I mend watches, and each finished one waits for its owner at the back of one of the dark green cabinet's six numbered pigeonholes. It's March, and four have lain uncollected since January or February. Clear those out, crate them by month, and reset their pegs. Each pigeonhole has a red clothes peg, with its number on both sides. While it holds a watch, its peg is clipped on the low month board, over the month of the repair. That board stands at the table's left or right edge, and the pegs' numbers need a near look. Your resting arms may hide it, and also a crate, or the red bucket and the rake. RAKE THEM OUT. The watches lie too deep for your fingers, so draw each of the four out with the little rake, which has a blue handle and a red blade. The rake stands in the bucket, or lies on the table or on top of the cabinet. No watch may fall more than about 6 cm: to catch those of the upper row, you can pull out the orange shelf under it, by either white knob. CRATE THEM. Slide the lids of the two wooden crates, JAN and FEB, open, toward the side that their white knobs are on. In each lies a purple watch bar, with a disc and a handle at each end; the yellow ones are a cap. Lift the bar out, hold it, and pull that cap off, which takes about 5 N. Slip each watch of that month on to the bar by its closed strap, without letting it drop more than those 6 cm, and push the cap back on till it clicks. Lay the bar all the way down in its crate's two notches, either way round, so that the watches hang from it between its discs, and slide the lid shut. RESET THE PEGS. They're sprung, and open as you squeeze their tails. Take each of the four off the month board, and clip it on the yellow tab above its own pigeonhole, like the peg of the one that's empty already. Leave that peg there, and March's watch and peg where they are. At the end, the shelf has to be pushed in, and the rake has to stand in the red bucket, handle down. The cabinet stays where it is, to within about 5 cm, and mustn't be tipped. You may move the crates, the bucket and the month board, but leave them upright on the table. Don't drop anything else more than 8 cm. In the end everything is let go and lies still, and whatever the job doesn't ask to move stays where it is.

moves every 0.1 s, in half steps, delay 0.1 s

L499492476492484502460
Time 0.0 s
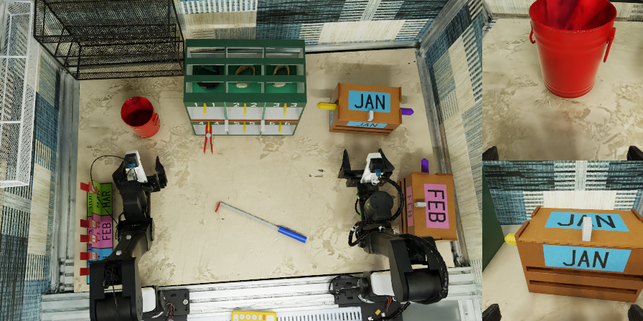C576 R585792329498514599600500502094 L427803324486545588599502514093

L498482453486470503460
L496470431483456506475
L485466419481446506500
L474480409473438508500
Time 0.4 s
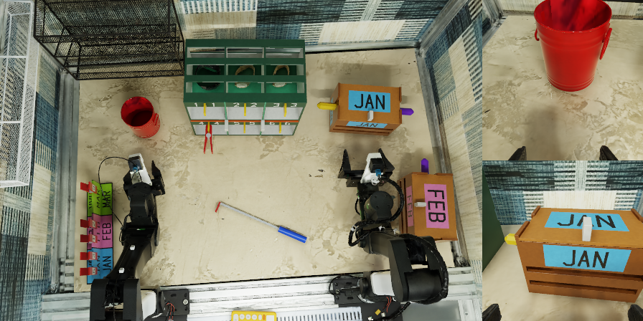C576 R585792329498514599600500502094 L430799319478548585597504523052

L470486406471434508500
L467476405472434510500
L466468399474432512500
L465464393476434511500
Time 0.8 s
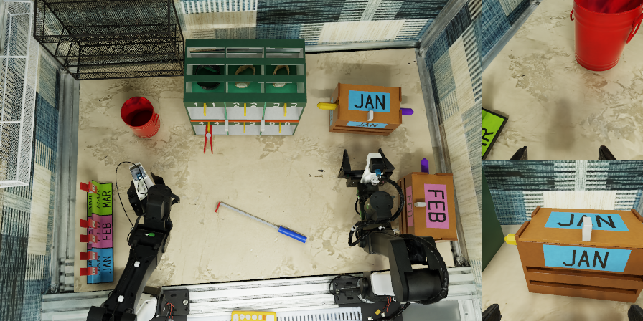C576 R585792329498514599600500502094 L431795308457557570589511545051

L466460389478434513500
L472454396481438514500
L478448407483444516500
L482448416481448516500
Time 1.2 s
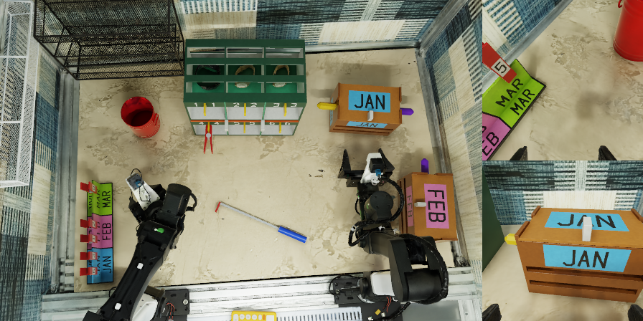C576 R585792329498514599600500502094 L431789297440562551574517565051

L482450416481450518500
L482448416481450518500
L484446414481450518500
L479454429487464517500
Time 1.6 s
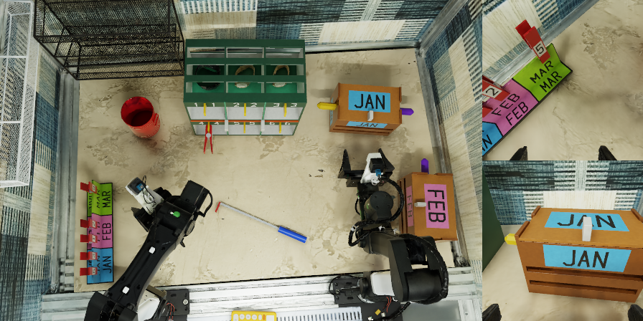C576 R585792329498514599600500502094 L433783289430563532558524578051

L476466446491476516500
L477476460492486512500
L482480475494492509500
L488482482494496509500
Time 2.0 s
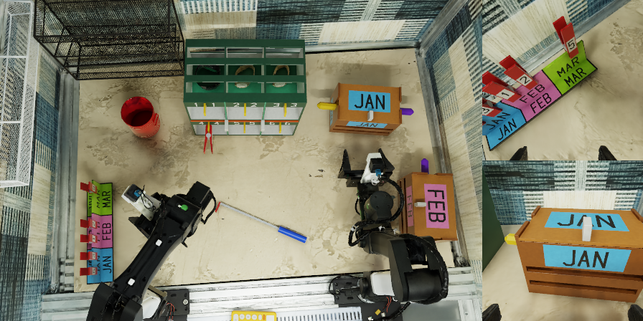C576 R585792329498514599600500502094 L432780283424561522547528583051

L489484486493498508500
L492486490493500508500
L494490493495502507500
L495494497497502505500
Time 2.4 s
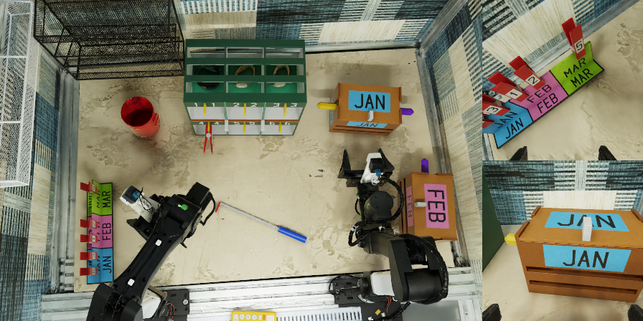C576 R585792329498514599600500502094 L431779282423561520545530584051

L496496499
L498496502
L498498502
hold
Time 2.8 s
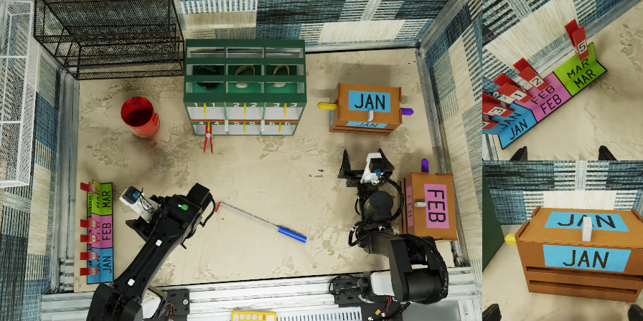C576 R585792329498514599600500502094 L430778281422560519545532583051

hold
hold
hold
L529512502499498488483
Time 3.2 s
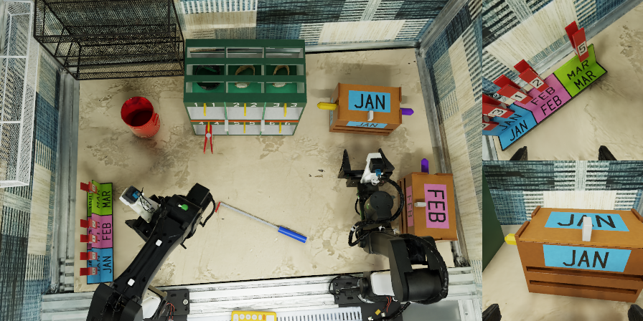C576 R585792329498514599600500502094 L430778281422559520545532583051

L558524504497494478483
L580534503495492468491
L589544497494486460500
L590546491491484457500
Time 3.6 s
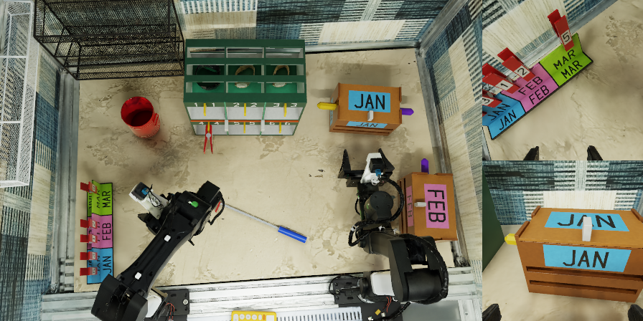C576 R585792329498514599600500502094 L438780284426565520548529583035

L592546491492482455500
L596548490490482455500
L598548491492482455500
L603548494492484453500
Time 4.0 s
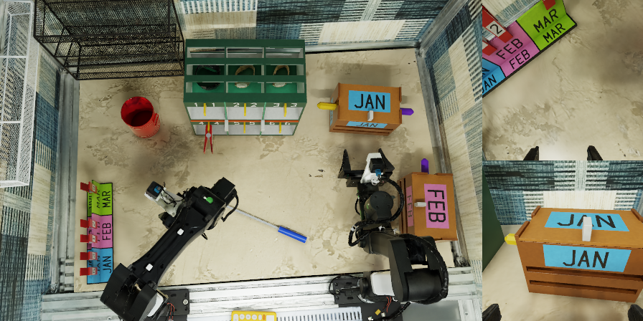C576 R585792329498514599600500502094 L451785284438577515549523584035

L576536494494486462500
L579536495494486462500
L585536498494486460500
L602540501495486456500
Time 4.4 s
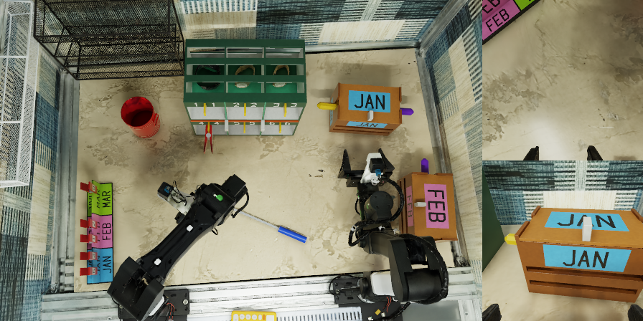C576 R585792329498514599600500502094 L462790284450586510548518586035

L582534499494488464500
L584534498494488464500
L588534502494488462500
L599536503494488460500
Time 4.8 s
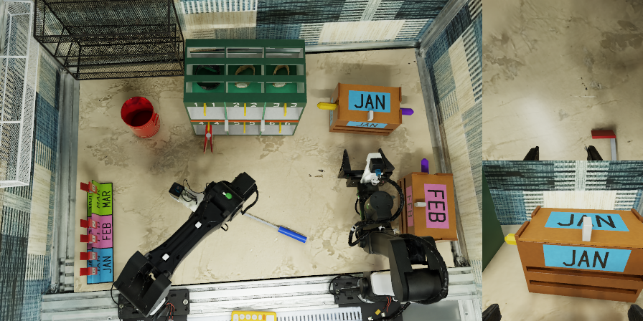C576 R585792329498514599600500502094 L472794285462592507547512587035

L607538504493488457500
L605536502493488457500
L598534501493488459500
L578524500495490468500
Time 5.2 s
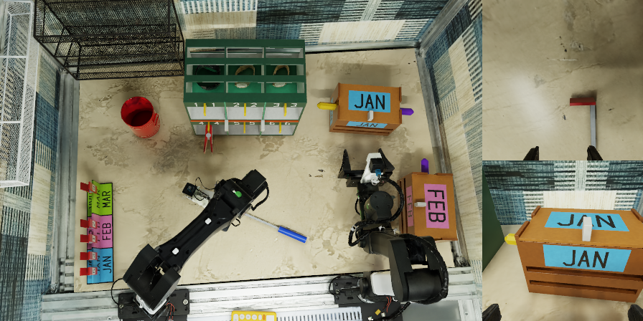C576 R585792329498514599600500502094 L485799286476597504546507589035

L570520501494492471500
L564518501494492473500
L561518499495492475500
L557518498495494477500
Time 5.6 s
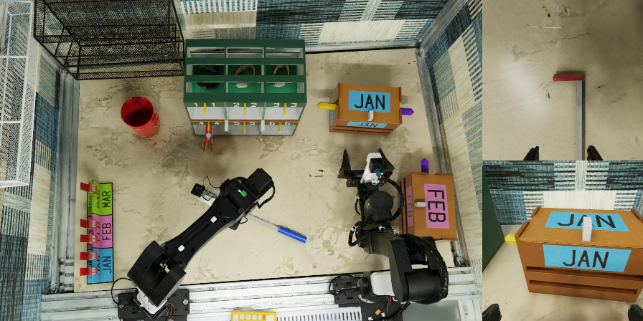C576 R585792329498514599600500502094 L492802287486599503544504590035

L551514497493494479500
L547512498494494481500
L543512499494494481500
L543512499496496482500
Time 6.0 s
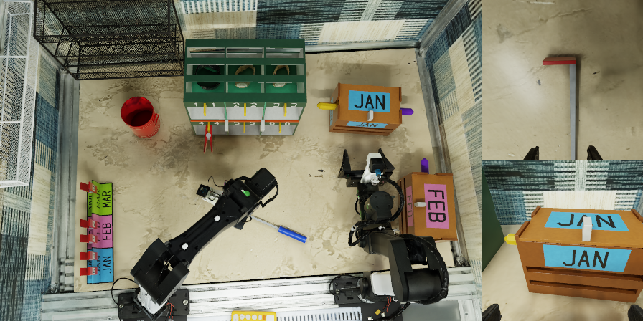C576 R585792329498514599600500502094 L496804287491600502543502590035

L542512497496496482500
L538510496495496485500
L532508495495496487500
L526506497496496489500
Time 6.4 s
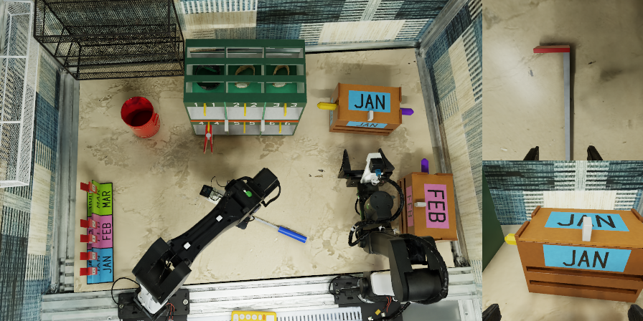C576 R585792329498514599600500502094 L499805287495600501543501590035

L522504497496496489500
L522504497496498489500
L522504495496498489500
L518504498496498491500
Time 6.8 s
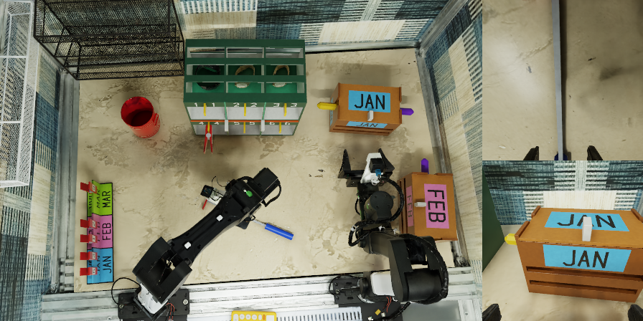C576 R585792329498514599600500502094 L500805287497600501542501591035

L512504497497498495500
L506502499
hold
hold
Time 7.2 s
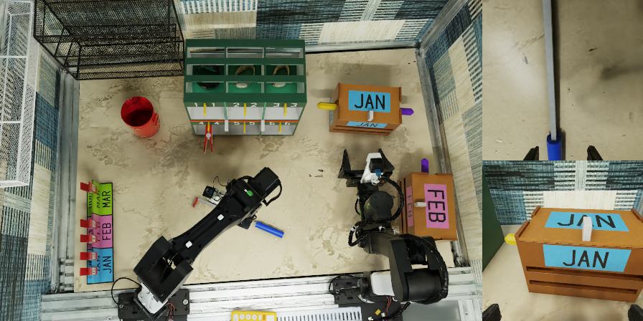C576 R585792329498514599600500502094 L502805286500600499541501591035

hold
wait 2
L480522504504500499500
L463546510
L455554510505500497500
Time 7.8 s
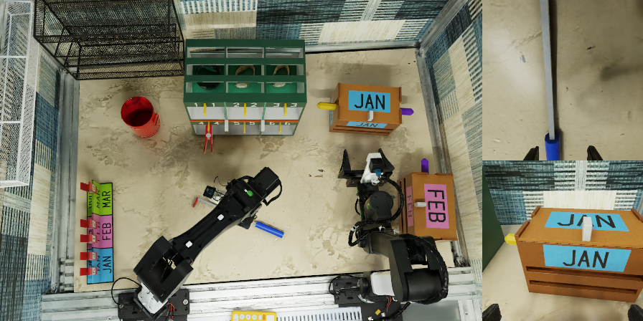C576 R585792329498514599600500502094 L502807286500600499541501591035

L461548510505500497500
L476538513509502494500
L488532509507504494500
L489532504505504497500
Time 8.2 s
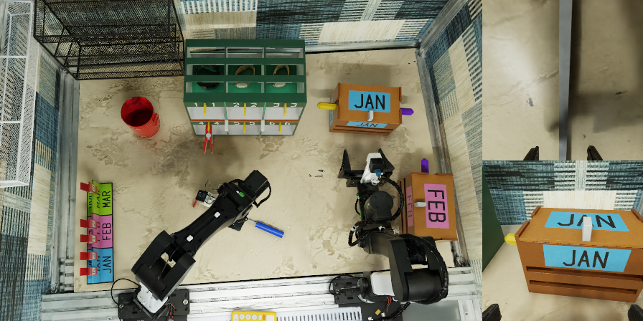C576 R585792329498514599600500502094 L496817286499600498539503592035

L491518504
L491510504
L490506502
L488504501
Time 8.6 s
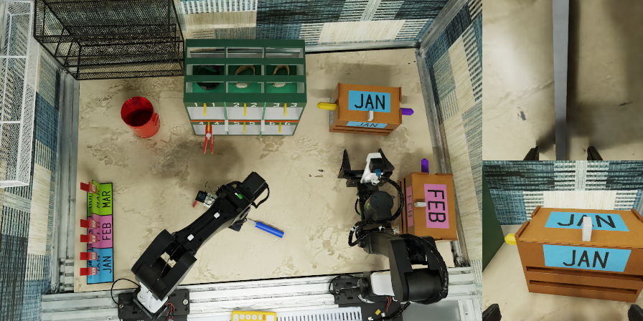C576 R585792329498514599600500502094 L496820286501600500540500592035

L485504499
L485504497
L487502499
L494498499
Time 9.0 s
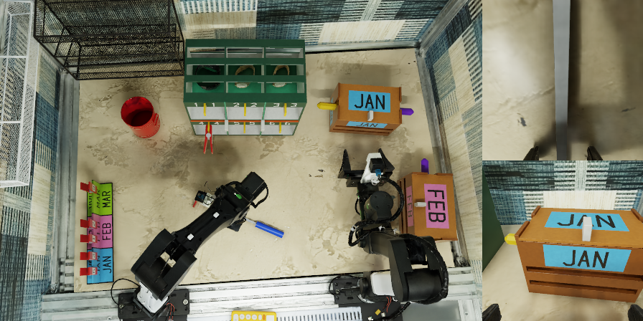C576 R585792329498514599600500502094 L495821286500600499540501591035

L496496501500502502466
L496498501500500502466
L496498499500500502486
L496496499
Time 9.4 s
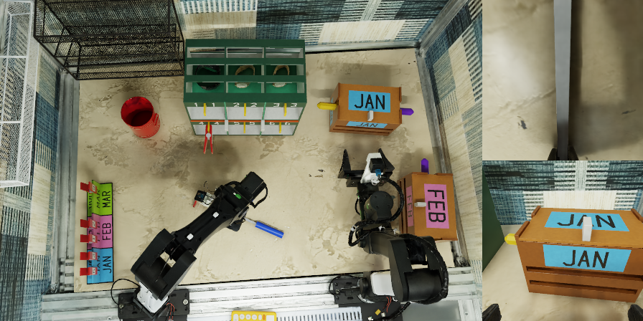C576 R585792329498514599600500502094 L495821286500600499541501591006

L496498499
L498498498
L495462497
L491428494497500503496
L498394498500500500496
L508376507
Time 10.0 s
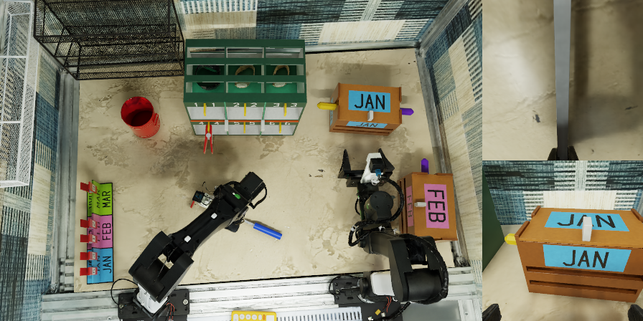C576 R585792329498514599600500502094 L494816285498600498541502591006

L505412503
L499456494
L493490487495500503496
L498498492
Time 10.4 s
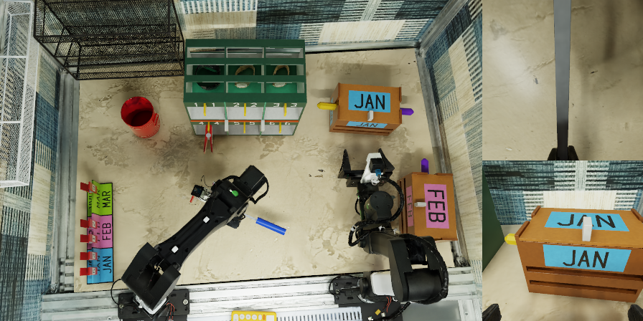C576 R585792329498514599600500502094 L495803287500600501541499591006

L503498497
L504498499
L506498501
L506498501
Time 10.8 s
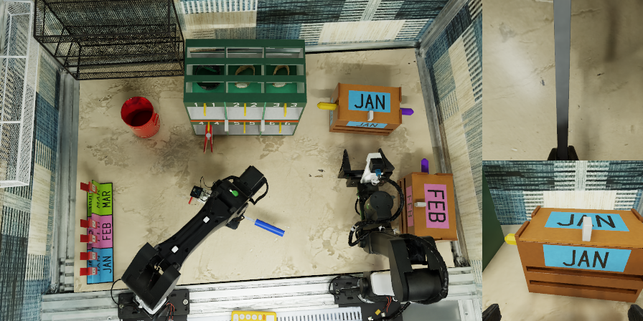C576 R585792329498514599600500502094 L494803286499600500541501591006

L506498501
L507498503
L505498503
L504498501
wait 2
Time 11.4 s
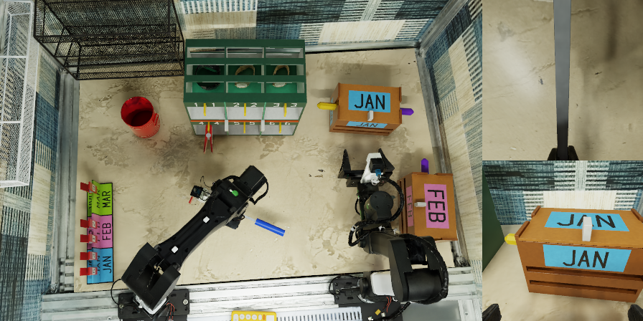C576 R585792329498514599600500502094 L494803287500600500541500591006

hold
R472488502491494508460 L508482510507506492496
R443476502485488516460 L512462520513514483496
R429466505484486520468 L516452525518516480496
R428460499482488522488 L521438532523520475496
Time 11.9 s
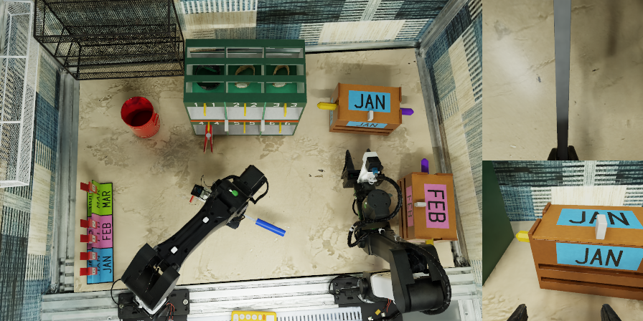C576 R580790329492517598600503507052 L495801287502600501543498590006

R432480490474490522494 L522434536527520472496
R430484480470488521500 L524436538528522469496
R429476476474488522500 L524440538529520471496
R431470474478488521500 L524442538527520472496
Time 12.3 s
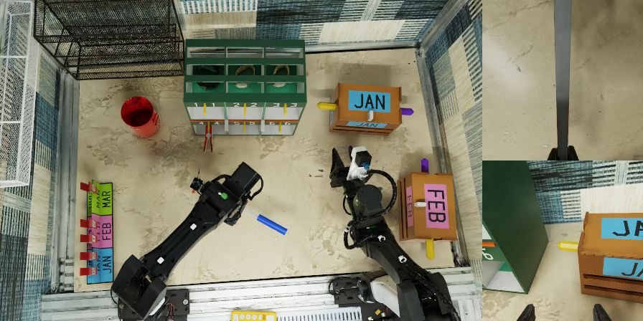C576 R567783327481523595598514516043 L497793291514598510549484585006

R432468470480490521500 L522446536527520474496
R452476478485494516500 L519458531522516479496
R455470473485494516500 L519456531524516477496
R452466467485492516500 L521454530526518476496
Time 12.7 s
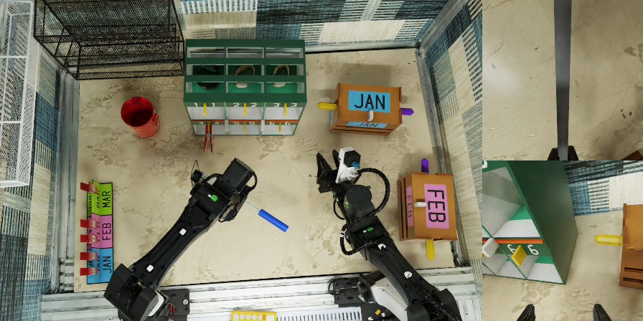C576 R556779323471529591594524523043 L499787294524595517553472580006

R438452458485490517500 L522450534527518472496
R453456469491492516500 L518460529524514477496
R459460464489494515500 L518462529524516477496
R462466455485494516500 L520464528526516476496
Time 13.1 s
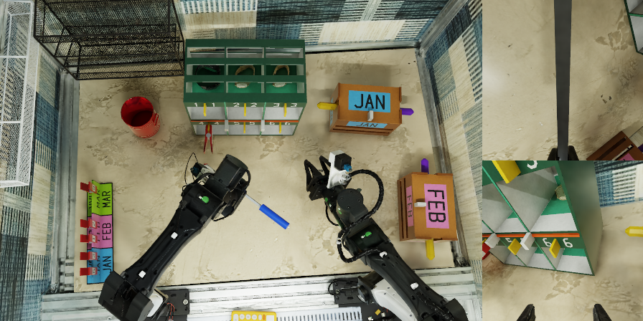C576 R546774317462533587591532528043 L500781298535591524554460574006

R449456441483490516500 L521458532527518474496
R464456457489494515500 L520462528526516478496
R472456455489494515500 L521462530526516478496
R475460448488494513500 L518468529526516478496
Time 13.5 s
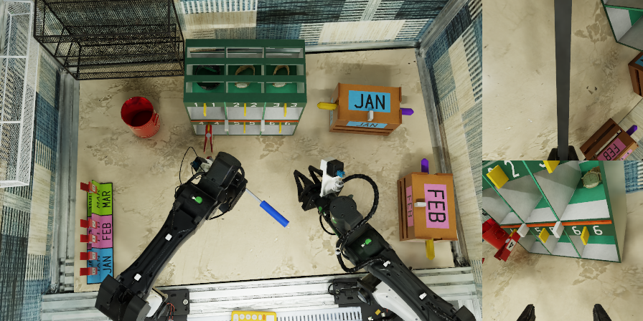C576 R538770309454536581586540532043 L502777301544586527555450567006

R465452434487488515500 L515468532528514476496
R475450448491492514500 L514470528524512478496
R482454445491492514500 L516466527526514478496
R486460435488492513500 L518466529528516476496
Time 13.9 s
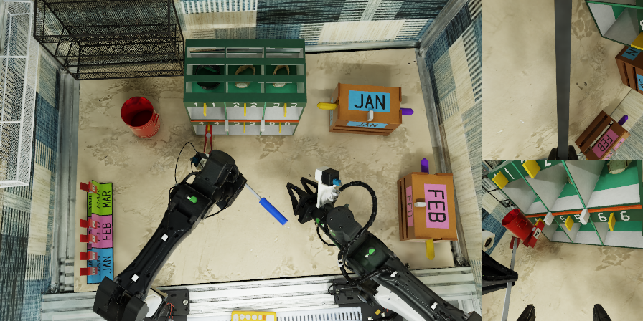C576 R533765300445537575581546536043 L502776303551581530554443562006

R484460426487488515500 L516470529529516475496
R489458441491492514500 L514472528526514478496
R498474451490496510500 L516468525526512478496
R503492456489496506500 L518466525526512480496
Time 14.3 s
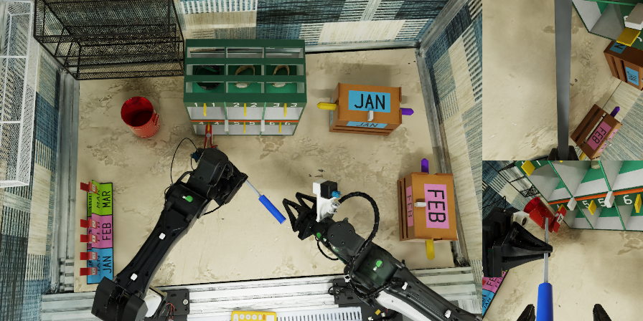C576 R529760289437538568575553540043 L503776306558575532552436556006

R506498460489496506500 L515470521524512480496
R507496466493498508500 L512470520523510483496
R506500472493498506500 L512472520523508485496
R505506476495500503500 L512472518521508485496
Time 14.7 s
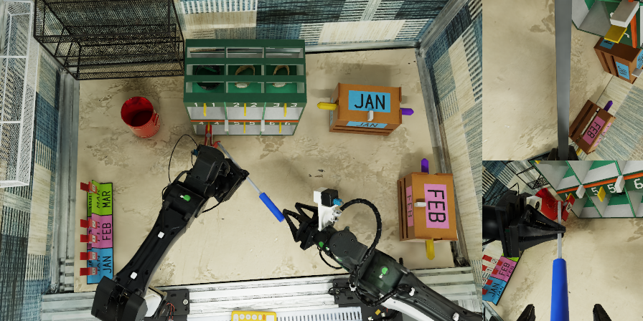C576 R529760283433539563572557540043 L504775308563571533550431552006

R506512480494500501500 L512472516519508486496
R506512480 L510472516520508488496
R506512482494500501500 L507474515520506488496
R506510482 L507476515518506488496
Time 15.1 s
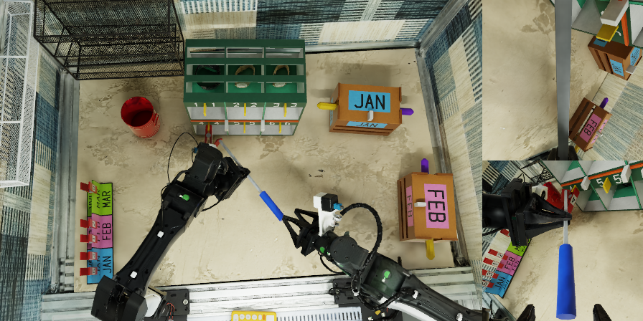C576 R528761279432540561570559540043 L504774309565568534549428549006

R506508489 L507478513516506490496
R507506492 L506474511516506490496
R508504498 L508476510516504490496
R506504501 L506476511516504490496
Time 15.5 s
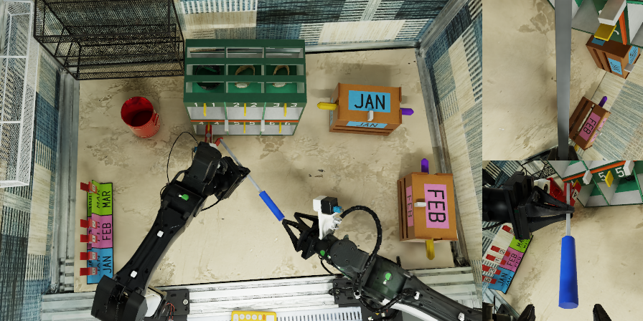C576 R528761277431540560570560540043 L504774309567567534549427548006

R506504499 L506478511515502493496
R506502499 L504480509511502494496
R504502499 L504486507507502496496
L503494503
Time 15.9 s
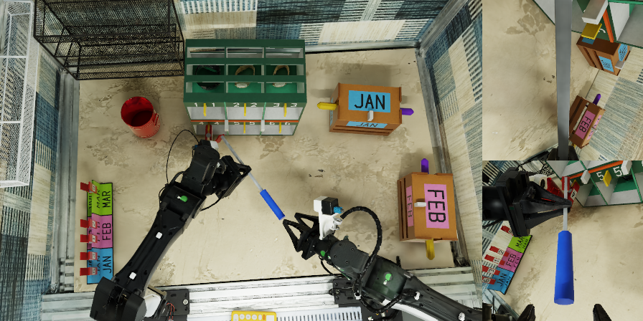C576 R529762277431541560570560539043 L505772310569562536547423543006

hold
hold
hold
hold
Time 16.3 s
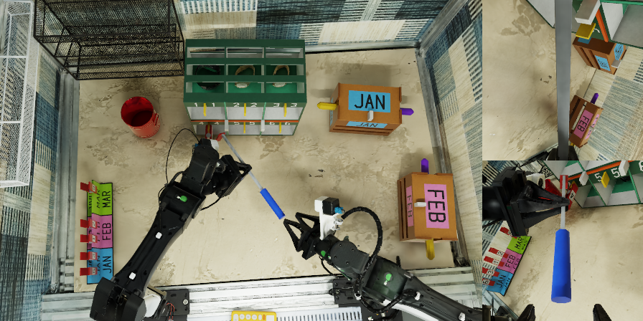C576 R529762277432541561570560539043 L505771310570561537547422542006

R481502516
R467504528502498502500
R457502536
R455496536505498505500
R460484531508496509500
R470472523510496510500
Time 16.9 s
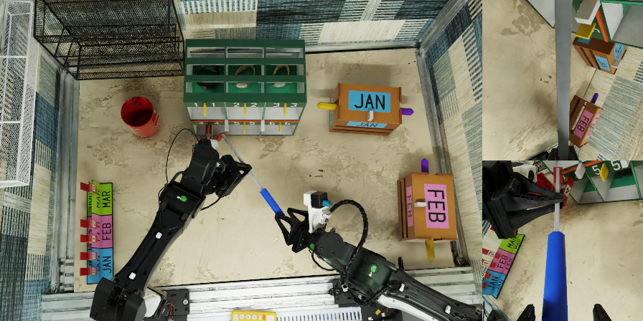C576 R524767281434544560573558537043 L505771310570561537547422542006

R476476522510496508500
R479482519508496507500
R481488518507498505500
R483490518505498503500
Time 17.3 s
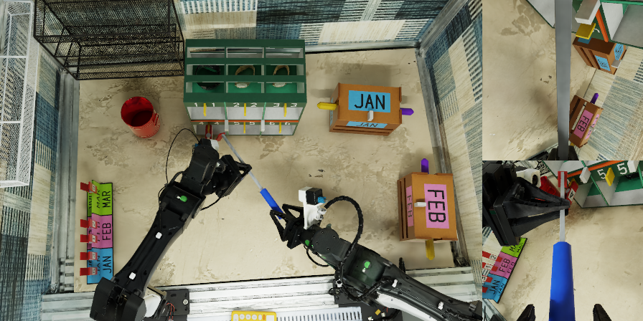C576 R521766284433543561572559538043 L505771310570561537547422542006

R483492518
R483494518
R486488513505498503500
R488486511505498503500
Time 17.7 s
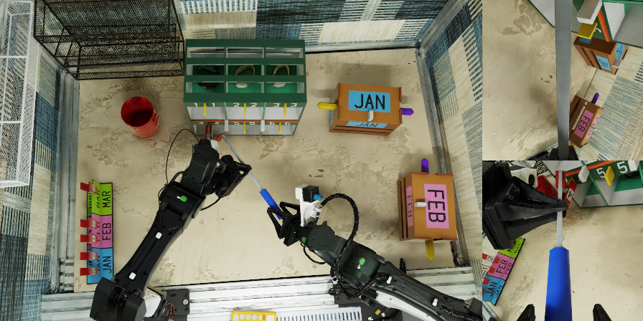C576 R520768285434544561572558537043 L505771310570562537547422542006

R491482508505498503500
R491482508505498505500
R491482508505498505500
R491480508505498505500
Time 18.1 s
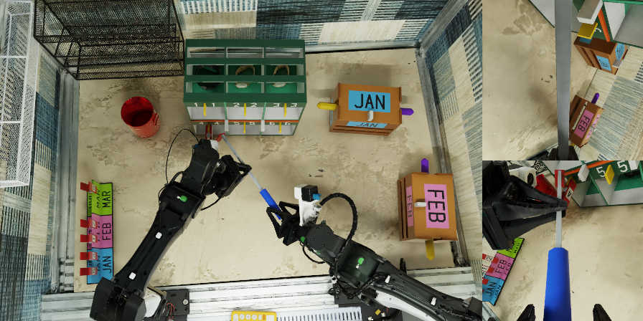C576 R519768285434544561572558537043 L505772310570562536547422542006

R493484508505498503460
R495486505505498503460
R497484503503498503480
R499488504502500502484
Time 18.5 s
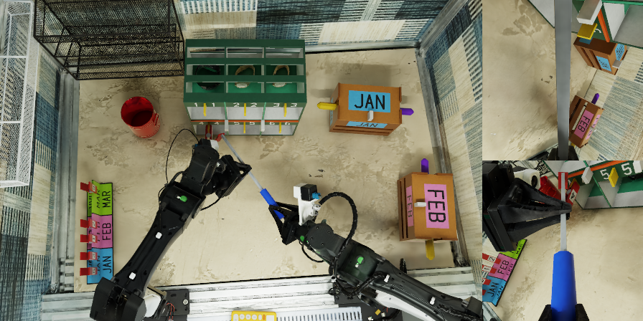C576 R519768286433542560571559538018 L505771310569562537547422542006

R499488504502500502484
R498490502502500502484
R498490500
R498492500
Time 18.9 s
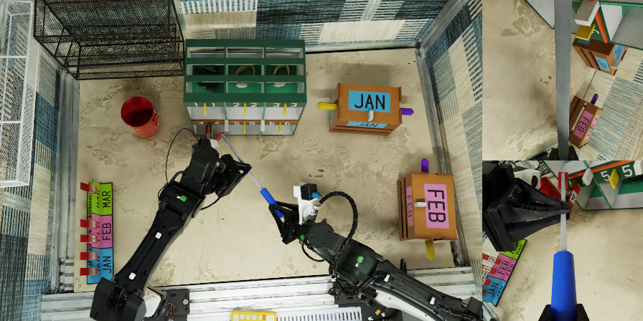C576 R519767286432542560571558539018 L505771311570561537546422542006

R498492500
R498492500 L500504498
R498492502 L498504498
R500492502 L498504498
R500494502 L500504498
R500494500 L500504498
R500494502 L500504498
R500494502 L498504498
R500494502
R500494500 L500504498
R500494500 L500504498
R500494502 L500504498
R500494502 L498504498500500500524
R500494502 L498504498500500500524
L498504498500500500518
R502510498
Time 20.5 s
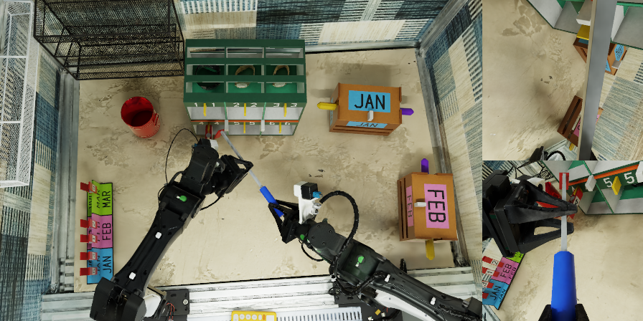C576 R518765287432540562571559540018 L505771311570562537546422542028

R502510498
R502510498
R502510498 L480486482498502502500
R502510498 L458474464495504503500
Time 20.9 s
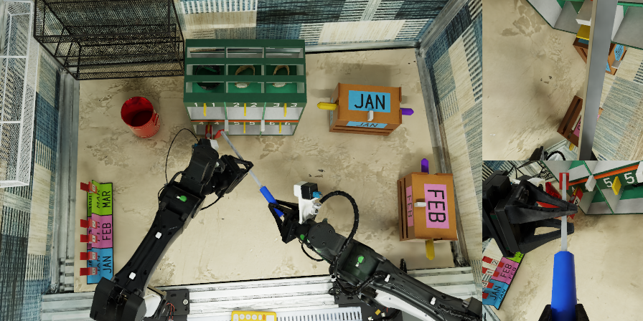C576 R518765287432540561571559540018 L505771311570561537546422542028

R502510498 L452470457495504503500
R504510499 L443452461498500500500
R504510501 L442442467502498500500
R504510499 L457454479
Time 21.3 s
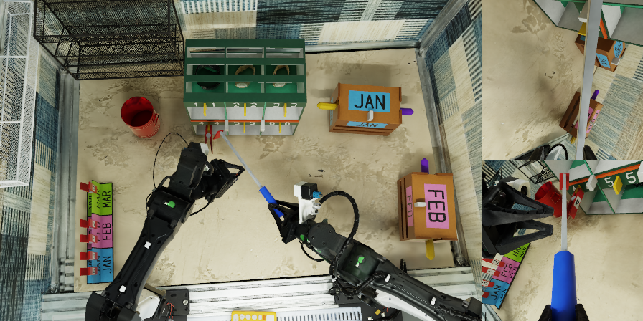C576 R518765287432540561570559540018 L498767306569562536547423543028

R508534480501508487490 L477464487
R512558461508518478490 L494472493
R512562459507518476490 L500474498
R522574467508528472490 L500472502505502497500
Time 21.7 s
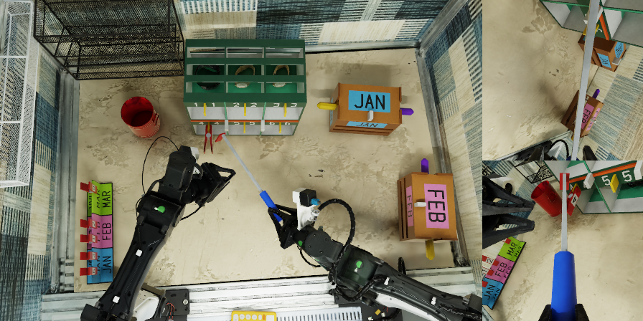C576 R518768282435541564574554541018 L494765304569563536547424544028

R531576475512538469490 L501474504505502497500
R531572483508532472490 L498482502
R538582486509536467490 L498492500
R545584492513542465490
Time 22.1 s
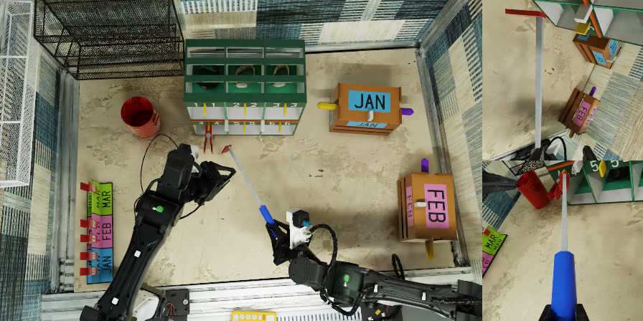C576 R518776276446543572583544536018 L494762304570562536547422542028

R545594490518546459490
R548600494519548455490
R550588514522546459490
R544566523521540465490
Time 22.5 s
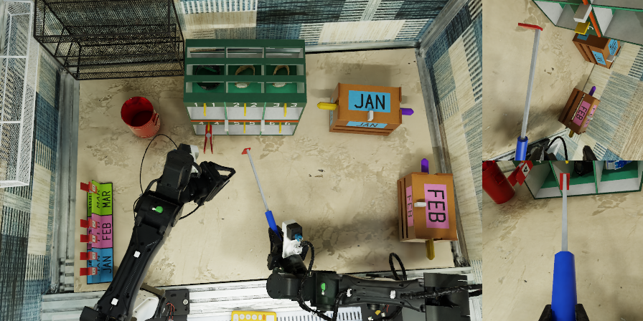C576 R520788274465546581593528524018 L494762304570562536547422542028

R532542526521532473490
R522518518515522483490
R522516516513518483490
R524516515512516481490
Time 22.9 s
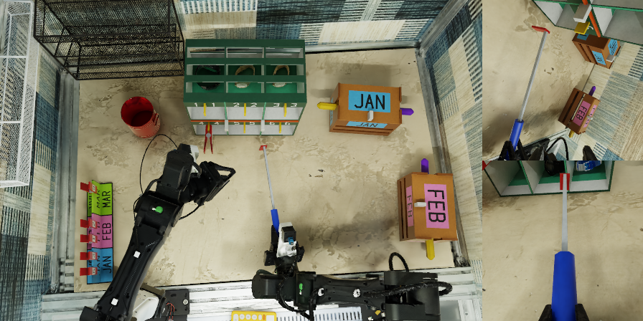C576 R524798276484544589598513511018 L494762304570562536547422542028

R522522516511516477490
R524524515511514477490
R524520515510512478490
R526518515510512479490
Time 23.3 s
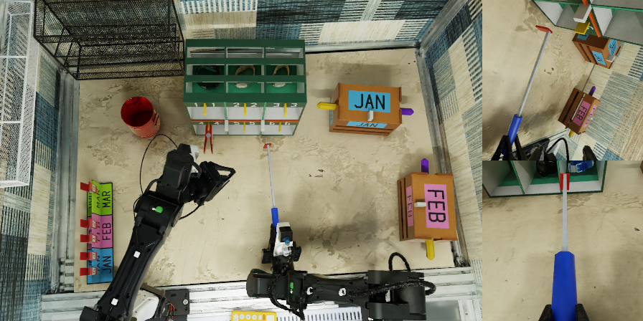C576 R524802277491542590599509506018 L494762304570562537546422542028

R523516513510512479490
R523516513510512478490
R522512510508510480490
R524506509506506482490
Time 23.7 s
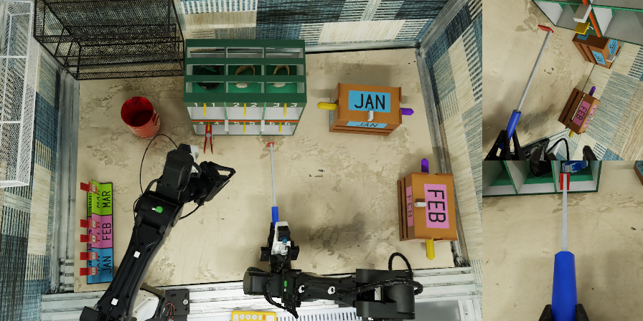C576 R524804279494541591600507503018 L494762304570562537546422542028

R524502507506504482490
R524502507506504482490
R526502505506504482490
R526502505506504482490
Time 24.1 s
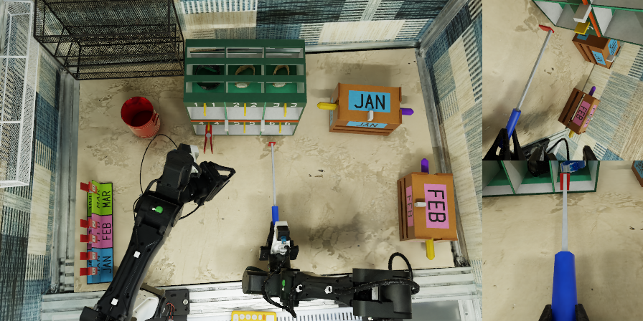C576 R524804279496540592600506502018 L494762304570562537546422542028

R523504503505504485490
R517504503503502487490
R511502502502502491490
R504500501
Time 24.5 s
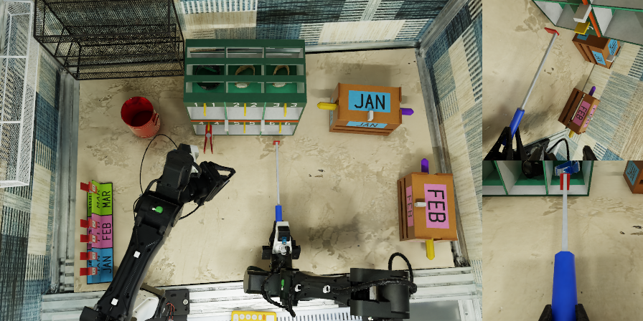C576 R526804280500538593600500500018 L494762304570562537546422542028

hold
hold
hold
hold
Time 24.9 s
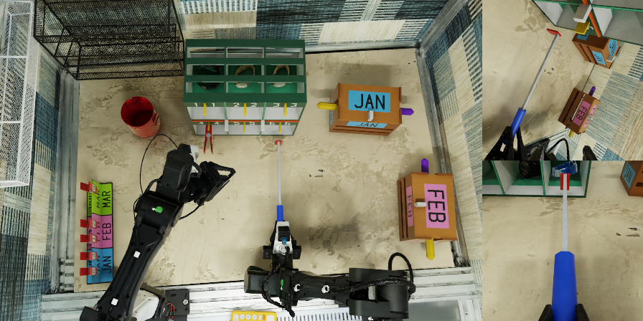C576 R527804280501537593600498500018 L494762304570562537546422542028

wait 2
R492496518500496502490
R485492536500492502490
R487488552501492504490
R489482555501490504490
R482478559502488508490
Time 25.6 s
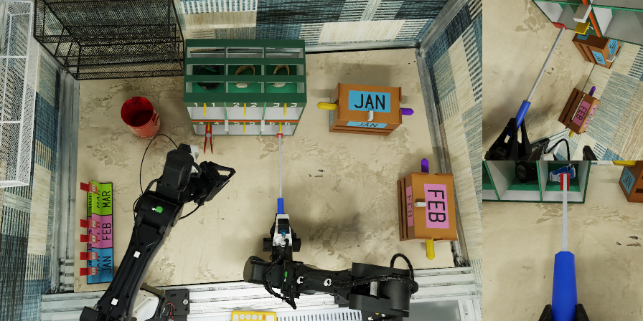C576 R528804286503536593600497498018 L494762304570562537546422542028

R481478563502486508490
R478484570504486507490
R477486574506486507490
R476492577505486505490
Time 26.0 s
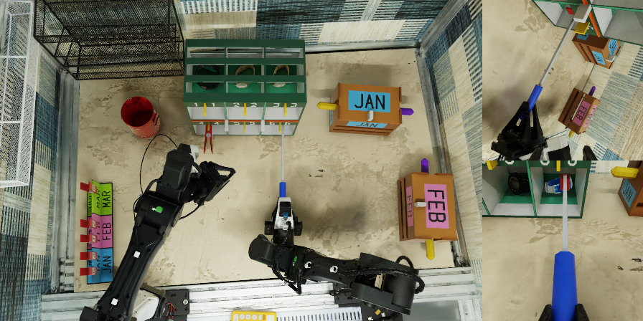C576 R529802298504534594600497497018 L494762304570562537546422542028

R475504575505484503490
R475504573502484502490
R472498569503482505490
R470488572504486507490
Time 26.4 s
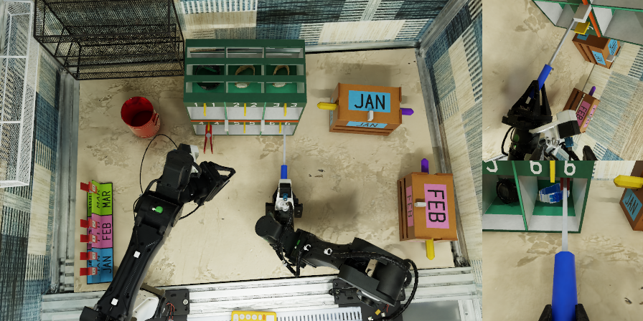C576 R531805310506533594600494496018 L494762304570562537546422542028

R471482574504488511490
R468480552504488511490
R469482525504486511490
R472496502489484506490
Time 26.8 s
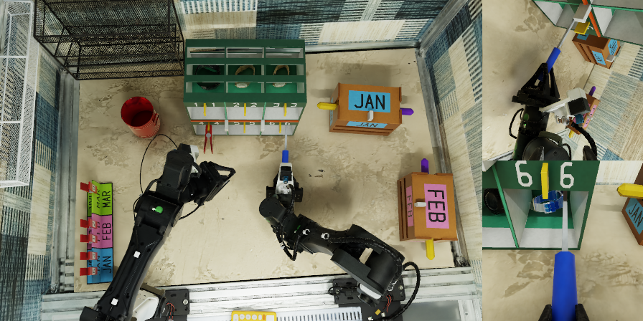C576 R532804320508533594600494494018 L494762304570562537546422542028

R474506495476484503490
R477498499470486504490
R477486499467486509490
R482490500467486509490
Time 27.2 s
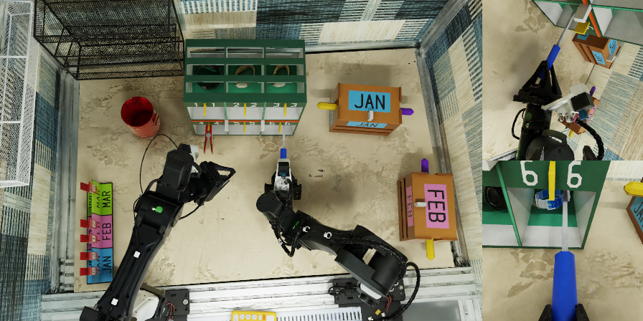C576 R530803321507539592600493496018 L494762304570562537546422542028

R483496497465486508490
R484498499469488509490
R482498502473488508490
R485504497477488509490
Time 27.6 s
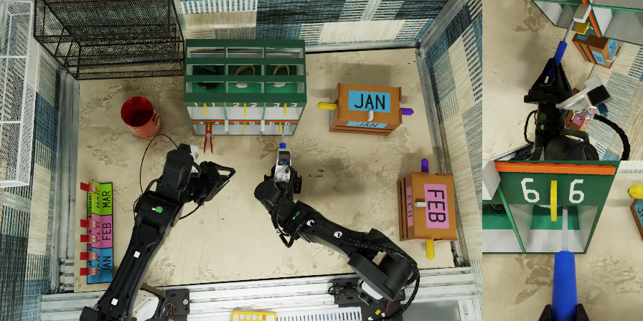C576 R529799324506548588600495496018 L494762304570561537546422542028

R484512493481488508490
R487516478486488509490
R489516466488490509490
R490516451487488507490
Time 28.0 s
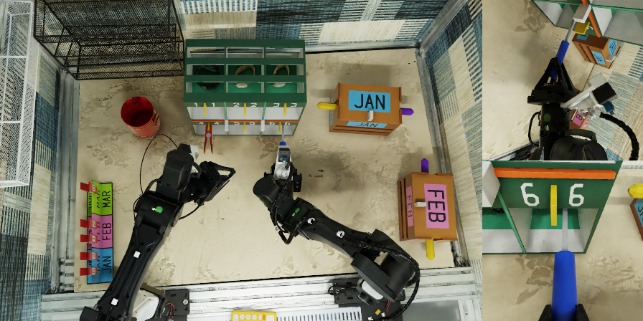C576 R529798324507551586600495495018 L494762304570561537546422542028

R489518439487486507490
R496518423489484504490
R500516414489480504490
R507510410491480506490
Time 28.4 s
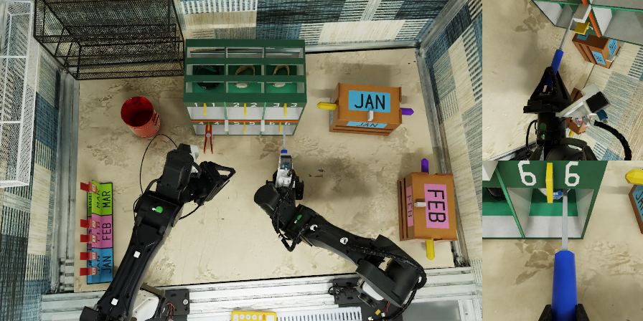C576 R530800317505553584600494497018 L494762304570561537546422542028

R512502414494480509490
R513502415496480509490
R515502417496482509490
R515502419498484509490
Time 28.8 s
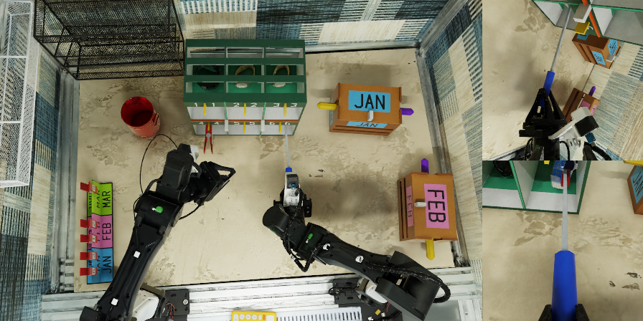C576 R534801305499555583600494505018 L494762304570561537546422542028

R520500420498486511490
R520512420497490507490
R516522421497492503490
R519524416496490501490
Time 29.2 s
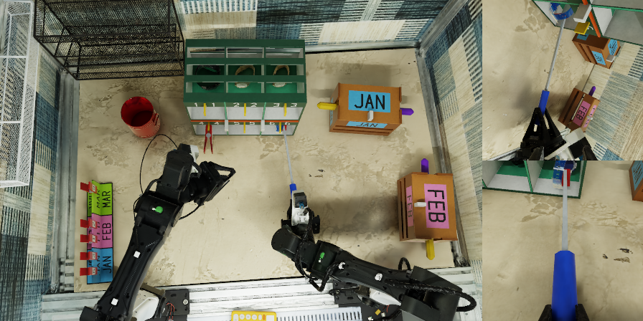C576 R537800293493555583599496511018 L494762304570561537546422542028

R528520410494490501490
R536512409495488505490
R538504412497490507490
R537508414497490507490 L499508515511498514500
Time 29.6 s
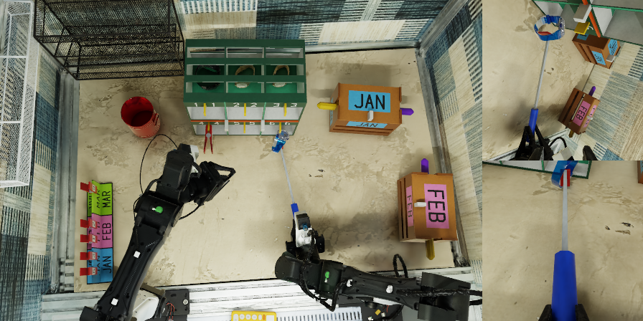C576 R539802279486556582598497519018 L494762304570561537546422542028

R535510415499490504490 L498516527522498526500
R532510428 L496522540533496538500
R528508439498500502490 L498528547538498543500
R516502452500502500490 L495532552539496547500
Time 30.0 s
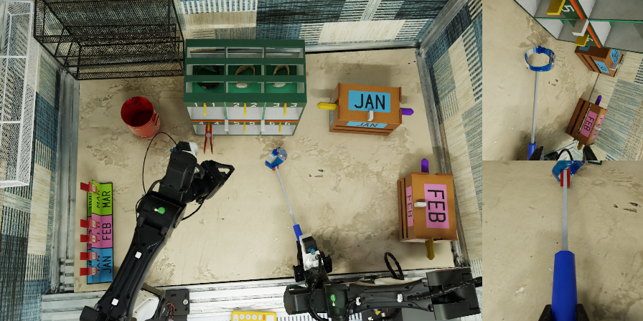C576 R541803265478556580596498528018 L493763307563564544554423535028

R500492453502498502490 L492536557539496549500
R504482479508502507490 L490536557540494551500
R515476503512508510490 L490532559541494550500
R519470512519508512490 L492528559541494550500
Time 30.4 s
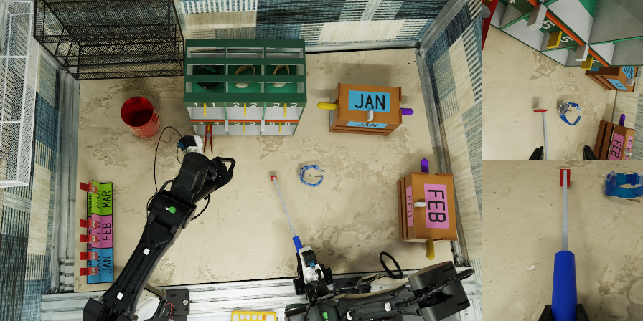C576 R541802258476555580596499529018 L493766313549567556569431522028

R516466507523506511490 L492526559543494550500
R513468505529502500490 L492524557543494548500
R512468510532502489490 L494522557541494548500
R514450528525512491490 L495516552538494543500
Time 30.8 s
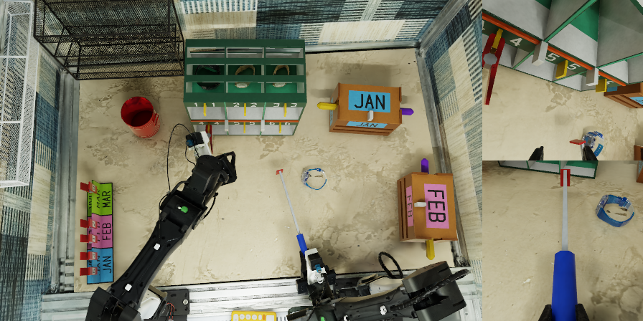C576 R542799259478545587597499525018 L492771319534564569582444511028

R513430540513520495490 L498512547535496540500
R510418547506526501490 L497512542532496536500
R515416550502528498490 L498512539530496535500
R519418549501526494490 L500512537530496535500
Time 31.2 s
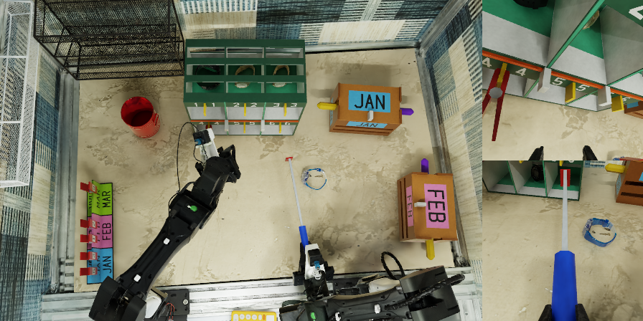C576 R542789265488539591599500513018 L491773325523557579590458505028

R520422547500526490490 L501512535528496533500
R516422546498524492490 L503516532526496533500
R511428543497522495490 L502516530523496532500
R508440537496520493490 L503518526520496528500
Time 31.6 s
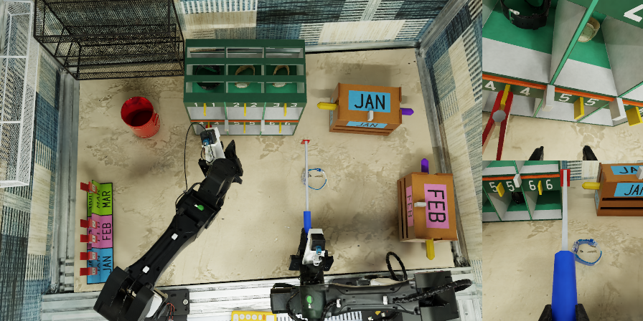C576 R542776273502540592600504496018 L491775329515550585595470501028

R508454529496516491490 L503514522517496523500
R509478514496508489490 L503518522520496526500
R513492503496502489490 L505522523520496528500
R512502497496498489490 L505528523518498529500
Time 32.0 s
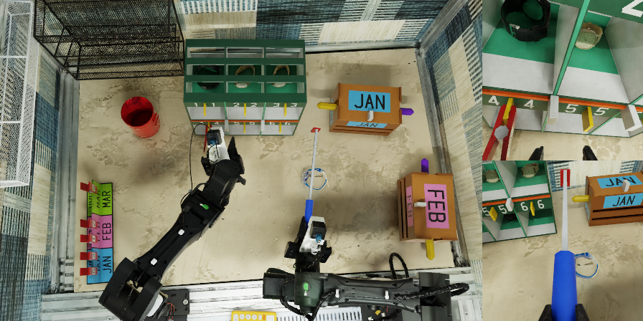C576 R541769278510540591599506486018 L491778332509544589598481500028

R509502496496498491490 L505524522516498527500
R509502496496498491490 L504516520517498523500
R509502496496498491490 L504512518517498521500
R507502496496498493490 L505514515514498519500
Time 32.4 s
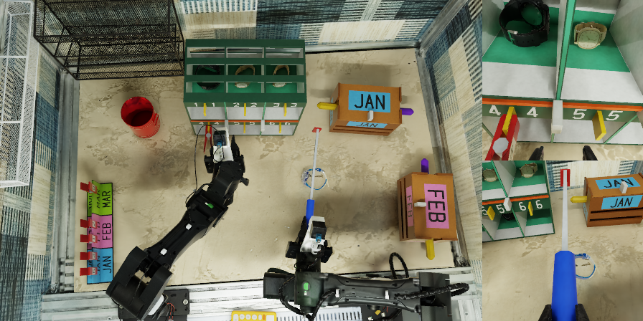C576 R542768278511540591599504487018 L491781335504538592600492499028

R503504497 L505518513512498520500
R503504497 L506516511510498516500
R502504498 L508514507507498513500
L507510503504498509500
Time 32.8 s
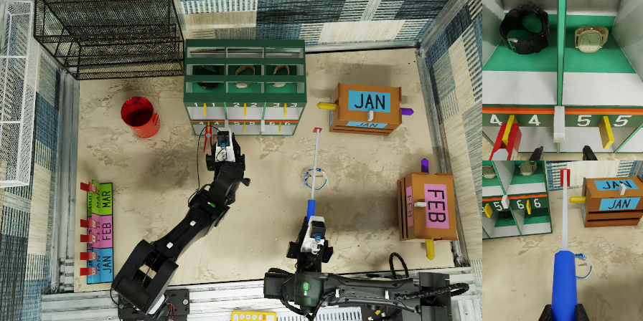C576 R542769278511540591599501487018 L491783337502533594600499499028

L506510501502498508500
L506514499499498506500
L506516499
L506514499
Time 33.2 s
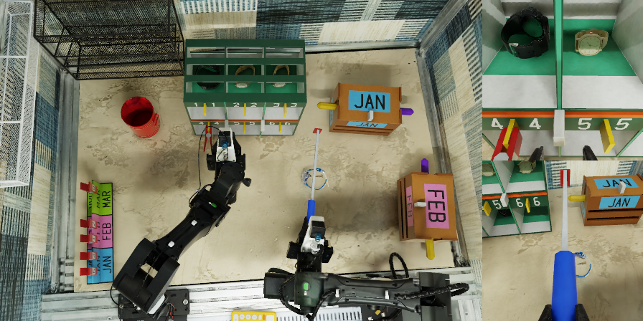C576 R542769278512541590599501487018 L491782337500532595600500499028

L504508501
hold
hold
L502496502
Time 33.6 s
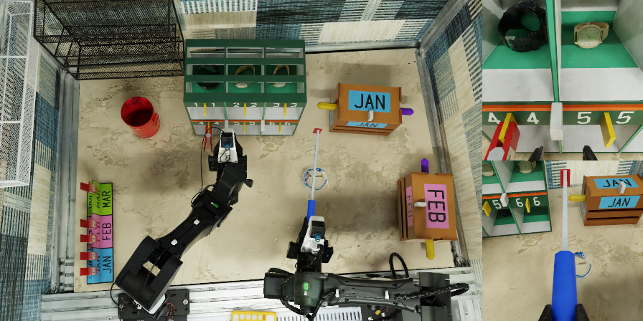C576 R543769278512541590599501487018 L491784337499533595600503500028

L502496502
L502496502
L502496502
L502496502
L502496502
L502496502
L500496502
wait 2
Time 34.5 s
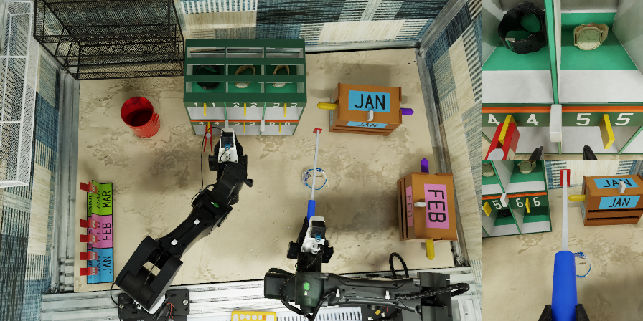C576 R543769278511541590599501487018 L491784337499532595600502500028

hold
L501510524
L504518548502502500500
L502522557
L494522550
L500500500500500500500
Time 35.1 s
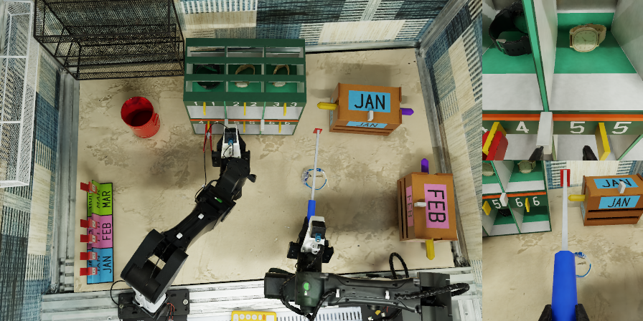C576 R543769278511541590599501487018 L494785341499532595600503500028

L500500500
L497494484
L495494487
L493492479500504498500
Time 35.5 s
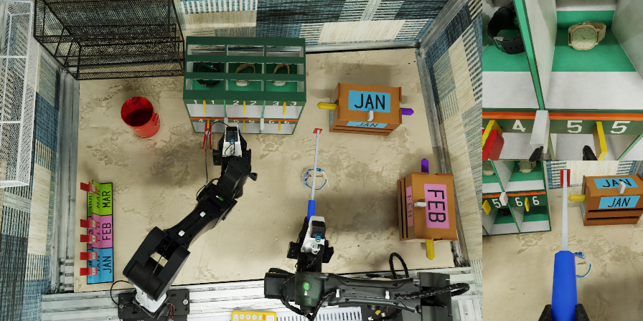C576 R543769278511541590599501487018 L494786342499531595600503500028

L490494472500506498500
L474492475499506496500
L466486483501504496500
L469484490501504496500
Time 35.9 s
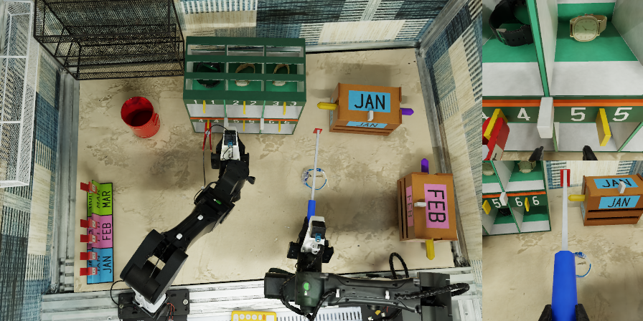C576 R543769278511541590599501487018 L493787339500533594600503499028

L476484495
L487488495
L493492504
L492492512
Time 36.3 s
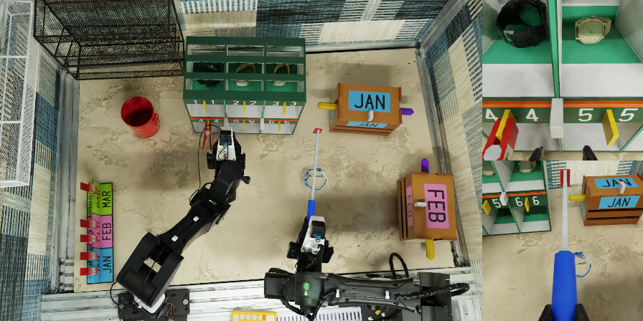C576 R543769278511541590599501487018 L491786339501533594600502498028

L492492518
L493492516
L496496517
L496502517
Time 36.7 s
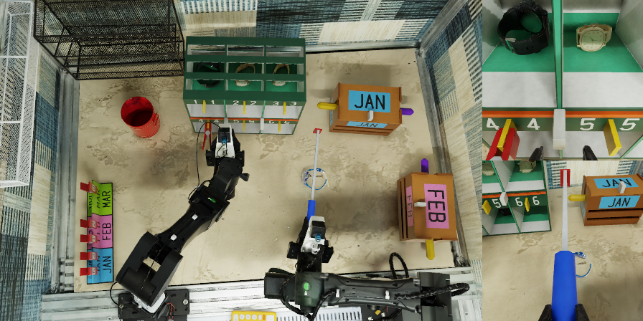C576 R543769278511541590599501487018 L490785341502532595600501498028

L494504522
L492504522
L494504518
L494506511
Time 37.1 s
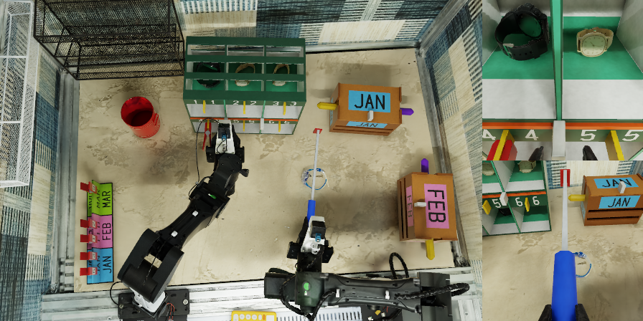C576 R543769278511541590599501487018 L490784343502531595600501498028

L495506507
L495508503
L495508503
L495508503498502502472
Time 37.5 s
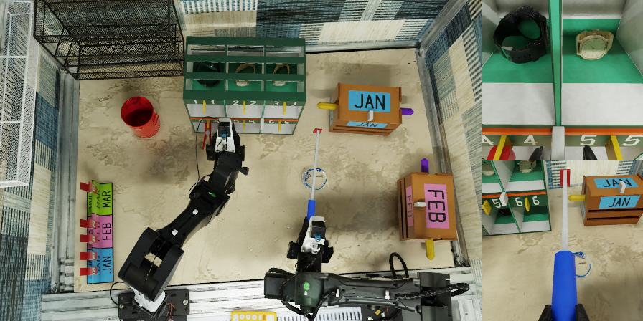C576 R543769278511541590599501487018 L490784344502531595600501498028

L493508504498500502472
L494508501498500502489
L498508500498502500491
L498508502498502500491
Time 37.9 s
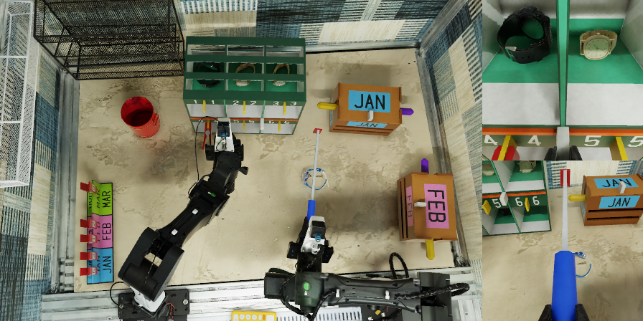C576 R543769278511541590599501487018 L489784344501531595600501499010

L498506502498502500491
L498506500
L498508500
L498508500
L498508500
L498508502
L498508502
L498508500
L498508500
L498508500
L498508500
L498506502
L498508500
L498508500
L494506473498500500491
L492506442500498500491
L489506431
L485508413
L485510409496494501491
L484510415496494501491
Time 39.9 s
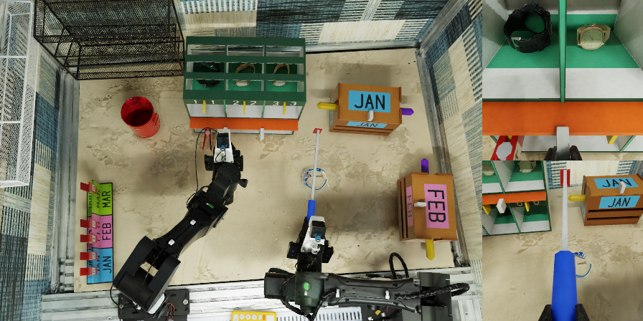C576 R543769278511541590599501487018 L489784336502530595600501498010

L483510412496494501491
L482512408496494501491
L482512414494492501491
L483510412494494501491
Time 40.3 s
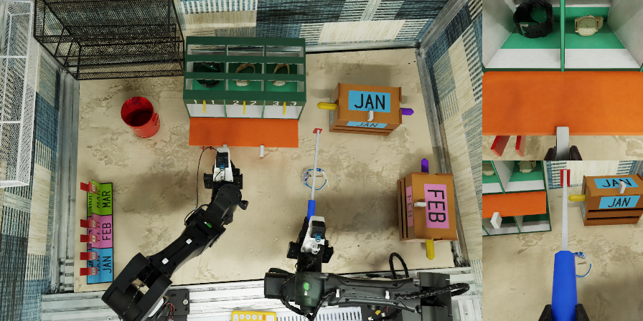C576 R543769278511541590599501487018 L489784323502530595600501498010

L485510409496496501491
L486510415
L490508424496498501491
L492506436498500500491
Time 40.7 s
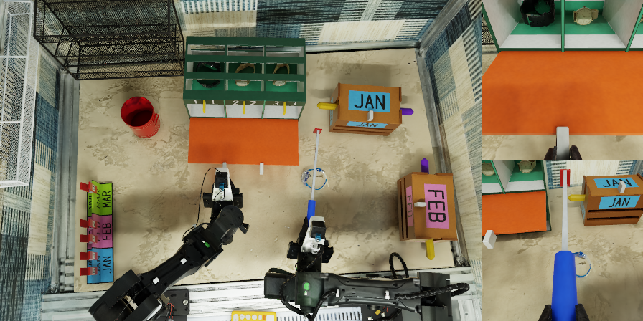C576 R543769278511541590599501487018 L489784312501531595600502498010

L494506452
L493504467
L494504481498500500525
L494504481498500500525
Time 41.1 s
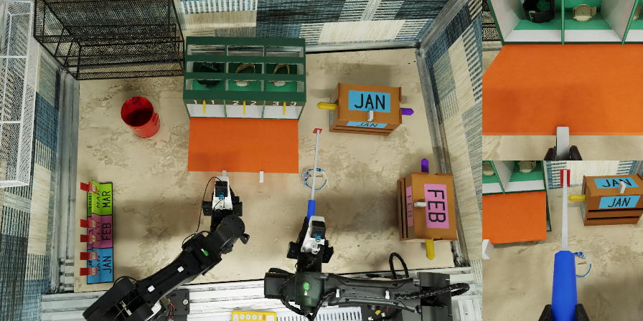C576 R543769278511541590599501487018 L489784307501531595600502498010

L494504481498500500520
L489504486
L488504490
L491504494
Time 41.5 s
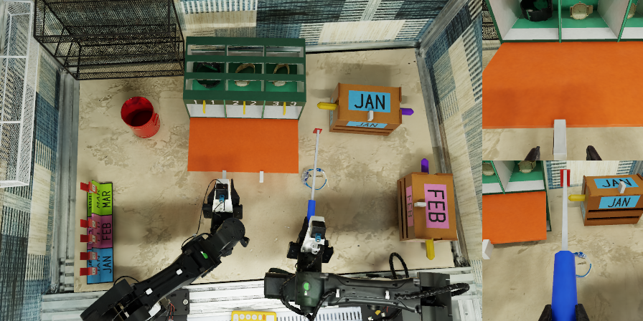C576 R543769278511541590599501487018 L489784305503531595600502497034

L494498473498500502500
L495490450499500506500
R470500502500496500490 L485478450503502503500
R440498505502490500490 L470472465505502503500
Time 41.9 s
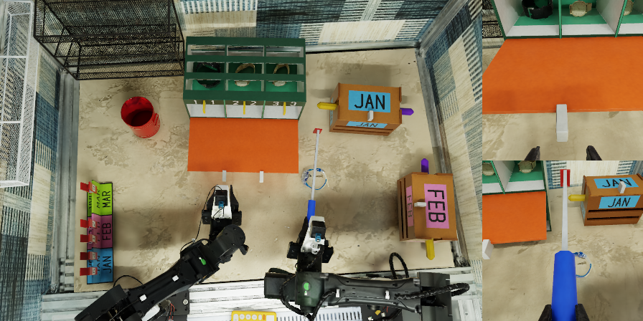C576 R543769278511541590599501487018 L489783300504531595600502495034

R411498507502486500490 L459474480507502503500
R416494508502486500490 L467482489505504503500
R410490509504486501490 L458484505505502505500
R406488508504484501490 L446488518506502507500
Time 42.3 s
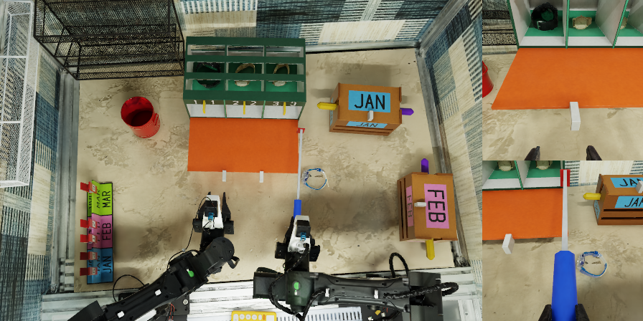C576 R533770278507541591600500492018 L484778295505527596600499495034

R393488509504484501490 L438488524508504507500
R412490509504486501490 L459486519507508505500
R414490508504488501490 L463476520511510502500
R410488509504486501490 L458470523513510501500
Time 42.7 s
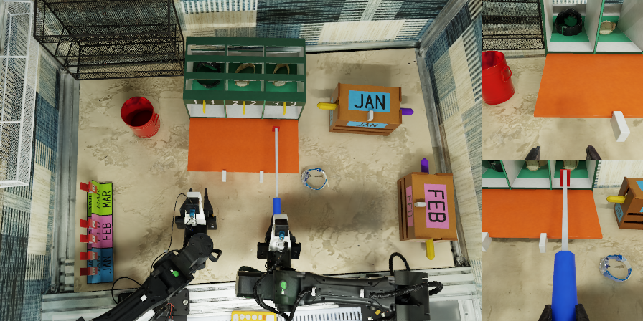C576 R521770279501541591600499500018 L472777298501525597600501499034

R398488510507486503490 L438468528515506501500
R396490510505486503490 L436464526515504501500
R398490510505486503490 L440466525515504503500
R404488510505488503490 L446470524513504503500
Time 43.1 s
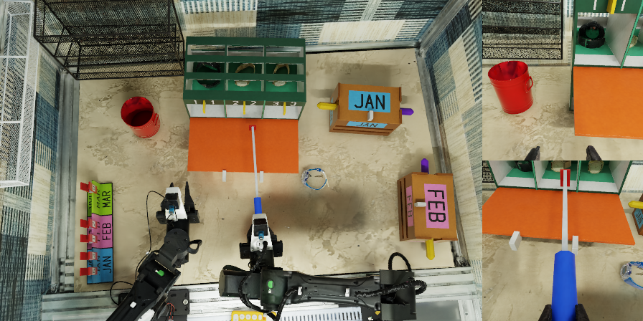C576 R509770280495540592600497506018 L459773301496520598600500504034

R418490509503490503490 L459476521513506503500
R424492510503492503490 L487480515511510504500
R432494508503492503490 L508482509509512502500
R436494508501492506490 L516480507509512502500
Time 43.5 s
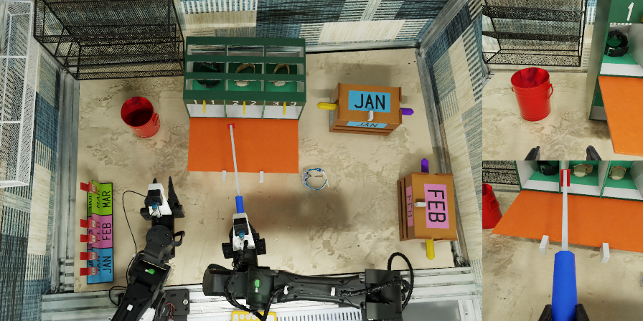C576 R498769281491538592599496511018 L450772304492518598600501508034

R444494506501494506490 L513482505507510503500
R448494507501494506490 L511482506507508503500
R452496506499496506490 L509482504507508503500
R456498505499496506490 L505482505506506501500
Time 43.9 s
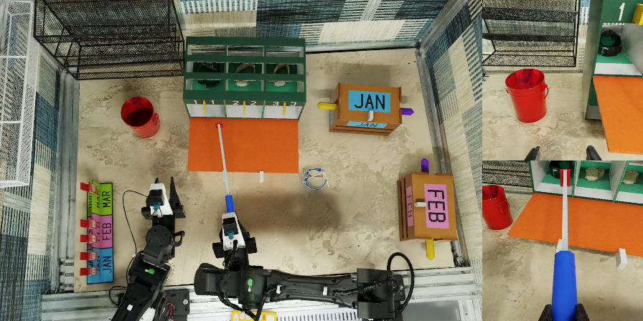C576 R493769281489537592599496514018 L451772304495517598600501505034

R458498505499496506490 L503486503506504501500
R458498505499496506490 L501490504
R460498504499496506490 L502492502
R464498504497496507490
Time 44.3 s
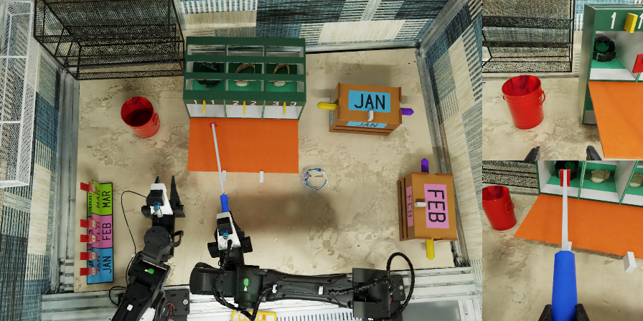C576 R490769281488537592599495515018 L452770304498514599600502502034

R472500504497498507490
R474500503497498507490
R476500503497498507490
R476502503497498507490
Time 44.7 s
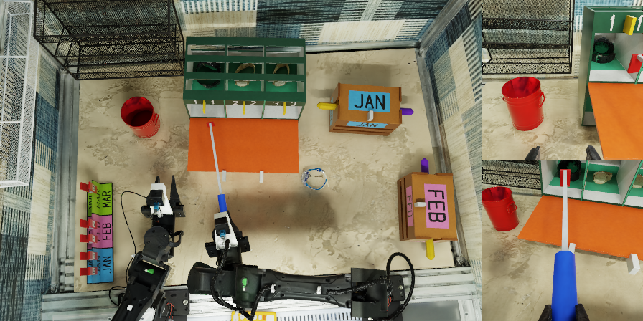C576 R489768282487536592599495516018 L452770304498514599600502502034

R480502502497498507490
R486502501497498505490
R492500500
R496500499
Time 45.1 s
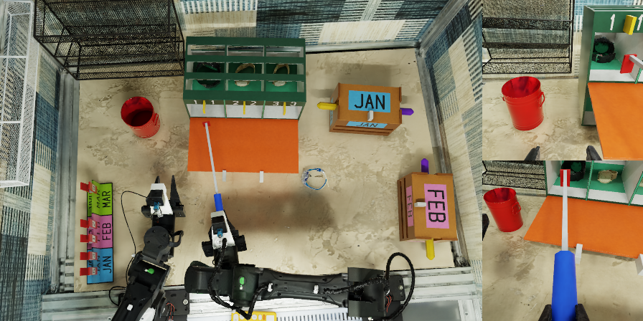C576 R486768282486537592599497516018 L452770304498514599600502502034

hold
hold
hold
R499498515
R497494531498498500490
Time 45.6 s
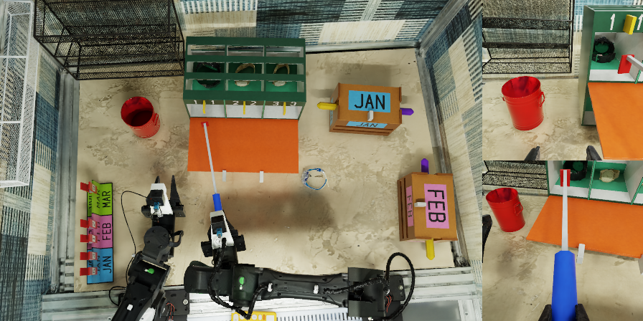C576 R486768282485537592599498517018 L452770305498514599600502502034

R496488546498498502490
R495482552501496506490
R491474555506496509490
R489470555513496512490
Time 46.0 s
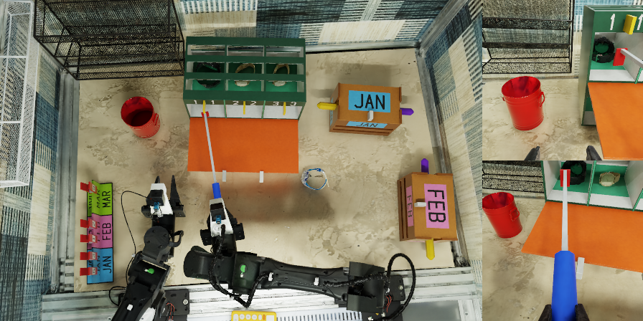C576 R485768290486538592599499516018 L452770305498514599600502502034

R496482560519496510490
R503494563524496509490
R507506562522496506490
R507500562520496506490
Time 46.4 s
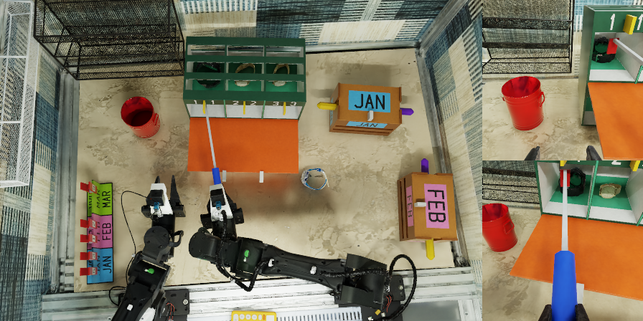C576 R485771300486531594599497516018 L452770305498514599600502502034

R499486562516494509490
R496488560510494508490
R496494560505496505490
R498502560
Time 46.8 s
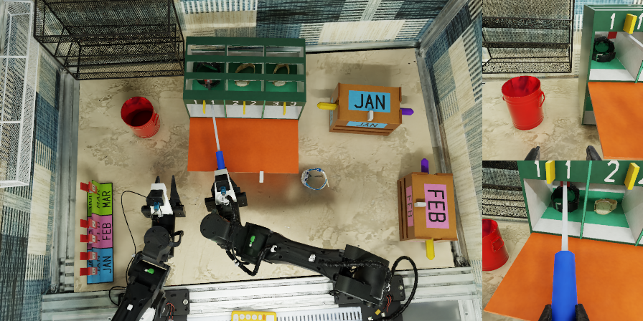C576 R487770311486524596599498515018 L452770304498514599600502502034

R494502540
R488492519503496505490
R487482499488494503490
R488480490473494498490
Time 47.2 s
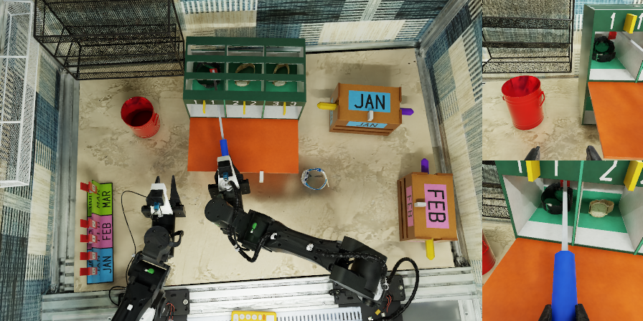C576 R489772319488525596599496514018 L452770304498514599600502502034

R494476491458496495490
R504482491449496492490
R512500491444498485490
R523526493440498480490
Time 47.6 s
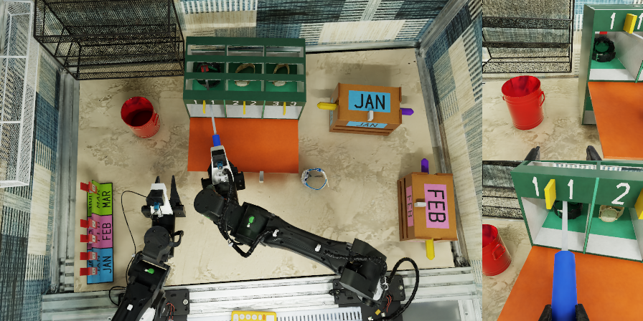C576 R485762319484538591599500517018 L452770304498514599600502502034

R515524501450500484490
R508514507459500490490
R506512501472500494490
R509516492480500494490
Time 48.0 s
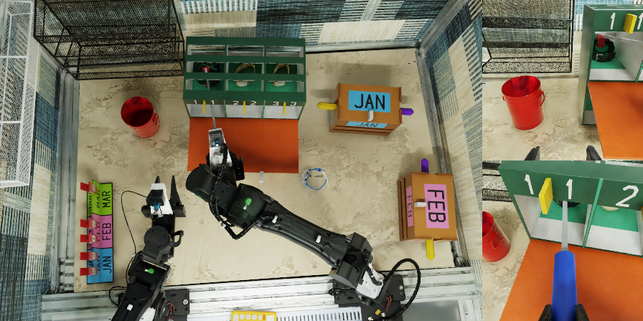C576 R485759323486555582599501516018 L452770304498514599600502502034

R513522473487500495490
R508518461491502498490
R504512454494502501490
R502508444
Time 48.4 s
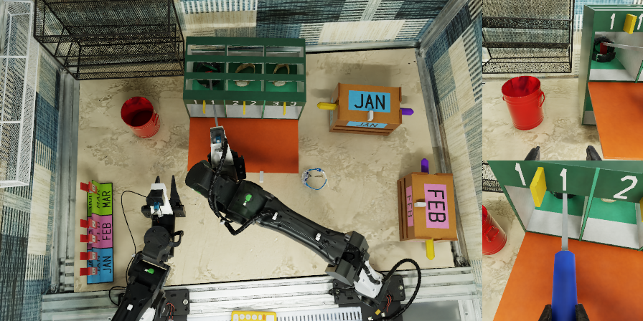C576 R486761322488560579599499516018 L452770304498514599600502502034

R506498431
R514490421
R522488411498496502490
R525488407497494503490
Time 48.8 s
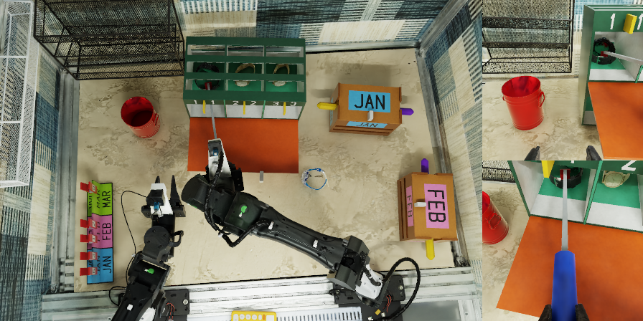C576 R485763314489561579599498516018 L452770305498514599600502502034

R525488407498494502490
R524488411
R523496415
R523502417498500502490
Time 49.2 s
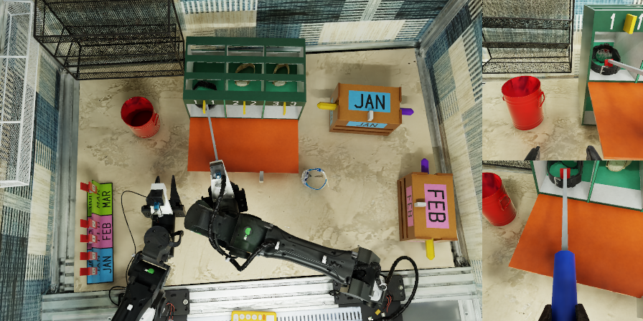C576 R486763301485561578598499520018 L452770305498514599600502502034

R531502416
R536502410498498500490
R541500405
R543494407498498500490
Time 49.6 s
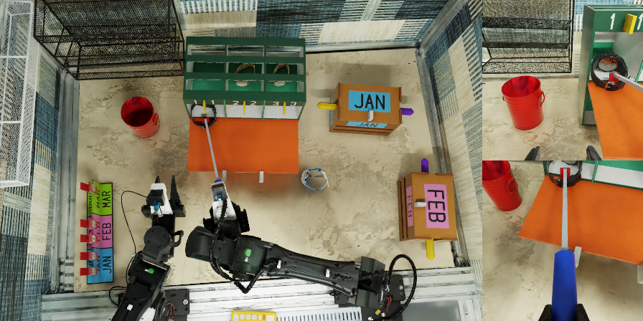C576 R487765289483561577598499522018 L452770305498514599600502502034

R544494409498498500490
R547496412500498500490
R543496423
R537496435
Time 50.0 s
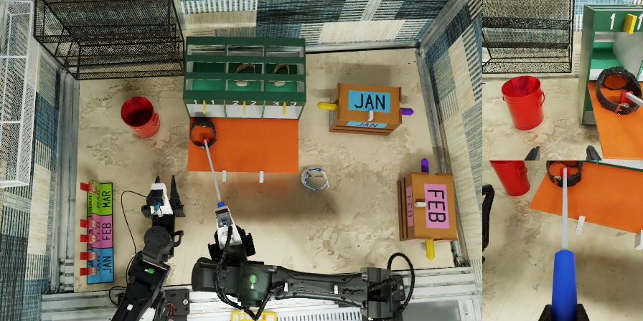C576 R490765274480562576597500525018 L452770305498514599600502502034

R527492445502500498490
R520488451504500499490
R517476474509502502490
R516466497514506507490
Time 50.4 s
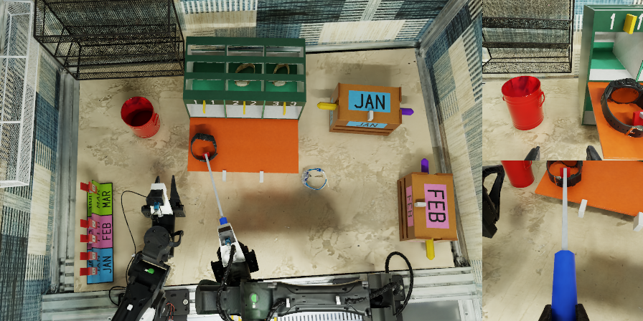C576 R491765266479561576596500527018 L452770305498514599600502502034

R518464506526508509490
R521464502537508510490
R529470500541508510490
R539474500542508507490
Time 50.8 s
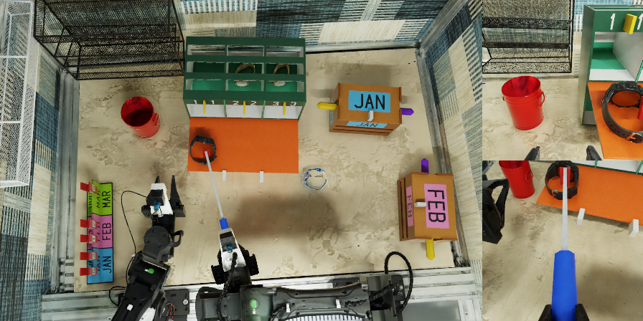C576 R491763265479554582597499526018 L452770305498514599600502502034

R542466536533522509490
R540458565523532513490
R536458574515534513490
R535486566511530506490
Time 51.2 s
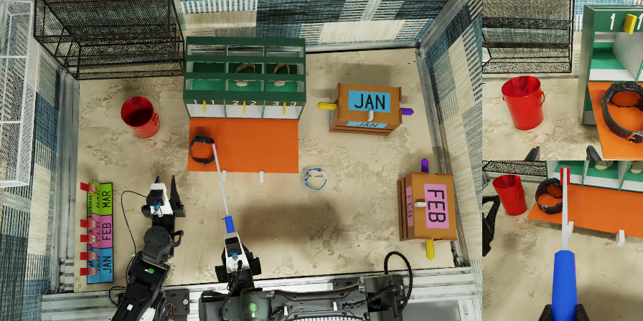C576 R494762269484544588598501518018 L452770305498514599600502502034

R530514545510522498490
R526532527509516494490
R523532520509512492490
R522530518509510492490
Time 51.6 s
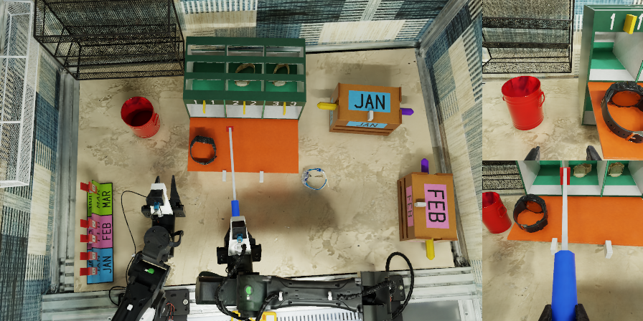C576 R496763277493542590600504506018 L452770305498514599600502502034

R523522520509510492490
R522520518509508494490
R519518514507508494490
R519518514507508494490
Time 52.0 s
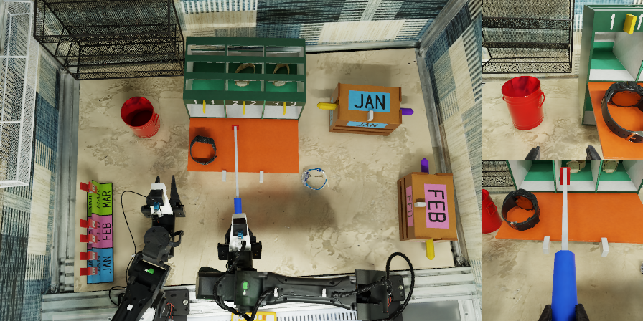C576 R498766279496542590600502503018 L452770305498514599600502502034

R517516515507508494490
R517514513507506494490
R518510508507504492490
R517508504507504492490
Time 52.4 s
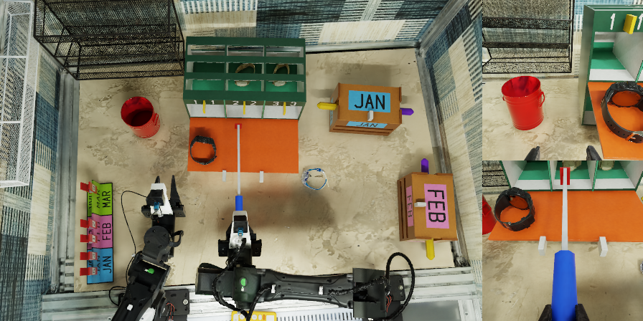C576 R498768281498542591600502501018 L452770305498514599600502502034

R515504503507504492490
R515504503507504492490
R515502503507502494490
R515498503507502494490
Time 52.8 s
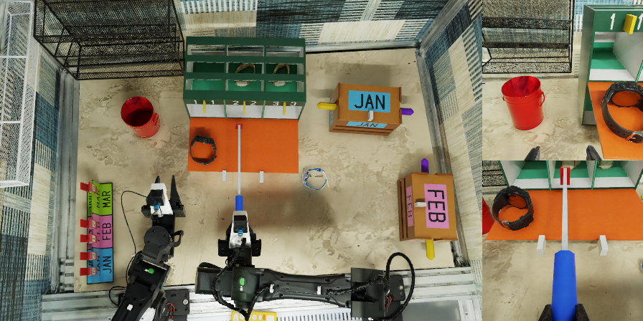C576 R498769281499542591600503500018 L452770305498514599600502502034

R513498501507502494490
R508494500
R506494501
R502498500
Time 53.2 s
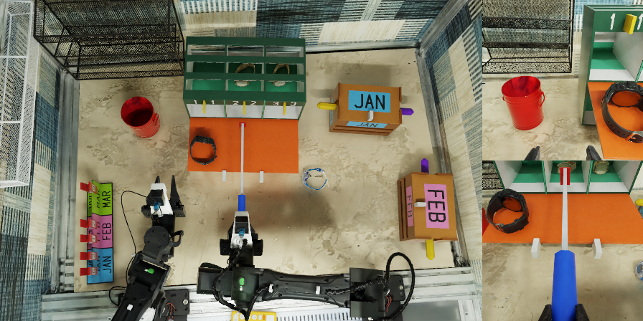C576 R500769281501539592600500499018 L452770305498514599600502502034

hold
hold
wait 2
R496498517498496500490
R491494535
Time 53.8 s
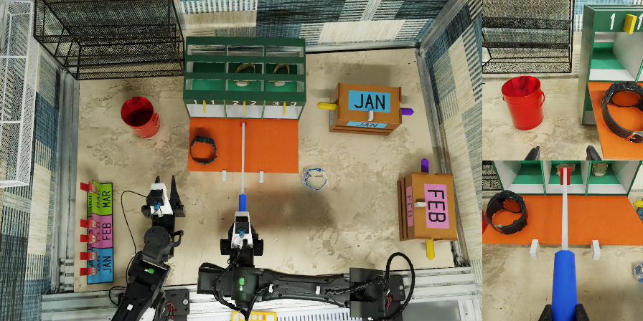C576 R500769281501539592600500499018 L452770305498514599600502502034

R492488551496494501490
R492474557497494505490
R491470561496492509490
R487470564496492509490
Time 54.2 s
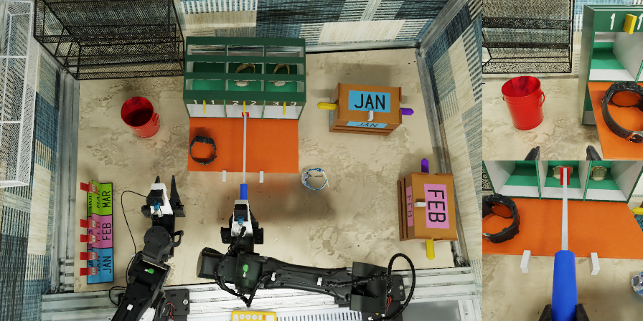C576 R501770290504538592600495498018 L452770305498514599600502502034

R486476570498492509490
R488478576498490509490
R490480576498490509490
R486474577500490510490
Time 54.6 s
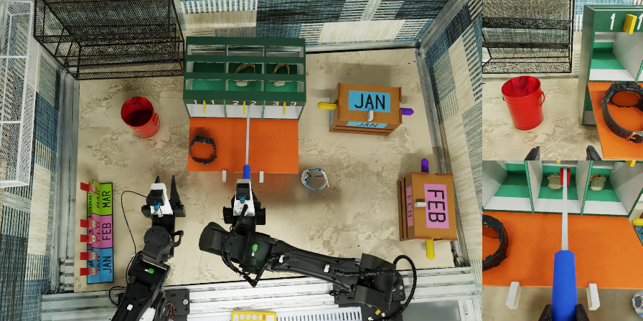C576 R503769302506539592600494496018 L452770305498514599600502502034

R481472574501488514490
R479474572501488514490
R480480570501490512490
R482482569501492512490
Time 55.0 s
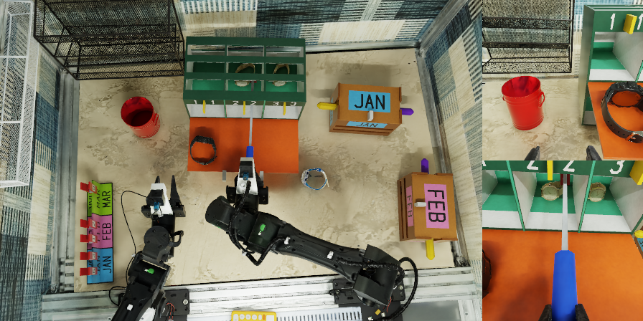C576 R505768313507539592600493495018 L452770305498514599600502502034

R478484548501490512490
R469486527501488512490
R465492509490488510490
R468498503481488508490
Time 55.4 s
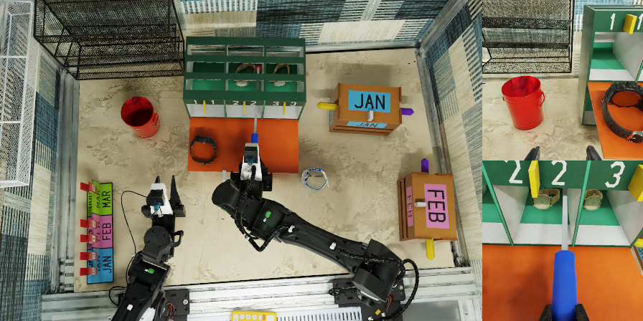C576 R508768321508539592600493494018 L452770305498514599600502502034

R470496504477490509490
R475496505473492510490
R479500509473494510490
R482502510473494510490
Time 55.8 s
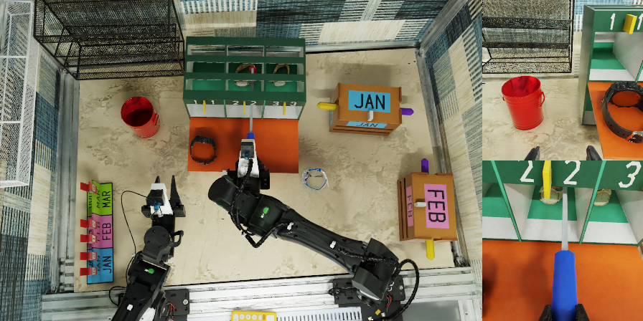C576 R505766321506547588600493497018 L452770305498514599600502502034

R482500510478494511490
R478496511482494512490
R477504509486494511490
R477508505490494508490
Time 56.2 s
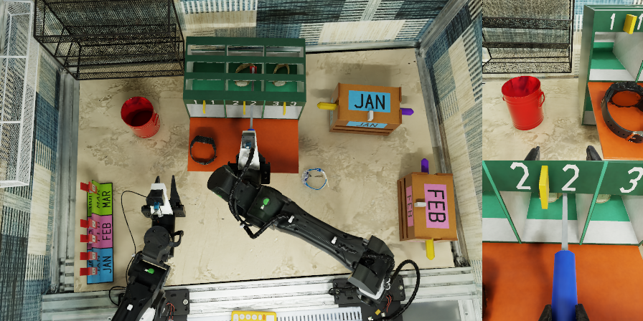C576 R506764323506553585600495496018 L452770305498514599600502502034

R479512488491494508490
R480514474491496508490
R479514461491494508490
R482512453491494508490
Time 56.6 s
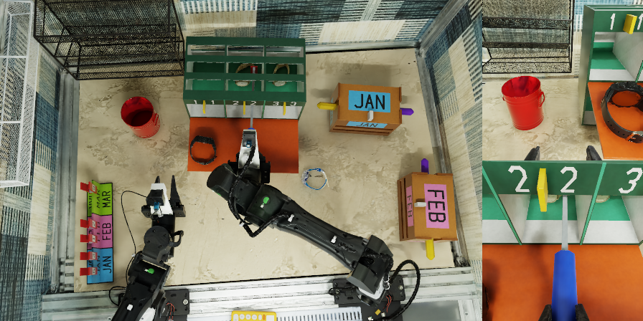C576 R506764323506554584600496495018 L452770305498514599600502502034

R485512438491488506490
R488508423491484508490
R494496415492482512490
R500484416495482515490
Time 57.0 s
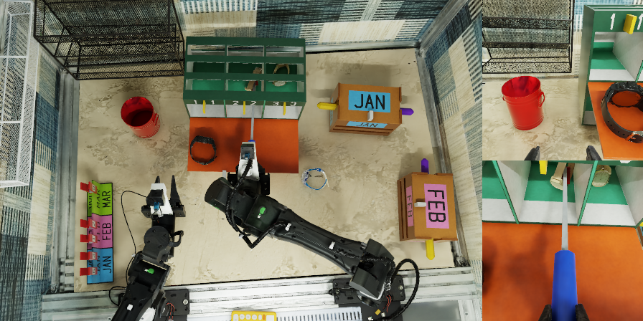C576 R506768315507555583600492497018 L452770305498514599600502502034

R503486418495482515490
R503490420495482513490
R503490420495484513490
R505490419495484513490
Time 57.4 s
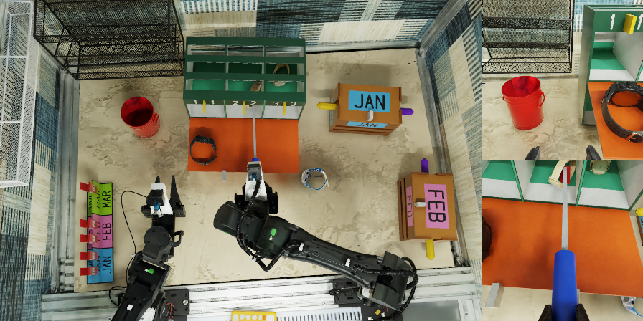C576 R509767303501555583600493504018 L452770305498514599600502502034

R501498420495486513490
R500504422496488511490
R504506421496488509490
R511504420496486509490
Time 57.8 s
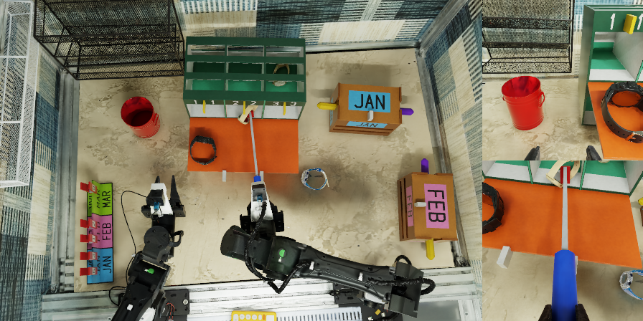C576 R511768291495556583599495510018 L452770305498514599600502502034

R523500415494484509490
R529496414494482509490
R527492416494484511490
R528494420496486509490
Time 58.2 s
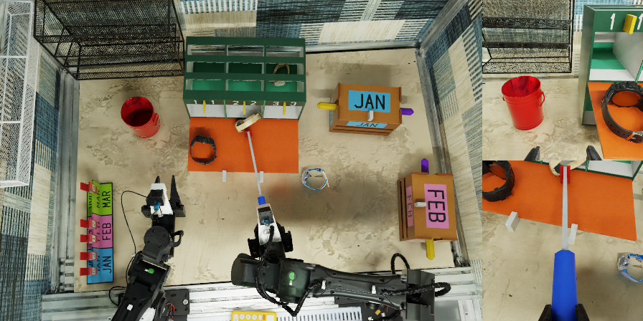C576 R515769278487556582598494519018 L452770305498514599600502502034

R520496430496492509490
R514496440497496507490
R503494448499498506490
R494490452501496506490
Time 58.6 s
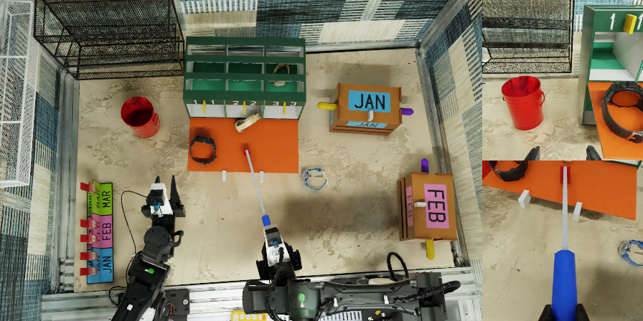C576 R517769267482557580597496525018 L452770305498514599600502502034

R493480475506498507490
R493472497508502510490
R497460507515504513490
R495452503520504516490
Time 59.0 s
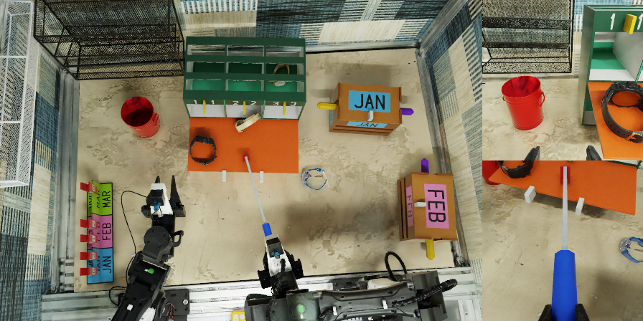C576 R518768264480554582596496526018 L452770305498514599600502502034

R502456508524506515490
R507464513525508513490
R517468541519520512490
R523474560510526510490
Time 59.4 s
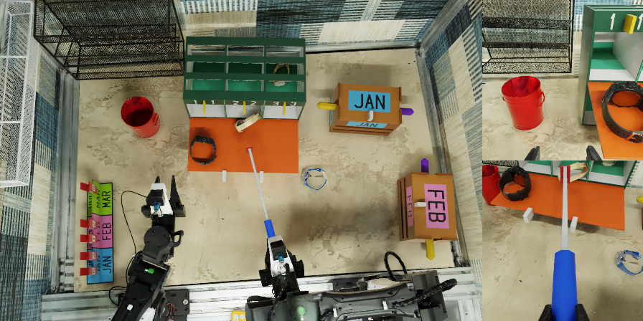C576 R518764266481544588597498522018 L452770305498514599600502502034

R524480564506528507490
R517496552503522505490
R507508533501516506490
R503518524501512504490
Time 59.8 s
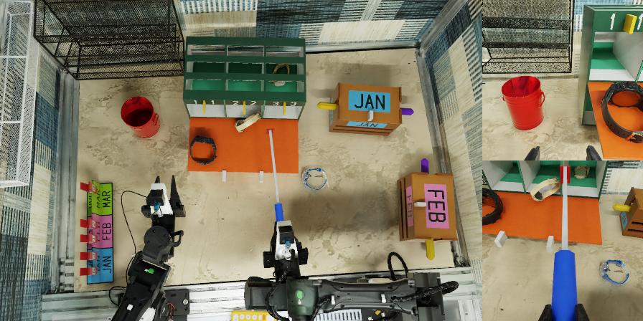C576 R523762275493541591600498508018 L452770305498514599600502502034

R502524520501510504490
R502524518501508504490
R499520515499506504490
R497516513499506504490
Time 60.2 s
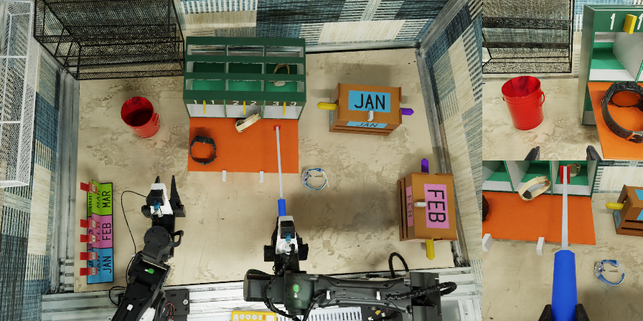C576 R525765278498541591600498503018 L452770305498514599600502502034

R497516513499506504490
R499520513
R498520511500504502490
R495514507
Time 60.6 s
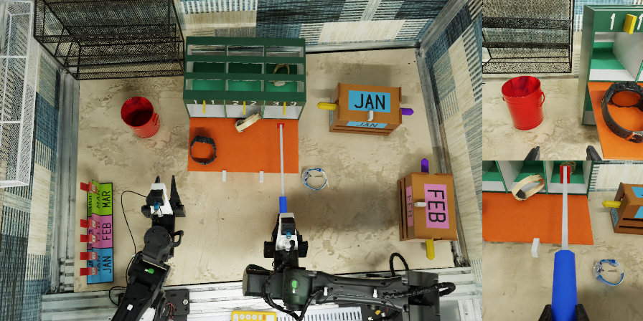C576 R526768280501541591600498500018 L452770305498514599600502502034

R493506504
R495504503
R495504503
R495504503
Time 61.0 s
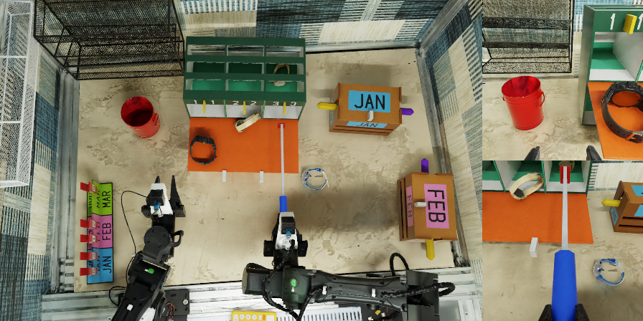C576 R526768280501541591600498499018 L452770305498514599600502502034

R495502503
R496502501
R498504500
hold
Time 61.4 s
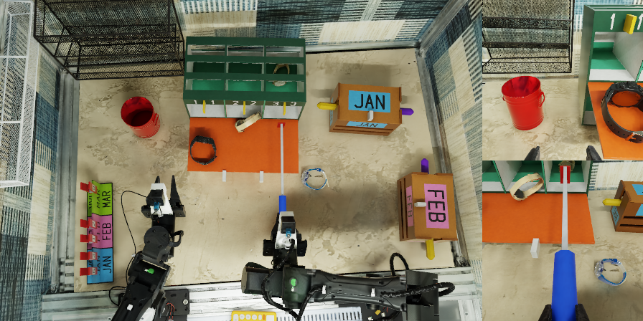C576 R525769281501541591600500499018 L452770305498514599600502502034

hold
hold
hold
R495496515500498500490
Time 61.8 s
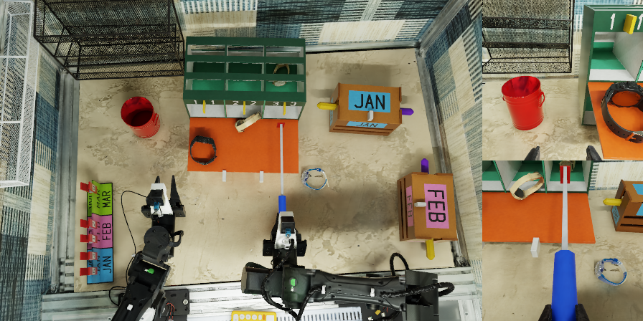C576 R525769281501541591600499499018 L452770305498514599600502502034

R491492533498496500490
R491490545
R492484547499494506490
R490480547498492511490
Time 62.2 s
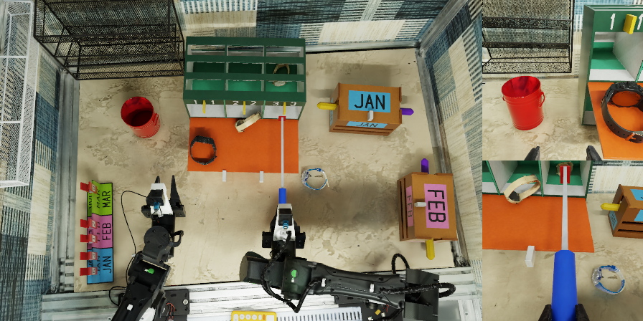C576 R526769287504540592600496498018 L452770305498514599600502502034

R488478550498490511490
R486478558498490511490
R485478563498490511490
R486478566499490513490
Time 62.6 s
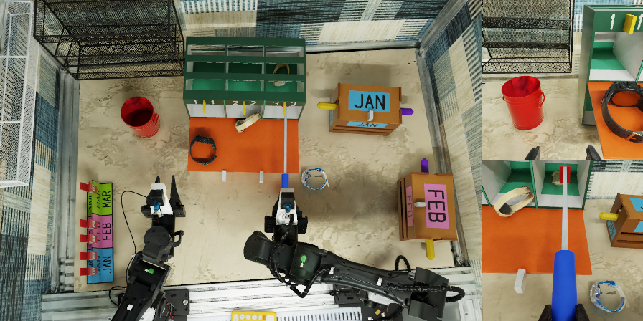C576 R528768296505539592600495497018 L452770305498514599600502502034

R486476566501488514490
R484478567501488514490
R479478566501488514490
R475478565501486514490
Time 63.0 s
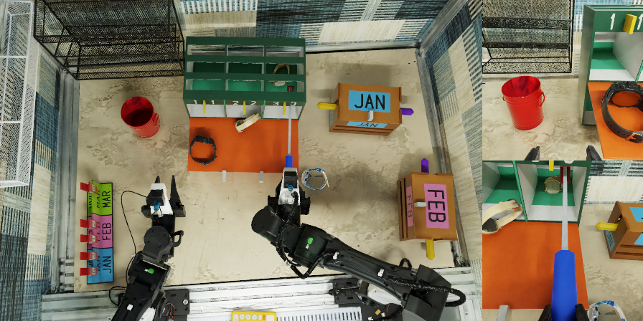C576 R530768308507539592600494495018 L452770305498514599600502502034

R471482564501486514490
R471484564501488512490
R473480565503490514490
R469472547503490516490
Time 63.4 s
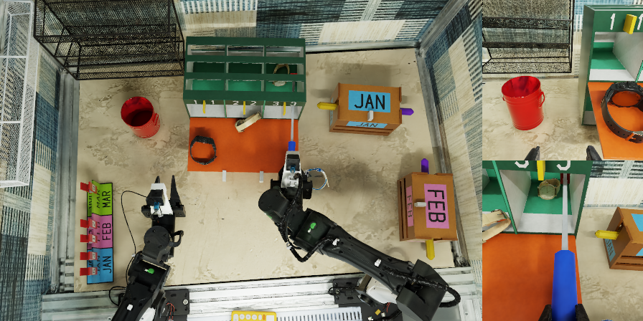C576 R532770317509541591600492494018 L452770305498514599600502502034

R467466528506488519490
R467468509489488517490
R471474500474488514490
R474468503466490513490
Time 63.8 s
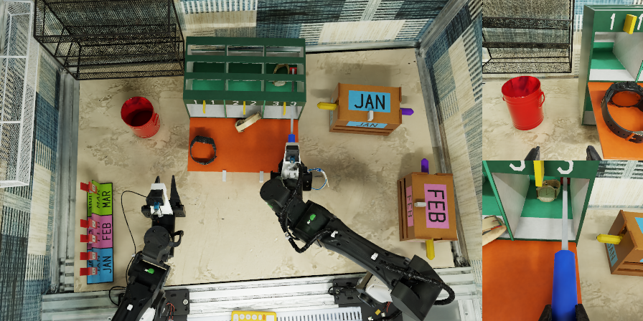C576 R532769322508543590600492495018 L452770305498514599600502502034

R481472506464492514490
R483482506464494512490
R482484504466494511490
R483480506472494514490
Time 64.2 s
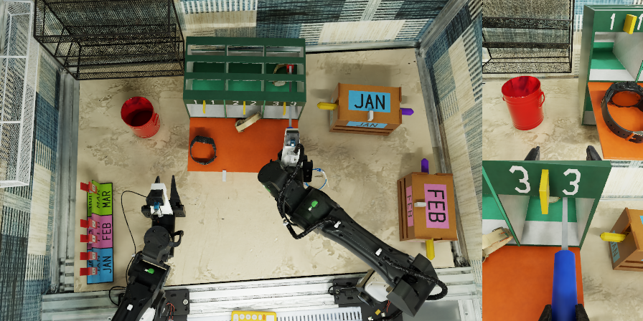C576 R531763325507555583600493496018 L452770305498514599600502502034

R484478510477494515490
R484488503483494514490
R481498498486494511490
R490502490490494510490
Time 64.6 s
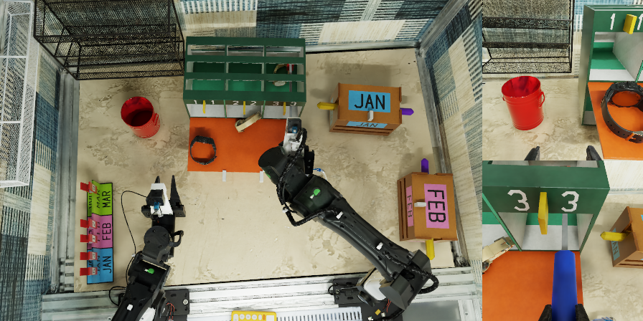C576 R531760327506561579600495496018 L452770305498514599600502502034

R497504488490494512490
R507504484490494512490
R514506479490494512490
R518506472492494510490
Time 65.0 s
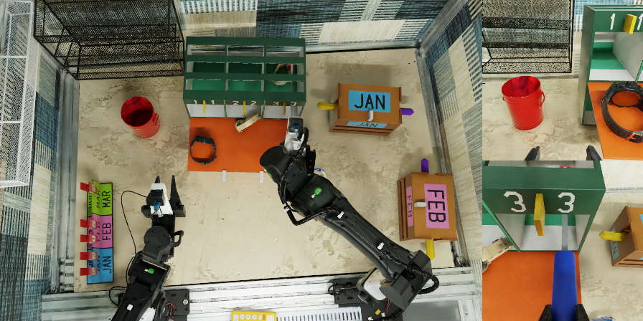C576 R532760327507561579600495495018 L452770305498514599600502502034

R511502467494494511490
R505494464501496512490
R503496456500496510490
R501500455502498508490
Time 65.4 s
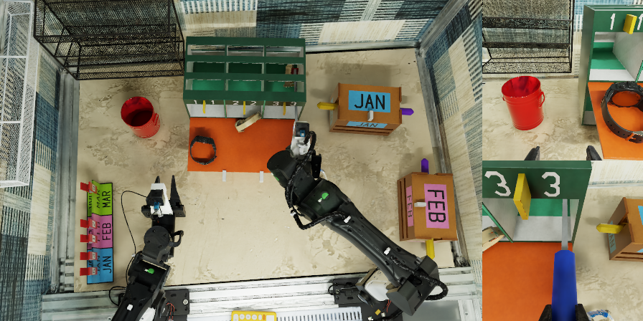C576 R535762324505563578600497497018 L452770305498514599600502502034

R500500453504498507490
R500502451504498507490
R499502447504496507490
R501502447502494508490
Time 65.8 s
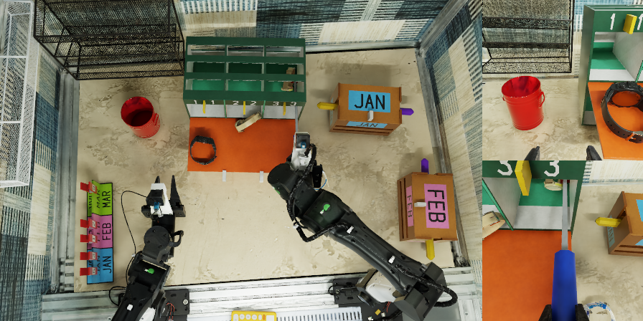C576 R535764318504561579600496498018 L452770305498514599600502502034

R502498453502492510490
R501496459502492510490
R498494470500494510490
R495494475500494510490
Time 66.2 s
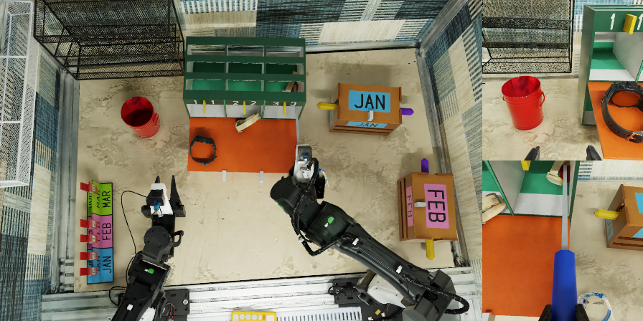C576 R537765312502560580600496501018 L452770305498514599600502502034

R495494475500494510490
R496494470502494510490
R495494468500492510490
R494494471500492510490
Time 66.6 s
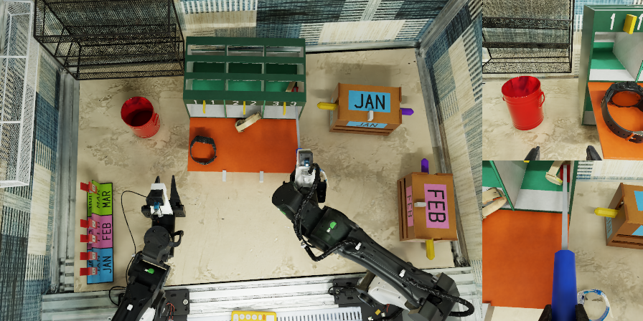C576 R537766310501559581600495502018 L452770305498514599600502502034

R493494475500494510490
R490492480500494510490
R489492486500494510490
R489490488499496513490
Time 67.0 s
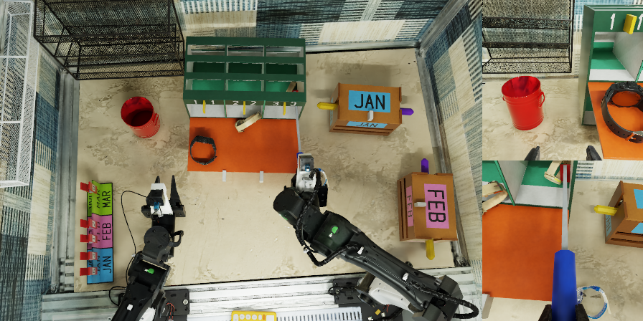C576 R538766308501559581600494503018 L452770305498514599600502502034

R489488488501496512490
R489488488501496512490
R490488490501496512490
R489490494500496510490
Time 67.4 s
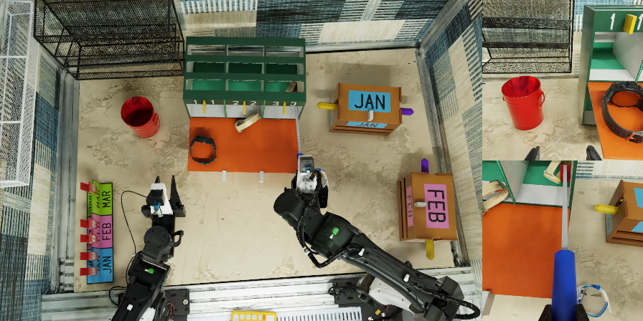C576 R538766307500559581600496504018 L452770305498514599600502502034

R491496498499496506490
R492498500
R492500500
R492498502
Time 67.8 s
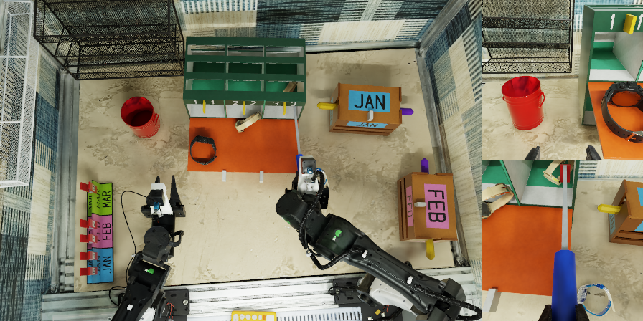C576 R537765306497559581600498504018 L452770305498514599600502502034

R494498501
R496498501
hold
hold
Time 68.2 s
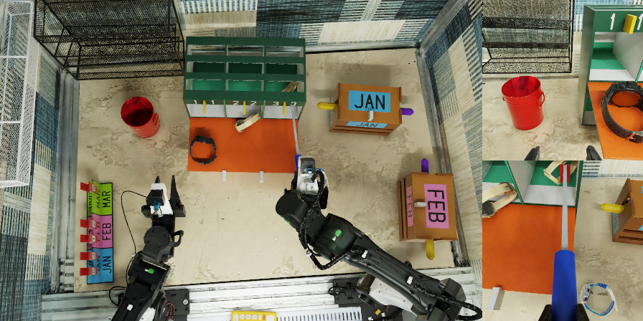C576 R536765306496559580600500505018 L452770305498514599600502502034

hold
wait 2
R505494495502504500490
R509488486504506501490
R506482478511510502490
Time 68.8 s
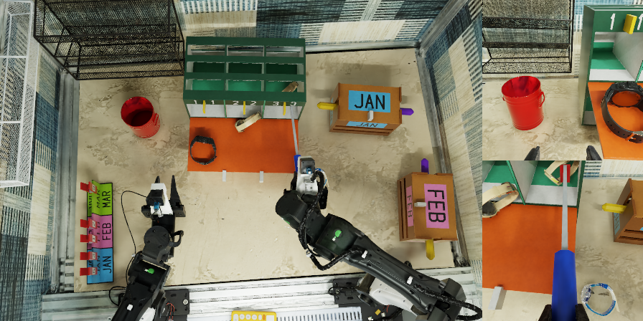C576 R536765306495559581600500506018 L452770305498514599600502502034

R507478476517514503490
R501482475523516503490
R497492478527516502490
R495500485529518502490
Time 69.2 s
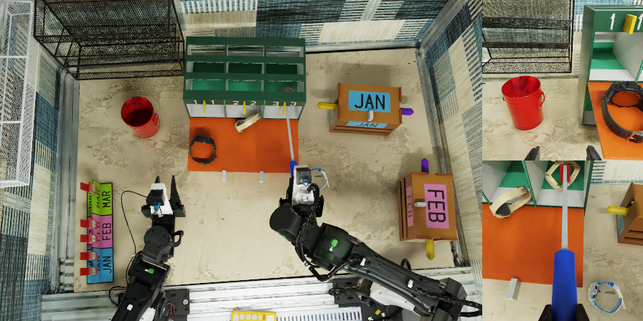C576 R532763301494554584600501506018 L452770305498514599600502502034

R493500495531518502490
R492506502529518500490
R491520504526516497490
R497518505518514496490
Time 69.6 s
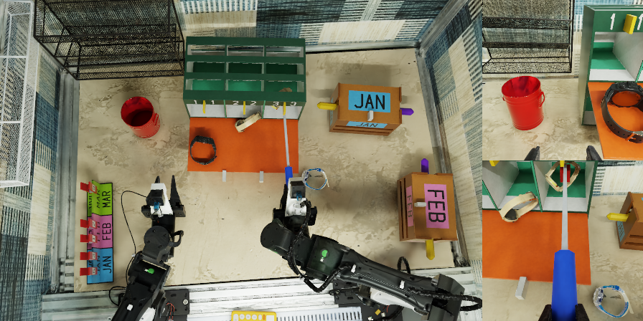C576 R529765298496544590600501504018 L452770305498514599600502502034

R503508505512512497490
R508494509510510500490
R510494508508510500490
R505494523508506498490
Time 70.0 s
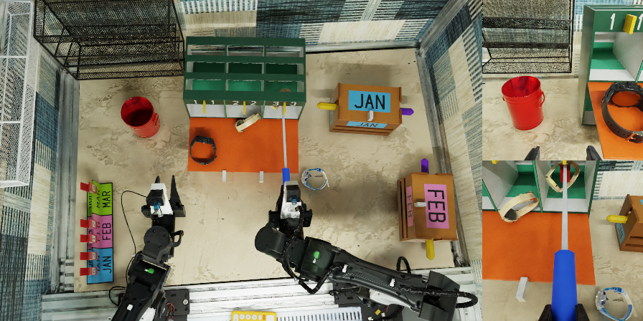C576 R528767298498540591600500502018 L452770305498514599600502502034

R501496541506504499490
R502500555
R503504561
R500508557
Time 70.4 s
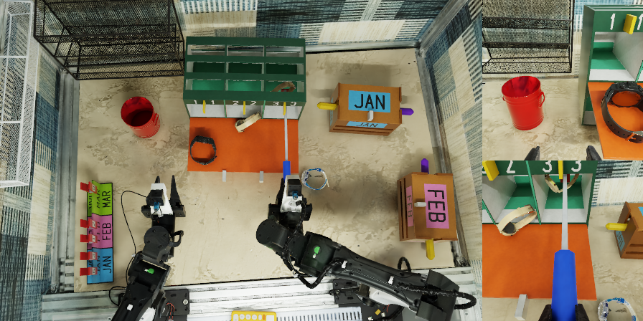C576 R528765303500537593600502499018 L452770305498514599600502502034

R496510556499496494490
R498512556499496494490
R500512555497498495490
R498508539
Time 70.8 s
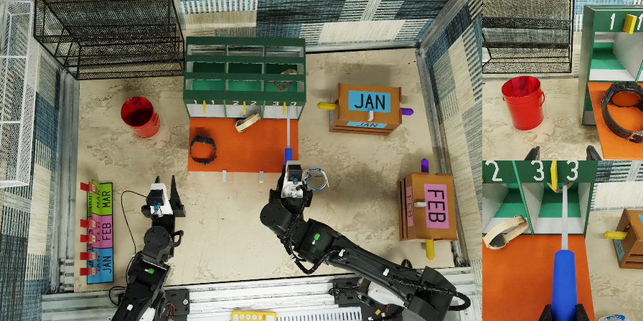C576 R530766312502537593600500498018 L452770305498514599600502502034

R495504524
R493508508490496500490
R497518503479496498490
R497506507477496499490
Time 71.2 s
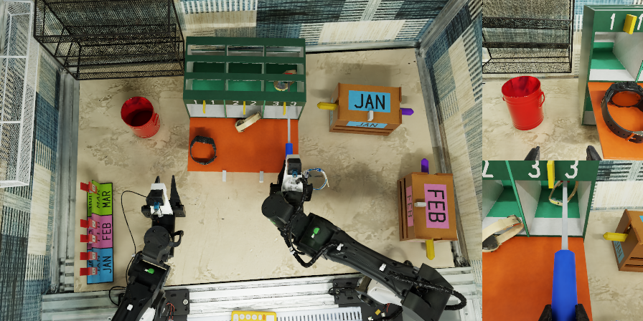C576 R530767314502539592600499498018 L452770305498514599600502502034

R499494513478500503490
R500496508482500502490
R501504504486500501490
R506516489487500497490
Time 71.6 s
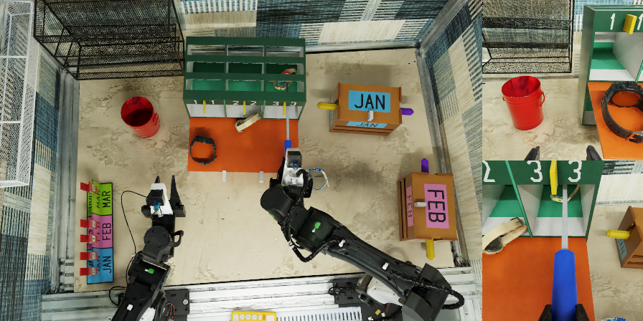C576 R529765316501545589600501499018 L452770305498514599600502502034

R508518480489502496490
R506512472489502498490
R505506468492502500490
R505498464494502499490
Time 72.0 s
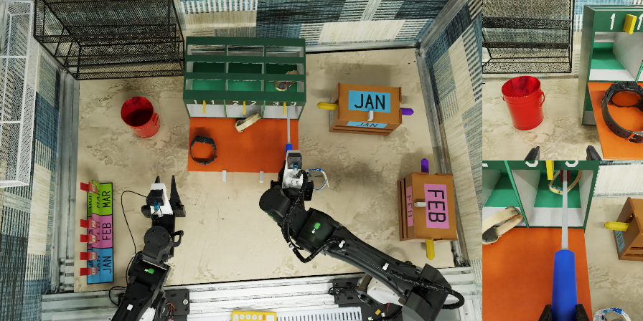C576 R530767313502549587600499499018 L452770305498514599600502502034

R509492463
R511486465
R513482466
R514482470500506502490
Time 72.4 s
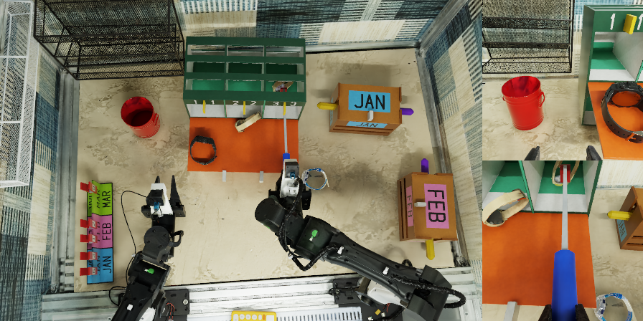C576 R529768307501551586600498500018 L452770305498514599600502502034

R515484472
R514484481
R513484483500504500490
R513482483
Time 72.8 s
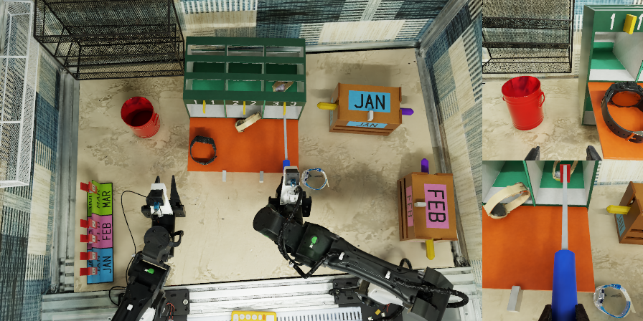C576 R529768303501551586600499500018 L452770305498514599600502502034

R511482483
R510480481500504502490
R511478483
R511478483
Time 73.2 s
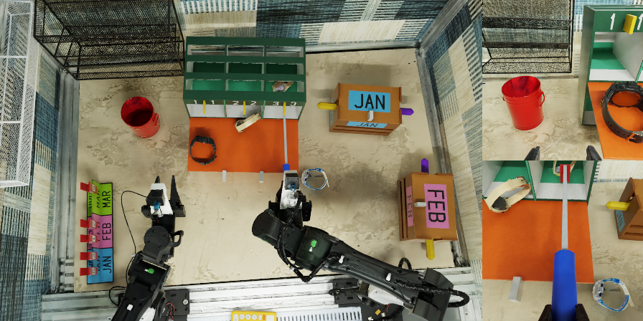C576 R528769301501552585600499500018 L452770305498514599600502502034

R510478490
R511480494
R512480497
R512482499
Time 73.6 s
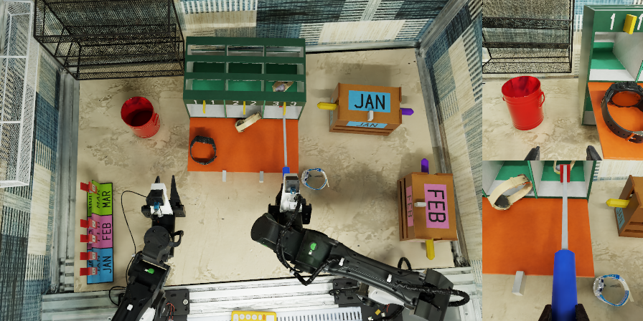C576 R528768299501553585600499500018 L452770305498514599600502502034

R512482499
R510482500
R510482500
R506488501
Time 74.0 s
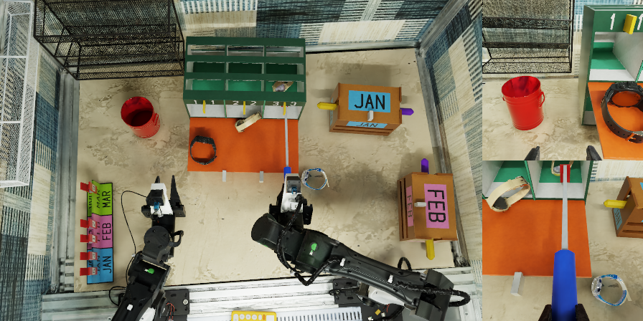C576 R529767299501552585600499499018 L452770305498514599600502502034

R504496499
hold
hold
hold
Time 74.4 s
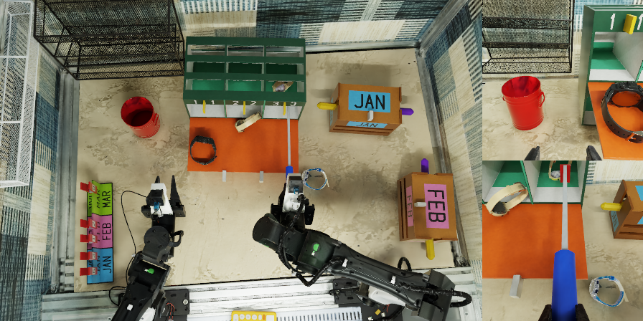C576 R530766299502552586600499498018 L452770305498514599600502502034

hold
R484496503507500503490
R471492508515500503490
R457492509519500504490
R451498510521500502490
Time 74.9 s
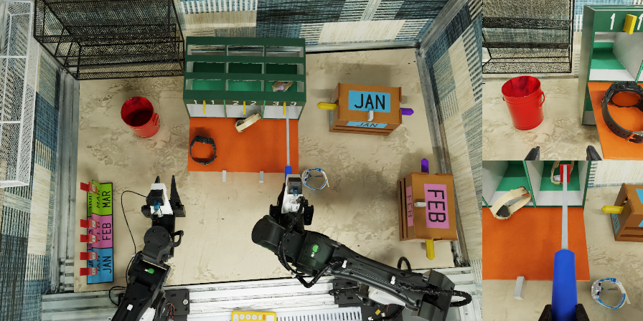C576 R528764299501548587600501498018 L452770305498514599600502502034

R451510509518500496490
R452514506515500495490
R467512507511500496490
R479506507507500496490
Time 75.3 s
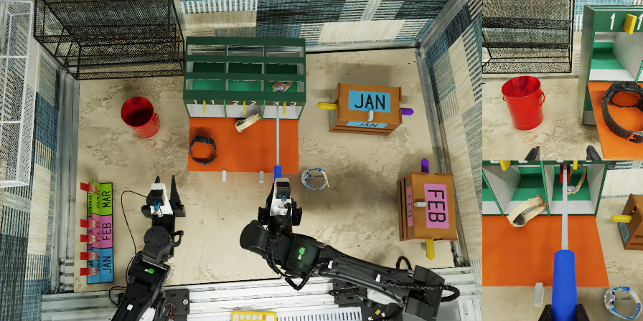C576 R522765299501542591600501498018 L452770305498514599600502502034

R484498530504498499490
R482498549502494500490
R484502567502494500490
R485508575
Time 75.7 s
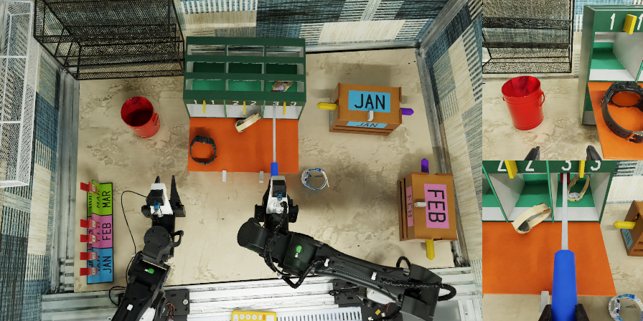C576 R521764302501538592600501498018 L452770305498514599600502502034

R481516574498492498490
R481516572497492497490
R484516569497492497490
R486512568496492499490
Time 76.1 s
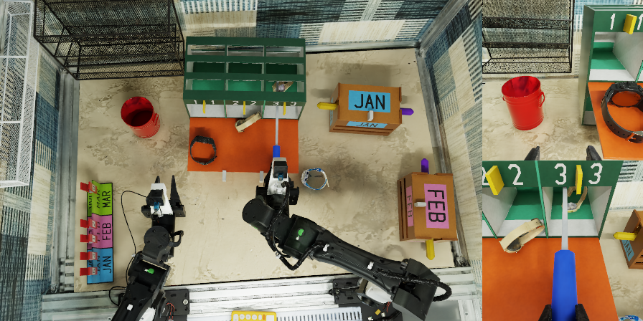C576 R522764313503538592600500497018 L452770305498514599600502502034

R500508547496492501490
R511506530497492503490
R522514510492490500490
R535522499489492498490
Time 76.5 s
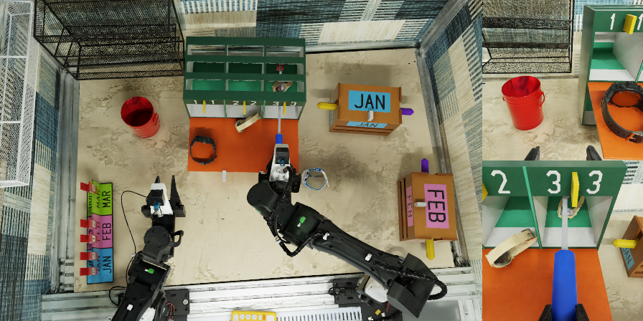C576 R524765320504540592600499496018 L452770305498514599600502502034

R534508495488494501490
R525494495486494503490
R512498497488494503490
R504498499493494504490
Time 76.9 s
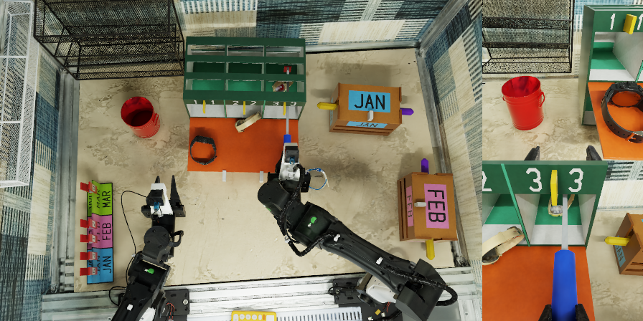C576 R529764319504543590600498497018 L452770305498514599600502502034

R501502487495496503490
R502504473495498503490
R502502461495500505490
R501502455495500505490
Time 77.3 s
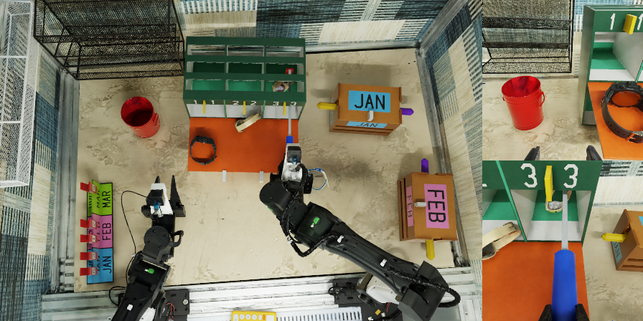C576 R530764317504545589600498497018 L452770305498514599600502502034

R500504453
R505506456
R505506456
R505506456496502499490
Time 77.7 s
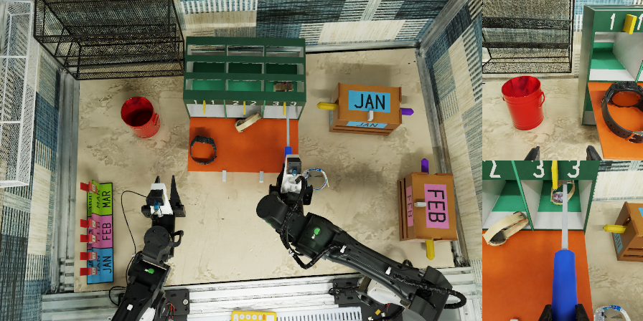C576 R529763310502546589600500498018 L452770305498514599600502502034

R505508458
R504506460496502499490
R505502476
R506496478
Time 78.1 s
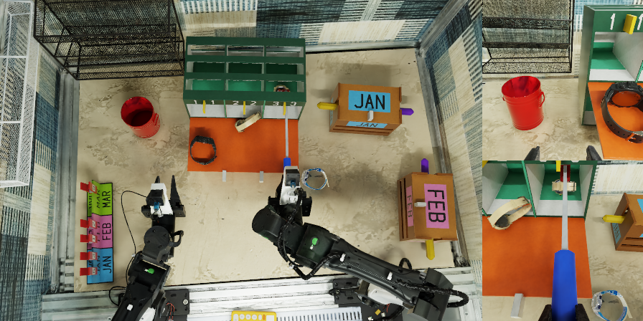C576 R528764303502548588600498499018 L452770305498514599600502502034

R504492481499502504490
R502492479
R501494485
R501496487
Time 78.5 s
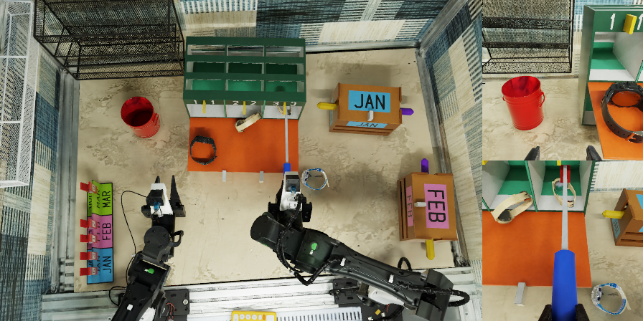C576 R528764300502548587600499499018 L452770305498514599600502502034

R501496485
R499494484
R501496484500500502490
R502498489
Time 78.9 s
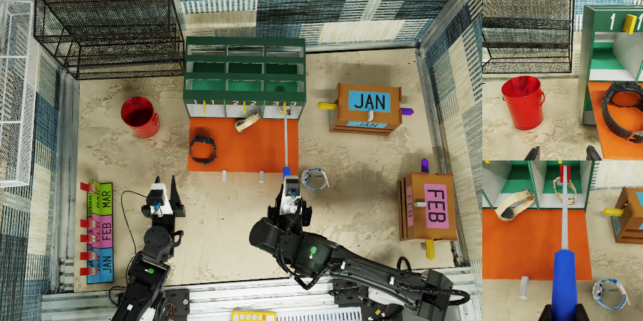C576 R528763298501548587600500499018 L452770305498514599600502502034

R503500495
R504498499
R504498499
R504498499
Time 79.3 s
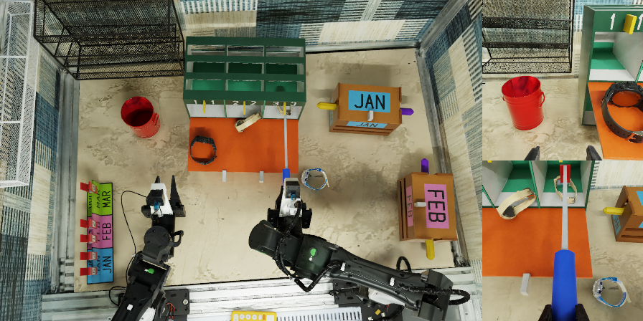C576 R528763297501549587600500499018 L452770305498514599600502502034

hold
hold
hold
hold
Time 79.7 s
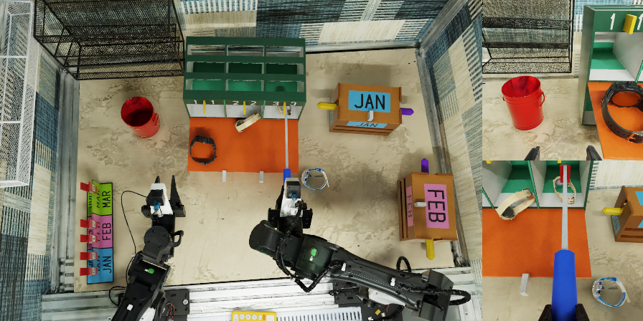C576 R528763297501548588600500498018 L452770305498514599600502502034

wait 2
R498508509494498499490
R497514517487496499490
R499520523481496498490
R497526525477496499490
R494524520479496498490
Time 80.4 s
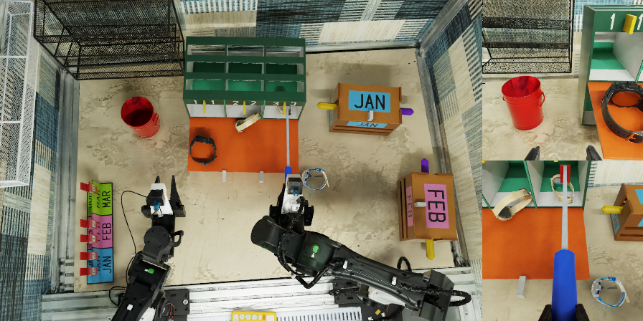C576 R529763299502551586600501497018 L452770305498514599600502502034

R489526515481496496490
R488526509484494493490
R489526504487494495490
R498524492489492494490
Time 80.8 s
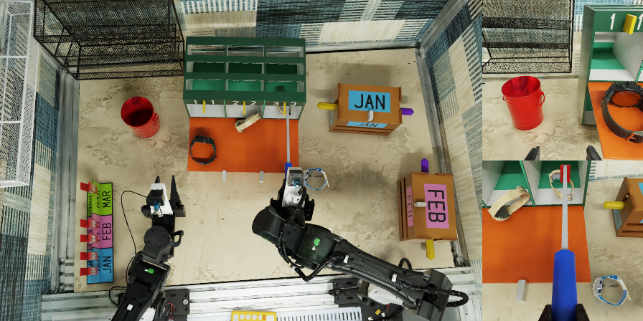C576 R529763301501555583600502497018 L452770305498514599600502502034

R506524482491488494490
R513522473492484493490
R520522467492482493490
R523518462493478495490
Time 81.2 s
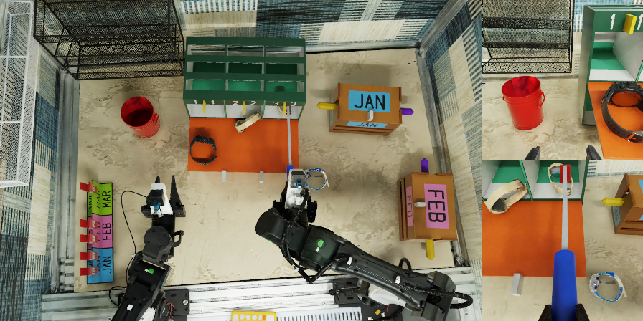C576 R531764299500557582600501500018 L452770305498514599600502502034

R525522462493478495490
R528530457493476495490
R525534454493476495490
R523538446492474493490
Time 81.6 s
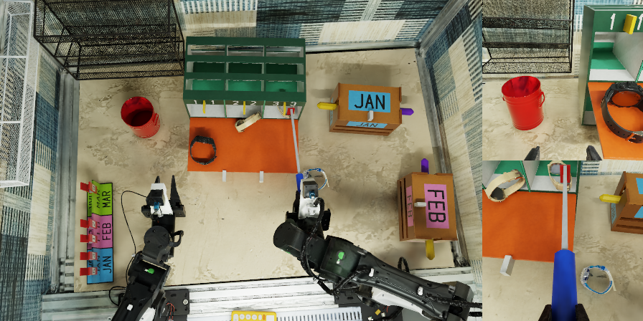C576 R538764293494557582600501507018 L452770305498514599600502502034

R522538442492472491490
R527536437492470491490
R533534434492470490490
R535534433492472490490
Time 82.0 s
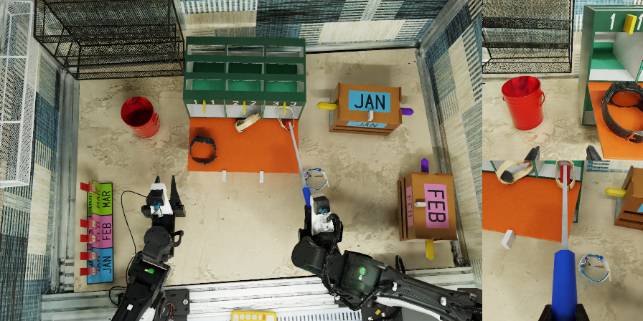C576 R543765284483556581598502519018 L452770305498514599600502502034

R537534435491474488490
R532536440493480487490
R529534445494486489490
R513526448496488491490
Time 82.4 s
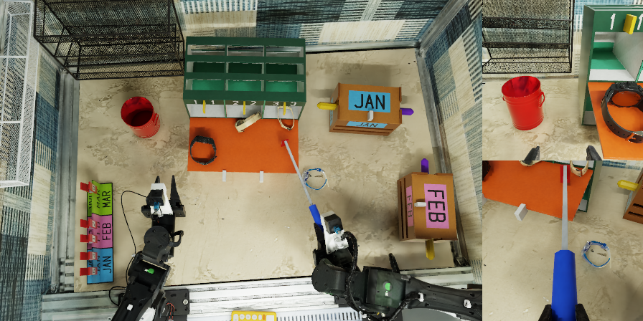C576 R547766273471557577594502533018 L452770305498514599600502502034

R502520453498488492490
R505510485503504495490
R512500516508520498490
R505482522513528505490
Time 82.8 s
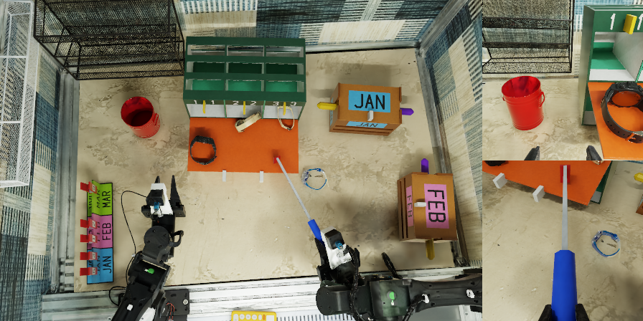C576 R548767266466557575592502540018 L452770305498514599600502502034

R492466510519528514490
R460470494523522513490
R439484484526516509490
R447498489521514504490
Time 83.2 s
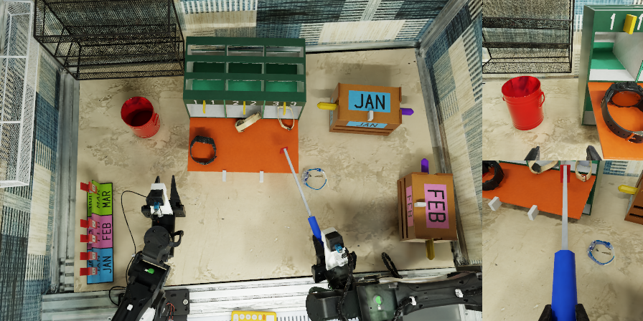C576 R544763267472549582595504530018 L452770305498514599600502502034

R442498504515518503490
R437490520509522504490
R426486526507522503490
R420494527504520499490
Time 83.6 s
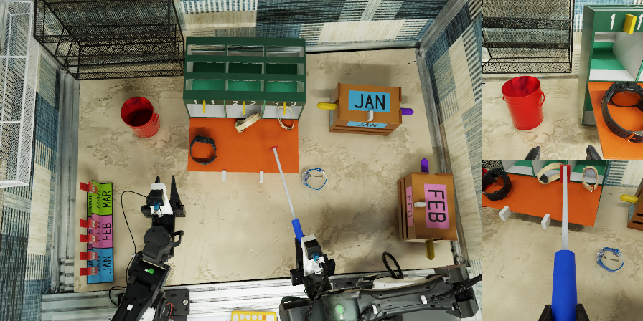C576 R533763266479544587597501523018 L452770305498514599600502502034

R418500526503516497490
R414500527503516497490
R435502520503512495490
R438504528503512495490
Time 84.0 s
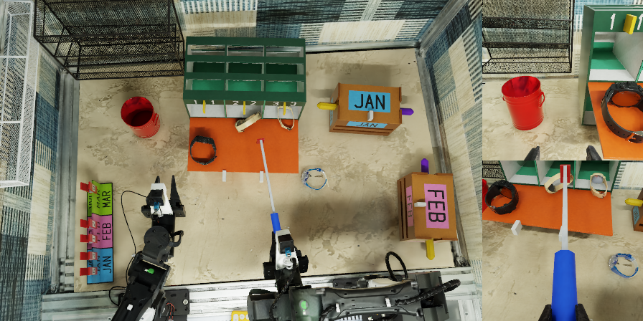C576 R519762269486543589599502515018 L452770305498514599600502502034

R438504536502510498490
R435504540501510496490
R451512549503508493490
R471516553502504491490
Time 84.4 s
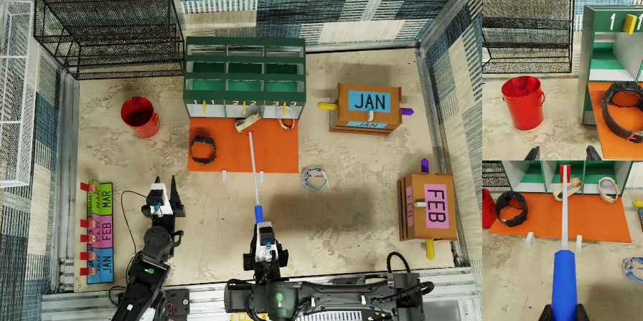C576 R510761274490543590599504509018 L452770305498514599600502502034

R485518563502504489490
R487518564500502490490
R491524563499502488490
R495530560497502488490
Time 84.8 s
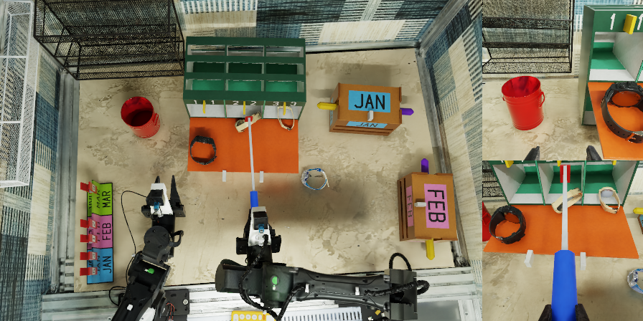C576 R508760283494541591600505505018 L452770305498514599600502502034

R494532540496500489490
R492532520494498489490
R491532506494496491490
R492532502494496491490
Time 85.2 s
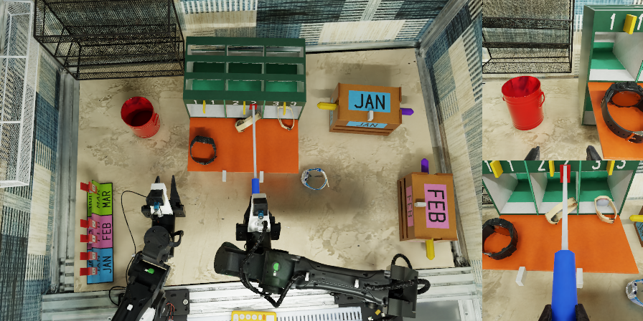C576 R508759290497540592600504502018 L452770305498514599600502502034

R491538508484496491490
R493542514473496489490
R492538512476496491490
R496528509484498491490
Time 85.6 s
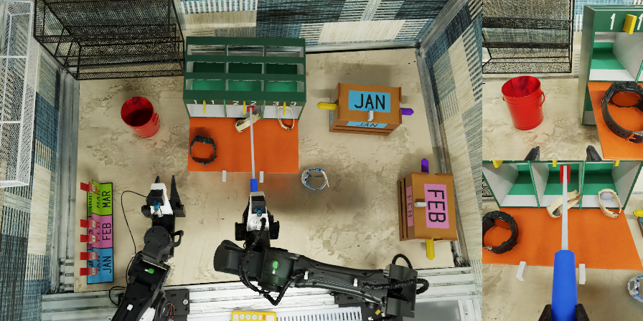C576 R507762290496545589600503503018 L452770305498514599600502502034

R502520491488496492490
R506518480488496492490
R509514474488496492490
R507508468489496496490
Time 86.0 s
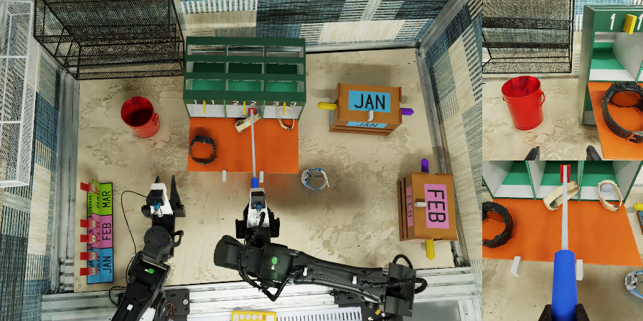C576 R508764290497549587600500503018 L452770305498514599600502502034

R507502466489496498490
R509498467490498502490
R512496469492498502490
R514494468493498504490
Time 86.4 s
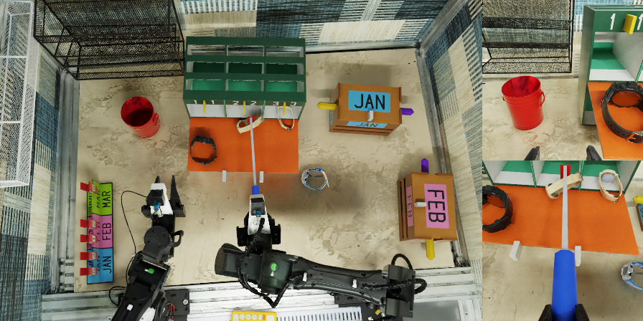C576 R509765286497552585600498505018 L452770305498514599600502502034

R516494470493496504490
R517494474493496504490
R517498476494498501490
R518506478493498497490
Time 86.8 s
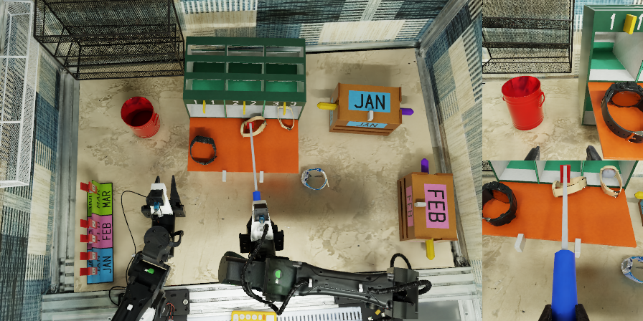C576 R510763282494553584600500507018 L452770305498514599600502502034

R515512476493498495490
R518512478493498495490
R517510482493498497490
R516510488
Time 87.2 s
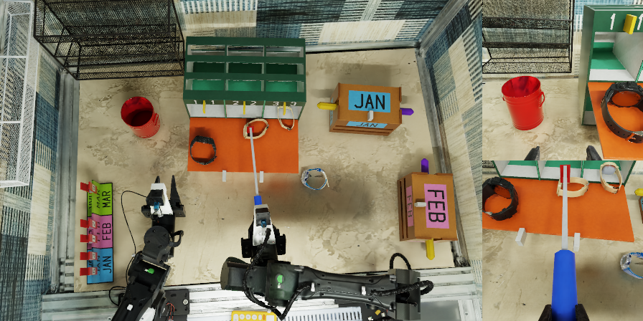C576 R511763279493554584600500509018 L452770305498514599600502502034

R515510493
R511510494
R509510494
R509510494
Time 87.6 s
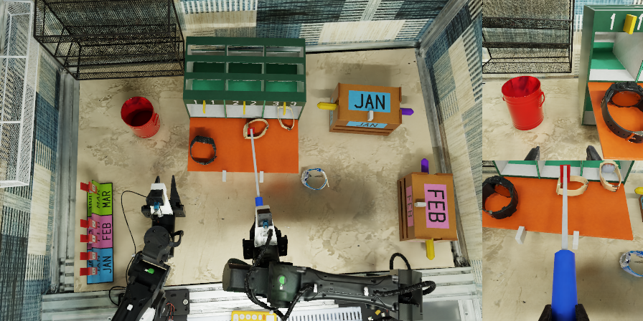C576 R511763279492555583600501509018 L452770305498514599600502502034

R509508494
R507506496
R503502497
hold
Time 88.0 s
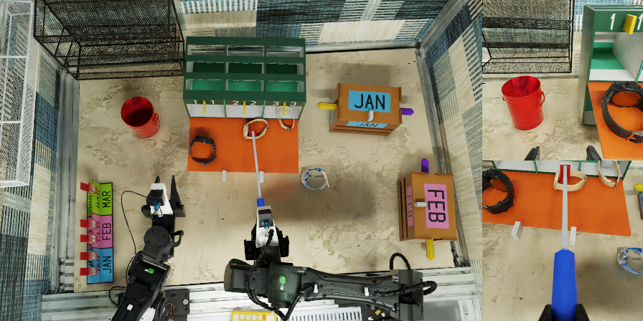C576 R512764278493556582600500509018 L452770305498514599600502502034

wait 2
R502496510
R506492519500498500490
R510490527
R511488534501498504490
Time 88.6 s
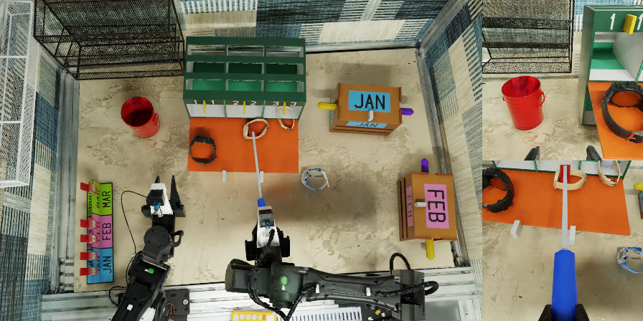C576 R513764278492557582600500510018 L452770305498514599600502502034

R511498534
R509510531500500502490
R501520522
R496524517498500502490
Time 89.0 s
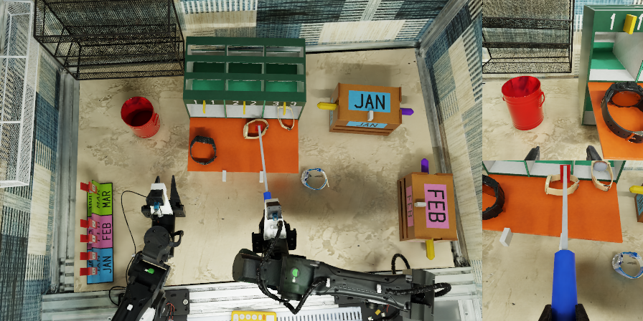C576 R517764282493557582600500509018 L452770305498514599600502502034

R495528513498500502490
R496526511498500502490
R496516511
R496506509
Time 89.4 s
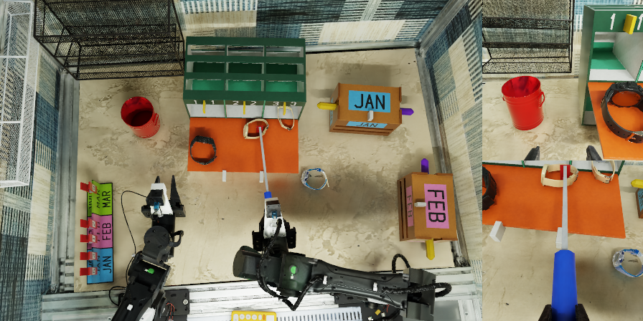C576 R517769283493558581600499509018 L452770305498514599600502502034

R502504500498496500490
R510504490
R516504480498492500490
R519506473498492498490
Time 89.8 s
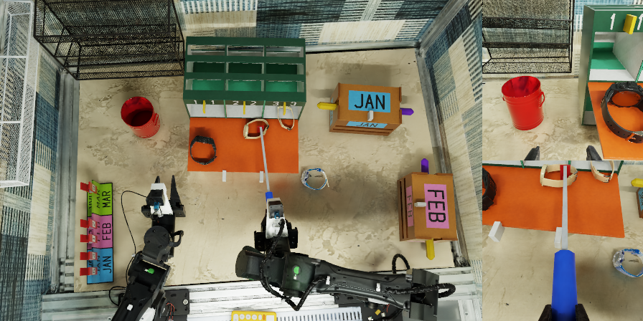C576 R518769283492557581600501509018 L452770305498514599600502502034

R513506465500490498490
R506506460500490498490
R499506459500492498490
R497506458500492498490
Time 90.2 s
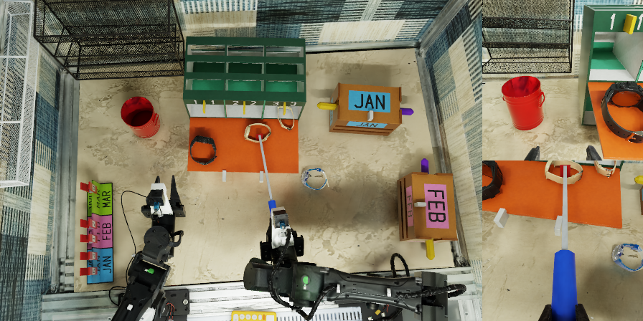C576 R520769277487558581599501515018 L452770305498514599600502502034

R495506458500492498490
R493506457500490498490
R489504457500488498490
R485502456500486498490
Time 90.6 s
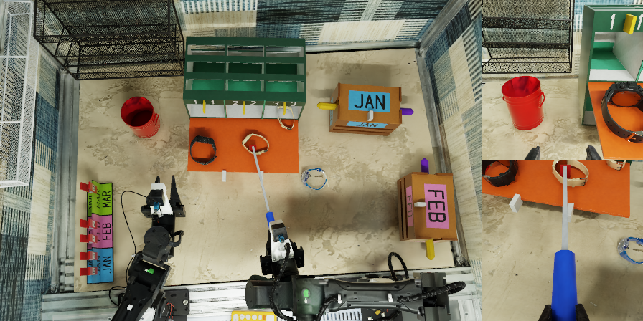C576 R519769269482557580598501521018 L452770305498514599600502502034

R494498483502494498490
R504494507504502499490
R506484517508508500490
R503472514510508500490
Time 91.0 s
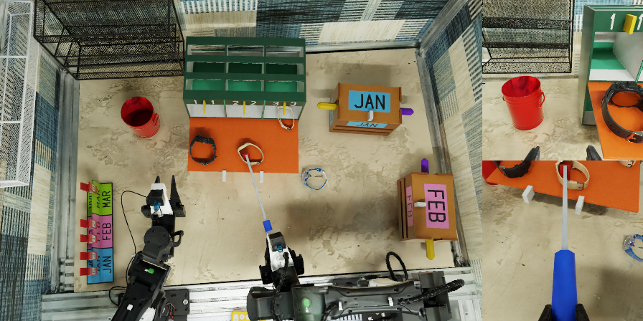C576 R518769265479557579597500526018 L452770305498514599600502502034

R496460511513506503490
R486446511516506507490
R502456526520506506490
R519468541521508502490
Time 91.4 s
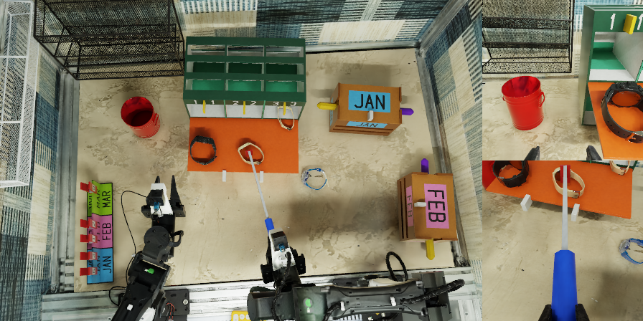C576 R519765266480555581597501524018 L452770305498514599600502502034

R543482556516510499490
R558482569512510499490
R553482564510508500490
R550484563508506500490
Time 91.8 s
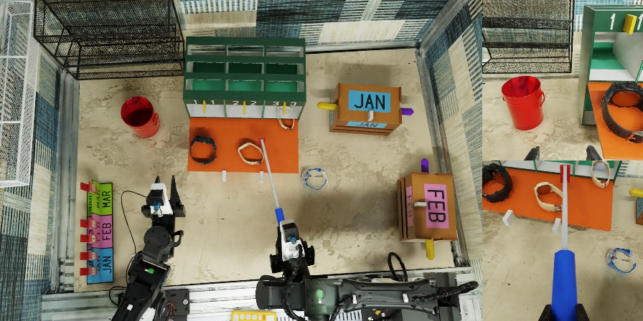C576 R526763273483551584598500519018 L452770305498514599600502502034

R546492562504504501490
R534498552502504500490
R522500546500502500490
R512502545498502498490
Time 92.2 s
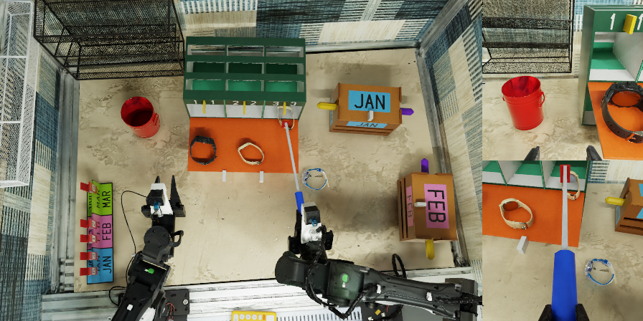C576 R537762283488550586599501513018 L452770305498514599600502502034

R501508535
R495502524
R486498509
R485496507
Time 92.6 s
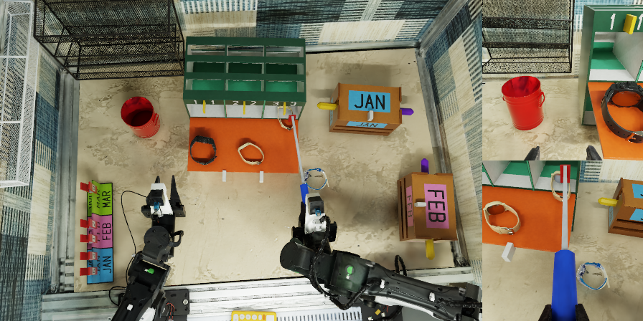C576 R539763287491551585599499511018 L452770305498514599600502502034

R486508511495498503490
R487520515486498503490
R490526512486498503490
R489528506490498500490
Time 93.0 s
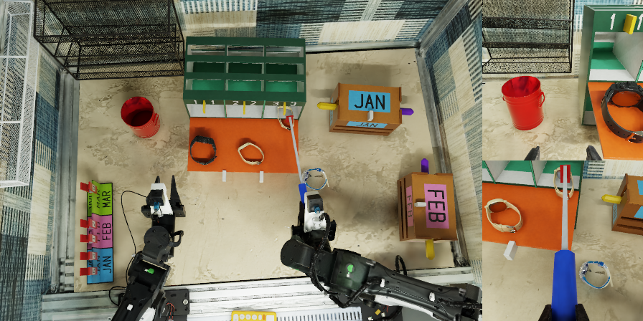C576 R539765288490554583599500512018 L452770305498514599600502502034

R488526503494498499490
R491526504
R491520504
R491514506
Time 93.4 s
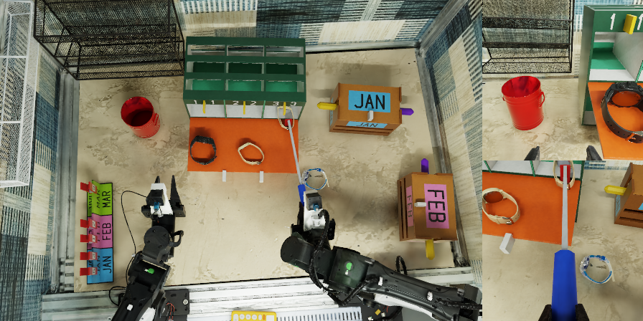C576 R539768287490557582599500513018 L452770305498514599600502502034

R491508506
R491508506
R499508494496498499490
R507510484496494499490
R513510475497492497490
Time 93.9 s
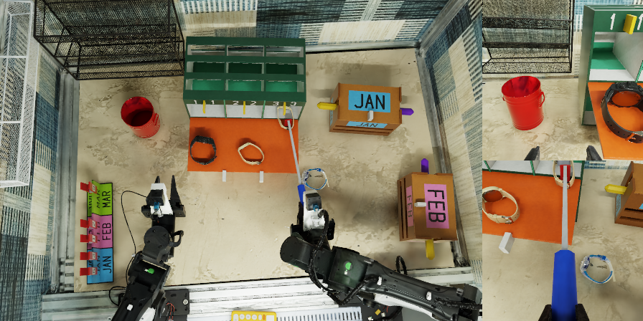C576 R539768287489557582599500513018 L452770305498514599600502502034

R520510467497490497490
R519506463497490497490
R521506463498490498490
R522506460498490498490
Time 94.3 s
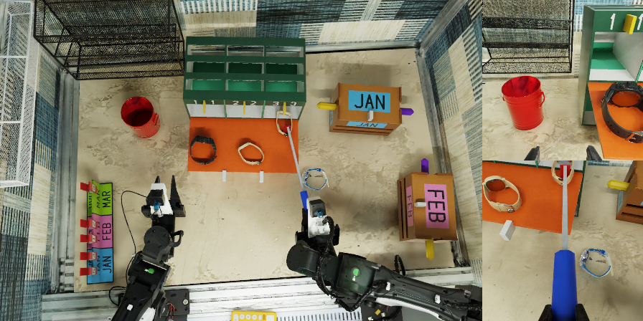C576 R541769283485557581598500518018 L452770305498514599600502502034

R523506456497490497490
R523508454499490494490
R525510456499490494490
R530510459501492494490
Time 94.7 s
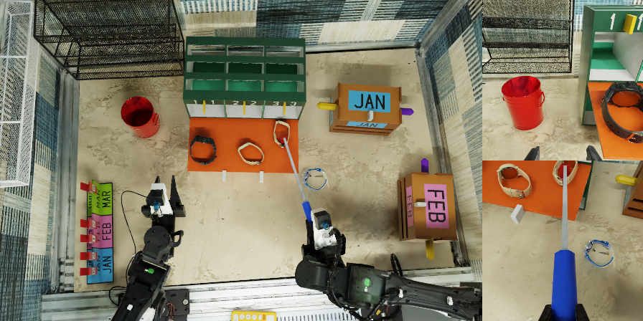C576 R543769276478558579597501525018 L452770305498514599600502502034

R532510458499492494490
R519506457501488494490
R511504457501484496490
R513500483503494495490
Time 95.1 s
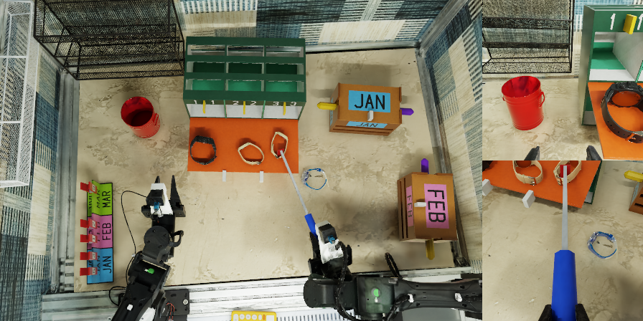C576 R545769268472558577594501534018 L452770305498514599600502502034

R519498510505506495490
R516486519507510496490
R509476514510510498490
R501464506512506499490
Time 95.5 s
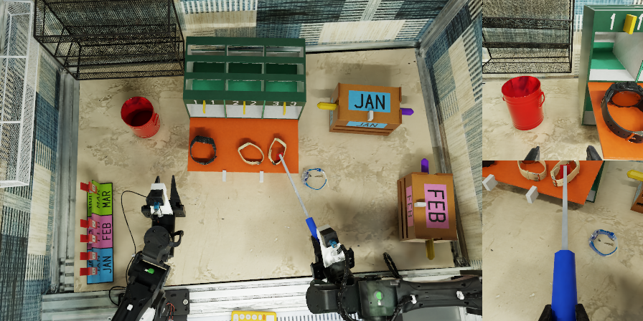C576 R546769267471558576594501535018 L452770305498514599600502502034

R499452506515506503490
R498452502520506506490
R502462502522504508490
R505470503519504504490
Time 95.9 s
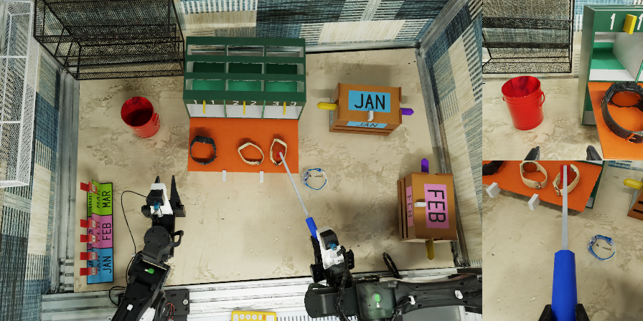C576 R545766267471554579594500535018 L452770305498514599600502502034

R508474509515506505490
R508480510511508504490
R508482509509506502490
R506484507508504500490
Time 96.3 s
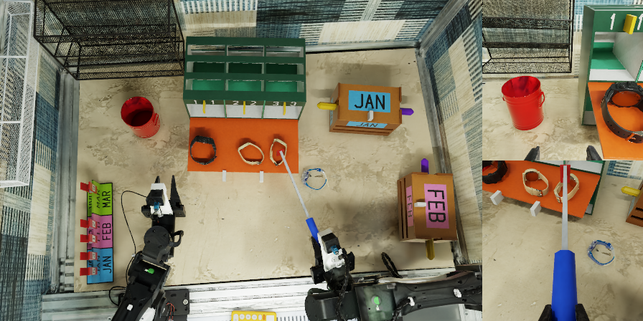C576 R545764267471551581594500534018 L452770305498514599600502502034

R506484507508504500490
R503484505506502501490
R501488504
R498490502
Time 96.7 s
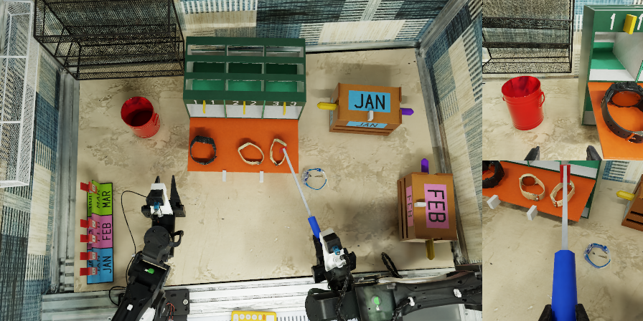C576 R546763267472549583594499533018 L452770305498514599600502502034

R498494500
hold
hold
hold
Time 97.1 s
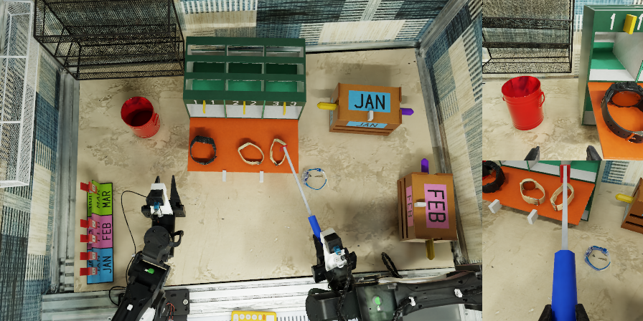C576 R546762268472548583595500532018 L452770305498514599600502502034

hold
R477462515504490507490 L504462501492502483508
R453422530505480515490 L509422504485504468508
R426392547506468527490 L515382505482506455505
R402380550508456535490 L515378501477508450500
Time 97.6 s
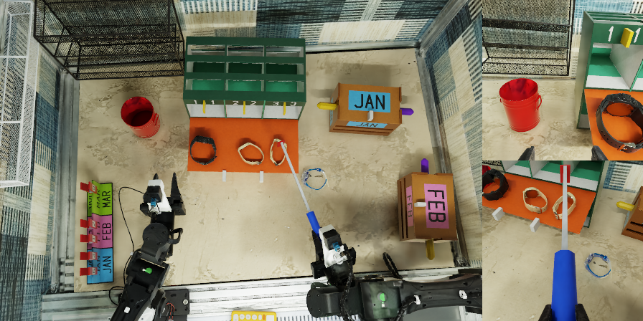C576 R544757271469546584594501534018 L453761306499515599600494502041

R381388548512446536490 L518412496467510450500
R368388543517436539490 L520436496459512450500
R361388540517432543490 L524446497459512450500
R358388536520430547490 L524448497458512448500
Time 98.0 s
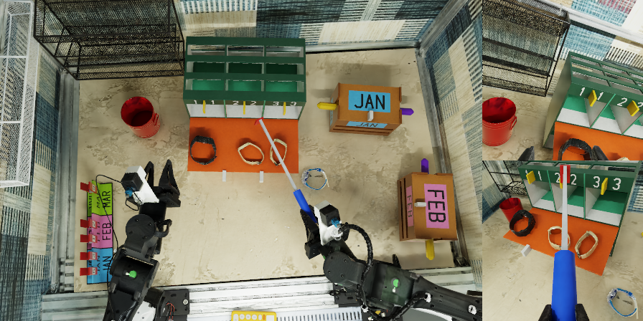C576 R534744282453539579588513546018 L454736307507518598595468499042

R388406514517442539490 L519480492465510462500
R401410507519446539490 L516480488470510465500
R411402507519450541490 L516478488472508465500
R415402516519454541490 L516466497476508464500
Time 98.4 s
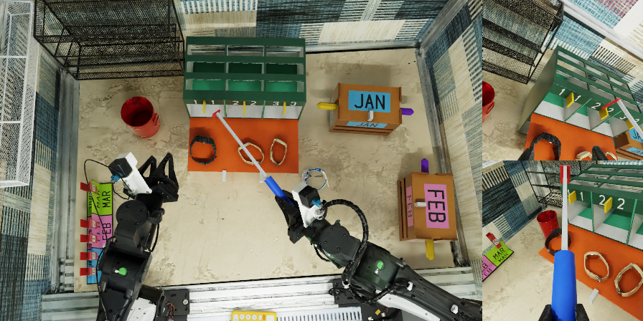C576 R519738289434531568575520563018 L457727307516529594586450501042

R413408525519454543490 L516452499480508463500
R410410521519450543490 L514452497482506463500
R419412515519454541490 L512458499483506469500
R423424512521454542490 L512462499483506469500
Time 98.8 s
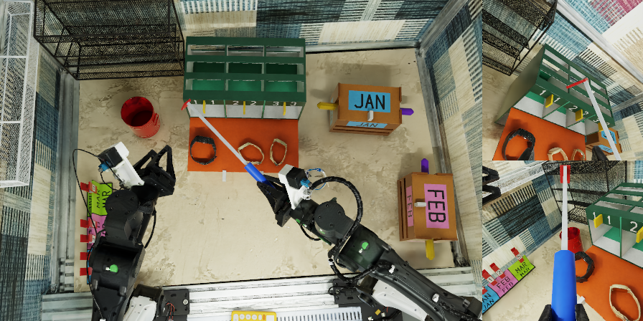C576 R508733296422521559563527573018 L458717309523531592576436503042

R432434506521456542490 L510468500484506471500
R438444507521460541490 L510472500486506472500
R449454503518464535490 L508478498487504476500
R468456493516472529490 L507480496488504480500
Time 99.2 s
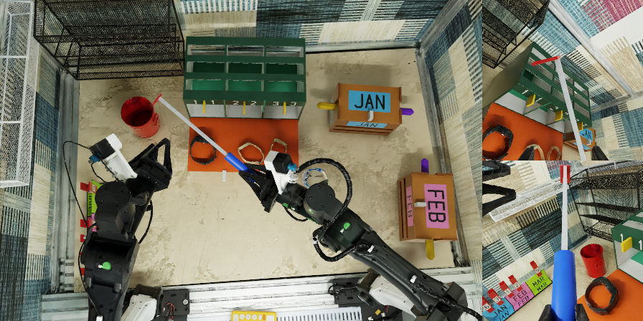C576 R498731301413509548548531582018 L459710310529531590567426504042

R484456485513478524490 L508480498490504482500
R494458481512484518490 L506484499490504484500
R497468484509486514490 L504488499491504486500
R499474486509488512490 L504488499491502486500
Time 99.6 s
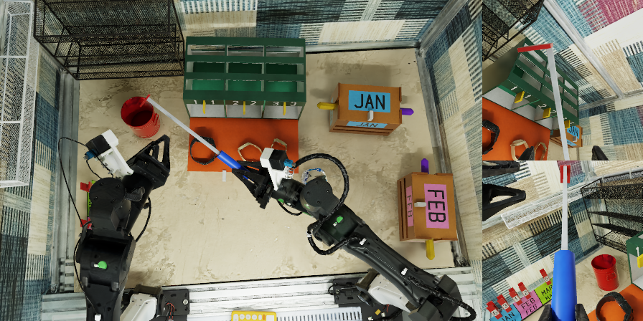C576 R495729302410502543542531585018 L460705310533531589561421506042

R499476486509488512490 L504488499491502488500
R499480488506490511490 L504488499493502487500
R500488490504492507490 L502490500494502489500
R501494494 L502498500494502493500
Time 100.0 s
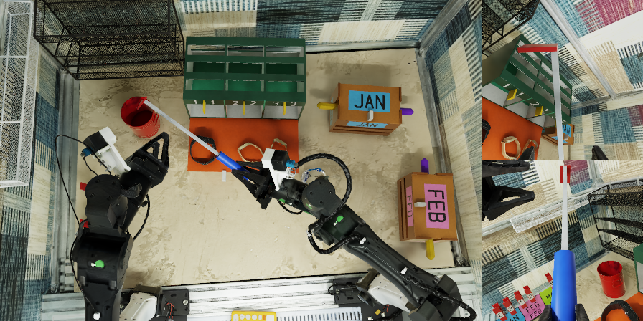C576 R495726301408497539537531588018 L461703310535531588556417507042

L502500500495502495500
L502504500
hold
hold
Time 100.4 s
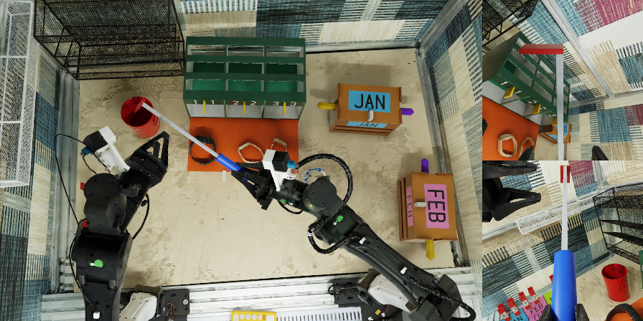C576 R495725300407495537534531589018 L461702310536531588554416508042

hold
L511506524505508495500
L523510542512514491500
L530512555518516490500
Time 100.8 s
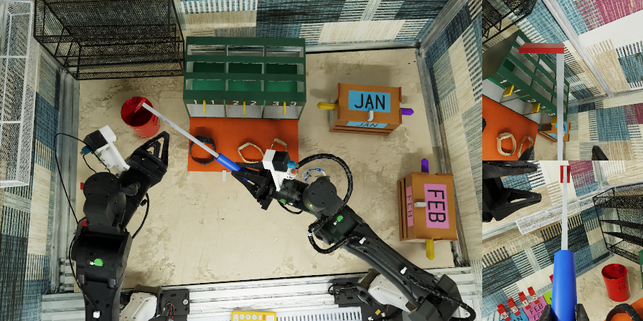C576 R495725300407495537534531589018 L461703311538531587553416507042

L526504544516514490500
L520494537517510492500
L515490530515506495500
L515500530510504498500
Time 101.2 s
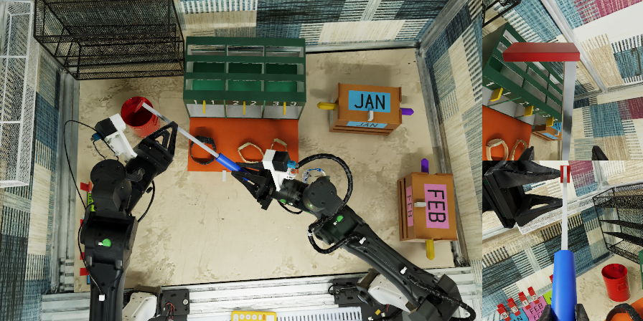C576 R495725300407495537534531589018 L465707317544528586550414502042

L512506528506504499500
L514510526
L513510522
L514508519
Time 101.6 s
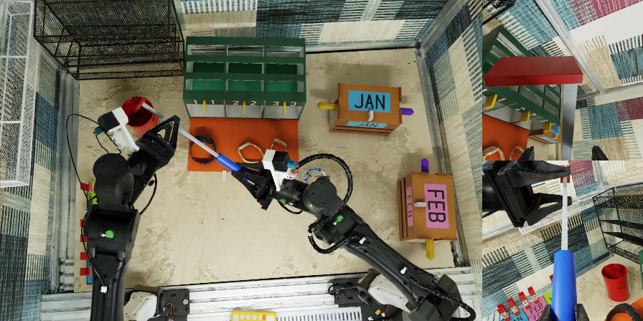C576 R495725300407495537534531589018 L466707321545525586549413500042

L514508519
L516508519502502500500
L514506516
L511504512
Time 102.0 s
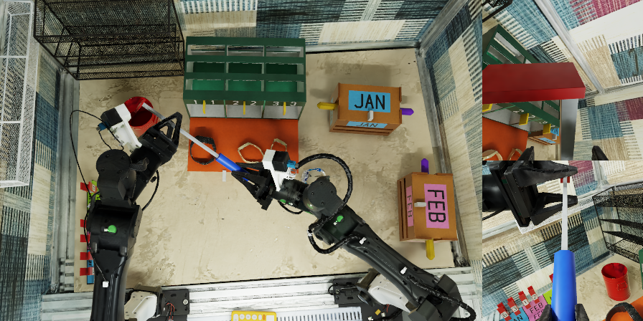C576 R495726300407496537534531589018 L467708323546525585549413499042

L508500509
L507496505
L505496505504500499460
L507496505504500499460
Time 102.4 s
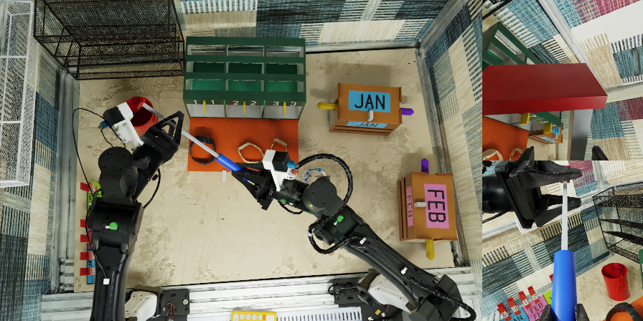C576 R495725300407496537534531589018 L467709323546525585549413500031

L505498505504500499480
L503500503
hold
R498496498
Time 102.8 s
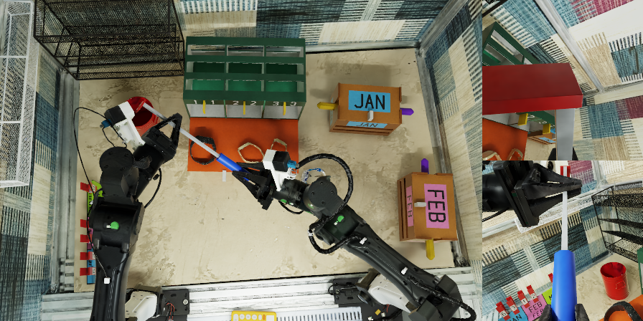C576 R495726300407496538535531589018 L468709324547524585549413498005

R498496498
R498496500
R498496500
R498494500
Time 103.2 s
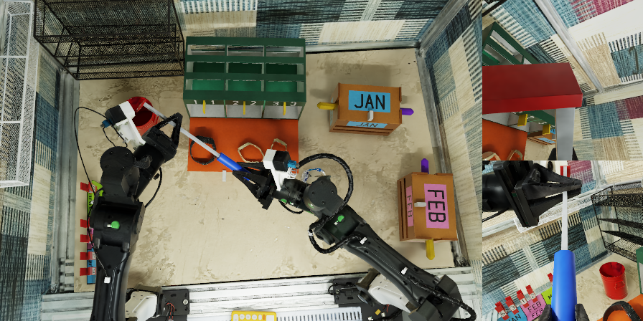C576 R496726300408497538535530589018 L468709324546524585549413498005

R498494500
R498496500
R498494500
R498494500
R498494500
R498496500
R498494500
R498496500
R498494500
R498496500500500500524
R498496500500500502524
R498496500502500500520
R498506498
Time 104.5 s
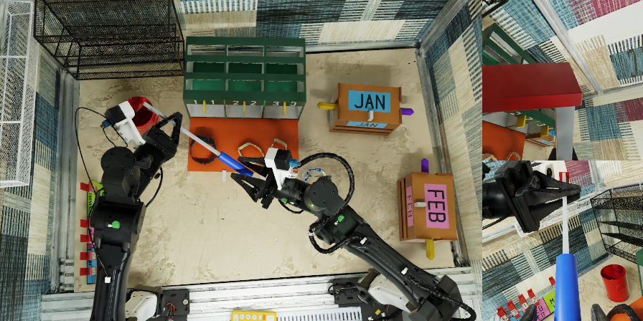C576 R496724301408494539535532588040 L468709324546523586548412498005

R498512498503500493500 L499502496
R498514498503500493500
R523520485500498492500
R551524473500496492500
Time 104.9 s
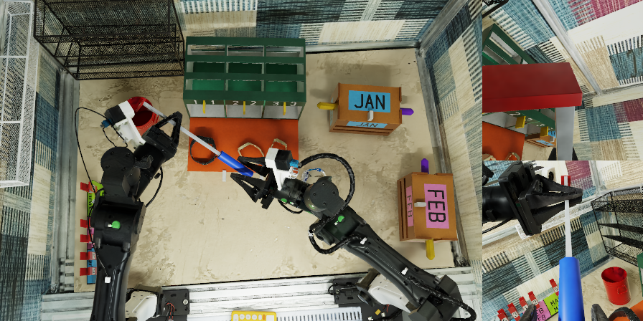C576 R496723300408494539535532588040 L468709324546523586548412498005

R558524467498496492500
R575524468500500492500
R580528473504502489500 L502502498
R560540483501502487500 L502502498
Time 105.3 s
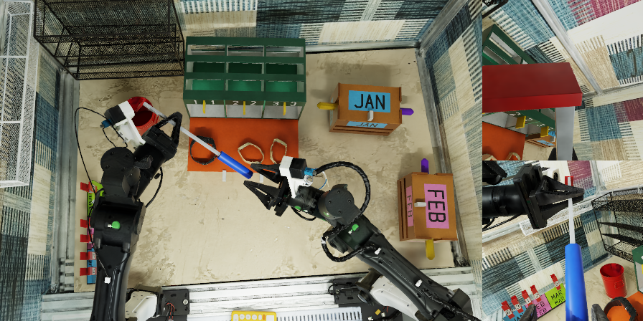C576 R504723296408494539535530589040 L468708324546523586548412498005

R548552512501510477500 L482506520501498516496
R535564540503516469500 L461508545506492529496
R530568545502516469500 L459506548508492527496
R535566550503520467500 L452516561507488533496
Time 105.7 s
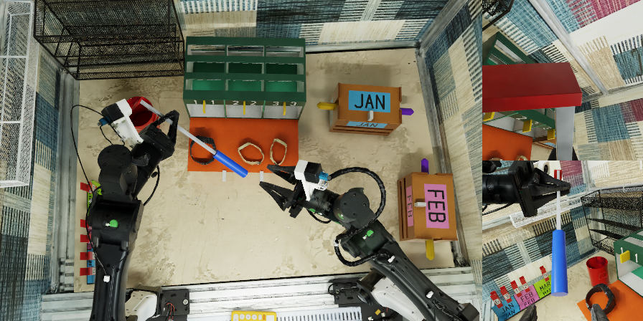C576 R512726297410499544542524587040 L465708326543524587554416497005

R540564555506522462500 L447522569506488540496
R537554549505520468500 L454512561507488533496
R543554550507522464500 L446516565510486537496
R548556551506522462500 L442520566511484541496
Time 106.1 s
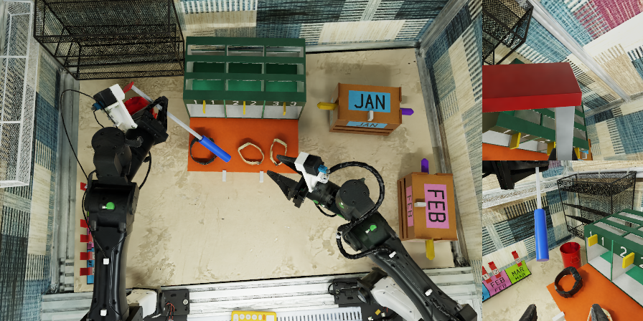C576 R517734305415510552553515583040 L459711334536528589567426496005

R544548544505518466500 L447512558509486535496
R550550544505518464500 L441514568512484538496
R556554543504518460500 L438512573515484540496
R551546536503516465500 L444506565516486535496
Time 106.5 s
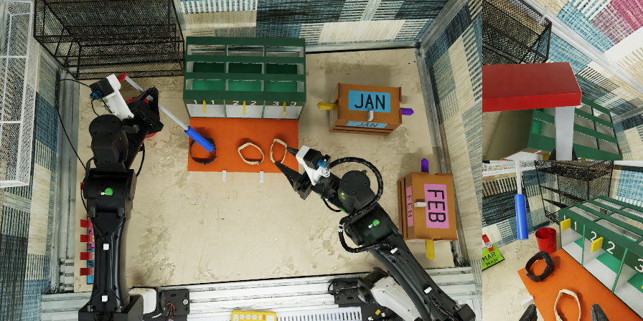C576 R523740311423521560562503578040 L453715342527532591579439498005

R555550535502516463500 L441510570516486537496
R559554535500514461500 L439512570519484539496
R556550531498514464500 L444508565518486535496
R559552528498512462500 L441518570518484537496
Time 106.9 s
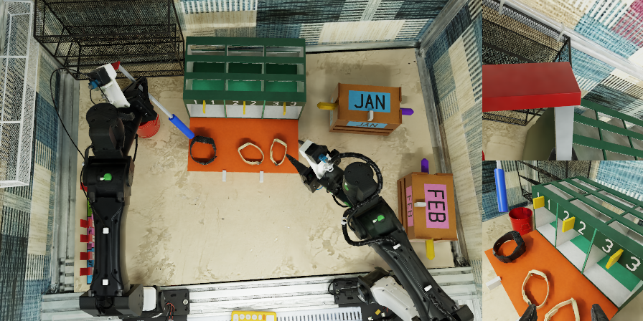C576 R531745317433531567568490573040 L445719350517531594589454499005

R562552523497510460500 L438532573517484539496
R562548522496510464500 L441538570514484536496
R565550519496510462500 L437548571512484536496
R565550515494508460500 L438550573512484538496
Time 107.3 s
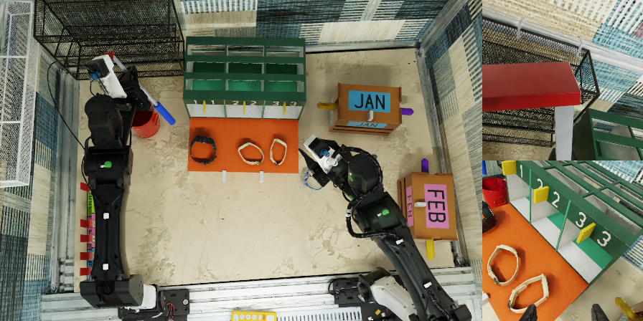C576 R539751322443542571570478568040 L438723358507527596595470501005

R564548513494508460500 L439546568514484536496
R568548510492506461500 L437548571514484538496
R571552505489506459500 L435550571517484539496
R568550504490506461500 L439546566516484537496
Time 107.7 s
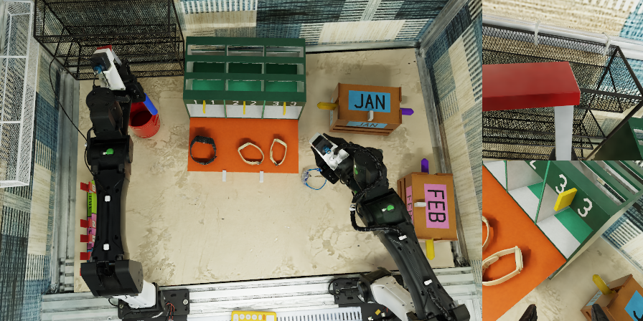C576 R549756324455551573567466566040 L431731367499524597599487505005

R575552498487504458500 L453532547514486526496
R583554495484502454500 L469514529510490516496
R568544494484502463500 L479498517510492508496
R571546487481500461500 L483494514509494504496
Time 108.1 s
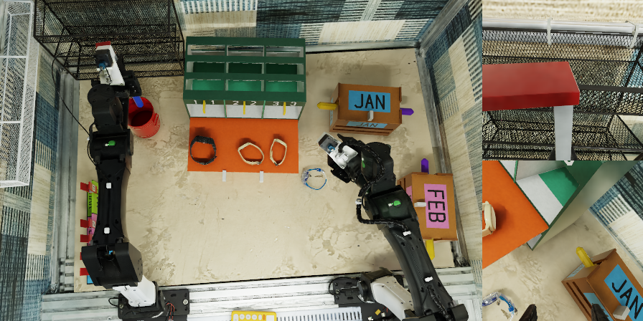C576 R559762326468562572562456565040 L427736372493520598600499508005

R575550480479498459500 L484500512505494503496
R568542481480500465500 L486506511504494501496
R573544476478498464500 L486508511
R576546472473496461500 L490512508
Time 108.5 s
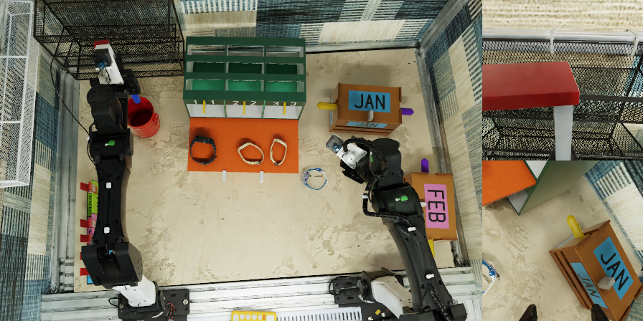C576 R569766325481570568554450567040 L426734373491517598600500509005

R566540474477496468500 L493512506
R568544465472494467500 L498506502
R572544456470492464500
R561536460473494471500 L502504500
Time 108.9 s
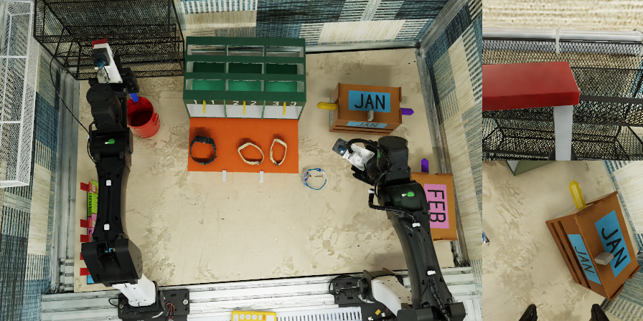C576 R579770323492578562545447572040 L424735374489516598599501511005

R566536453469492470500 L502504500
R571538448465490469500 L502504500
R558532455468492474500 L502502500
R562534444464490473500
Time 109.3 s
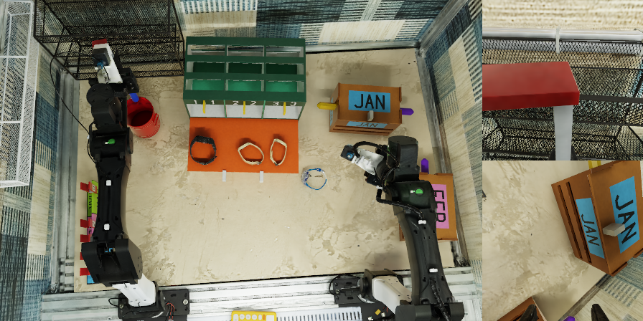C576 R589773319503584554535449578040 L424736374489516598599501511005

R564534435459486472500
R553528444465490479500
R556528435460488478500
R558530426455484479500
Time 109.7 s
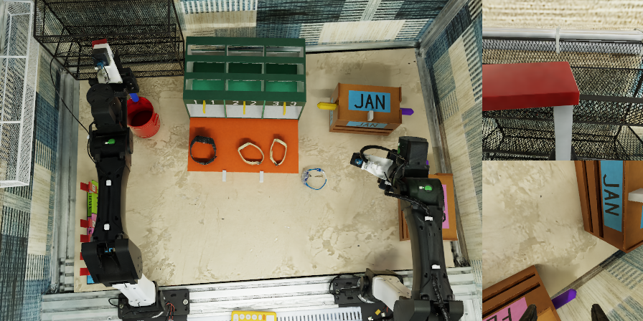C576 R598775314512589543526455586040 L424736374489516598599501511005

R547526435462488484500
R550524428458488484500
R547520422456486485500
R539516434463488490500
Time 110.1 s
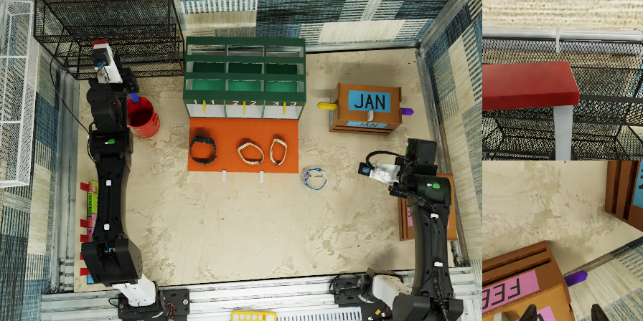C576 R606777307519593531518465592040 L424736374489516598599501511005

R538516430461488490500
R532514430459488492500
R532514430460490494500
R522514440467492497500
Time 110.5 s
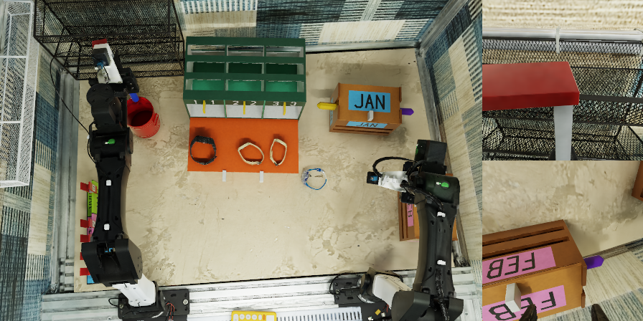C576 R612777302524595521511476596040 L424736374489516598599501511005

R516512443469492498500
R515512444469492500500
R515510446471494500500
R513510448471496500500
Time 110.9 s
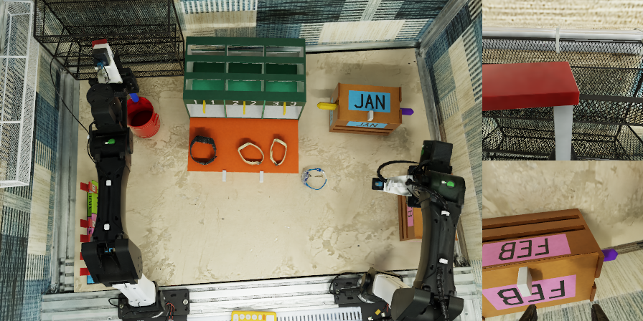C576 R615777298526595514507483598040 L424736374489516598599501511005

R510510451474496502500
R510510451474496502500
R510510451474496502500
R508508453474496502500
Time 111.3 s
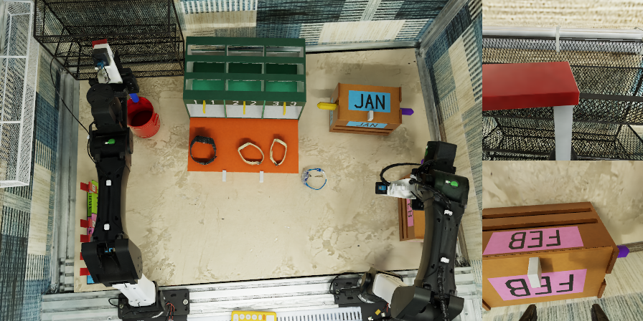C576 R618777295528596510505489599041 L424736374489517598599501511005

R503508458478498503500
R500510461480500504500
R498510464482500504500
R499510465483500506500
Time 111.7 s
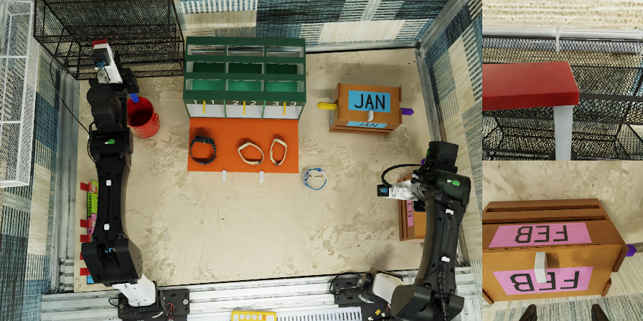C576 R619777294528596507503492600041 L424736374489517598599501511005

R499510465483500506500
R497510466483502506500
R494508471487500505500
R493506479491500504500
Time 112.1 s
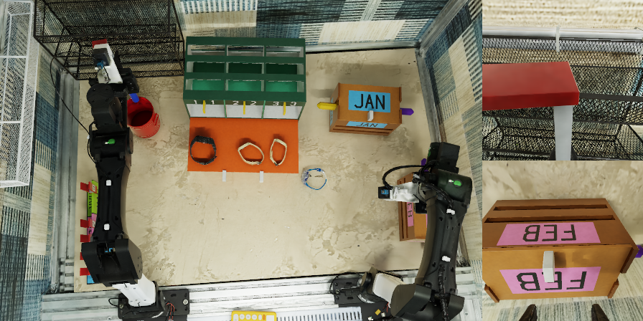C576 R619778292528596504504495600041 L424736374489517598599501511005

R497506486495500503500
R498504492
R497504497
R498504498
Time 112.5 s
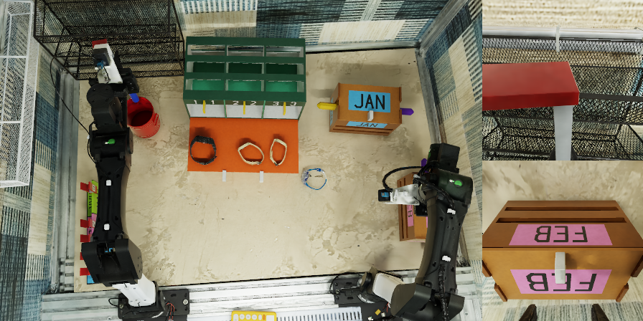C576 R619778290527596500504498600041 L424736374489517598599501511005

R498504498
R498504498
hold
hold
hold
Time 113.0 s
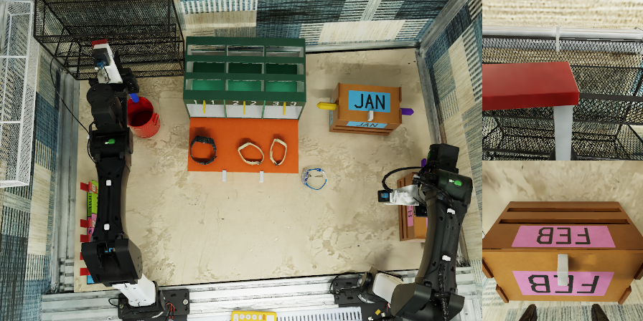C576 R619779289527596500504499600041 L424736374489517598599501511005

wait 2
R507526505 L504490511494508501496
R514556507505498497500 L507482521490518502496
R516558509505498497500 L507480523490520502496
R515540513507498496500 L504524507490514502496
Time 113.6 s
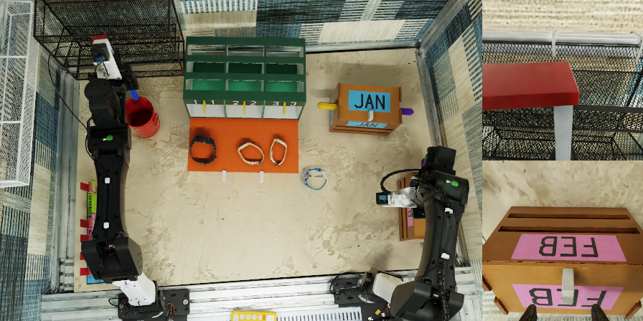C576 R619785288526597497504502600041 L425733376493517598600500508005

R516520517509500496500 L506574491488510503496
R514520509505500497500 L507606484486506503496
R511514504 L505596487495506503496
R507506505 L503552495509504506496
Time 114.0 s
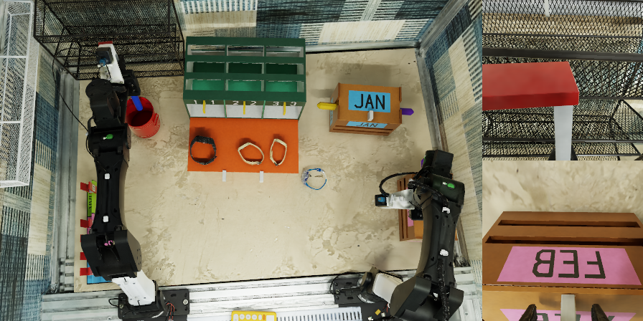C576 R620790288526597498504501600041 L425749375497529596600499504005

R506498507 L502504502520504506496
R505498505 L499506506520504506496
R505498503 L500526508514504507496
R505498503 L500542508509502506496
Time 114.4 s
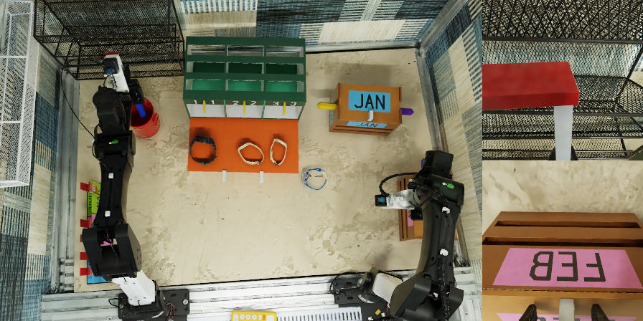C576 R620791289526596499503500600041 L425758375497528596600499503005

R504498501502500500460 L498558509505502505496
R502498502502500500460 L498564509503502503496
R493504495500506502483 L499558506501502504496
R483510489497510507492 L499546504
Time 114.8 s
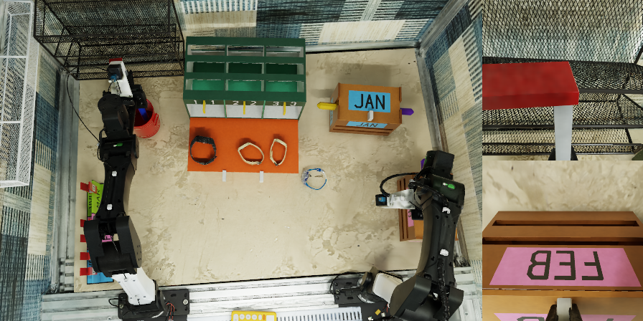C576 R621791289526596499503500600010 L425767375497528596600499503005

R455512491497510507492 L498522502503502505496
R427512493497510507492 L500508502505502505496
R403512494497510507492 L498500502505502505496
R399510495497512507492 L498502502503502505496
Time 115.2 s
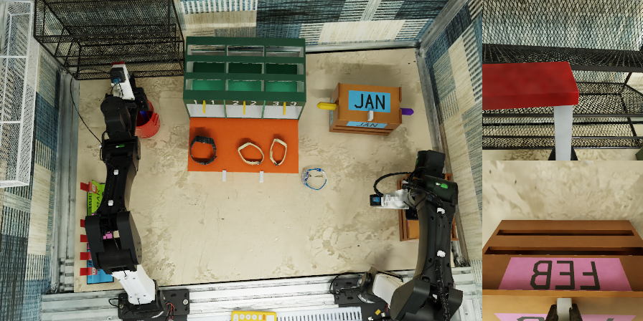C576 R615791289527596500503500600010 L425771376497529596600499503005

R425510494497514507492 L500506502
R426510497499512506492 L500506500
R420508501499508506492 L500508500
R419506503499506504492 L500508500500502502536
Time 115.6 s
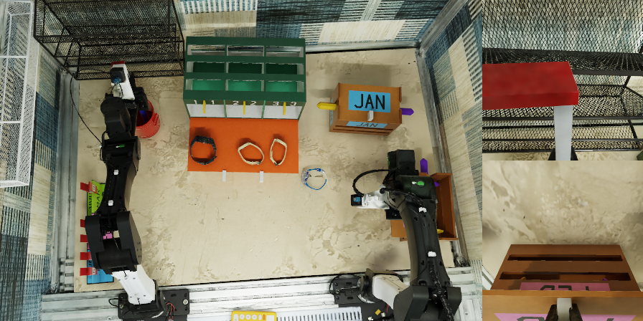C576 R603791289527596500502499600010 L425770376497527596600500503005

R430502507501506504492 L500506502500502500536
R457500509501508504492 L502498481500500500526
R475498509501510504492 L502494461
R486498509501508506492 L504490442
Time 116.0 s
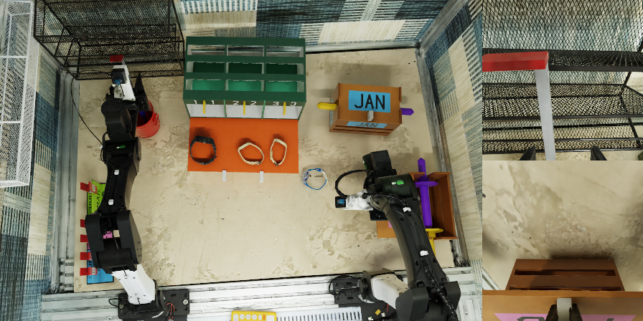C576 R595791289527596500500500600010 L426773375498528596600501502040

R488498509501508506492 L507458435
R488498509501508504536 L503426426510500500500
R488498509501508504536 L501418418513500501500
R488498509501506504526 L499434439510500500500
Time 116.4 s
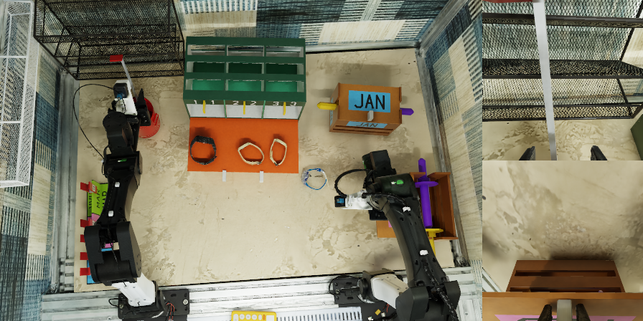C576 R594791289526596500502499600031 L427774365498531595600501502040

R492484502498504500500 L499452465508500500500
R498470492495502497500 L500470490
R503458483493502495500 L500484492
R504456472489504494500 L500484492
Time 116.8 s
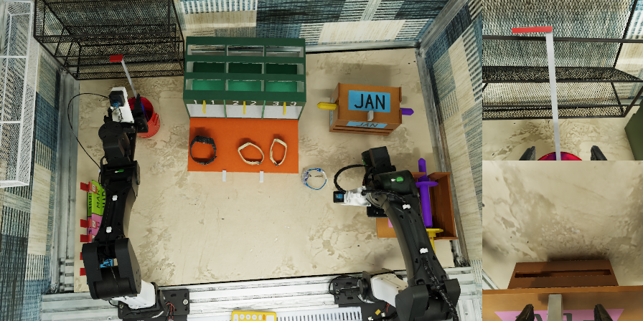C576 R593788291525597501505498600045 L426769360498528596600501502040

R509442484493512495500 L500484492
R512430499499518496500 L500484492
R514434507502520498500 L499484494
R527452511502528498500 L499488496
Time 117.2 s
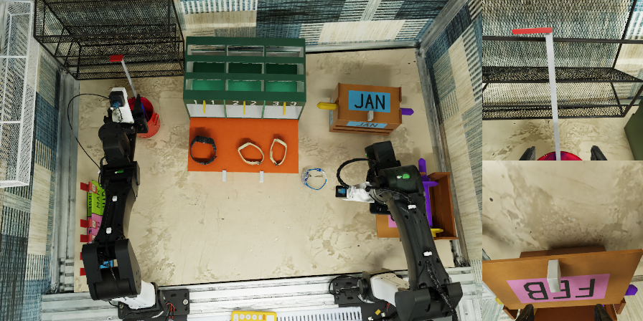C576 R592778292525597502510495599045 L426768359498527596600501502040

R539468512502538498500 L500496498
R547484517502546500500
R545490521506550501500 L502504500
R545498521506550501500
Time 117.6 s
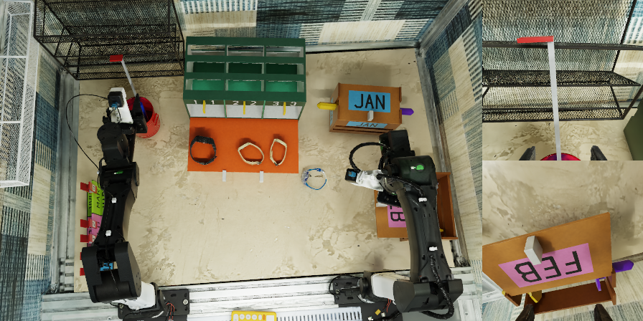C576 R597772296525597501529491595045 L426767359498526596600501502040

R544502523506550501500
R545506527509550502500
R543508530511550502500
R544510534513552501500
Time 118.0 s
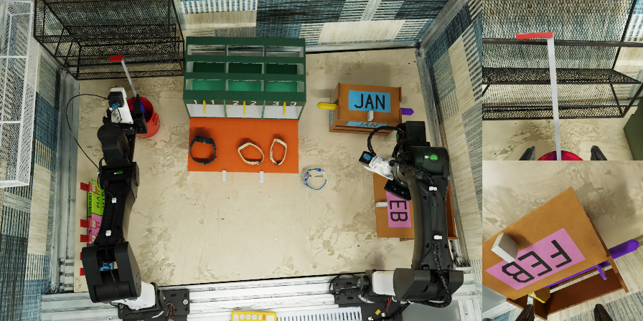C576 R604773300523597498553489584045 L426767359498527596600501502040

R543510538513552501500
R543512540515552501500
R545514539515552501500
R545514537515552501500
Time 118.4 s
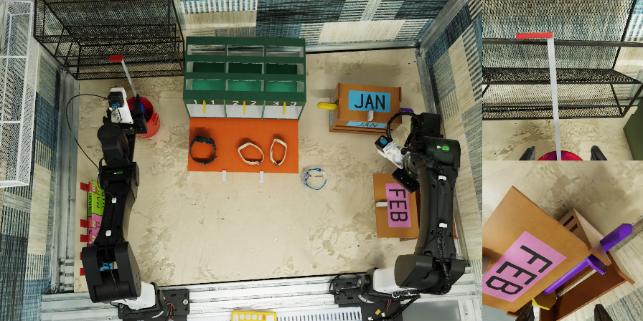C576 R610775305521598497573486567045 L426767359498527596600501502040

R547514539515552501500
R548516541514552499500
R548518541514552499500
R548522543516552499500
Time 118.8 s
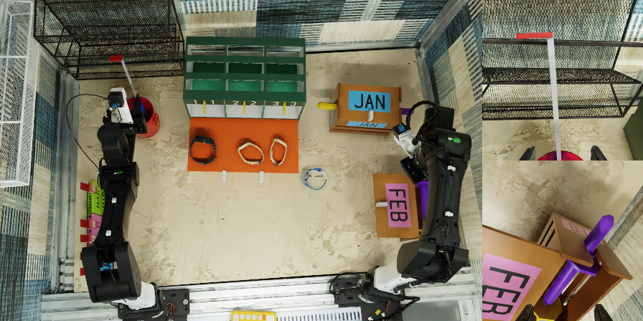C576 R617777310520598497588484545045 L426767359498527596600501502040

R548524543516550499500
R550530542516548499500
R545532539514544499500
R538528533512536499500
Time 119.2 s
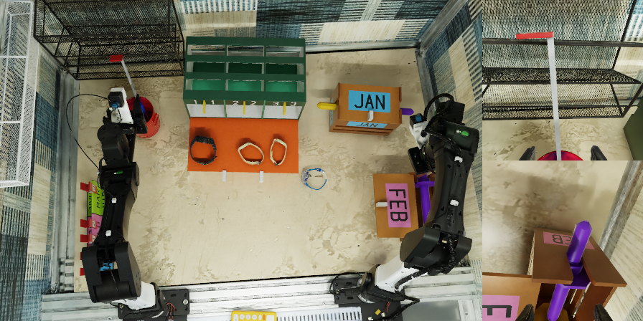C576 R623782315519598498596482522045 L426767359498527596600501502040

R530526526510528500500
R525524523510522498500
R525524519508518498500
R522526516503516497500
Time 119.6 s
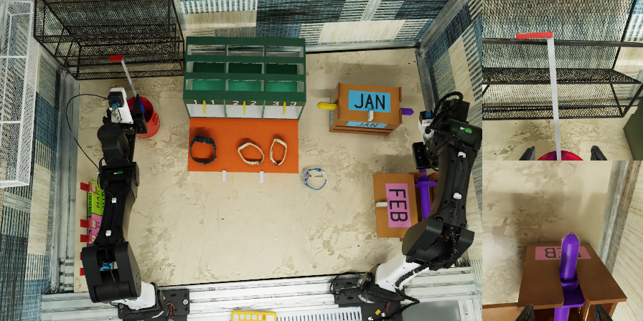C576 R626785318517598499598483507045 L426767359498527596600501502040

R521528512502514498500
R520530508500512498500
R520528506502512500500
R519528504500512500500
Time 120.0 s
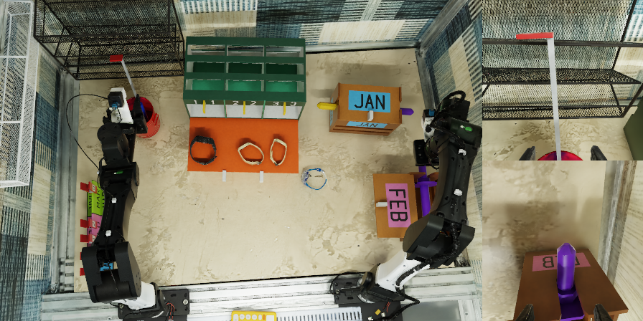C576 R628788319517598499598483501045 L426767359498527596600501502040

R517526503500508498500
R513524501498506498500
R512520497
R510518498
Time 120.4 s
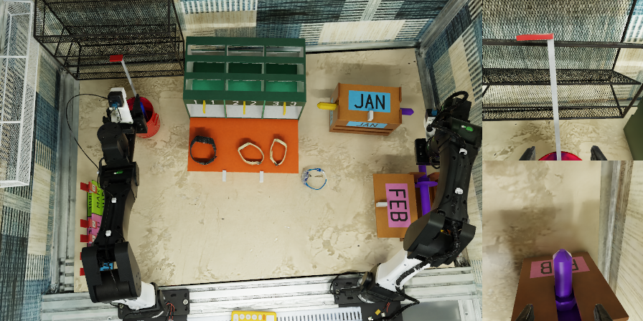C576 R629789320517599500598483497045 L426767359498527596600501502040

R509516496
R511516496
R509514496
R508510498
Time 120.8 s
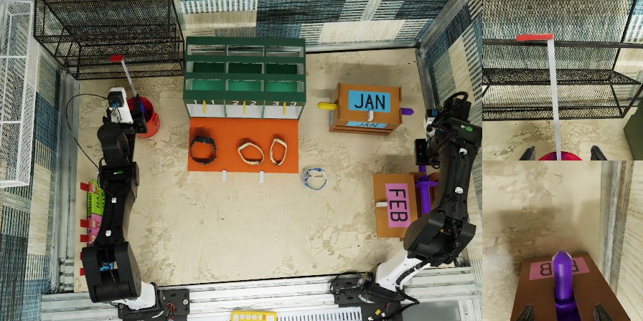C576 R629790320517599499598483497045 L426767359498527596600501502040

R504504499
hold
hold
hold
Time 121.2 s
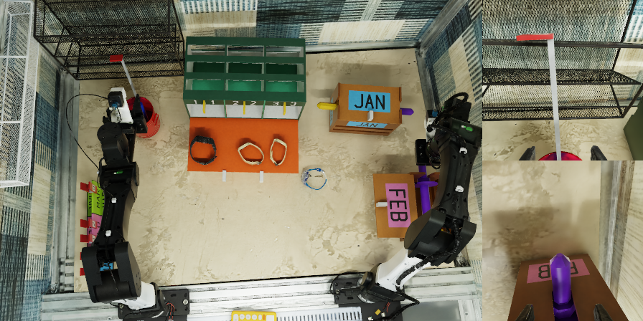C576 R630791320517599499598483496045 L426767359498527596600501502040

R503518503502496498500 L517494476494504501506
R504536507502494498500 L535488452488510503506
R504550511503492497500 L548486430480514502500
R506534517505492497500 L546500439480514502500
R508526517508494498500 L550522438476514503500
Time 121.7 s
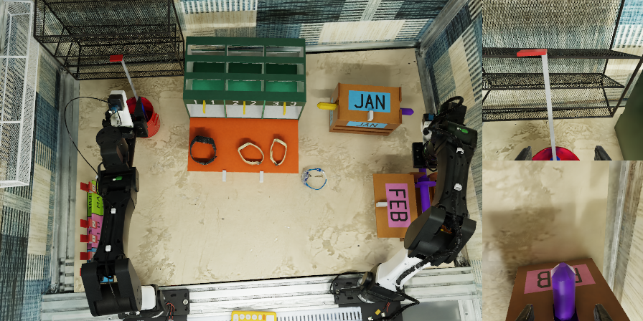C576 R630797319517599497598483497045 L429759353500527596600501500045

R508520517508496498500 L552542436472516504500
R508524510 L557542424470518504500
R506518507 L548532437477514505500
R503518505502496500500 L548524437481514506500
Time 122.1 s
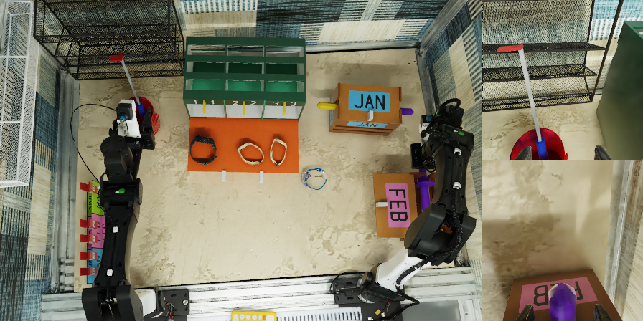C576 R631801320518598500598482498045 L437756344506532595600502493045

R502522502500496500500 L551532434479516507500
R502526500498496500500 L557538424475516505500
R502522500 L544536437477514505500
R502512502 L541536436479512507500
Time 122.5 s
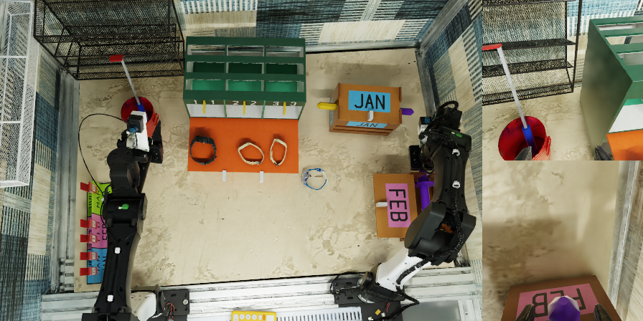C576 R631805320518598499598482498045 L445752335512535593599503486045

R503502503 L543542434477512507500
L553544423475514507500
L540542438477512507500
L536542439477510509500
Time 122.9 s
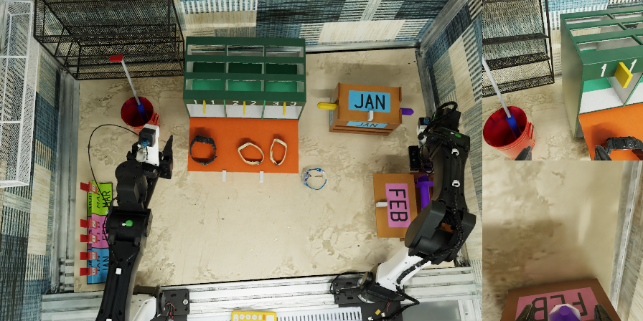C576 R631806320518598499598482498045 L453749325519538590597503478045

L538548437475510509500
L550546426476512511500
L534542440479508509500
L530540440479506509500
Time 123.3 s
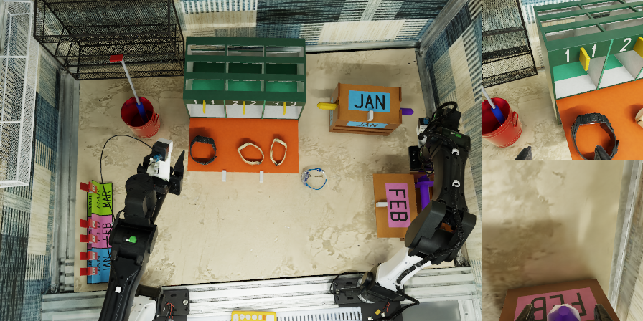C576 R631806320518598499598482499045 L461748315525542587595504470045

L532544440475506509500
L544542429475508509500
L529536445479504509500
L525524446483502508500
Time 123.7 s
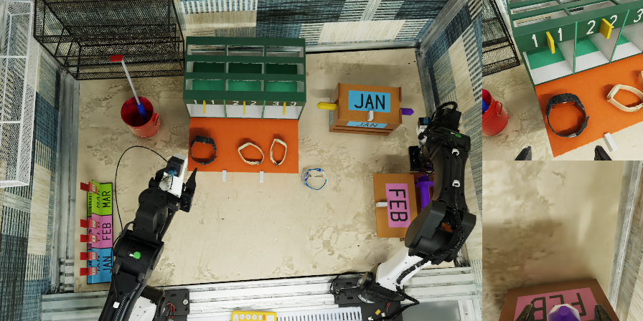C576 R631806320518598499598482500045 L469749305530548583593505463045

L529518445483502508500
L543514434483506508500
L528514449485504505500
R500500502500500500460 L522516450485500507500
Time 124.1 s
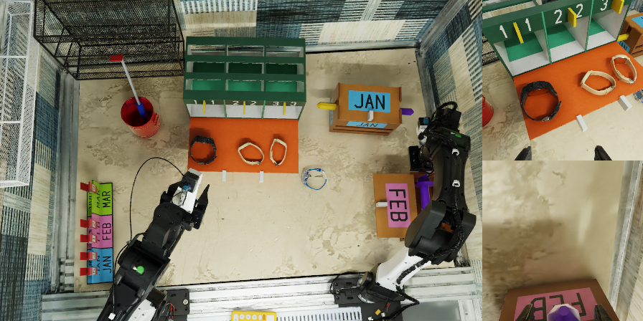C576 R631806320518598499598482500045 L476748295535551578590505456045

R500500502500500500460 L526520447485502507500
R500500502500500500477 L543518435483506508500
R500498502500500502481 L526516451487502507500
R497484497498500502481 L525514454487500507500
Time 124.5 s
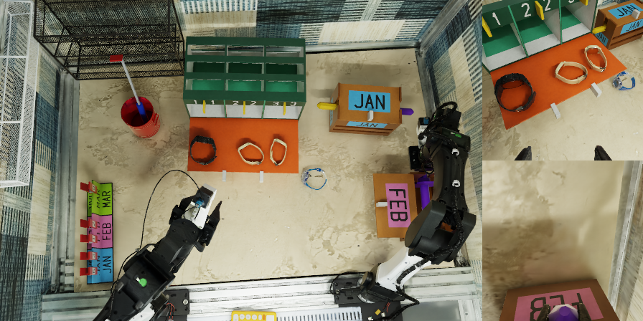C576 R631806320518598499598482500020 L484747286540554574586504450045

R496470491497500503481 L528520451488502509500
R493458487495500503490 L542518440486506509500
R492462483493500504490 L534522456488504509500
R489458478491500504490 L532528458488502511500
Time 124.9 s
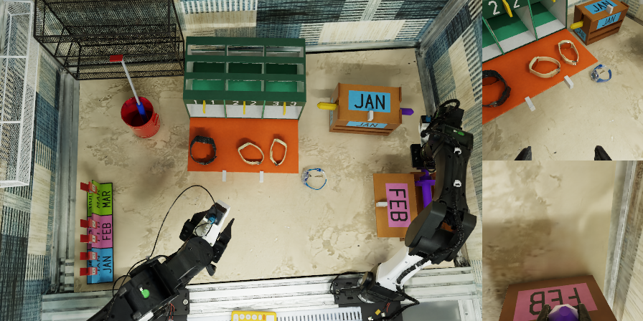C576 R632803321518598499598482499020 L491746276546556569582502443045

R488456472491500504490 L535532456488502511500
R487450470489500504490 L547530443488506509500
R488456472491500504490 L536528458491504508500
R492438483496502501490 L532536458492504510500
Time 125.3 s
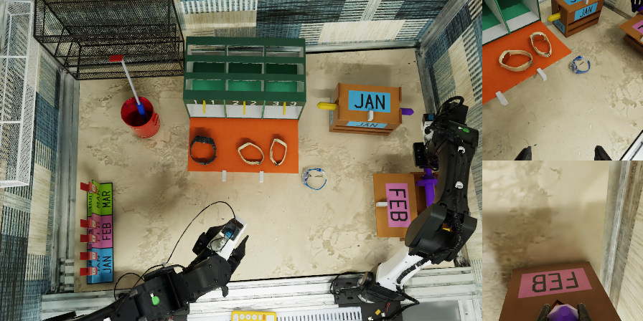C576 R631797320517599497599483500020 L499747267551560562578499437045

R498424492502506500490 L534544456493506514500
R502408502505508497490 L544554446493512516500
R502424498503508497490 L534552458494508518500
R482434494507510494490 L514542479497500515500
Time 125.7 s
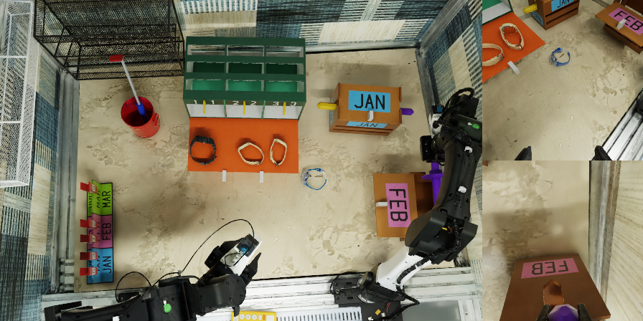C576 R632785322519598502598481498021 L507750258555562556572498431045

R466442493511510494490 L501534496499496513500
R455430499518512490490 L496530501501496512500
R461430500518508490490 L495530503501496512500
R453416498528510490490 L495528503501496512500
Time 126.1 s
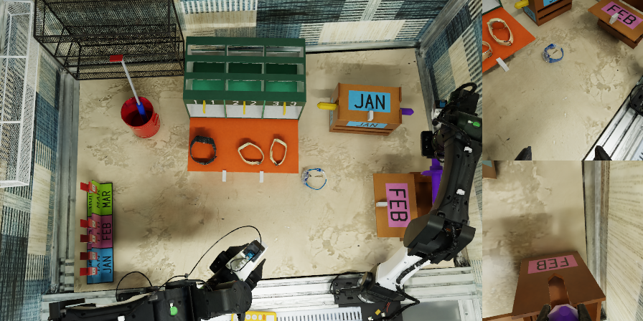C576 R629779324521598504598479494021 L508751256555563554571498430045

R445412493535514491490 L495530503501496512500
R435412491537516492490 L495530503501496512500
R420424489536516498490 L495528503501496512500
R418438489536518505490 L494528501501498512500
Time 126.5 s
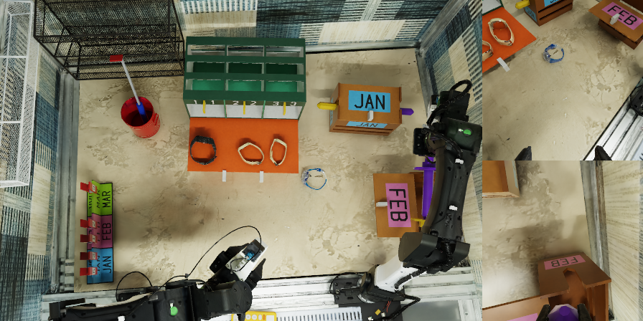C576 R620768324525595517597477488021 L508751256555563555572498431045

R417450485533520511490 L494524501501498512500
R440464488527516511490 L496516501500500508500
R436476487522516518490 L498506500
R425488485520518524490
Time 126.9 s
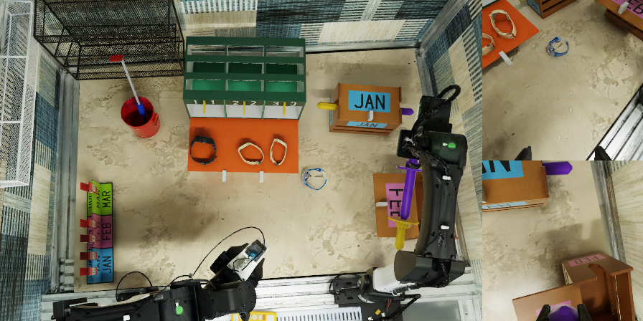C576 R609762323523594527596482480021 L508755256551566555572502431045

R408494483516516529490
R399502479512518536490
R403506478507520541490
R420508478504520538490
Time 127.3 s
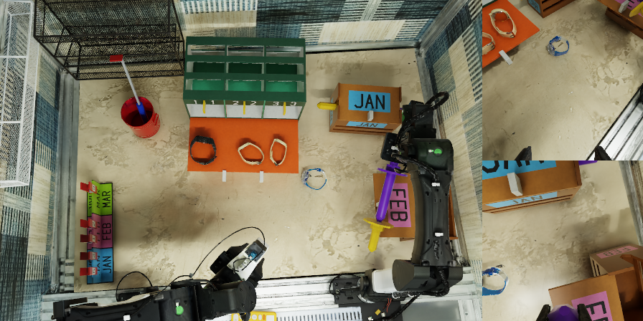C576 R597764321513595528596495473021 L508755256550566555572502431045

R419516476498520539490
R412520472494520540490
R425512475495518534490
R421516476491520537490
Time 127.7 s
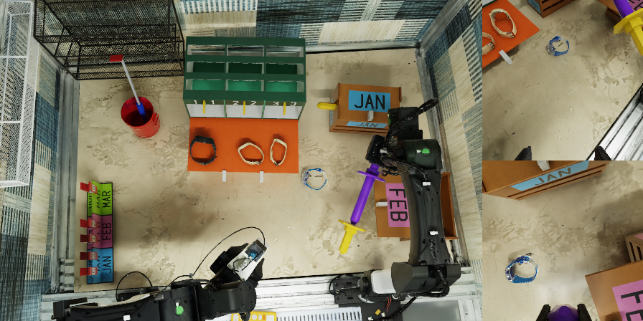C576 R586769318500597523593509465021 L508755256550566555572502431045

R419522474488522537490
R431522476489518533490
R425530475485520534490
R422534478481522535490
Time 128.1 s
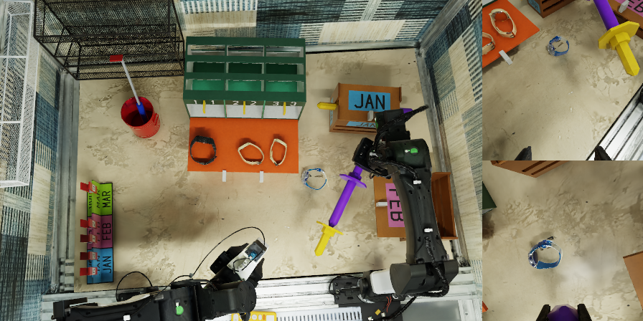C576 R577773315488598517588519456021 L508755256550566555572502431045

R435528481484518528490
R430538480478518529490
R430546478471520529490
R442540478476516523490
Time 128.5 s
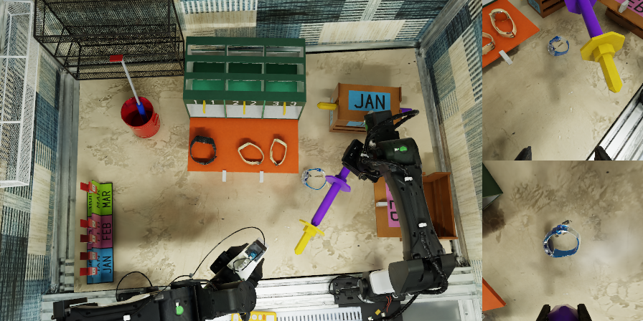C576 R568777313477597510581525447021 L508755256550566555572502431045

R442538476474516524490
R447532474476516522490
R447530472476514522490
R456526475481510516490
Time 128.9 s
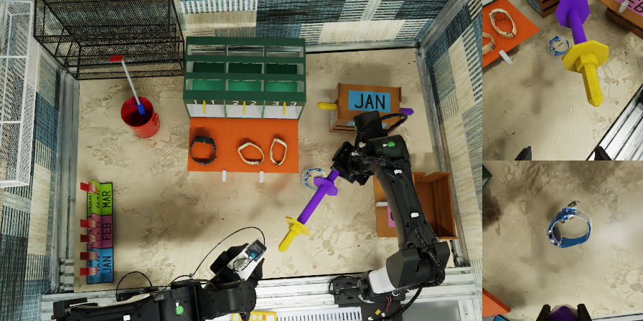C576 R562784311469595501574525438021 L508755256550566555572502431045

R460522476481510514490
R464516477484510514490
R466516477482508512490
R468516474484508512490
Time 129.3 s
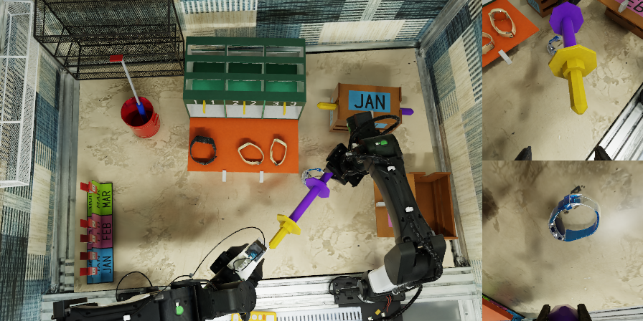C576 R558787310464593496570524433021 L508755256551567555572502431045

R470516476484506510490
R470514476484506510490
R472514475484506510490
R472514475486506509490
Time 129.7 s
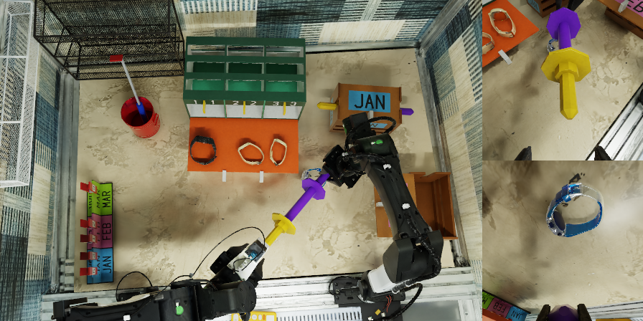C576 R555789309462592492568522430021 L508755256551567555572502431045

R479510478490504508490
R481504479491502506490
R484502483493502506490
R486502483493502506490
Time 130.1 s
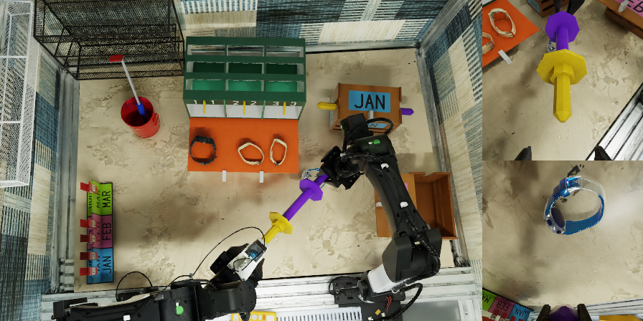C576 R554790308460591491566521428021 L508755256551567555572502431045

R486502483493500506490
R486502483493500506490
R488500484495500503490
R491500488
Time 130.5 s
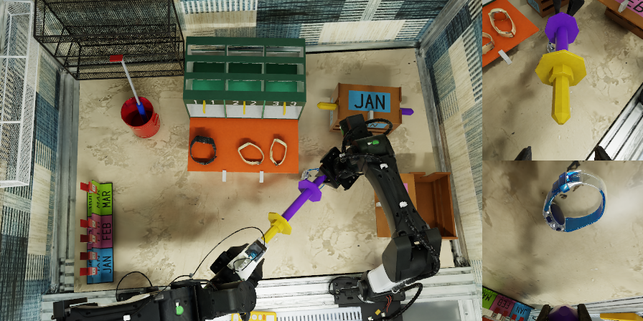C576 R553790307459590489565521427021 L508755256551567555572502431045

R496498493
R499496496
R502496500
R502496500
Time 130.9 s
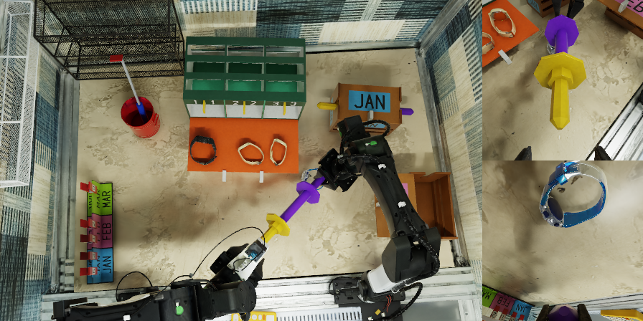C576 R552791306458590488565520427021 L508755256551567555572502431045

R502496500
R502496500
R502496500
R502496500
R502496500
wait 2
L516518517503502495500
L534534536504504489500
L539542541506504489500
L545536537504506489500
L550524532504506489500
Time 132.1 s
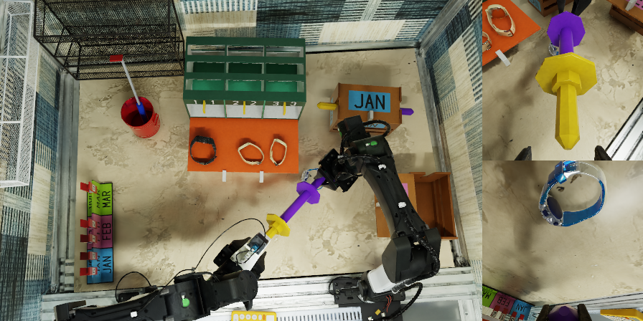C576 R552791305458590488565520427021 L510761261551565556573501431045

L544532534503504493500
L535542531502502500500
L525532519
L517516511
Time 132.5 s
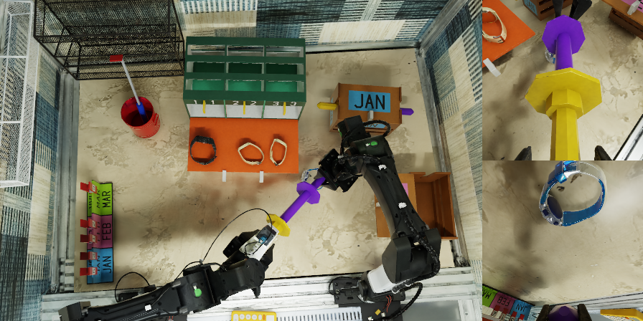C576 R552790305458590488565520427021 L515766266553565555572501431045

L511504506
L507504505
L503506503500500500460
L503508503500500500460
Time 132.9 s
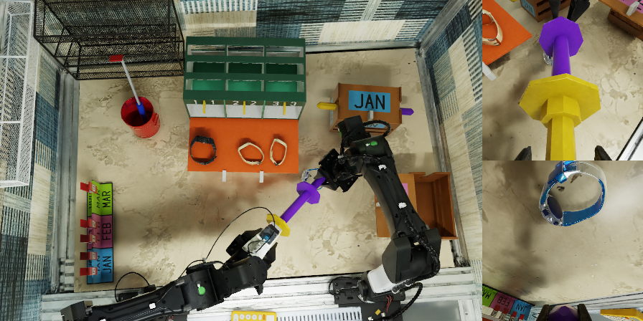C576 R552790305458590488565520427021 L517766266554564555572501430036

L501508504500500500475
L500508502500500502480
L500506500498500502480
L500504500498500502480
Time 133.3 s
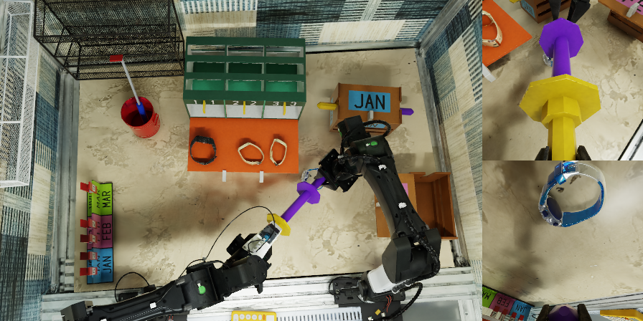C576 R552791305459590488565520427021 L517767267554563556572500430021

R507504513505500497490 L493506495
R514508526511502494490 L488506490497500505490
R517510531512502491490 L481504486497500507490
R520512535514502491490 L473502479495500507490
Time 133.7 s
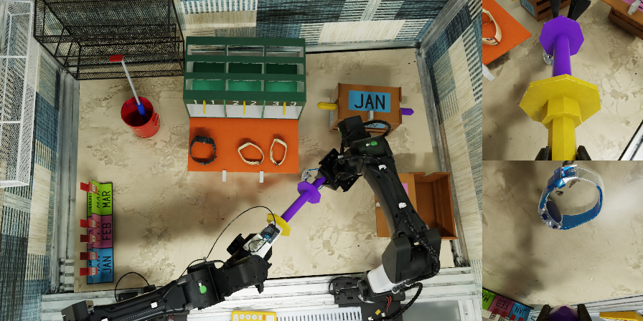C576 R553791306460591489565520427021 L517768267553564555572501430021

R517510531513502493490 L464494475497498507490
R516510529510502492490 L454490467497498507490
R510508518507502496490 L447484460
R501502506500500502490 L449478462498496500490
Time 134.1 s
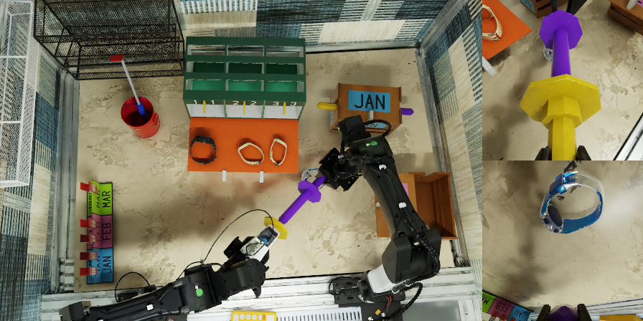C576 R553791307461591490566520427021 L515767265553565555571502430021

R492498493497500505490 L456478466500494498490
R487496488493498508490 L462478473502492498490
R486496484493498508490 L465482479502492500490
R489496486493498506490 L471486488502492500490
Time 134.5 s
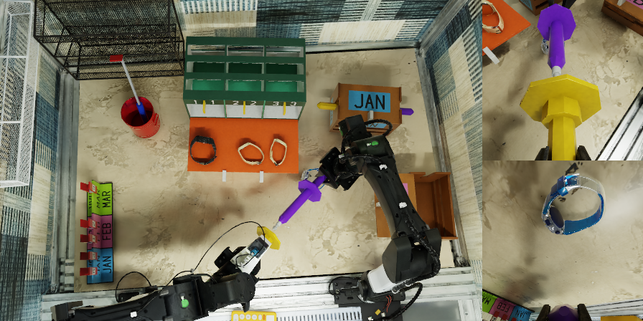C576 R553791307460591490565521427021 L510764258554565554570501428021

R492498491495498505490 L474486491502492500490
R494498493 L476484491502492498490
R495498497 L475482489502494498490
R496500499 L475478489501494496490
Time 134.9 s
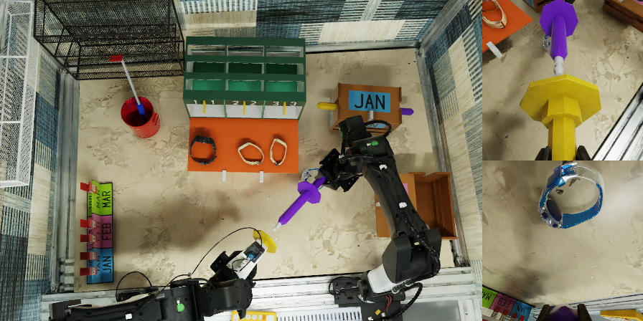C576 R553791306459590488565520427021 L508764256553565554570501429021

R496500499 L476478491501494496490
L480480494502494498490
L485482497502494498490
L488482501502494498490
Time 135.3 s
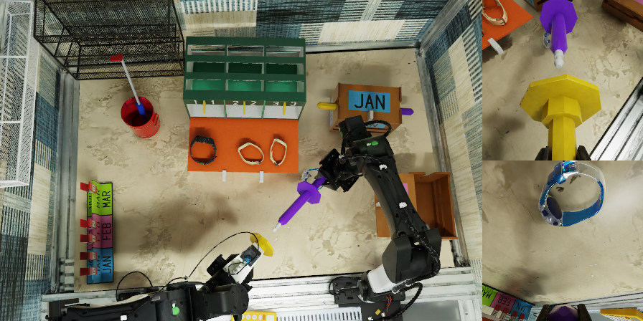C576 R552790305458590488565520427021 L506763254553565554570501429021

L490480502503494495490
L490478502503494495490
L492478502503494495490
L492480502501496496490
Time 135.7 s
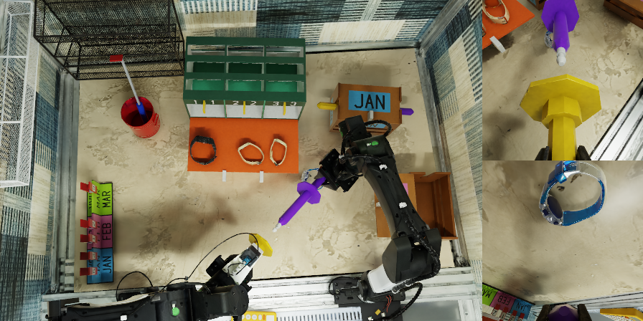C576 R552790305458590488565521427021 L505763254553565554571502429021

L495484503
L496494501
hold
hold
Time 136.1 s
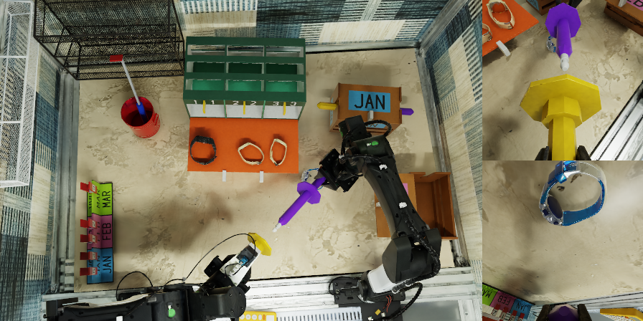C576 R552790305458590488565521427021 L504760254553564556572501430021

hold
hold
L487510505488500511490
L472520510476502523490
L460530513466502532490
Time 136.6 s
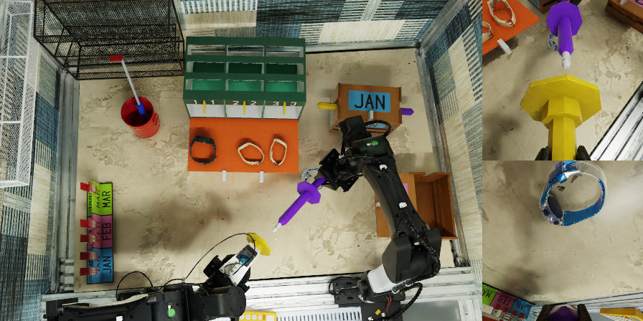C576 R552790305458590488565521427021 L503760255551566555573501431021

L455542508459506539490
L452554496456512542490
L451558492454514545490
R483480487494506509490 L454556485453516541490
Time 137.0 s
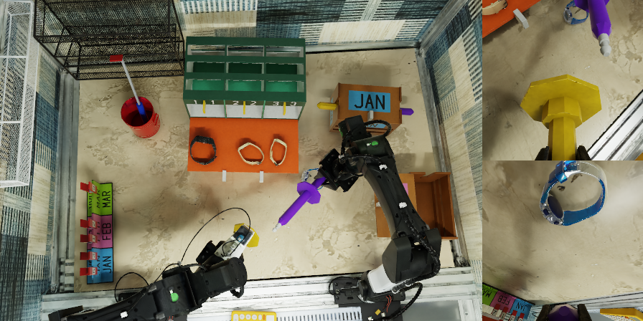C576 R552790305458590488565521427021 L497763261537581545576501435021

R466460473488510521490 L455554483455516538490
R458450466487512525490 L463546481462516531490
R446446458485516534490 L460548484460516533490
R437446452482520541490 L456552487458514534490
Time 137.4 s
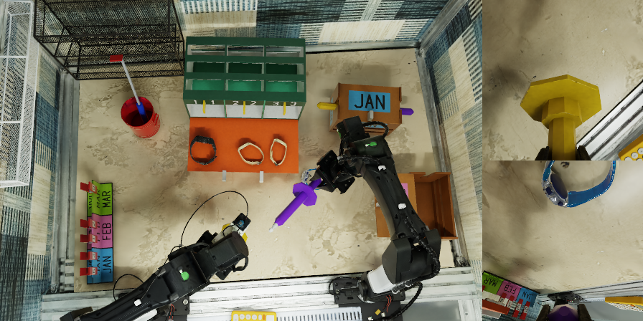C576 R548787303450586485562522425021 L490770262522593528575502434021

R433462445479522545490 L452560494455514536490
R430480441477522546490 L447566493451514539490
R430492450477522546490 L447570493451514539490
R428494458481522547490 L450574494453512537490
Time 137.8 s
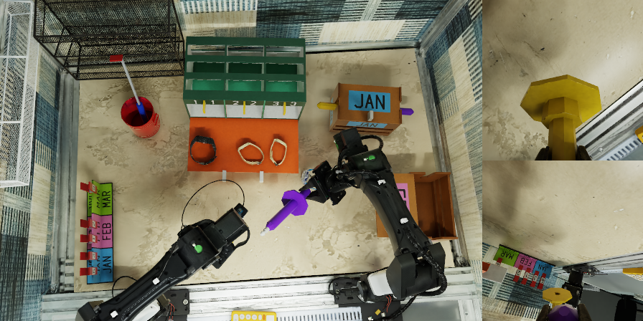C576 R539783294434573481551525418021 L483779264504599510574504432021

R425496467486522550490 L453578498454510534490
R426498471490520551490 L455582499456508532490
R444492487497516542490 L465562491464506524490
R461506488495512532490 L470560486469506519490
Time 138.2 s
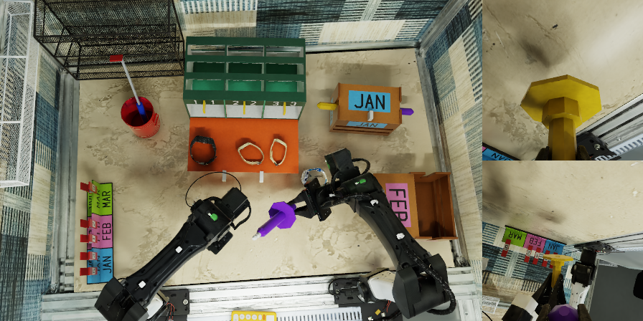C576 R529786285420557481539524411021 L478790268487599493572505431021

R474522483492508522490 L474558485474504514490
R479546461487504517490 L473568489472500514490
R484538465488502513490 L478562490474500514490
R488518480495502513490 L480568484478502511490
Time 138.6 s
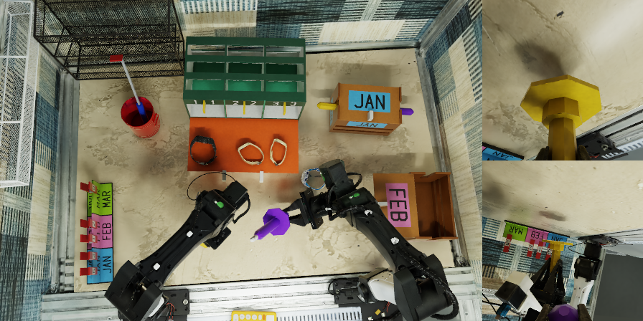C576 R526793280416550479534520408021 L475798269480597484572504430021

R489500494501504512490 L483572477481502508490
R491496498503502512490 L480566472483502508490
R495496495502502508490 L482554475483502506490
R497492497502500508490 L486534481487502505490
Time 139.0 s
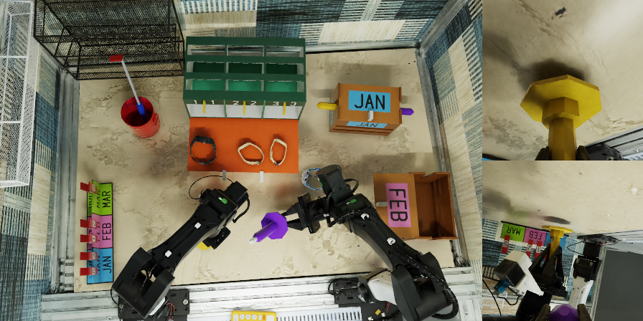C576 R524795278414547479533519407021 L474807268476595479571503430021

R499494496502500508490 L488520482488500503490
R499494496501500506490 L485514479487500505490
R501494496501500506490 L483512477487500505490
R501496496 L482512475485500505523
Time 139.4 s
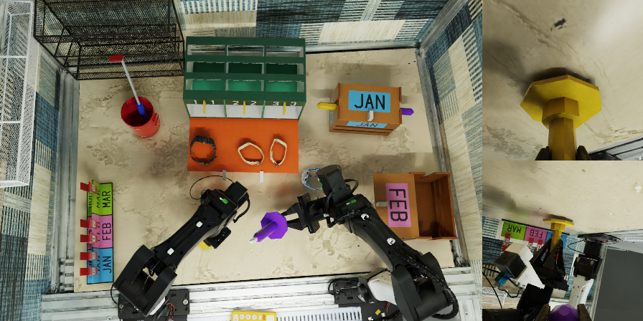C576 R524795278414546480532519407021 L474809269477595480571503430021

R500496498 L482512475485500505523
L485510477487500505520
L490504482489500504500
L493500487492500502500
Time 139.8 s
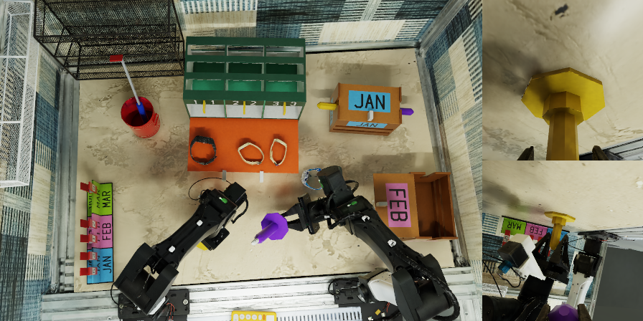C576 R524794278413545480532521408021 L472810267475594477571502430042

L496498491
L499474494494500501500
L501450496493500504500
L510432508497500503500
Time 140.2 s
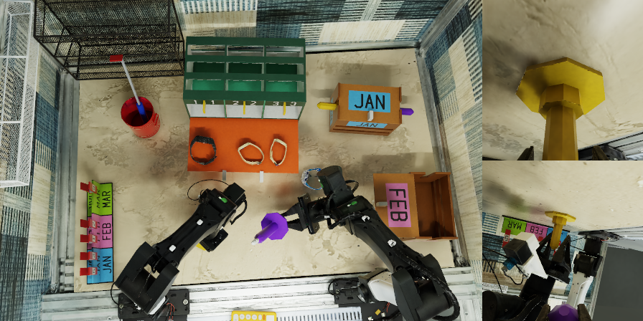C576 R524794278413545480532521408021 L471809266473593474571501430042

L518426519
L518426529510496498492
L516428537519492494492
L512434538521490491495
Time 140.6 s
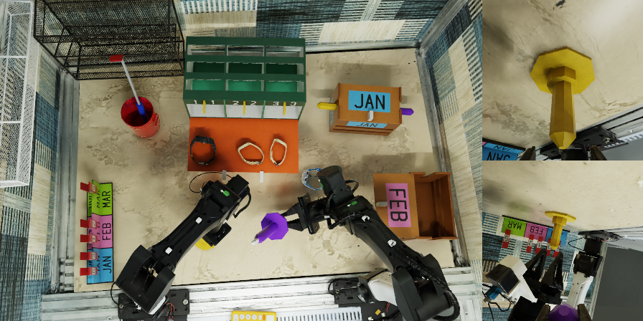C576 R524794278413545480532521408021 L475799270475594475571501430037

L506434546532484487500
L501430553541480481500
L499424562548478477500
L503420573556476476500
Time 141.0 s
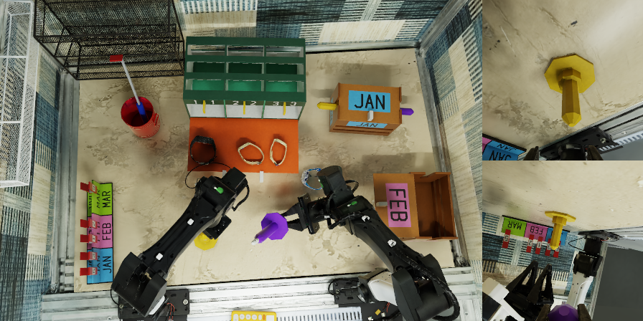C576 R524794278413545480532521408021 L475791275482597483575503434035

L507424582558474473500
L510428584560474473500
L511430588562474472500
L511430590564474472500
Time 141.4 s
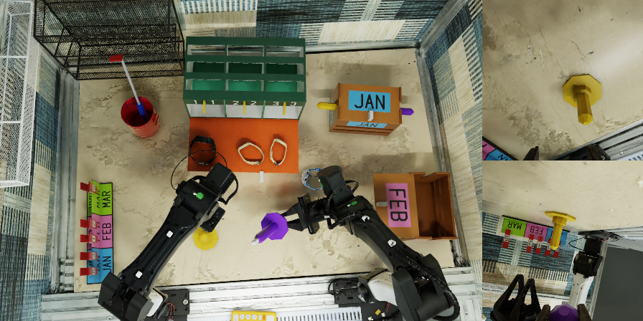C576 R524794278413545480532521408021 L474783282493600502582507444035

L512432594566474472500
L509436592563472470500
L508444592563472470500
L508444592563472470500
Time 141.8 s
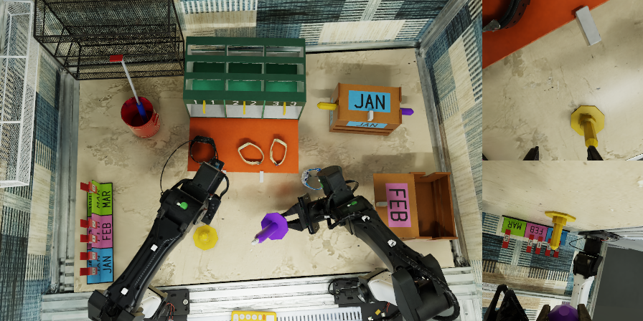C576 R524794278413545480532521408021 L474776291503597524589509454035

L507448591563472470500
L507448589563472470500
L505450572552478477500
L506448568550480477500
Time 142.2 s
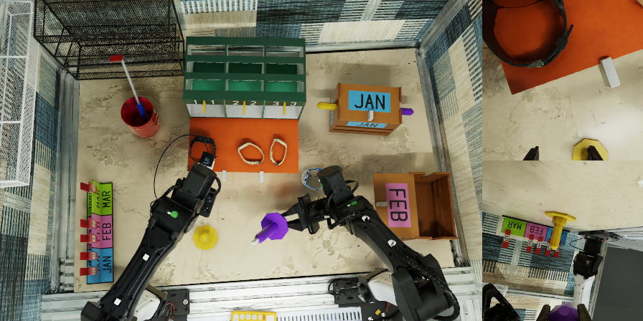C576 R524794278413545480532521408021 L473776299508590543593508465035

L506448566548480477500
L503452563546480478500
L503450554541484481500
L503446554541484481500
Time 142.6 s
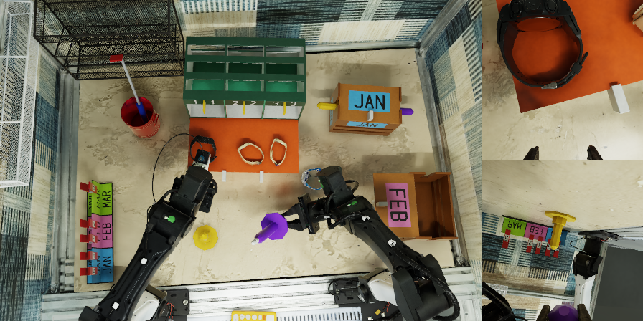C576 R524794278413545480532521408021 L473776303509584553596507472035

L503446551541484481500
L501448551541484481500
L501448551541484481500
L502446549539484481500
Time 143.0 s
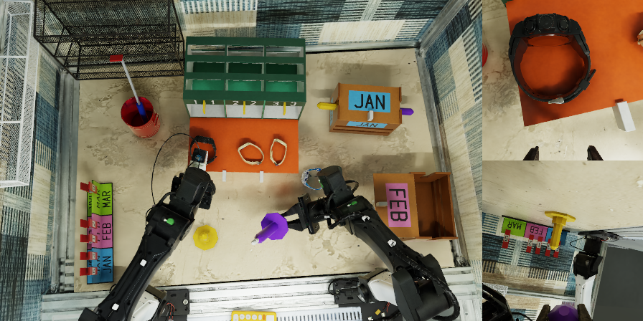C576 R524794278413545480532520408021 L473776306510579560597506476035

L503444542534488485500
L504442536530490485500
L505444532528490488500
L504446528526492488500
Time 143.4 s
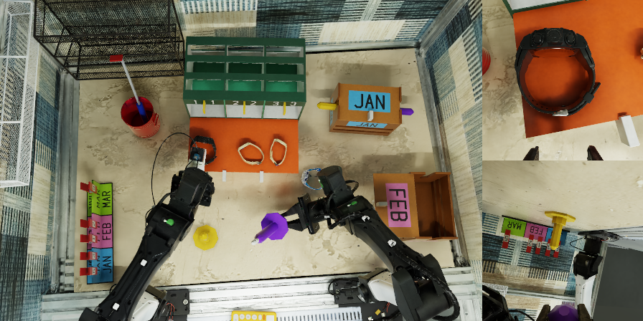C576 R524794278413545480532520408021 L473776308510576564598505478035

L503448526524492489500
L505454522522494489500
L504468518517496492500
L505482513509498496500
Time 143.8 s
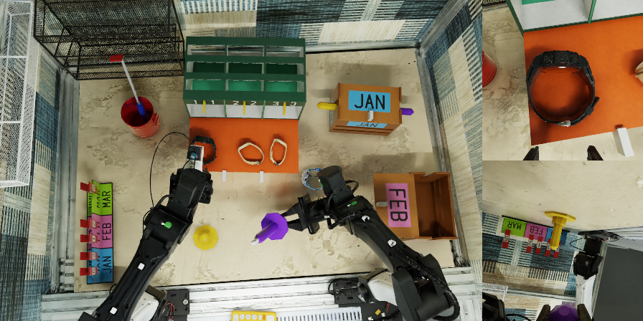C576 R524794278413545480532520408021 L473771311511570570598503482035

L504494507
L503500503
L502504502
L502504500
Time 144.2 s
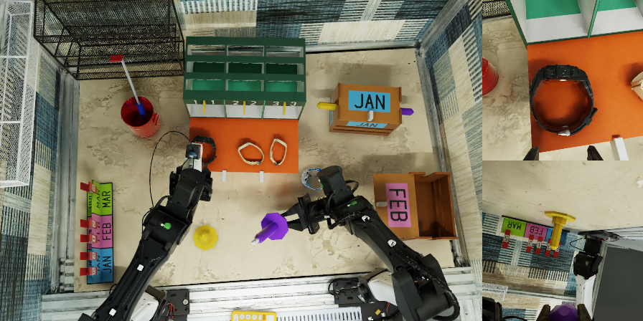C576 R524794278413545480532520408021 L473769312511568573599502483035

L502504500
L502504500
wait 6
L495486526512512497506
L493474553524524497506
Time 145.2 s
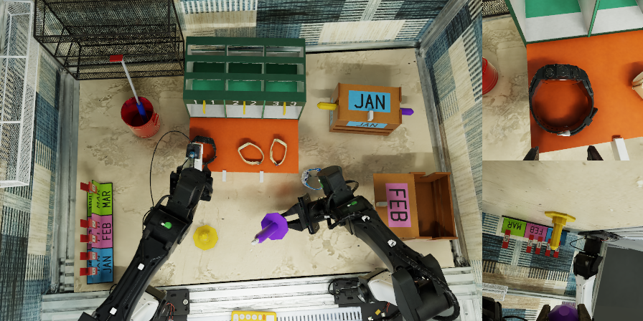C576 R524794278413545480532520408021 L473770312511568573598502483036

L476484569528524498500
L468500568525524501500
L485508544516520501500
L503502524512518499500
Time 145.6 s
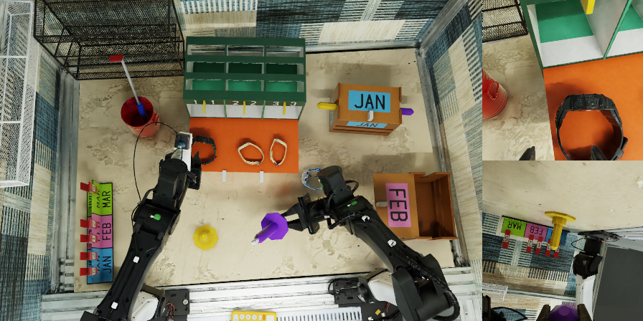C576 R524794278413545480532520408021 L466769321515561578598503479040

L520502516512516499500
L520512518512512497500
L517530521510510498500
L515542521506508499500
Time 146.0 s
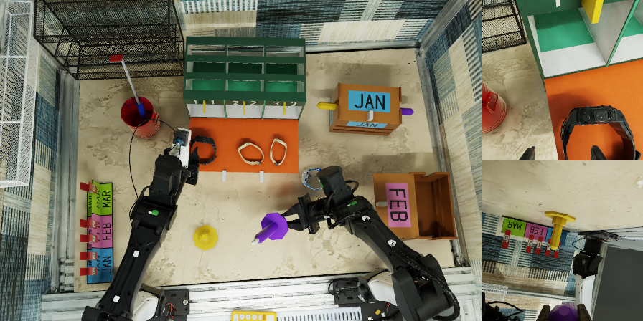C576 R524794278413545480532520408021 L466770325518558580597504475040

L512546518504506499500
L511548514502506500500
L510530510504506499500
L509514506504506499500
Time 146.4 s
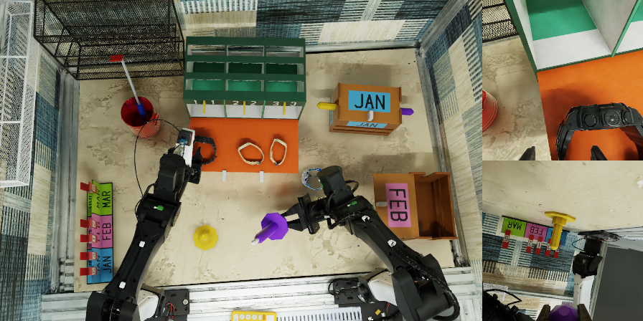C576 R524794278413545480532520408021 L467779327519559579597504474040

L507502503504506499500
L506504501504506499500
L506504499502506500500
L506504499
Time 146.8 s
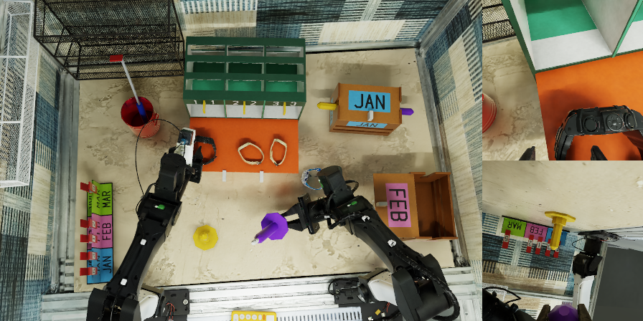C576 R524794278413545480532520408021 L467779327519558579596503474040

L504504499
L502504500
L500502500500502500460
L500502500500500500460
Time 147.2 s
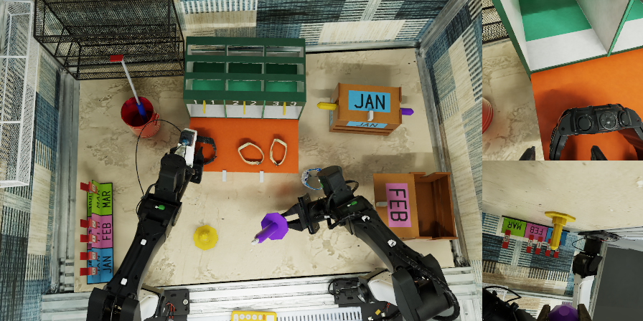C576 R524794278413545480532520408021 L468779327522557579596503472030

L498504498500498500482
L493510495497496503495
L493508497497496503495
L493508497497498503495
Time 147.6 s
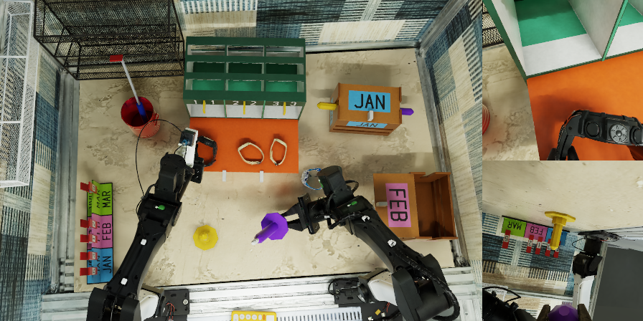C576 R524794278413545480532520408021 L469779328523556580595503470006

L493494477491498504495
L491478459485498505495
L502440434488506503495
L516402421495514497495
L534364419508524488495
L550346420517534482495
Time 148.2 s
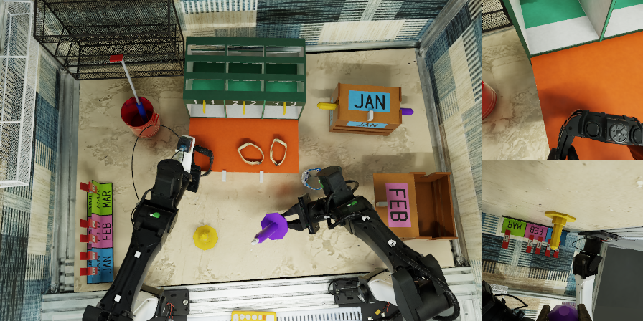C576 R524794278413545480532520408021 L467774319522562575595503470006

L563358411518542478495
L569376401516548478495
L573388392513552477495
L572390388515552476495
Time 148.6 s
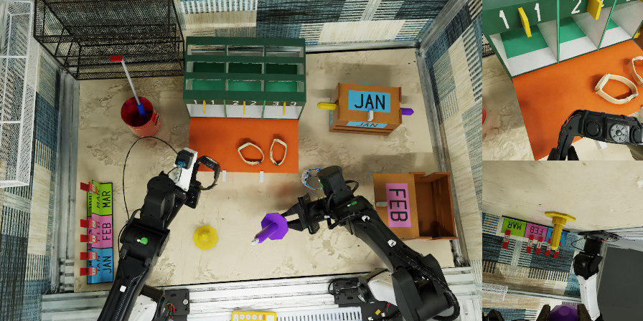C576 R524794278413545480532520408021 L474755307539554575589498455006

L572388386519554475495
L571388384519554475495
L568392387521552475495
L566396388521552475495
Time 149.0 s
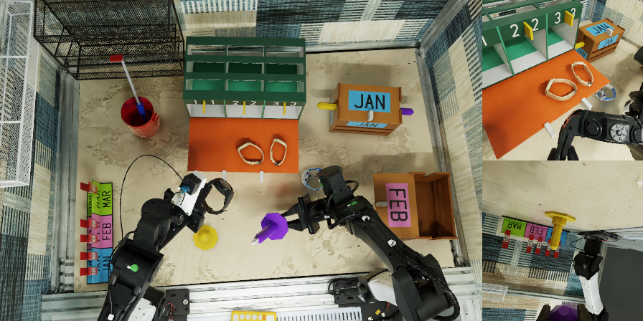C576 R524794278413545480532520408021 L483744292560545566576493436006

L561410395519548475495
L555420404518544478495
L546428419516538478495
L531438444515526483495
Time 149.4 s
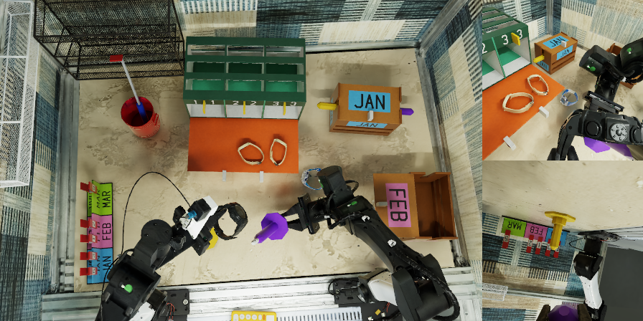C576 R524794278413545480532520408021 L491736278576536554560492421006

L525454456513522483495
L524466460513518483495
L524474460511518483495
L523478464511518483495
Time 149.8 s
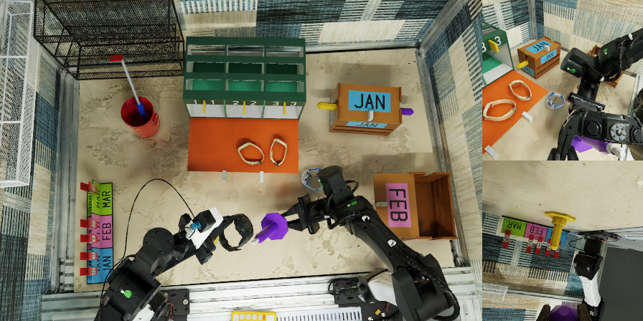C576 R524794278413545480532520408021 L495735273581534548553492416006

L518472472511514483495
L519470473511514483495
L518468472511514483495
L517466474511514483495
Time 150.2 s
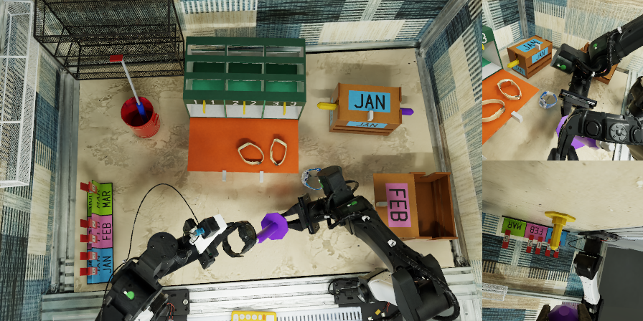C576 R524794278413545480532520408021 L497738270583533544549492413006

L517468474509514484495
L513464477509512484495
L512462479509510486495
L508460482509508486495
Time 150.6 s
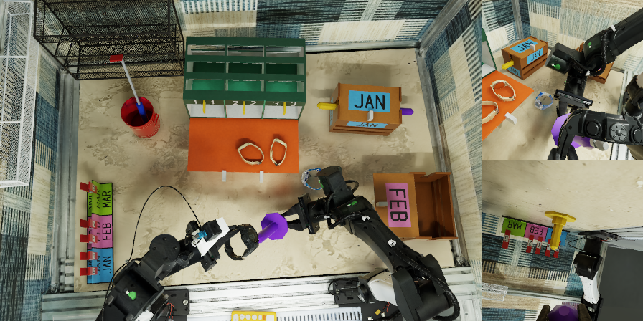C576 R524794278413545480532520407021 L498740269585532543547492412006

L506458482507508486495
L505460485507506486495
L507460484507506486495
L505464487508506488495
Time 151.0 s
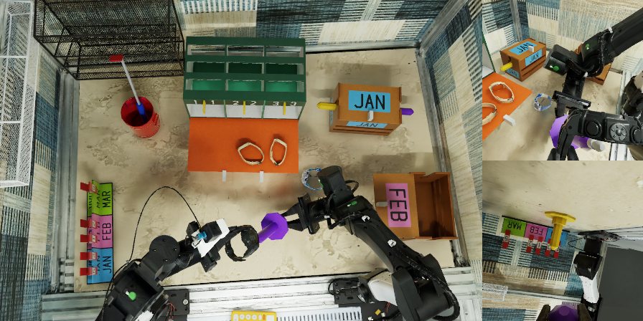C576 R524794278413545480532520407021 L498738268586530542546492412006

L504472491506506491495
L503484495503504495495
L502490498
L500494500
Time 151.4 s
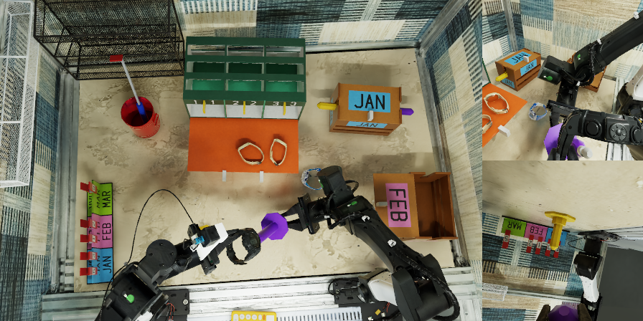C576 R524794278413545480532520407021 L499735266588525540543492410006

L498494502
L498496502
L498496500
hold
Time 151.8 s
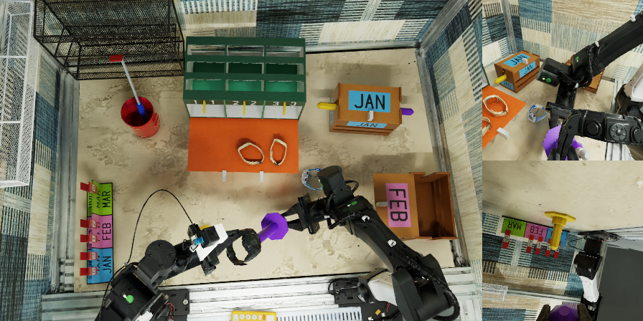C576 R524794278413545480532520407021 L499734266589524540542493410006

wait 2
L498504500
L498504500
L511520512502498498495
L521534522505498495495
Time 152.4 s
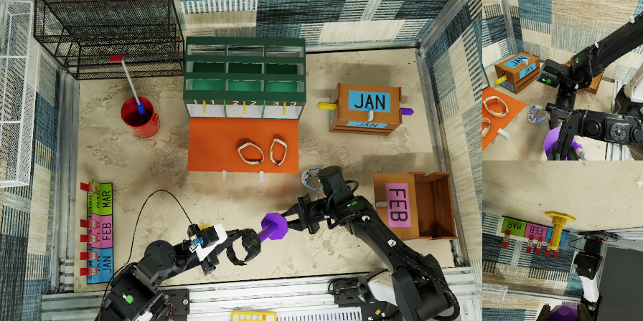C576 R524794278413545480532520407021 L499734266589523540542493410006

L529552529505498495495
L531562530
L531554530505498497495
L533548528505498495495
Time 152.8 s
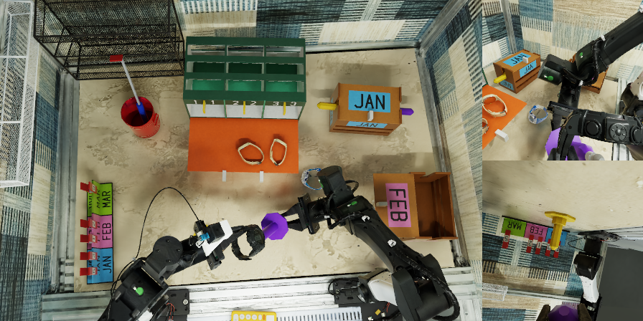C576 R524794278413545480532520407021 L502741269589523540542493410006

L531546528507496494495
L533550528507496492495
L533556530507496492495
L536560533507496492495
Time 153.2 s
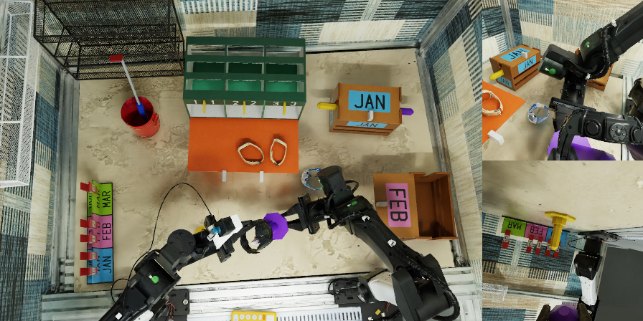C576 R524794278413545480532520407021 L507751273589522540542494409006

L538562533505496495495
L538560533507498492495
L532562526503498495495
L527570523500498500495
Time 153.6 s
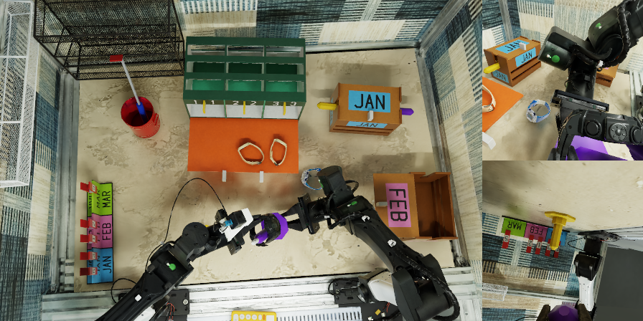C576 R524794278413545480532520407021 L513763278589523539542493409006

L522560516498498500495
L514536507500498498514
L506516501502498498511
L502504498503496497508
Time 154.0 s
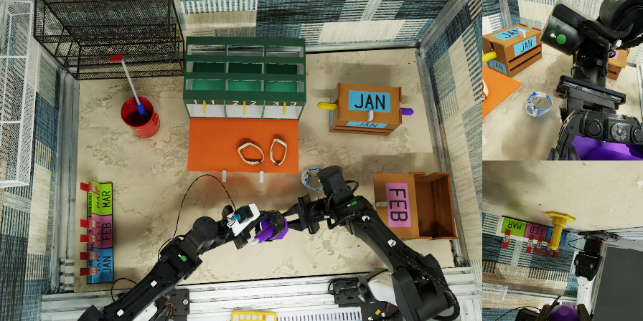C576 R524794278413545480532520407021 L516771281589525539542492410012

L500510498
L497514497
L497516497
L472524482493498506500
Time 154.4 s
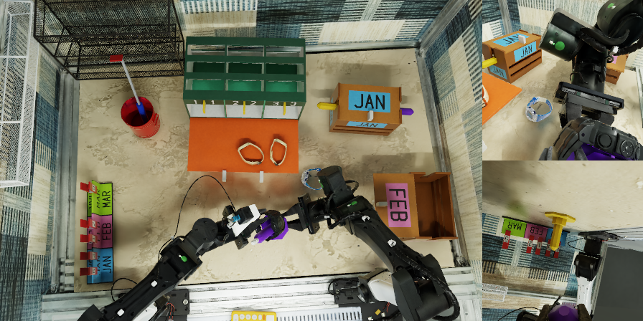C576 R524794278413545480532520407021 L516770281589523540542493410016

L446528469488500511500
L426530459483502514500
L442530467484502514500
L439506484485494516512
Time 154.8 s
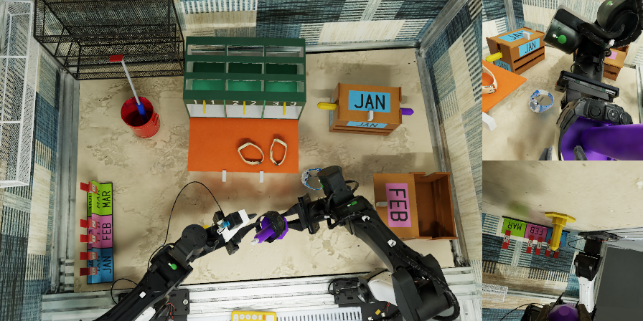C576 R524794278413545480532520407021 L509770277588523542544493411016

L433480500485484517512
L443456529486472521508
L467440548486468521500
L487474564480464529500
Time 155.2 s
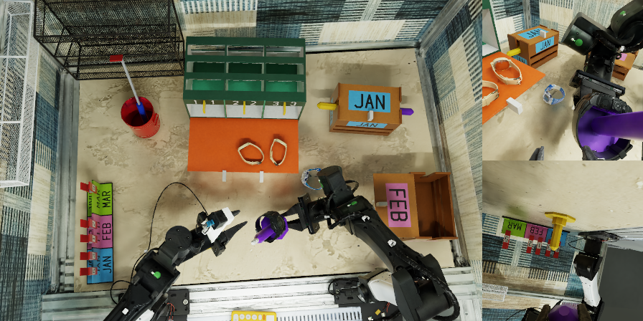C576 R524794278413545480532520407021 L501761279583527549553492415028

L490516570471460535500
L488536568467458536500
L484532567471456535500
L484516567476458530500
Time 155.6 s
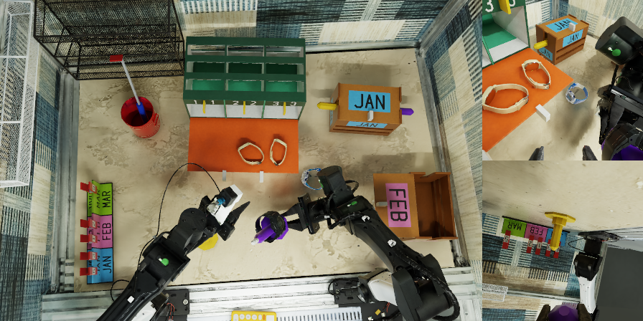C576 R524794278413545480532520407021 L502759290569543559568492427028

L488514568477458527500
L490522570477460527500
L491528563479462527500
L489526543484470522500
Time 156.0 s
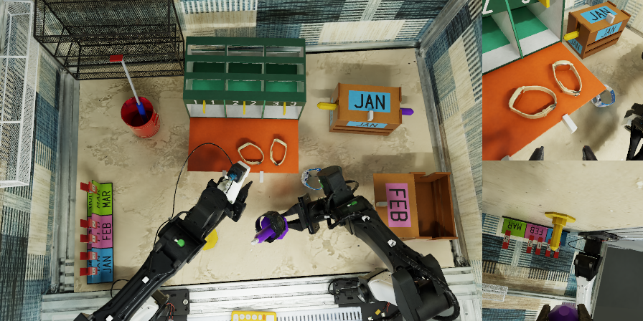C576 R524794278413545480532520407021 L503759302551555566581495441028

L485534528485476517500
L486536519487482515500
L490536519488484513500
L492534518490486512500
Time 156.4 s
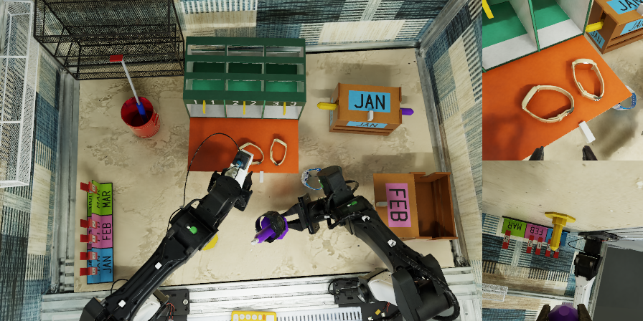C576 R524794278413545480532520407021 L503763307540562568587498451028

L493528514492488510500
L494520511494490509500
L494516509493492508500
L496516509493492508500
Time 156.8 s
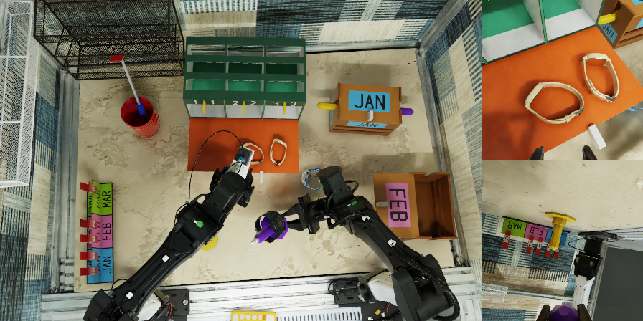C576 R524794278413545480532520407021 L503767310535565568589499455028

L494520511494492509500
L493518508494494509500
L495514503493496508500
L494506501495498505500
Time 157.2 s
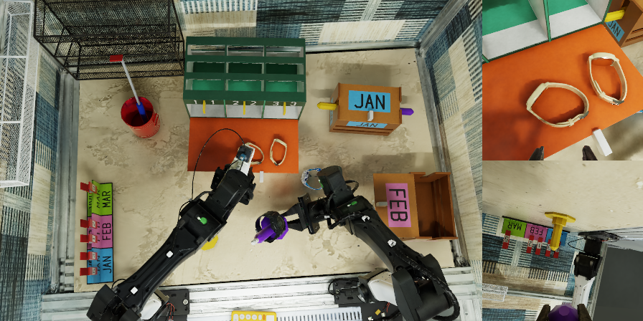C576 R524794278413545480532520407021 L503769311532566568590500457028

L494504501495498505500
L494504501495498505500
L494506499495498505500
L494508499495498505500
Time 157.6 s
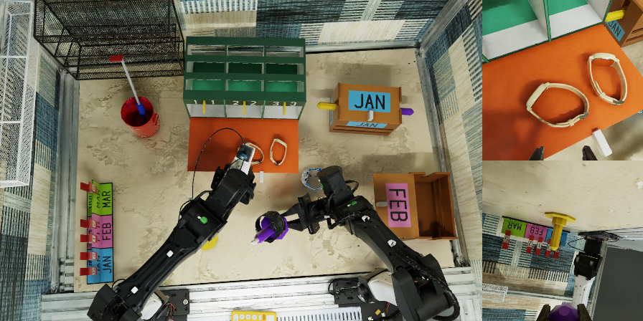C576 R524794278413545480532520407020 L503769311532566568590500457028

L494508499497498505500
L496506501
hold
hold
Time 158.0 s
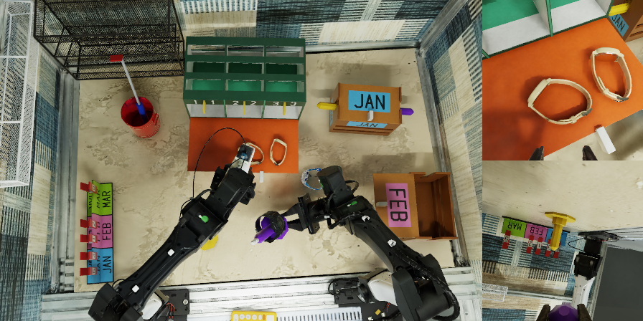C576 R524794278413545480532520407020 L502770311530568567591502458028

hold
hold
L503500522499514506508
L505504544499528515508
L509508560498542521505
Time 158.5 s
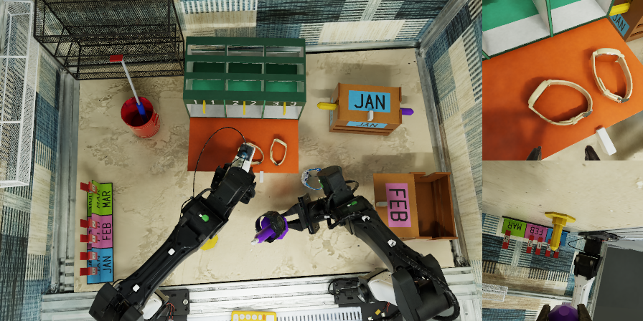C576 R524794278413545480532520407020 L502770313530569566590503457033

L509514560497552525500
L513518550497560525500
L516516546497562525500
L515514523498550519500
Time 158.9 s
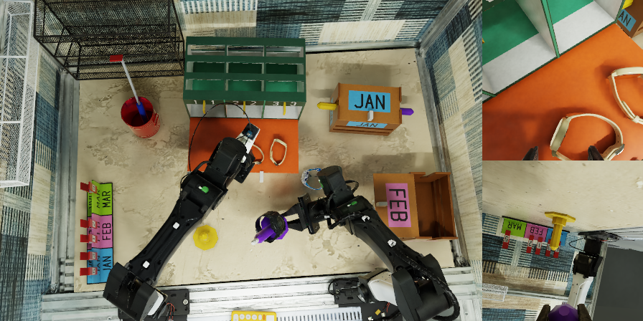C576 R524794278413545480532520407020 L502771326533572560580512442036

L515512501496536511500
L511510483495524507500
L511504483497516503500
L510502490498512500500
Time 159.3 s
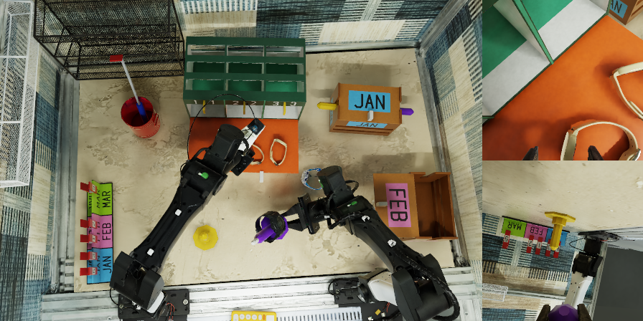C576 R524794278413545480532520407020 L503772328536575555571516431036

L509504492498510498500
L508514500502508498500
L508526509503506497500
L504544509502502498500
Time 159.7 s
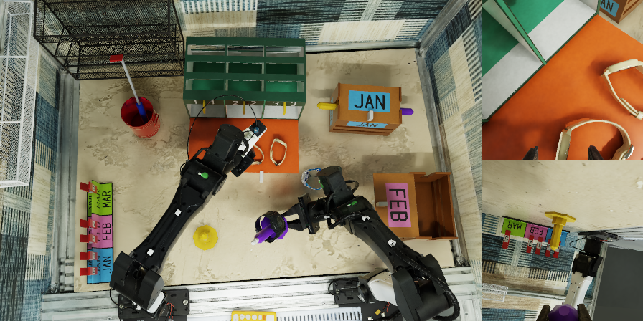C576 R524794278413545480532520407020 L504772327539575553568516428036

L498560509498500500500
L497548507
L498528509
L500510508
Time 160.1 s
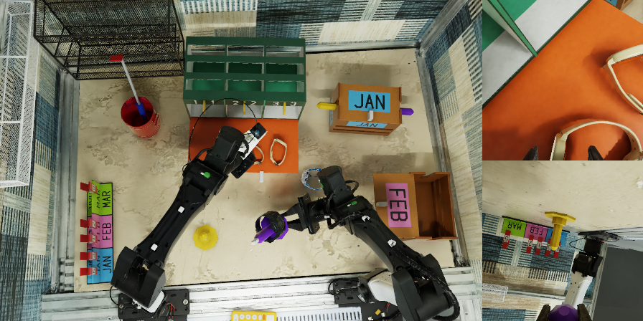C576 R524794278413545480532520407020 L504779327539577551567515427036

L500504508
L497506507
L497508505
L497508503
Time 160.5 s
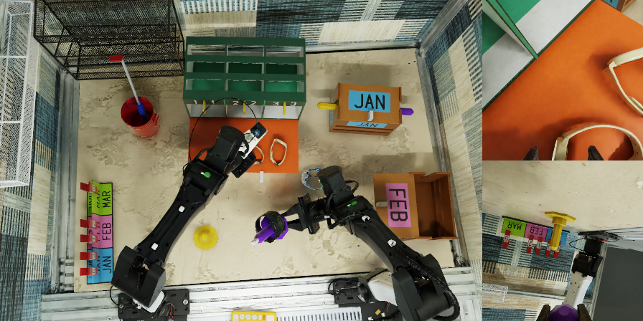C576 R524794278413545480532520407020 L504779328539576552567515427036

L496508501
L498502502500500500464
L500500502500500500464
L500498500500500500484
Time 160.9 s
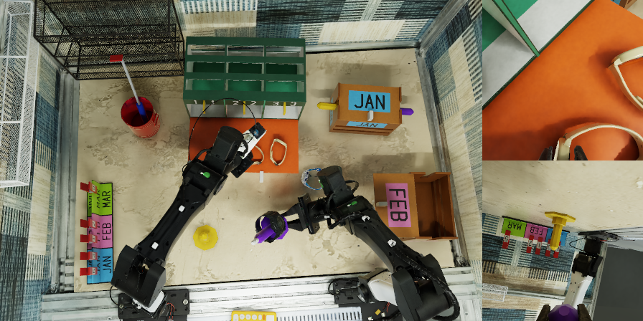C576 R524794278413545480532520407020 L503780328539576552567515428012

L502500500500500500493
L502500500500500500493
L502500498500500500493
L501484494
L498468490498500500493
L498444470
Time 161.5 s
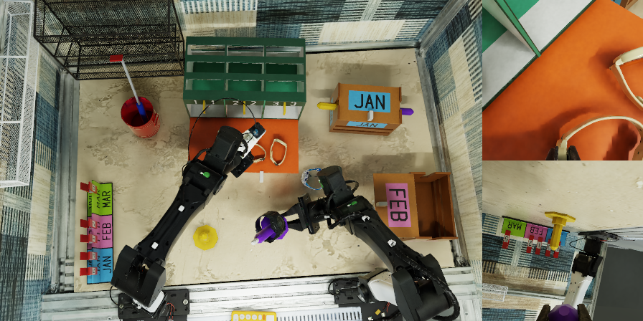C576 R524794278413545480532520407020 L503780328539576552567515428008

L500420451
L499430455
L498438464
L496454482505496497493
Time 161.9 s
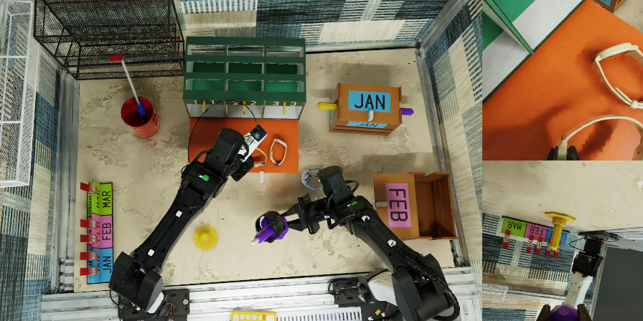C576 R524794278413545480532520407020 L504775324539577550566515426008

L492470491503496497493
L494472491503496497493
L494472491504496499493
L494474493504496499493
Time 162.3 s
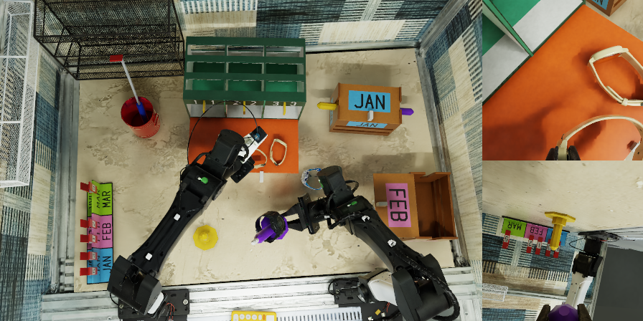C576 R524794278413545480532520407020 L504773323539577550566514426008

L497480495
L500488498
L502494502
L502498502
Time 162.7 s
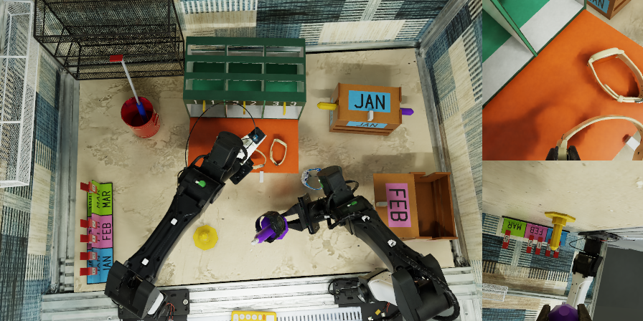C576 R524794278413545480532520407020 L503770322539576552567515428008

L502498502
hold
hold
L506460478500502490493
L511418455502506481493
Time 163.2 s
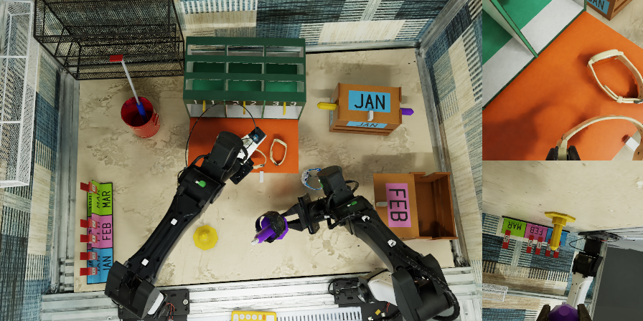C576 R524794278413545480532520407020 L503770322539576552567515428008

L512378430506510472493
L512356414511512465493
L507366400510516461493
L506386394506518462493
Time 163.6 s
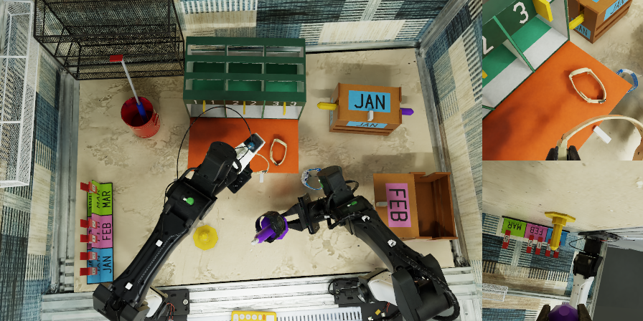C576 R524794278413545480532520407020 L504751313550567556567511427008

L504412387504520462493
L503434379500522463493
L499460390499522467493
L498466406502520471493
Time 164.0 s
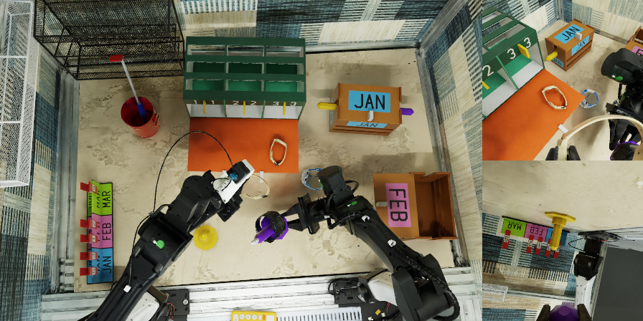C576 R524794278413545480532520407020 L502733294566551555562504422008

L499474420502520473493
L507486447502516481493
L503492446502516479493
L501496438504518479493
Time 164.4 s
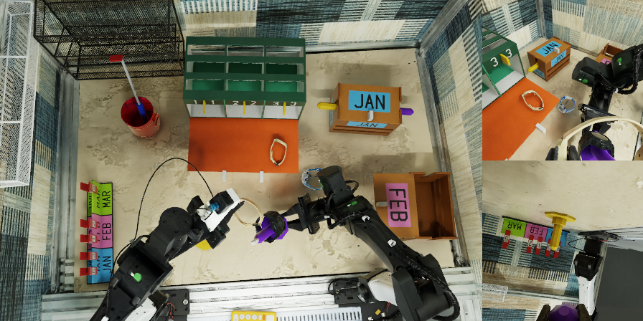C576 R524794278413545480532520407020 L500727282575541552557499418008

L497500429505520476493
L500492443506516480493
L506504462504514483493
L512524479502512489493
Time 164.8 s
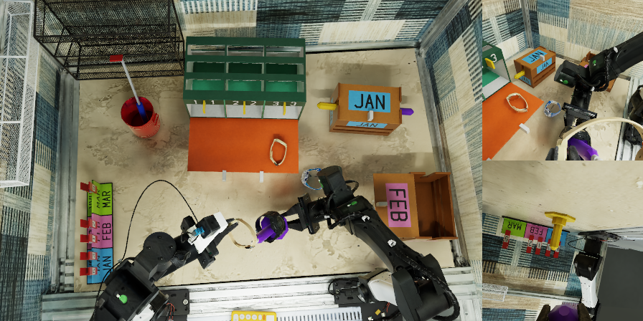C576 R524794278413545480532520407020 L497725270583530547551496414008

L514544487498510492493
L514540489499510494493
L514526489501510494493
L512516489502508491493
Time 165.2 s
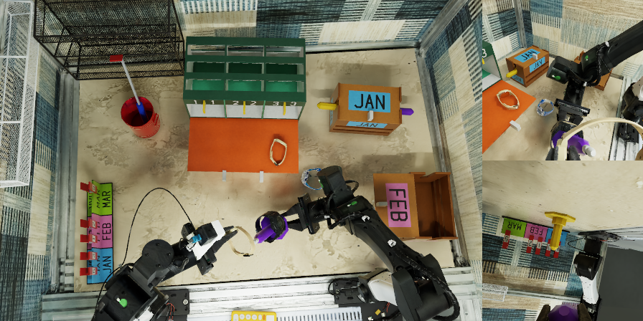C576 R524794278413545480532520407020 L497731267585529544548493412008

L510514490504508491493
L510518492503508493493
L511518494501508496493
L511516494501508496493
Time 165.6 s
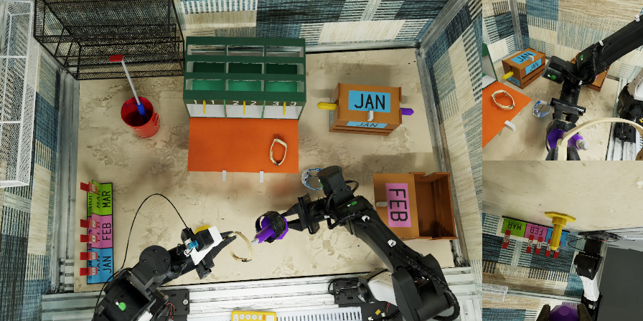C576 R524794278413545480532520407020 L496732265586526543546493412008

L514516497501506496493
L512514499502506498493
L513508501
L511506504
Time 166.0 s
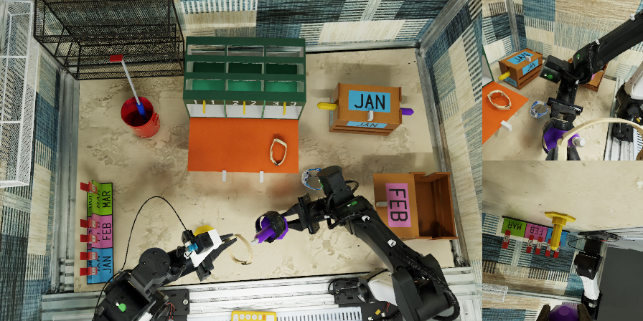C576 R524794278413545480532520407020 L496734263587525542545493411008

L511508504
L511508504
L509508504
L507506503
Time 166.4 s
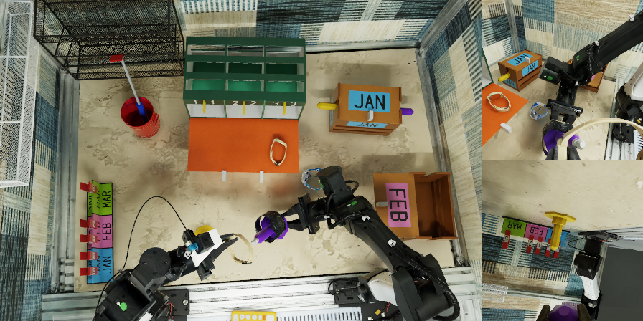C576 R524794278413545480532520407020 L497734264588524542544493411008

L505504503
hold
hold
hold
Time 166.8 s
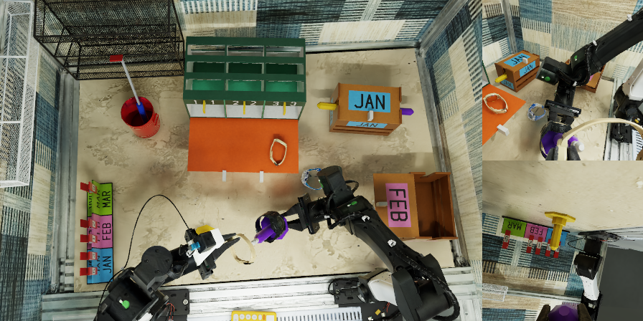C576 R524794278413545480532520407020 L498734264589523540543493410008

hold
L511516512502498498493
L523532522505498495493
L529548529503498495493
L531546530505498495493
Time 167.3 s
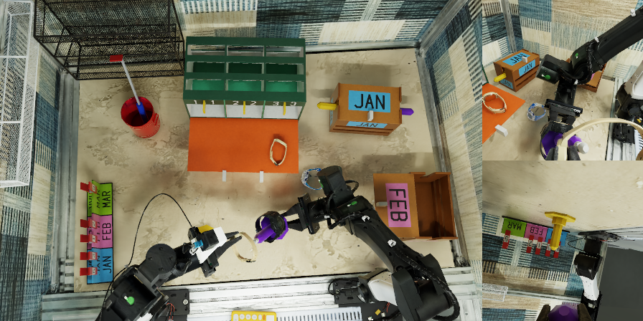C576 R524794278413545480532520407020 L500739265589524540542493410008

L529532529507496494493
L526524525510496492493
L524522526510496490493
L525526529510494490493
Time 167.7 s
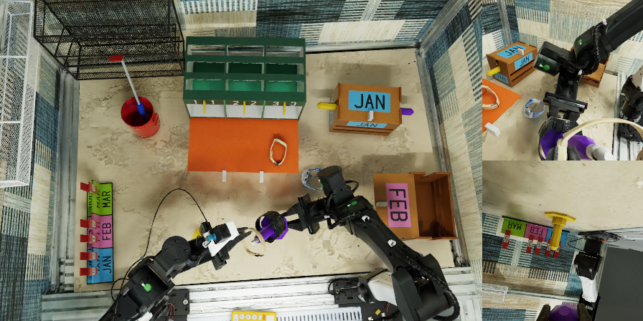C576 R524794278413545480532520407020 L504748268589524538541493409008

L529532533508494490493
L532534534508496490493
L529544531505496495493
L524550528502496498493
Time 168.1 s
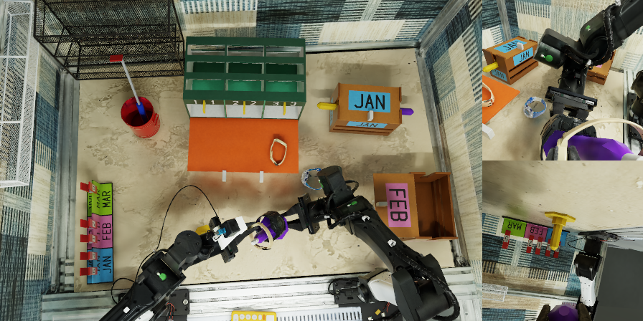C576 R524794278413545480532520407020 L509760273589524539541493409008

L519540521500496498493
L511516514502496498514
L506494509503496495511
L503494505502496498509
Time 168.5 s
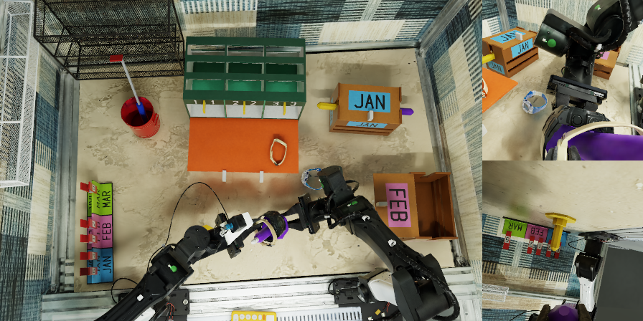C576 R524794278413545480532520407020 L512767275589525538541493409014

L501498506
L499500504
L499502504
L475510487495498505500
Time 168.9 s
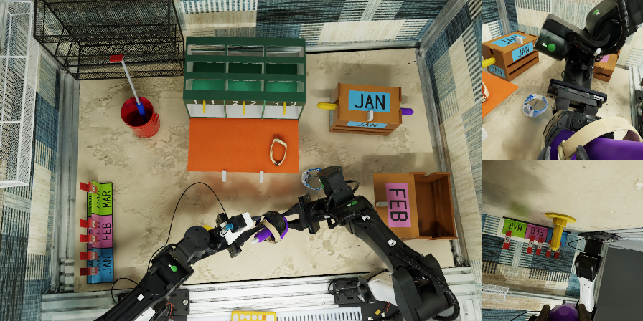C576 R524794278413545480532520407020 L513766275589524539541493409019

L451520472490500510500
L429530456485504516500
L441532462485504516500
R518484517506496489490 L440532466482502520524
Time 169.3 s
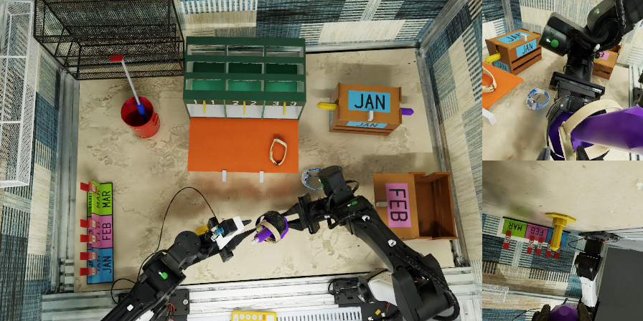C576 R524794278413545480532520407020 L506765273588524541543493410019

R536470535514492479490 L436530471479500527524
R542466542517490474490 L438522477481498525513
R557472547520488467490 L453504479481500527500
R569488536516486458490 L467506478478502531500
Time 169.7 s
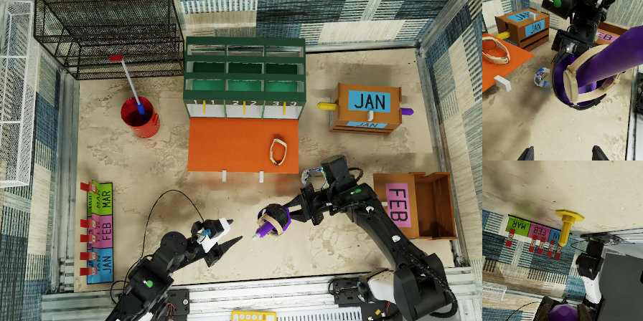C576 R526788284416550481536526410020 L497767271584535542548490413042

R564498523510488459490 L476512483480504531500
R569500526513486456490 L472522485477500536500
R576502529514484452490 L468526486474498540500
R565506527510486459490 L471516490480498533500
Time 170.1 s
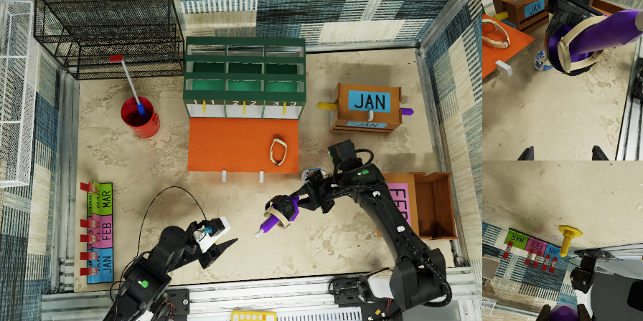C576 R533784292425564483544529415020 L494767269578549538549488414042

R572516532513486456490 L471512488480498533500
R578528532513484454490 L466518487477496538500
R567526527510486461490 L472510485482498530500
R572530538514486458490 L471510488482498532500
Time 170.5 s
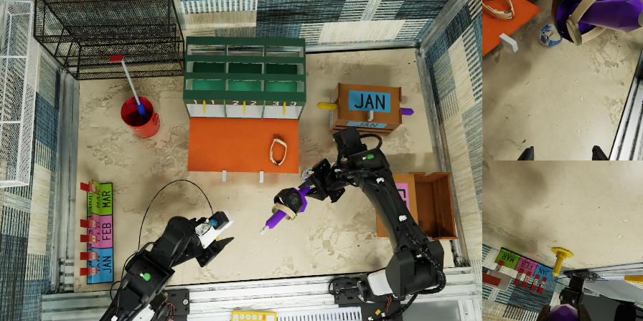C576 R541785299438577485554528420020 L491768270569564534553488416042

R574536539515486456490 L468520482477498536500
R567530535512488461490 L472514485480500531500
R552522522508492470490 L472516485478498533500
R538512506502494479490 L468522482475498538500
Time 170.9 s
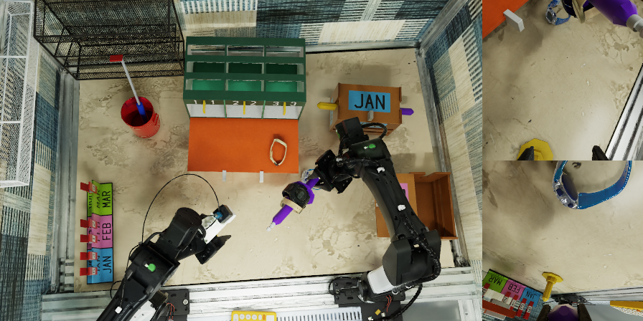C576 R548789305451586488562525426020 L489770271558576529557488419042

R528506498499496486490 L466524483472498543500
R524504499499498488490 L462528486469496546500
R522504499497500488490 L459534482469496547500
R522504499497500488490 L459534480467496548500
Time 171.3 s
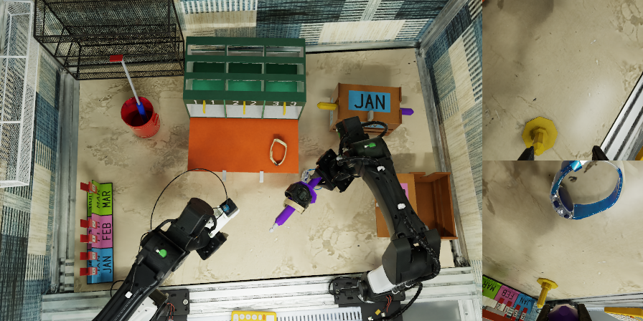C576 R549790306454588489564524428020 L487773271543588521561489421042

R518502498498500490490 L459538478467494548500
R512502497499500494490 L457538481467494548500
R505502497 L457540479465492548500
L455540479465492548500
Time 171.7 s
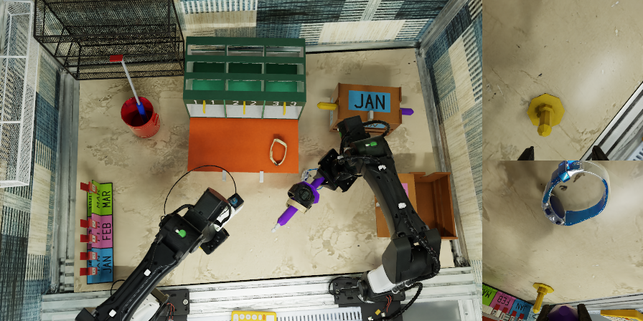C576 R552790305458590488565521427020 L484780272522597508564492423042

L457540479465492546500
L459540478467492546500
L461536480468494544500
L465528479470494541500
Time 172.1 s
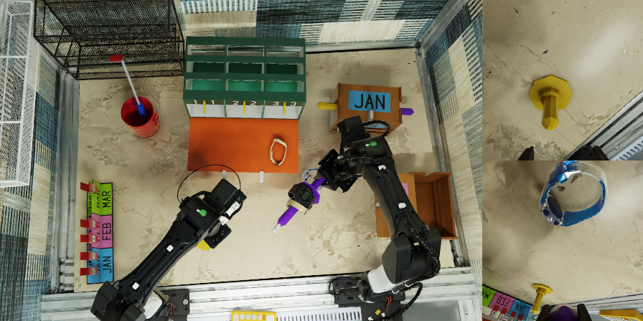C576 R552790305458590488566521427020 L481788272502600495568495426042

L465520479473494536500
L469506478479496527500
L471500478483496524500
L473498477482496522500
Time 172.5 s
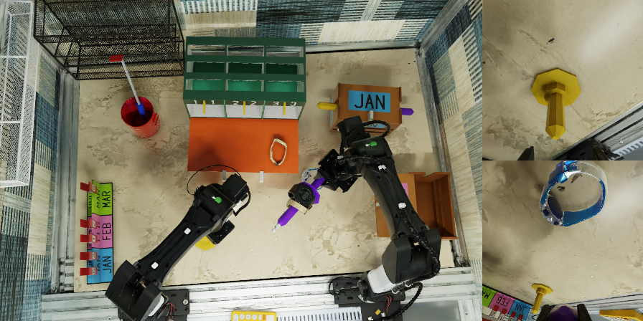C576 R552790305458590488566521427020 L480794273489598486570497428042

L473502479480496523500
L473504477479498525500
L471504478479498525500
L471500478480498523500
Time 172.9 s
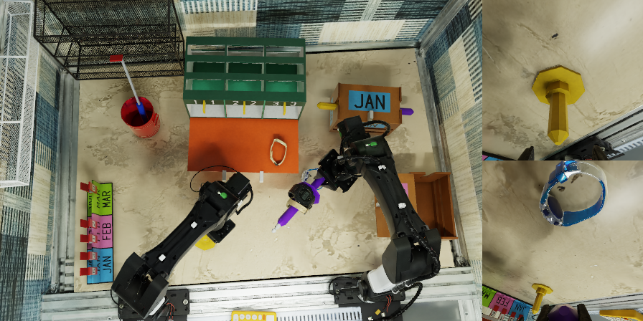C576 R552790305458590488566521427020 L479797273483597482570499429042

L473492477484498520500
L475486477485498516500
L477482476486498513500
L478484476488498513500
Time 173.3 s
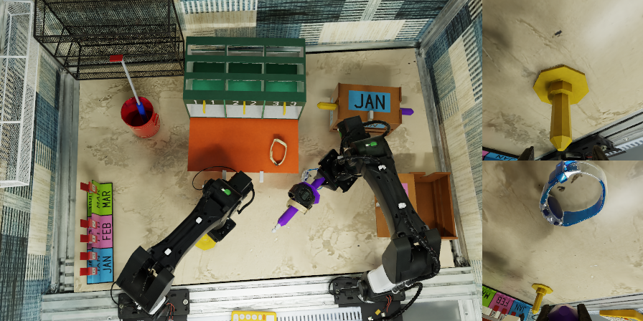C576 R552790305458590488566521427020 L478798273480596480571500429042

L477484476488498513500
L479486478488498513500
L481488479490500510500
L486492484491500508500
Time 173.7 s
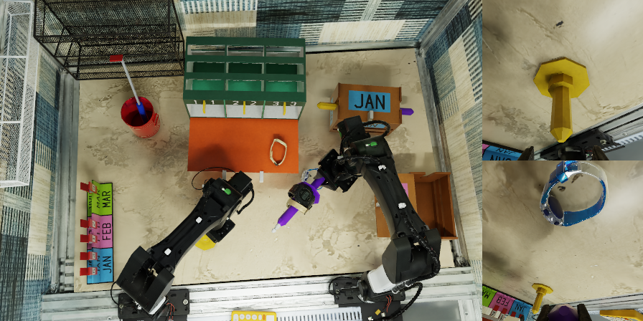C576 R552790305458590488566521427020 L477797272477595477571500430042

L489496488493500506500
L494498493
hold
hold
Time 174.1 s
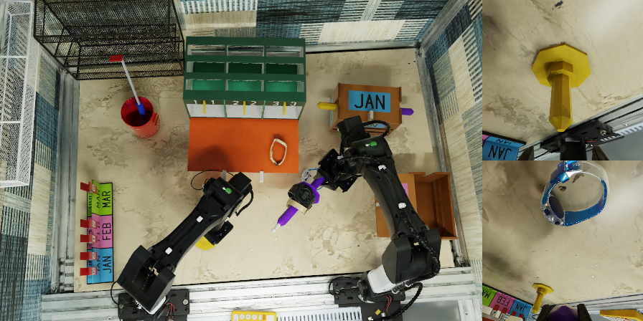C576 R552790305458590488566521427020 L475796270474593474571500430042

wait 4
L511524514503500495500
L520546526507500494500
L514562519507500494500
L503570505505500495500
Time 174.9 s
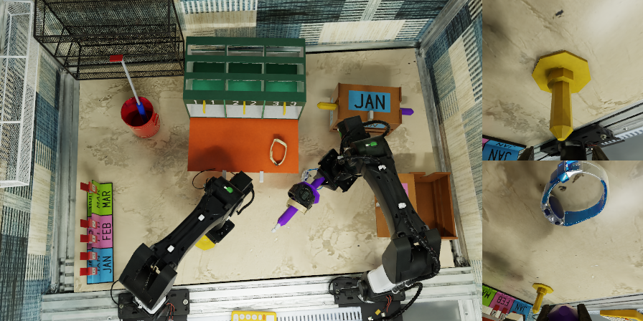C576 R552790305458590488566521427020 L477799271475593475571500430042

L487568488500500498500
L482562483500500500500
L490542492
L498526498
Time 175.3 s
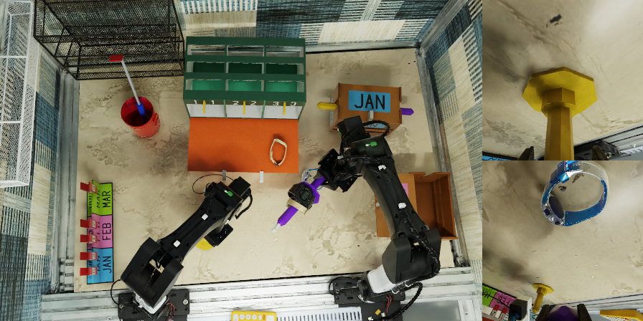C576 R552790305458590488566521427020 L474808269473592473571500430042

L503512505505500495500
L501510504
L498508500
L496506499
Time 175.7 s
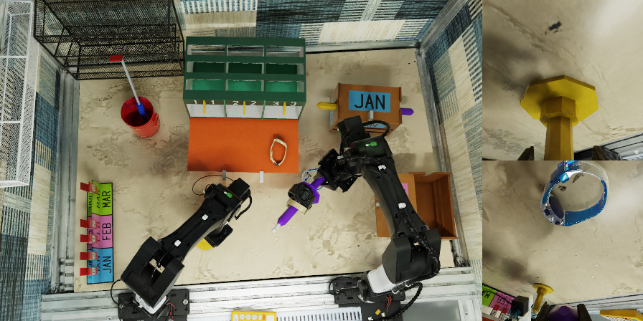C576 R552790305458590488566521427020 L475810269474593474571500430042

L498504498
hold
L500498502502500498460
L500498502500500498460
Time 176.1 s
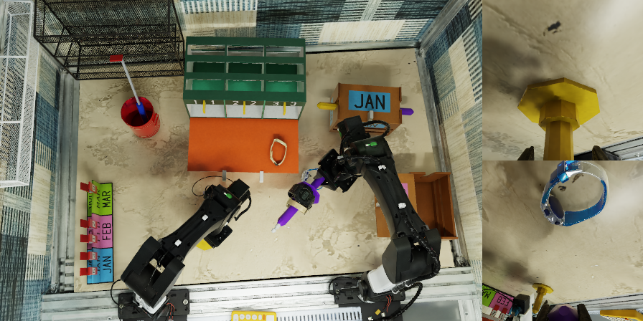C576 R552790305458590488566521427020 L474811269474593474571500430031

L498496500500500500480
L498496500500500500481
L500496500500502500481
hold
L507454496505500495490
L512410491512496489490
L525390484522496479490
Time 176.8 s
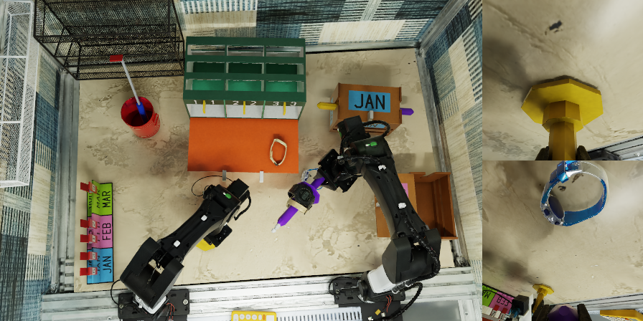C576 R552791305458590488566521427020 L474809269476594476571500430021

L534392476531496471490
L538416465531496471490
L539434463528494469490
L538446465528492469490
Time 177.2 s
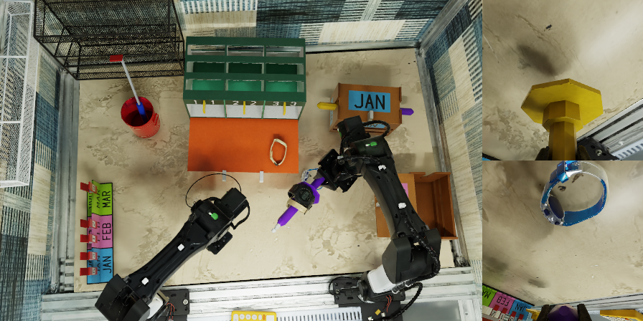C576 R552791305458590488566521427020 L479791267491599495571502429021

L541450471530492469490
L546446476534492466490
L550444483537490463490
L548444488539488463490
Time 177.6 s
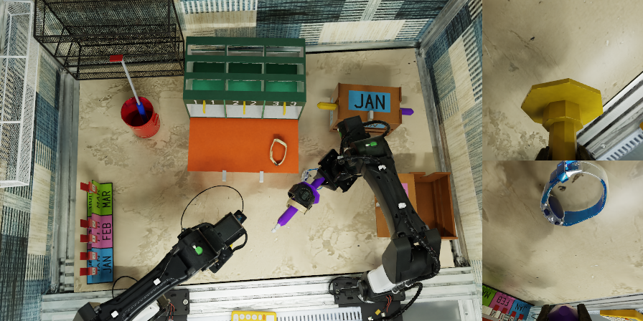C576 R552791305458590488566521427020 L483782260508599510570502429021

L549440491541488463490
L550438495541486461490
L551434497543486460490
L552434495540488459490
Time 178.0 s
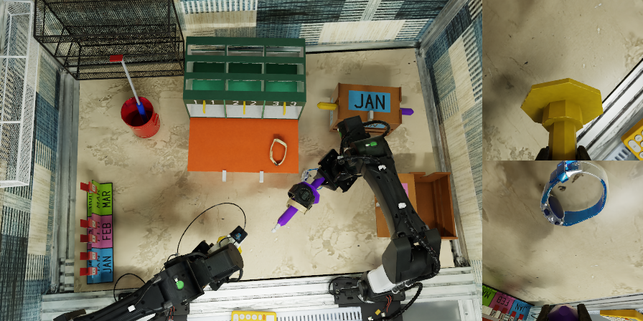C576 R552791305458590488566521427020 L488772255525593528570503429021

L554432493540490459490
L557432488538492457490
L560432483535494456490
L553448499527492464490
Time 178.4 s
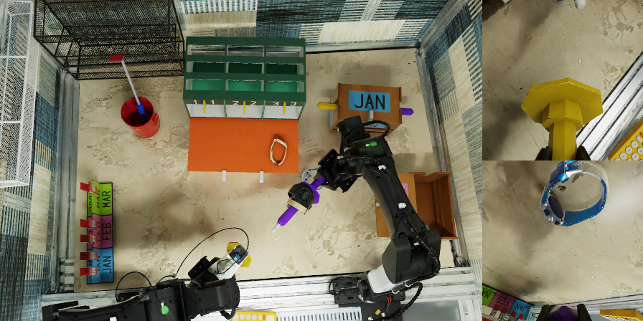C576 R552791305458590488566521427020 L494764249541581543568504427021

L546464515518488472490
L540476526514486479490
L540484522511488483490
L540486522509490484490
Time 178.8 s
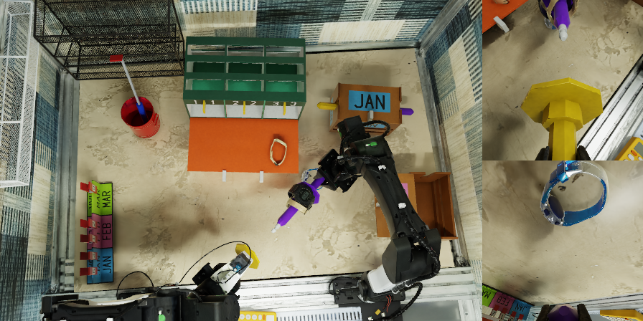C576 R552791305458590488566521427020 L498760249548572549569504427021

L536488517507492486490
L530488514506494489490
L527488511504496489490
L524488509504496491490
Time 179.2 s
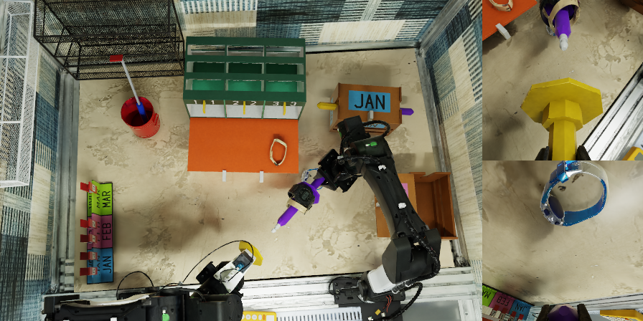C576 R552791305458590488566521427020 L500760250549570551570503429021

L522490510504496491490
L522490508504496491490
L520490506504496491490
L513492505503498493490
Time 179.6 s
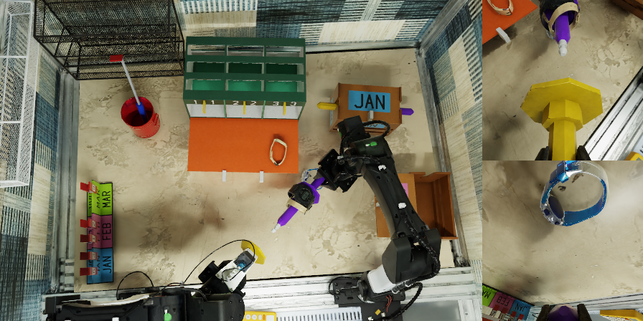C576 R552791305458590488566521427020 L501759251550569553571503429021

L507496503
hold
hold
hold
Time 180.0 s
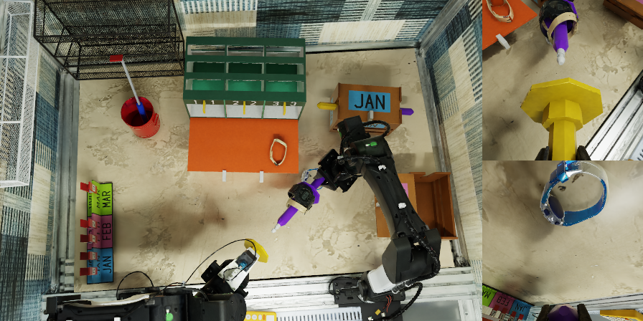C576 R552791305458590488566521427020 L503759251551567554571501430021

hold
L516506515498502502490
L530508526497502503490
L532508526497504503490
L535506519496508501490
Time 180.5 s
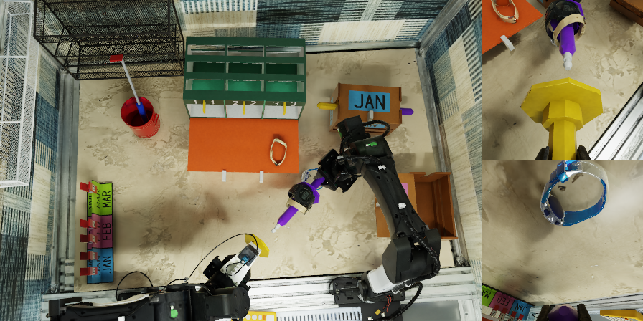C576 R552791305458590488566521427020 L504760255548568555573503432021

L532498514495508497490
L530498516497506497490
L527498511497508497490
L526496507497508497490
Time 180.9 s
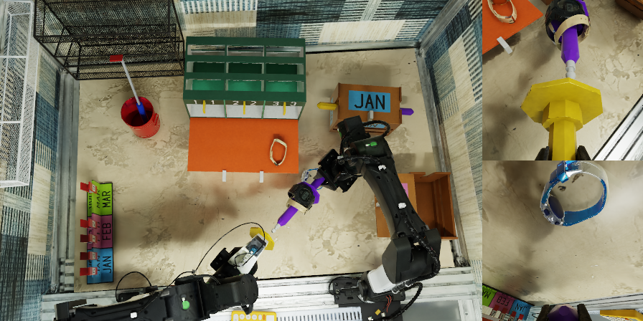C576 R552791305458590488566521427020 L507763259547570555574504432021

L524494505497508497490
L522498506497506497490
L522498508497506497490
L522496508497506497490
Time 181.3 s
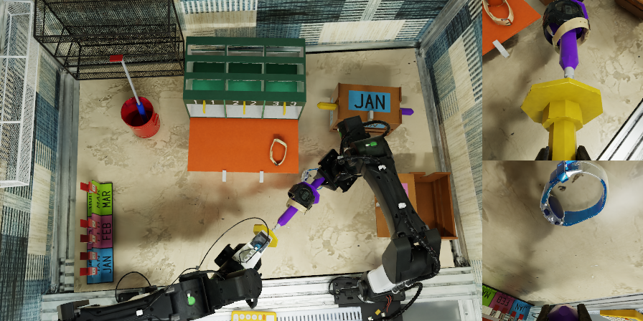C576 R552791305458590488566521427020 L509764261547570554573503432021

L519496504497506497490
L516496501497506497490
L514492497499506496490
L511492496499506496490
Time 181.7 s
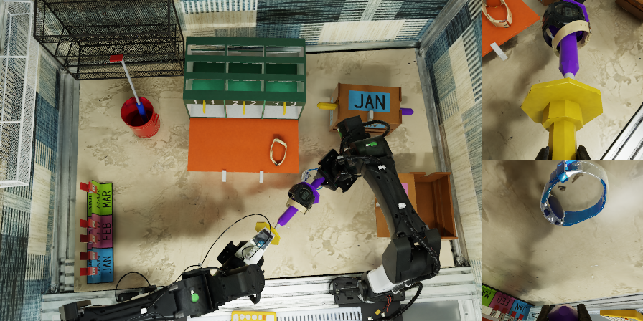C576 R552791305458590488566521427020 L511764262547570554573503432021

L509492496498506498490
L507494496498506498490
L507494496
L505492497
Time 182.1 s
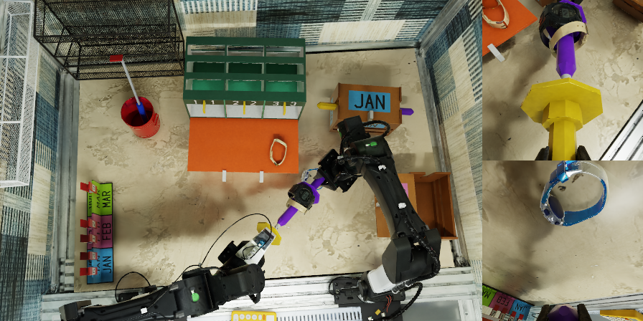C576 R552791305458590488566521427020 L511764262548570553572503431021

L504490499
L504492499
L500496500
hold
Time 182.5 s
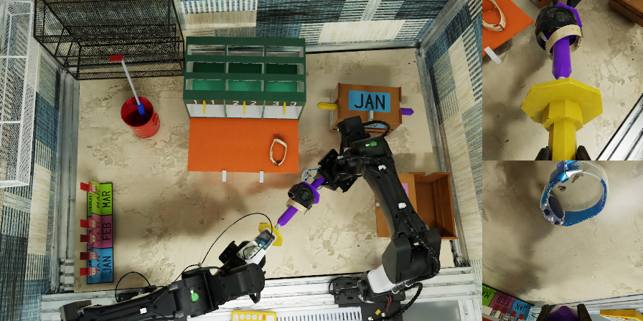C576 R552791305458590488566521427020 L512763261549570552571501430021

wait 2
L505502505
L510504510
L516506515
L517506515
L517502513
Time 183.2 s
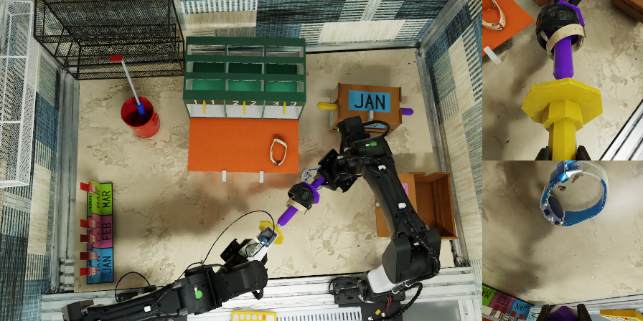C576 R552791305458590488566521427020 L513765263548571552572502431021

L515502513
L513504512
L515506513
L510504510
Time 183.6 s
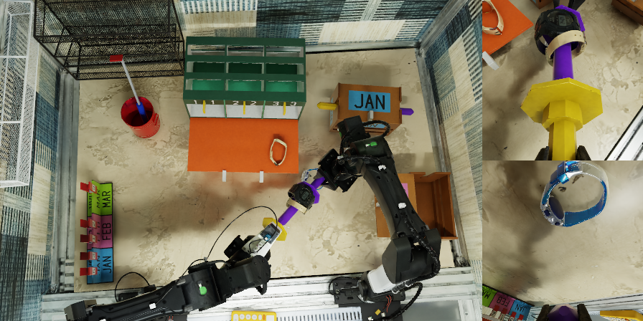C576 R552791306458590488566521427020 L515765265548570552572502431021

L508502507
L505500503
L505500503
L505500503
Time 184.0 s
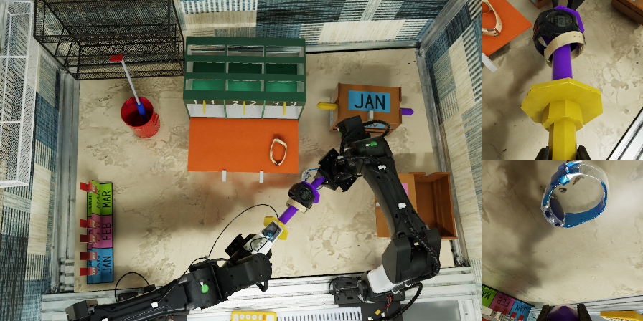C576 R552791306458590489565521427020 L515766265549571552572502430021

L505500503
L505500503
L504500501
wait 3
R485490477488498509490 L517500515503498495490
R470482457479496517490 L531500532506496491490
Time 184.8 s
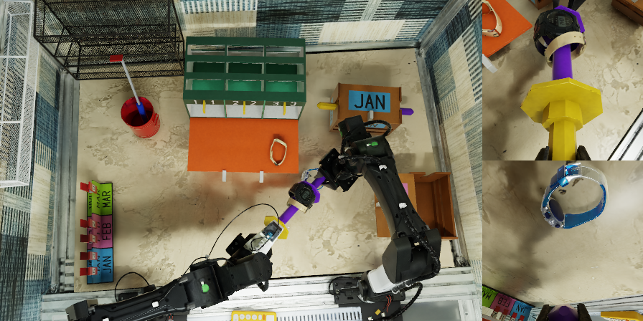C576 R552791306458590489565521427020 L516766266549570552572502430021

R459476443474496522490 L534498536508496490490
R445468426467492529490 L532494536508494488490
R438466419465492530490 L525494529508494488490
R429462407462490533490 L528494533508492488490
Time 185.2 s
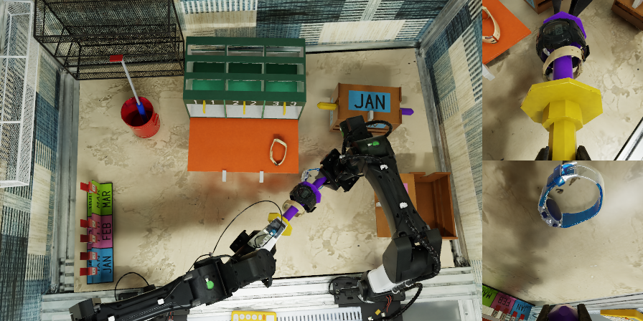C576 R553790306458590488565521427020 L518766268549569553572502430021

R431464408462490533490 L528494533508492488490
R431462408462490533490 L528492533508492488490
R446468430471492527490 L522492526506494491490
R456472446478494519490 L517494521504496491490
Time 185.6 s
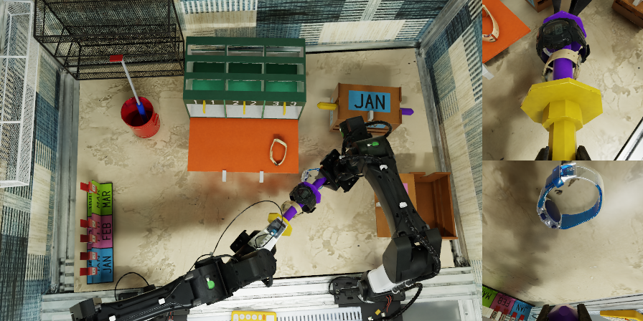C576 R553791305458590488565521427020 L518767268549570552572502430021

R464478457481494516490 L512496516503496493490
R467480462484494514490 L511496514503496493490
R473482471488496511490 L507496513503498495490
R477486476490496508490 L506498511
R482488483491496508490 L504498507502498498490
R485490487493498506490 L504498507
R488490490495498505490 L501498506
R491492496497498503490 L501498504500500498490
R494494501500498500490 L498500502
R497496505 L498500500
R497496505
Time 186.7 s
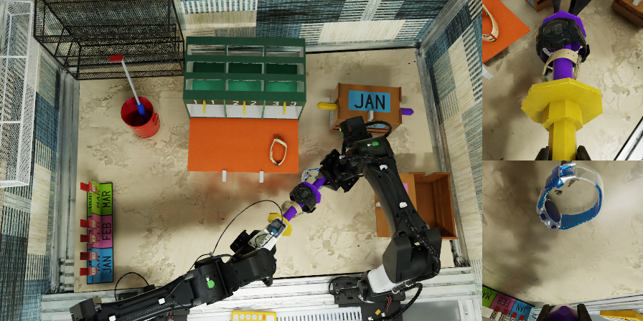C576 R553791306458590488565521427020 L518767268549570552572502430021

R495496503
R495496503
R495496503
R495496503
R495494503
R495496503 L496498501
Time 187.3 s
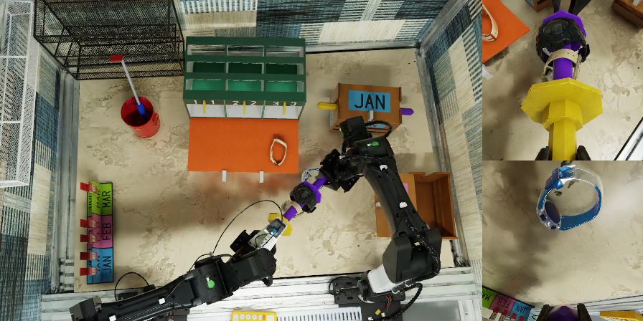C576 R553791306458590488565521427020 L518767268549570552572501430021

R494498501
R496500499
R496500499 L497502497
R496500499
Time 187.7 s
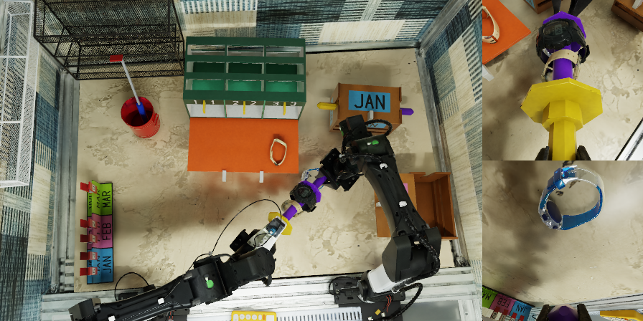C576 R553791306459590488565520427020 L518767268550569552572501431021

R496498501
R496498501
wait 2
L498502498499500504525
L498502498499500504525
L498502498499500504521
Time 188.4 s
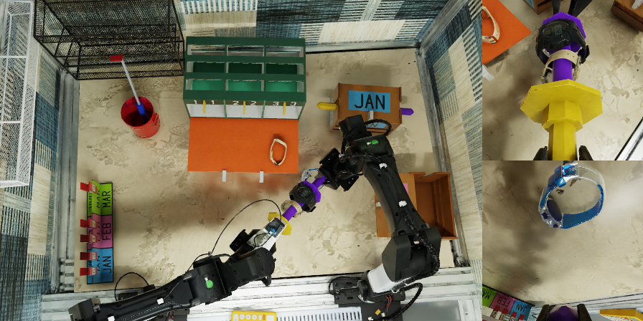C576 R552790306457590487565520427020 L518767268550569552572501430033

R508504507
R512504510505504495490
R512504510505504495490
R512504510505504495490 L481482486
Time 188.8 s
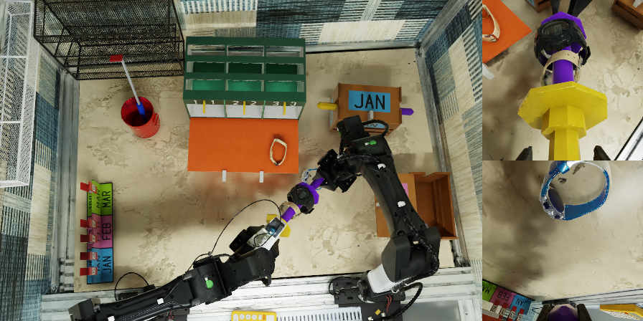C576 R551790305456589486566521427020 L518767268549570552572501430044

R510504508505502495490 L463464469499498504500
R508504507 L446448456
R507502503 L452454465
R531492510507496492490 L460462478500494500500
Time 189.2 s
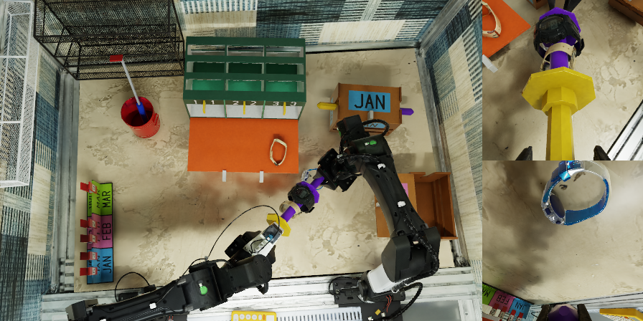C576 R551791306458590487566521428020 L514762263549571551570502429044

R557480518514488487490 L470472484500492500500
R577470524519482482490 L478472482500496500500
R583458525520476479490 L483478487
R582456519520472477490 L485486495502494498500
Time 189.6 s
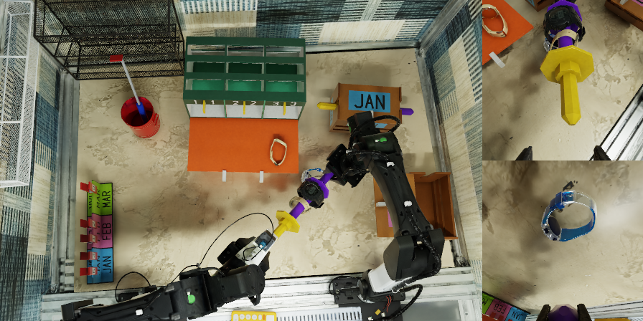C576 R560788310463593493568522430020 L511757260549571551570502429044

R583456515518470478490 L488490501502494498500
R560470505511476483490 L490492500501494496500
R560468505511476483490 L492492502501494496500
R563464507512476481490 L492492502501494496500
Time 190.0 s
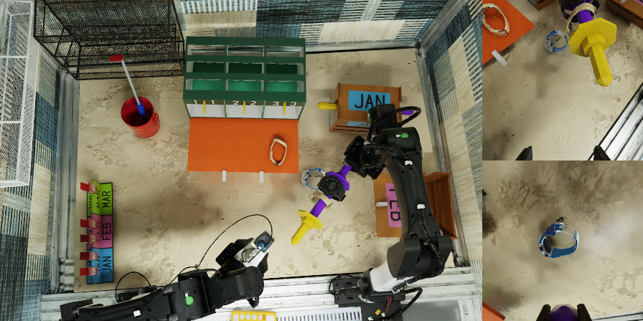C576 R571782314472596500576522439020 L510757260549571551570503429044

R575454515518474480490 L494494501
R562464511515478483490 L496496501
R562462511515478483490
R560458512517478482490
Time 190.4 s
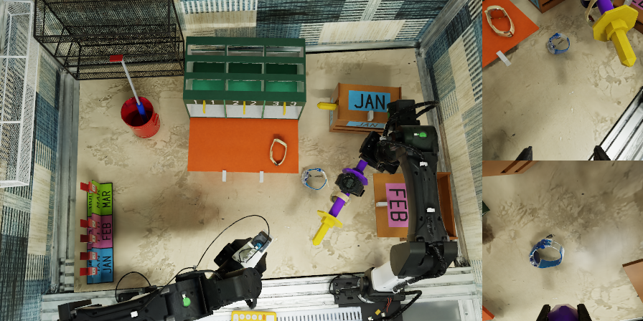C576 R582777318480598507582521447020 L510756260549570552572502431044

R569446518522478481490
R559456516519482484490
R558454512518482480490
R560450512518480478490
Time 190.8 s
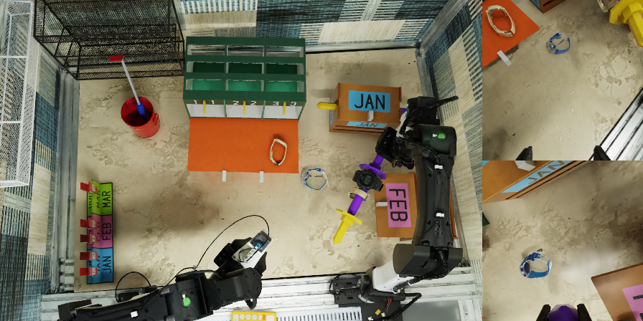C576 R591770321486598516587519454020 L509756260549570553572502431044

R572442513522482477490
R561452509518484480490
R567462506513482477490
R570466503508478472490
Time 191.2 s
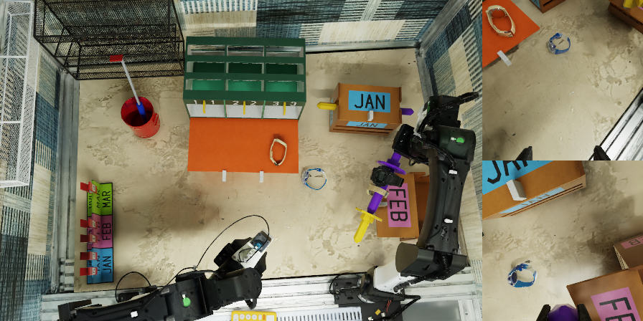C576 R601764323494597524590515460020 L509756260549570553572502431044

R581462505509476467490
R593484503499470465490
R594510498486466464490
R571522499484470471490
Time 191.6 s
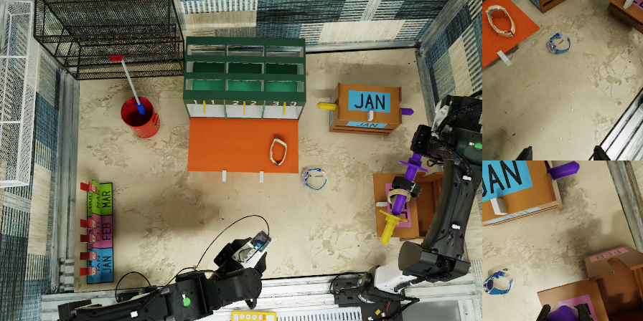C576 R613759323504596528595505469020 L509756260549570553572502431044

R561534497478470474490
R552534495477470478490
R550536493475472481490
R538528496481478486490
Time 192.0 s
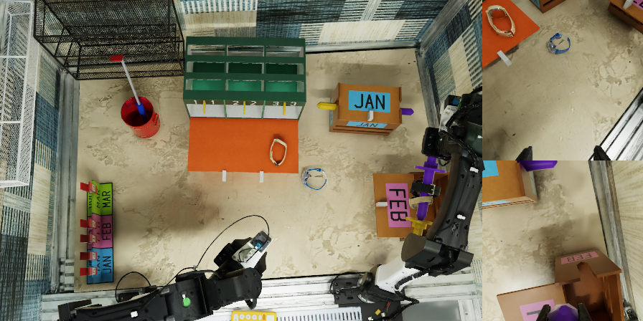C576 R622764322511597520598493481020 L509756260549570553572502431044

R534522495483482487490
R529516494485484489490
R529514494486486491490
R527516494488486490490
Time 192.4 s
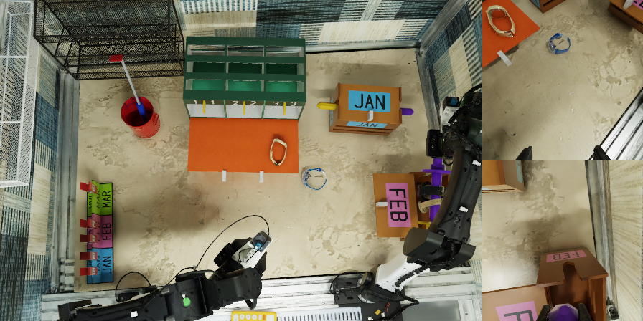C576 R626767322513598514599488489020 L509756260549570553572502431044

R525516495488488490490
R523516495488488492490
R523520493486488493490
R523522493484490493490
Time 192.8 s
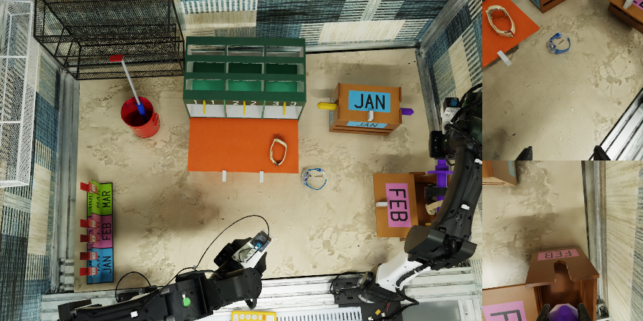C576 R629768321515598512599486494020 L509756260549570553572502431044

R519518494487492495490
R514512497491494494490
R511506496493496495490
R509504496495496495490
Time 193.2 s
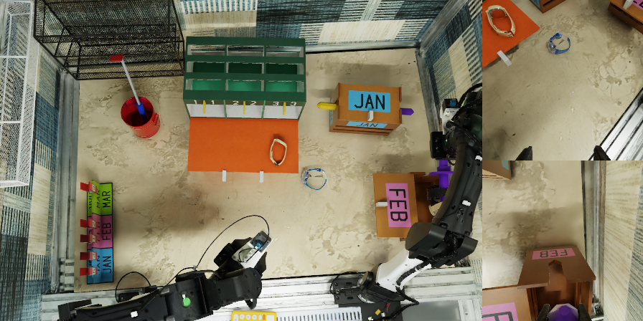C576 R630770321516598509599485496020 L509756260549570553572502431044

R509504496495496495490
R509504496495496495490
R507504496495496497490
R506504499
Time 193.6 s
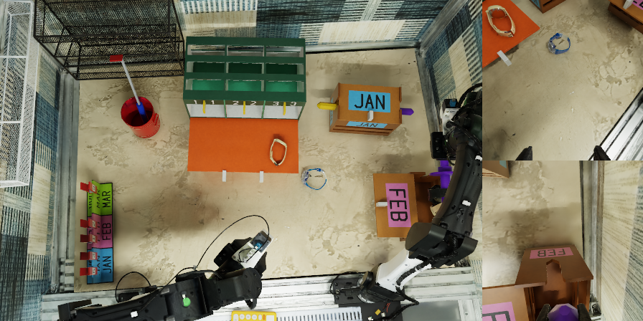C576 R631770321517598509599483498020 L509756260549570553572502431044

R504504499
hold
hold
R500496500
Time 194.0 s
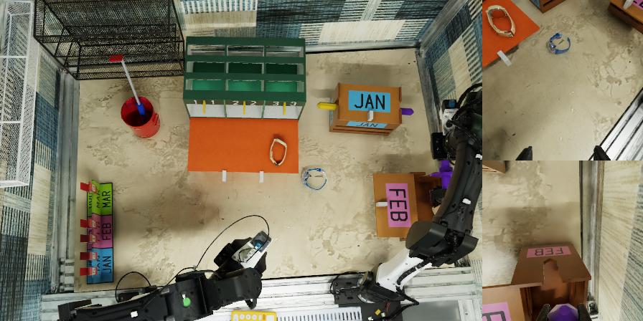C576 R632771321517598507599483499020 L509756260549570553572502431044

R498496500
hold
hold
R501516516514502499490
R504534530526504498490
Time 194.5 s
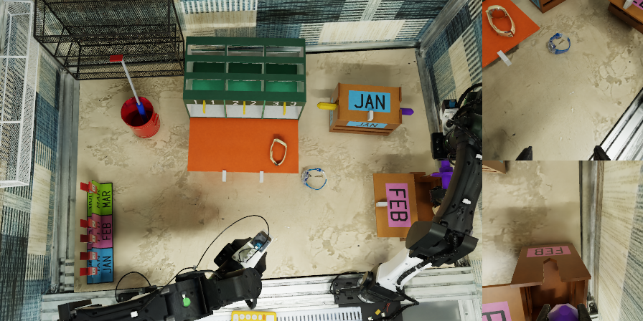C576 R632771321517598507599483499020 L509756260549570553572502431044

R503548526528504498490
R503534524530502498490
R500520520528502496490
R499516513524502497490
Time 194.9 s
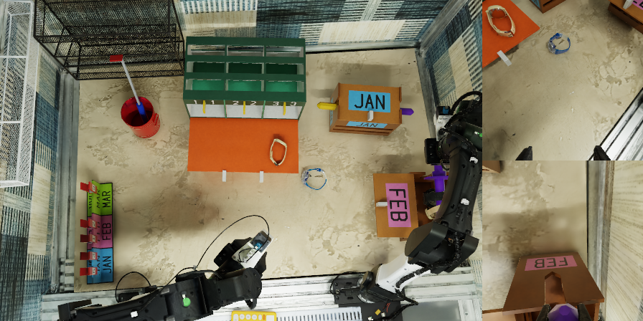C576 R632782321516598510599484498020 L509756260549570553572502431044

R496508509518502498490
R496498509515502501490
R499490506514502499490
R498490498512502499490
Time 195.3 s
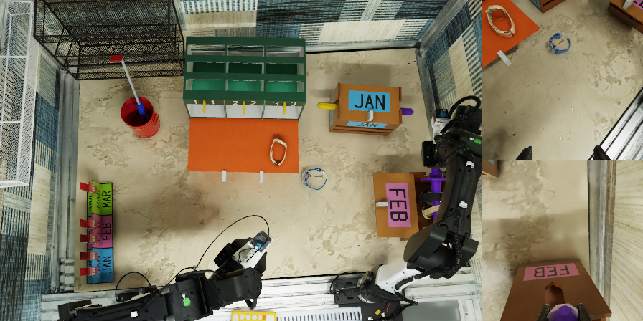C576 R632785321517598513599483498020 L509756260549570553572502431044

R498492492510502500490
R497494488510502498490
R497496484508500498490
R496496480508500498490
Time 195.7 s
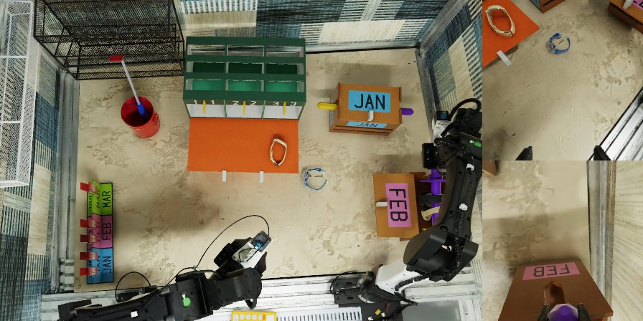C576 R632786319517598514599483496020 L510756260549570553572502431044

R497494484506500499490
R497496486
R498496490
R496498489
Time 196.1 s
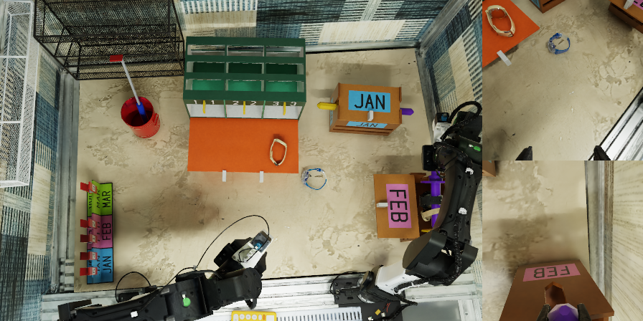C576 R632786319518597516598483496020 L510756260549570553572502431044

R497510488496500501490
R497524488492500500490
R498532490488500501490
R498542492486502501490
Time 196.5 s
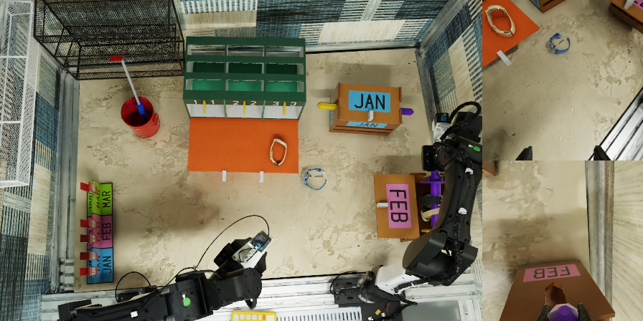C576 R632786319518597516598483496020 L510756260549570553572502431044

R499552494482500500490
R499558496480500500490
R499562496480500500490
R498562498482500500490
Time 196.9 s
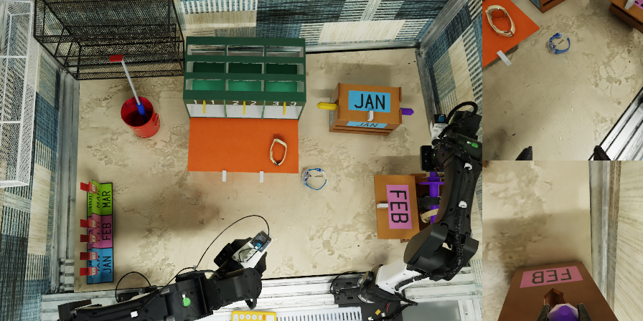C576 R632791319517598510598483496020 L510756260549570553572502431044

R496558499485500499490
R496556499485500499490
R496550501487500499490
R497544503489500498490
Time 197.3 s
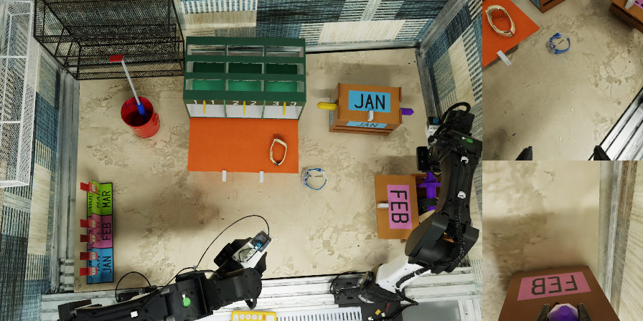C576 R633798318517599504599484498020 L510756260549570553572502431044

R495540503491500498490
R494532501493500497490
R494532501
R494532501
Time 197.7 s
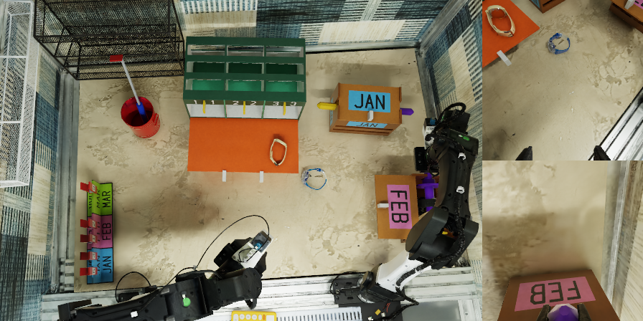C576 R633801318517599501599483498020 L510756260549570553572502431044

R495536503494500499490
R493536504492500500490
R493532504494500499490
R493522504
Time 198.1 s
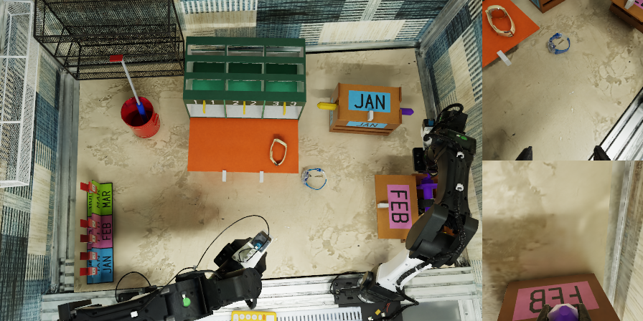C576 R633804318517599499599483498020 L510756260549570553572502431044

R495514503
R495514503
R493514504
R495514503
R494514501
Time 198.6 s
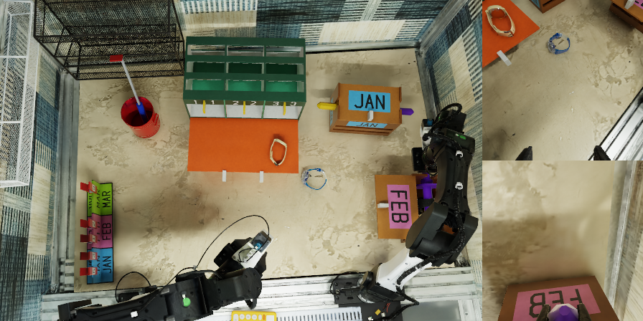C576 R633805319517598499598483499020 L510756260549570553572502431044

R496514499
R498508498
R498506498
R496506499
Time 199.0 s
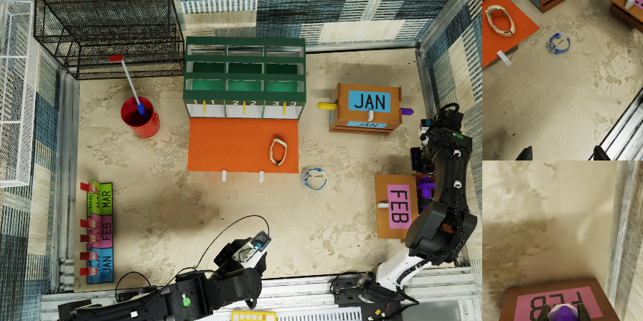C576 R632806319518598498598482498020 L510756260549570553572502431044

R496506499
R496504499
R496504499
R496504499
R496504499
R496504499
R498504498
R498504498
R498504498498500502525
R498504498498500502525
R498504498498500502521
R500494502
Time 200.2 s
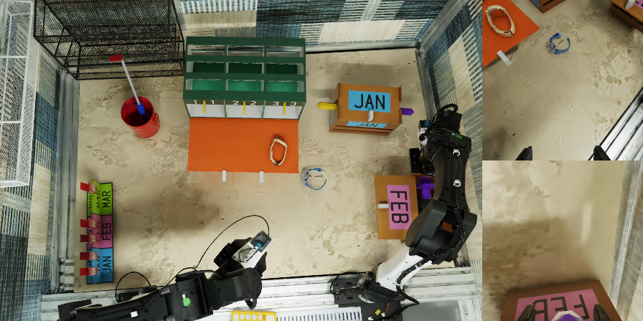C576 R632808318517598496599483499044 L510756260549570553572502431044

R503484505
R505484505
R494456491498504500500
R481426478492508502500
R473388479496516501493
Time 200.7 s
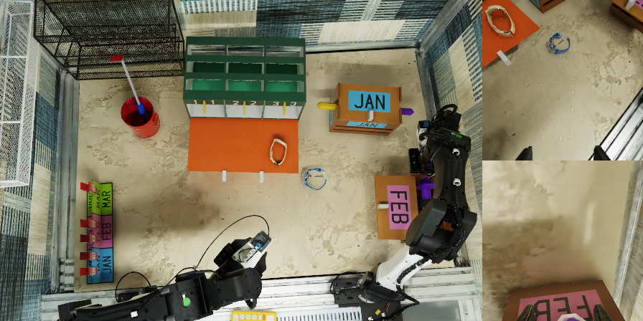C576 R631808318516599496599484499044 L510756260549570553572502431044

R470364484504526499493
R467368478510538498500
R465382469512548499500
R460412457509554502500
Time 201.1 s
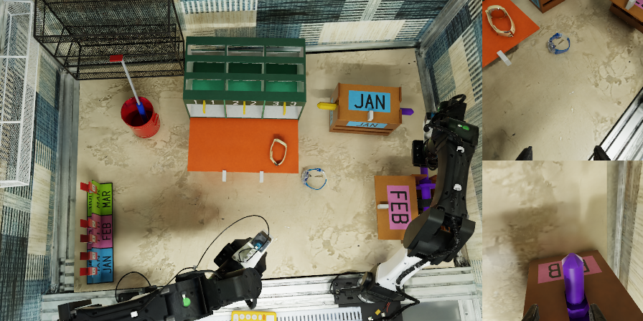C576 R627791318516599495598484487038 L510756260549570553572502431044

R460434455507556505500
R461448459507558505500
R461452461509560502500
R461454463511560502500
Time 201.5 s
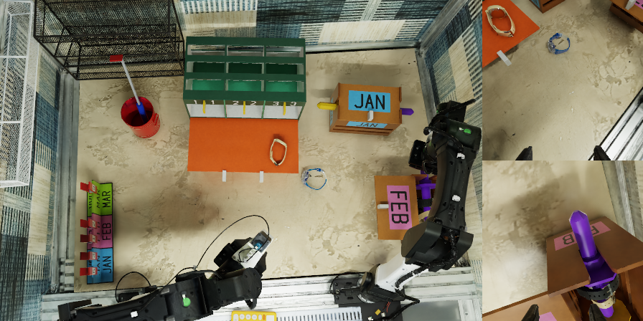C576 R621783312512599493592486463038 L510756260549570553572502431044

R461458461511560502500
R461464459511560502500
R460470457509560502500
R460474457507560503500
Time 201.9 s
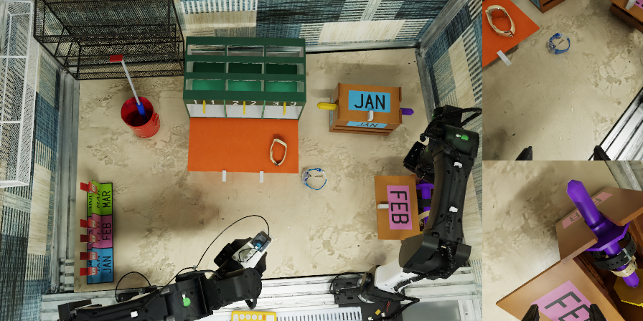C576 R615778308509599494578489439038 L510756260549570553572502431044

R461474459507560505500
R463476459507560505500
R463478459509560504500
R461480459509560502500
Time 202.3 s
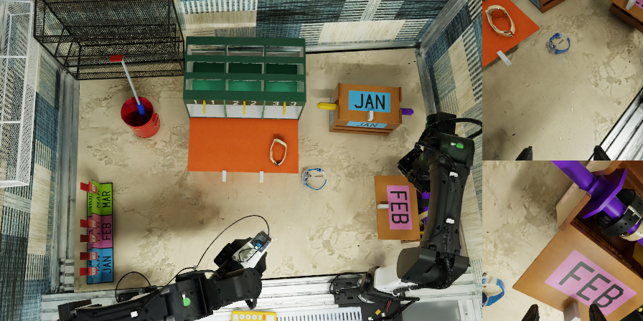C576 R609775303505600494559492420038 L510756260549570553572502431044

R461482459509562502500
R463486463509560502500
R465490462509558502500
R466496464507554503500
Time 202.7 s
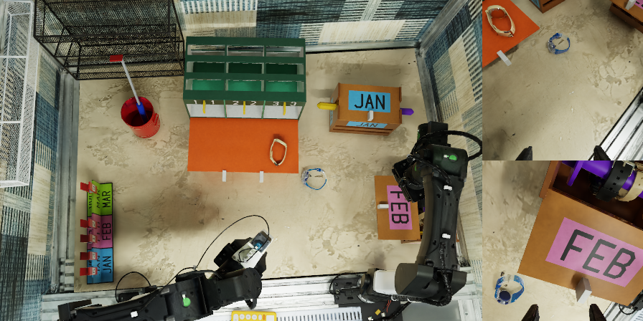C576 R602773298502600497536496407038 L510756260549570553572502431044

R469502468509550502500
R479502478509540502500
R484506485508532500500
R490508492508526500500
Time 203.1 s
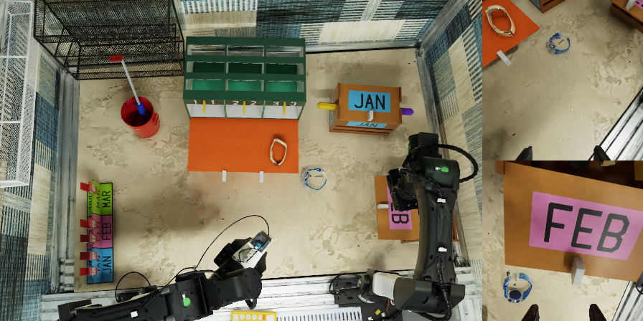C576 R597774292500600497515497401038 L510756260549570553572502431044

R490512492506520499500
R492510493508518498500
R493508495508516498500
R495506495508516498500
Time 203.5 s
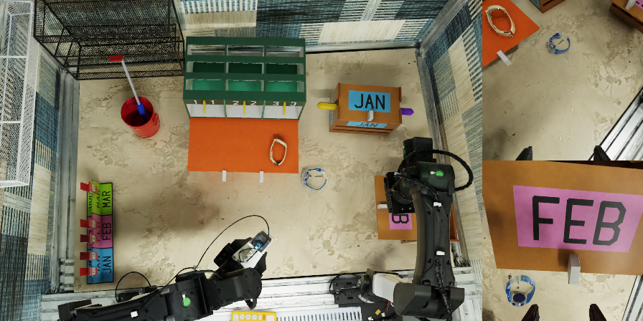C576 R595777290499600497506497400038 L510756260549570553572502431044

R495506495508514498500
R497504497508512498500
R500500500508508498500
R502496502508506498500
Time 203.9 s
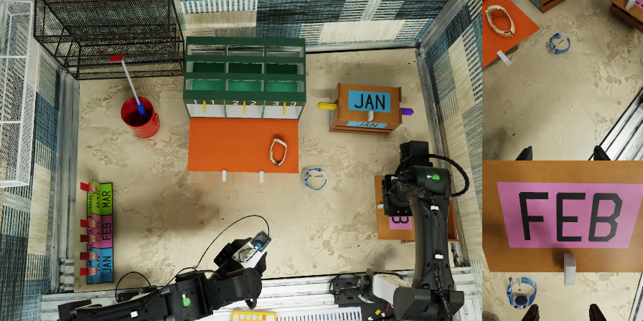C576 R594779289499600497500497400038 L510756260549570553572502431044

R502496502508504498500
R502496502506502499500
R502496500505502497500
R502496502
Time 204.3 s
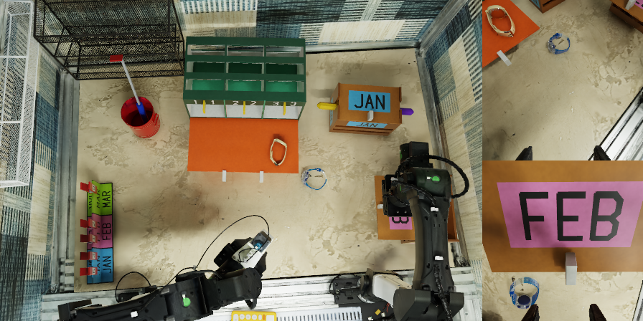C576 R594778289498600499499499400038 L510756260549570553572502431044

hold
hold
R504500499
R504500499
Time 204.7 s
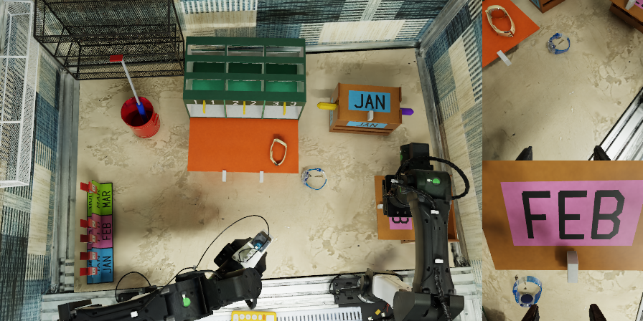C576 R594778290499600501498501400038 L510756260549570553572502431044

hold
hold
hold
hold
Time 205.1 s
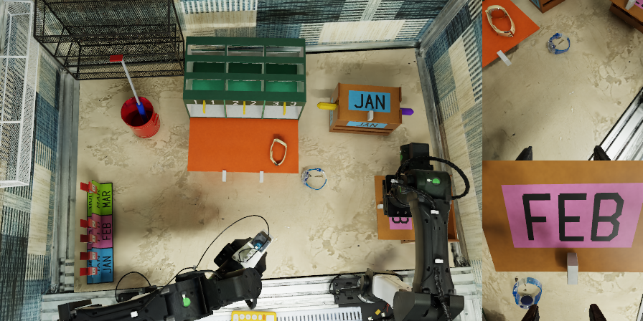C576 R594778290500600501498501400038 L510756260549570553572502431044

hold
R501528496502498502500
R501554494
R501560496
R502546508506498501500
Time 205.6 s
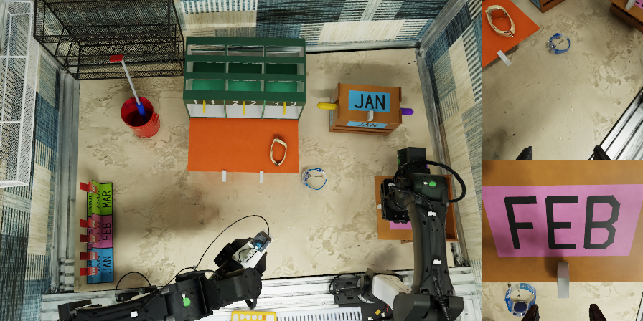C576 R594783287500600499498499400038 L510756260549570553572502431044

R503534514508498500500
R502530508504498501500
R501518506
R502508508
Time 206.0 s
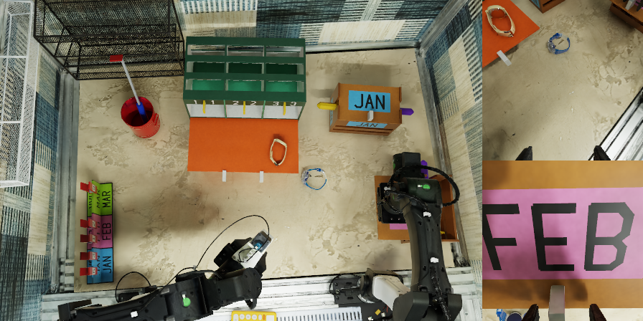C576 R594790287500600499498499400037 L510756260549570553572502431044

R502502508
R501502506
R501502504502498502463
R500502502500498502463
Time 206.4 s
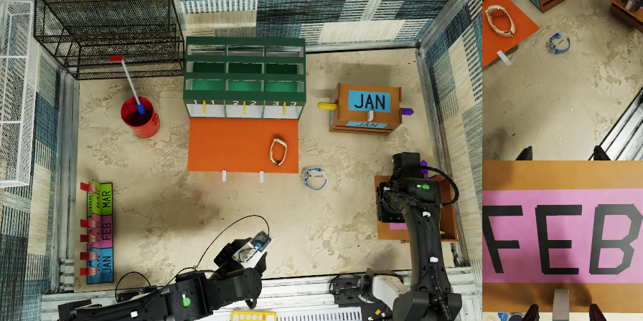C576 R594790287500600500498500400027 L510756260549570553572502431044

R500502500500498502485
R500502500500500500492
R498500500500500500492
R498500500500500500492
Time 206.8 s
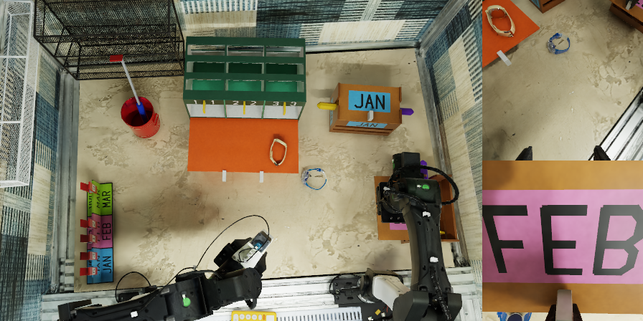C576 R594790288500600500500500400010 L510756260549570553572502431044

R514506499500496498492
R530510498497490497492
R557510498497490497492
R576508500498492498492
R560508502498494498492
R562508503496494501492
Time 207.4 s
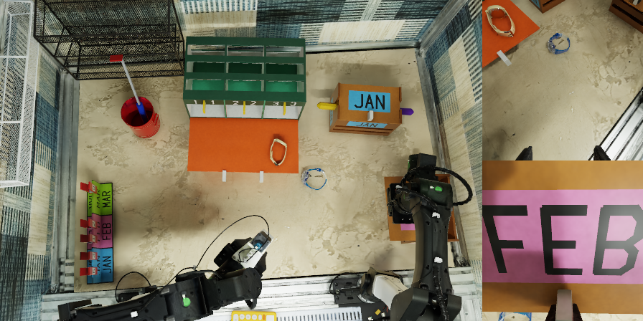C576 R603790287501600501501501400010 L510756260549570553572502431044

R566510502496496501492
R556508502
R556508502
R558508502497498503492
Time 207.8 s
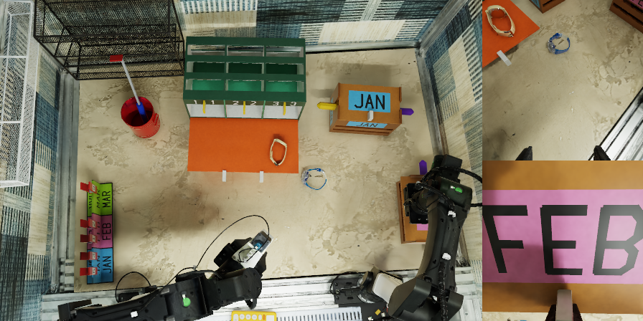C576 R613790287502600502500502400010 L510756260549570553572502431044

R562506503
R556504504498502500492
R534504505
R524502505
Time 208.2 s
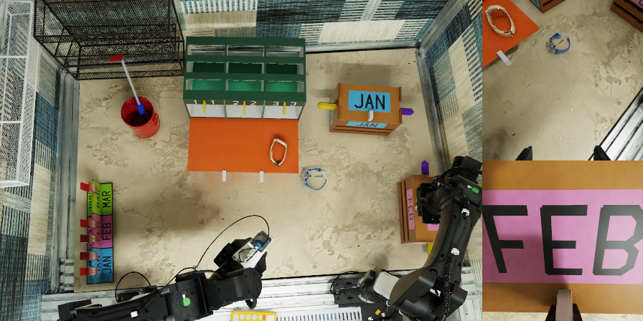C576 R620790287500600502498502400010 L510756260549570553572502431044

R519502504
R520502506
R520502506499500496536
R520502506499500496536
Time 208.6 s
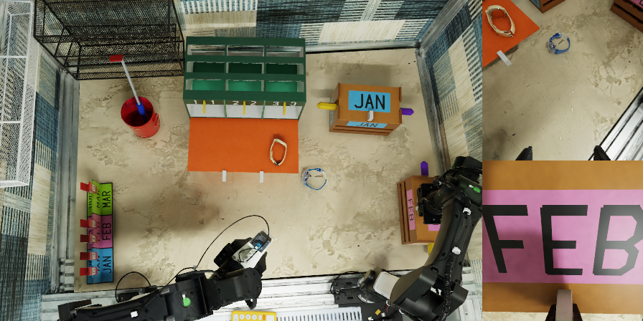C576 R620790287499600501499501400014 L510756260549570553572502431044

R518500506499500496525
R509498506
R506494507
R503492505
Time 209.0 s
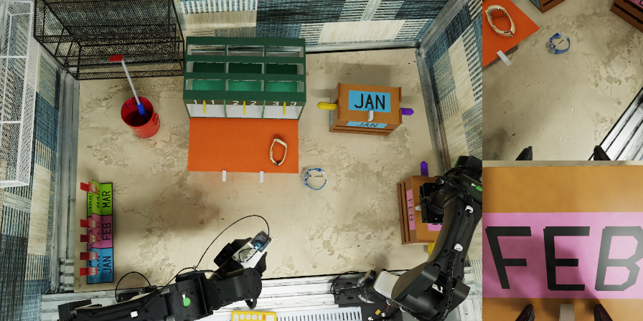C576 R623791287501600500499500400044 L510756260549570553572502431044

R493482497498500502500
R487470488495500505500
R485462487495498505500
R483460485493498508500
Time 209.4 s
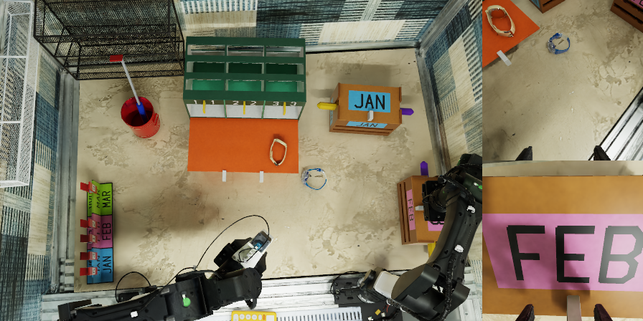C576 R624788288502600502499502400044 L510756260549570553572502431044

R479454509498486500492
R477446534505474495492
R466462552509460492500
R459482558508452490500
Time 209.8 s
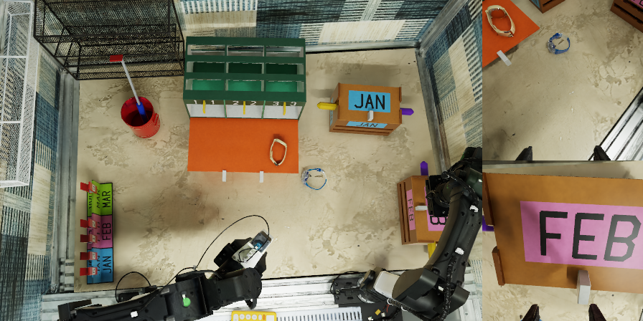C576 R622779292505600506507506400037 L510756260549570553572502431044

R457502556506450489500
R461506566509448486500
R466502573513448485500
R467500577515448483500
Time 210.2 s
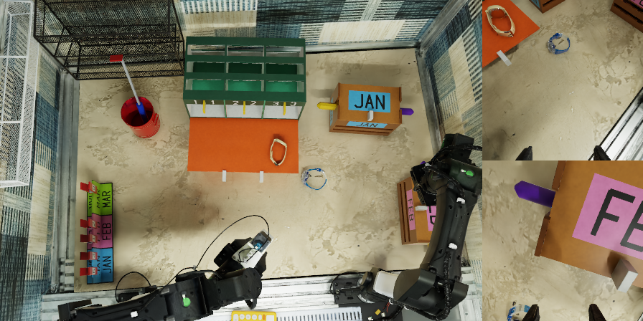C576 R615778301508599510533507406037 L510756260549570553572502431044

R468498580517448482500
R466498581517448482500
R465496583519446484500
R465496583519446484500
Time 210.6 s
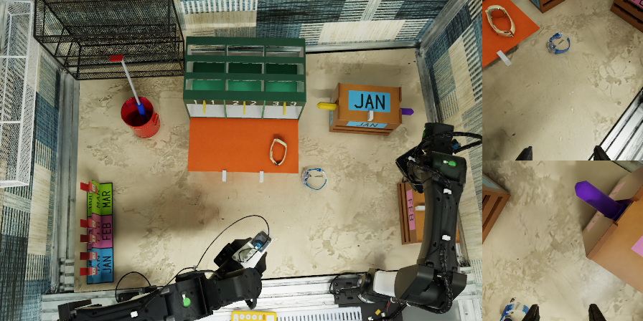C576 R610779311511598519557509418037 L510756260549570553572502431044

R463496586519446484500
R461494586519446484500
R462494588519444484500
R461494586521444483500
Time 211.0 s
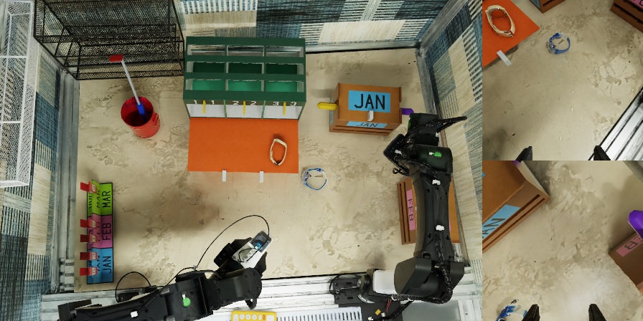C576 R604779322512595528577509437037 L510756260549570553572502431044

R459494585519446484500
R456494583519446484500
R458494581519450486500
R462494572518456488500
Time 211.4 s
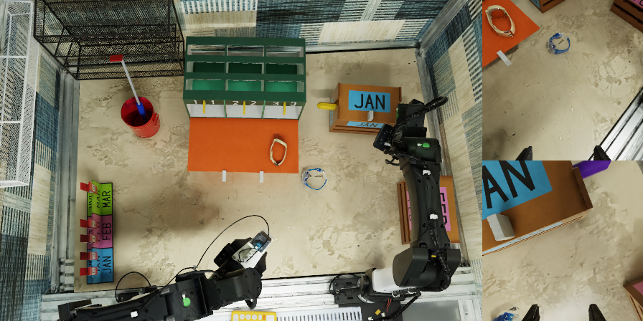C576 R600780332511593536590506457037 L510756260549570553572502431044

R468492562516462490500
R473490547513472495500
R474490540512476497500
R473492536510478500500
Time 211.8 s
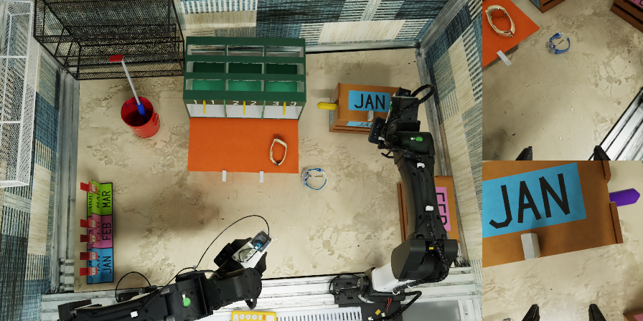C576 R597780340510590542597501475037 L510756260549570553572502431044

R471494537510480500500
R469496535510480500500
R470496533511482502500
R470494533511482502500
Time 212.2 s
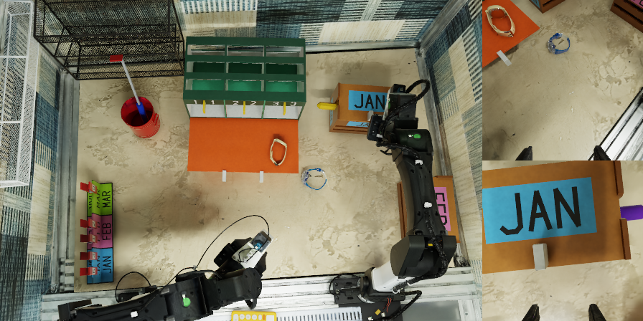C576 R595780343509589544598499483037 L510756260549570553572502431044

R470494533511482502500
R473494528509486502500
R476494523507488505500
R479494519507492505500
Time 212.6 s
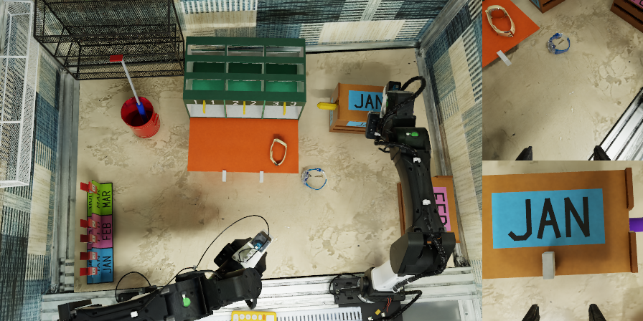C576 R594781345508588546599497488037 L510756260549570553572502431044

R479494517507494505500
R481494514507494505500
R481494514506494507500
R482496512505496505500
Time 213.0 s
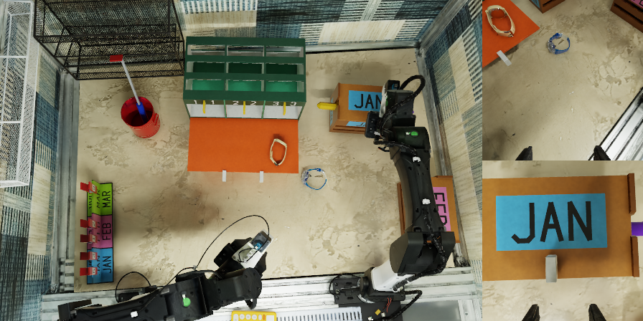C576 R593780346507588547599498490037 L510756260549570553572502431044

R488498509
R493498506
hold
hold
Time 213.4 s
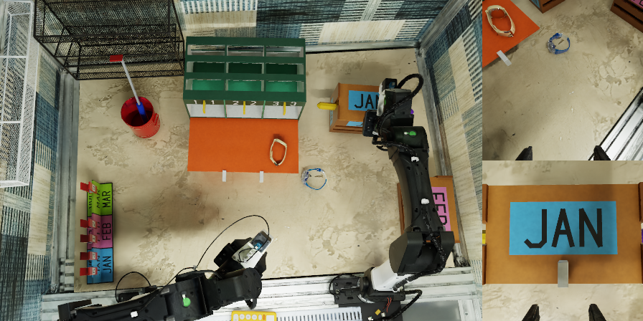C576 R591780347505587549600500492037 L510756260549570553572502431044

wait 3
R501524516
R503550534502498500500
R502556538
R502556528
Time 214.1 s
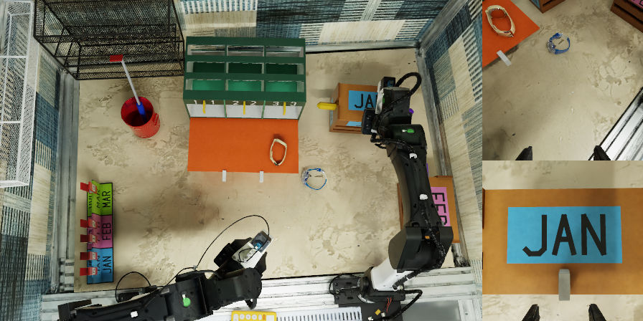C576 R591783351504587550600500492037 L510756260549570553572502431044

R503552516498500500500
R505536505
R504526501
R505520493
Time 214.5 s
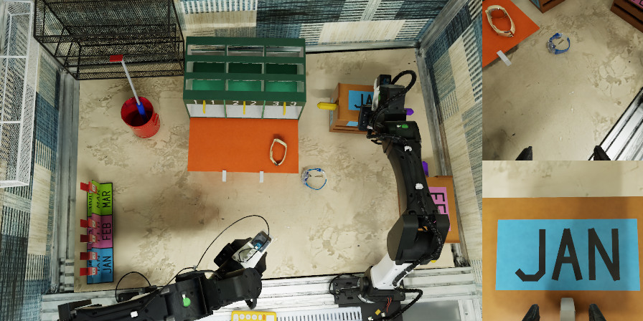C576 R591788355504586550600500492037 L510756260549570553572502431044

R504518491
R504518489496500499464
R504518489494500499464
R502516489496498499486
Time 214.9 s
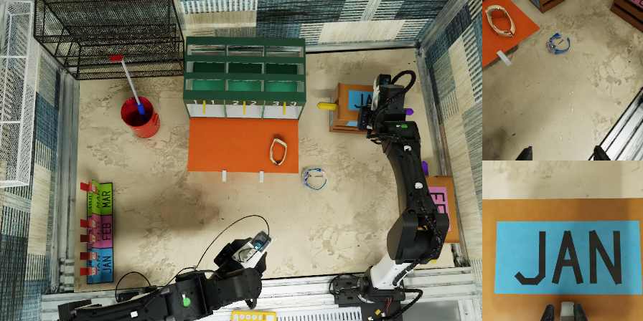C576 R591789355504586551600500492013 L510756260549570553572502431044

R502514489494498501492
R500514490496498501492
R498514490494498501492
R498522482490498500492
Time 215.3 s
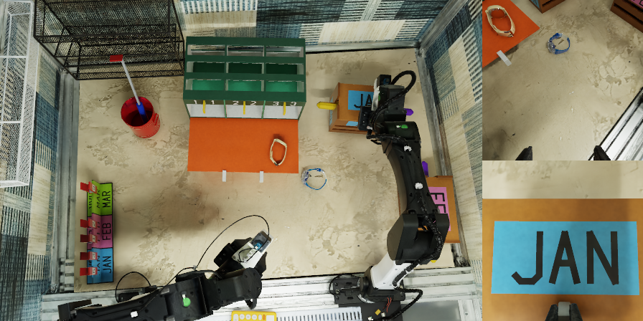C576 R591789355504586551600500492010 L510756260549570553572502431044

R499530476486498501492
R498538470484498499492
R496544464480498500492
R497550460478498501492
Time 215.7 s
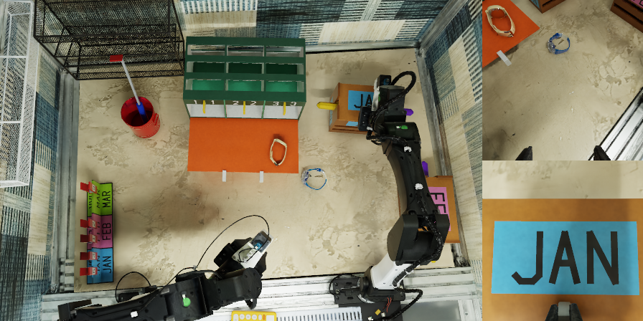C576 R591789355504586552600500492010 L510756260549570553572502431044

R499556457476498501492
R497556427476498501492
R494554397474498502492
R494554403471498500492
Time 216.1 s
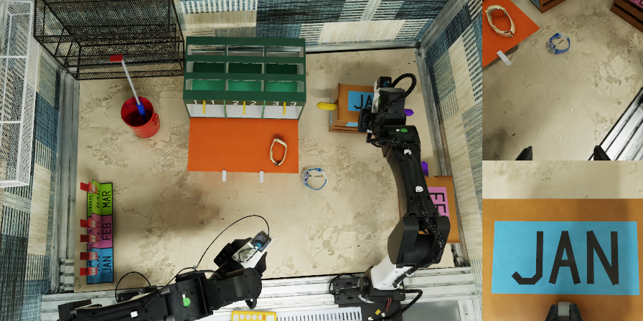C576 R591789353504584553600500492010 L510756260549570553572502431044

R494552395471500500492
R495550391471500500492
R498550396471502500492
R497548390471502500492
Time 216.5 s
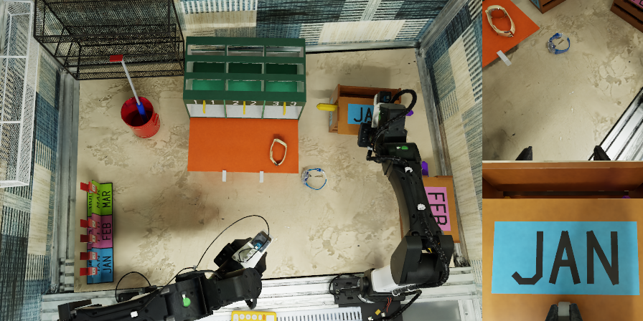C576 R590789343503584554600500493010 L510756260549570553572502431044

R497544388473502500492
R497534388475502499492
R497522398480502500492
R497516431482502500492
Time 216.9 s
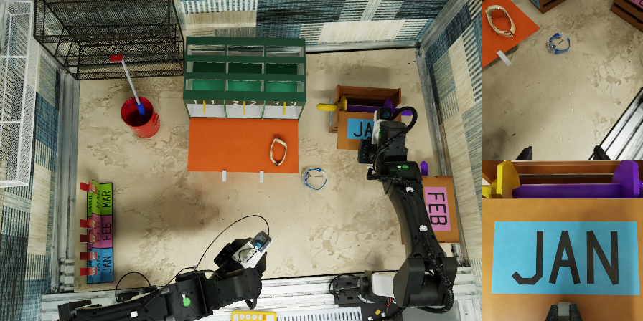C576 R590790332503584554600500494010 L510756260549570553572502431044

R498512451486504501492
R499512465486504501492
R499514467485504499492
R499514467485504499536
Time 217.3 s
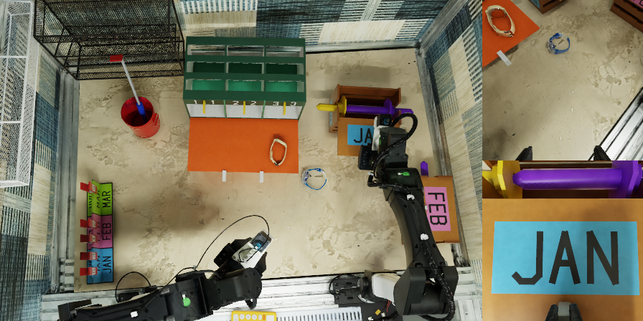C576 R590789329503585553600500494010 L510756260549570553572502431044

R499514467486504501536
R500512471488502501526
R499498484494502501500
R498494490
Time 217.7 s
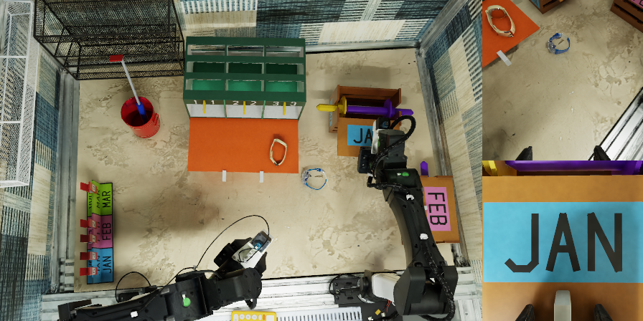C576 R590792326503588548600500493045 L510756260549570553572502431044

R499492494
R499476496
R499462496
R498450492502504502500
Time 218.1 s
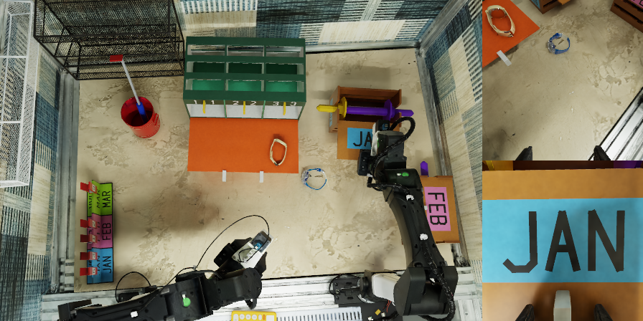C576 R589793323503589545600500493045 L510756260549570553572502431044

R498442492501506504500
R507414505506516509500
R517388521514526516500
R529394539517538521500
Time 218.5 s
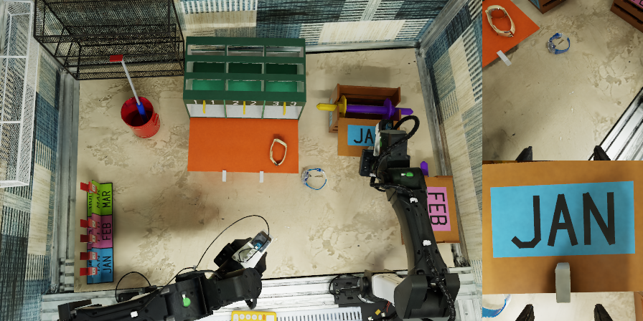C576 R589785322503590543599502489045 L510756260549570553572502431044

R538420545516546525500
R544464544508550529500
R544494544502550530500
R543504548502550530500
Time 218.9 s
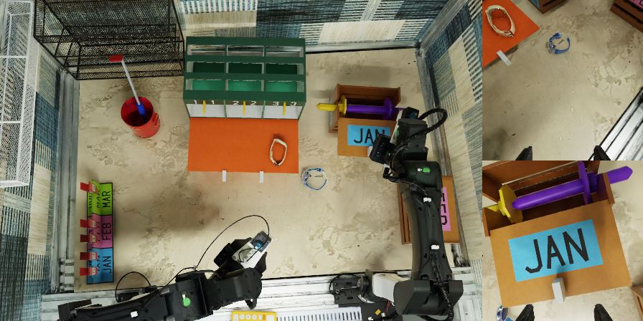C576 R594773327503587549594514469045 L510756260549570553572502431044

R544500552507552531500
R545494556509552531500
R547494557511552530500
R547496559511552530500
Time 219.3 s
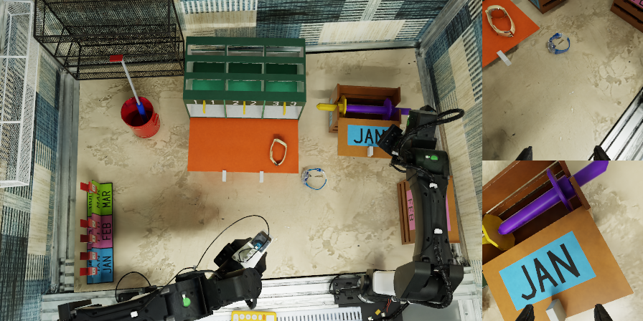C576 R600776332502589546580526446045 L510756260549570553572502431044

R547500559512552528500
R550500561512552528500
R551500565514552528500
R553500566514554528500
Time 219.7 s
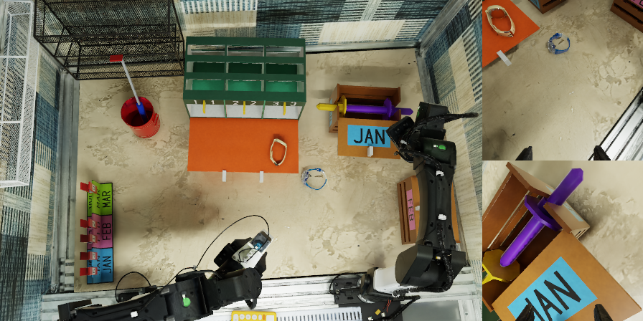C576 R606779337502589545559535428045 L510756260549570553572502431044

R553502566514554528500
R553506566514552526500
R555510566516550525500
R557518566515550523500
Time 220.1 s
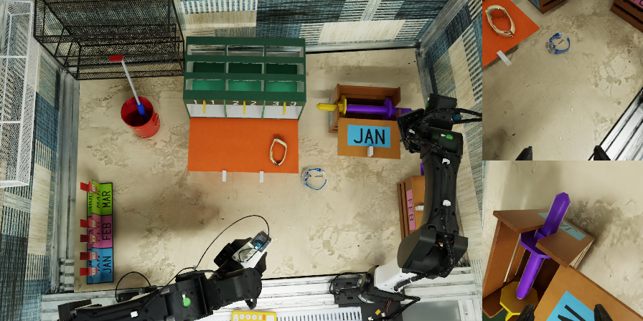C576 R612781343501589545534542416045 L510756260549570553572502431044

R554520562515546521500
R544512554514536516500
R537512547513528512500
R534510542512522510500
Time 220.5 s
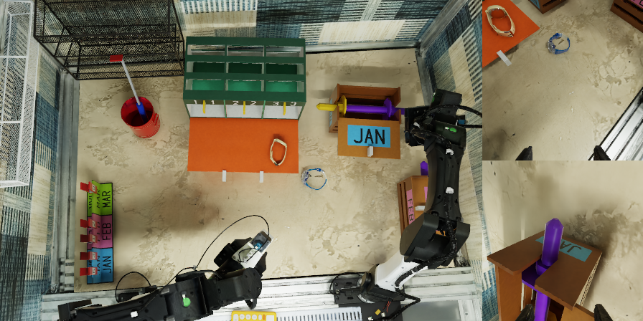C576 R617787348501589545511545411045 L510756260549570553572502431044

R533512540512518508500
R533514538511516504500
R530510536511514502500
R529510533511512502500
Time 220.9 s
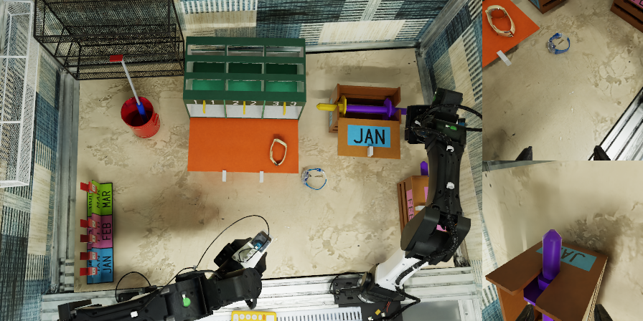C576 R618790350501589546501546411045 L510756260549570553572502431044

R529512531511510502500
R531514528509510502500
R528516527507510503500
R525516521506508501500
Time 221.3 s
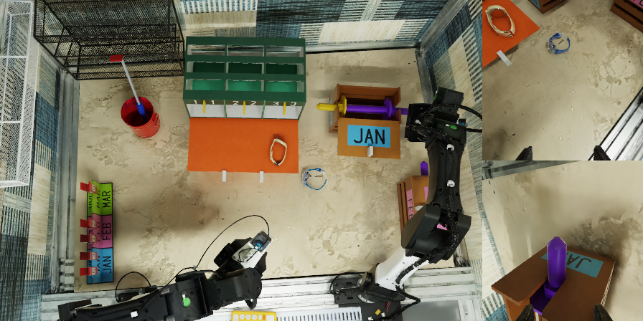C576 R620791352501588547496547412045 L510756260549570553572502431044

R523510520506506499500
R521504520508504498500
R520506518505502497500
R520506516505502497500
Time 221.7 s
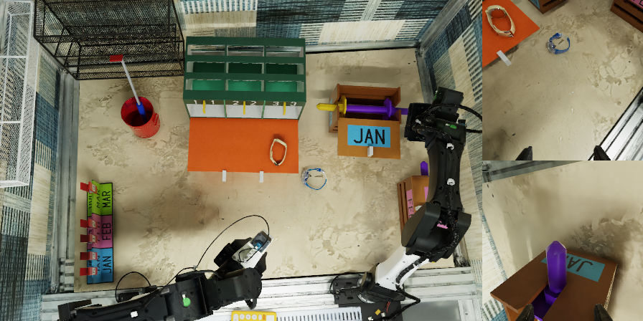C576 R620792353501588547494547412045 L510756260549570553572502431044

R520506516
R519506514
R514504509
R508500507
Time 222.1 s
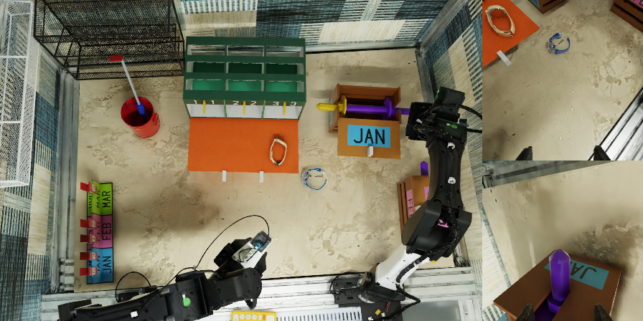C576 R622793354502587549493549413045 L510756260549570553572502431044

R503494503
R500494502
R500496502
R500496502
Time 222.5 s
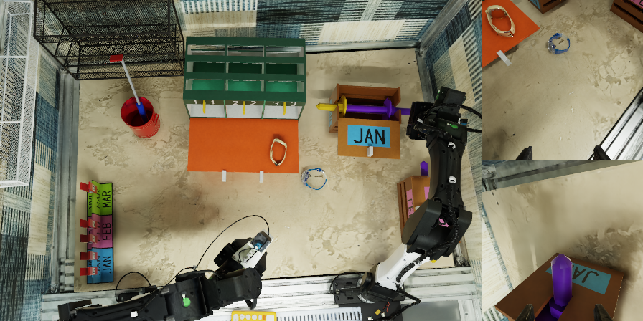C576 R623793355502587549493549413045 L510756260549570553572502431044

R500496500
R500496502
R500496502
hold
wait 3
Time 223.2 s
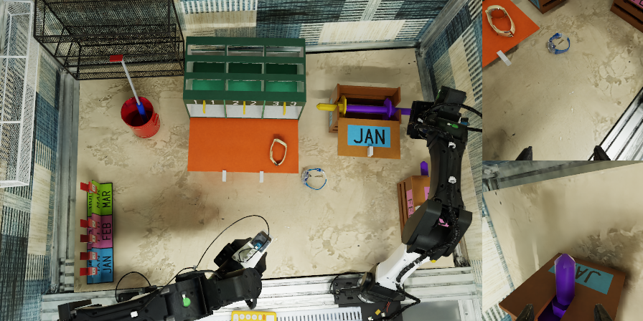C576 R623792355503587550493550414045 L510756260549570553572502431044

R499526516500498500500 L514488517503512495500
R501550533 L526474535506522491500
R503564544502496500500 L536464545509530486500
R503564540 L550454551510538481500
R499550535502496500500 L562444550513548477500
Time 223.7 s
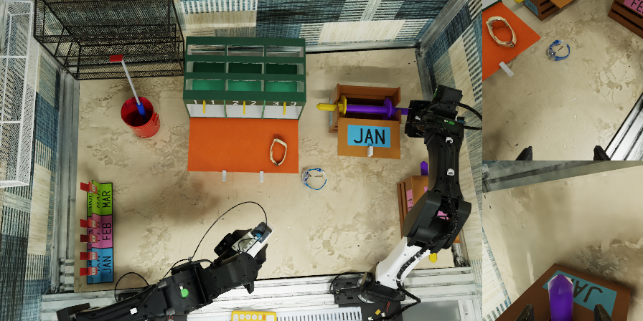C576 R624799358502587548493549413045 L510755265552569551570501428044

R498526529 L559446538512544479500
R494510522 L560442540514546479500
R493500514 L558438543515546476500
R492496512 L549444539514540479500
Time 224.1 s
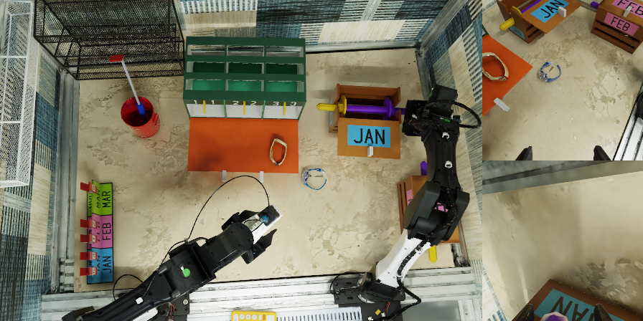C576 R625806361502588548494548412045 L517749275565563543556498417044

R492496510 L541450547514532481500
R491496508 L538452553513528483500
R490498508 L533452558513522483500
R491498506 L525464540509516486500
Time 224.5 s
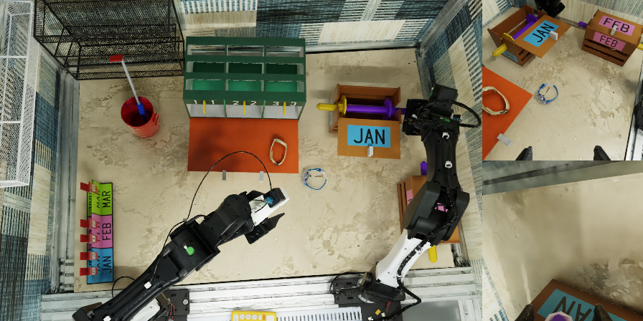C576 R625806362502587549494549413045 L521744284573557538547497412044

R493500504 L519474510508514490500
L515476495507512492500
L512476497507510492500
R500502498500500500460 L510478500507508492500
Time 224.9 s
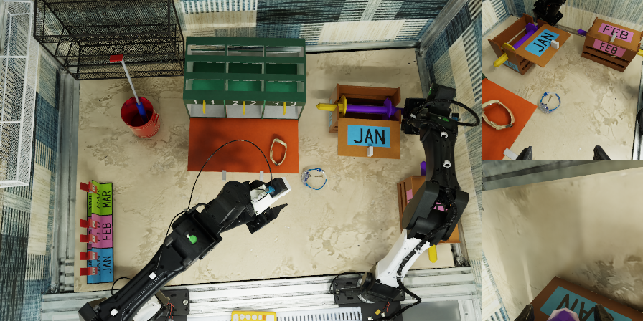C576 R624806363502587549495549413045 L522743288576555536544498410044

R500502498500500500460 L510482500505506493500
R500502498500500500477 L508486500505504495500
R500502498500500500481 L505488503503502495500
R500502498500500500481 L503494503
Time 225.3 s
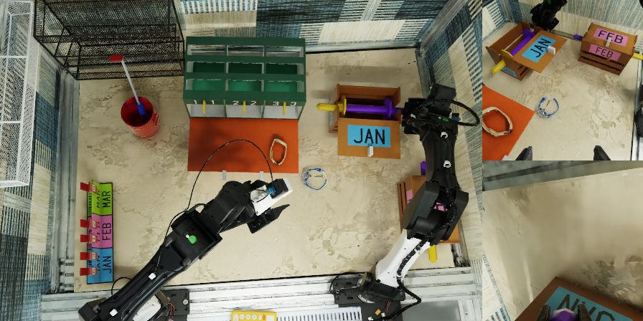C576 R624806363502587550495550413021 L524741287578552535542498409044

R500502498498500500481
R498482490495500503490
R494464483491500504490
R493442477489500504490
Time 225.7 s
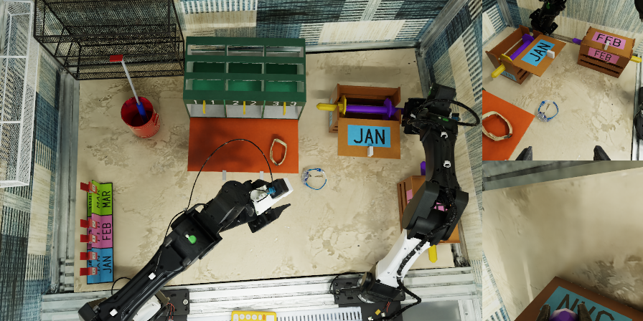C576 R624805362502587549495549413021 L524740287579551534541498409044

R492428471487500505490
R493414479493500504490
R496404489498500502490
R499398496504500499490
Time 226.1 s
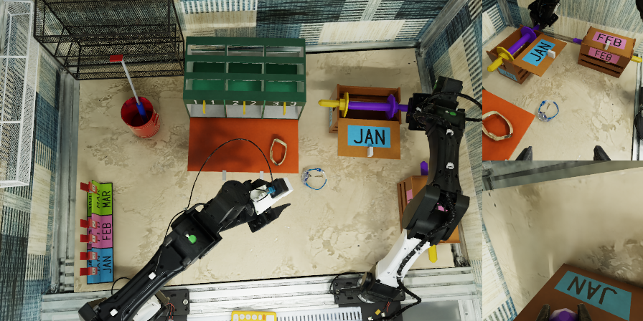C576 R624796362501588547495547412021 L524740288579551535541498409044

R499414496
R481422478509494504490
R463430459512486510490
R447422446517480513490
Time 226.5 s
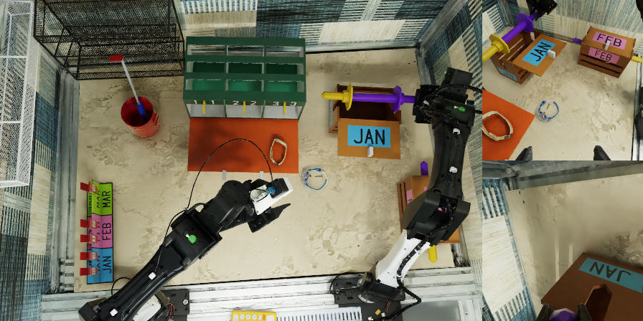C576 R623786363501587550496550413021 L524740288579551535541498409044

R454412459521482510490
R456414456524484509490
R453434445522484510490
R447454425517484513490
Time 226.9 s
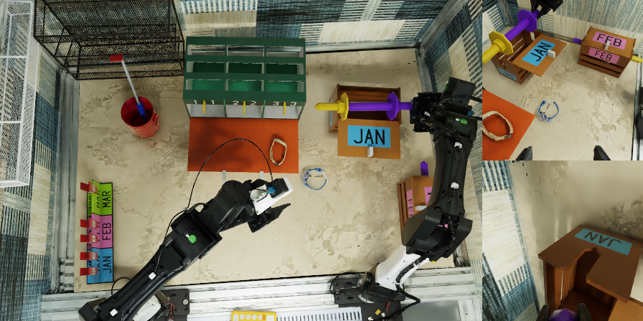C576 R616778355492584554500554416021 L524740288579551535541498409044

R457454442517486511490
R454444448523484511490
R448442450525480513490
R441444437526478515490
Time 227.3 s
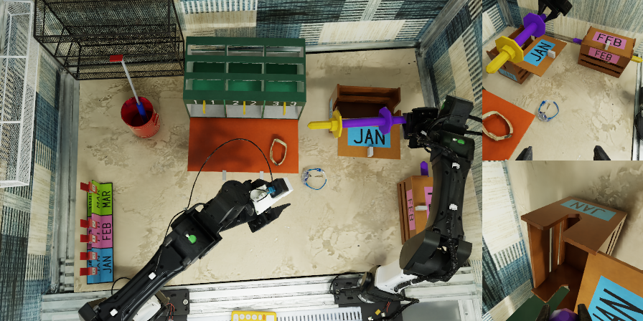C576 R609775345483581557503558419021 L524740288579551535541498409044

R450446449523482513490
R452444449525482513490
R451448445525482513490
R447454436523480513490
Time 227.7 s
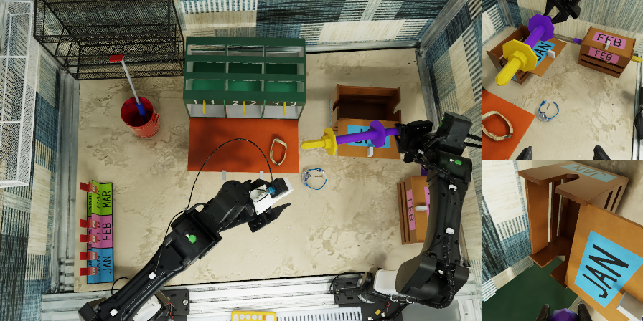C576 R601771336473575561506565424021 L524740288579551535541498409044

R458454446521484512490
R464454455521486510490
R469462462518488508490
R469470462516488509490
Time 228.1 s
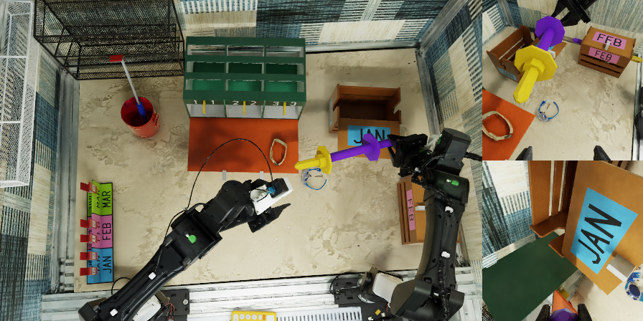C576 R594767328465569564508570429021 L524740288579551535541498409044

R474470465514490507490
R477470470514490507490
R482472475513492505490
R483476477511494506490
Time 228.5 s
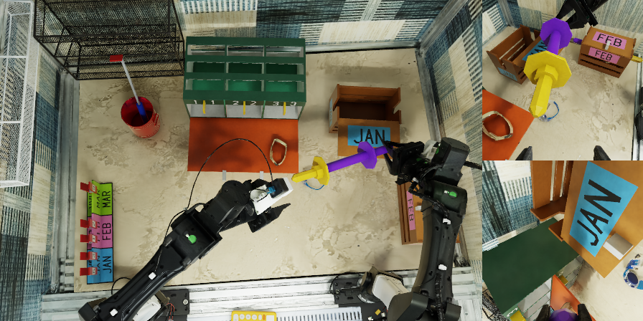C576 R591765323460565565510573432021 L524740288579551535541498409044

R485478479509494506490
R485476479511494506490
R485476479511494506490
R490480482509496504490
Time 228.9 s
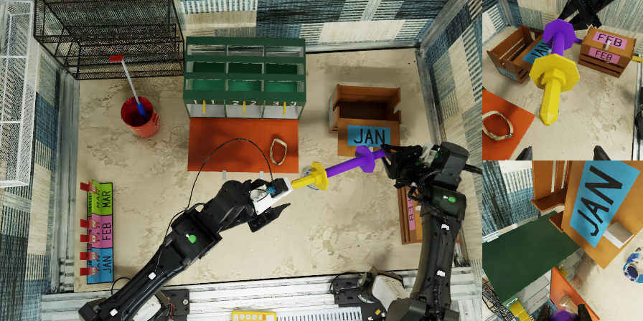C576 R589764321458563565510575434021 L524740288579551535541498409044

R493478487509498504490
R496482491507498503490
R496482493507498503490
R498482492507498503490
R498482492507498503490
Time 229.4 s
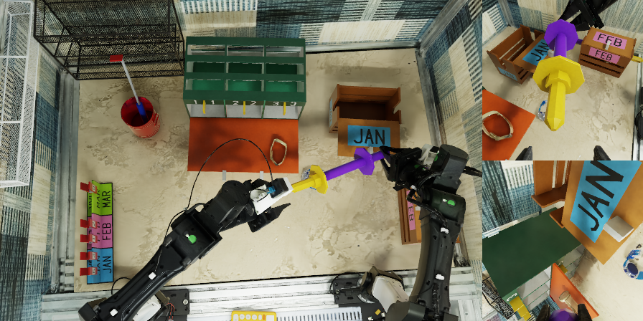C576 R588764320457562565510575435021 L524740288579551535541498409044

R496484493507500503490
R497490495
R497496497
hold
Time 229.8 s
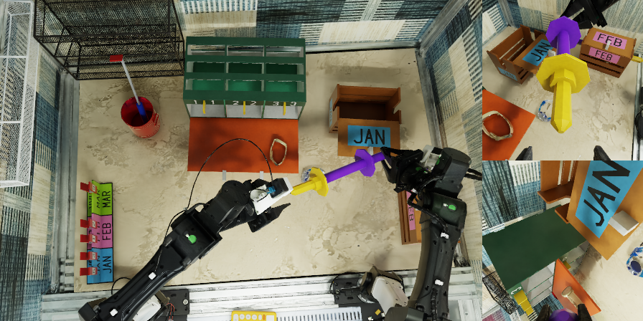C576 R587761319456560567510578438021 L524740288579551535541498409044

R500502502
R502504502
R502504502
hold
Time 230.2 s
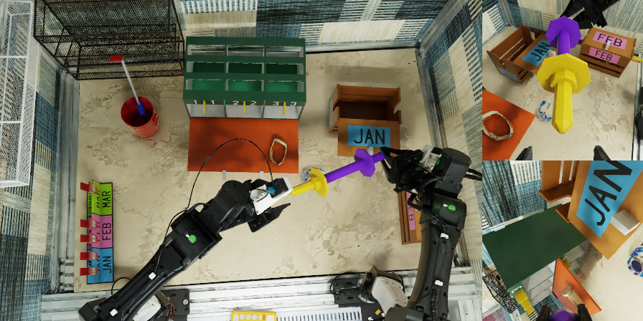C576 R587761319456559567510578438021 L524740288579551535541498409044

hold
hold
hold
hold
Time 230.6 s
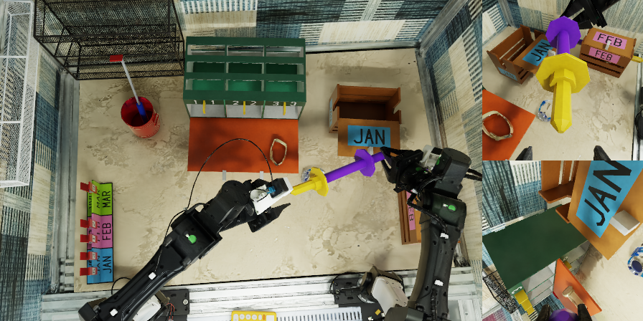C576 R587761319456559567509578438021 L524740288579551535541498409044

L523512513502502500500
L549524526502504498500
L553526529503504497500
L555518527505504495500
L551498518508504490500
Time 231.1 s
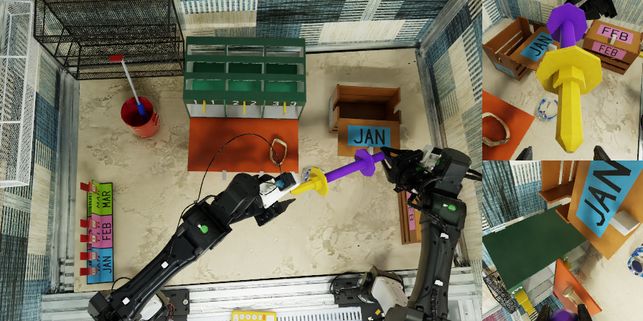C576 R588761319456559567509578438021 L528747292577554533541497409044

L552494511508504490500
L553500511507504492500
L541494508507502492500
L528482506507502492500
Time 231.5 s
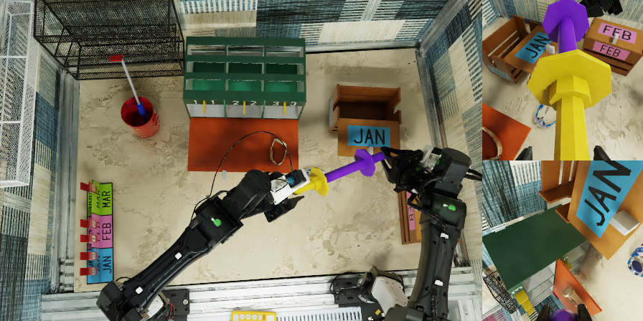C576 R588761319456559567509578438021 L534752294577555532540497408044

L519468502508500490500
L516464501508500490500
L515466501508500490460
L514468499506502491460
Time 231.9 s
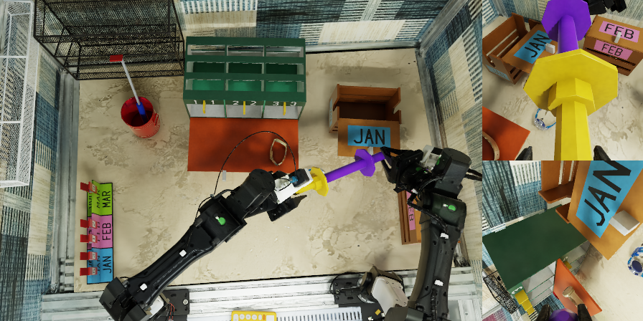C576 R588761319456559567509578438021 L535753294577555532540498408034

L512468499506502491476
L509472502505500493482
L508474500505502493482
L508476500505502493482
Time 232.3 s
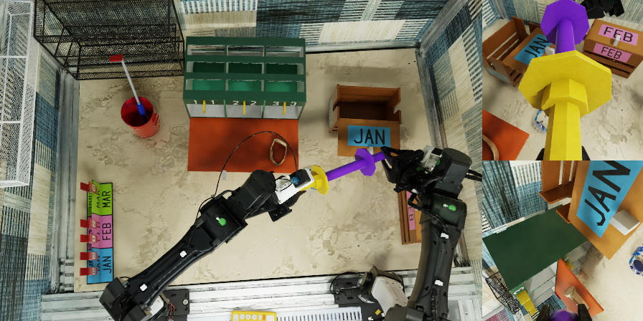C576 R588761319456559568507578438021 L536752294578554533540498408020

R511504506500502492490 L502480498503502495490
R527508511501508485490 L495484495502502498490
R534510513501510484490 L486482491
R538510516500512482490 L479480488
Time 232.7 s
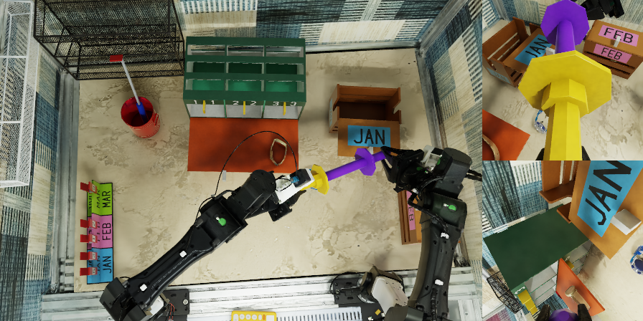C576 R588761319455558568507578437021 L536752294578554533540498408020

R538510516500512482490 L468478482
R538508514502512481490 L456474477
R526502509503508485490 L444470469
R515502505502504489490 L437466462503504495490
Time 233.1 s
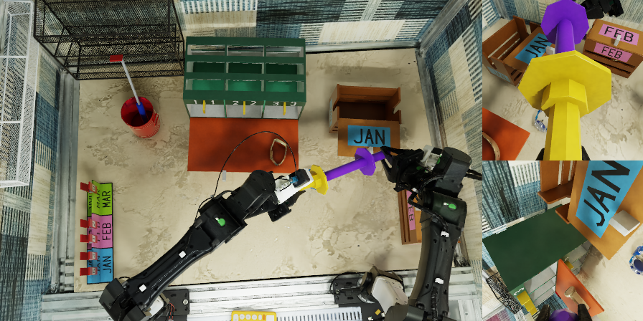C576 R588762319455559567507577437021 L535752294577554533541498409020

R509500502500502492490 L435468465503504495490
R500498498501498494490 L445478473503504495490
R491494496502496500490 L454504477
R489492496 L466536483494504509490
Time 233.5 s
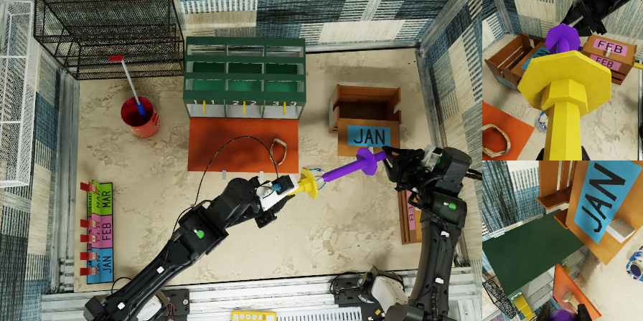C576 R589763320458560568509577437021 L528741290581546535540499408020

R491492496 L470546486492504512490
R491492496 L468544486492502512490
R491492496 L464540485492502512490
R493492495 L462534484494502511490
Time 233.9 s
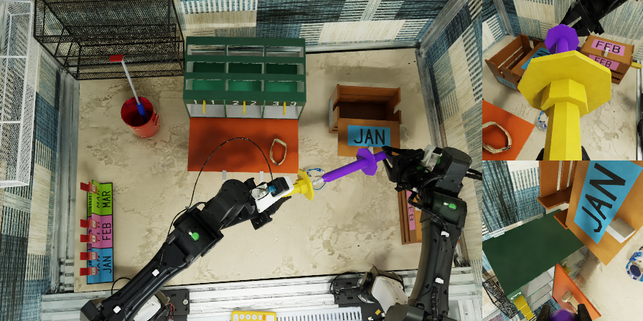C576 R589763320458560568509577437021 L526741289582546535539499408020

R493492495 L461534482492502512490
R493492495 L466542483491502514490
R493494495 L472548485491502514490
R495494495 L475552487489500515490
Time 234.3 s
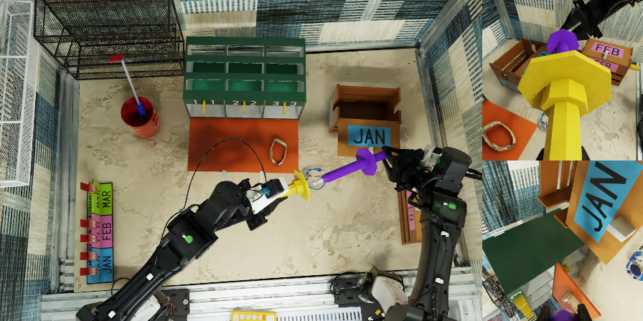C576 R589762320457560568509577437021 L524739288583544535539500408020

R497494497 L477552489489500515490
L477550489489500515490
L477548489491500514490
L479542488490500512490
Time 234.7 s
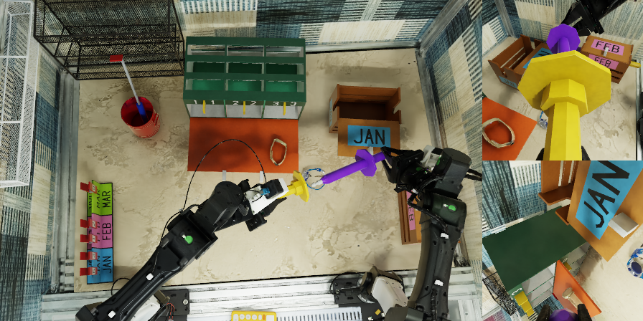C576 R588762319457559568509578438021 L523741288582546535539500408020

L486528491494502509490
L493512495
L498504498
hold
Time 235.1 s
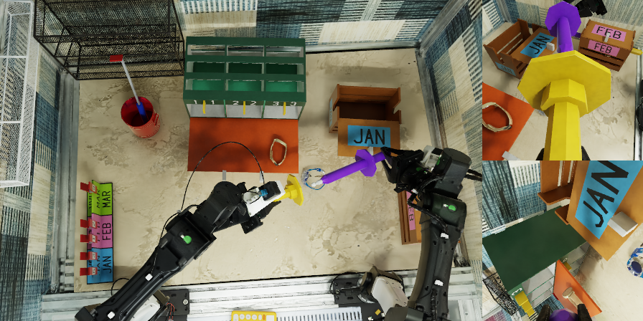C576 R588762319456560568509577437021 L520745287579551533539498408020

hold
L502496502
L502496502
L502496502
L500496502
L500496502
L502496502
L502496502
R491502475496496517490 L498522490493498514490
R481504449493492532490 L491546479486496530490
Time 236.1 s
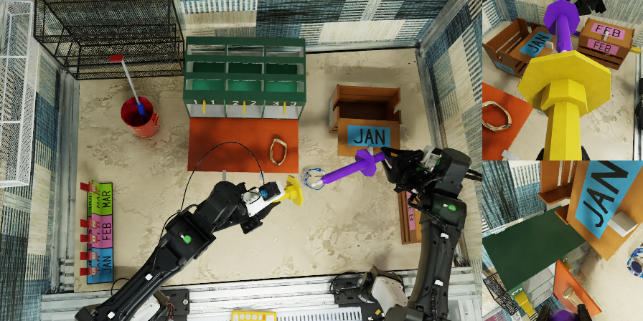C576 R588762319456559567509577437021 L520746287579552532538498408020

R472506424487488546490 L487568470481496543490
R464510409485486554490 L484586465476494552490
R455510403485484556490 L478598464474494559490
R450510400486482558490 L472600463475492563490
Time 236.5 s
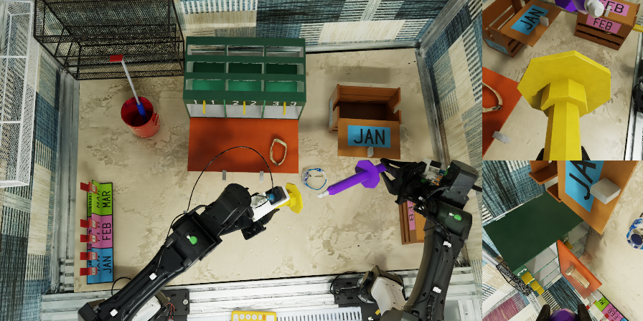C576 R586761310444552564495575434021 L520752282570566528539497408020

R458510407487484556490 L470596464475492563490
R466508415489488553490 L467594460474492561490
R473506440492490541490 L465590460474490561490
R476504462496492528490 L463588459474490561490
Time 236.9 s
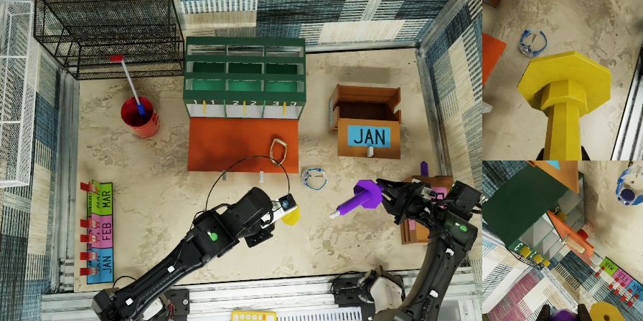C576 R582763298430541559481568429021 L518764277550585519540498408020

R479500480498494519490 L465584459474490561490
R487504488497496513490 L465582459476492560490
R490504490496498511490 L464580457476492560490
R492506491496498509490 L464580457476492560490
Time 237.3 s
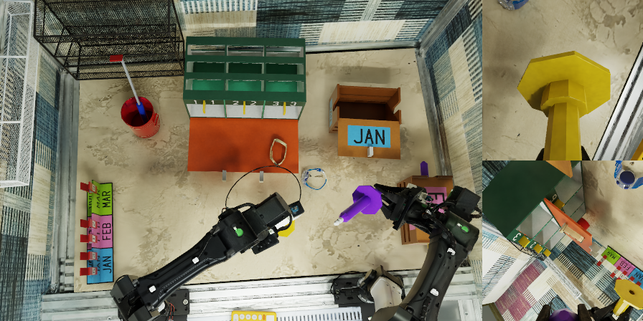C576 R581762295426537557479567429021 L517775271527596508541497409020

R494506493496498509490 L464576457476492560490
R497504497497500505490 L464574457478492560490
L466574458480494560490
L469574460482494557490
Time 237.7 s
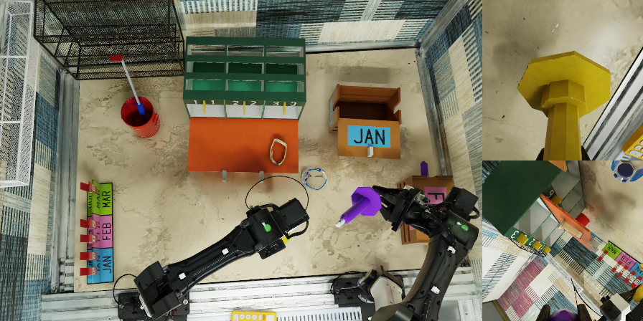C576 R580763294425535555477565428021 L516786266503600497543496410020

L476582466484496550490
L477588470485496546490
L479568478490498537490
L473566481494498530490
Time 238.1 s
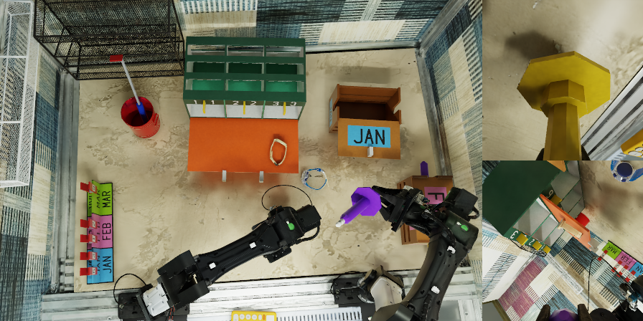C576 R580763294424535555477565428021 L516799262485598489544497410020

L468566482497498525490
L466560483497498523490
L466556485497498523490
L473538489498500519490
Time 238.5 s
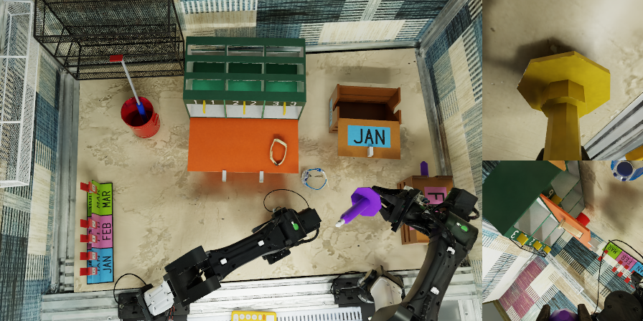C576 R580763294425535556477565428021 L515806261480597487545497411020

L473528489500500518490
L473520489500500518490
L471518488498500519490
L468516486498500519524
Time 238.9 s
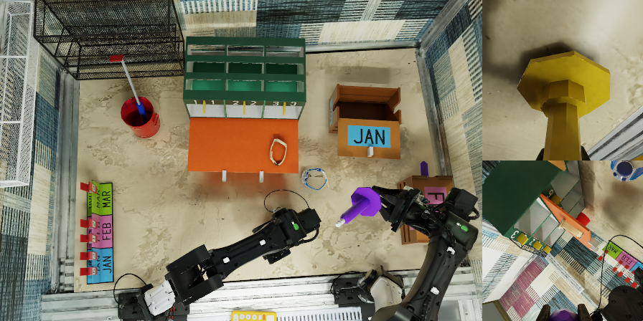C576 R580763294425535556477565428021 L515808261480597487545497411020

L468516486498500521524
L471514488498500519520
L478508490499500515500
L484502493498500509500
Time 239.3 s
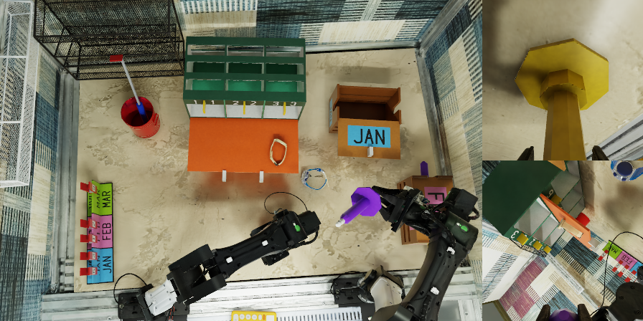C576 R580763294425535556477565428021 L513811260475596487545499411042

L491496498
L496472499497500505500
L496450499495500507500
L512434508500500502500
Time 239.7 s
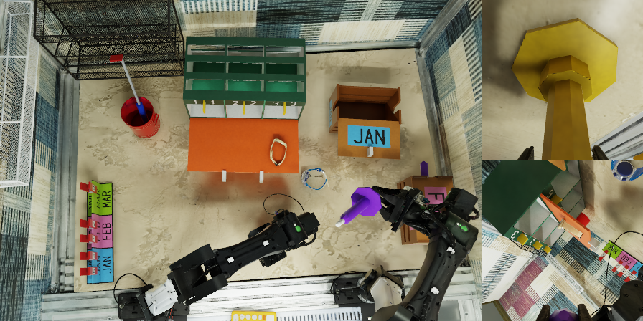C576 R580763294425535556477565428021 L511809259471595486545500411042

L524430515503498497500
L529432531510494490486
L530436545517492482486
L525444548518490480492
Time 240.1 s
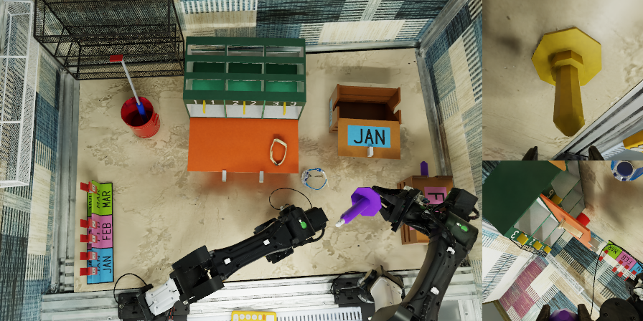C576 R580763294425535556477565428021 L515799262474596488546502411033

L519448559525486472500
L516446574531482465500
L516436586537478455500
L520430594542478448500
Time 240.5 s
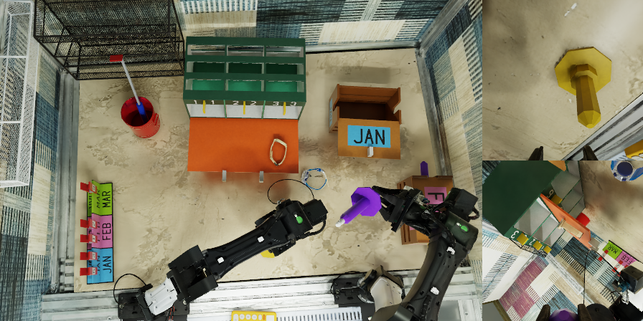C576 R580763294425535556477565428021 L517795269482598496551506414029

L525430597546478447500
L529434598546478447500
L532434600546478447500
L534432601548478445500
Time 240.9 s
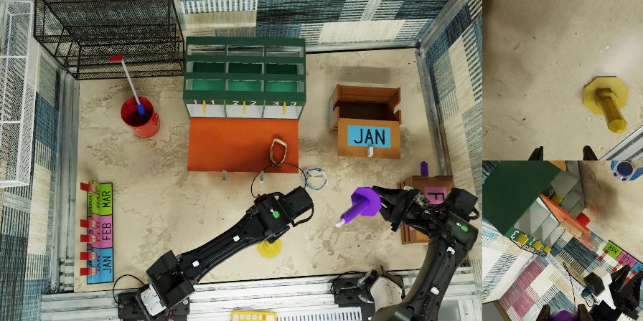C576 R580763294425535556477565428021 L516788280499599511562509422029

L532426604549478444500
L533418605551478444500
L531414606551478444500
L528414602549478444500
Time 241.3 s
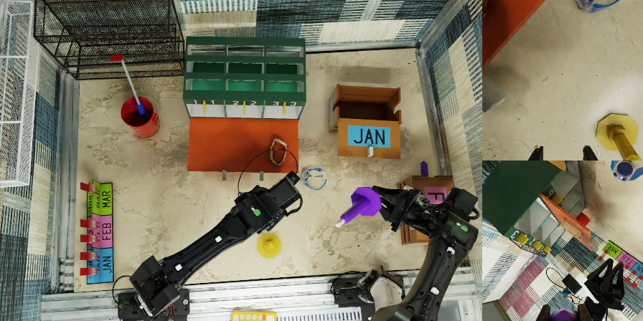C576 R580763294425535556477565428021 L517784291515595529571510430029

L525424580539484455500
L524424575538486459500
L523424571537486461500
L519426568537486461500
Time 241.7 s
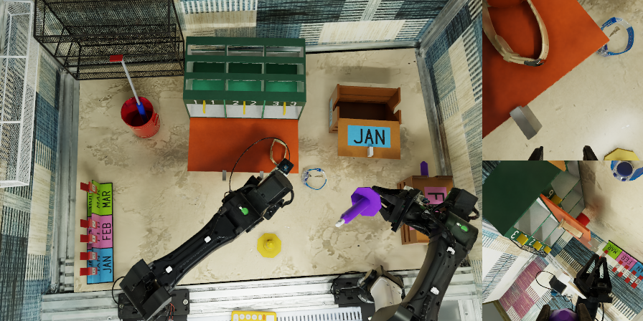C576 R580763294425535556477565428021 L518781300524588542578508438029

L515428558532488467500
L516428554532490467500
L517428550530492469500
L512430548528492469500
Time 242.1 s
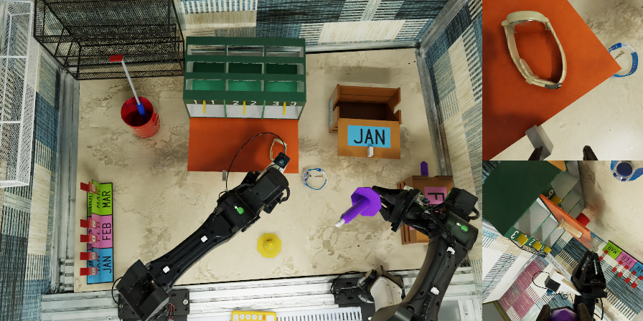C576 R580763294425535556477565428021 L518780304528582549581507442029

L510428549529492471500
L510426547529492471500
L510426545529492471500
L511428543527492472500
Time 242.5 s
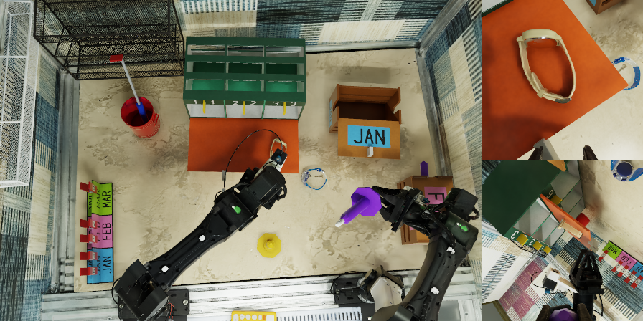C576 R580763294425535556477565428021 L518779307530579553583506444029

L510430537525494474500
L509432531524494477500
L508434527522496479500
L507434525521496481500
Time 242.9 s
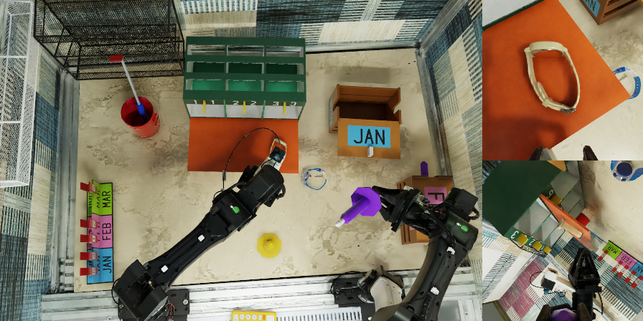C576 R580763294425535556477565428021 L519778309532576556584504446029

L507436525521498481500
L507442523517498484500
L508456519514498487500
L509478512509500492500
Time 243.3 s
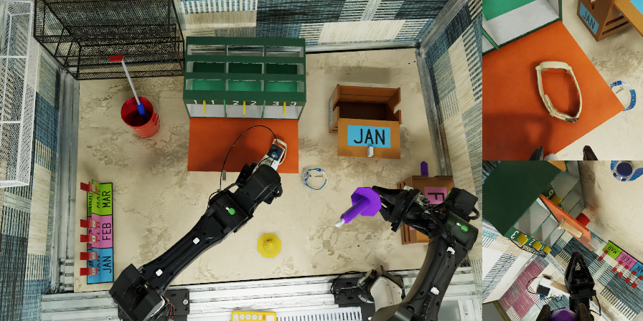C576 R580763294425535556477565428021 L519772311535571561585503448029

L509490506
L505496503
hold
hold
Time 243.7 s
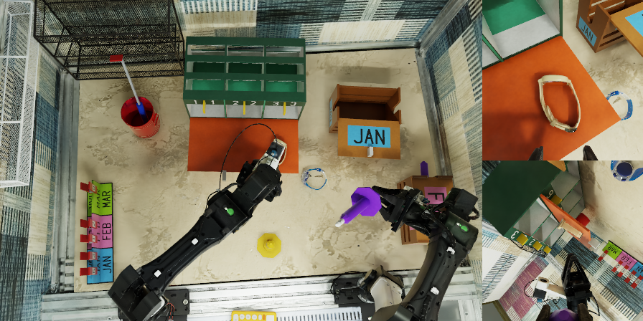C576 R580763294425535556477565428021 L520770313537567564586501448029

hold
L502504498
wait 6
L516516507494508511500
L532528516488514521500
L552526532489518523500
L561532538488518521500
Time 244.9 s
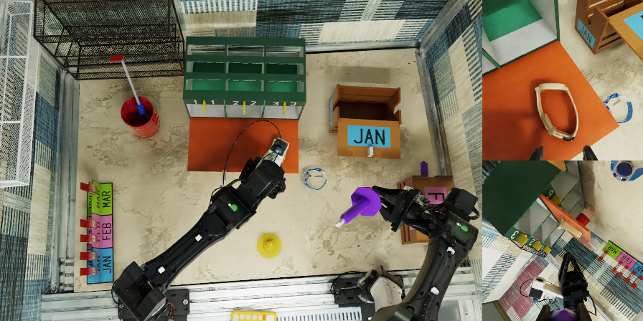C576 R580763294425535556477565428021 L523769316537569563584504446029

L539532520489514517500
L517526504490510512500
L503530497493506508500
L507532503497506505500
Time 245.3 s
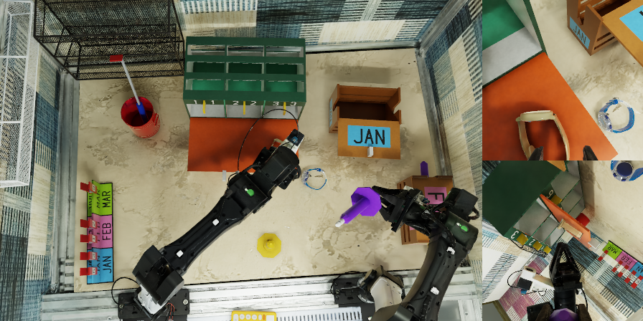C576 R580763294425535556477565428021 L529772320536573559581507442029

L509544506
L510556510
L508570509495502505500
L504574509493502506500
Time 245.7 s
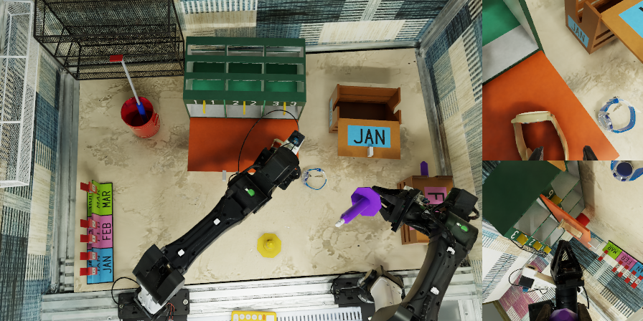C576 R580763294425535556477565428021 L529774320536573558580507441029

L504558507495502505500
L501540506
L503526505
L503522503
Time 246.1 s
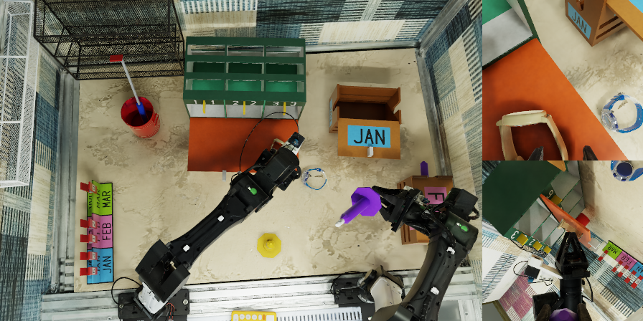C576 R580763294425535556477565428021 L530780321535574557580508441029

L501524504
L500526502
L500526502
L500520500
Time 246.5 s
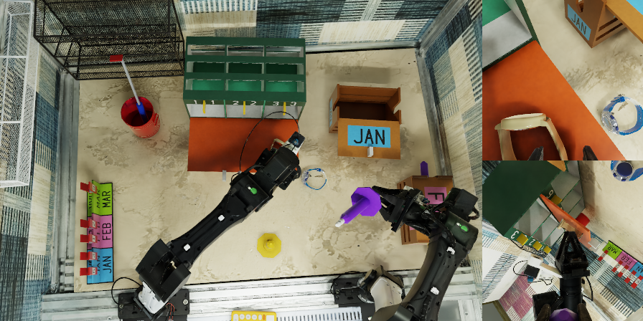C576 R580763294425535556477565428021 L530781321535574557580508440029

L500510500498500500472
L500502500500500500472
L500502498500500500489
L497502497
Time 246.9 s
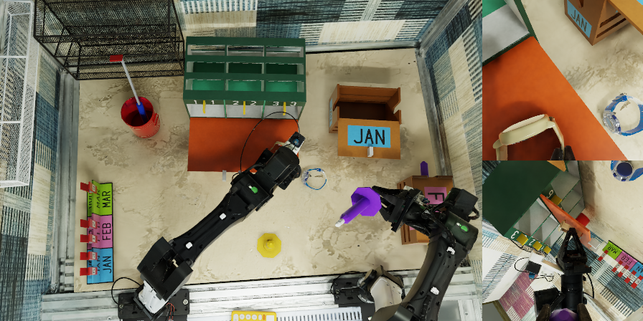C576 R580763294425535556477565428021 L530782321535574557580508440002

L497502497
L497502497
L496488493
L494472489497498503499
L495448468498500500499
L497424447
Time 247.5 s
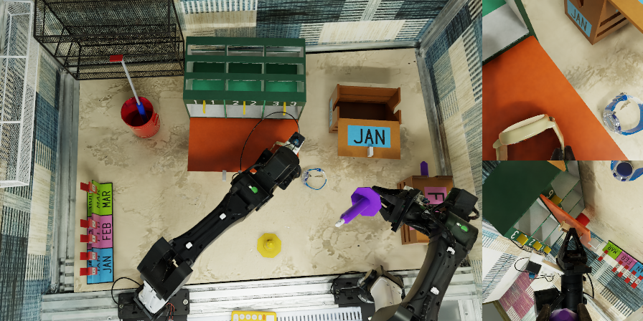C576 R580763294425535556477565428021 L530782321534575556580508440002

L499424457
L502424469505498495499
L499430488509496492499
L496442499509494492499
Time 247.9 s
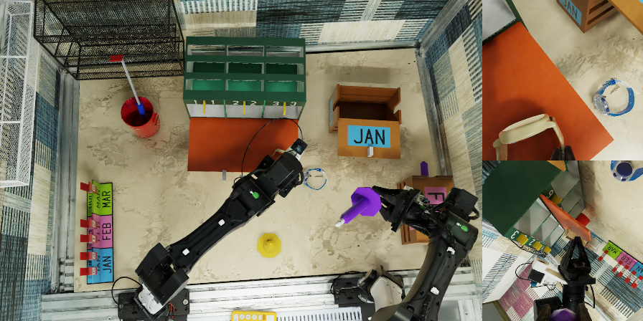C576 R580763294425535556477565428021 L530780315534578553578508438002

L496444501509494492499
L498444500509494492499
L500446500509496492499
L502458500507498492499
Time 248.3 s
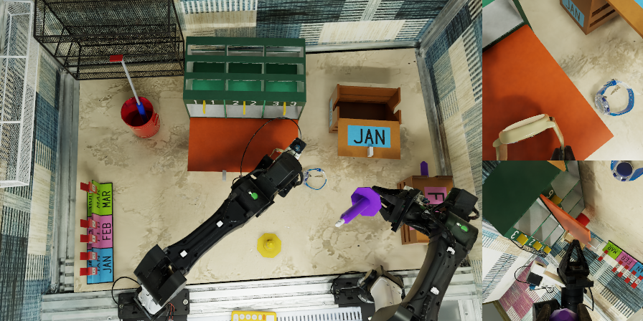C576 R580763294425535556477565428021 L529778315533578554579509439002

L502482500
hold
L502512500
L502512500
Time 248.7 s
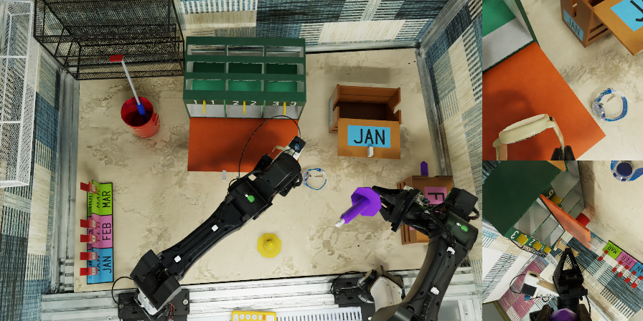C576 R580763294425535556477565428021 L529771315535574557580508440002

L502512500
L502512500
L502512500
L502512500
L502512500
L502510500
L502510502
L473482477507500494499
L441450455517500486499
L429410425526500478499
L439354417540500467499
L475362450538500467499
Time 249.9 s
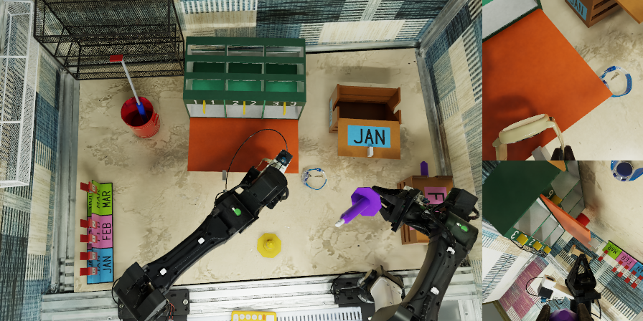C576 R580763294425535556477565428021 L520771306536573558580508440002

L489378447536498470500
L496400442531496473500
L501400420531498475499
L504372411538498467499
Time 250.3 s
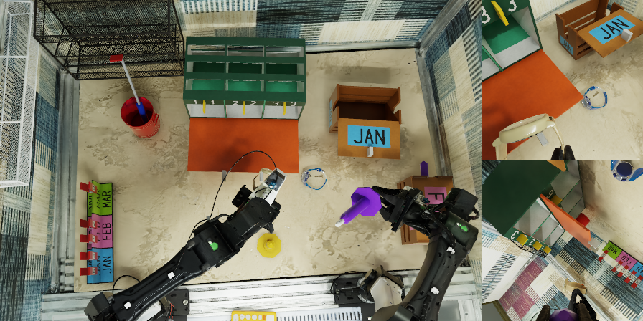C576 R580763294425535556477565428021 L519754294547557567579508439002

L509354416541496461499
L511358420539494461499
L526372419535496462499
L536378419531498465499
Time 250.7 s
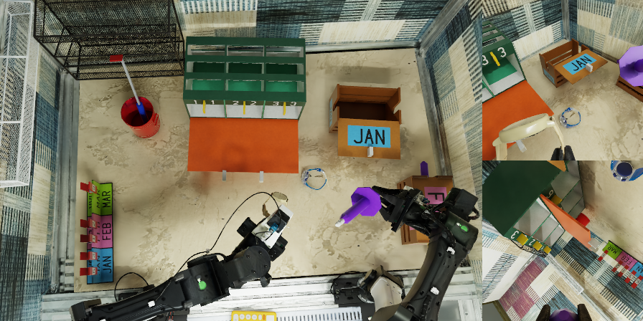C576 R580763294425535556477565428021 L525736277558537572576507435002

L542386438525496466499
L544394458522494469499
L542412477519492473499
L534436485515492483499
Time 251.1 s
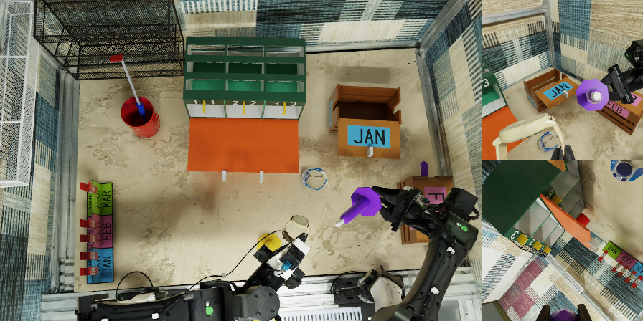C576 R580763294425535556477565428021 L534723264565520573574505433002

L530446489513494485499
L528452496511496485499
L526458498509496486500
L522464499508498488499
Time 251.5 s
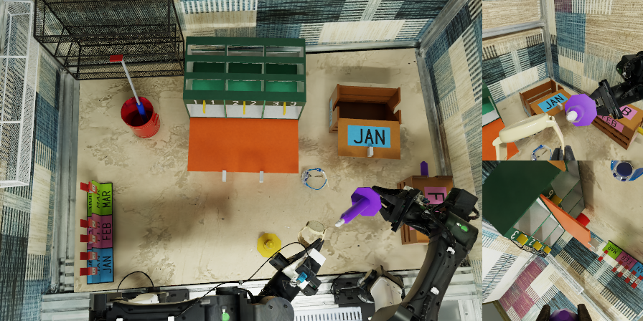C576 R580763294425535556477565428021 L541720261565515575575505434002

L518464498506498489499
L514464499506498489499
L512464499506498491500
L512466499506500491500
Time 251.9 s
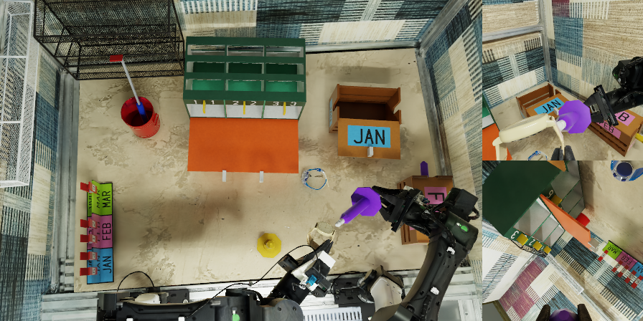C576 R580763294425535556477565428021 L545719261565512575575505435002

L512470499506500491499
L510470498504500491499
L506470499504500491500
L500470500505500493499
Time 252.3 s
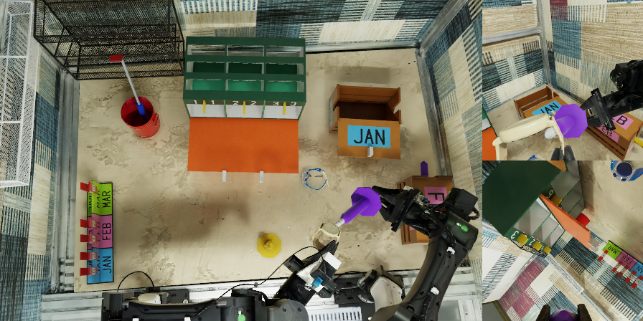C576 R580763294425535556477565428021 L548719260565511575575505434002

L496470501505498493500
L494472501503498493500
L494472501503500493499
L494474501503500493500
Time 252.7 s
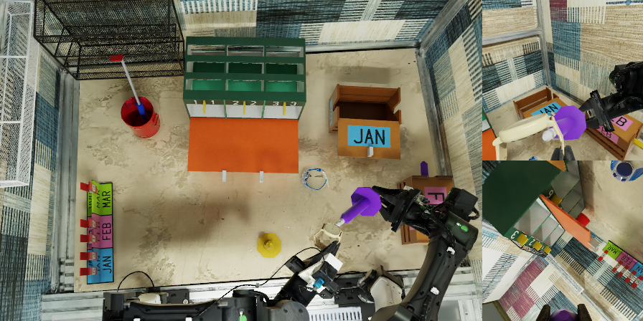C576 R580763294425535556477565428021 L548718260565510575575505435002

L497480503503500495499
L497484503
L496488501
L496492501
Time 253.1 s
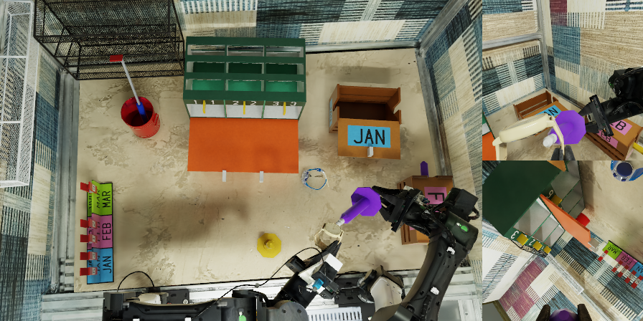C576 R580763294425535556477565428021 L548716260565508576575504435002

L496496501
L496496501
L496496501
L496498501
L496498501
L496498501
L496498501
L496498501
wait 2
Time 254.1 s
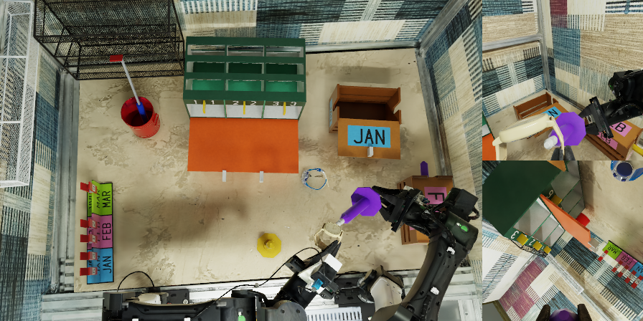C576 R580763294425535556477565428021 L548715260565508576576504435002

hold
L502504500
L502504500
L523518511500500498500
L541532522499502496500
L557548529
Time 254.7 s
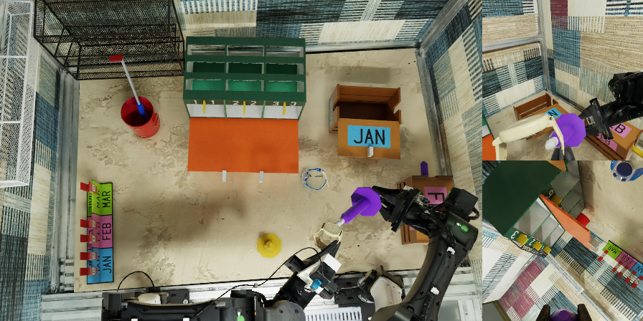C576 R580763294425535556477565428021 L548714261565506576576503435002

L566570533
L569580528
L567576525
L565570527
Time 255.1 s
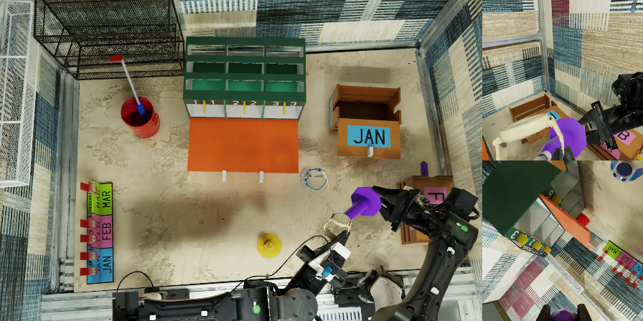C576 R580763294425535556477565428021 L555721266564506577577502436002

L564572529
L564578533
L566584533
L569588534
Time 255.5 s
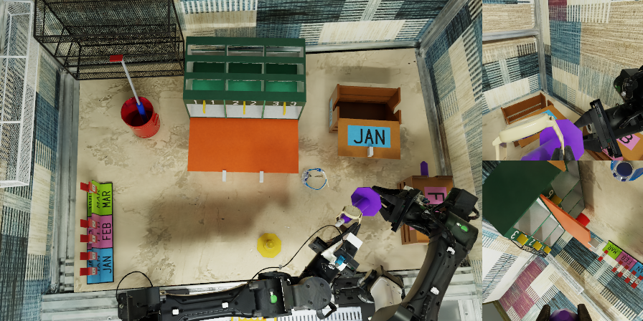C576 R580763294425535556477565428021 L562729271564506576577501436002

L569588534
L567586535501502504500
L567580535
L550552524502502502500
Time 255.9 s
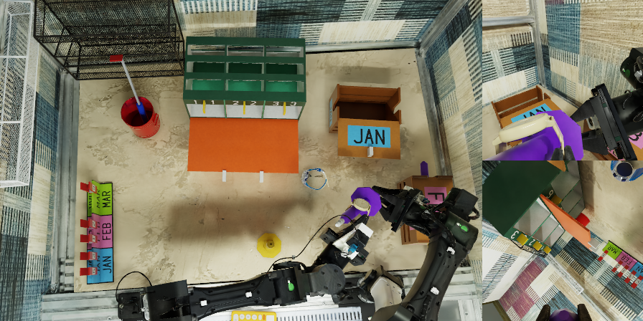C576 R580763294425535556477565428021 L571743277564508577577503436002

L532526514502504500514
L517506504502504498511
L515502501502504498508
L513506501
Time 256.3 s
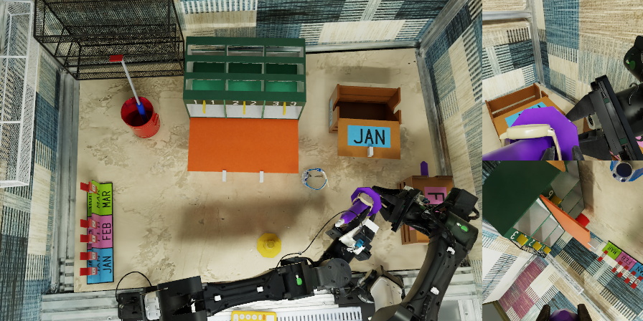C576 R580763294425535556477565428021 L575746279564508577577504436013

L513510501
L511514502
L486514483498498502500
L459512464498494500500
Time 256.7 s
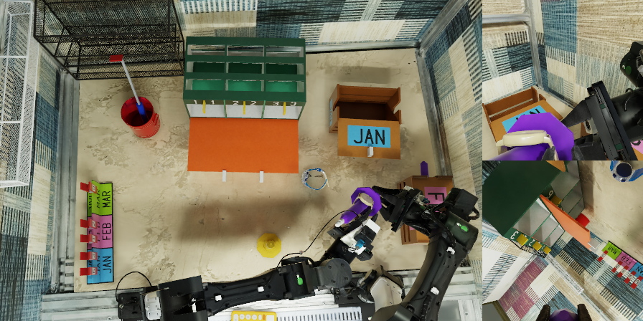C576 R580763294425535556477565428021 L575745279565507576576503435013

L443508453498492500500
L423502447496490499516
L411486449494486493516
L399488458494482491509
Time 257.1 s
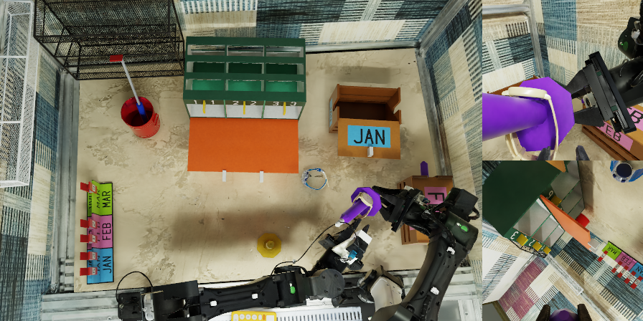C576 R580763294425535556477565428021 L570751272564510576576507436023

L421490474494484491500
L422510490492480493500
L418526501491476496500
L405542504487474499500
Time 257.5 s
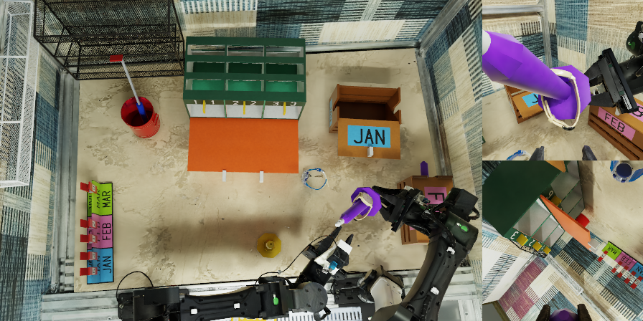C576 R580763294425535556477565428021 L559751269559510580580504440028

L418530501489478498500
L417528503491478498500
L411534505490476500500
L401548507488474503500
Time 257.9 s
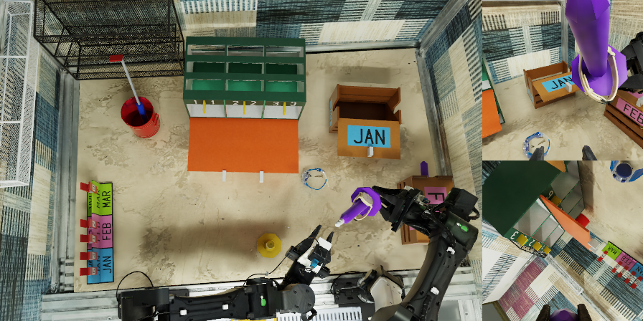C576 R580763294425535556477565428021 L548756270551513585586502448028

L419536505490478502500
L417536512492478502500
L412540519493478504500
L399550526491476506500
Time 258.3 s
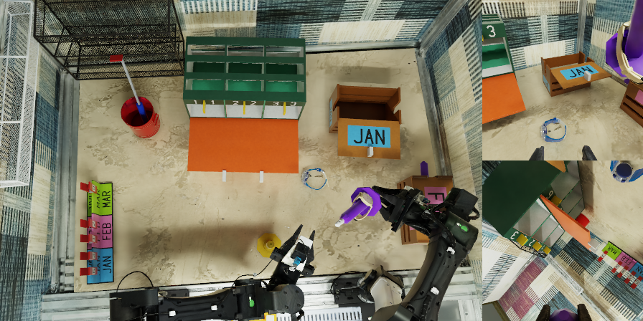C576 R580763294425535556477565428021 L539761271544517588589500455028

L419536521493478504500
L420536527493478504500
L417538532493478504500
L404548541491476506500
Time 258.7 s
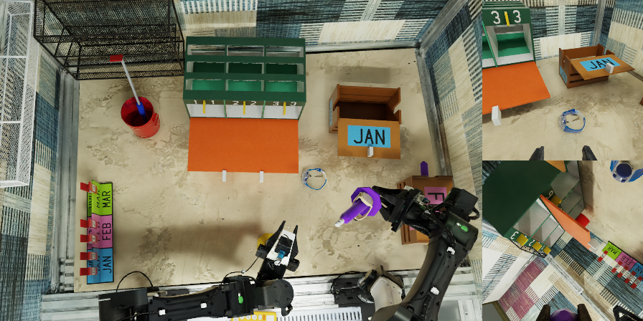C576 R580763294425535556477565428021 L529766275537521591593499463028

L422536529495480503500
L428534528495482503500
L425538532495482503500
L413542543493478504500
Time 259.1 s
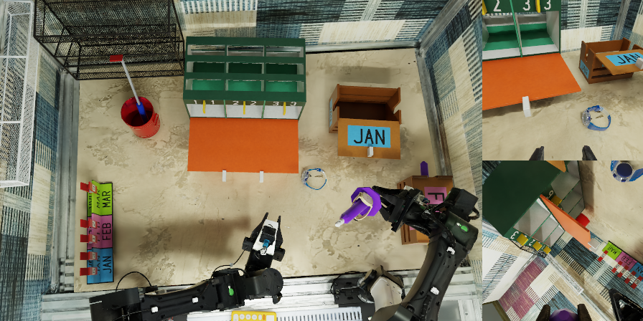C576 R580763294425535556477565428021 L519770281528523593596500471028

L429532532495482503500
L435532530494484501500
L431536533493486504500
L419542542493482504500
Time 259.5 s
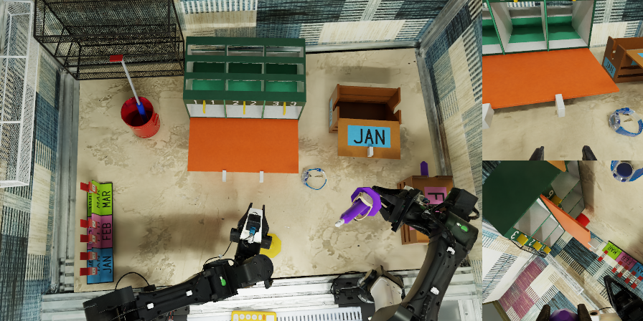C576 R580763294425535556477565428021 L509775288518526595598501481028

L431532531494484501500
L446526524494488499500
L453522518496490499500
L453522518496490499500
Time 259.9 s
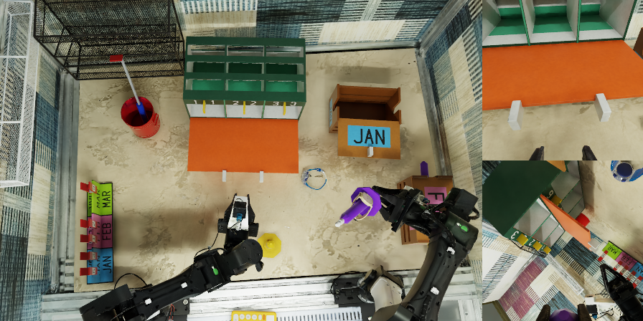C576 R580763294425535556477565428021 L500779295510530595599503489028

L456522514496492499500
L463518508498492498500
L468514505498494498500
L472512502
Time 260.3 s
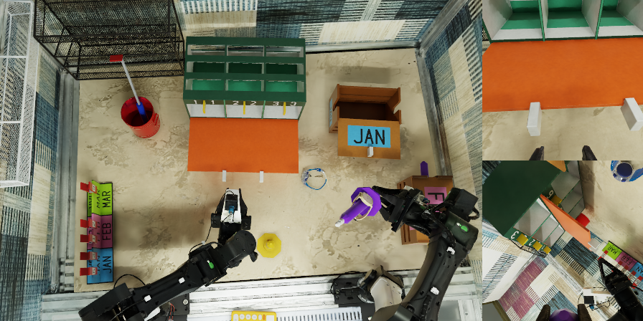C576 R580763294425535556477565428021 L495782298505531595600503493028

L472514502498494500500
L472514502498494500500
L472514502498494500500
L473514500
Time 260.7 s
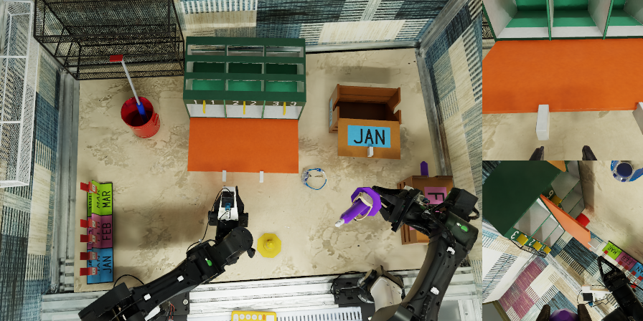C576 R580763294425535556477565428021 L493783300504532595600502495028

L479514496
L484512493
L486510493
L484510491
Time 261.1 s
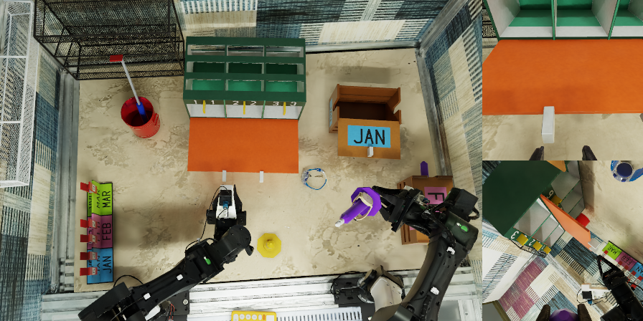C576 R580763294425535556477565428021 L492783301503532595600501496028

L484510491
L486508493
L491500496
L493500497
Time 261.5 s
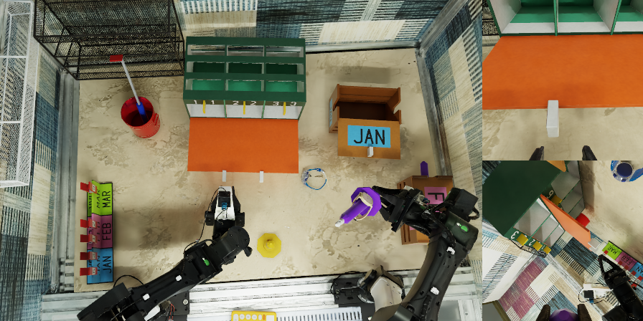C576 R580763294425535556477565428021 L491784300503532595600502496028

L494502499
L494504499
L496504499
L496502499
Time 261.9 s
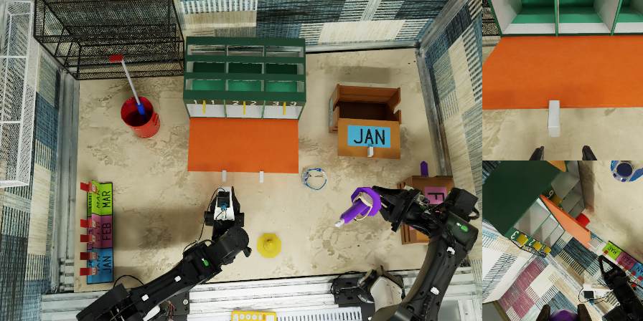C576 R580763294425535556477565428021 L490784300503532595600502496028

hold
hold
hold
hold
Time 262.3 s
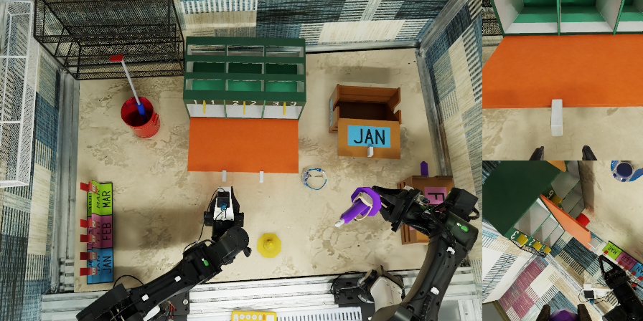C576 R580763294425535556477565428021 L490784300502532595600502497028

hold
L501502524
L500506549503502497500
L502512557502502498500
L513512552502504500500
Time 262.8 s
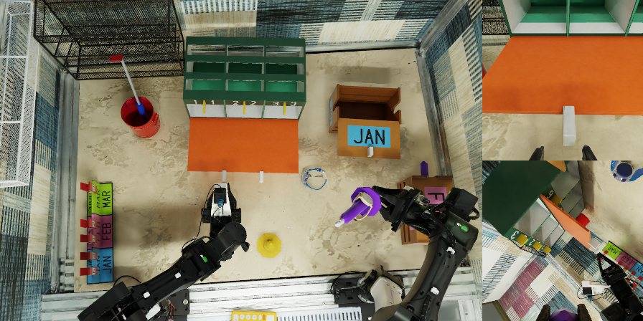C576 R580763294425535556477565428021 L487786304499533594600502501028

L521500532502508500500
L522490524503506497500
L520484516505506497472
L519484514505506497472
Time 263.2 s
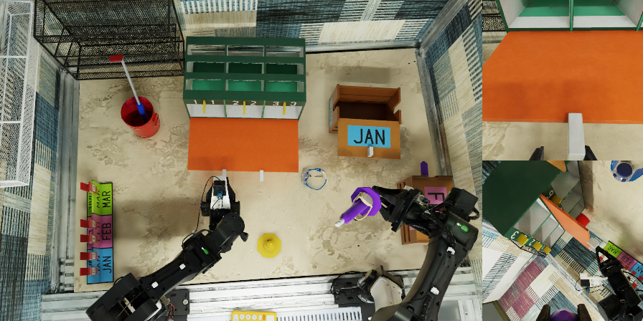C576 R580763294425535556477565428021 L487789307500534594600503499020

L509486512506500499489
L507486513506500501491
L507486513506500501491
L506486511504500499491
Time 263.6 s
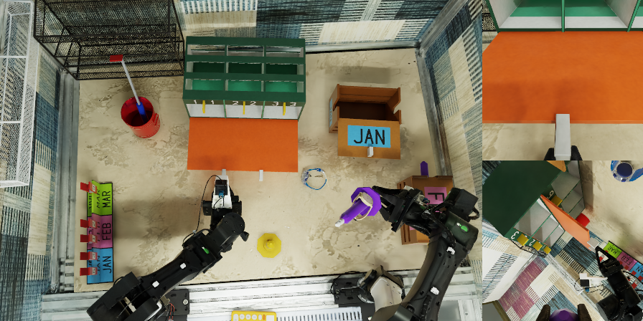C576 R580763294425535556477565428021 L488789308501534594600502498010

L510486537504502499491
L514484565504506499491
L516484566504508499491
L515486568504508499491
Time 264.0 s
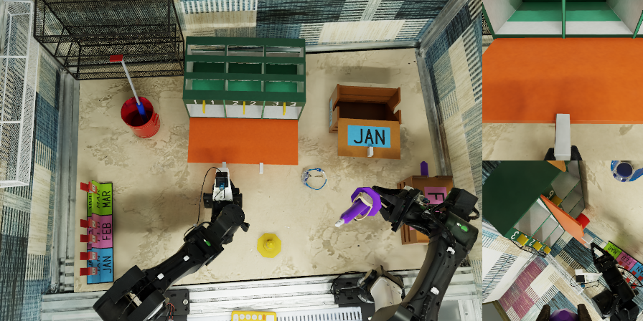C576 R580763294425535556477565428021 L489789314501534594600502499010

L513488571502506500491
L513488563502506500491
L512488567502506500491
L511490571502506502491
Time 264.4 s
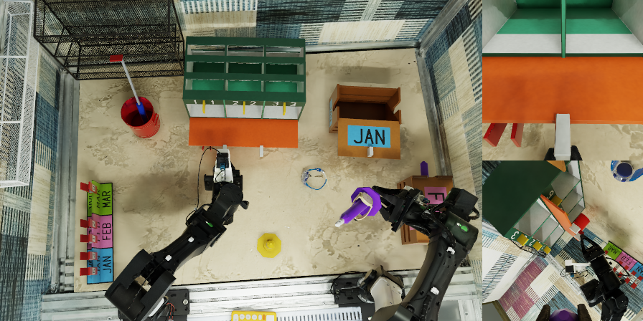C576 R580763294425535556477565428021 L489789325501534594600502499010

L511490563502506502491
L510490567
L509490570502504500491
L509490561
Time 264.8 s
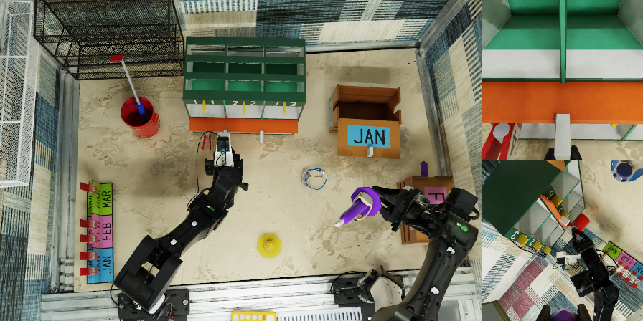C576 R580763294425535556477565428021 L489789337501534594600502499010

L507490554
L505490544504502499491
L505488532
L505488522
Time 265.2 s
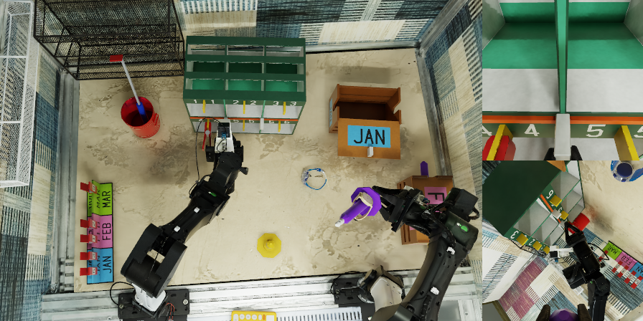C576 R580763294425535556477565428021 L489789345500534594600502499010

L503490512
L504490507
L502488508502502500525
L502490508502502500525
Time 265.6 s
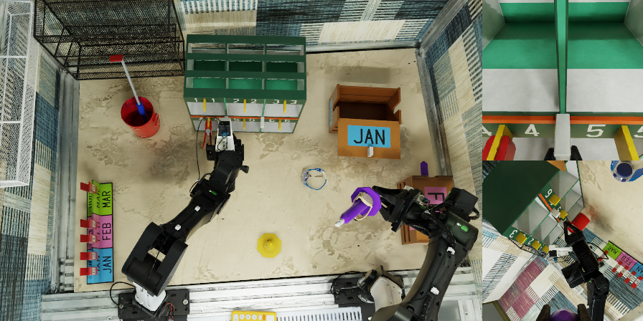C576 R580763294425535556477565428021 L490788345500534594600502499012

L503490505502502498520
L506504499
L505512495
L505512495
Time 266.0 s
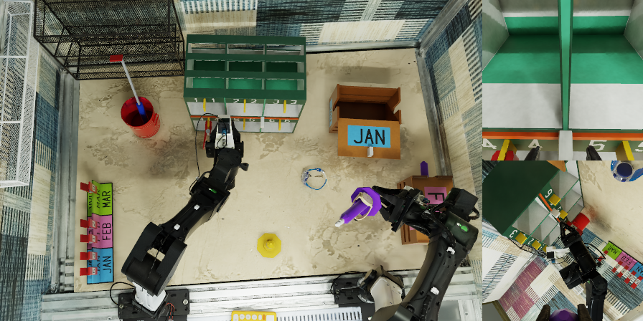C576 R580763294425535556477565428021 L489786347500531595600503499034

L503510469494504499500
L502508444492502500500
L520508422488510503500
L541498414488516501500
L549494422490518500500
L555512431486520501500
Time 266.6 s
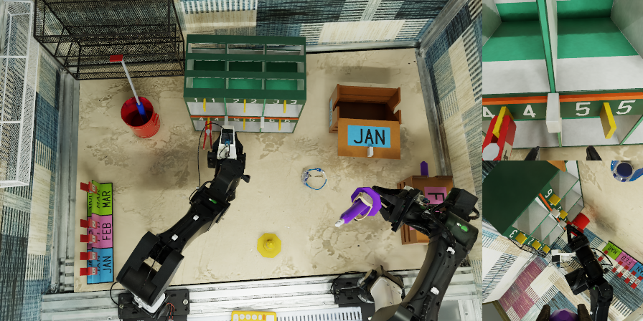C576 R580763294425535556477565428021 L493787338504535594600504494034

L561528440482522504500
L564536443481524506500
L571538442479528507500
L576538443479530507500
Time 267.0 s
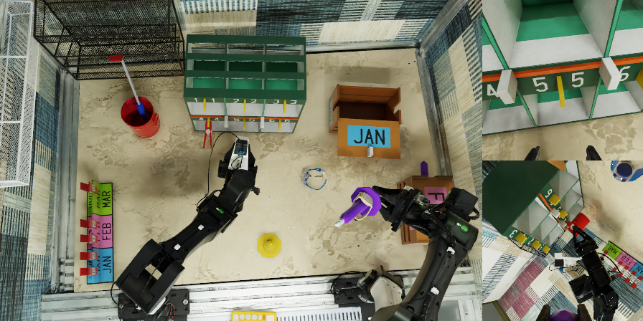C576 R580763294425535556477565428021 L502789330513540591598506483034

L577536447478530505500
L581536450478530505500
L583542449479530507500
L579546448477530509500
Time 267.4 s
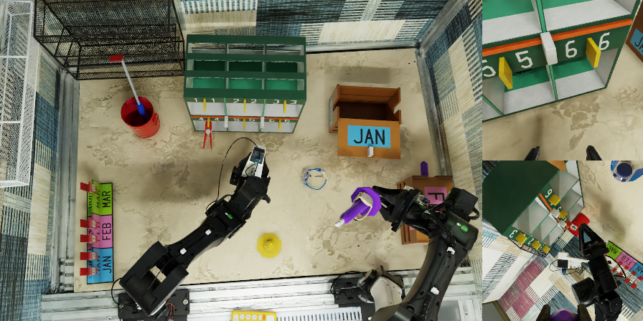C576 R580763294425535556477565428021 L513792323525547585595507469034

L578546444477530509500
L580544446477530509500
L575540449479528507500
L577540447479530509500
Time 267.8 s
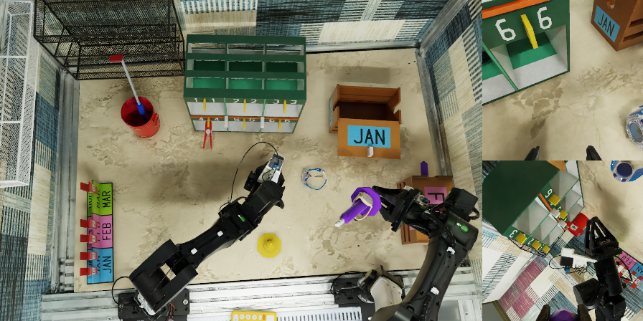C576 R580763294425535556477565428021 L525797317534555576589506455034

L574542445479528509500
L571538448481528508500
L552532458485522507500
L541530463487520507500
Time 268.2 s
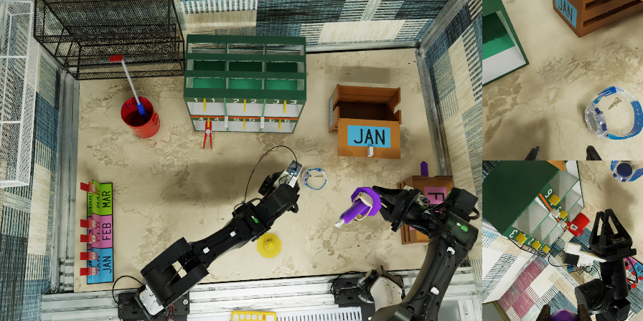C576 R580763294425535556477565428021 L536801311542561567583504444034

L536526466487516507500
L538524467489516506500
L536522468489516506500
L530522469491514506500
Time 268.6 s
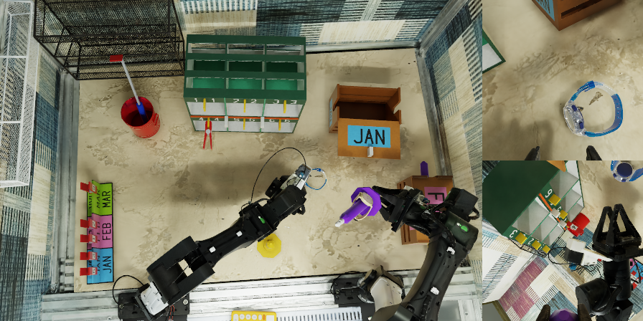C576 R580763294425535556477565428021 L541803309546564562579503439034

L525520472491512508500
L523520473491512506500
L523518473491512506500
L521518475493512506500
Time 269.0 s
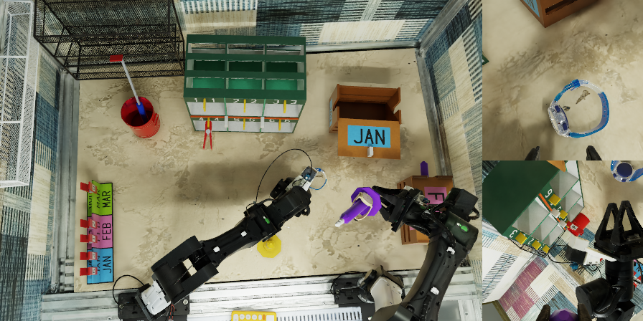C576 R580763294425535556477565428021 L544804307547565559577502436034

L519518475493510506500
L514516479495508505500
L510514479495508505500
L506512482495506505500
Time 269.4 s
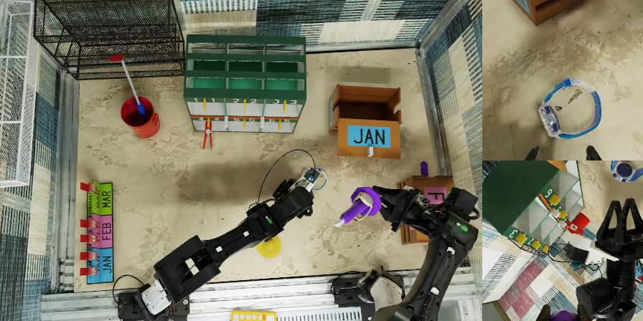C576 R580763294425535556477565428021 L546805306548566557575502434034

L506512482495506505500
L506512482495506505500
L505510485497504503500
L502510489
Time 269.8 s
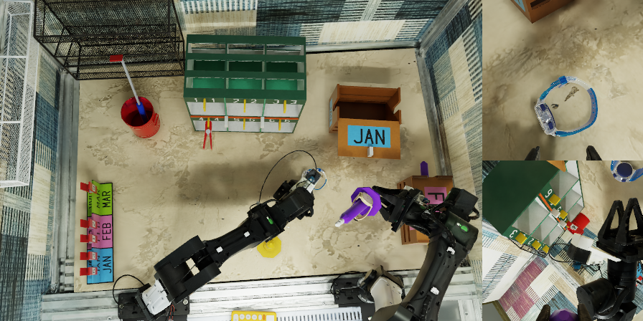C576 R580763294425535556477565428021 L547806305548568556574502433034

L499506496
L498504498
L498504500
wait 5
L516506501496510511507
L533512503493522524507
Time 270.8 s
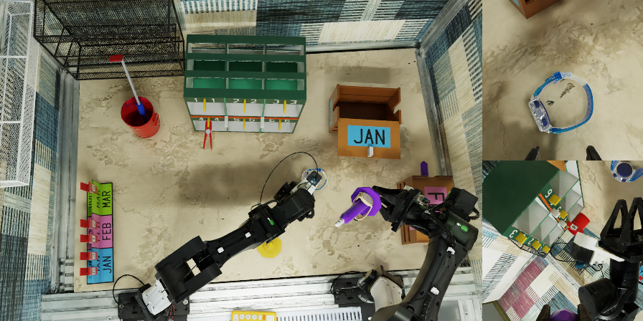C576 R580763294425535556477565428021 L547807304548569554573502432035

L546516503489532533500
L544522497486536540500
L545518499487534535500
L552514505490532531500
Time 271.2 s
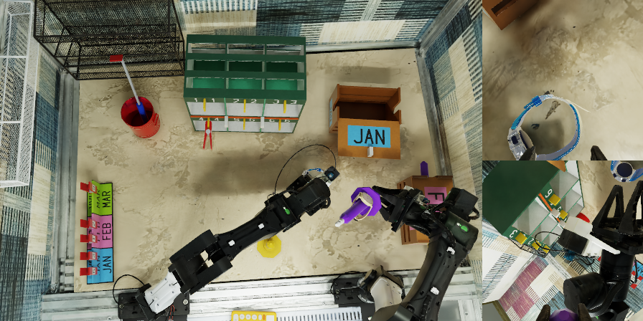C576 R580763294425535556477565428021 L557807307546576546564508423040

L533512499492522522500
L508512490494514518500
L488512482495508513500
L491506488495506507500
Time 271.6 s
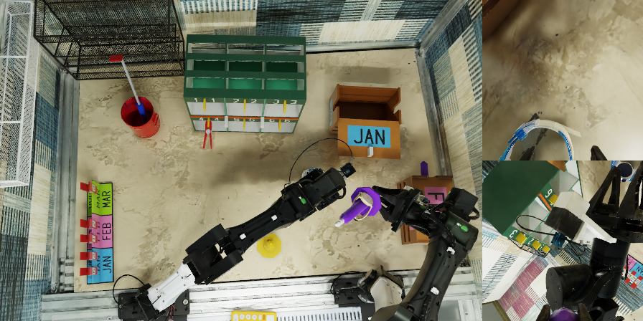C576 R580763294425535556477565428021 L562809309543581540555512418040

L498498492
L503508497
L507520503502502498500
L505532505
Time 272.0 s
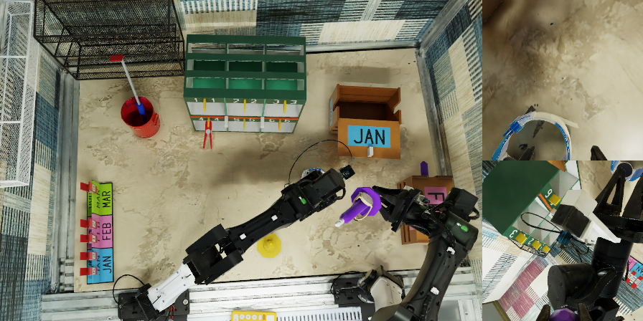C576 R580763294425535556477565428021 L562810307542583538554512416040

L504544507
L499554504
L495560505500500500500
L495542507
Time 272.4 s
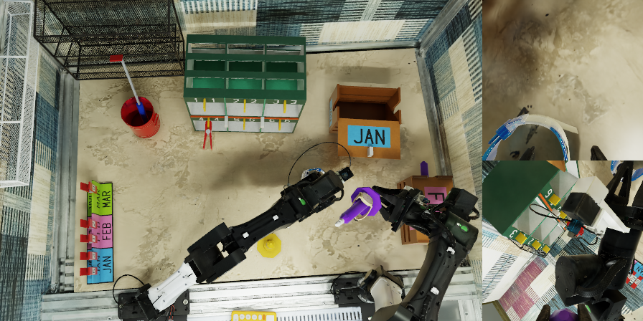C576 R580763294425535556477565428021 L561816307542583538553512416040

L500524508
L502508510
L502502508
L498504509
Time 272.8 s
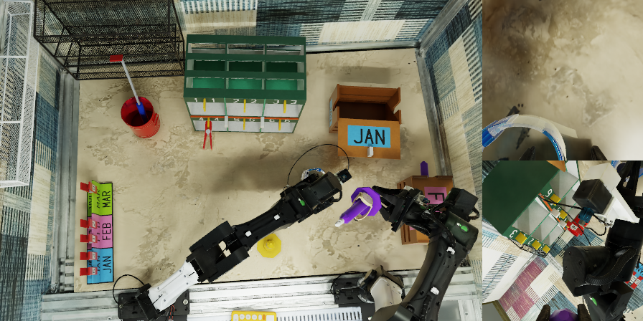C576 R580763294425535556477565428021 L561819307541583537553512416040

L498506509
L497506507
L498504502
L498502502500500500460
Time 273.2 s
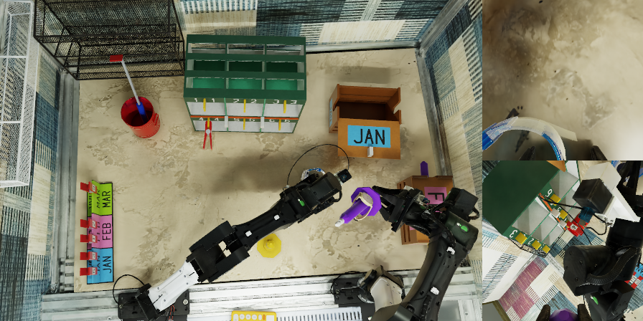C576 R580763294425535556477565428021 L562819307542582538553512416040

L498502502500500500460
L498500502500500500481
L496504499
L496504499
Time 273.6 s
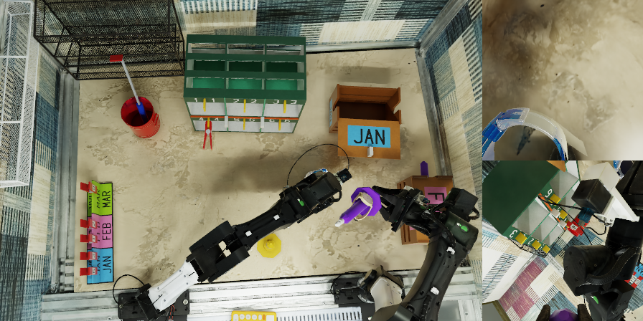C576 R580763294425535556477565428021 L562819308543582539553512416003

L496504499
L494476481497500503498
L492448463
L473410461498500500498
L456368466503498497498
L448328487510496488498
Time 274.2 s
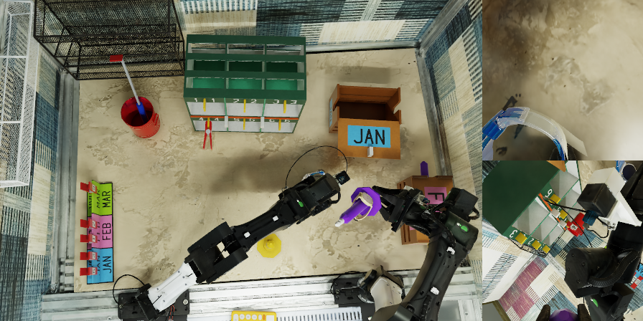C576 R580763294425535556477565428021 L558818304540584536552512415003

L469348500511496483498
L462354512513496483498
L448366517513494483498
L434360516513492485498
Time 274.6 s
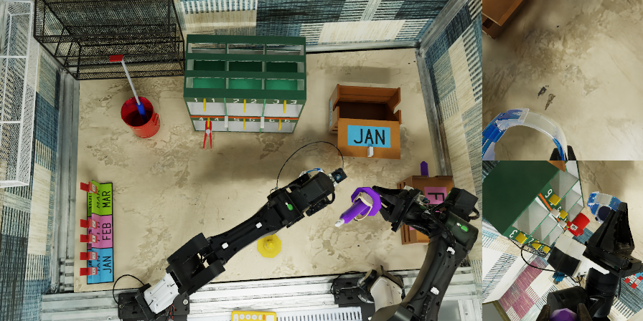C576 R580763294425535556477565428021 L553798304545580540553511416003

L436332508518492478498
L463354500518496480498
L465354489520496477498
L465360479522494477498
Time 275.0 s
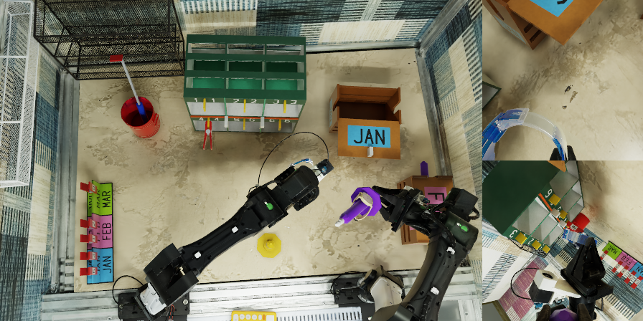C576 R580763294425535556477565428021 L545780306550574546558512419003

L457350470523492473498
L459326462527490466498
L472352473524490470498
L479352468526488468498
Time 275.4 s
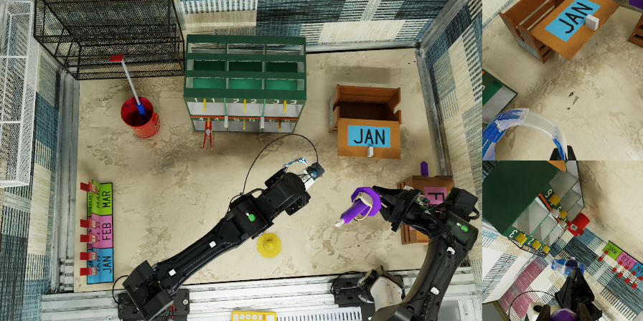C576 R580763294425535556477565428021 L539763302556565552560512421003

L481358461525486466498
L475346450529484463498
L478364462525486466498
L474346463529484461498
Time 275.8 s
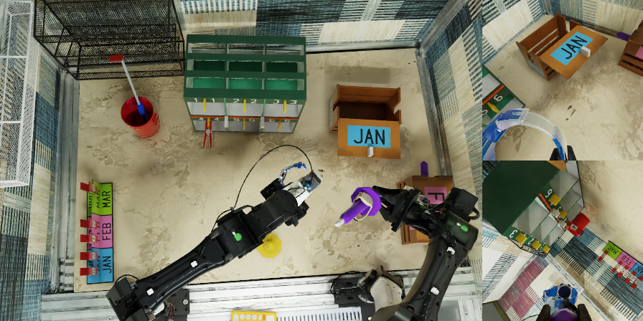C576 R580763294425535556477565428021 L537748295561553559563513424003

L470342464530482459498
L472332447531480454498
L475358458526484460498
L470350455527482455498
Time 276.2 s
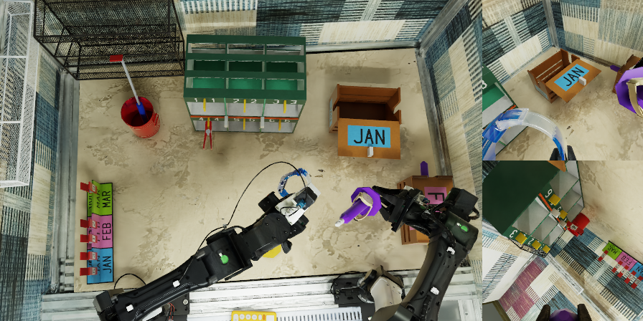C576 R580763294425535556477565428021 L536731288565537566567513427003

L477352441528480451498
L484344417531480444498
L484370434524486452498
L487408450516484460498
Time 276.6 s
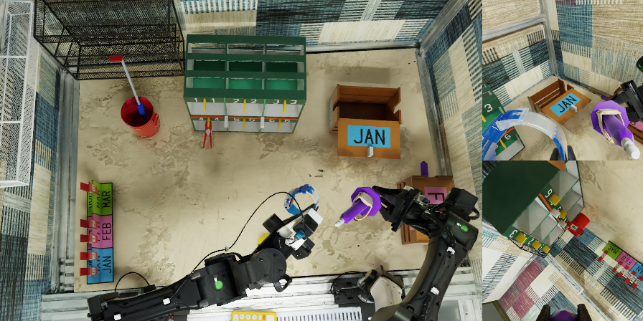C576 R580763294425535556477565428021 L539717276568518571570510430003

L493444459514484468498
L508466443511488473498
L513470444510492478498
L511472465508490478498
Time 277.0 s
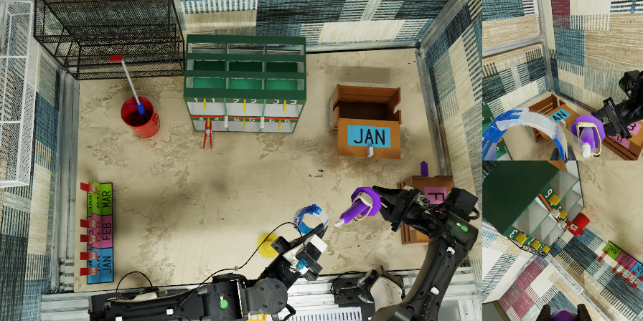C576 R580763294425535556477565428021 L542713267568507573572507431003

L508478480508490480498
L508486482507490484498
L508486482505492487498
L504482483503494485498
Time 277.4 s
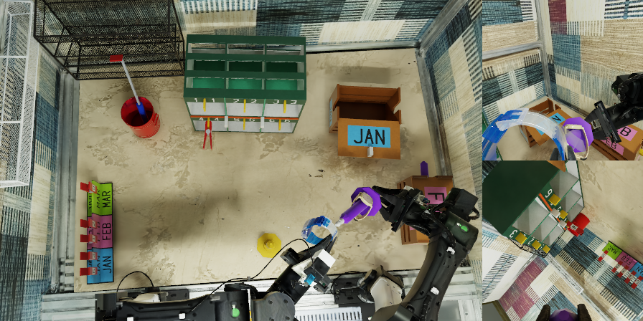C576 R580763294425535556477565428021 L546715263567503574574507433003

L499480486503494485498
L496480489503496487498
L497480488503496487498
L499482486502496489498
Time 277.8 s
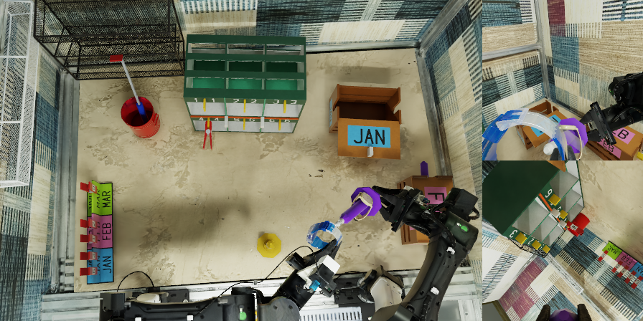C576 R580763294425535556477565428021 L548717261566500575575506434003

L501484485502496489498
L497482488502496491498
L492478491502496489498
L489476494502496491498
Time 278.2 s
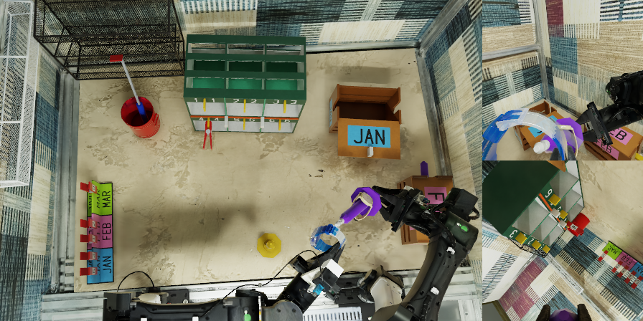C576 R580763294425535556477565428021 L550718260566499575575506434003

L489476494500498492498
L489478494500498492498
L489478494500498492498
L489478494500498492498
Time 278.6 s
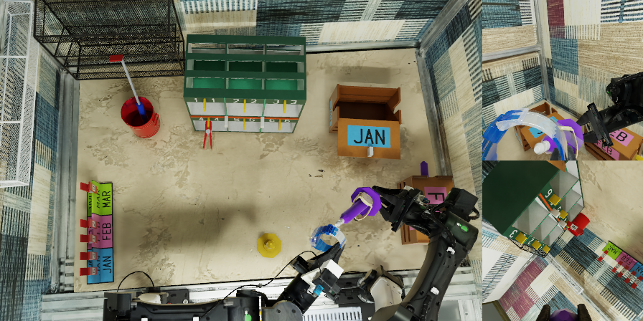C576 R580763294425535556477565428021 L550717259566498575575506434003

L489482498501498494498
L490484500
L492488500
L492490500
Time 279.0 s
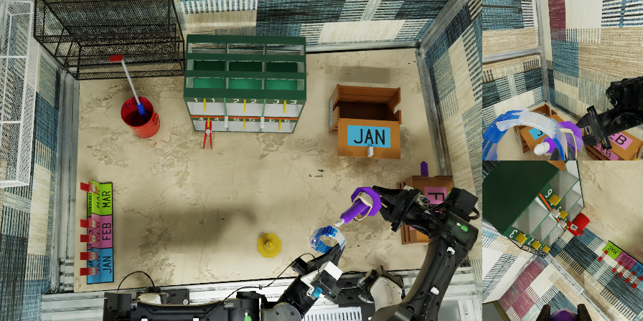C576 R580763294425535556477565428021 L550716259565497576576504435003

L494490499
L496492499
L498496500
hold
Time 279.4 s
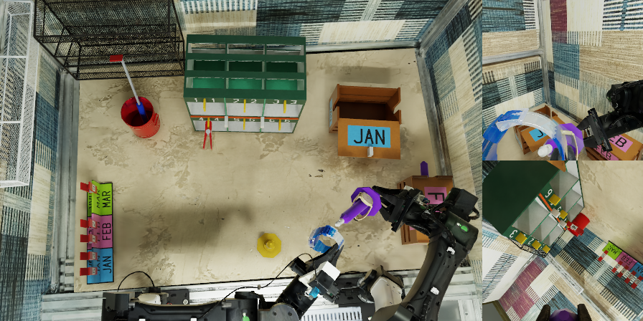C576 R580763294425535556477565428021 L549715259565496576576503435003

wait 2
L517518511499504496498
L534534523500506492498
L546550531499504494498
L559566536
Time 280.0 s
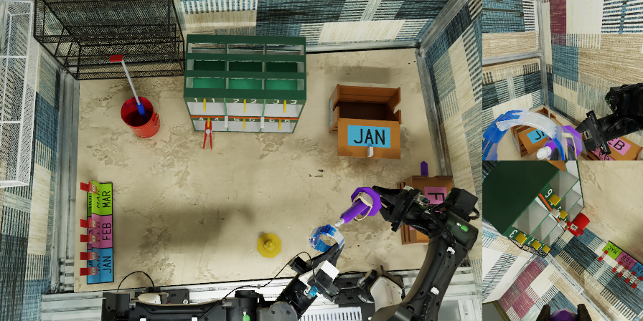C576 R580763294425535556477565428021 L550715260565494576576501435003

L566572531
L564570529
L562568532
L560566534499504496498
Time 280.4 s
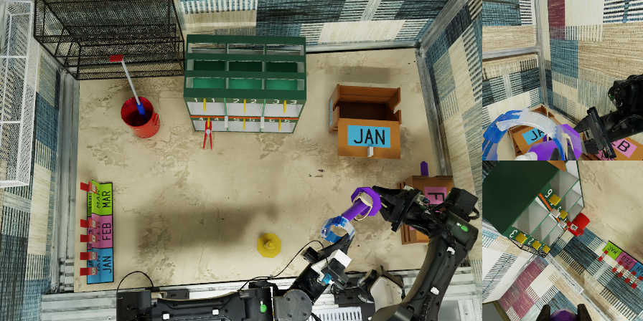C576 R580763294425535556477565428021 L557724265565495576576503435003

L565570537499504496498
L568572539497504497498
L566572539498504498498
L566568539498504498498
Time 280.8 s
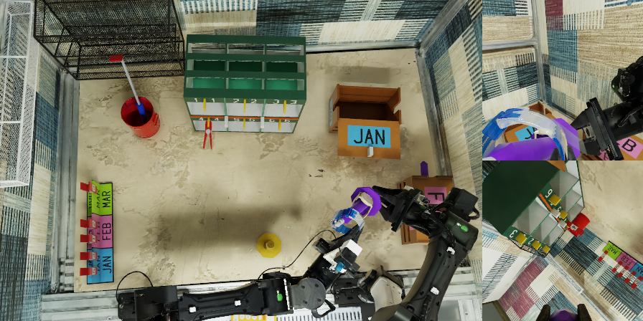C576 R580763294425535556477565428021 L565735271564495576577504436003

L554548523498506498498
L537528512497506497514
L523510503497506495511
L517500503498504492508
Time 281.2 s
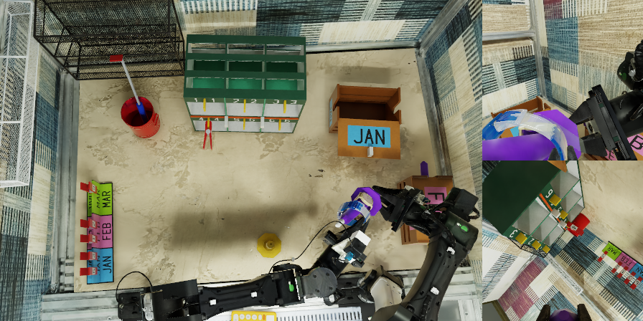C576 R580763294425535556477566428021 L571743275564497577577505436005

L515502505497504495500
L513506505497504495500
L513508505
L492520483496502501500
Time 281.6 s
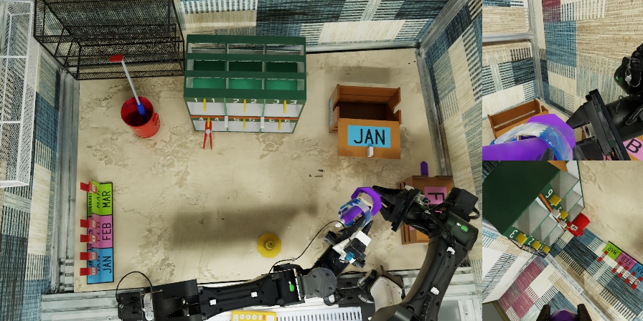C576 R580763294425535556477566428021 L571741274565496576576503435014

L470530464495498505500
L451536451494496509500
R524500517502502491490 L438534442491498514529
R550500534504504481490 L432522441487500515529
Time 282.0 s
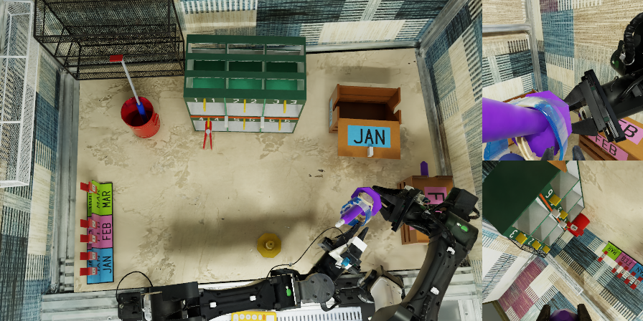C576 R580763294425535556477566428021 L569747270566500575575504434020

R572498550506504472490 L429528446484502522516
R559500538506502472490 L441530465488498521500
R556502541509502465490 L447546474484498528500
R556502549510504459490 L449560482479498537500
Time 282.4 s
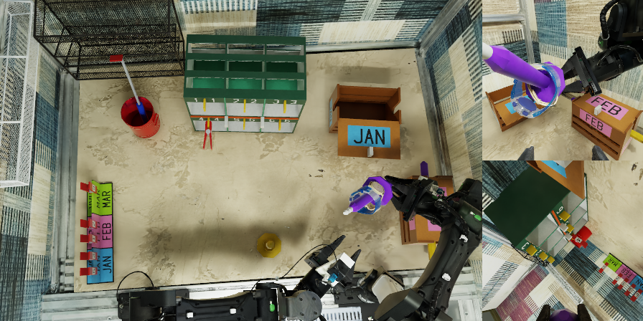C576 R588762301429540558480568429021 L562747261569507572572503431042

R556500551510506461490 L450562484479500537500
R540500565511508455490 L443558482476500542500
R522502573510510451490 L442556476472504543500
R488496576511510448490 L443554473469504546500
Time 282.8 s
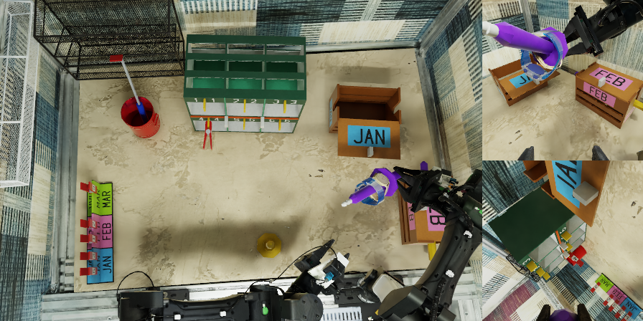C576 R594763307438549561491573432021 L557754259567525570571507430042

R469486576515512448490 L441550472468506544500
R471480566517514455490 L446546475473504538500
R496486548514516470490 L440552476472506543500
R520496535508518482490 L438552477471506545500
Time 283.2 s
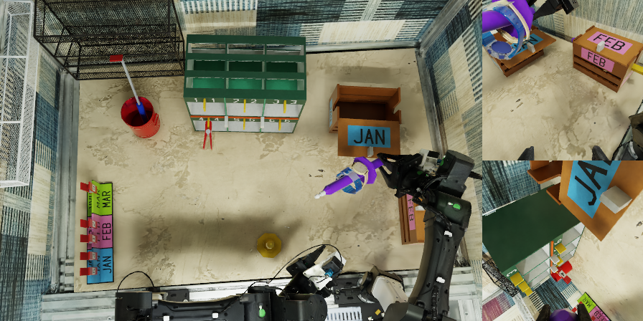C576 R585762315447558561509576436021 L552760255563545563567509427042

R528500525505516487490 L434552477469506547500
R520500518506512491490 L430556480468506550500
R517498515506508491490 L426566487467506554500
R516496515509506492490 L425574492465506559500
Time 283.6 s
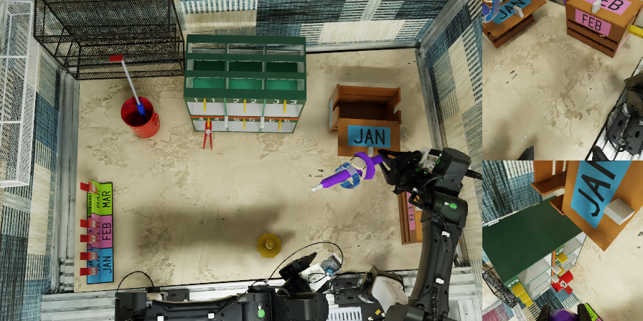C576 R586762318452560564508576435021 L547764252557564552562508422042

R511496512507504492490 L425580492466508560500
R508496507505504495490 L425582492464508561500
R505498503 L421576494464508561500
L421570496465510559500
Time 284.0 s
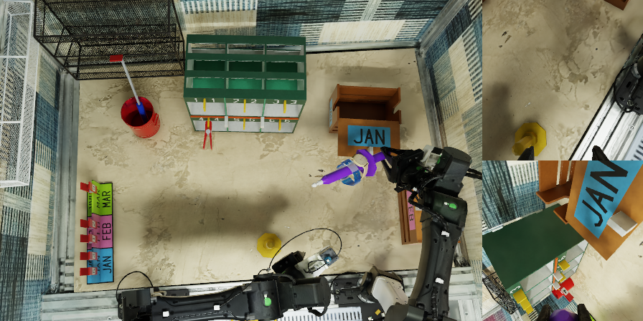C576 R588762319456560567509577437021 L540772252542583538558508419042

L418566499465512559500
R498496498 L416566500466514560500
L417562503466514560500
L417560503465514559500
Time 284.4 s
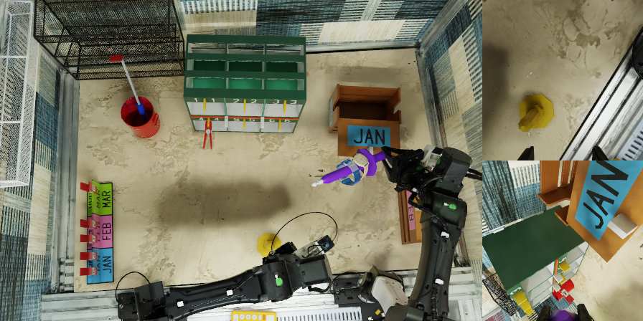C576 R588762319457560567509577437021 L534780254523595522555506416042

L416558508465514559500
L418554509465514557500
L422550509467512554500
L425542504470512549500
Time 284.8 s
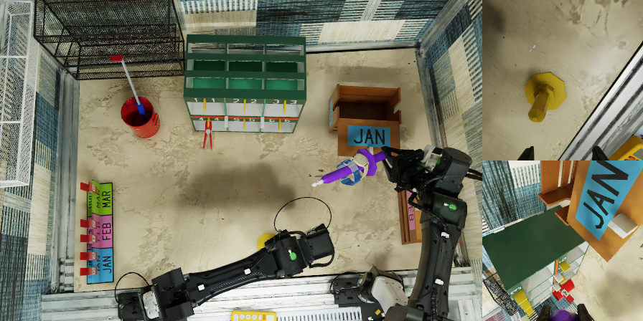C576 R588762319457560567509577437021 L528788258503600507551505414042

L430534499473512545500
L439518491479510535500
L445512491482508530500
L447510491482508530500
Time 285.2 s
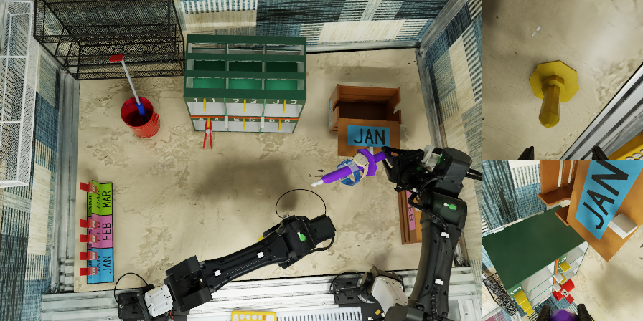C576 R588762319457560567509577437021 L524793261490599498548503412042

L448512495484506530500
L448516495482506530500
L445516493482506530500
L447512493484506528500
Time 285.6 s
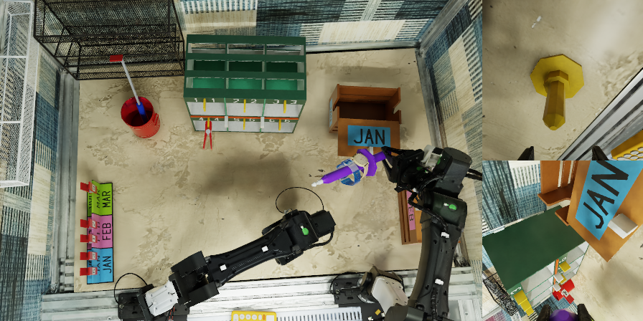C576 R588762319457560567509577437021 L522796262484598493547502412042

L449508492485506528500
L453504490487506525500
L459500488488504521500
L458498486490504521500
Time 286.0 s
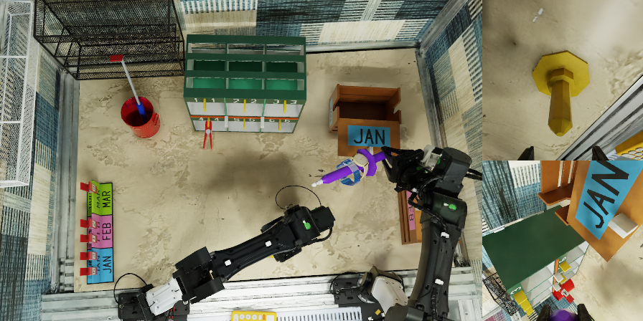C576 R588762319456560567509577437021 L521797263479597490546501411042

L458496486490504519500
L461496488492504518500
L461496488492504518500
L463498490492502518500
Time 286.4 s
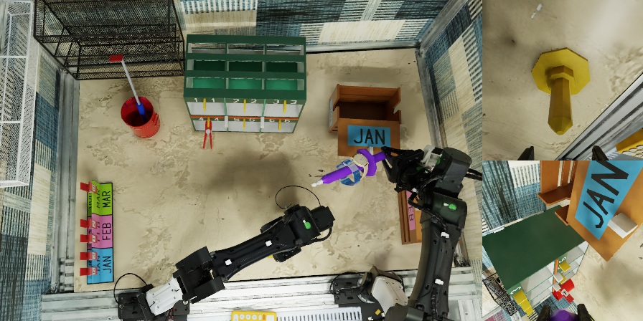C576 R588762319456560567509577437021 L520797263478597489545500411042

L469498490493502516500
L478500492496500511500
L484498493498500509500
L487496495497500507500
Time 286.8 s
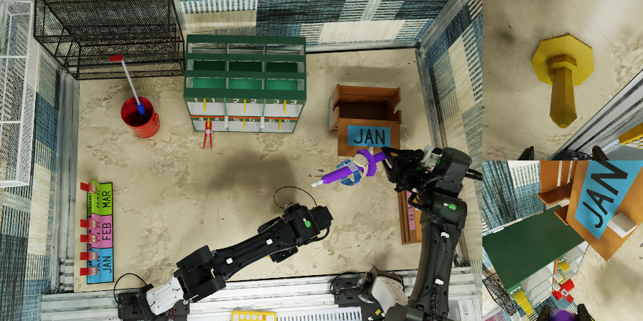C576 R588762319456560567509577437021 L517798262474596487545500410042

L487496495
L489496494
L489496494
L489496494
L489496494
L489496494
L489496494
L489496494
L489496494
L489494494
L489494494
L498518498498500502500
L504544501
L509558502
L516568507
L523566511505500493500
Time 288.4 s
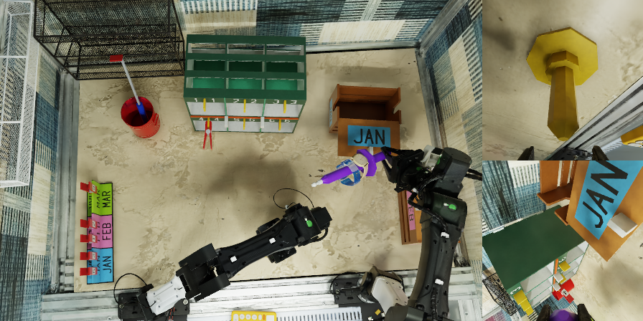C576 R588762319456560567509577437021 L515802261468593484544500410042

L530564514506500489500
L539552518508500482500
L548544524511500477500
L553536526513500475500
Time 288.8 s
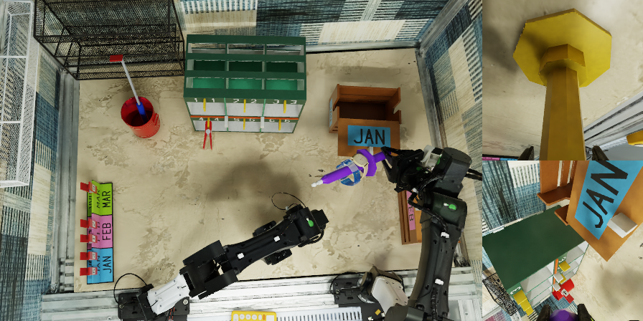C576 R588762319456560567509577437021 L512806259461590481544500410042

L555532527515500472500
L555532527515500472500
L555532527515500472500
L555530527515500472500
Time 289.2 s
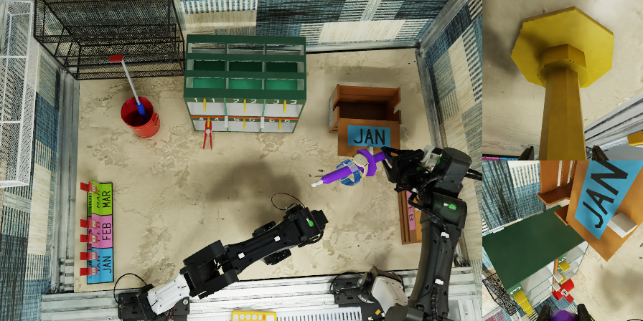C576 R588762319456560567509577437021 L512807259460590481544500410042

L555526527513500473500
L551522526513500475460
L546518523511500477460
L539514518510500481480
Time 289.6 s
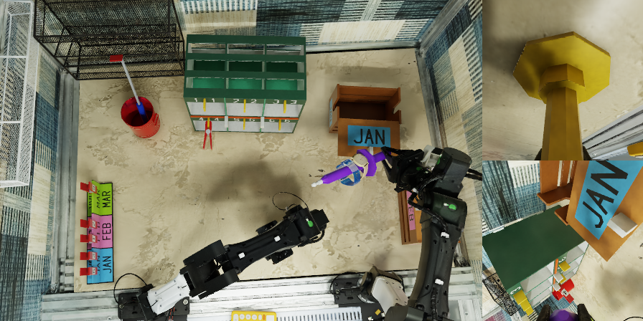C576 R588762319456560567509577437021 L514809260464592482544500410021

L537514519508500482483
L534514517509500484483
L534512517509500484483
L535470521516500468490
L538426525522500452490
L534398534528502441490
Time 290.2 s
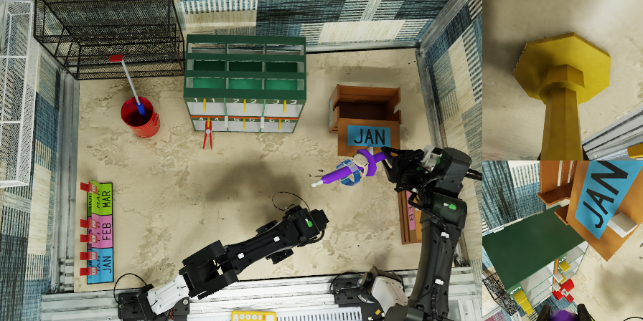C576 R588762319456560567509577437021 L514809260465592483544500410018

L522376534528502439490
L505382532527502443490
L498396531524502448490
L500406529522504450490
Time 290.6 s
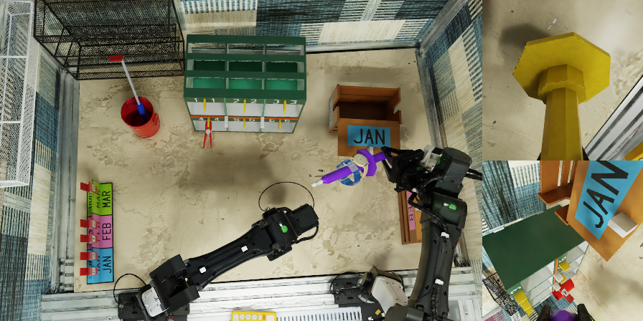C576 R588762319456560567509577437021 L517792266498600499544500410018

L502406530524504450490
L506402529524504448490
L506396527523506446490
L508394527525506444490
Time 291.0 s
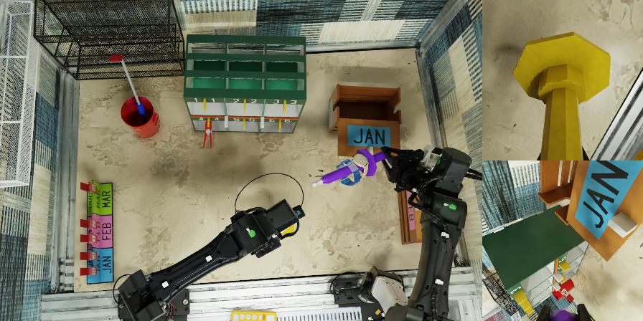C576 R588762319456560567509577437021 L515780270520597510544500410018

L508394527524506442490
L510392527524506442490
L512388528526508441490
L514386528528508441490
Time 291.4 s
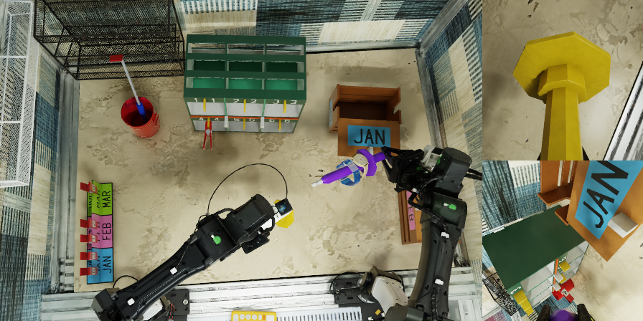C576 R588762319456560567509577437021 L513767275544588521545499411018

L514384526528510439490
L512382526530508440490
L510380527530508440490
L521402520524508452490
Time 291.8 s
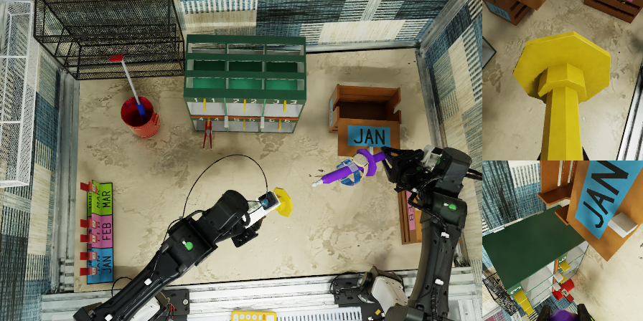C576 R588762319456560567509577437021 L512754280563572530545498411018

L527426513519510465490
L535448509513510475490
L530460508510508481490
L529466510509506484490
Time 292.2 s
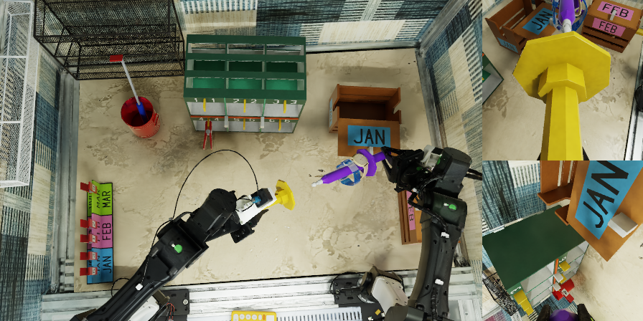C576 R588762319456560567509577437021 L514747282573560533543498410018

L527470511509504486490
L522470506507504486490
L517470503507504486490
L515474501506504489490
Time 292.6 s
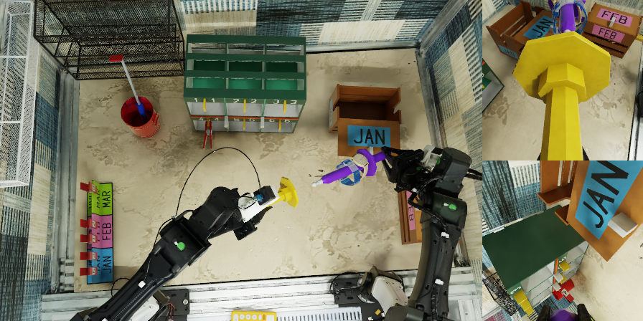C576 R588762319456560567509577437021 L516746284574558534543499410018

L514476499504504489490
L514474497504504491490
L510478500504504491490
L506482501503502493490
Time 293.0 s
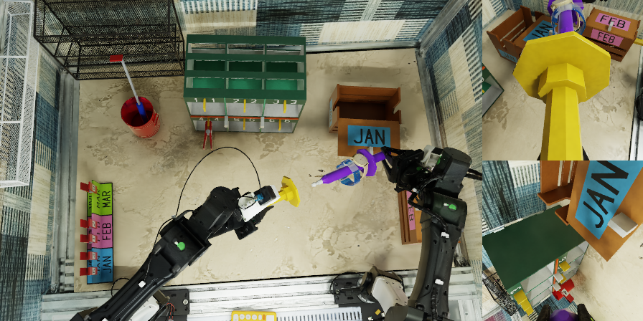C576 R588762319456560567509577437021 L516745284576556534542499409018

L504486501
L502490500
L500492500
L500494500
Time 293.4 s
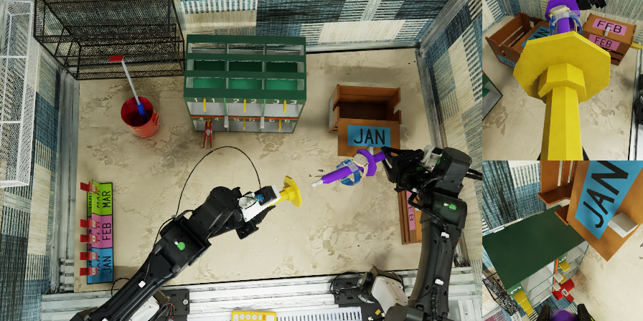C576 R588762319456560567509577437021 L517744284577554534541498409018

L500494500
L498494500
L498496500
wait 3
L482526492493498516490
L466550483484496530490
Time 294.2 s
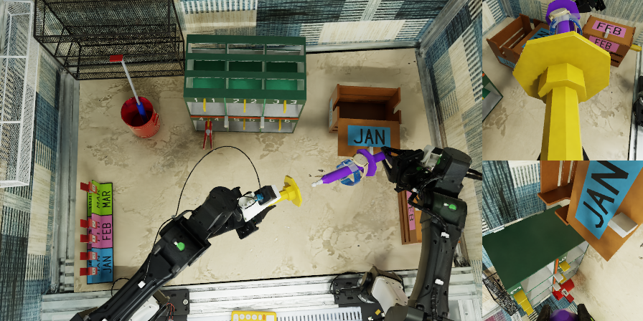C576 R588762319456560567509577437021 L517743284577554534541498409018

L466550483486496530490
L459570478482494539490
L450586476478494548490
L442596469475494554490
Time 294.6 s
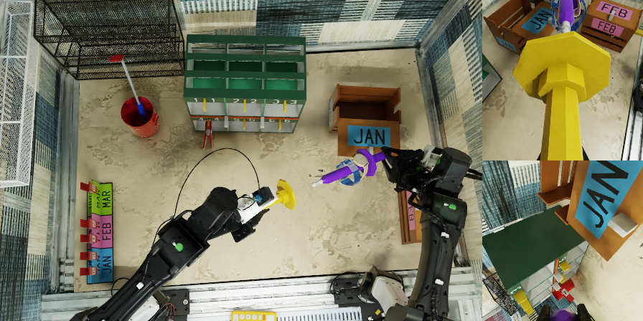C576 R588762319456560567509577437021 L513748282570564532544497410018

L436600467474494559490
L428602462472496561490
L426598461470496562490
L426594461472496561490
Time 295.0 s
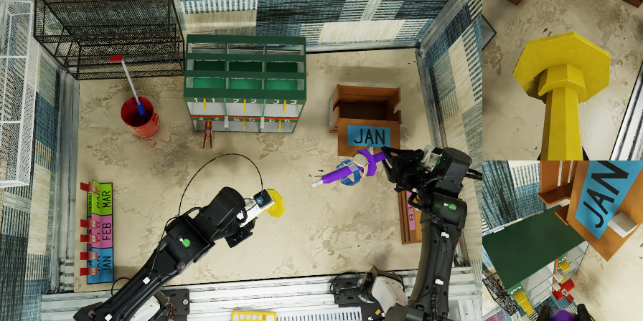C576 R588762319456560567509577437021 L506759278552582525548496412018

L426590461472496559490
L428588460474496559490
L426586461473496557490
L428588458471496557490
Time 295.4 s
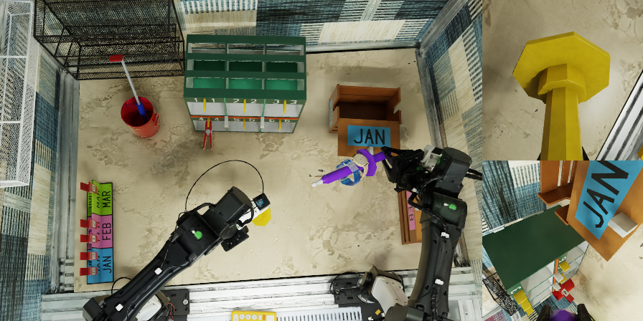C576 R588762319456560567509577437021 L499770275531594515550498414018

L423590457470494560490
L421594454468494562490
L418592452468494562490
L420588452468494560490
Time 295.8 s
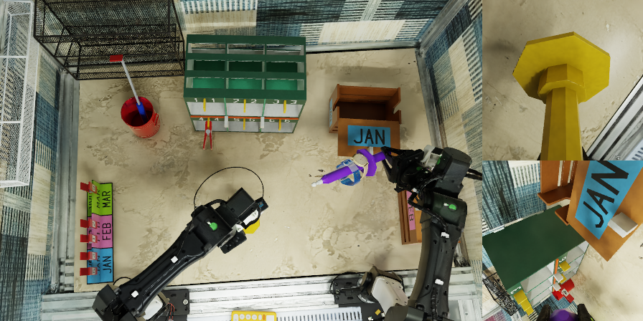C576 R588762319456560567509577437021 L492781271510599504553499415018

L421584454470494560490
L434560461475498546490
L439552462477498544490
L443546461478500541490
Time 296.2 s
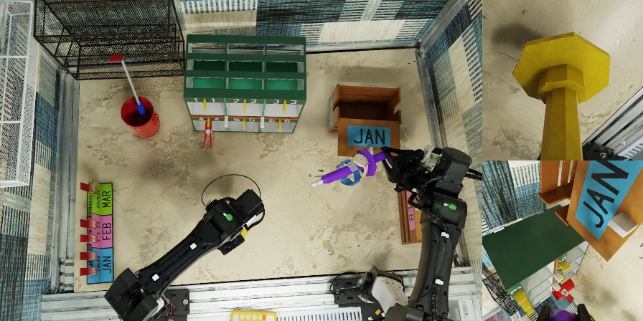C576 R588762319456560567509577437021 L487792268491599494555500417018

L440548460476500542490
L443544461478500540490
L447534464481500535490
L452526467482502532490
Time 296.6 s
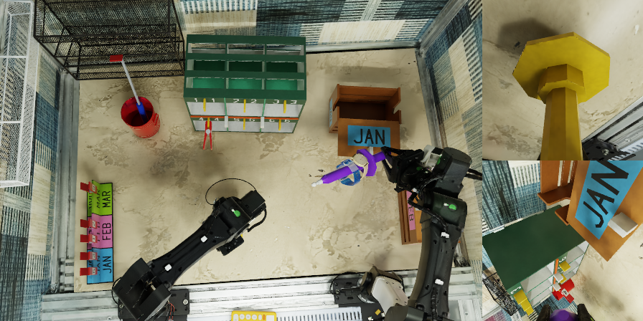C576 R588762319456560567509577437021 L484798266481597487556500417018

L454524467482502530490
L454524467482502530490
L454524465482502530490
L454522467484502528490
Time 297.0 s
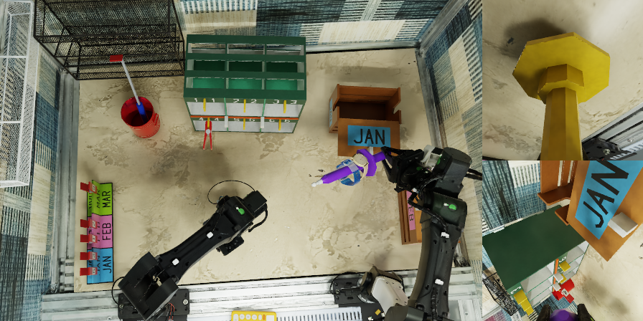C576 R588762319456560567509577437021 L483802266476596484557501418018

L454520467484504528490
L457514470485504526490
L462510473487504523490
L462506473488502521490
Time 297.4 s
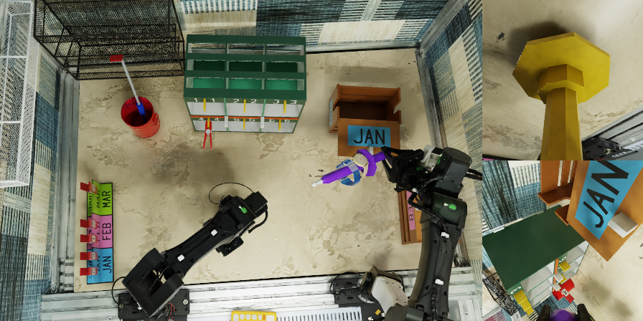C576 R588762319456560567509577437021 L482804265472594482557500418018

L462504473488502521490
L462504473490502521490
L462504473490504521490
L466502477490504519490
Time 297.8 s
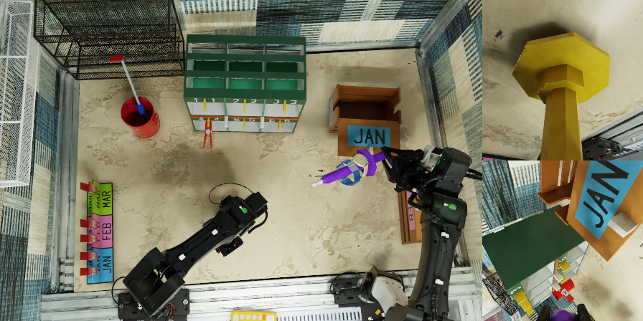C576 R588762319456560567509577437021 L481805264471594481556501417018

L474498483491502514490
L483496489494500509490
L488496492497500505490
L493496495
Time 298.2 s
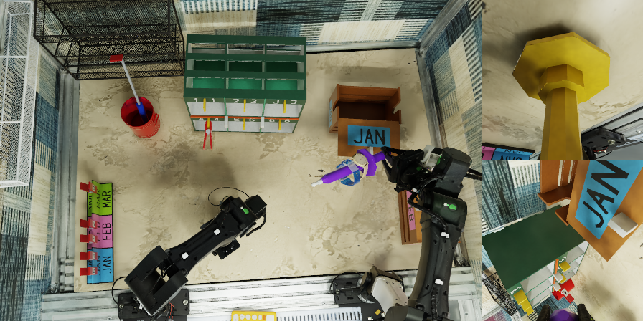C576 R588762319456560567509577437021 L478805262464591478555502417018

L498498498
hold
hold
hold
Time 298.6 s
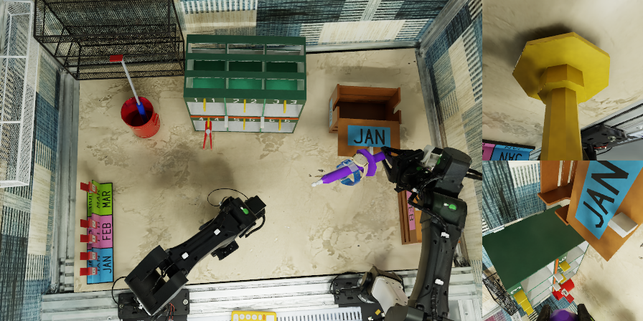C576 R588762319456560567509577437021 L477805261463590477555502417018

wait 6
L505506503
L505512505
L505518503
L502522502
L500520498
L500516500
L502512502
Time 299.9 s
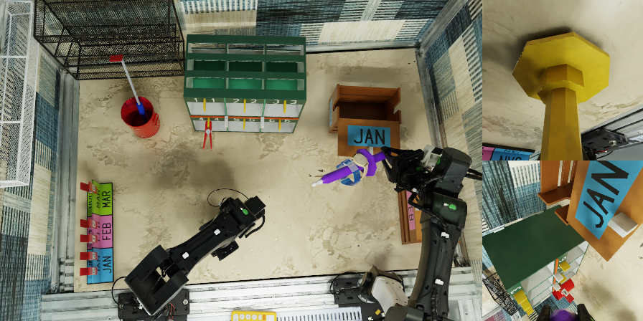C576 R588762319456560567509577437021 L477806261464590478555502417018

L502510502
L502510500498500500523
L502510500498500500523
L500508500498500500520
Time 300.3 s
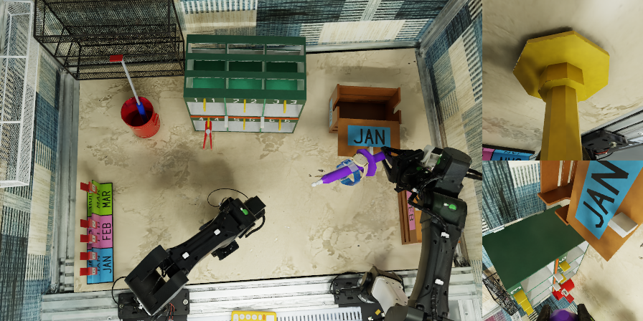C576 R588762319456560567509577437021 L477807261464591478555502417030

L500508498
L500506498
hold
L507506505501512496500
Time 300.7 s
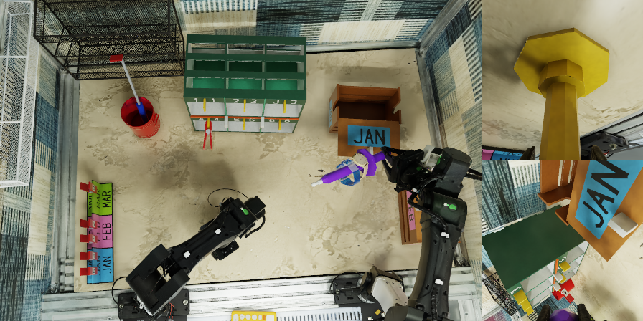C576 R588762319456560567509577437021 L477808261464590478555502417040

L514506509504522491500
L517508513505528487500
L515504513504526489500
L514502516506526489500
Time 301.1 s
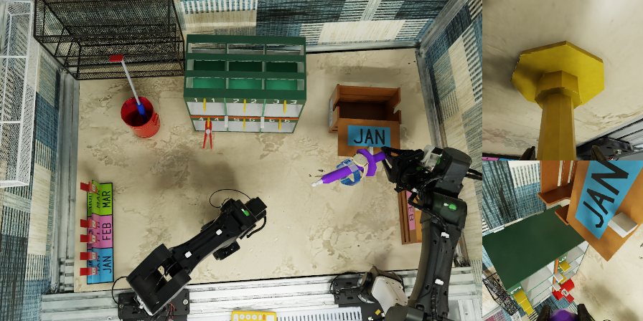C576 R588762319456560567509577437021 L479809262465592480550500413040

L516500517508526488500
L518500517509530486500
L518498517509530486500
L514494516508524488500
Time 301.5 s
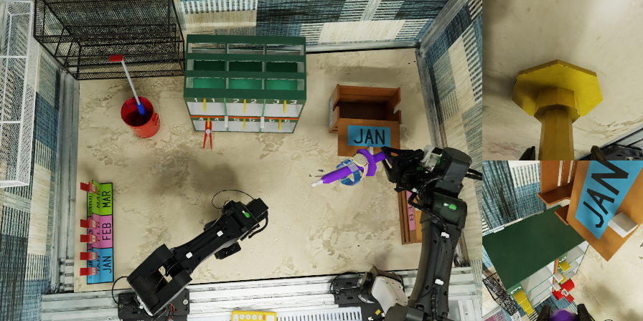C576 R588762319456560567509577437021 L480811263467593484541499409040

L511490514508516490500
L508488510507512492500
L506488507507508492500
L505486505507506494500
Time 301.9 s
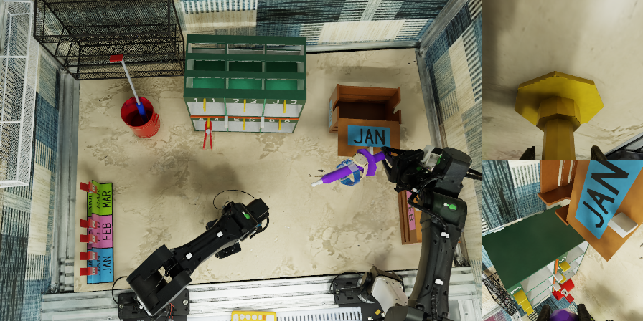C576 R588762319456560567509577437021 L481812264469594487535498406040

L505486505507506494500
L505488505505504495500
L503492503
L501498504
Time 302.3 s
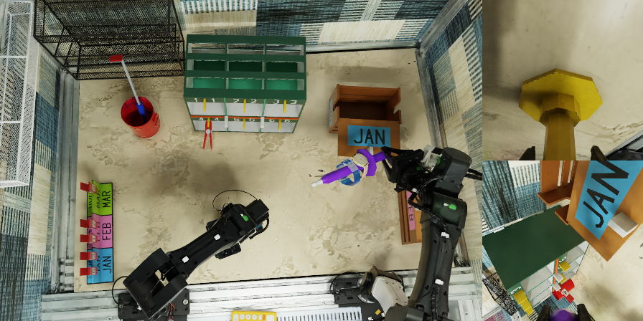C576 R588762319456560567509577437021 L482810265471595489533500406040

hold
hold
L500500502500500500460
L500500502500500500460
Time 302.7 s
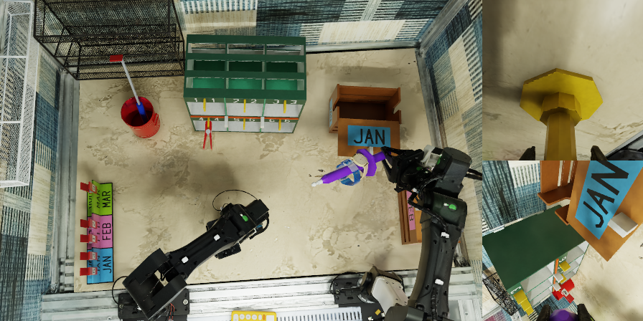C576 R588762319456560567509577437021 L482810265471595490532500405030

L500500502500500500481
L500500502500500500481
L500500502500500500481
L509454502502500491490
L517408503503500485490
L531384510510498469490
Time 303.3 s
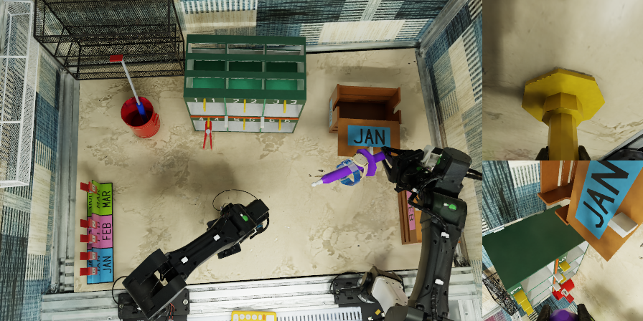C576 R588762319456560567509577437021 L483808265472596491532500405020

L537384510512496459490
L532408505509496457490
L534424507507496456490
L543428511508498453490
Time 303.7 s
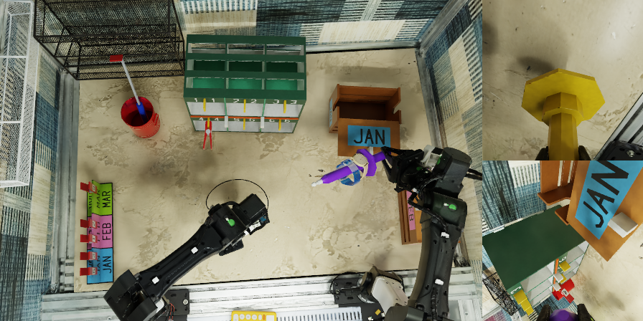C576 R588762319456560567509577437021 L488791269493600501533504406020

L550424516511498448490
L558418522515498446490
L563414525518498441490
L566412529520498440490
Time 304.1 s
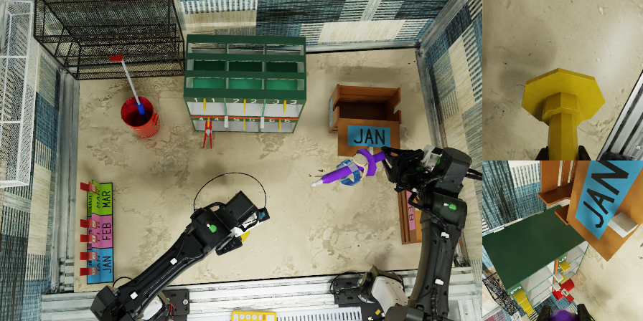C576 R588762319456560567509577437021 L493780271514599508536502407020

L566410531520498439490
L569406534522498438490
L569402534521498436490
L571396534523498436490
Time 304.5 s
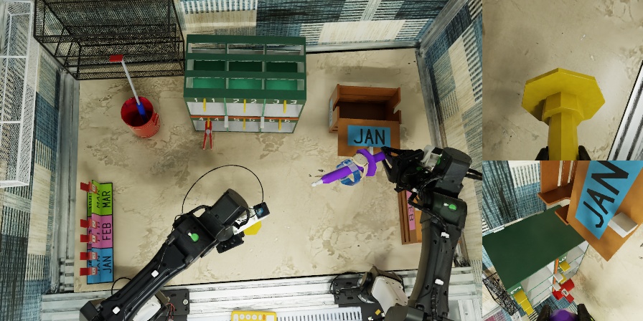C576 R588762319456560567509577437021 L499769274537591517537502407021

L571392536523496434490
L567394535523496434490
L562396534521496436490
L558406531520498440490
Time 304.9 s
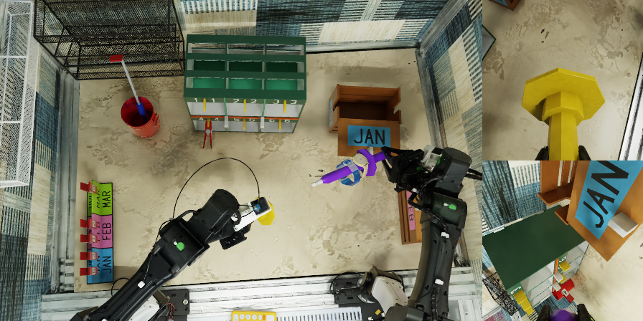C576 R588762319456560567509577437021 L506756278559576527540502408021

L555410529518498443490
L553432526513500454490
L548448522509500465490
L543462519507502474490
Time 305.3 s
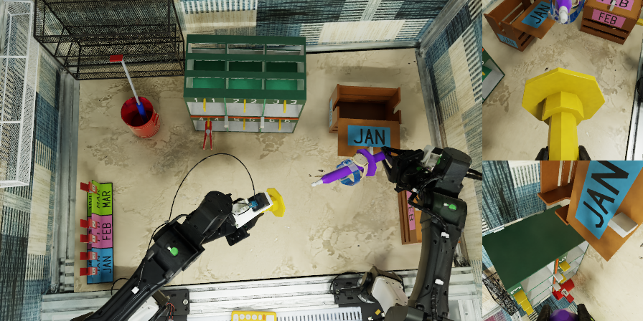C576 R588762319456560567509577437020 L511748281572561533542501409021

L540474516506502478490
L538482516504502483490
L540486514503502485490
L537488510501504485490
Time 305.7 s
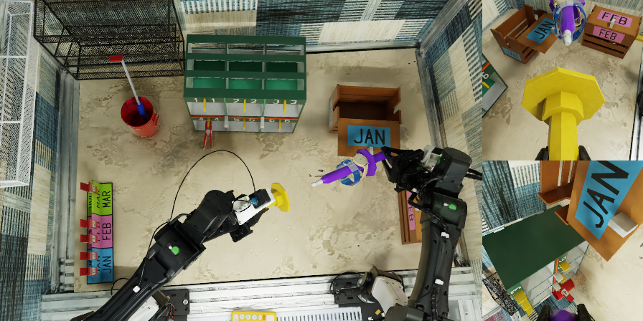C576 R588762319456560567509577437020 L514745283575556536543500410021

L531488510501502487490
L524486509501502487490
L522484508502502489490
L522486508502502489490
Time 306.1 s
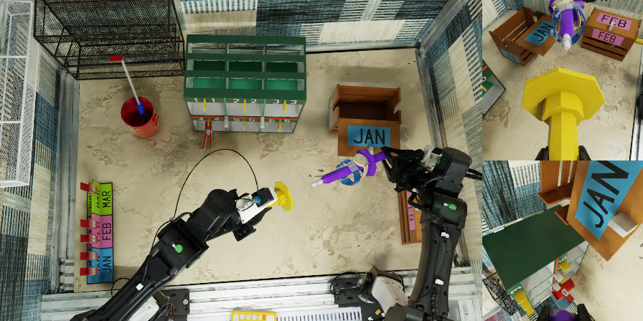C576 R588762319456560567509577437020 L515745283575556535543500410021

L522486506502504489490
L519486504502504489490
L515486503502504491490
L508490500503502493490
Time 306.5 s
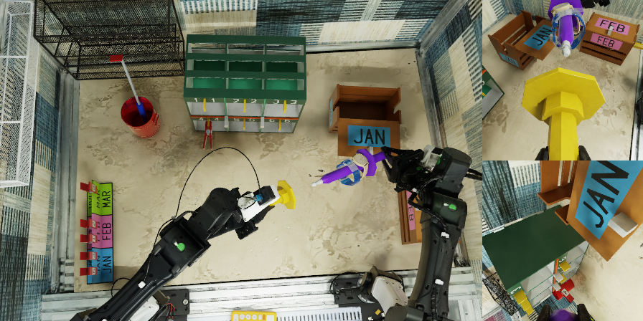C576 R588762319456560567509577437020 L517745284577553535542499409021

L504496499
hold
L500504498
L498506498
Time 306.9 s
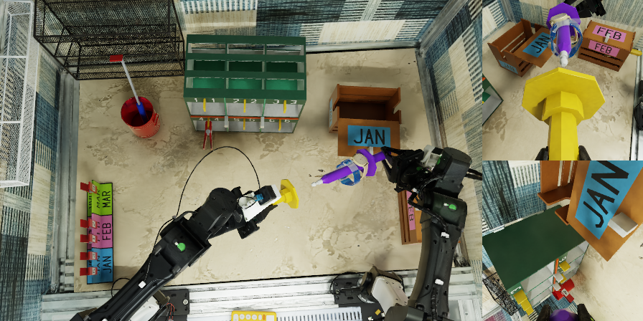C576 R588762319456560567509577437021 L518743284579551535541498409021

L498504498
hold
hold
hold
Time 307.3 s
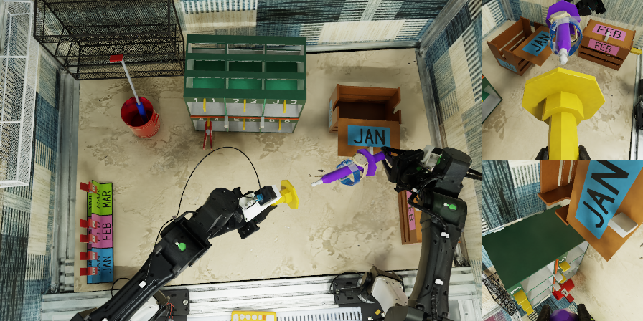C576 R588762319456560567509577437021 L518744284579551535541498409021

L516500509
L532500514
L534502517
L534496523
L528486525505496497490
L527478523507496494490
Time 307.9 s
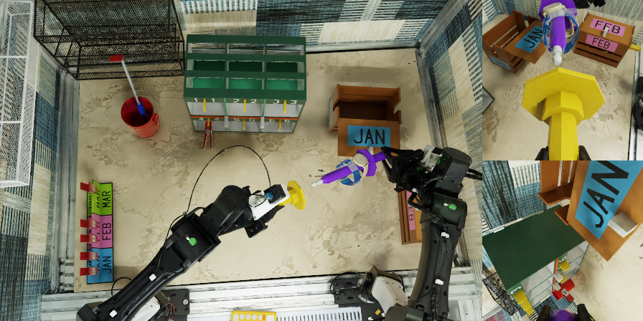C576 R588762319456560567509577437021 L523748285578554532540497408021

L523480520507496494490
L518482519505496497490
L519484521505496497490
L521484520503496497490
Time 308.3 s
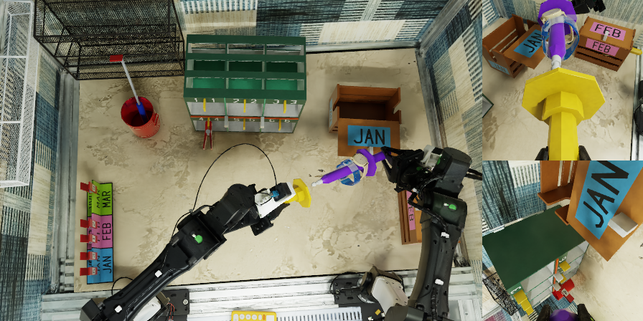C576 R588762319456560567509577437021 L526747286579553532540497408021

L521486520503496497490
L518486519503496497490
L514484516505496497490
L509482514505496497490
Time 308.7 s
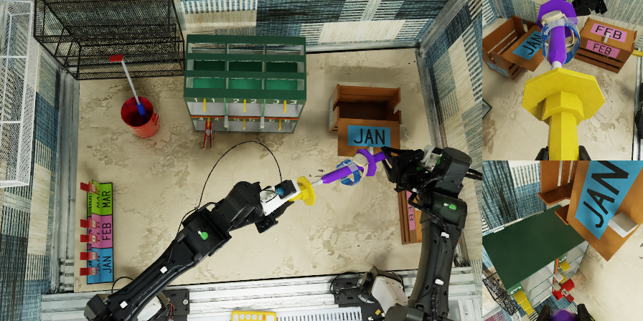C576 R588762319456560567509577437021 L529748287578553532540496408021

L507482513505496497490
L505482513503496497490
L505484513504496499490
L505484513504496499490
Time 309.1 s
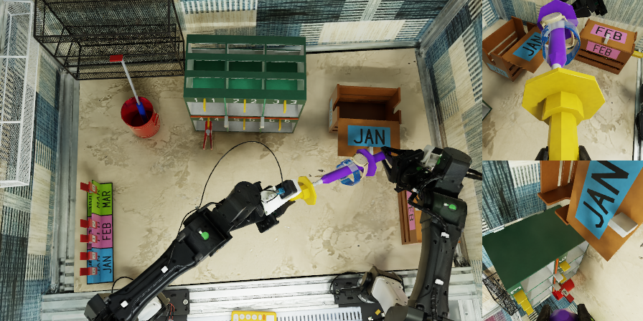C576 R588762319456560567509577437021 L529748288579552532540497408021

L502488510
L499496504
hold
hold
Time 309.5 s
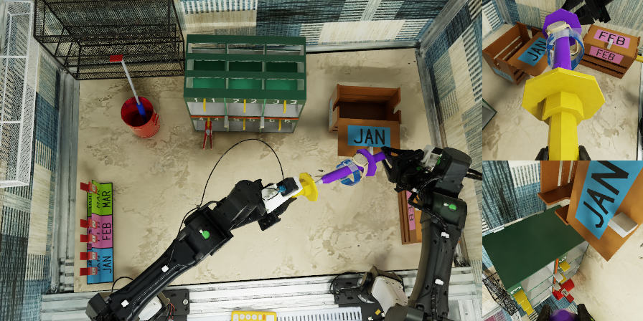C576 R588762319456560567509577437021 L529746289579551535541498409021

hold
hold
L507502503
L513504505
L518506508
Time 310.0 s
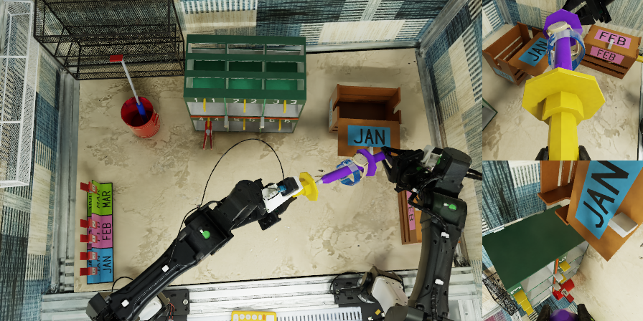C576 R588762319456560567509577437021 L530746289578551535541498409021

L518506508
L516504509
L516500507
L516498509
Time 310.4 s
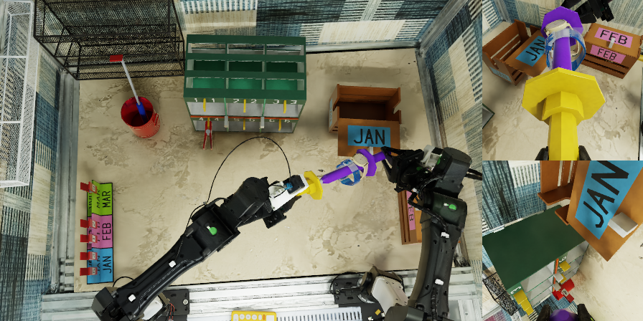C576 R588762319456560567509577437021 L533747290578553534541498409021

L518500508
L514500507
L509496504
L504496501
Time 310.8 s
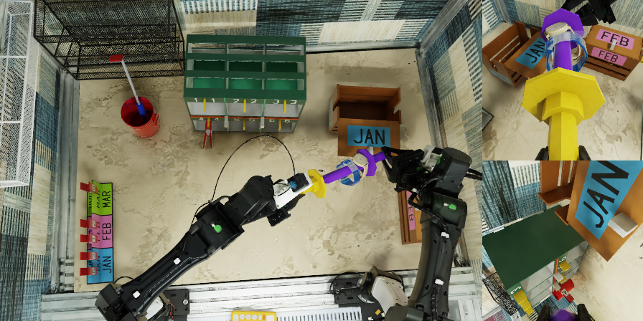C576 R588762319456560567509577437021 L535748291578553534541498409021

L502496502
L502496502
L502496502
L502496502
L502496502
L502496502
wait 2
R478496490500490510490 L520498508503502495490
R455490479498480519490 L538500514505502493490
R437486473497474525490 L542500516506502491490
R425484467498468529490 L538500514506504491490
R412482460497464531490 L535502511507504492490
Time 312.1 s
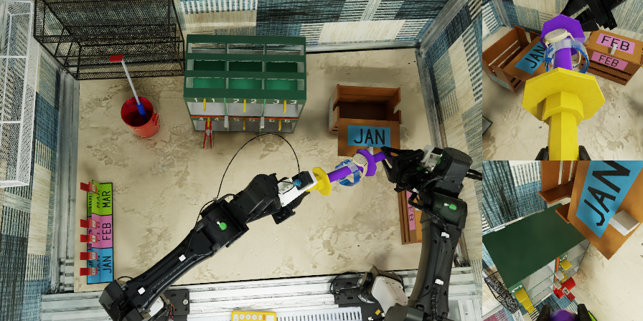C576 R588761319455559567508578437021 L538748293579551535541498409021

R398480454495460536490 L539504512507504492490
R400482454495460536490 L537504510507504492490
R400484452493460536490 L537504510506504491490
R422490459494468528490 L530504506503504493490
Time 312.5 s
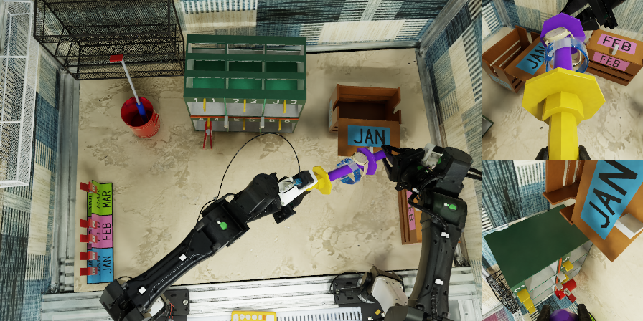C576 R588761320456558568509579439021 L538748293578551535542499409021

R438494468494476522490 L523506503503504495490
R451498474493480516490 L519504502501504496490
R456500475493482516490 L517506503
R465502479494486511490 L513504501502502498490
R472504482494488509490 L510504500
R478504484493492508490 L508504498
R483506487495494505490 L506504499500502500490
R487506488495496503490 L503504497
R494508491495498503490 L502504498
R499508494496500501490 L502502498
R501508496 L499502496
R501508496 L499502496
R501508494 L499502496
R501508494 L499502496
R501508496 L499502496
R501508496 L499502496
R501508494 L499502496
R501508494 L499502496
R499508496 L499502496
R498506498
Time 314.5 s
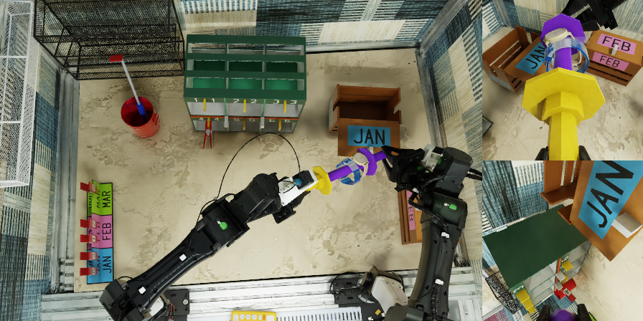C576 R588761320456559568508578438021 L538748293578551535542498409021

R498504498
R500504498
R500504498
hold
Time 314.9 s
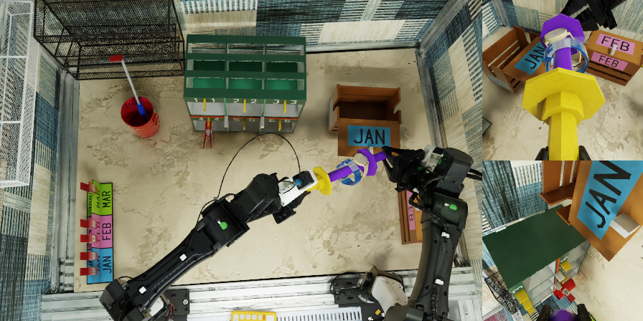C576 R588761319456559568509578438021 L538748293579551534541498409021

hold
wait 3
L498500500500498500525
L498500500500498500525
L498500500500498502521
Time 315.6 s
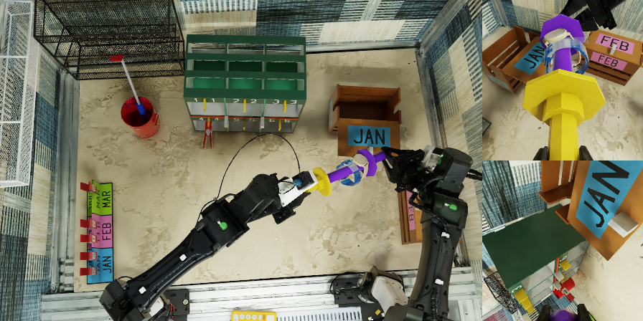C576 R588762319455559567509578438021 L538748293579551534541498409033

hold
R503500503
R503500503 L497500503
R503500503 L471488490498500502500
R503500503 L448474476
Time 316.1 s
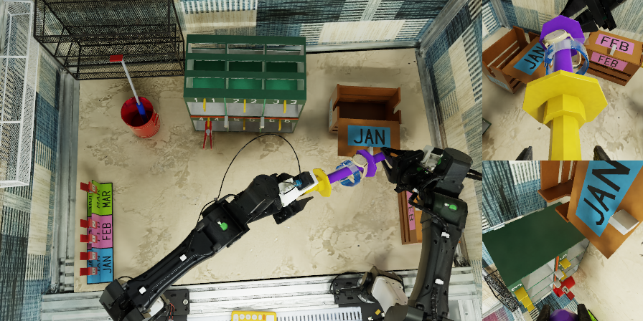C576 R588762319455559567509578438021 L538748293579551535541498409044

R503500503 L427464466497500503500
R503500503 L441476474495502505500
R524506526494510491490 L457494483495502505500
R543512548489516486490 L471510490493504508500
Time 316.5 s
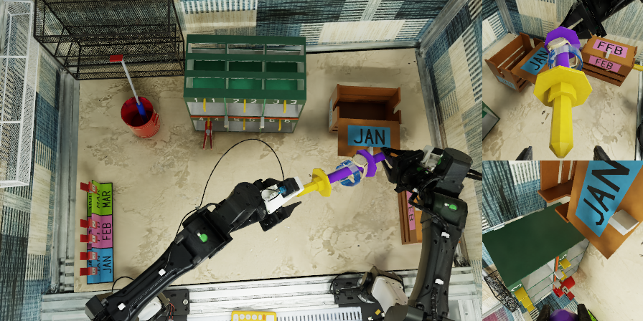C576 R588762319455559567509577437021 L530740288580548536542499409044

R559512567486522481490 L472506492495502505500
R548498553492518483490 L476502493497502505500
R547492549492518483490 L482500494
R552494550490520482490 L491510498497504503500
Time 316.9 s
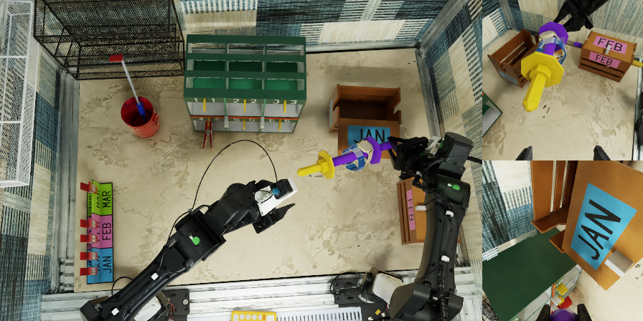C576 R595767328465567565509571431021 L526738287579549536542499409044

R561496565486524481490 L496516501495504503500
R547500547489520486490 L497514503495502503500
R550504542486522484490 L498514500495502505500
R554504544484524483490 L500514500
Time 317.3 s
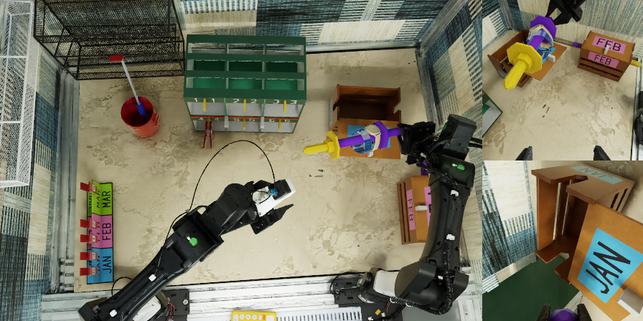C576 R603768337476574563508566426021 L525738287579550536542499409044

R564502558481526479490 L500510502
R567506565481526479490 L503506503
R564510562482526481490 L503504503
R559508557482524483490 L505502503
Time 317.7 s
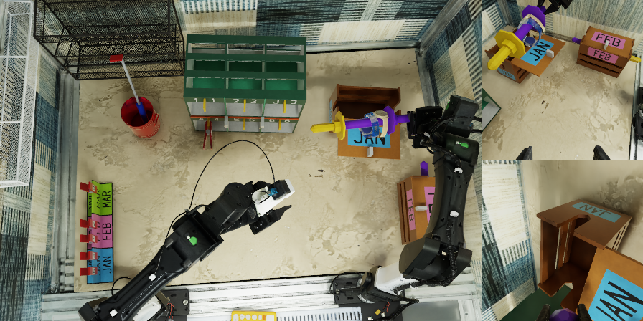C576 R612771347489580559506559420021 L525740287578552534541498409044

R542502536487518486490 L503498503
R537498529489516488490 L502494502
R529498522490514490490 L502492500
R529494529492514490490 L500494500
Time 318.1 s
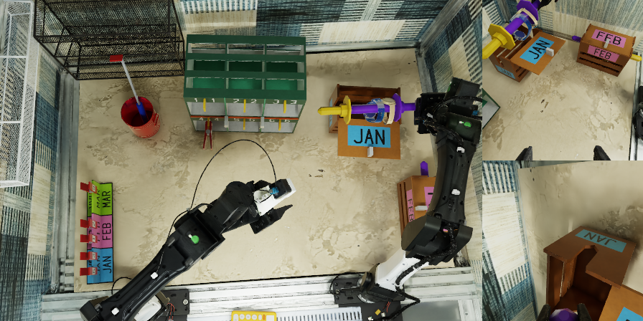C576 R619773355498584554503554416021 L525740287578552534541498409044

R526498525492512491490
R522500516492512491490
R519498510492510493490
R516496509494510493490
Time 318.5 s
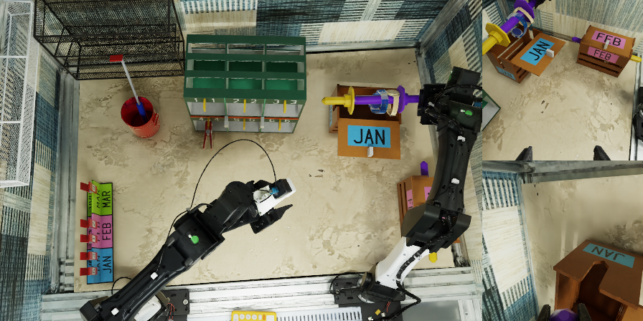C576 R622773360504585552502552415020 L525740287578552534541498409044

R515494511495508495490
R514496509495508495490
R515498511495508495490
R511498504495508495490
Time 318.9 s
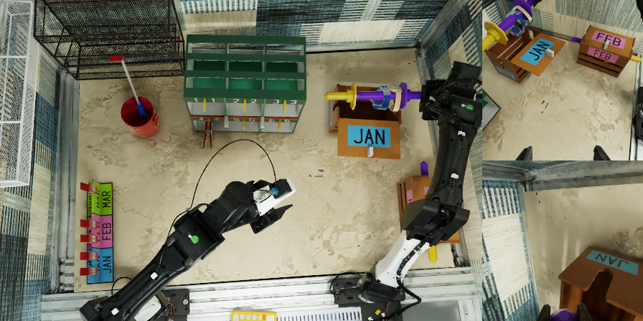C576 R624773363507586551501551414020 L525740287578552534541498409044

R506498501497506497490
R503496497
R503494497
R503494497
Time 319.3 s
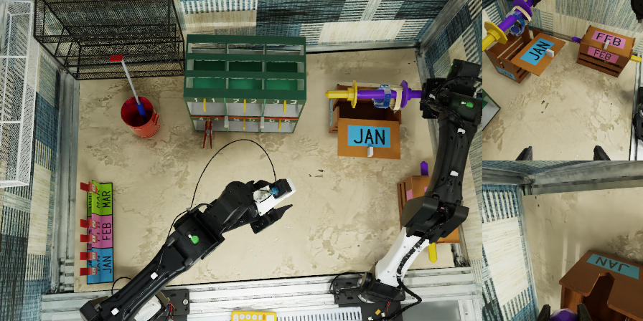C576 R625774363508586550500550413020 L525740287578552534541498409044

R503494497
R502494498
R502492500
R500494500
R500496502
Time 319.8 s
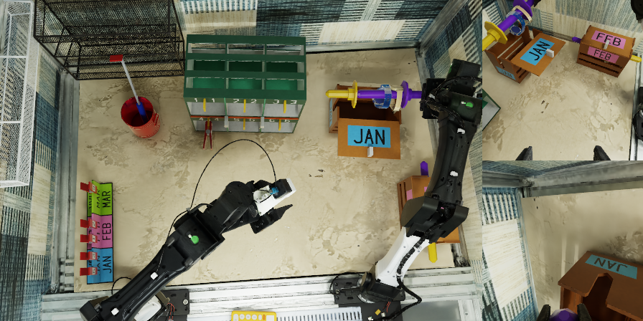C576 R625773363509587549499549413020 L525740287578552534541498409044

hold
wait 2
R503514503501500487490
R506526507503502477490
R503538505503502477490
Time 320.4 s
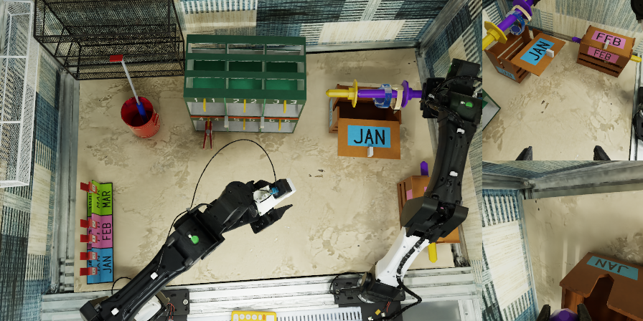C576 R626775363511587548500548413020 L525740287578552534541498409044

R503522503508500480490
R507496505513500483490
R508482500515500484490
R508472500514498487490
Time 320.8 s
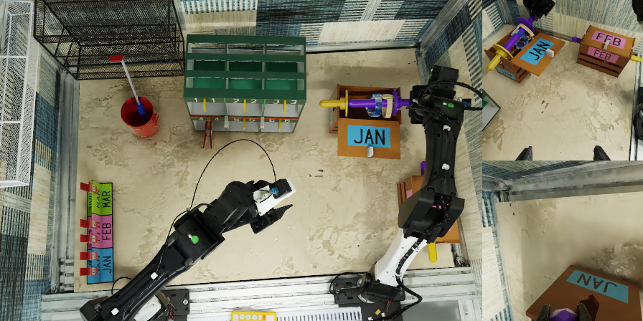C576 R624787362517589543502543410020 L525740287578552534541498409044

R504468499512498491490
R498464502513498493490
R492468502511498496490
R485472499509498496490
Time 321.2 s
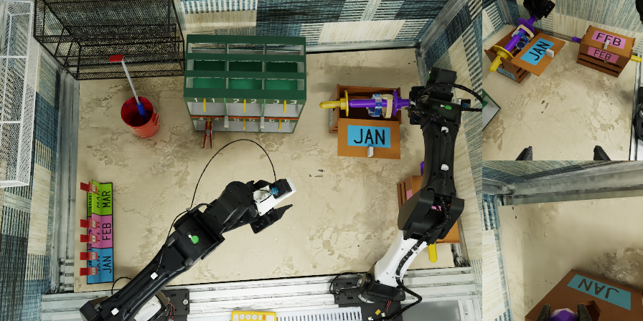C576 R625788363519587545503545411020 L525740287578552534541498409044

R482472500510498498490
R481476496510500498490
R481476496508500500490
R481474496508498500490
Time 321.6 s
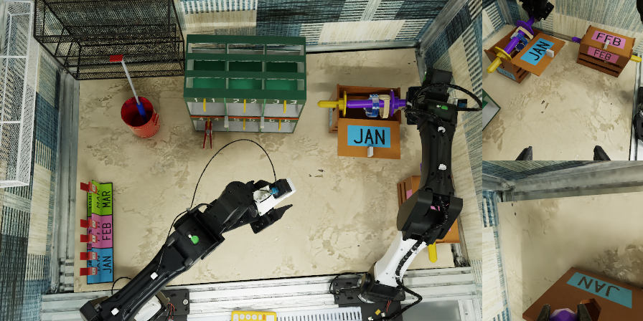C576 R623789363520587545504545411020 L525740287578552534541498409044

R482474500508498500490
R484474499508498500490
R484474499508498500490
R482486502511496506490
R480498504513496512490
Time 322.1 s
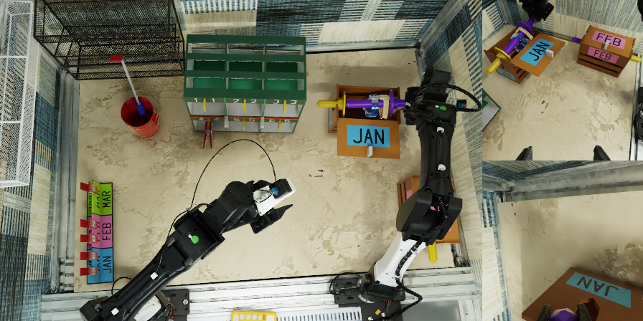C576 R623789363520587545503545411020 L525740287578552534541498409044

R485508505512496516490
R487518507510496518490
R491522506508496519490
R495526505508496519490
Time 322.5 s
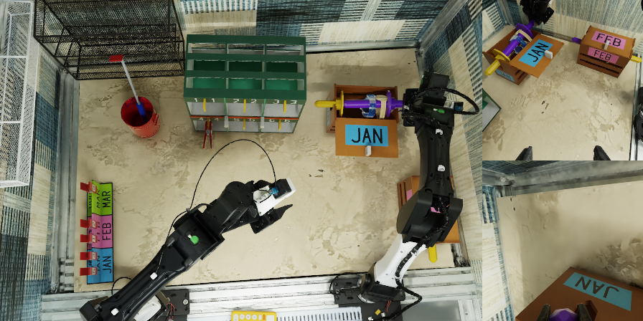C576 R621792363516587547501548412020 L525740287578552534541498409044

R498532502506496517490
R500540502504498518490
R502544500503498516490
R504546499501498514490
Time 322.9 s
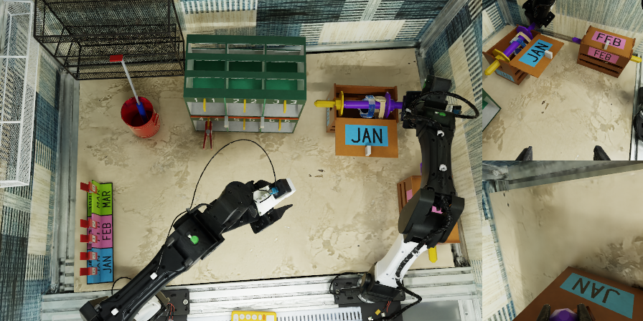C576 R621795363510586549499550413020 L525740287578552534541498409044

R502540500500498510490
R502540500500498508490
R504544499498498509490
R505548497498498509490
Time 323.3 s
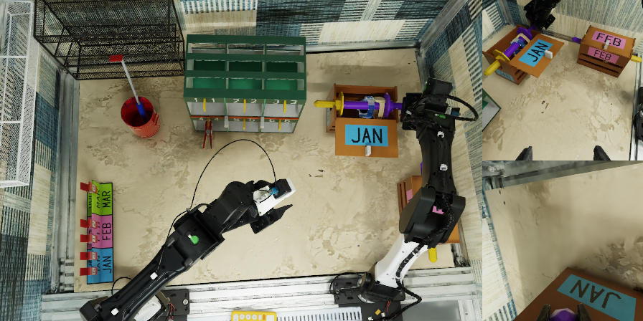C576 R621798363507586551497551414020 L525740287578552534541498409044

R503544497496498509490
R503546495495498507490
R505546495495500507490
R505548493495500507490
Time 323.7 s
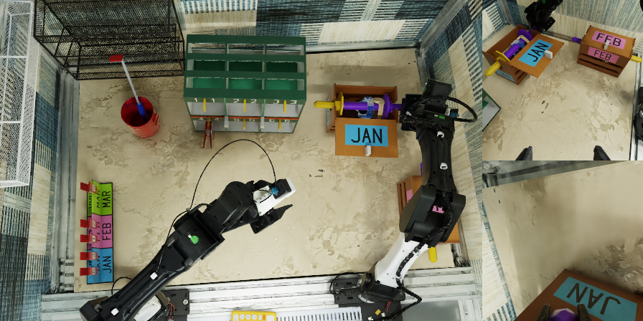C576 R621800364506586551497551414020 L525740287578552534541498409044

R505550493496500509490
R505548493495500507490
R504546491493500508490
R502542491493500506490
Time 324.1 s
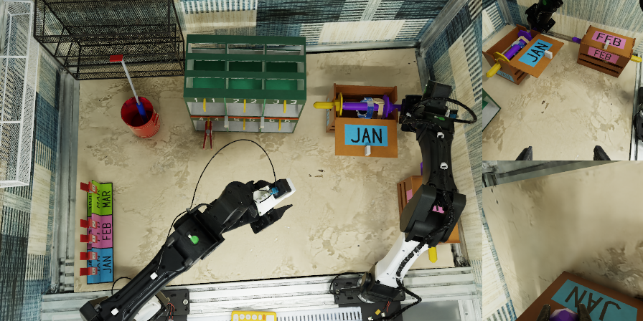C576 R621802364504586551496551414020 L525740287578552534541498409044

R505532493495500505490
R505528493
R505528493
R505526493
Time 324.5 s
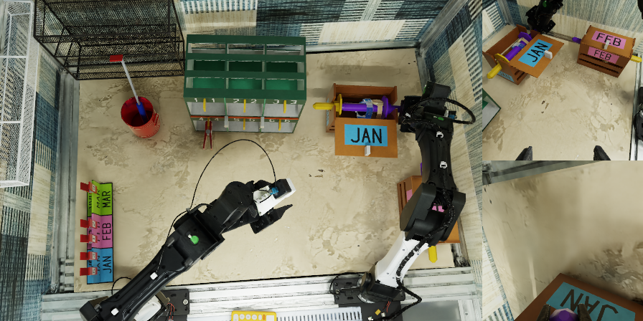C576 R621804364504586550496551414020 L525740287578552534541498409044

R505518495
R505508497
R505506495
R503506495
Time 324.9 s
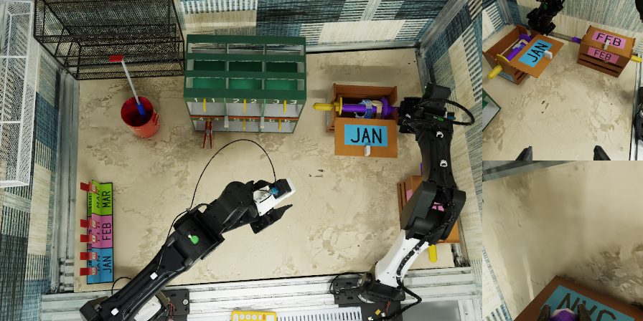C576 R621806364501586550495550414020 L525740287578552534541498409044

R503506495
R503506495
R503506495
R503506495
R503504495
R503504495
R503504495
R503504495
R503504495
R503504495498500498525
R503504495498500498525
R503504495498500498521
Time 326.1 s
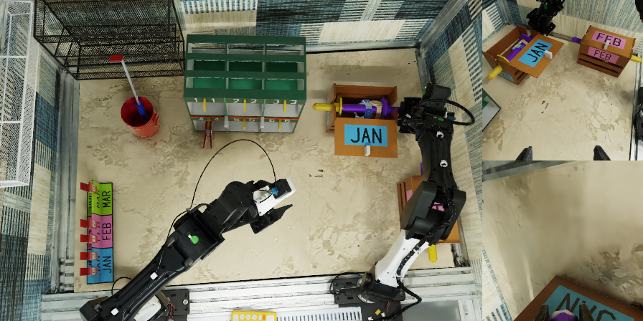C576 R621806363502587550495550413033 L525740287578552534541498409044

R496498501
R493490508
R491490508
R489468486500496500500
R488446464498494500500
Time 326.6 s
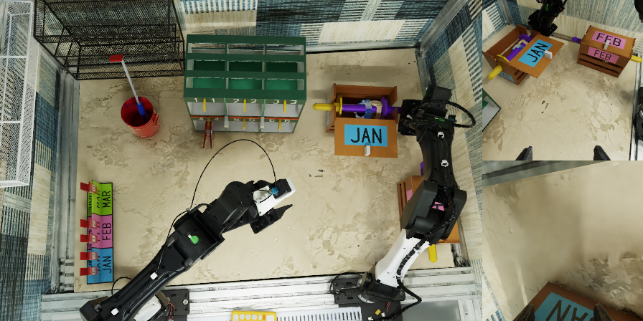C576 R622808362502588548494548412044 L525740287578552534541498409044

R489408437499488496493
R484372417502482491492
R481362404505474487495
R478374398506466480500
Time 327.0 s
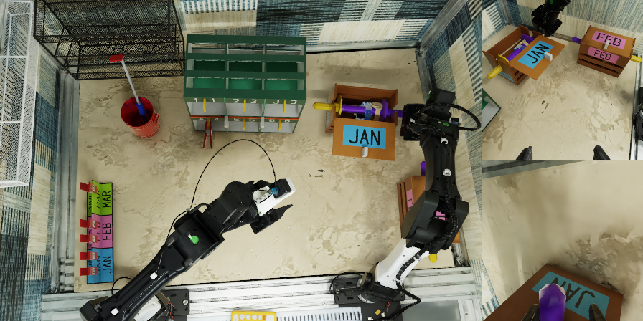C576 R621798354502589546500546411037 L525740287578552534541498409044

R471414412503458477500
R465444430501452475500
R462464449500450473500
R462470457500448473500
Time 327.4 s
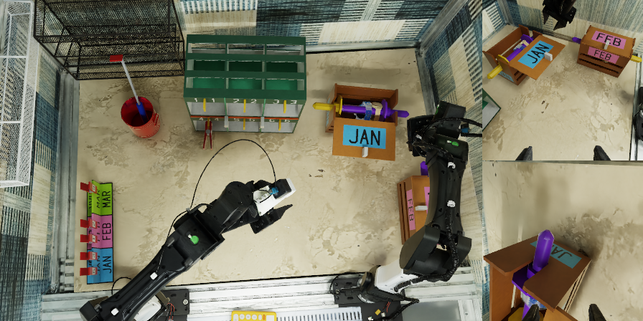C576 R618786341503588548520546414037 L525740287578552534541498409044

R458468464502448471500
R456462468506446470500
R457464470505448468500
R457466472505448468500
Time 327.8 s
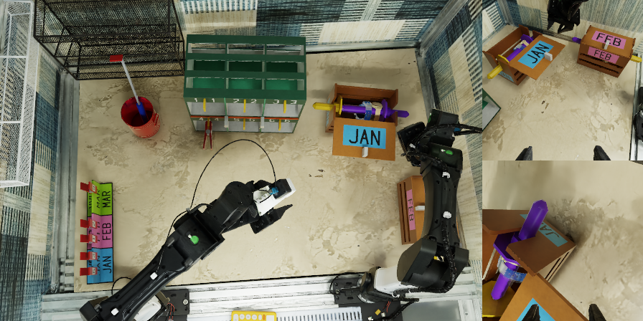C576 R612785335502589546546540421037 L525740287578552534541498409044

R460468474505448468500
R460470474506448470500
R462472475506448470500
R460472476506448470500
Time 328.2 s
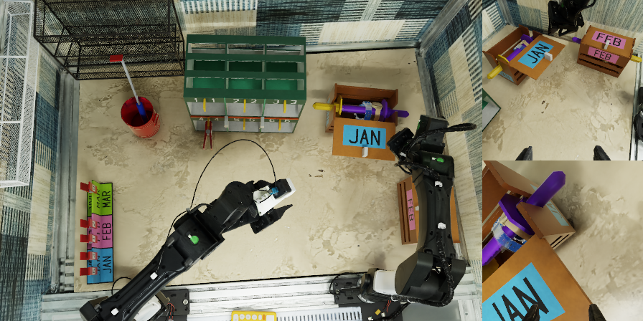C576 R606784331502589546569532435037 L525740287578552534541498409044

R460474476506448470500
R460474476504448471500
R460474476504450471500
R460474478506452472500
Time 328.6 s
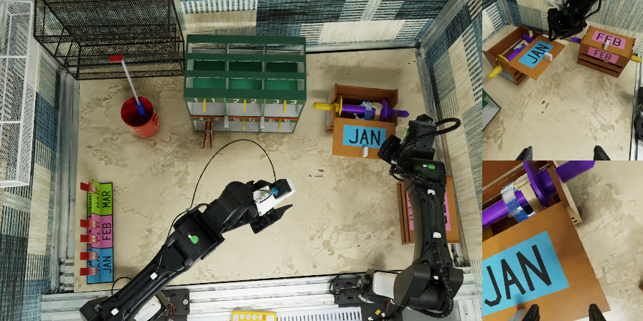C576 R600783327503589546587521455037 L525740287578552534541498409044

R460476476505456474500
R467476478506460478500
R472474484506466482500
R481478488508476488500
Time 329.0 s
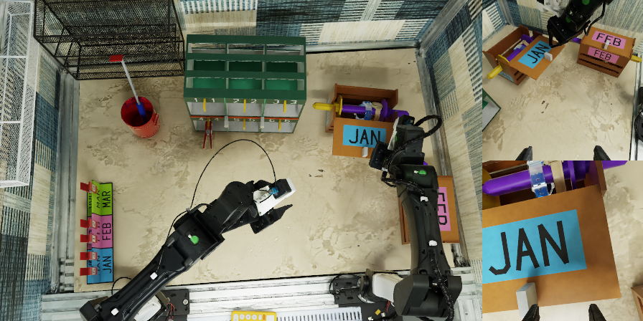C576 R595783324503589546596511473037 L525740287578552534541498409044

R483478489506480491500
R481478490506480491500
R478478490506480491500
R475478489508478490500
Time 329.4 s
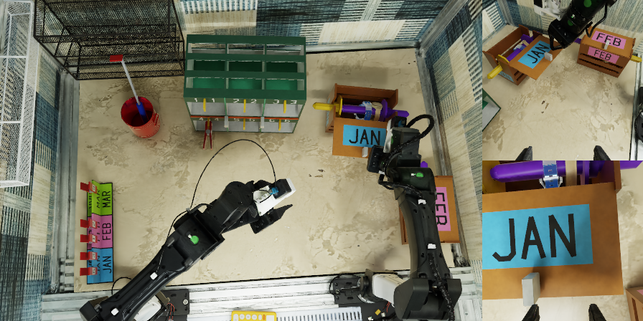C576 R593782323503589546599504484037 L525740287578552534541498409044

R479478488508480490500
R486478491507486494500
R491476496507492496500
R493478497508496500500
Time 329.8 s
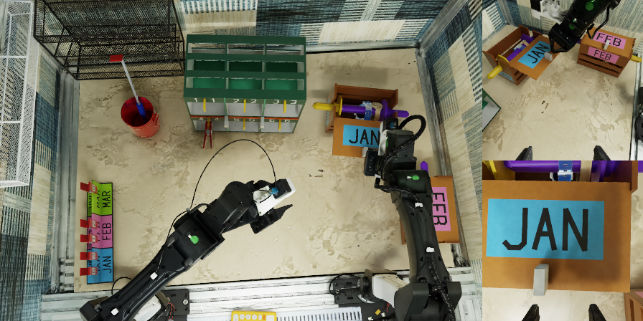C576 R591782321504589546600500492037 L525740287578552534541498409044

R491478498508496500500
R491478498508496500500
R491478498509496502500
R494480499507498503500
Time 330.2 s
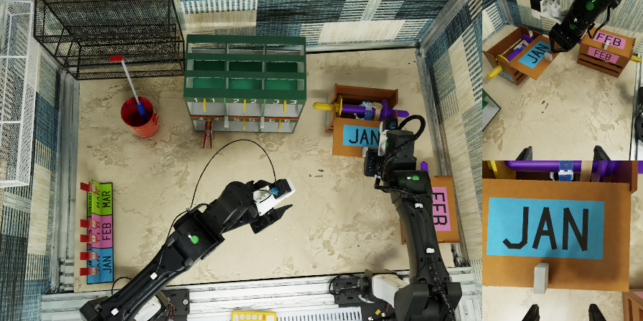C576 R591781321504588547600499493037 L525740287578552534541498409044

R494488499
R494498501
R494500501
hold
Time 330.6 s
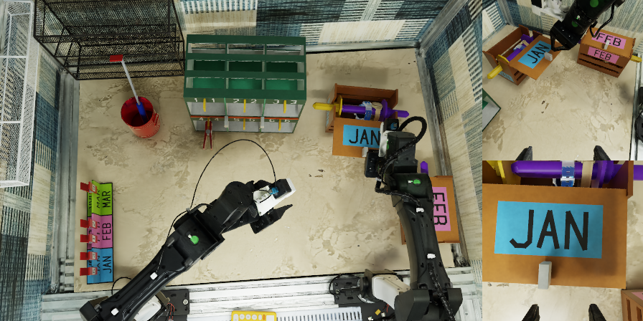C576 R590780321503587549600499494037 L525740287578552534541498409044

hold
R488510511502502502500 L477510517501494504500
R478520519504506501500 L454522534500488510500
R469530527504510501500 L432532547501484516500
R477528527504512501500 L442526537501488516500
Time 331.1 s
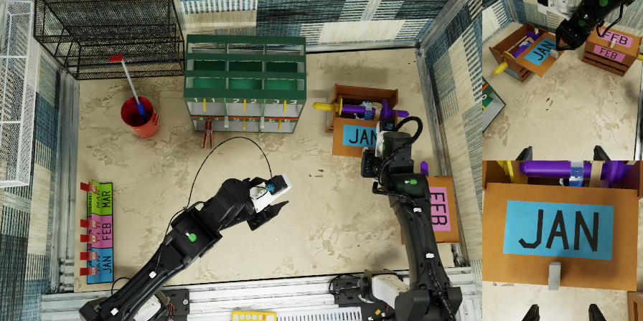C576 R588780321502587549600500495037 L523741289577553536544498410044

R496530528504512499500 L441530531500488518500
R508530527502512498500 L435532532498486519500
R512530526502510498500 L421536540498482521500
R509524523502508498500 L438530528497486517500
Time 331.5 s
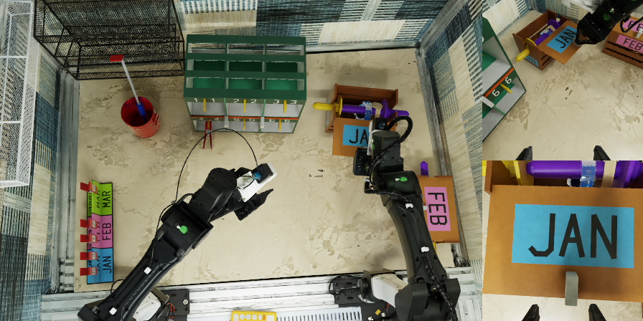C576 R584784324502587550600501493037 L513744297569557544553502415044

R510528518502506498500 L439532521497488517500
R510530518500506498500 L433532522496488517500
R512536518498506498500 L416538530494484520500
R512532516498506498500 L435530522496488517500
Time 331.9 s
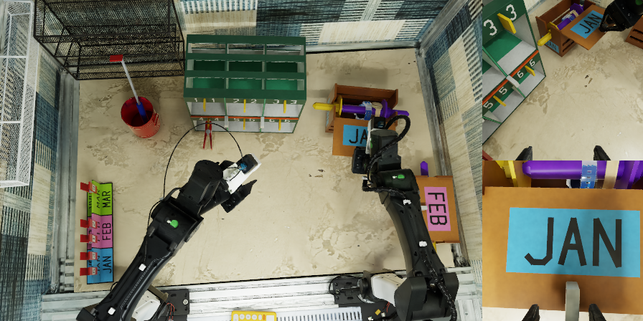C576 R584787325503587550600501493037 L503748303561562549560505420044

R511522512498506498500 L437532511496488517500
R508514510 L430532509494488518500
R510510510 L413536513492484520500
R510510510502506498500 L431528511493488516500
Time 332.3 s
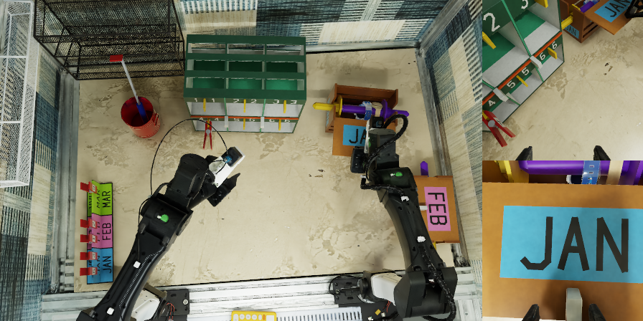C576 R584789326503587549600501493037 L492751307553566553566508425044

R510510510502506498500 L433530504491488516500
R508510509 L429534501489488517500
R507508505 L411536503490484519500
R506504501 L430530499491488516500
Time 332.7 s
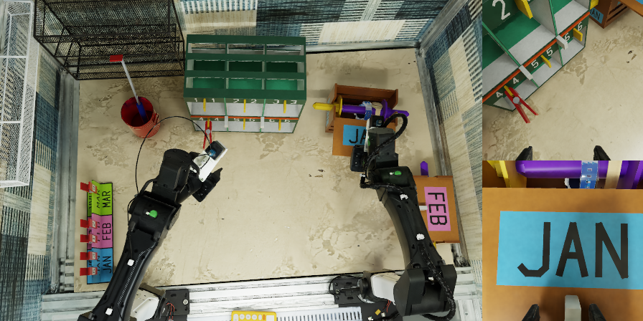C576 R584790327504587549600500491037 L481755310544570556572510431044

R504502499500502500464 L433530494489490515500
R502500500500500500464 L428530491487488515500
R502500498498500500485 L410536493485484517500
R500500498498498500492 L432530490487488515500
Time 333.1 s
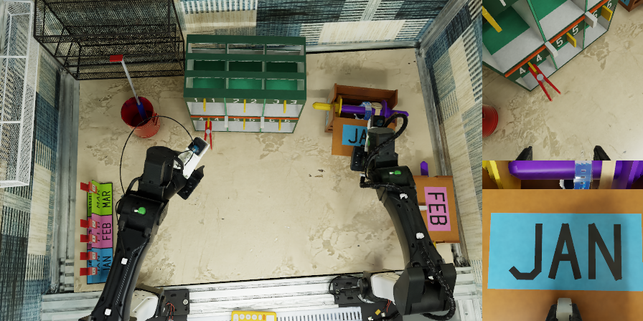C576 R585790327505587549599500489010 L470758312534575557577513437044

R499506496496498501492 L435530481486490513500
R499512494494496499492 L429532476484490514500
R498518492492496500492 L411536474483484516500
R498518492492496500492 L433528475486490513500
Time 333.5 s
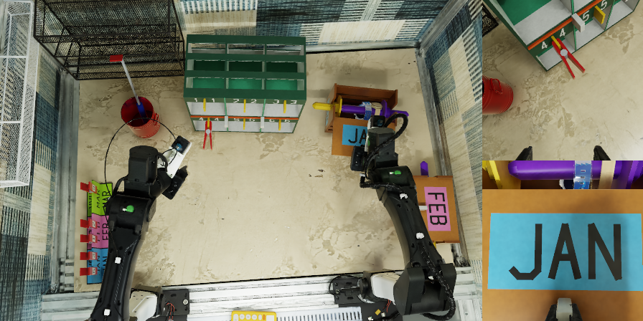C576 R585790327505587550599500489010 L458761311525579556581515443044

R500522508490496500492 L438528470484490512500
R503522524490496500492 L433528465482490512500
R504524536488496501492 L416532461480484512500
R502524520486496501492 L438530466482490510500
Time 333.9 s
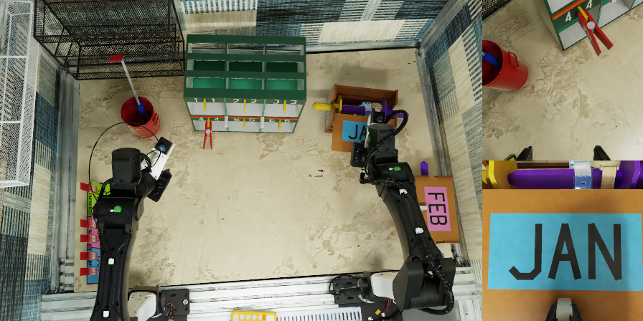C576 R586791331505586551599500489010 L447764310517582555585516450044

R502524520485496499492 L442530459482490510500
R503526522484498499492 L439530454480490510500
R505526534484498499492 L421534447478484511500
R502528518484496499492 L441526455481490508500
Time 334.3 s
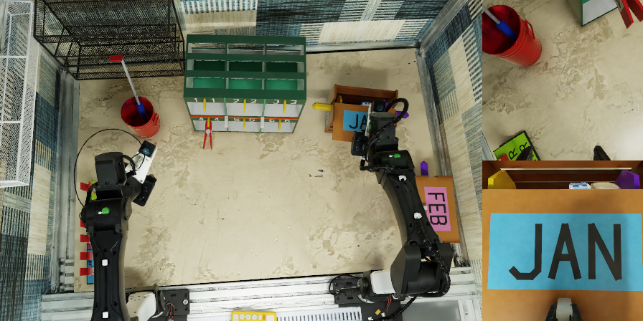C576 R587790339505586551599500489010 L436767306508586551588517456044

R502528518484496499492 L446526450479490507500
R501528522484498499492 L447528444477490505500
R502528538484498501492 L433532435475484505500
R501530522484498501492 L451528445478490505500
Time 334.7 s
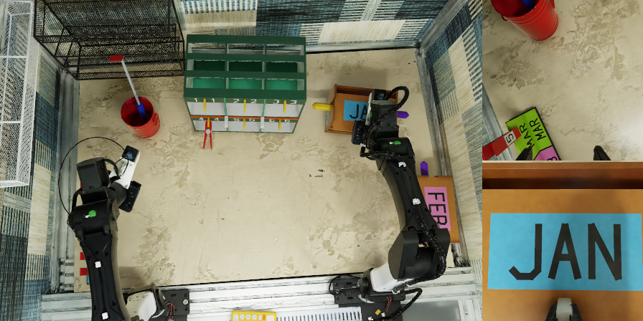C576 R587790347505586551599500489010 L426769301501589546591518463044

R500526510486498501492 L458526439476490503500
R498524500488498501492 L457526432476490503500
R498520509488498501492 L444528420474486502500
R497520507490498500492 L461524433478490501500
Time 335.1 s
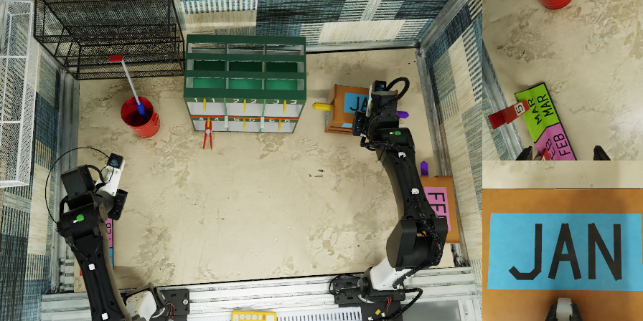C576 R588790352505586551599500489010 L417772294495592539594518470044

R498516509492498500492 L468522429475492499500
R499512515496498501492 L469524423473490498500
R499508523 L460526408471484496500
R498506521 L473522424474490495500
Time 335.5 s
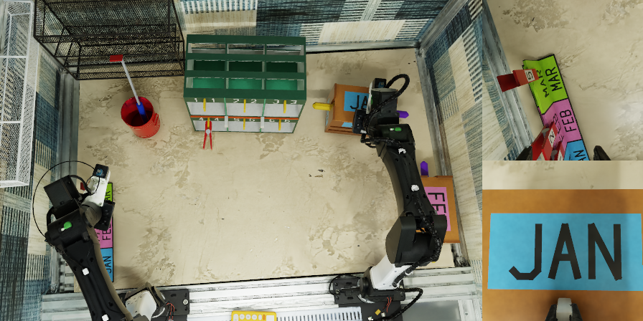C576 R588790353505587549599500489010 L408774285491595531596517476044

R498504519502498500492 L483522422474492493500
R499500515 L488522415474490491500
R499496515 L480524398471484490500
R499496515504498499492 L493520418476490491500
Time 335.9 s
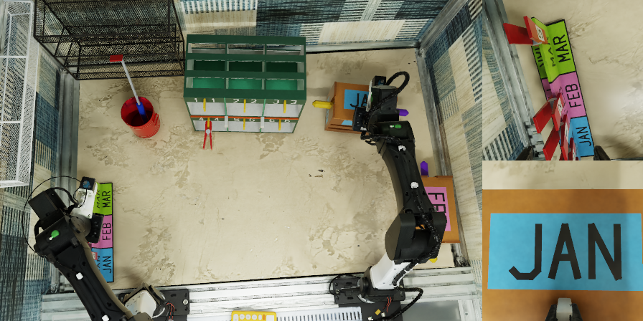C576 R588790354505587549599500489010 L402776275489597522598515484044

R499496515 L500518416475492489500
R499496515 L505518411474490485500
R499496515 L502518393472484484500
R499496515 L509516416476490485500
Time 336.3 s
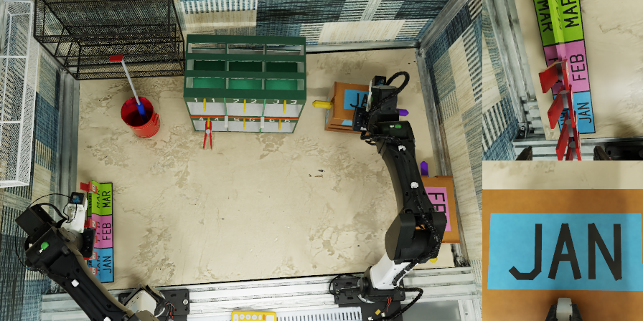C576 R588790354505587549599500489010 L398778264489599514599512492044

R499496515504498499536 L515514417478488482500
R499496513504498499536 L518514412479484480500
R498496509502498500525 L516514403479478480500
R496484491498498500500 L521512428484486481500
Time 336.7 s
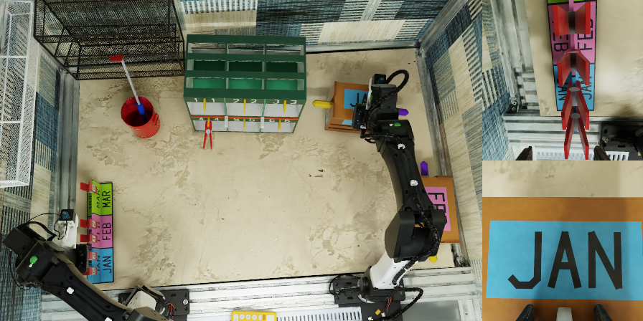C576 R588791356505586551599500490044 L396780252492600505600508503044

R495476478494500501500 L526506460488498484500
R496464472492500502500 L528504480491504486500
R495460468492500502500 L527504484493504487500
R496466470494500501500 L525504484493502487500
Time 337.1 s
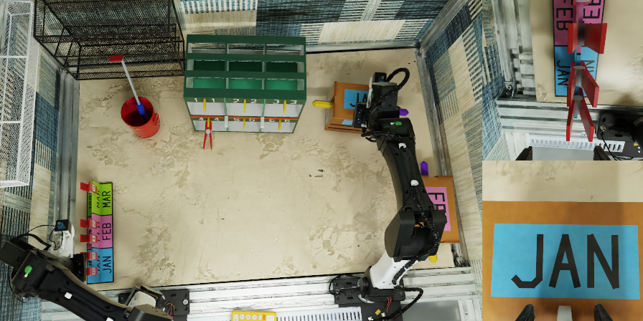C576 R588788356505586550600499490045 L395780248494600502600506507044

R496466470 L523504485493502487500
R496464470 L522504487494500489500
R495456475 L516502490496500491500
R495452477 L509502494497500495500
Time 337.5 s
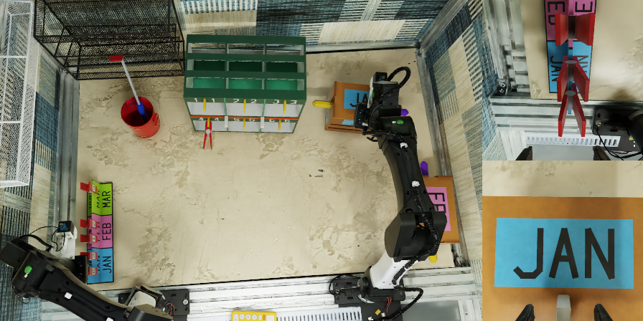C576 R588787355506588548599499490045 L397781246497600500600503506044

R495452475 L503502497
R495452475
R494454473
R495456475
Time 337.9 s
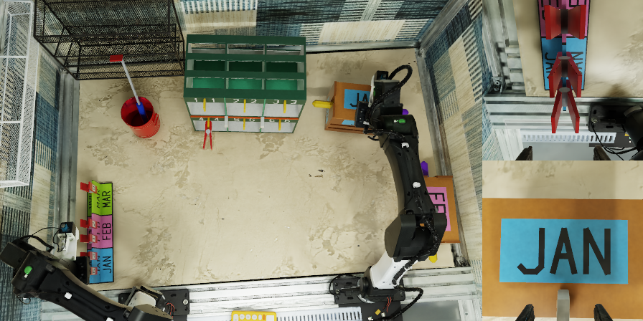C576 R588785354506588547599499490045 L399781246499600500600501506044

R495460477
R495462478
R496462480
R496464480
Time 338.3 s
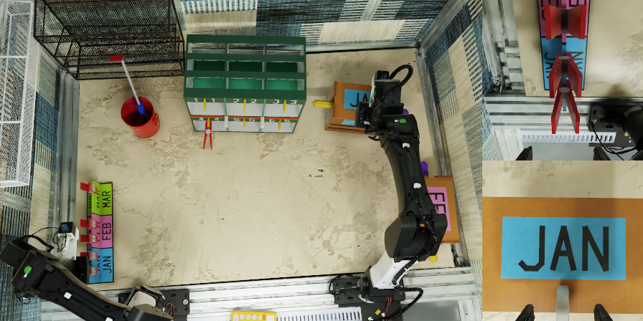C576 R588784354506588547599499490045 L398781246499600499600501506044

R496464480
R496468482
R497478488
R497494495
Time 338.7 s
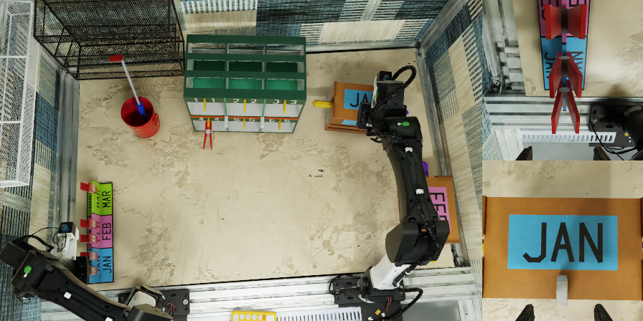C576 R588779352506587549600499490045 L398781246499600499600501506044

R498508498
R498510500
R498510500
R498510502
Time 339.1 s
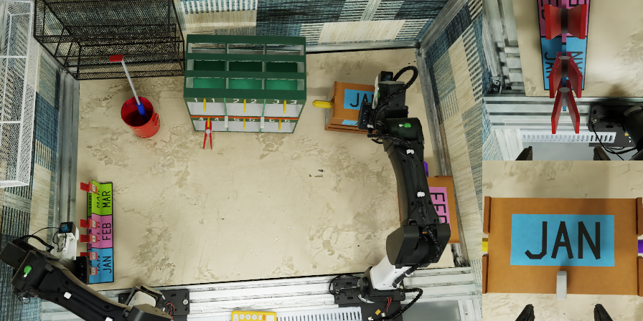C576 R588778351505587549599499490045 L398781246499600499600501506044

R498510502
R498508502
R498508502
R498508502
R498508502
R498508502 L500508500
R498508502 L500514500
R498508502 L500516500
R498504500 L498514500
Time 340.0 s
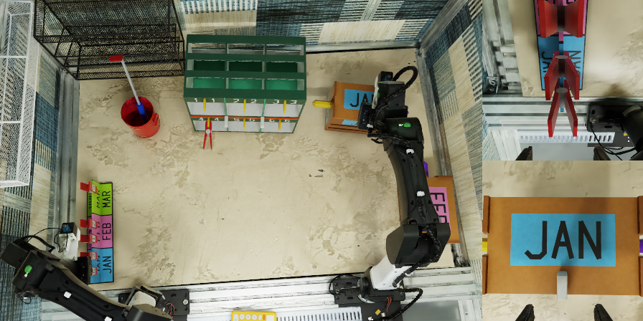C576 R588779351505587548599500490045 L399782245501600498600499506044

L498512500
L498514500
L498508500
L497500503503498505500
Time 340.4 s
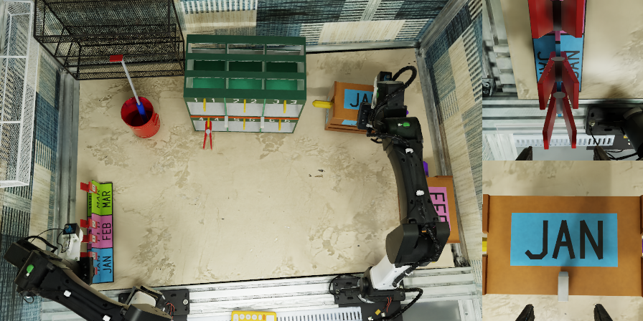C576 R588779351505588548599500490045 L400786245502600498600498506044

L497494503503498505500
L497492503503498505500
L496494501503498505500
L496494501503498505500
L498494500
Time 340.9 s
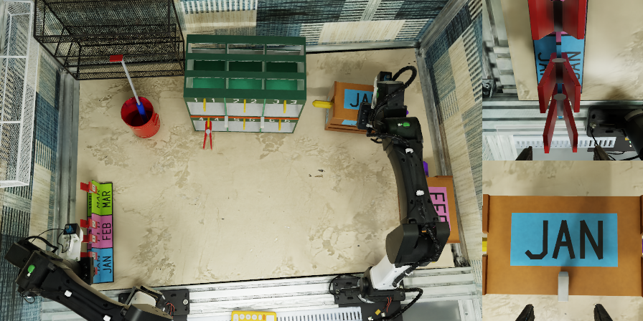C576 R588779351505588548599500490045 L399786245501600498600499506044

L498496500
hold
hold
hold
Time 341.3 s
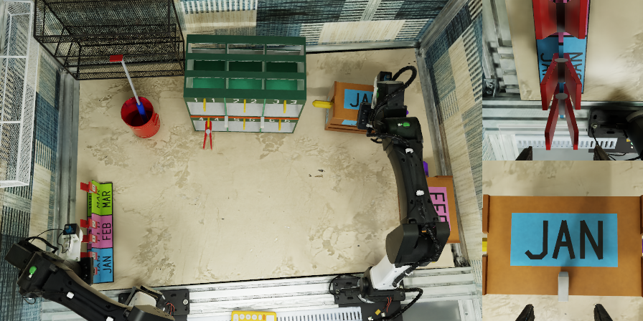C576 R588779351505588548599500490045 L399785245500600499600500507044

L496512501
L490526502501500504500
L496536501500500502500
L502538500500502500500
L500522500
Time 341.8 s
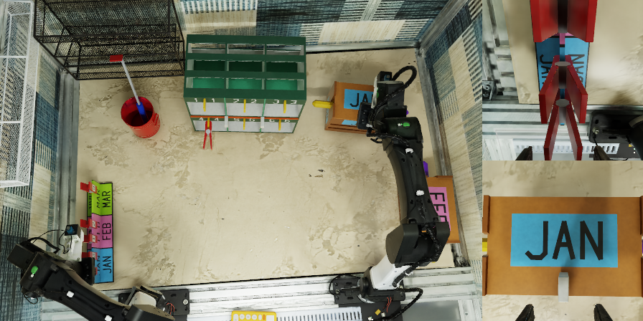C576 R588779352505587548599500490045 L399789245500600499600500507044

L496510501
L497502503
hold
hold
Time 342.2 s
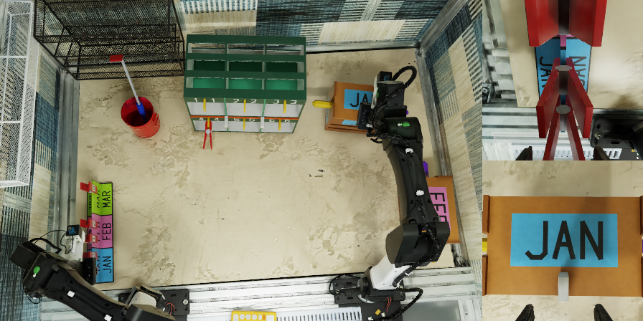C576 R588779352505587548599500490044 L399791245499600499600501507044

hold
L502502500500502498460
L502502500500502498460
L502502500500500498476
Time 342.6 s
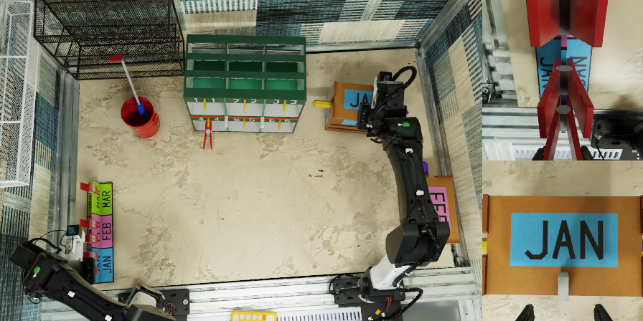C576 R588779351505588548599500490044 L399791245499600499600501507020

L502502500500500498485
L502500500500500498485
L500500500500500500485
L511476496497496495490
L520452490496492491490
L541430501501488494490
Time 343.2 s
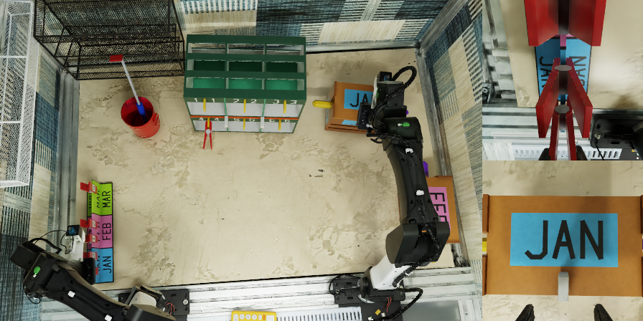C576 R588779351505588548599500490044 L399790245500600499600500507016

L558420514506484499490
L578442532513484501490
L586460547521486502490
L581476554525484501490
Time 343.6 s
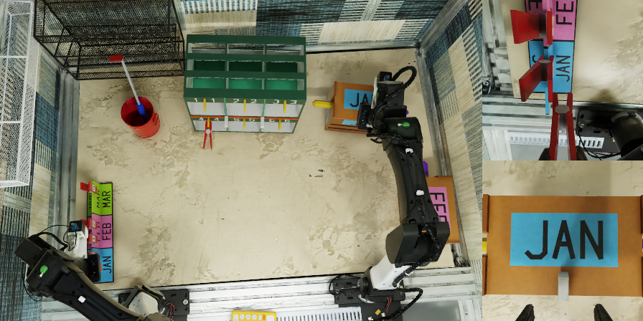C576 R588779351505588548599500490044 L406780248497600503599503510016

L572492560526482498490
L569504563528482496490
L562508571530482498490
L542502561526482498490
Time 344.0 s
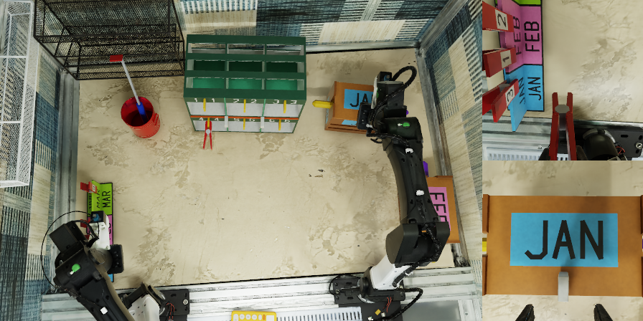C576 R588779351505588548599500490044 L418779255496599512600503510016

L542500563528486498490
L546500564529490500490
L560502569531498500490
L546498560529496502490
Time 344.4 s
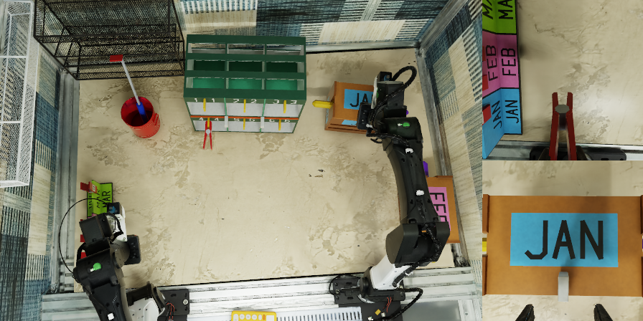C576 R588779351505588548599500490044 L429781263498597524600501508016

L544498560529492502490
L550500561529494502490
L563502564529500500490
L545498558527496500490
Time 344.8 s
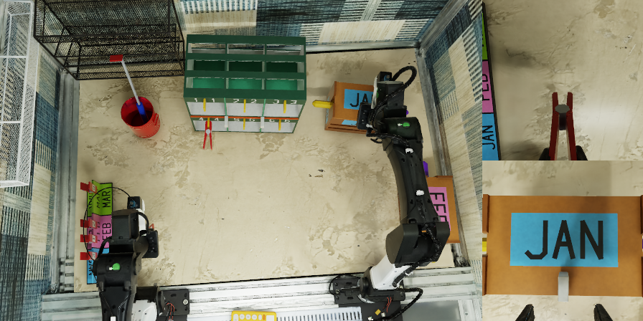C576 R588779351505588548599500490044 L440783269500594533600500501016

L542494565531490500490
L547492574537488500490
L558492582541488499490
L545488574536486498490
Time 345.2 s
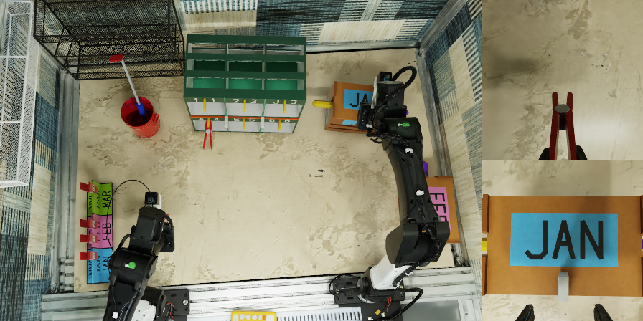C576 R588779351505588548599500490044 L449785275501591542600500498016

L545484576538484498490
L552486579540486497490
L564486580544490497490
L550484571538488496490
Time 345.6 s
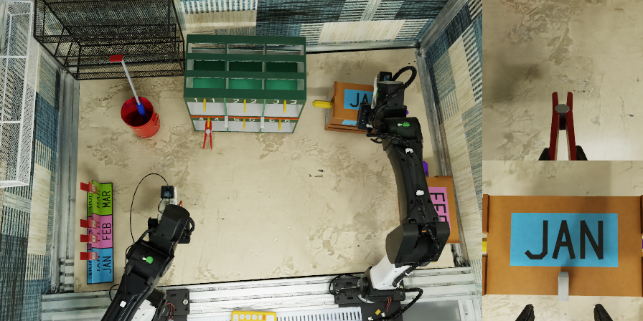C576 R588779351505588548599500490044 L458787283500585553600501498016

L552480573542486495490
L561478573546488494490
L575484574548490496490
L559480565542490495490
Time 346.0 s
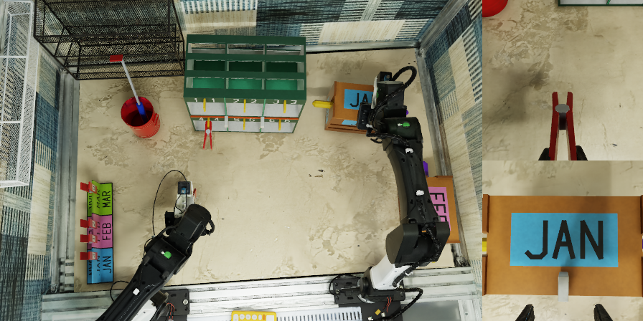C576 R588779351505588548599500490044 L467789290500577563600502497016

L559474565543488493490
L565470566547488490490
L579476565547492492490
L565478554541492491490
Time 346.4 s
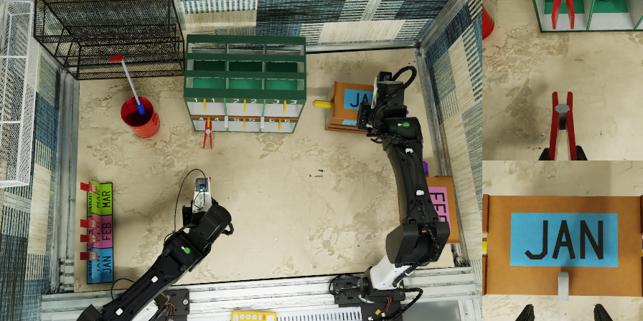C576 R588779351505588548599500490044 L477791297500568574600504497016

L565474554543490491490
L571468554547490490490
L583474554549492491490
L565470545543492491490
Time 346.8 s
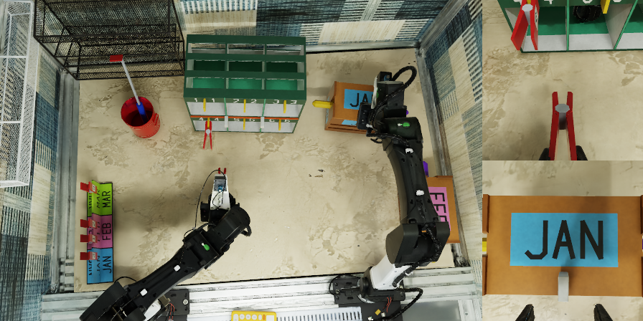C576 R588779351505588548599500490044 L488794302500557582600505497016

L567460545545492488490
L574456548548492488490
L590462548551494489490
L572460540543496489490
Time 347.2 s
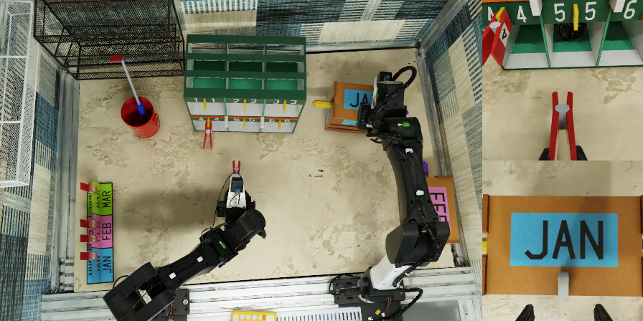C576 R588779351505588548599500490044 L498797307500544590600506497016

L572450540544494486490
L577444543548494486490
L594454545550496487490
L570462530541496489490
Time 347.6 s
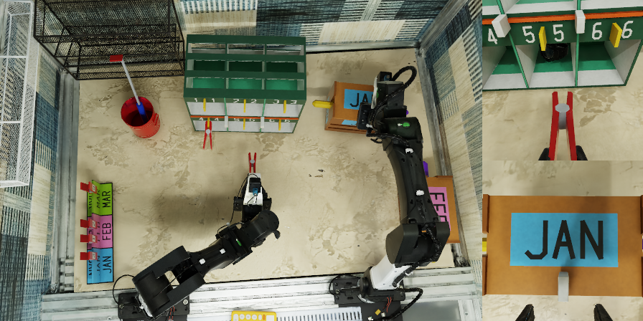C576 R588779351505588548599500490044 L508797311501531595600506497016

L561458528538496488490
L557450529538494486490
L562456532536496486490
L554470523530498489490
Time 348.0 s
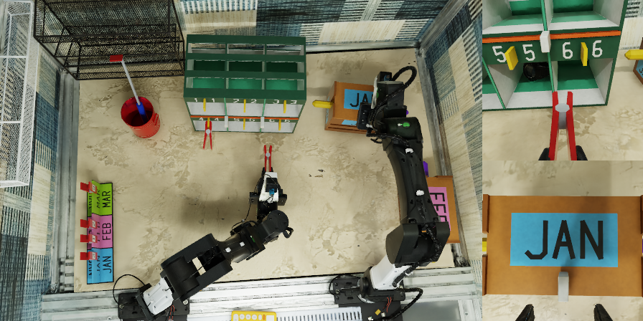C576 R588779351505588548599500490044 L520797317503515599600506496016

L542472516527498490490
L526468509520496490490
L517470511516496490490
L511472514512496491490
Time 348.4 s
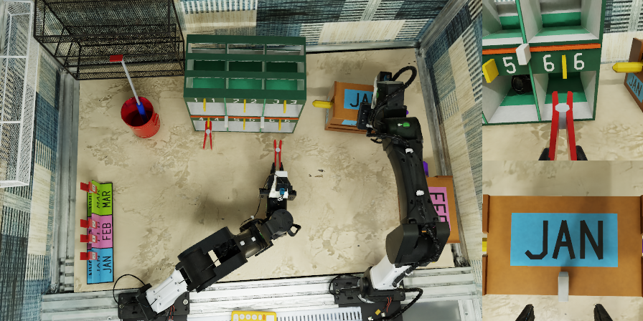C576 R588779351505588548599500490044 L526797320503506600600506497016

L510480518510496492490
L507488521507498492490
L505492522507498494490
L503492524507498494490
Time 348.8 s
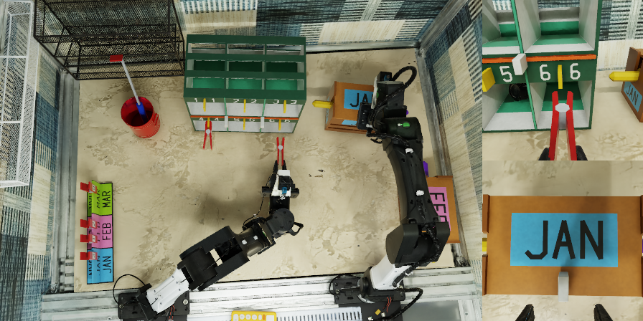C576 R588779351505588548599500490044 L527795321503504600600505497016

L505492522507498494490
L507492515505500495490
L508490509505500493490
L508490507505500493490
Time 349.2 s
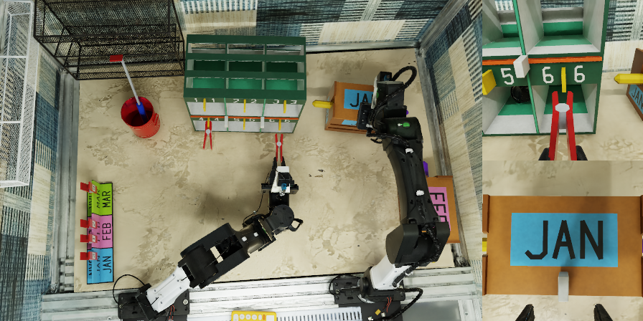C576 R588779351505588548599500490044 L527795324501503600600505499016

L508492507505500495490
L508492507505500495490
L505492505505500495490
L501496504
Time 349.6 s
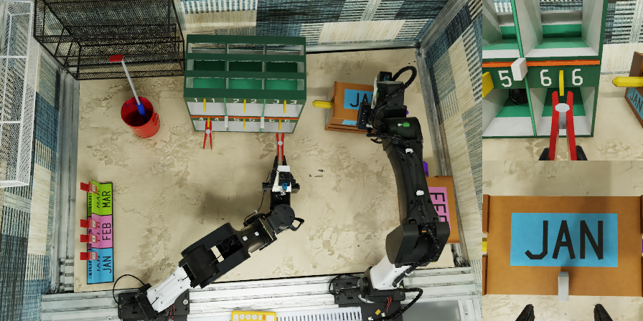C576 R588779351505588548599500490044 L528794324501502600600504499016

L500496502
hold
hold
hold
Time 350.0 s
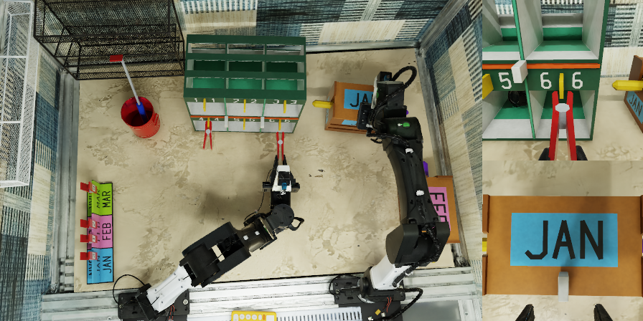C576 R588779351505588548599500490044 L528794325501500600600502499016

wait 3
L499502504
L498500511
L497500517
L497500515
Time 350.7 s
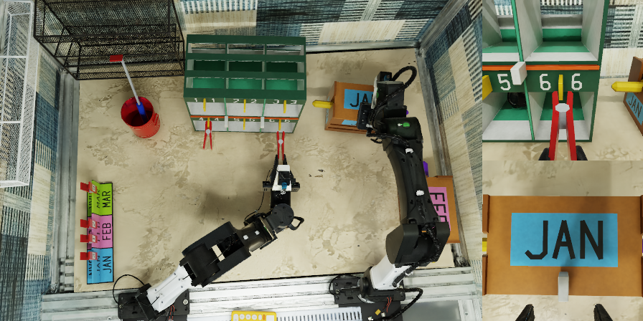C576 R588779351505588548599500490044 L528793325501500600600502499016

L498504509
L500506502
L502506500
L502506500
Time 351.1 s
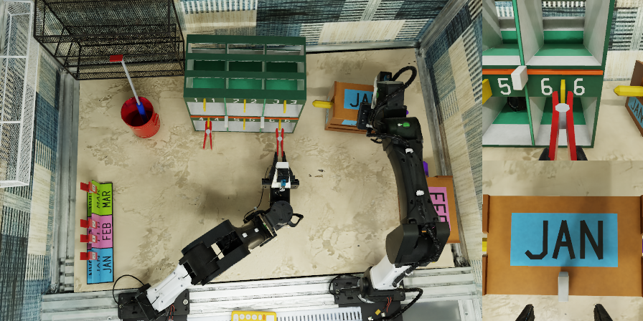C576 R588779351505588548599500490044 L527793327501500600600501499016

L502506500
L500506500
L500506500
hold
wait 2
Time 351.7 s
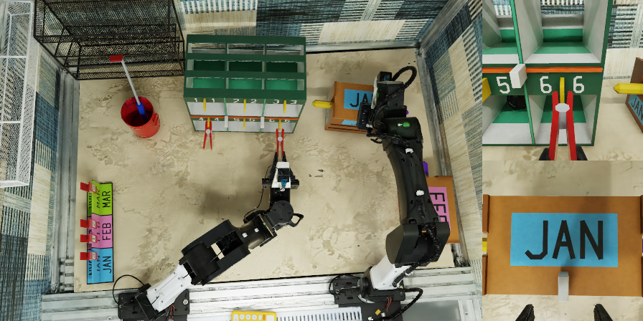C576 R588779351505588548599500490044 L527793327501500600600502499016

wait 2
L501500504
L500498510
L499498516
L498496521
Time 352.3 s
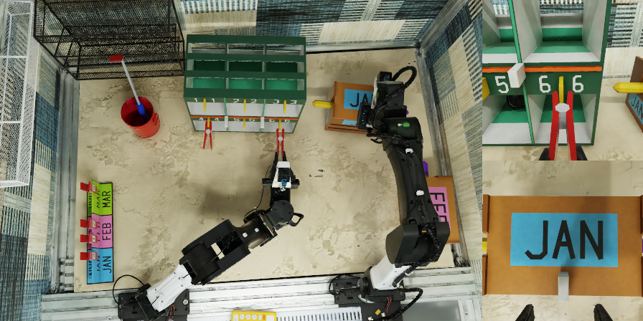C576 R588779351505588548599500490044 L528793327502501600600503498016

L497498515
L500500508
L502500502
hold
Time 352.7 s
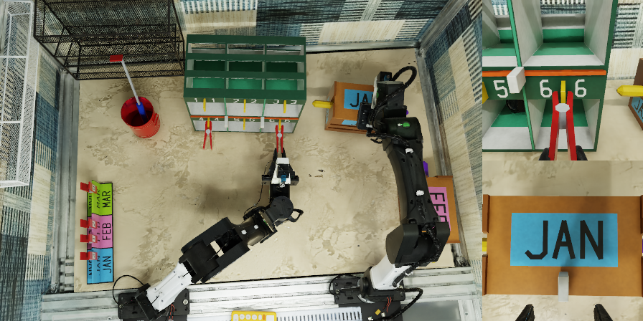C576 R588779351505588548599500490044 L527793329501501600600503499016

hold
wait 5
L502500508
L501502516
L501500522
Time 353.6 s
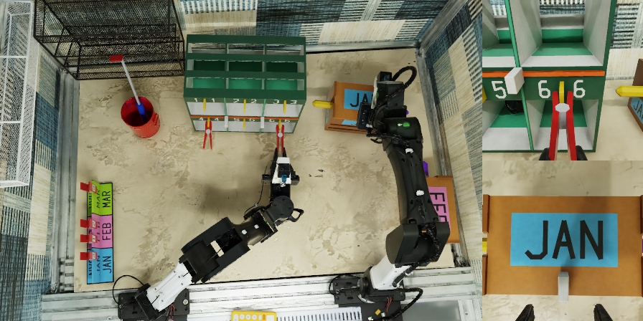C576 R588779351505588548599500490044 L528793330501500600600503499016

L498500527
L498500519
L500500510
L499502506
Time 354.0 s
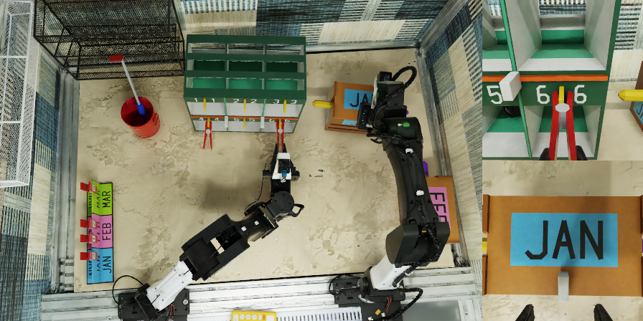C576 R588779351505588548599500490044 L528793333501500600600503499016

L499502506
L499502506
L499502506
L499502506
L499502506
L499502506498502500531
L499502506498502500531
L499502504500500500524
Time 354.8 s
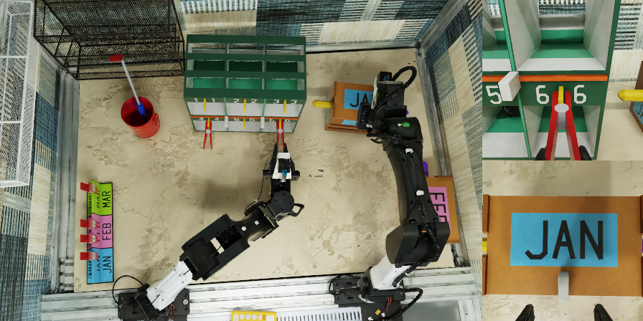C576 R588779351505588548599500490044 L528793333501501600600503499034

L499502496
L504500489
L500496492
L499494478
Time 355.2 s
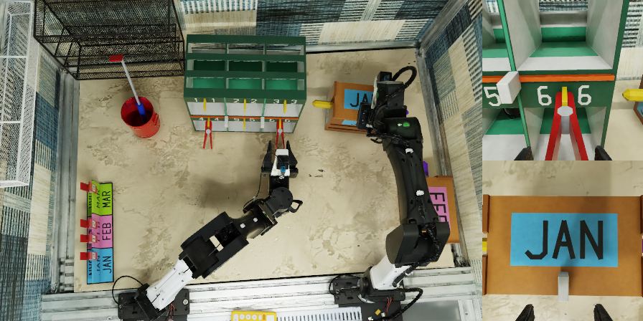C576 R588779351505588548599500490044 L527794335501501600600503499046

L496492462
L493500450500496498500
L489502447497494497500
L475490440493494495500
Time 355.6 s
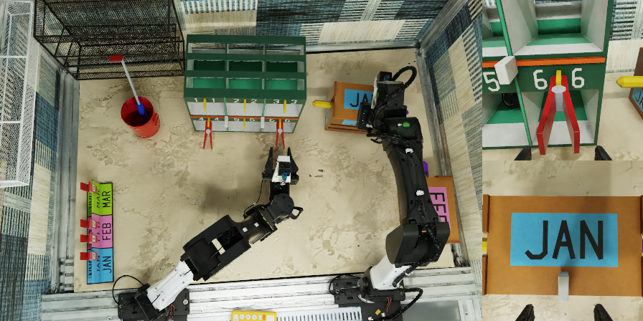C576 R588779351505588548599500490044 L528798330503503600600506497046

L459482431487496497500
L452476427485496497500
L440464439483496496500
L426468448479494496500
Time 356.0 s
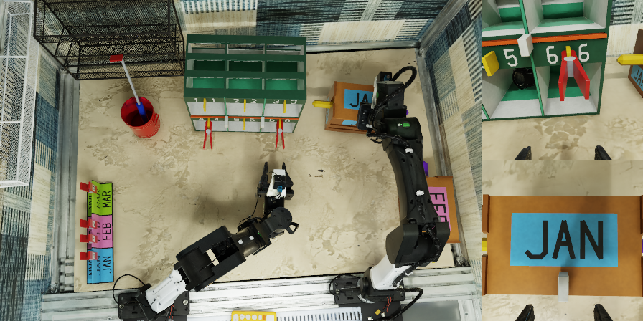C576 R588779351505588548599500490044 L524799321503510599600508496046

L410476454473492500500
L427482466478494501500
L429488466476494503500
L423498463475496505500
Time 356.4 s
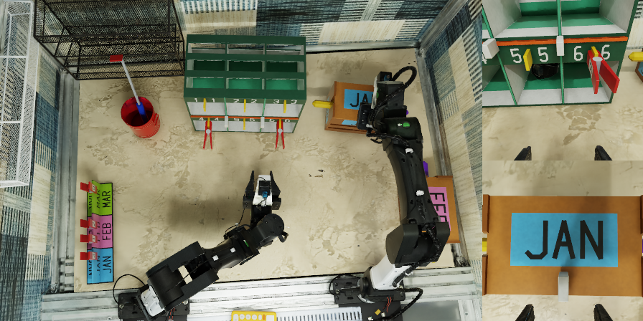C576 R588779351505588548599500490044 L514793312502521598600505497046

L407498457471496506500
L421494464476496503500
L423492463476496503500
L420498460473498506500
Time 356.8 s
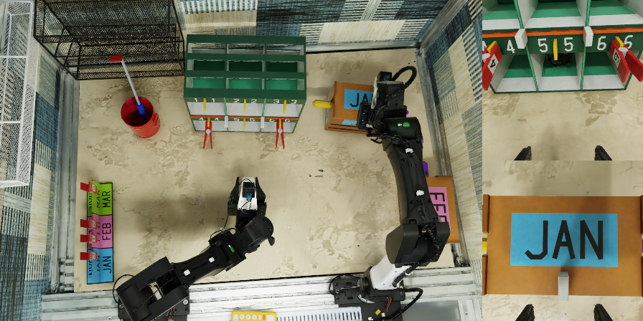C576 R588779351505588548599500490044 L503790307501531595600504497046

L406500453469498507500
L422498461475496505500
L421500458473498506500
L418510452469498509500
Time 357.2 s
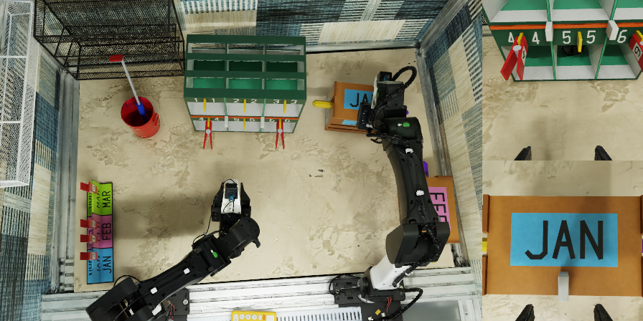C576 R588779351505588548599500490044 L493786302501541591600503497046

L405504447467498507500
L423502457475498505500
L424508453473500506500
L422514449469502509500
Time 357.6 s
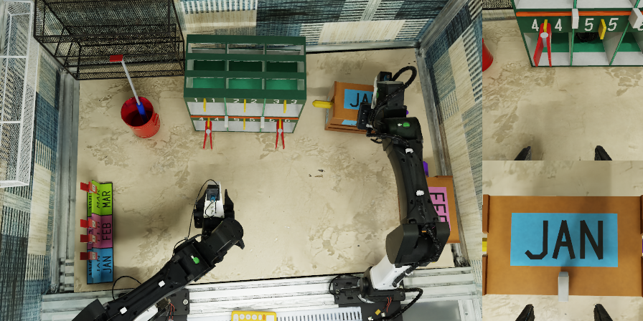C576 R588779351505588548599500490044 L483783297501551586600502497046

L410506444467502507500
L405500440466502503500
L409500438464506504500
L417500438464508506500
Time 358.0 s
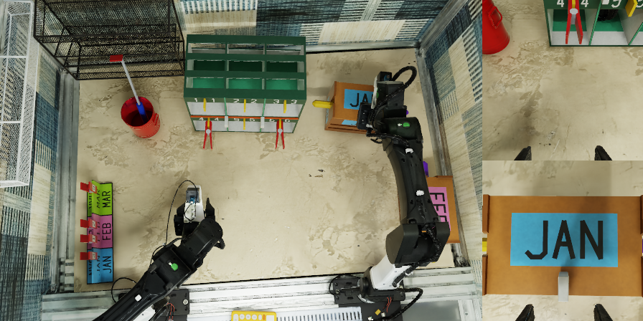C576 R588779351505588548599500490044 L470783291500563578600501499046

L421500437464512506500
L423500437464516506500
L427502438466516505500
L431502437468518505500
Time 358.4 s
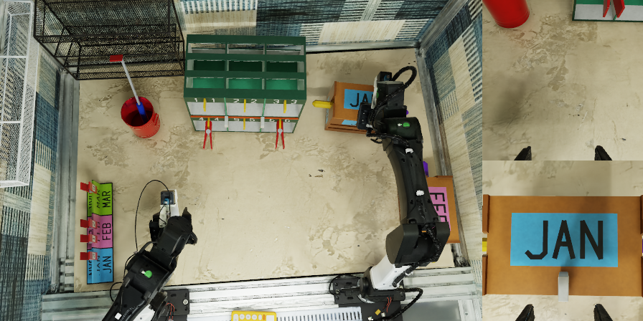C576 R588779351505588548599500490044 L456781284500574567600500500046

L434500439470520504500
L432500439472520504500
L433498443474518503500
L437498444476518503500
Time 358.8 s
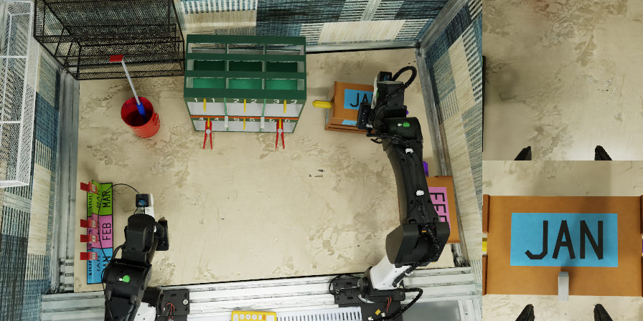C576 R588779351505588548599500490044 L441781278499583555600501502046

L438496448478518503500
L460498457482520502500
L461500461482518500500
L457500460482514500500
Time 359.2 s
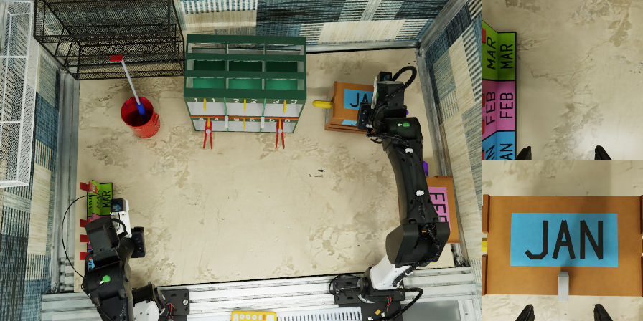C576 R588779351505588548599500490044 L429781271497589546600501504046

L438494458482504500500
L454494467486508501500
L456496465486510501500
L451496461484510499500
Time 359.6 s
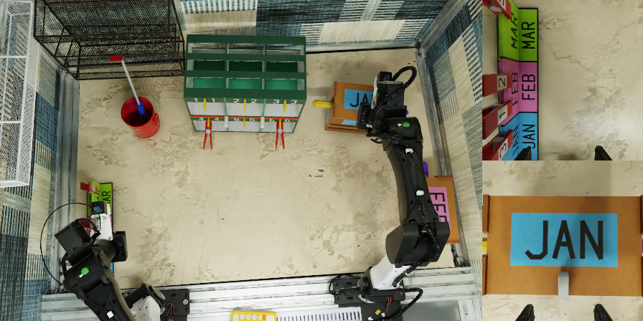C576 R588779351505588548599500490044 L418781267497593536600501507046

L442492457482504502500
L456492465486508501500
L467496468486510501500
L472496467486508501500
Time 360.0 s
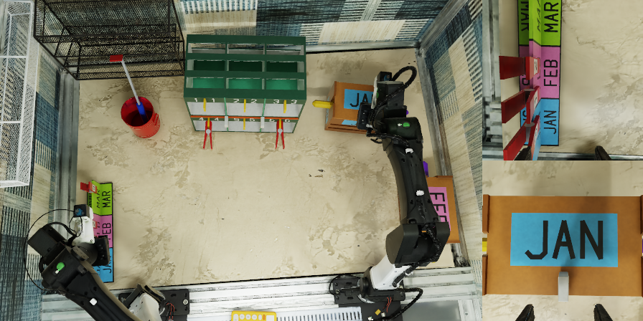C576 R588779351505588548599500490044 L407781263497596528600500509046

L473496469486506501500
L477496470488506501500
L482496473488506501500
L489496476490506500500
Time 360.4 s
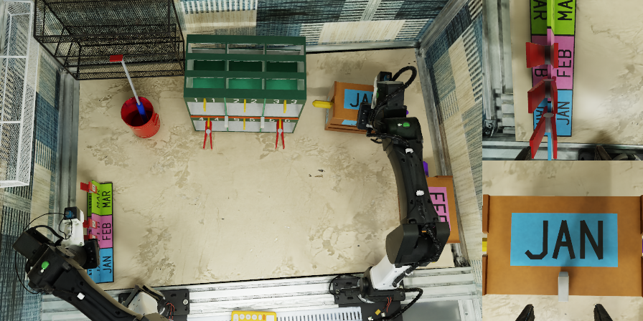C576 R588779351505588548599500490044 L402781260498597523600500509046

L491496479490504500500
L493494479492502500500
L491494479492502500500
L491494477492502500500
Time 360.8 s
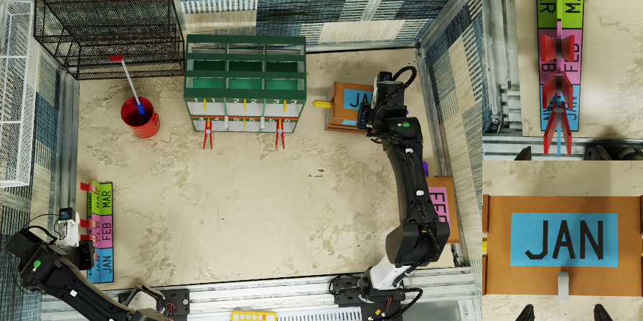C576 R588779351505588548599500490044 L399782259498598520600501508046

L498496480494502499500
L505496485494504499500
L509494486
L510494488
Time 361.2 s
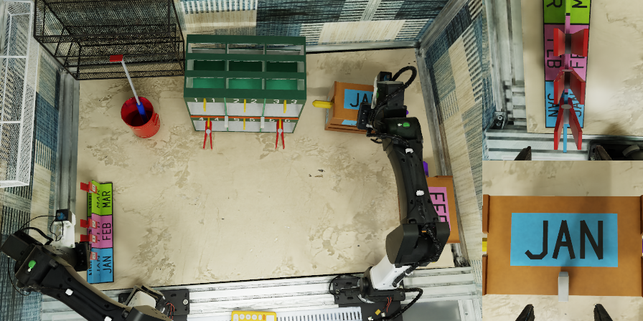C576 R588779351505588548599500490044 L397782257498598518600501509046

L510494488
L510494490
L508496490
L507496492
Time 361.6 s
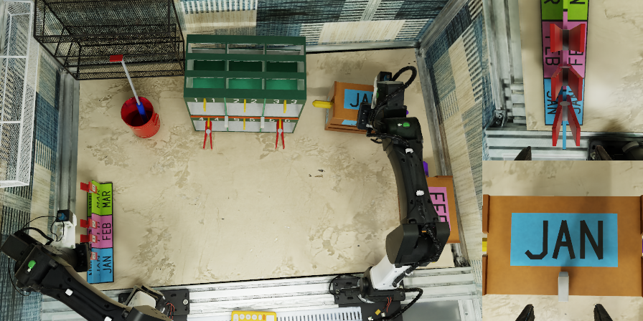C576 R588779351505588548599500490044 L397781257498599516600500507046

L503496495
L502496498
L500496500
hold
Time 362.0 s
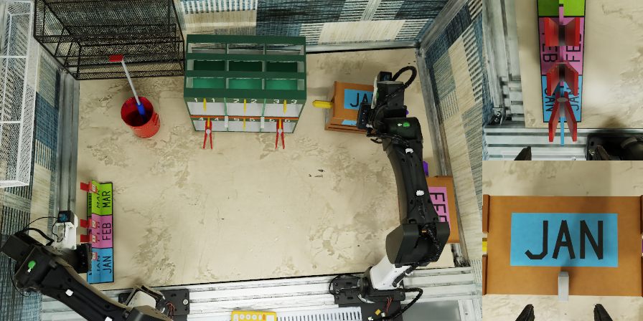C576 R588779351505588548599500490044 L398781256499599515600500507046

hold
hold
hold
L493524506503498503500
L488550509503498505500
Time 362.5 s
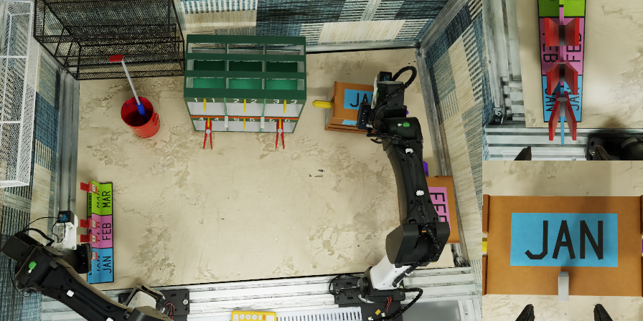C576 R588779351505588548599500490044 L398781256498599516600501507046

L495566505502498502500
L500568502500500498500
L497544505
L495524505
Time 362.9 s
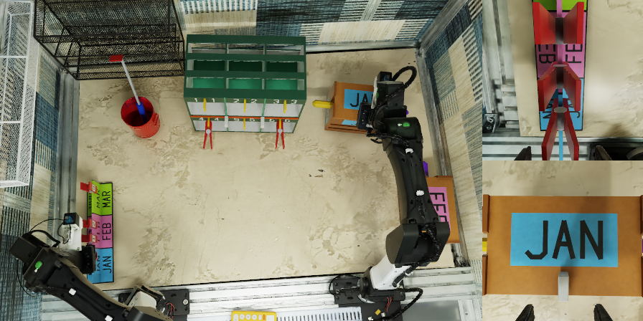C576 R588779351505588548599500490044 L399789255499599515600500507046

L495512505
L499512504
L500512502
L502512502
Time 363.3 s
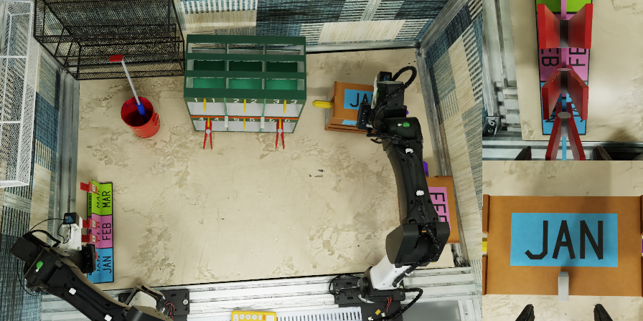C576 R588779351505588548599500490044 L398790256498599516600501507046

L502510502500500498460
L502506502500500498460
L502504502500498500474
L500502500500498500485
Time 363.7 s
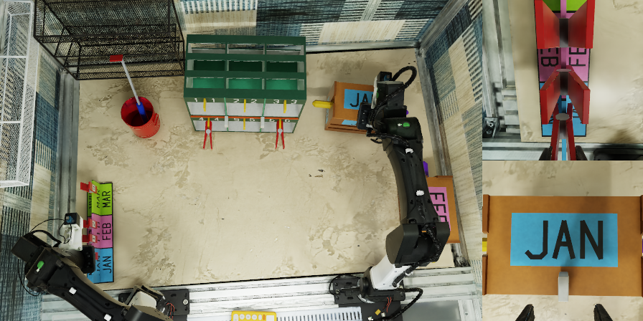C576 R588779351505588548599500490044 L398791256498599516600501507016

L500502500500498498485
L500498500500500500485
L509476496497496497490
L516454490496492491490
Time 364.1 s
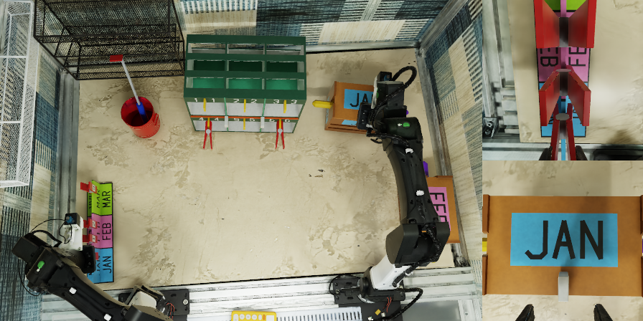C576 R588779351505588548599500490044 L398792256498599516600501507016

L536430498499488494490
L555420511503486497490
L577436524510488500490
L582448531516488501490
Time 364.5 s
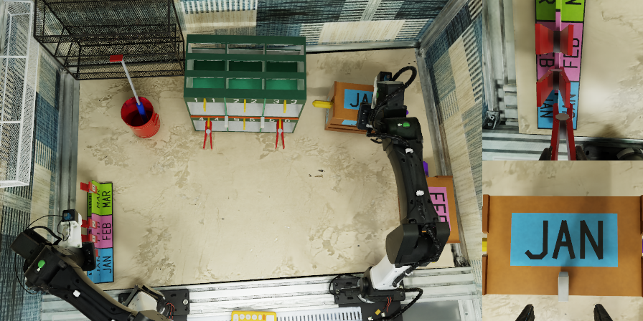C576 R588779351505588548599500490044 L402782258497598518599501510016

L577460537520486500490
L569472547524486499490
L567480555526486497490
L562484562528486498490
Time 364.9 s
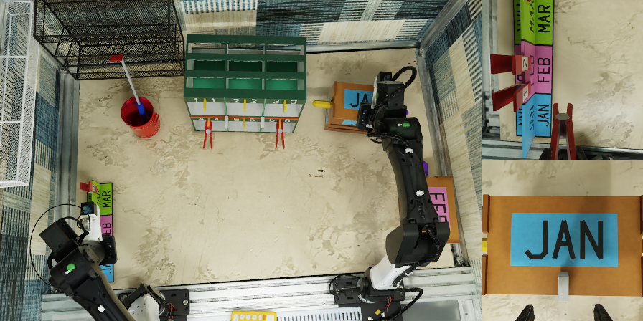C576 R588779351505588548599500490044 L415776264494596528599503511016

L537488549522486499490
L532486553525484501490
L533482556527486502490
L549478567534492505490
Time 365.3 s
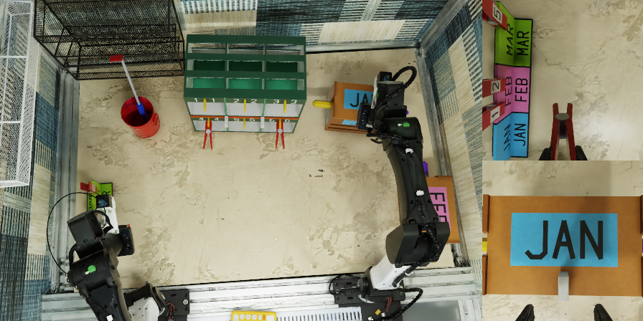C576 R588779351505588548599500490044 L425775271495592538599500512016

L535478558532490505490
L535478558531490503490
L541476559531492503490
L557476564533498503490
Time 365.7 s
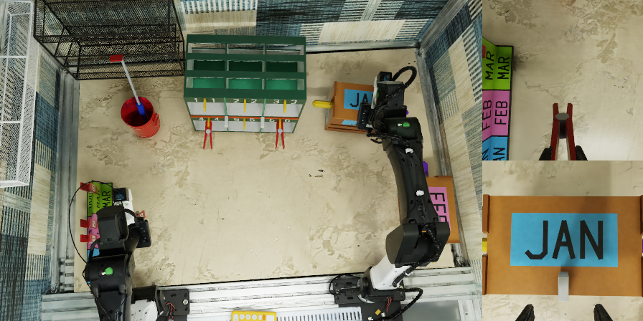C576 R588779351505588548599500490044 L435773278496587549600500509016

L544476554529496502490
L541472557531492502490
L544470560535490501490
L559472567537494502490
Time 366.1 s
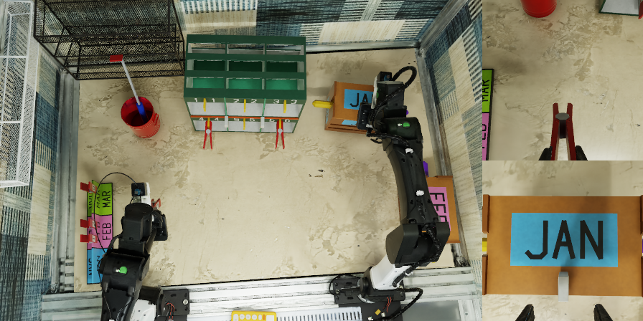C576 R588779351505588548599500490044 L445772284498581559600499504016

L543474558533492501490
L544468562535490501490
L548464563539488500490
L562464569543490499490
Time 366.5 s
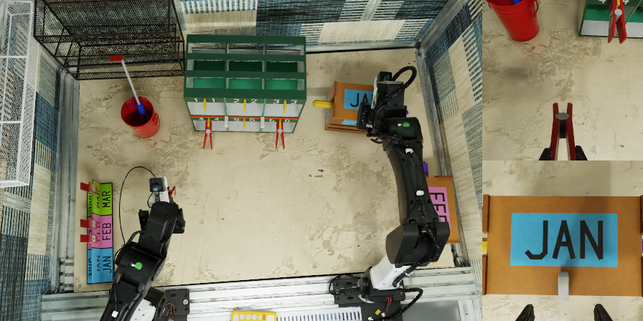C576 R588779351505588548599500490044 L455770291500573568600500501016

L547468557536490498490
L545462558538488498490
L553456556542488497490
L570458559545492499490
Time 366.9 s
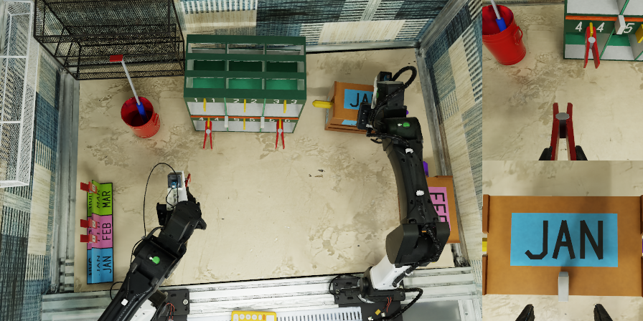C576 R588779351505588548599500490044 L465769297500563577600500500016

L551464548538490498490
L551458548540490496490
L557452547542490495490
L572452548544492495490
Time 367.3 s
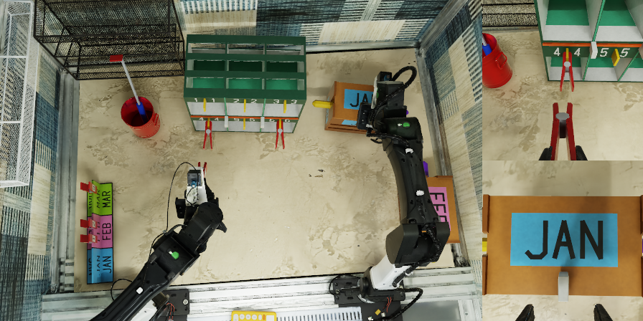C576 R588779351505588548599500490044 L476767303501552586600500499016

L553462540536492496490
L553458536538490496490
L559452535542492497490
L575452535547494498490
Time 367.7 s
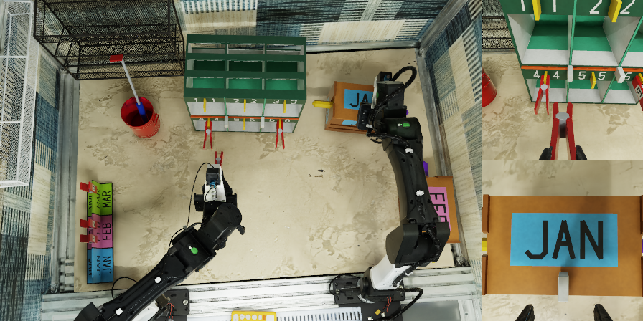C576 R588779351505588548599500490044 L487765307501539592600499499016

L553460528536494498490
L551456526538492498490
L556450525540492497490
L573452527544494497490
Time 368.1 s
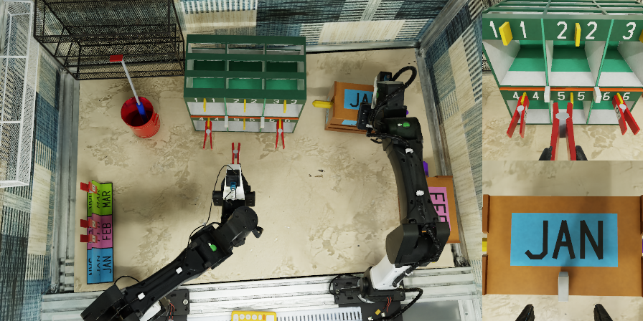C576 R588779351505588548599500490044 L498763311502524597600500498016

L582452528545494499490
L582436528550494493490
L581420526551494491490
L575424525547496490490
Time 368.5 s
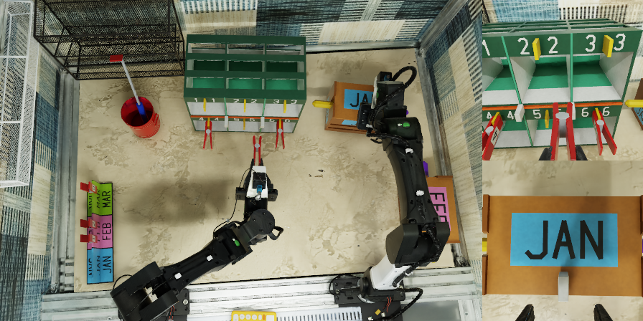C576 R588779351505588548599500490044 L512764315503508600600505496016

L564438521539496492490
L551452520533496493490
L542462516525496495490
L535470511522496495490
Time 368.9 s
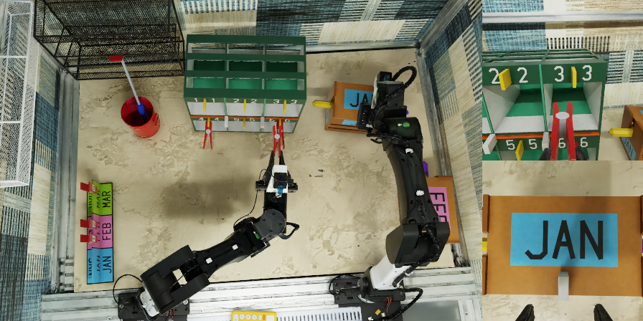C576 R588779351505588548599500490044 L523760319504492600600504497016

L522474506515496495490
L512478510511498496490
L505482513507498496490
L504484520508498498490
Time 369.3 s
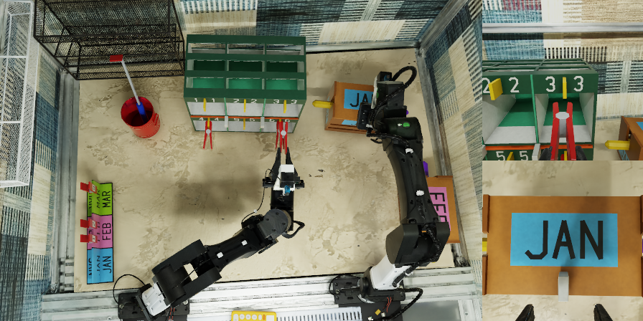C576 R588779351505588548599500490044 L526758320502487599600503498016

L507490523506498499490
L507494525
L506494527
L505494523
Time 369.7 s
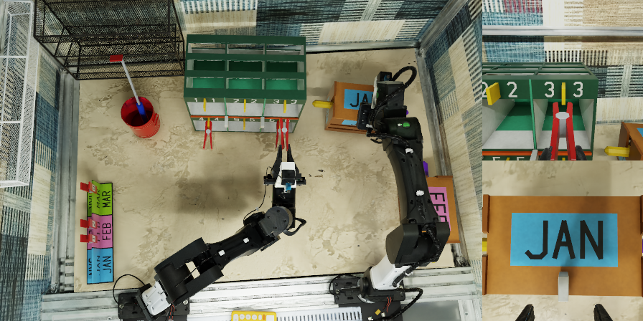C576 R588779351505588548599500490044 L527757322501485599600501499016

L506496517
L509500512
L508502510
L508502510
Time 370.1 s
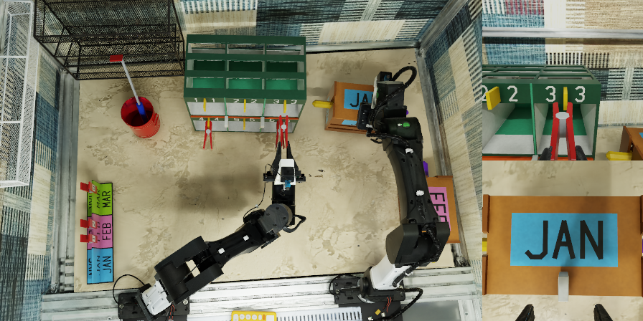C576 R588779351505587548599500490044 L527756324501485599600501499016

L508500509
L506502507
L503500505
hold
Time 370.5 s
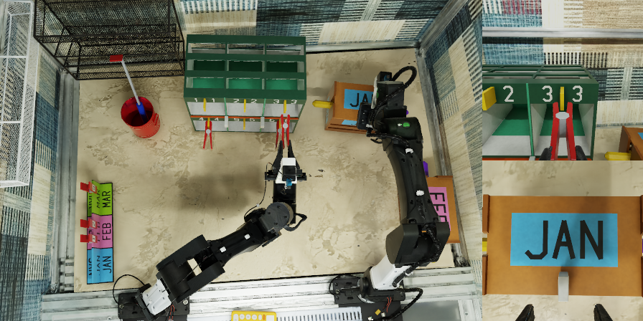C576 R588779351505587548599500490044 L528756324502484599600501499016

hold
hold
hold
hold
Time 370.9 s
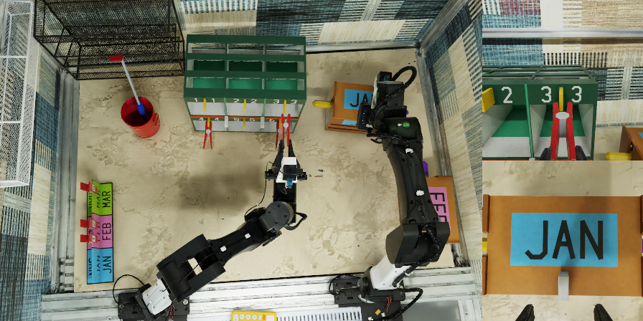C576 R588779351505587548599500490044 L528756325502484599600502499016

L499496504
L498494511
L497494513
L498500511
L501506506
L504508501
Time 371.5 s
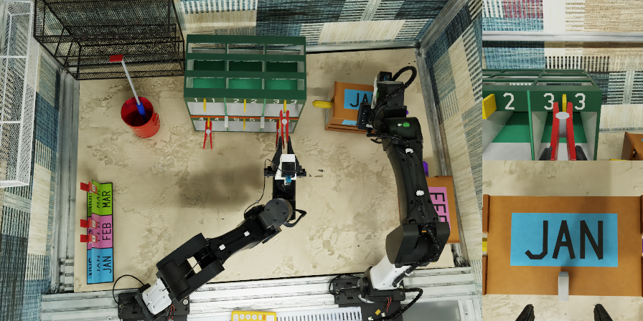C576 R588779351505587548599500490044 L527755327501483599600501499016

L504508501
L502506502
L502506502
L502506500
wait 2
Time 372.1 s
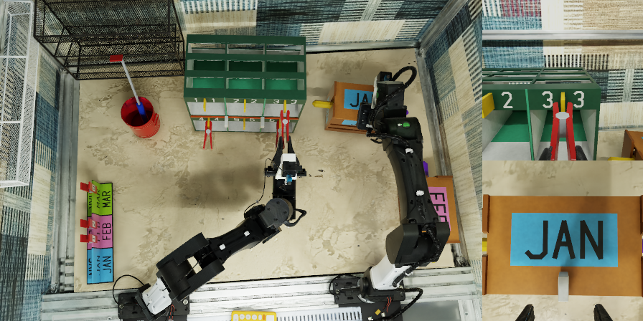C576 R588779351505587548599500490044 L527755327502484599600502499016

hold
hold
hold
L501500506
L503502512
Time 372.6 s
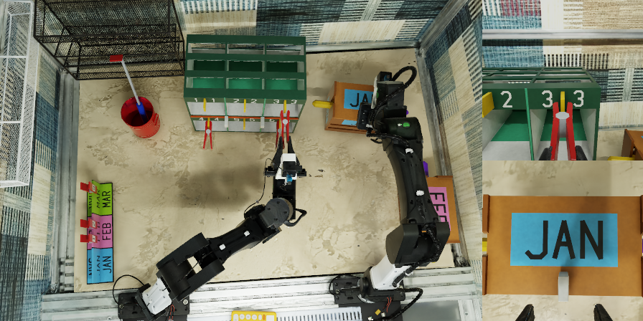C576 R588779351505587548599500490044 L527756327502484599600502499016

L501500516
L500500518
L499498515
L500496508
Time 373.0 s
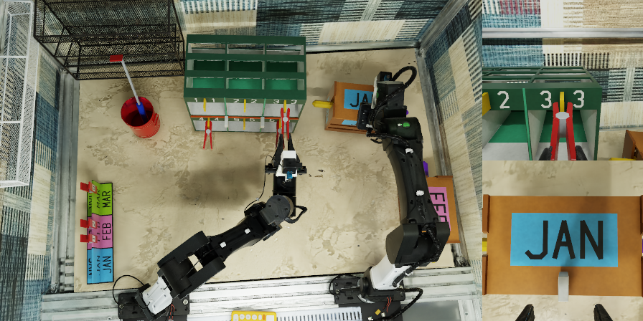C576 R588779351505587548599500490044 L527756329501484599600502499016

L501498504
hold
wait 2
L502498510
L502498518
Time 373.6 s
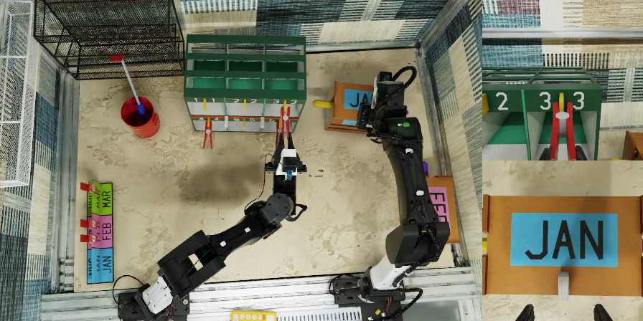C576 R588779351505587548599500490044 L528756330502484599600502499016

L501498522
L499500525
L499500516
L500500508
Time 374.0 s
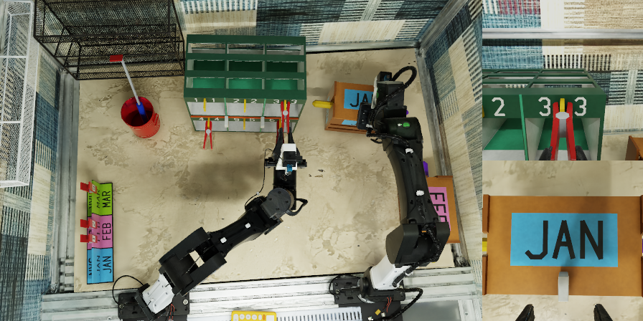C576 R588779351505587548599500490044 L528755333501484599600502499016

L500500508
L500500508
L500500508
L500500508
L499500506
L499500506
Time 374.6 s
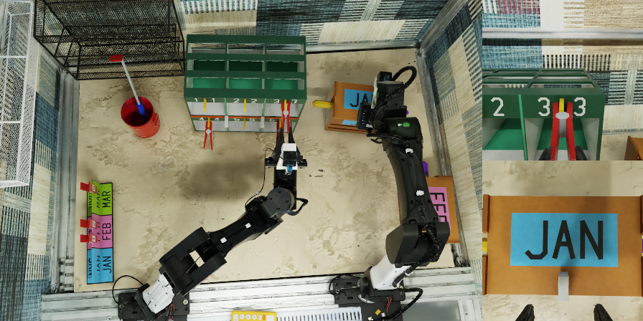C576 R588779351505587548599500490044 L528755333501484599600501499016

L499500506500500502531
L499500504500500502531
L498500502502500502525
L500502492
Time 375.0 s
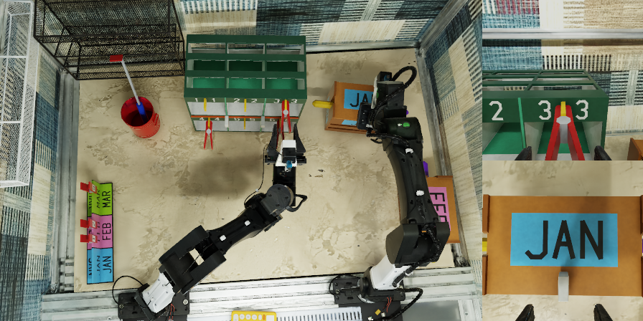C576 R588779351505587548599500490044 L527755335501484599600502499045

L505502487
L505502487
L502500473
L497502460500496498500
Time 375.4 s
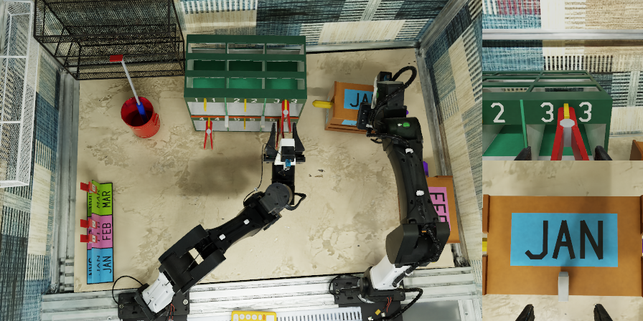C576 R588779351505587548599500490044 L527755335502483599600502499046

L492510453496496499500
L486506454493494497500
L466504446487494499500
L447498436483494496500
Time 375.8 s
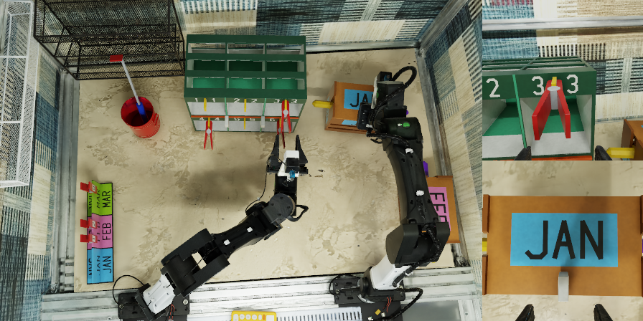C576 R588779351505587548599500490044 L529762328504488599600506497046

L438496431481496496500
L425490445478496492500
L414494459476494493500
L401500468474492493500
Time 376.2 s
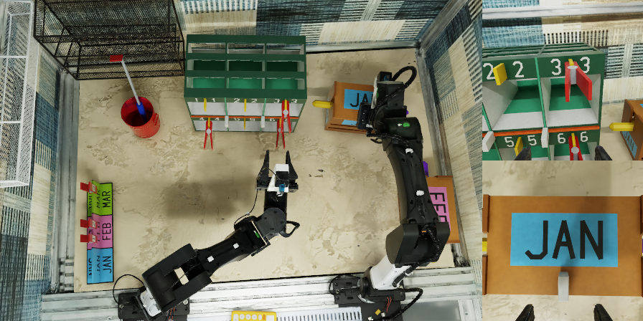C576 R588779351505587548599500490044 L522762319505497600600507495046

L417502477478492494500
L414512480475492497500
L411522478471492500500
L400528472467494501500
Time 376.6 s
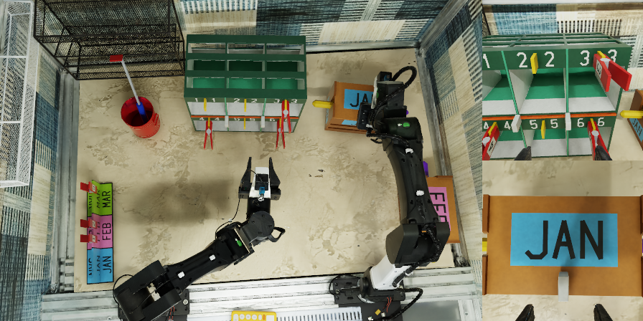C576 R588779351505587548599500490044 L510761314503507600600504496046

L417518475473494500500
L416524473471496500500
L416534469468498503500
L403544466462498504500
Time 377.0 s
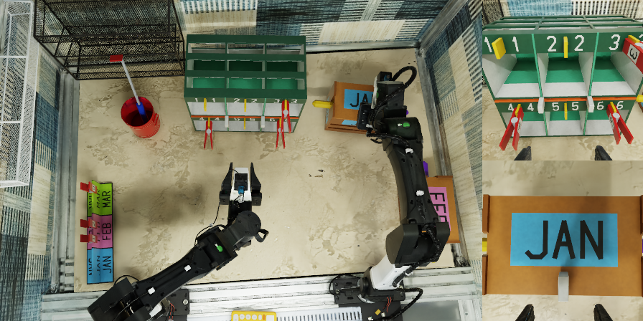C576 R588779351505587548599500490044 L499762311503519598600503497046

L418532471470496502500
L421534466467498501500
L418542462464500504500
L405544457460500504500
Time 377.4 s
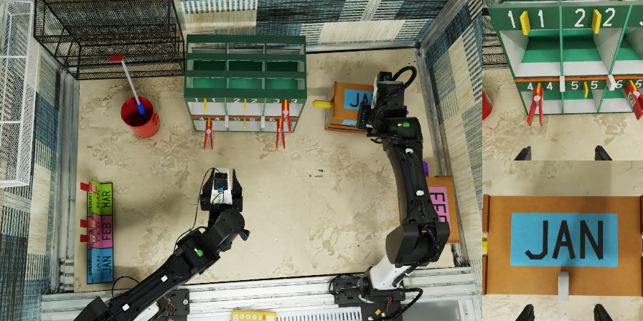C576 R588779351505587548599500490044 L488765307503533594600503496046

L423532463470500502500
L426532461470502502500
L423536457466502503500
L406536455464502502500
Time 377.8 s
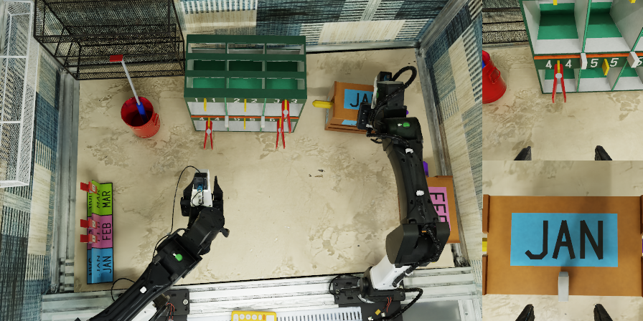C576 R588779351505587548599500490044 L476768303503546589600503495046

L432526461474502502500
L436522460474504502500
L434526459470506502500
L413524457468504503500
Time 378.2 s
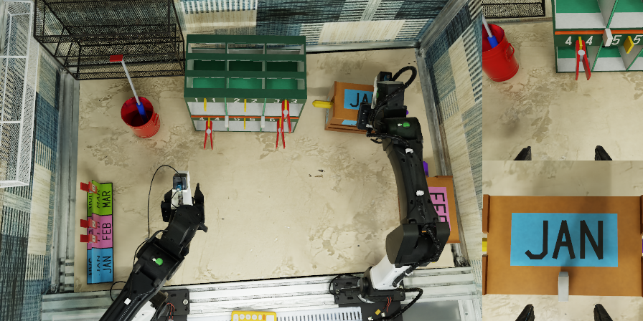C576 R588779351505587548599500490044 L465771299503558581600501496046

L437510464478504503500
L447502462480508502500
L443500465478510503500
L421500464476506501500
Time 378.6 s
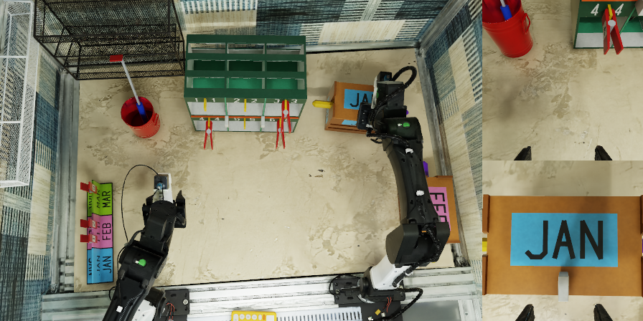C576 R588779351505587548599500490044 L453775295502569572600500496046

L440496468482506502500
L449498464482510502500
L447502462480510502500
L425500463478504503500
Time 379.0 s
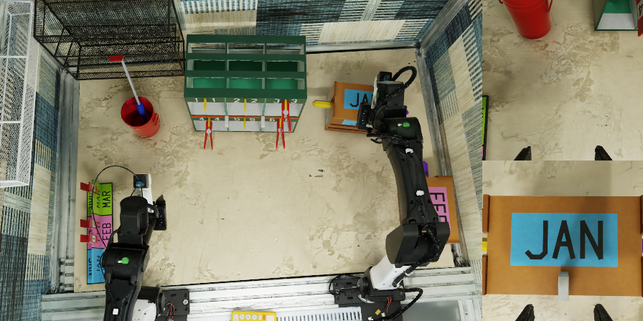C576 R588779351505587548599500490044 L441776292501577564600500498046

L440500468480504504500
L446504469480506502500
L440504468480504502500
L423502467478498501500
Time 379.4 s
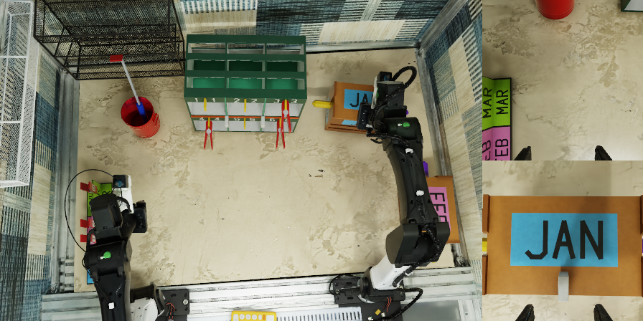C576 R588779351505587548599500490044 L429777288499583555600501501046

L441498472482500502500
L445500471480504500500
L442502467480504500500
L429504464476500501500
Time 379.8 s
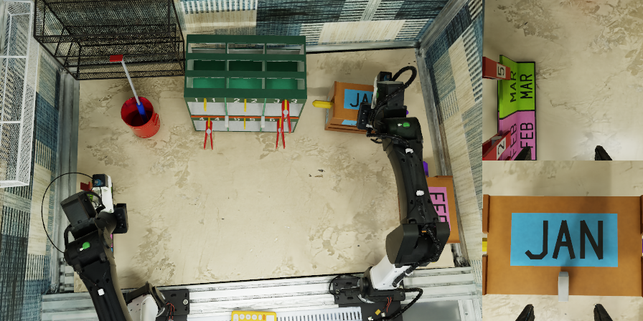C576 R588779351505587548599500490044 L417779286497589546600501505046

L444504467480502500500
L455500471482504500500
L461498471484504499500
L464498473485502499500
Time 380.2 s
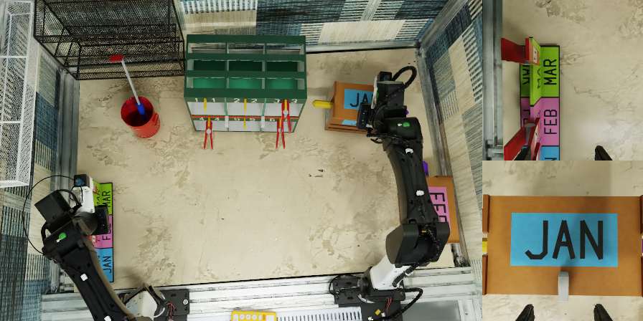C576 R588779351505587548599500490044 L406780283497593536600501507046

L470498474485502499500
L478498476488502501500
L481496478490500500500
L483496477490500502500
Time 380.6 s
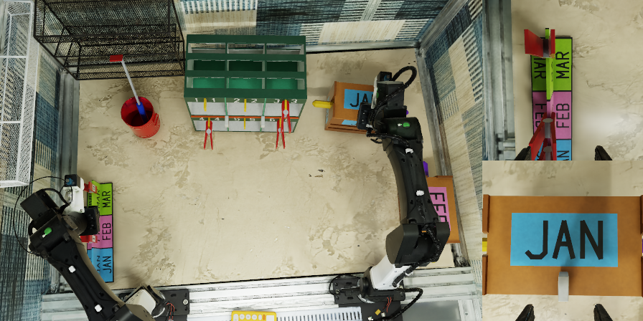C576 R588779351505587548599500490044 L400781282498595531600500506046

L481494478490498502500
L483494479490498502500
L483494477490498500500
L487494478490498500500
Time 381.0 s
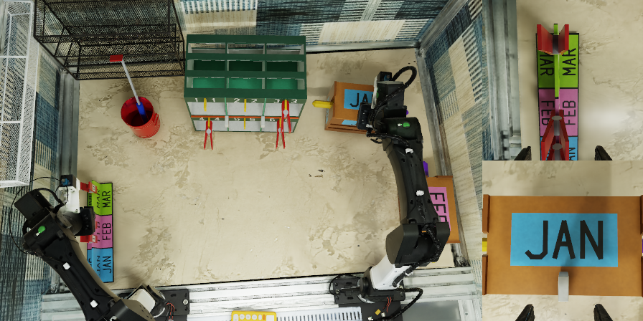C576 R588779351505587548599500490044 L398782281498596528600500506046

L491494479492498502500
L498494480494498501500
L500492482
L500492482
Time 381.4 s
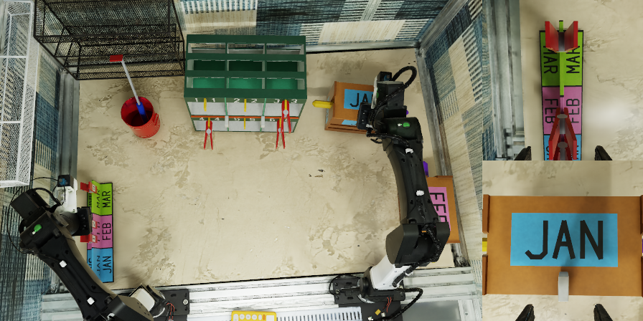C576 R588779351505587548599500490044 L396782280498596527600500506046

L500492482
L501492485
L500492490
L501494496
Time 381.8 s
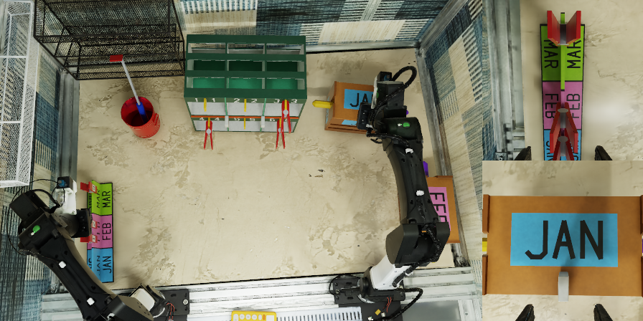C576 R588779351505587548599500490044 L396782279498597525600500507046

L502494498
L500494500
hold
hold
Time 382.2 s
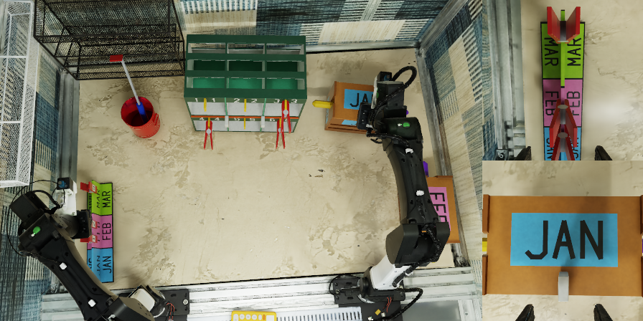C576 R588779351505587548599500490044 L396781278498597525600501507046

hold
hold
L495526505502500502500
L492550510503502503500
L497566505500502502500
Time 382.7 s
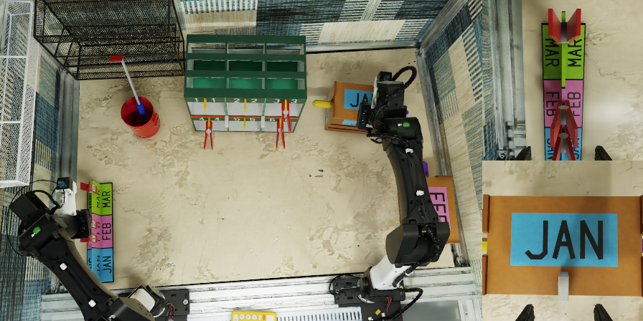C576 R588779351505587548599500490044 L396782278497597525600501507046

L500568500498502498500
L499544504
L497526507
L497516507
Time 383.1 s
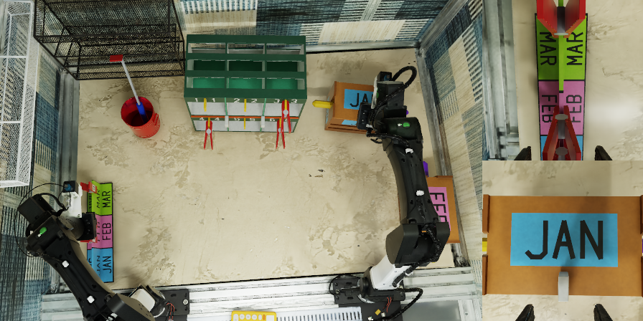C576 R588779351505587548599500490044 L396789278498597524600500507046

L498516502
L502516502
L502514500
L502510502500500500460
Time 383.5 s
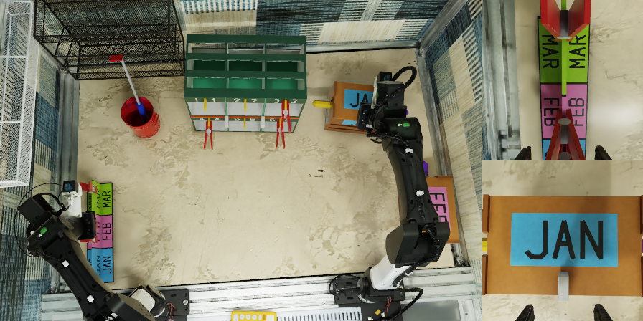C576 R588779351505587548599500490044 L396790278497597525600501507046

L500508500500500500460
L502506500500500498474
L500500500500500500485
L500500502500500500485
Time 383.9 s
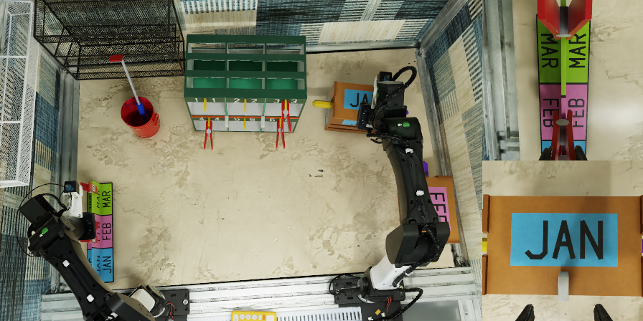C576 R588779351505587548599500490044 L396792278497597525600501507016

L500500502500500500485
L505478493497494497490
L509456486492490493490
L533428501499490496490
L557414516506490499490
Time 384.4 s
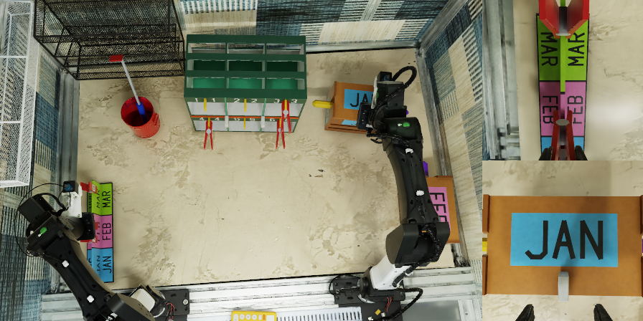C576 R588779351505587548599500490044 L396788278497597524600501508016

L581428524516492499490
L587438522525490501490
L580448522529488500490
L579462524533490499490
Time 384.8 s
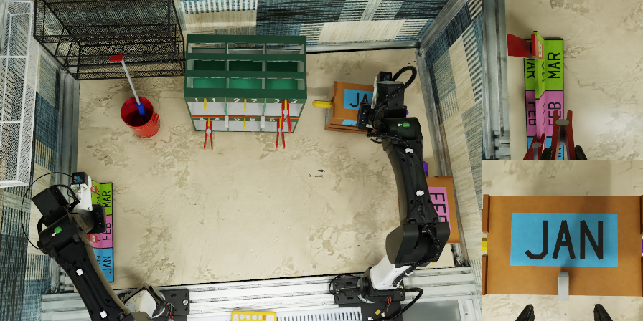C576 R588779351505587548599500490044 L407778283496595532600502507016

L576470531536490498490
L562476532537490500490
L561470536541490501490
L560466542545490501490
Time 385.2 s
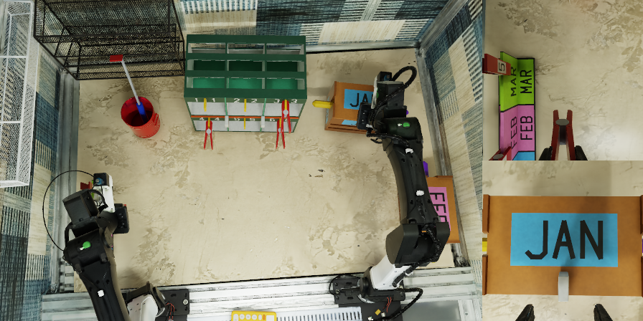C576 R588779351505587548599500490044 L421775286496589546600502506016

L556466541543490501490
L558462543545490499490
L559460545547490500490
L556462543545490499490
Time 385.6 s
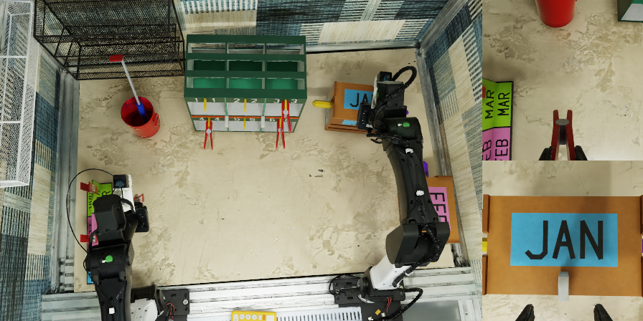C576 R588779351505587548599500490044 L434773290498579561600501502016

L556458543547490498490
L557454547549488498490
L555456546548490496490
L555450548552488495490
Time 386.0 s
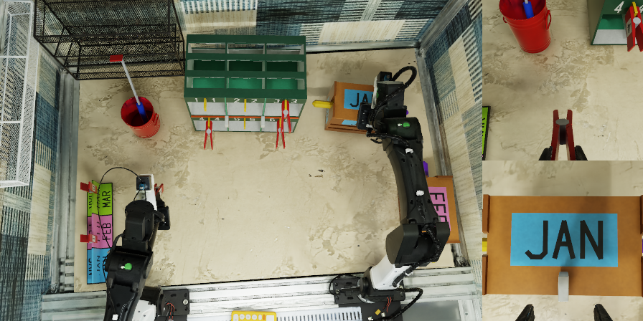C576 R588779351505587548599500490044 L447772294500569573600502498016

L554442550556484492490
L551438548554486493490
L554436550555484490490
L556438551555484490490
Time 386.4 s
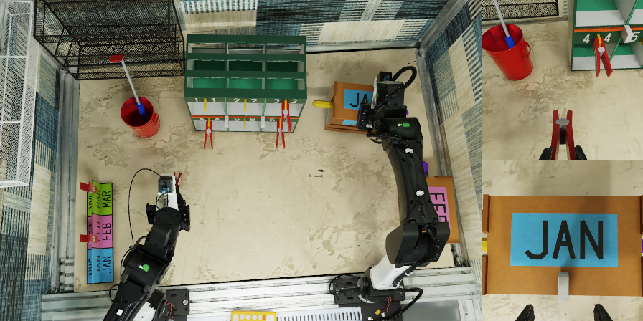C576 R588779351505587548599500490044 L458770299502554584600503496016

L555440546553486491490
L557436545555488488490
L557430545559488487490
L555430539555490488490
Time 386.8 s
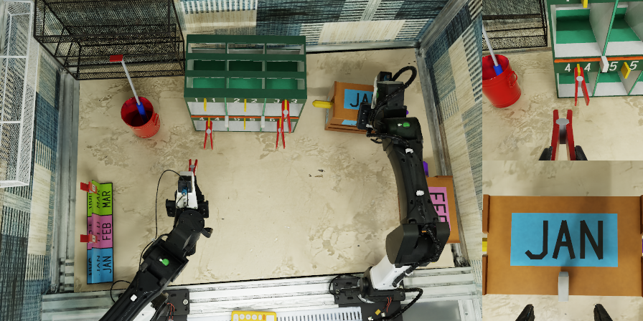C576 R588779351505587548599500490044 L470768305502537593600504497016

L559430538555490488490
L561424536559492487490
L556428531554492486490
L555428529555494488490
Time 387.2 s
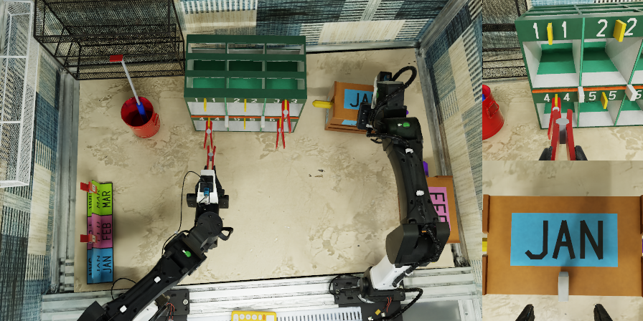C576 R588779351505587548599500490044 L482766311502518598600505497016

L559422528556494486490
L554424525554496486490
L554422525550498485490
L546414523548498484490
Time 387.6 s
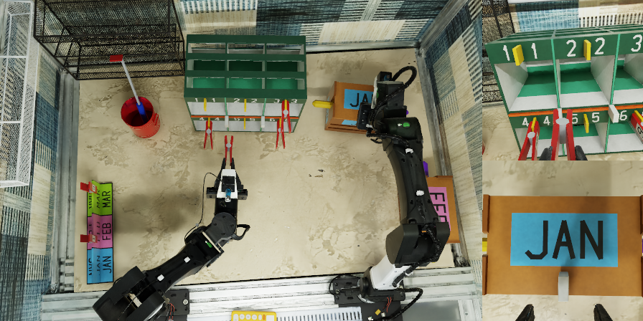C576 R588779351505587548599500490044 L493766316503500600600508497016

L541418522543498483490
L536434515538500486490
L526448509530500489490
L514454509522500489490
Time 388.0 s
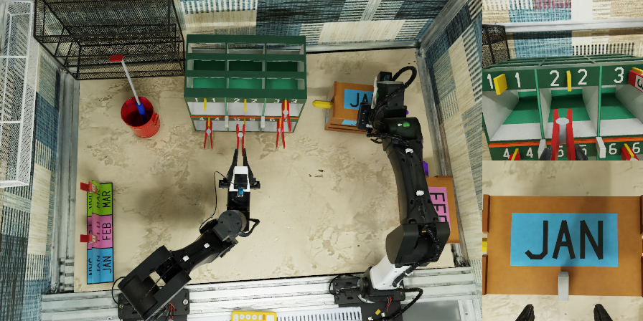C576 R588779351505587548599500490044 L500761320502484599600506499016

L509456512516500490490
L507460515514500491490
L508470517511502494490
L506480519507502496490
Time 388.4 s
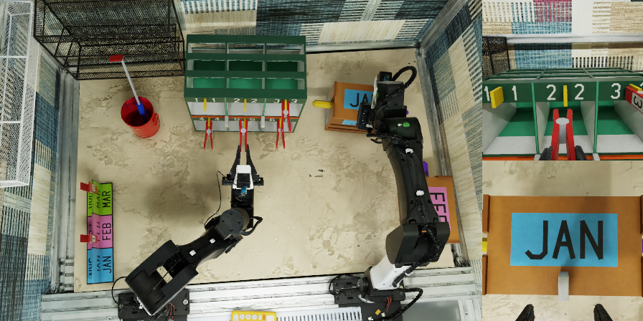C576 R588779351505587548599500490044 L502757322501479598600503500016

L505482522507502496490
L504480520507502496490
L505484515505502497490
L506484509505504497490
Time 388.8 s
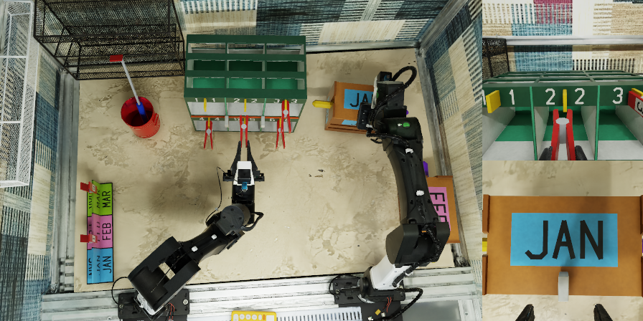C576 R588779351505587548599500490044 L502757324501478597600503500016

L505484505505504497490
L505484505505502497490
L503486505505502497490
L503486505505502497490
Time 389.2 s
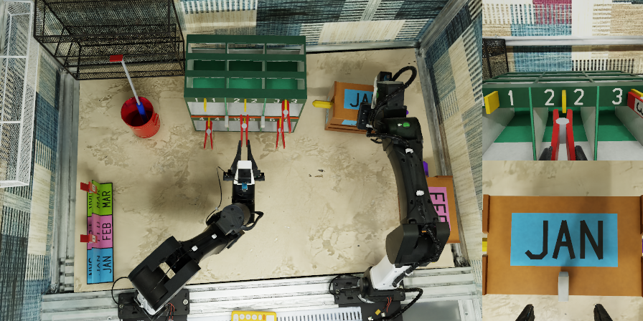C576 R588779351505587548599500490044 L502757325501477597600503500016

L503486503
L500488502
L500492500
hold
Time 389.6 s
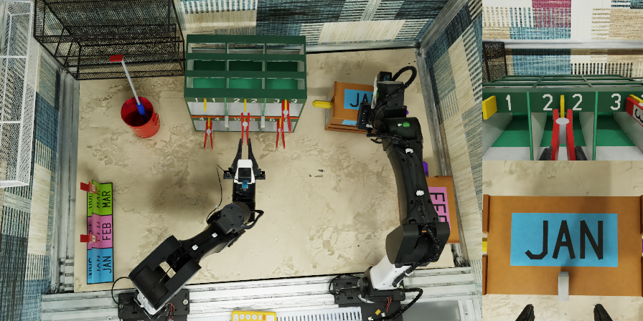C576 R588779351505587548599500490044 L503755325501476597600502499016

hold
hold
hold
hold
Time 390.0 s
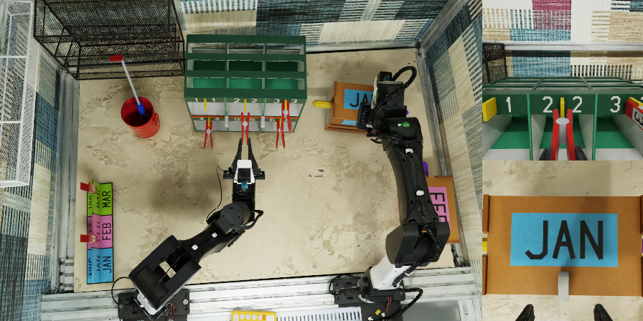C576 R588779351505587548599500490044 L502755325501475597600501499016

L501502506
L501502512
L501502516
L501502512
L501502506
L502504502
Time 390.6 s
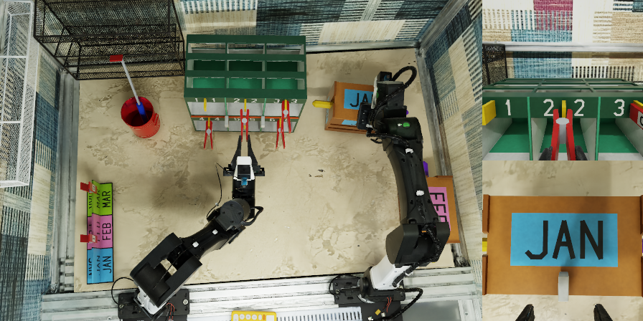C576 R588779351505587548599500490044 L502754327501474597600501500016

L504504501
L502504500
L502504500
L502504500
L502504500
hold
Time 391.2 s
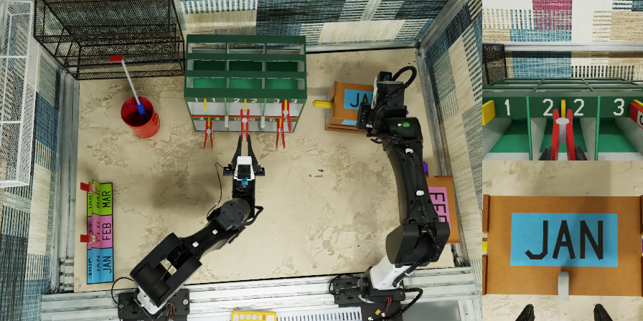C576 R588779351505587548599500490044 L502755327501475597600502499016

hold
hold
hold
hold
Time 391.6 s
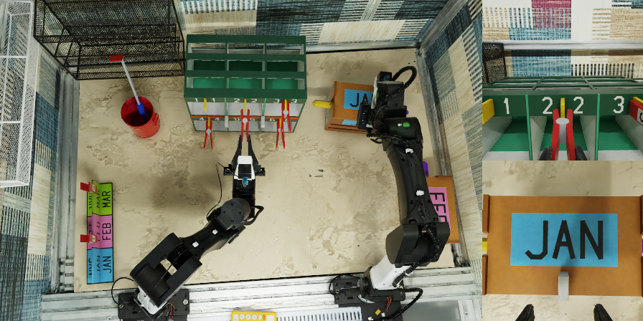C576 R588779351505587548599500490044 L502755328501475597600502499016

hold
L501498504
L500498510
L501496514
L500496518
L499500516
L501504512
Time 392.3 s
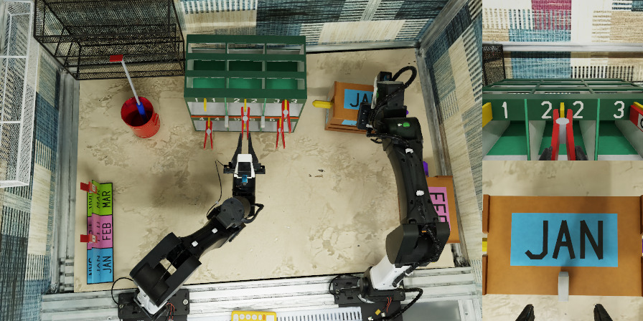C576 R588779351505587548599500490044 L502754329501475597600501499016

L502508508
L504510507
L501508506
L501508506
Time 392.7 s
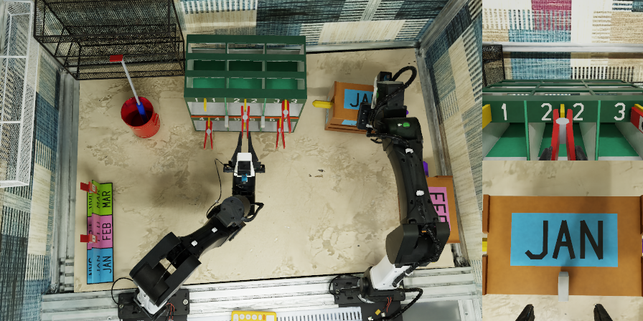C576 R588779351505587548599500490044 L503754329502475597600501499016

L501506504
L499502504
hold
hold
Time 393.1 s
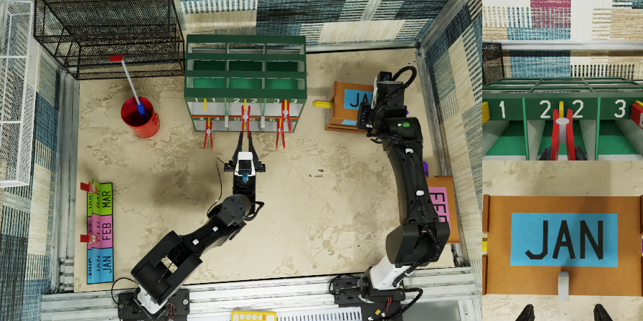C576 R588779351505587548599500490044 L503755330501475597600502499016

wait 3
L502502508
L503502516
L503502522
L499502525
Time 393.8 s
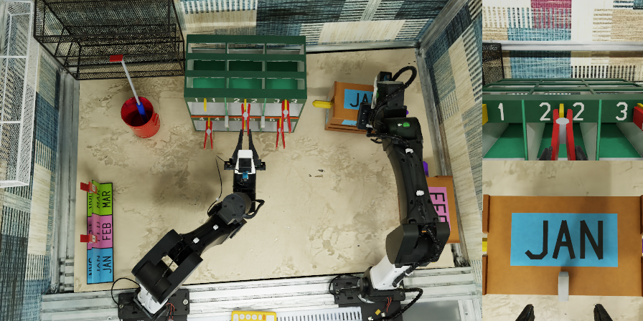C576 R588779351505587548599500490044 L503754332501475597600502499016

L499502515
L502502508
L501502506
L501502506
L501502506
L501502506
L501502506
L501502506
L501500506500500502531
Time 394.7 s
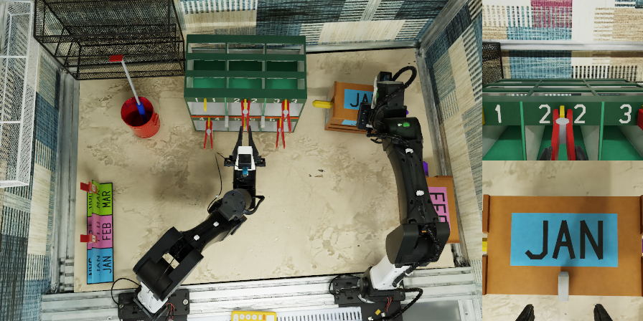C576 R588779351505587548599500490044 L503755333501475597600501499016

L501502506498500502531
L501502504498500502525
L499504496
L501502494
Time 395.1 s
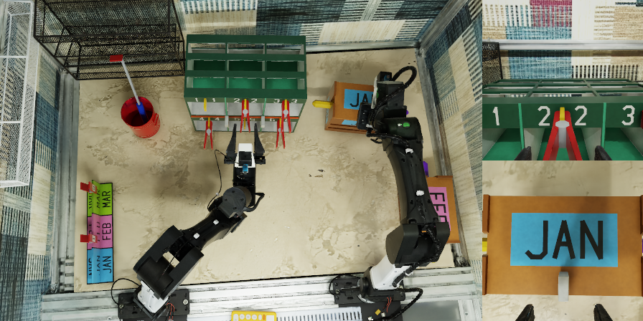C576 R588779351505587548599500490044 L503755335501475597600502499046

L499500494
L499500494
L496498480
L492498465502498498500
L491504457498496498500
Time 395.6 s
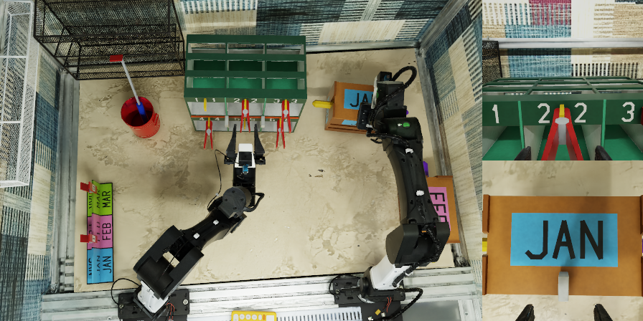C576 R588779351505587548599500490044 L503756334502477597600503499046

L491500451495496497500
L477500440489496496500
L465510430479496498500
L458520427474498502500
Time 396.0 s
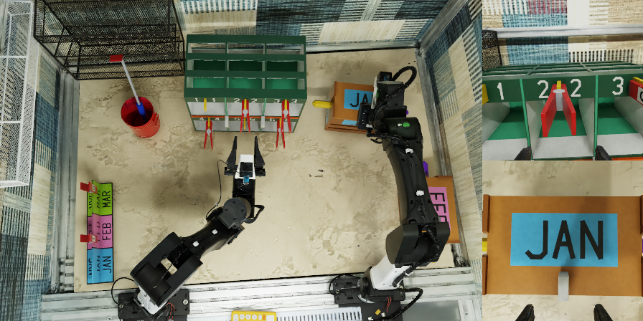C576 R588779351505587548599500490044 L502761327503482598600506498046

L444518438471496500500
L430522450467494499500
L421526456463494500500
L417530456461494500500
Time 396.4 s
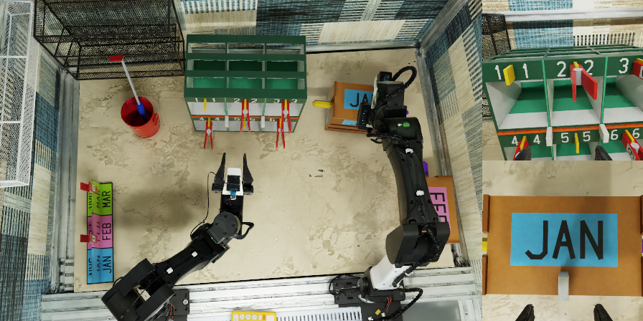C576 R588779351505587548599500490044 L495761316505495600600505496046

L413540457458494503500
L415550459456494505500
L419554456452498506500
L420556452452500506500
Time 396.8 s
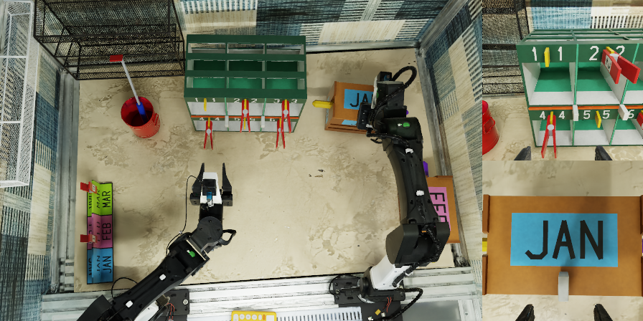C576 R588779351505587548599500490044 L481761310502511599600502498046

L424554453454500504500
L424550451454502504500
L426548448452502504500
L433534453455504501500
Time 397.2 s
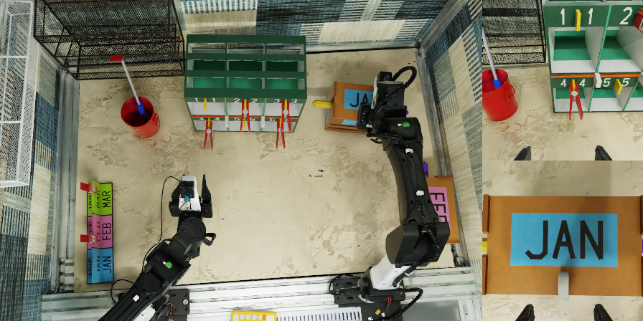C576 R588779351505587548599500490044 L469766303501531595600503498046

L434526451457504499500
L434526449457506499500
L441528451459506501500
L442526447459510501500
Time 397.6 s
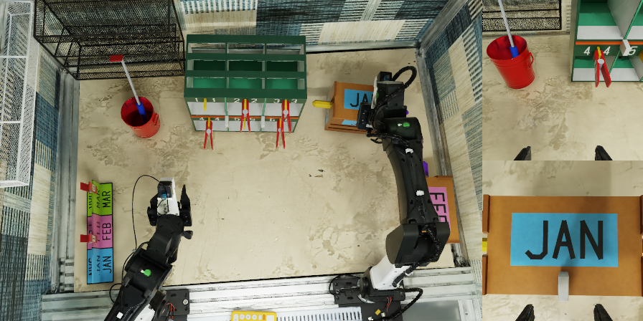C576 R588779351505587548599500490044 L456770297500550587600501499046

L443524445458514503500
L448520448462514502500
L448514448464514504500
L446512448466514503500
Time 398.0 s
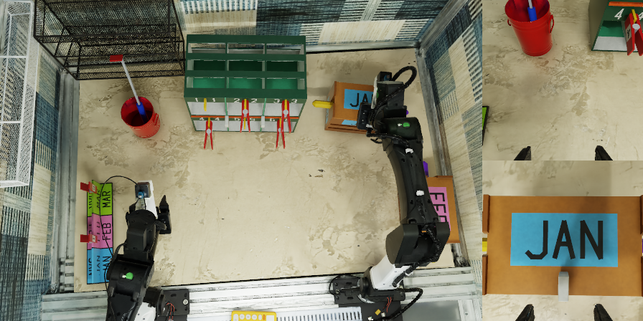C576 R588779351505587548599500490044 L444774291499567575600500501046

L443508453468512503500
L441506453468512503500
L443510455468514503500
L441508455468512505500
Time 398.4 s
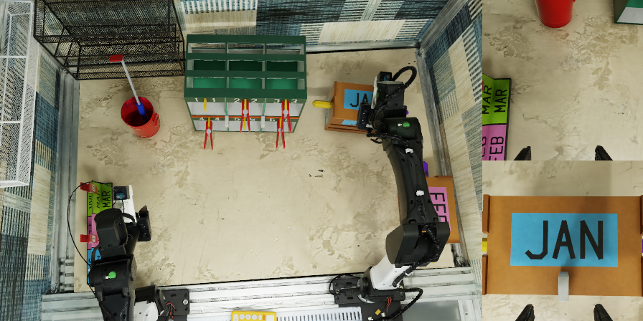C576 R588779351505587548599500490044 L431775284498578562600500505046

L442506457470512504500
L438504460470510502500
L436504460470508502500
L434506461470508502500
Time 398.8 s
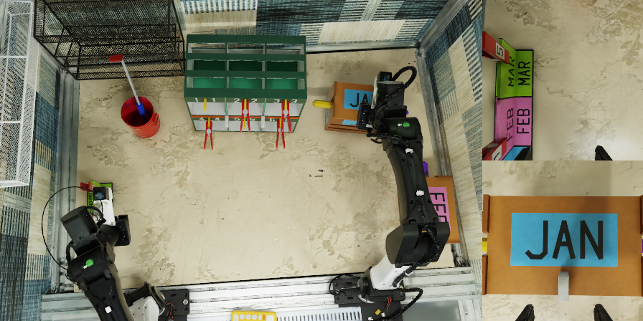C576 R588779351505587548599500490044 L419778278497588547600500508046

L436506460470508502500
L441506462472508502500
L461502470478508503500
L467502472480508502500
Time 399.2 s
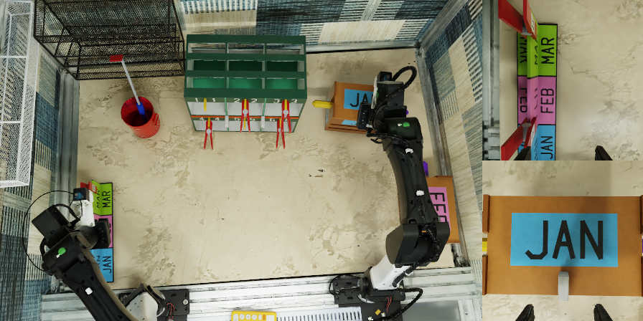C576 R588779351505587548599500490044 L408779274498594533600499509046

L470502474480508504500
L466502475482504504500
L468502476482504504500
L475498477484504503500
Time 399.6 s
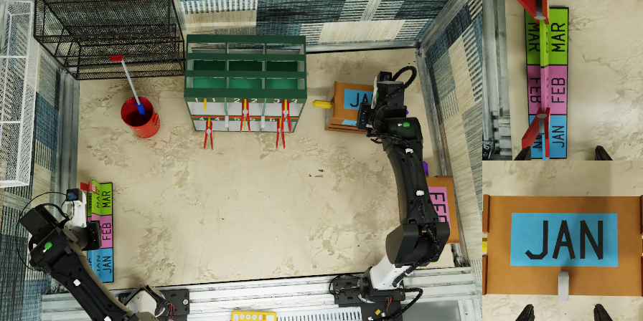C576 R588779351505587548599500490044 L403781271499597526600499508046

L477496480486504503500
L480498482488504503500
L482498481488502503500
L482498481488502503500
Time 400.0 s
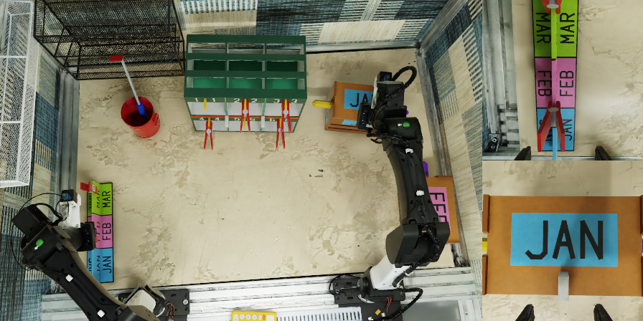C576 R588779351505587548599500490044 L399781270499598521600499508046

L484496483490502502500
L489496486493504504500
L494496489495504503500
L498496490495504503500
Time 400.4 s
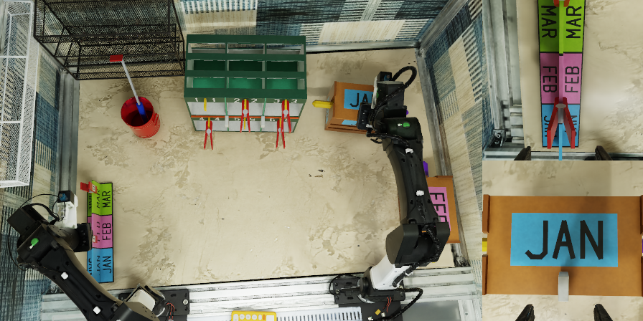C576 R588779351505587548599500490044 L397782269499598518600500508046

L498494490
L498494490
L498494492
L498496492
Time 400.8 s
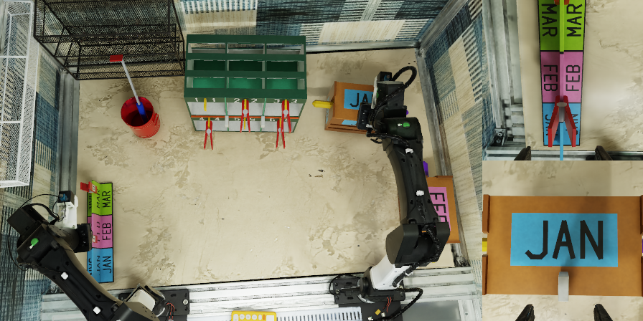C576 R588779351505587548599500490044 L397781268498598517600500507046

L499498494
hold
hold
hold
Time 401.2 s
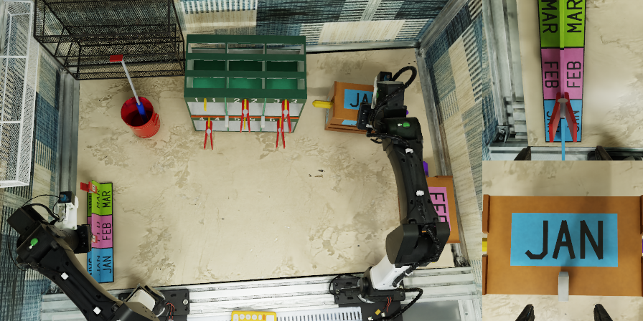C576 R588779351505587548599500490044 L397781267498599516600501506046

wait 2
L495524505502498502500
L490548510505498503500
L495564505502498502500
L502566500500498500500
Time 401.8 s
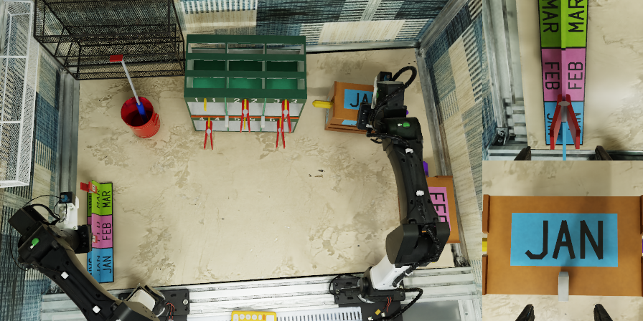C576 R588779351505587548599500490044 L397785267498599515600501506046

L499540504
L495520507
L495506507505498503500
L499506504
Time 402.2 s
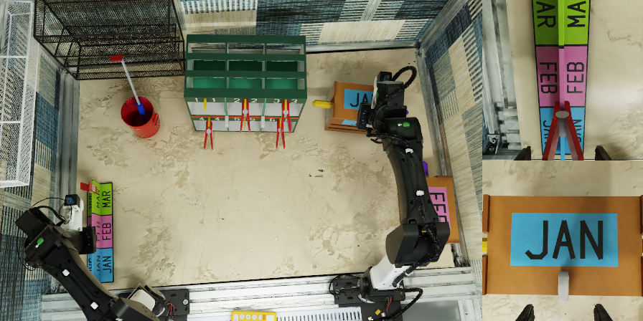C576 R588779351505587548599500490044 L397791267499599515600500506046

L500506502
L502508502
L502506502502500500460
L502504502502500500460
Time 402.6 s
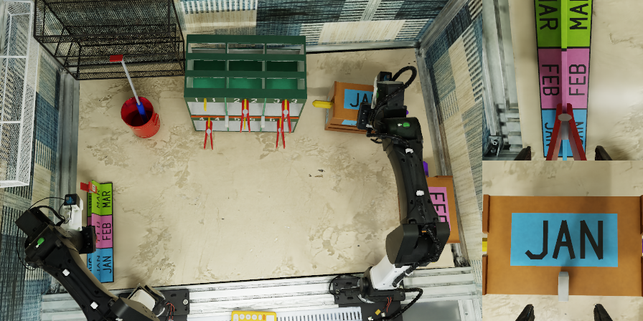C576 R588779351505587548599500490044 L397791267498599515600501506037

L502500502502500500473
L502500502502500500485
L502498502502500500485
L502498502502500500485
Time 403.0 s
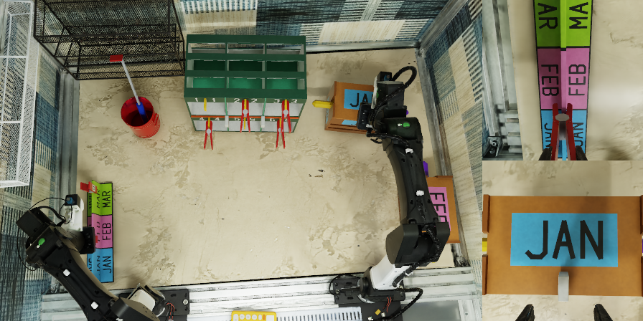C576 R588779351505587548599500490044 L397792267498599516600501506016

L509476494497494497490
L514454489494490493490
L537430502501490494490
L559416518506492499490
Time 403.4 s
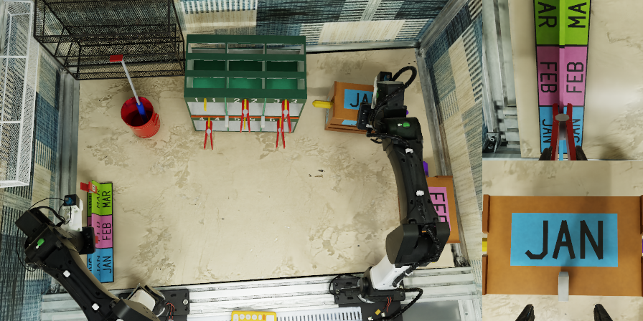C576 R588779351505587548599500490044 L397788267498599516600500509016

L580430530516498501490
L585442535524498499490
L570458532526496498490
L566470539532496497490
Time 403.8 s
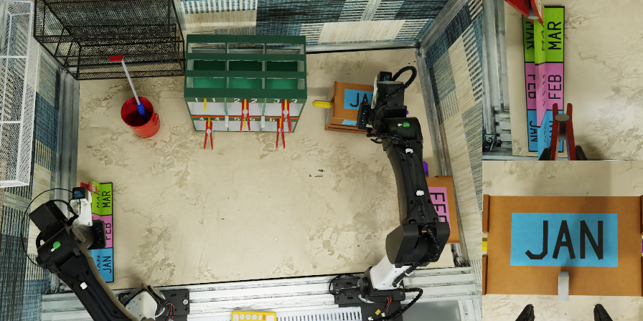C576 R588779351505587548599500490044 L408777272495596526600503508016

L567480547536496498490
L546486541530496498490
L543478550536496498490
L545476558541496499490
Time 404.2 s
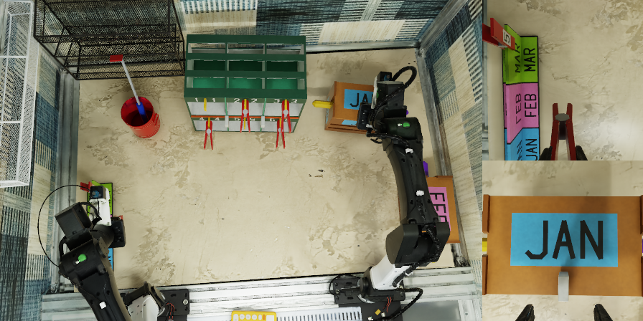C576 R588779351505587548599500490044 L419774276496591541600501507016

L540482551535498501490
L541472557539496502490
L539466565546492504490
L531474559538494504490
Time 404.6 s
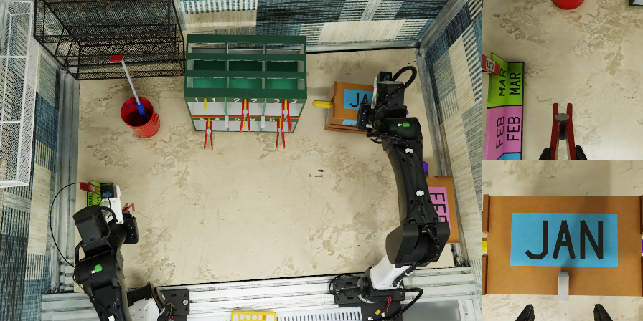C576 R588779351505587548599500490044 L428772282498583556600499505016

L535468558542492503490
L534462564546490504490
L534468556542494505490
L537462560546492503490
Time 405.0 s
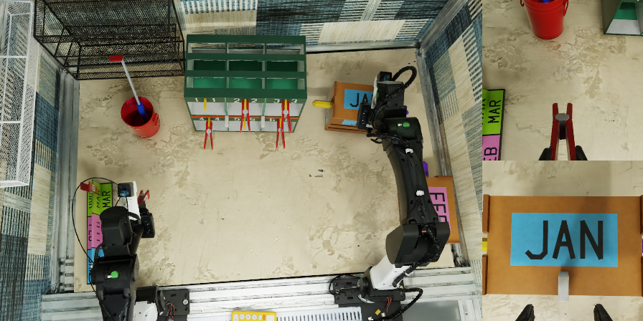C576 R588779351505587548599500490044 L438772288501572569600498500016

L537454566552490503490
L533458556544490503490
L537452560549490502490
L540444563555488500490
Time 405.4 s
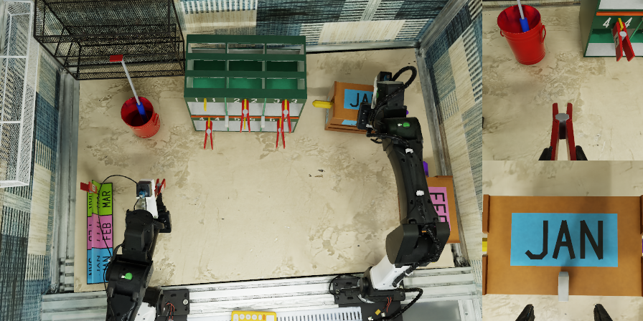C576 R588779351505587548599500490044 L447771294503560580600499497016

L532452554547490500490
L533444558551488497490
L537434566556486496490
L534442554551488497490
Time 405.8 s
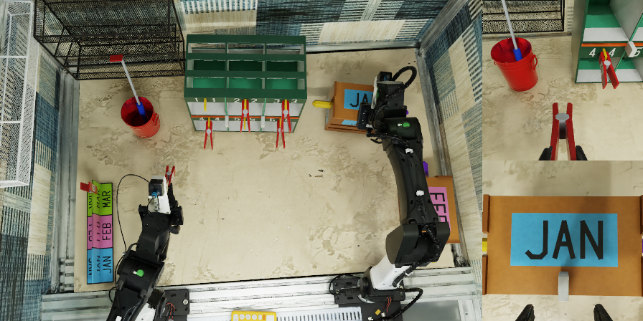C576 R588779351505587548599500490044 L454769300503545589600501496016

L541436557554490497490
L542432561559488498490
L533434550553490497490
L541432550556492496490
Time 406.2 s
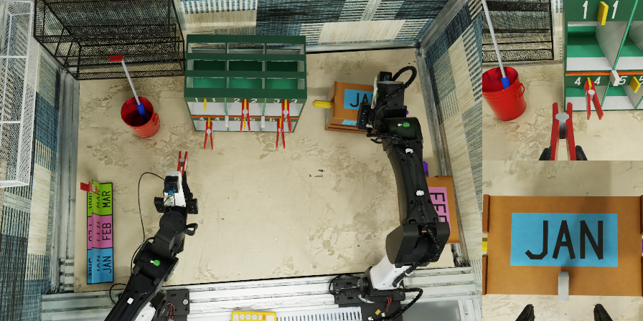C576 R588779351505587548599500490044 L463768308504528596600502496016

L541422550562492495490
L540430543554492497490
L535432538552494495490
L528424533552492493490
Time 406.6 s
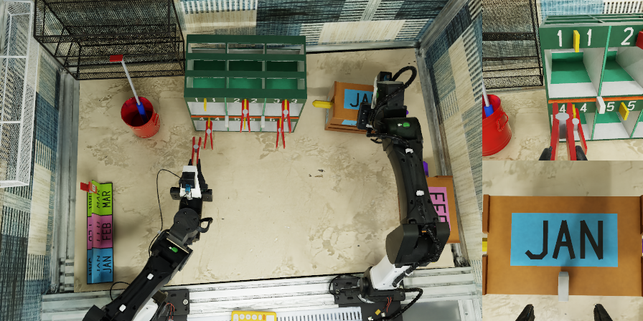C576 R588779351505587548599500490044 L471765315504510599600504495016

L527430531548494494490
L526438527542494495490
L516434517535496492490
L508434519529494492490
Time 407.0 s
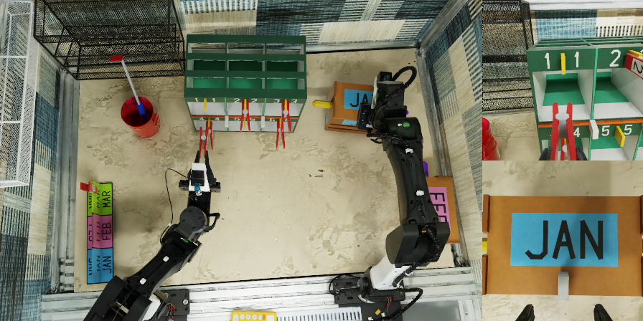C576 R588779351505587548599500490044 L476764320504497600600505496016

L504444518523494493490
L503458522516494497490
L501474522512496497490
L501478522510496498490
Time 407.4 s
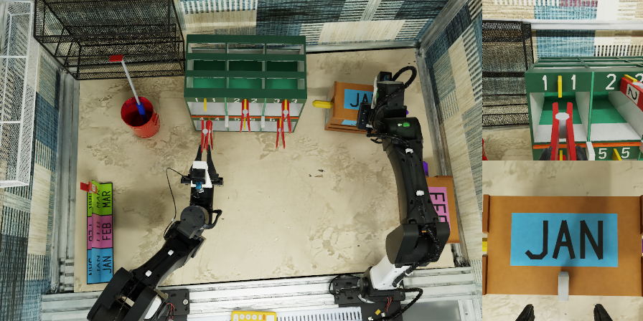C576 R588779351505587548599500490044 L478758322504488599600502496016

L499478525510494498490
L501478524508496500490
L502478518508496500490
L501478512508498500490
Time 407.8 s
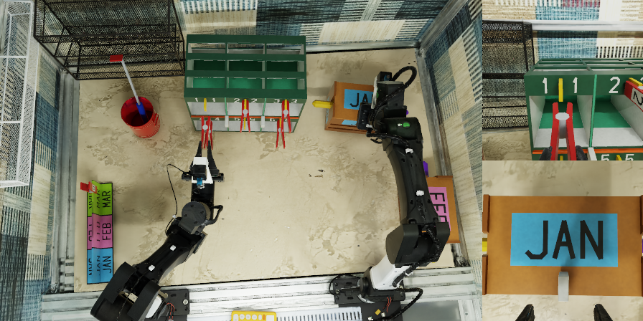C576 R588779351505587548599500490044 L477758325502487599600502498016

L502482508508498500490
L502482508508498500490
L502482508506498501490
L500484508506498501490
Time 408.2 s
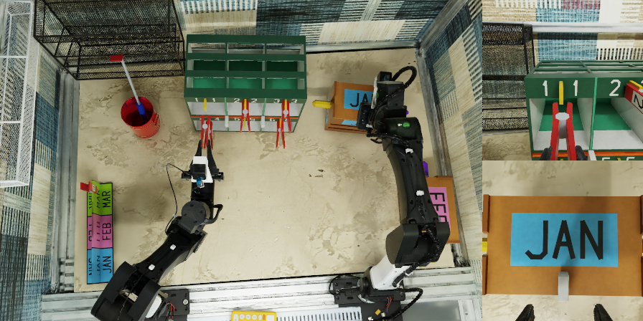C576 R588779351505587548599500490044 L477758325503486599600502498016

L499486506506498499490
L499490504
L500496502
L500496500
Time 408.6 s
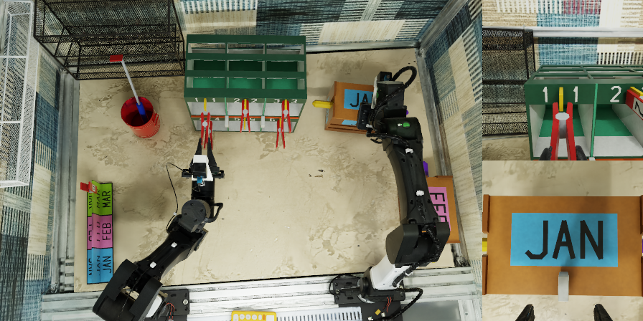C576 R588779351505587548599500490044 L478756326502484599600502498016

hold
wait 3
L499500506
L499500513
L497502513
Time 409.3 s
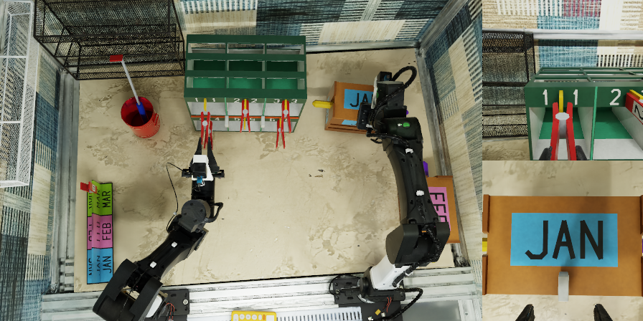C576 R588779351505587548599500490044 L478755326502483599600501499016

L498506509
L501506504
L502506502
L502506502
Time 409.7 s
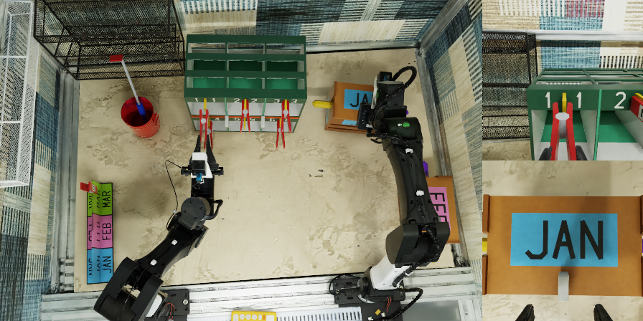C576 R588779351505587548599500490044 L477755328501483599600501500016

L502506502
L502506502
L502506502
L502504502
hold
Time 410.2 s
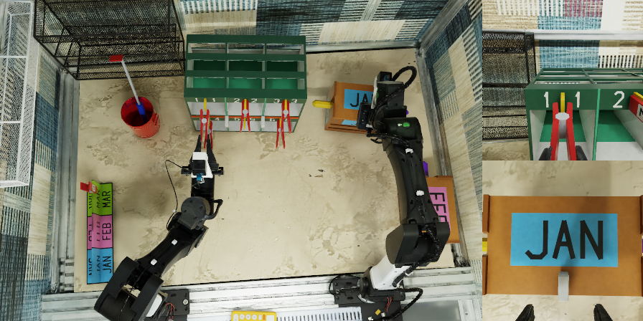C576 R588779351505587548599500490044 L477755328501483599600501499016

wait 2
L499502506
L501502512
L501502516
L502502518
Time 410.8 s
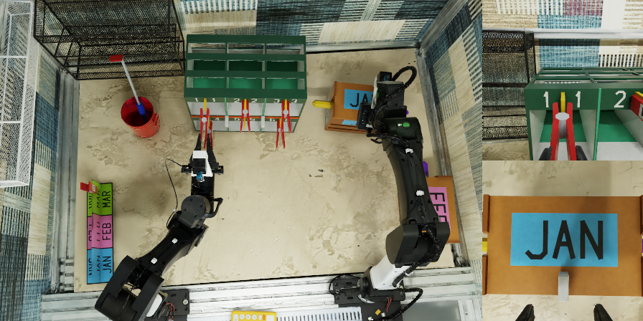C576 R588779351505587548599500490044 L477756329501483599600502499016

L503500512
L501498506
hold
hold
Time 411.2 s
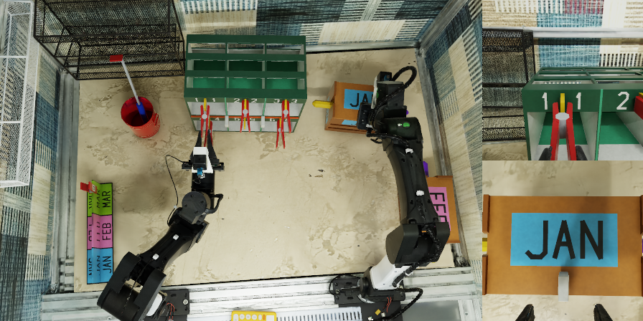C576 R588779351505587548599500490044 L477756331501484599600502499016

hold
L501498506
L501498514
L500498520
L499500523
L501502514
L501502506
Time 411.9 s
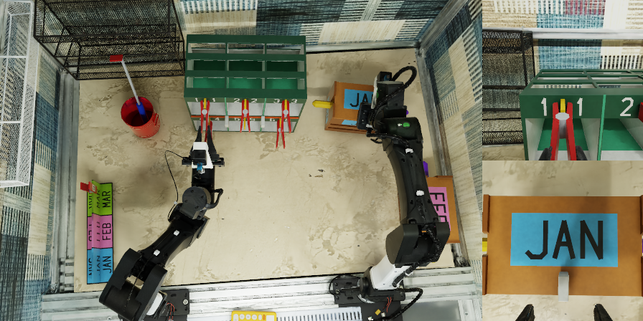C576 R588779351505587548599500490044 L477755334501483599600501499016

hold
hold
L502502502
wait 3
L502502502498500502531
L502502502498500502531
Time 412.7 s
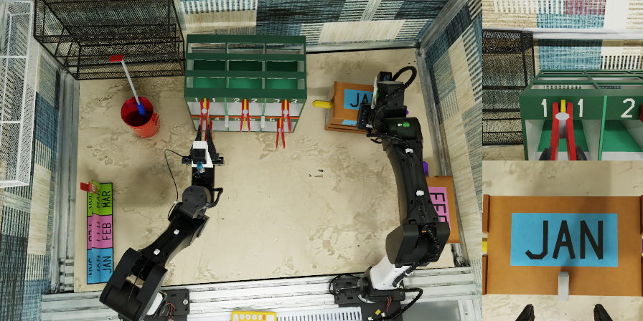C576 R588779351505587548599500490044 L477755334501483599600501499019

L502502502500500500525
hold
hold
L497498497
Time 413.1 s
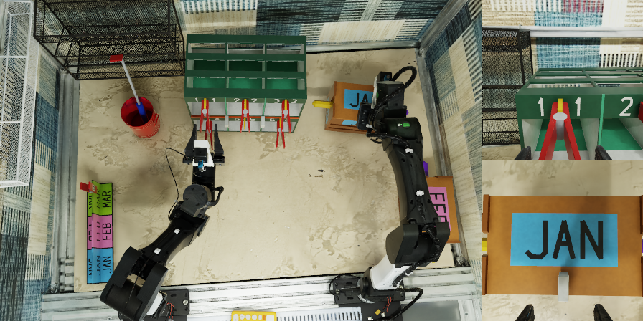C576 R588779351505587548599500490044 L478756335502484599600502498046

L495496497
L494498483
L493498469
L492498455
L493490446
L495480458505498497500
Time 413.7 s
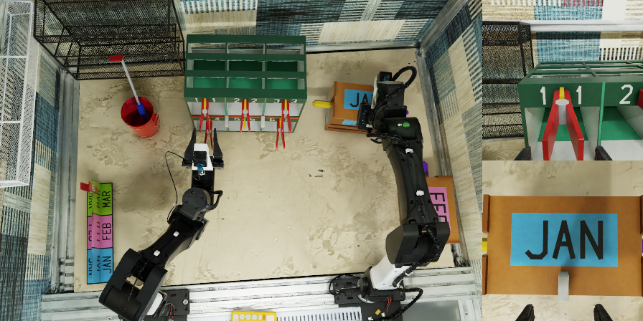C576 R588779351505587548599500490044 L477758332502486599600503498046

L494480462506496499500
L493488467
L494492464
L495490466
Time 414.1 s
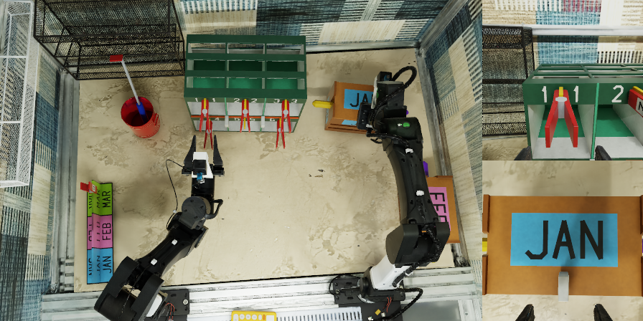C576 R588779351505587548599500490044 L478757327502485599600502498046

L493486469
L493488469504498499500
L493490469
L494490473
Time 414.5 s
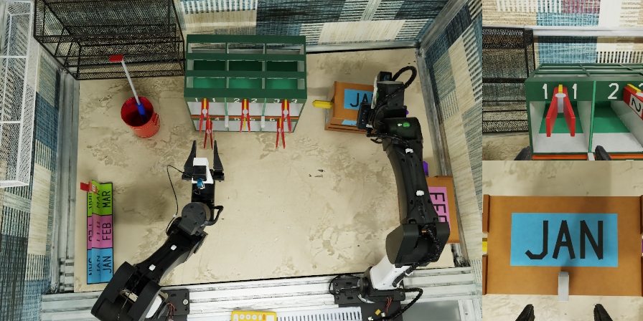C576 R588779351505587548599500490044 L478757324502485599600501498046

L494490481
L495492485
L495492487
L495492487
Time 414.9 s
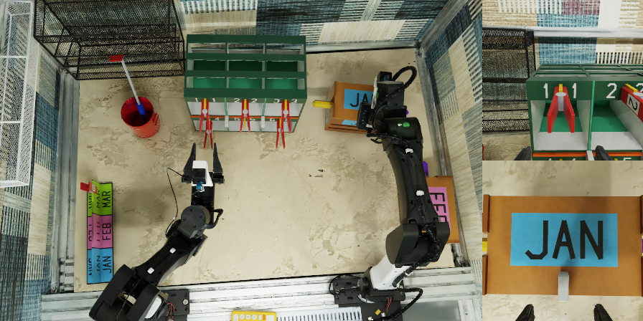C576 R588779351505587548599500490044 L478756323502484599600501498046

L495492487
L496494491
L497494495
hold
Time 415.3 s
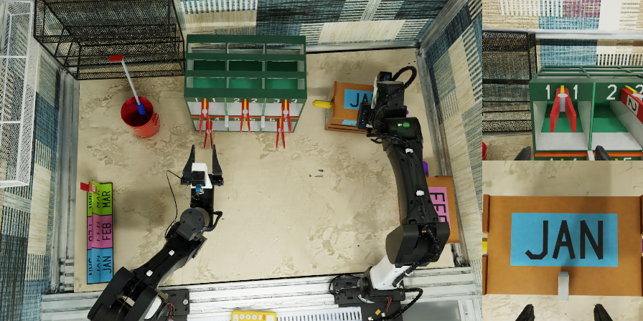C576 R588779351505587548599500490044 L477755321502483599600501499046

hold
hold
hold
hold
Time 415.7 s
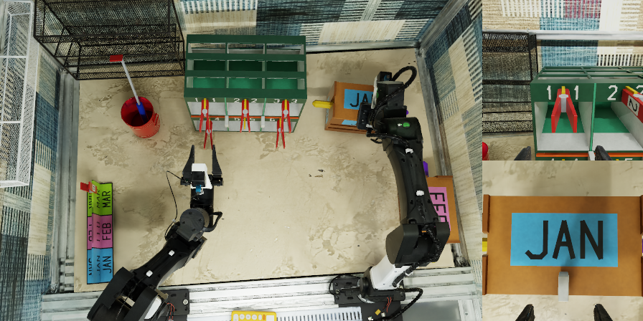C576 R588779351505587548599500490044 L477755321501483599600501499046

hold
hold
hold
hold
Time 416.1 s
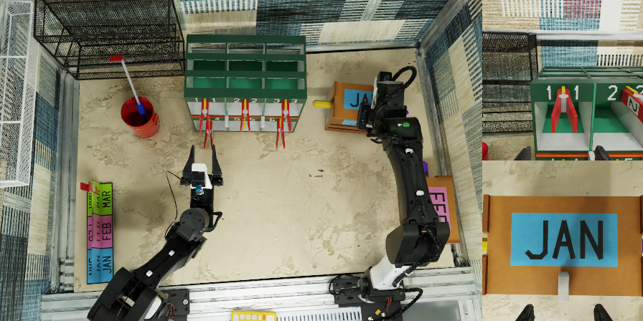C576 R588779351505587548599500490044 L477755321501483599600501499046

hold
hold
hold
hold
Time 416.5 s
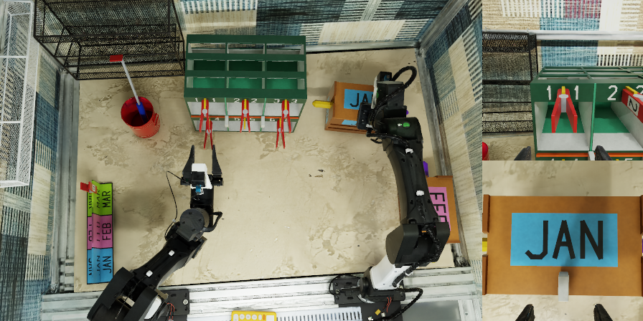C576 R588779351505587548599500490044 L477755321501483599600501499046

done
